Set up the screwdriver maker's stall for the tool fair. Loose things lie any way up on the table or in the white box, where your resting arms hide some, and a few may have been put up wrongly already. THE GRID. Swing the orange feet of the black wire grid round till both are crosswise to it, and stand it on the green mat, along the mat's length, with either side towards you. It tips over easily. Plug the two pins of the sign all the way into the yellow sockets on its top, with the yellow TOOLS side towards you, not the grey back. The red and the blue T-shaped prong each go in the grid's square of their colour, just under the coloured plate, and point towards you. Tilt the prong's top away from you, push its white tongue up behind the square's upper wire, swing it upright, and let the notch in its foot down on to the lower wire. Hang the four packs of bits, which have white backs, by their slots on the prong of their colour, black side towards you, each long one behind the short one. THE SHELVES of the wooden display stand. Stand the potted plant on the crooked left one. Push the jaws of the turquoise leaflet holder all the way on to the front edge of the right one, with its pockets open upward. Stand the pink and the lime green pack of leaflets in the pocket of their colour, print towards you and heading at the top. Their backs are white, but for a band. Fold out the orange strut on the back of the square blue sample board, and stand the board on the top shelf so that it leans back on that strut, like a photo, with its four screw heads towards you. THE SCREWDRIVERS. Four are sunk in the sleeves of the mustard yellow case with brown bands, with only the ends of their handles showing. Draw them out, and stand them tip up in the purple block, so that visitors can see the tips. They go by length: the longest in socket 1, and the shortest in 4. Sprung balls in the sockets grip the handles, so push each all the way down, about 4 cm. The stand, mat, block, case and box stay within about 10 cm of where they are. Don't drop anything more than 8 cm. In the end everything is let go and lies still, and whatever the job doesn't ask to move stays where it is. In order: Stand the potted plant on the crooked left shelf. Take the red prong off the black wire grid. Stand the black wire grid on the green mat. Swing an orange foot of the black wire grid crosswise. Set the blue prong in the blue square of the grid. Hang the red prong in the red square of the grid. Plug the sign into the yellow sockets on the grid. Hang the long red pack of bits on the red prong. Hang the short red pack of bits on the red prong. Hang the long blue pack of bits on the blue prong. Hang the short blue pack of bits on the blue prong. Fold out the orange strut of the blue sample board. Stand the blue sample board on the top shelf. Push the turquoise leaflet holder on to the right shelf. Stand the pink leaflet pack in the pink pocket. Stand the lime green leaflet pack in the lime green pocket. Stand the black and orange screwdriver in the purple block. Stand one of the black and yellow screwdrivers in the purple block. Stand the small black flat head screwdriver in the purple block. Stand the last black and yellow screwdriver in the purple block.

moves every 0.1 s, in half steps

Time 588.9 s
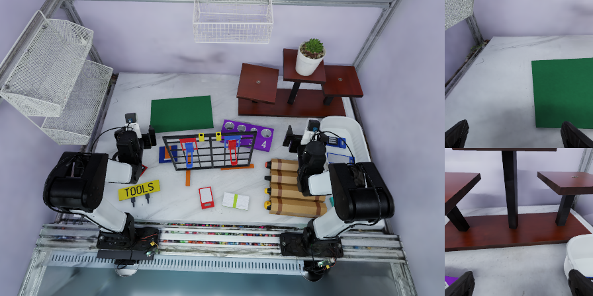C561 R576692376513518598599501487092 L420701383484536592599510513092

R501492512494500500500
R499484524488500501500
R498444548486500501500
R499412562488498501500
R497398568484498503500
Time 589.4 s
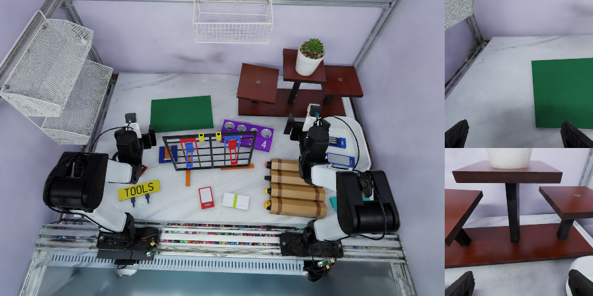C561 R576679384512518598599501487092 L420701383484536592599510513092

R497408564476498503500
R497414556468498504500
R496410548466498504500
R498404538470498504500
R498404532472498505500
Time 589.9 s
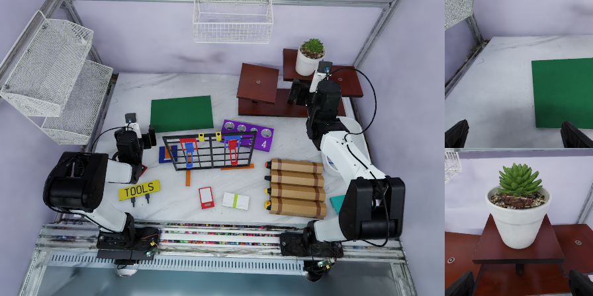C561 R575653397511522597599502488092 L420701383484536592599510513092

R499450528474498503500
R502492530474500503500
R503532518474500503500
R504538508480500503500
R504522500488500503500
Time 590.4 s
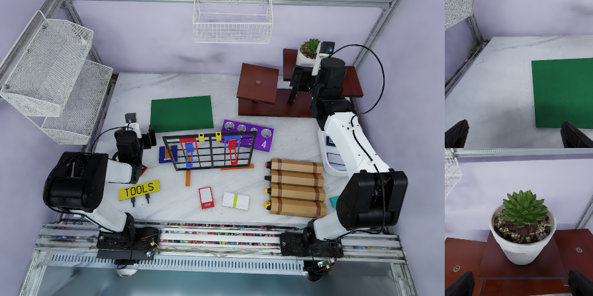C561 R574645403510532594599502489092 L420701383484536592599510513092

R504504500
R504500500
R506498502
R504496502
R502494502
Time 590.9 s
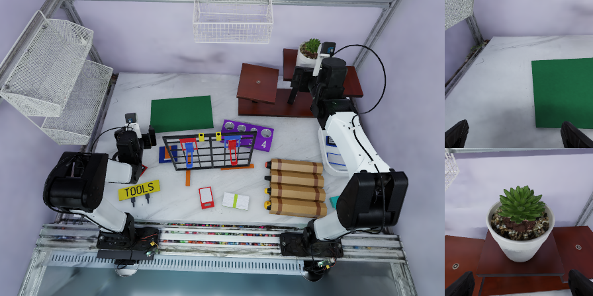C561 R575645402510534594599503489092 L420701383484536592599510513092

R500496502
hold
hold
hold
hold
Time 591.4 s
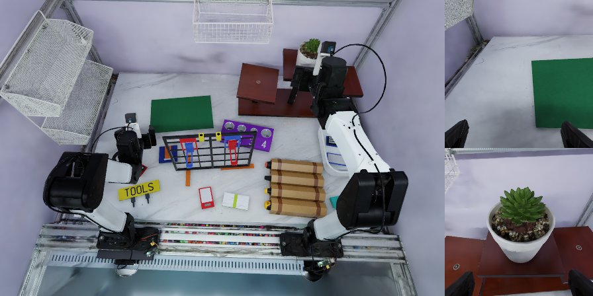C561 R575645402510534594599503489092 L420701383484536592599510513092

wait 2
R501502520504500500500
R504506540508500500500
R505514566508500500500
R508516578508500500500
R508508574508500500500
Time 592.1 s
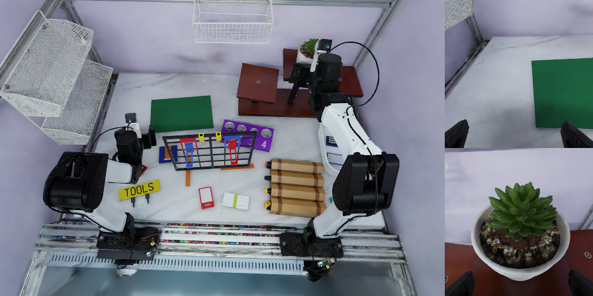C561 R576651412510535593599503488092 L420701383484536592599510513092

R505500564510500499500
R505492550510500499500
R502490544508498498500
R502490530508498498500
R501490516506500498500
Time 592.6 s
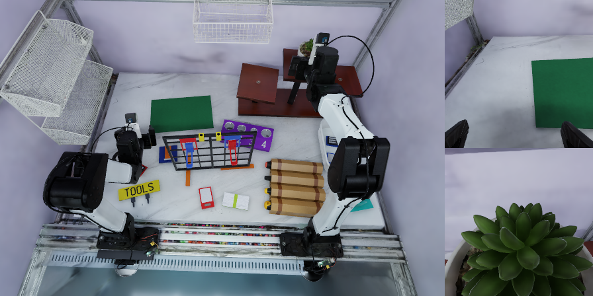C561 R577652421510533594599504488092 L420701383484536592599510513092

R498492506
R498492504
R498492504
R498490504
R498492504
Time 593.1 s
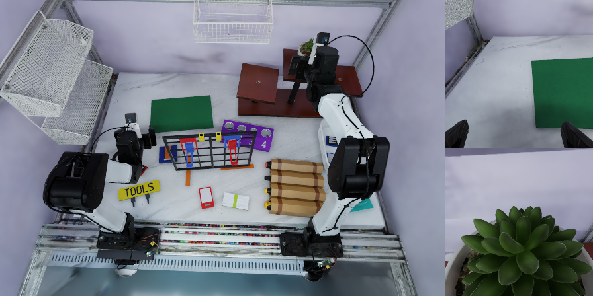C561 R577652421510532594599504488092 L420701383484536592599510513092

R498496502
R496498502
hold
hold
hold
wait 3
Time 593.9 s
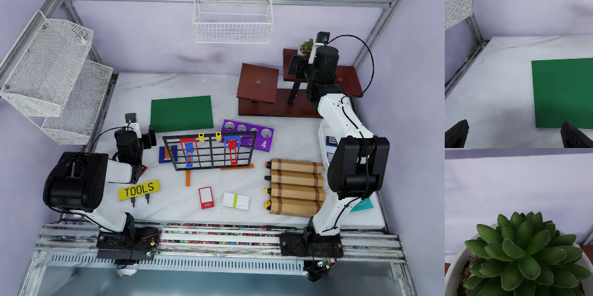C561 R577651422510531595599503488092 L420701383484536592599510513092

R502500500500500500471
R502500500500500500471
R502502500500500500480
R500500500500500500480
R500500498500500500480
R500502498
R500500500
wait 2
R500492498
R500484498
R499480490
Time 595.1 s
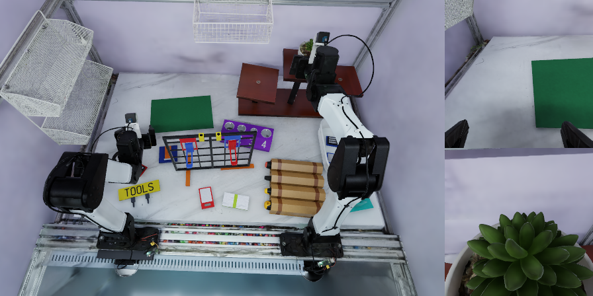C561 R577651422510531594599503488083 L420701383484536592599510513092

R499476482
R495474474500498500490
R492470466
R492468458
R494464454
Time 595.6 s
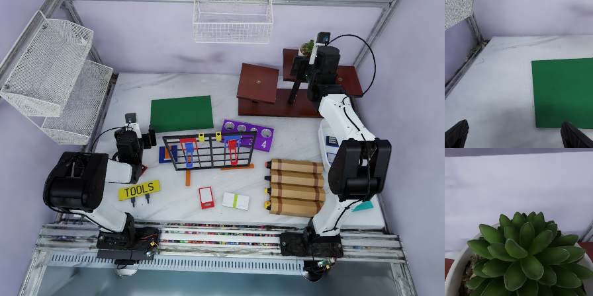C561 R577650419510533594599503488083 L420701383484536592599510513092

R496462454
R496462456
R480450457508498502490
R466440458514496503490
R414428462520490507490
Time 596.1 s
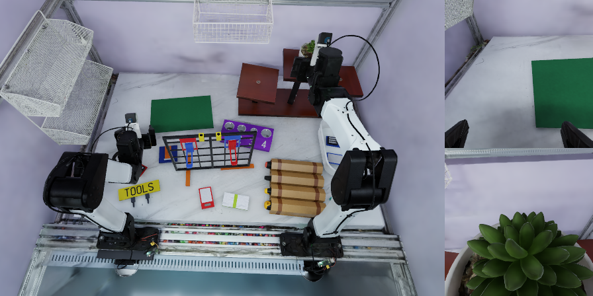C561 R576647414509532594599503489083 L420701383484536592599510513092

R372420468527484513490
R341448476523482515490
R335482478519482517490
R361540483506488510490
R383584490498494504490
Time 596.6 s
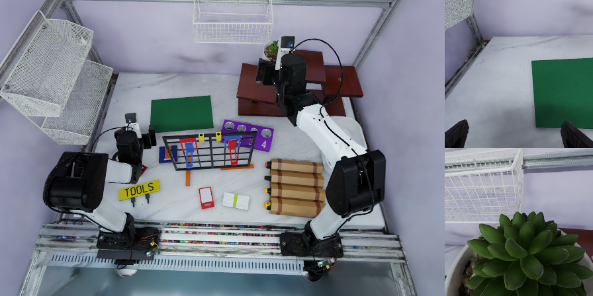C561 R544643410493524597600508506083 L420701383484536592599510513092

R427606528498500494490
R459610558499504486490
R493572568507506488490
R513530561516508491490
R516472543522506499490
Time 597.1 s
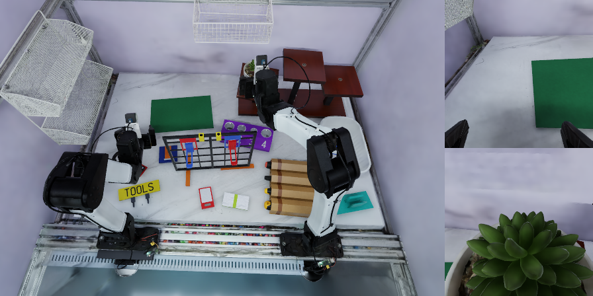C561 R532668418493530595600500508083 L420701383484536592599510513092

R519460525518506501490
R513462513514504501490
R508462510512502501490
R506466508510502501490
R506468508510502503490
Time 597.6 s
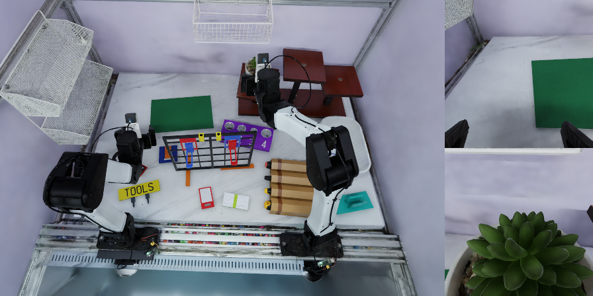C561 R534666420494527596600500507083 L420701383484536592599510513092

R506472506508502504490
R506482504506502502490
R504488502
R502492500
R500494498
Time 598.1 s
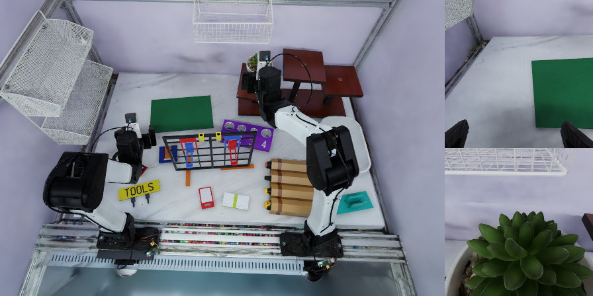C561 R534663421494524597600500506083 L420701383484536592599510513092

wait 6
R500510500
R502524504502502500490
R502530504
R504540504
R502556502
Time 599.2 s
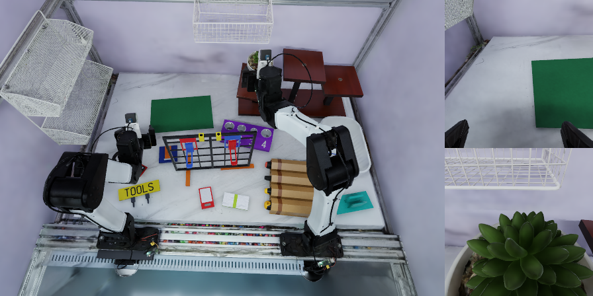C561 R535661421495519598600501505083 L420701383484536592599510513092

R502564502492500498490
R502564502490500497490
R502560502490500497490
R502554500490500497490
R502552500490500497490
R502554500490500497490
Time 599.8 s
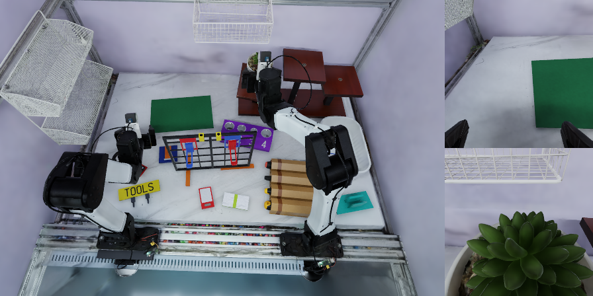C561 R535662422495519598600501505083 L420701383484536592599510513092

R502554500490500497490
R502550500490500497490
R502532500494500498490
R500510500
R500510500
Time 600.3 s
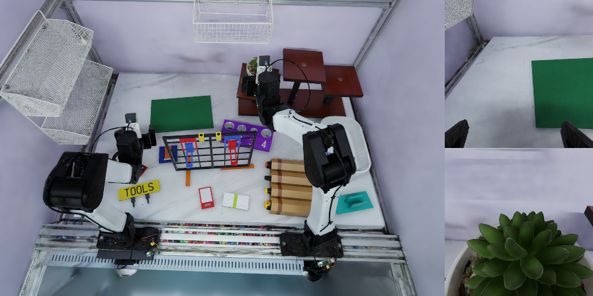C561 R535668422495522598600500505083 L420701383484536592599510513092

R500510500
R500506500
R500502500
R500502500500500500514
R500502500500500500510
R500502500500500500509
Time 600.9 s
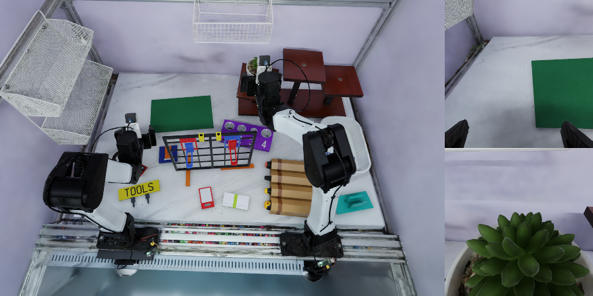C561 R535667422495521598600501505091 L420701383484536592599510513092

hold
R500504498
R500506498
R497502486
R493496474
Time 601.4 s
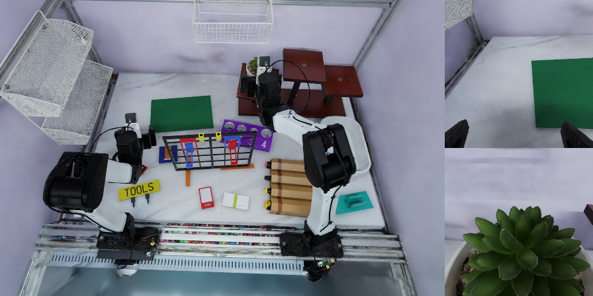C561 R535669421495522597600500505092 L420701383484536592599510513092

R494488458
R497468446
R498440424508500504500
R493422408512498505500
R492422414512498505500
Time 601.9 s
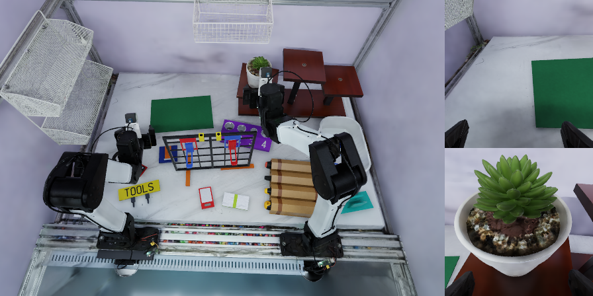C561 R537672411497527596600498504092 L420701383484536592599510513092

R492432430510498505500
R494452460508500506500
R495470476506500504500
R493478486
R491476488
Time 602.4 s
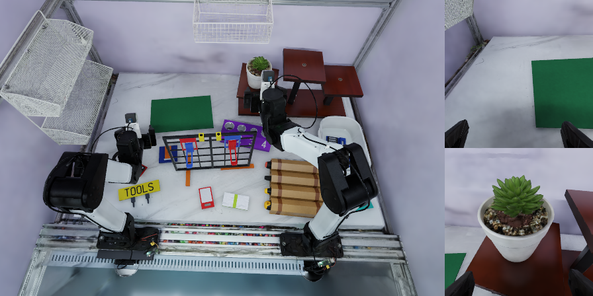C561 R537667403496524597600498504092 L420701383484536592599510513092

R490470491506500504500
R490470491506500504500
R492470492506498504500
R498474494504500504500
R502484498
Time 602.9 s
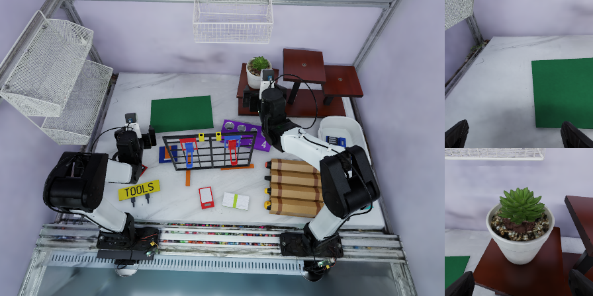C561 R536664402495522598600500505092 L420701383484536592599510513092

hold
hold
hold
R498504502
hold
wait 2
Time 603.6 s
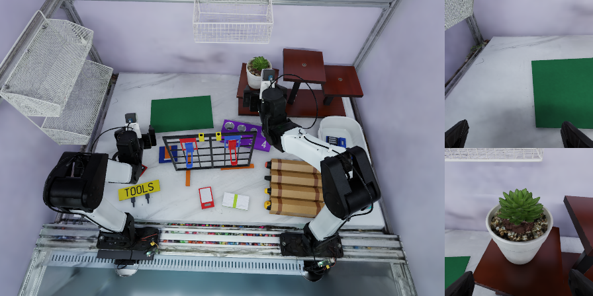C561 R536664402496522597600500504092 L420701383484536592599510513092

hold
hold
hold
hold
hold
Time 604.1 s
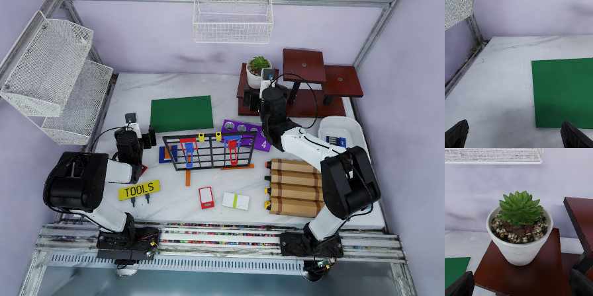C561 R536663402496522598600500504092 L420701383484536592599510513092

hold
R509508490503488486495
R519514477507474472495
R545516438514462453485
R571504402519454443487
R571474368533452438483
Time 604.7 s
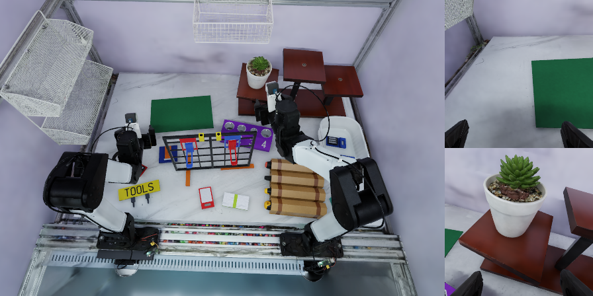C561 R543670394488525596597483516075 L420701383484536592599510513092

R555452353541446438489
R520460341549442433480
R500480334550442429485
R466508342552440423478
R442524351554438421486
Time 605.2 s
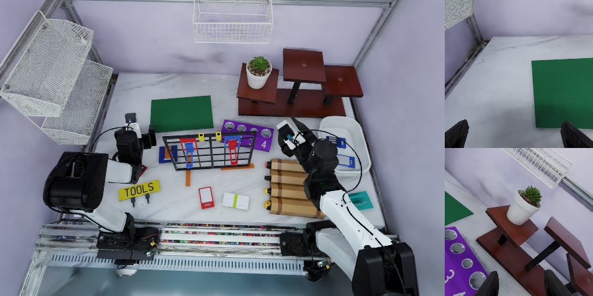C561 R551664360464505593572438531040 L420701383484536592599510513092

R422536374556438419483
R410544388560438419490
R401542405562440423494
R393540411564440427500
R396530425565444439500
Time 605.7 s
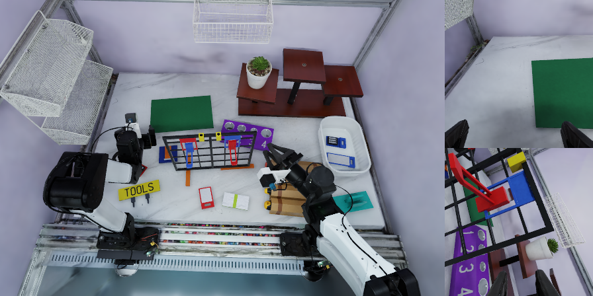C561 R533670341433499574525406522027 L420701383484536592599510513092

R401526435561450447500
R420526458546462462500
R439516473537474474500
R469502486527486487500
R488490491522494495500
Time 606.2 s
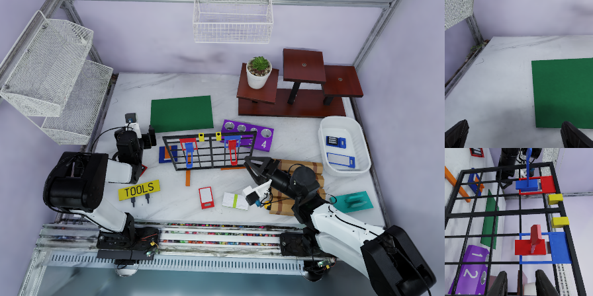C561 R519677335418504557500400508027 L420701383484536592599510513092

R500480494518498499500
R500484494512498501500
R500490494508498500500
R500492494506498500500
R500496494
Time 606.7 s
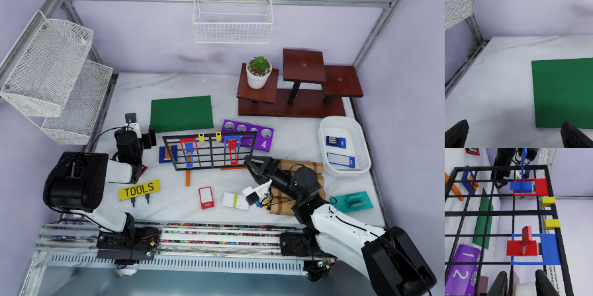C561 R519675335418501557500400502027 L420701383484536592599510513092

R500500496
R500504498
R500504498
R500504498
R500506498
R500506498
R500504498
R500504498
R502504498
R500506498
R500506500
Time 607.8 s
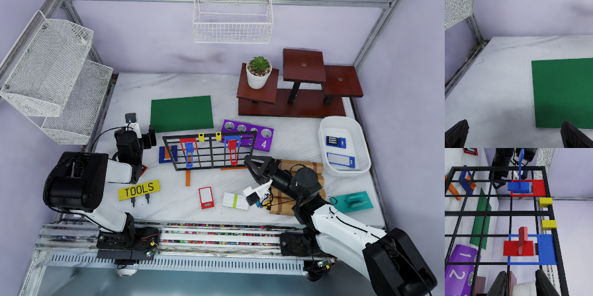C561 R519674335418500557500400500027 L420701383484536592599510513092

R502508500
R500506500
R502506500
R502506500
R502504500
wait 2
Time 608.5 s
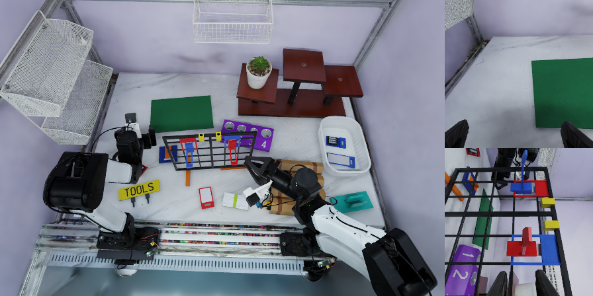C561 R519675335418501557500400501027 L420701383484536592599510513092

hold
R493496510502502502500
R487492519
R481486525
R477476527506502504500
R473460527512504507500
R473458529512504507500
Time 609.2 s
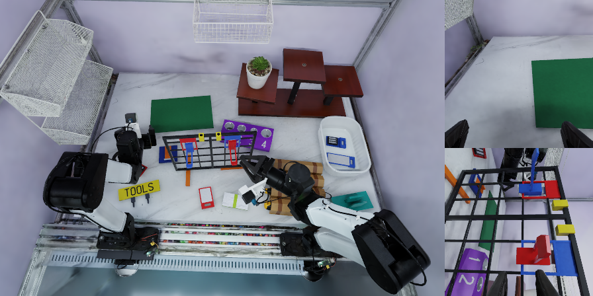C561 R515678337417505556497400506027 L420701383484536592599510513092

R473464527512504507500
R475466529510504507500
R475466527510504507500
R475466527510504507500
R473468525510504507500
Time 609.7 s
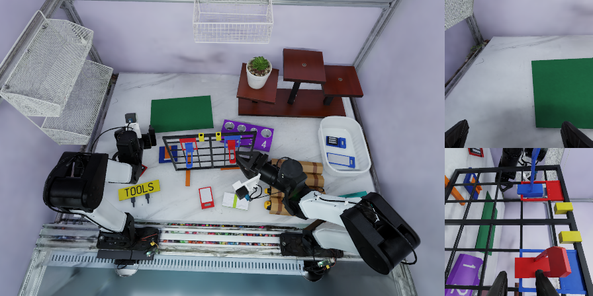C561 R511678341417505556498400505027 L420701383484536592599510513092

R473470525510504505500
R481470521508504506500
R489468519508504506500
R495470514508504506500
R497474512508504506500
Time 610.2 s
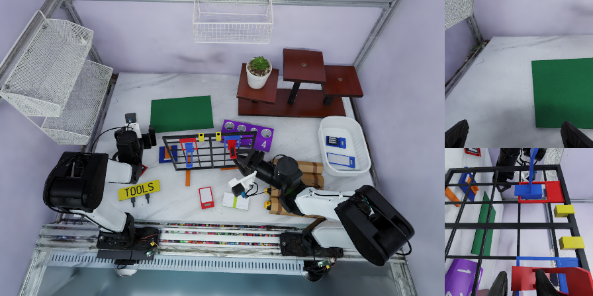C561 R508677342417504556498400504027 L420701383484536592599510513092

R497476510508504506500
R497476510508504506500
R496480508506502504500
R496482506506502504500
R498482506506502504500
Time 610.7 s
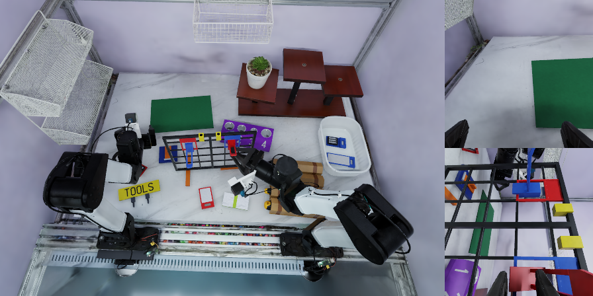C561 R508676343418503557498400503026 L420701383484536592599510513092

R498482504506500504500
R498484502504500504500
R498484502504500504500
R500486500
R500488500
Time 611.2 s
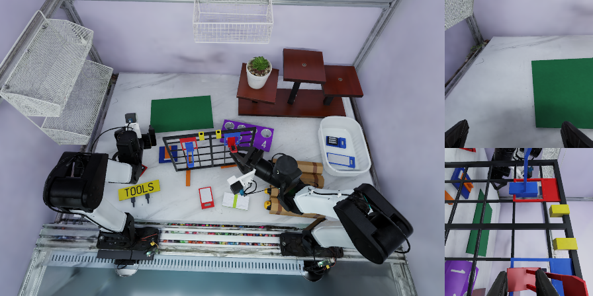C561 R508675344418502557499400502026 L420701383484536592599510513092

R500492500
R500494498
R500494498
hold
hold
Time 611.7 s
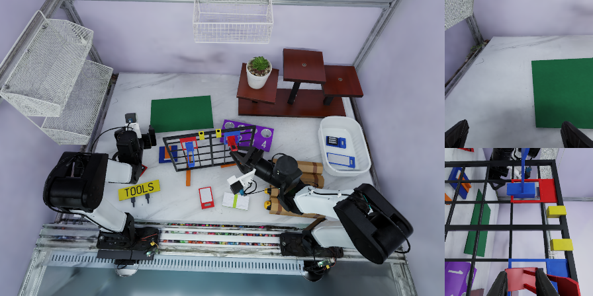C561 R508674344418501557500400502026 L420701383484536592599510513092

hold
hold
hold
R500504500
R500506500500500498474
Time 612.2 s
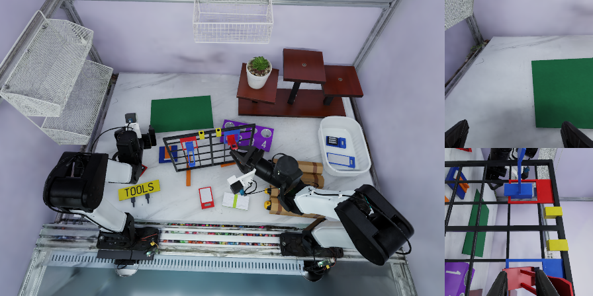C561 R508673343418500557501400501026 L420701383484536592599510513092

R500506500500500498474
R500512500496500496491
R502522498494500494500
R502524498494500494500
R502524498494500494500
R502524498494500494500
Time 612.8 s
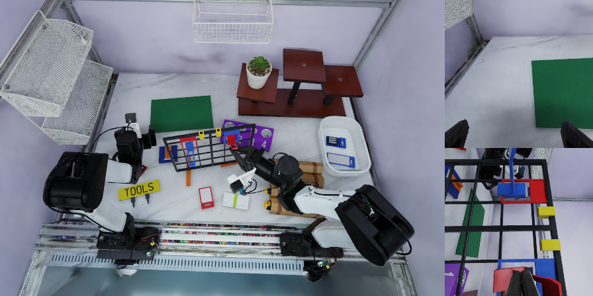C561 R508671344418497557502400499000 L420701383484536592599510513092

R502522498494500494500
R502518498496500496500
R502514498
R502510498
R500506500
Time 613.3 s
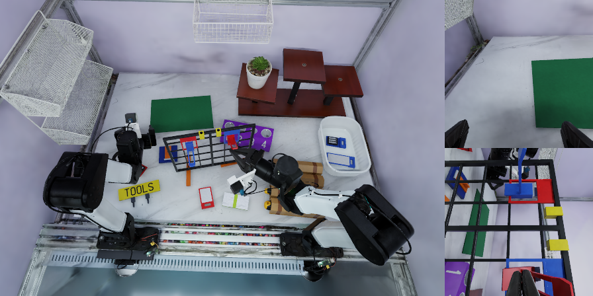C561 R508674343418500557500400501000 L420701383484536592599510513092

hold
hold
hold
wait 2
R500496500500500500526
R500496500500500500526
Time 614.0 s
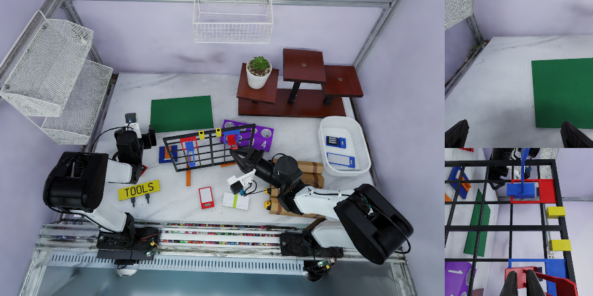C561 R508674344418501557500400501017 L420701383484536592599510513092

R500496500500500500518
hold
hold
hold
R516500491
R531504480498498500500
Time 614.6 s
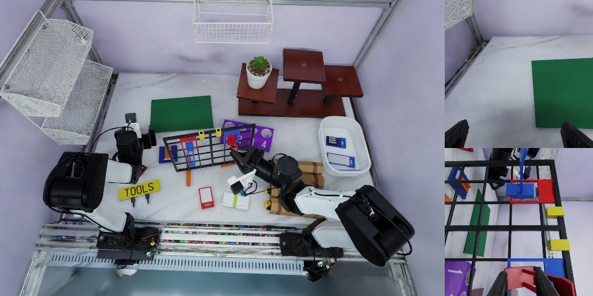C561 R509674343418500557500400501026 L420701383484536592599510513092

R548506468
R558510461
R550508463496498498500
R538512468496496498500
R519520479494496496500
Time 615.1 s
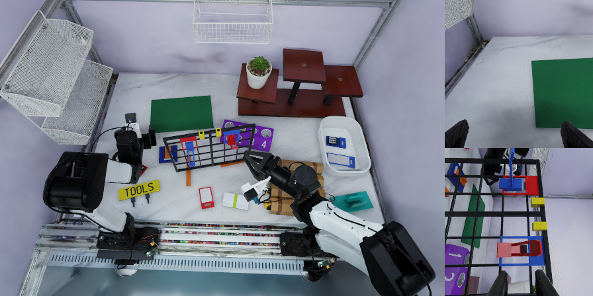C561 R518670337419496559502400497026 L420701383484536592599510513092

R507528490490496497500
R500524494490496497500
R500520496492496496500
R502518498494498498500
R502514498
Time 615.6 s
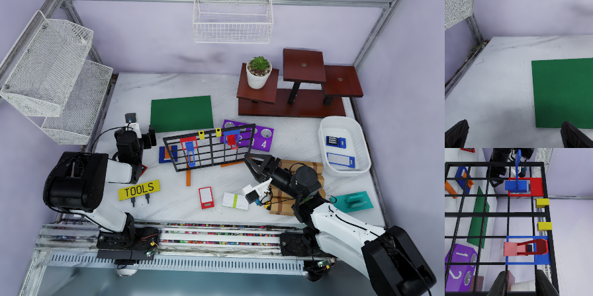C561 R519672336419499558501400499026 L420701383484536592599510513092

R502510498
hold
hold
hold
R508504506488494501500
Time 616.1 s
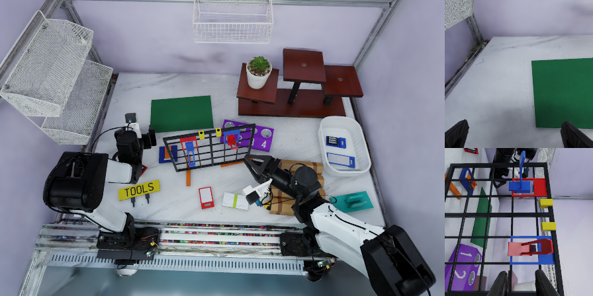C561 R519674336418501557500400501026 L420701383484536592599510513092

R517508511476486499500
R515498521464482498507
R505480526460476500507
R489472521456470500507
R481486517450468499500
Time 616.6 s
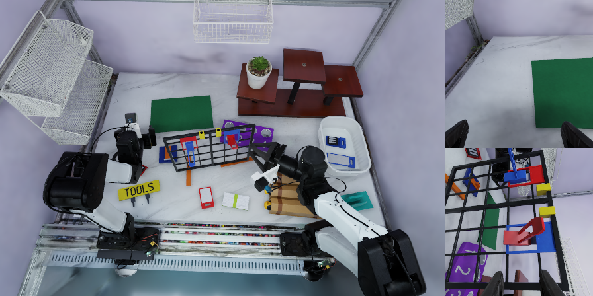C561 R523670343414510550499402519035 L420701383484536592599510513092

R473494511448468497500
R470492510450468497500
R468492504458472498500
R466496500464476498500
R476504491474484497500
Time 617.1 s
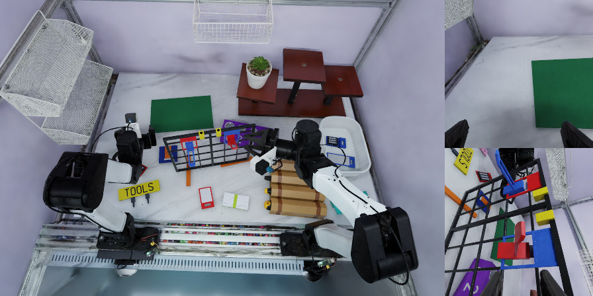C561 R519668348408521535494408540036 L420701383484536592599510513092

R483504489484490499500
R487500487490492501500
R489496489494492500500
R490496491496494500500
R490494493496494500500
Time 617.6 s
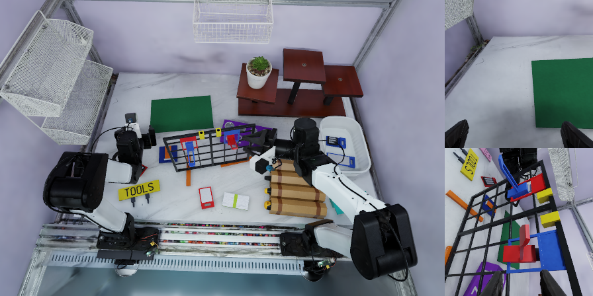C561 R518669347408523530493411546036 L420701383484536592599510513092

R492492494
R494494498
hold
hold
hold
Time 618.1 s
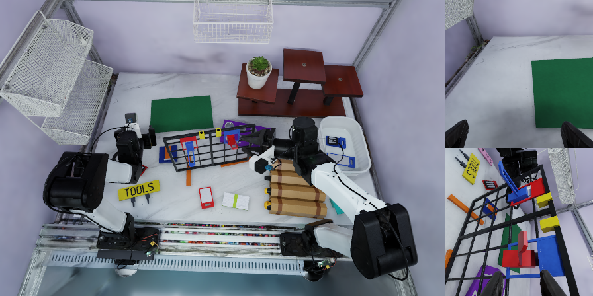C561 R517668346407524528492412546036 L420701383484536592599510513092

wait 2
R496500502502502500500
R490500503
R486502505504502500500
R486504509506504498500
R489506513506506498500
R489504515506508498500
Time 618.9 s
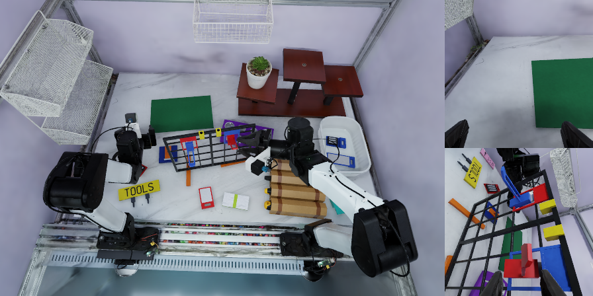C561 R514669345406524526491412546036 L420701383484536592599510513092

R487504517504508500500
R487504517504508500500
R487504519504506500500
R489502519504506500500
R489500519506506500500
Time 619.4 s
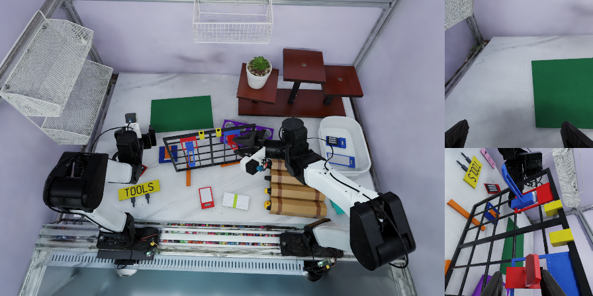C561 R510671346407524526490412547036 L420701383484536592599510513092

R487496519506508500500
R487496517506508500500
R487498517506506500500
R493498516506506500500
R499496516506506500500
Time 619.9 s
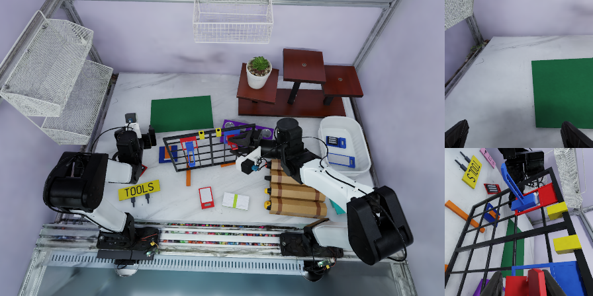C561 R507672347407525526490412547036 L420701383484536592599510513092

R501492514506506502500
R503492512506506502500
R503492512506506502500
R503494512506506500500
R503496510504506500500
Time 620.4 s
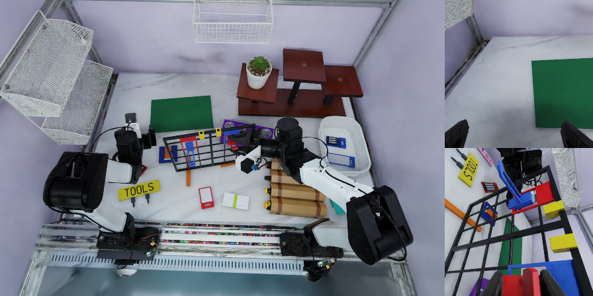C561 R507671348407524528491412546036 L420701383484536592599510513092

R502498506
R500498504
hold
hold
hold
hold
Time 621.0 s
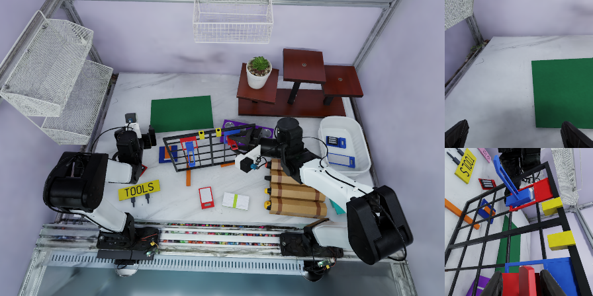C561 R507671349408524530492411545036 L420701383484536592599510513092

R500500498500498500465
R500502498500498500465
R500502498500498500485
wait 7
R500494498
R500488498
R500482498
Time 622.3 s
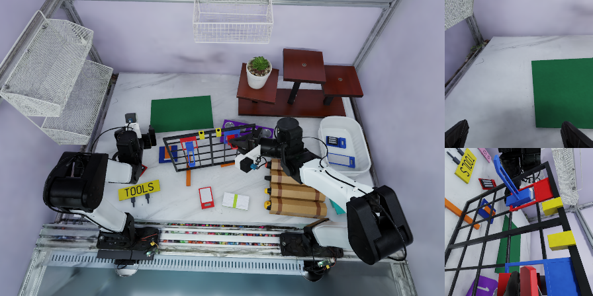C561 R507671349408524530491411545003 L420701383484536592599510513092

R500474498
R500474498
R500476498
R500476498
R500476498
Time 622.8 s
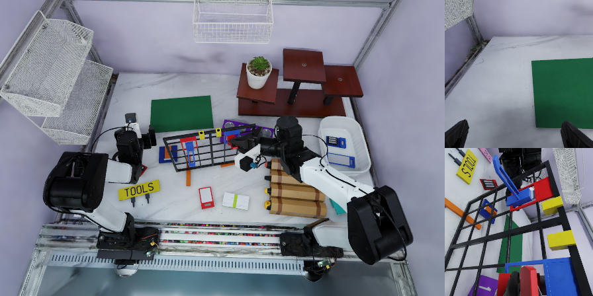C561 R507671349408526529491412547003 L420701383484536592599510513092

R500476498
R500476498
R500476498506500504498
R500478498506500504498
R500478500506500504498
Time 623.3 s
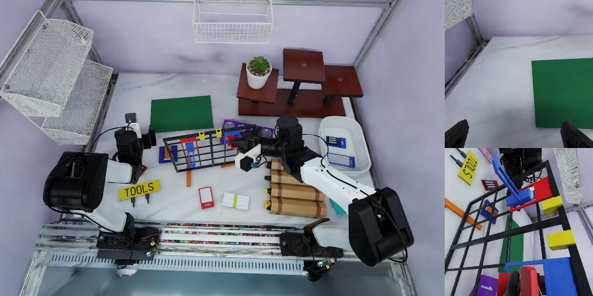C561 R508671348408527529490413548004 L420701383484536592599510513092

R498478502508500504498
R498480502508500504498
R498480504508500504498
R498480504508500504498
R498486504510498503498
R496492504512496503498
R496498504516496503498
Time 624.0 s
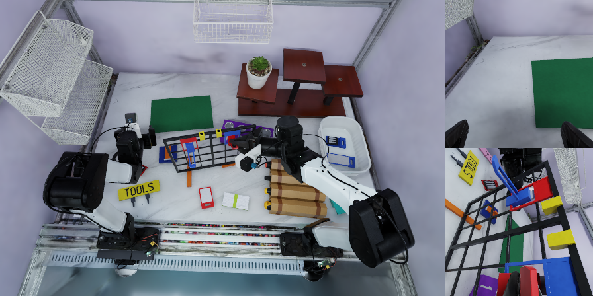C561 R508670348408526529490412547004 L420701383484536592599510513092

R496502502516496503498
R496506500518496505498
R498514498520496505498
R502532496516500501498
R504544492510502497498
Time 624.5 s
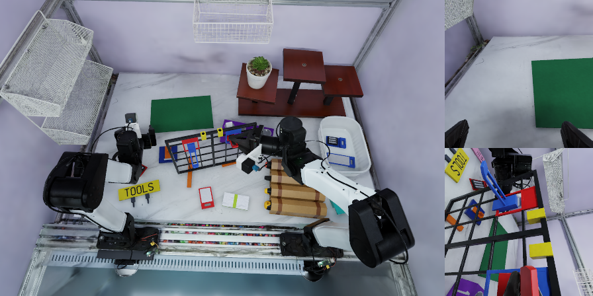C561 R507665348406516530494405532004 L420701383484536592599510513092

R504546494510502495498
R504546494510504495498
R504548494510504495498
R504548496510504495498
R502548496510504495498
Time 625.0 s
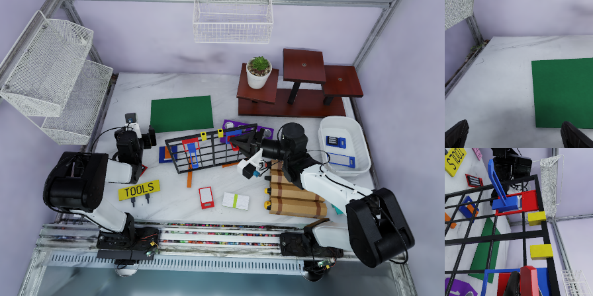C561 R508666347405511531496402521004 L420701383484536592599510513092

R502548498510504497498
R500548498510506497498
R500548498510506497498
R500550498508506496498
R502554500506506494498
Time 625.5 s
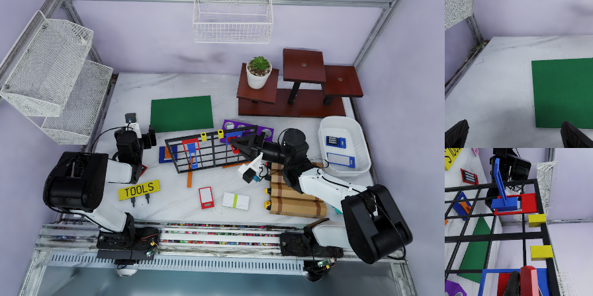C561 R508666346405505531498400509004 L420701383484536592599510513092

R502548500502506494498
R502544500498506494498
R500536500496506494498
R500530502496506494498
R500532502496506494498
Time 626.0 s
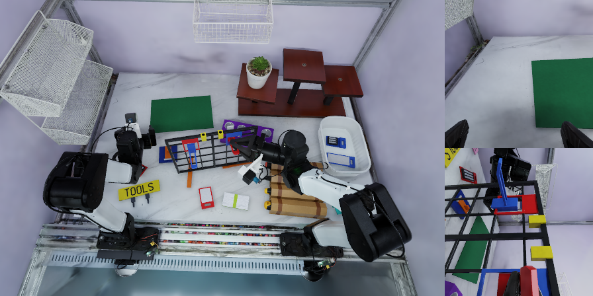C561 R508666346405503531498400506004 L420701383484536592599510513092

R502532502494506494498
R502532502494506494498
R502532502494506494498
R502532502494506494498
R502532502494506494498
R502532502494506494498
R502530502492506494498
R502528502492504494498
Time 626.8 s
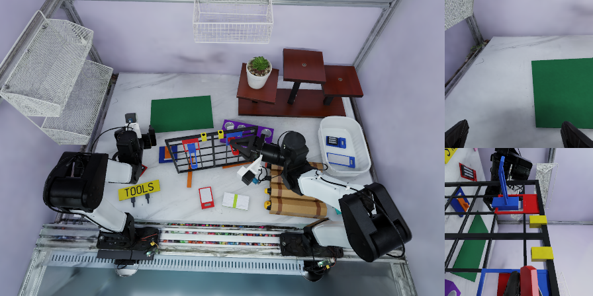C561 R507667346406503533498400503004 L420701383484536592599510513092

R502528502490504495498
R502526500488502495498
R502524500488502497498
R500520502490500497498
R500516502492500498498
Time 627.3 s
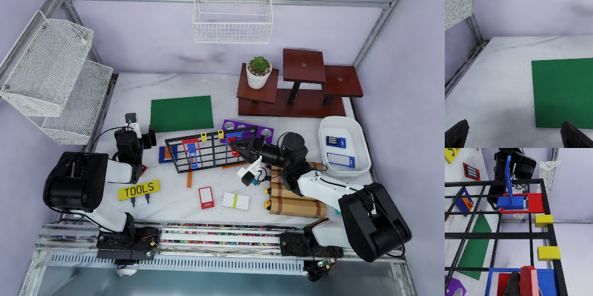C561 R508669346406505534496400505004 L420701383484536592599510513092

R500510502494500498498
R500506500
hold
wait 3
R502500500494500498498
R502500498486500499498
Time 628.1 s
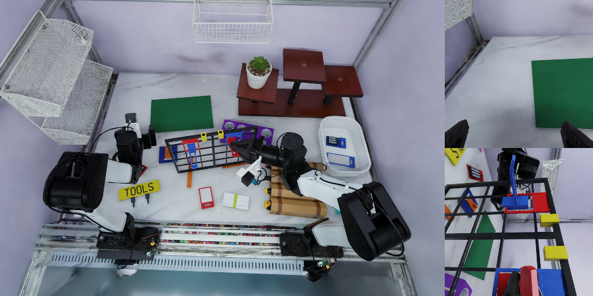C561 R508671346406507534496400509004 L420701383484536592599510513092

R502498498482500497498
R502498498478500497498
R504498500476500495498
R508498502476502495498
R508496502476500495498
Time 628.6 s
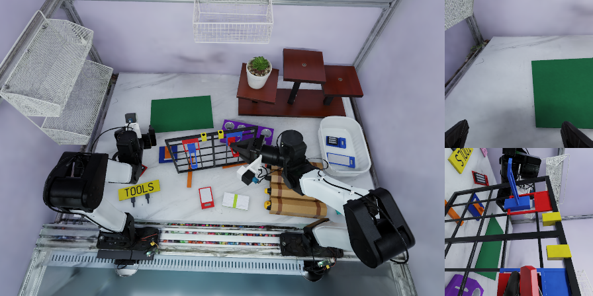C561 R508671345406513533493402521004 L420701383484536592599510513092

R506492500478500497498
R504486500478500497498
R506486498478498497498
R506488496478498497498
R506488496478498497498
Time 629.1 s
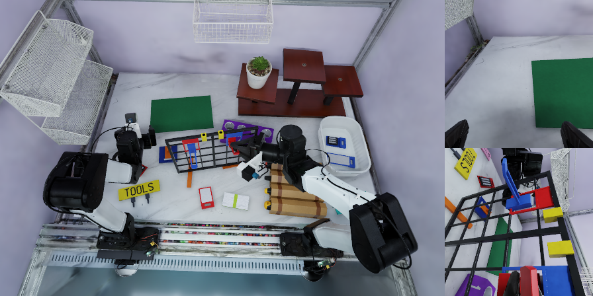C561 R508670345407520532491406533004 L420701383484536592599510513092

R506484494480498499498
R504480494480498499498
R506488492486496501498
R505496488492496502498
R505506484496496502498
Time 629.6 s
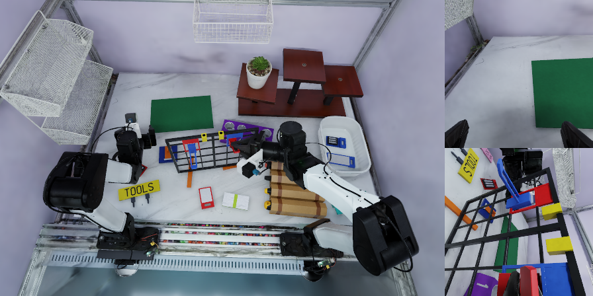C561 R509670345408524531490409541004 L420701383484536592599510513092

R505512478496496502498
R505520472496494502498
R502524468496494502498
R503524474494494500498
R503524478490494499498
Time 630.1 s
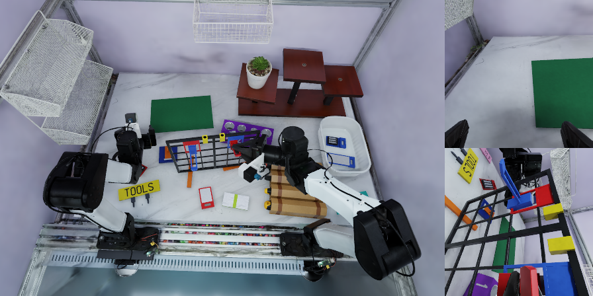C561 R510671344407521532492407537004 L420701383484536592599510513092

R501522482488494499498
R501524482486494499498
R501524482486494497498
R501524482486494497498
R501522484488494499498
R501522484488494499498
R501522484488496499498
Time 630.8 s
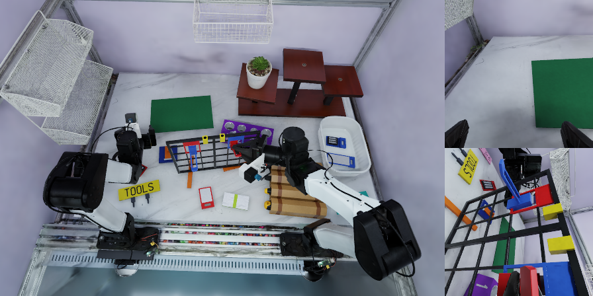C561 R510671343407520531493407537004 L420701383484536592599510513092

R499520486488496497498
R499520488488496497498
R499520490490496497498
R499520490490496497498
R500514492490498497498
R500510492492500496498
R500504494494500498498
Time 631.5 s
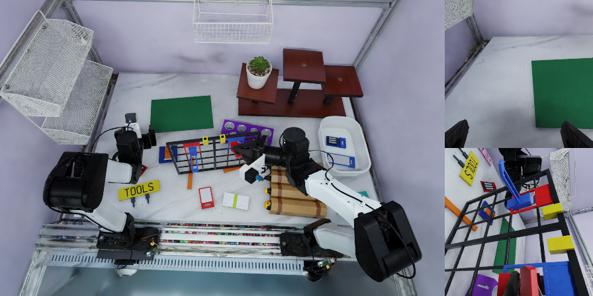C561 R510671342407520531492408538004 L420701383484536592599510513092

R500498496
R498492500498502498498
R498486502
R498480504502502500498
R496474506504504500498
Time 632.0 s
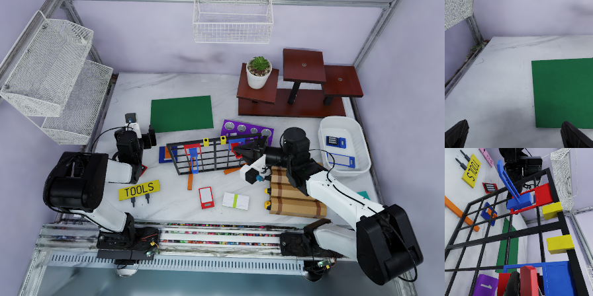C561 R510670341407521530492409540004 L420701383484536592599510513092

R496476508506504502498
R497476510508504502498
R495476510508502502498
R495476510508502502498
R494476508508504502498
R496478506508504502498
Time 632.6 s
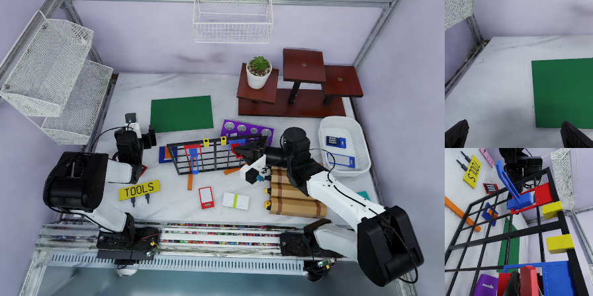C561 R510670341407522530492409541004 L420701383484536592599510513092

R496478502506502502498
R498478500506502502498
R496476498508502502498
R496476498508502502498
R496478500508502502498
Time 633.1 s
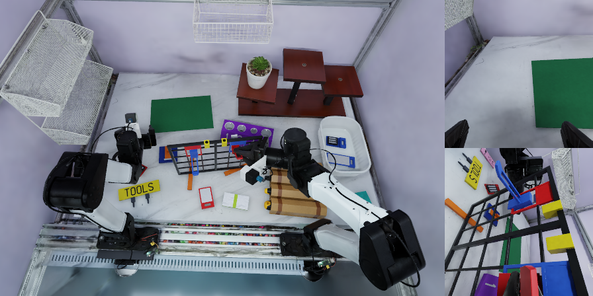C561 R511670340408523530491410543004 L420701383484536592599510513092

R496478502508502502498
R494480504510502501498
R494478504510502503498
R494478504510502503498
R496480504510500503498
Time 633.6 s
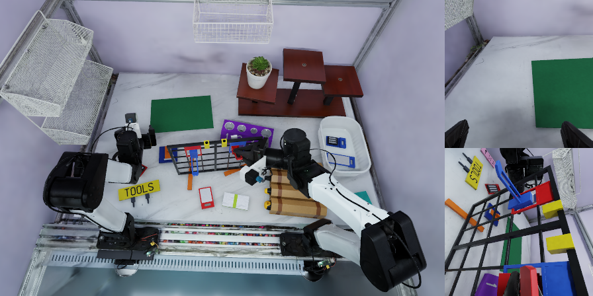C561 R511670340408524531491410544004 L420701383484536592599510513092

R496480506510500503498
R498480506510500503498
R498480506510500503498
R498480506508500504498
R498482504508500504498
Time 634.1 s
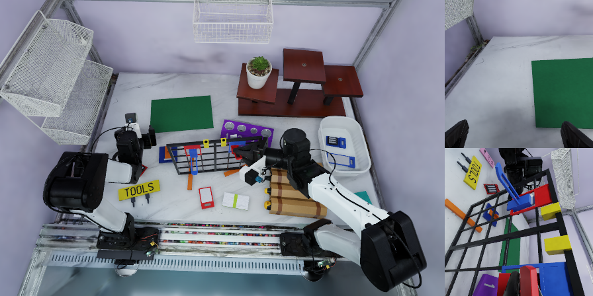C561 R510669340408523531492410542004 L420701383484536592599510513092

R500484504506500502498
R500488504
R502492506
R502490506
R502492506
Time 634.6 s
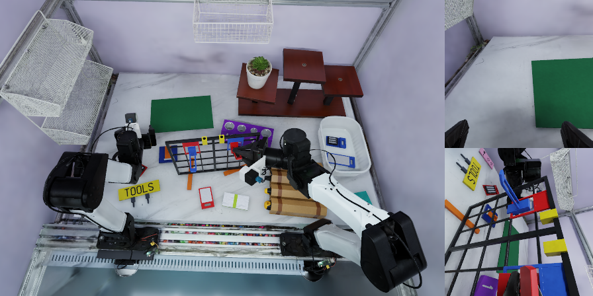C561 R510669339407522530492409542004 L420701383484536592599510513092

R502492506
R500492504
R500492504
R500492504
R500492504
R498492502
R498492502
R500492504
R500492504
R500496500
R498498498
R500500496502502500498
R500502494
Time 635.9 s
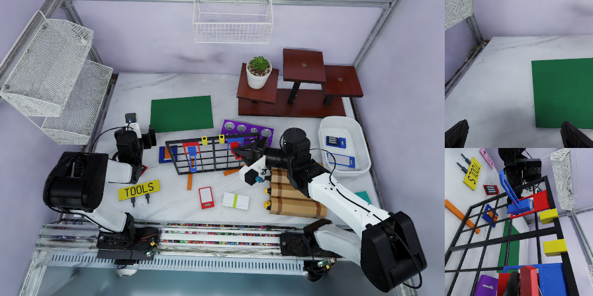C561 R510669340408523531492409541004 L420701383484536592599510513092

R502506494
R501512490
R501530486492500498498
R501544482488500497498
R501550478488498497498
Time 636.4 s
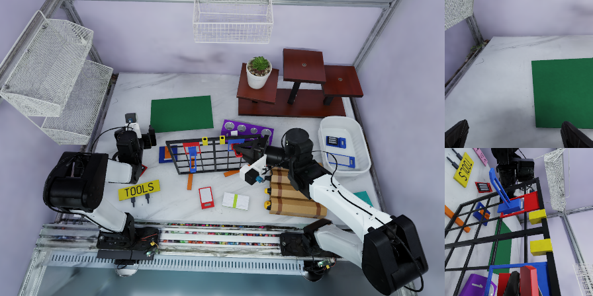C561 R510665340408519533494407536004 L420701383484536592599510513092

R501554476486498497498
R501560474484498495498
R503564472482498495498
R502570468480500493498
R504574466478500493498
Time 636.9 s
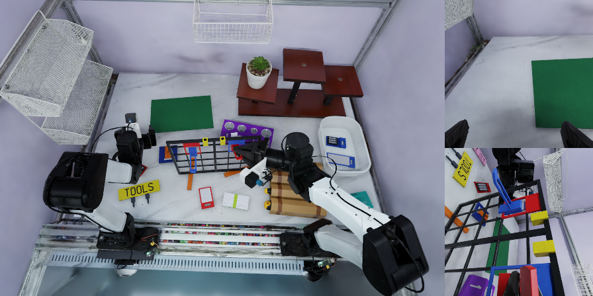C561 R510667339407516534495405532004 L420701383484536592599510513092

R504574460478500491498
R506572458476500491498
R508566452476500491498
R507564448476500493498
R506564456476500491498
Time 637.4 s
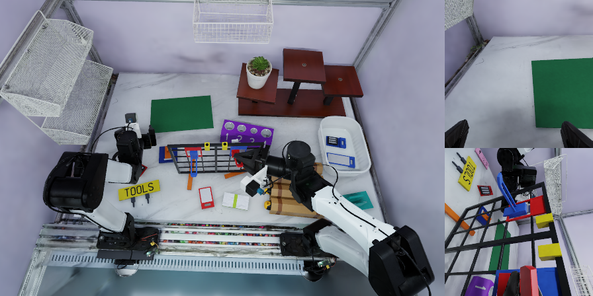C561 R510668333407515534496405531004 L420701383484536592599510513092

R504566468474500491498
R505566480473500489498
R505568482473500489498
R505568482473500489498
R505568482473500489498
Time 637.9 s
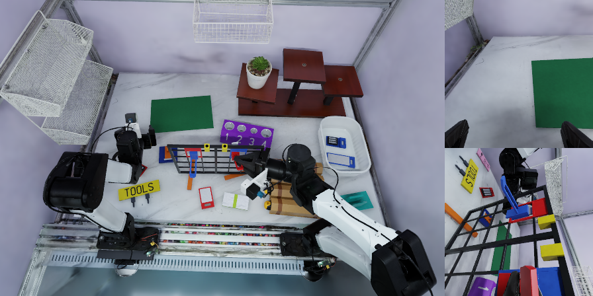C561 R511669332407516533495406533004 L420701383484536592599510513092

R505560484476500491498
R503542490482500493498
R502522494490500497498
R500508498
hold
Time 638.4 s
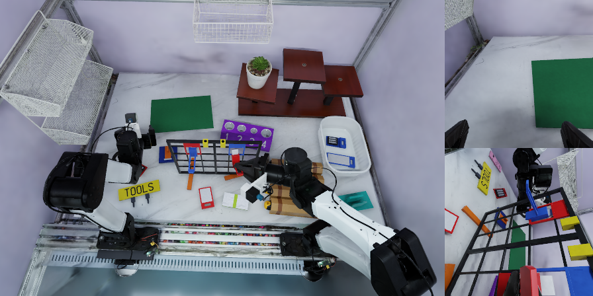C561 R511676330408523532492409541004 L420701383484536592599510513092

hold
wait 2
R498502492500502500498
R495506480498504500498
R484506469486508505498
R476500465476512509498
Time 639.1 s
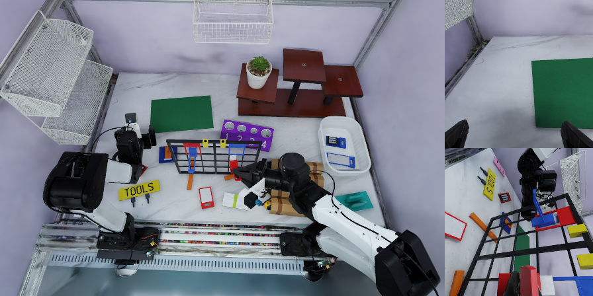C561 R509678326407523530491411544004 L420701383484536592599510513092

R450512468452518510498
R431528473430522510498
R410556470416528506498
R399572473412536502498
R381558482416544502498
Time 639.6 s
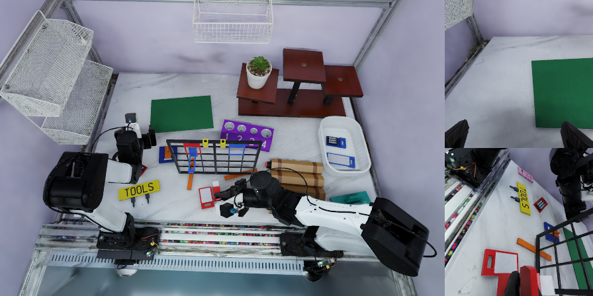C561 R493696310411543517489445583004 L420701383484536592599510513092

R366536495420550506498
R355510527426554512498
R354502547429554516498
R381500562441548517498
R407502563453540516498
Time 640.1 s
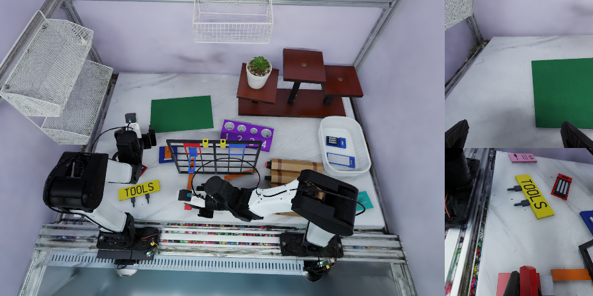C561 R468706312417553517512488599004 L420701383484536592599510513092

R444506545471526514498
R468506534485516511498
R479502523495510510498
R483498521501506512498
R483496521503506512498
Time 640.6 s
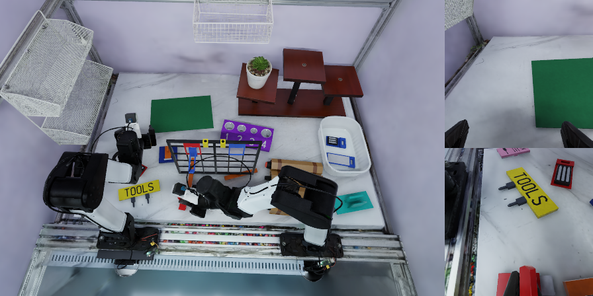C561 R464711314418555517520500598004 L420701383484536592599510513092

R485498521505504512498
R489502519505504510498
R491508518504504508498
R495504516504502506498
R497502514
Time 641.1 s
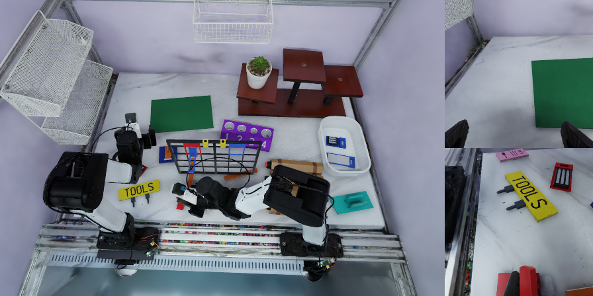C561 R462712314416552517520500598004 L420701383484536592599510513092

R501502514
R501504514
R501504514
R501504514
R503504512
R502504508
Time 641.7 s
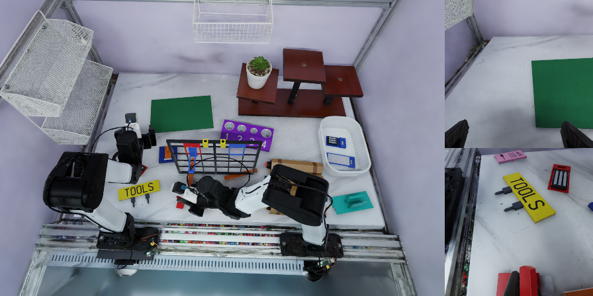C561 R462712316416551518521500598004 L420701383484536592599510513092

R502504506
R502502502
R502504502
hold
R502504502
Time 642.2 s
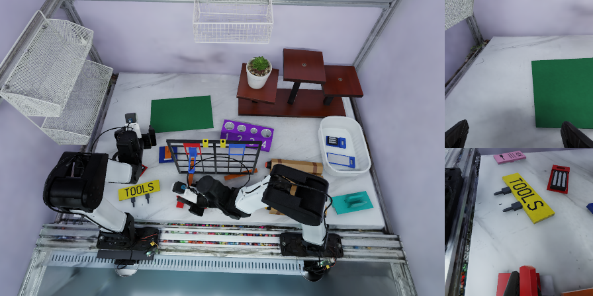C561 R462712316416550518521499598004 L420701383484536592599510513092

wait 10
R502502498498502498536
R502502498498500498536
R500498498500500500524
R494484500502500506500
R490480501502500508500
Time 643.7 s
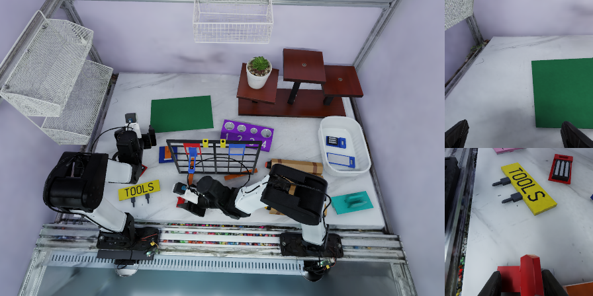C561 R463715316418554518521500598038 L420701383484536592599510513092

R492480500502500508500
R504476498502500508500
R516472495
R540460490
R552444489
R554436491502500506500
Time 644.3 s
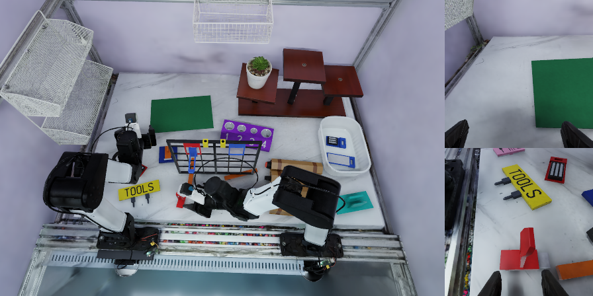C561 R469712315417553519522499598038 L420701383484536592599510513092

R550444489
R534470490
R521492489
R511506489
R507506490
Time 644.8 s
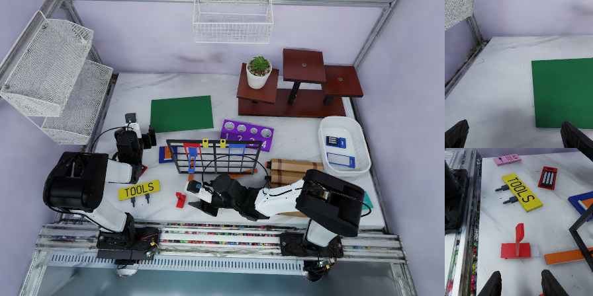C561 R474705314416551521523498597038 L420701383484536592599510513092

R506502492
R504500492
R504498494
R502494496
R500494498
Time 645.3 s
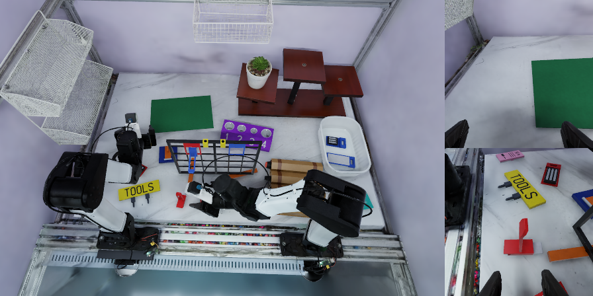C561 R475706313417552519521499598038 L420701383484536592599510513092

R500496500
hold
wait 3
R524494495498498498500 L500488504494494496500
R550488489496494496500 L502474508488488493500
R596472489494494496509 L513432513487484489494
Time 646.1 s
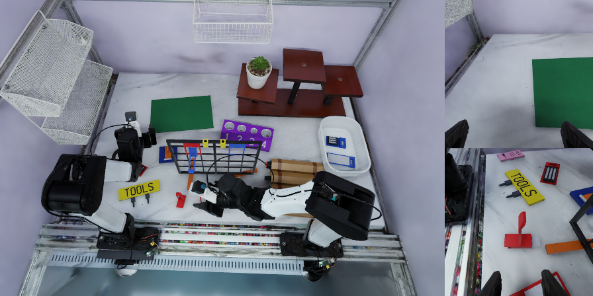C561 R478705313417552518521500598038 L420700383483538591598510514092

R624462490492494496509 L523400515489482485494
R646472487490496499512 L536392498487484483492
R651488480488496499507 L543404480481486483495
R653510482486504501514 L554422457475488485495
R650520488484512505510 L559428445475490485500
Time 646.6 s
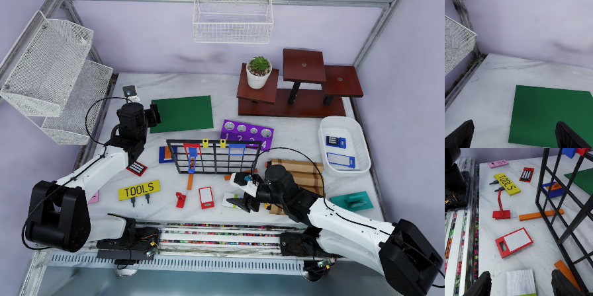C561 R510694317415546526530500595061 L432671386484539591598497518081

R633514507489522513517 L563434431477492487494
R617508524493528516512 L562434423477494489495
R603486549499532520515 L564440415480496491494
R598470569503534520509 L564440411482498493500
R586450586511532519505 L563448405484498495494
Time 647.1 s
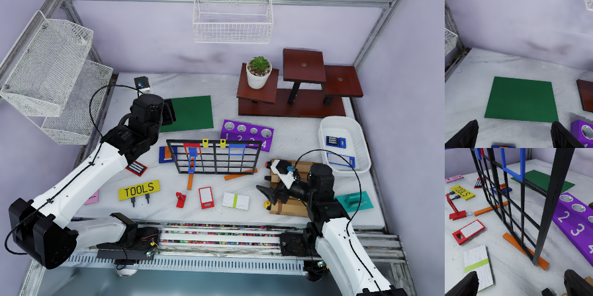C561 R538692330424536555559503580084 L452654373494546589599489512072

R579432600519528517500 L561452401486500497495
R570418621525522515500 L561458399488500497493
R567408639531520512500 L561462397490502499495
R553426641529514511500 L563472399494502500491
R541442636527510511500 L565484403496502502494
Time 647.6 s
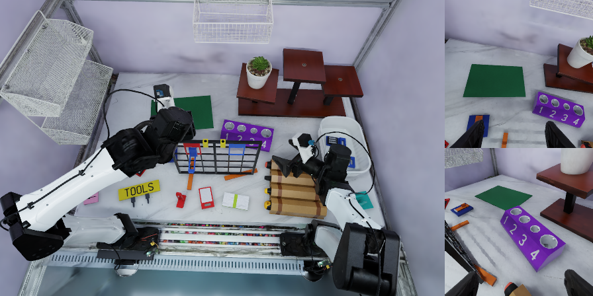C561 R552686351433528568572505569084 L471643355507549587599484502061

R520460609524504509500 L567504408498502506491
R508466586522502507500 L570510412502502506494
R501468552518500503500 L572520414508502506492
R498470532514500501500 L572526418512500503495
R497476520510500501500 L568540424518498503490
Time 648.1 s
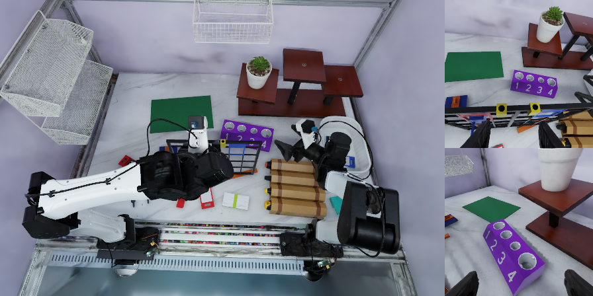C561 R555683365434520572574502567084 L494648332518550585598485488047

R497484514 L567550431522496503492
R497490512 L557570441526494503494
R497492512 L548590450528494505500
R497494510 L527612471530490504500
R496496508 L515618485532488502500
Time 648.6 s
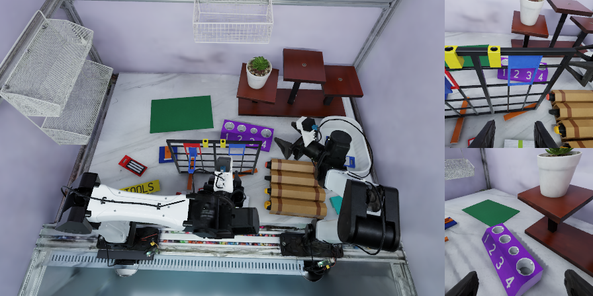C561 R555682366433518572574501568084 L506668319518541590598491484039

L489618513532484502500
L474614531530482504500
L452600548526480505500
L443588561524478507500
L445560561520482505500
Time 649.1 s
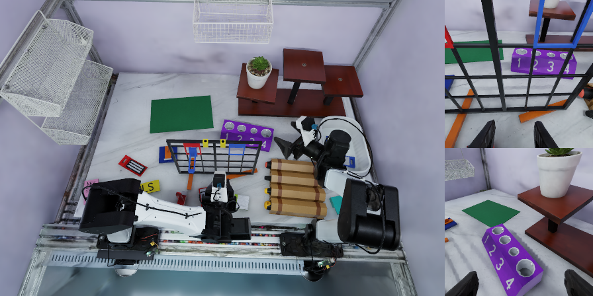C561 R555682366433518572574501568084 L500691324508532594600498492039

L455540552516486507500
L476512531514492505500
L491496516512496505500
L492494506510498507500
L488496505509498512500
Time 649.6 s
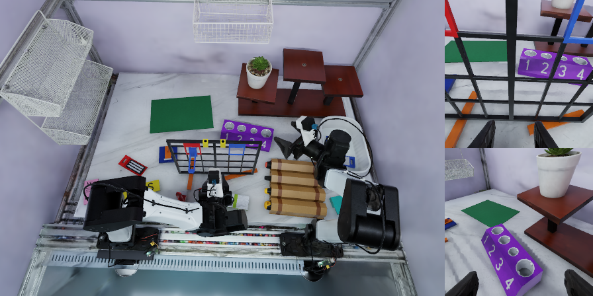C561 R555682367433518573574501567084 L497696330504528596600495497039

L484498505509498514500
L482500505509498516500
L484502505507498514500
L488502503505498510500
L492500502502498506500
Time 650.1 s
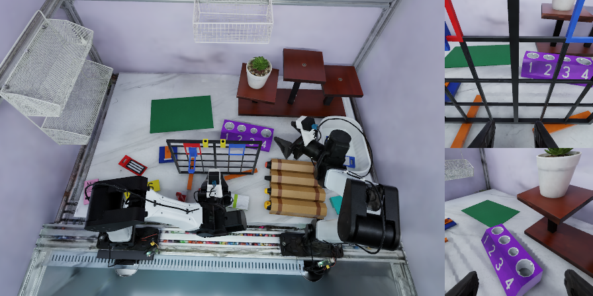C561 R555682367433518573574501567084 L495696330502525597600500498039

L494500502
hold
hold
hold
hold
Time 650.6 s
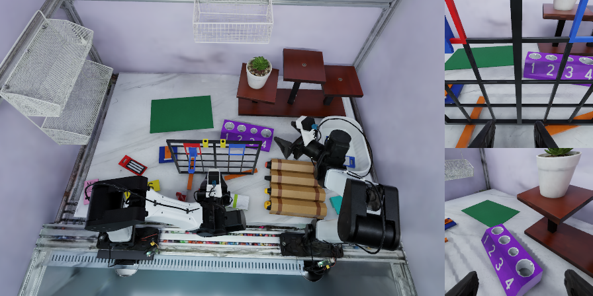C561 R555682367433518573574501567084 L494696331501524597600502498039

hold
L504502504
L508502508498502496500
L509502512
L509504514496504496500
L511502513496504494500
L513502513496504494500
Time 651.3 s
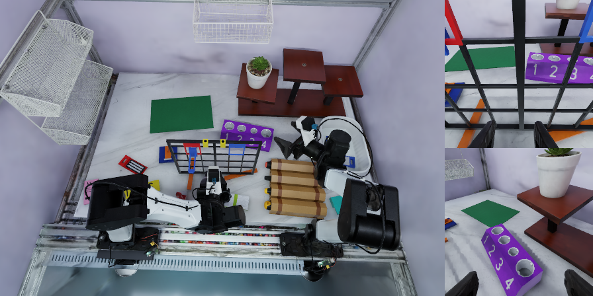C561 R555682367433518573574501567084 L494697333500524597600503499039

L515500513496504492500
L513502515496506492500
L511504515494506494500
L513504515494506494500
L517500515496506492500
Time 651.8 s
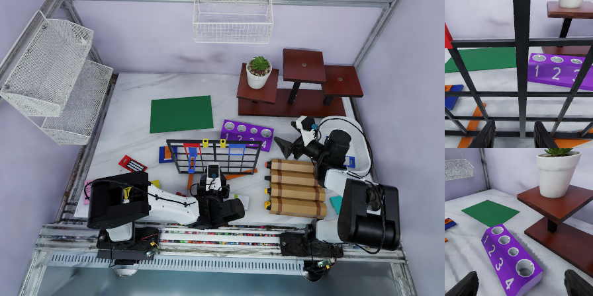C561 R555682367433518573574501567084 L493698337499524597600504500039

L517502513496506492500
L515504513496506494500
L515506515496506494500
L515508515496506494500
L515510515496508496500
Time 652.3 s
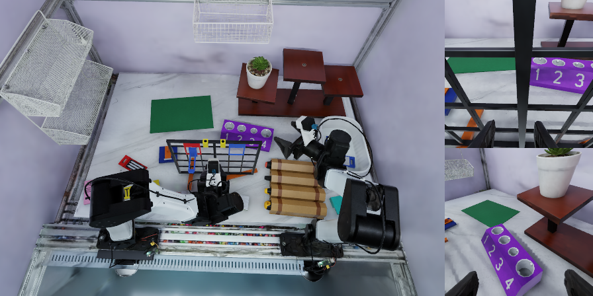C561 R555682367433518573574501567084 L494698341499524597600502500039

L515510515496508496500
L515508515496506494500
L514506509496506494500
L516504503496506494500
L516502499496508494500
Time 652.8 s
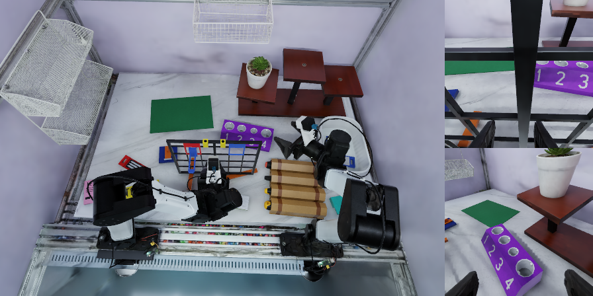C561 R555682367433518573574501567084 L493699343499525597600503501039

L516502499496508494500
L514502497496506494500
L512502497496506494500
L510502497498506496500
L508500500
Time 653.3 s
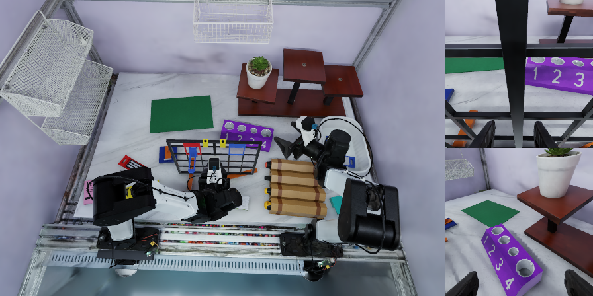C561 R555682367433518573574501567084 L495699343501526597600502498039

L506498500
L504496500
hold
hold
hold
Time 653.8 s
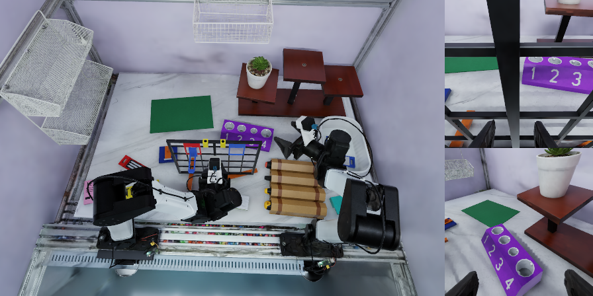C561 R555682367433518573574501567084 L495699343503526596600501497039

L500498500500498498461
L500498500500498498461
L498498500500498500484
L500498500500500500493
L500498500500500502493
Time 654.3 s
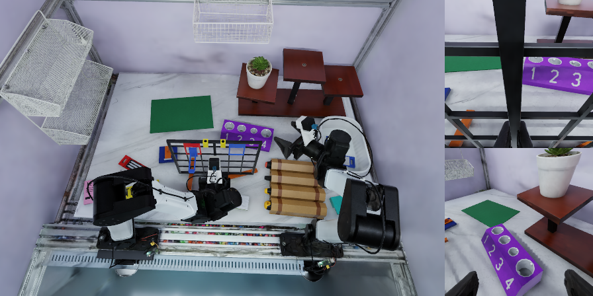C561 R555682367433518573574501567084 L495699343503526596600500497008

L500498500500500502493
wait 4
L498480502
L496462502500500504493
L494440506
L493422512
L493408520506500500493
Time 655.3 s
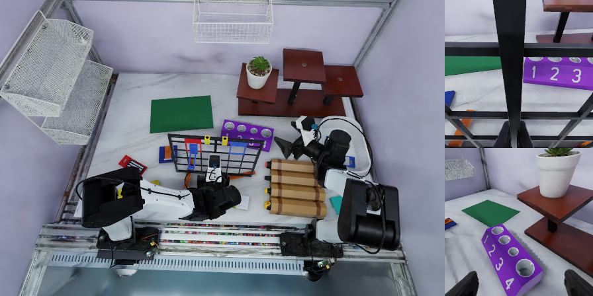C561 R555682367433518573574501567084 L494696342504532595600507494008

L493396528508502492493
L494388534511502485493
L496382538513504481493
L494386542515504479493
L492390544513506479493
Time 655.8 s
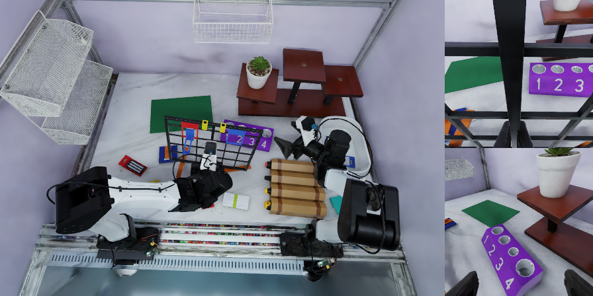C561 R555682367433518573574501567084 L491687347507534594599510489008

L490392549515508477493
L491394553515508477493
L489396555517510475493
L489398557517512473493
L491398561519512471493
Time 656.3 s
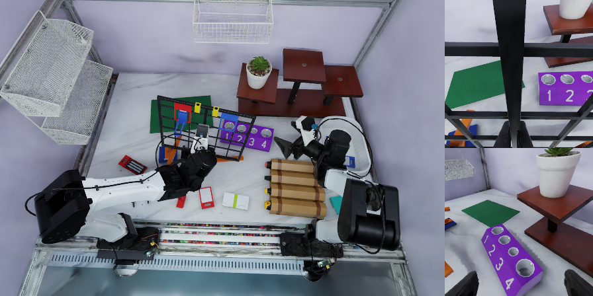C561 R555682367433518573574501567084 L484679357511538592598513483008

L491396563520514469493
L493398564522514469493
L493396566524516467493
R480500493502492502500 L495392568526516467493
R459498488504486504500 L498384570530516464493
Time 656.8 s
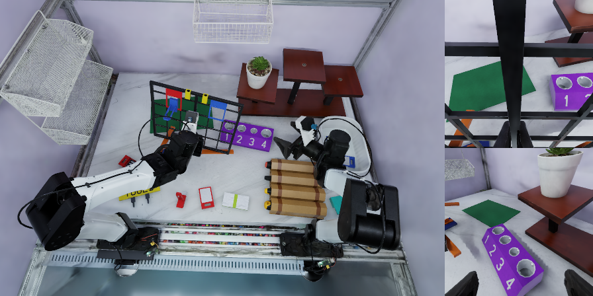C561 R553682366432518571573501569084 L475680367515545588597512477008

R437500479506478506500 L500380574534516464493
R427500474506472508500 L502376578536516464493
R422506468506470508500 L504374578540516464493
R422506466506470510500 L508374578540514466493
R420506466506470510500 L521372563542512468493
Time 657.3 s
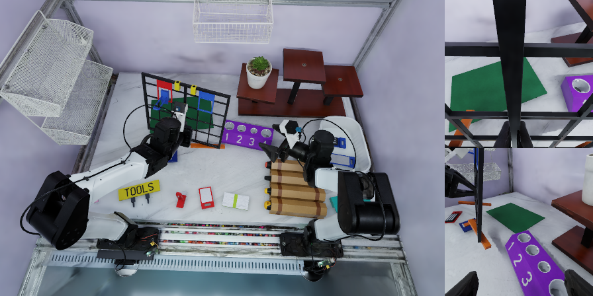C561 R538683362419514558558502581084 L467683375520549585596508473008

R422502466508472510500 L531366551544510468493
R422500468508472510500 L536362542546508468493
R424498466508472510500 L534360540546504468493
R424500468508472510500 L534360540547504470493
R426498470508472510500 L530360541547502470493
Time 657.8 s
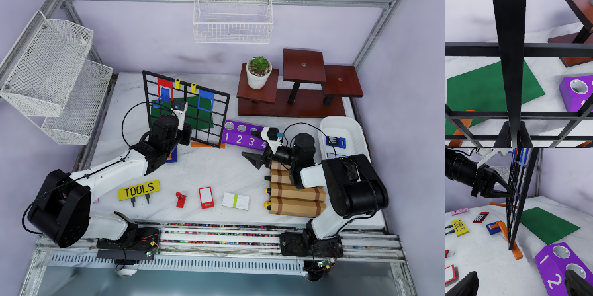C561 R523686357410509542542504591084 L468682376523549584595507470008

R437494477508476510500 L526368539547500470493
R447488485508480508500 L522388531541500474493
R472486491508488506500 L515412523535500478493
R488486497506494504500 L509430518527500483493
R500492498 L507440514523500485493
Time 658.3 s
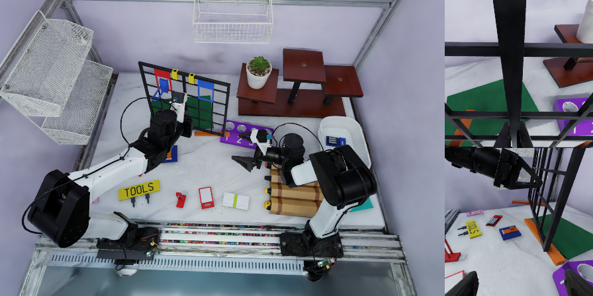C561 R513686354405506530530502595084 L471672380526537589596503471008

R500494498 L506448510519500487493
R500494498 L506456508517500489493
R502494498 L504462506514500491493
R502496498 L502470504510500494493
L500482502506500496493
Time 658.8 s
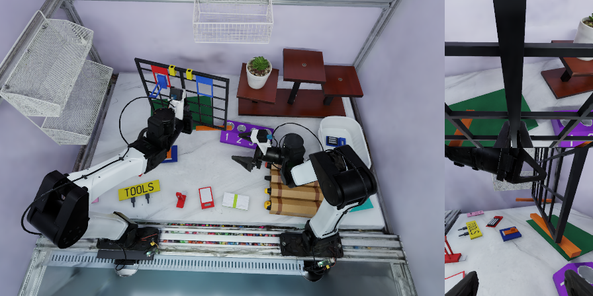C561 R513685354405505530530502595084 L472667382528529591596500471008

L500492502
L502500500
L502504500
L502504500
L500504500
L500504500
L500504500
L500504500
R490506505500500502500 L500504500
R483508511 L500506500
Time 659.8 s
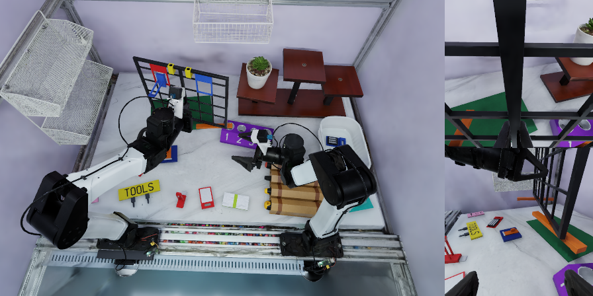C561 R513685353405504530530501595084 L472665382528527592596500471008

R475512515 L500508498
R469506520 L500508498
R467494526506502504500 L500508500
R467492528504504504500 L500506500
R467490526504504502500 L500506500
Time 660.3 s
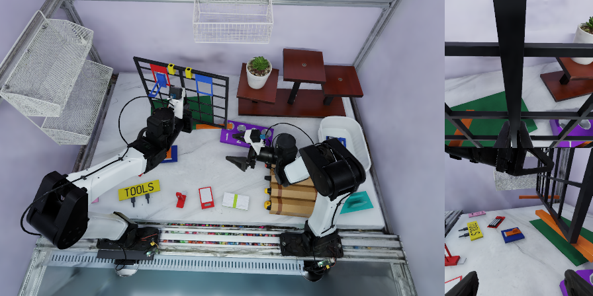C561 R508688355404504527527503596084 L472665382528528592596500471008

R469490524 L500504500
R479492521
R489500519
R497504522
R501504528
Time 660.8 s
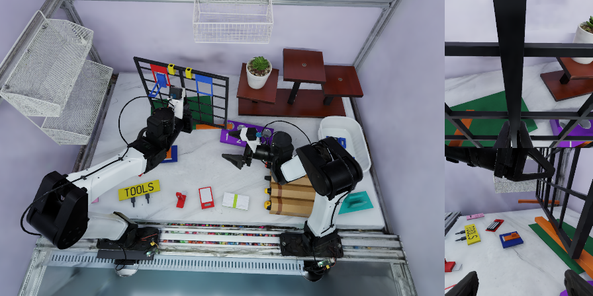C561 R504687356404503527527501596084 L472666382528528592596500471008

R504504532
R504504530
R504504530
R504504532
R502502532
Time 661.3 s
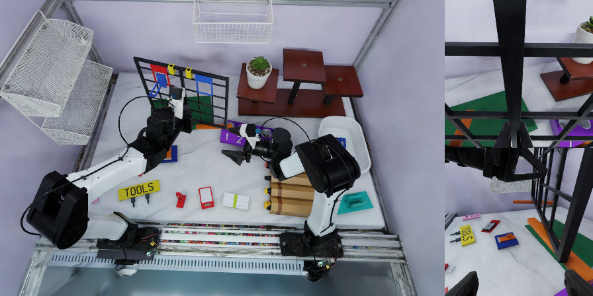C561 R504687361404503528528501596084 L472666382528528592596500471008

R502504532
R498504532
R496504534
R494504534
R494504534
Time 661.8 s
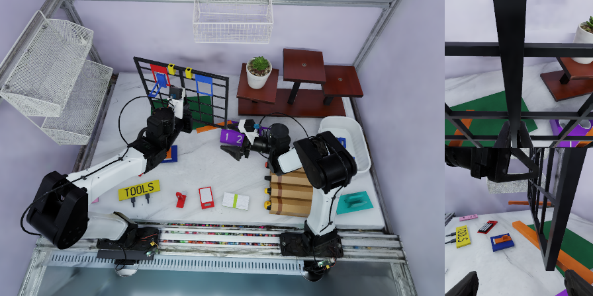C561 R503687365404502528528501596084 L472666382528528592596500471008

R490504531
R485504529
R481504527
R481504529
R481504529
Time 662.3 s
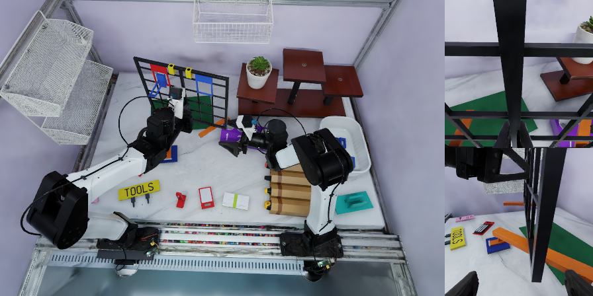C561 R501687369404502528528501596084 L472666382528528592596500471008

R477504527
R475504525
R475504521
R475504521
R475504519
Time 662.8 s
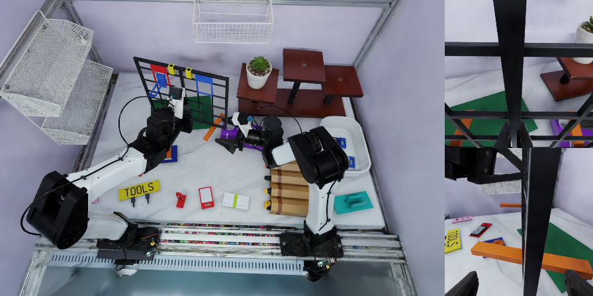C561 R498687372404503528528501596084 L472666382528528592596500471008

R481504517
R485504513
R491504510
R491502510
R491502510
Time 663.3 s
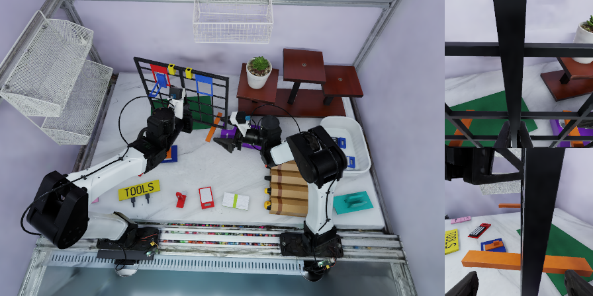C561 R497687372404503528528501596084 L472666382528528592596500471008

R491502510
R494502508
R496502504
R498504502
hold
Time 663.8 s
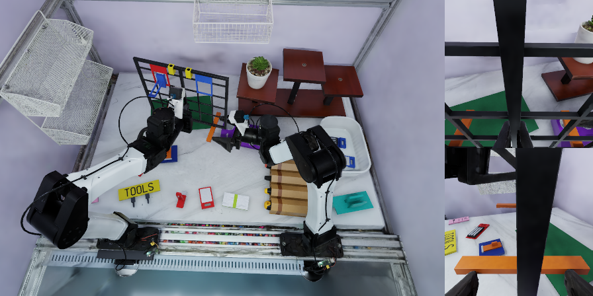C561 R496687373404503529529502596084 L471666382527528592596501471008

hold
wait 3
R528498493502498502500
R555496483
R583496476
R603490469
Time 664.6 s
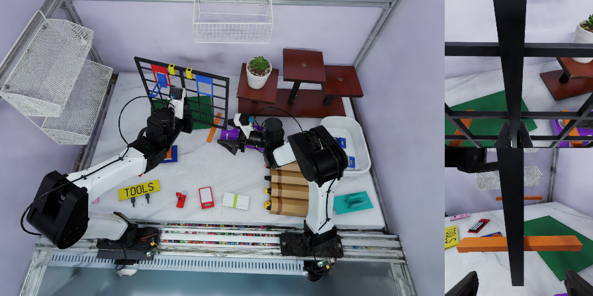C561 R503691372405506530530506595084 L472666382529529591595500470008

R595470469508498504500
R580460468512496503500
R547464472512494503500 L485500519502496500493
R525472477510492501500 L474500537
R511478479510492501500 L467506556504488500493
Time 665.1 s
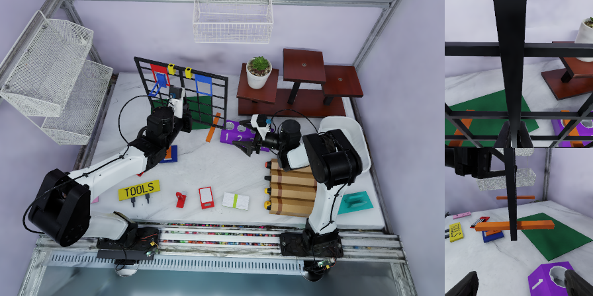C561 R514689370405505531532506595084 L470668384527530591596500471008

R509480482508494502500 L461504566506480498493
R509480484508496502500 L465504564508476498493
R509480486510496501500 L465504562510472497493
R507482490508498502500 L461510560510468495493
R506486496508498502500 L457516558510466495493
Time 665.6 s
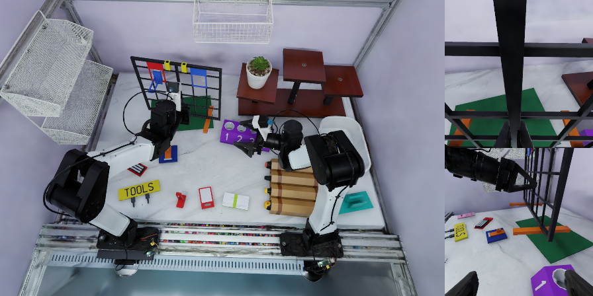C561 R514687368404503529529504595084 L465674394516532593598501482008

R504494498 L457522554510466495493
L456528550510466495493
L460532548510468497493
L460534544510468497493
L464532538510472497493
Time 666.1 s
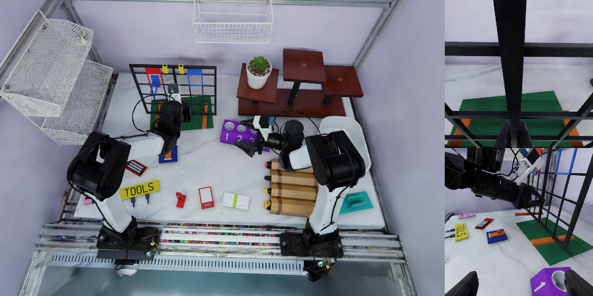C561 R515686368404502529529501596084 L460685403501532595600502498008

L467528530508476498493
L473510519508480498493
L479492513508486498493
L482482507510488497493
L484480507508490498493
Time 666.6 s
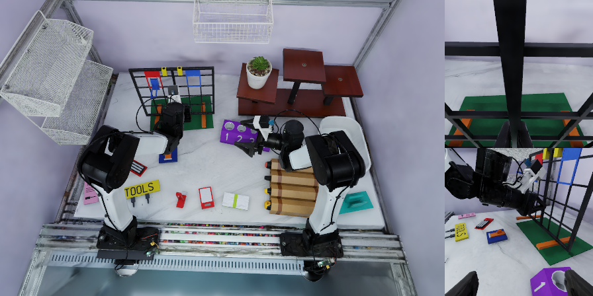C561 R515686368404502529529501596084 L458690407494530595600502505008

L484486505506492498493
L484490503504492500493
L486494501502492500493
L490496501
L494498500
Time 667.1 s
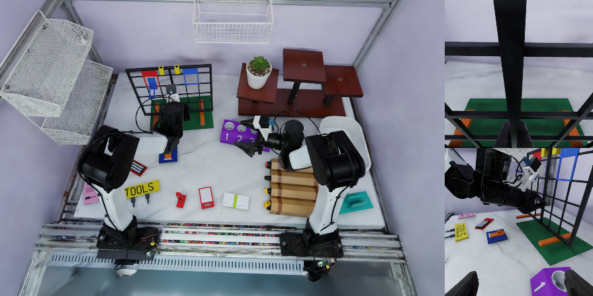C561 R515686368404502529529501596084 L457689407491528595600501509008

hold
hold
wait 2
L499508514
L495516528502502500493
L492528538
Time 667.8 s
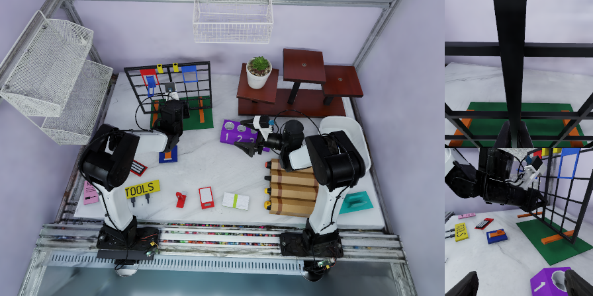C561 R515686368404502529529501596084 L455689410489527596599500511008

L492540538500502500493
L499546524
L509544512498506500493
L514534503500508500493
L514526501502508500493
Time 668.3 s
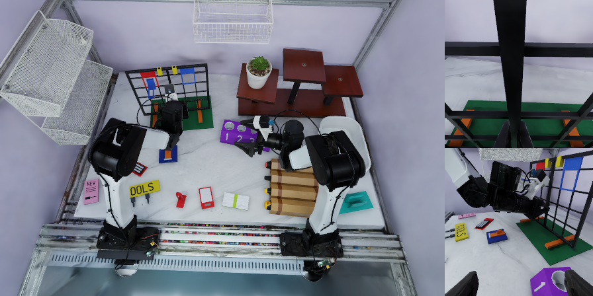C561 R515686368404502529529501596084 L453696414488528595599500513008

L512524499502508500493
L510526497500506500493
L510526495498506502493
L510524494496506502493
L508522494496506502493
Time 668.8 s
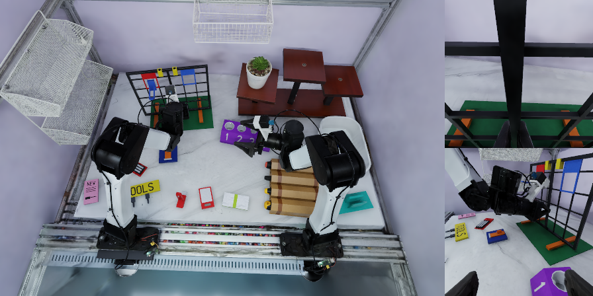C561 R515686368404502529529501596084 L453698415488527596599499513008

L508520494496506502493
L508518494496506502493
L508518494496506502493
L508520494496506502493
L506518494496504502493
L504516492
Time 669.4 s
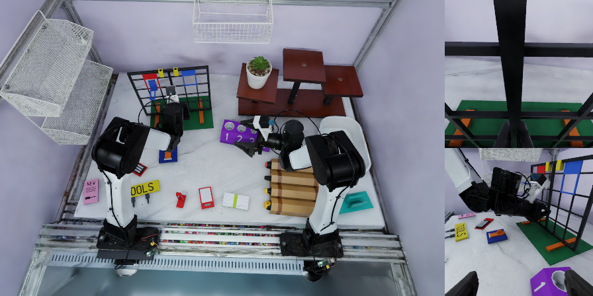C561 R515686368404502529529501596084 L454698415490527596599499511008

L502512492
L500510494
L498510496
L498510496
L500510496
L498508496496500500527
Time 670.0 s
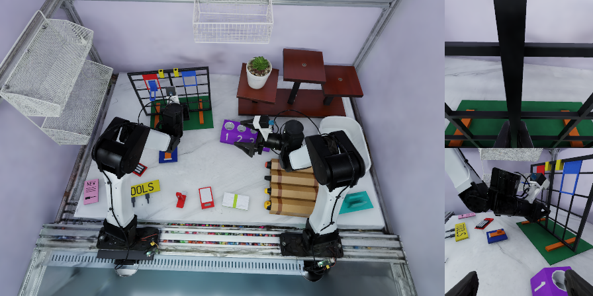C561 R515686368404502529529502596084 L454698415490526596599499510011

L498508496496500500527
L498512496496500502521
L498528492488500505500
L498532492486500505500
L496534492486500505500
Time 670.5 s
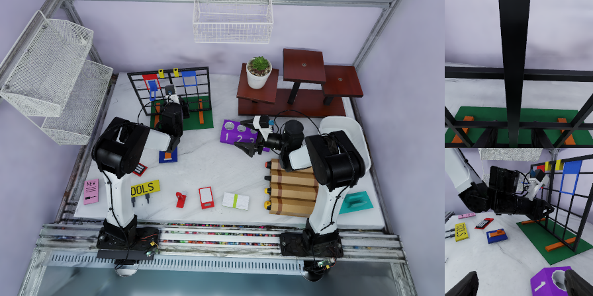C561 R515687368404502529529502596084 L455696415491522597599497510034

L501528478486500505500
L506520466488500505500
L505508448492500504500
L509490437
L510478419
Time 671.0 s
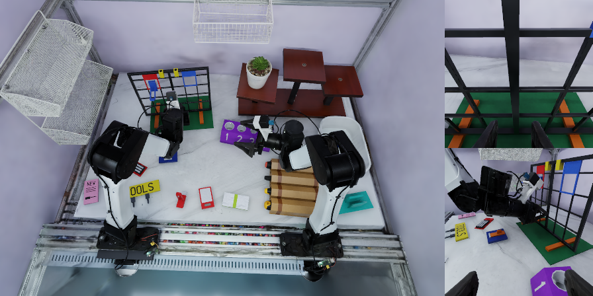C561 R515687368404502529529502596084 L455698407491527596600501509034

L509472407
L508474416
L505482432500498498500
L498496462
L495510480494496500500
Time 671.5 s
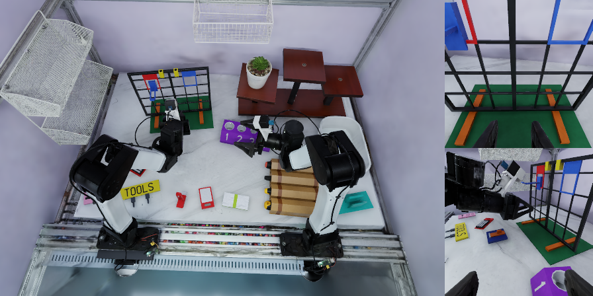C561 R515687368404502529529502596084 L457691394492525597600499508034

L496514492494496502500
L498514494
L500512494
L500510496
L500510496
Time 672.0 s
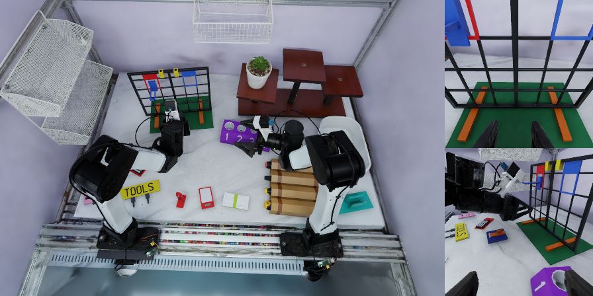C561 R515687368404502529529502596084 L457692393490526596600500510034

L500508498
L500506498
L500504498
L500504498
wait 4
L484496501503514514500
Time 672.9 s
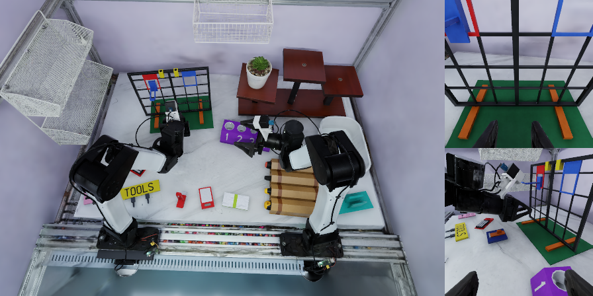C561 R515687368404502529529502596084 L457693392490527596599501510034

L468488502505526526500
L440478495510530546500
L420456494517530557500
L424440496521534567500
L434436501524536573500
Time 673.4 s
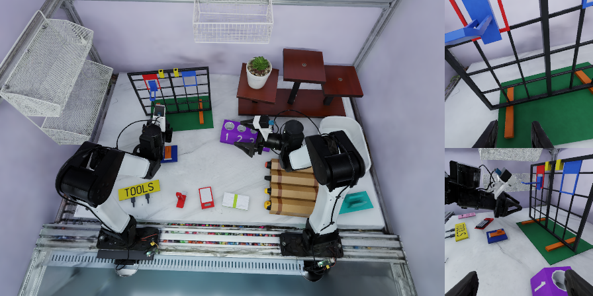C561 R515687368404502529529502596084 L440693389493525597596529499034

L454434510526542579500
L469438516526548583500
L487438521528556585500
L499436522532560586500
L513432523538568586500
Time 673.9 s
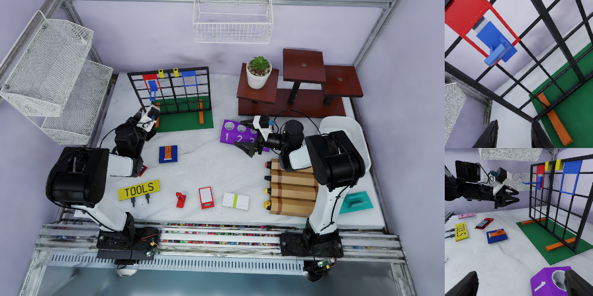C561 R515687368404502529529502596084 L429688392505518598574565484034

L523428525542572586500
L529432523548576584500
L533446516550578582500
L532462508550576576500
L530466504550572570500
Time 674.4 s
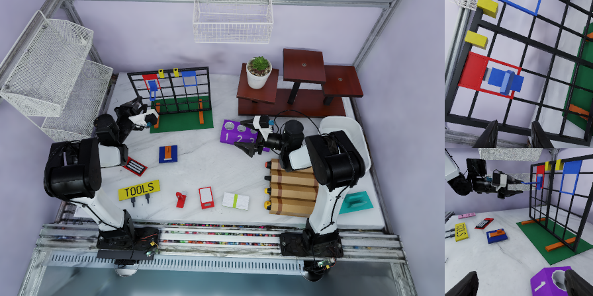C561 R515687368404502529529502596084 L429678398541505591525596484034

L534472504543560556500
L534476508536550542500
L530486504525534527500
L518494501515522515500
L508498498508512510500
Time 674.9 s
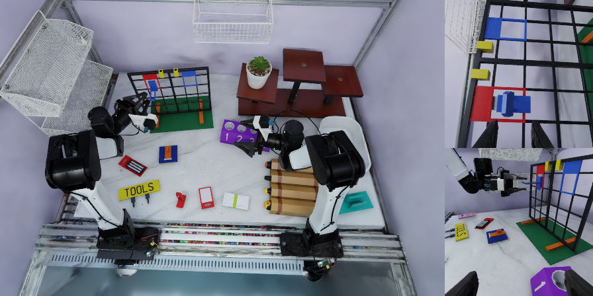C561 R515687368404502529529502596084 L433674399560501580503600496034

L502496500506508506500
L500496502504506504500
L498496502504506502500
L498498502
hold
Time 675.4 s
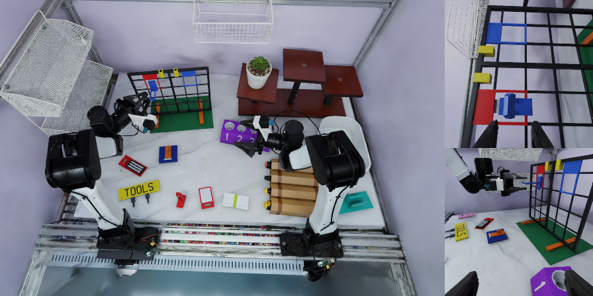C561 R515687368404502529529502596084 L433674399562500578502600498034

hold
hold
hold
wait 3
L502500506498500502500
L505498512
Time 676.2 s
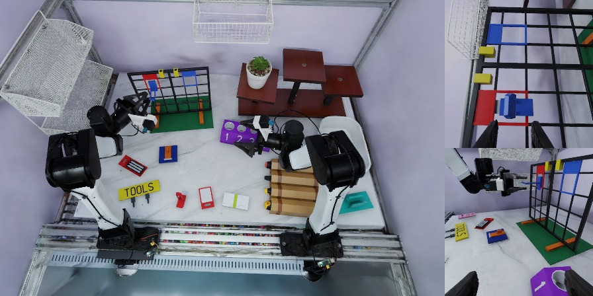C561 R515687368404502529529502596084 L433673399563500578501600500034

L507498516
L511502515
L511508513
L515510513494500500500
L517510515
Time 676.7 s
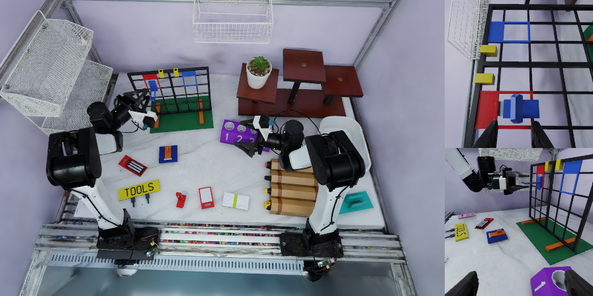C561 R515687368404502529529502596084 L434672402563500577500600501034

L517510515
L517510515
L515510515
L515508517
L515508517
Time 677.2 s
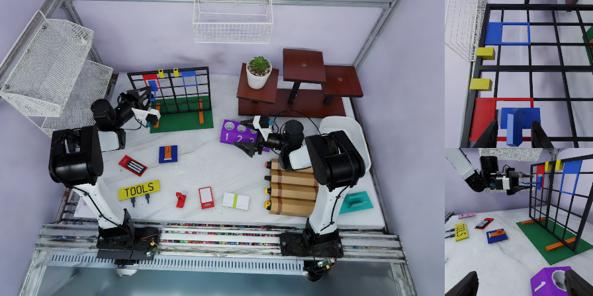C561 R515687368404502529529502596084 L436672404564500577500600500034

L515508517
L515508515
L511508511
L508508508
L506508504
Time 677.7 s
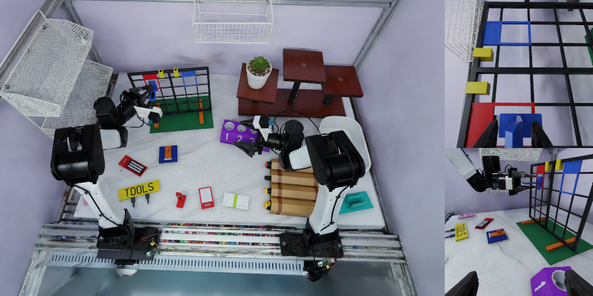C561 R515687368404502529529502596084 L438672406564500577500600500034

L506508504
L506508504
L506508504
L506506502
L502504502
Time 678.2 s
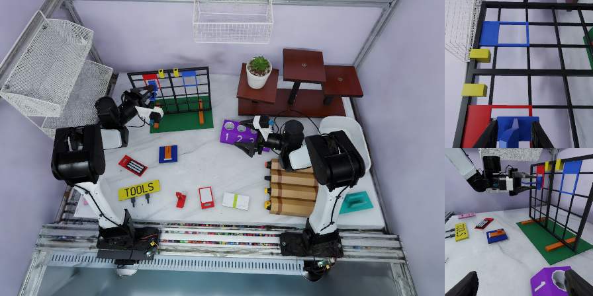C561 R515687368404502529529502596084 L438673407563501577500600499034

hold
hold
hold
hold
hold
L500498500500500500466
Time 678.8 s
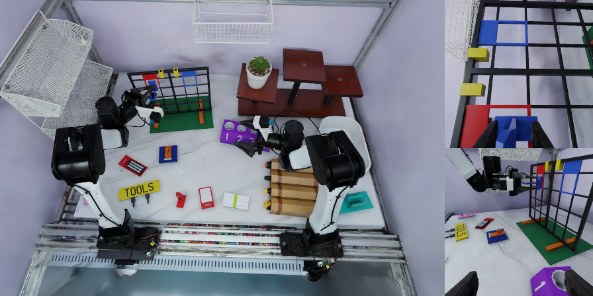C561 R515687368404502529529502596084 L438674407563502578500600498024

L502500500500502500466
L500500500500502500486
L502502498
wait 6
L500500500494500500498
L500500500490500499498
L500496500486500499498
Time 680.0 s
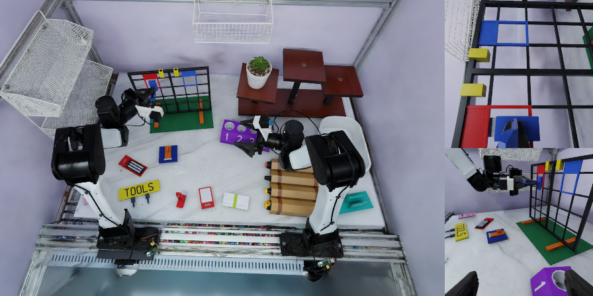C561 R515687368404502529529502596084 L438673407563502577500600498003

L500494500484500499498
L500490498486500499498
L500486498488498499498
L500482498492498498498
L500476498
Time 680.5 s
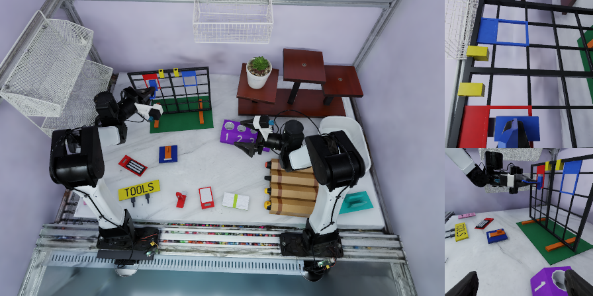C561 R515687368404502529529502596084 L438673407563508577500599490003

L500476498
L500476498
L500476498
L500476498
L500476498
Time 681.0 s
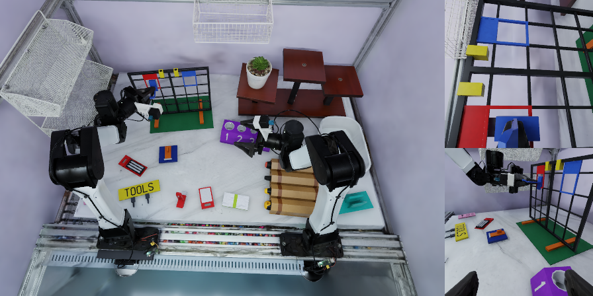C561 R515687368404502529529502596084 L438673407563509577501599488003

L500476498
L500478498
L500480498
L500484500
L502490500
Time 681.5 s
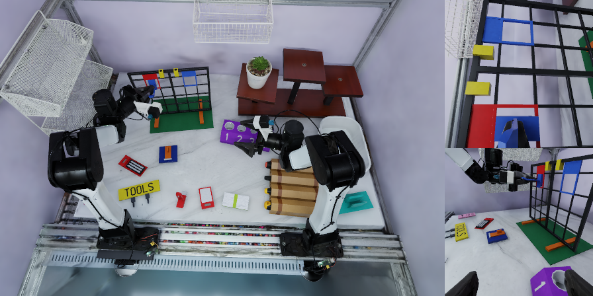C561 R515687368404502529529502596084 L438671407563509577501599488003

L502494500
L500494500
L500494500
L500494500
L500494500
L500494500
L500494500
L500494500
L500494500
L500494500
L500494500
L500496500
L500496500
L500496500
L500496500
L500496500496500500498
L500498498492500500498
L500498498488502501498
L502496498486502499498
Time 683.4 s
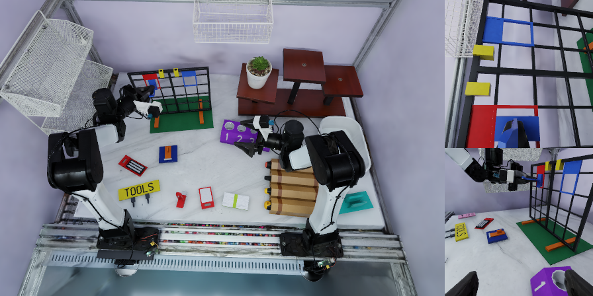C561 R515687368404502529529502596084 L438671407563511577501599485003

L502496498486502499498
L502496496486502499498
L502496496486502499498
L502496496486502499498
L502496496486502499498
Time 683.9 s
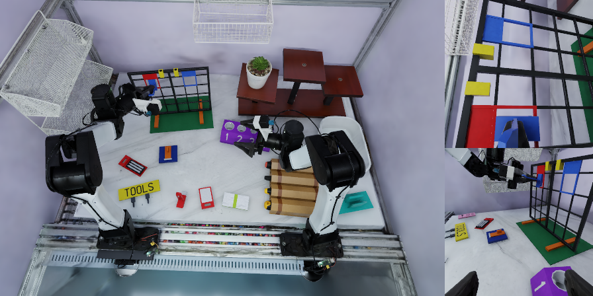C561 R515687368404502529529502596084 L438670407563516576502597477003

L502496496486502499498
L502496496484502499498
L502496496484502499498
L502496496484502501498
L502496494486502501498
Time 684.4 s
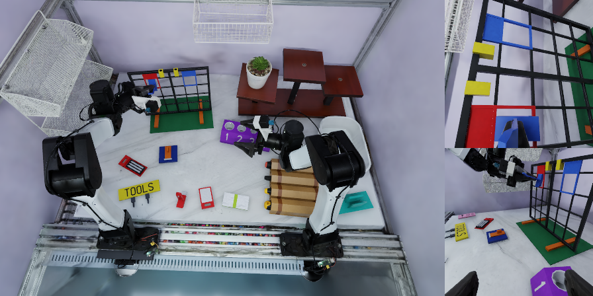C561 R515687368404502529529502596084 L438670407563523574503595468003

L502496494488502501498
L502494496490502501498
L502498498492502500498
L502504498494502500498
L502508496
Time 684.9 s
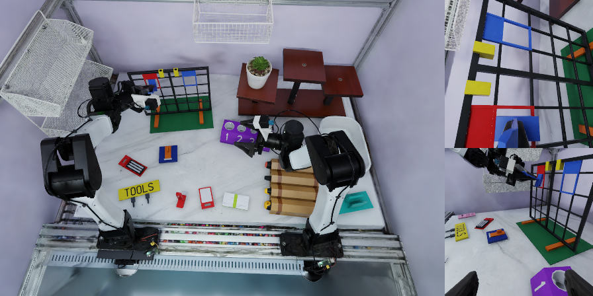C561 R515687368404502529529502596084 L438670406563526573504593464003

L502512496496502500498
L502512496
L502512496
L502512496
L502512496
L502512496
L502510496
L502510496
L502510496
L502510496
L502510496
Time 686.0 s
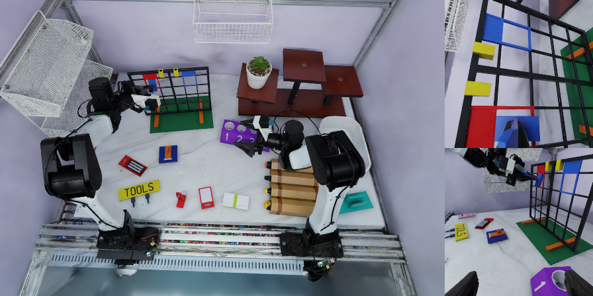C561 R515687368404502529529502596084 L439670406564526573503593464003

L500510498
L500510498
L500508498
L500508500
L500506500
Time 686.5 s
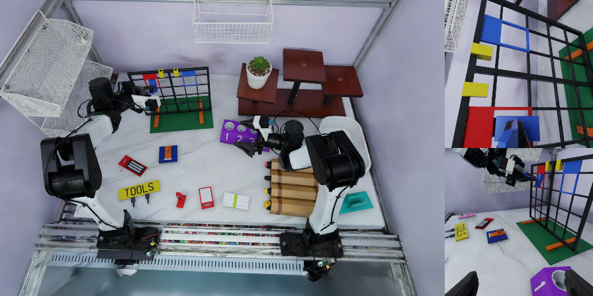C561 R515687368404502529529502596084 L439670406564526572503593463003

L498506500
L498504500
L500504500
L500504500
hold
hold
L500504500
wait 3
L496508500498498500498
L494514498496498500498
L494518498
L496522496494500500498
L498526496494502500498
L498528494494502500498
L496532492492500500498
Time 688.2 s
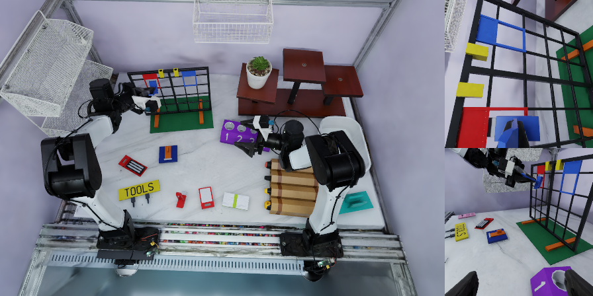C561 R515687368404502529529502596084 L439672405564528571503592461003

L496534492492500498498
L494528494494500498498
L494520498
L497514486
L499510474
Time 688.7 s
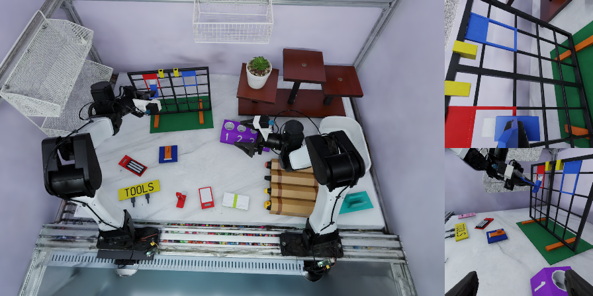C561 R515687368404502529529502596084 L439676404565530570504591458003

L506508460
L512490455504498500498
L538474462508498502498
L563470473508498502498
L584476490506496502498
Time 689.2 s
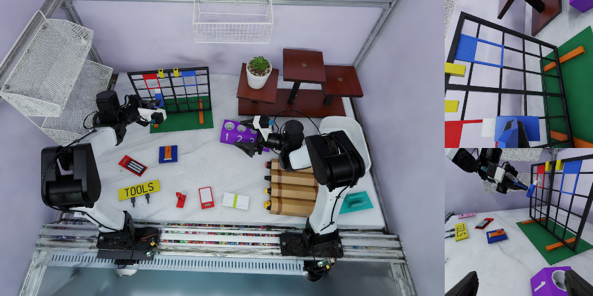C561 R515687368404502529529502596084 L446677395566531568502590456003

L586484500504494500498
L579486512502490500498
L573484518502488498498
L573484526502490498498
L576482536504490498498
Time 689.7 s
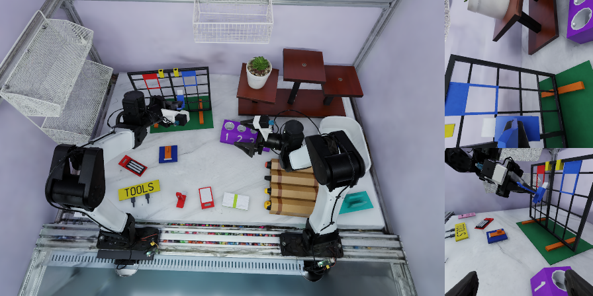C561 R515687368404502529529502596084 L466677394567533566500589455003

L561480549504490498498
L547478554504490498498
L520478545504490498498
L506484532504490498498
L497490518502492498498
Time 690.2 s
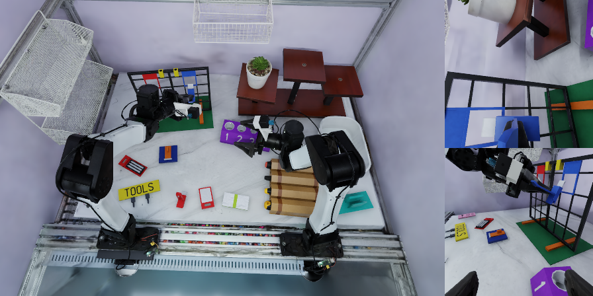C561 R515687368404502529529502596084 L473676400566532568501590456003

L499492514502494498498
L501492512
L501492512
L501490512
L502488508
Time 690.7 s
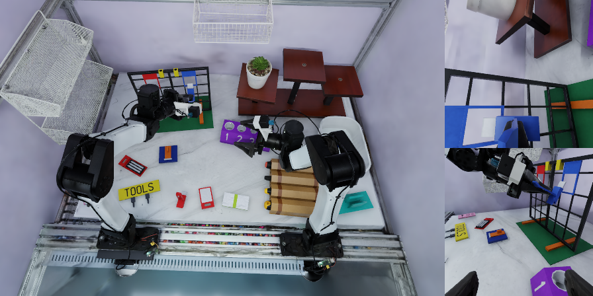C561 R515687368404502529529502596084 L473676401565533569502590456003

L500488506
L502492502
hold
hold
hold
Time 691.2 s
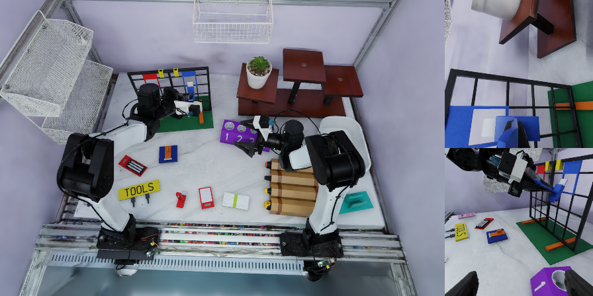C561 R515687368404502529529502596084 L473675402564531570503590457003

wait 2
L497500510
L491500518
L491500526
L493504524
L491506524
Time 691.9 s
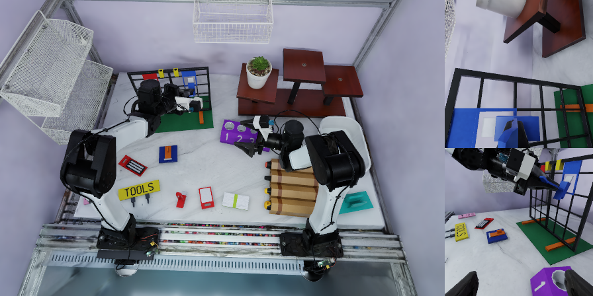C561 R515687368404502529529502596084 L474673406564530571504591459003

L491508522
L493512512
L494514504494502502498
L494508500496502502498
L494500500500502502498
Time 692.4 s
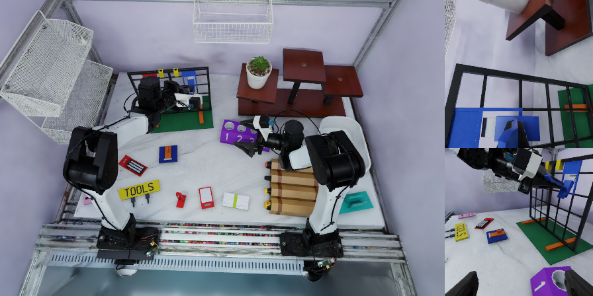C561 R515687368404502529529502596084 L474673409564529571504591459003

L492494502502502502498
L492490502504502504498
L492482504508502504498
L492476502510502503498
L492480502512502503498
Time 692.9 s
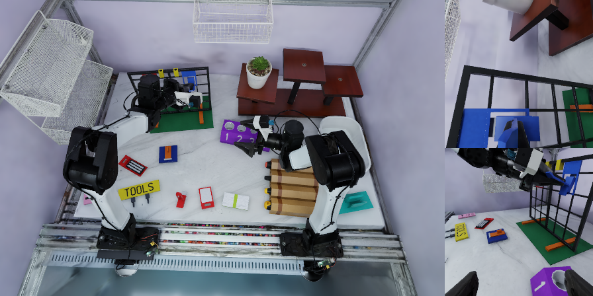C561 R515687368404502529529502596084 L474671409564528571503592461003

L492480502516502503498
L492480502518502503498
L490488503520502505498
L490492501522500505498
L490492503526500505498
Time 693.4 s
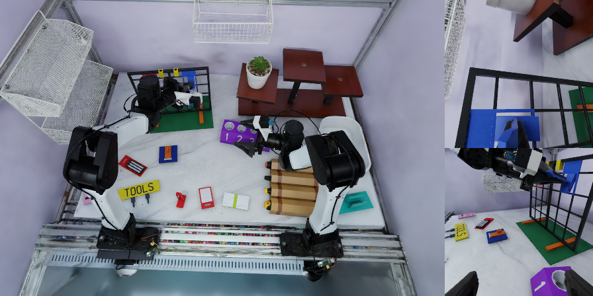C561 R515687368404502529529502596084 L474670410565524573502594467003

L490490503526500503498
L490490505526500503498
L490490505528500505498
L490490505528500505498
L490490503528498505498
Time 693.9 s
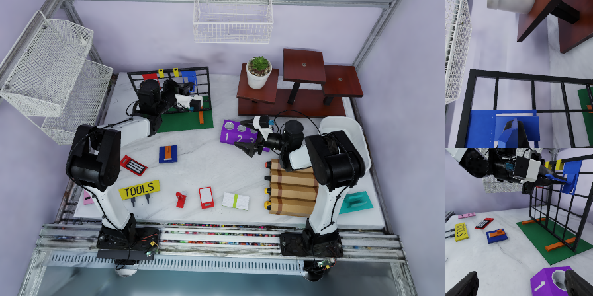C561 R515687368404502529529502596084 L474670410565518574501597476003

L490490503528498505498
L490492503526498503498
L488494503524498503498
L490494501520498503498
L488494499514498503498
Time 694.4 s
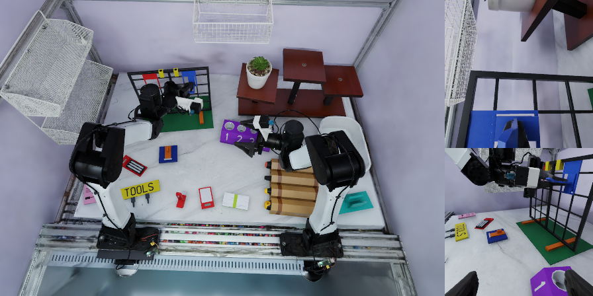C561 R515687368404502529529502596084 L474671411565510575500599486003

L488492499512498503498
L490492499510498503498
L488492499510498503498
L488492499510498501498
L490492499508498502498
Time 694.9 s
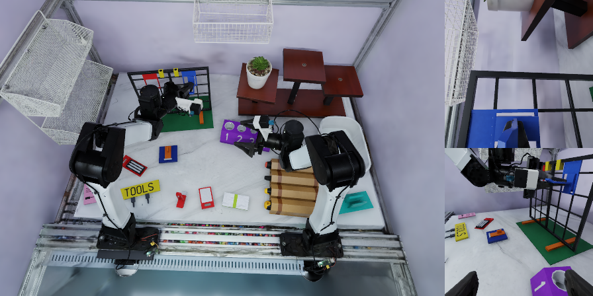C561 R515687368404502529529502596084 L473671411565509576499599488003

L492492500
L494492500
L496492502
L496492502
L498492500
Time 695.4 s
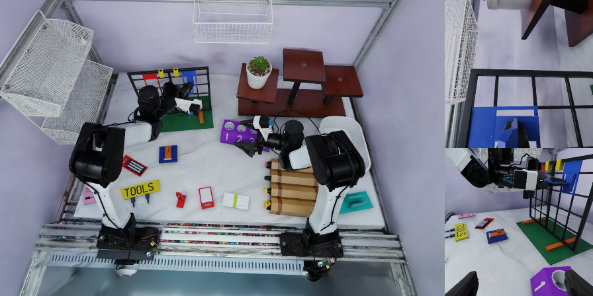C561 R515687368404502529529502596084 L473671411564509576499599490003

L498492500
L500492500
L500492500
L500494500
L500494500
L500494500
L500494500
L500494500
L500494500
L500494500
L500494500
L500496500
L500496500
L500496502
L498500504504498498498
L498504504
L498508506
L502514504
L504520502
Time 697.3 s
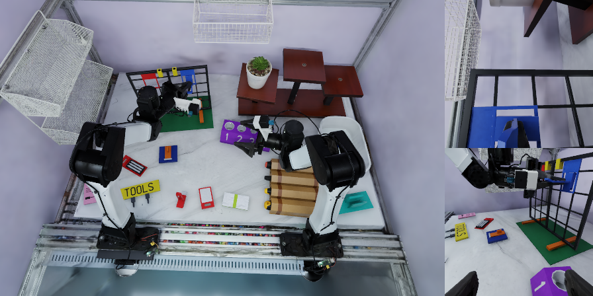C561 R515687368404502529529502596084 L472670411564506577499600492003

L504524502
L504528500
L504528500
L504528500
L504528500
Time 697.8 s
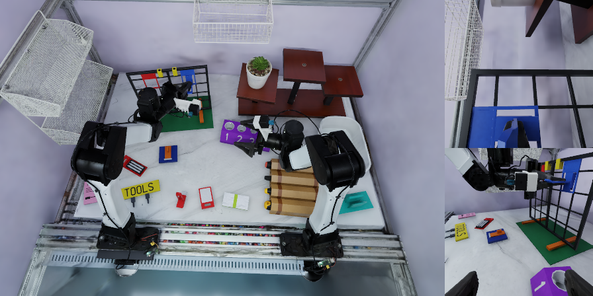C561 R515687368404502529529502596084 L472670411564504577500600495003

L504528500
L504528500494502500498
L504528500494502500498
L504528500494500500498
L502524500492500500498
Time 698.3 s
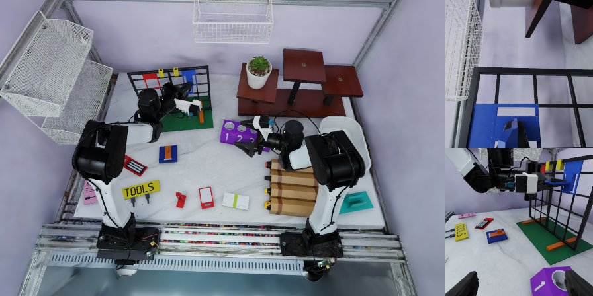C561 R515687368404502529529502596084 L472671411564503577500600496003

L502520500492500500498
L502520500492500500498
L502520500492500500498
L502520500492500500498
L502518498492500500498
L502518494492500500498
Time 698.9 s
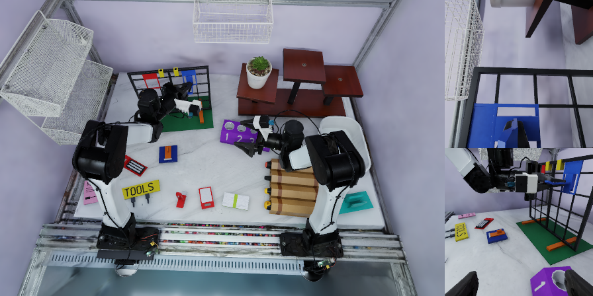C561 R515687368404502529529502596084 L472671411564503577501600495003

L502518496494500500498
L500516496494500502498
L500510498
L500508498
L500508498
L500508498
L502508498
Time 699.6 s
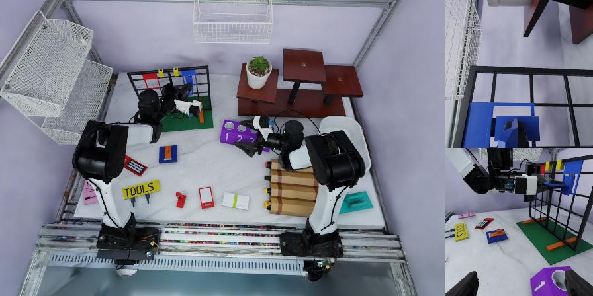C561 R515687368404502529529502596084 L472672411564504577501600494003

L502508498
L502506498
hold
hold
L500502498500500500532
L500502498498500500532
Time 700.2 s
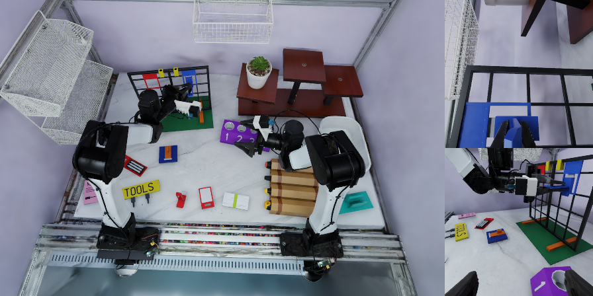C561 R515687368404502529529502596084 L472674411564506577500600492023

L500500498500500500522
L500494500
L500490500
L500490500
L494488492
L487488483
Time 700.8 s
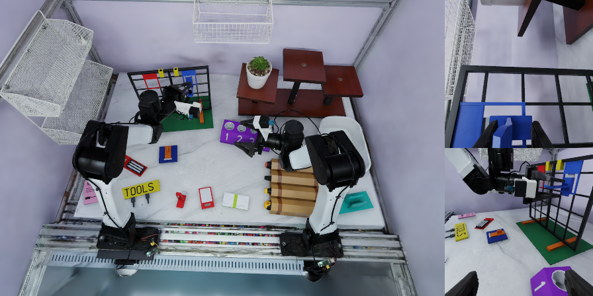C561 R515687368404502529529502596084 L472675411564507577500600491034

L478486469
L472474461508502498500
L455468448508502498500
L447470437508502498500
L453470440508502498500
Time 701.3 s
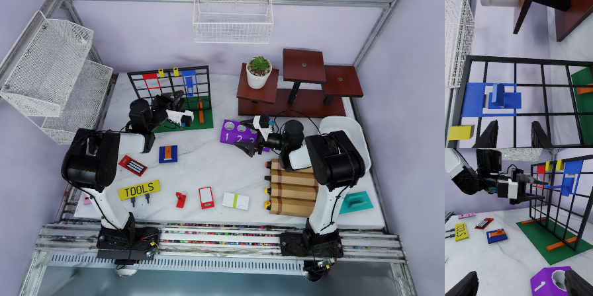C561 R515687368404502529529502596084 L463676401562509578500599488034

L464468452510504497500
L485470473510506499500
L495478484508506500500
L502480492506504500500
L502482494506504500500
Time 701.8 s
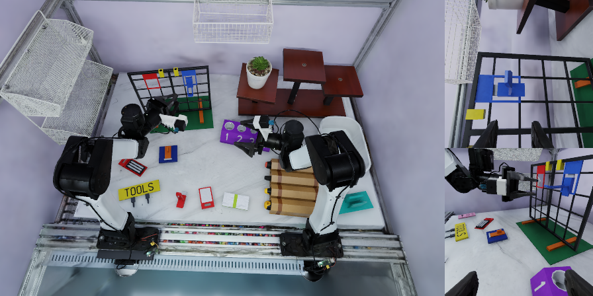C561 R515687368404502529529502596084 L460675397563507578500600490034

L500482494506502500500
L500482496506502500500
L500484496
L500488498
L500494500
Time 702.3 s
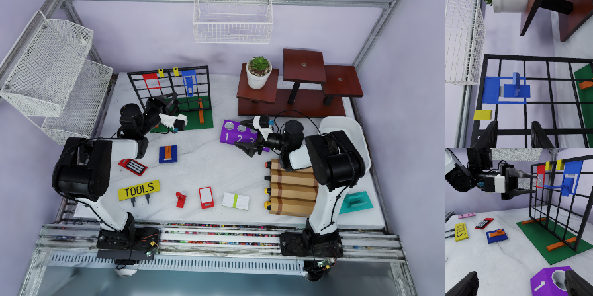C561 R515687368404502529529502596084 L460672396564505577501600493034

hold
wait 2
L497524480482504501500
L496548460464506504500
L494566426444510505500
L497576402432512505500
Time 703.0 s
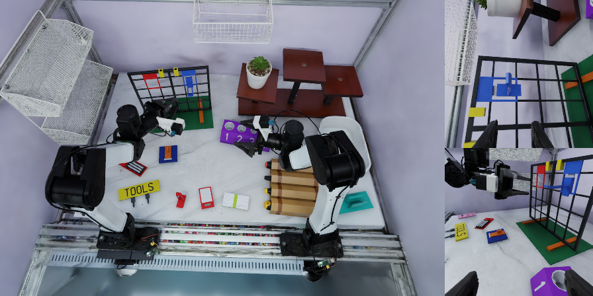C561 R515687368404502529529502596084 L459674390565515574499598481034

L496586386424514506500
L494594380418514506500
L492606374412514506500
L489612368408514507500
L489614356406514507500
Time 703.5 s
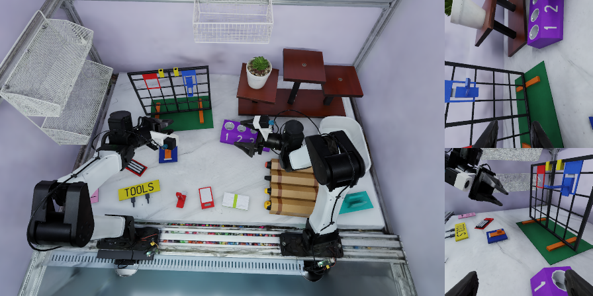C561 R515687368404502529529502596084 L457682373568541561494586449034

L486608347404514505500
L488596334402514505500
L489584324400514503500
L495564314400514501500
L498546310402514499500
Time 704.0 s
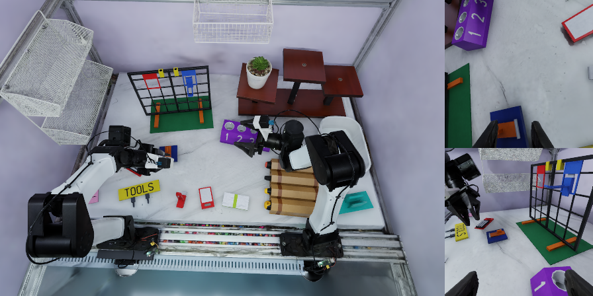C561 R515687368404502529529502596084 L452700344567571524487543411034

L507530321410514497500
L512520337418512496500
L519516369434510495500
L523518391446508495500
L520512421460506494500
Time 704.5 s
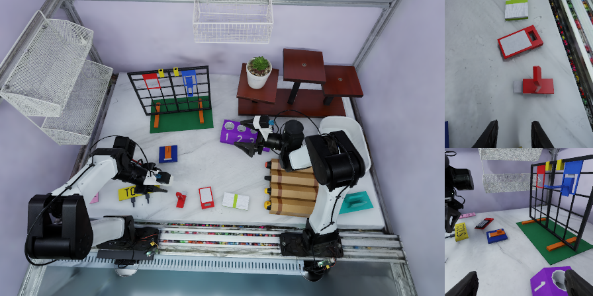C561 R515687368404502529529502596084 L453705324566575496481512403034

L515504445470502496500
L510496463478500495500
L510496467480500495500
L508496468480500495500
L508496468480500495500
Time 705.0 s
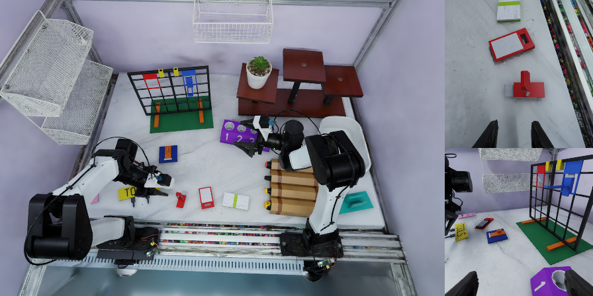C561 R515687368404502529529502596084 L454706320567574491480506402034

L507496472482500495500
L505498478486500497500
L503500486490500499500
L502502492
hold
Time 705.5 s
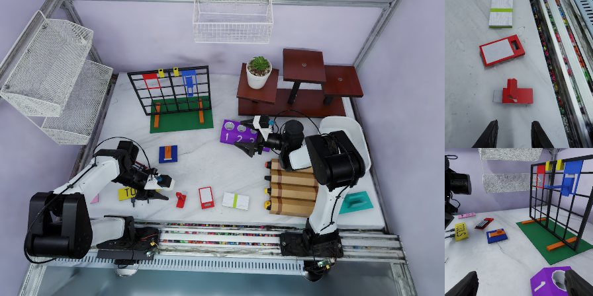C561 R515687368404502529529502596084 L455705317568572486480499402034

hold
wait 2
L508508504
L518516503502502498500
L522520505
L522520509
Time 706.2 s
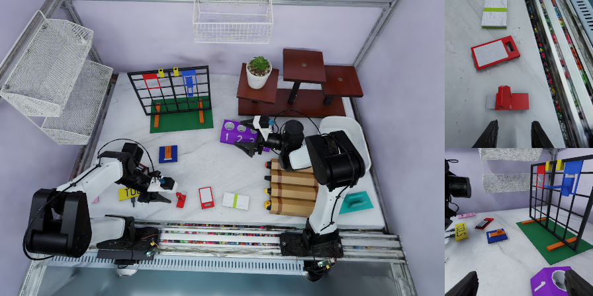C561 R515687368404502529529502596084 L457708315568571483479497402034

L521518513508498500500
L521518515508496500500
L521518515508496500500
L521518517508496498500
L523516517508496498500
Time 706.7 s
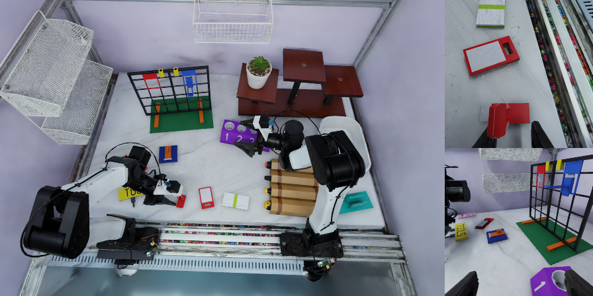C561 R515687368404502529529502596084 L461712314568572482478497402034

L523516517508496498500
L523516515508498498500
L521516513508498498500
L515510513508498498500
L509504516508498498500
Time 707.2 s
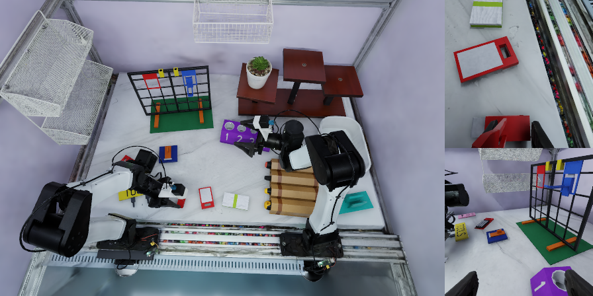C561 R515687368404502529529502596084 L464715313568572482478496402034

L505498520508498498500
L505498516508498500500
L505498516508498500500
L505498516508500500500
L503498514508500500500
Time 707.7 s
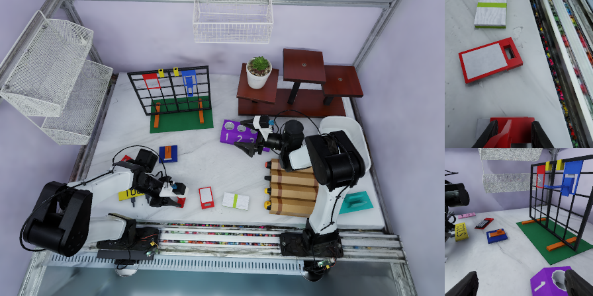C561 R515687368404502529529502596084 L465716314568571484479497402034

L501498510
L500498508
L498498504
hold
hold
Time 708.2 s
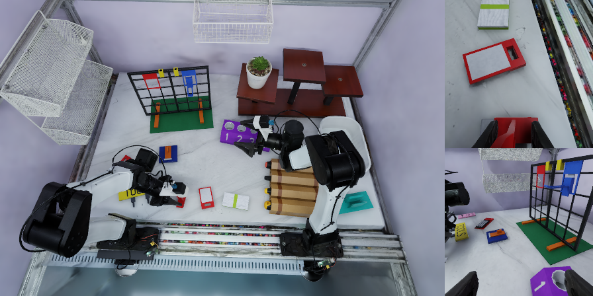C561 R515687368404502529529502596084 L465715315569571485479500402034

hold
hold
hold
L498500502500500500466
L500500500500500500466
L500500500500500500486
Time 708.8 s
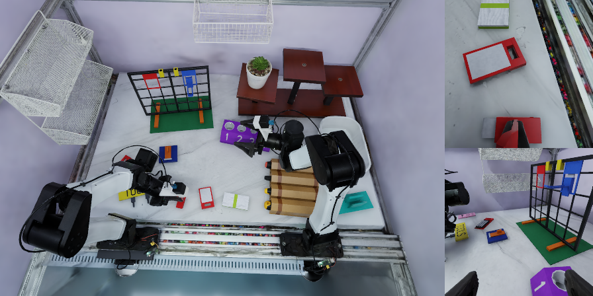C561 R515687368404502529529502596084 L465715315568572485479500402003

hold
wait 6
L500476502
L500452502
L496434546520496497498
L492432583536490494498
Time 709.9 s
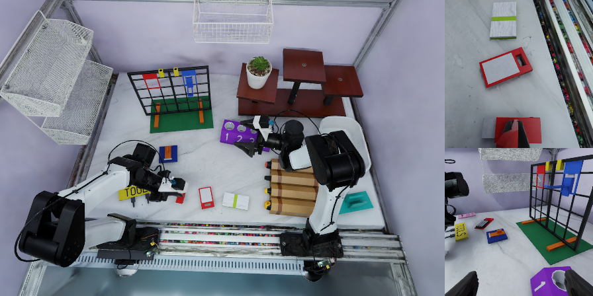C561 R515687368404502529529502596084 L465708319569571491480507402003

L478444617548484496498
L467452640558480495498
L460448656566480497498
L454444665570482496498
L452432669572484498498
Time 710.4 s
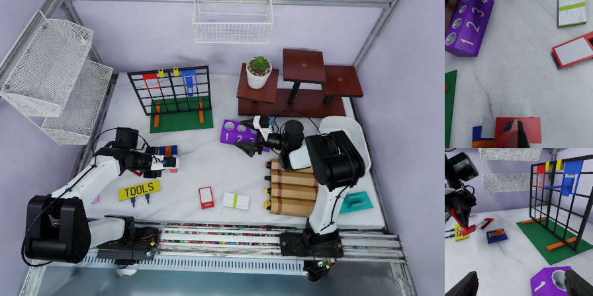C561 R515687368404502529529502596084 L458698345570567524495538408003

L451424671574486498498
L453414671576488498498
L454410669578490498498
L454406663578490498498
L452402659578490498498
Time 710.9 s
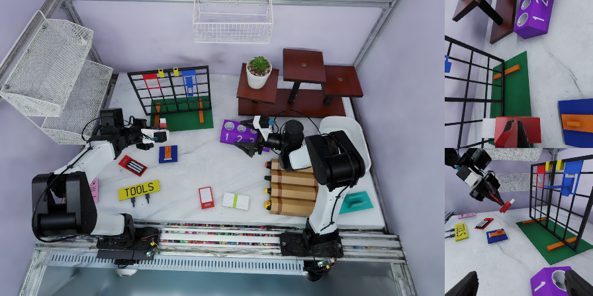C561 R515687368404502529529502596084 L448688372566553553503568427003

L451408645572492500498
L452414629566492503498
L465428600552494501498
L476442577540496502498
L486456549528500501498
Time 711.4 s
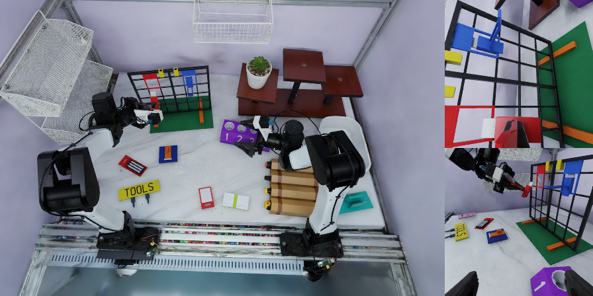C561 R515687368404502529529502596084 L440678395561535571505588453003

L492468530518500499498
L495478516512500497498
L497484512510500497498
L497486512508500498498
L497486510508500498498
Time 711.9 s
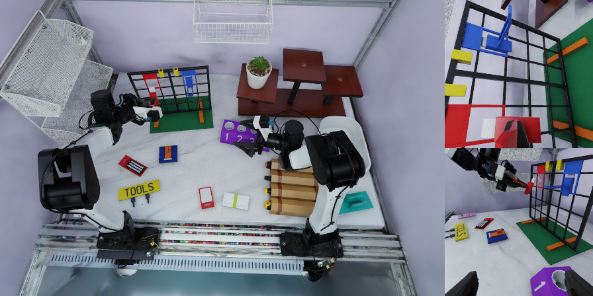C561 R515687368404502529529502596084 L439676397561532572505590457003

L496488508506500498498
L498490506
L498494504
hold
hold
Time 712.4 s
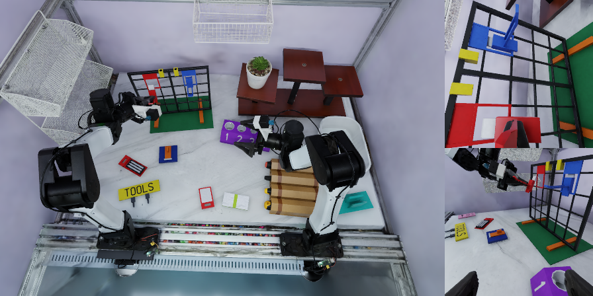C561 R515687368404502529529502596084 L439674398562529573505591459003

hold
hold
L501502510
L499504520
L497504528
L498506530498502502498
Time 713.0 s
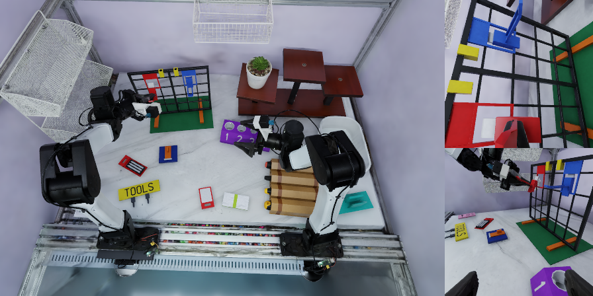C561 R515687368404502529529502596084 L438674401562529573506591459003

L500504530
L499504528
L503508516
L504510504
L504504500498502502498
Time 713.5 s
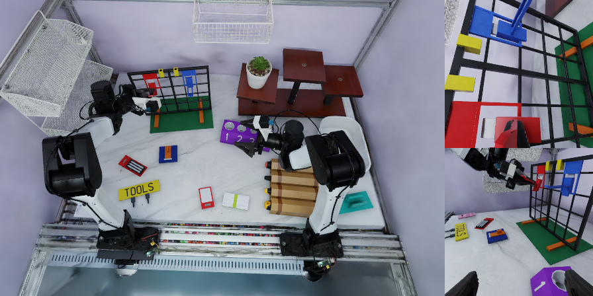C561 R515687368404502529529502596084 L438674406562528573506591460003

L504494500502502504498
L504488502506502504498
L504484502506502504498
L504478502510502503498
L504468504512502503498
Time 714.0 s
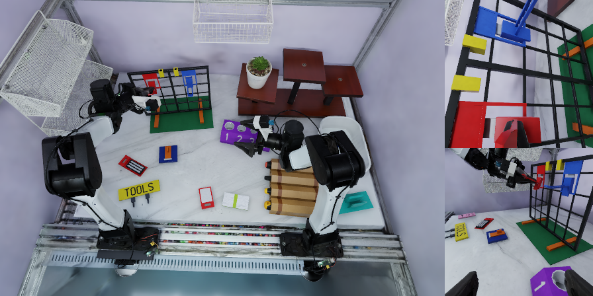C561 R515687368404502529529502596084 L438672407562527574505592462003

L504472502516502505498
L504476502518500505498
L504482500520500505498
L504490498520500505498
L504492498524500507498
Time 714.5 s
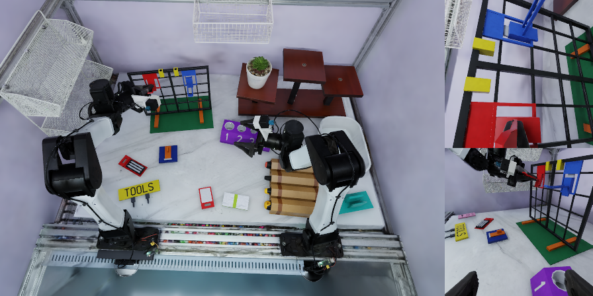C561 R515687368404502529529502596084 L438670407562522576505595468003

L504492500524500507498
L504492500526500507498
L504492502526500507498
L504490502526500507498
L504490500526500507498
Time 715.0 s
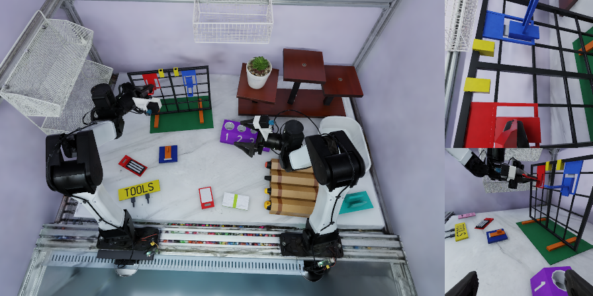C561 R515687368404502529529502596084 L438670408561515577503597478003

L504492500526500507498
L504492498526500507498
L504494498524500507498
L504496498522500505498
L504496498516500505498
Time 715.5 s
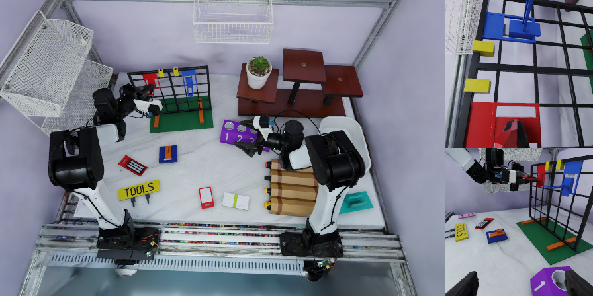C561 R515687368404502529529502596084 L438671409561508578502599488003

L504496496512500505498
L504496496510500503498
L504496496508500504498
L504494496508500504498
L504496494508498504498
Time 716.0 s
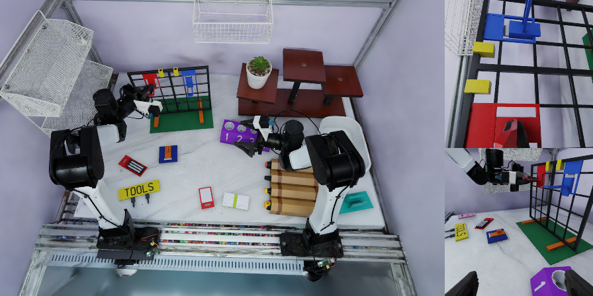C561 R515687368404502529529502596084 L438671409562507578502599489003

L502496496508498504498
L500494498506498504498
L498494500
L498494500
L498496500
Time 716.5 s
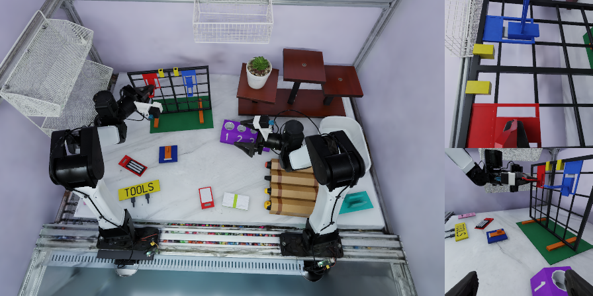C561 R515687368404502529529502596084 L438671408562506579500600492003

L498496500
L500496500
L500494500
L500496500
L500496500
L500496500
L500496500
L500496500
L500496500
L500496500
L500496500
L500496500
L500496500
L500496500
L500498498
L498502498
L498504498
L498508498
L500512498
L500516500
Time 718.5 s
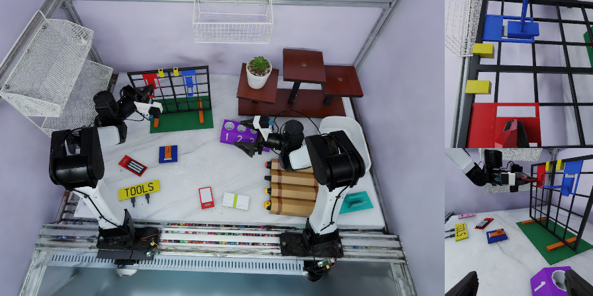C561 R515687368404502529529502596084 L438671408561506579500600493003

L500520500
L498524500
L500522500
L500522502
L500522502
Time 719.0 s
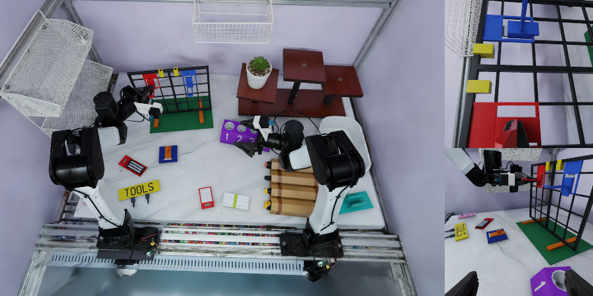C561 R515687368404502529529502596084 L437671408560505579500600494003

L500522502
L500522502
L500522502
L500522502
L500522502
L500520500494502498498
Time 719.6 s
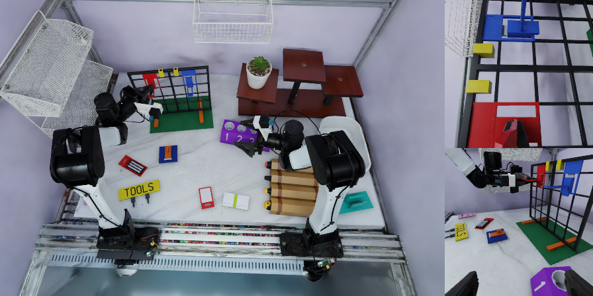C561 R515687368404502529529502596084 L437671408561503579499600496003

L500520500492502498498
L500520500492502498498
L502518500492502498498
L502516500492502498498
L502510498494500498498
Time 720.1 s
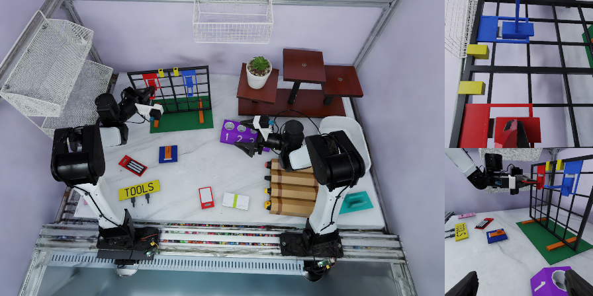C561 R515687368404502529529502596084 L438673408561504579500600495003

L500504498
hold
L498504498496500498532
L500504498496500498532
L500502498498500498522
L500496500
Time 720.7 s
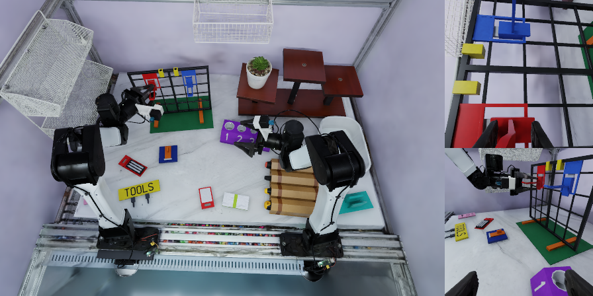C561 R515687368404502529529502596084 L438674408561506579500600492034

L500494500
L500492500
L494492490
L487492481
L480490469504502502500
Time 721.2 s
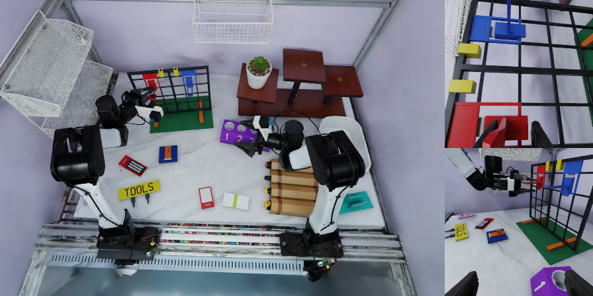C561 R515687368404502529529502596084 L437676407561507579501599490034

L472480459506504502500
L459472444508502502500
L451472432508502502500
L455472438508502504500
L465470450510504503500
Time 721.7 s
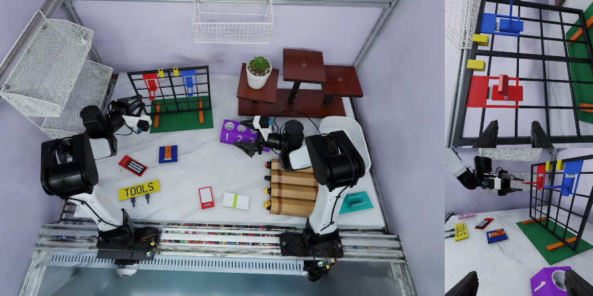C561 R515687368404502529529502596084 L428676397560508580503599488034

L486474471510506503500
L495482482508504504500
L492488492506502504500
L490488495506500504500
L490488495504500504500
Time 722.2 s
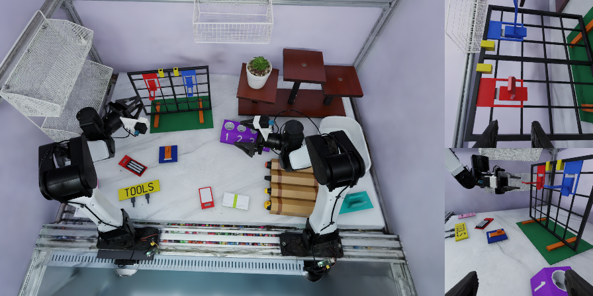C561 R515687368404502529529502596084 L428674394562506578502600491034

L490490495504498504500
L490490497504498504500
L498496498
L506500500
L506500500
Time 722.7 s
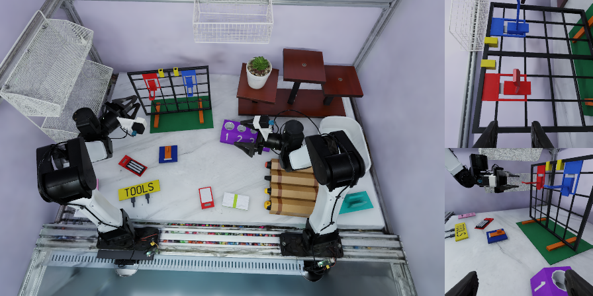C561 R515687368404502529529502596084 L425672394561505579501600493034

L506500500
L506500500
L504500500
hold
L503520484484492499500
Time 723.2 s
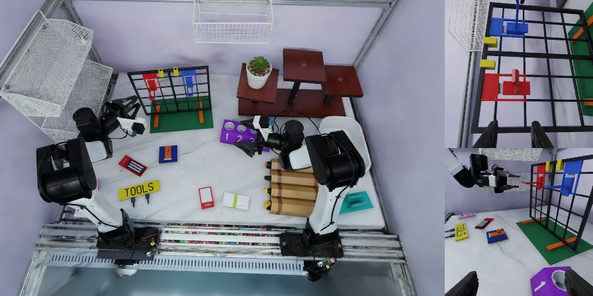C561 R515687368404502529529502596084 L425673394561505579501600493034

L502540468466484498500
L503556448450474501509
L499564438440468503509
L496578430432464507511
L492590424424462510506
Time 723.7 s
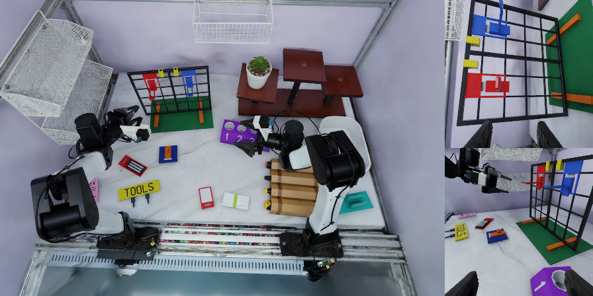C561 R515687368404502529529502596084 L428677382549527583502595468046

L490602416416462510510
L485608407412462510507
L485608393407460513510
L482596383405460513506
L481582369401458517509
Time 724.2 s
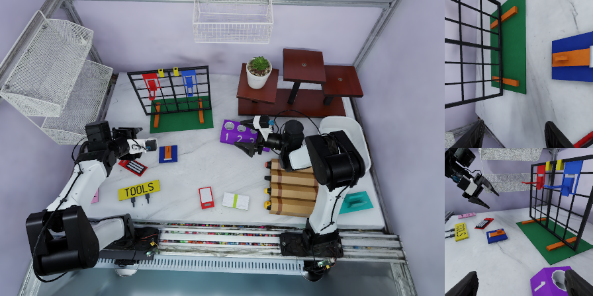C561 R515687368404502529529502596084 L428692363531568567505569427061

L477572357399456519506
L474568343397458523500
L470562333397458525500
L468552343407462527500
L469544359417466526500
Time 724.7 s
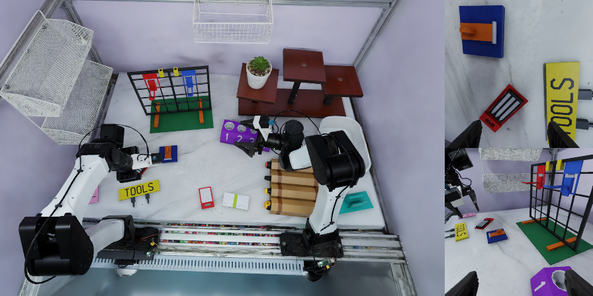C561 R515687368404502529529502596084 L426702338510597523517521404066

L473538393437474523500
L478532423455482518500
L484520457473488511500
L491514472482492507500
L493510480486494505500
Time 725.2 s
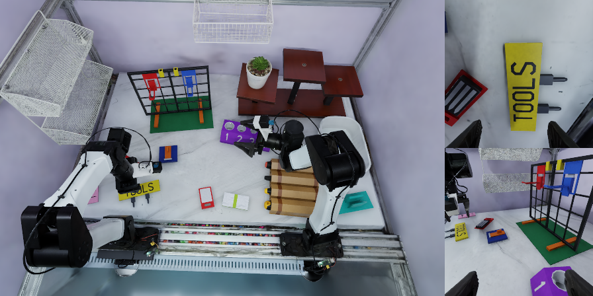C561 R515687368404502529529502596084 L424706328502600504524503403066

L495508484488496505500
L495508484490496505500
L495506484490498503500
L497504488492498502500
L498504492494498502500
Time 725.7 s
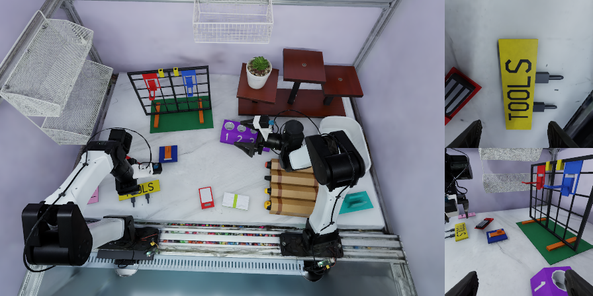C561 R515687368404502529529502596084 L423707326500600500525500403066

L498502496
hold
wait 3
L500510502
L498522502504500500500
L498530502
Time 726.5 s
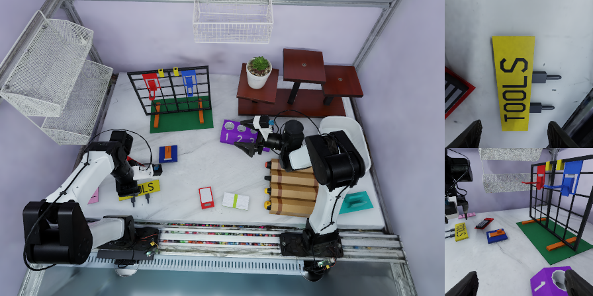C561 R515687368404502529529502596084 L423709325500600498526498403066

L498530506
L499526514506500500500
L499526516506500500500
L499528514
L499526514506500500500
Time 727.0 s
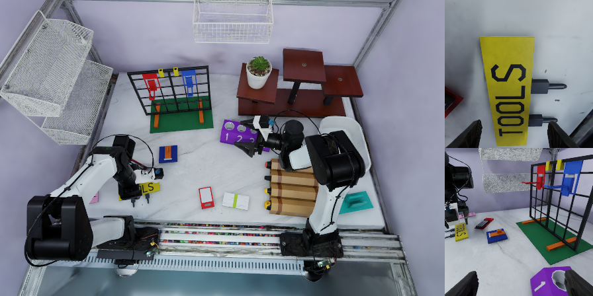C561 R515687368404502529529502596084 L423715324500600498526498403066

L499526514506500500500
L499526514506500500500
L499526512
L499526510
L499518510
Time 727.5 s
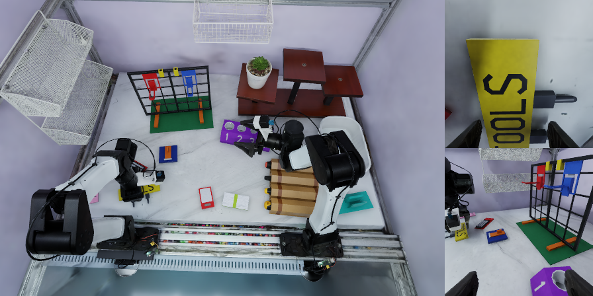C561 R515687368404502529529502596084 L423720324500600498526498403066

L499510512
L499504512
L499502510
L498502508
L498502508
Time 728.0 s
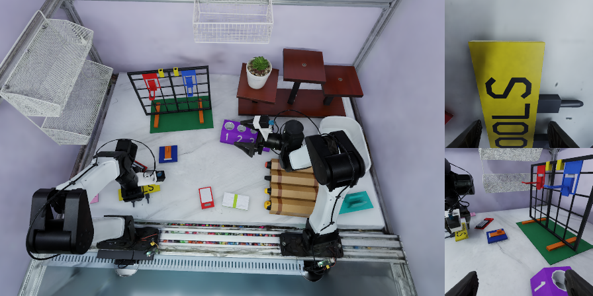C561 R515687368404502529529502596084 L423720325500600499526499403066

L498502506
hold
hold
hold
hold
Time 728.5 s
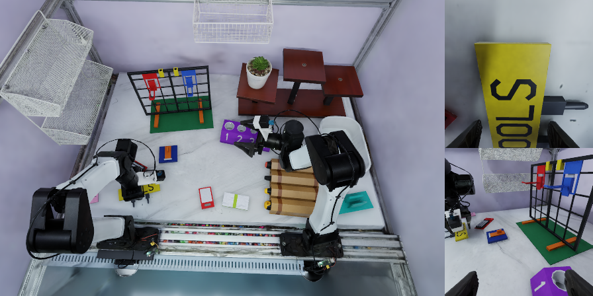C561 R515687368404502529529502596084 L423720325500600500526500403066

hold
L500500498498500500462
L500500498498500500462
L500500498498500500480
L500498500500500500486
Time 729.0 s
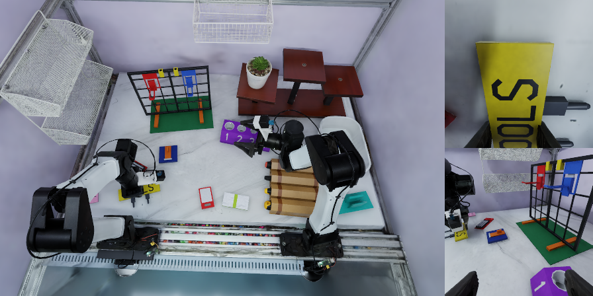C561 R515687368404502529529502596084 L423721325500600500526500403044

L500498500500500500486
L500498500500500500486
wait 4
L500474500
L498448500
L504420542518504503490
L512402585536506506490
L522396617553510509490
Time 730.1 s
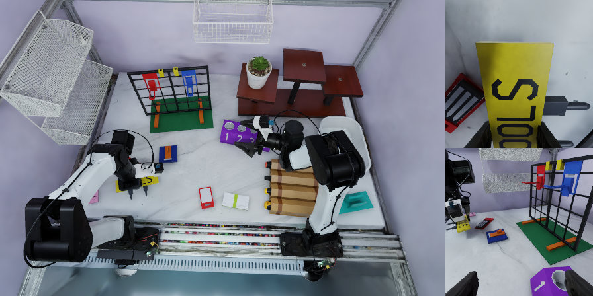C561 R515687368404502529529502596084 L423711330499600507525507403044

L529394635563512511490
L535386640573508510490
L540372648583508510490
L543354646590506507490
L545340644596506507490
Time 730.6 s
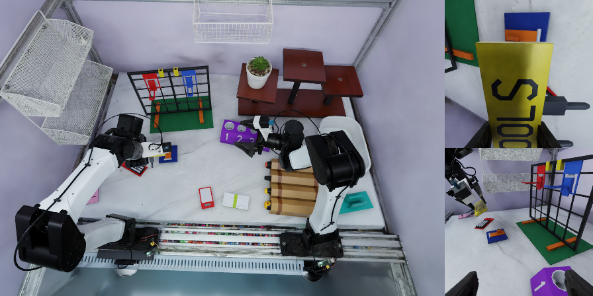C561 R515687368404502529529502596084 L431691354495588547510547413044

L547326640596502507490
L549316638598502507490
L547308640596500507490
L547308640592498505490
L547310644588496504490
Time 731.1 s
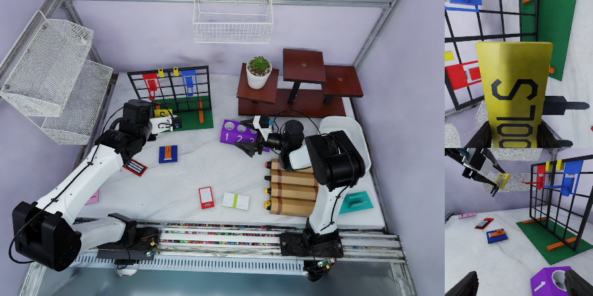C561 R515687368404502529529502596084 L439669373493560579502580440044

L549310644586496504490
L551314644586496502490
L551316644584494500490
L551338634580494496490
L548354624576496494490
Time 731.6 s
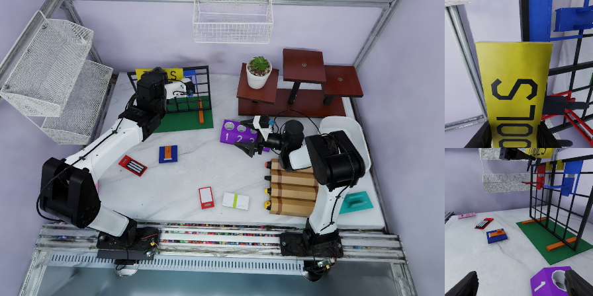C561 R515687368404502529529502596084 L450649404490525596495597475044

L533390592564496493490
L521416567552496491490
L510426534542496490490
L505424516535496488490
L504426506529498488490
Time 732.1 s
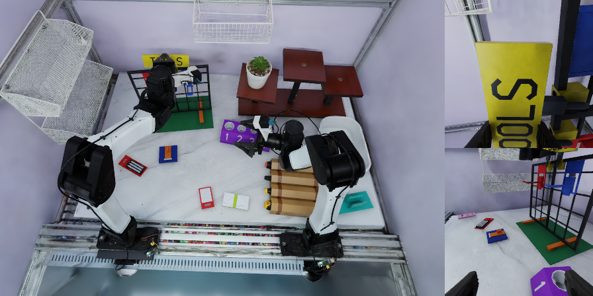C561 R515687368404502529529502596084 L453646414489511599493599488044

L502428504527498489490
L502432504525498489490
L504434504525498489490
L502440504523498489490
L502454502520500491490
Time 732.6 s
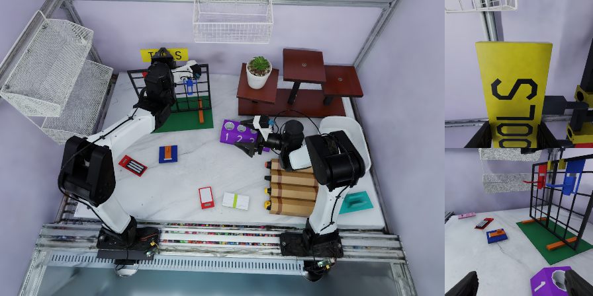C561 R515687368404502529529502596084 L453640415488504599496600496044

L502472500514500493490
L502490500506500496490
hold
L504508500
L504508500
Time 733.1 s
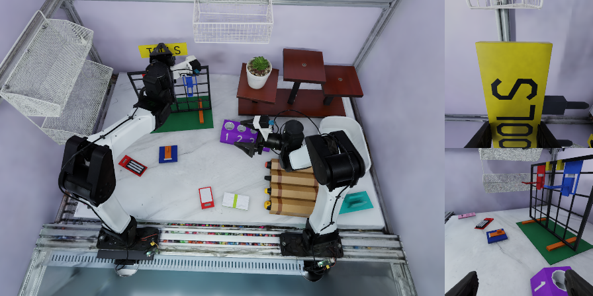C561 R515687368404502529529502596084 L453637415488499599498600501044

L502508500
L502506500
L500506500
L500506500
L500506500
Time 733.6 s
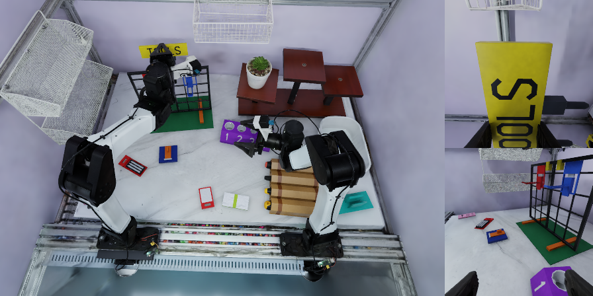C561 R515687368404502529529502596084 L453637415488499599498600501044

L500506500
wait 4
L498510500
L498520498500500498490
L498526498
L496532500
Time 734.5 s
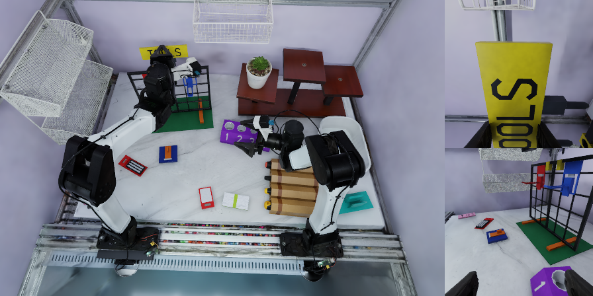C561 R515687368404502529529502596084 L453639415488500599499600500044

L496530500
L496526500502498498490
L498530500
L496534500
L498540500498500500490
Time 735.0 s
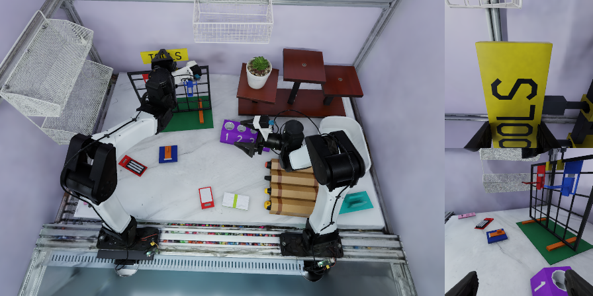C561 R515687368404502529529502596084 L453642415487500599500600500044

L498546500
L498546502492500502490
L500544502492500502490
L500542504490500503490
L500542504490500505490
L500542502490500505490
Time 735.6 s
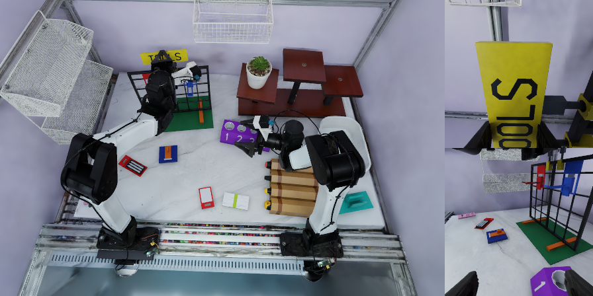C561 R515687368404502529529502596084 L453643414487498599501600502044

L500542504490500505490
L500536502492500504490
L500516500
L500512500
L500512500
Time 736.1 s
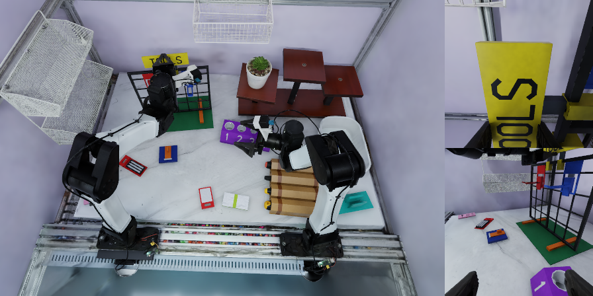C561 R515687368404502529529502596084 L453647415487500599500600500044

L500510500
L500506500
L498502502498500500490
L498496502500500500515
L500490500500500500515
L502490500500500500513
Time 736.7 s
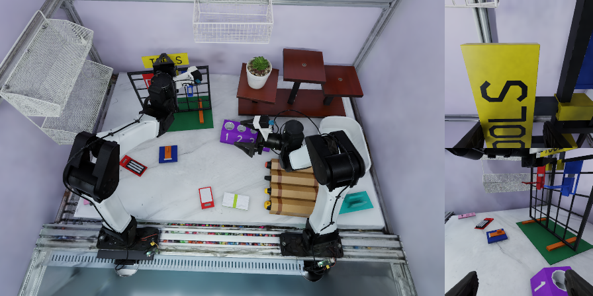C561 R515687368404502529529502596084 L453648415487502599499600498057

L500478498
L503478484
L506476468
L509474437
L514470411
L511464405
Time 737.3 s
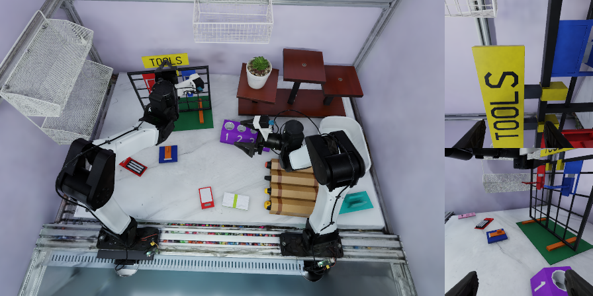C561 R515687368404502529529502596084 L456650406489504599498600495058

L506452414508498498500
L493438444514496495500
L486438467516494493500
L487444485514494493500
L489452489512496493500
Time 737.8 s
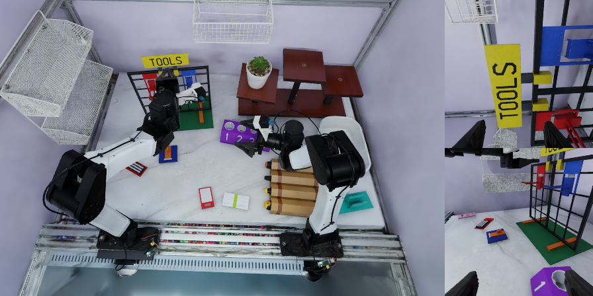C561 R515687368404502529529502596084 L457649399489505599497600495058

L491450488512496493500
L491448488514498493500
L494450490514498493500
L496458492512498495500
L498472498508500496500
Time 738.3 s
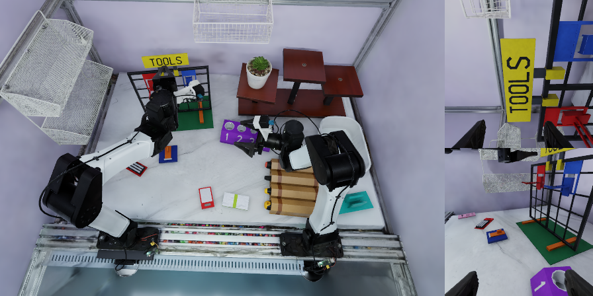C561 R515687368404502529529502596084 L456645397488502599499600498058

L500484500
L500488502
L502488502
L502490502
L500492502
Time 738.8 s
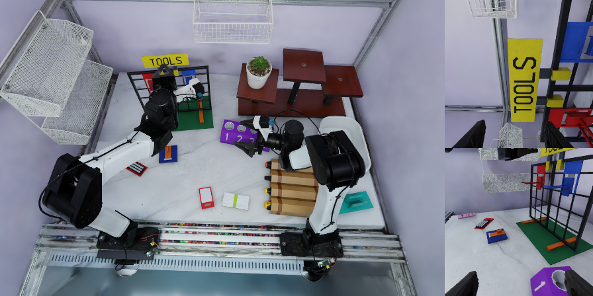C561 R515687368404502529529502596084 L456644397488500599500600500058

hold
hold
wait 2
L486524493491494484500
L469548486482488467500
L453574472473478447500
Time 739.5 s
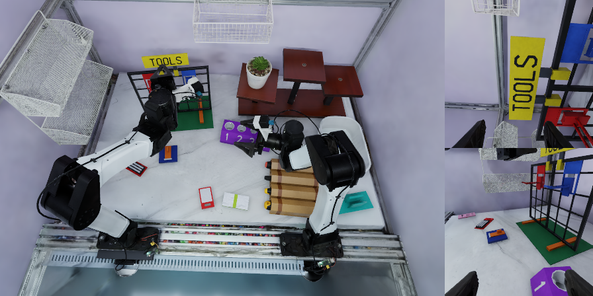C561 R515687368404502529529502596084 L455644396487503599509600498058

L444596459467470436500
L437614449462462430500
L435626443460458430500
L435634439460454430505
L435634435463450432505
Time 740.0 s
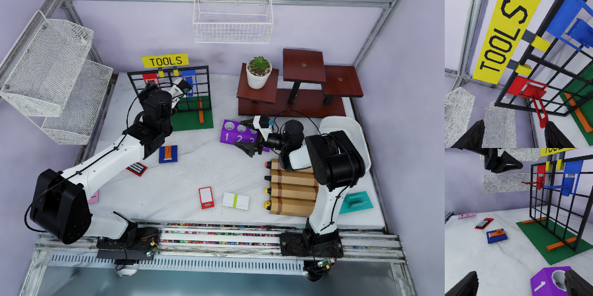C561 R515687368404502529529502596084 L446656388475527593552585489062

L434634431463446432500
L436630429463444432500
L436628425462438430500
L440624423462436428500
L446620417460430424505
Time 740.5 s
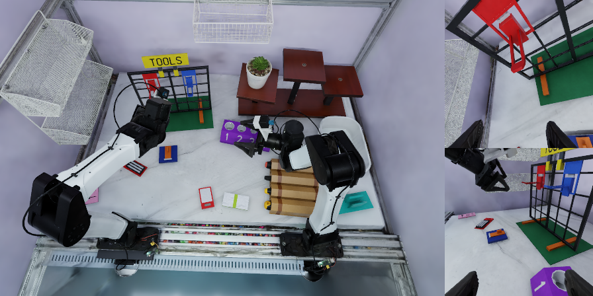C561 R515687368404502529529502596084 L436675377466557575585552499064

L450622412458426424505
L457622406456422426500
L463624400452420428500
L471620395448418431500
L477612393449416435500
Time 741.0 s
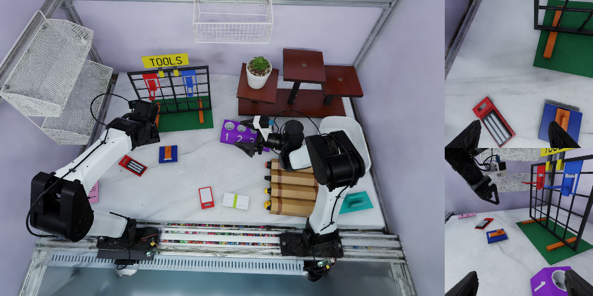C561 R515687368404502529529502596084 L428691364471584546592512536067

L486600391447416437500
L494592390447416439500
L497584396447418445500
L497582400445422449500
L496576412450438460500
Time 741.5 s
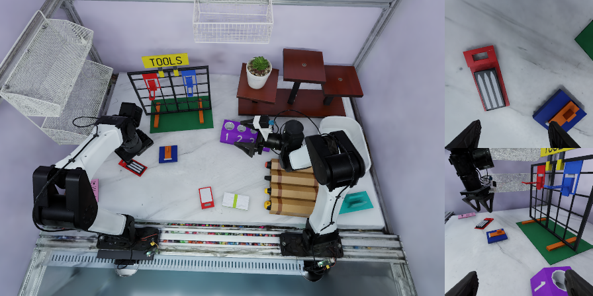C561 R515687368404502529529502596084 L425702354491598518565492576067

L494570422456452470500
L499554434465472482500
L503540444470484492500
L503532450474492495500
L499530450474496499500
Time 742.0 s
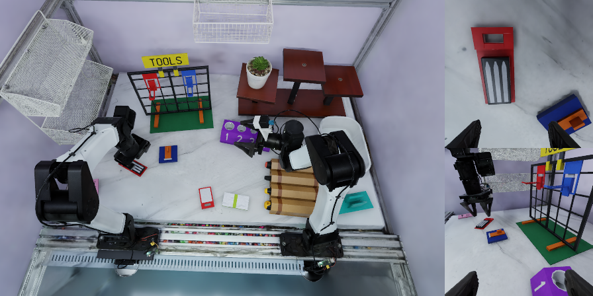C561 R515687368404502529529502596084 L425706351500599510551491585067

L500530452476498499500
L498528452476498501500
L498526456478498501500
L496516468484500501500
L497506482492500500500
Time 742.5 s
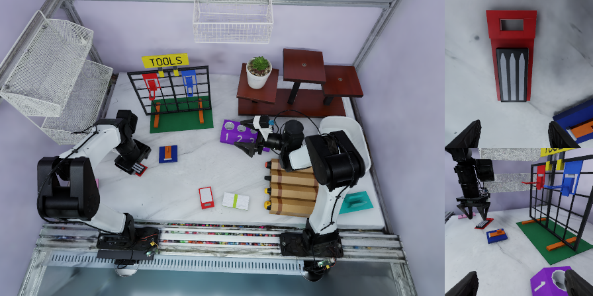C561 R515687368404502529529502596084 L425709345500600501550500586067

L498502492
hold
hold
hold
hold
L491510510
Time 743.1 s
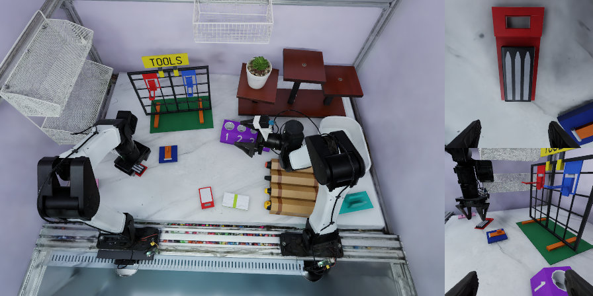C561 R515687368404502529529502596084 L425710344500600499550501587067

L481520519
L473532525
L471538529
L475534529506506500500
L477532527506506500500
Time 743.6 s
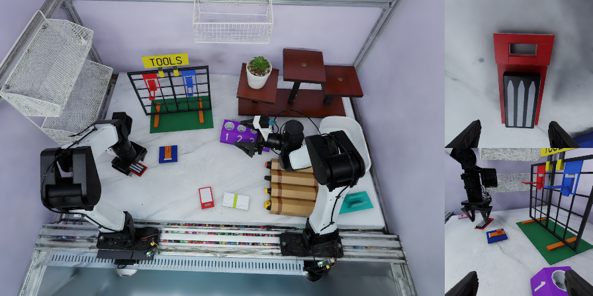C561 R515687368404502529529502596084 L420715346500600497548503588067

L483528523506506500500
L489528521504504500500
L495518516
L499510514
L499504512
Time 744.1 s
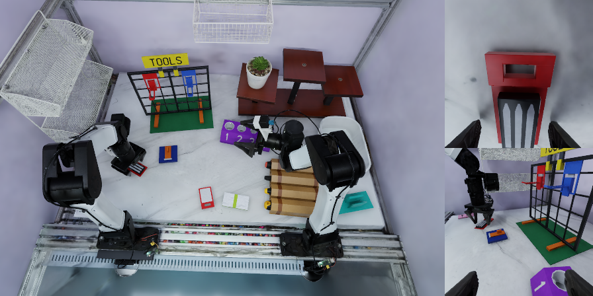C561 R515687368404502529529502596084 L418719348500600498549502587067

L499502510
L500502508
L500502506
L500502504
hold
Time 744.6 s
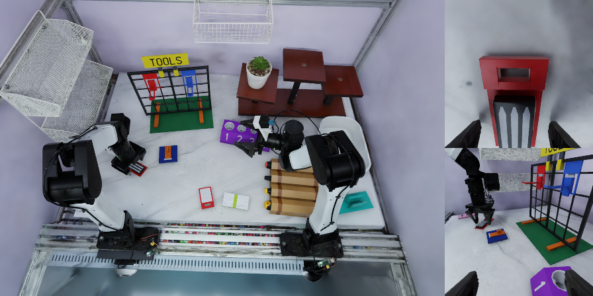C561 R515687368404502529529502596084 L417719349500600499550501587067

hold
hold
hold
L500500500500500500460
L500500500500500500460
L500500498500500500469
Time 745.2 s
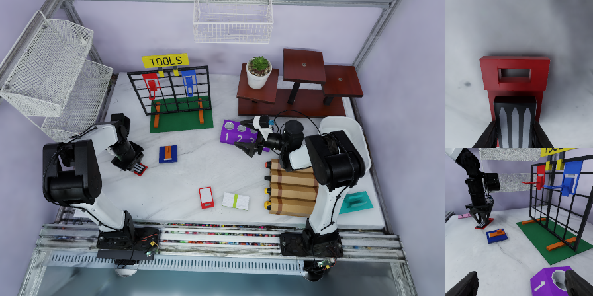C561 R515687368404502529529502596084 L417720349500600499550501587033

L500500500500500500485
L500500500500500500486
L500500500500500500486
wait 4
L513482489
L527462479496498500490
L543442472498500500490
L553426471502500502490
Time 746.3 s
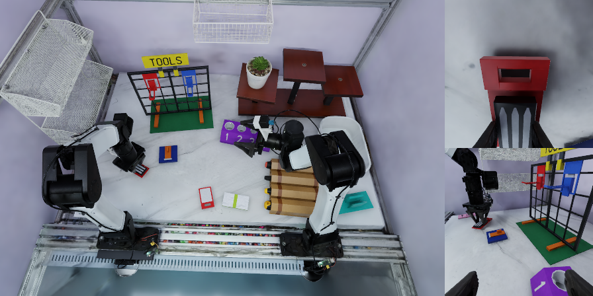C561 R515687368404502529529502596084 L420717347500600497551502586033

L552420493516506507490
L549422514529512511490
L533432550551526521490
L518440579568536531490
L507442598584540540490
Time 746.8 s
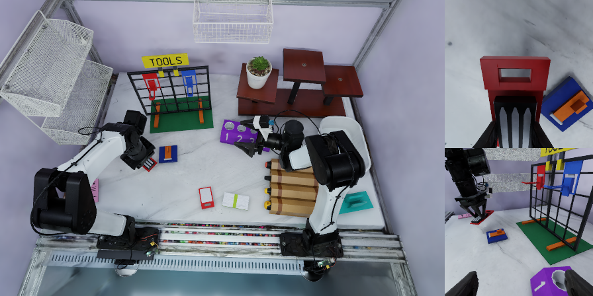C561 R515687368404502529529502596084 L431706350494598521566488574033

L503440608590542543490
L506430614594540545490
L510416620598538545490
L516414617594534541490
L520410611590532539490
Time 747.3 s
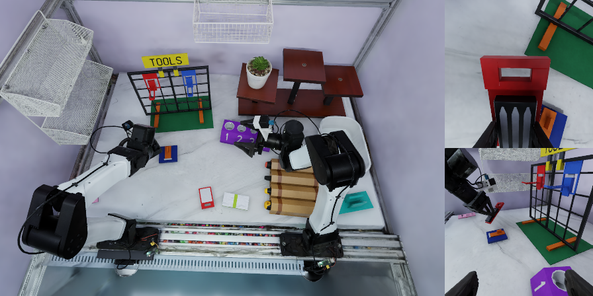C561 R515687368404502529529502596084 L432703361485579560586480547033

L523406607586528536490
L527404601584526536490
L529400593580524534490
L530394583580522534490
L528388575578518532490
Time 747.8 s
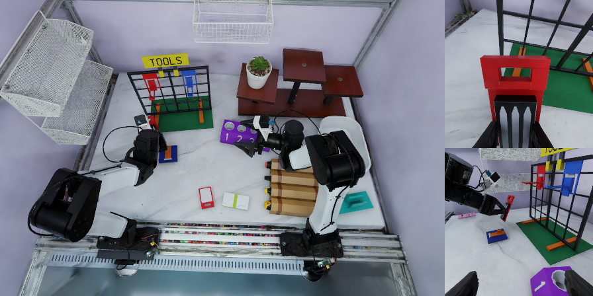C561 R515687368404502529529502596084 L437699376487547588597490520033

L527386565576516532490
L515394559565508525490
L507400554555504519490
L502410540544500508490
L503420528536500502490
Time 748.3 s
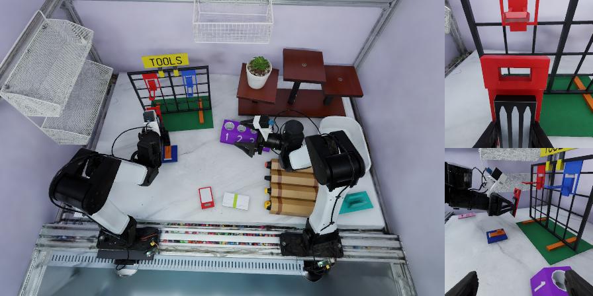C561 R515687368404502529529502596084 L439694384489525596599503511033

L501426522530498496490
L501436518526498495490
L501444516522498495490
L501446516520496495490
L501454514518498495490
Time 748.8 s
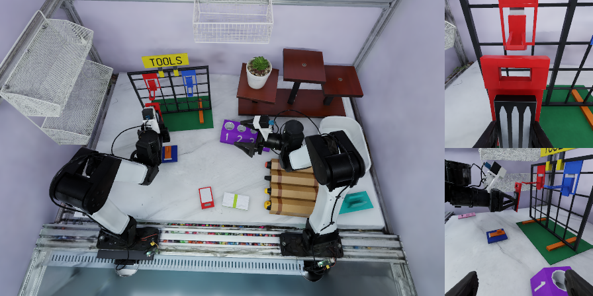C561 R515687368404502529529502596084 L439688386488518598599502512033

L500466508512498495490
L500482502508500498490
L500492500
L500496500
hold
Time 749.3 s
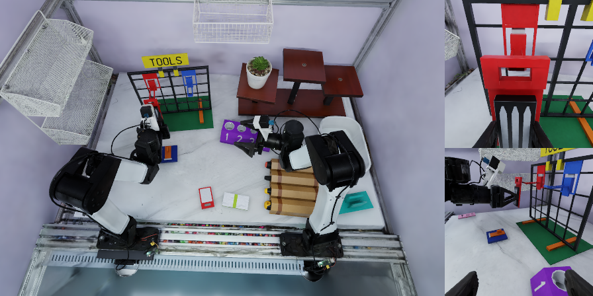C561 R515687368404502529529502596084 L439685387488513598599499512033

hold
L500504498
L500504498
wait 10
L498508506496502500490
L497512514
L499510514
L505506514
L511502511
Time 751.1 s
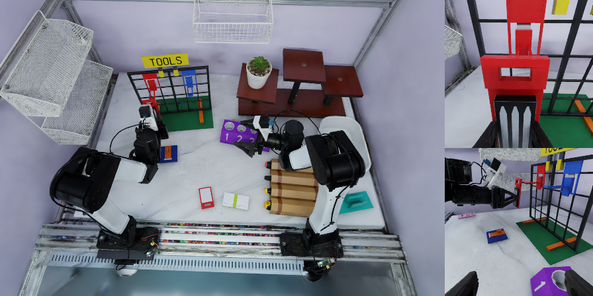C561 R515687368404502529529502596084 L438686387487514598599500513033

L511500511
L509500512
L509500512
L506500510
L504498504
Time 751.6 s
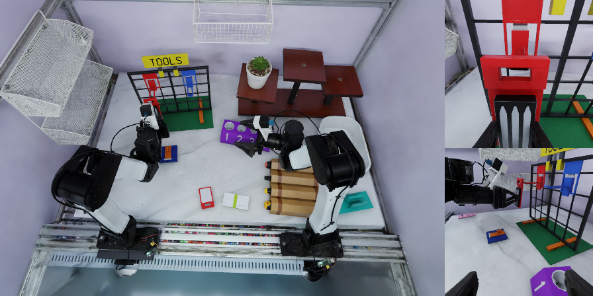C561 R515687368404502529529502596084 L438686388488514598599500512033

hold
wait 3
L500500504500502500490
L502500508
L501500512
L499502512
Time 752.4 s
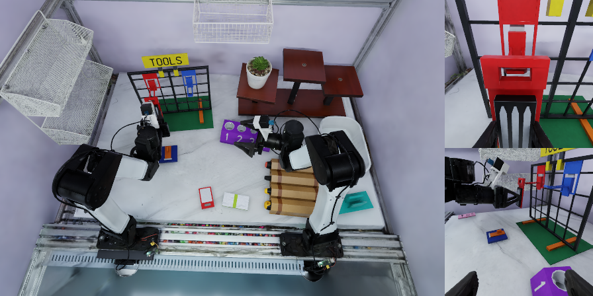C561 R515687368404502529529502596084 L439686390489514598599499511033

L499500512502500502490
L499498510
L497498516506500502490
L495496520510500499490
L495496526514500499490
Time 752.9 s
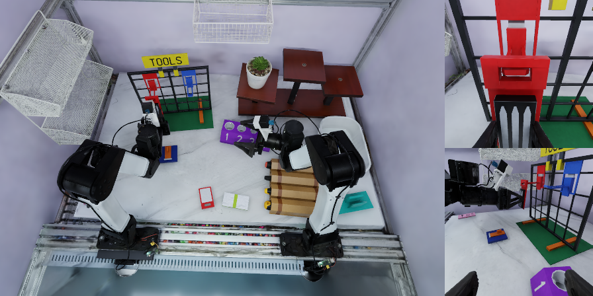C561 R515687368404502529529502596084 L439687393489514598599500511033

L497494528516500499490
L497492528516500501490
L495494526514500501490
L497494516510500501490
L498494508508502502490
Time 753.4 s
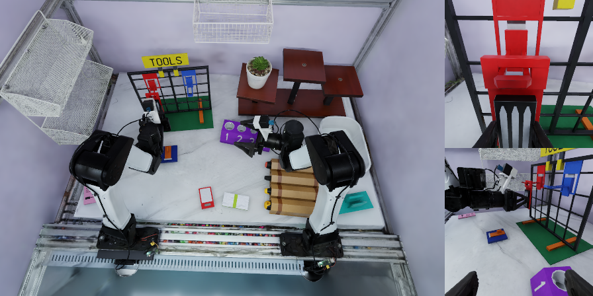C561 R515687368404502529529502596084 L438688398489508599599500511033

L498494500
L498494500
L498494498
L498496498
hold
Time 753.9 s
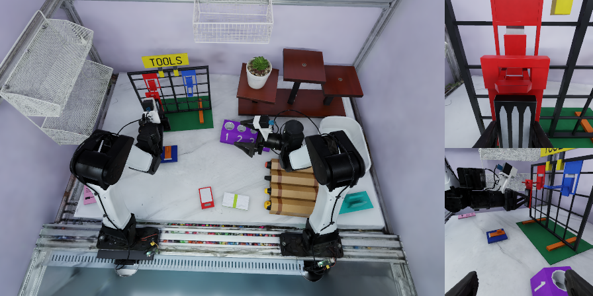C561 R515687368404502529529502596084 L438687398490506599599500510033

hold
L498504498
L500504498
L500504498
L500504498
L500504498
L500504498
L500504498
L500504498
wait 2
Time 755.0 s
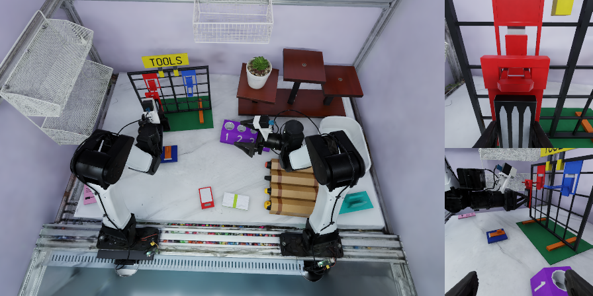C561 R515687368404502529529502596084 L438687398490505599599500510033

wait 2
L499500514502500500490
L497498528506500500490
L496496540508500500490
L496490548510500499490
L498496540508500502490
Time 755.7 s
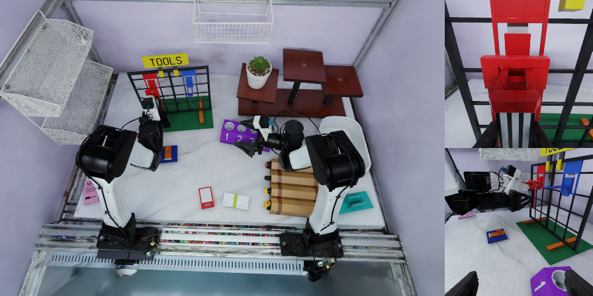C561 R515687368404502529529502596084 L437688403489502599599500511033

L500500534506500502490
L499500522
L501500514
L500500508500500500532
L500502508500500500532
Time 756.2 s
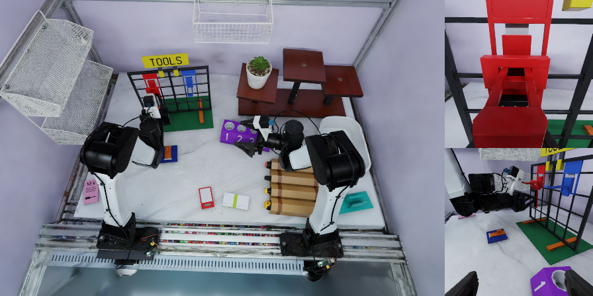C561 R515687368404502529529502596084 L437688406489500599599500511041

L500500508500500500523
L500500508
L500496506
L500498504
L503500490
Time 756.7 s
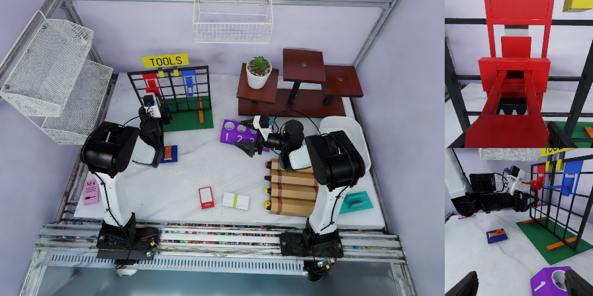C561 R515687368404502529529502596084 L437688406489500599599500511064

L509500478500502500500
L508498458
L507494442
L510482419
L515468407510500497500
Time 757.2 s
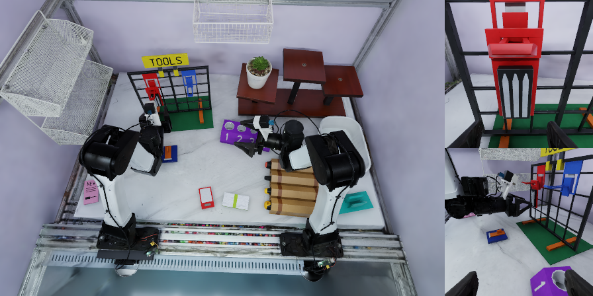C561 R515687368404502529529502596084 L438692397491505599600501509064

L512466413512498497500
L506468430510496497500
L498468458510496497500
L495470476510496497500
L495474486508496498500
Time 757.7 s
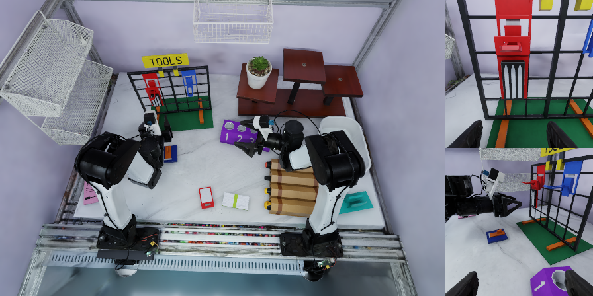C561 R515687368404502529529502596084 L440690388491502600600501509064

L495482488506496498500
L497484488
L497484488
L499486490
L500488494
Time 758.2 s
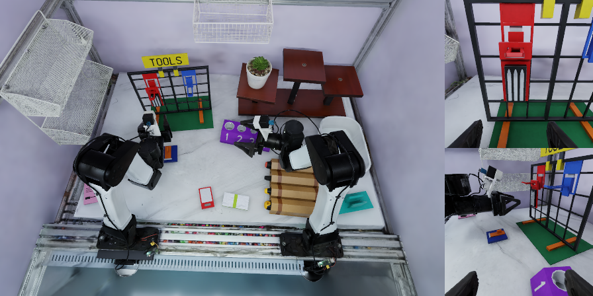C561 R515687368404502529529502596084 L440688387490500599599500510064

L500496498
hold
hold
hold
R488516493482512493500
R473530485465522488500
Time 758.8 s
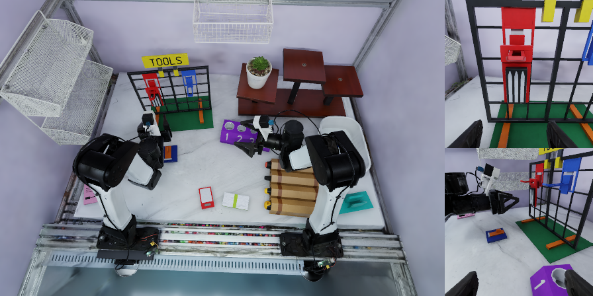C561 R515688367405505531531505595084 L439688387489500599599500511064

R460538462453536476500
R449540441448544469500
R459548432448552461493
R475562433446558455493
R489578434441562451493
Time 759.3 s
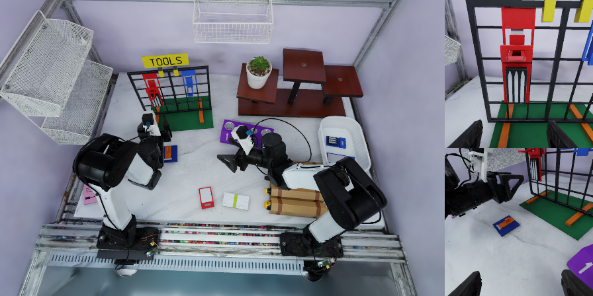C561 R501690352415530544551521583077 L439688387489500599599500511064

R496586428439564447500
R500582418439564447495
R500566416443566447500
R500542416453566448495
R506530412459566450500
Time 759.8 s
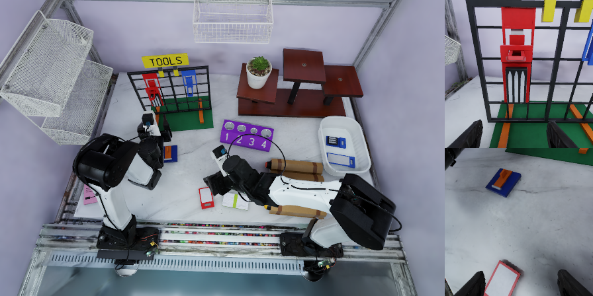C561 R493700334440565546575527560070 L439688387489500599599500511064

R515530405467566450500
R523536399471564447500
R523534401481560449500
R519526405490556452500
R525528437498546460500
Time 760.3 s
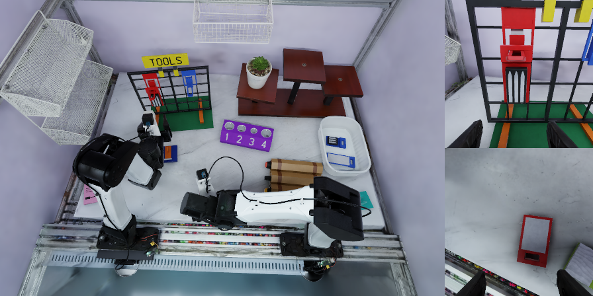C561 R485704311472585544593514534069 L439688387489500599599500511064

R530532464502538468500
R538524492507528476500
R532510506507520484500
R521496511508512492500
R512492509508506494500
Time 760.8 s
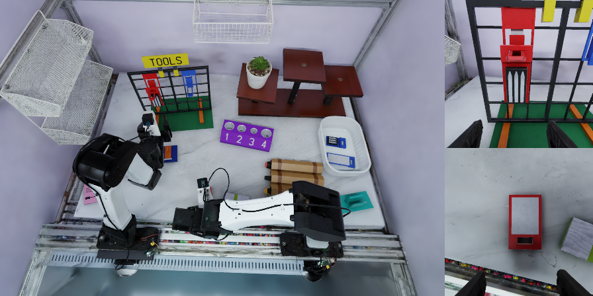C561 R488708305489588545598503519069 L439688387489500599599500511064

R508492508508504496500
R508492508508504496500
R506494506506502496500
R504498504
hold
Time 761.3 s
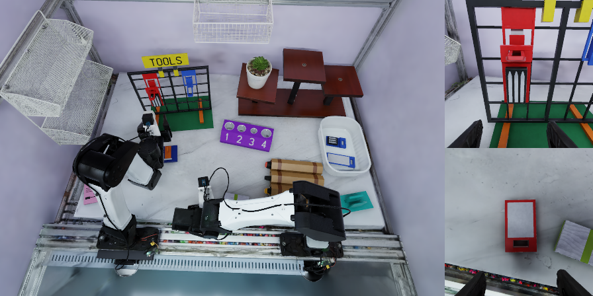C561 R489707306491587548598501517069 L439688387489500599599500511064

hold
R500504498
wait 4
R496510506
R495522512
R493528516
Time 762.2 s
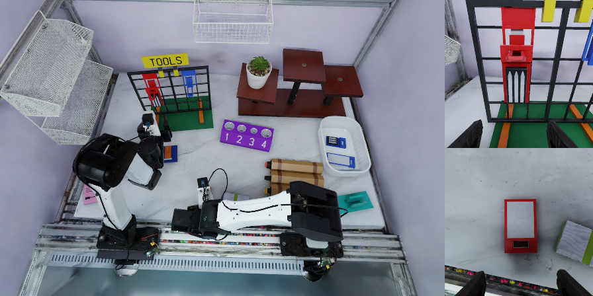C561 R489708306492587548598500518069 L439688387489500599599500511064

R495530518
R499530518
R503532520
R503534520
R503534520
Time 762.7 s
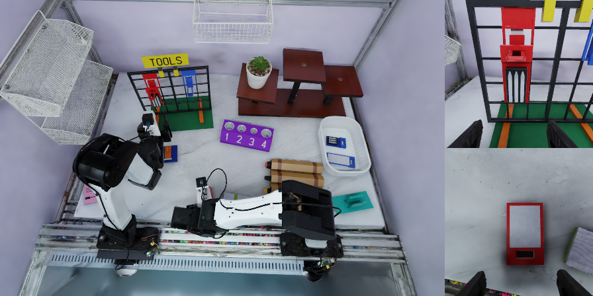C561 R487713308491587549598500518069 L439688387489500599599500511064

R503534520
R503534518
R503532516
R505532516
R507526512
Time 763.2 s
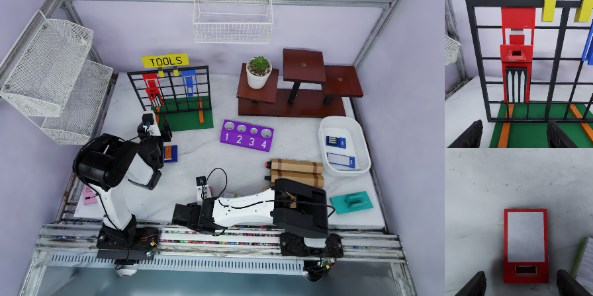C561 R487717311491586549598500518069 L439688387489500599599500511064

R506518508
R506514504
R506512504
R508512504
R508512504
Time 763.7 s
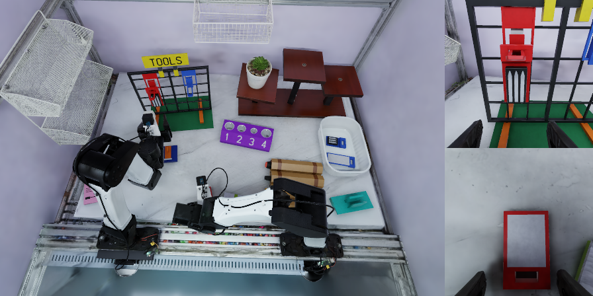C561 R487718312491586550598500518069 L439688387489500599599500511064

R508510502
R504508500
R502504498
hold
hold
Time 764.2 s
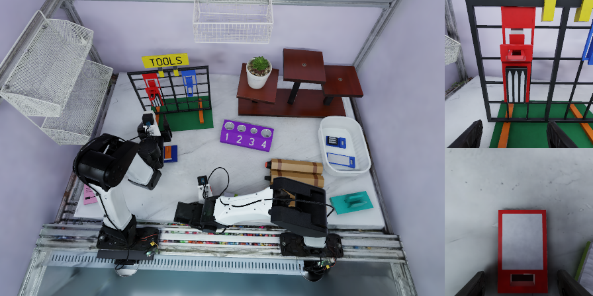C561 R487719312491587548598500519069 L439688387489500599599500511064

hold
hold
R500500500502500500460
R500500500502500500460
R500500500500500500469
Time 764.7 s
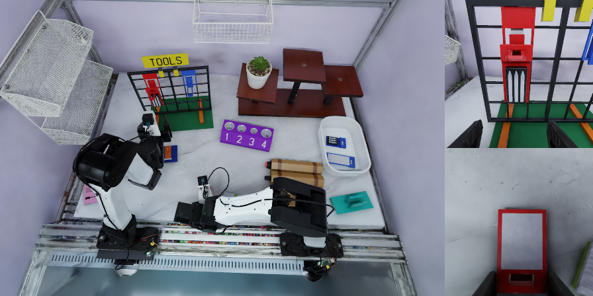C561 R487720312491587548598500519046 L439688387489500599599500511064

R500498500500500500474
R500498500502500500474
R500498500500500500474
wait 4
R502478496498500498490 L516494493498508508500
R504456492496500498490 L531490484497518518500
R508420504481508511490 L558476463498532530505
R507386518465516528490 L579454444504544538505
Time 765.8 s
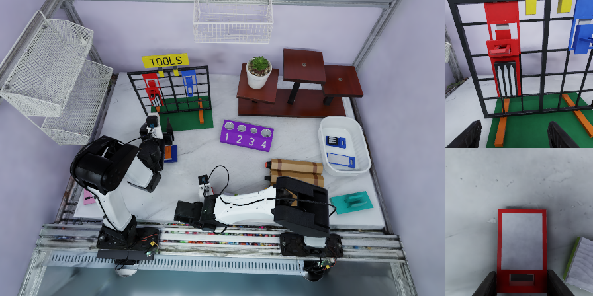C561 R489716312492589544599500517046 L444688383498502600600508502067

R516356545450528551490 L600440427510554544506
R525348559441534563490 L610440418513560549500
R539354556437534569490 L614448414515564553506
R540360548438528573490 L616454412517566557500
R540356542442524579490 L616462408519568557505
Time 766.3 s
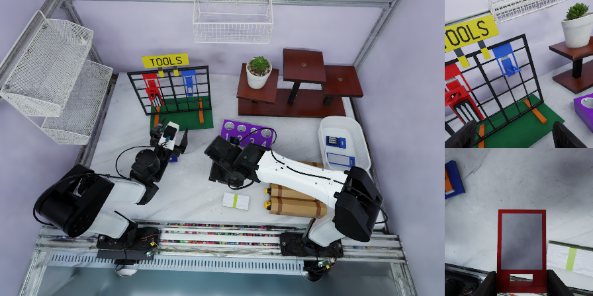C561 R499692328470592523593534486046 L462675369532497595590532471076

R538350540446522585490 L615470404519568559500
R528342545448518589490 L607474400521566555500
R520336547451516593490 L601474401523564551500
R492348534454506586490 L588470415522556543500
R469364522456498580490 L577462430524548535500
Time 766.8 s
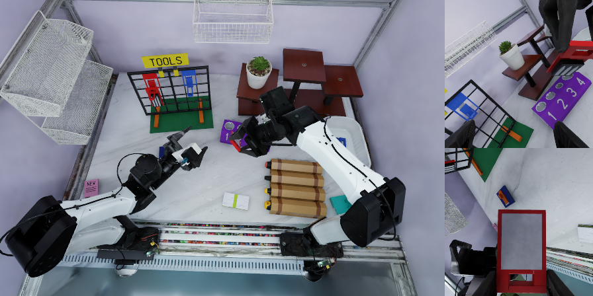C561 R511665345429570511557565450046 L484667350570500572556562445078

R454400500461488562490 L560468455519534523500
R451424488468486550490 L549476474515524515500
R465442484480488535490 L529484488508514510500
R479450489491492524490 L518482495506508504500
R486456495497494518490 L508476498508504500500
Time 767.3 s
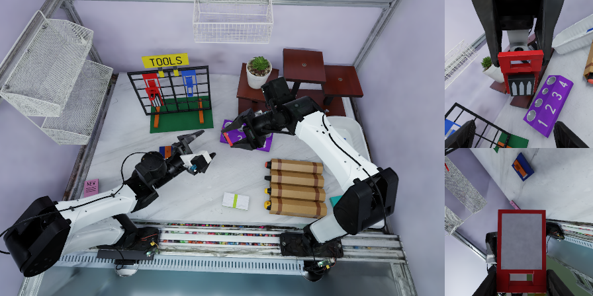C561 R505658344417555497546567441046 L491666346578505563542570442078

R490462499501494514490 L506474498508504498500
R492468500501496512490 L504472498508504496500
R492472500501496512490 L504472498506504496500
R494476498503496510490 L504474500506502496500
R496482500502498506490 L502480500
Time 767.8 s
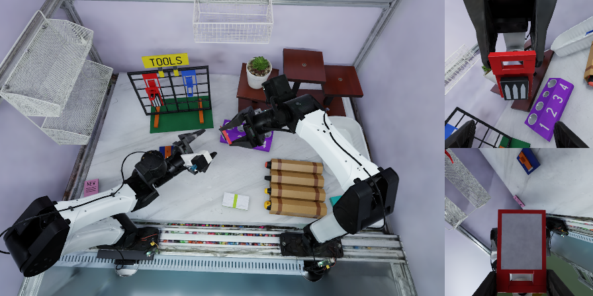C561 R504655344414551495544568442046 L492664345579503561542571443078

R496488500 L498488500
R498494502 L498492498
L498494500
hold
hold
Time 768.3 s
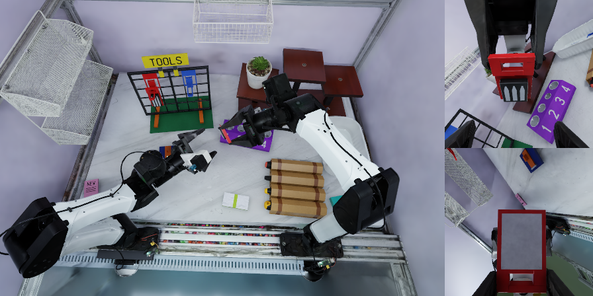C561 R504654344414550495544569442046 L491663345579502561542571444078

hold
L509500514498502496500
L517500527498502492500
L532498530498504492500
L538494530498502492500
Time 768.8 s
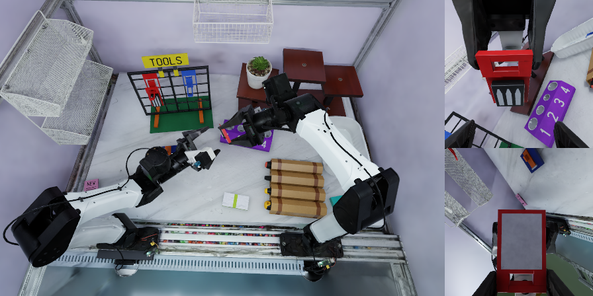C561 R504653344414550495543569442046 L495665349580503560541570442078

L537486526502502492500
L537484526502500492500
L535492524
L533496522
L521496517
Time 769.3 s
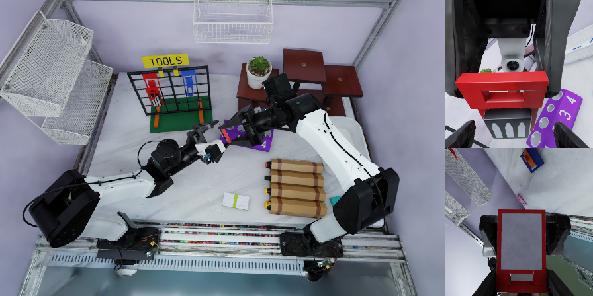C561 R504653344414550495543569442046 L502663353581500559542570442078

L509498512
L502498506
L500502504
L500502504
L500504504
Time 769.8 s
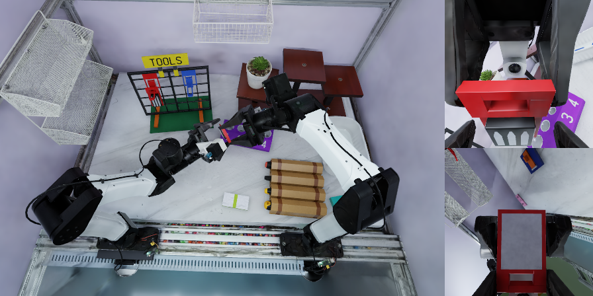C561 R504654344414550496543569442046 L503663354581499559542570443078

L500504504
L500504504
hold
hold
hold
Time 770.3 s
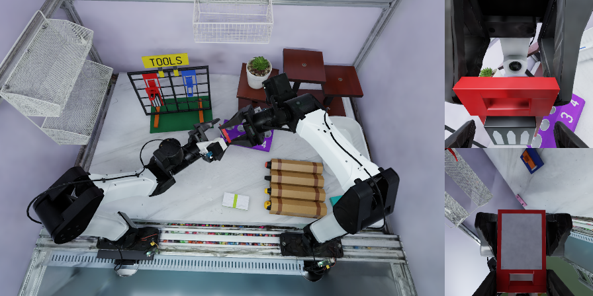C561 R504654345414551496544569442046 L503663355580500560544569442078

hold
hold
L500500498500502502460
L500502498500502502460
L500502498500502502460
L500502500498500502474
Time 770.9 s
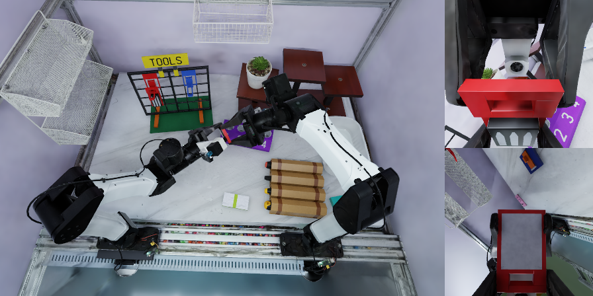C561 R504654344414551496544569442046 L503663355580499560544569442045

L500502500498500502474
L500502500498500502474
hold
hold
hold
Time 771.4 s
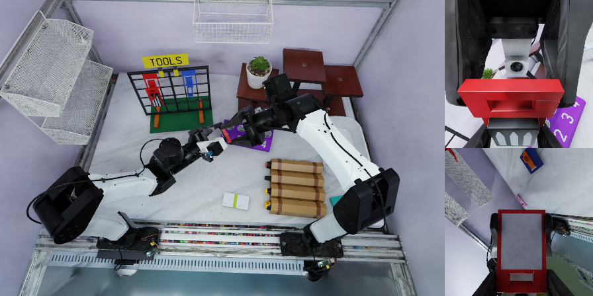C561 R504654344414551496543569442046 L503663355580499560544569442045

hold
L500504500
L500504500
L500504500
L500504500
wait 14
R500500500500498500524
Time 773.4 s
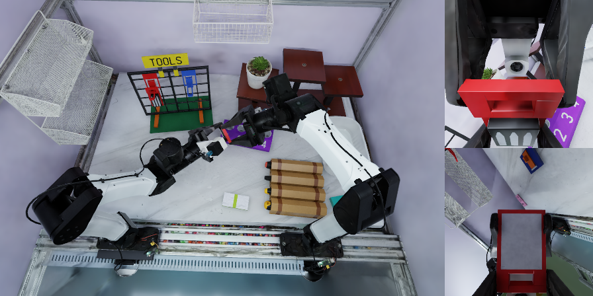C561 R504654344414550496543569442046 L503663355580500560543569442045

R500500500500500500524
R500500500500500500520
L500490500504500496490
L500484500506500494490
L500484500506500494490
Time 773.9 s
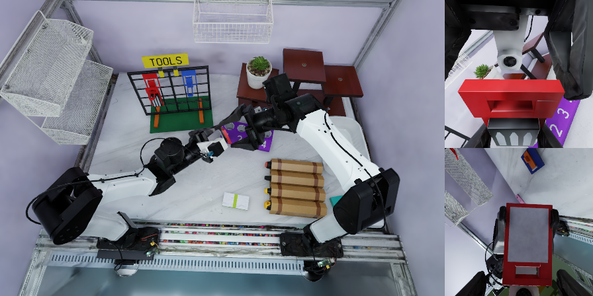C561 R504654344414551496544570444068 L503665355580503560542568440045

R518492495494500500500 L500486500506500494490
R534486490494498500500 L500490500
R556468495 L498496498
R568450501500498502500 L498500498
R558448499 L475512517488488497490
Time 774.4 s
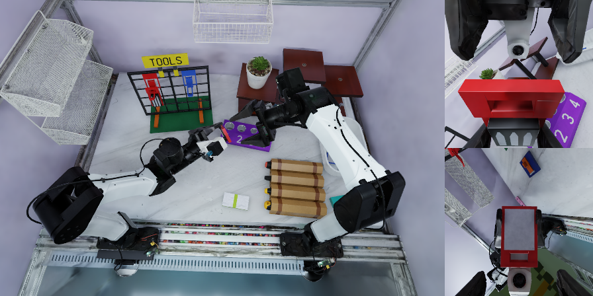C561 R513649346414552499543570443068 L503663355580499560544569442045

R544466494498496504500 L454524534476476491490
R519490489492494504500 L413540552461456482490
R507498490492494504500 L377550568451438476490
R500498494494496504500 L352556576444424469490
R498496498496496504500 L340556578442418465490
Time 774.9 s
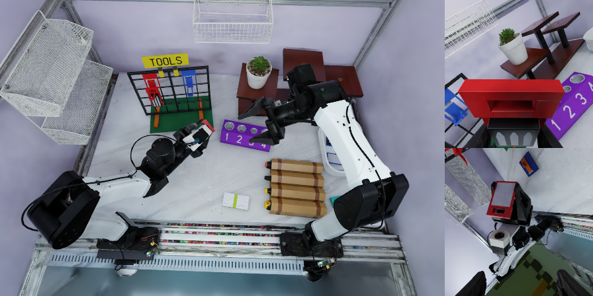C561 R517647345415552497544570443068 L486670365559507580568549445045

R498494500496498504500 L334562579440414461490
R498494500496498504500 L332570577440412459490
R498494502 L333570573444412457490
R498496502 L337562570450412456490
L357548569460422460490
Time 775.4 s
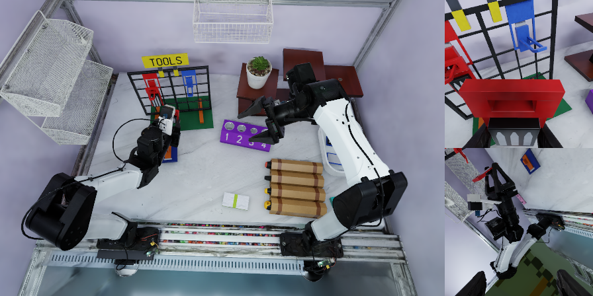C561 R517646345414550496543570443068 L455681380514528595597515481045

L373544562466430464490
L408534551477450475490
L436524541483464483490
L465514524490480491490
L481504513494488494490
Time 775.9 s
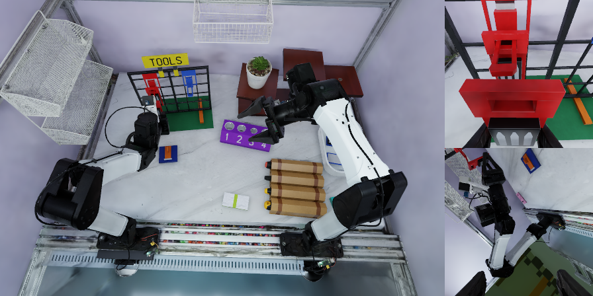C561 R517646345414550496543570443068 L441686389494538592600501506045

L486500505496492498490
L488496505498494500490
L488496505
L488494507
L490494505
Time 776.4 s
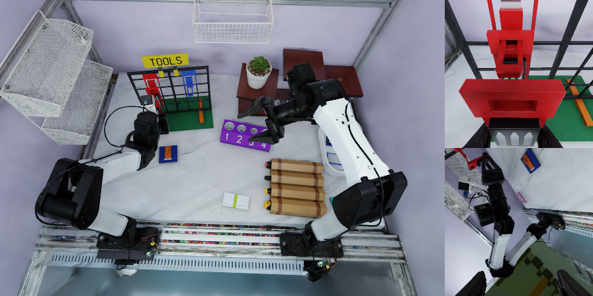C561 R517646345414550496543570443068 L440686389492539592600500508045

L494498502
hold
hold
hold
hold
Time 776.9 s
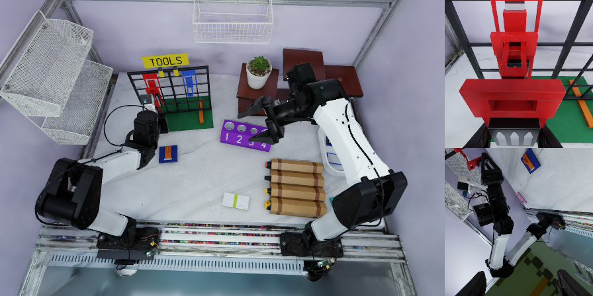C561 R517646345414550496543570443068 L439686389491540591600500510045

hold
L498498508500498498490
L497498514500496498490
L499496512
L498496506
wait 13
L500496502
L500496502
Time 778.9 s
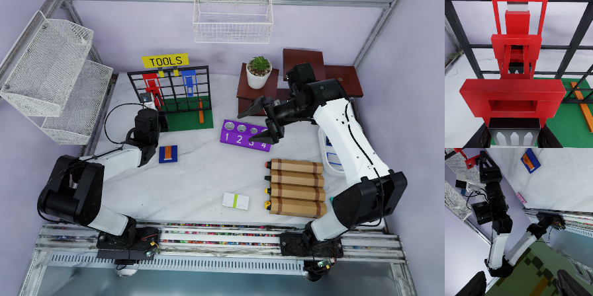C561 R517646345414550496543570443068 L439686391489540591599500512045

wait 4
L500500502
L500500506
L499500510
L499502512
L501506514500502500490
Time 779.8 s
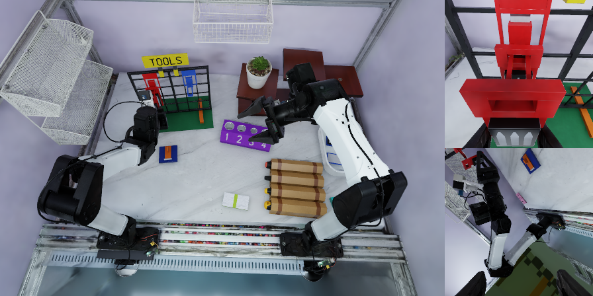C561 R517646345414550496543570443068 L438684392489539591599499512045

L503508514500504500490
L503510522504504500490
L501512526506504502490
L500516530508504502490
L500518532508504504490
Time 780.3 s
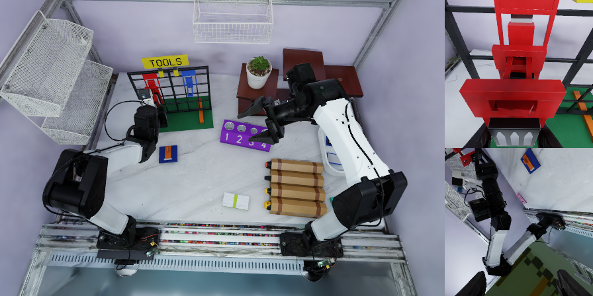C561 R517646345414550496543570443068 L437686396489537592599499513045

L504508532510504503490
L504498532512504503490
L503494524510504501490
L505494516508504502490
L506496510506504502490
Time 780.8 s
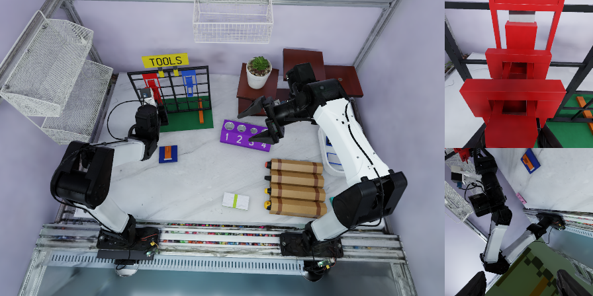C561 R517646345414550496543570443068 L437687399488533594599499513045

L506498508
L504500506
L504502506
L504502504
L504502502
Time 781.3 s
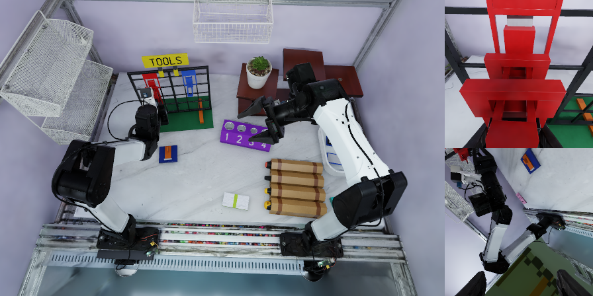C561 R517646345414550496543570443068 L437687400489532594599499512045

L504500502
hold
hold
hold
hold
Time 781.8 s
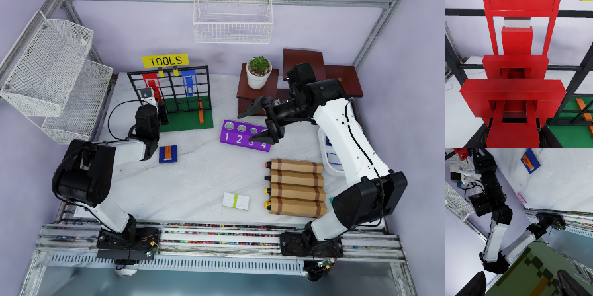C561 R517646345414550496543570443068 L437687400489531594599499512045

hold
hold
hold
hold
hold
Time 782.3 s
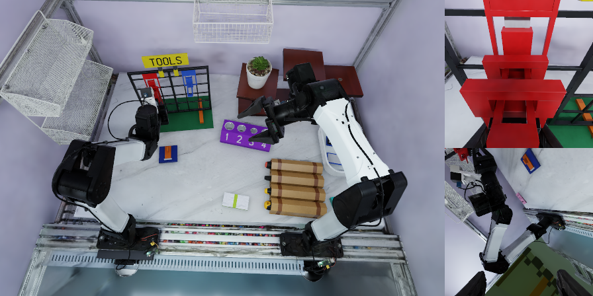C561 R517646345414550496543570443068 L437687400489531594599499512045

hold
hold
hold
hold
hold
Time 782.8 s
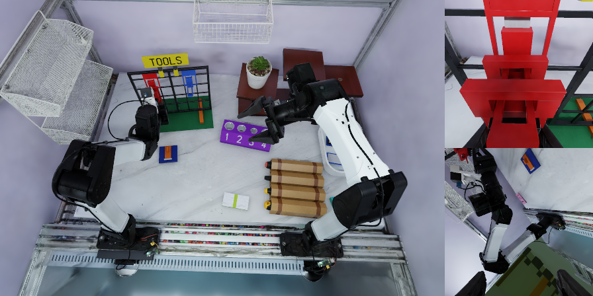C561 R517646345414550496543570443068 L437687400489531594599499512045

hold
L500500506504500500490
L501498516508500500490
L501504516510500499490
L499504516510500501490
L498500508508500502490
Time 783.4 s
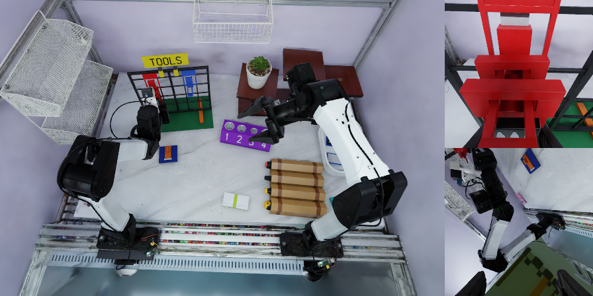C561 R517646345414550496543570443068 L438688403489528595599498512045

hold
L498500500500502502520
L498502498500502502520
L498502498500500502517
hold
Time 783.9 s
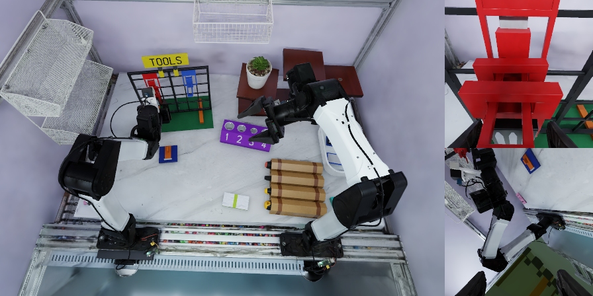C561 R517646345414550496543570443068 L438688403490527596599499511064

L498502498
L498504498
L503504484
L506502470
L509498447
L507486432
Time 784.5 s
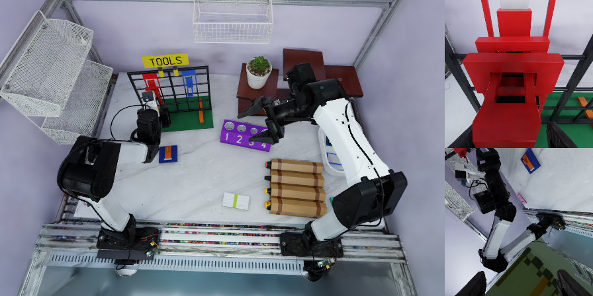C561 R517646345414550496543570443068 L438690399490529595599500510064

L509472431504500498500
L507472436
L502488456
L501500474
L497508486
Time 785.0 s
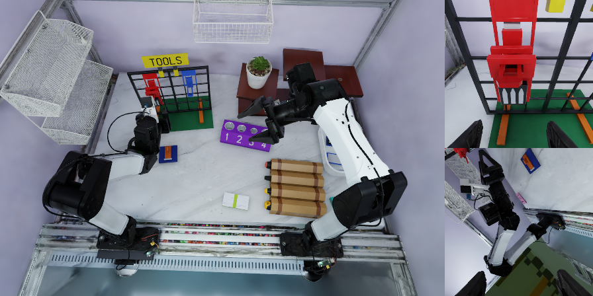C561 R517646345414550496543570443068 L440685391491525596600500509064

L497510488
L497508488
L497508488
L499506490
L500500494
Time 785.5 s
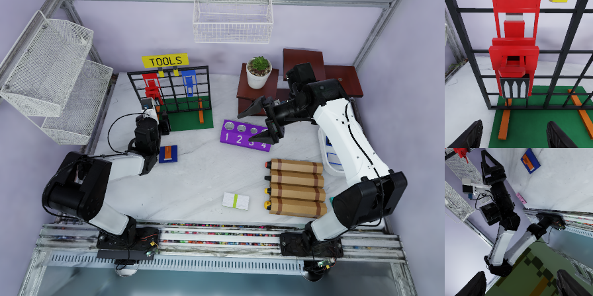C561 R517646345414550496543570443068 L439686390490527596599500510064

L500496498
hold
hold
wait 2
R522516507497510488500
R545534514493518478500
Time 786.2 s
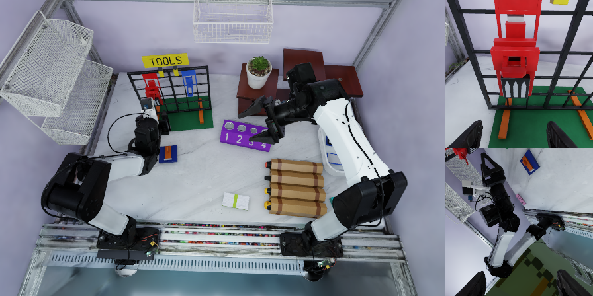C561 R518647346415552497544569442068 L439686390490527596599499511064

R589558520490536460500
R623576518487546447500
R651588508485554435500
R664586500486556429500
R668588498484556425500
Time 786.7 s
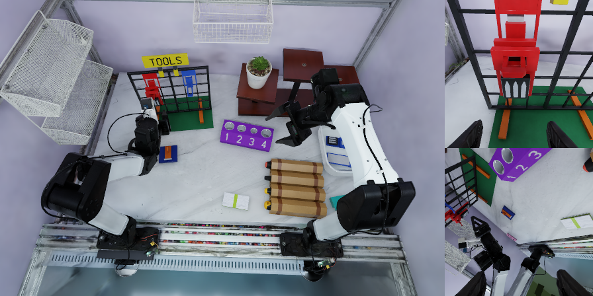C561 R542660351438577516541550424068 L439686390490527596599499511064

R672590497482556423500
R674592503480558423500
R677592507478558423500
R679590511480560423500
R679590517480560425500
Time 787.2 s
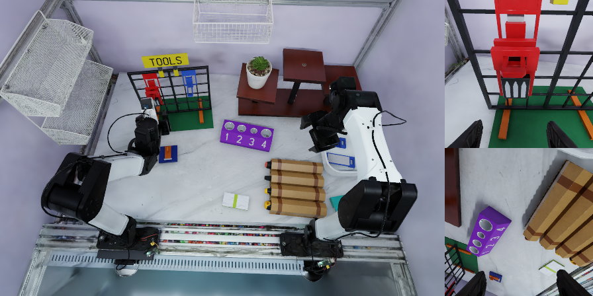C561 R573676353483597519526523406068 L439686390490527596599499511064

R681594517478560425500
R681592517480560425500
R679592509480560427500
R674590503482558427500
R656588494485550435500
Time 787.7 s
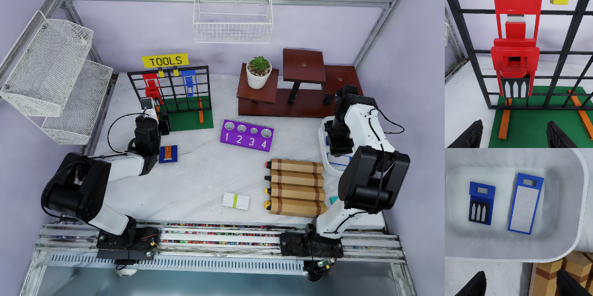C561 R604695356526596502496503400068 L439686390490527596599499511064

R640582489487544441500
R605564485490532454500
R579550486492522466500
R547526488497512476500
R527512489497506482500
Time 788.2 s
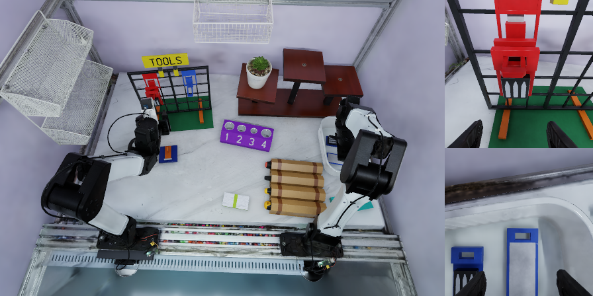C561 R620706355544590492480501402068 L439686390490527596599499511064

R515506489495504486500
R511504487495504490500
R509504486494504492500
R507506486494502492500
R505506486494502494500
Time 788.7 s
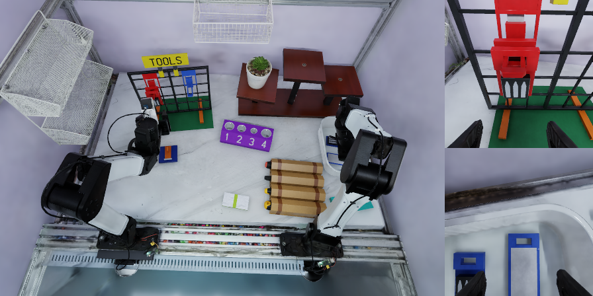C561 R621706355546588492479502402068 L439686390490527596599499511064

R503506488496502496500
R502504494
hold
hold
hold
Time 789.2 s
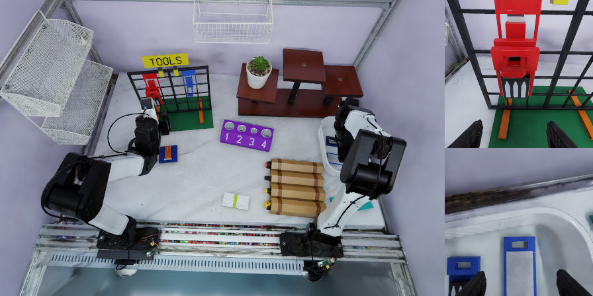C561 R622707354548587490478500402068 L439686390490527596599499511064

hold
R502512502
R506522504500498500500
R510530503
R514528501
R518524503
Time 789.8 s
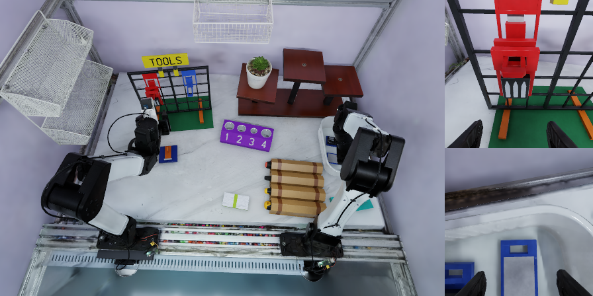C561 R623711353548587489478500403068 L439686390490527596599499511064

R518520503
R518522503
R516522501
R516522503
R516522503
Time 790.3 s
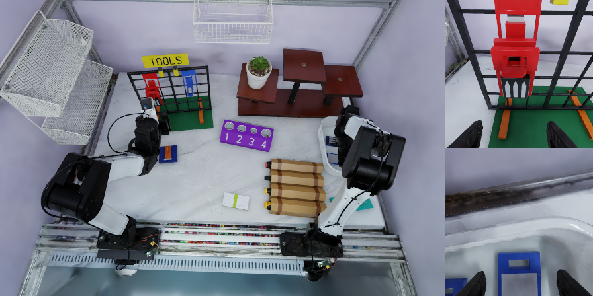C561 R625716353548587489477500403068 L439686390490527596599499511064

R516522501
R516522499
R510514501
R506506504
R502502506
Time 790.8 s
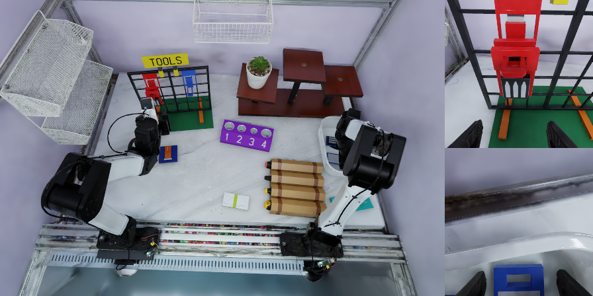C561 R627719352549587489478500403068 L439686390490527596599499511064

R502500504
hold
hold
hold
hold
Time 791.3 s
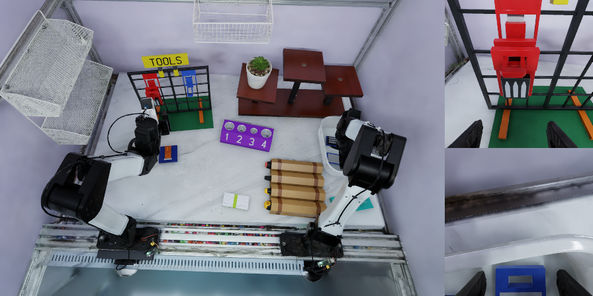C561 R628719352549587490479500402068 L439686390490527596599499511064

hold
R498500502500500502460
R498500502500500502460
R498500502500500502469
R498500502500500502473
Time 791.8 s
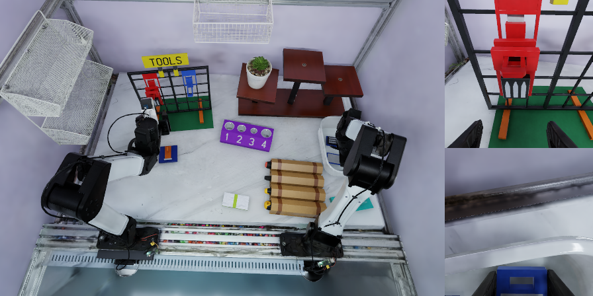C561 R628719352549587490479500402046 L439686390490527596599499511064

R498500502500500502473
R498500502500500502473
hold
hold
hold
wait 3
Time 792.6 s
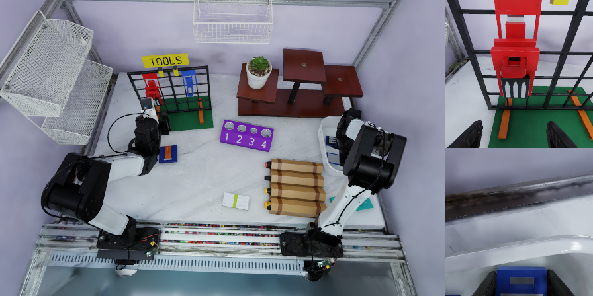C561 R628719353548587490479500402046 L439686390490527596599499511064

R498476500 L510502495499508488500
R494452498498498504490 L520502491497514478500
R494404508516496507490 L545504480494526462500
R495364518537494512490 L564512467490534452500
R479326525565486515490 L584528452483540447505
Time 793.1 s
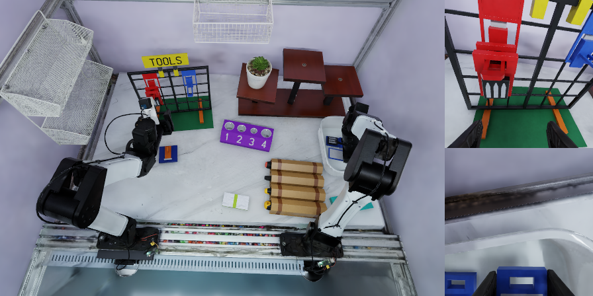C561 R627708354543590497480506402046 L446683388506526596598482499065

R464310534583478518490 L599540443477546443505
R424336544591462521490 L613542436473548439505
R392374552591450523490 L621538434471550437500
R361422565586438528490 L621528434469550437500
R346440580585430526490 L619518434469550437500
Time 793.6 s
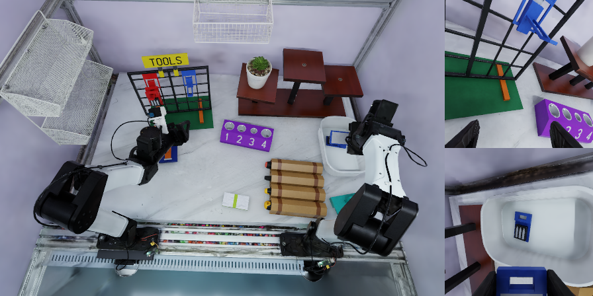C561 R612683358524583550494553415046 L466687377543530585582447477070

R332454587583426526490 L615514436467550440500
R322458587581422526490 L613514436463550442500
R318460577578424528490 L605508437459552444506
R317458567576426528490 L599498441459552444506
R314454551574428530490 L593482447459554446505
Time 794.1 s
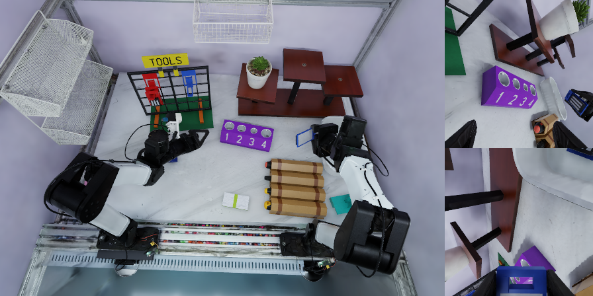C561 R582687367484564575511576437046 L484689368572526564553420472076

R314448539572430532490 L592470453459556448500
R315444525566430535490 L582460458459558450500
R316444513562430537490 L572460460458560454500
R324432505562434537490 L558464465456562460500
R330424501562436537490 L549464470454564464500
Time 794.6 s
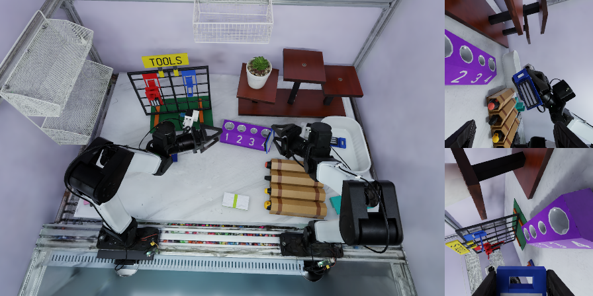C561 R544689370437535569513593465046 L501682362595510528515402484077

R348412502562444535490 L537470480459560472500
R364406503562450533490 L528476491463554480500
R396404505556462529490 L526486491471542487500
R422402510553472525490 L525494489480532493500
R454410506545484520490 L517504487486520499500
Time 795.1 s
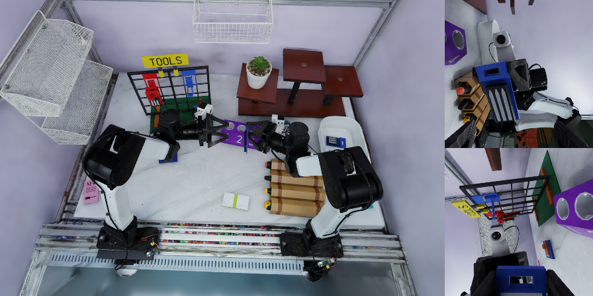C561 R523686371418514556506598483046 L506676362600500503500400497077

R474426499535490514490 L510510492490512501500
R486440493526494509490 L506514494492508502500
R490450493522494507490 L504514496492506502500
R490454493520494505490 L504514498494504502500
R490456493520494505490 L504516500494502502500
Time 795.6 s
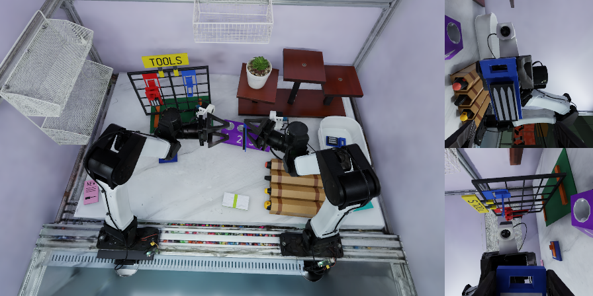C561 R521682372416507554502600490046 L507676361600500498500400499077

R490460493518496505490 L504516500494502502500
R492464494514496505490 L502510500
R496472496510498503490 L502504500
R500480500506500502490
R502488500
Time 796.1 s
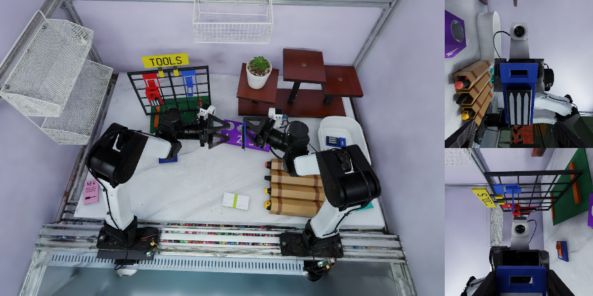C561 R520677371415501553500600498046 L507677361600500497500400501077

hold
R502504502
R502506502
R502506502
R502506502
R502506502
R502506502
R502506502
R502506502
R500504500
R500504500
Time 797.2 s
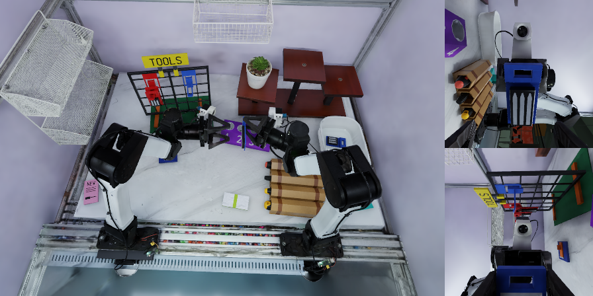C561 R520676371415501553500600498046 L507677361600501497501400502077

hold
hold
hold
hold
L520494497
L540486494
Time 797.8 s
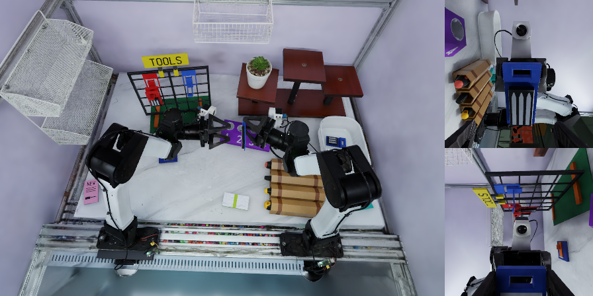C561 R520677371415501553500600498046 L509677360600501496501400502077

L560488495
L566492501
L556502507498494500500
L547510510496492502500
L527510511496492502500
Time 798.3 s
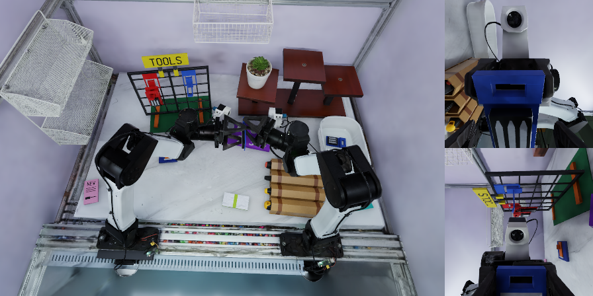C561 R520677371415501553500600498046 L521675358600500494500400501077

L513506513498492502500
L503504514498494500500
L499504512
L499504510
L499504510
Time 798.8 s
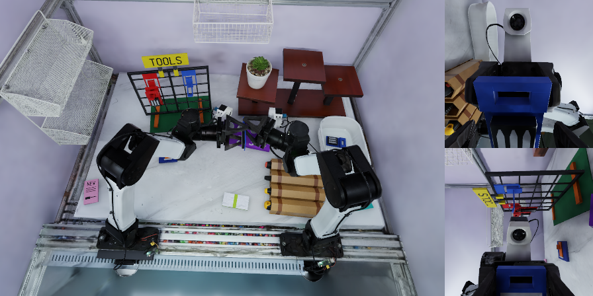C561 R520677371415501553500600498046 L522676358600501495501400502077

L498502508
L498500506
L500496504
L500496502
hold
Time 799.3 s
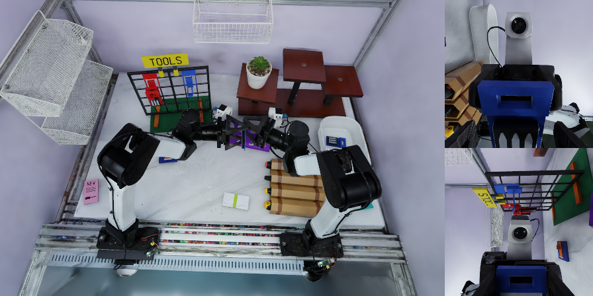C561 R520677371415501553500600498046 L522676359600501496501400502077

hold
hold
hold
L500500500500500500460
L500502500500500502460
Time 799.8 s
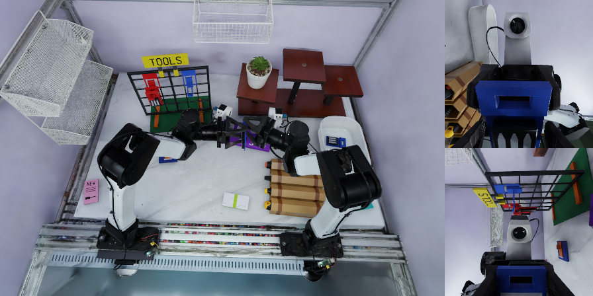C561 R520677371415501553500600498046 L522676359600500496500400502052

L500502500500500502460
L500500500500500500474
L500500498500500500474
L500500500500500500474
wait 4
R500502500500500500523
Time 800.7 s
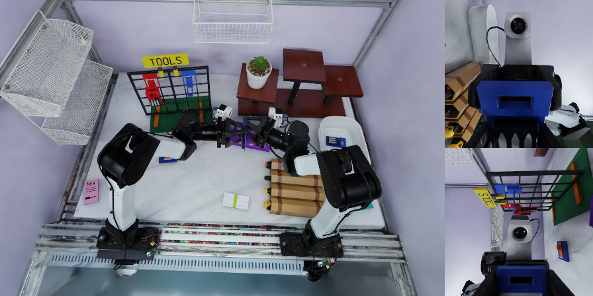C561 R520677371415501553500600498047 L522676359600500496500400502045

R500502500500500500523
R500502500500500500520
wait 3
R517500489
R533500478502498500500
R554500463
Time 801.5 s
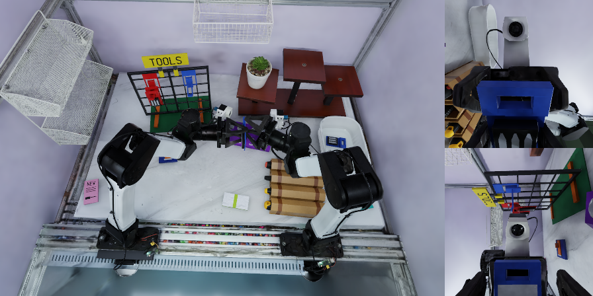C561 R521677370415502553500600497068 L522676359600500496500400502045

R570494458502500500500
R560492459 L487508521512482507490
R542492464 L474518541525464515490
R519498475502494500500 L451522555541444528490
R505502484 L429516560554430537490
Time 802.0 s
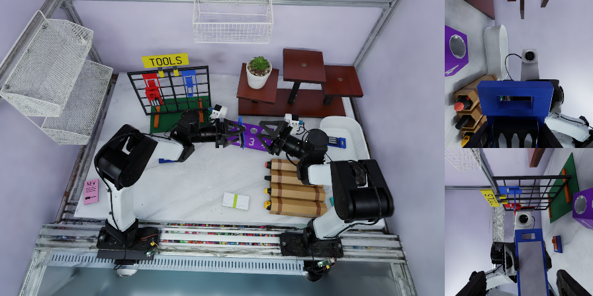C561 R532676365416501555500600498068 L520680363599507508507400497045

R499500490 L417504558564426547490
R500500494 L415502558567424553490
R500500494 L413510562565424561490
R502500494 L409518565563424565490
R502500496 L407516563560426571490
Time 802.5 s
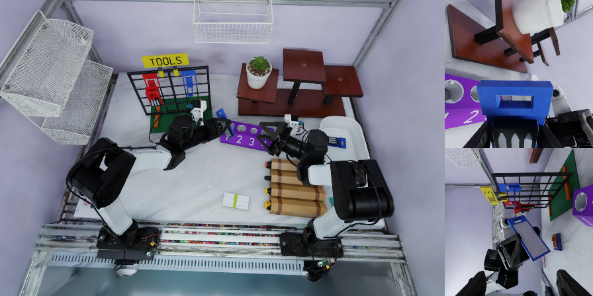C561 R532677364415501553500600498068 L505682374577524559548417471045

L401508563560426573490
L395494561558426575490
L391486556556426575490
L388480550550426578490
L388480544544426580490
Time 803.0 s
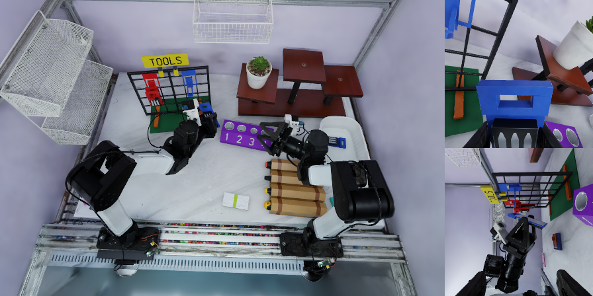C561 R532676363415501553500600498068 L489683385534525591588459479045

L396486539534430576490
L406488537528434573490
L424480538521446555490
L438474539516458539490
L459474526511474523490
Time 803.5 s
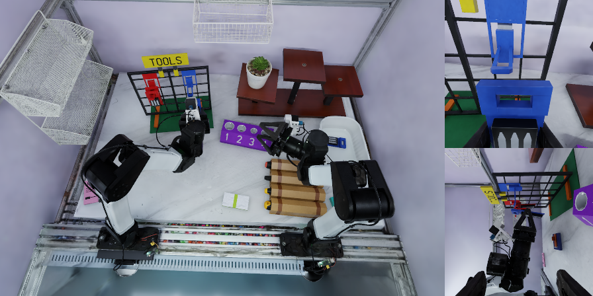C561 R532676363415501553500600498068 L477685392497519598600496504045

L475478513509484512490
L482486505506490506490
L488488503506494502490
L490490503504496500490
L492492502
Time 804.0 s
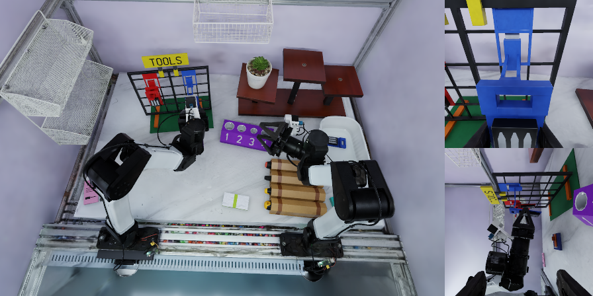C561 R532676363415501553500600498068 L474683393491516598600501509045

L494494502
L494494502
L498496500
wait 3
L500500506
L499502510
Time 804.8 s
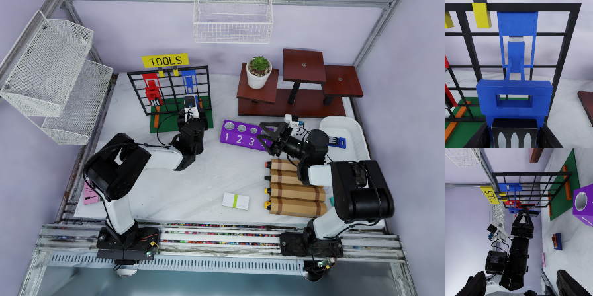C561 R532676363415501553500600498068 L473682394489515598599501511045

L497504514
L497508516
L503510516
L505508516
L509502516
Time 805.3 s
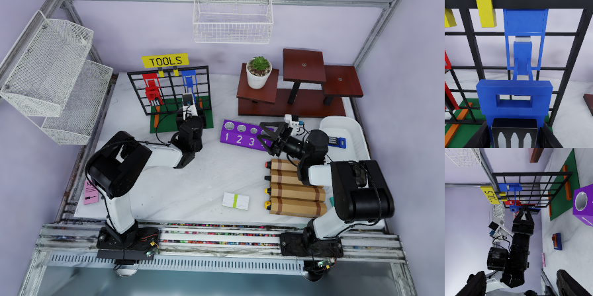C561 R532676363415501553500600498068 L471683396487515598599501513045

L509500516500506498490
L509500518502506498490
L505506522504504500490
L502512530506504502490
L500520534506504504490
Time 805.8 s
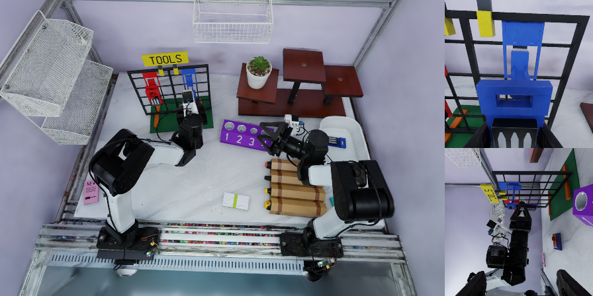C561 R532676363415501553500600498068 L472681400488510599599497512045

L498524536506504506490
L498524536504504506490
L501512524504504504490
L505498514506504502490
L506494506
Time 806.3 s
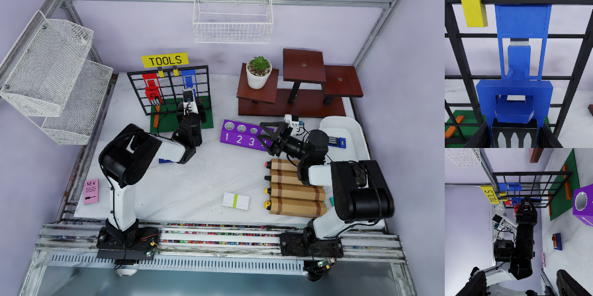C561 R532676363415501553500600498068 L471684404488507599599500512045

L506498504
L506502504
L506504504
L504504504
L504504502
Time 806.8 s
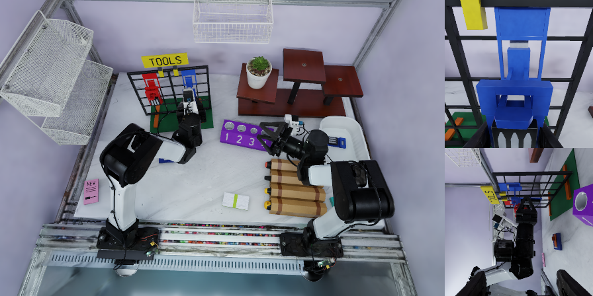C561 R532676363415501553500600498068 L471684405488506599599500512045

hold
hold
hold
hold
hold
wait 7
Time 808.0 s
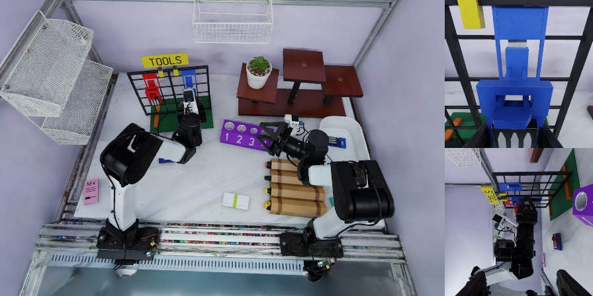C561 R532676363415501553500600499068 L471684405489506599599500511045

hold
L499498514
L499498528504500500490
L496498540506500500490
L492502544506498502490
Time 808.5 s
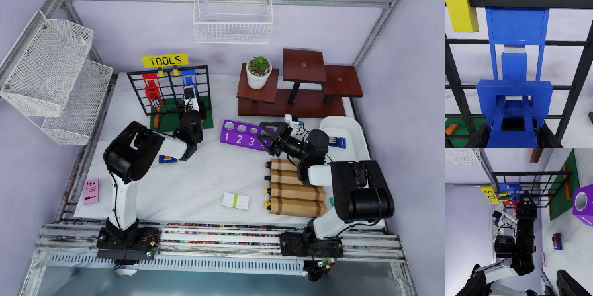C561 R532676363415501553500600499068 L472684409489504599599499511045

L492506536506498502490
L495504528506500502490
L497502514
L498500506
L498502502500500502520
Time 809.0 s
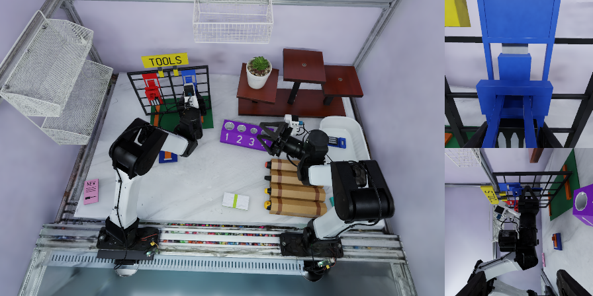C561 R532676363415501553500600499068 L471685414488501599599499512046

L498502502500500500520
L498502502500500500517
L498504500
L498506500
L498506500
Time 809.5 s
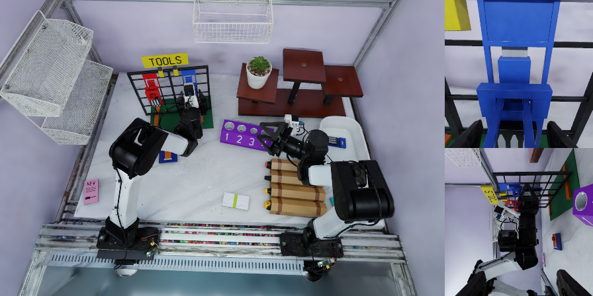C561 R532676363415501553500600499068 L471684414488501599599499512064

L501504486
L507502474
L508500456
L503496442
L508484417
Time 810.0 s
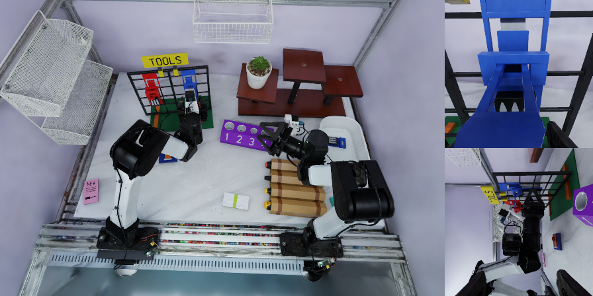C561 R532676363415501553500600499068 L472689409489504599599502511064

L509466401506498496500
L507458410510498495500
L504460426510496494500
L496468456508494496500
L489474475504494496500
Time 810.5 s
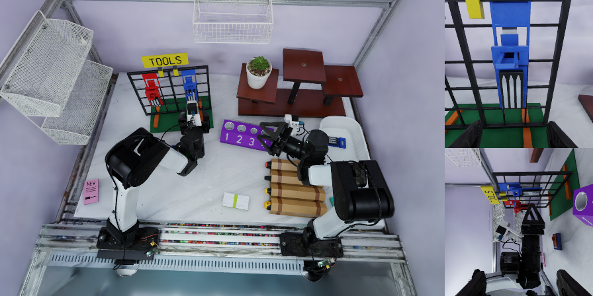C561 R532676363415501553500600499068 L474687396491503600600501509064

L489476485504496496500
L491476486
L491480488
L493482488
L495482490
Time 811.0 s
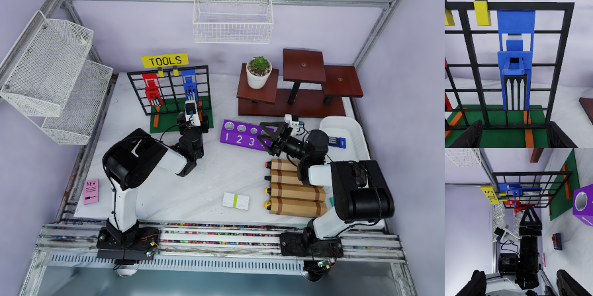C561 R532676363415501553500600499068 L473685395490502599599501510064

L498490494
L500498496
L502504498
L502504498
hold
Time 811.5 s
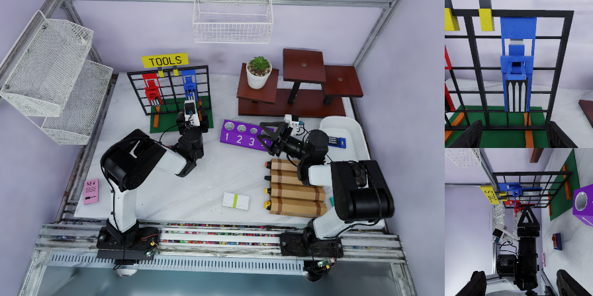C561 R532676363415501553500600499068 L473684394489501599599500511064

hold
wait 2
R518516509486508497500
R537534520472516493500
R563538527461528488500
R578538532457534484500
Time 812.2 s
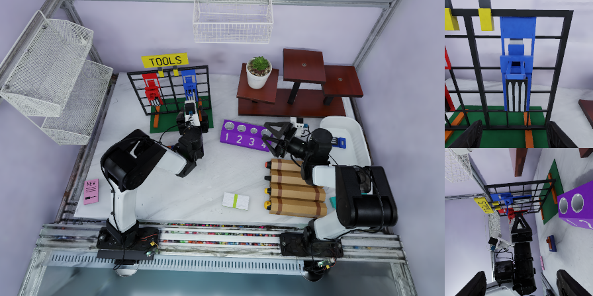C561 R539680365420510559502599487068 L473684394489501599599500511064

R588532534457540480500
R590534530455540478500
R593542521449542475500
R595544513445542473500
R600540505440542469500
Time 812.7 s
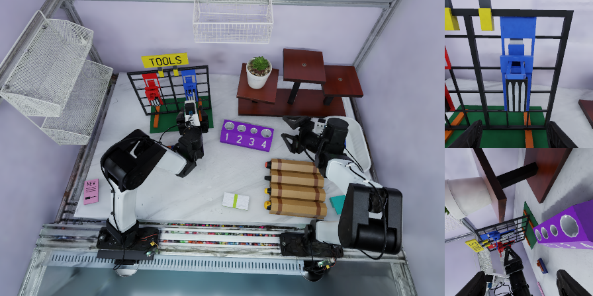C561 R557682371442535573508592462068 L473684394489501599599500511064

R606538499436544467500
R614538490430546465500
R621540484424548464500
R631548479414550462500
R641556473406552463500
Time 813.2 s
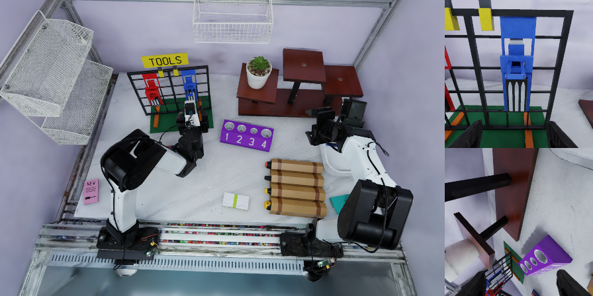C561 R579682375474570567508570429068 L473684394489501599599500511064

R646564467402554461500
R648564462400554459500
R648574464402552459500
R649582468406552459500
R631590467416548464500
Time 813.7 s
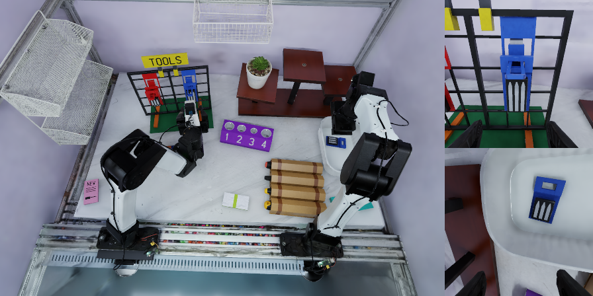C561 R608693379509596526493527404068 L473684394489501599599500511064

R615592468428540468500
R578576462445530475500
R554560463459520482500
R530534466473514487500
R519516475482510491500
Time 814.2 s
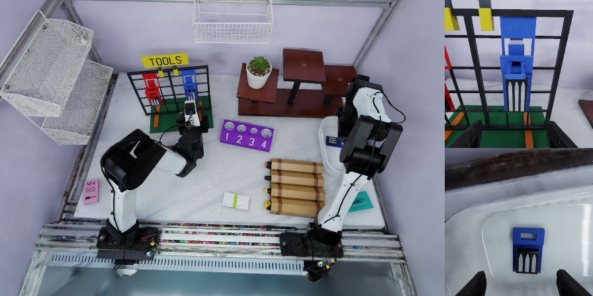C561 R620705378522598501482505402068 L473684394489501599599500511064

R511508479488508495500
R509508482488506497500
R507508484488504497500
R507508484488504497500
R505508486490504499500
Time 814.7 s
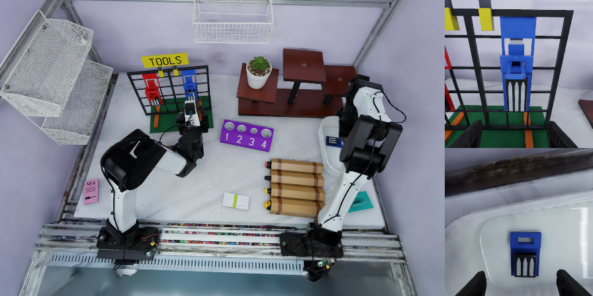C561 R621705377524597498480503402068 L473684394489501599599500511064

R501508488492504498500
R500506492
hold
hold
hold
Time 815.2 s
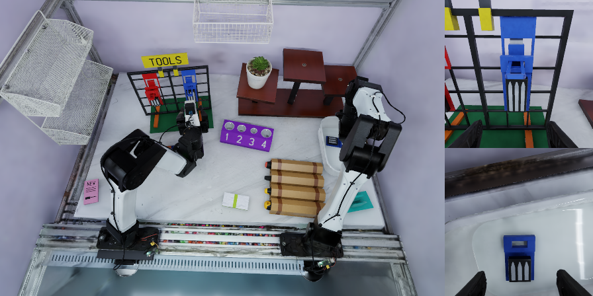C561 R621706375524597494478500402068 L473684394489501599599500511064

hold
R496512506502498500500
R494524508502496500500
R498532508
R502540502
R504542500
R504540500
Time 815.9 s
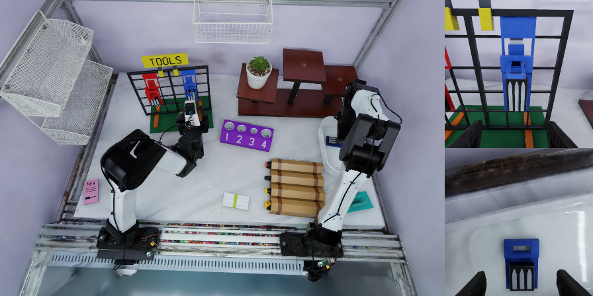C561 R622710376525597494478500402068 L473684394489501599599500511064

R508536500
R510536499
R510536497
R508538498
R506538496
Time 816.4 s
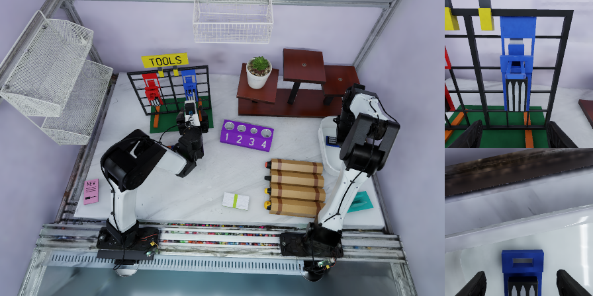C561 R623716375525597495478500402068 L473684394489501599599500511064

R506536496
R506528498
R504520498
R502514500
R500512498
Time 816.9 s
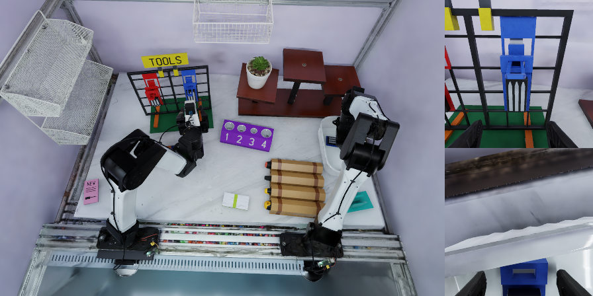C561 R624718375525597495478501402068 L473684394489501599599500511064

R500512496
R500512496
R500510496
R500506498
hold
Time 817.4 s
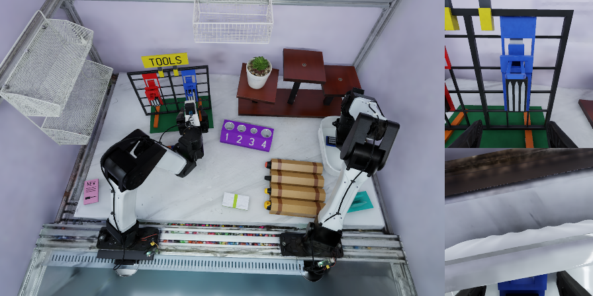C561 R624720375525597495479500402068 L473684394489501599599500511064

hold
hold
hold
R498500500498502502460
R498500500498502502460
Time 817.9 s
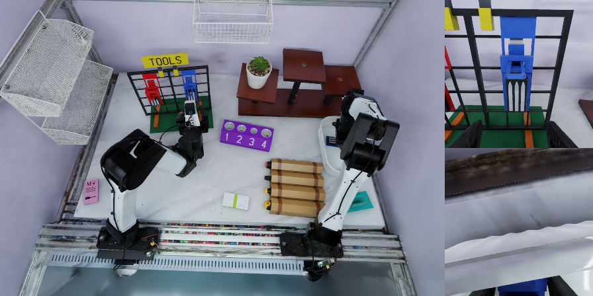C561 R624720375525597495480500402048 L473684394489501599599500511064

R498498500498502502469
R498498502500502500474
R498498502500502500473
R498500502500502500473
hold
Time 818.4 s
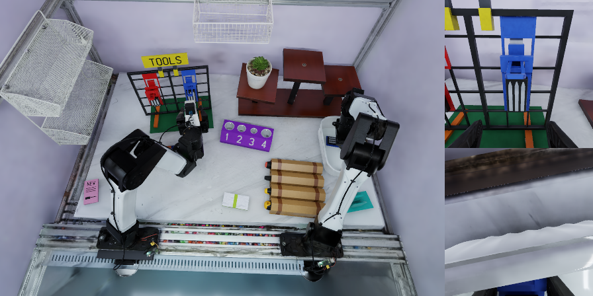C561 R624720375525597494479500402046 L473684394489501599599500511064

hold
hold
hold
R502470502500498498490 L480514491482504509500
R506442502500496496490 L459528482467510518500
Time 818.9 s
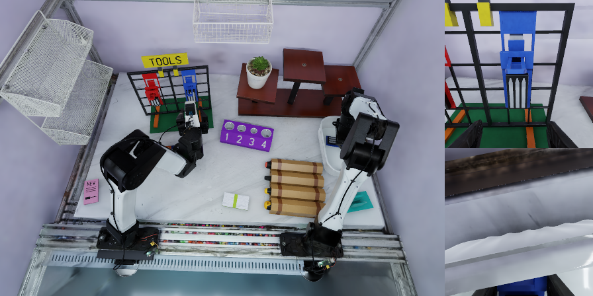C561 R624719375525597494478499402046 L472686393490505599599503510064

R511390511511486477490 L432524467453516520500
R513348515522478461490 L416508464449518519500
R491308514533462438490 L412506458445520517500
R465282520544450422490 L413520452439524517500
R417306528548438415490 L413532444433524517500
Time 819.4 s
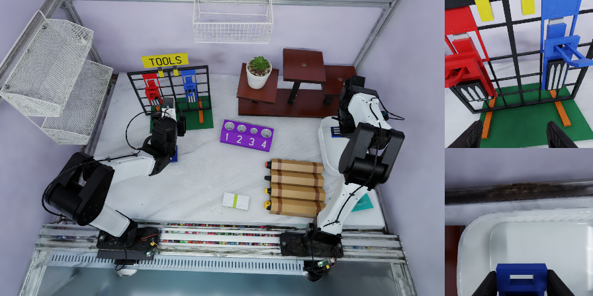C561 R622698375543590508493512401046 L455682387495527596599513502064

R390336536548434415490 L413536438429526520500
R370382541544434424490 L413522438433524517500
R360406545545436432490 L415496446439522513500
R354422547545440444490 L434484457452518508500
R348424548546442452490 L450482464462516504500
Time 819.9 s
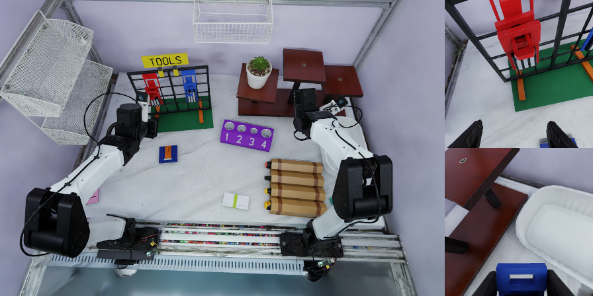C561 R591684379558564550549522416046 L433681380496559581598519491064

R342424546546446460490 L481496473474516503500
R338424542546446464490 L499498480484514501500
R336426536545450470490 L505492490494510500500
R335430532543450474490 L506482500500506500500
R333438528541454476490 L502474506504504500500
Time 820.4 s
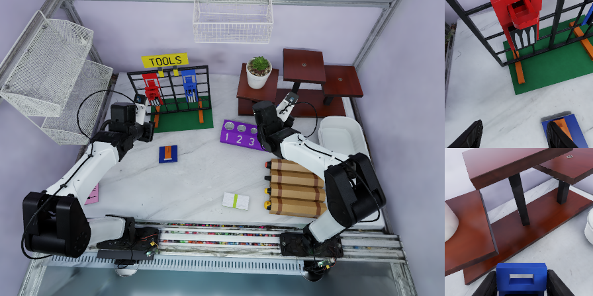C561 R555679385541542581583521448046 L431684375500570572597517483064

R331448523537454478490 L500470508506504500500
R329448517539456480490 L501472510508502500500
R327440515539458482490 L500482506
R323428515543460486490 L500490502
R319416515548462490490 L500494502
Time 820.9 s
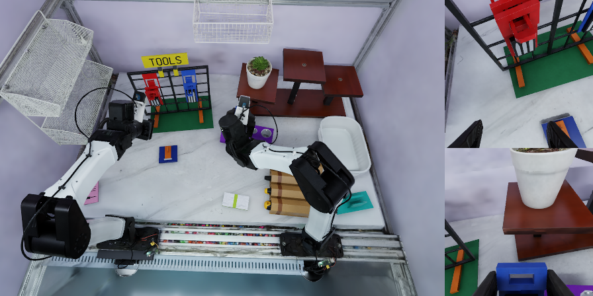C561 R515680388513525596598508484046 L431681376501568573597518482064

R320414511552464491490 L500496502
R322420505552464491490 L500496502
R334428506552470491490
R344430510550472493490
R389430520544482500490
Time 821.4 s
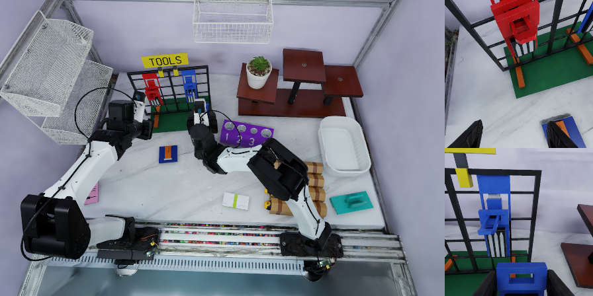C561 R483679391495506600600498505046 L431681376501568573597518482064

R427430528538488502490
R469432520528494507490
R486436507522496509490
R496444498517496511490
R496448496515496511490
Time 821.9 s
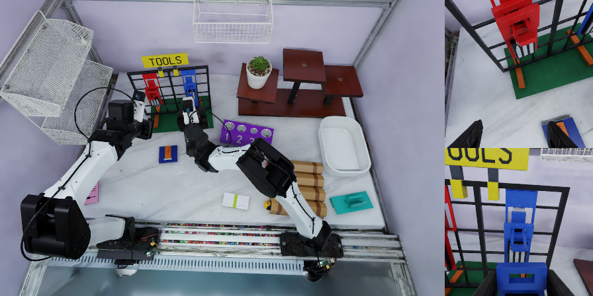C561 R474676394490496599599494510046 L431680376501568574597518483064

R498452498513496511490
R498452496513496511490
R498456498513498511490
R500462498510498509490
R500468498506500508490
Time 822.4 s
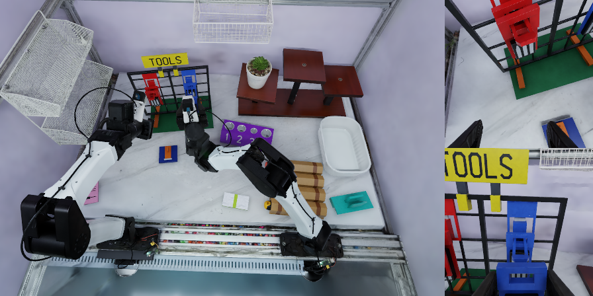C561 R473672394489491599599497511046 L431680376501567574597518483064

R502480498
R502488498
R502488500
R502488500
R502490500
R502490500
R502492500
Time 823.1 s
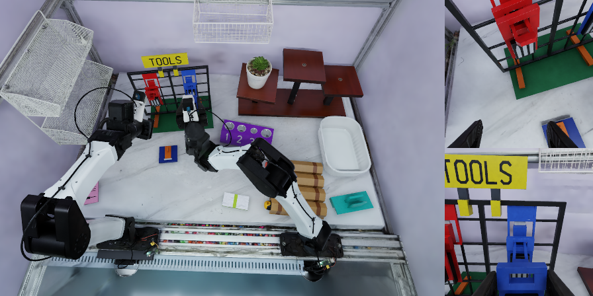C561 R473671394489489599599498511046 L431680376501567574597518483064

R502494500
hold
R502504500
R502506500
R502506500
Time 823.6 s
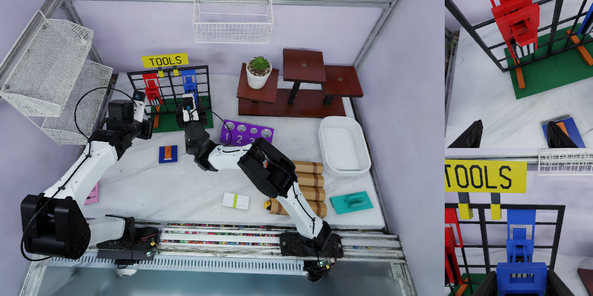C561 R473670394489489599599498511046 L431680376501567574597518483064

R500506500
R500504500
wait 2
R498506508500498502490
R497508516502496506490
R497508514502498506490
R499510514
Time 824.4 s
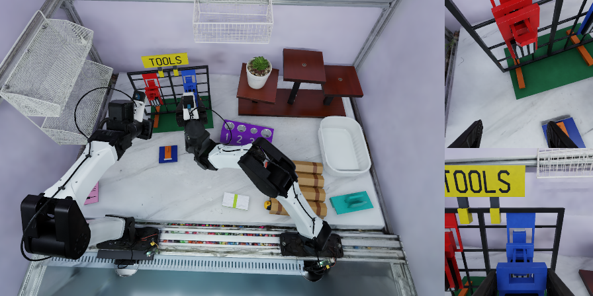C561 R473669394489489599599500511046 L431680376501567574597518483064

R499520510
R496524506
R496524506
R494524506
R494524506
R496524506
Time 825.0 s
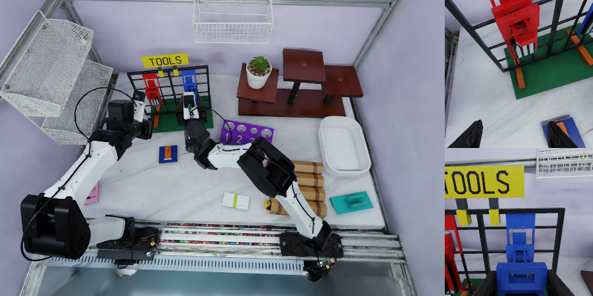C561 R473669395489488599599501511046 L431680376501567574597518483064

R498518502
R498506500
hold
hold
R498502504498498500490
R498504508
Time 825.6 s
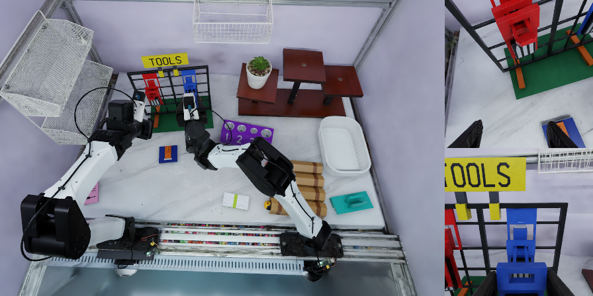C561 R473671396488488599599501512046 L431680376501567574597518483064

R499504510
R499504514
R499506514500498496490
R497508516500498496490
R495512522504498496490
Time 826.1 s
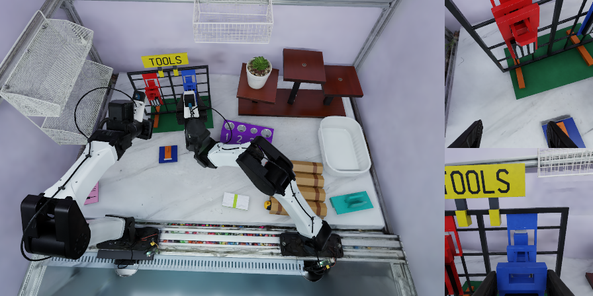C561 R473669397488486598599504513046 L431680376501567574597518483064

R496518532508500496490
R498526540510500494490
R500530542510502492490
R502528532503500490490
R503516518502502492490
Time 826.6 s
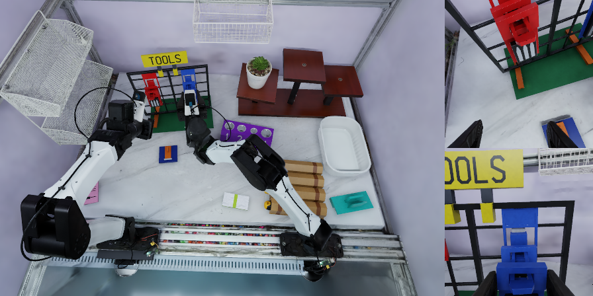C561 R472673404488481597599503512046 L431680376501567574597518483064

R498496502
R496492498
R498496498
R498498498
R498498498
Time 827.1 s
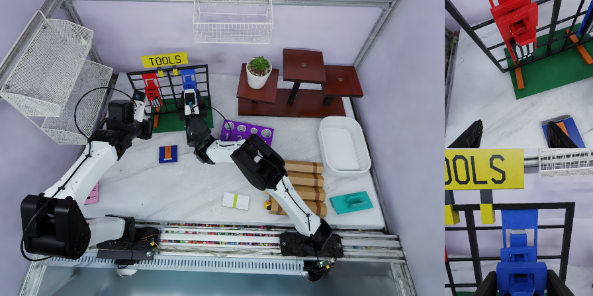C561 R473673404488480597599502512046 L431680376501567574597518483064

hold
hold
hold
hold
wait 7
R496498508506498500490
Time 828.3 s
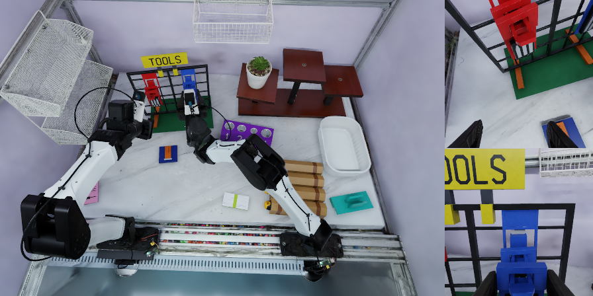C561 R472672404488480597599501512046 L431680376501567574597518483064

R495498516510494501490
R493506514510494499490
R497516512508494498490
R498516508
R498506504
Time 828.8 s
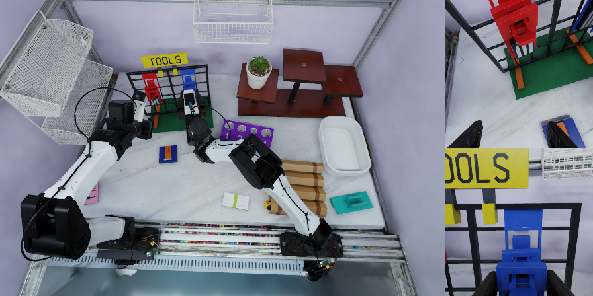C561 R471673406487476596599501514046 L431680376501567574597518483064

R498502502502498500519
R498500502502498500519
R500504502500498498517
R500506502
R500510502
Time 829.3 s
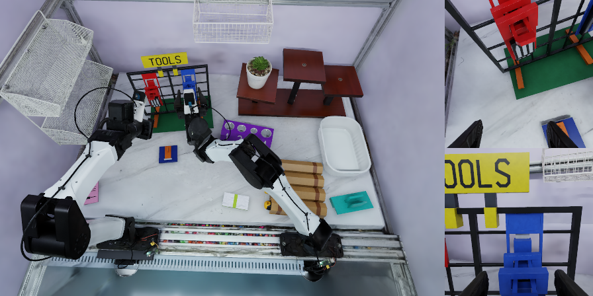C561 R471672406486475596599502515064 L431680376501567574597518483064

R500510502
R501508486500500498500
R500508470
R503510448
R509504433
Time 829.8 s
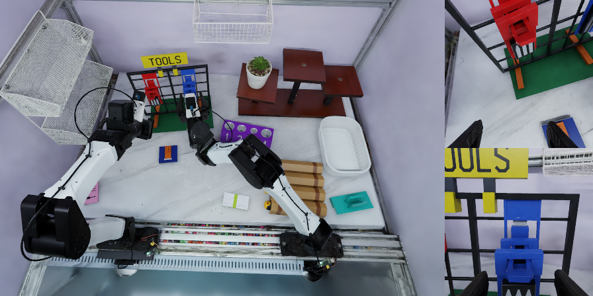C561 R473678404485477596599498515064 L431680376501567574597518483064

R506486424
R504458422506500510500
R505438446509502514500
R508436468509504514500
R509444484507504512500
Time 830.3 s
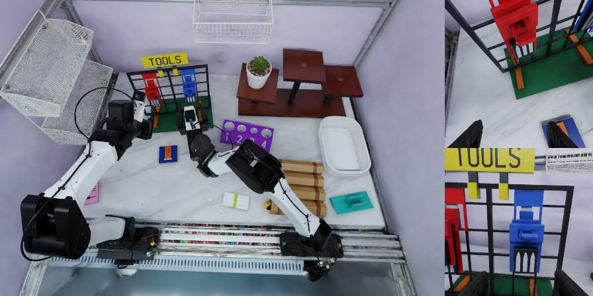C561 R472681394483477596598497517064 L431680376501567574597518483064

R509456488505504510500
R507458488502504508500
R507460488502502508500
R503462490502502508500
R500476492
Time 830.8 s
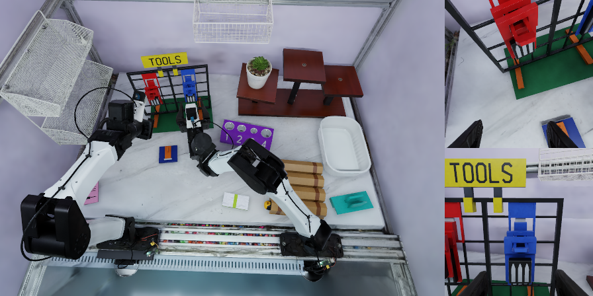C561 R474675393486475596599500515064 L431680376501567574597518483064

R498494494
R498508498
R498508500
R500508502
R500508502
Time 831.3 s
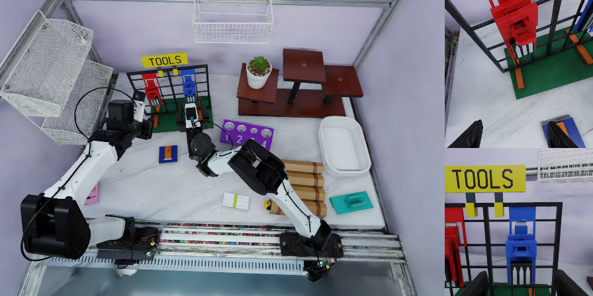C561 R473674393486475596599501514064 L431680376501567574597518483064

R498508502
R498508502
R498508502
R498508502
R498506502
R498506502
R498506502
R500506502
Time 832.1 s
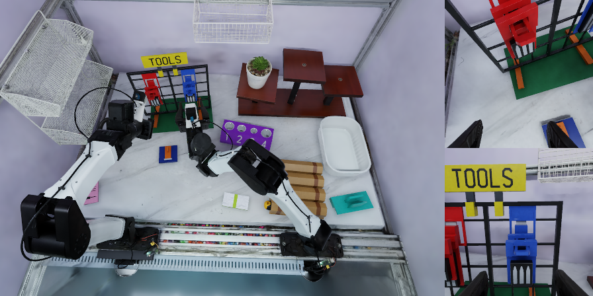C561 R473674393486475596599501515064 L431680376501567574597518483064

R500504502
R500504500
R500504500
R500504500
R500504500
R518506491494496490500 L507516490488494497491
R535510480485492481500 L517532477478488491491
R580494490477492471500 L534556456461480488475
R610450506477494471500 L549574441451474486480
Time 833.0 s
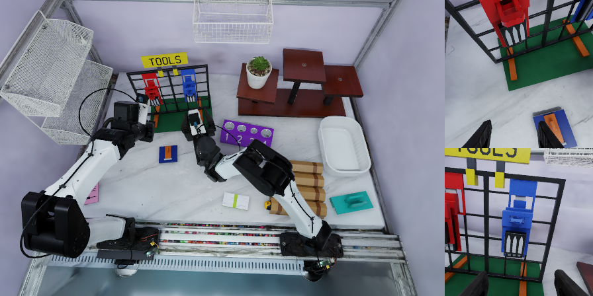C561 R480681389480489597598489519064 L435685372502575566598512484041

R629416556483502477500 L559586435439466487473
R629416590485506477500 L557590431431458487483
R603446599483506477500 L544578450435456489491
R581468596479506475500 L528568461441456491500
R552470571483502481500 L509558474456464494500
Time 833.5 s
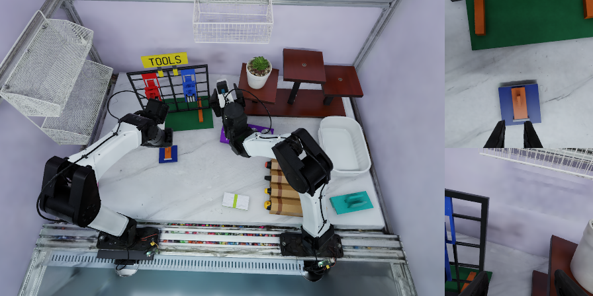C561 R505669407488501599597479512064 L447699365499593536600501500020

R536462548489500485500 L501550480468474496500
R517466521495498490500 L497536482480484497500
R506466508 L497520486486490499500
R500460502 L499510490492494500500
R500454500508498502500 L497510490492496502500
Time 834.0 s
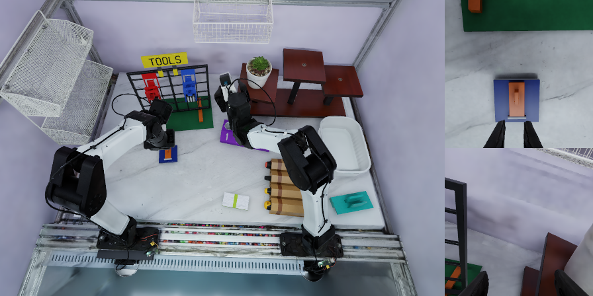C561 R508671411488510599595473514064 L447703363498596528600500507020

R500448500508500504500 L498510492492496502500
R500446500510500503500 L496510492492496502500
R502450500510500503500 L498508494494498502500
R504462500508500504500 L498504496
R502484500
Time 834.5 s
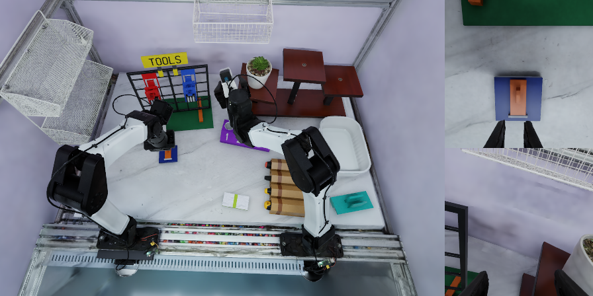C561 R508665411488506599596474514064 L447704362497597526600500509020

hold
hold
hold
hold
R500504502
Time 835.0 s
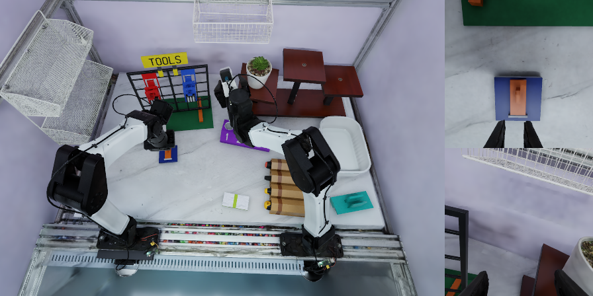C561 R508664411487505599596474513064 L447704362497597526600500509020

R500506502
R500506502
R500508502
R500508502 L502518508
R500506502 L507536514502502500500
R500506502 L505550516
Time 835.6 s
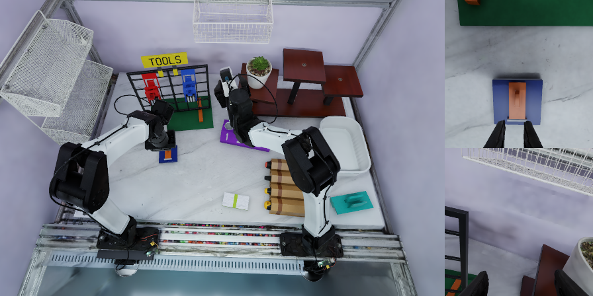C561 R508664411487504599596475513064 L448706363497597525600501509020

R500506502 L503556516
R500506502 L499556510500500500500
R500506502 L498554508
R500506502 L496536504
R500508502 L496522500
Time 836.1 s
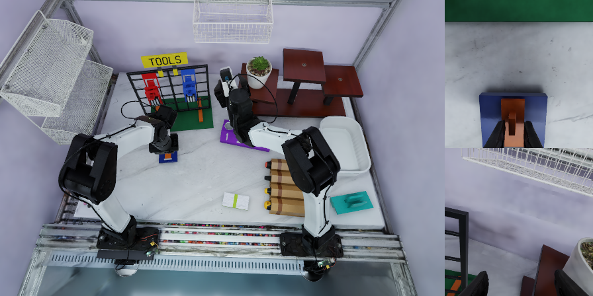C561 R508663411487504599596475513064 L448715365497597524600501509020

R500508502 L496510500
R500508500 L496508498
R500506500 L494510494
R500504500 L494510492
L496508494
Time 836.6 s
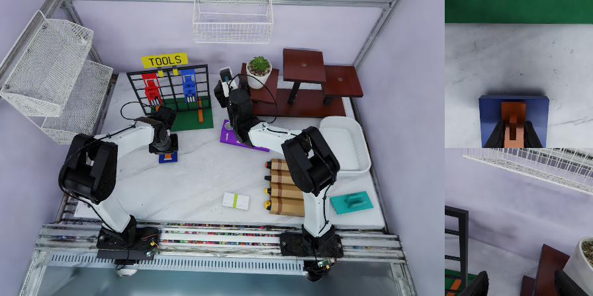C561 R508664411487505599596474513064 L448716365497597525600500509020

L498504496
hold
hold
hold
hold
hold
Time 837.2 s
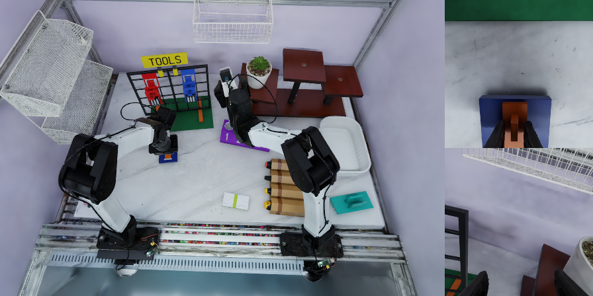C561 R508664411487505599596474513064 L447716365497597525600501509020

L500498500500500500481
L500498500500500500481
L500498500498500500494
hold
hold
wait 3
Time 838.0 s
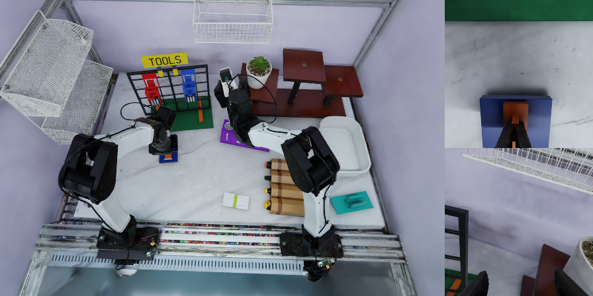C561 R508664411487505599596474513064 L448716365497597525600500509005

hold
hold
L502498504
L502500504
L502500504
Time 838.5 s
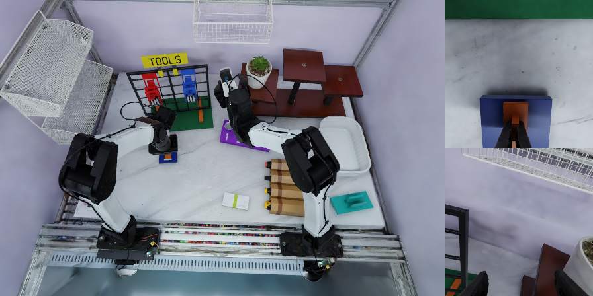C561 R508664411487505599596474514064 L447716365497597524600501509006

hold
R497492484506486496500 L506474500500500496496
R492480466514470491500 L510450495500498492496
R498480426523452483510 L553428487496494468496
R503458394533438480510 L593416477497490444496
R505432364545428480514 L626410464490486420496
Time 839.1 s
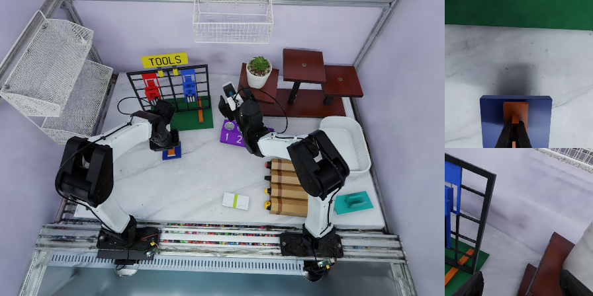C561 R511672401468507594587464533076 L454708365510597523599487511006

R501418352553422479509 L646412453483482405496
R498422348555420481511 L644404451475480395496
R498434348555420481507 L636392453470478389496
R500442348557420481507 L620374460468480387496
R504450344557420481500 L610362464466482386496
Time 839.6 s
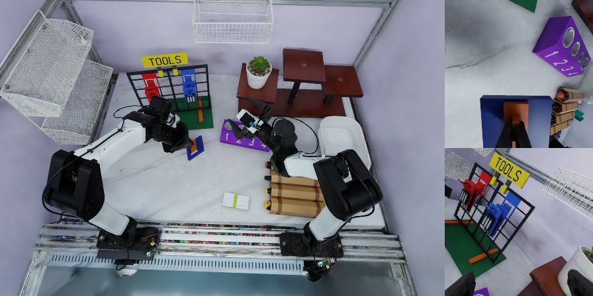C561 R515666377431494572562443555091 L476691359560578517573438529006

R506456339557424479500 L611350470464490390496
R508464335557426479500 L613344472465498394496
R504474350551434481500 L616358466465512412496
R501486366545442482500 L616376458468520426496
R489492396535454486500 L598404455475524445496
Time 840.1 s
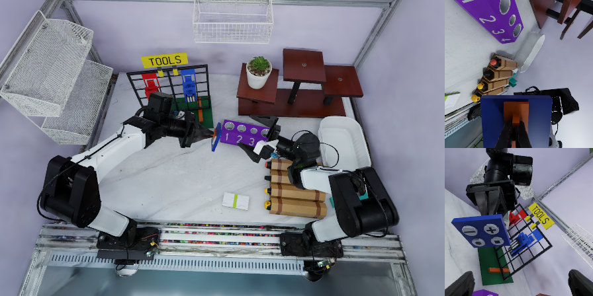C561 R518663353408488538533423555092 L496670355591541507533418546006

R480492419528464491500 L576430460480522459496
R481492447518478495500 L543456474487516475496
R488496465510488497500 L523468483493512482496
R493496474506492498500 L511476485497510488496
R495496478504494498500 L509478488499508490496
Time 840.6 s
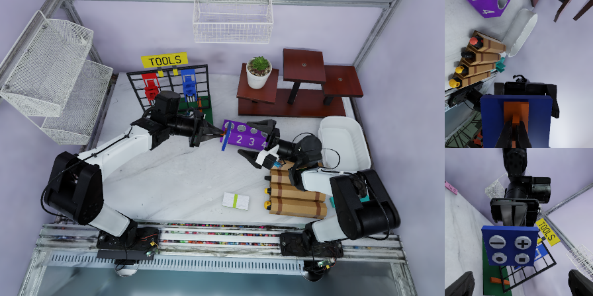C561 R517662347405488527525417550092 L502665353595531500527419552006

R495496480 L509480488501508490496
R495498482 L507480490502508492496
R497502486 L507484490504506492496
R498506492 L506490492502504496496
R500504498 L504494494
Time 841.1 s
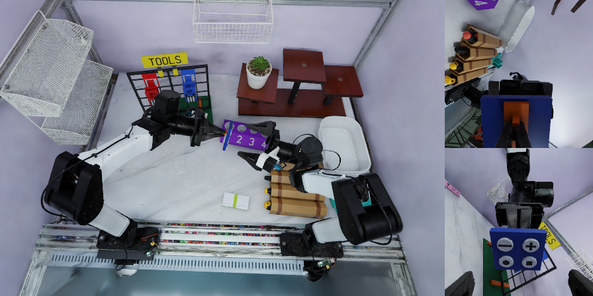C561 R516661345404488525523416550092 L503663352596527497525417551006

hold
hold
hold
hold
R489508513498500502500
R479516525498500504500
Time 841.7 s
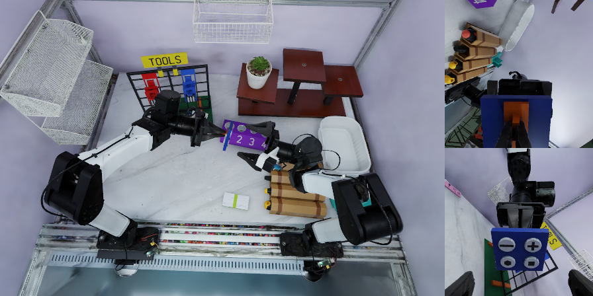C561 R516663345404489524523417551092 L503663352596527497525417550006

R466514532
R460500538500504506500
R458480532506506506500
R457478530506506506500
R461484530504508504500
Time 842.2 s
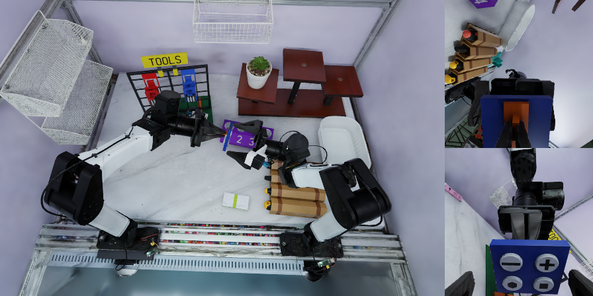C561 R507663347403487521522417552092 L503663352596527497525417551006

R466490532502508502500
R477496529500508502500
R489498527500508500500
R497502524498508500500
R499500520500506500500
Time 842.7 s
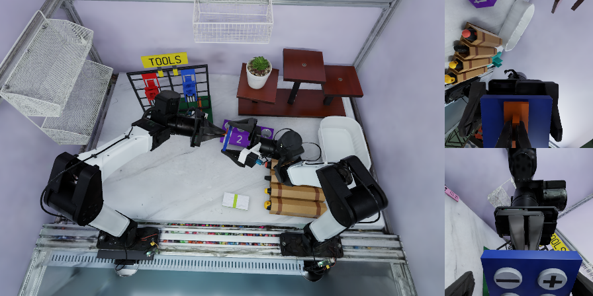C561 R503663349403488522523418552092 L503663351596527497525417550006

R499496518500506502500
R499496518
R499496516
R501498510
R500498504
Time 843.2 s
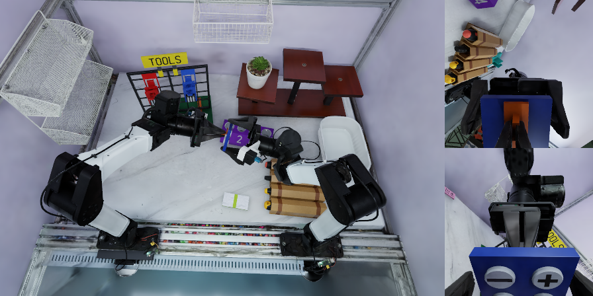C561 R503663351404487525524418551092 L503663351596527497525417551006

hold
hold
hold
hold
hold
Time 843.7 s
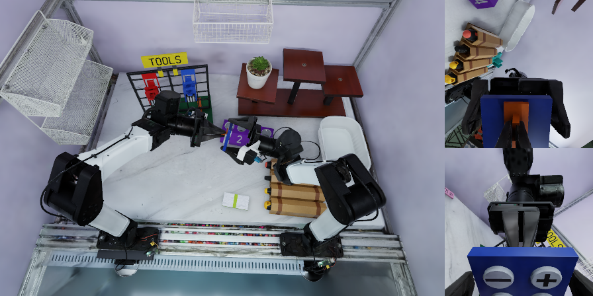C561 R503662351404487525525417551092 L503663351596527497525417551006

R500500500500500500465
R500500500500500500465
R500500500500500500481
R500500500500500500486
R500500500500500500486
R500500500500500500486
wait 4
L496502504502486508496
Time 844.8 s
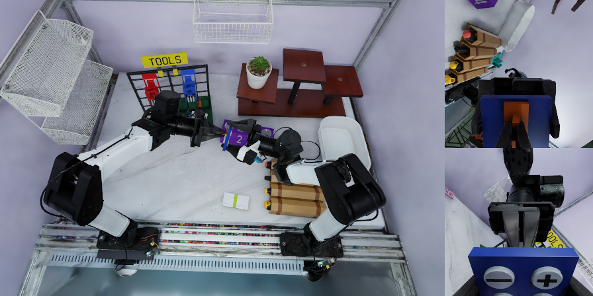C561 R503663351404487525525417551072 L503663352596528498525417551005

L490504508507472518496
L486504509509460524496
L486504509511456525496
L486504509509456526496
L486506509509458526496
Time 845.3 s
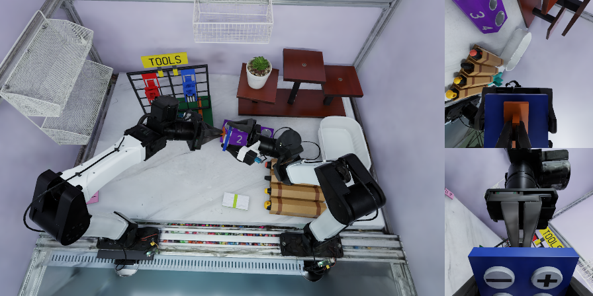C561 R503662351404486524525417550072 L501662351590539521525417550005

L488506509509458526496
L488506507509458526496
L488506507507460524496
L490506505507462524496
L492506502507462522496
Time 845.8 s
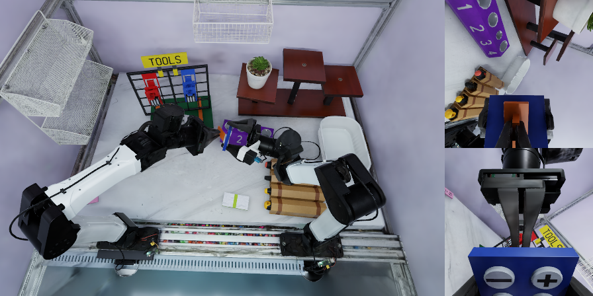C561 R503662351404487525525417550072 L499661351575549544525417550005

L492502502509464522496
L498498500509470520496
L504496496509474520496
L506498498505484514496
L506500500502492508496
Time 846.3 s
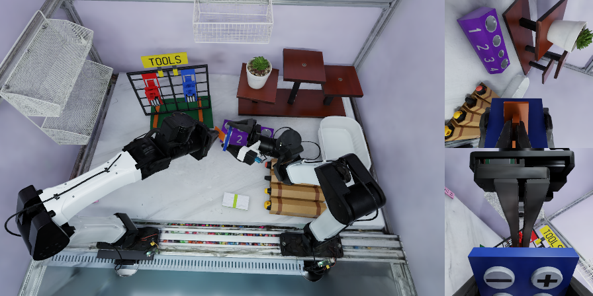C561 R503662351404487524524417550072 L498660350561553558525417550005

L508502500
L510502499
L508502500
L508502500
L508502500
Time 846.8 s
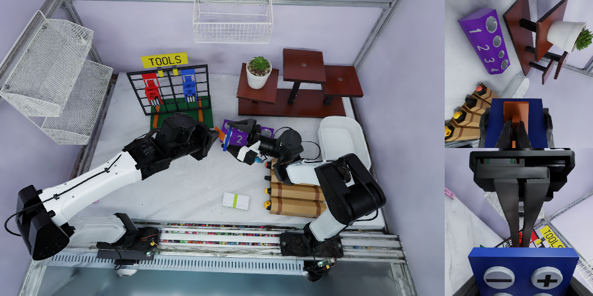C561 R503662351404486524524417551072 L498660350561553559525417550005

L508502500
L508502500
L508504500
L508504500
L508502500
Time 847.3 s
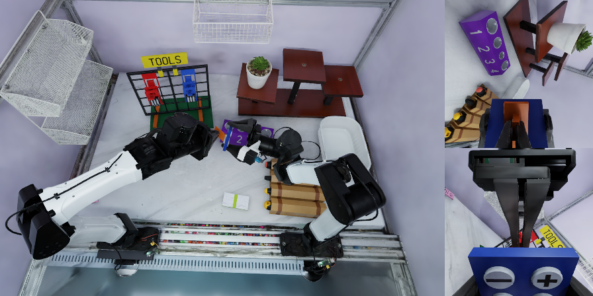C561 R503662351404486524525417551072 L498660350560554559525417550005

L508502500500502502515
L508502500502502502515
L506502500500502500512
R500494496 L496494506
R500492494506498502490 L492492506
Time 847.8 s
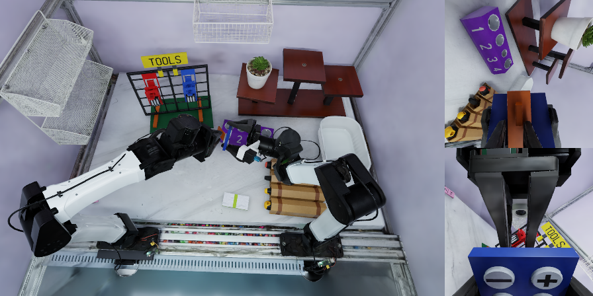C561 R503663352404488526525419553072 L500662349560556558528418550019

R500492494506498502490 L494492506
R500492494506498502490 L482486493
R500492494506498502490 L469480480498498500500
R500494496 L454464462500498500500
L444456453
R519498519490510501490 L452462458500498500500
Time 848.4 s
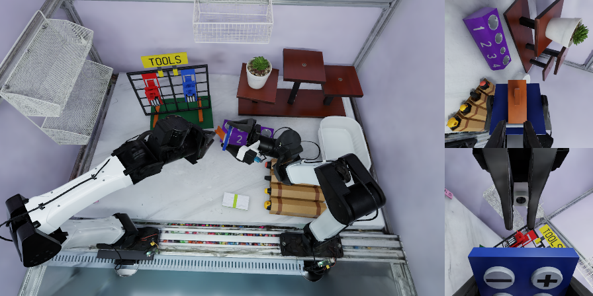C561 R503662351404486525525418551072 L494655344561553558526417549019

R538500538476522503490 L460472468
R569486567458542508490 L475492481
R599472591447560515490 L486504491496498504500
R620464608437574521490 L492506494
R628468618431580526490 L494502496
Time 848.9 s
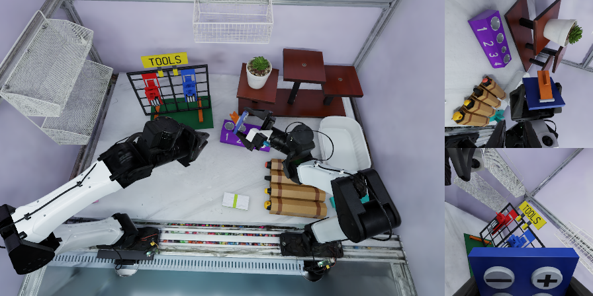C561 R514656360413486547542428556072 L491653341561554558527417549019

R631476628425582528490 L494500498
R637478631426582532490 L496498498
R643488629424584534490 L496498498
R648500623424584536490 L496496498
R652510612426586538490 L498496500
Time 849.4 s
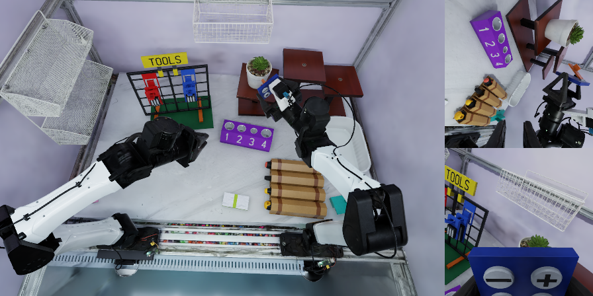C561 R537645384447498585578460548072 L490653341561555558527417549019

R657522604426586540490
R659542598430586540490
R661552588432584539490
R644556573444576535490
R627554562453568530490
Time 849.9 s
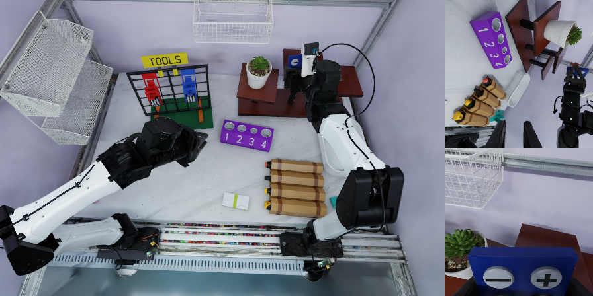C561 R565644406493525597600495508072 L490652341561554558527417549019

R594552545467550522490
R570548535475536515490
R547536518484522509490
R532518506490514505490
R524506501496510502490
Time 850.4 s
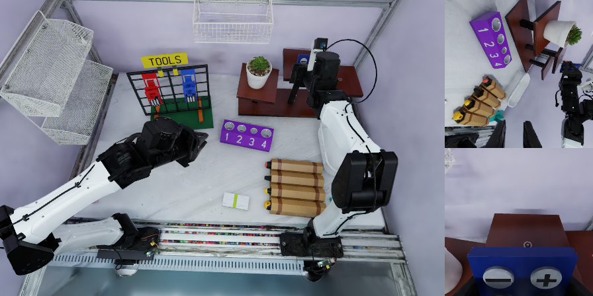C561 R573651412506538592600502492072 L490652341561554558526417549019

R520498503500508500490
R518496503500508500490
R518496503500506500490
R516496503
R512500501
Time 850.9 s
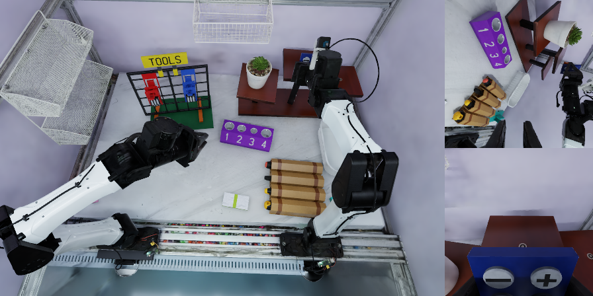C561 R576650412509537592599502489072 L490653341560554558527417549019

R506504502
R500506500
hold
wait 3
R499508514
R499516528
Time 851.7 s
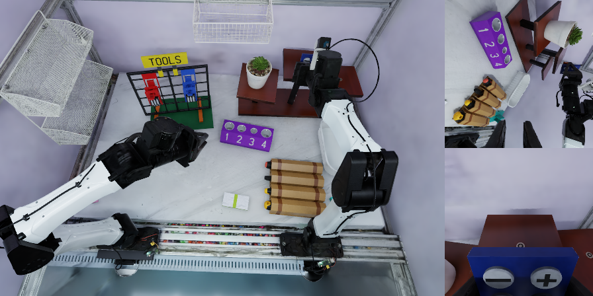C561 R576651413510538592599502489072 L490653341560554558527417550019

R502522538
R502520540
R502510530
R501502522506498500490
R501506516
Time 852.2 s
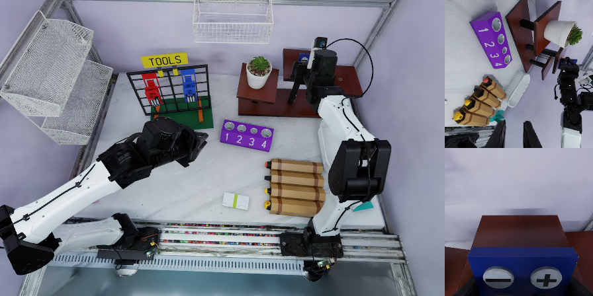C561 R576656418510539591599502488072 L490653341560554558527417550019

R499512514
R499512510
R498512508
R498512504
R498512504
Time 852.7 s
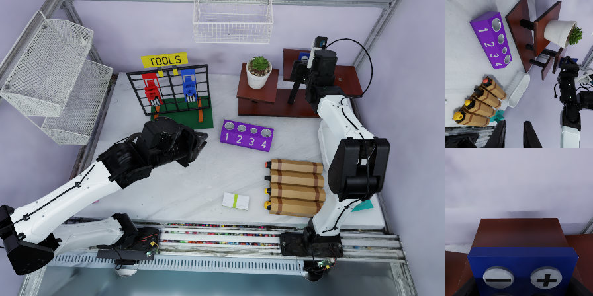C561 R577656419510537592599502488072 L490653341560554558527417550019

R498512502
R498512502
R498512502
R498512500
R498512500
R498512498
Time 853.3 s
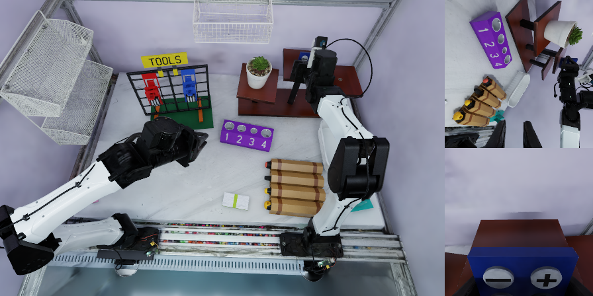C561 R577656420510537593599503488072 L490653341560554558527417550019

R498510498
R498510498
R498512498
R498510498
R498510498
R498510498
R498510498
R498510498
R498510498
R498510498
R498510498
R498510498
R498510498
R500510498
R498510498
R500506498
R500502500500500500490
R500502500500500500519
R500502500500500500519
R500500500500500500515
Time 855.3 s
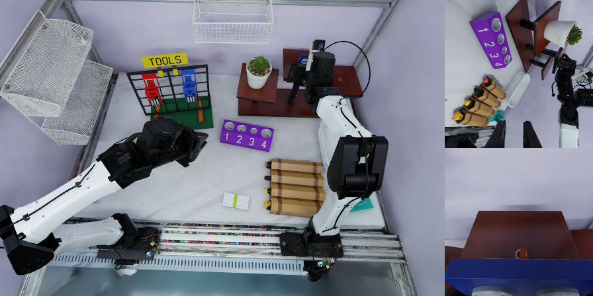C561 R577660419509541591599502489090 L490653341560554558527417549019

R502474504508500500500
R502460504512502499500
R502462504512502499500
R498458492512500499500
R491456482510500499500
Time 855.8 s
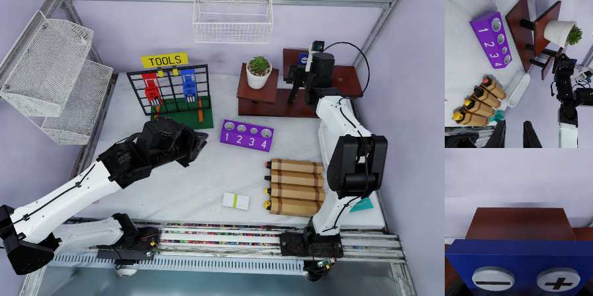C561 R577661419509542590599502489090 L490653341560554558527417549019

R490450464510500499500
R493448448508500500500
R492442426508500500500
R490440412506500500500
R488448419
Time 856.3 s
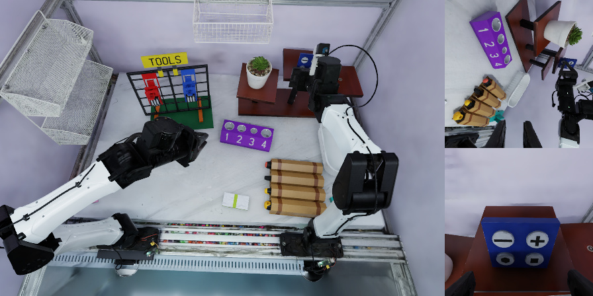C561 R576653408509539592599502490090 L490653341560554558527417549019

R489456432
R494476460
R497496476
R497502488
R497500490
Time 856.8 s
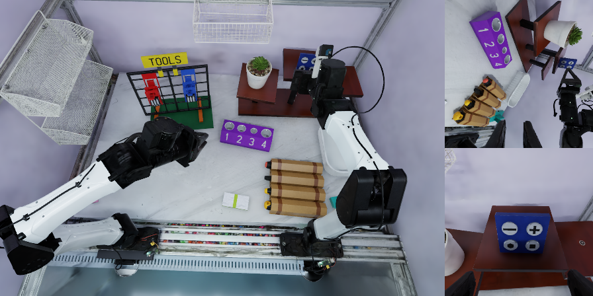C561 R575650402508538592600502491090 L490653341560554558527417549019

R498496492
R500494492
R500494492
R500492494
R500490496
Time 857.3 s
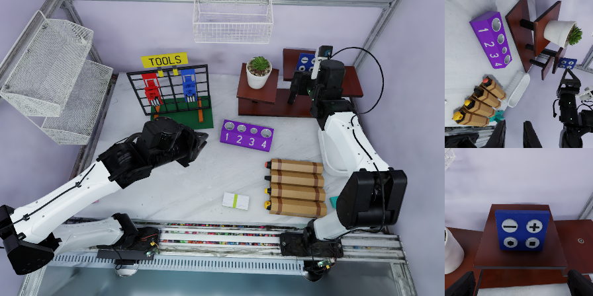C561 R575650402509538592599501490090 L490653341560554558527417549019

R500494498
hold
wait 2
R505504522502500502500
R510510544504502502500
R514522569
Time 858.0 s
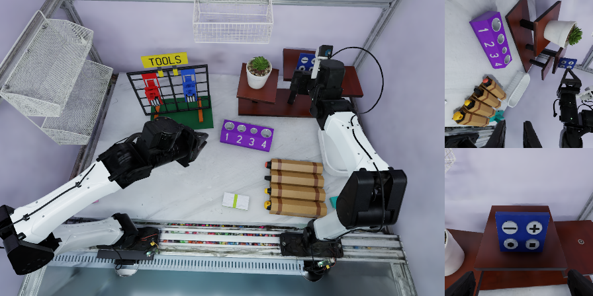C561 R575649402509538592599502489090 L490653341560554558527417549019

R513530591
R510522586
R514508571
R515496557508500500500
R515492553508500500500
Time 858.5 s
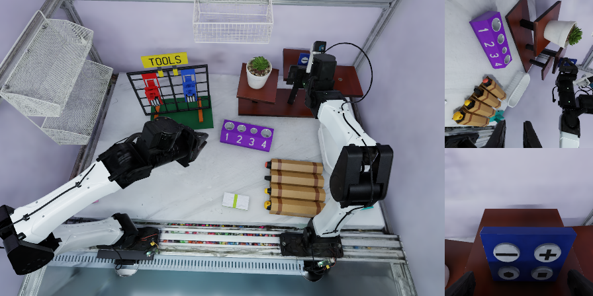C561 R575656415510539592599502488090 L490653341560554558527417549019

R512496541
R510500530
R511500521
R511498519
R511498519
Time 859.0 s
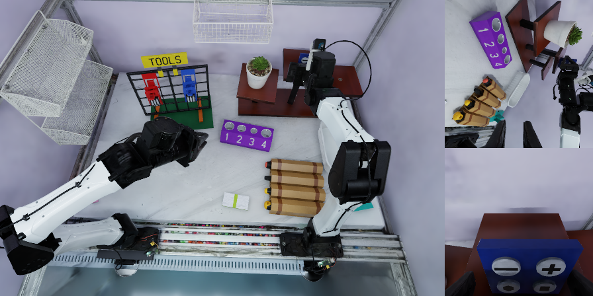C561 R576656417510538592599502488090 L490653341560554558527417549019

R511498519
R509498516
R503498510
R498498504
R498498502
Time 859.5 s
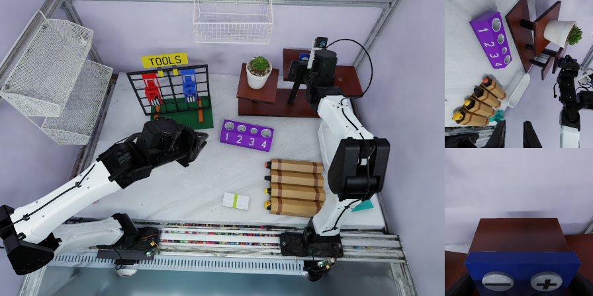C561 R577656419510537592599502488090 L490653341560554558527417549019

hold
hold
hold
R500502500498500500466
R500502500500500500466
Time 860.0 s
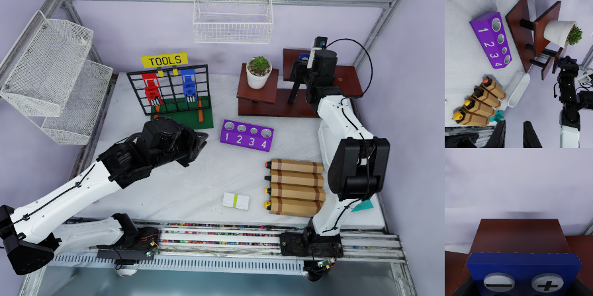C561 R577656419510537592599502489075 L490653341560554558527417549019

R500502500498500500482
R500502498498500500485
R500502498498500500485
R500502498498500500485
hold
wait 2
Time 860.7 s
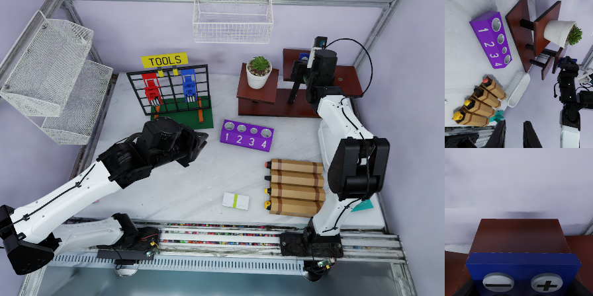C561 R577656420510537592599502489072 L490653341560554558527417549019

hold
R500498498496500500490
R500494498492500500490
R500494502488500501490
R500496504486500503490
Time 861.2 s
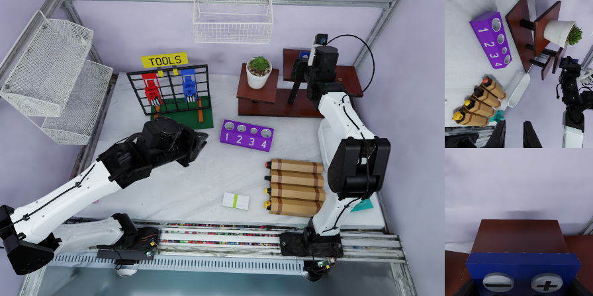C561 R577654420510540591599502489072 L490653341560554558527417549019

R500504504484500503490
R502512502482500503490
R502514500482500503490
R502514500482500503490
R502510502484500503490
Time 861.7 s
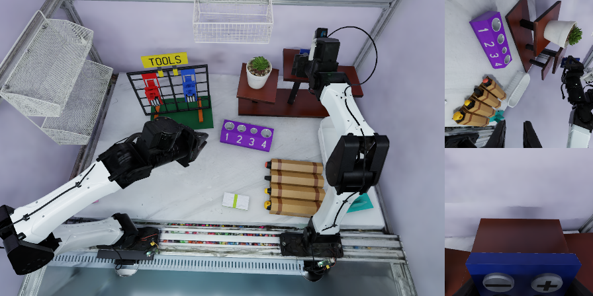C561 R577653421509548587599501489072 L490653341560554558527417549019

R502506504486500503490
R502508504490502503490
R502512502492502502490
R502520500494502502490
R500524500
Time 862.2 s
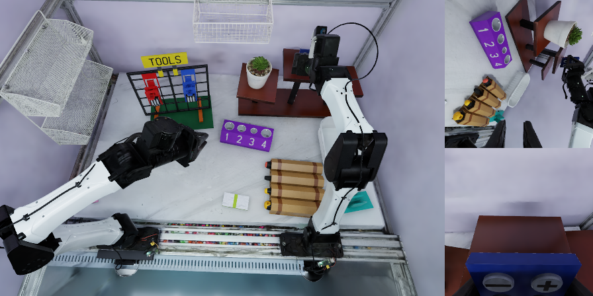C561 R577654422508553584599501490072 L490653341560554558527417549019

R500516502
R502514500
R500514496
R500516492
R499514490
R499510486
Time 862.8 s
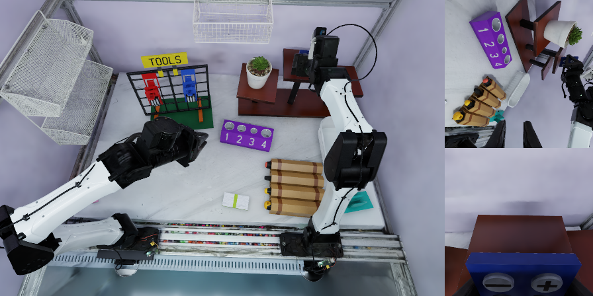C561 R577655422508552585599501490072 L490653341560554558527417549019

R499510478500502502490
R499510474502502502490
R495510472502500502490
R489510473504500502490
R491512478504500500490
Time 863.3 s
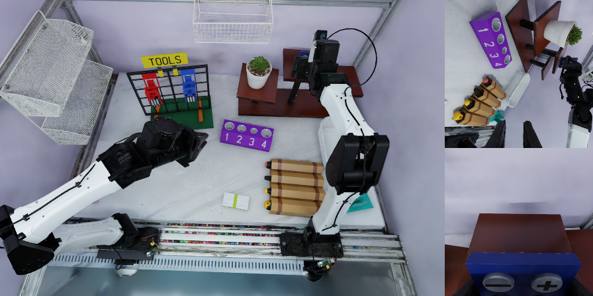C561 R577655420508549587599501490072 L490653341560554558527417549019

R491512480504500500490
R495512484
R495512486
R495512486
R495512486
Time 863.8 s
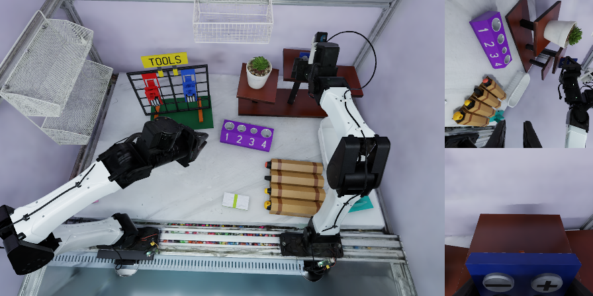C561 R577656420508546588599502490072 L490653341560554558527417549019

R495512486
R497512488
R497512490
R498512494
R498510496
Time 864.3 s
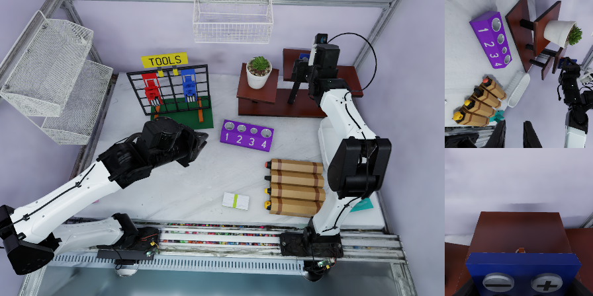C561 R577656418508546588599502490072 L490653341560554558527417549019

R498510496
R498510498
R498510498
R498510498
R498510498
R498510498
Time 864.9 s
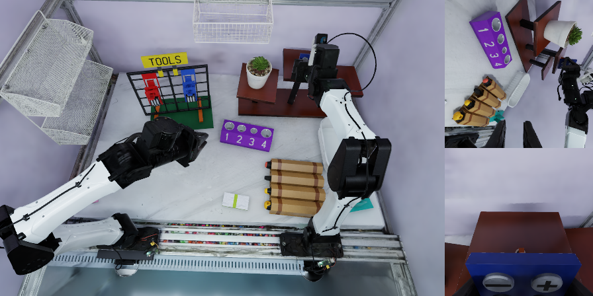C561 R577656418509546588599502489072 L490653341560554558527417549019

R498510498
R498510498
R498508498
R498508498
R498508498
R498506498
R498506498
R498506498
R498506498
R498506500
R498504500
R498502500
R500502500500500500519
R500502500500500500519
R500498502502500500515
R503464516514500499500
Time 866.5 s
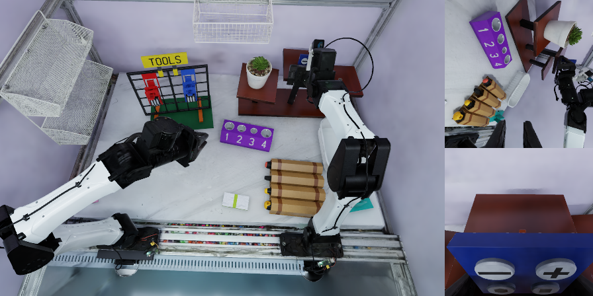C561 R576661416509553584599501489090 L490653341560554558527417549019

R503460518516500499500
R505460518516500499500
R502456508516500499500
R502452496514500499500
R501448478512500499500
R500442460512500499500
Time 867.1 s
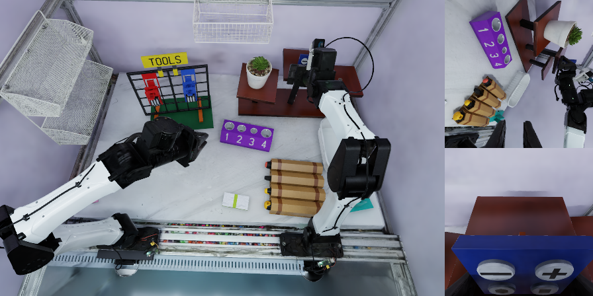C561 R576660415509552585599501489090 L490653341561554558527417549019

R497428432512500499500
R494420414510500499500
R492426420510500499500
R495440434508500500500
R500468460
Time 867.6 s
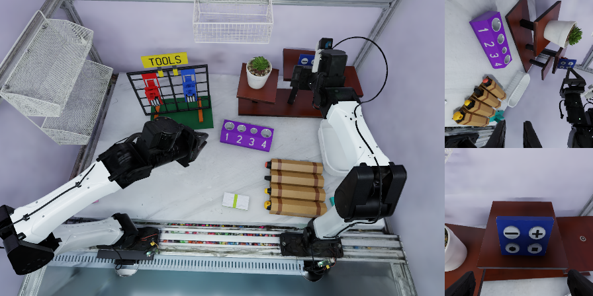C561 R574648403507547588600502491090 L490653341561554558527417549019

R503490478
R503498488
R503496490
R504490492
R504484494
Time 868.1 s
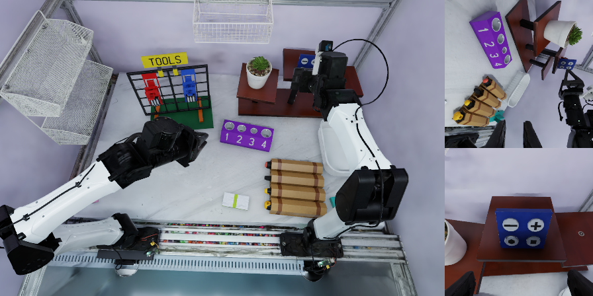C561 R574649401508549587600502490090 L490653341561554558527417549019

R502484498
R502490500
R500496502
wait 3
R505506524
R510514546502502502500
R513528567
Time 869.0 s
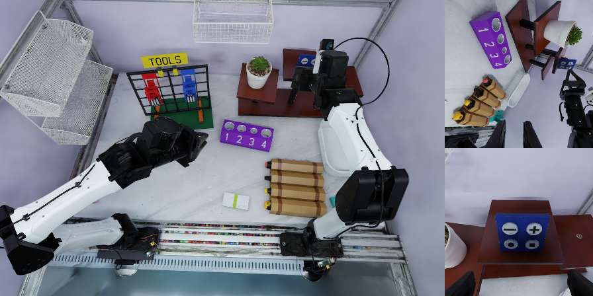C561 R575648402508547588599501490090 L490653341561554558527417549019

R514538583
R510536578
R512524570
R515510557
R515506551
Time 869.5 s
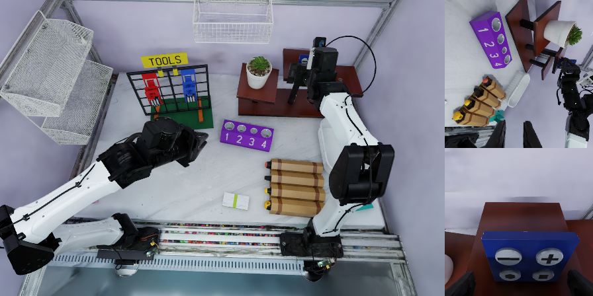C561 R575656414509548587599501489090 L490653341561554558527417549019

R514502537
R511504527
R511502519
R511500517
R511500515
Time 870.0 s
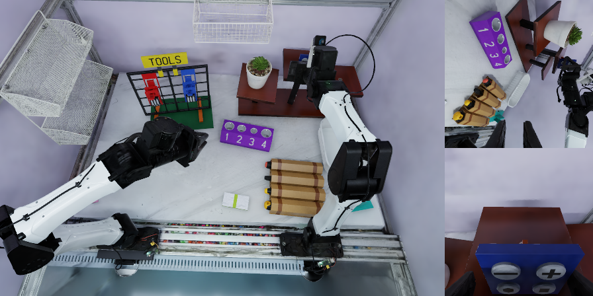C561 R576656416509547588599501489090 L490653341561554558527417549019

R511502515
R509504514
R502504508
R498502504
hold
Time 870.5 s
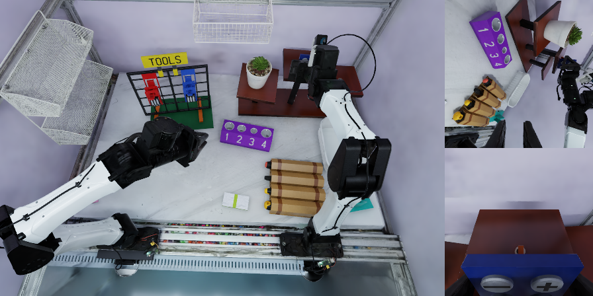C561 R577656418509547588599502489090 L490653341561554558527417549019

hold
hold
hold
hold
R500500500498500498467
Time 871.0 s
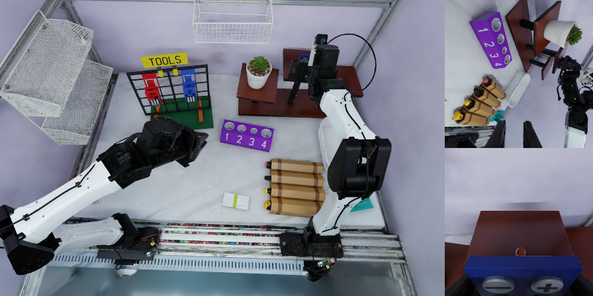C561 R577656418509546588599502489082 L490653341561554558527417549019

R500500500498500498467
R500502498498500498482
R500506496498500498486
R500504496498500500486
R500504496498500500486
R498504496
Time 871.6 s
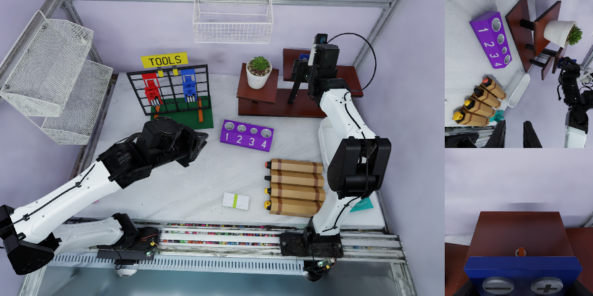C561 R577656418509547588599502489072 L490653341561554558527417549019

R500502498
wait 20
R500506496494500500490
R500510492488500501490
R500508494484500501490
R500508496484500501490
R500508498488500503490
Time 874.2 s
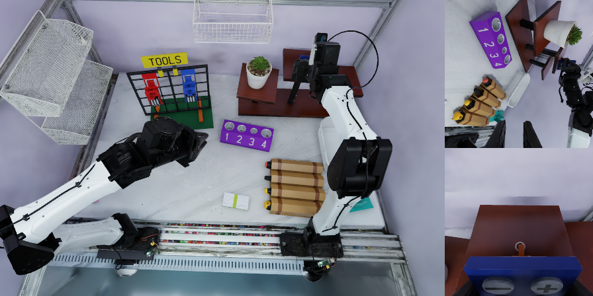C561 R577656416508553585599501489072 L490653341561554558527417549019

R498508500494500502490
R500506500
R500504500
R498508500502500500490
R500508500504500500490
R500510500
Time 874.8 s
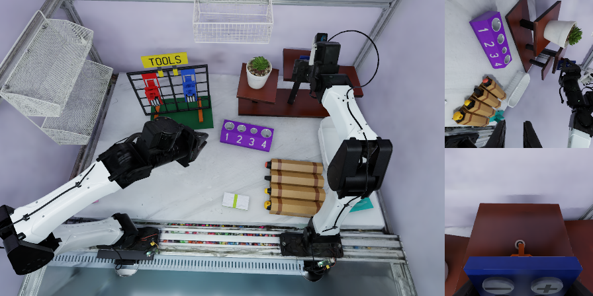C561 R577656416508553584599501489072 L490653341561554558527417549019

R500508500
R500508500
R500508500
R500508500
R500508500
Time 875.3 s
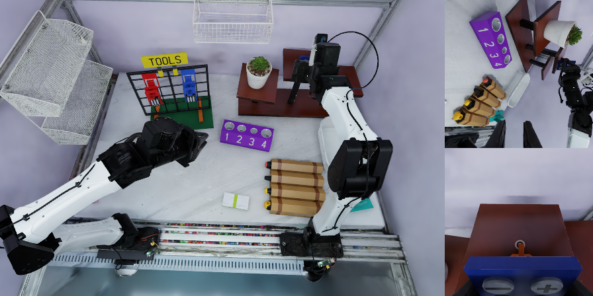C561 R577656416508552585599502489072 L490653341561554558527417549019

R500508500
R500508500
R500508498
R500508498
R500508498
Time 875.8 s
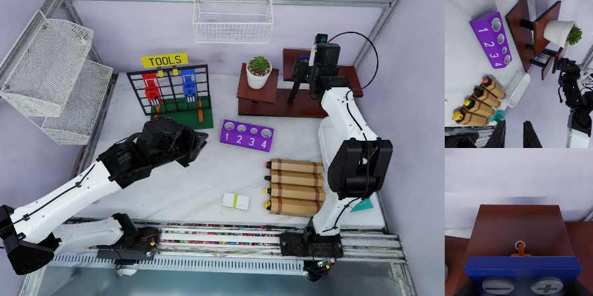C561 R577656416508551585599502489072 L490653341561554558527417549019

R500508498
R500506498
R500508498
R500508498
R500508498
R500506498
R500508498
R500506498
R500506498
R500506498
R500506498
R500506498
R500506498
R500506500
R500504500498500500520
R500504500498500500520
R500502500500500500515
R501472514512500501500
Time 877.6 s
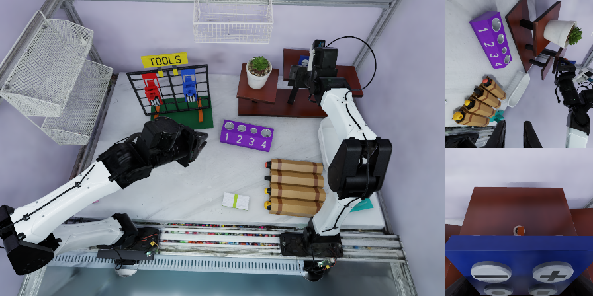C561 R577661413508558581599501489090 L490653341561554558527417549019

R501464518516500501500
R499466518514500501500
R494462506514500499500
R490462493510500499500
R491458472508500500500
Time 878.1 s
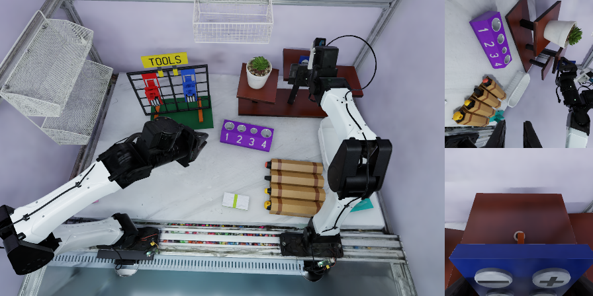C561 R577660415508555583599501489090 L490653341561554558527417549019

R494452454
R490434428506500500500
R488418413506500500500
R488424417506500500500
R492442428
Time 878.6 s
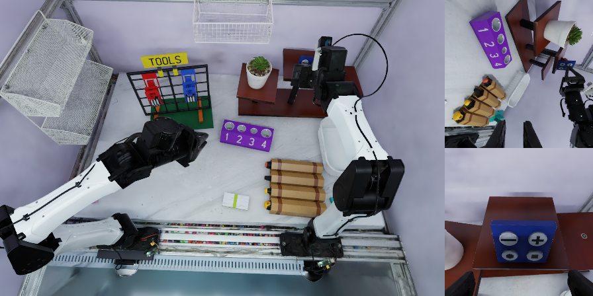C561 R575650405507552585600502490090 L490653341561554558527417549019

R498474452
R499496472
R499504480
R499502484
R499498486
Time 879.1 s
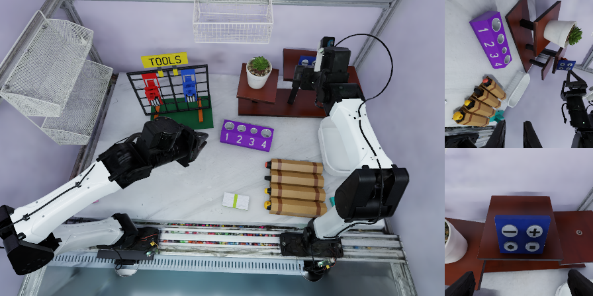C561 R575647400507552585600502490090 L490653341561554558527417549019

R499496486
R499494488
R499490490
R500490494
R500492496
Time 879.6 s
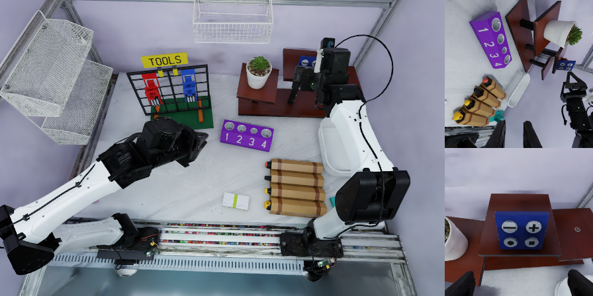C561 R575647399508553585599502489090 L490653341561554558527417549019

hold
hold
hold
R513516477496512504500
R524528455494524508500
R542550412489542511488
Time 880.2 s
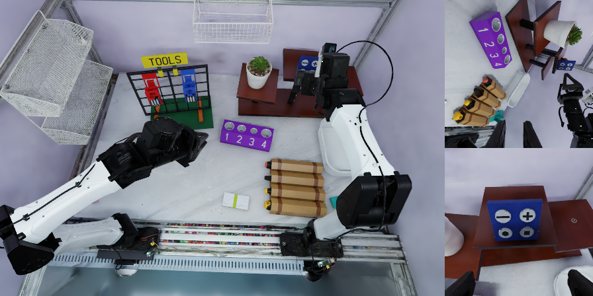C561 R576649396511555583599503485090 L490653341561554558527417549019

R554558383487554511489
R565570363486564509485
R571576356486570509491
R573584354486572507487
R573586354486574507491
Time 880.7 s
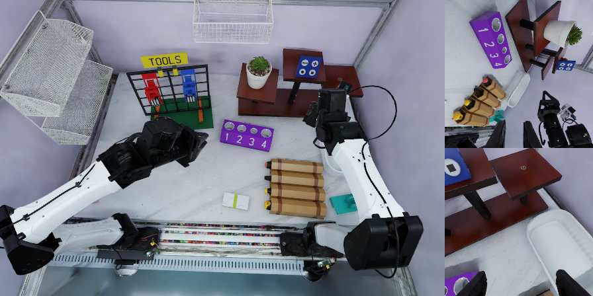C561 R587665366537564568585506448065 L490653341561554558527417549019

R573588350486576505488
R572586346488576505492
R570586344490576503492
R568586342490574503500
R564586345492572500500
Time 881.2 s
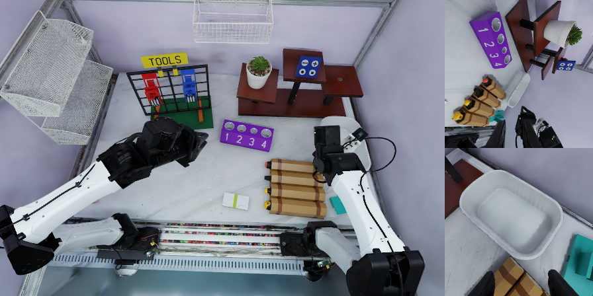C561 R597682337557570543556505417052 L490653341561554558527417549019

R564588345492572498500
R557586357492566498500
R552582371492560498500
R543566404494546498500
R537552430494534496500
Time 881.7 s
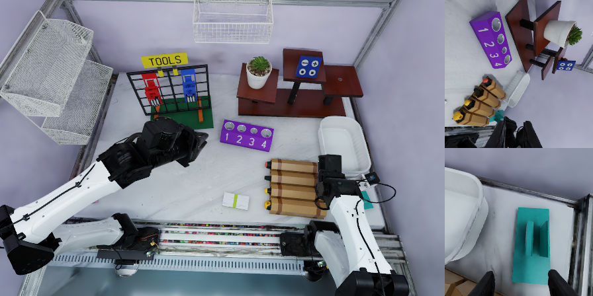C561 R605699315566572519525503403052 L490653341561554558527417549019

R524528461494520496500
R517510483496510496500
R512500493498504496500
R510498494496504496500
R508500492494502496500
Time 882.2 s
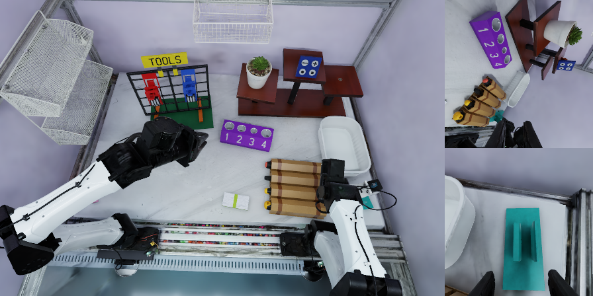C561 R608702311568572515517505402052 L490653341561554558527417549019

R507502490492502496500
R507502490492502496500
R506502492494502496500
R502502494
R502500496
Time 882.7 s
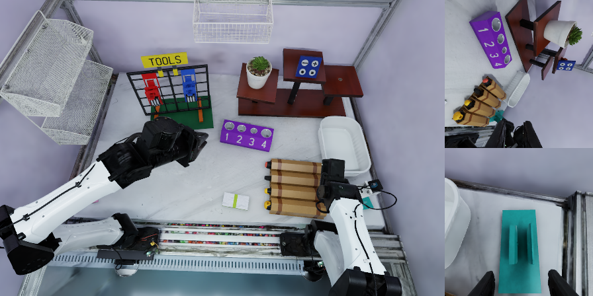C561 R608702310569571513516502401052 L490653341561554558527417549019

hold
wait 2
R502508504
R508516510500496500500
R512522509
R515522513
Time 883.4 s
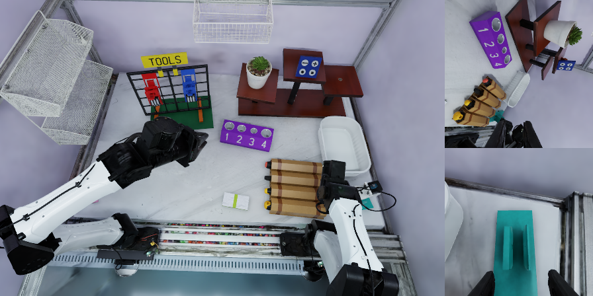C561 R610704309570571510516499401052 L490653341561554558527417549019

R515518517506496502500
R515518519506496504500
R515518521506494504500
R513518523506494506500
R513518525508494506500
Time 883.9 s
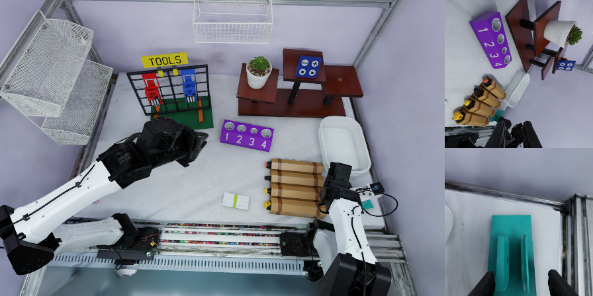C561 R614708309571570509515497401051 L490653341561554558527417549019

R513518525508494504500
R513518525508492504500
R513516525508492504500
R513514523510494503500
R513514521508494504500
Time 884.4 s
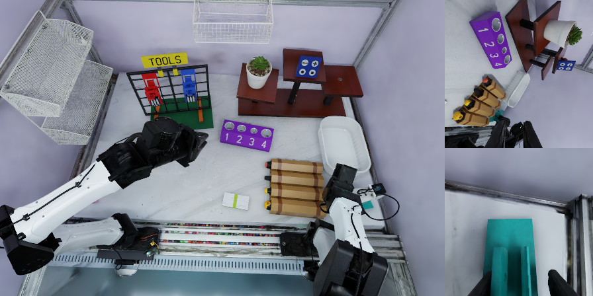C561 R617712309570571508515497401051 L490653341561554558527417549019

R507510522508494504500
R503506522508494504500
R499500520510494503500
R499500518510496503500
R497500516508496504500
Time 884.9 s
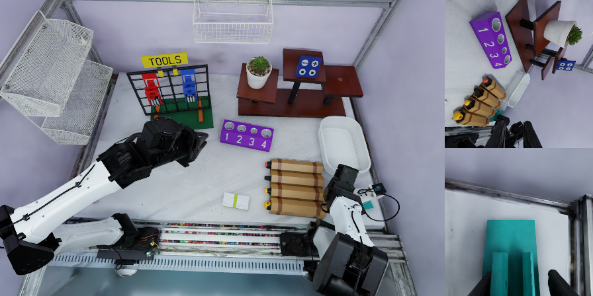C561 R618713310570571508516496401051 L490653341561554558527417549019

R497500516508496504500
R499500512508498502500
R499500510506498502500
R500498506
R500498502
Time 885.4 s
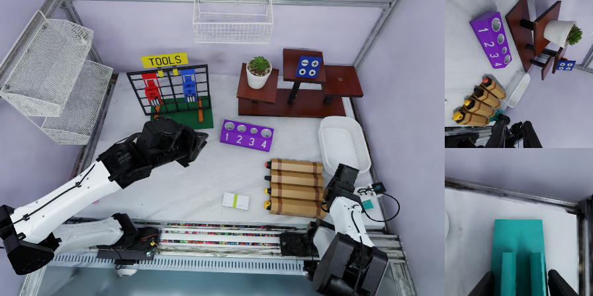C561 R618713312569572512517500401051 L490653341561554558527417549019

hold
hold
hold
hold
R500500498498500500462
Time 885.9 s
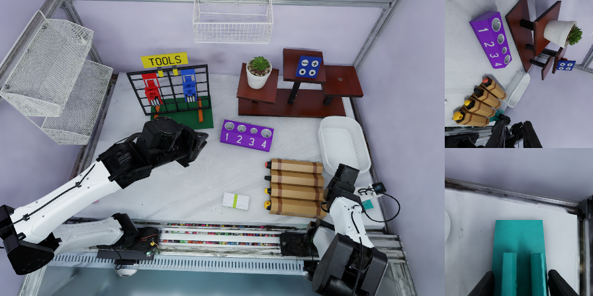C561 R618713312569572512517501401051 L490653341561554558527417549019

R500500498498500500462
R500500498498500500480
R500500498498500500484
R500500498498500500484
R500500498498500500484
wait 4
R496478494496500502490 L508500508504502492508
R492456490494500504490 L519498517505506486508
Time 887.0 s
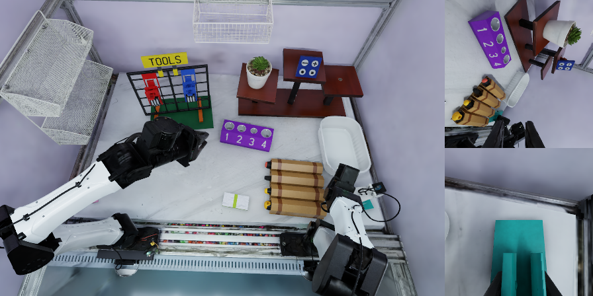C561 R618713311568572512517500401030 L490652341561554559526417549022

R490408506512498507490 L527512525509510480518
R489372527532498508490 L531522528511514475514
R461356554557484521490 L535530526513518475521
R432362572568470533490 L539524526515520473514
R392400592569452549490 L543512524517522471519
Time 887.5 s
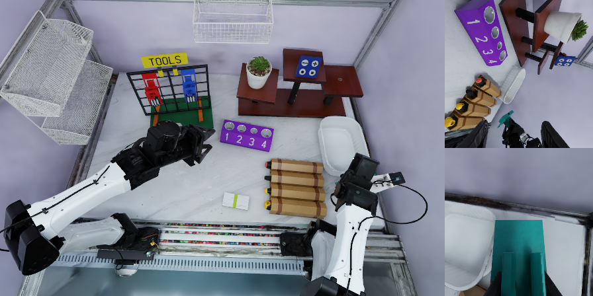C561 R613686318561570536524527407030 L495661346570545555519413545056

R369430607565440559490 L541504524518522469512
R350460620555430567490 L539502524518522469517
R334462627554424571490 L537500522518520469511
R326456627552422571490 L535498520518520469515
R322446627552424573490 L531498518518520469510
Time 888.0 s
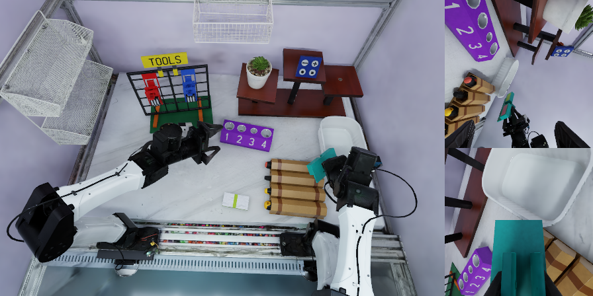C561 R590683334516573567538558428030 L500667350580533550512409540079

R318442617548424574490 L525496519518520469512
R313442608544424576490 L521496517518520469507
R310446592538422576490 L517496511518522469500
R308448578534422576490 L514496507519522471500
R315444565532426574490 L512496505519522471500
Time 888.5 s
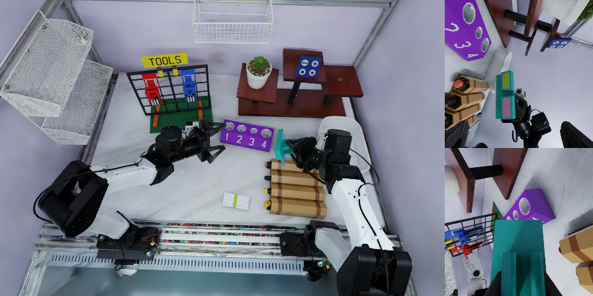C561 R554684353450556566531583453030 L504673355589517543502406533091

R325440557530430573490 L510498503519522473500
R346436552529440565490 L510506503515520475500
R362438547529446559490 L510512503513520479500
R394436539530458547490 L516506499511516483500
R416432536530468539490 L520496495509514488500
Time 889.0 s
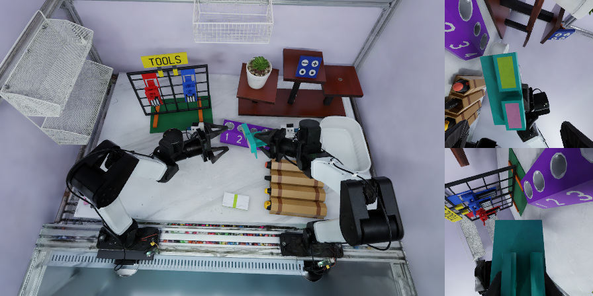C561 R531687361419535547516590460030 L506680357593508535497405530091

R447426527531478528490 L516480495509510490500
R465428518529484521490 L510474497509506490500
R478438505525488515490 L506478498506504492500
R480448501521488511490 L506488498504504494500
R482456499516488509490 L506492498
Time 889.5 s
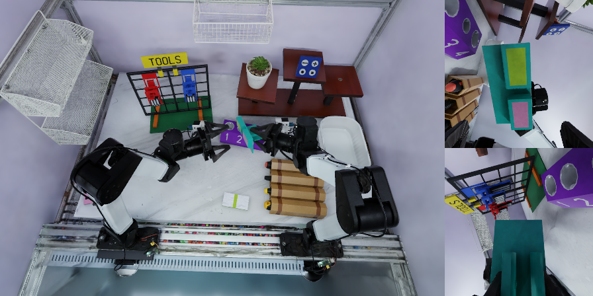C561 R526683364415525546509594467030 L507678357594503533494404526091

R482460499516488507490 L506494498
R484466501514490505490 L504494498
R490476501510494503490 L502494498
R496488500506498502490
hold
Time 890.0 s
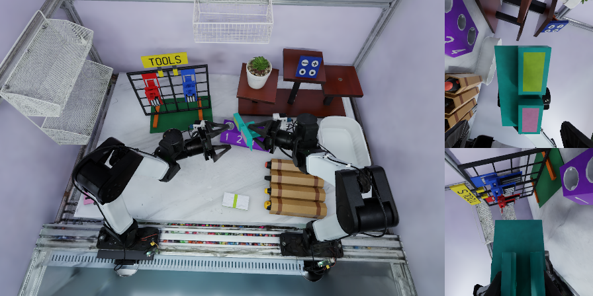C561 R524677364412519543508596474030 L508677357595501532493404526091

hold
hold
hold
hold
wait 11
L520494509500502500500
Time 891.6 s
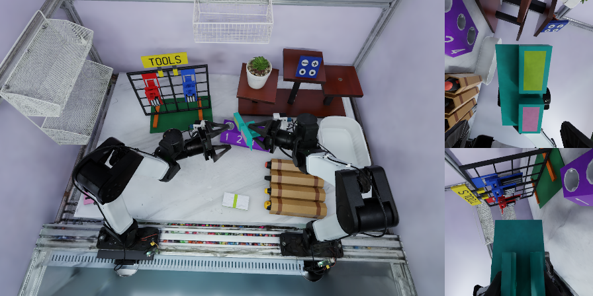C561 R524677365412519544508596474030 L508677357595501531493404526091

L541488518500506500500
L561488523500506500500
L565496521
L557508515
L549512516496498502500
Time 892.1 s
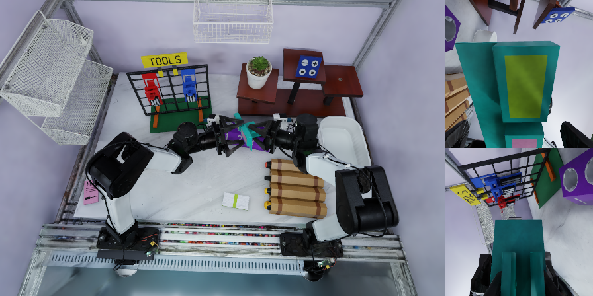C561 R524678365412519543508596473030 L519674360597499526493403524091

L527510515
L511508513
L499506510
L496504508
L496504508
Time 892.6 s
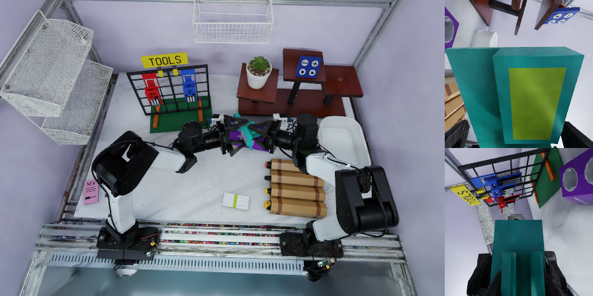C561 R524678365412519543508596473030 L523675361596500526493403525091

L496504506
L498504506
L498502504
L498502504
hold
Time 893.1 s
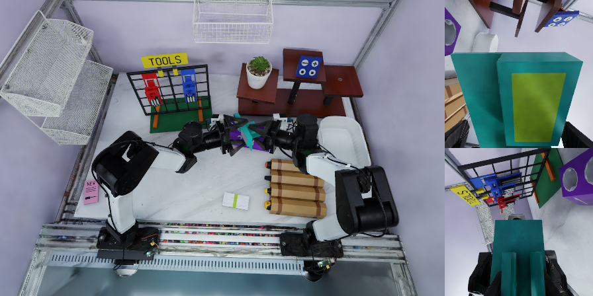C561 R524678365412519543508596473030 L523675361596500528493403525091

hold
hold
L500500500500502500460
L500500498500502500460
L500500498500502500474
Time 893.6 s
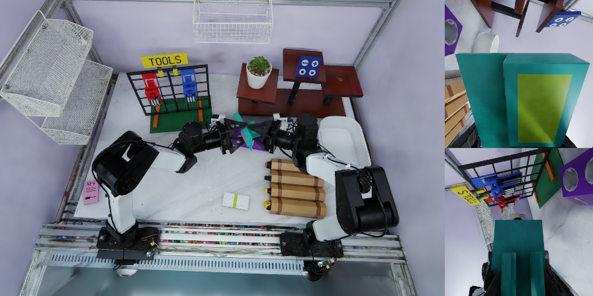C561 R524678365412519543508596473030 L523676361596501527493404526063

L502496498500500500485
L500496500500500500485
L500498500500500500485
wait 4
R500500500500500500522
R500500500500500500522
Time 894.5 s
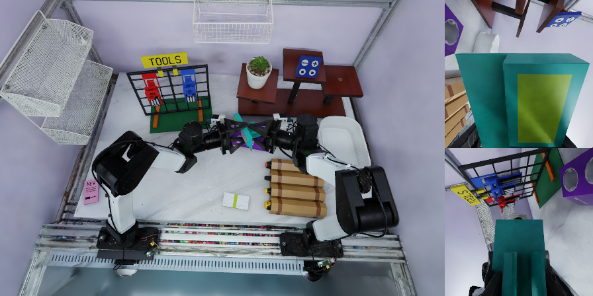C561 R524678364412519544508596474042 L523676361596502527494404527063

R500500500500500500517
L500490500
L500488500
L500488500
R519502487498498500500 L500488500
R539502474496496500500 L500488500
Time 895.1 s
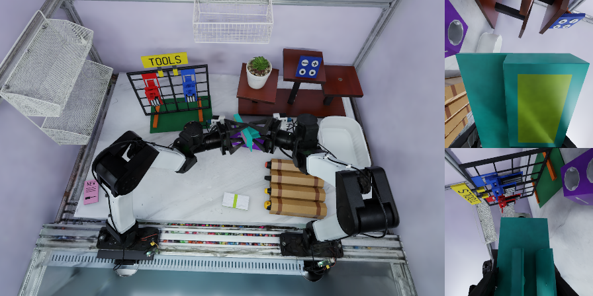C561 R525677364412519543508596474051 L523677361596503527495404528063

R574494466496502498500 L500488500
R605490469496510498500 L500490500
R565484483501520488513 L477492517504484502490
R514482493505526480513 L454494532502468506490
R468480504507532478516 L421494552503444512490
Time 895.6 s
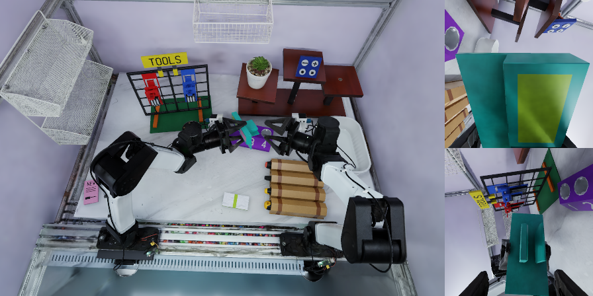C561 R535670360417520553511597480066 L520675363594502534492404525063

R465478518509542480510 L391496566501424516490
R478476531511554481515 L386502580497410518490
R488474539511560485510 L388510588493404518490
R496472542513564485515 L402514589491402514490
R502466546515564483510 L410518587489402513490
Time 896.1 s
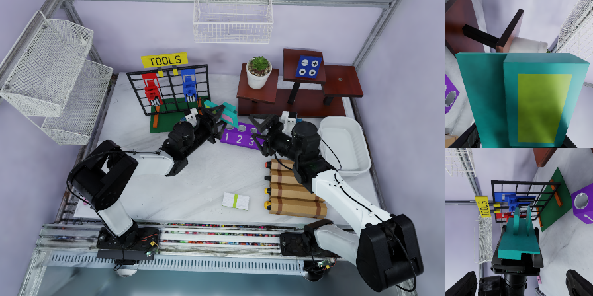C561 R524665360432522570519597488089 L503671378564505577485403519063

R506456544517566483505 L439498569492408506490
R508444542519566485500 L463474558496412500490
R504442532519562487500 L497462526498430496490
R501446524517560489500 L518464499498444498490
R501462528514550491500 L519480481496462502490
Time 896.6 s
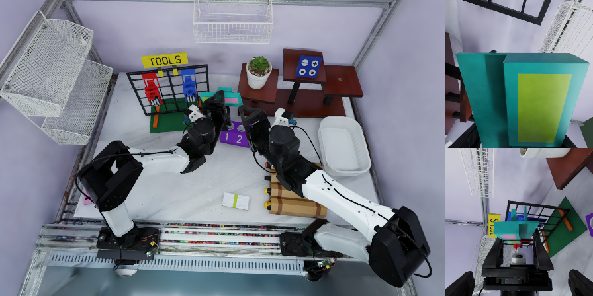C561 R517655362455517588524597494092 L505658384529499596473404507063

R506474532510542494500 L513492477494476506490
R516484533506532496500 L497516490493484510490
R517484525506524498500 L492526498491490512490
R513484517506516500500 L492524502493492510490
R509484514504510502500 L496522502495496510490
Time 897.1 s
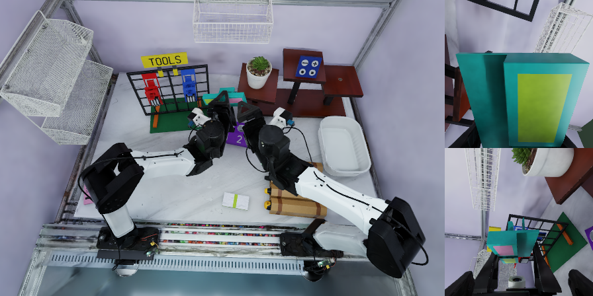C561 R518654365468516593526596493092 L506656381522499598473404505063

R505488512504508502500 L498518500494498508490
R503488512502506502500 L498518502494498508490
R503490510 L500518500494498508490
R502494506 L500512500496498506490
L500508500
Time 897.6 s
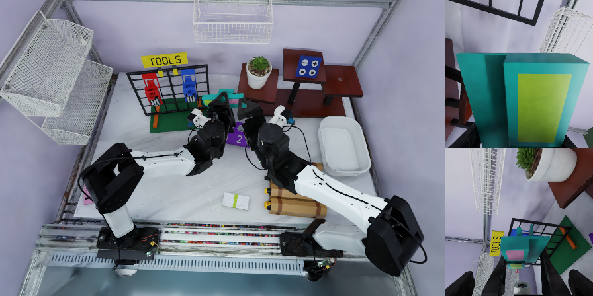C561 R518652366470514594525597494092 L506658381520502598476403507063

L500504502
hold
hold
hold
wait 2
R493510512500500502500
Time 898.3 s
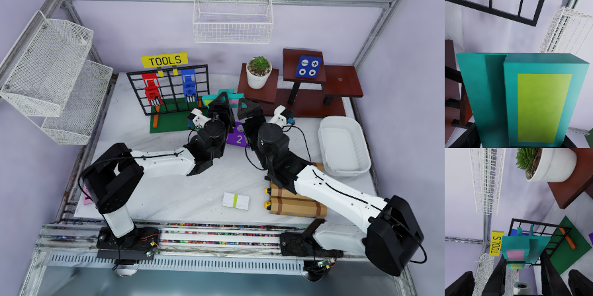C561 R518652366470514595525597494092 L506658382520502598477403507063

R485518527500498504500
R482518539
R482508545
R484490547504498506500
R482484545506496508500
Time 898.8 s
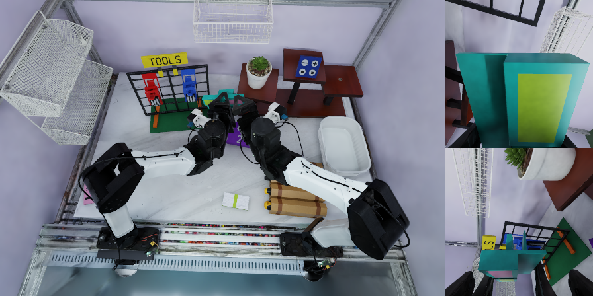C561 R516657374471516595526596492092 L506658382520503598477403507063

R482488543504496506500
R484494539
R489494525
R493492512
R496492504
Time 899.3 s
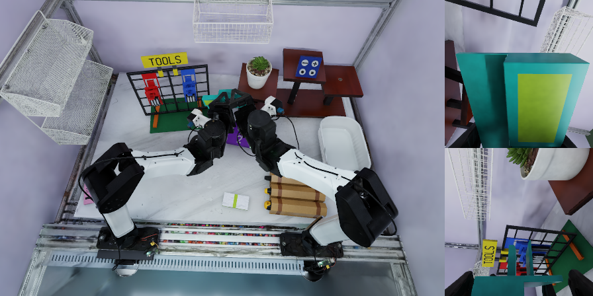C561 R514657379471515595524597493092 L506658382520503598477403507063

R498492502
R498492504
R498494504
R498494502
hold
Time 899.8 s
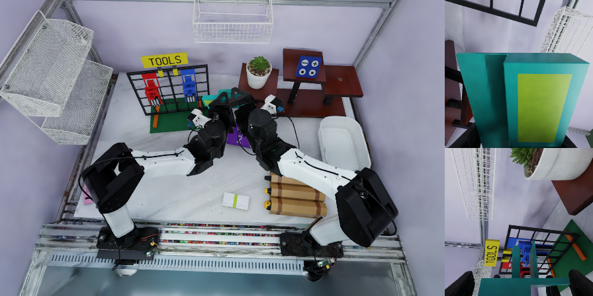C561 R513656380470513594524597494092 L506658382520503598477403507063

hold
hold
hold
hold
R502500500500502500460
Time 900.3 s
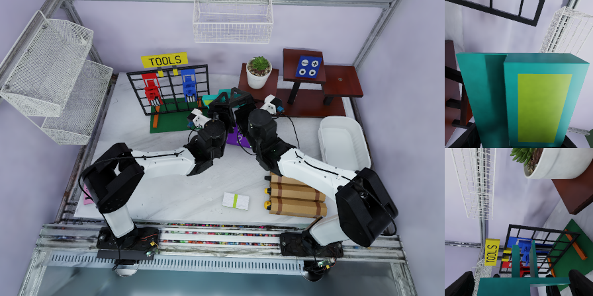C561 R513656380469513594524597494092 L506658382520502598477403507063

R502500500500502500460
R500500500500502500474
R500500500500500500485
R500500500500500500485
R500500500500500500485
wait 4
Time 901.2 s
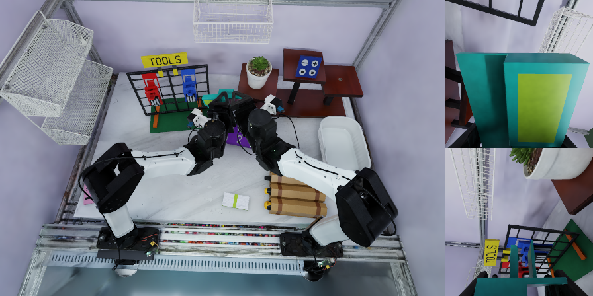C561 R513656380469514594524597494063 L506658382520502598476403507063

L500502500500502500523
L500502500500502500523
L500502498500502500517
L500504498
R500496498 L500506498
R500496498 L500506498
R500496498 L495504480500500502500
R500496498 L488504463500498502500
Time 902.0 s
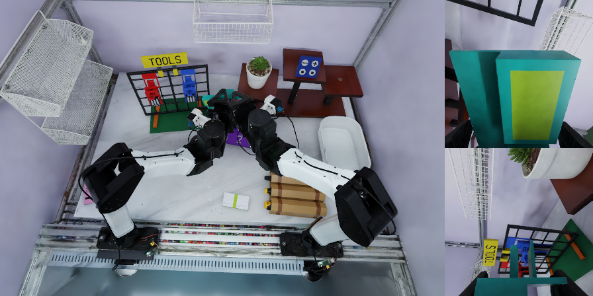C561 R513657380470514594524597493063 L506657382520501598476403506084

R500496498 L481504437
R500496498 L478494419
R520500495503500478490 L476482427502498496500
R538506490506502456490 L475482445502496496500
R571504482508504425490 L479490471502494498500
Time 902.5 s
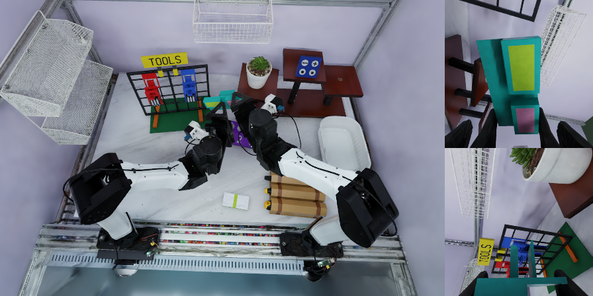C561 R515657379471516594534594495063 L504658368522502597477403507084

R599502477511506407490 L483498485
R619508474513508393490 L486502493
R625518476510508385490 L488500495
R621526478506508380490 L490500495
R619530482504508378490 L490500495
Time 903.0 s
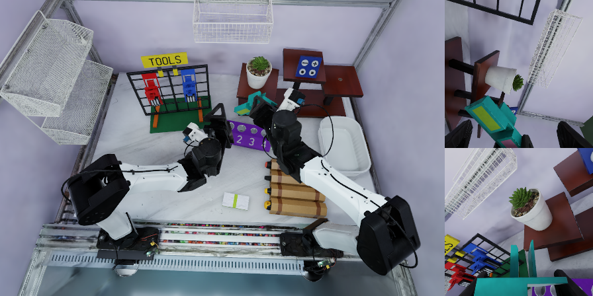C561 R535654376485519597577564499063 L503658368521501598476403507084

R615530486502508376490 L492500494
R614530490500508376490 L494496494
R610528496496508376490 L498496496
R610528500494508378490
R608528507490508378490
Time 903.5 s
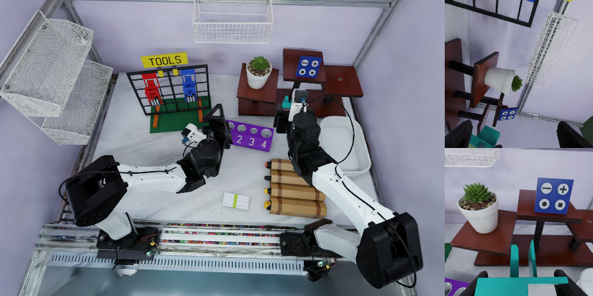C561 R559659376508522597599490494063 L502657367520501598476403506084

R607526511488508380490
R605524517486508383490
R603528525482508383490
R608542529476510383490
R608544531472508385490
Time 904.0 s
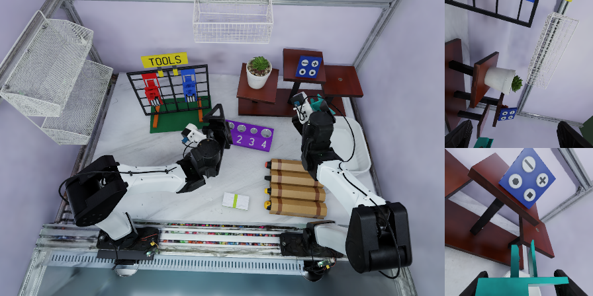C561 R581666380530521593569428495063 L502657367520501598476403506084

R612550530468508389490
R614552532465508394490
R604556533463506406490
R594560535464504418490
R566536537475500439490
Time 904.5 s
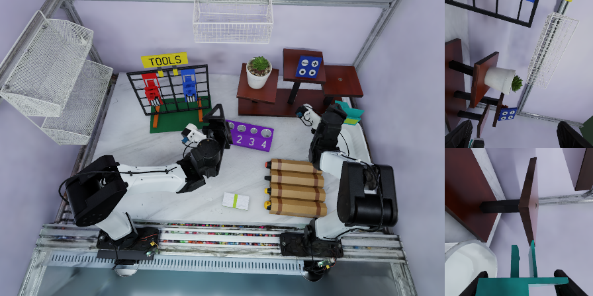C561 R603682386548525584519403518063 L502657367520501598476403506084

R544510542488498455490
R520482533501496472490
R509474522507496484490
R506482510506498492490
R506488506506500496490
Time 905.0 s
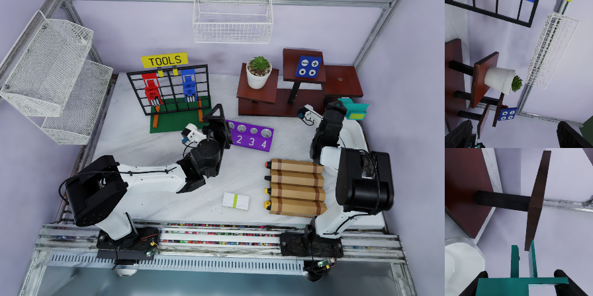C561 R606683390550521584505403522063 L502657367520501598476403506084

R504492504
R504492504
R504496504
R502498502
R500500502
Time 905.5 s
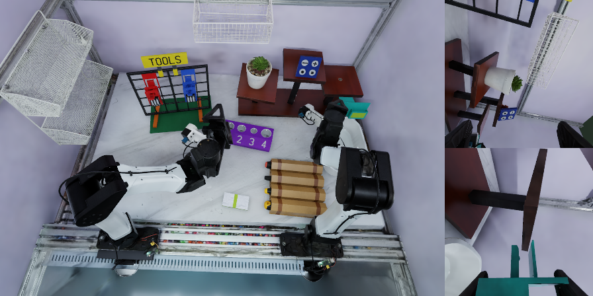C561 R607682391551519584504402520063 L502657367520501598476403506084

hold
hold
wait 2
R504498506498498500490
R511496511498496500490
R511496517
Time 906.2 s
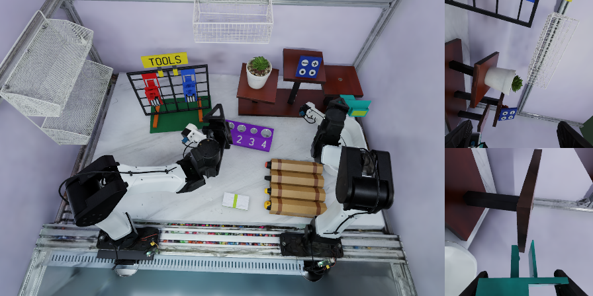C561 R608680392550517585503402518063 L502657367520501598476403506084

R507504518
R499514518494496500490
R497516518494498500490
R497518516496498500490
R497512514
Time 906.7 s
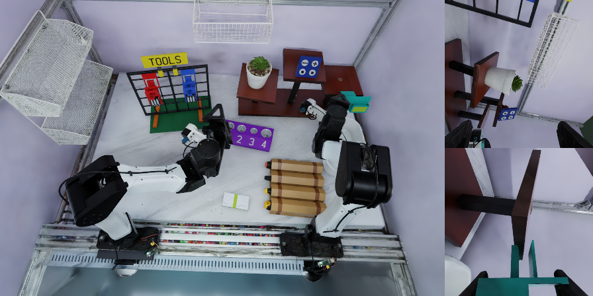C561 R609680396549517585503402518063 L502657367520501598476403506084

R493510512504498500490
R489504515510498499490
R489502513514498499490
R492498508516498501490
R492496506518500501490
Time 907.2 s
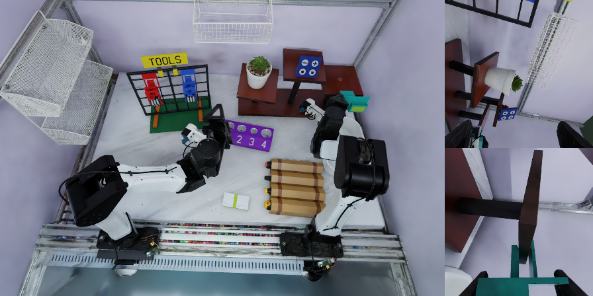C561 R609682398550513586503401514063 L502657367520501598476403506084

R492496506518500501490
R490496505520498501490
R490496505520498501490
R490496505520498501490
R488498505520498501490
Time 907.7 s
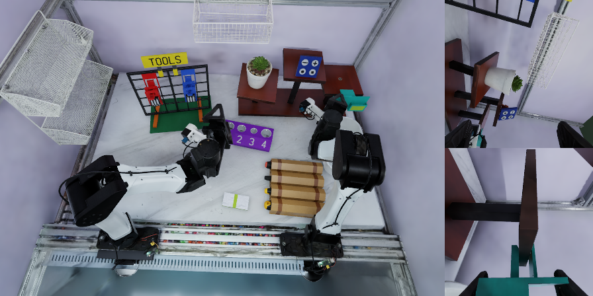C561 R610683400550506586503400505063 L502657367520501598476403506084

R488500503518498501490
R488502505516498501490
R488500503512498501490
R488500501508498502490
R488498499504498504490
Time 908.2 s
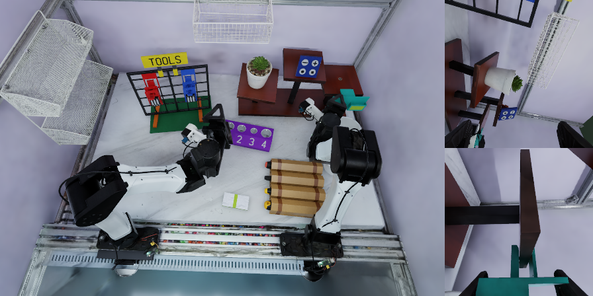C561 R610684401550499586502400498063 L502657367520501598476403506084

R488498499
R486498499
R486498499
R488498499
R492498498
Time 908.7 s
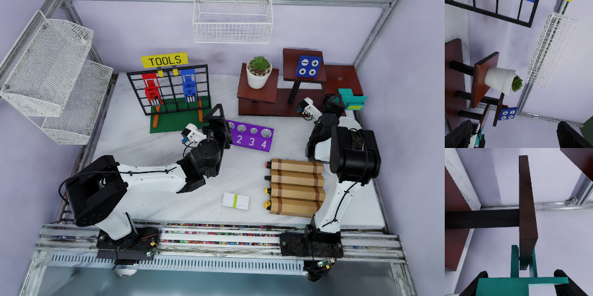C561 R608684401549499587503400497063 L502657367520501598476403506084

hold
hold
hold
hold
hold
hold
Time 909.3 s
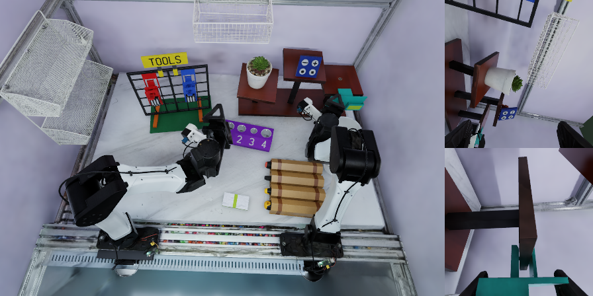C561 R608684401549499587504400496063 L502657367520501598476403506084

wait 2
R500500504
R501500510
R501500516
R501500522
R499500528
R502500530
R502502532
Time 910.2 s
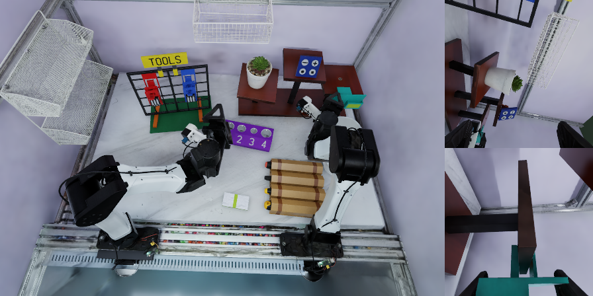C561 R607684403549499587504400497063 L502657367520501598476403506084

R502502532
R502502532502500498490
R504500530
R503500524
R503500520
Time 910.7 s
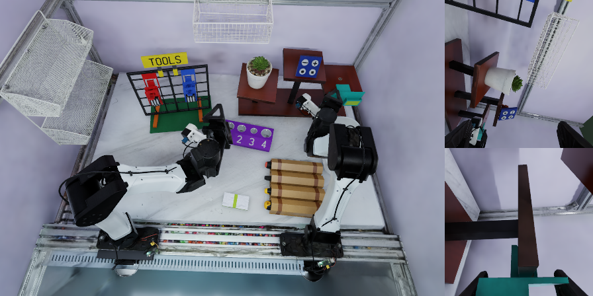C561 R607683406549499587504400496063 L502657367520501598476403506084

R503500516
R503500516
R503500514
R505500514
R503502512
R502500508
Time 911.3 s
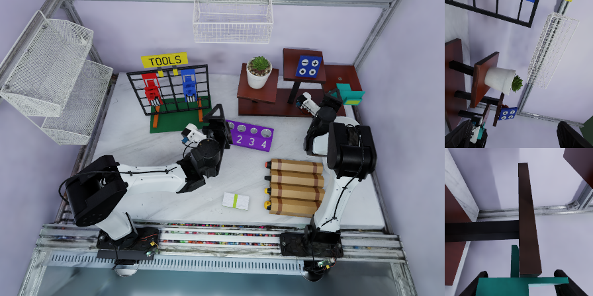C561 R608684407550498587503400496063 L502657367520501598476403506084

R500500506
hold
hold
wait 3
R498500500500498500526
R498500500500498500526
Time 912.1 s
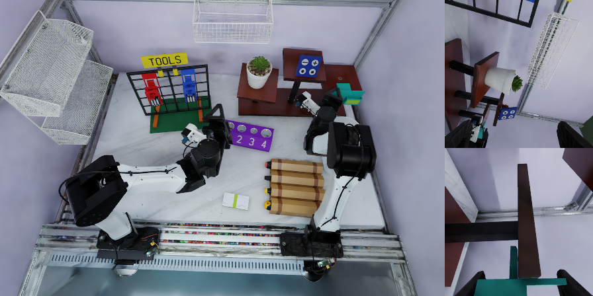C561 R607682408549497587502400495078 L502657367520501598476403506084

R500502500500498502520
R504516494494502502500
R506522492492504502500
R504522492492504502500
R499520480494504502500
R494520470494504502500
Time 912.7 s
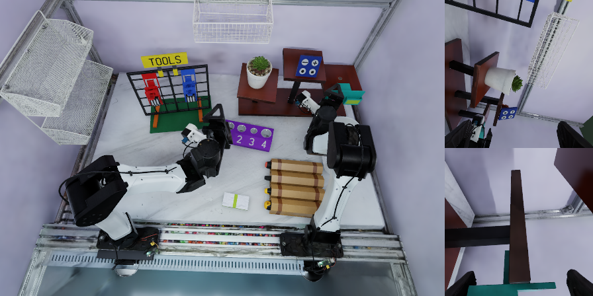C561 R607682409547495588502400493088 L502657367520501598476403506084

R488512459
R482492455
R469476439508504502500
R460478424506504500500
R462478430508502500500
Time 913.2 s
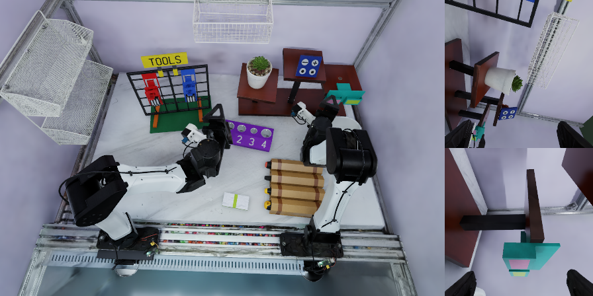C561 R601687397547501588503400499088 L502657367520501598476403506084

R471480441506502500500
R488476467508504500500
R497474482508506500500
R500470492510504499500
R500472494510504499500
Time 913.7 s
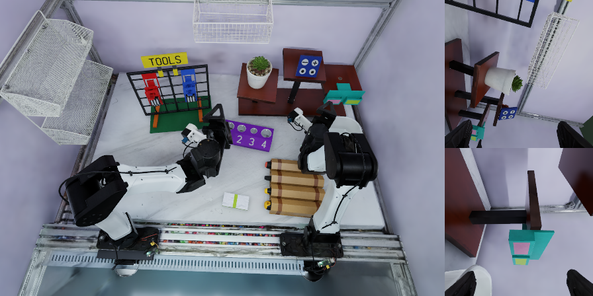C561 R598687392547501588503400499088 L502657367520501598476403506084

R500472494508502500500
R500474494508502500500
R500478494506502500500
R500488496
hold
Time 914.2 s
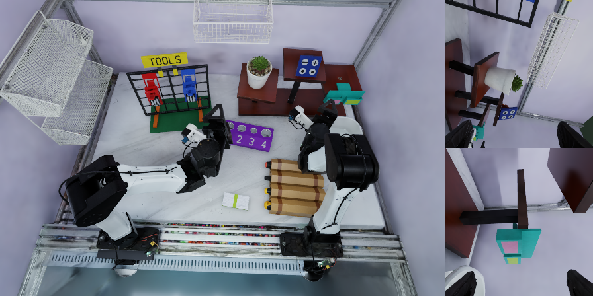C561 R598684392548497587503400495088 L502657367520501598476403506084

hold
hold
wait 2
L482518501495508516500
L464538502490514535500
L417556492485524555500
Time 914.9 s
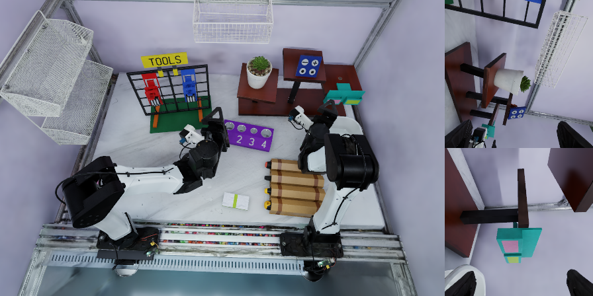C561 R598684392549497587503400496088 L499662366523507597486402511084

L379556482481532567500
L356560465477538569500
L359568451474544571500
L367588441472546574494
L371606434468548578494
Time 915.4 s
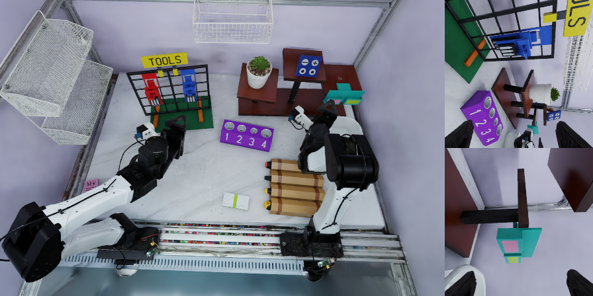C561 R598684392549497587503400496088 L466670362529528591526406521081

L372614430468544578495
L374612428468544576500
L380604426470540572500
L384598424473540567500
L394586423477538561500
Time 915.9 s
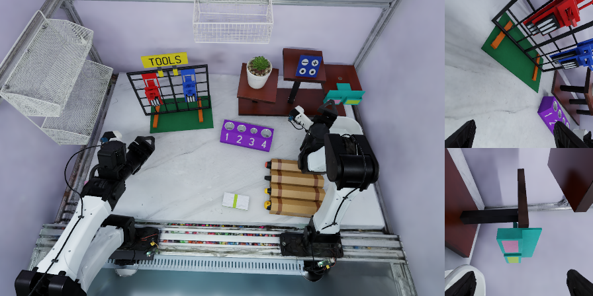C561 R598684392549497587503400496089 L438685353522553582561427531078

L402576425481536557500
L412560430485536553495
L419554434488536549495
L423544436492534546500
L427538438494532544500
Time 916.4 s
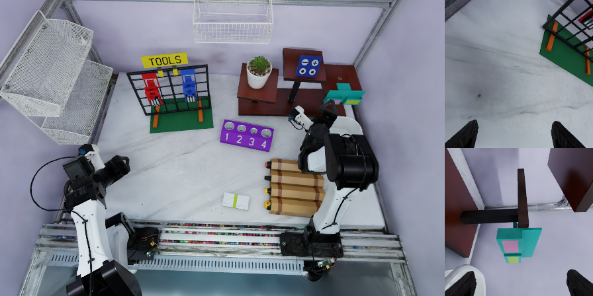C561 R598684392549497587503400496089 L410697340505568573584457533073

L431534439496532544500
L431530439498530544500
L431528437500528546500
L429528438500528548500
L431530435498524546500
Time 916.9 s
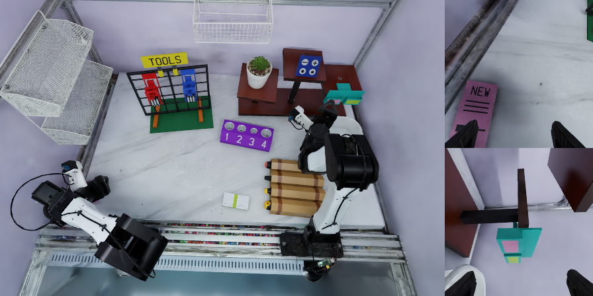C561 R598684392549497587503400496089 L393703327492572569592479533073

L429532434498520546500
L448532453500518538500
L465528474502518532500
L484512497503518524500
L490498505505512516500
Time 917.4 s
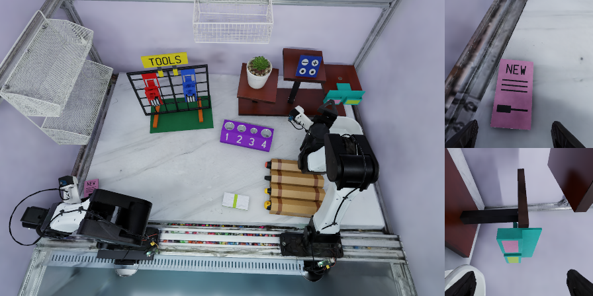C561 R598684392549497587503400496089 L383712316485574565596495529073

L492488506507508512500
L496488506508504508500
L498490506508502504500
L498490506508502504500
L500492506506502502500
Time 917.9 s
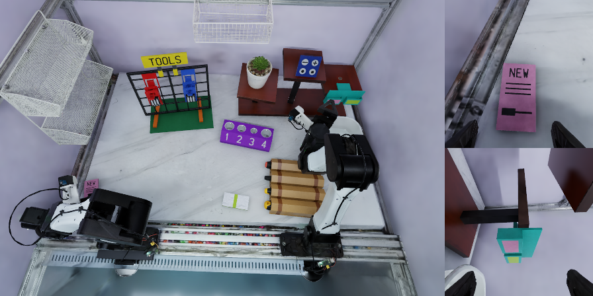C561 R598684392549498587503400496089 L382711316483572567597499526073

L502494504
L502496502
hold
hold
hold
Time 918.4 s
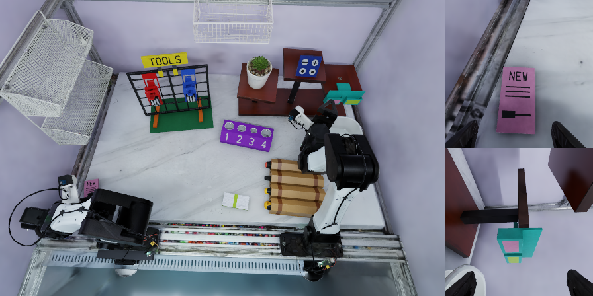C561 R598684392549498587503400496089 L382711317482571568597500525073

hold
L498510508500504500500
L495518516500508500500
L493522522500508500500
L491522524500506502500
L487518523
L483516521500498506500
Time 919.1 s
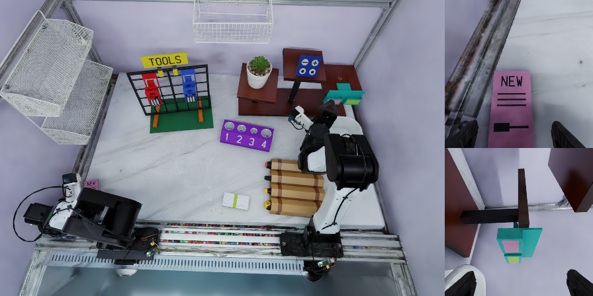C561 R598684392549498587503400496089 L382715320487571570598498520073

L481518519
L483520517498496502500
L481520517496494504500
L481518517496494504500
L485520515496494504500
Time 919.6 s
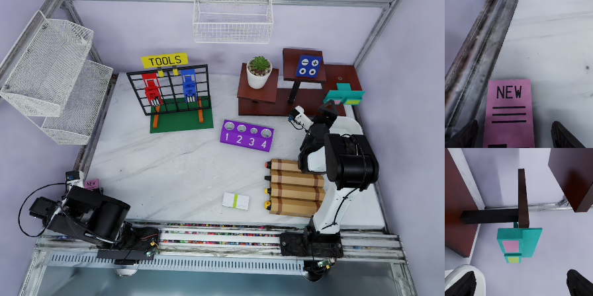C561 R598684392549498587503400496089 L382718324488570570598498518073

L485520513496494502500
L486516509496494502500
L486510505496494504500
L486504501496494504500
L488504499496494502500
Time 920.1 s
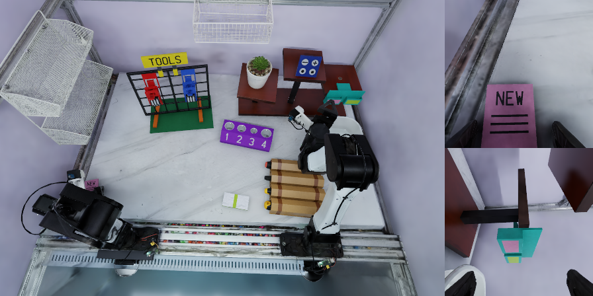C561 R598684392549498587503400496089 L381720326488570570598498519073

L490504499496496502500
L492504498496496502500
L494504498
L496504498
hold
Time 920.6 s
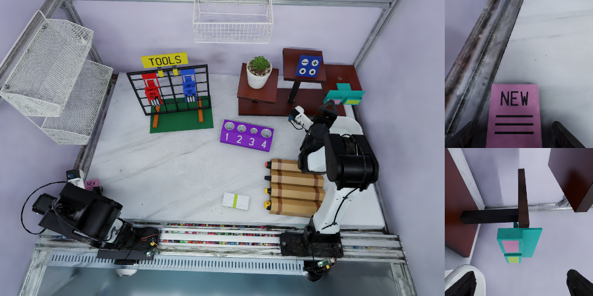C561 R598684392549498587503400496089 L380720326486571569598499521073

hold
hold
hold
hold
L502500500500500498461
L502500500500500498461
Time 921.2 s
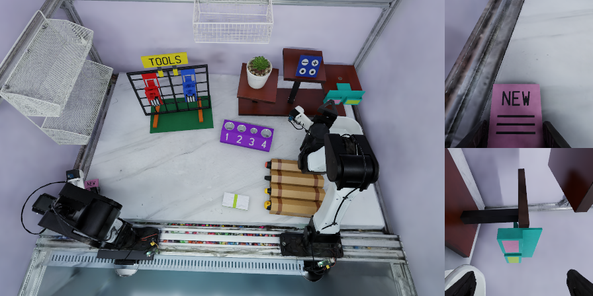C561 R598684392549498587503400496089 L380720326485571569598500521055

L502500500500500498480
L502500500500500498486
L502500500500500498486
L502500500500500498486
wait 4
R490506497499500520500 L504476500
R480514493498500540500 L504452500
R463508486499502562500 L525432527506516506490
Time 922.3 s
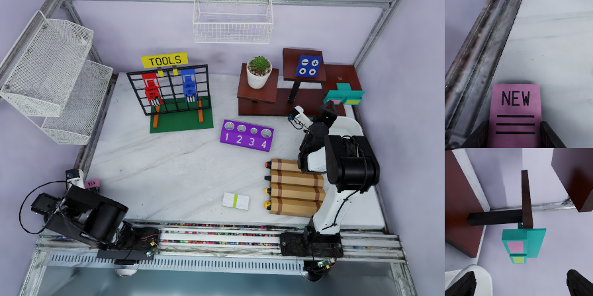C561 R597685391548503588512401497089 L381717326487571569598498521049

R451502476502504576500 L545424556513532515490
R448508469498508584500 L588438582517550519490
R450522464492512586500 L615450592523560521490
R450530460488514587500 L631458592529566523490
R446528463486516587500 L636466583531566522490
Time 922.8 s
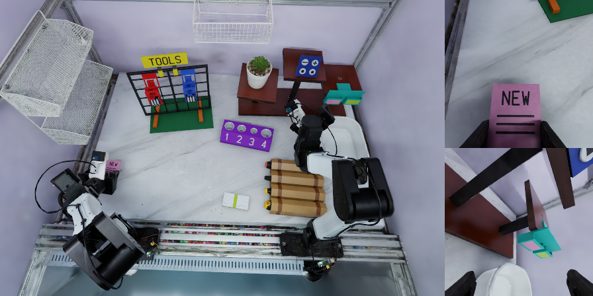C561 R585682386542524587556418496089 L403708341510564576598508480049

R442518461488518589500 L636460575537562522490
R438510459488520589500 L634450573543560524490
R434506457489520591496 L633440565547554522490
R430504455487520595500 L635432563551550517490
R426500454485520599500 L637422557555544513490
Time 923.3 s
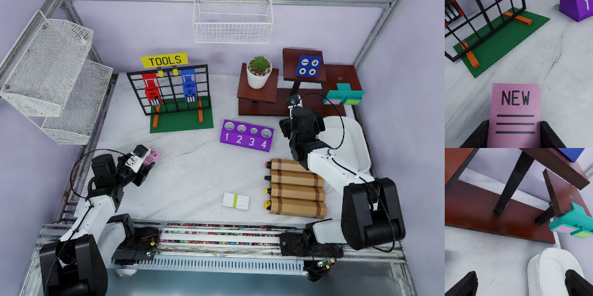C561 R573681380530547583590457492085 L437704350543551574576524439049

R419494452485520601500 L637418553557540509490
R415486448483522603500 L637410549558532505490
R411482444479524603500 L639398551560528499490
R411478442475526603500 L641384557564522495490
R413474440473526603500 L644368567568516489490
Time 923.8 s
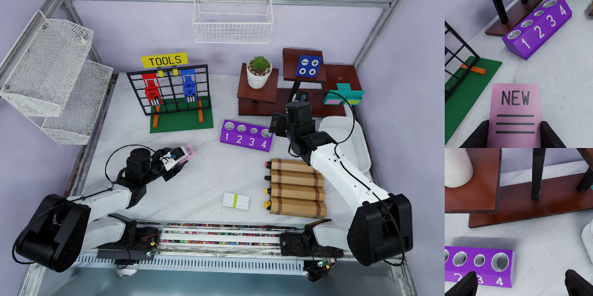C561 R557676373505564576597515482085 L469700353564542564551539423050

R413472436467528602500 L650368569569512484490
R413468434465528600500 L651374562567508483490
R411462434461528598500 L653384556565508481490
R413458434459528596500 L653386550565506481490
R419458440458526586500 L642394543563506481490
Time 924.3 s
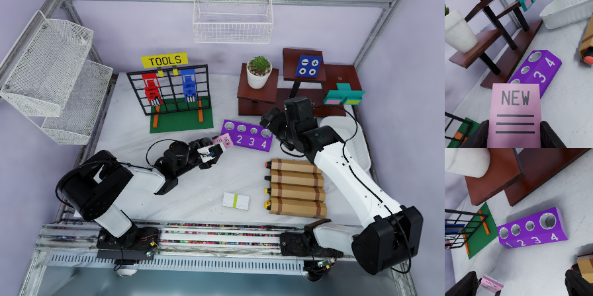C561 R542670363475572565570560460085 L503691359576524561540556428050

R423460448460522578500 L632400531559506483490
R436474461467516560500 L595410523551504483490
R449484475474512543500 L569420517541502486490
R467490484483508527500 L533432514531498486490
R480490493491504516500 L513444513523494487490
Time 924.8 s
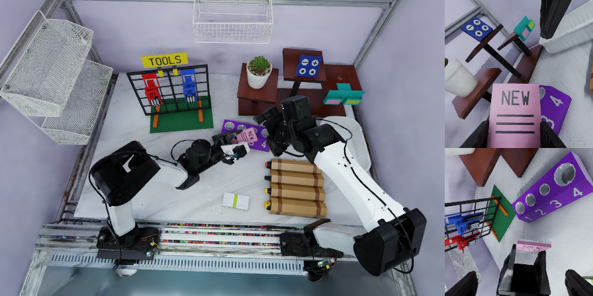C561 R532667357459572556545570444085 L520684361581510558537568437050

R488490497494502508500 L503452514519494489490
R492490498 L501456512517494489490
R492490500 L501458512515496489490
R492490500 L501458512515496489490
R494494500 L501460510513496489490
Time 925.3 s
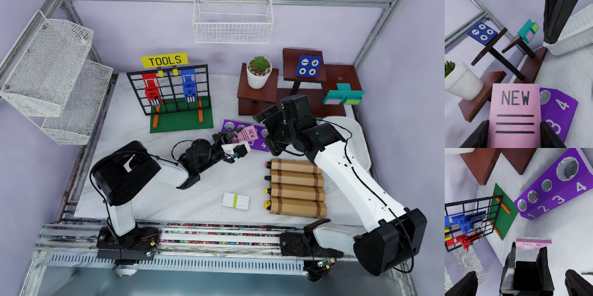C561 R531666357457571556543570443085 L520682362580507560539570440050

L500468508510496492490
L498480504506498494490
L498492502
hold
L500504500
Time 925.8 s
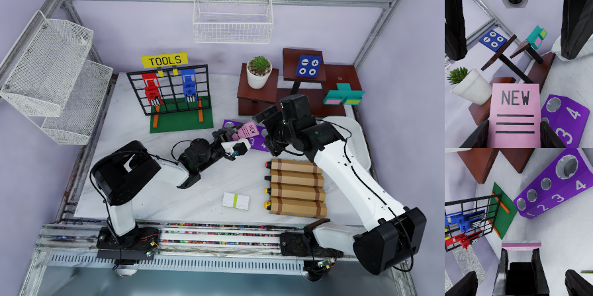C561 R531666357457572555543570442085 L520678363579501561542571444050

L500506500
L500506500
L500506500
L500506498
L500504498
L500504498
L500504500
L500504500
L500504500
L500504500
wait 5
R496504504504506498500
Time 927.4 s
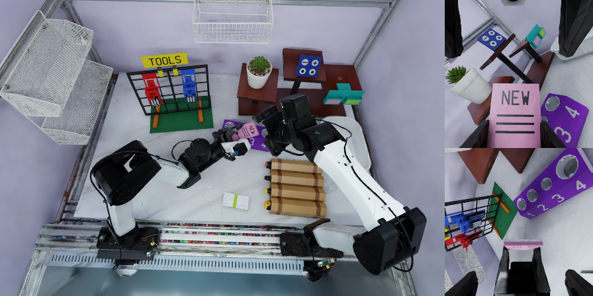C561 R531666357457572555543570443085 L520678363579502561542571443050

R494510508508512496500
R490516506510514494500
R492526508510516492500
R499530512506516492500
R501528518504514496500
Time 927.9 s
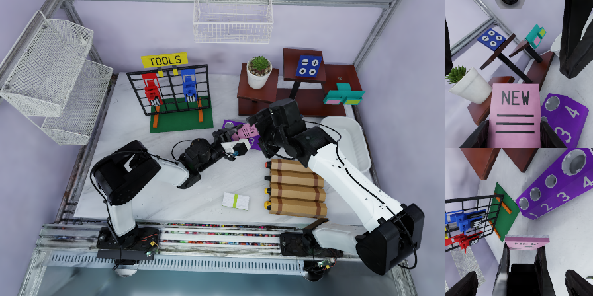C561 R527667357460570559544571445085 L520678363579502561542571443050

R503530524502512496500
R503536524500510496500
R499538522500506498500
R499536520500506498500
R499536520
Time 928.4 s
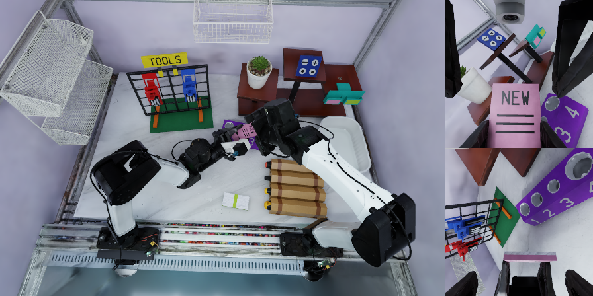C561 R525671361462570560543571444085 L520678363579502561542571443050

R497534520
R499536518
R499538518
R503532512
R504524506
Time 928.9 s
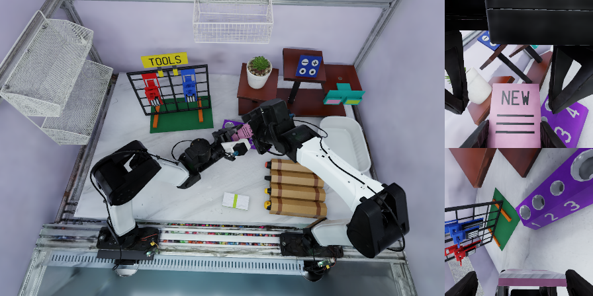C561 R524675364462570560543571444085 L520678363579502561542571443050

R508518502
R508516500
R508518500498504496500
R510518499498504496500
R508516500
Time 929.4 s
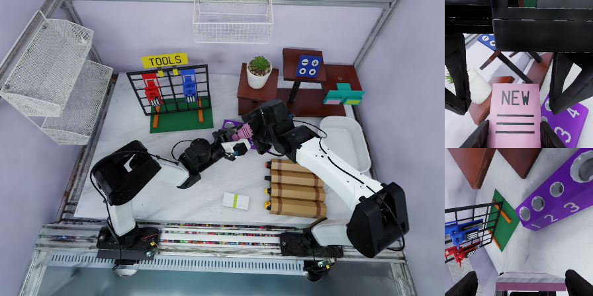C561 R524676365463570561542571444085 L520678363579502561542571443050

R506512500
R504506500
hold
hold
hold
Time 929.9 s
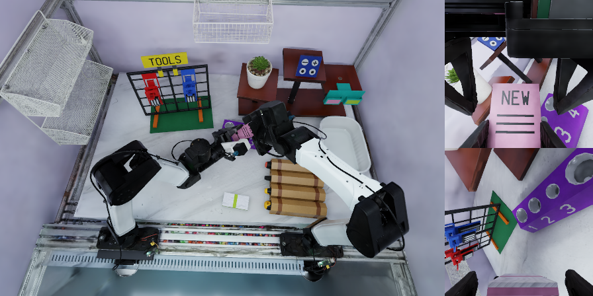C561 R525677365464571561542570443085 L520678363579502561542571443050

R500500500500500500460
R500500500500500500460
R500500500500500500468
R500500500500500500485
R500500500500500500486
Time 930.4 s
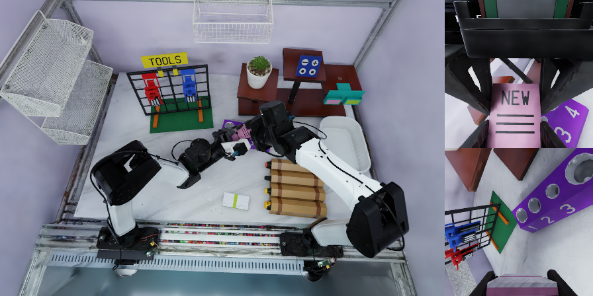C561 R525677365464571561542570443050 L520678363579502561542571443050

R500500500500500500486
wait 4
L500500498500500500524
L500500498500500500523
L500500500500500500518
hold
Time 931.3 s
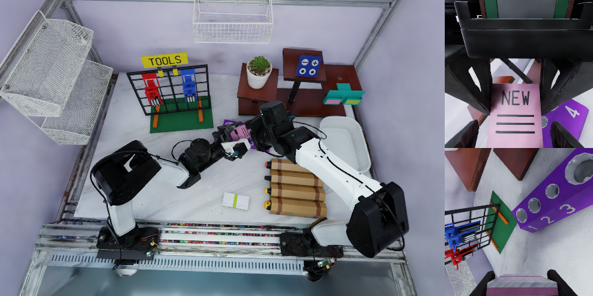C561 R525677365464571561542570443050 L520678363579502561542571443072

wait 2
L484498491
L465498482502498500500
L444498465
L433484451
R524498509503494488490 L440468459506500494500
R551496515509486474490 L454468468506500494500
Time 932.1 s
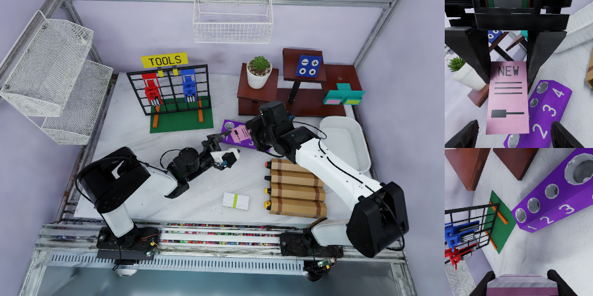C561 R525678364465571561543570443050 L511682356579506561540570441072

R592488527512476453490 L473472483506500494500
R626478538515470441490 L486480491506500496500
R642464543517464433490 L492486494
R642460541516456429490 L494486496
R638464537514450427490 L494486496
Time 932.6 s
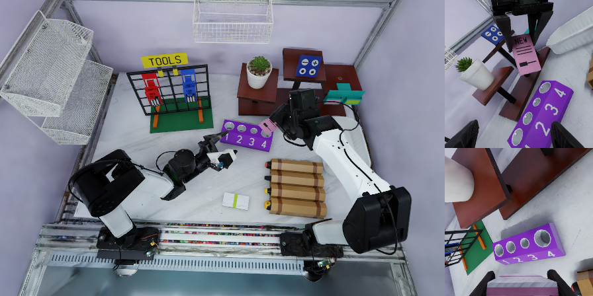C561 R552674374485574565572553456050 L509680354579503561542571443072

R638468535512448425490 L494488496
R638468535512446423490 L496488496
R638462535512446423490 L496488498
R642458535512448423490 L498490500
R644454535512450421490
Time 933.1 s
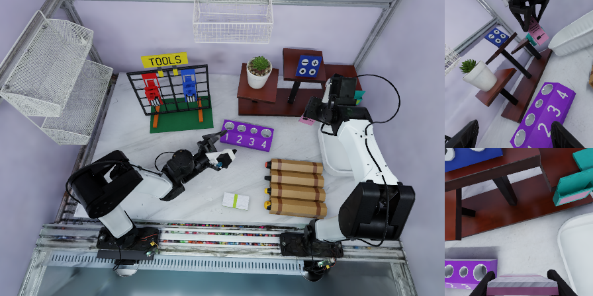C561 R584670381504573568596515477050 L508678354579501562543571444072

R632454535508454427490
R618452538509460435490
R582454542508466452490
R554458543508474466490
R524466535507480480490
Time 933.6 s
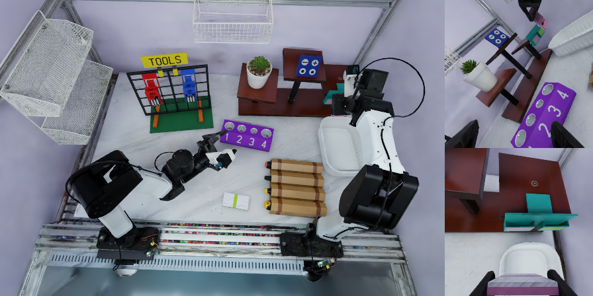C561 R605666386517570570598483493050 L508678354579501561543571444072

R507470524507486490490
R501474512508490496490
R501474510508492498490
R501474510508494500490
R500474508508496502490
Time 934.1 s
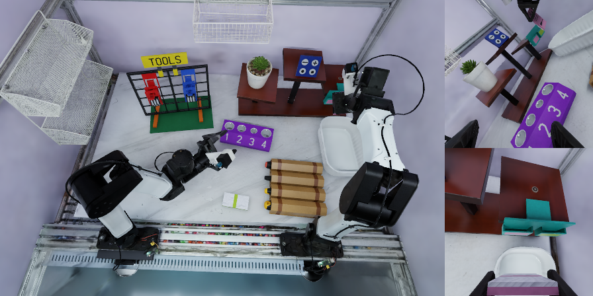C561 R605666388517569570598479497050 L508678354579501561543571444072

R500476508508496502490
R500484506
R498492502
R498496500
hold
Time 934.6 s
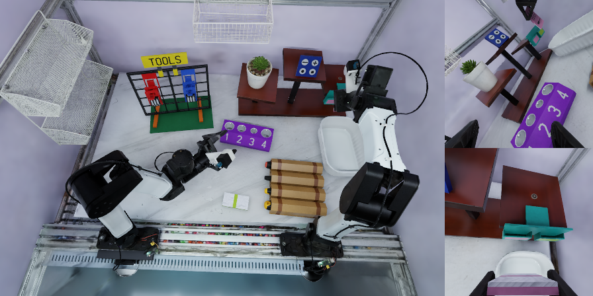C561 R605663389515567573598480499050 L508678354579501561543571444072

hold
hold
R497492528512498499490
R495484556524494499490
R496488578532492500490
R497500590532492502490
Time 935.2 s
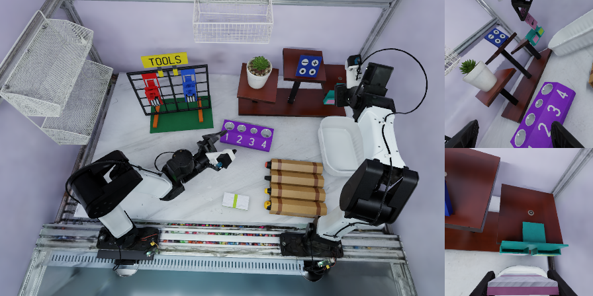C561 R606660396514558580598479498050 L508678354579502561542571444072

R496512582528492505490
R496516572524494505490
R492510548516496505490
R489508529510498503490
R489508517506498504490
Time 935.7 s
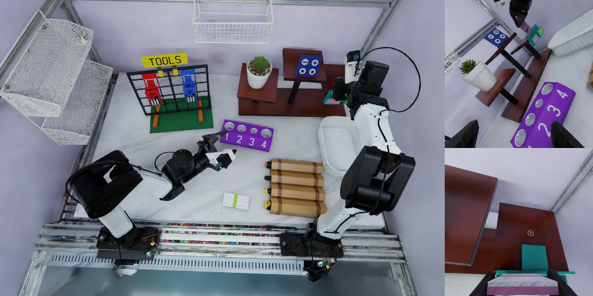C561 R607661404512550586598479498050 L508678354579502561542571444072

R489508517506498504490
R489508517506498504490
R489508517506498504490
R489508515506498504490
R489508513
R488508507
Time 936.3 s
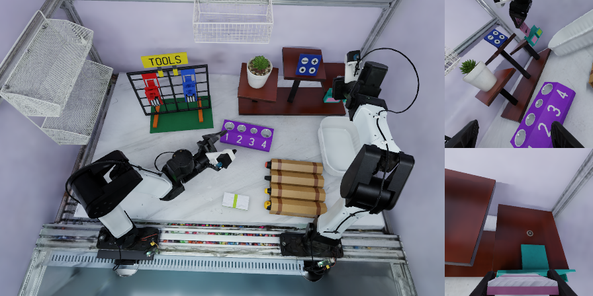C561 R607661406512548587598480497050 L508678354579502561542571444072

R488506505
R488506501
R488506501
R490506501
R490506499
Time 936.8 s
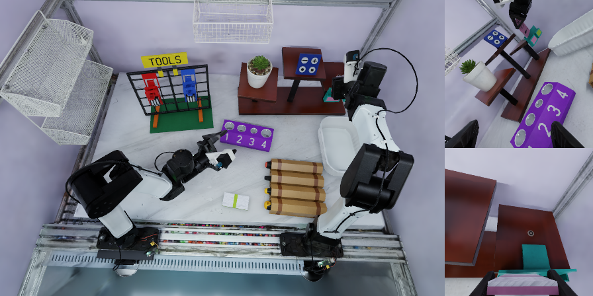C561 R607661406512547588598480497050 L508678354579502561542571444072

R492506498
R494504498
R496502498
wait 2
R495506512498494500490
R491508526498492500490
R491506526498492500490
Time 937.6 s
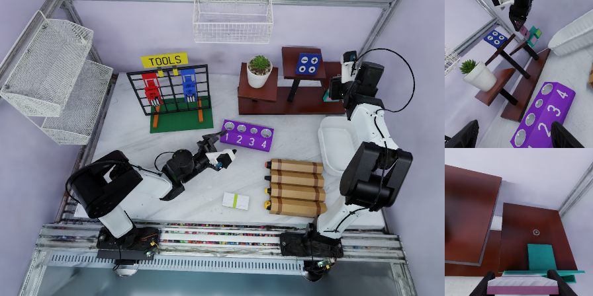C561 R605664408509548587598482500050 L508678354579502561542571444072

R497498518
R504488508
R508480504
R510480503
R510480503
R510480503
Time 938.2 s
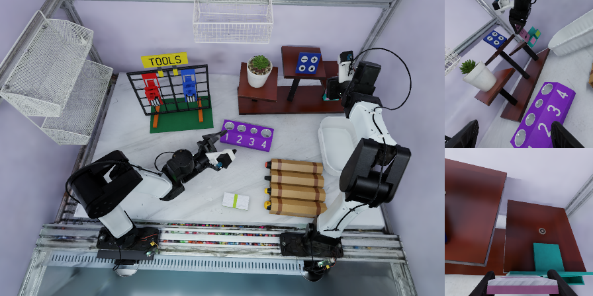C561 R604665409507550586598483502050 L508678354579502561542571444072

R508480504506500496490
R508480504506500496490
R508480504506502498490
R508482504506502498490
R508482504506502498490
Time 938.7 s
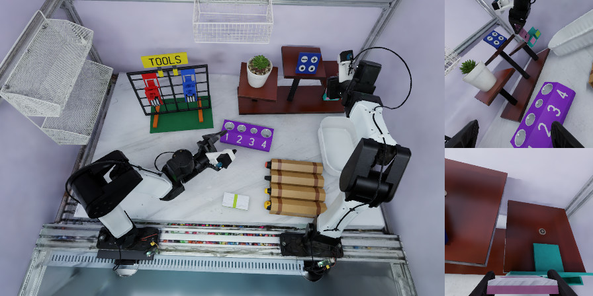C561 R604665410506550586598482503050 L508678354579502561542571444072

R508484504506502498490
R508484504506502498490
R506484504506502498490
R504486504
R504486504
R504486504
R504486502
R504488502
R504492500
R502494500
hold
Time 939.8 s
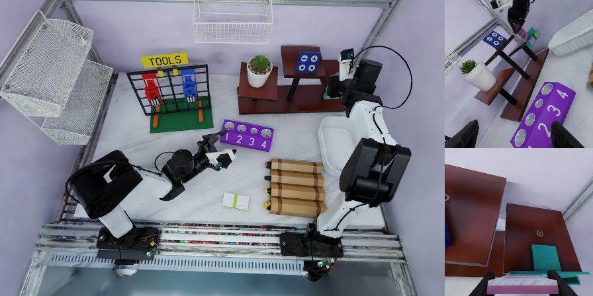C561 R604663410507548588598481503050 L508678354579502561542571444072

hold
hold
R510496507
R521494519500498498490
R519496517
R515512513
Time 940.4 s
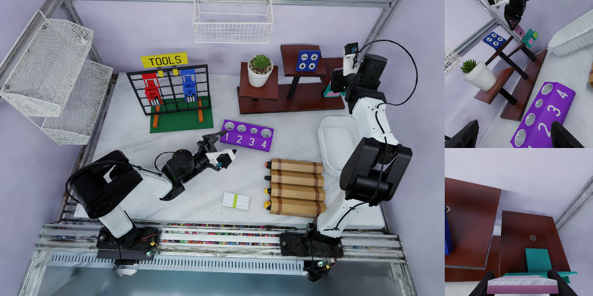C561 R606656413508542590598479501050 L508678354579502561542571444072

R504534504492498502490
R500562494480498505490
R497584486472500507490
R497588484470500510490
R497586484470500510490
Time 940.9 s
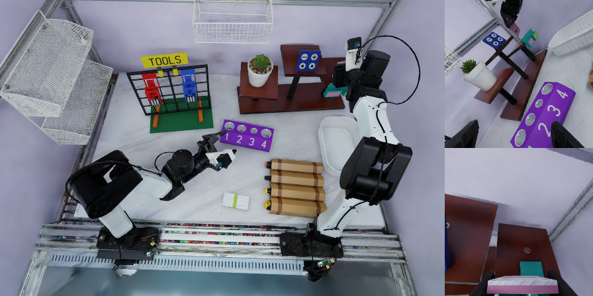C561 R607654415508537592597477501050 L508678354579502561542571444072

R497578482472500509490
R497562482478500507490
R497544484484500505490
R499530486488500503490
R497530486488500503490
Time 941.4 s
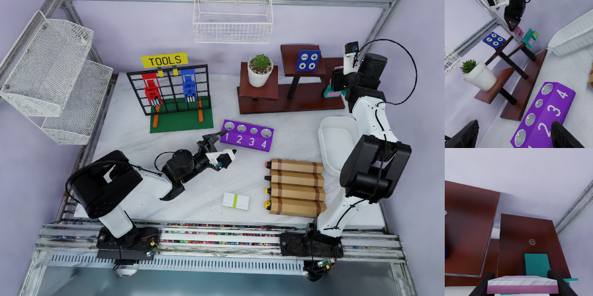C561 R606658415506542590598479503050 L508678354579502561542571444072

R497530486488500503490
R499530486488502503490
R499528488488502503490
R499528488488502503490
R502530498486496503490
R504534508484492503490
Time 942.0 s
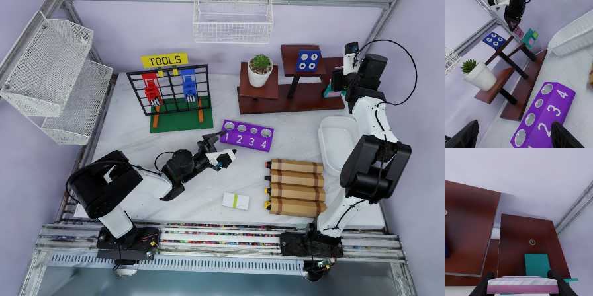C561 R606658415506542591598479503050 L508678354579502561542571444072

R506534508486492503490
R504534508488494503490
R502532506490498503490
R502532506490500503490
R504534506490500503490
R504532506490500503490
R504532506490500503490
R504532506490500503490
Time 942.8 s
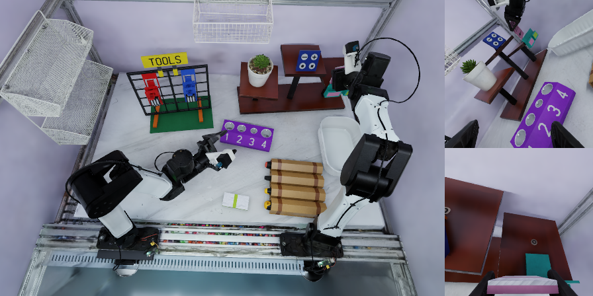C561 R606658415503544590598480507050 L508678354579502561542571444072

R504520504492500502490
R502508502494500500490
R500494502498500500490
R500482500
R500484502
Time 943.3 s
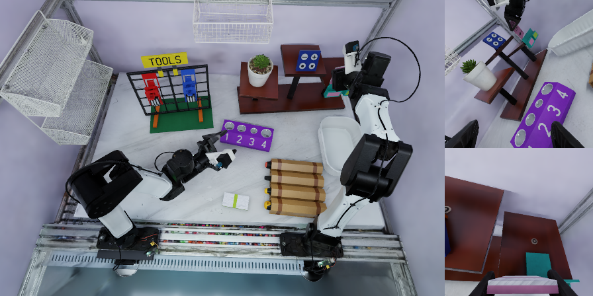C561 R606658414502546589598480508050 L508678354579502561542571444072

R500484502
R502486500498502500490
R504488496494502498490
R506488492490502499490
R506488492488504497490
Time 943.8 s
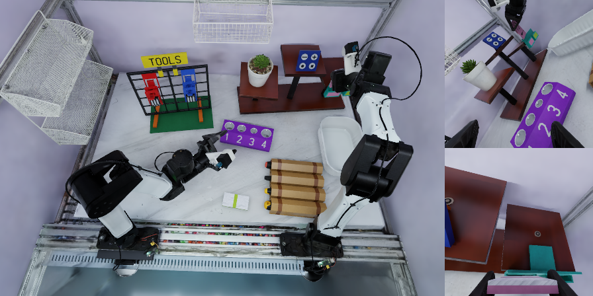C561 R606662411501554584598483509050 L508678354579502561542571444072

R510480495492504494490
R515444511506504492490
R511426525515502489490
R508426534521500489490
R508442540523500489490
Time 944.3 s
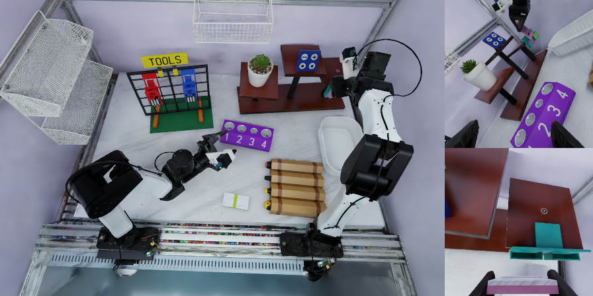C561 R606666407502565576598485510050 L508678354579502561542571444072

R506456544523500489490
R506462546526500491490
R506466546526500491490
R506458546528500491490
R506446548530500490490
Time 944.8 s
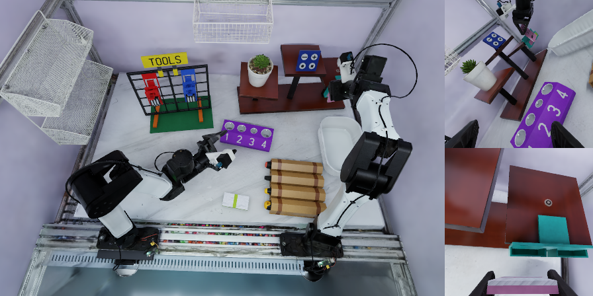C561 R606671407502568574598485510050 L508678354579502561542571444072

R508436548532500490490
R508430548532500490490
R506432546532500490490
R506434546532500490490
R506434542530500490490
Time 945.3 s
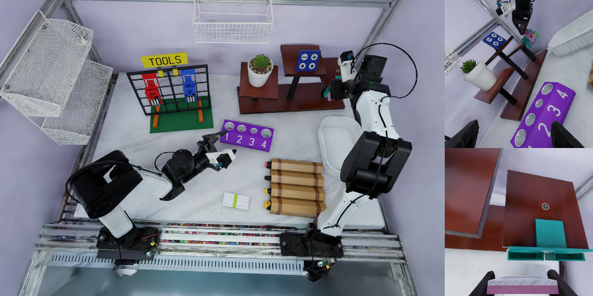C561 R607670408504565576598484510050 L508678354579502561542571444072

R504440538526500493490
R504448532522500493490
R501460524518500495490
R503478514512500497490
R502490506
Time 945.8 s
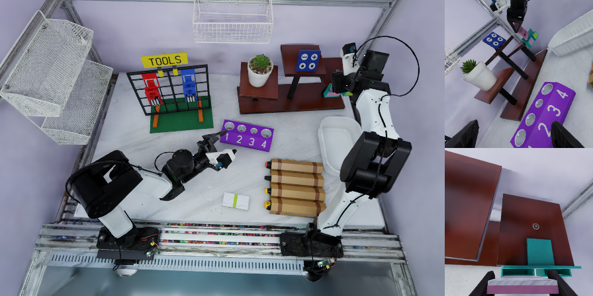C561 R607663413505557582597479508050 L508678354579502561542571444072

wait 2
R500504496
R500504496
R500504496
R500504496
R500504496
R500506496
R500504496
R498504496
R498504496
R498504496
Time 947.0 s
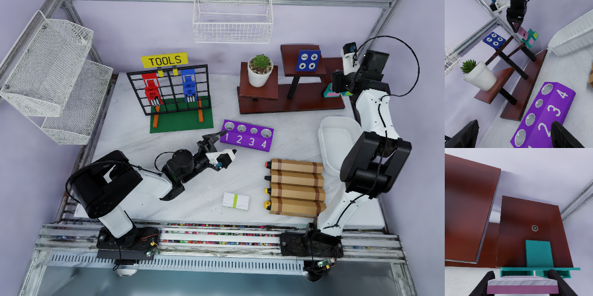C561 R608663413506556582597479508050 L508678354579502561542571444072

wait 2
R500496500
R498496500
R496496506
R495496514
R497494514
R497494514
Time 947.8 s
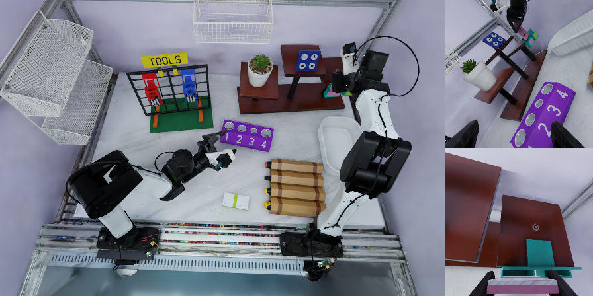C561 R607663413505557582598480508050 L508678354579502561542571444072

R497498514
R497502512
R497502512
R499502512
R499502510
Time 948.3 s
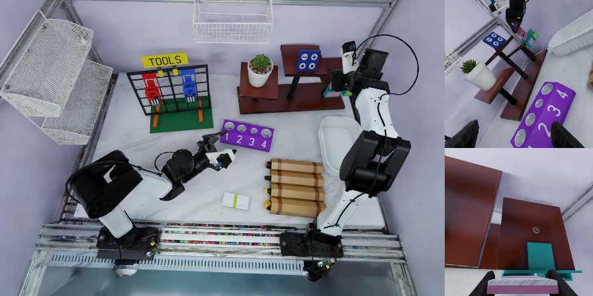C561 R607663414505556583598480508050 L508678354579502561542571444072

R500502504
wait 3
R502502502502500500490
R500508502
R500514504
R500520504
R496524502
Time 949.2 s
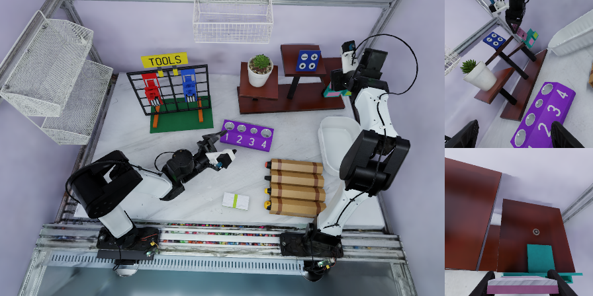C561 R607663415505556583598479508050 L508678354579501561542571444072

R494530500
R490526501
R488520501
R496520498500502502490
R504526498
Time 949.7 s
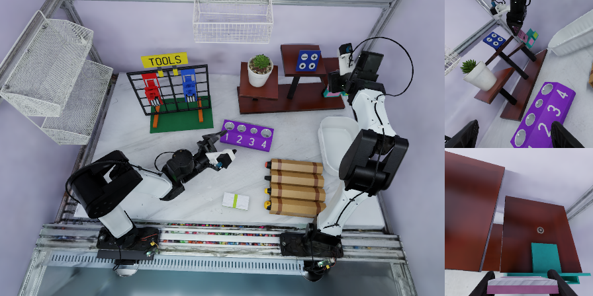C561 R606665415505556583598480508050 L508678354579501561542571444072

R508530496500500508490
R508534496499500512490
R512536497499498518490
R510538499497496524490
R514540501495496528490
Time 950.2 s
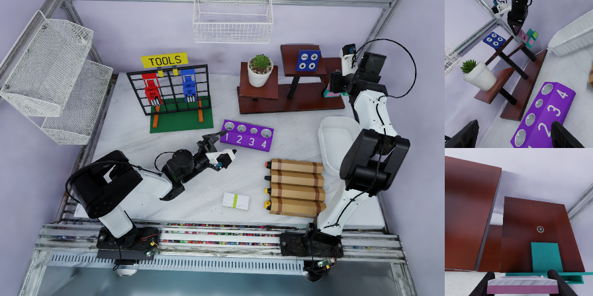C561 R607666415502555583599486507050 L508678354579501561542571444072

R516542503496496530490
R516550503493496528490
R516556503493498524490
R512558505493498518490
R508558508491498512490
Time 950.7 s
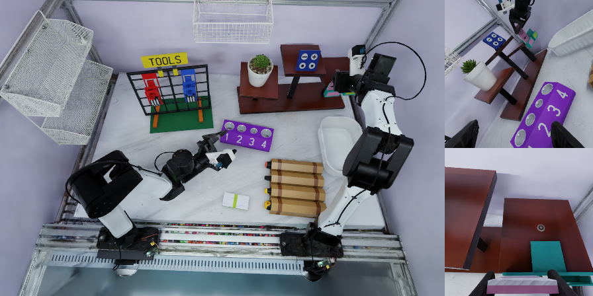C561 R610666415493554584600501508050 L508678354579501561542571444072

R506556508490498508490
R508556506490500505490
R508556500490500503490
R508556500490502503490
R508556500490502503490
R508556500490502503490
R508556500490502503490
R508556500490500503490
R508548498488500505490
R506540498488500509490
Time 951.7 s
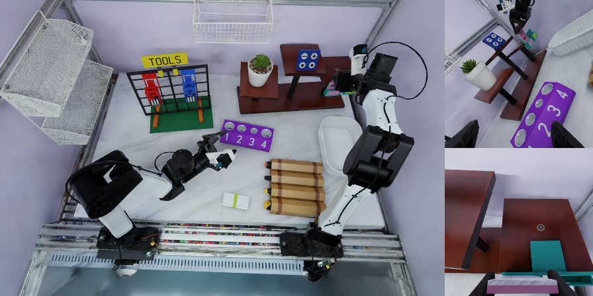C561 R610666416491554584600503509050 L508678354579501561542571444072

R508532500488500509490
R506524500489498511490
R506514500491498510490
R504504500493496512490
R502502500495496514490
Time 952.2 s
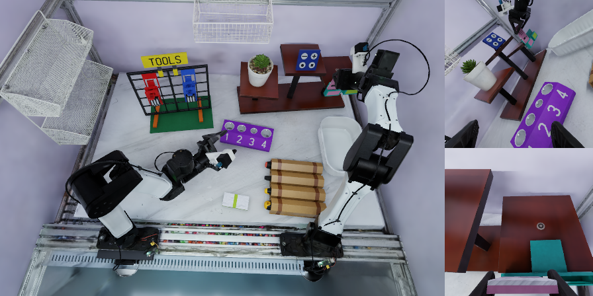C561 R611667417489558581599507508050 L508678354579501561542571444072

R504500500497496516490
R506500500499496518490
R508500500501496520490
R512500499501496518490
R514498499503496518490
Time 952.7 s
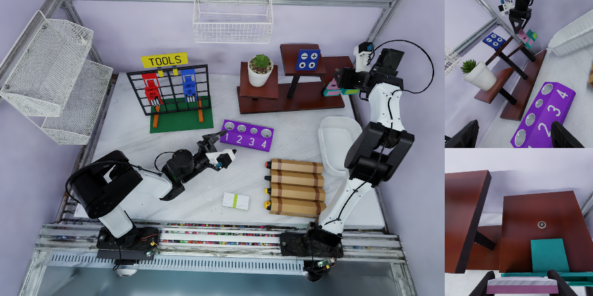C561 R612667417483558580598516509050 L508678354579501561542571444072

R512498499503498512490
R510496499502498508490
R508496500
R506496500
R506496500
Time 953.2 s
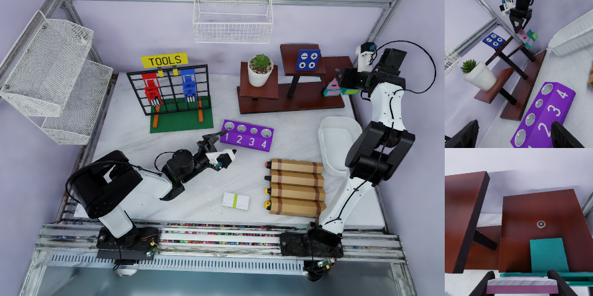C561 R612667417481558579598520509050 L508678354579501561542571444072

R506496500
R506496500
R504498500
hold
hold
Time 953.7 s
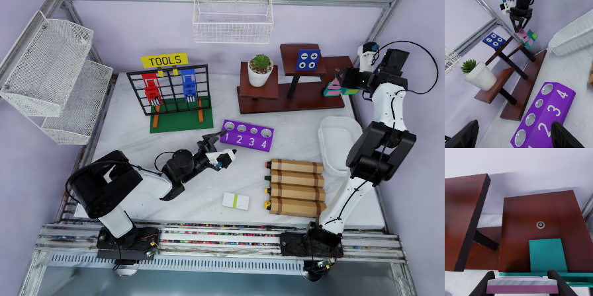C561 R613667417480557580597521510050 L508678354579501561542571444072

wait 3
R504502500
R508502500
R514502499
R518500501502502498490
R512506499
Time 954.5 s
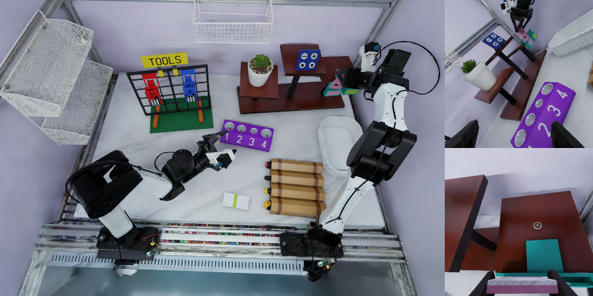C561 R615667417480556580597522510050 L508678354579501561542571444072

R504510500502500494490
R496514500502500492490
R490520503501500488490
R486522501501500482490
R486516499503502476490
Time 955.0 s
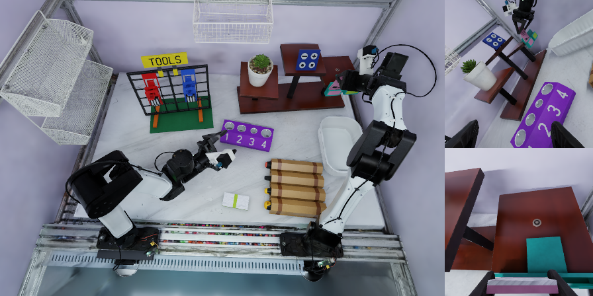C561 R615670417480556580597521510050 L508678354579501561542571444072

R484510497505502474490
R482502497505502472490
R480502495505502474490
R478500493503502476490
R482498493503502482490
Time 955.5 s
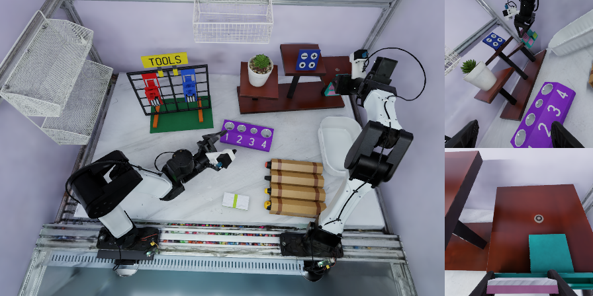C561 R613674417488557581599508509050 L508678354579501561542571444072

R484496495501500486490
R486494495499500490490
R488494495500500492490
R488494495500500492490
R488494495500500492490
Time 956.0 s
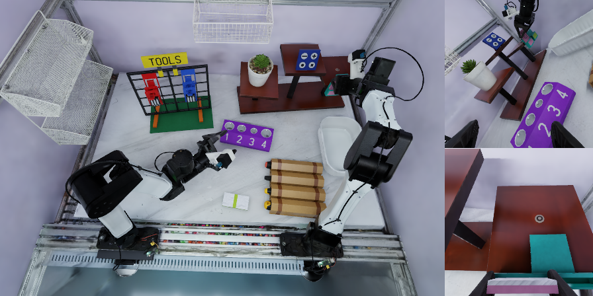C561 R612674417489557581599505509050 L508678354579501561542571444072

R488494495
R490494495
R494494494
R494494494
R496494496
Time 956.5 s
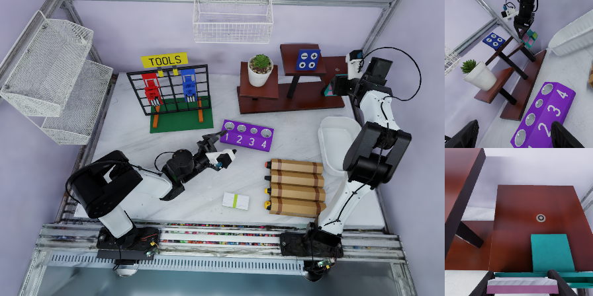C561 R611674417492558581600502509050 L508678354579501561542571444072

R496494496
R496496498
R496496498
R496498498
hold
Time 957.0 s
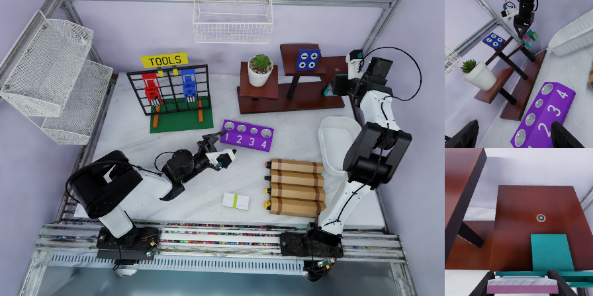C561 R611674417492558581600502509050 L508678354579501561542571444072

hold
hold
hold
hold
hold
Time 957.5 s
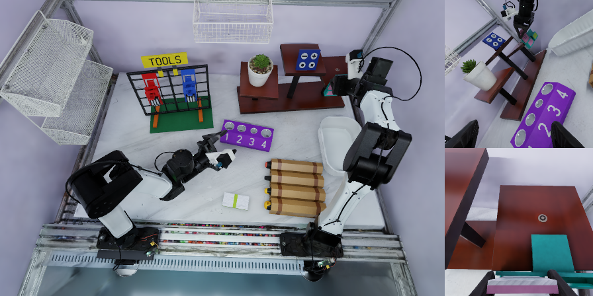C561 R611674417491558581600503509050 L508678354579501561542571444072

hold
hold
R502500500500500500519
R502500500500500500519
R502500500500502500515
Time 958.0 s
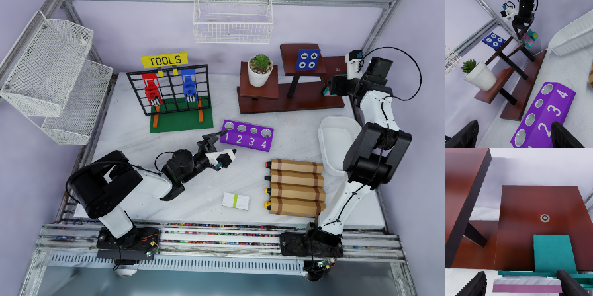C561 R610674416489558581599504510068 L508678354579501561542571444072

R506500502
R506500502
R506500502
R511494487
R515486473
R517470447
R516460427
R520458425
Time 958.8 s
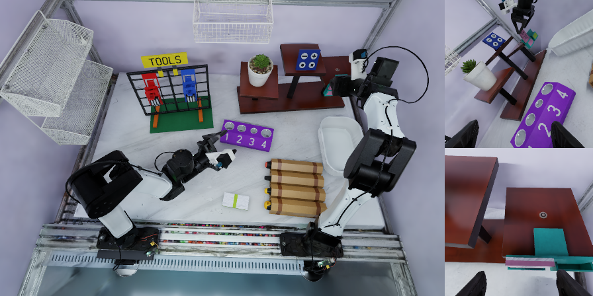C561 R610668411490557582599503510068 L508678354579501561542571444072

R522462429
R514488455
R507516474492498502500
R503532488492498504500
R504534492492498504500
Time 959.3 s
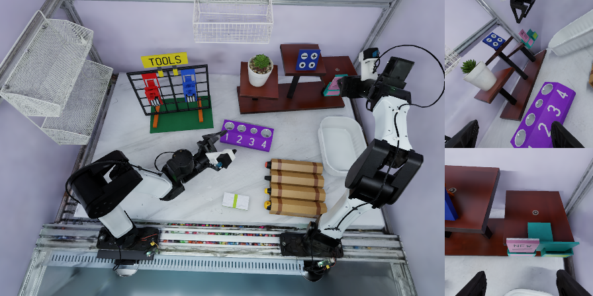C561 R612660403492555583600502509068 L508678354579501561542571444072

R506528494494498502500
R508522496
R508522496
R506518498
R502516500
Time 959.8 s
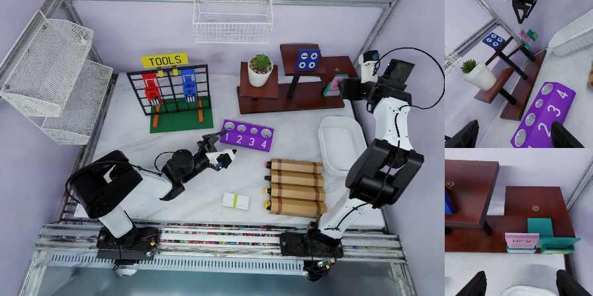C561 R612662402491556582600503509068 L508678354579501561542571444072

R500512502
R502510502
R502510504
R502508504
R502506502
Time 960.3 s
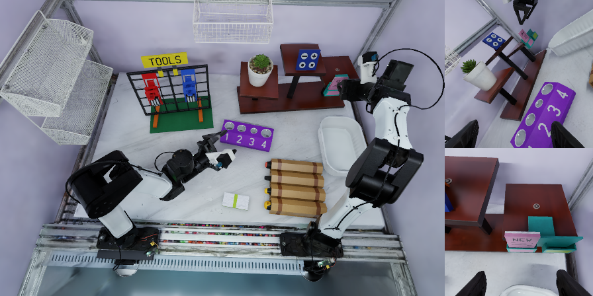C561 R612663402490557581599503510068 L508678354579501561542571444072

hold
hold
R500496500
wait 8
L501530482485506513500
L502560466469512528500
L497576442454518538500
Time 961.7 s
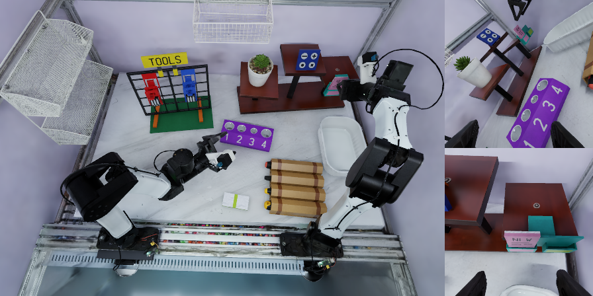C561 R612664402490557581599503510068 L508680353579509560538570439072

L490588428446522545500
L488602415439526551500
L487612411433526555500
L483614407429526560500
L477608401429526562500
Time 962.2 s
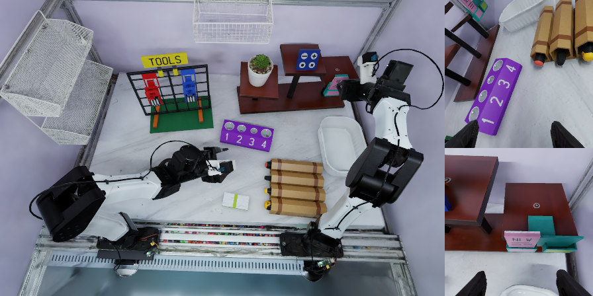C561 R612664402490557581599503510068 L506692341578547541512553416072

L465600394427526564500
L454590388425526566500
L452576386427524562500
L452568386429524560500
L459572398439520551500
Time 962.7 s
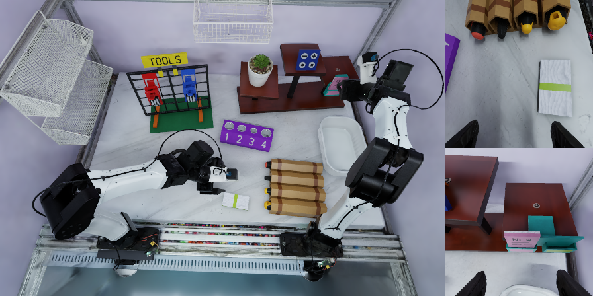C561 R612664402490557581599503510068 L503701328563577512490523403072

L468568414450516543500
L475550437465510528500
L484528457477506517500
L491510472486504509500
L497504478490504505500
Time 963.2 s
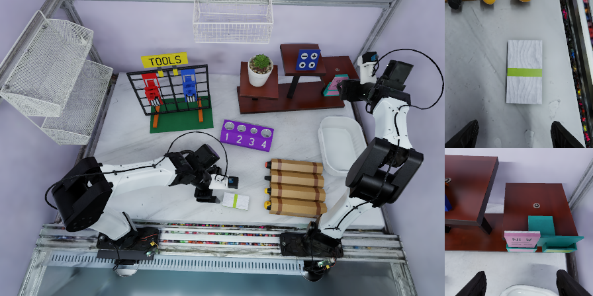C561 R612664402490557581599503510068 L499709320549587494483503402072

L497504480490504503500
L499504480490504503500
L499504484492502502500
L499504488494502502500
L500502494
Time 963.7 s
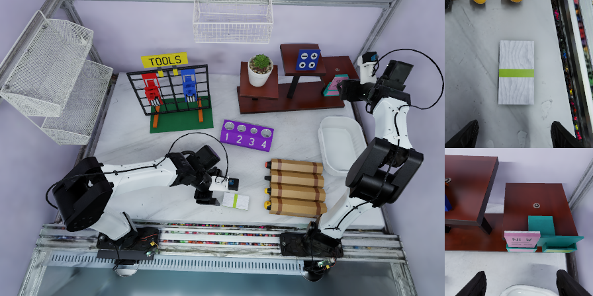C561 R612664402490557581599503510068 L499709317548587490481499402072

L498502498
hold
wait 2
L510510501
L520518503504500500500
L524526501
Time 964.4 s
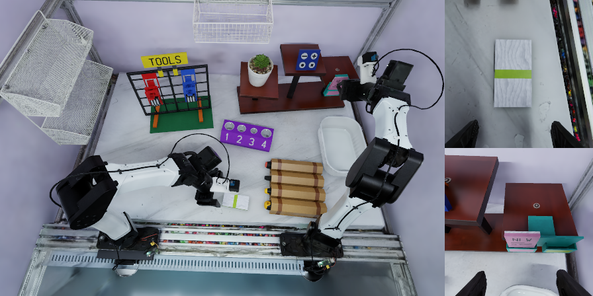C561 R612664402490557581599503510068 L499711316547587489481497402072

L526524503
L522522509506498496500
L520524509506498498500
L516528507506498500500
L516530503
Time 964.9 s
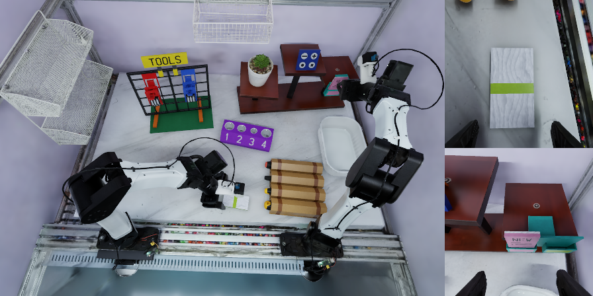C561 R612664402490557581599503510068 L503715316548587488480497402072

L512530503506498500500
L510532505506496500500
L504524506
L498520504
L494514504
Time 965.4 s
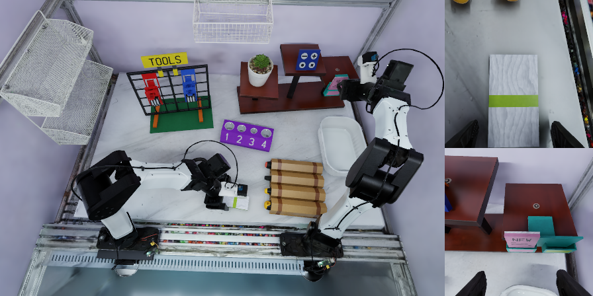C561 R612663402490557581599503510068 L506719316549586488480498402072

L492512502
L490514503
L490514501
L492512500
L496506502
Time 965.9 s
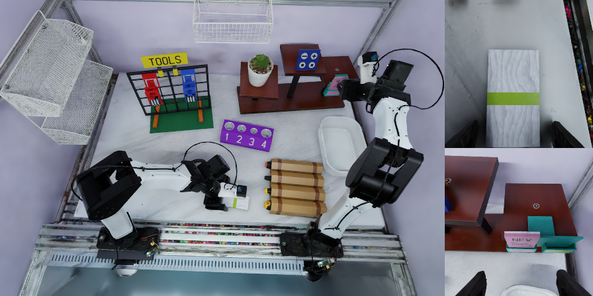C561 R612663402490557581599503510068 L505720316548587490481499402072

hold
hold
hold
hold
L498500498498502502462
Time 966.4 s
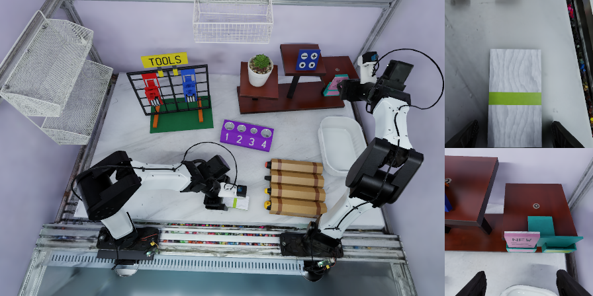C561 R612663402490557581599503510068 L505720316548587491481500402072

L498500500498502502462
L498500500498502500479
L500500500498500500486
L500500498498502500486
L500500496498502500486
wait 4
R480500501503500514500 L504472496496500498490
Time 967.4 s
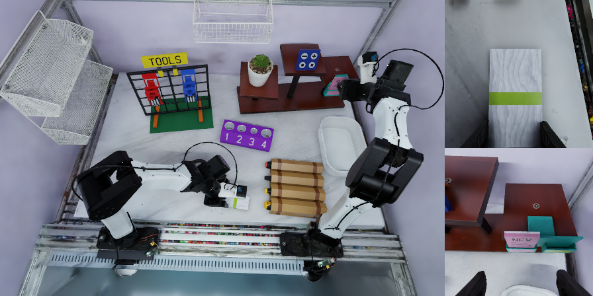C561 R612663402490557581599503510068 L506720316548587490481500402049

R460502500505500528500 L508442494494496496490
R427510486504498548500 L523422513477478481490
R402518471503494564500 L540406536464458466490
R374522458502488578507 L551406557448442453490
R361518453504486588507 L555412567439434447490
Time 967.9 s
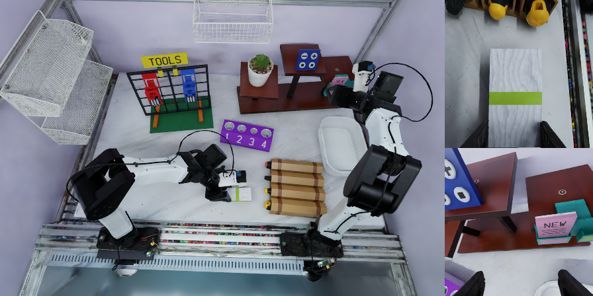C561 R599667396475551582594532509073 L508712320558580484499480402049

R359516451503484592507 L558410571433436443490
R360512455503482592500 L556412573427438442490
R368506461498480588500 L544418576423444442490
R376502460498478584500 L534418576423448444490
R384498460494478580505 L526416573425456448490
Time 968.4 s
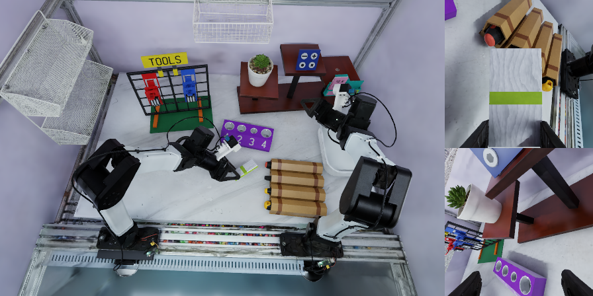C561 R575674387446532578564576513079 L514702335585551484525436427049

R390496454492476577505 L522414571427462450490
R391492449488474571500 L522412569434466453490
R395490443485472567500 L522412569436468457490
R399490439481472563500 L522408569440472461490
R400494433479470559500 L524404571444474461490
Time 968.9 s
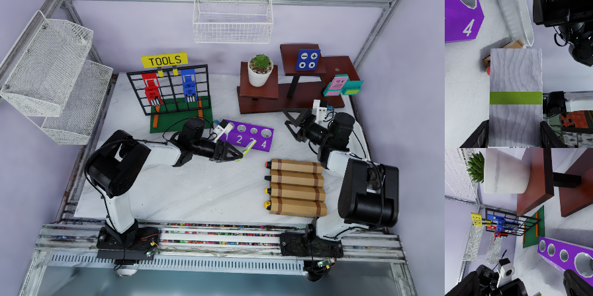C561 R554676376426512566525596510082 L517693347596526489522407470049

R409498437477472551500 L524400575448476461490
R417504442476472545500 L522398575452478458490
R434508463480480533500 L515408563462484464490
R449510479483484523500 L509418554470488467490
R469508490489490513500 L504432534487492475490
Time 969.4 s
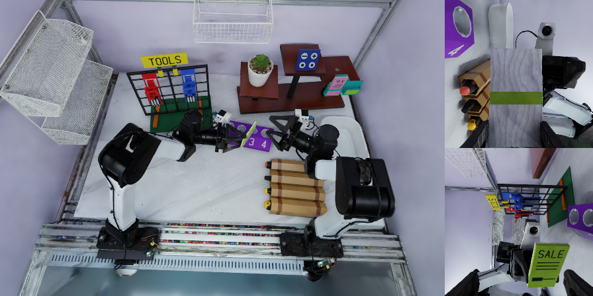C561 R540675368416501554502600502082 L521684359600508495509400502049

R486510495492496506500 L501444522497494482490
R494516496492498504500 L499454512503496486490
R494520498492498502500 L499460510507496488490
R494522496492498502500 L499462510509496490490
R494524496492498500500 L499466512511496489490
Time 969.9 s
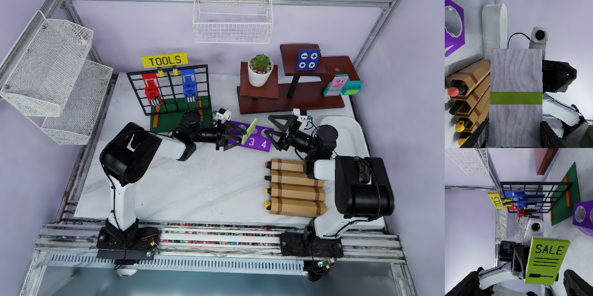C561 R539674368416499554500600501082 L521682359600505495505400507049

R496520496494498500500 L499470510510496492490
R498514498 L498476508510496494490
R500508498 L498484506506496496490
R500504500 L500490504
L500494502
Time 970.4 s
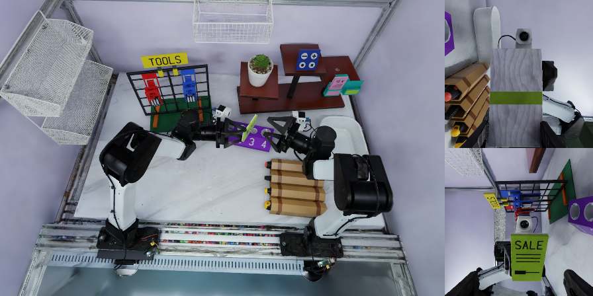C561 R539677367415501553499600498082 L521678360600501496501400502049

L500496502
hold
hold
hold
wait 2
R485510513498500502500
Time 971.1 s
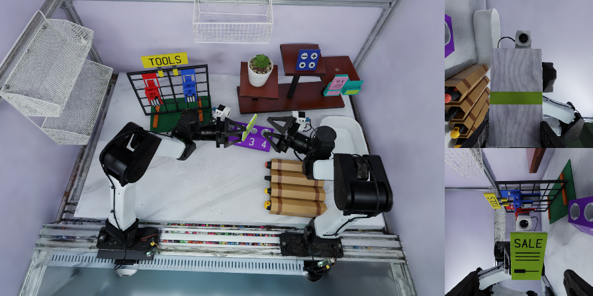C561 R539677367415500553499600498082 L521678361600501497501400502049

R469522526
R450518537
R444500547
R452480546506506502500
R462480544506506502500
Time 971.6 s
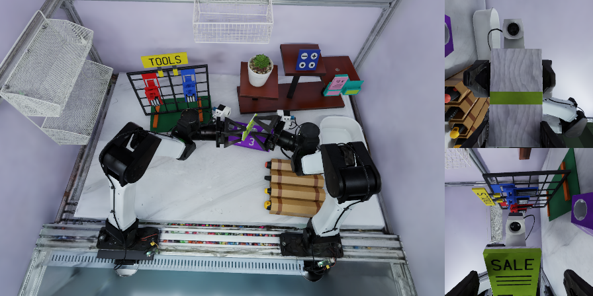C561 R528681371413501549499600496082 L521678361600501497501400502049

R484488535502508502500
R495494524500508502500
R503496518500508502500
R505494514500506502500
R503494514
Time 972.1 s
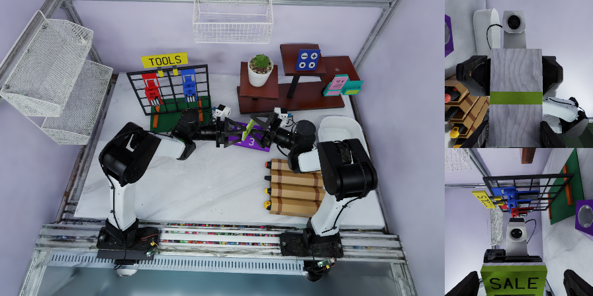C561 R526680374413501550499600497082 L521678361600501497501400502049

R503492512
R503492510
R502494508
R500496504
hold
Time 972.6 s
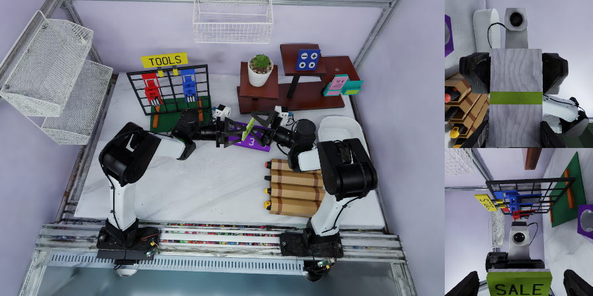C561 R526679375414500552498600497082 L521678361600501497501400502049

hold
hold
hold
R500500498500500500460
R500500498500500500460
R500500498500500500471
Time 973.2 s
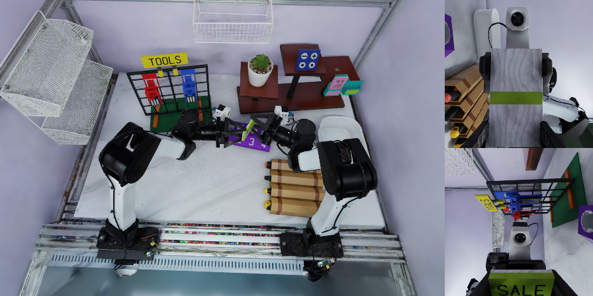C561 R526679375414500552498600497050 L521678361600501497501400503049

R500502498500500498485
R500502498500500498486
R500502498500500500486
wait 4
L500500500500500500524
L500500500500500500524
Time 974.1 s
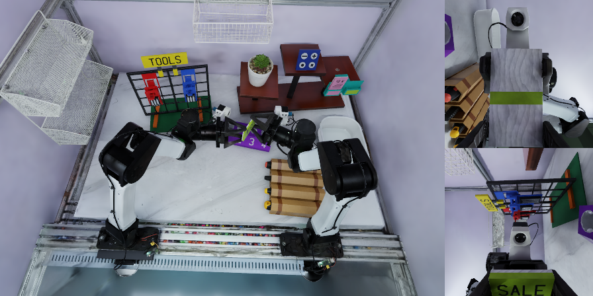C561 R526679375414500552498600497050 L521678361600501497501400503054

L500500500500500500518
hold
hold
hold
L484500499502502500500
L470498496
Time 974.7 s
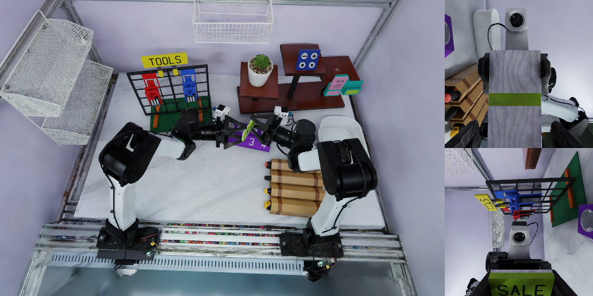C561 R526679375414500552498600497050 L520678361600501497501400502072

L442500499
L422502500
L424504500
L436506497
R525500511508506494490 L465506490498506500500
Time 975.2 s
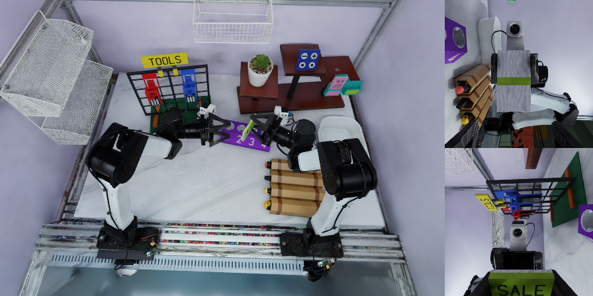C561 R526679375414500552498600498050 L507677363600501500501400501072

R549500522515512487490 L485506487498506500500
R592494535527522477490 L495506486496506502500
R628490546532530468490 L497506490496504502500
R649480547538534460490 L498506492
R652466542542534456490 L498510492494504502500
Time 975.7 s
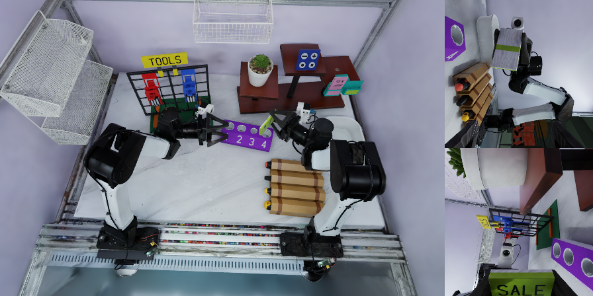C561 R548680383427503568515598511050 L506676362600500498500400500072

R652456542544532452490 L498514494494504502500
R654456542542532450490 L498510496
R654456542539532446490 L500508500
R654456540537534444490 L500508500
R654456536535534442490 L500506502
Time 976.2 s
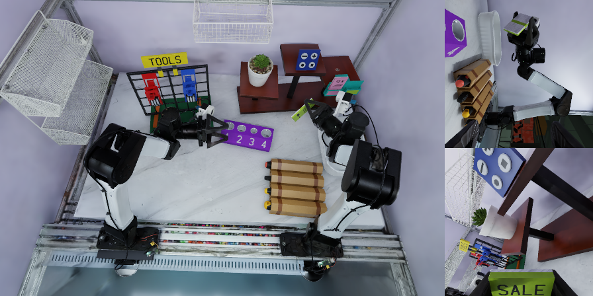C561 R580673391448503586549583526050 L506677361600501497501400501072

R658458536533536442490 L500506502
R664466534529536442490 L500506502
R668472534525538443490 L500504502
R670476527521540443490 L500504502
R669474523519540443490 L500504502
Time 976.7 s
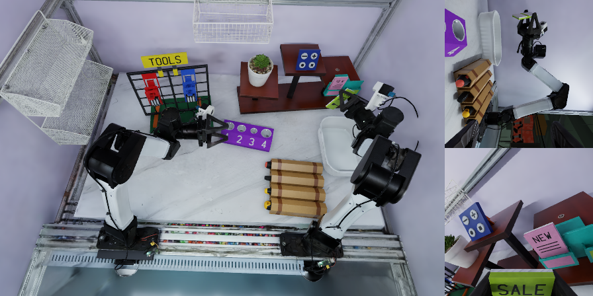C561 R610667397470500595578558525050 L506677361600501497501400501072

R655474522515538447490 L500504502
R643476521514534451490 L500504502
R603484523508526466490 L500504502
R573488526505518476490 L500504502
R541494518501510486490
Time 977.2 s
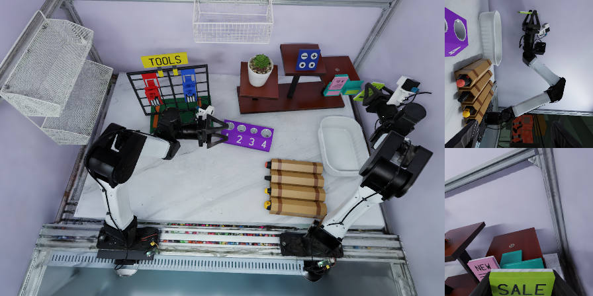C561 R634663401489496599594531512050 L506677361600501497501400502072

R525496511500506494490
R516498505
R514498503
R512498503
R512498503
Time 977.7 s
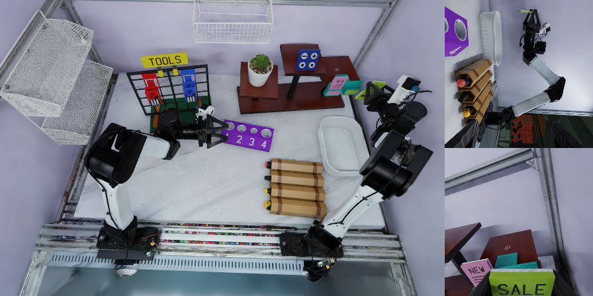C561 R635663402491496599596528510050 L506678361600501497501400502072

R510498503
R510500501
R506502500
R504502498
hold
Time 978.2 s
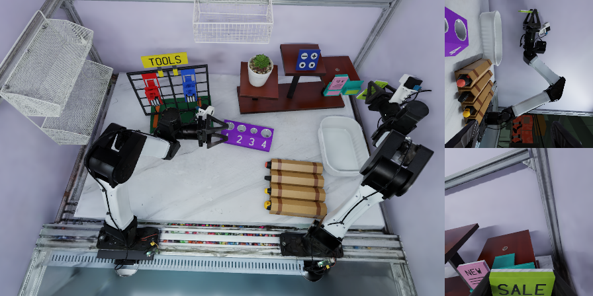C561 R637663403492496600595529509050 L506678361600501497501400502072

hold
hold
R493500522500500498490
R486500545
R481498565498502496490
R474500575
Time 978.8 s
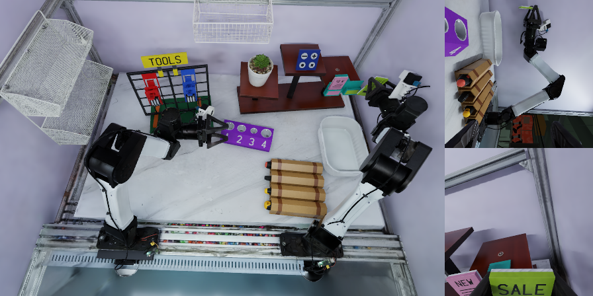C561 R638662408493496600596528508050 L506678361600501497501400502072

R471502568498500496490
R479504557
R488508541498502496490
R488508535498500496490
R487504523
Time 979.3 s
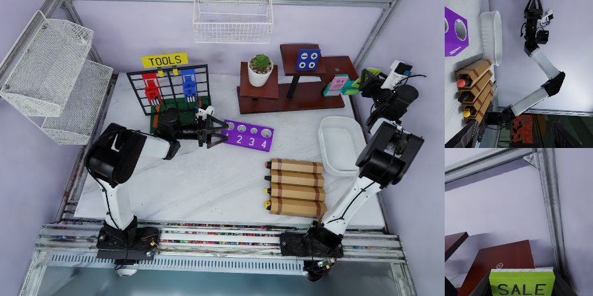C561 R635662417494497600596526507050 L506678361600501497501400502072

R487502515
R486500509
R486500507
R486498507
R490500505
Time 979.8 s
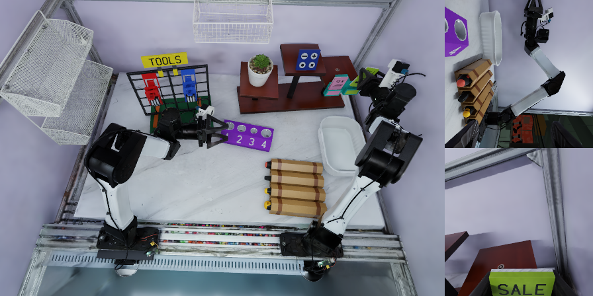C561 R634663419493498600596525508050 L506678361600501497501400502072

R496500502
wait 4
R500504500
R500508500502500498490
R498514502
R498518502
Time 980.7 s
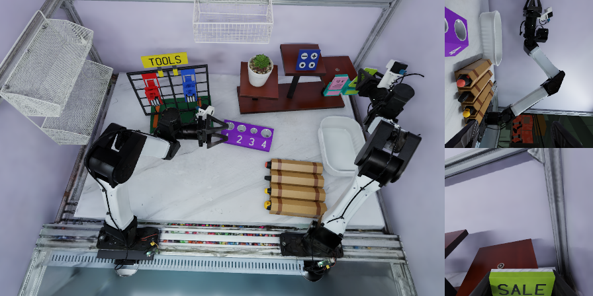C561 R634664419492498600596525508050 L506678361600501497501400502072

R506514500
R512508495
R514504495
R512498495504500498490
R506500498506500496490
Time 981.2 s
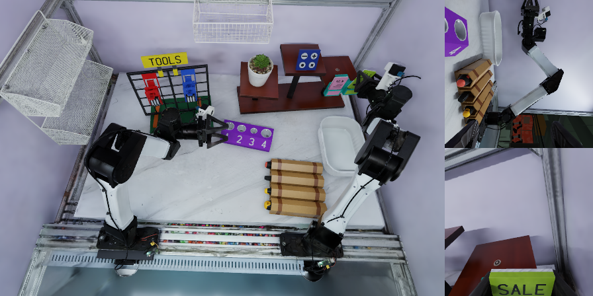C561 R634667420493498600596525508050 L506678361600501497501400502072

R502506496506500494490
R494510496505500490490
R486514499503500486490
R482518497503500480490
R484520495503502478490
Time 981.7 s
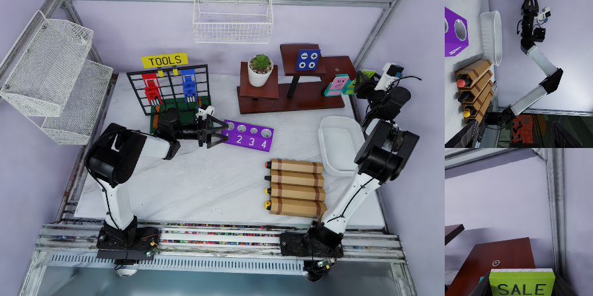C561 R634667420492496600598520508050 L506678361600501497501400502072

R482524495501502476490
R480526495501502478490
R480530495499502480490
R480532495499502484490
R486526497499502488490
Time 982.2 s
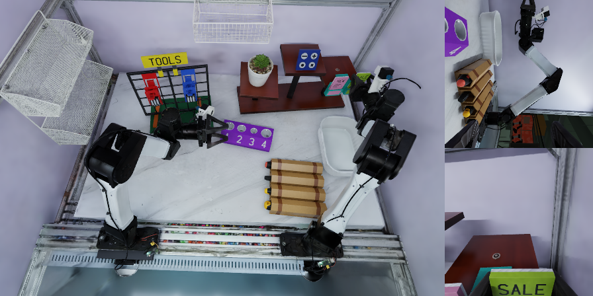C561 R631670420492496600600506508050 L506678361600501497501400502072

R490520497500500494490
R492518496
R494518496
R494518496
R494518496
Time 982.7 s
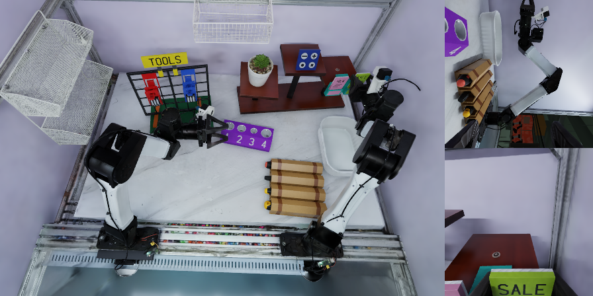C561 R631671420492496600600504508050 L506678361600501497501400502072

R494516496
R494510496
R496500498
hold
hold
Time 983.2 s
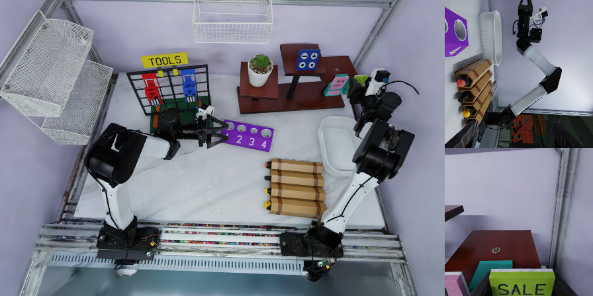C561 R630672419493496600600503507050 L506678361600501497501400502072

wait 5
R496500502498498500490
R496500504498494500490
R498500508498494500490
R499498510498492500490
R499496510500492500490
R501496510500494498490
R500496508
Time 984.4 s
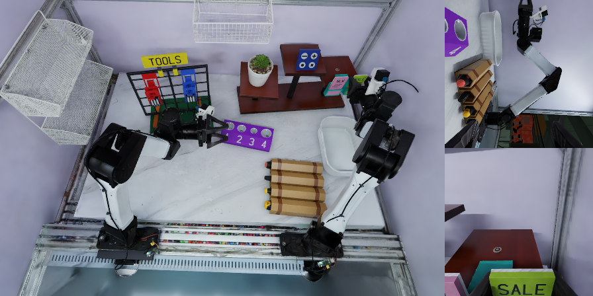C561 R630673420491498600600504509050 L506678361600501497501400502072

R502496506
R502496506
R502496506
R502498504
R502496504
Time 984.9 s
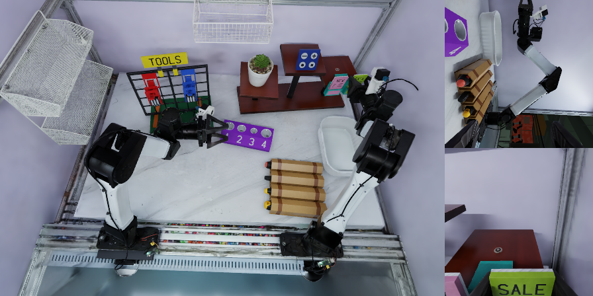C561 R630673421490498599599504510050 L506678361600501497501400502072

hold
hold
hold
hold
R502498500502500500519
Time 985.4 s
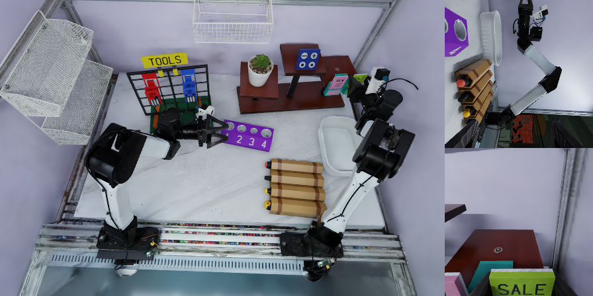C561 R630673421489498599599504511050 L506678361600501497501400502072

R502498500502500500519
R502498500502500500515
hold
hold
hold
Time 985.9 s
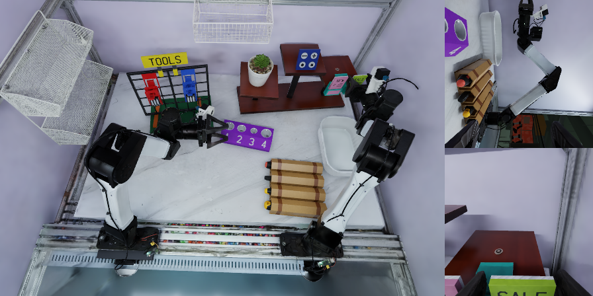C561 R630672421489497599599503512068 L506678361600501497501400502072

R507500482
R510500465
R511504435
R513498409
R517482403
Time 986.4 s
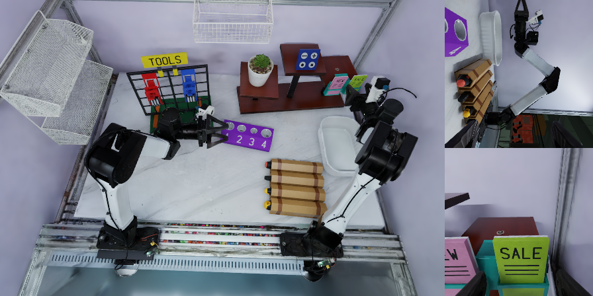C561 R631678413489500599599506511068 L506678361600501497501400502072

R513464409508502496500
R501456442510500494500
R492460468508498496500
R491464486506498496500
R493470488
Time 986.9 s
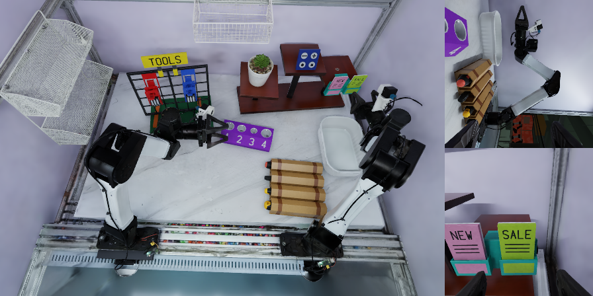C561 R633677405489499599599504511068 L506678361600501497501400502072

R495472488
R495472488
R497474490
R500486494
R502500496
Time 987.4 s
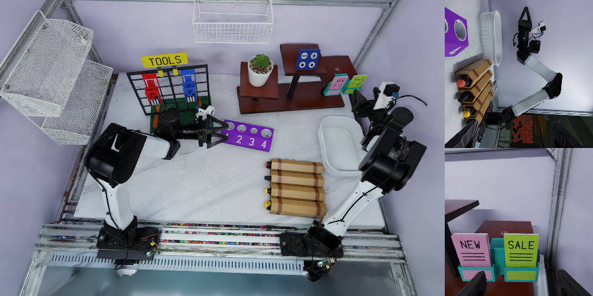C561 R631672404489496599599502511068 L506678361600501497501400502072

R504510498
R504508500
R502506500
R500506502
R500506502
R500506502
R500506502
R500506502
R500504502
R500504500
R500504502
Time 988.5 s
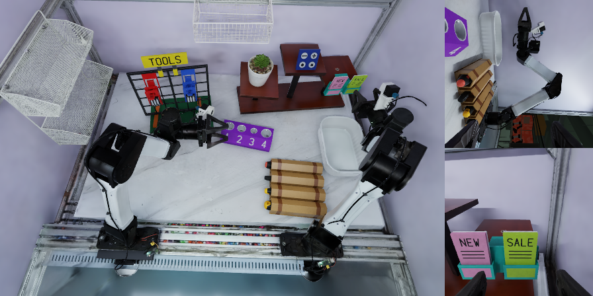C561 R632672403489497599599503511068 L506678361600501497501400502072

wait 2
L518516493514502507500
L535532488531506514500
L549544479545512522493
L557552471553518525493
L552560467556520529492
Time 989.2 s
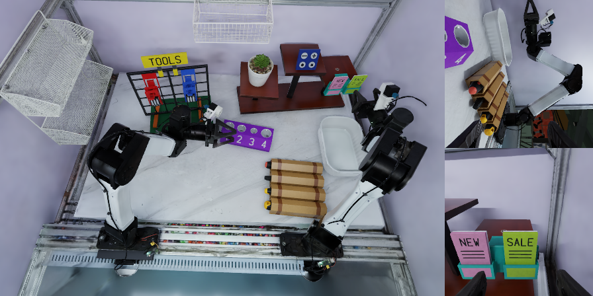C561 R632672403489497599599503511068 L512682360599509493508402484066

L546564468558522533495
L542568468562526537493
L542570468564528539495
L541576470568534545493
L540586468571536550495
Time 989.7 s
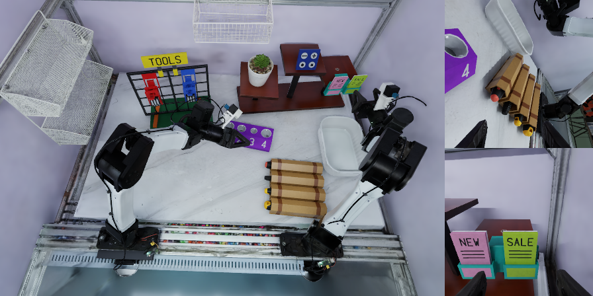C561 R632673403489497599599503511068 L524689357593534487520422440054

L536590468573542556493
L530588464577548562500
L522582465579556564500
L514578465579560566500
L508574464573562566500
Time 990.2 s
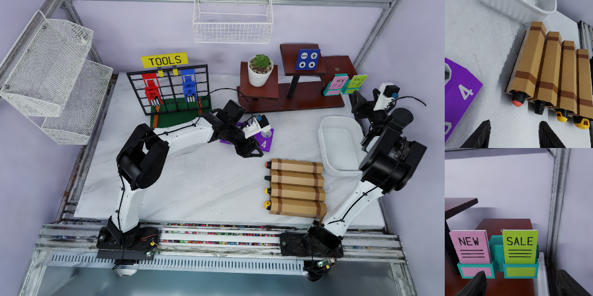C561 R632673403489497599599503511068 L535698354576564488515464408049

L506570464569560565500
L500568468551550554500
L495564472536538544500
L483552481520522531500
L479536487509512522500
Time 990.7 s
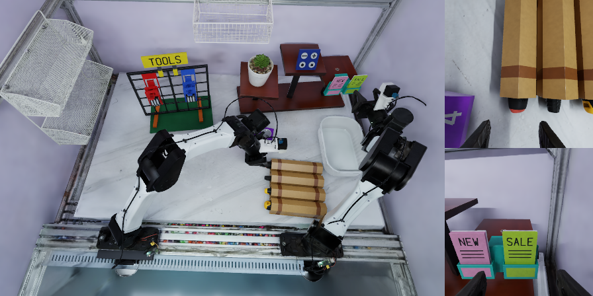C561 R632673403489497599599503511068 L540707350553585495491499400049

L480520491503506514500
L486514491499504510500
L489512489496504508500
L491510488496504506500
L492510490496502504500
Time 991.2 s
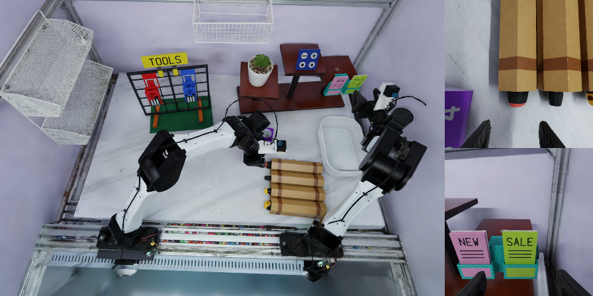C561 R632673403489497599599503511068 L539708350549587495489500401049

L494508492
L496506494
L498506494
L498504496
L498504496
L498504498
L498504498
L500504498
L500504496
hold
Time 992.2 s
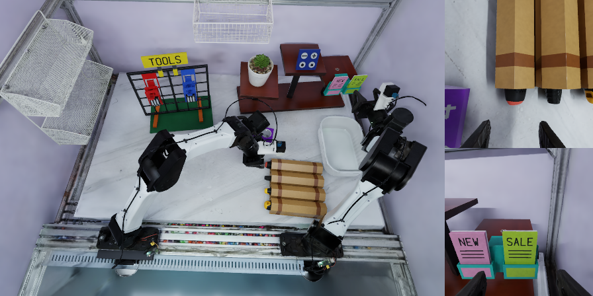C561 R632673403489497599599503511068 L538709349549587494489500401049

hold
hold
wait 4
L516508501
L530518500
L534530502
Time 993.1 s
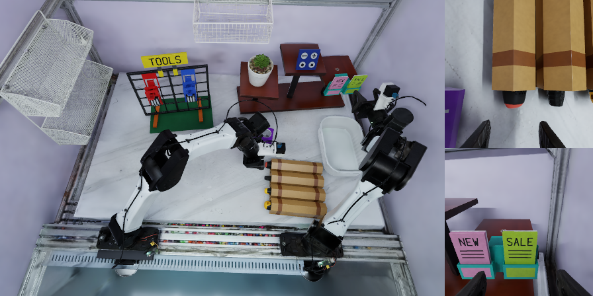C561 R632673403489497599599503511068 L539712349547588493489498401049

L538528500
L536520498
L534512504506498494500
L528498507506498494500
L522490509506498494500
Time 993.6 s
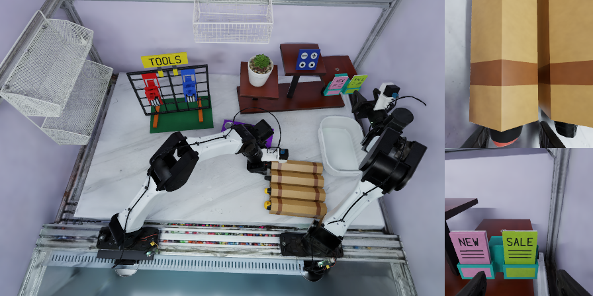C561 R632673403489497599599503511068 L542720347547588491488497401049

L518484509506498496500
L516482509506498496500
L514484509504498496500
L512486507
L510488505
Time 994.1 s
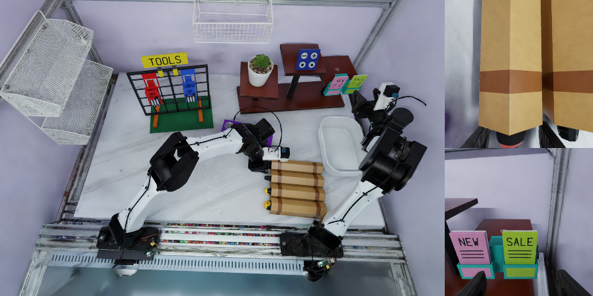C561 R632673403489497599599503511068 L544718348548587493488498401049

L506494504
hold
hold
hold
hold
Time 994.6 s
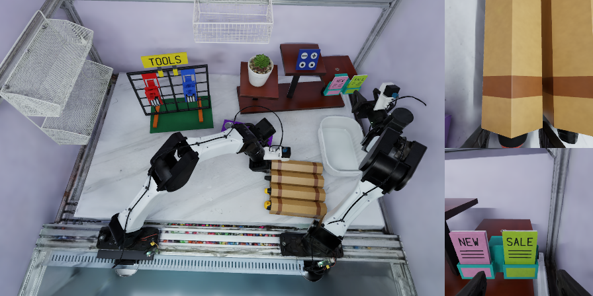C561 R632673403489497599599503511068 L544718348549587493489499401049

hold
hold
L500500500502500500462
L500500500500500500462
L500500500500500500480
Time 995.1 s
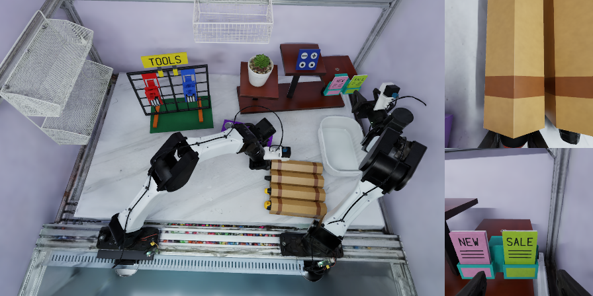C561 R632673403489497599599503511068 L544718349549587494489499401027

L498500498500500500484
L498500498500500500484
L498500498500500500484
hold
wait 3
R482500497496496504500 L474496505
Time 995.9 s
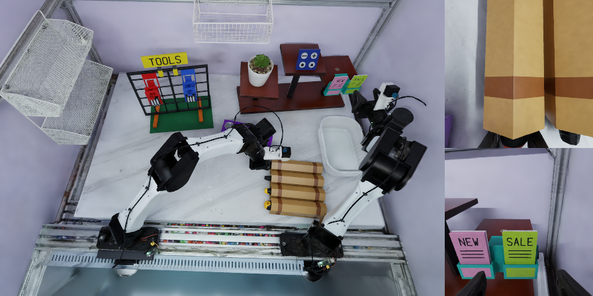C561 R632673403489497599599503511068 L545718349549587494489499401027

R464500494492492506500 L447494513
R437498479489486511500 L413494512
R412490466485484513500 L388490512
R388474454483480513493 L378490512
R379464448483478511493 L383488514
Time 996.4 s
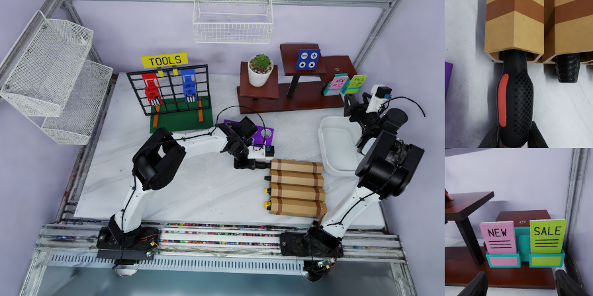C561 R620673399482505598598511517063 L528718350549587493491498400027

R377470442483480511491 L387486514
R379484440481480513495 L389484514504506500490
R377496442477480515494 L395476513506508496490
R379496444477480515500 L398476511504508496490
R379494446477482513495 L407470521506504492490
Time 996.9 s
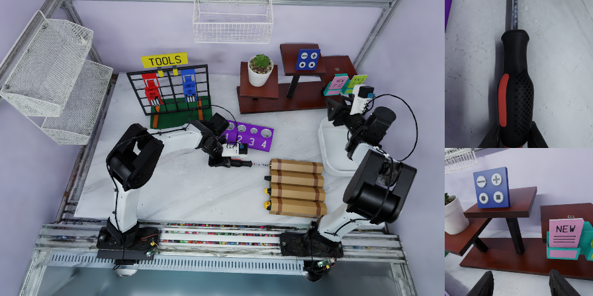C561 R599668391470512595594518527054 L507719352547588494492497400027

R379496444477482515500 L415464528507498488490
R381498444477482515494 L454440540514478469490
R385502442477482515500 L495418552522460453490
R389502442475484515495 L541398552525452439490
R391502439475484515500 L571382556529446430490
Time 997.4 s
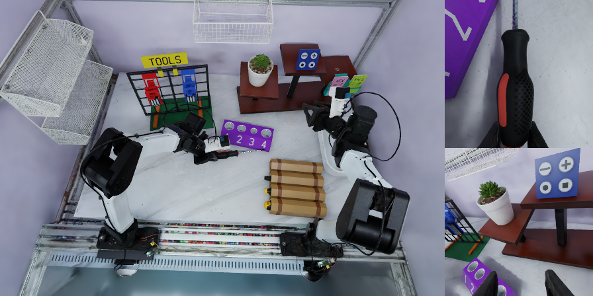C561 R572663381453519586587529540045 L495714358558581511514504401027

R393500435475484515500 L577378558528444424490
R394502431475482515500 L575376554528444424490
R398504429473482513500 L565374553532444424490
R400504427473482513500 L559364555536446422490
R404504427473482511500 L558352547540452420490
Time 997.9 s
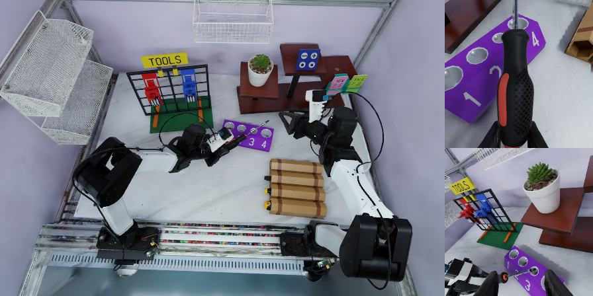C561 R552660370440523577578539549044 L505706361572558538543505410027

R410502426475482511500 L558340539544456418490
R425504438478486509500 L561338525546468420490
R435502449482488507500 L563348511544476424490
R452504468486494505500 L546376504535484438490
R465506482490496503500 L532394502530488450490
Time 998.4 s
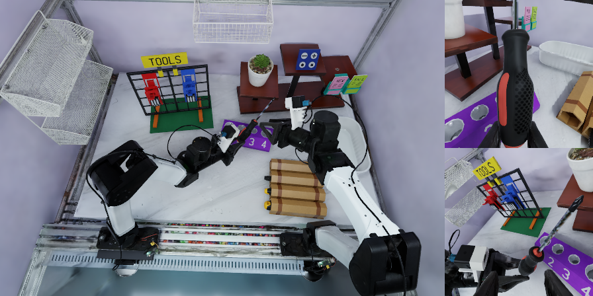C561 R535660360429528565569549553044 L519689361580520557558502418027

R484500493 L512414507522490463490
R494496498 L503432510517492473490
R500496500 L499450510511494481490
R500494498 L498460508509496488490
R500492496 L498466506507498490490
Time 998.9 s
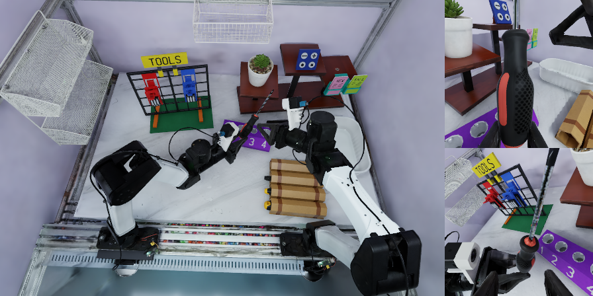C561 R533661359429530564568551552044 L520683362580507560560500420027

R500492496 L500468506507498490490
R498492496 L500470506508498492490
R498492496 L500476506506498494490
R500490498 L500484504504498496490
R502492498 L500488504
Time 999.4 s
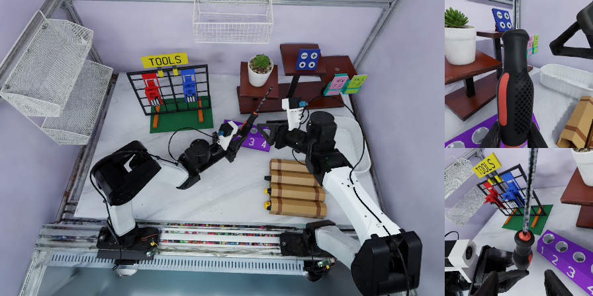C561 R533660359429530564568551552044 L520680362579503561561500421027

R502494500 L502490504
L502492502
L502494502
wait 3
R491508512502502500500
R483514523
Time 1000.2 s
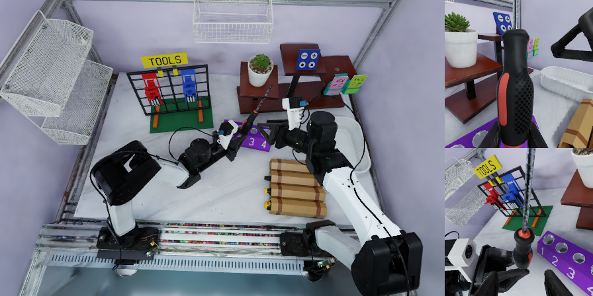C561 R533660359429529565569551552044 L521678363579501561561500421027

R474518531
R468520536
R468512536
R468504538506502502500
R470502536508502502500
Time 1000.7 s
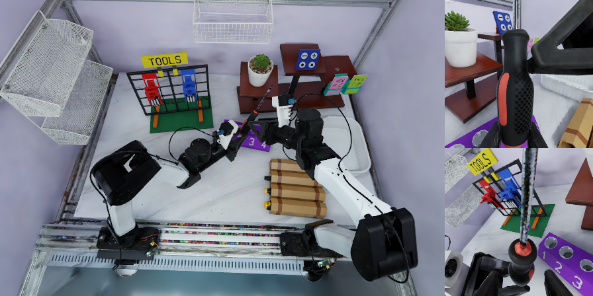C561 R527664364429531564569551552044 L521679363579502561561500421027

R472504533506502502500
R481502523
R489498517
R495494510
R494496508
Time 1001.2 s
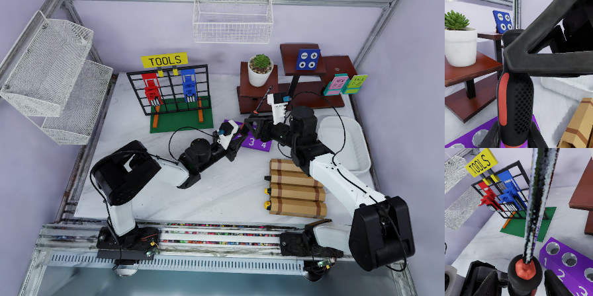C561 R524665367429530564568551552044 L521679363579502561561500421027

R494498506
R494500506
R496500504
R498500504
hold
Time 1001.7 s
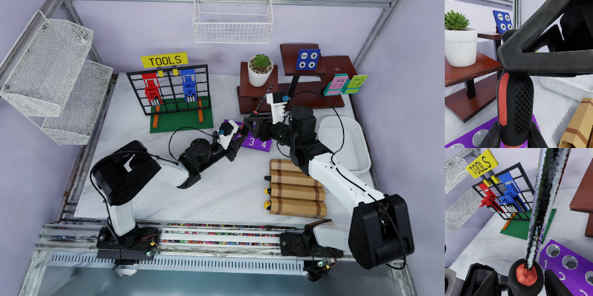C561 R523665368429529565568551553044 L521679363579502561561500421027

hold
hold
hold
hold
R500502500500498500464
R500502500500498500464
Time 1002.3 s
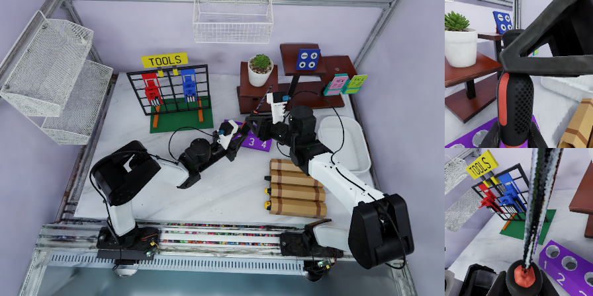C561 R524665368430529565569550552025 L520679363579502561561500421027

R500502498500498500482
R500502498500498500485
R500502498500498500485
R500502498500498500485
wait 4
R498502496
R498500496
hold
hold
R498502496
hold
hold
L500500500500500500522
L500502500500500500522
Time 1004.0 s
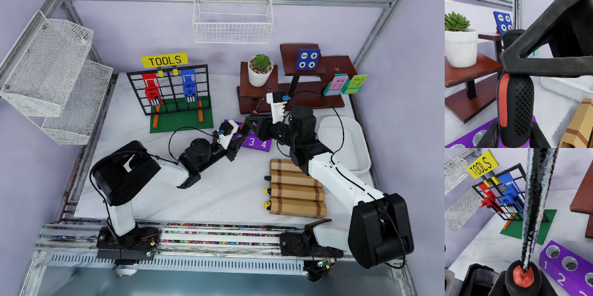C561 R523664368428528564568550554024 L520678363579501562562500421039

L500502500500500500518
R504502504 L500506500
R506504506498506498490 L498508500
R506502506498508498490 L498508500
R508502508498508498490 L482506491
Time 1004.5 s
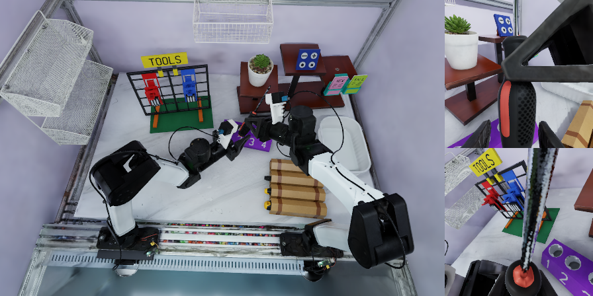C561 R523665367428529563567551554024 L520677363579501562562500421048

R506500506500506500490 L465504482
R504498504 L434520455496500506500
R502496502 L415534434493500510500
L393540481485488521500
L386536536479478529500
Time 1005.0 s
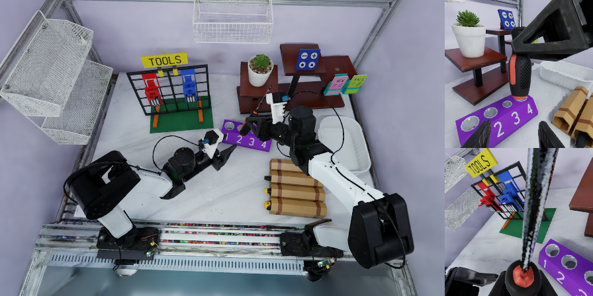C561 R523665368429529564569550552024 L506678356577505564564500423048

R493508522513506489490 L384530582476468533500
R488520545525510477490 L386546588470468540500
R460554574536514458490 L417554568470478538500
R439576597541516444490 L441554551472486531500
R425572602545516442490 L469552520477496523500
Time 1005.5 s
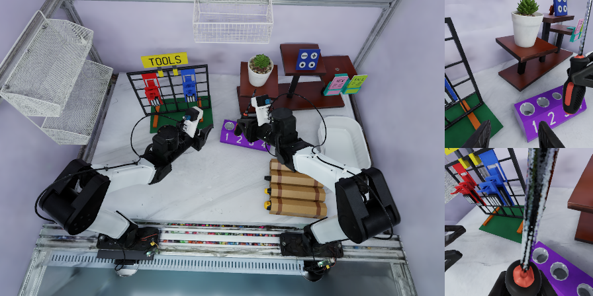C561 R516680376438538569579531553024 L487677373560521577578503438048

R425548604551516445490 L486546503483500517500
R452520585548514462490 L496536494489502513500
R475510569539512476490 L498524496492502508500
R496492546527508489490 L498516498494502506500
R498480532520506495490 L498512498496502504500
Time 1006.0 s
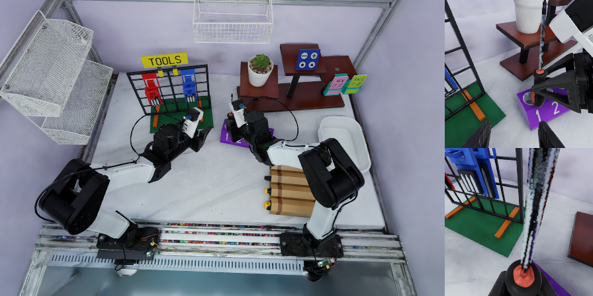C561 R508691387450539578585505552024 L486681372559529576578504438048

R495470524516502499490 L500508500
R495472518514502499490 L500504500
R495478516510500499490
R495482514508500500490
R493486510506500500490
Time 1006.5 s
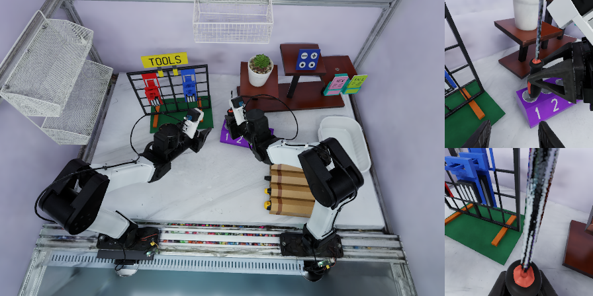C561 R508688389451534580586501552024 L486682372559530575578504437048

R496494506
hold
R498504498
hold
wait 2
R496512502500498502490
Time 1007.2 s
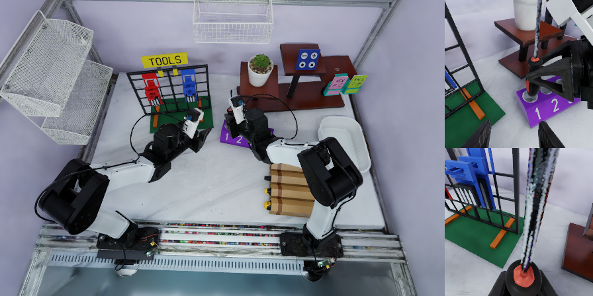C561 R508687390452534581586500551024 L486682372559530575578504437048

R494522506
R494530502
R496530498
R498522494
R498522492
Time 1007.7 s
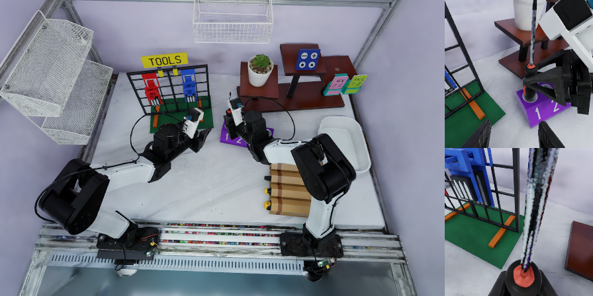C561 R507691391451533581586500551024 L486682372559530575578504437048

R499532490
R501540488
R508548496
R512552501496500498490
R514570497492498496490
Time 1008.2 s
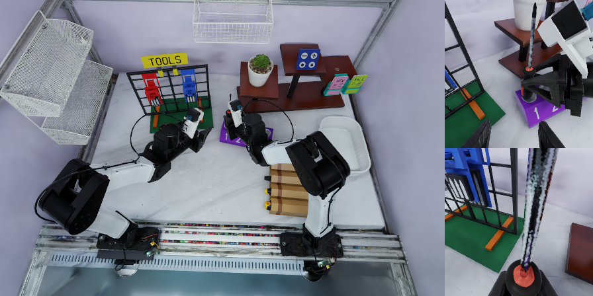C561 R507693392452529583586500550024 L486682372559530575578504437048

R513586489486498495490
R511586479482496493490
R513588471475496489490
R513580471475496489490
R515574471475496489490
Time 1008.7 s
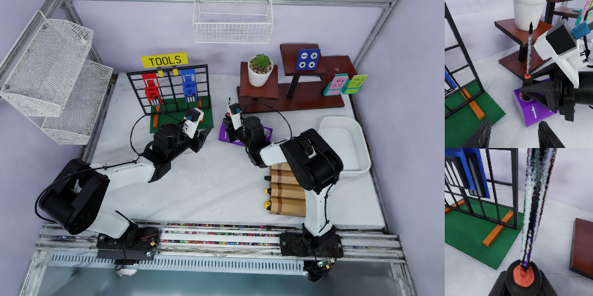C561 R506699393452530582586499551024 L486682372559530575578504437048

R515572473476496491490
R515570473478496491490
R513570471478496491490
R515570471478496491490
R513564473478496491490
R511554477480498491490
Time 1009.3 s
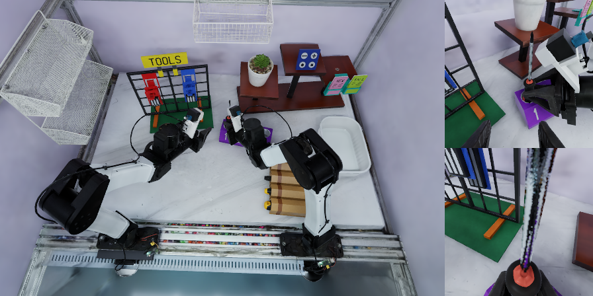C561 R507702391451532581585500552024 L486682372559530575578504437048

R509546484484500493490
R509540486486500493490
R509540486486500493490
R507526490490500495490
R504514496494500498490
R502506498498500498490
R500498500500500500490
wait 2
R502500500500500500517
R502500500500500500517
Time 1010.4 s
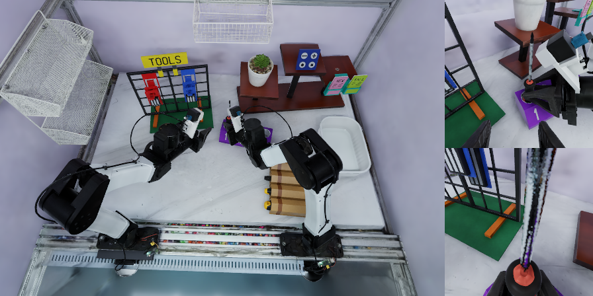C561 R507702391450533580585500553026 L486682372559530575578504437048

R502498500500500500514
R497472512508502504500
R497466514510502505500
R497466514510502505500
R502462504510502505500
R510458494510502505500
R523452471510502503500
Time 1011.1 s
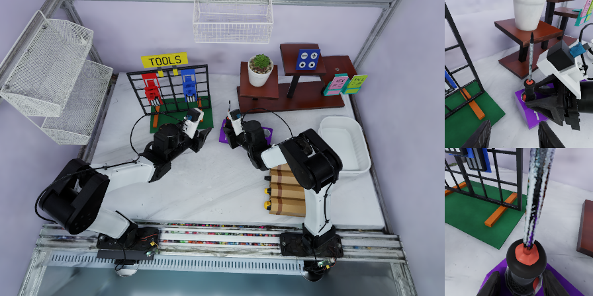C561 R508707388450538578585501553040 L486682372559530575578504437048

R536446452510502503500
R538440450512502505500
R534434458514502507500
R519442479514502507500
R508450494514502507500
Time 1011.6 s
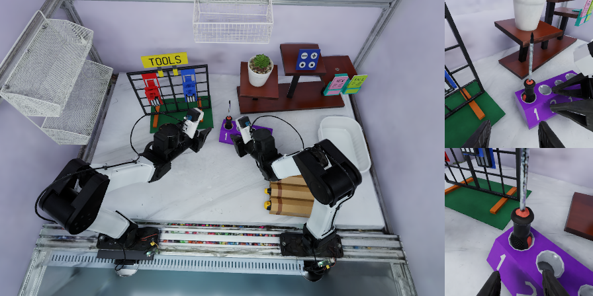C561 R515703378451539578585501553040 L486682372559530575578504437048

R500458506512500505500
R498462506512500505500
R498462506512500505500
R498462506512500505500
R498464506512500505500
R498472504510500503500
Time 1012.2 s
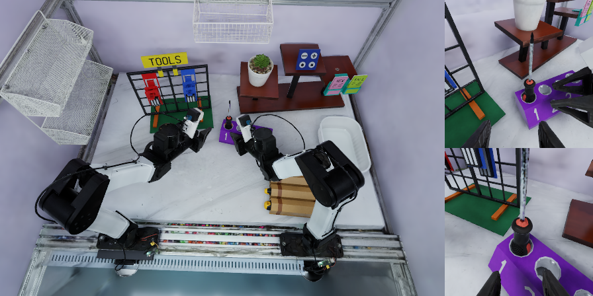C561 R514699379450535580585501553040 L486682372559530575578504437048

R500486502
hold
hold
hold
hold
R505510480489498485500 L470514494486496509500
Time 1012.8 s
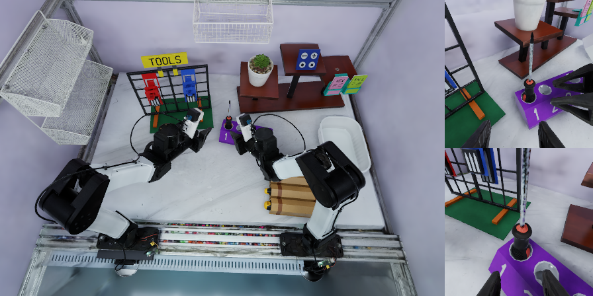C561 R514698379450533580585500553040 L486682372559530575578504437048

R506516460478496469500 L441526487475490515500
R511512441472492455500 L395524479463482520500
R515514433467492448500 L366512471457476522500
R514520427463488440500 L348510462453472524500
R520526425461488436500 L343516454447472527500
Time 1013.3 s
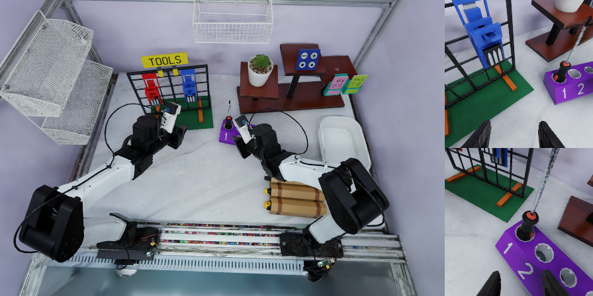C561 R516694370456551573581487558040 L462680372541547578588502452048

R528532418457486432500 L351526445445474527500
R536536412452486428500 L359528443445474525500
R539538406448482425500 L395528445453482518500
R545538400446480423500 L425524450463488514500
R552538389442474417505 L466522458472498509500
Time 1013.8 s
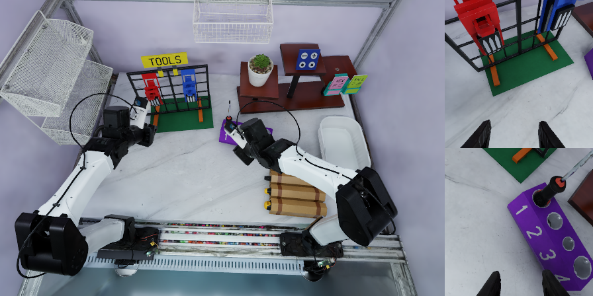C561 R518694358473579555566474570041 L438680368520568571595504470048

R558542381438472413505 L488518467482502505500
R564548375433468407500 L501510476490504503500
R571548368429466403500 L501504482494504500500
R580538370427464404500 L501500486
R584526374429462403500 L503500488
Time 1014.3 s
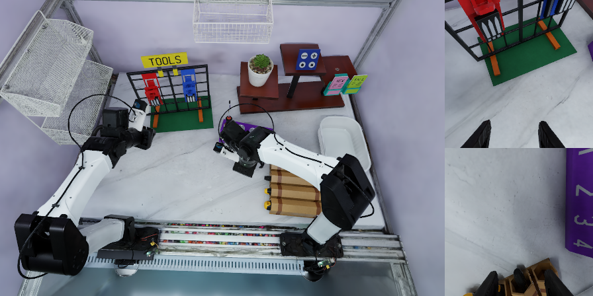C561 R523700341507597522538477590045 L437682366519572567595503469048

R584518386433462409500 L503498490
R583514394438464415500 L502496494
R578512416448472431500 L502496498
R571508434459480444500
R556498455472486461500
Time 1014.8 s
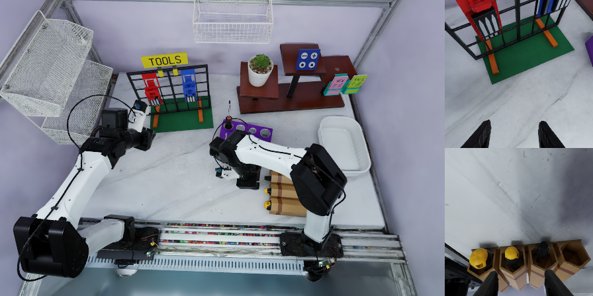C561 R531705328539592500516494598045 L437681364520573566595503468048

R542494466481490471500
R535494470483492475500
R533494472485494477500
R533494472485494477500
R533494472485494477500
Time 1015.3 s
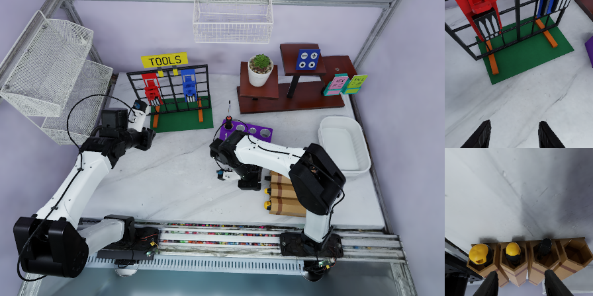C561 R532705327541591499514495599045 L437681365520572566595503468048

R529494475487496479500
R525494479489498483500
R519492485491498488500
R512492491496500492500
R506496496
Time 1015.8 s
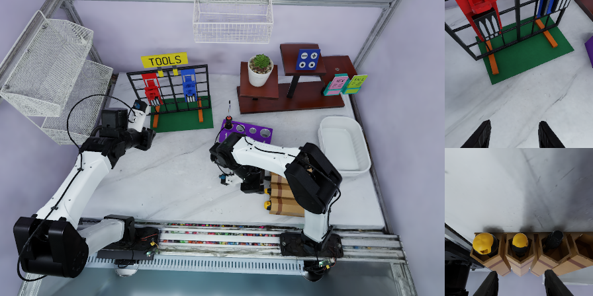C561 R536704324550587494512500599045 L437681365520572566595503468048

hold
hold
hold
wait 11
R502514504502500504500
R508528504
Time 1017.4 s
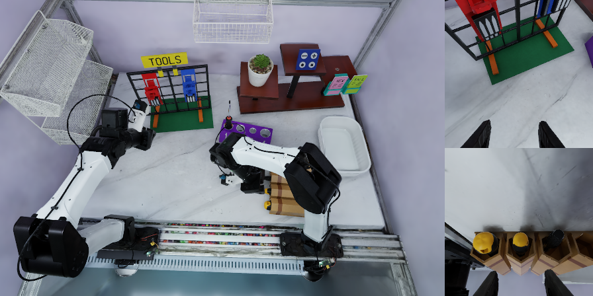C561 R536705324550587495512499599045 L437681365520572566595503468048

R514536501
R520536499
R520534501
R522532503
R524532505
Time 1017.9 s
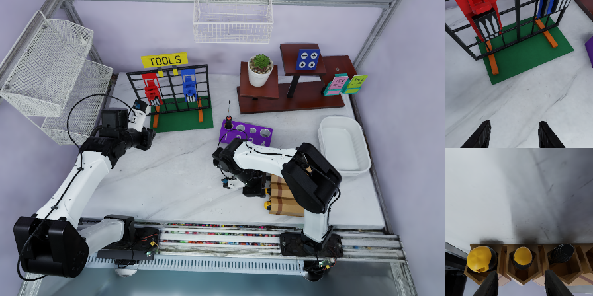C561 R538711323550587495512499599045 L437681365520572566595503468048

R524532505
R522532503
R522532503
R524532501
R526530501
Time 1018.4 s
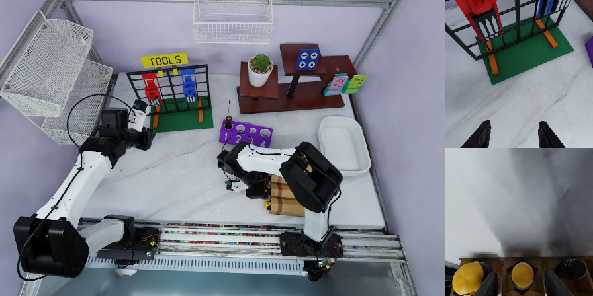C561 R541716323549587495512499599045 L437681365520572566595503468048

R522522499
R514512501
R508506504
R510504501
R512504499
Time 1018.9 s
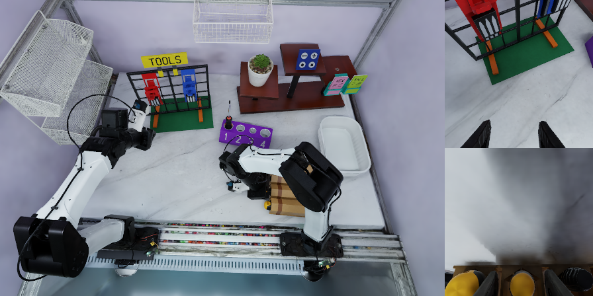C561 R542718323549587496512499599045 L437681365520572566595503468048

R512502499
R510502499
R506500500
R504498500
hold
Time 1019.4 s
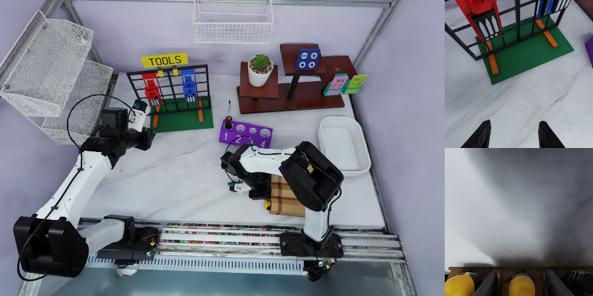C561 R544719323549587495511499599045 L437681365520572566595503468048

hold
hold
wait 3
R500498500500500500465
R500498500500500500465
R500498500500500500466
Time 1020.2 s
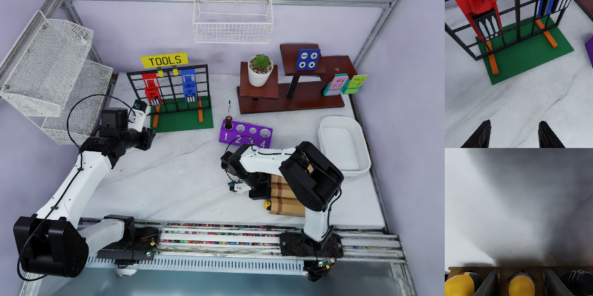C561 R544719323549587495511499599044 L437681365520572566595503468048

R500498500500500500466
R500498500500500500466
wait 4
R500498500500500500514
hold
hold
R502500498498500498489
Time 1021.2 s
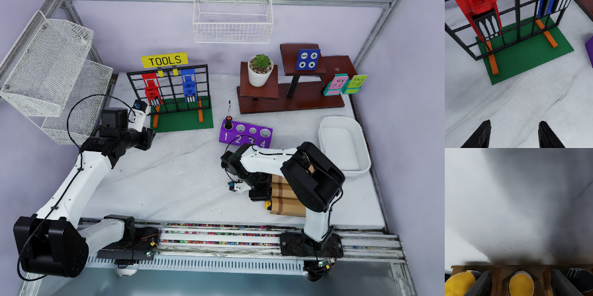C561 R543718323549587495511499599055 L437681365520572566595503468048

R502502498498500498489
R502502500498500498494
hold
hold
hold
R490486497
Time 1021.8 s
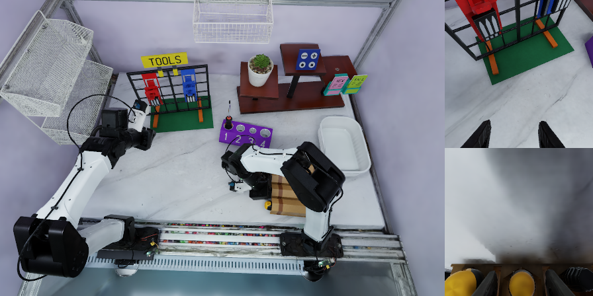C561 R544718323549587495511499599046 L437681365520572566595503468048

R484468495498498498500
R472452495
R466442496
R468446494
R473456489498502498500
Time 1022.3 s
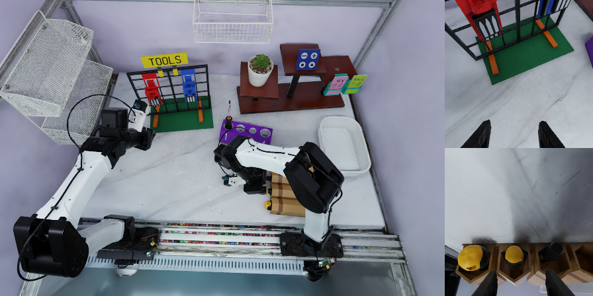C561 R538710326548587497510498600046 L437681365520572566595503468048

R487476485
R495490482496504498500
R499498484
R495502486
R495502488
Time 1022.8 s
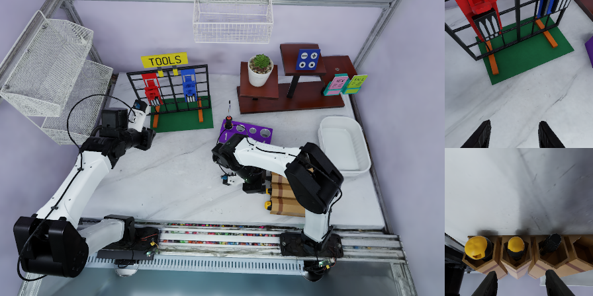C561 R537706325550587496510498599046 L437681365520572566595503468048

R493502488
R495502490
R496502492
R498502496
hold
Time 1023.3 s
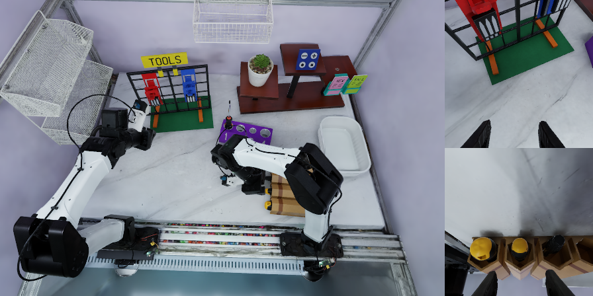C561 R537706324549587495511499599046 L437681365520572566595503468048

hold
hold
R506484506509512512500 L528506493498512502500
R511468511517524523500 L555510485496524504500
R529442527532546542500 L603522469490542508500
R544424544543562558500 L636534455487556511500
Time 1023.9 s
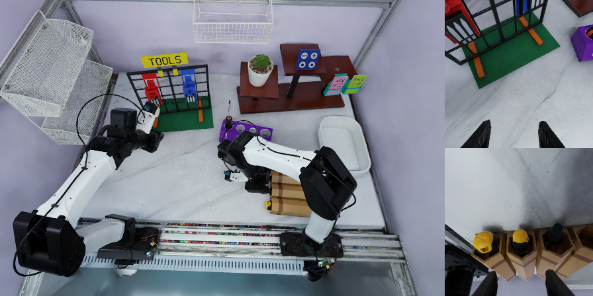C561 R538703324542591495520496598046 L444682363525573563591503459048

R561424559551574563500 L651544442483562513500
R567436565553578563500 L653552434481564513500
R571452566553578561500 L651552430481564515500
R576458572555578559500 L651548430483566515500
R578454576559578559500 L655542428485566515500
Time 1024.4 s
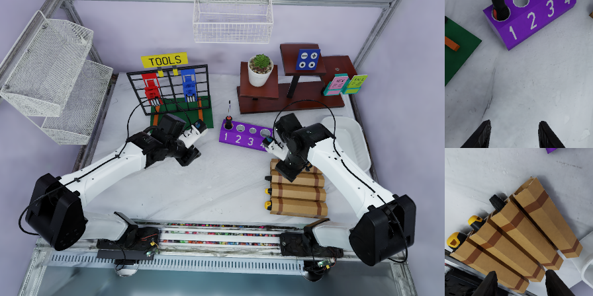C561 R559689333506599515575485564046 L480692351543583536561503421048

R580450582565576557500 L654538426487568513500
R576446578567570553500 L654536422489568511500
R574444574566564547500 L652536418490568508500
R555446565558548537500 L650538412492566506500
R541450558550534530500 L647540406494566506500
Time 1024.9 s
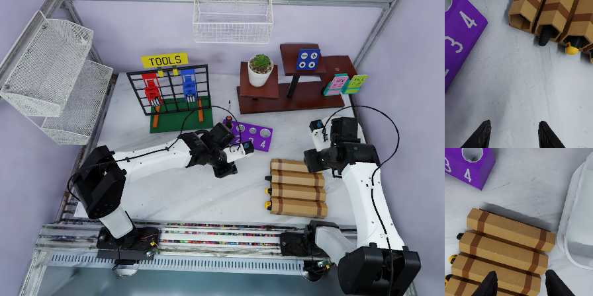C561 R576682340495590544598497518046 L514699338549586513521502402048

R519460549537518518500 L633544407494560504500
R508470540529508511500 L620548412496554504500
R502476534522502505500 L583548430494540504500
R504478530520502501500 L555544449494530504500
R505478528518502499500 L524530469494518502500
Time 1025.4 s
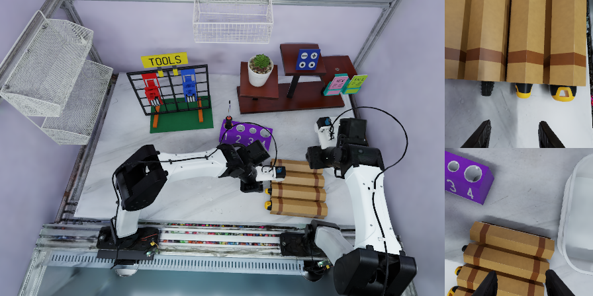C561 R577681342492586550599502513046 L535707325549587498493502400048

R507478528518502499500 L509516480496510502500
R507480524516500499500 L501508484496506502500
R505484520514500499500 L499506488496506502500
R505490514508500498500 L499508488496506502500
R500496506 L497508486496506502500
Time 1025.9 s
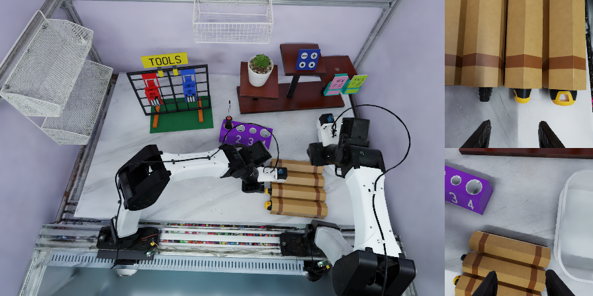C561 R578678345492583556599501513046 L536707325549587498492502400048

L495510486496504502500
L495510488
L495510490
L496510492
L494510494
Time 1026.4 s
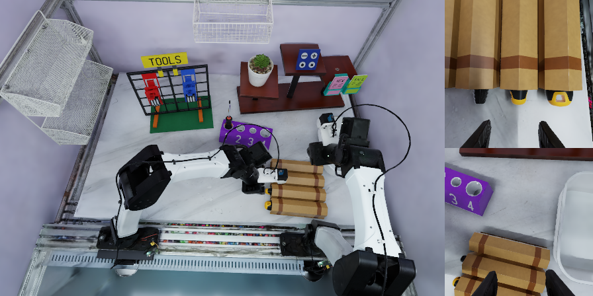C561 R578678345492582557599501513046 L536708324549587496490501400048

L494508496
L494506498
L494506498
L496504498
hold
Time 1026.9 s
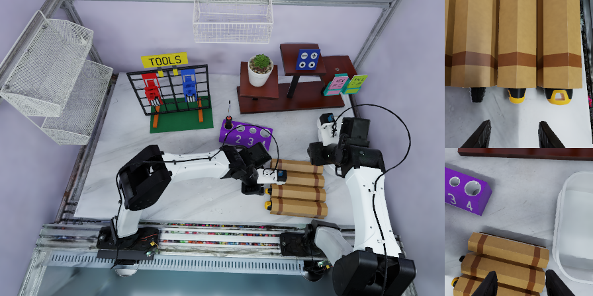C561 R578678345493582556599500512046 L535708323548587495490500400048

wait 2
L512514499
L526528497502502496500
L534542496
L538544500
L536536504502500496500
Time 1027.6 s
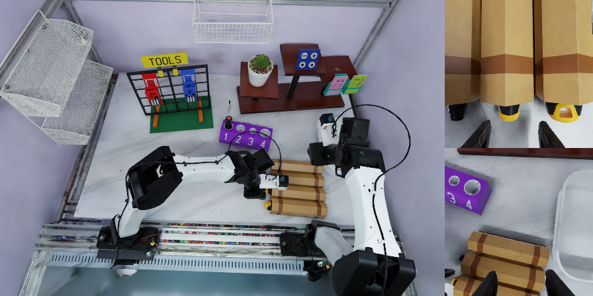C561 R578678345493583556599500512046 L538716321547588493488499401048

L534530506
L528512509502498494500
L529492511504496492500
L521492511502496494500
L516492509502496496500
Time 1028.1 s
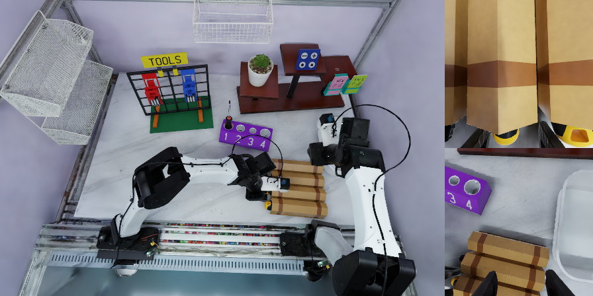C561 R578678345493583556599500512046 L540720321547588493487499401048

L516492509502496496500
L516492509502496496500
L514492509
L510492507
L506492506
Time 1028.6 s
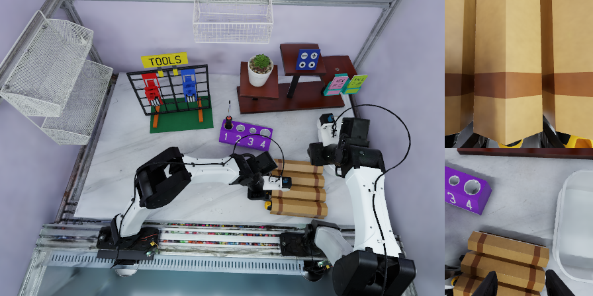C561 R578678345493583556599500512046 L541720322548588494488499401048

L502494504
L500496504
L500498502
hold
hold
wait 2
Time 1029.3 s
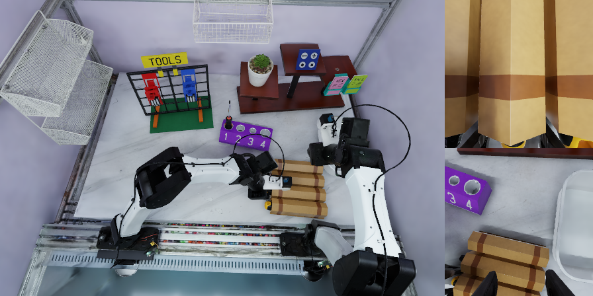C561 R578678345493583556599500512046 L542719322548587495489500401048

L500498500500500500461
L500498500500500500461
L500498500500500500479
L500498498500500500488
L500498498500500500488
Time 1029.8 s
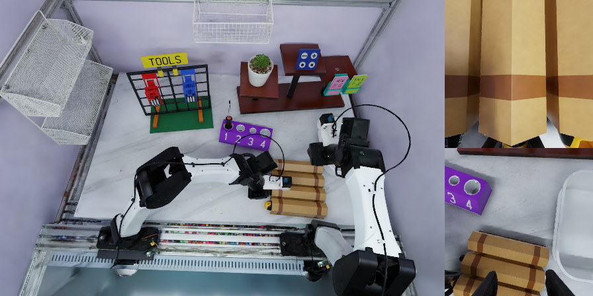C561 R578678345493583556599500512046 L542719322548587495489500401022

L500498498500500500488
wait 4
R490496506502496504500 L472496507
R479492511502492508500 L447492513500502498490
R463484516503486514500 L411492515
R449474521505480520500 L389492514
R443454513509478528500 L387490514
R440444501514476533500 L390490512502506496490
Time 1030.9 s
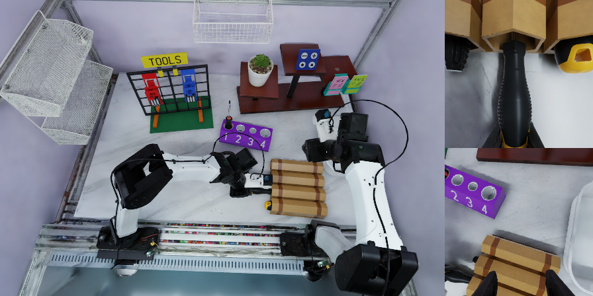C561 R573675348481581556598508520046 L524719324547588495491499400022

R430434500514470539495 L395488513502504494490
R420428502514466541495 L399486513502504492490
R417428516512462539500 L415472528505492484490
R413436526510460538500 L428460540507482474490
R412448533506460536500 L469430562514460455490
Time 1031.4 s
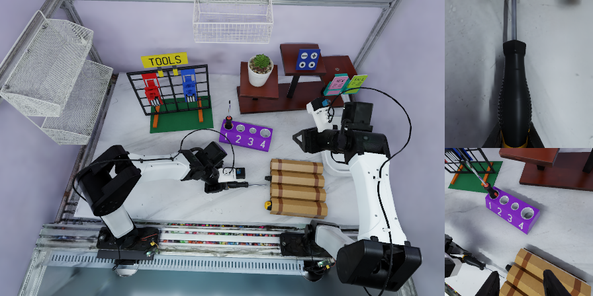C561 R560664351455570555588527538042 L503716330551586501500501400022

R408454533504460536500 L504404578519442439490
R408454537506462534500 L539386588520430425490
R410456541506464532500 L551376600522422419490
R410462541506468530500 L553376607522416415490
R412466539503470528500 L550374612524414411490
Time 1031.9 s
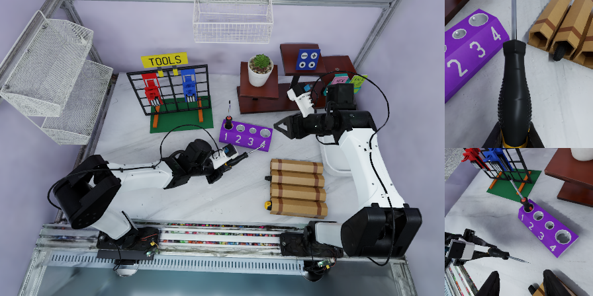C561 R544660359433561542572541556042 L508701344571560537543504410022

R420474534503474524500 L549376606527414408490
R427478530501476520500 L543384602527414408490
R439484523503482518500 L533396590526420413490
R445488519503486514500 L526394583528424414490
R457490512503490512500 L518388571526438427490
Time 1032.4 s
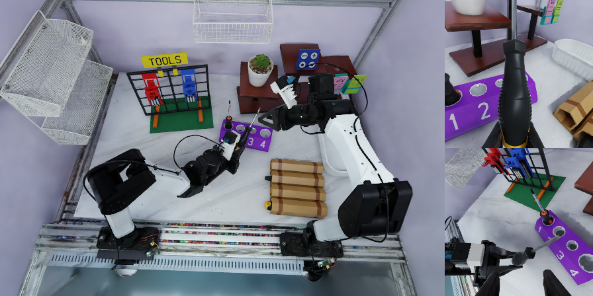C561 R533659364424556533562547563042 L518692356566527570574491434022

R464492510503492510500 L509392556525452437490
R478490509502494508500 L492414536518468455490
R484488507502496506500 L487444523512478469490
R488488503502496506500 L487470513507488484490
R488486501502496506500 L492482508505492490490
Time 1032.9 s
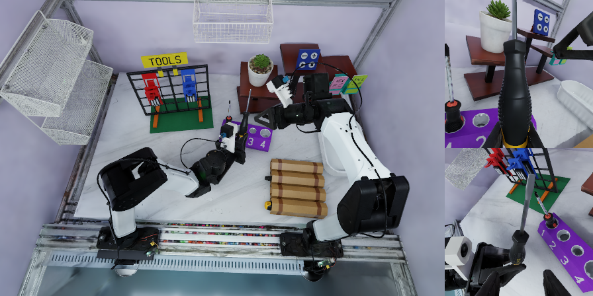C561 R530660366422555532560549563042 L520680362555505583582477447022

R488488501502496506500 L496488506504496492490
R490488501502494506500 L496490506504496494490
R490490501502496504500 L498492504504498494490
R494492500 L498494504
R496498498 L500496502
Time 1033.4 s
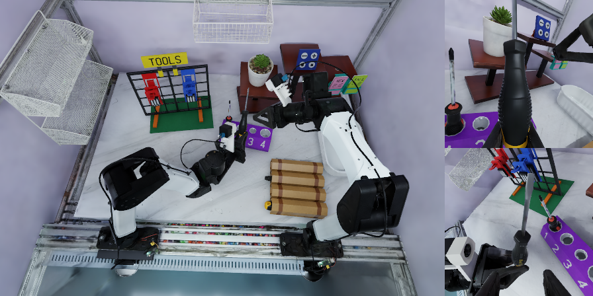C561 R529659366421553531558549565042 L520679363554502584582475448022

hold
hold
hold
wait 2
R490512503496502502500
R478522507492506504500
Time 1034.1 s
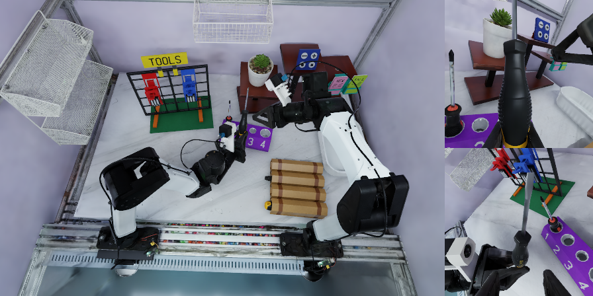C561 R529658366420552531558550565042 L520678363554501584582475448022

R468532510492506502500
R465542514492506500500
R467546520494506498500
R471546521496506496500
R473544519498506496500
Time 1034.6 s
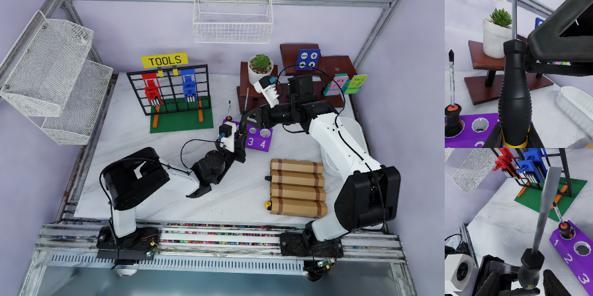C561 R520663367418550528555553564042 L520678363554501584582475448022

R475544517498506494500
R487536515498506494500
R497528512498506494500
R506522508498506496500
R508520506498506496500
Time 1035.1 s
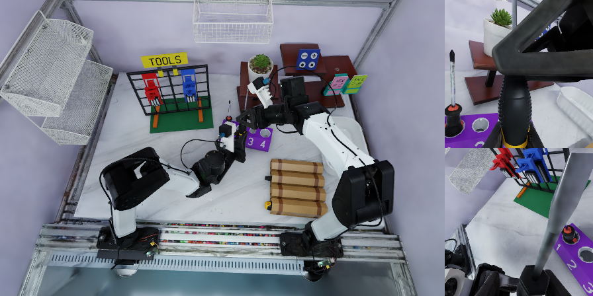C561 R516665369419551528555553564042 L520678363553501585582475449022

R508520506498506496500
R508522504498506494500
R508520502498504494500
R506512502
R502506502
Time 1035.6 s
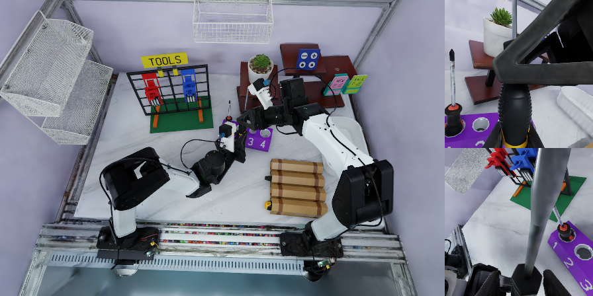C561 R517667369420552530558553562042 L520679363553501585582475449022

R502504502
hold
hold
hold
hold
hold
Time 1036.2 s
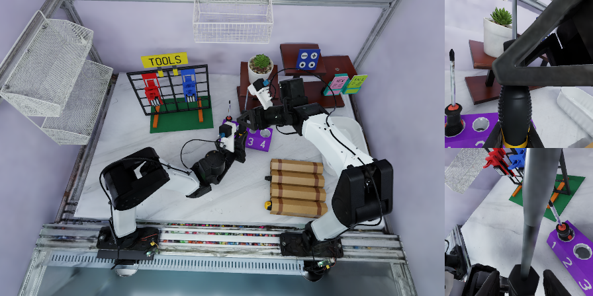C561 R517668369421553530558553562042 L520679363553501585582475449022

R500500498500500500465
R500500498500500500465
R500500498500500500483
R500500498500500502486
R500500498500500502486
R500500498500500502486
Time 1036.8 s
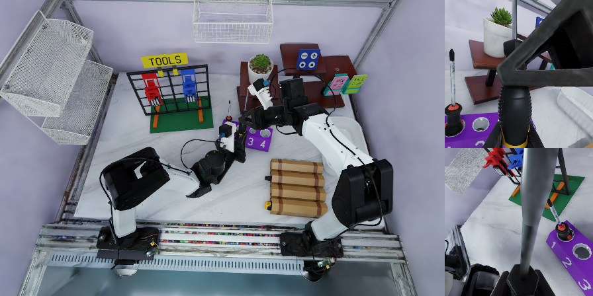C561 R517668370421553530558552562021 L520679363553501585582475449022

hold
hold
hold
R500496498
R500496498
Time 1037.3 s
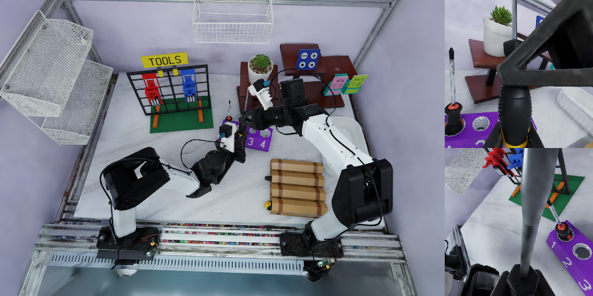C561 R517668370420553530558553562021 L520679363553502584582475449022

R500496498 L500496500
R500496498 L498496500
R498496498
R500496498 L500496500
R500496498 L500496498
R500496498 L500496498
R500496498
R500496498 L498496500
R500496498
R500496498
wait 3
L500498500500498500525
L500498500500500500525
L500500500500500500518
hold
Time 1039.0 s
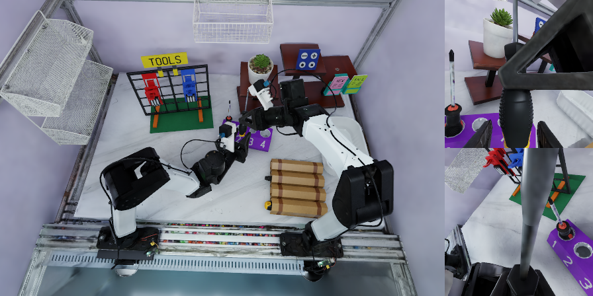C561 R517668369420553530558553562021 L520678363553501584582475448045

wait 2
L489502489
L481500477500498500500
L466502454
L459502434
L461500434500500502500
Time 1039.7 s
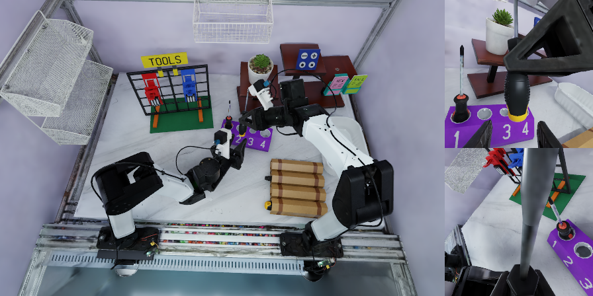C561 R517668369420553530558553562021 L516679357554502584582475448045

L463498446
R501506526518508495490 L475498471
R502512548536516490490 L483504487
R509536562549528483490 L492510496
R514548569559534479490 L494512498
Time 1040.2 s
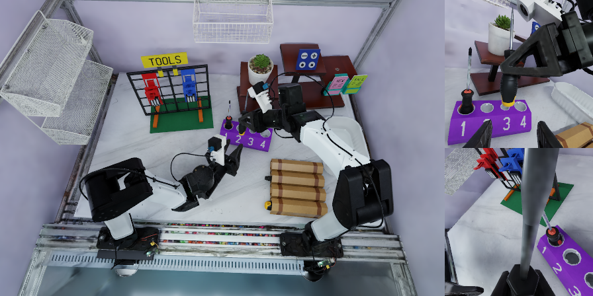C561 R518673372424552540564543564021 L513677351554500584581474448045

R516546577567540479490 L496512496
R516534585573544478490 L496512496
R506524586573544478490 L496510496
R500526582571544480490 L498508498
R502532570553538483490 L500504500
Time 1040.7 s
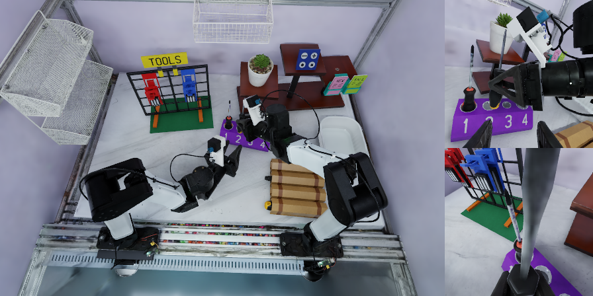C561 R517686381441542569579513560021 L512678351553501585582475449045

R509532558541532488490
R514508545530524492490
R514492533524516495490
R509490522516512497490
R507496514510508497490
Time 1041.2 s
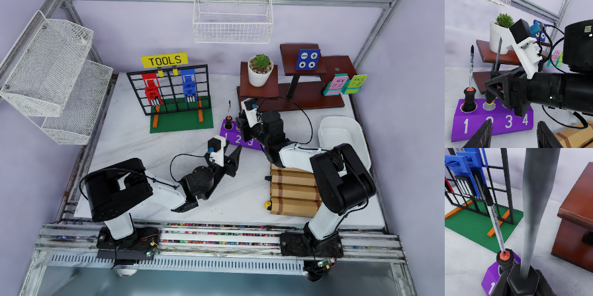C561 R517688386448534578584504554021 L512678351553501585582475448045

R506506510506508496490
R504510508504506496490
R504512506502506496490
R502512504
R502506502
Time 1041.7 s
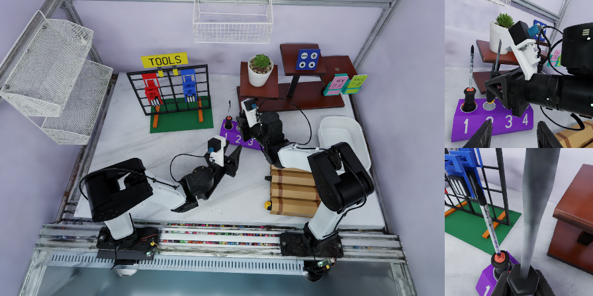C561 R518689387451533581586501552021 L512678351553501585582475448045

hold
hold
hold
hold
R498512502502498500490
R496524504
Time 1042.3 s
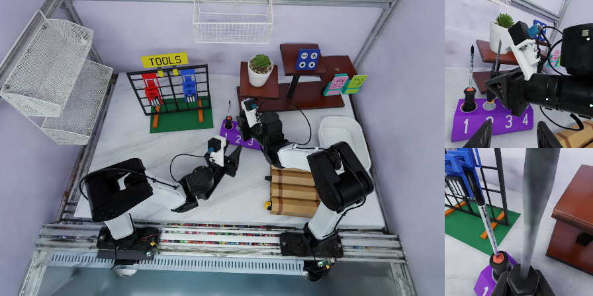C561 R518689388452533581586500551021 L512678351553501585582475448045

R498532502
R498532496
R498522496
R496516498
R496518498
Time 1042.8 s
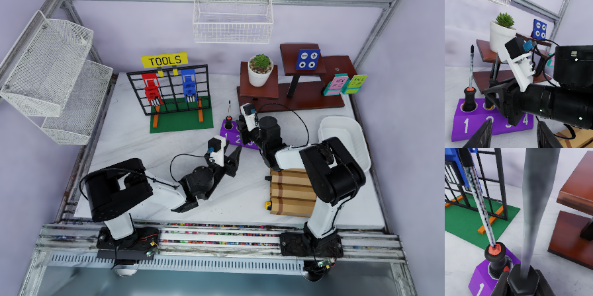C561 R518695388452532581586500551021 L512678351553501585582476449045

R496526496
R502536502
R508546508
R510556503492500498490
R508562498490498497490
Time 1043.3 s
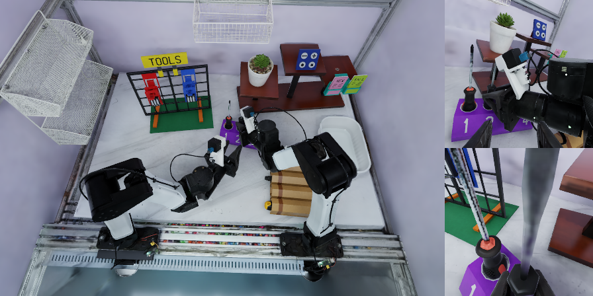C561 R518700389452531582586499550021 L512678351553501585582476449045

R505564488484496495490
R507574480478496493490
R507568480478496493490
R507558480480498493490
R507548482482498495490
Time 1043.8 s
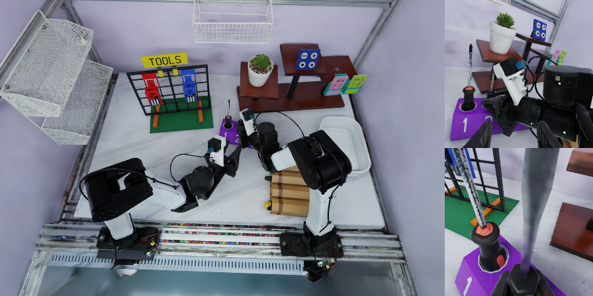C561 R518704389452532582586499551021 L512678351553501585582476449045

R507542482482498495490
R509542484482498495490
R509542484482498495490
R507542482482498495490
R505540482484498495490
R505536484486498497490
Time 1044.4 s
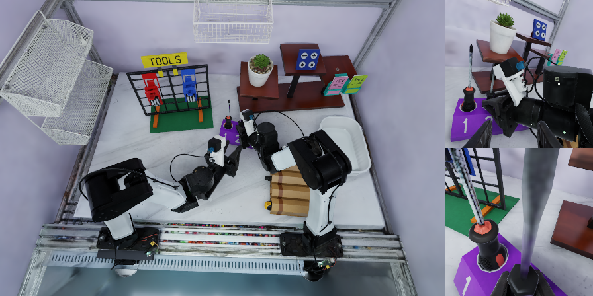C561 R518705389452533581586499551021 L512678351553501585582476449045

R505532486488498497490
R504514494494498498490
R502496502500500500490
hold
hold
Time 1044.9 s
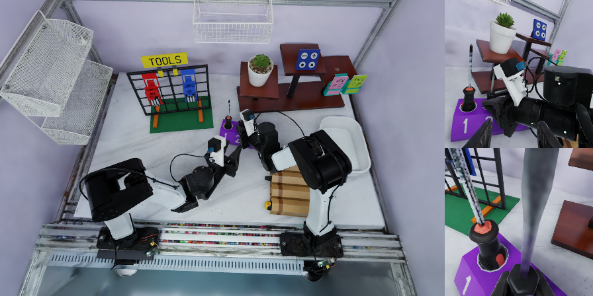C561 R518705389451533581586500552021 L512678351553501585582476449045

R502498502500502500517
R502498502500502500517
R502498502500502500514
R498486506
R498486506
R498486506
R506484494
R511478483
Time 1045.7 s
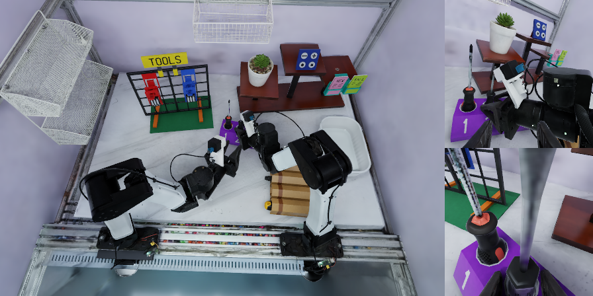C561 R519707388452536580586500552036 L512678351553501585582476449045

R524472463
R533464448
R535458448508500502500
R534452456510500503500
R519452481512500503500
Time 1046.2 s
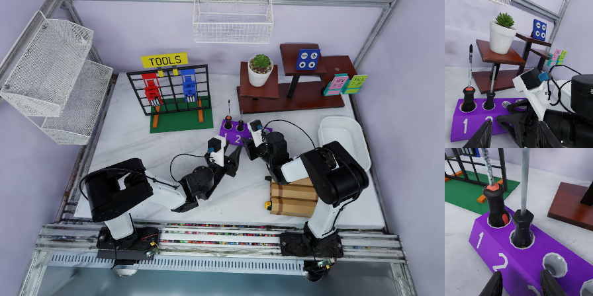C561 R526706376453540579586501551037 L512678351553501585582476449045

R506454500514500505500
R497458512514498505500
R497462512514498505500
R497462512514500505500
R499462514516500505500
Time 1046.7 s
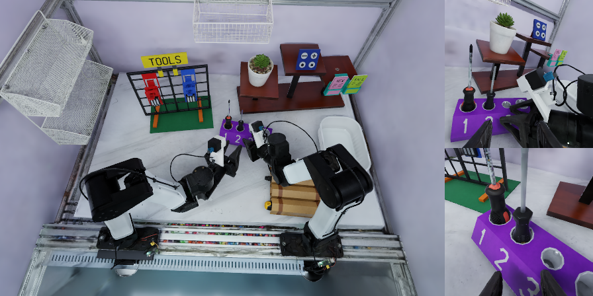C561 R526705375453540578586501551037 L512678351553501585582476449045

R499462514516500505500
R499464512514500503500
R496472508510500503500
R496484504506500502500
R498494502
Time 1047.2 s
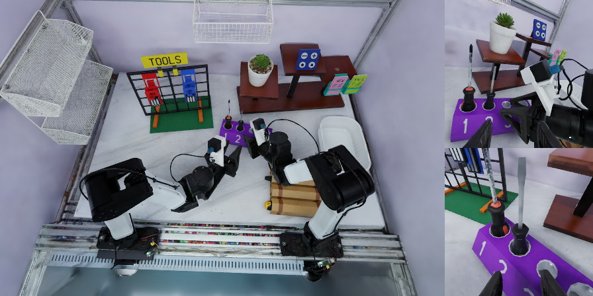C561 R526700376452534581586500551037 L512678351553501585582476449045

hold
hold
R498504500
R498504500
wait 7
R500504500
R502504500
R502506498
R525510487486502495500 L516522495495512518500
R551512471472506491500 L530542490492522536500
R584494460463512490500 L545558482489540555500
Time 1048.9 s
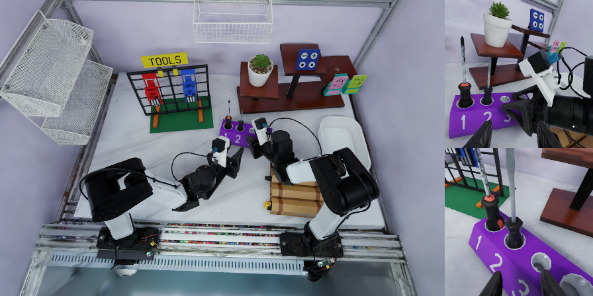C561 R528701376454539580587501550037 L514681350556506583582479446045

R602480449461514490500 L551560473485554567500
R605484433455514488500 L547560470484564571500
R602498423449514487500 L546562462482570573500
R598498413447514487500 L542572456480572575500
R597496407445516487500 L538578450478574577500
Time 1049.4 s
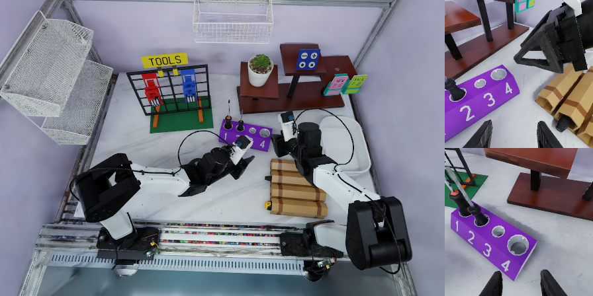C561 R550690369468554578593503536037 L524689348571537559563502423045

R597488397445516487500 L531578448476574575500
R597482391445518487500 L523584449476572575500
R595476389447520487500 L513590443474572573500
R591472389449520489500 L505584440474572571500
R569482404457516490500 L507574440475572563500
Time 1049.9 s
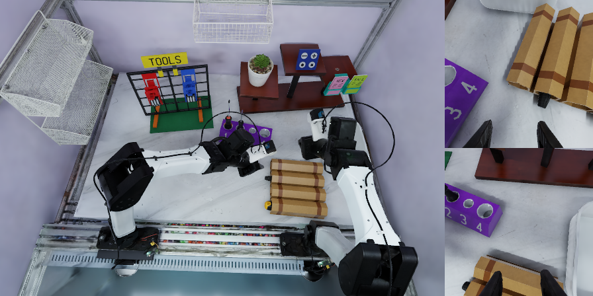C561 R573679354488574566599501517037 L535698343565573521519511402045

R552492419466512492500 L509566439475568555500
R523508441474506495500 L503564444478554543500
R510510459482502499500 L495562448482540533500
R503508476490500499500 L484546457485526523500
R501502484 L486526467489518513500
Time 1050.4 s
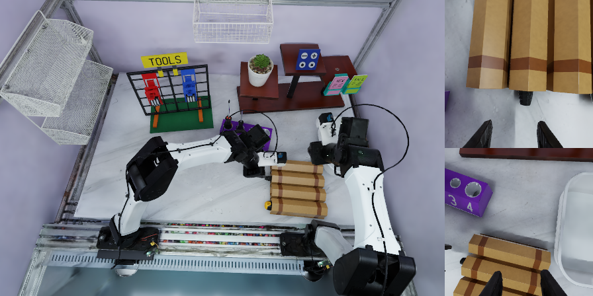C561 R578679346492582557599501513037 L538707339551586500494504400045

R501498490 L491508476492512506500
R502496492 L495500484494508502500
R502496494 L497500486496506500500
R502496496 L499502486494504500500
L499502488
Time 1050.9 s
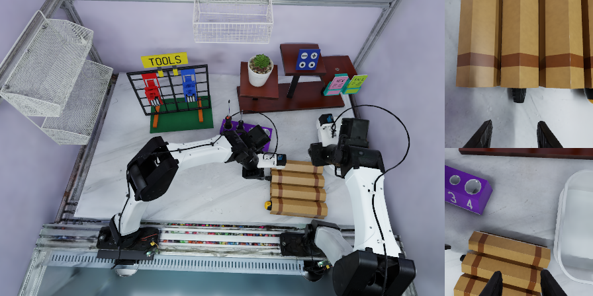C561 R578679345492582556599501513037 L537708337549587496490501401045

L498502492
L500502494
hold
hold
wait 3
L512516505
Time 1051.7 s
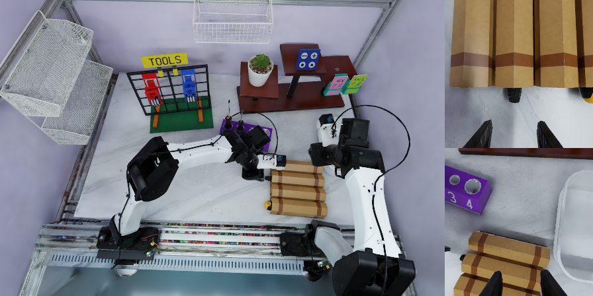C561 R578679345492582556599500513037 L537708336549587494489500401045

L526530507502500500500
L532544506
L534550502
L530542504
L530532508504496496500
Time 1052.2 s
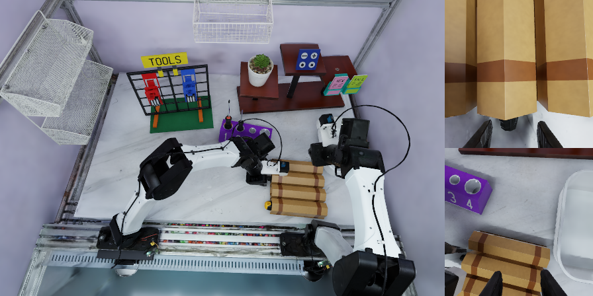C561 R578679345492582556599500513037 L541718334547588492487498401045

L523514513506496496500
L517502513506494496500
L511494513506494496500
L507496512504494498500
L505496512504494498500
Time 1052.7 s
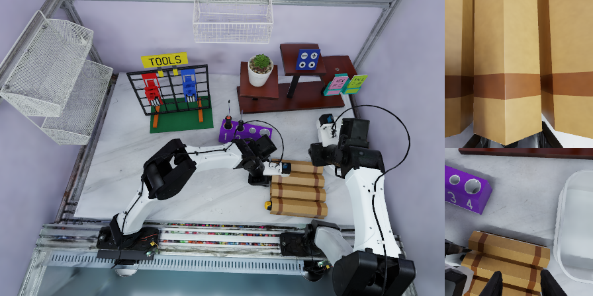C561 R578678345492582556599500513037 L543720335548587493487499401045

L505498510504494498500
L503498510
L500498506
hold
hold
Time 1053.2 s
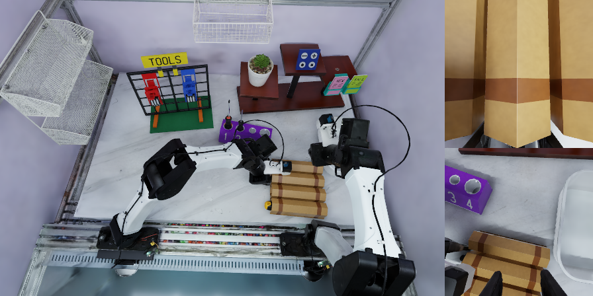C561 R578678345492582556599500513037 L544719336549587495489501401045

hold
L496502498
L496502498
L496500498
hold
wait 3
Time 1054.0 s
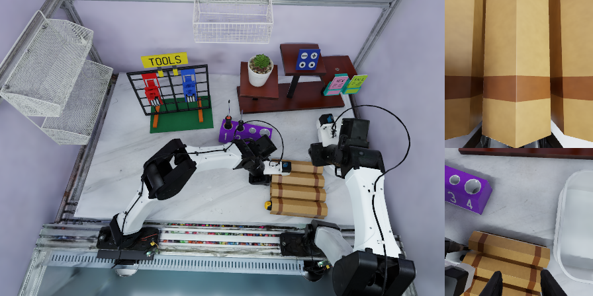C561 R578678345492582556599500513037 L544720336549587495489501401045

L500498500500502500461
L500498500500502500461
L500498500500502500481
L500498500500500500489
L500496500500500500489
L500496500500500500489
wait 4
R488496507504502506500 L474494507
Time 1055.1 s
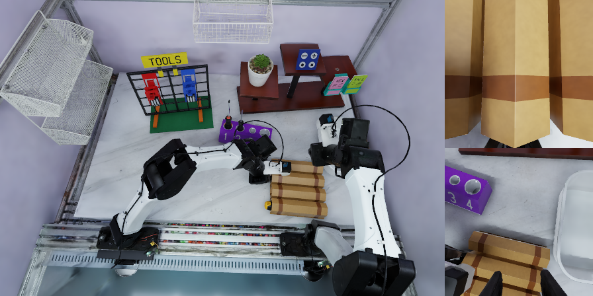C561 R578678345492582556599500513037 L543720336549587495489501401018

R477492511509504512500 L451492513500500498490
R457486516515506523500 L418492510
R439484517520506531500 L401492513
R419486518522504543500 L401490513502504496490
R407490519523504551500 L405490513504506494490
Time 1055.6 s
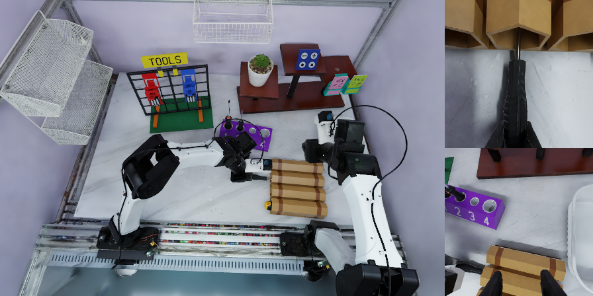C561 R572674348487575565599509510037 L527720337546588495491499400018

R403486523523506555500 L413486514504506492490
R401480525525506559500 L417484516503504488490
R403472525525506561500 L440458535505490474490
R407468523527508561500 L461434552504478460490
R411464521525506561500 L504392582509462439490
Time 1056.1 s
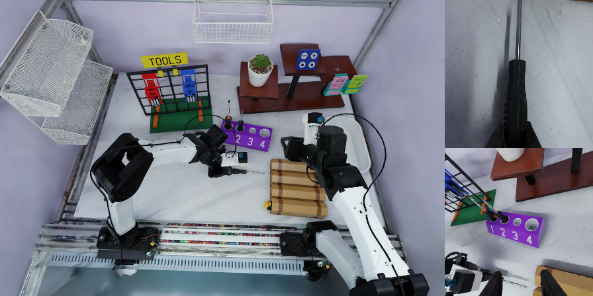C561 R554671351466556576592538512037 L508717342551586498497499400018

R417462516525506561500 L537362602510450421490
R427462516523506557500 L559348599512450411490
R432464511521504553500 L565346593511452407490
R445470513518504545500 L565354565514468413490
R453476514514504537500 L564358543518482419490
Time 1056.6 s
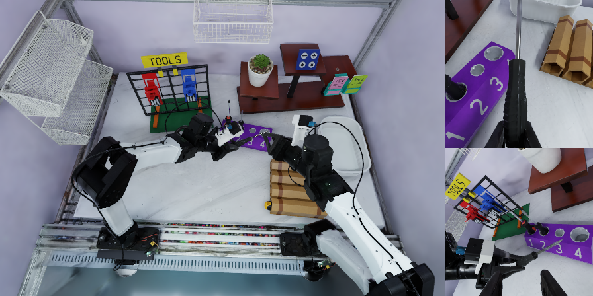C561 R537665352450531581573565520037 L515695359581554525529499404018

R465488518509504528500 L551376523519494435490
R473498517505504518500 L539392510519500447490
R487506513503504510500 L524420505514502463490
R492508506502502506500 L516446499511502475490
R496510502 L510460497507502484490
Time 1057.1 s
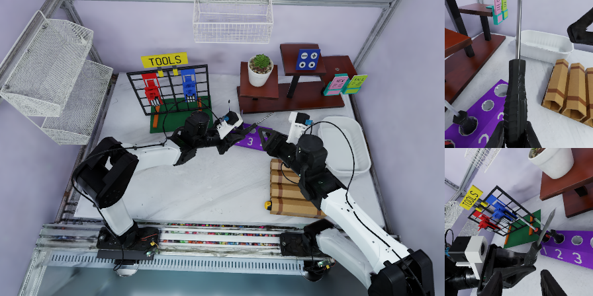C561 R534662355449523583567571522037 L519683363589533530532498405018

R498516498 L508468496507502488490
R498520498 L508474494505502490490
R498522498 L506474494507502490490
R498516498 L506476496505502490490
R498508498 L504480498506502492490
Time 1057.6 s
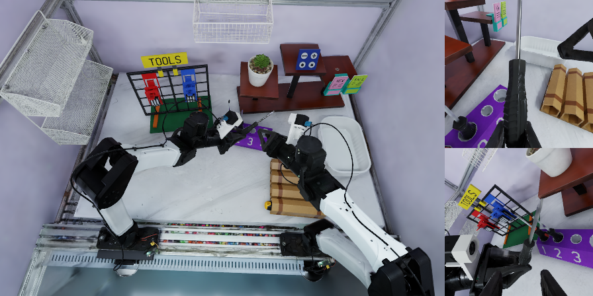C561 R534665355449524582567571521037 L520681362591529530532499405018

L504488500
L502496500
hold
L498504500
L498506500
L498506500
L498504500
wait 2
R496502506502502504500
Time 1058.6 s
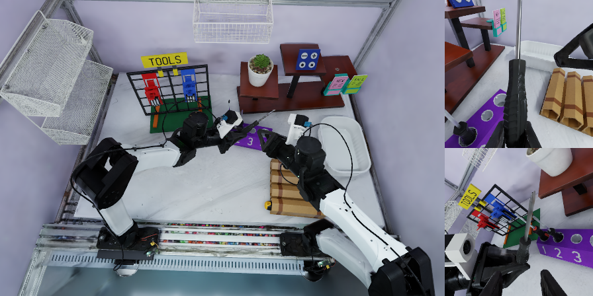C561 R533665355449523583567571521037 L521679362592527530531500405018

R493504512504504508500
R489512517505504510500
R489514519505504510500
R489506523504504508500
R487496529506502506500
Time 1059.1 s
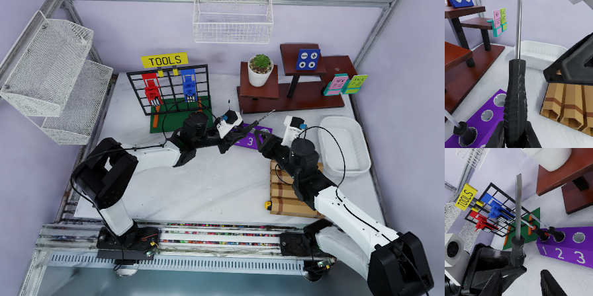C561 R531669357449522583565574520037 L521679362592527530531500405018

R486490531506502506500
R484488533506502504500
R482482535506502504500
R480476537508502504500
R482472539508502504500
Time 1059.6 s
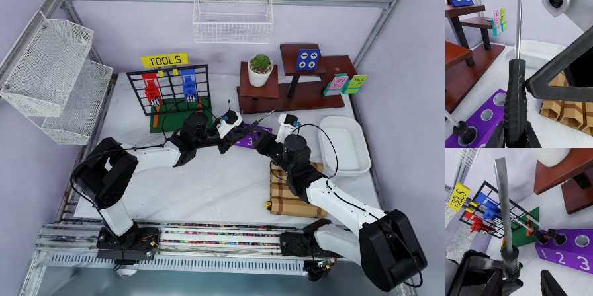C561 R528673361450524583565574518037 L521680362592527530531499405018

R482476537508500504500
R487476529506500504500
R491474518506500504500
R495472512506500504500
R497474510506500504500
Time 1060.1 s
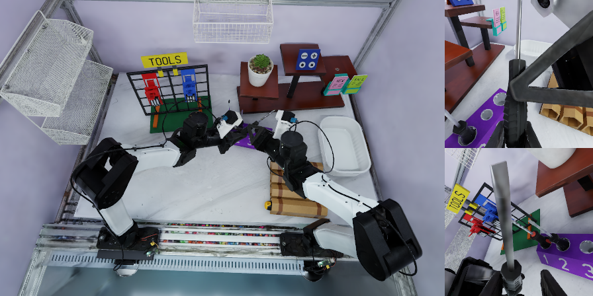C561 R527673365450523583565574519037 L521680362592527530531499405018

R497476510506500504500
R497476510506500504500
R496478508
R496488506
hold
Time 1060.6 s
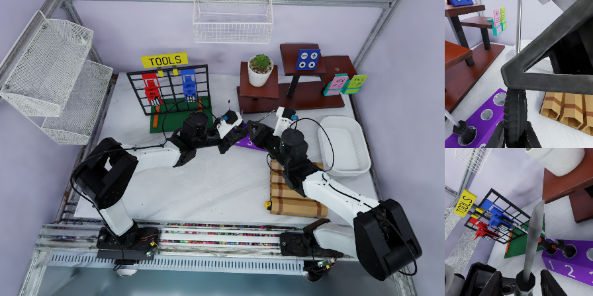C561 R526669366449519584563574521037 L521680362592527530531499405018

R500504500
hold
hold
hold
R500502500500500500464
R500502500500500500464
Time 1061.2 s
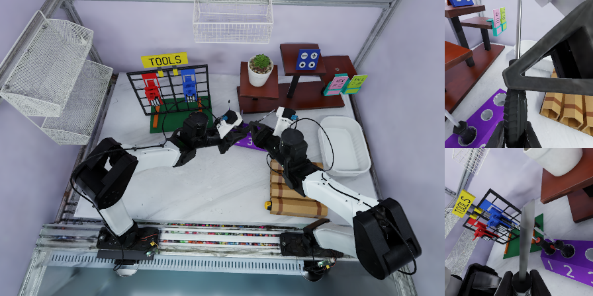C561 R526670366450520584564574520015 L521679362592527530531499405018

R500502498500500500485
R500500498500500500486
R500500498500500500486
R500500498500500500486
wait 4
L500500500500500502524
L500500500500500502524
L500500500500500500518
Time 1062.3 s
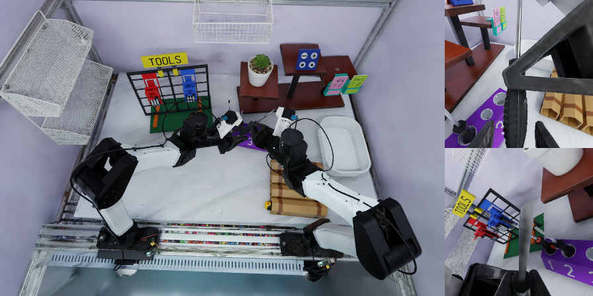C561 R526670366450520584563575520015 L520680362591527530531499405041

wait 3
L486496499
L470492496500500500500
L447486485
L429482480
L431484477
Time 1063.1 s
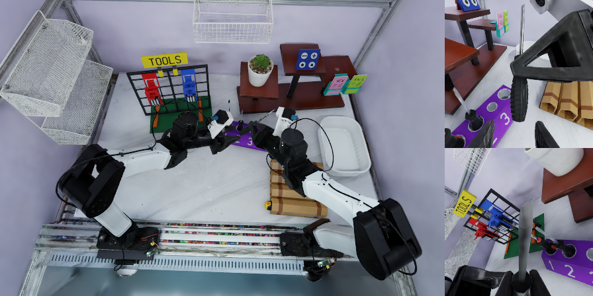C561 R526669366450520584563575520015 L514677360591526531532499405041

L443492479
R511510513507502484490 L469504484
R519516529514506467490 L487518489494504504500
R526538549519508443490 L498522492494502504500
R529556567522510425490 L498520494496502504500
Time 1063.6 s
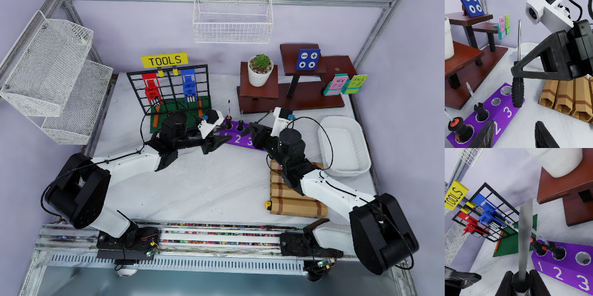C561 R527675368453525585574563523015 L507673358592525531532500405041

R526554575528508414490 L498518494
R518540577534506410490 L498516496
R510528574534502416490 L500514496
R506526570530502422490 L500510498
R509524558523502443490 L500508500
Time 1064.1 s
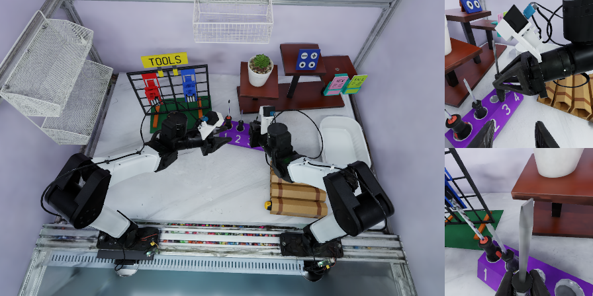C561 R530688379469535588595516527015 L507674358592526530532500405041

R508522548518502459490 L500506500
R508508534513502477490 L500506500
R505494528511504487490 L500506500
R503482522512504495490 L500506502
R503482522510504497490 L500504502
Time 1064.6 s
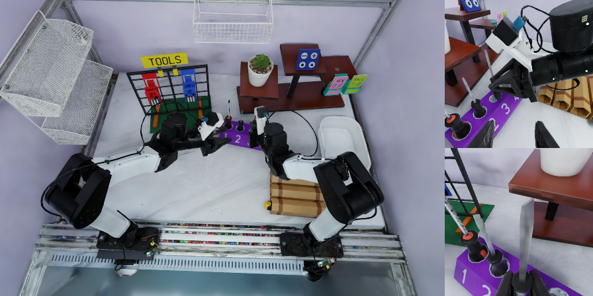C561 R531692382473535589596502528015 L507675357592527530531500405041

R503486520506504500490
R503490518504504500490
R501492514
R502498508
R502502504
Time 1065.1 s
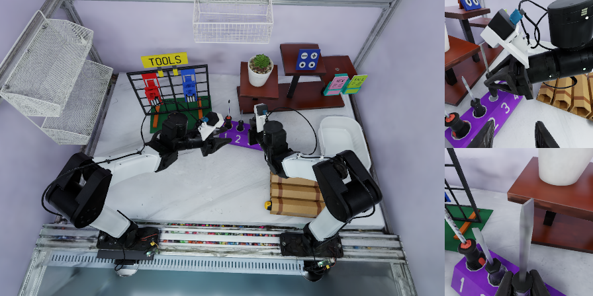C561 R530690384474533591596501527015 L507675357591527530531499405041

hold
hold
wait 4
R500512502
R500522504502502502490
R500530502
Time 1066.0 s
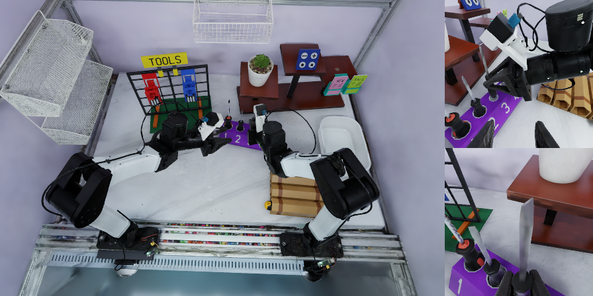C561 R530692385474533591596501527015 L507675358591527530531499405041

R502530498
R500526492
R497530486500498502490
R499534486
R499538486
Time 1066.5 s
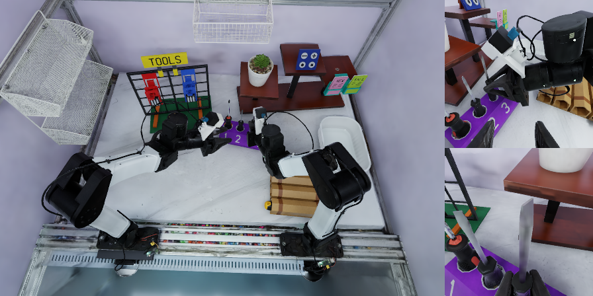C561 R530696386475531592596501526015 L507675358591527530531499405041

R504540494
R508546500498500502490
R510558497494498500490
R506568492490496499490
R505568482484496497490
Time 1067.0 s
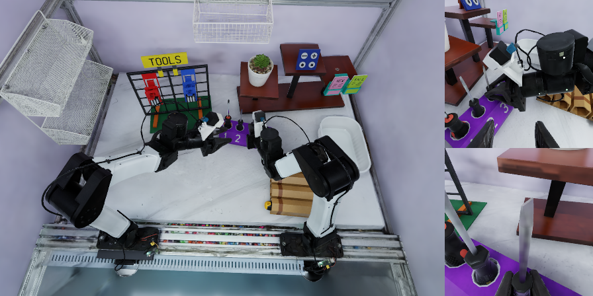C561 R530703387476532592597501526015 L507675358591527530531499405041

R505566474480496495490
R507548476484496495490
R507544476484496497490
R507544476484496497490
R507544476484496497490
R507544476484496497490
R507544476484496497490
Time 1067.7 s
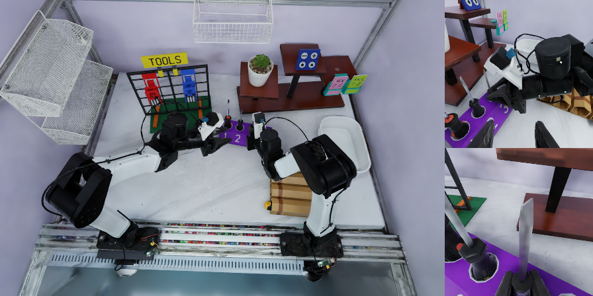C561 R531705387475532591596501526015 L507675358591527530531499405041

R505542476486498495490
R505542478486498495490
R505542480484498495490
R503538484486498495490
R503538484486498495490
R503538484486500495490
R501526490490500497490
R502512494494500498490
R502504498498500498490
R502498502500500500490
hold
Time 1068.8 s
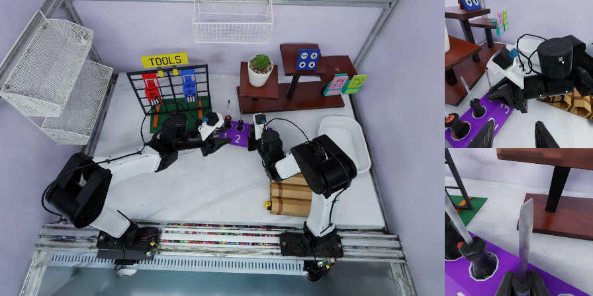C561 R531705386474532591596501527015 L507675358591527530531499405041

hold
R500498500500500500520
R502498500500500500520
R500496502500500500517
R502486508
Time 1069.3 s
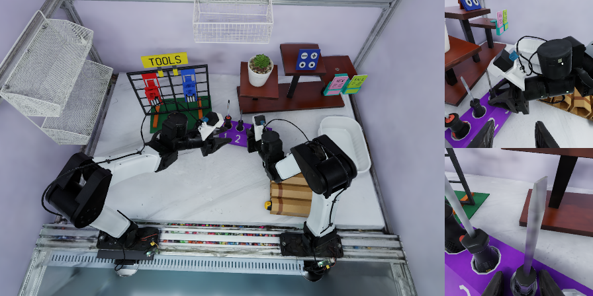C561 R531706385472534590596502529034 L507675358591527530531499405041

R504488508
R504486508504504500500
R506482496504504500500
R507478482
R512472457
R517466441
R519458443506504504500
R511452449510502503500
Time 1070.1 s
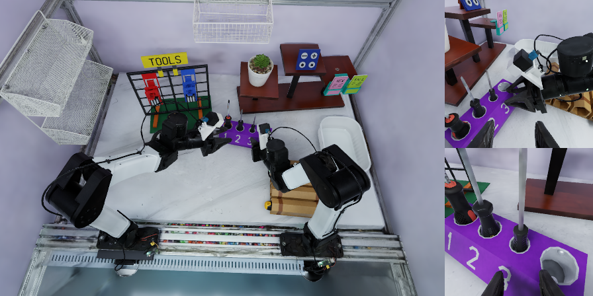C561 R535707374473539588596501529034 L507675358591527530531499405041

R503450476512504505500
R496444500518504507500
R489432523524504509500
R489430527525504511500
R489430527527504511500
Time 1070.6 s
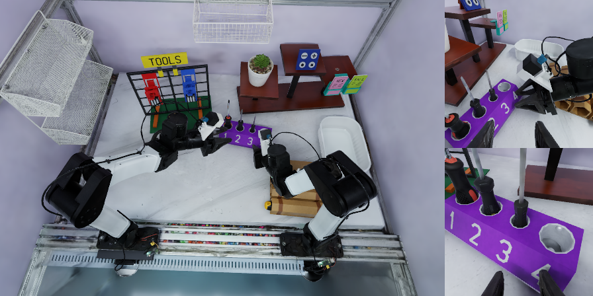C561 R536710369474544586596500529034 L507675358591527530531499405041

R489428527527504511500
R489430527527502511500
R489438525523502511500
R491452520518502509500
R493470514512500505500
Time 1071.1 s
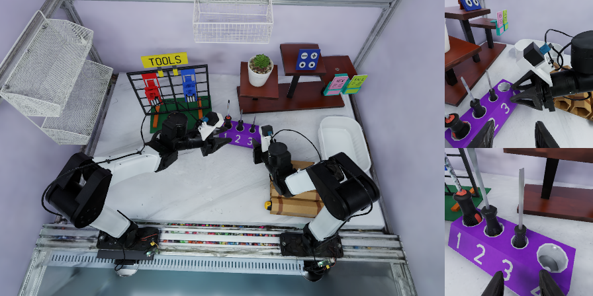C561 R535702372474535590596501527034 L507675358591527530531499405041

R496486506506500502500
R498496502
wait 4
R500504498
R500504498
R500504498
R502504498
R502504500
R502504498
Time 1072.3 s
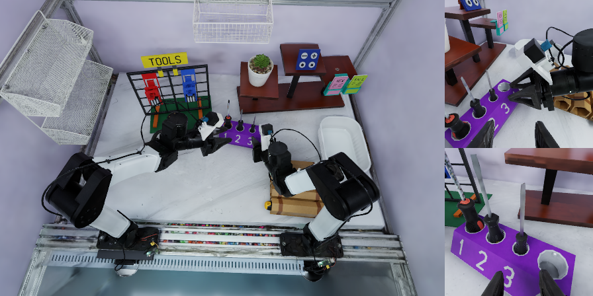C561 R535700372474532591596501527034 L507675358591527530531499405041

hold
hold
hold
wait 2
R522502495488500495500 L513520479497504512500
R544502490475500489500 L526538461493508524500
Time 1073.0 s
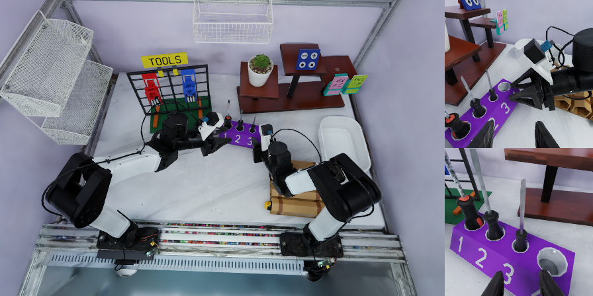C561 R536700372475535590596500527034 L507676357591528530531499405041

R568492493467502486500 L544566426490516543506
R584492498463504484500 L559588393489524555506
R592502499455504480500 L562606375487528569508
R596512495451504480500 L560618371488530577505
R578518490455504482500 L553616369490530583505
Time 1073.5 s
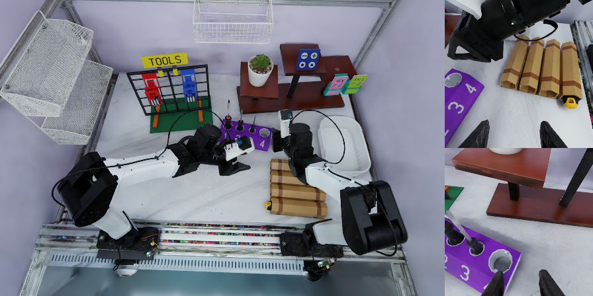C561 R555691376486549586598495518034 L524686336582556510511501401051

R557518483461502486500 L543612366494530584500
R525524479470498492500 L532600374498528578500
R509522482480496495500 L520592385500526570500
R503516488488496499500 L502584420501516556500
R502508494494498500500 L489576448502510542500
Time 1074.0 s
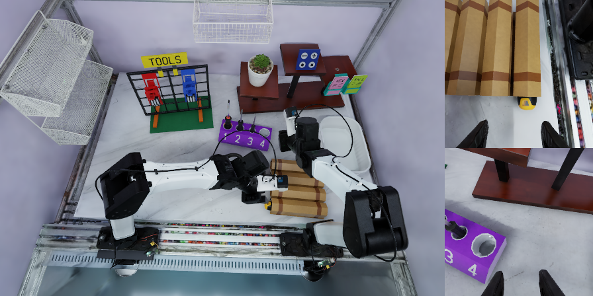C561 R560693373490561579598492519034 L537700313558581495490501400053

L477556475502504530500
L477534489501502520500
L482516495503500512500
R500496502 L486510497502502508500
R500496502 L486512497502502508500
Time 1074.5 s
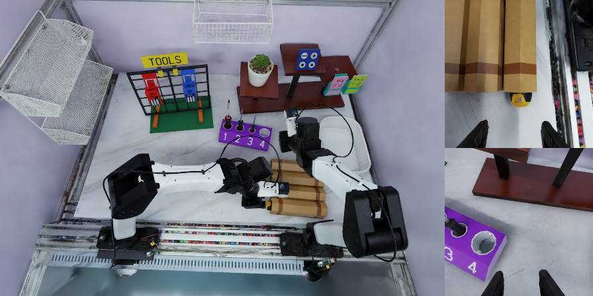C561 R560694373489562578598493519034 L536704311552585495490501401053

L486512495500502508500
L488510495500502508500
L490508497
L494506496
L498504498
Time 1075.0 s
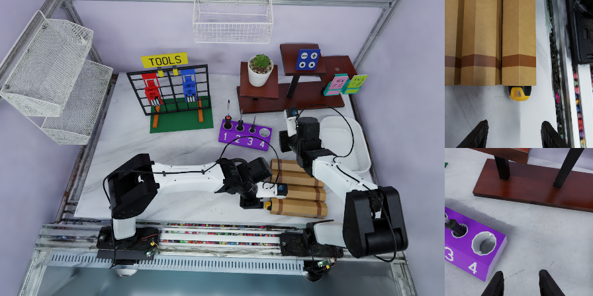C561 R560693373489562578598493519034 L534705311549587495489501401053

hold
hold
hold
L514518495
L528534493500498496500
L536548492
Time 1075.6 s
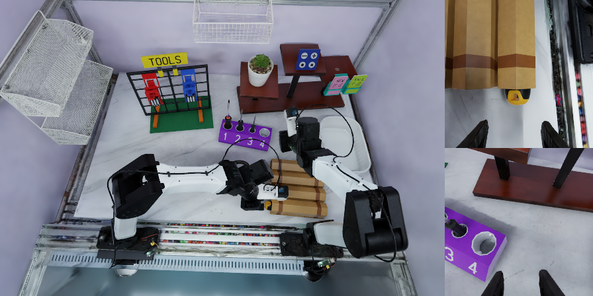C561 R560693373489562578598493519034 L535709310547588495488501401053

L540552494
L534544498500496496500
L532538500
L524518503500496494500
L520500505500496494500
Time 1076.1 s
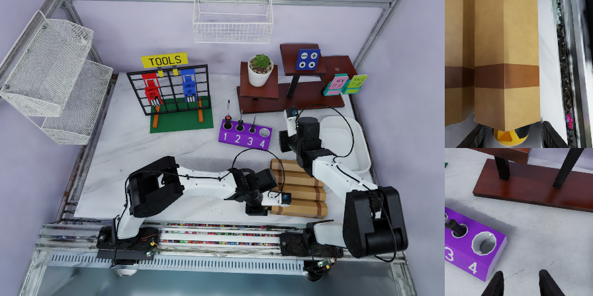C561 R560693373489562578598493519034 L539719309546589494487500401053

L516490505500496492500
L514490503500496494500
L508494504500496496500
L506496502
L506496502
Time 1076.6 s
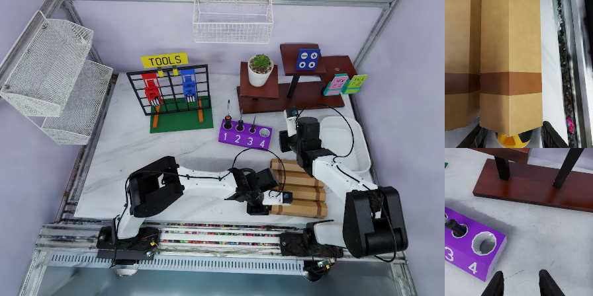C561 R560693373489562578598493519034 L540718309548588495488501401053

L506496502
L504498502
hold
hold
hold
hold
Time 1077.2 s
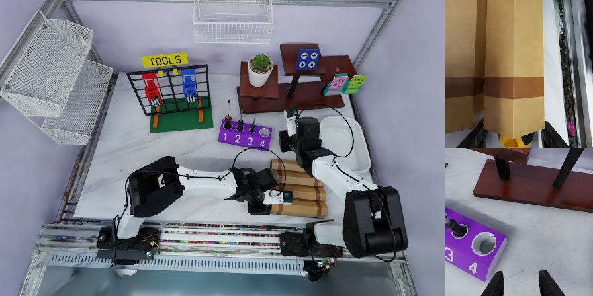C561 R560693373489562578598493519034 L541718310549587495489501401053

L498500498500500500462
L498500498500500500462
L498502500500500500480
L498502500500500500483
L498502500500500500483
L498500500500500500483
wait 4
R490494495500498506500 L472498505
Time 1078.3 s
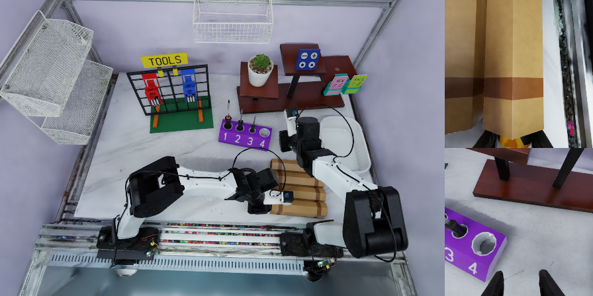C561 R560693373489561578598493519034 L541718310549587496489501401033

R482488491503498510500 L444494511
R471476481507498518500 L411494513
R461474472507496526500 L386490512498504502490
R448472459508496534507 L389482518500504496490
R435474451508492540507 L399474521501504488490
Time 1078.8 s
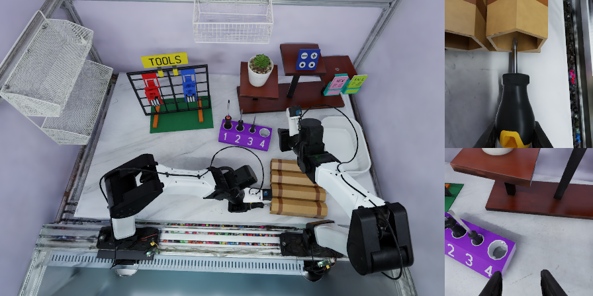C561 R557686371484554583598500519037 L524719311547588496491500400033

R427470448508492544507 L443436563508496460490
R427464446510492548500 L477406601515486437490
R429460444510492548505 L503388644522476423490
R435458443510490548500 L514382661528470416490
R441458443508490546500 L514386663530470416490
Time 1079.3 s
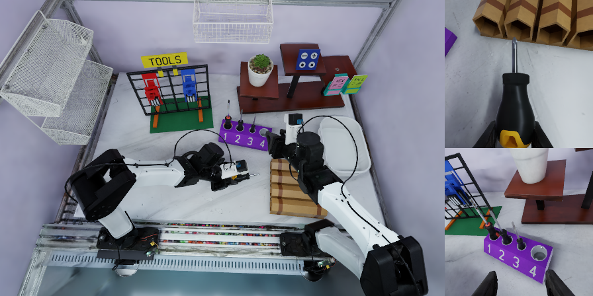C561 R544673360466535587593525527046 L513709336571569515512508401033

R445460445508488546500 L508386662530470416490
R449468448506488542500 L515380641534478418490
R454474456504488538500 L520378621536488420490
R458484468502488532500 L536366576542504424490
R463490476499490526500 L546354544548514429490
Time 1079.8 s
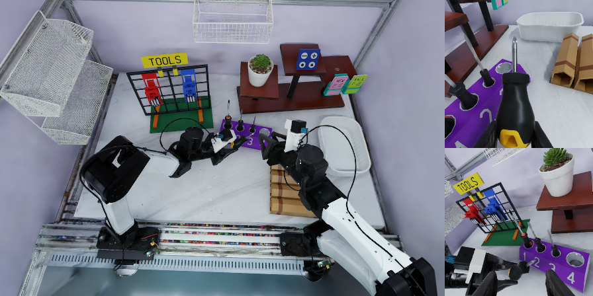C561 R535664351453518586583543537046 L514696361588531535533514407033

R471502489497492518500 L549360514545518442490
R474510499495494512500 L546370500542518452490
R482518503494496506500 L530402494530514466490
R486520501494498504500 L518436493519510479490
R488520497494498502500 L512460493511508487490
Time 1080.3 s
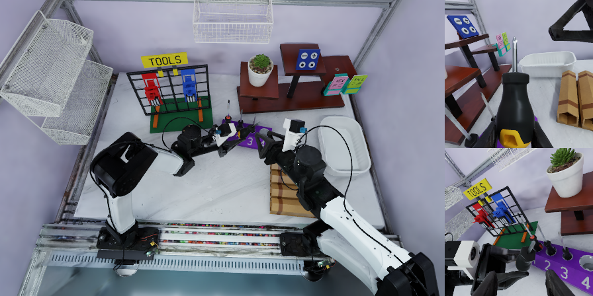C561 R532662351450514585579548538046 L520682362594506533531523408033

R490520495494498500500 L508472498508506492490
R492518496 L508476498508504494490
R494520496 L508478500506504494490
R496520498 L506480500506502494490
R498518498 L504488500
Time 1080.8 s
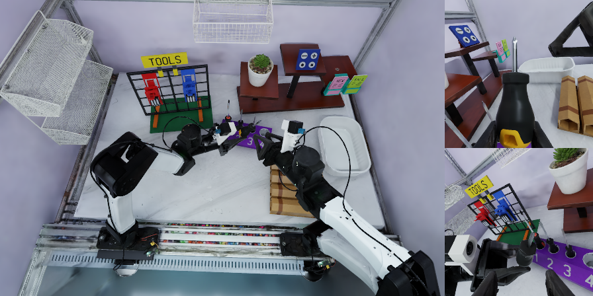C561 R531663351449515584578549539046 L520679362595502531530525408033

R500510500 L502496498
hold
hold
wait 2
R499508510500500504500
R495512520501500510500
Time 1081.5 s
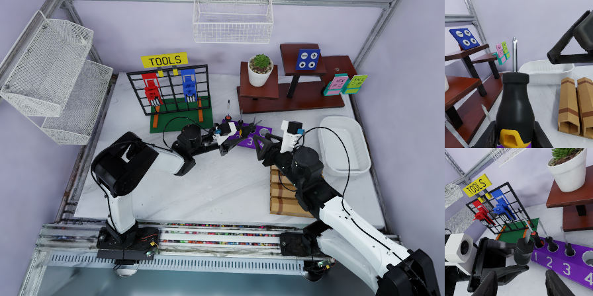C561 R531665351449516585578549538046 L521678362595501531530525408033

R491514528501500510500
R488510531501498510500
R484496531504498508500
R479482529508496508500
R478478531508496508500
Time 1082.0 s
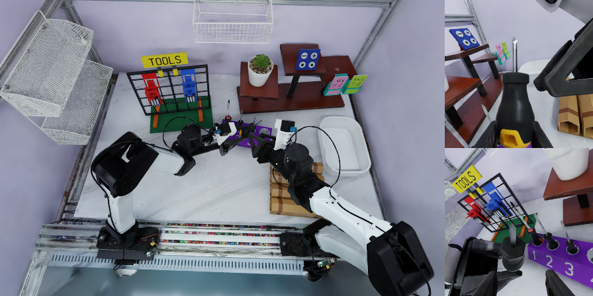C561 R528672356449519584578552535046 L521678362595501531530525408033

R476472535510496507500
R476464537510498507500
R478464535510498505500
R483464525510498505500
R489468515510498505500
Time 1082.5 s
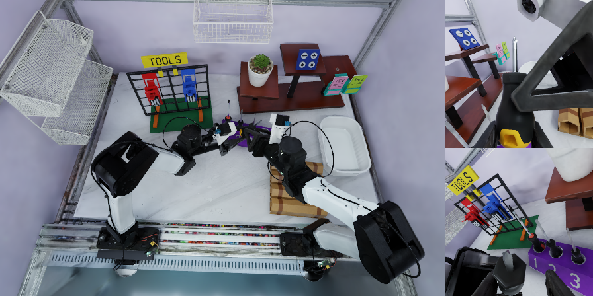C561 R525673362449519584577553535046 L521678362595501531530525408033

R492470508508496506500
R492472506508496504500
R492476506506496504500
R494476506506498504500
R494478504504498502500
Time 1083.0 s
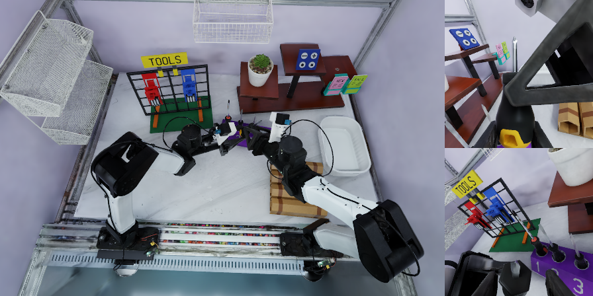C561 R525670363449516584576553537046 L521678362595501531530525408033

R496484502
R498492500
hold
R502504498
R502504498
R502504498
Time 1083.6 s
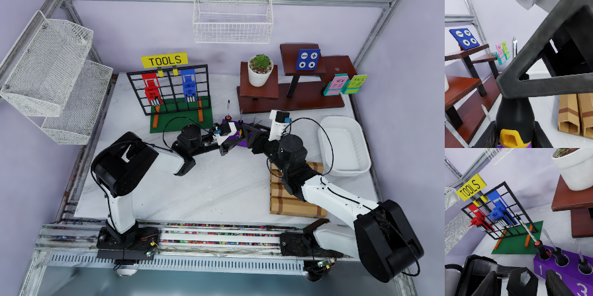C561 R524669363448515584576553538046 L521678362595501531530525408033

hold
hold
hold
hold
hold
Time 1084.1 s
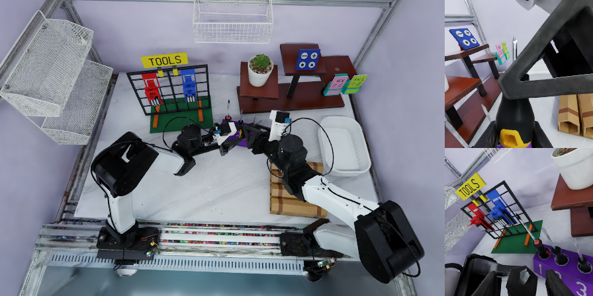C561 R524669363448515584576553538046 L521678362595501531530525408033

hold
R500502500502500500463
R500502500502500500463
R502502502500500500481
R500502500500500500486
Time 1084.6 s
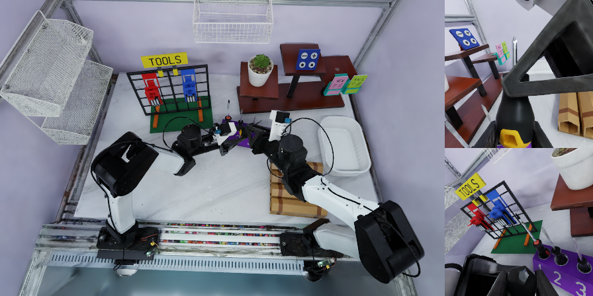C561 R524669363448515584576553537025 L521678362595501531530525408033

R500500500500500500486
R498502500500500500485
hold
hold
hold
hold
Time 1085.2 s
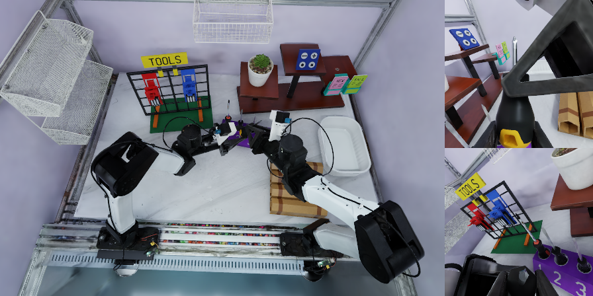C561 R524669363448515584576553537025 L521678362595501531530525408033

L500500500498500502521
L500500500498500502521
L500500500500500502517
hold
L500494500
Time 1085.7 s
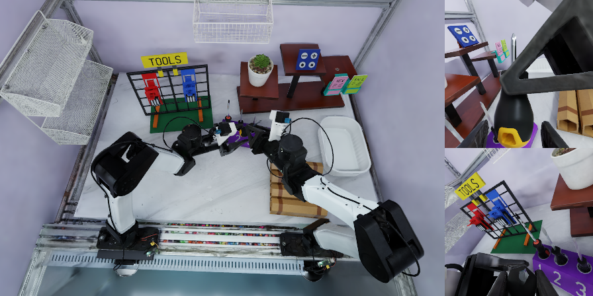C561 R524669363448515584576553537025 L521679362595502531530524408053

L500494500
L484492497
L468490494
L441490485
L425484480
L427480482506500496500
L439478483508502494500
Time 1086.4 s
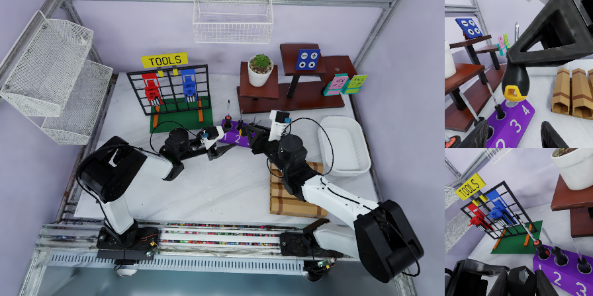C561 R524669363448515584576553538025 L509681359594505533531522408053

R520522507499502482490 L465478488508504494500
R541544518498506464490 L484480493508504494500
R576576534493512438490 L494480496508504496500
R604602547488516421490 L496480496508502496500
R590596568486514415490 L496484498506502496500
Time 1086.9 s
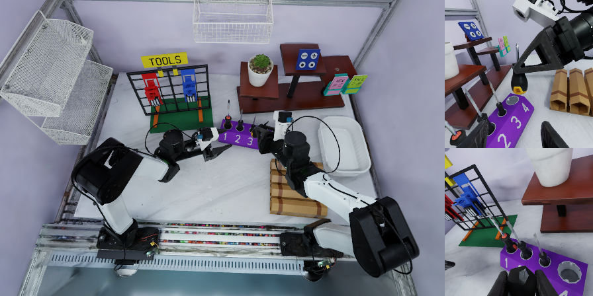C561 R536680368461531587590531530025 L507680358595503532530523407053

R564572585490508418490 L496484498506502496500
R532548580495502438490 L496486500
R521538563498500456490 L496488500
R518524533499502474490 L498494500
R513506519501502486490
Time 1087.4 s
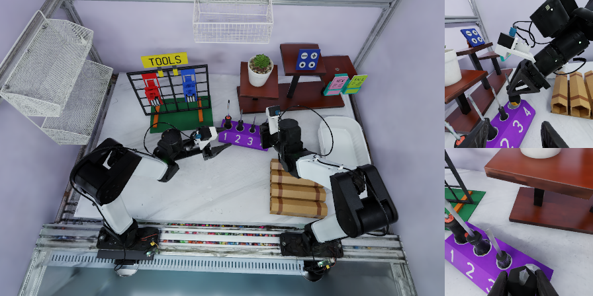C561 R541693379473547584596503529025 L506678358595501531530525408053

R511486515504502494490
R509482514504502496490 L500504500
R509482514
R507484514 L500504500
R506488510
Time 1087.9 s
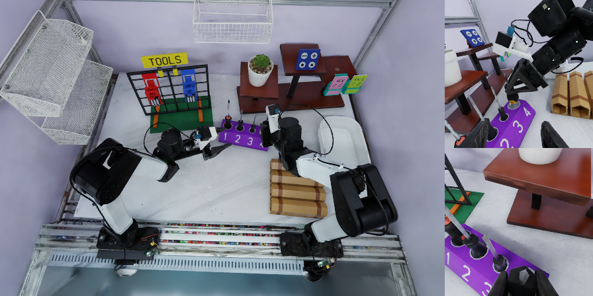C561 R541691381474545585596500529025 L506678358595500531530525408053

R504494504
R504502500
hold
hold
hold
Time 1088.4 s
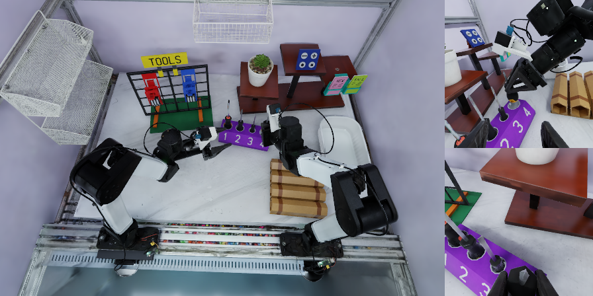C561 R542691381475546585596500528025 L506678358595500531530525408053

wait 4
R500506504504500502490
R502516508506500502490
R504526508506500502490
R504538502
R502540494
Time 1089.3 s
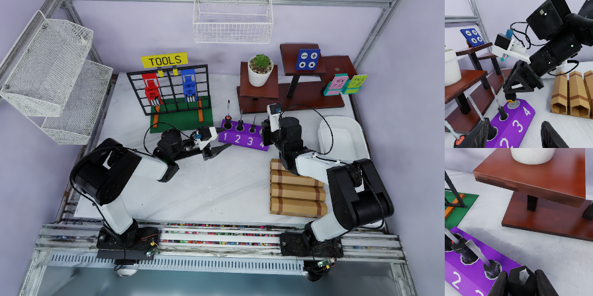C561 R543693383476544586596500527025 L506678358595501531530525408053

R497536490
R495534490
R495536490
R496538492
R496538492
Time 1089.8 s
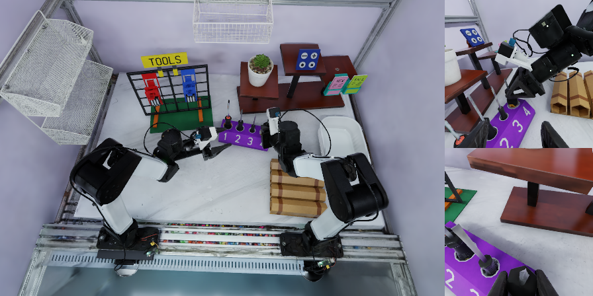C561 R543698383476544587596500527025 L506678358595501531530525408053

R498542496
R500546500
R504562494494496498490
R505574484488498497490
R505584472480496495490
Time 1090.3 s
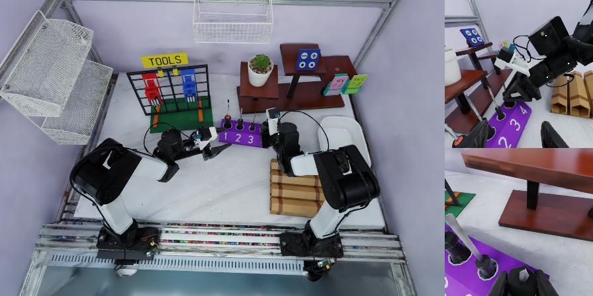C561 R543700386475539588596500528025 L506678358595501531530525408053

R504592460472496493490
R506582460472496493490
R506572462476498493490
R506570462476498493490
R506570462476498493490
R506570462476498495490
R506570462476498495490
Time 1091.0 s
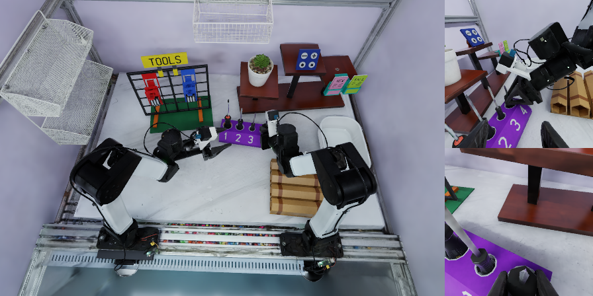C561 R543704385475543587596500528025 L506678358595501531530525408053

R504564464478498495490
R503542474484498497490
R501532480486498497490
R501532480486498497490
R501522486492498498490
R502510492496500500490
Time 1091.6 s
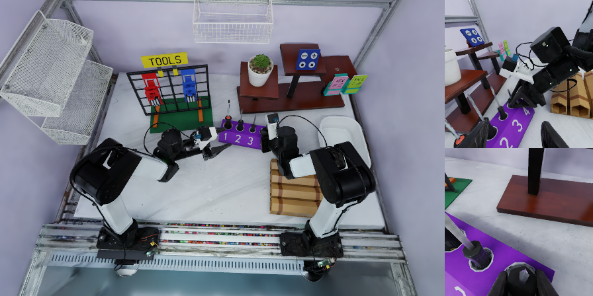C561 R544707383475544586596500528025 L506678358595501531530525408053

R502502496498500500490
R502496502500500500490
R502496502
hold
R500496500500500500520
R500496500500500500520
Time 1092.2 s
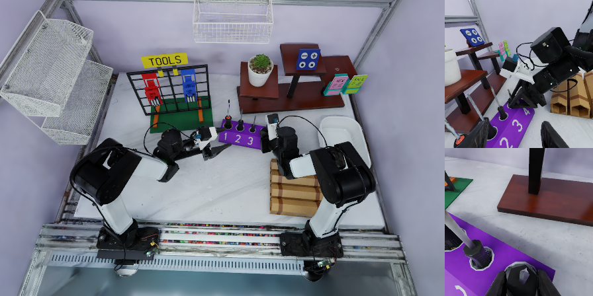C561 R544707383475544586596500528036 L506678358595501531530525408053

R502496502500500500516
hold
hold
hold
R501494488
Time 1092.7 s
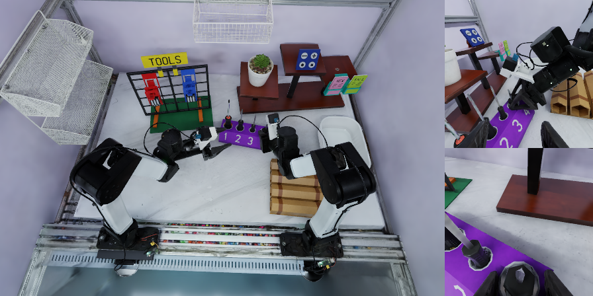C561 R544707383475545586596500528044 L506678358595501531530525408053

R507492476
R514484453
R517478437
R517470439
R516458451510500501500
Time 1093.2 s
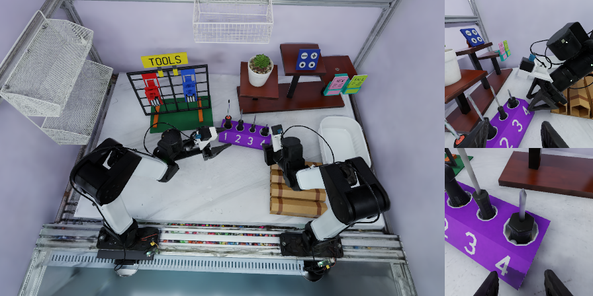C561 R547710370476553581596500528044 L506678358595501531530525408053

R506438492520502505500
R499436514524502507500
R495444526522502507500
R495448528522502507500
R494444530524502507500
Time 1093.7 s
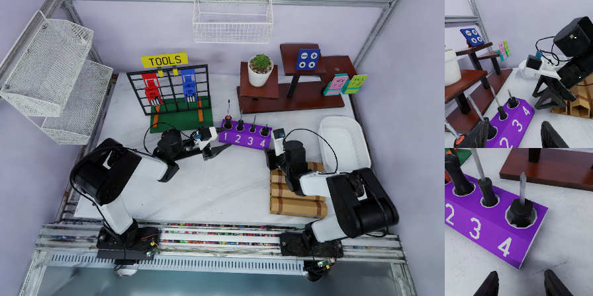C561 R548710365477555580596500528044 L506678358595501531530525408053

R494440532526502509500
R494440532526502509500
R494444530524502507500
R495450526522502507500
R495462522516500505500
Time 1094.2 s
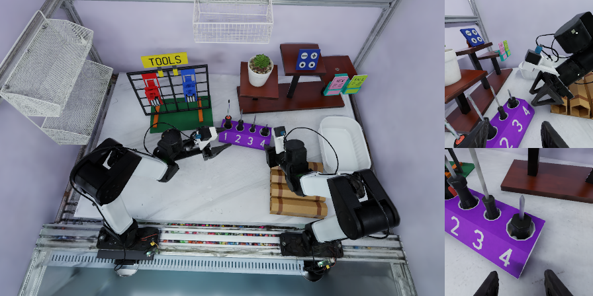C561 R548705368476549584596500528044 L506678358595501531530525408053

R497472516512500503500
R499484510506500502500
R500494504
hold
hold
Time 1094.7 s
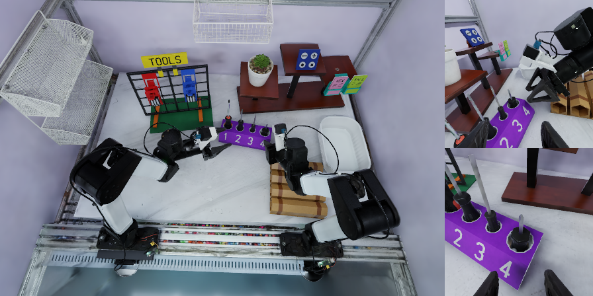C561 R547702369475545586596499528044 L506678358595501531530525408053

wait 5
R500504498
R502504498
hold
hold
hold
hold
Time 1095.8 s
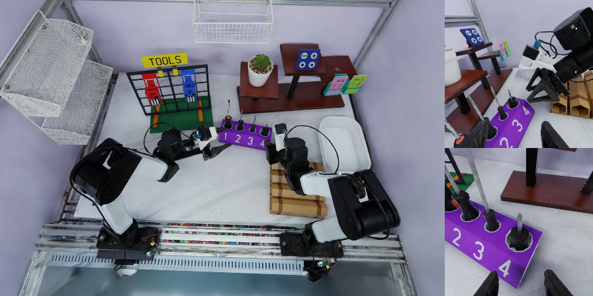C561 R548702369475546586596499528044 L506678358595501531530525408053

R505488488498500500518 L474498493500502500515
R511476477494500498518 L447496485500504500515
R517454471494500498532 L415490478500504500526
R518446467492498498523 L401474473504506498519
R518446465492498498520 L396468469506508498516
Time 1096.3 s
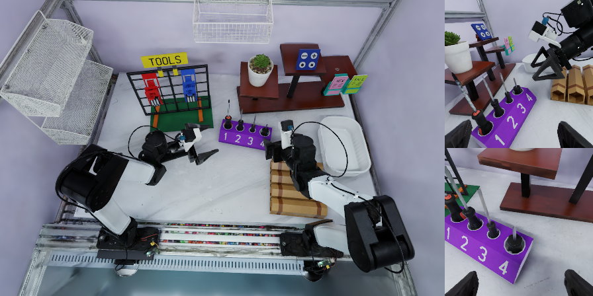C561 R551691367477542588597500526086 L492678357594502534532523408087

R518448465490496499508 L398476467504510498506
R514460467490496497500 L414484470502510500500
R511468473490496497500 L432490471500510500500
R503494480490494497500 L465494476500510500500
R499512486490494497500 L487496479500510500500
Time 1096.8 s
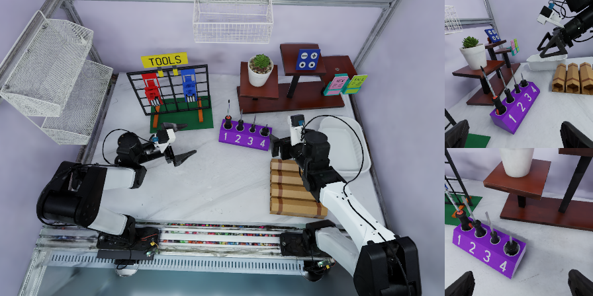C561 R554679363477541588597500526091 L476675354594500534533525409091

R496520492490496497500 L501498484498508500500
R496516494494496496500 L501498488500506500500
R494510498496496498500 L500496492
R494506500 L500496492
R494506500 L500496494
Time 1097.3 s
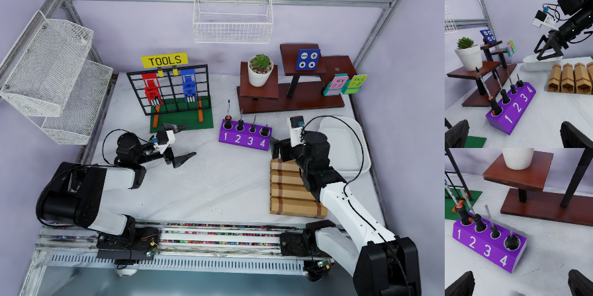C561 R554681362476544586596500526091 L476675353595500531530525408091

R496504500
hold
hold
hold
hold
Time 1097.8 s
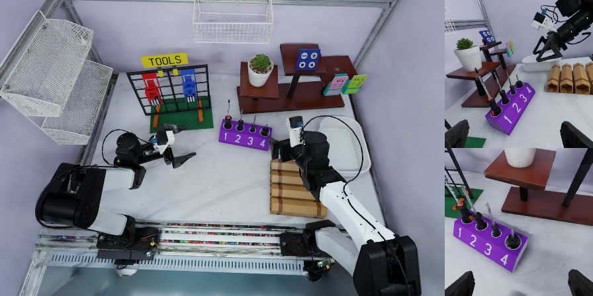C561 R554681362475545586596500527091 L476675352595500531530525408091

hold
hold
hold
hold
hold
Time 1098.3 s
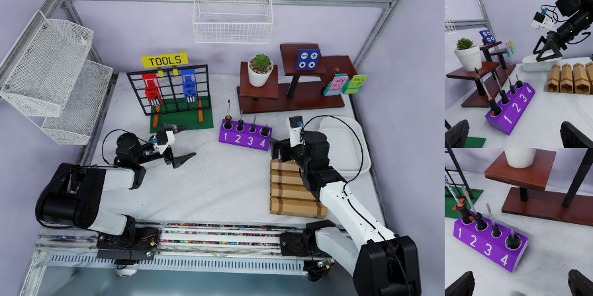C561 R554681362475545586596500527091 L476675352595500531530524408091

hold
hold
hold
hold
hold
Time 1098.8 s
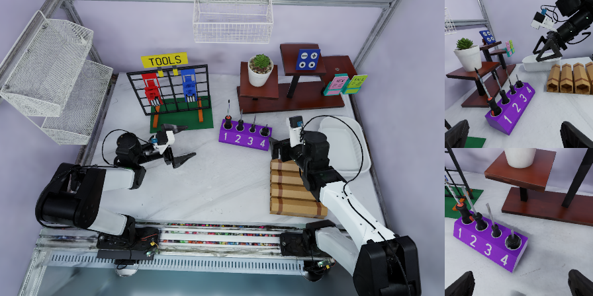C561 R554681362475545586596500527091 L476675352595500531530524408091

done
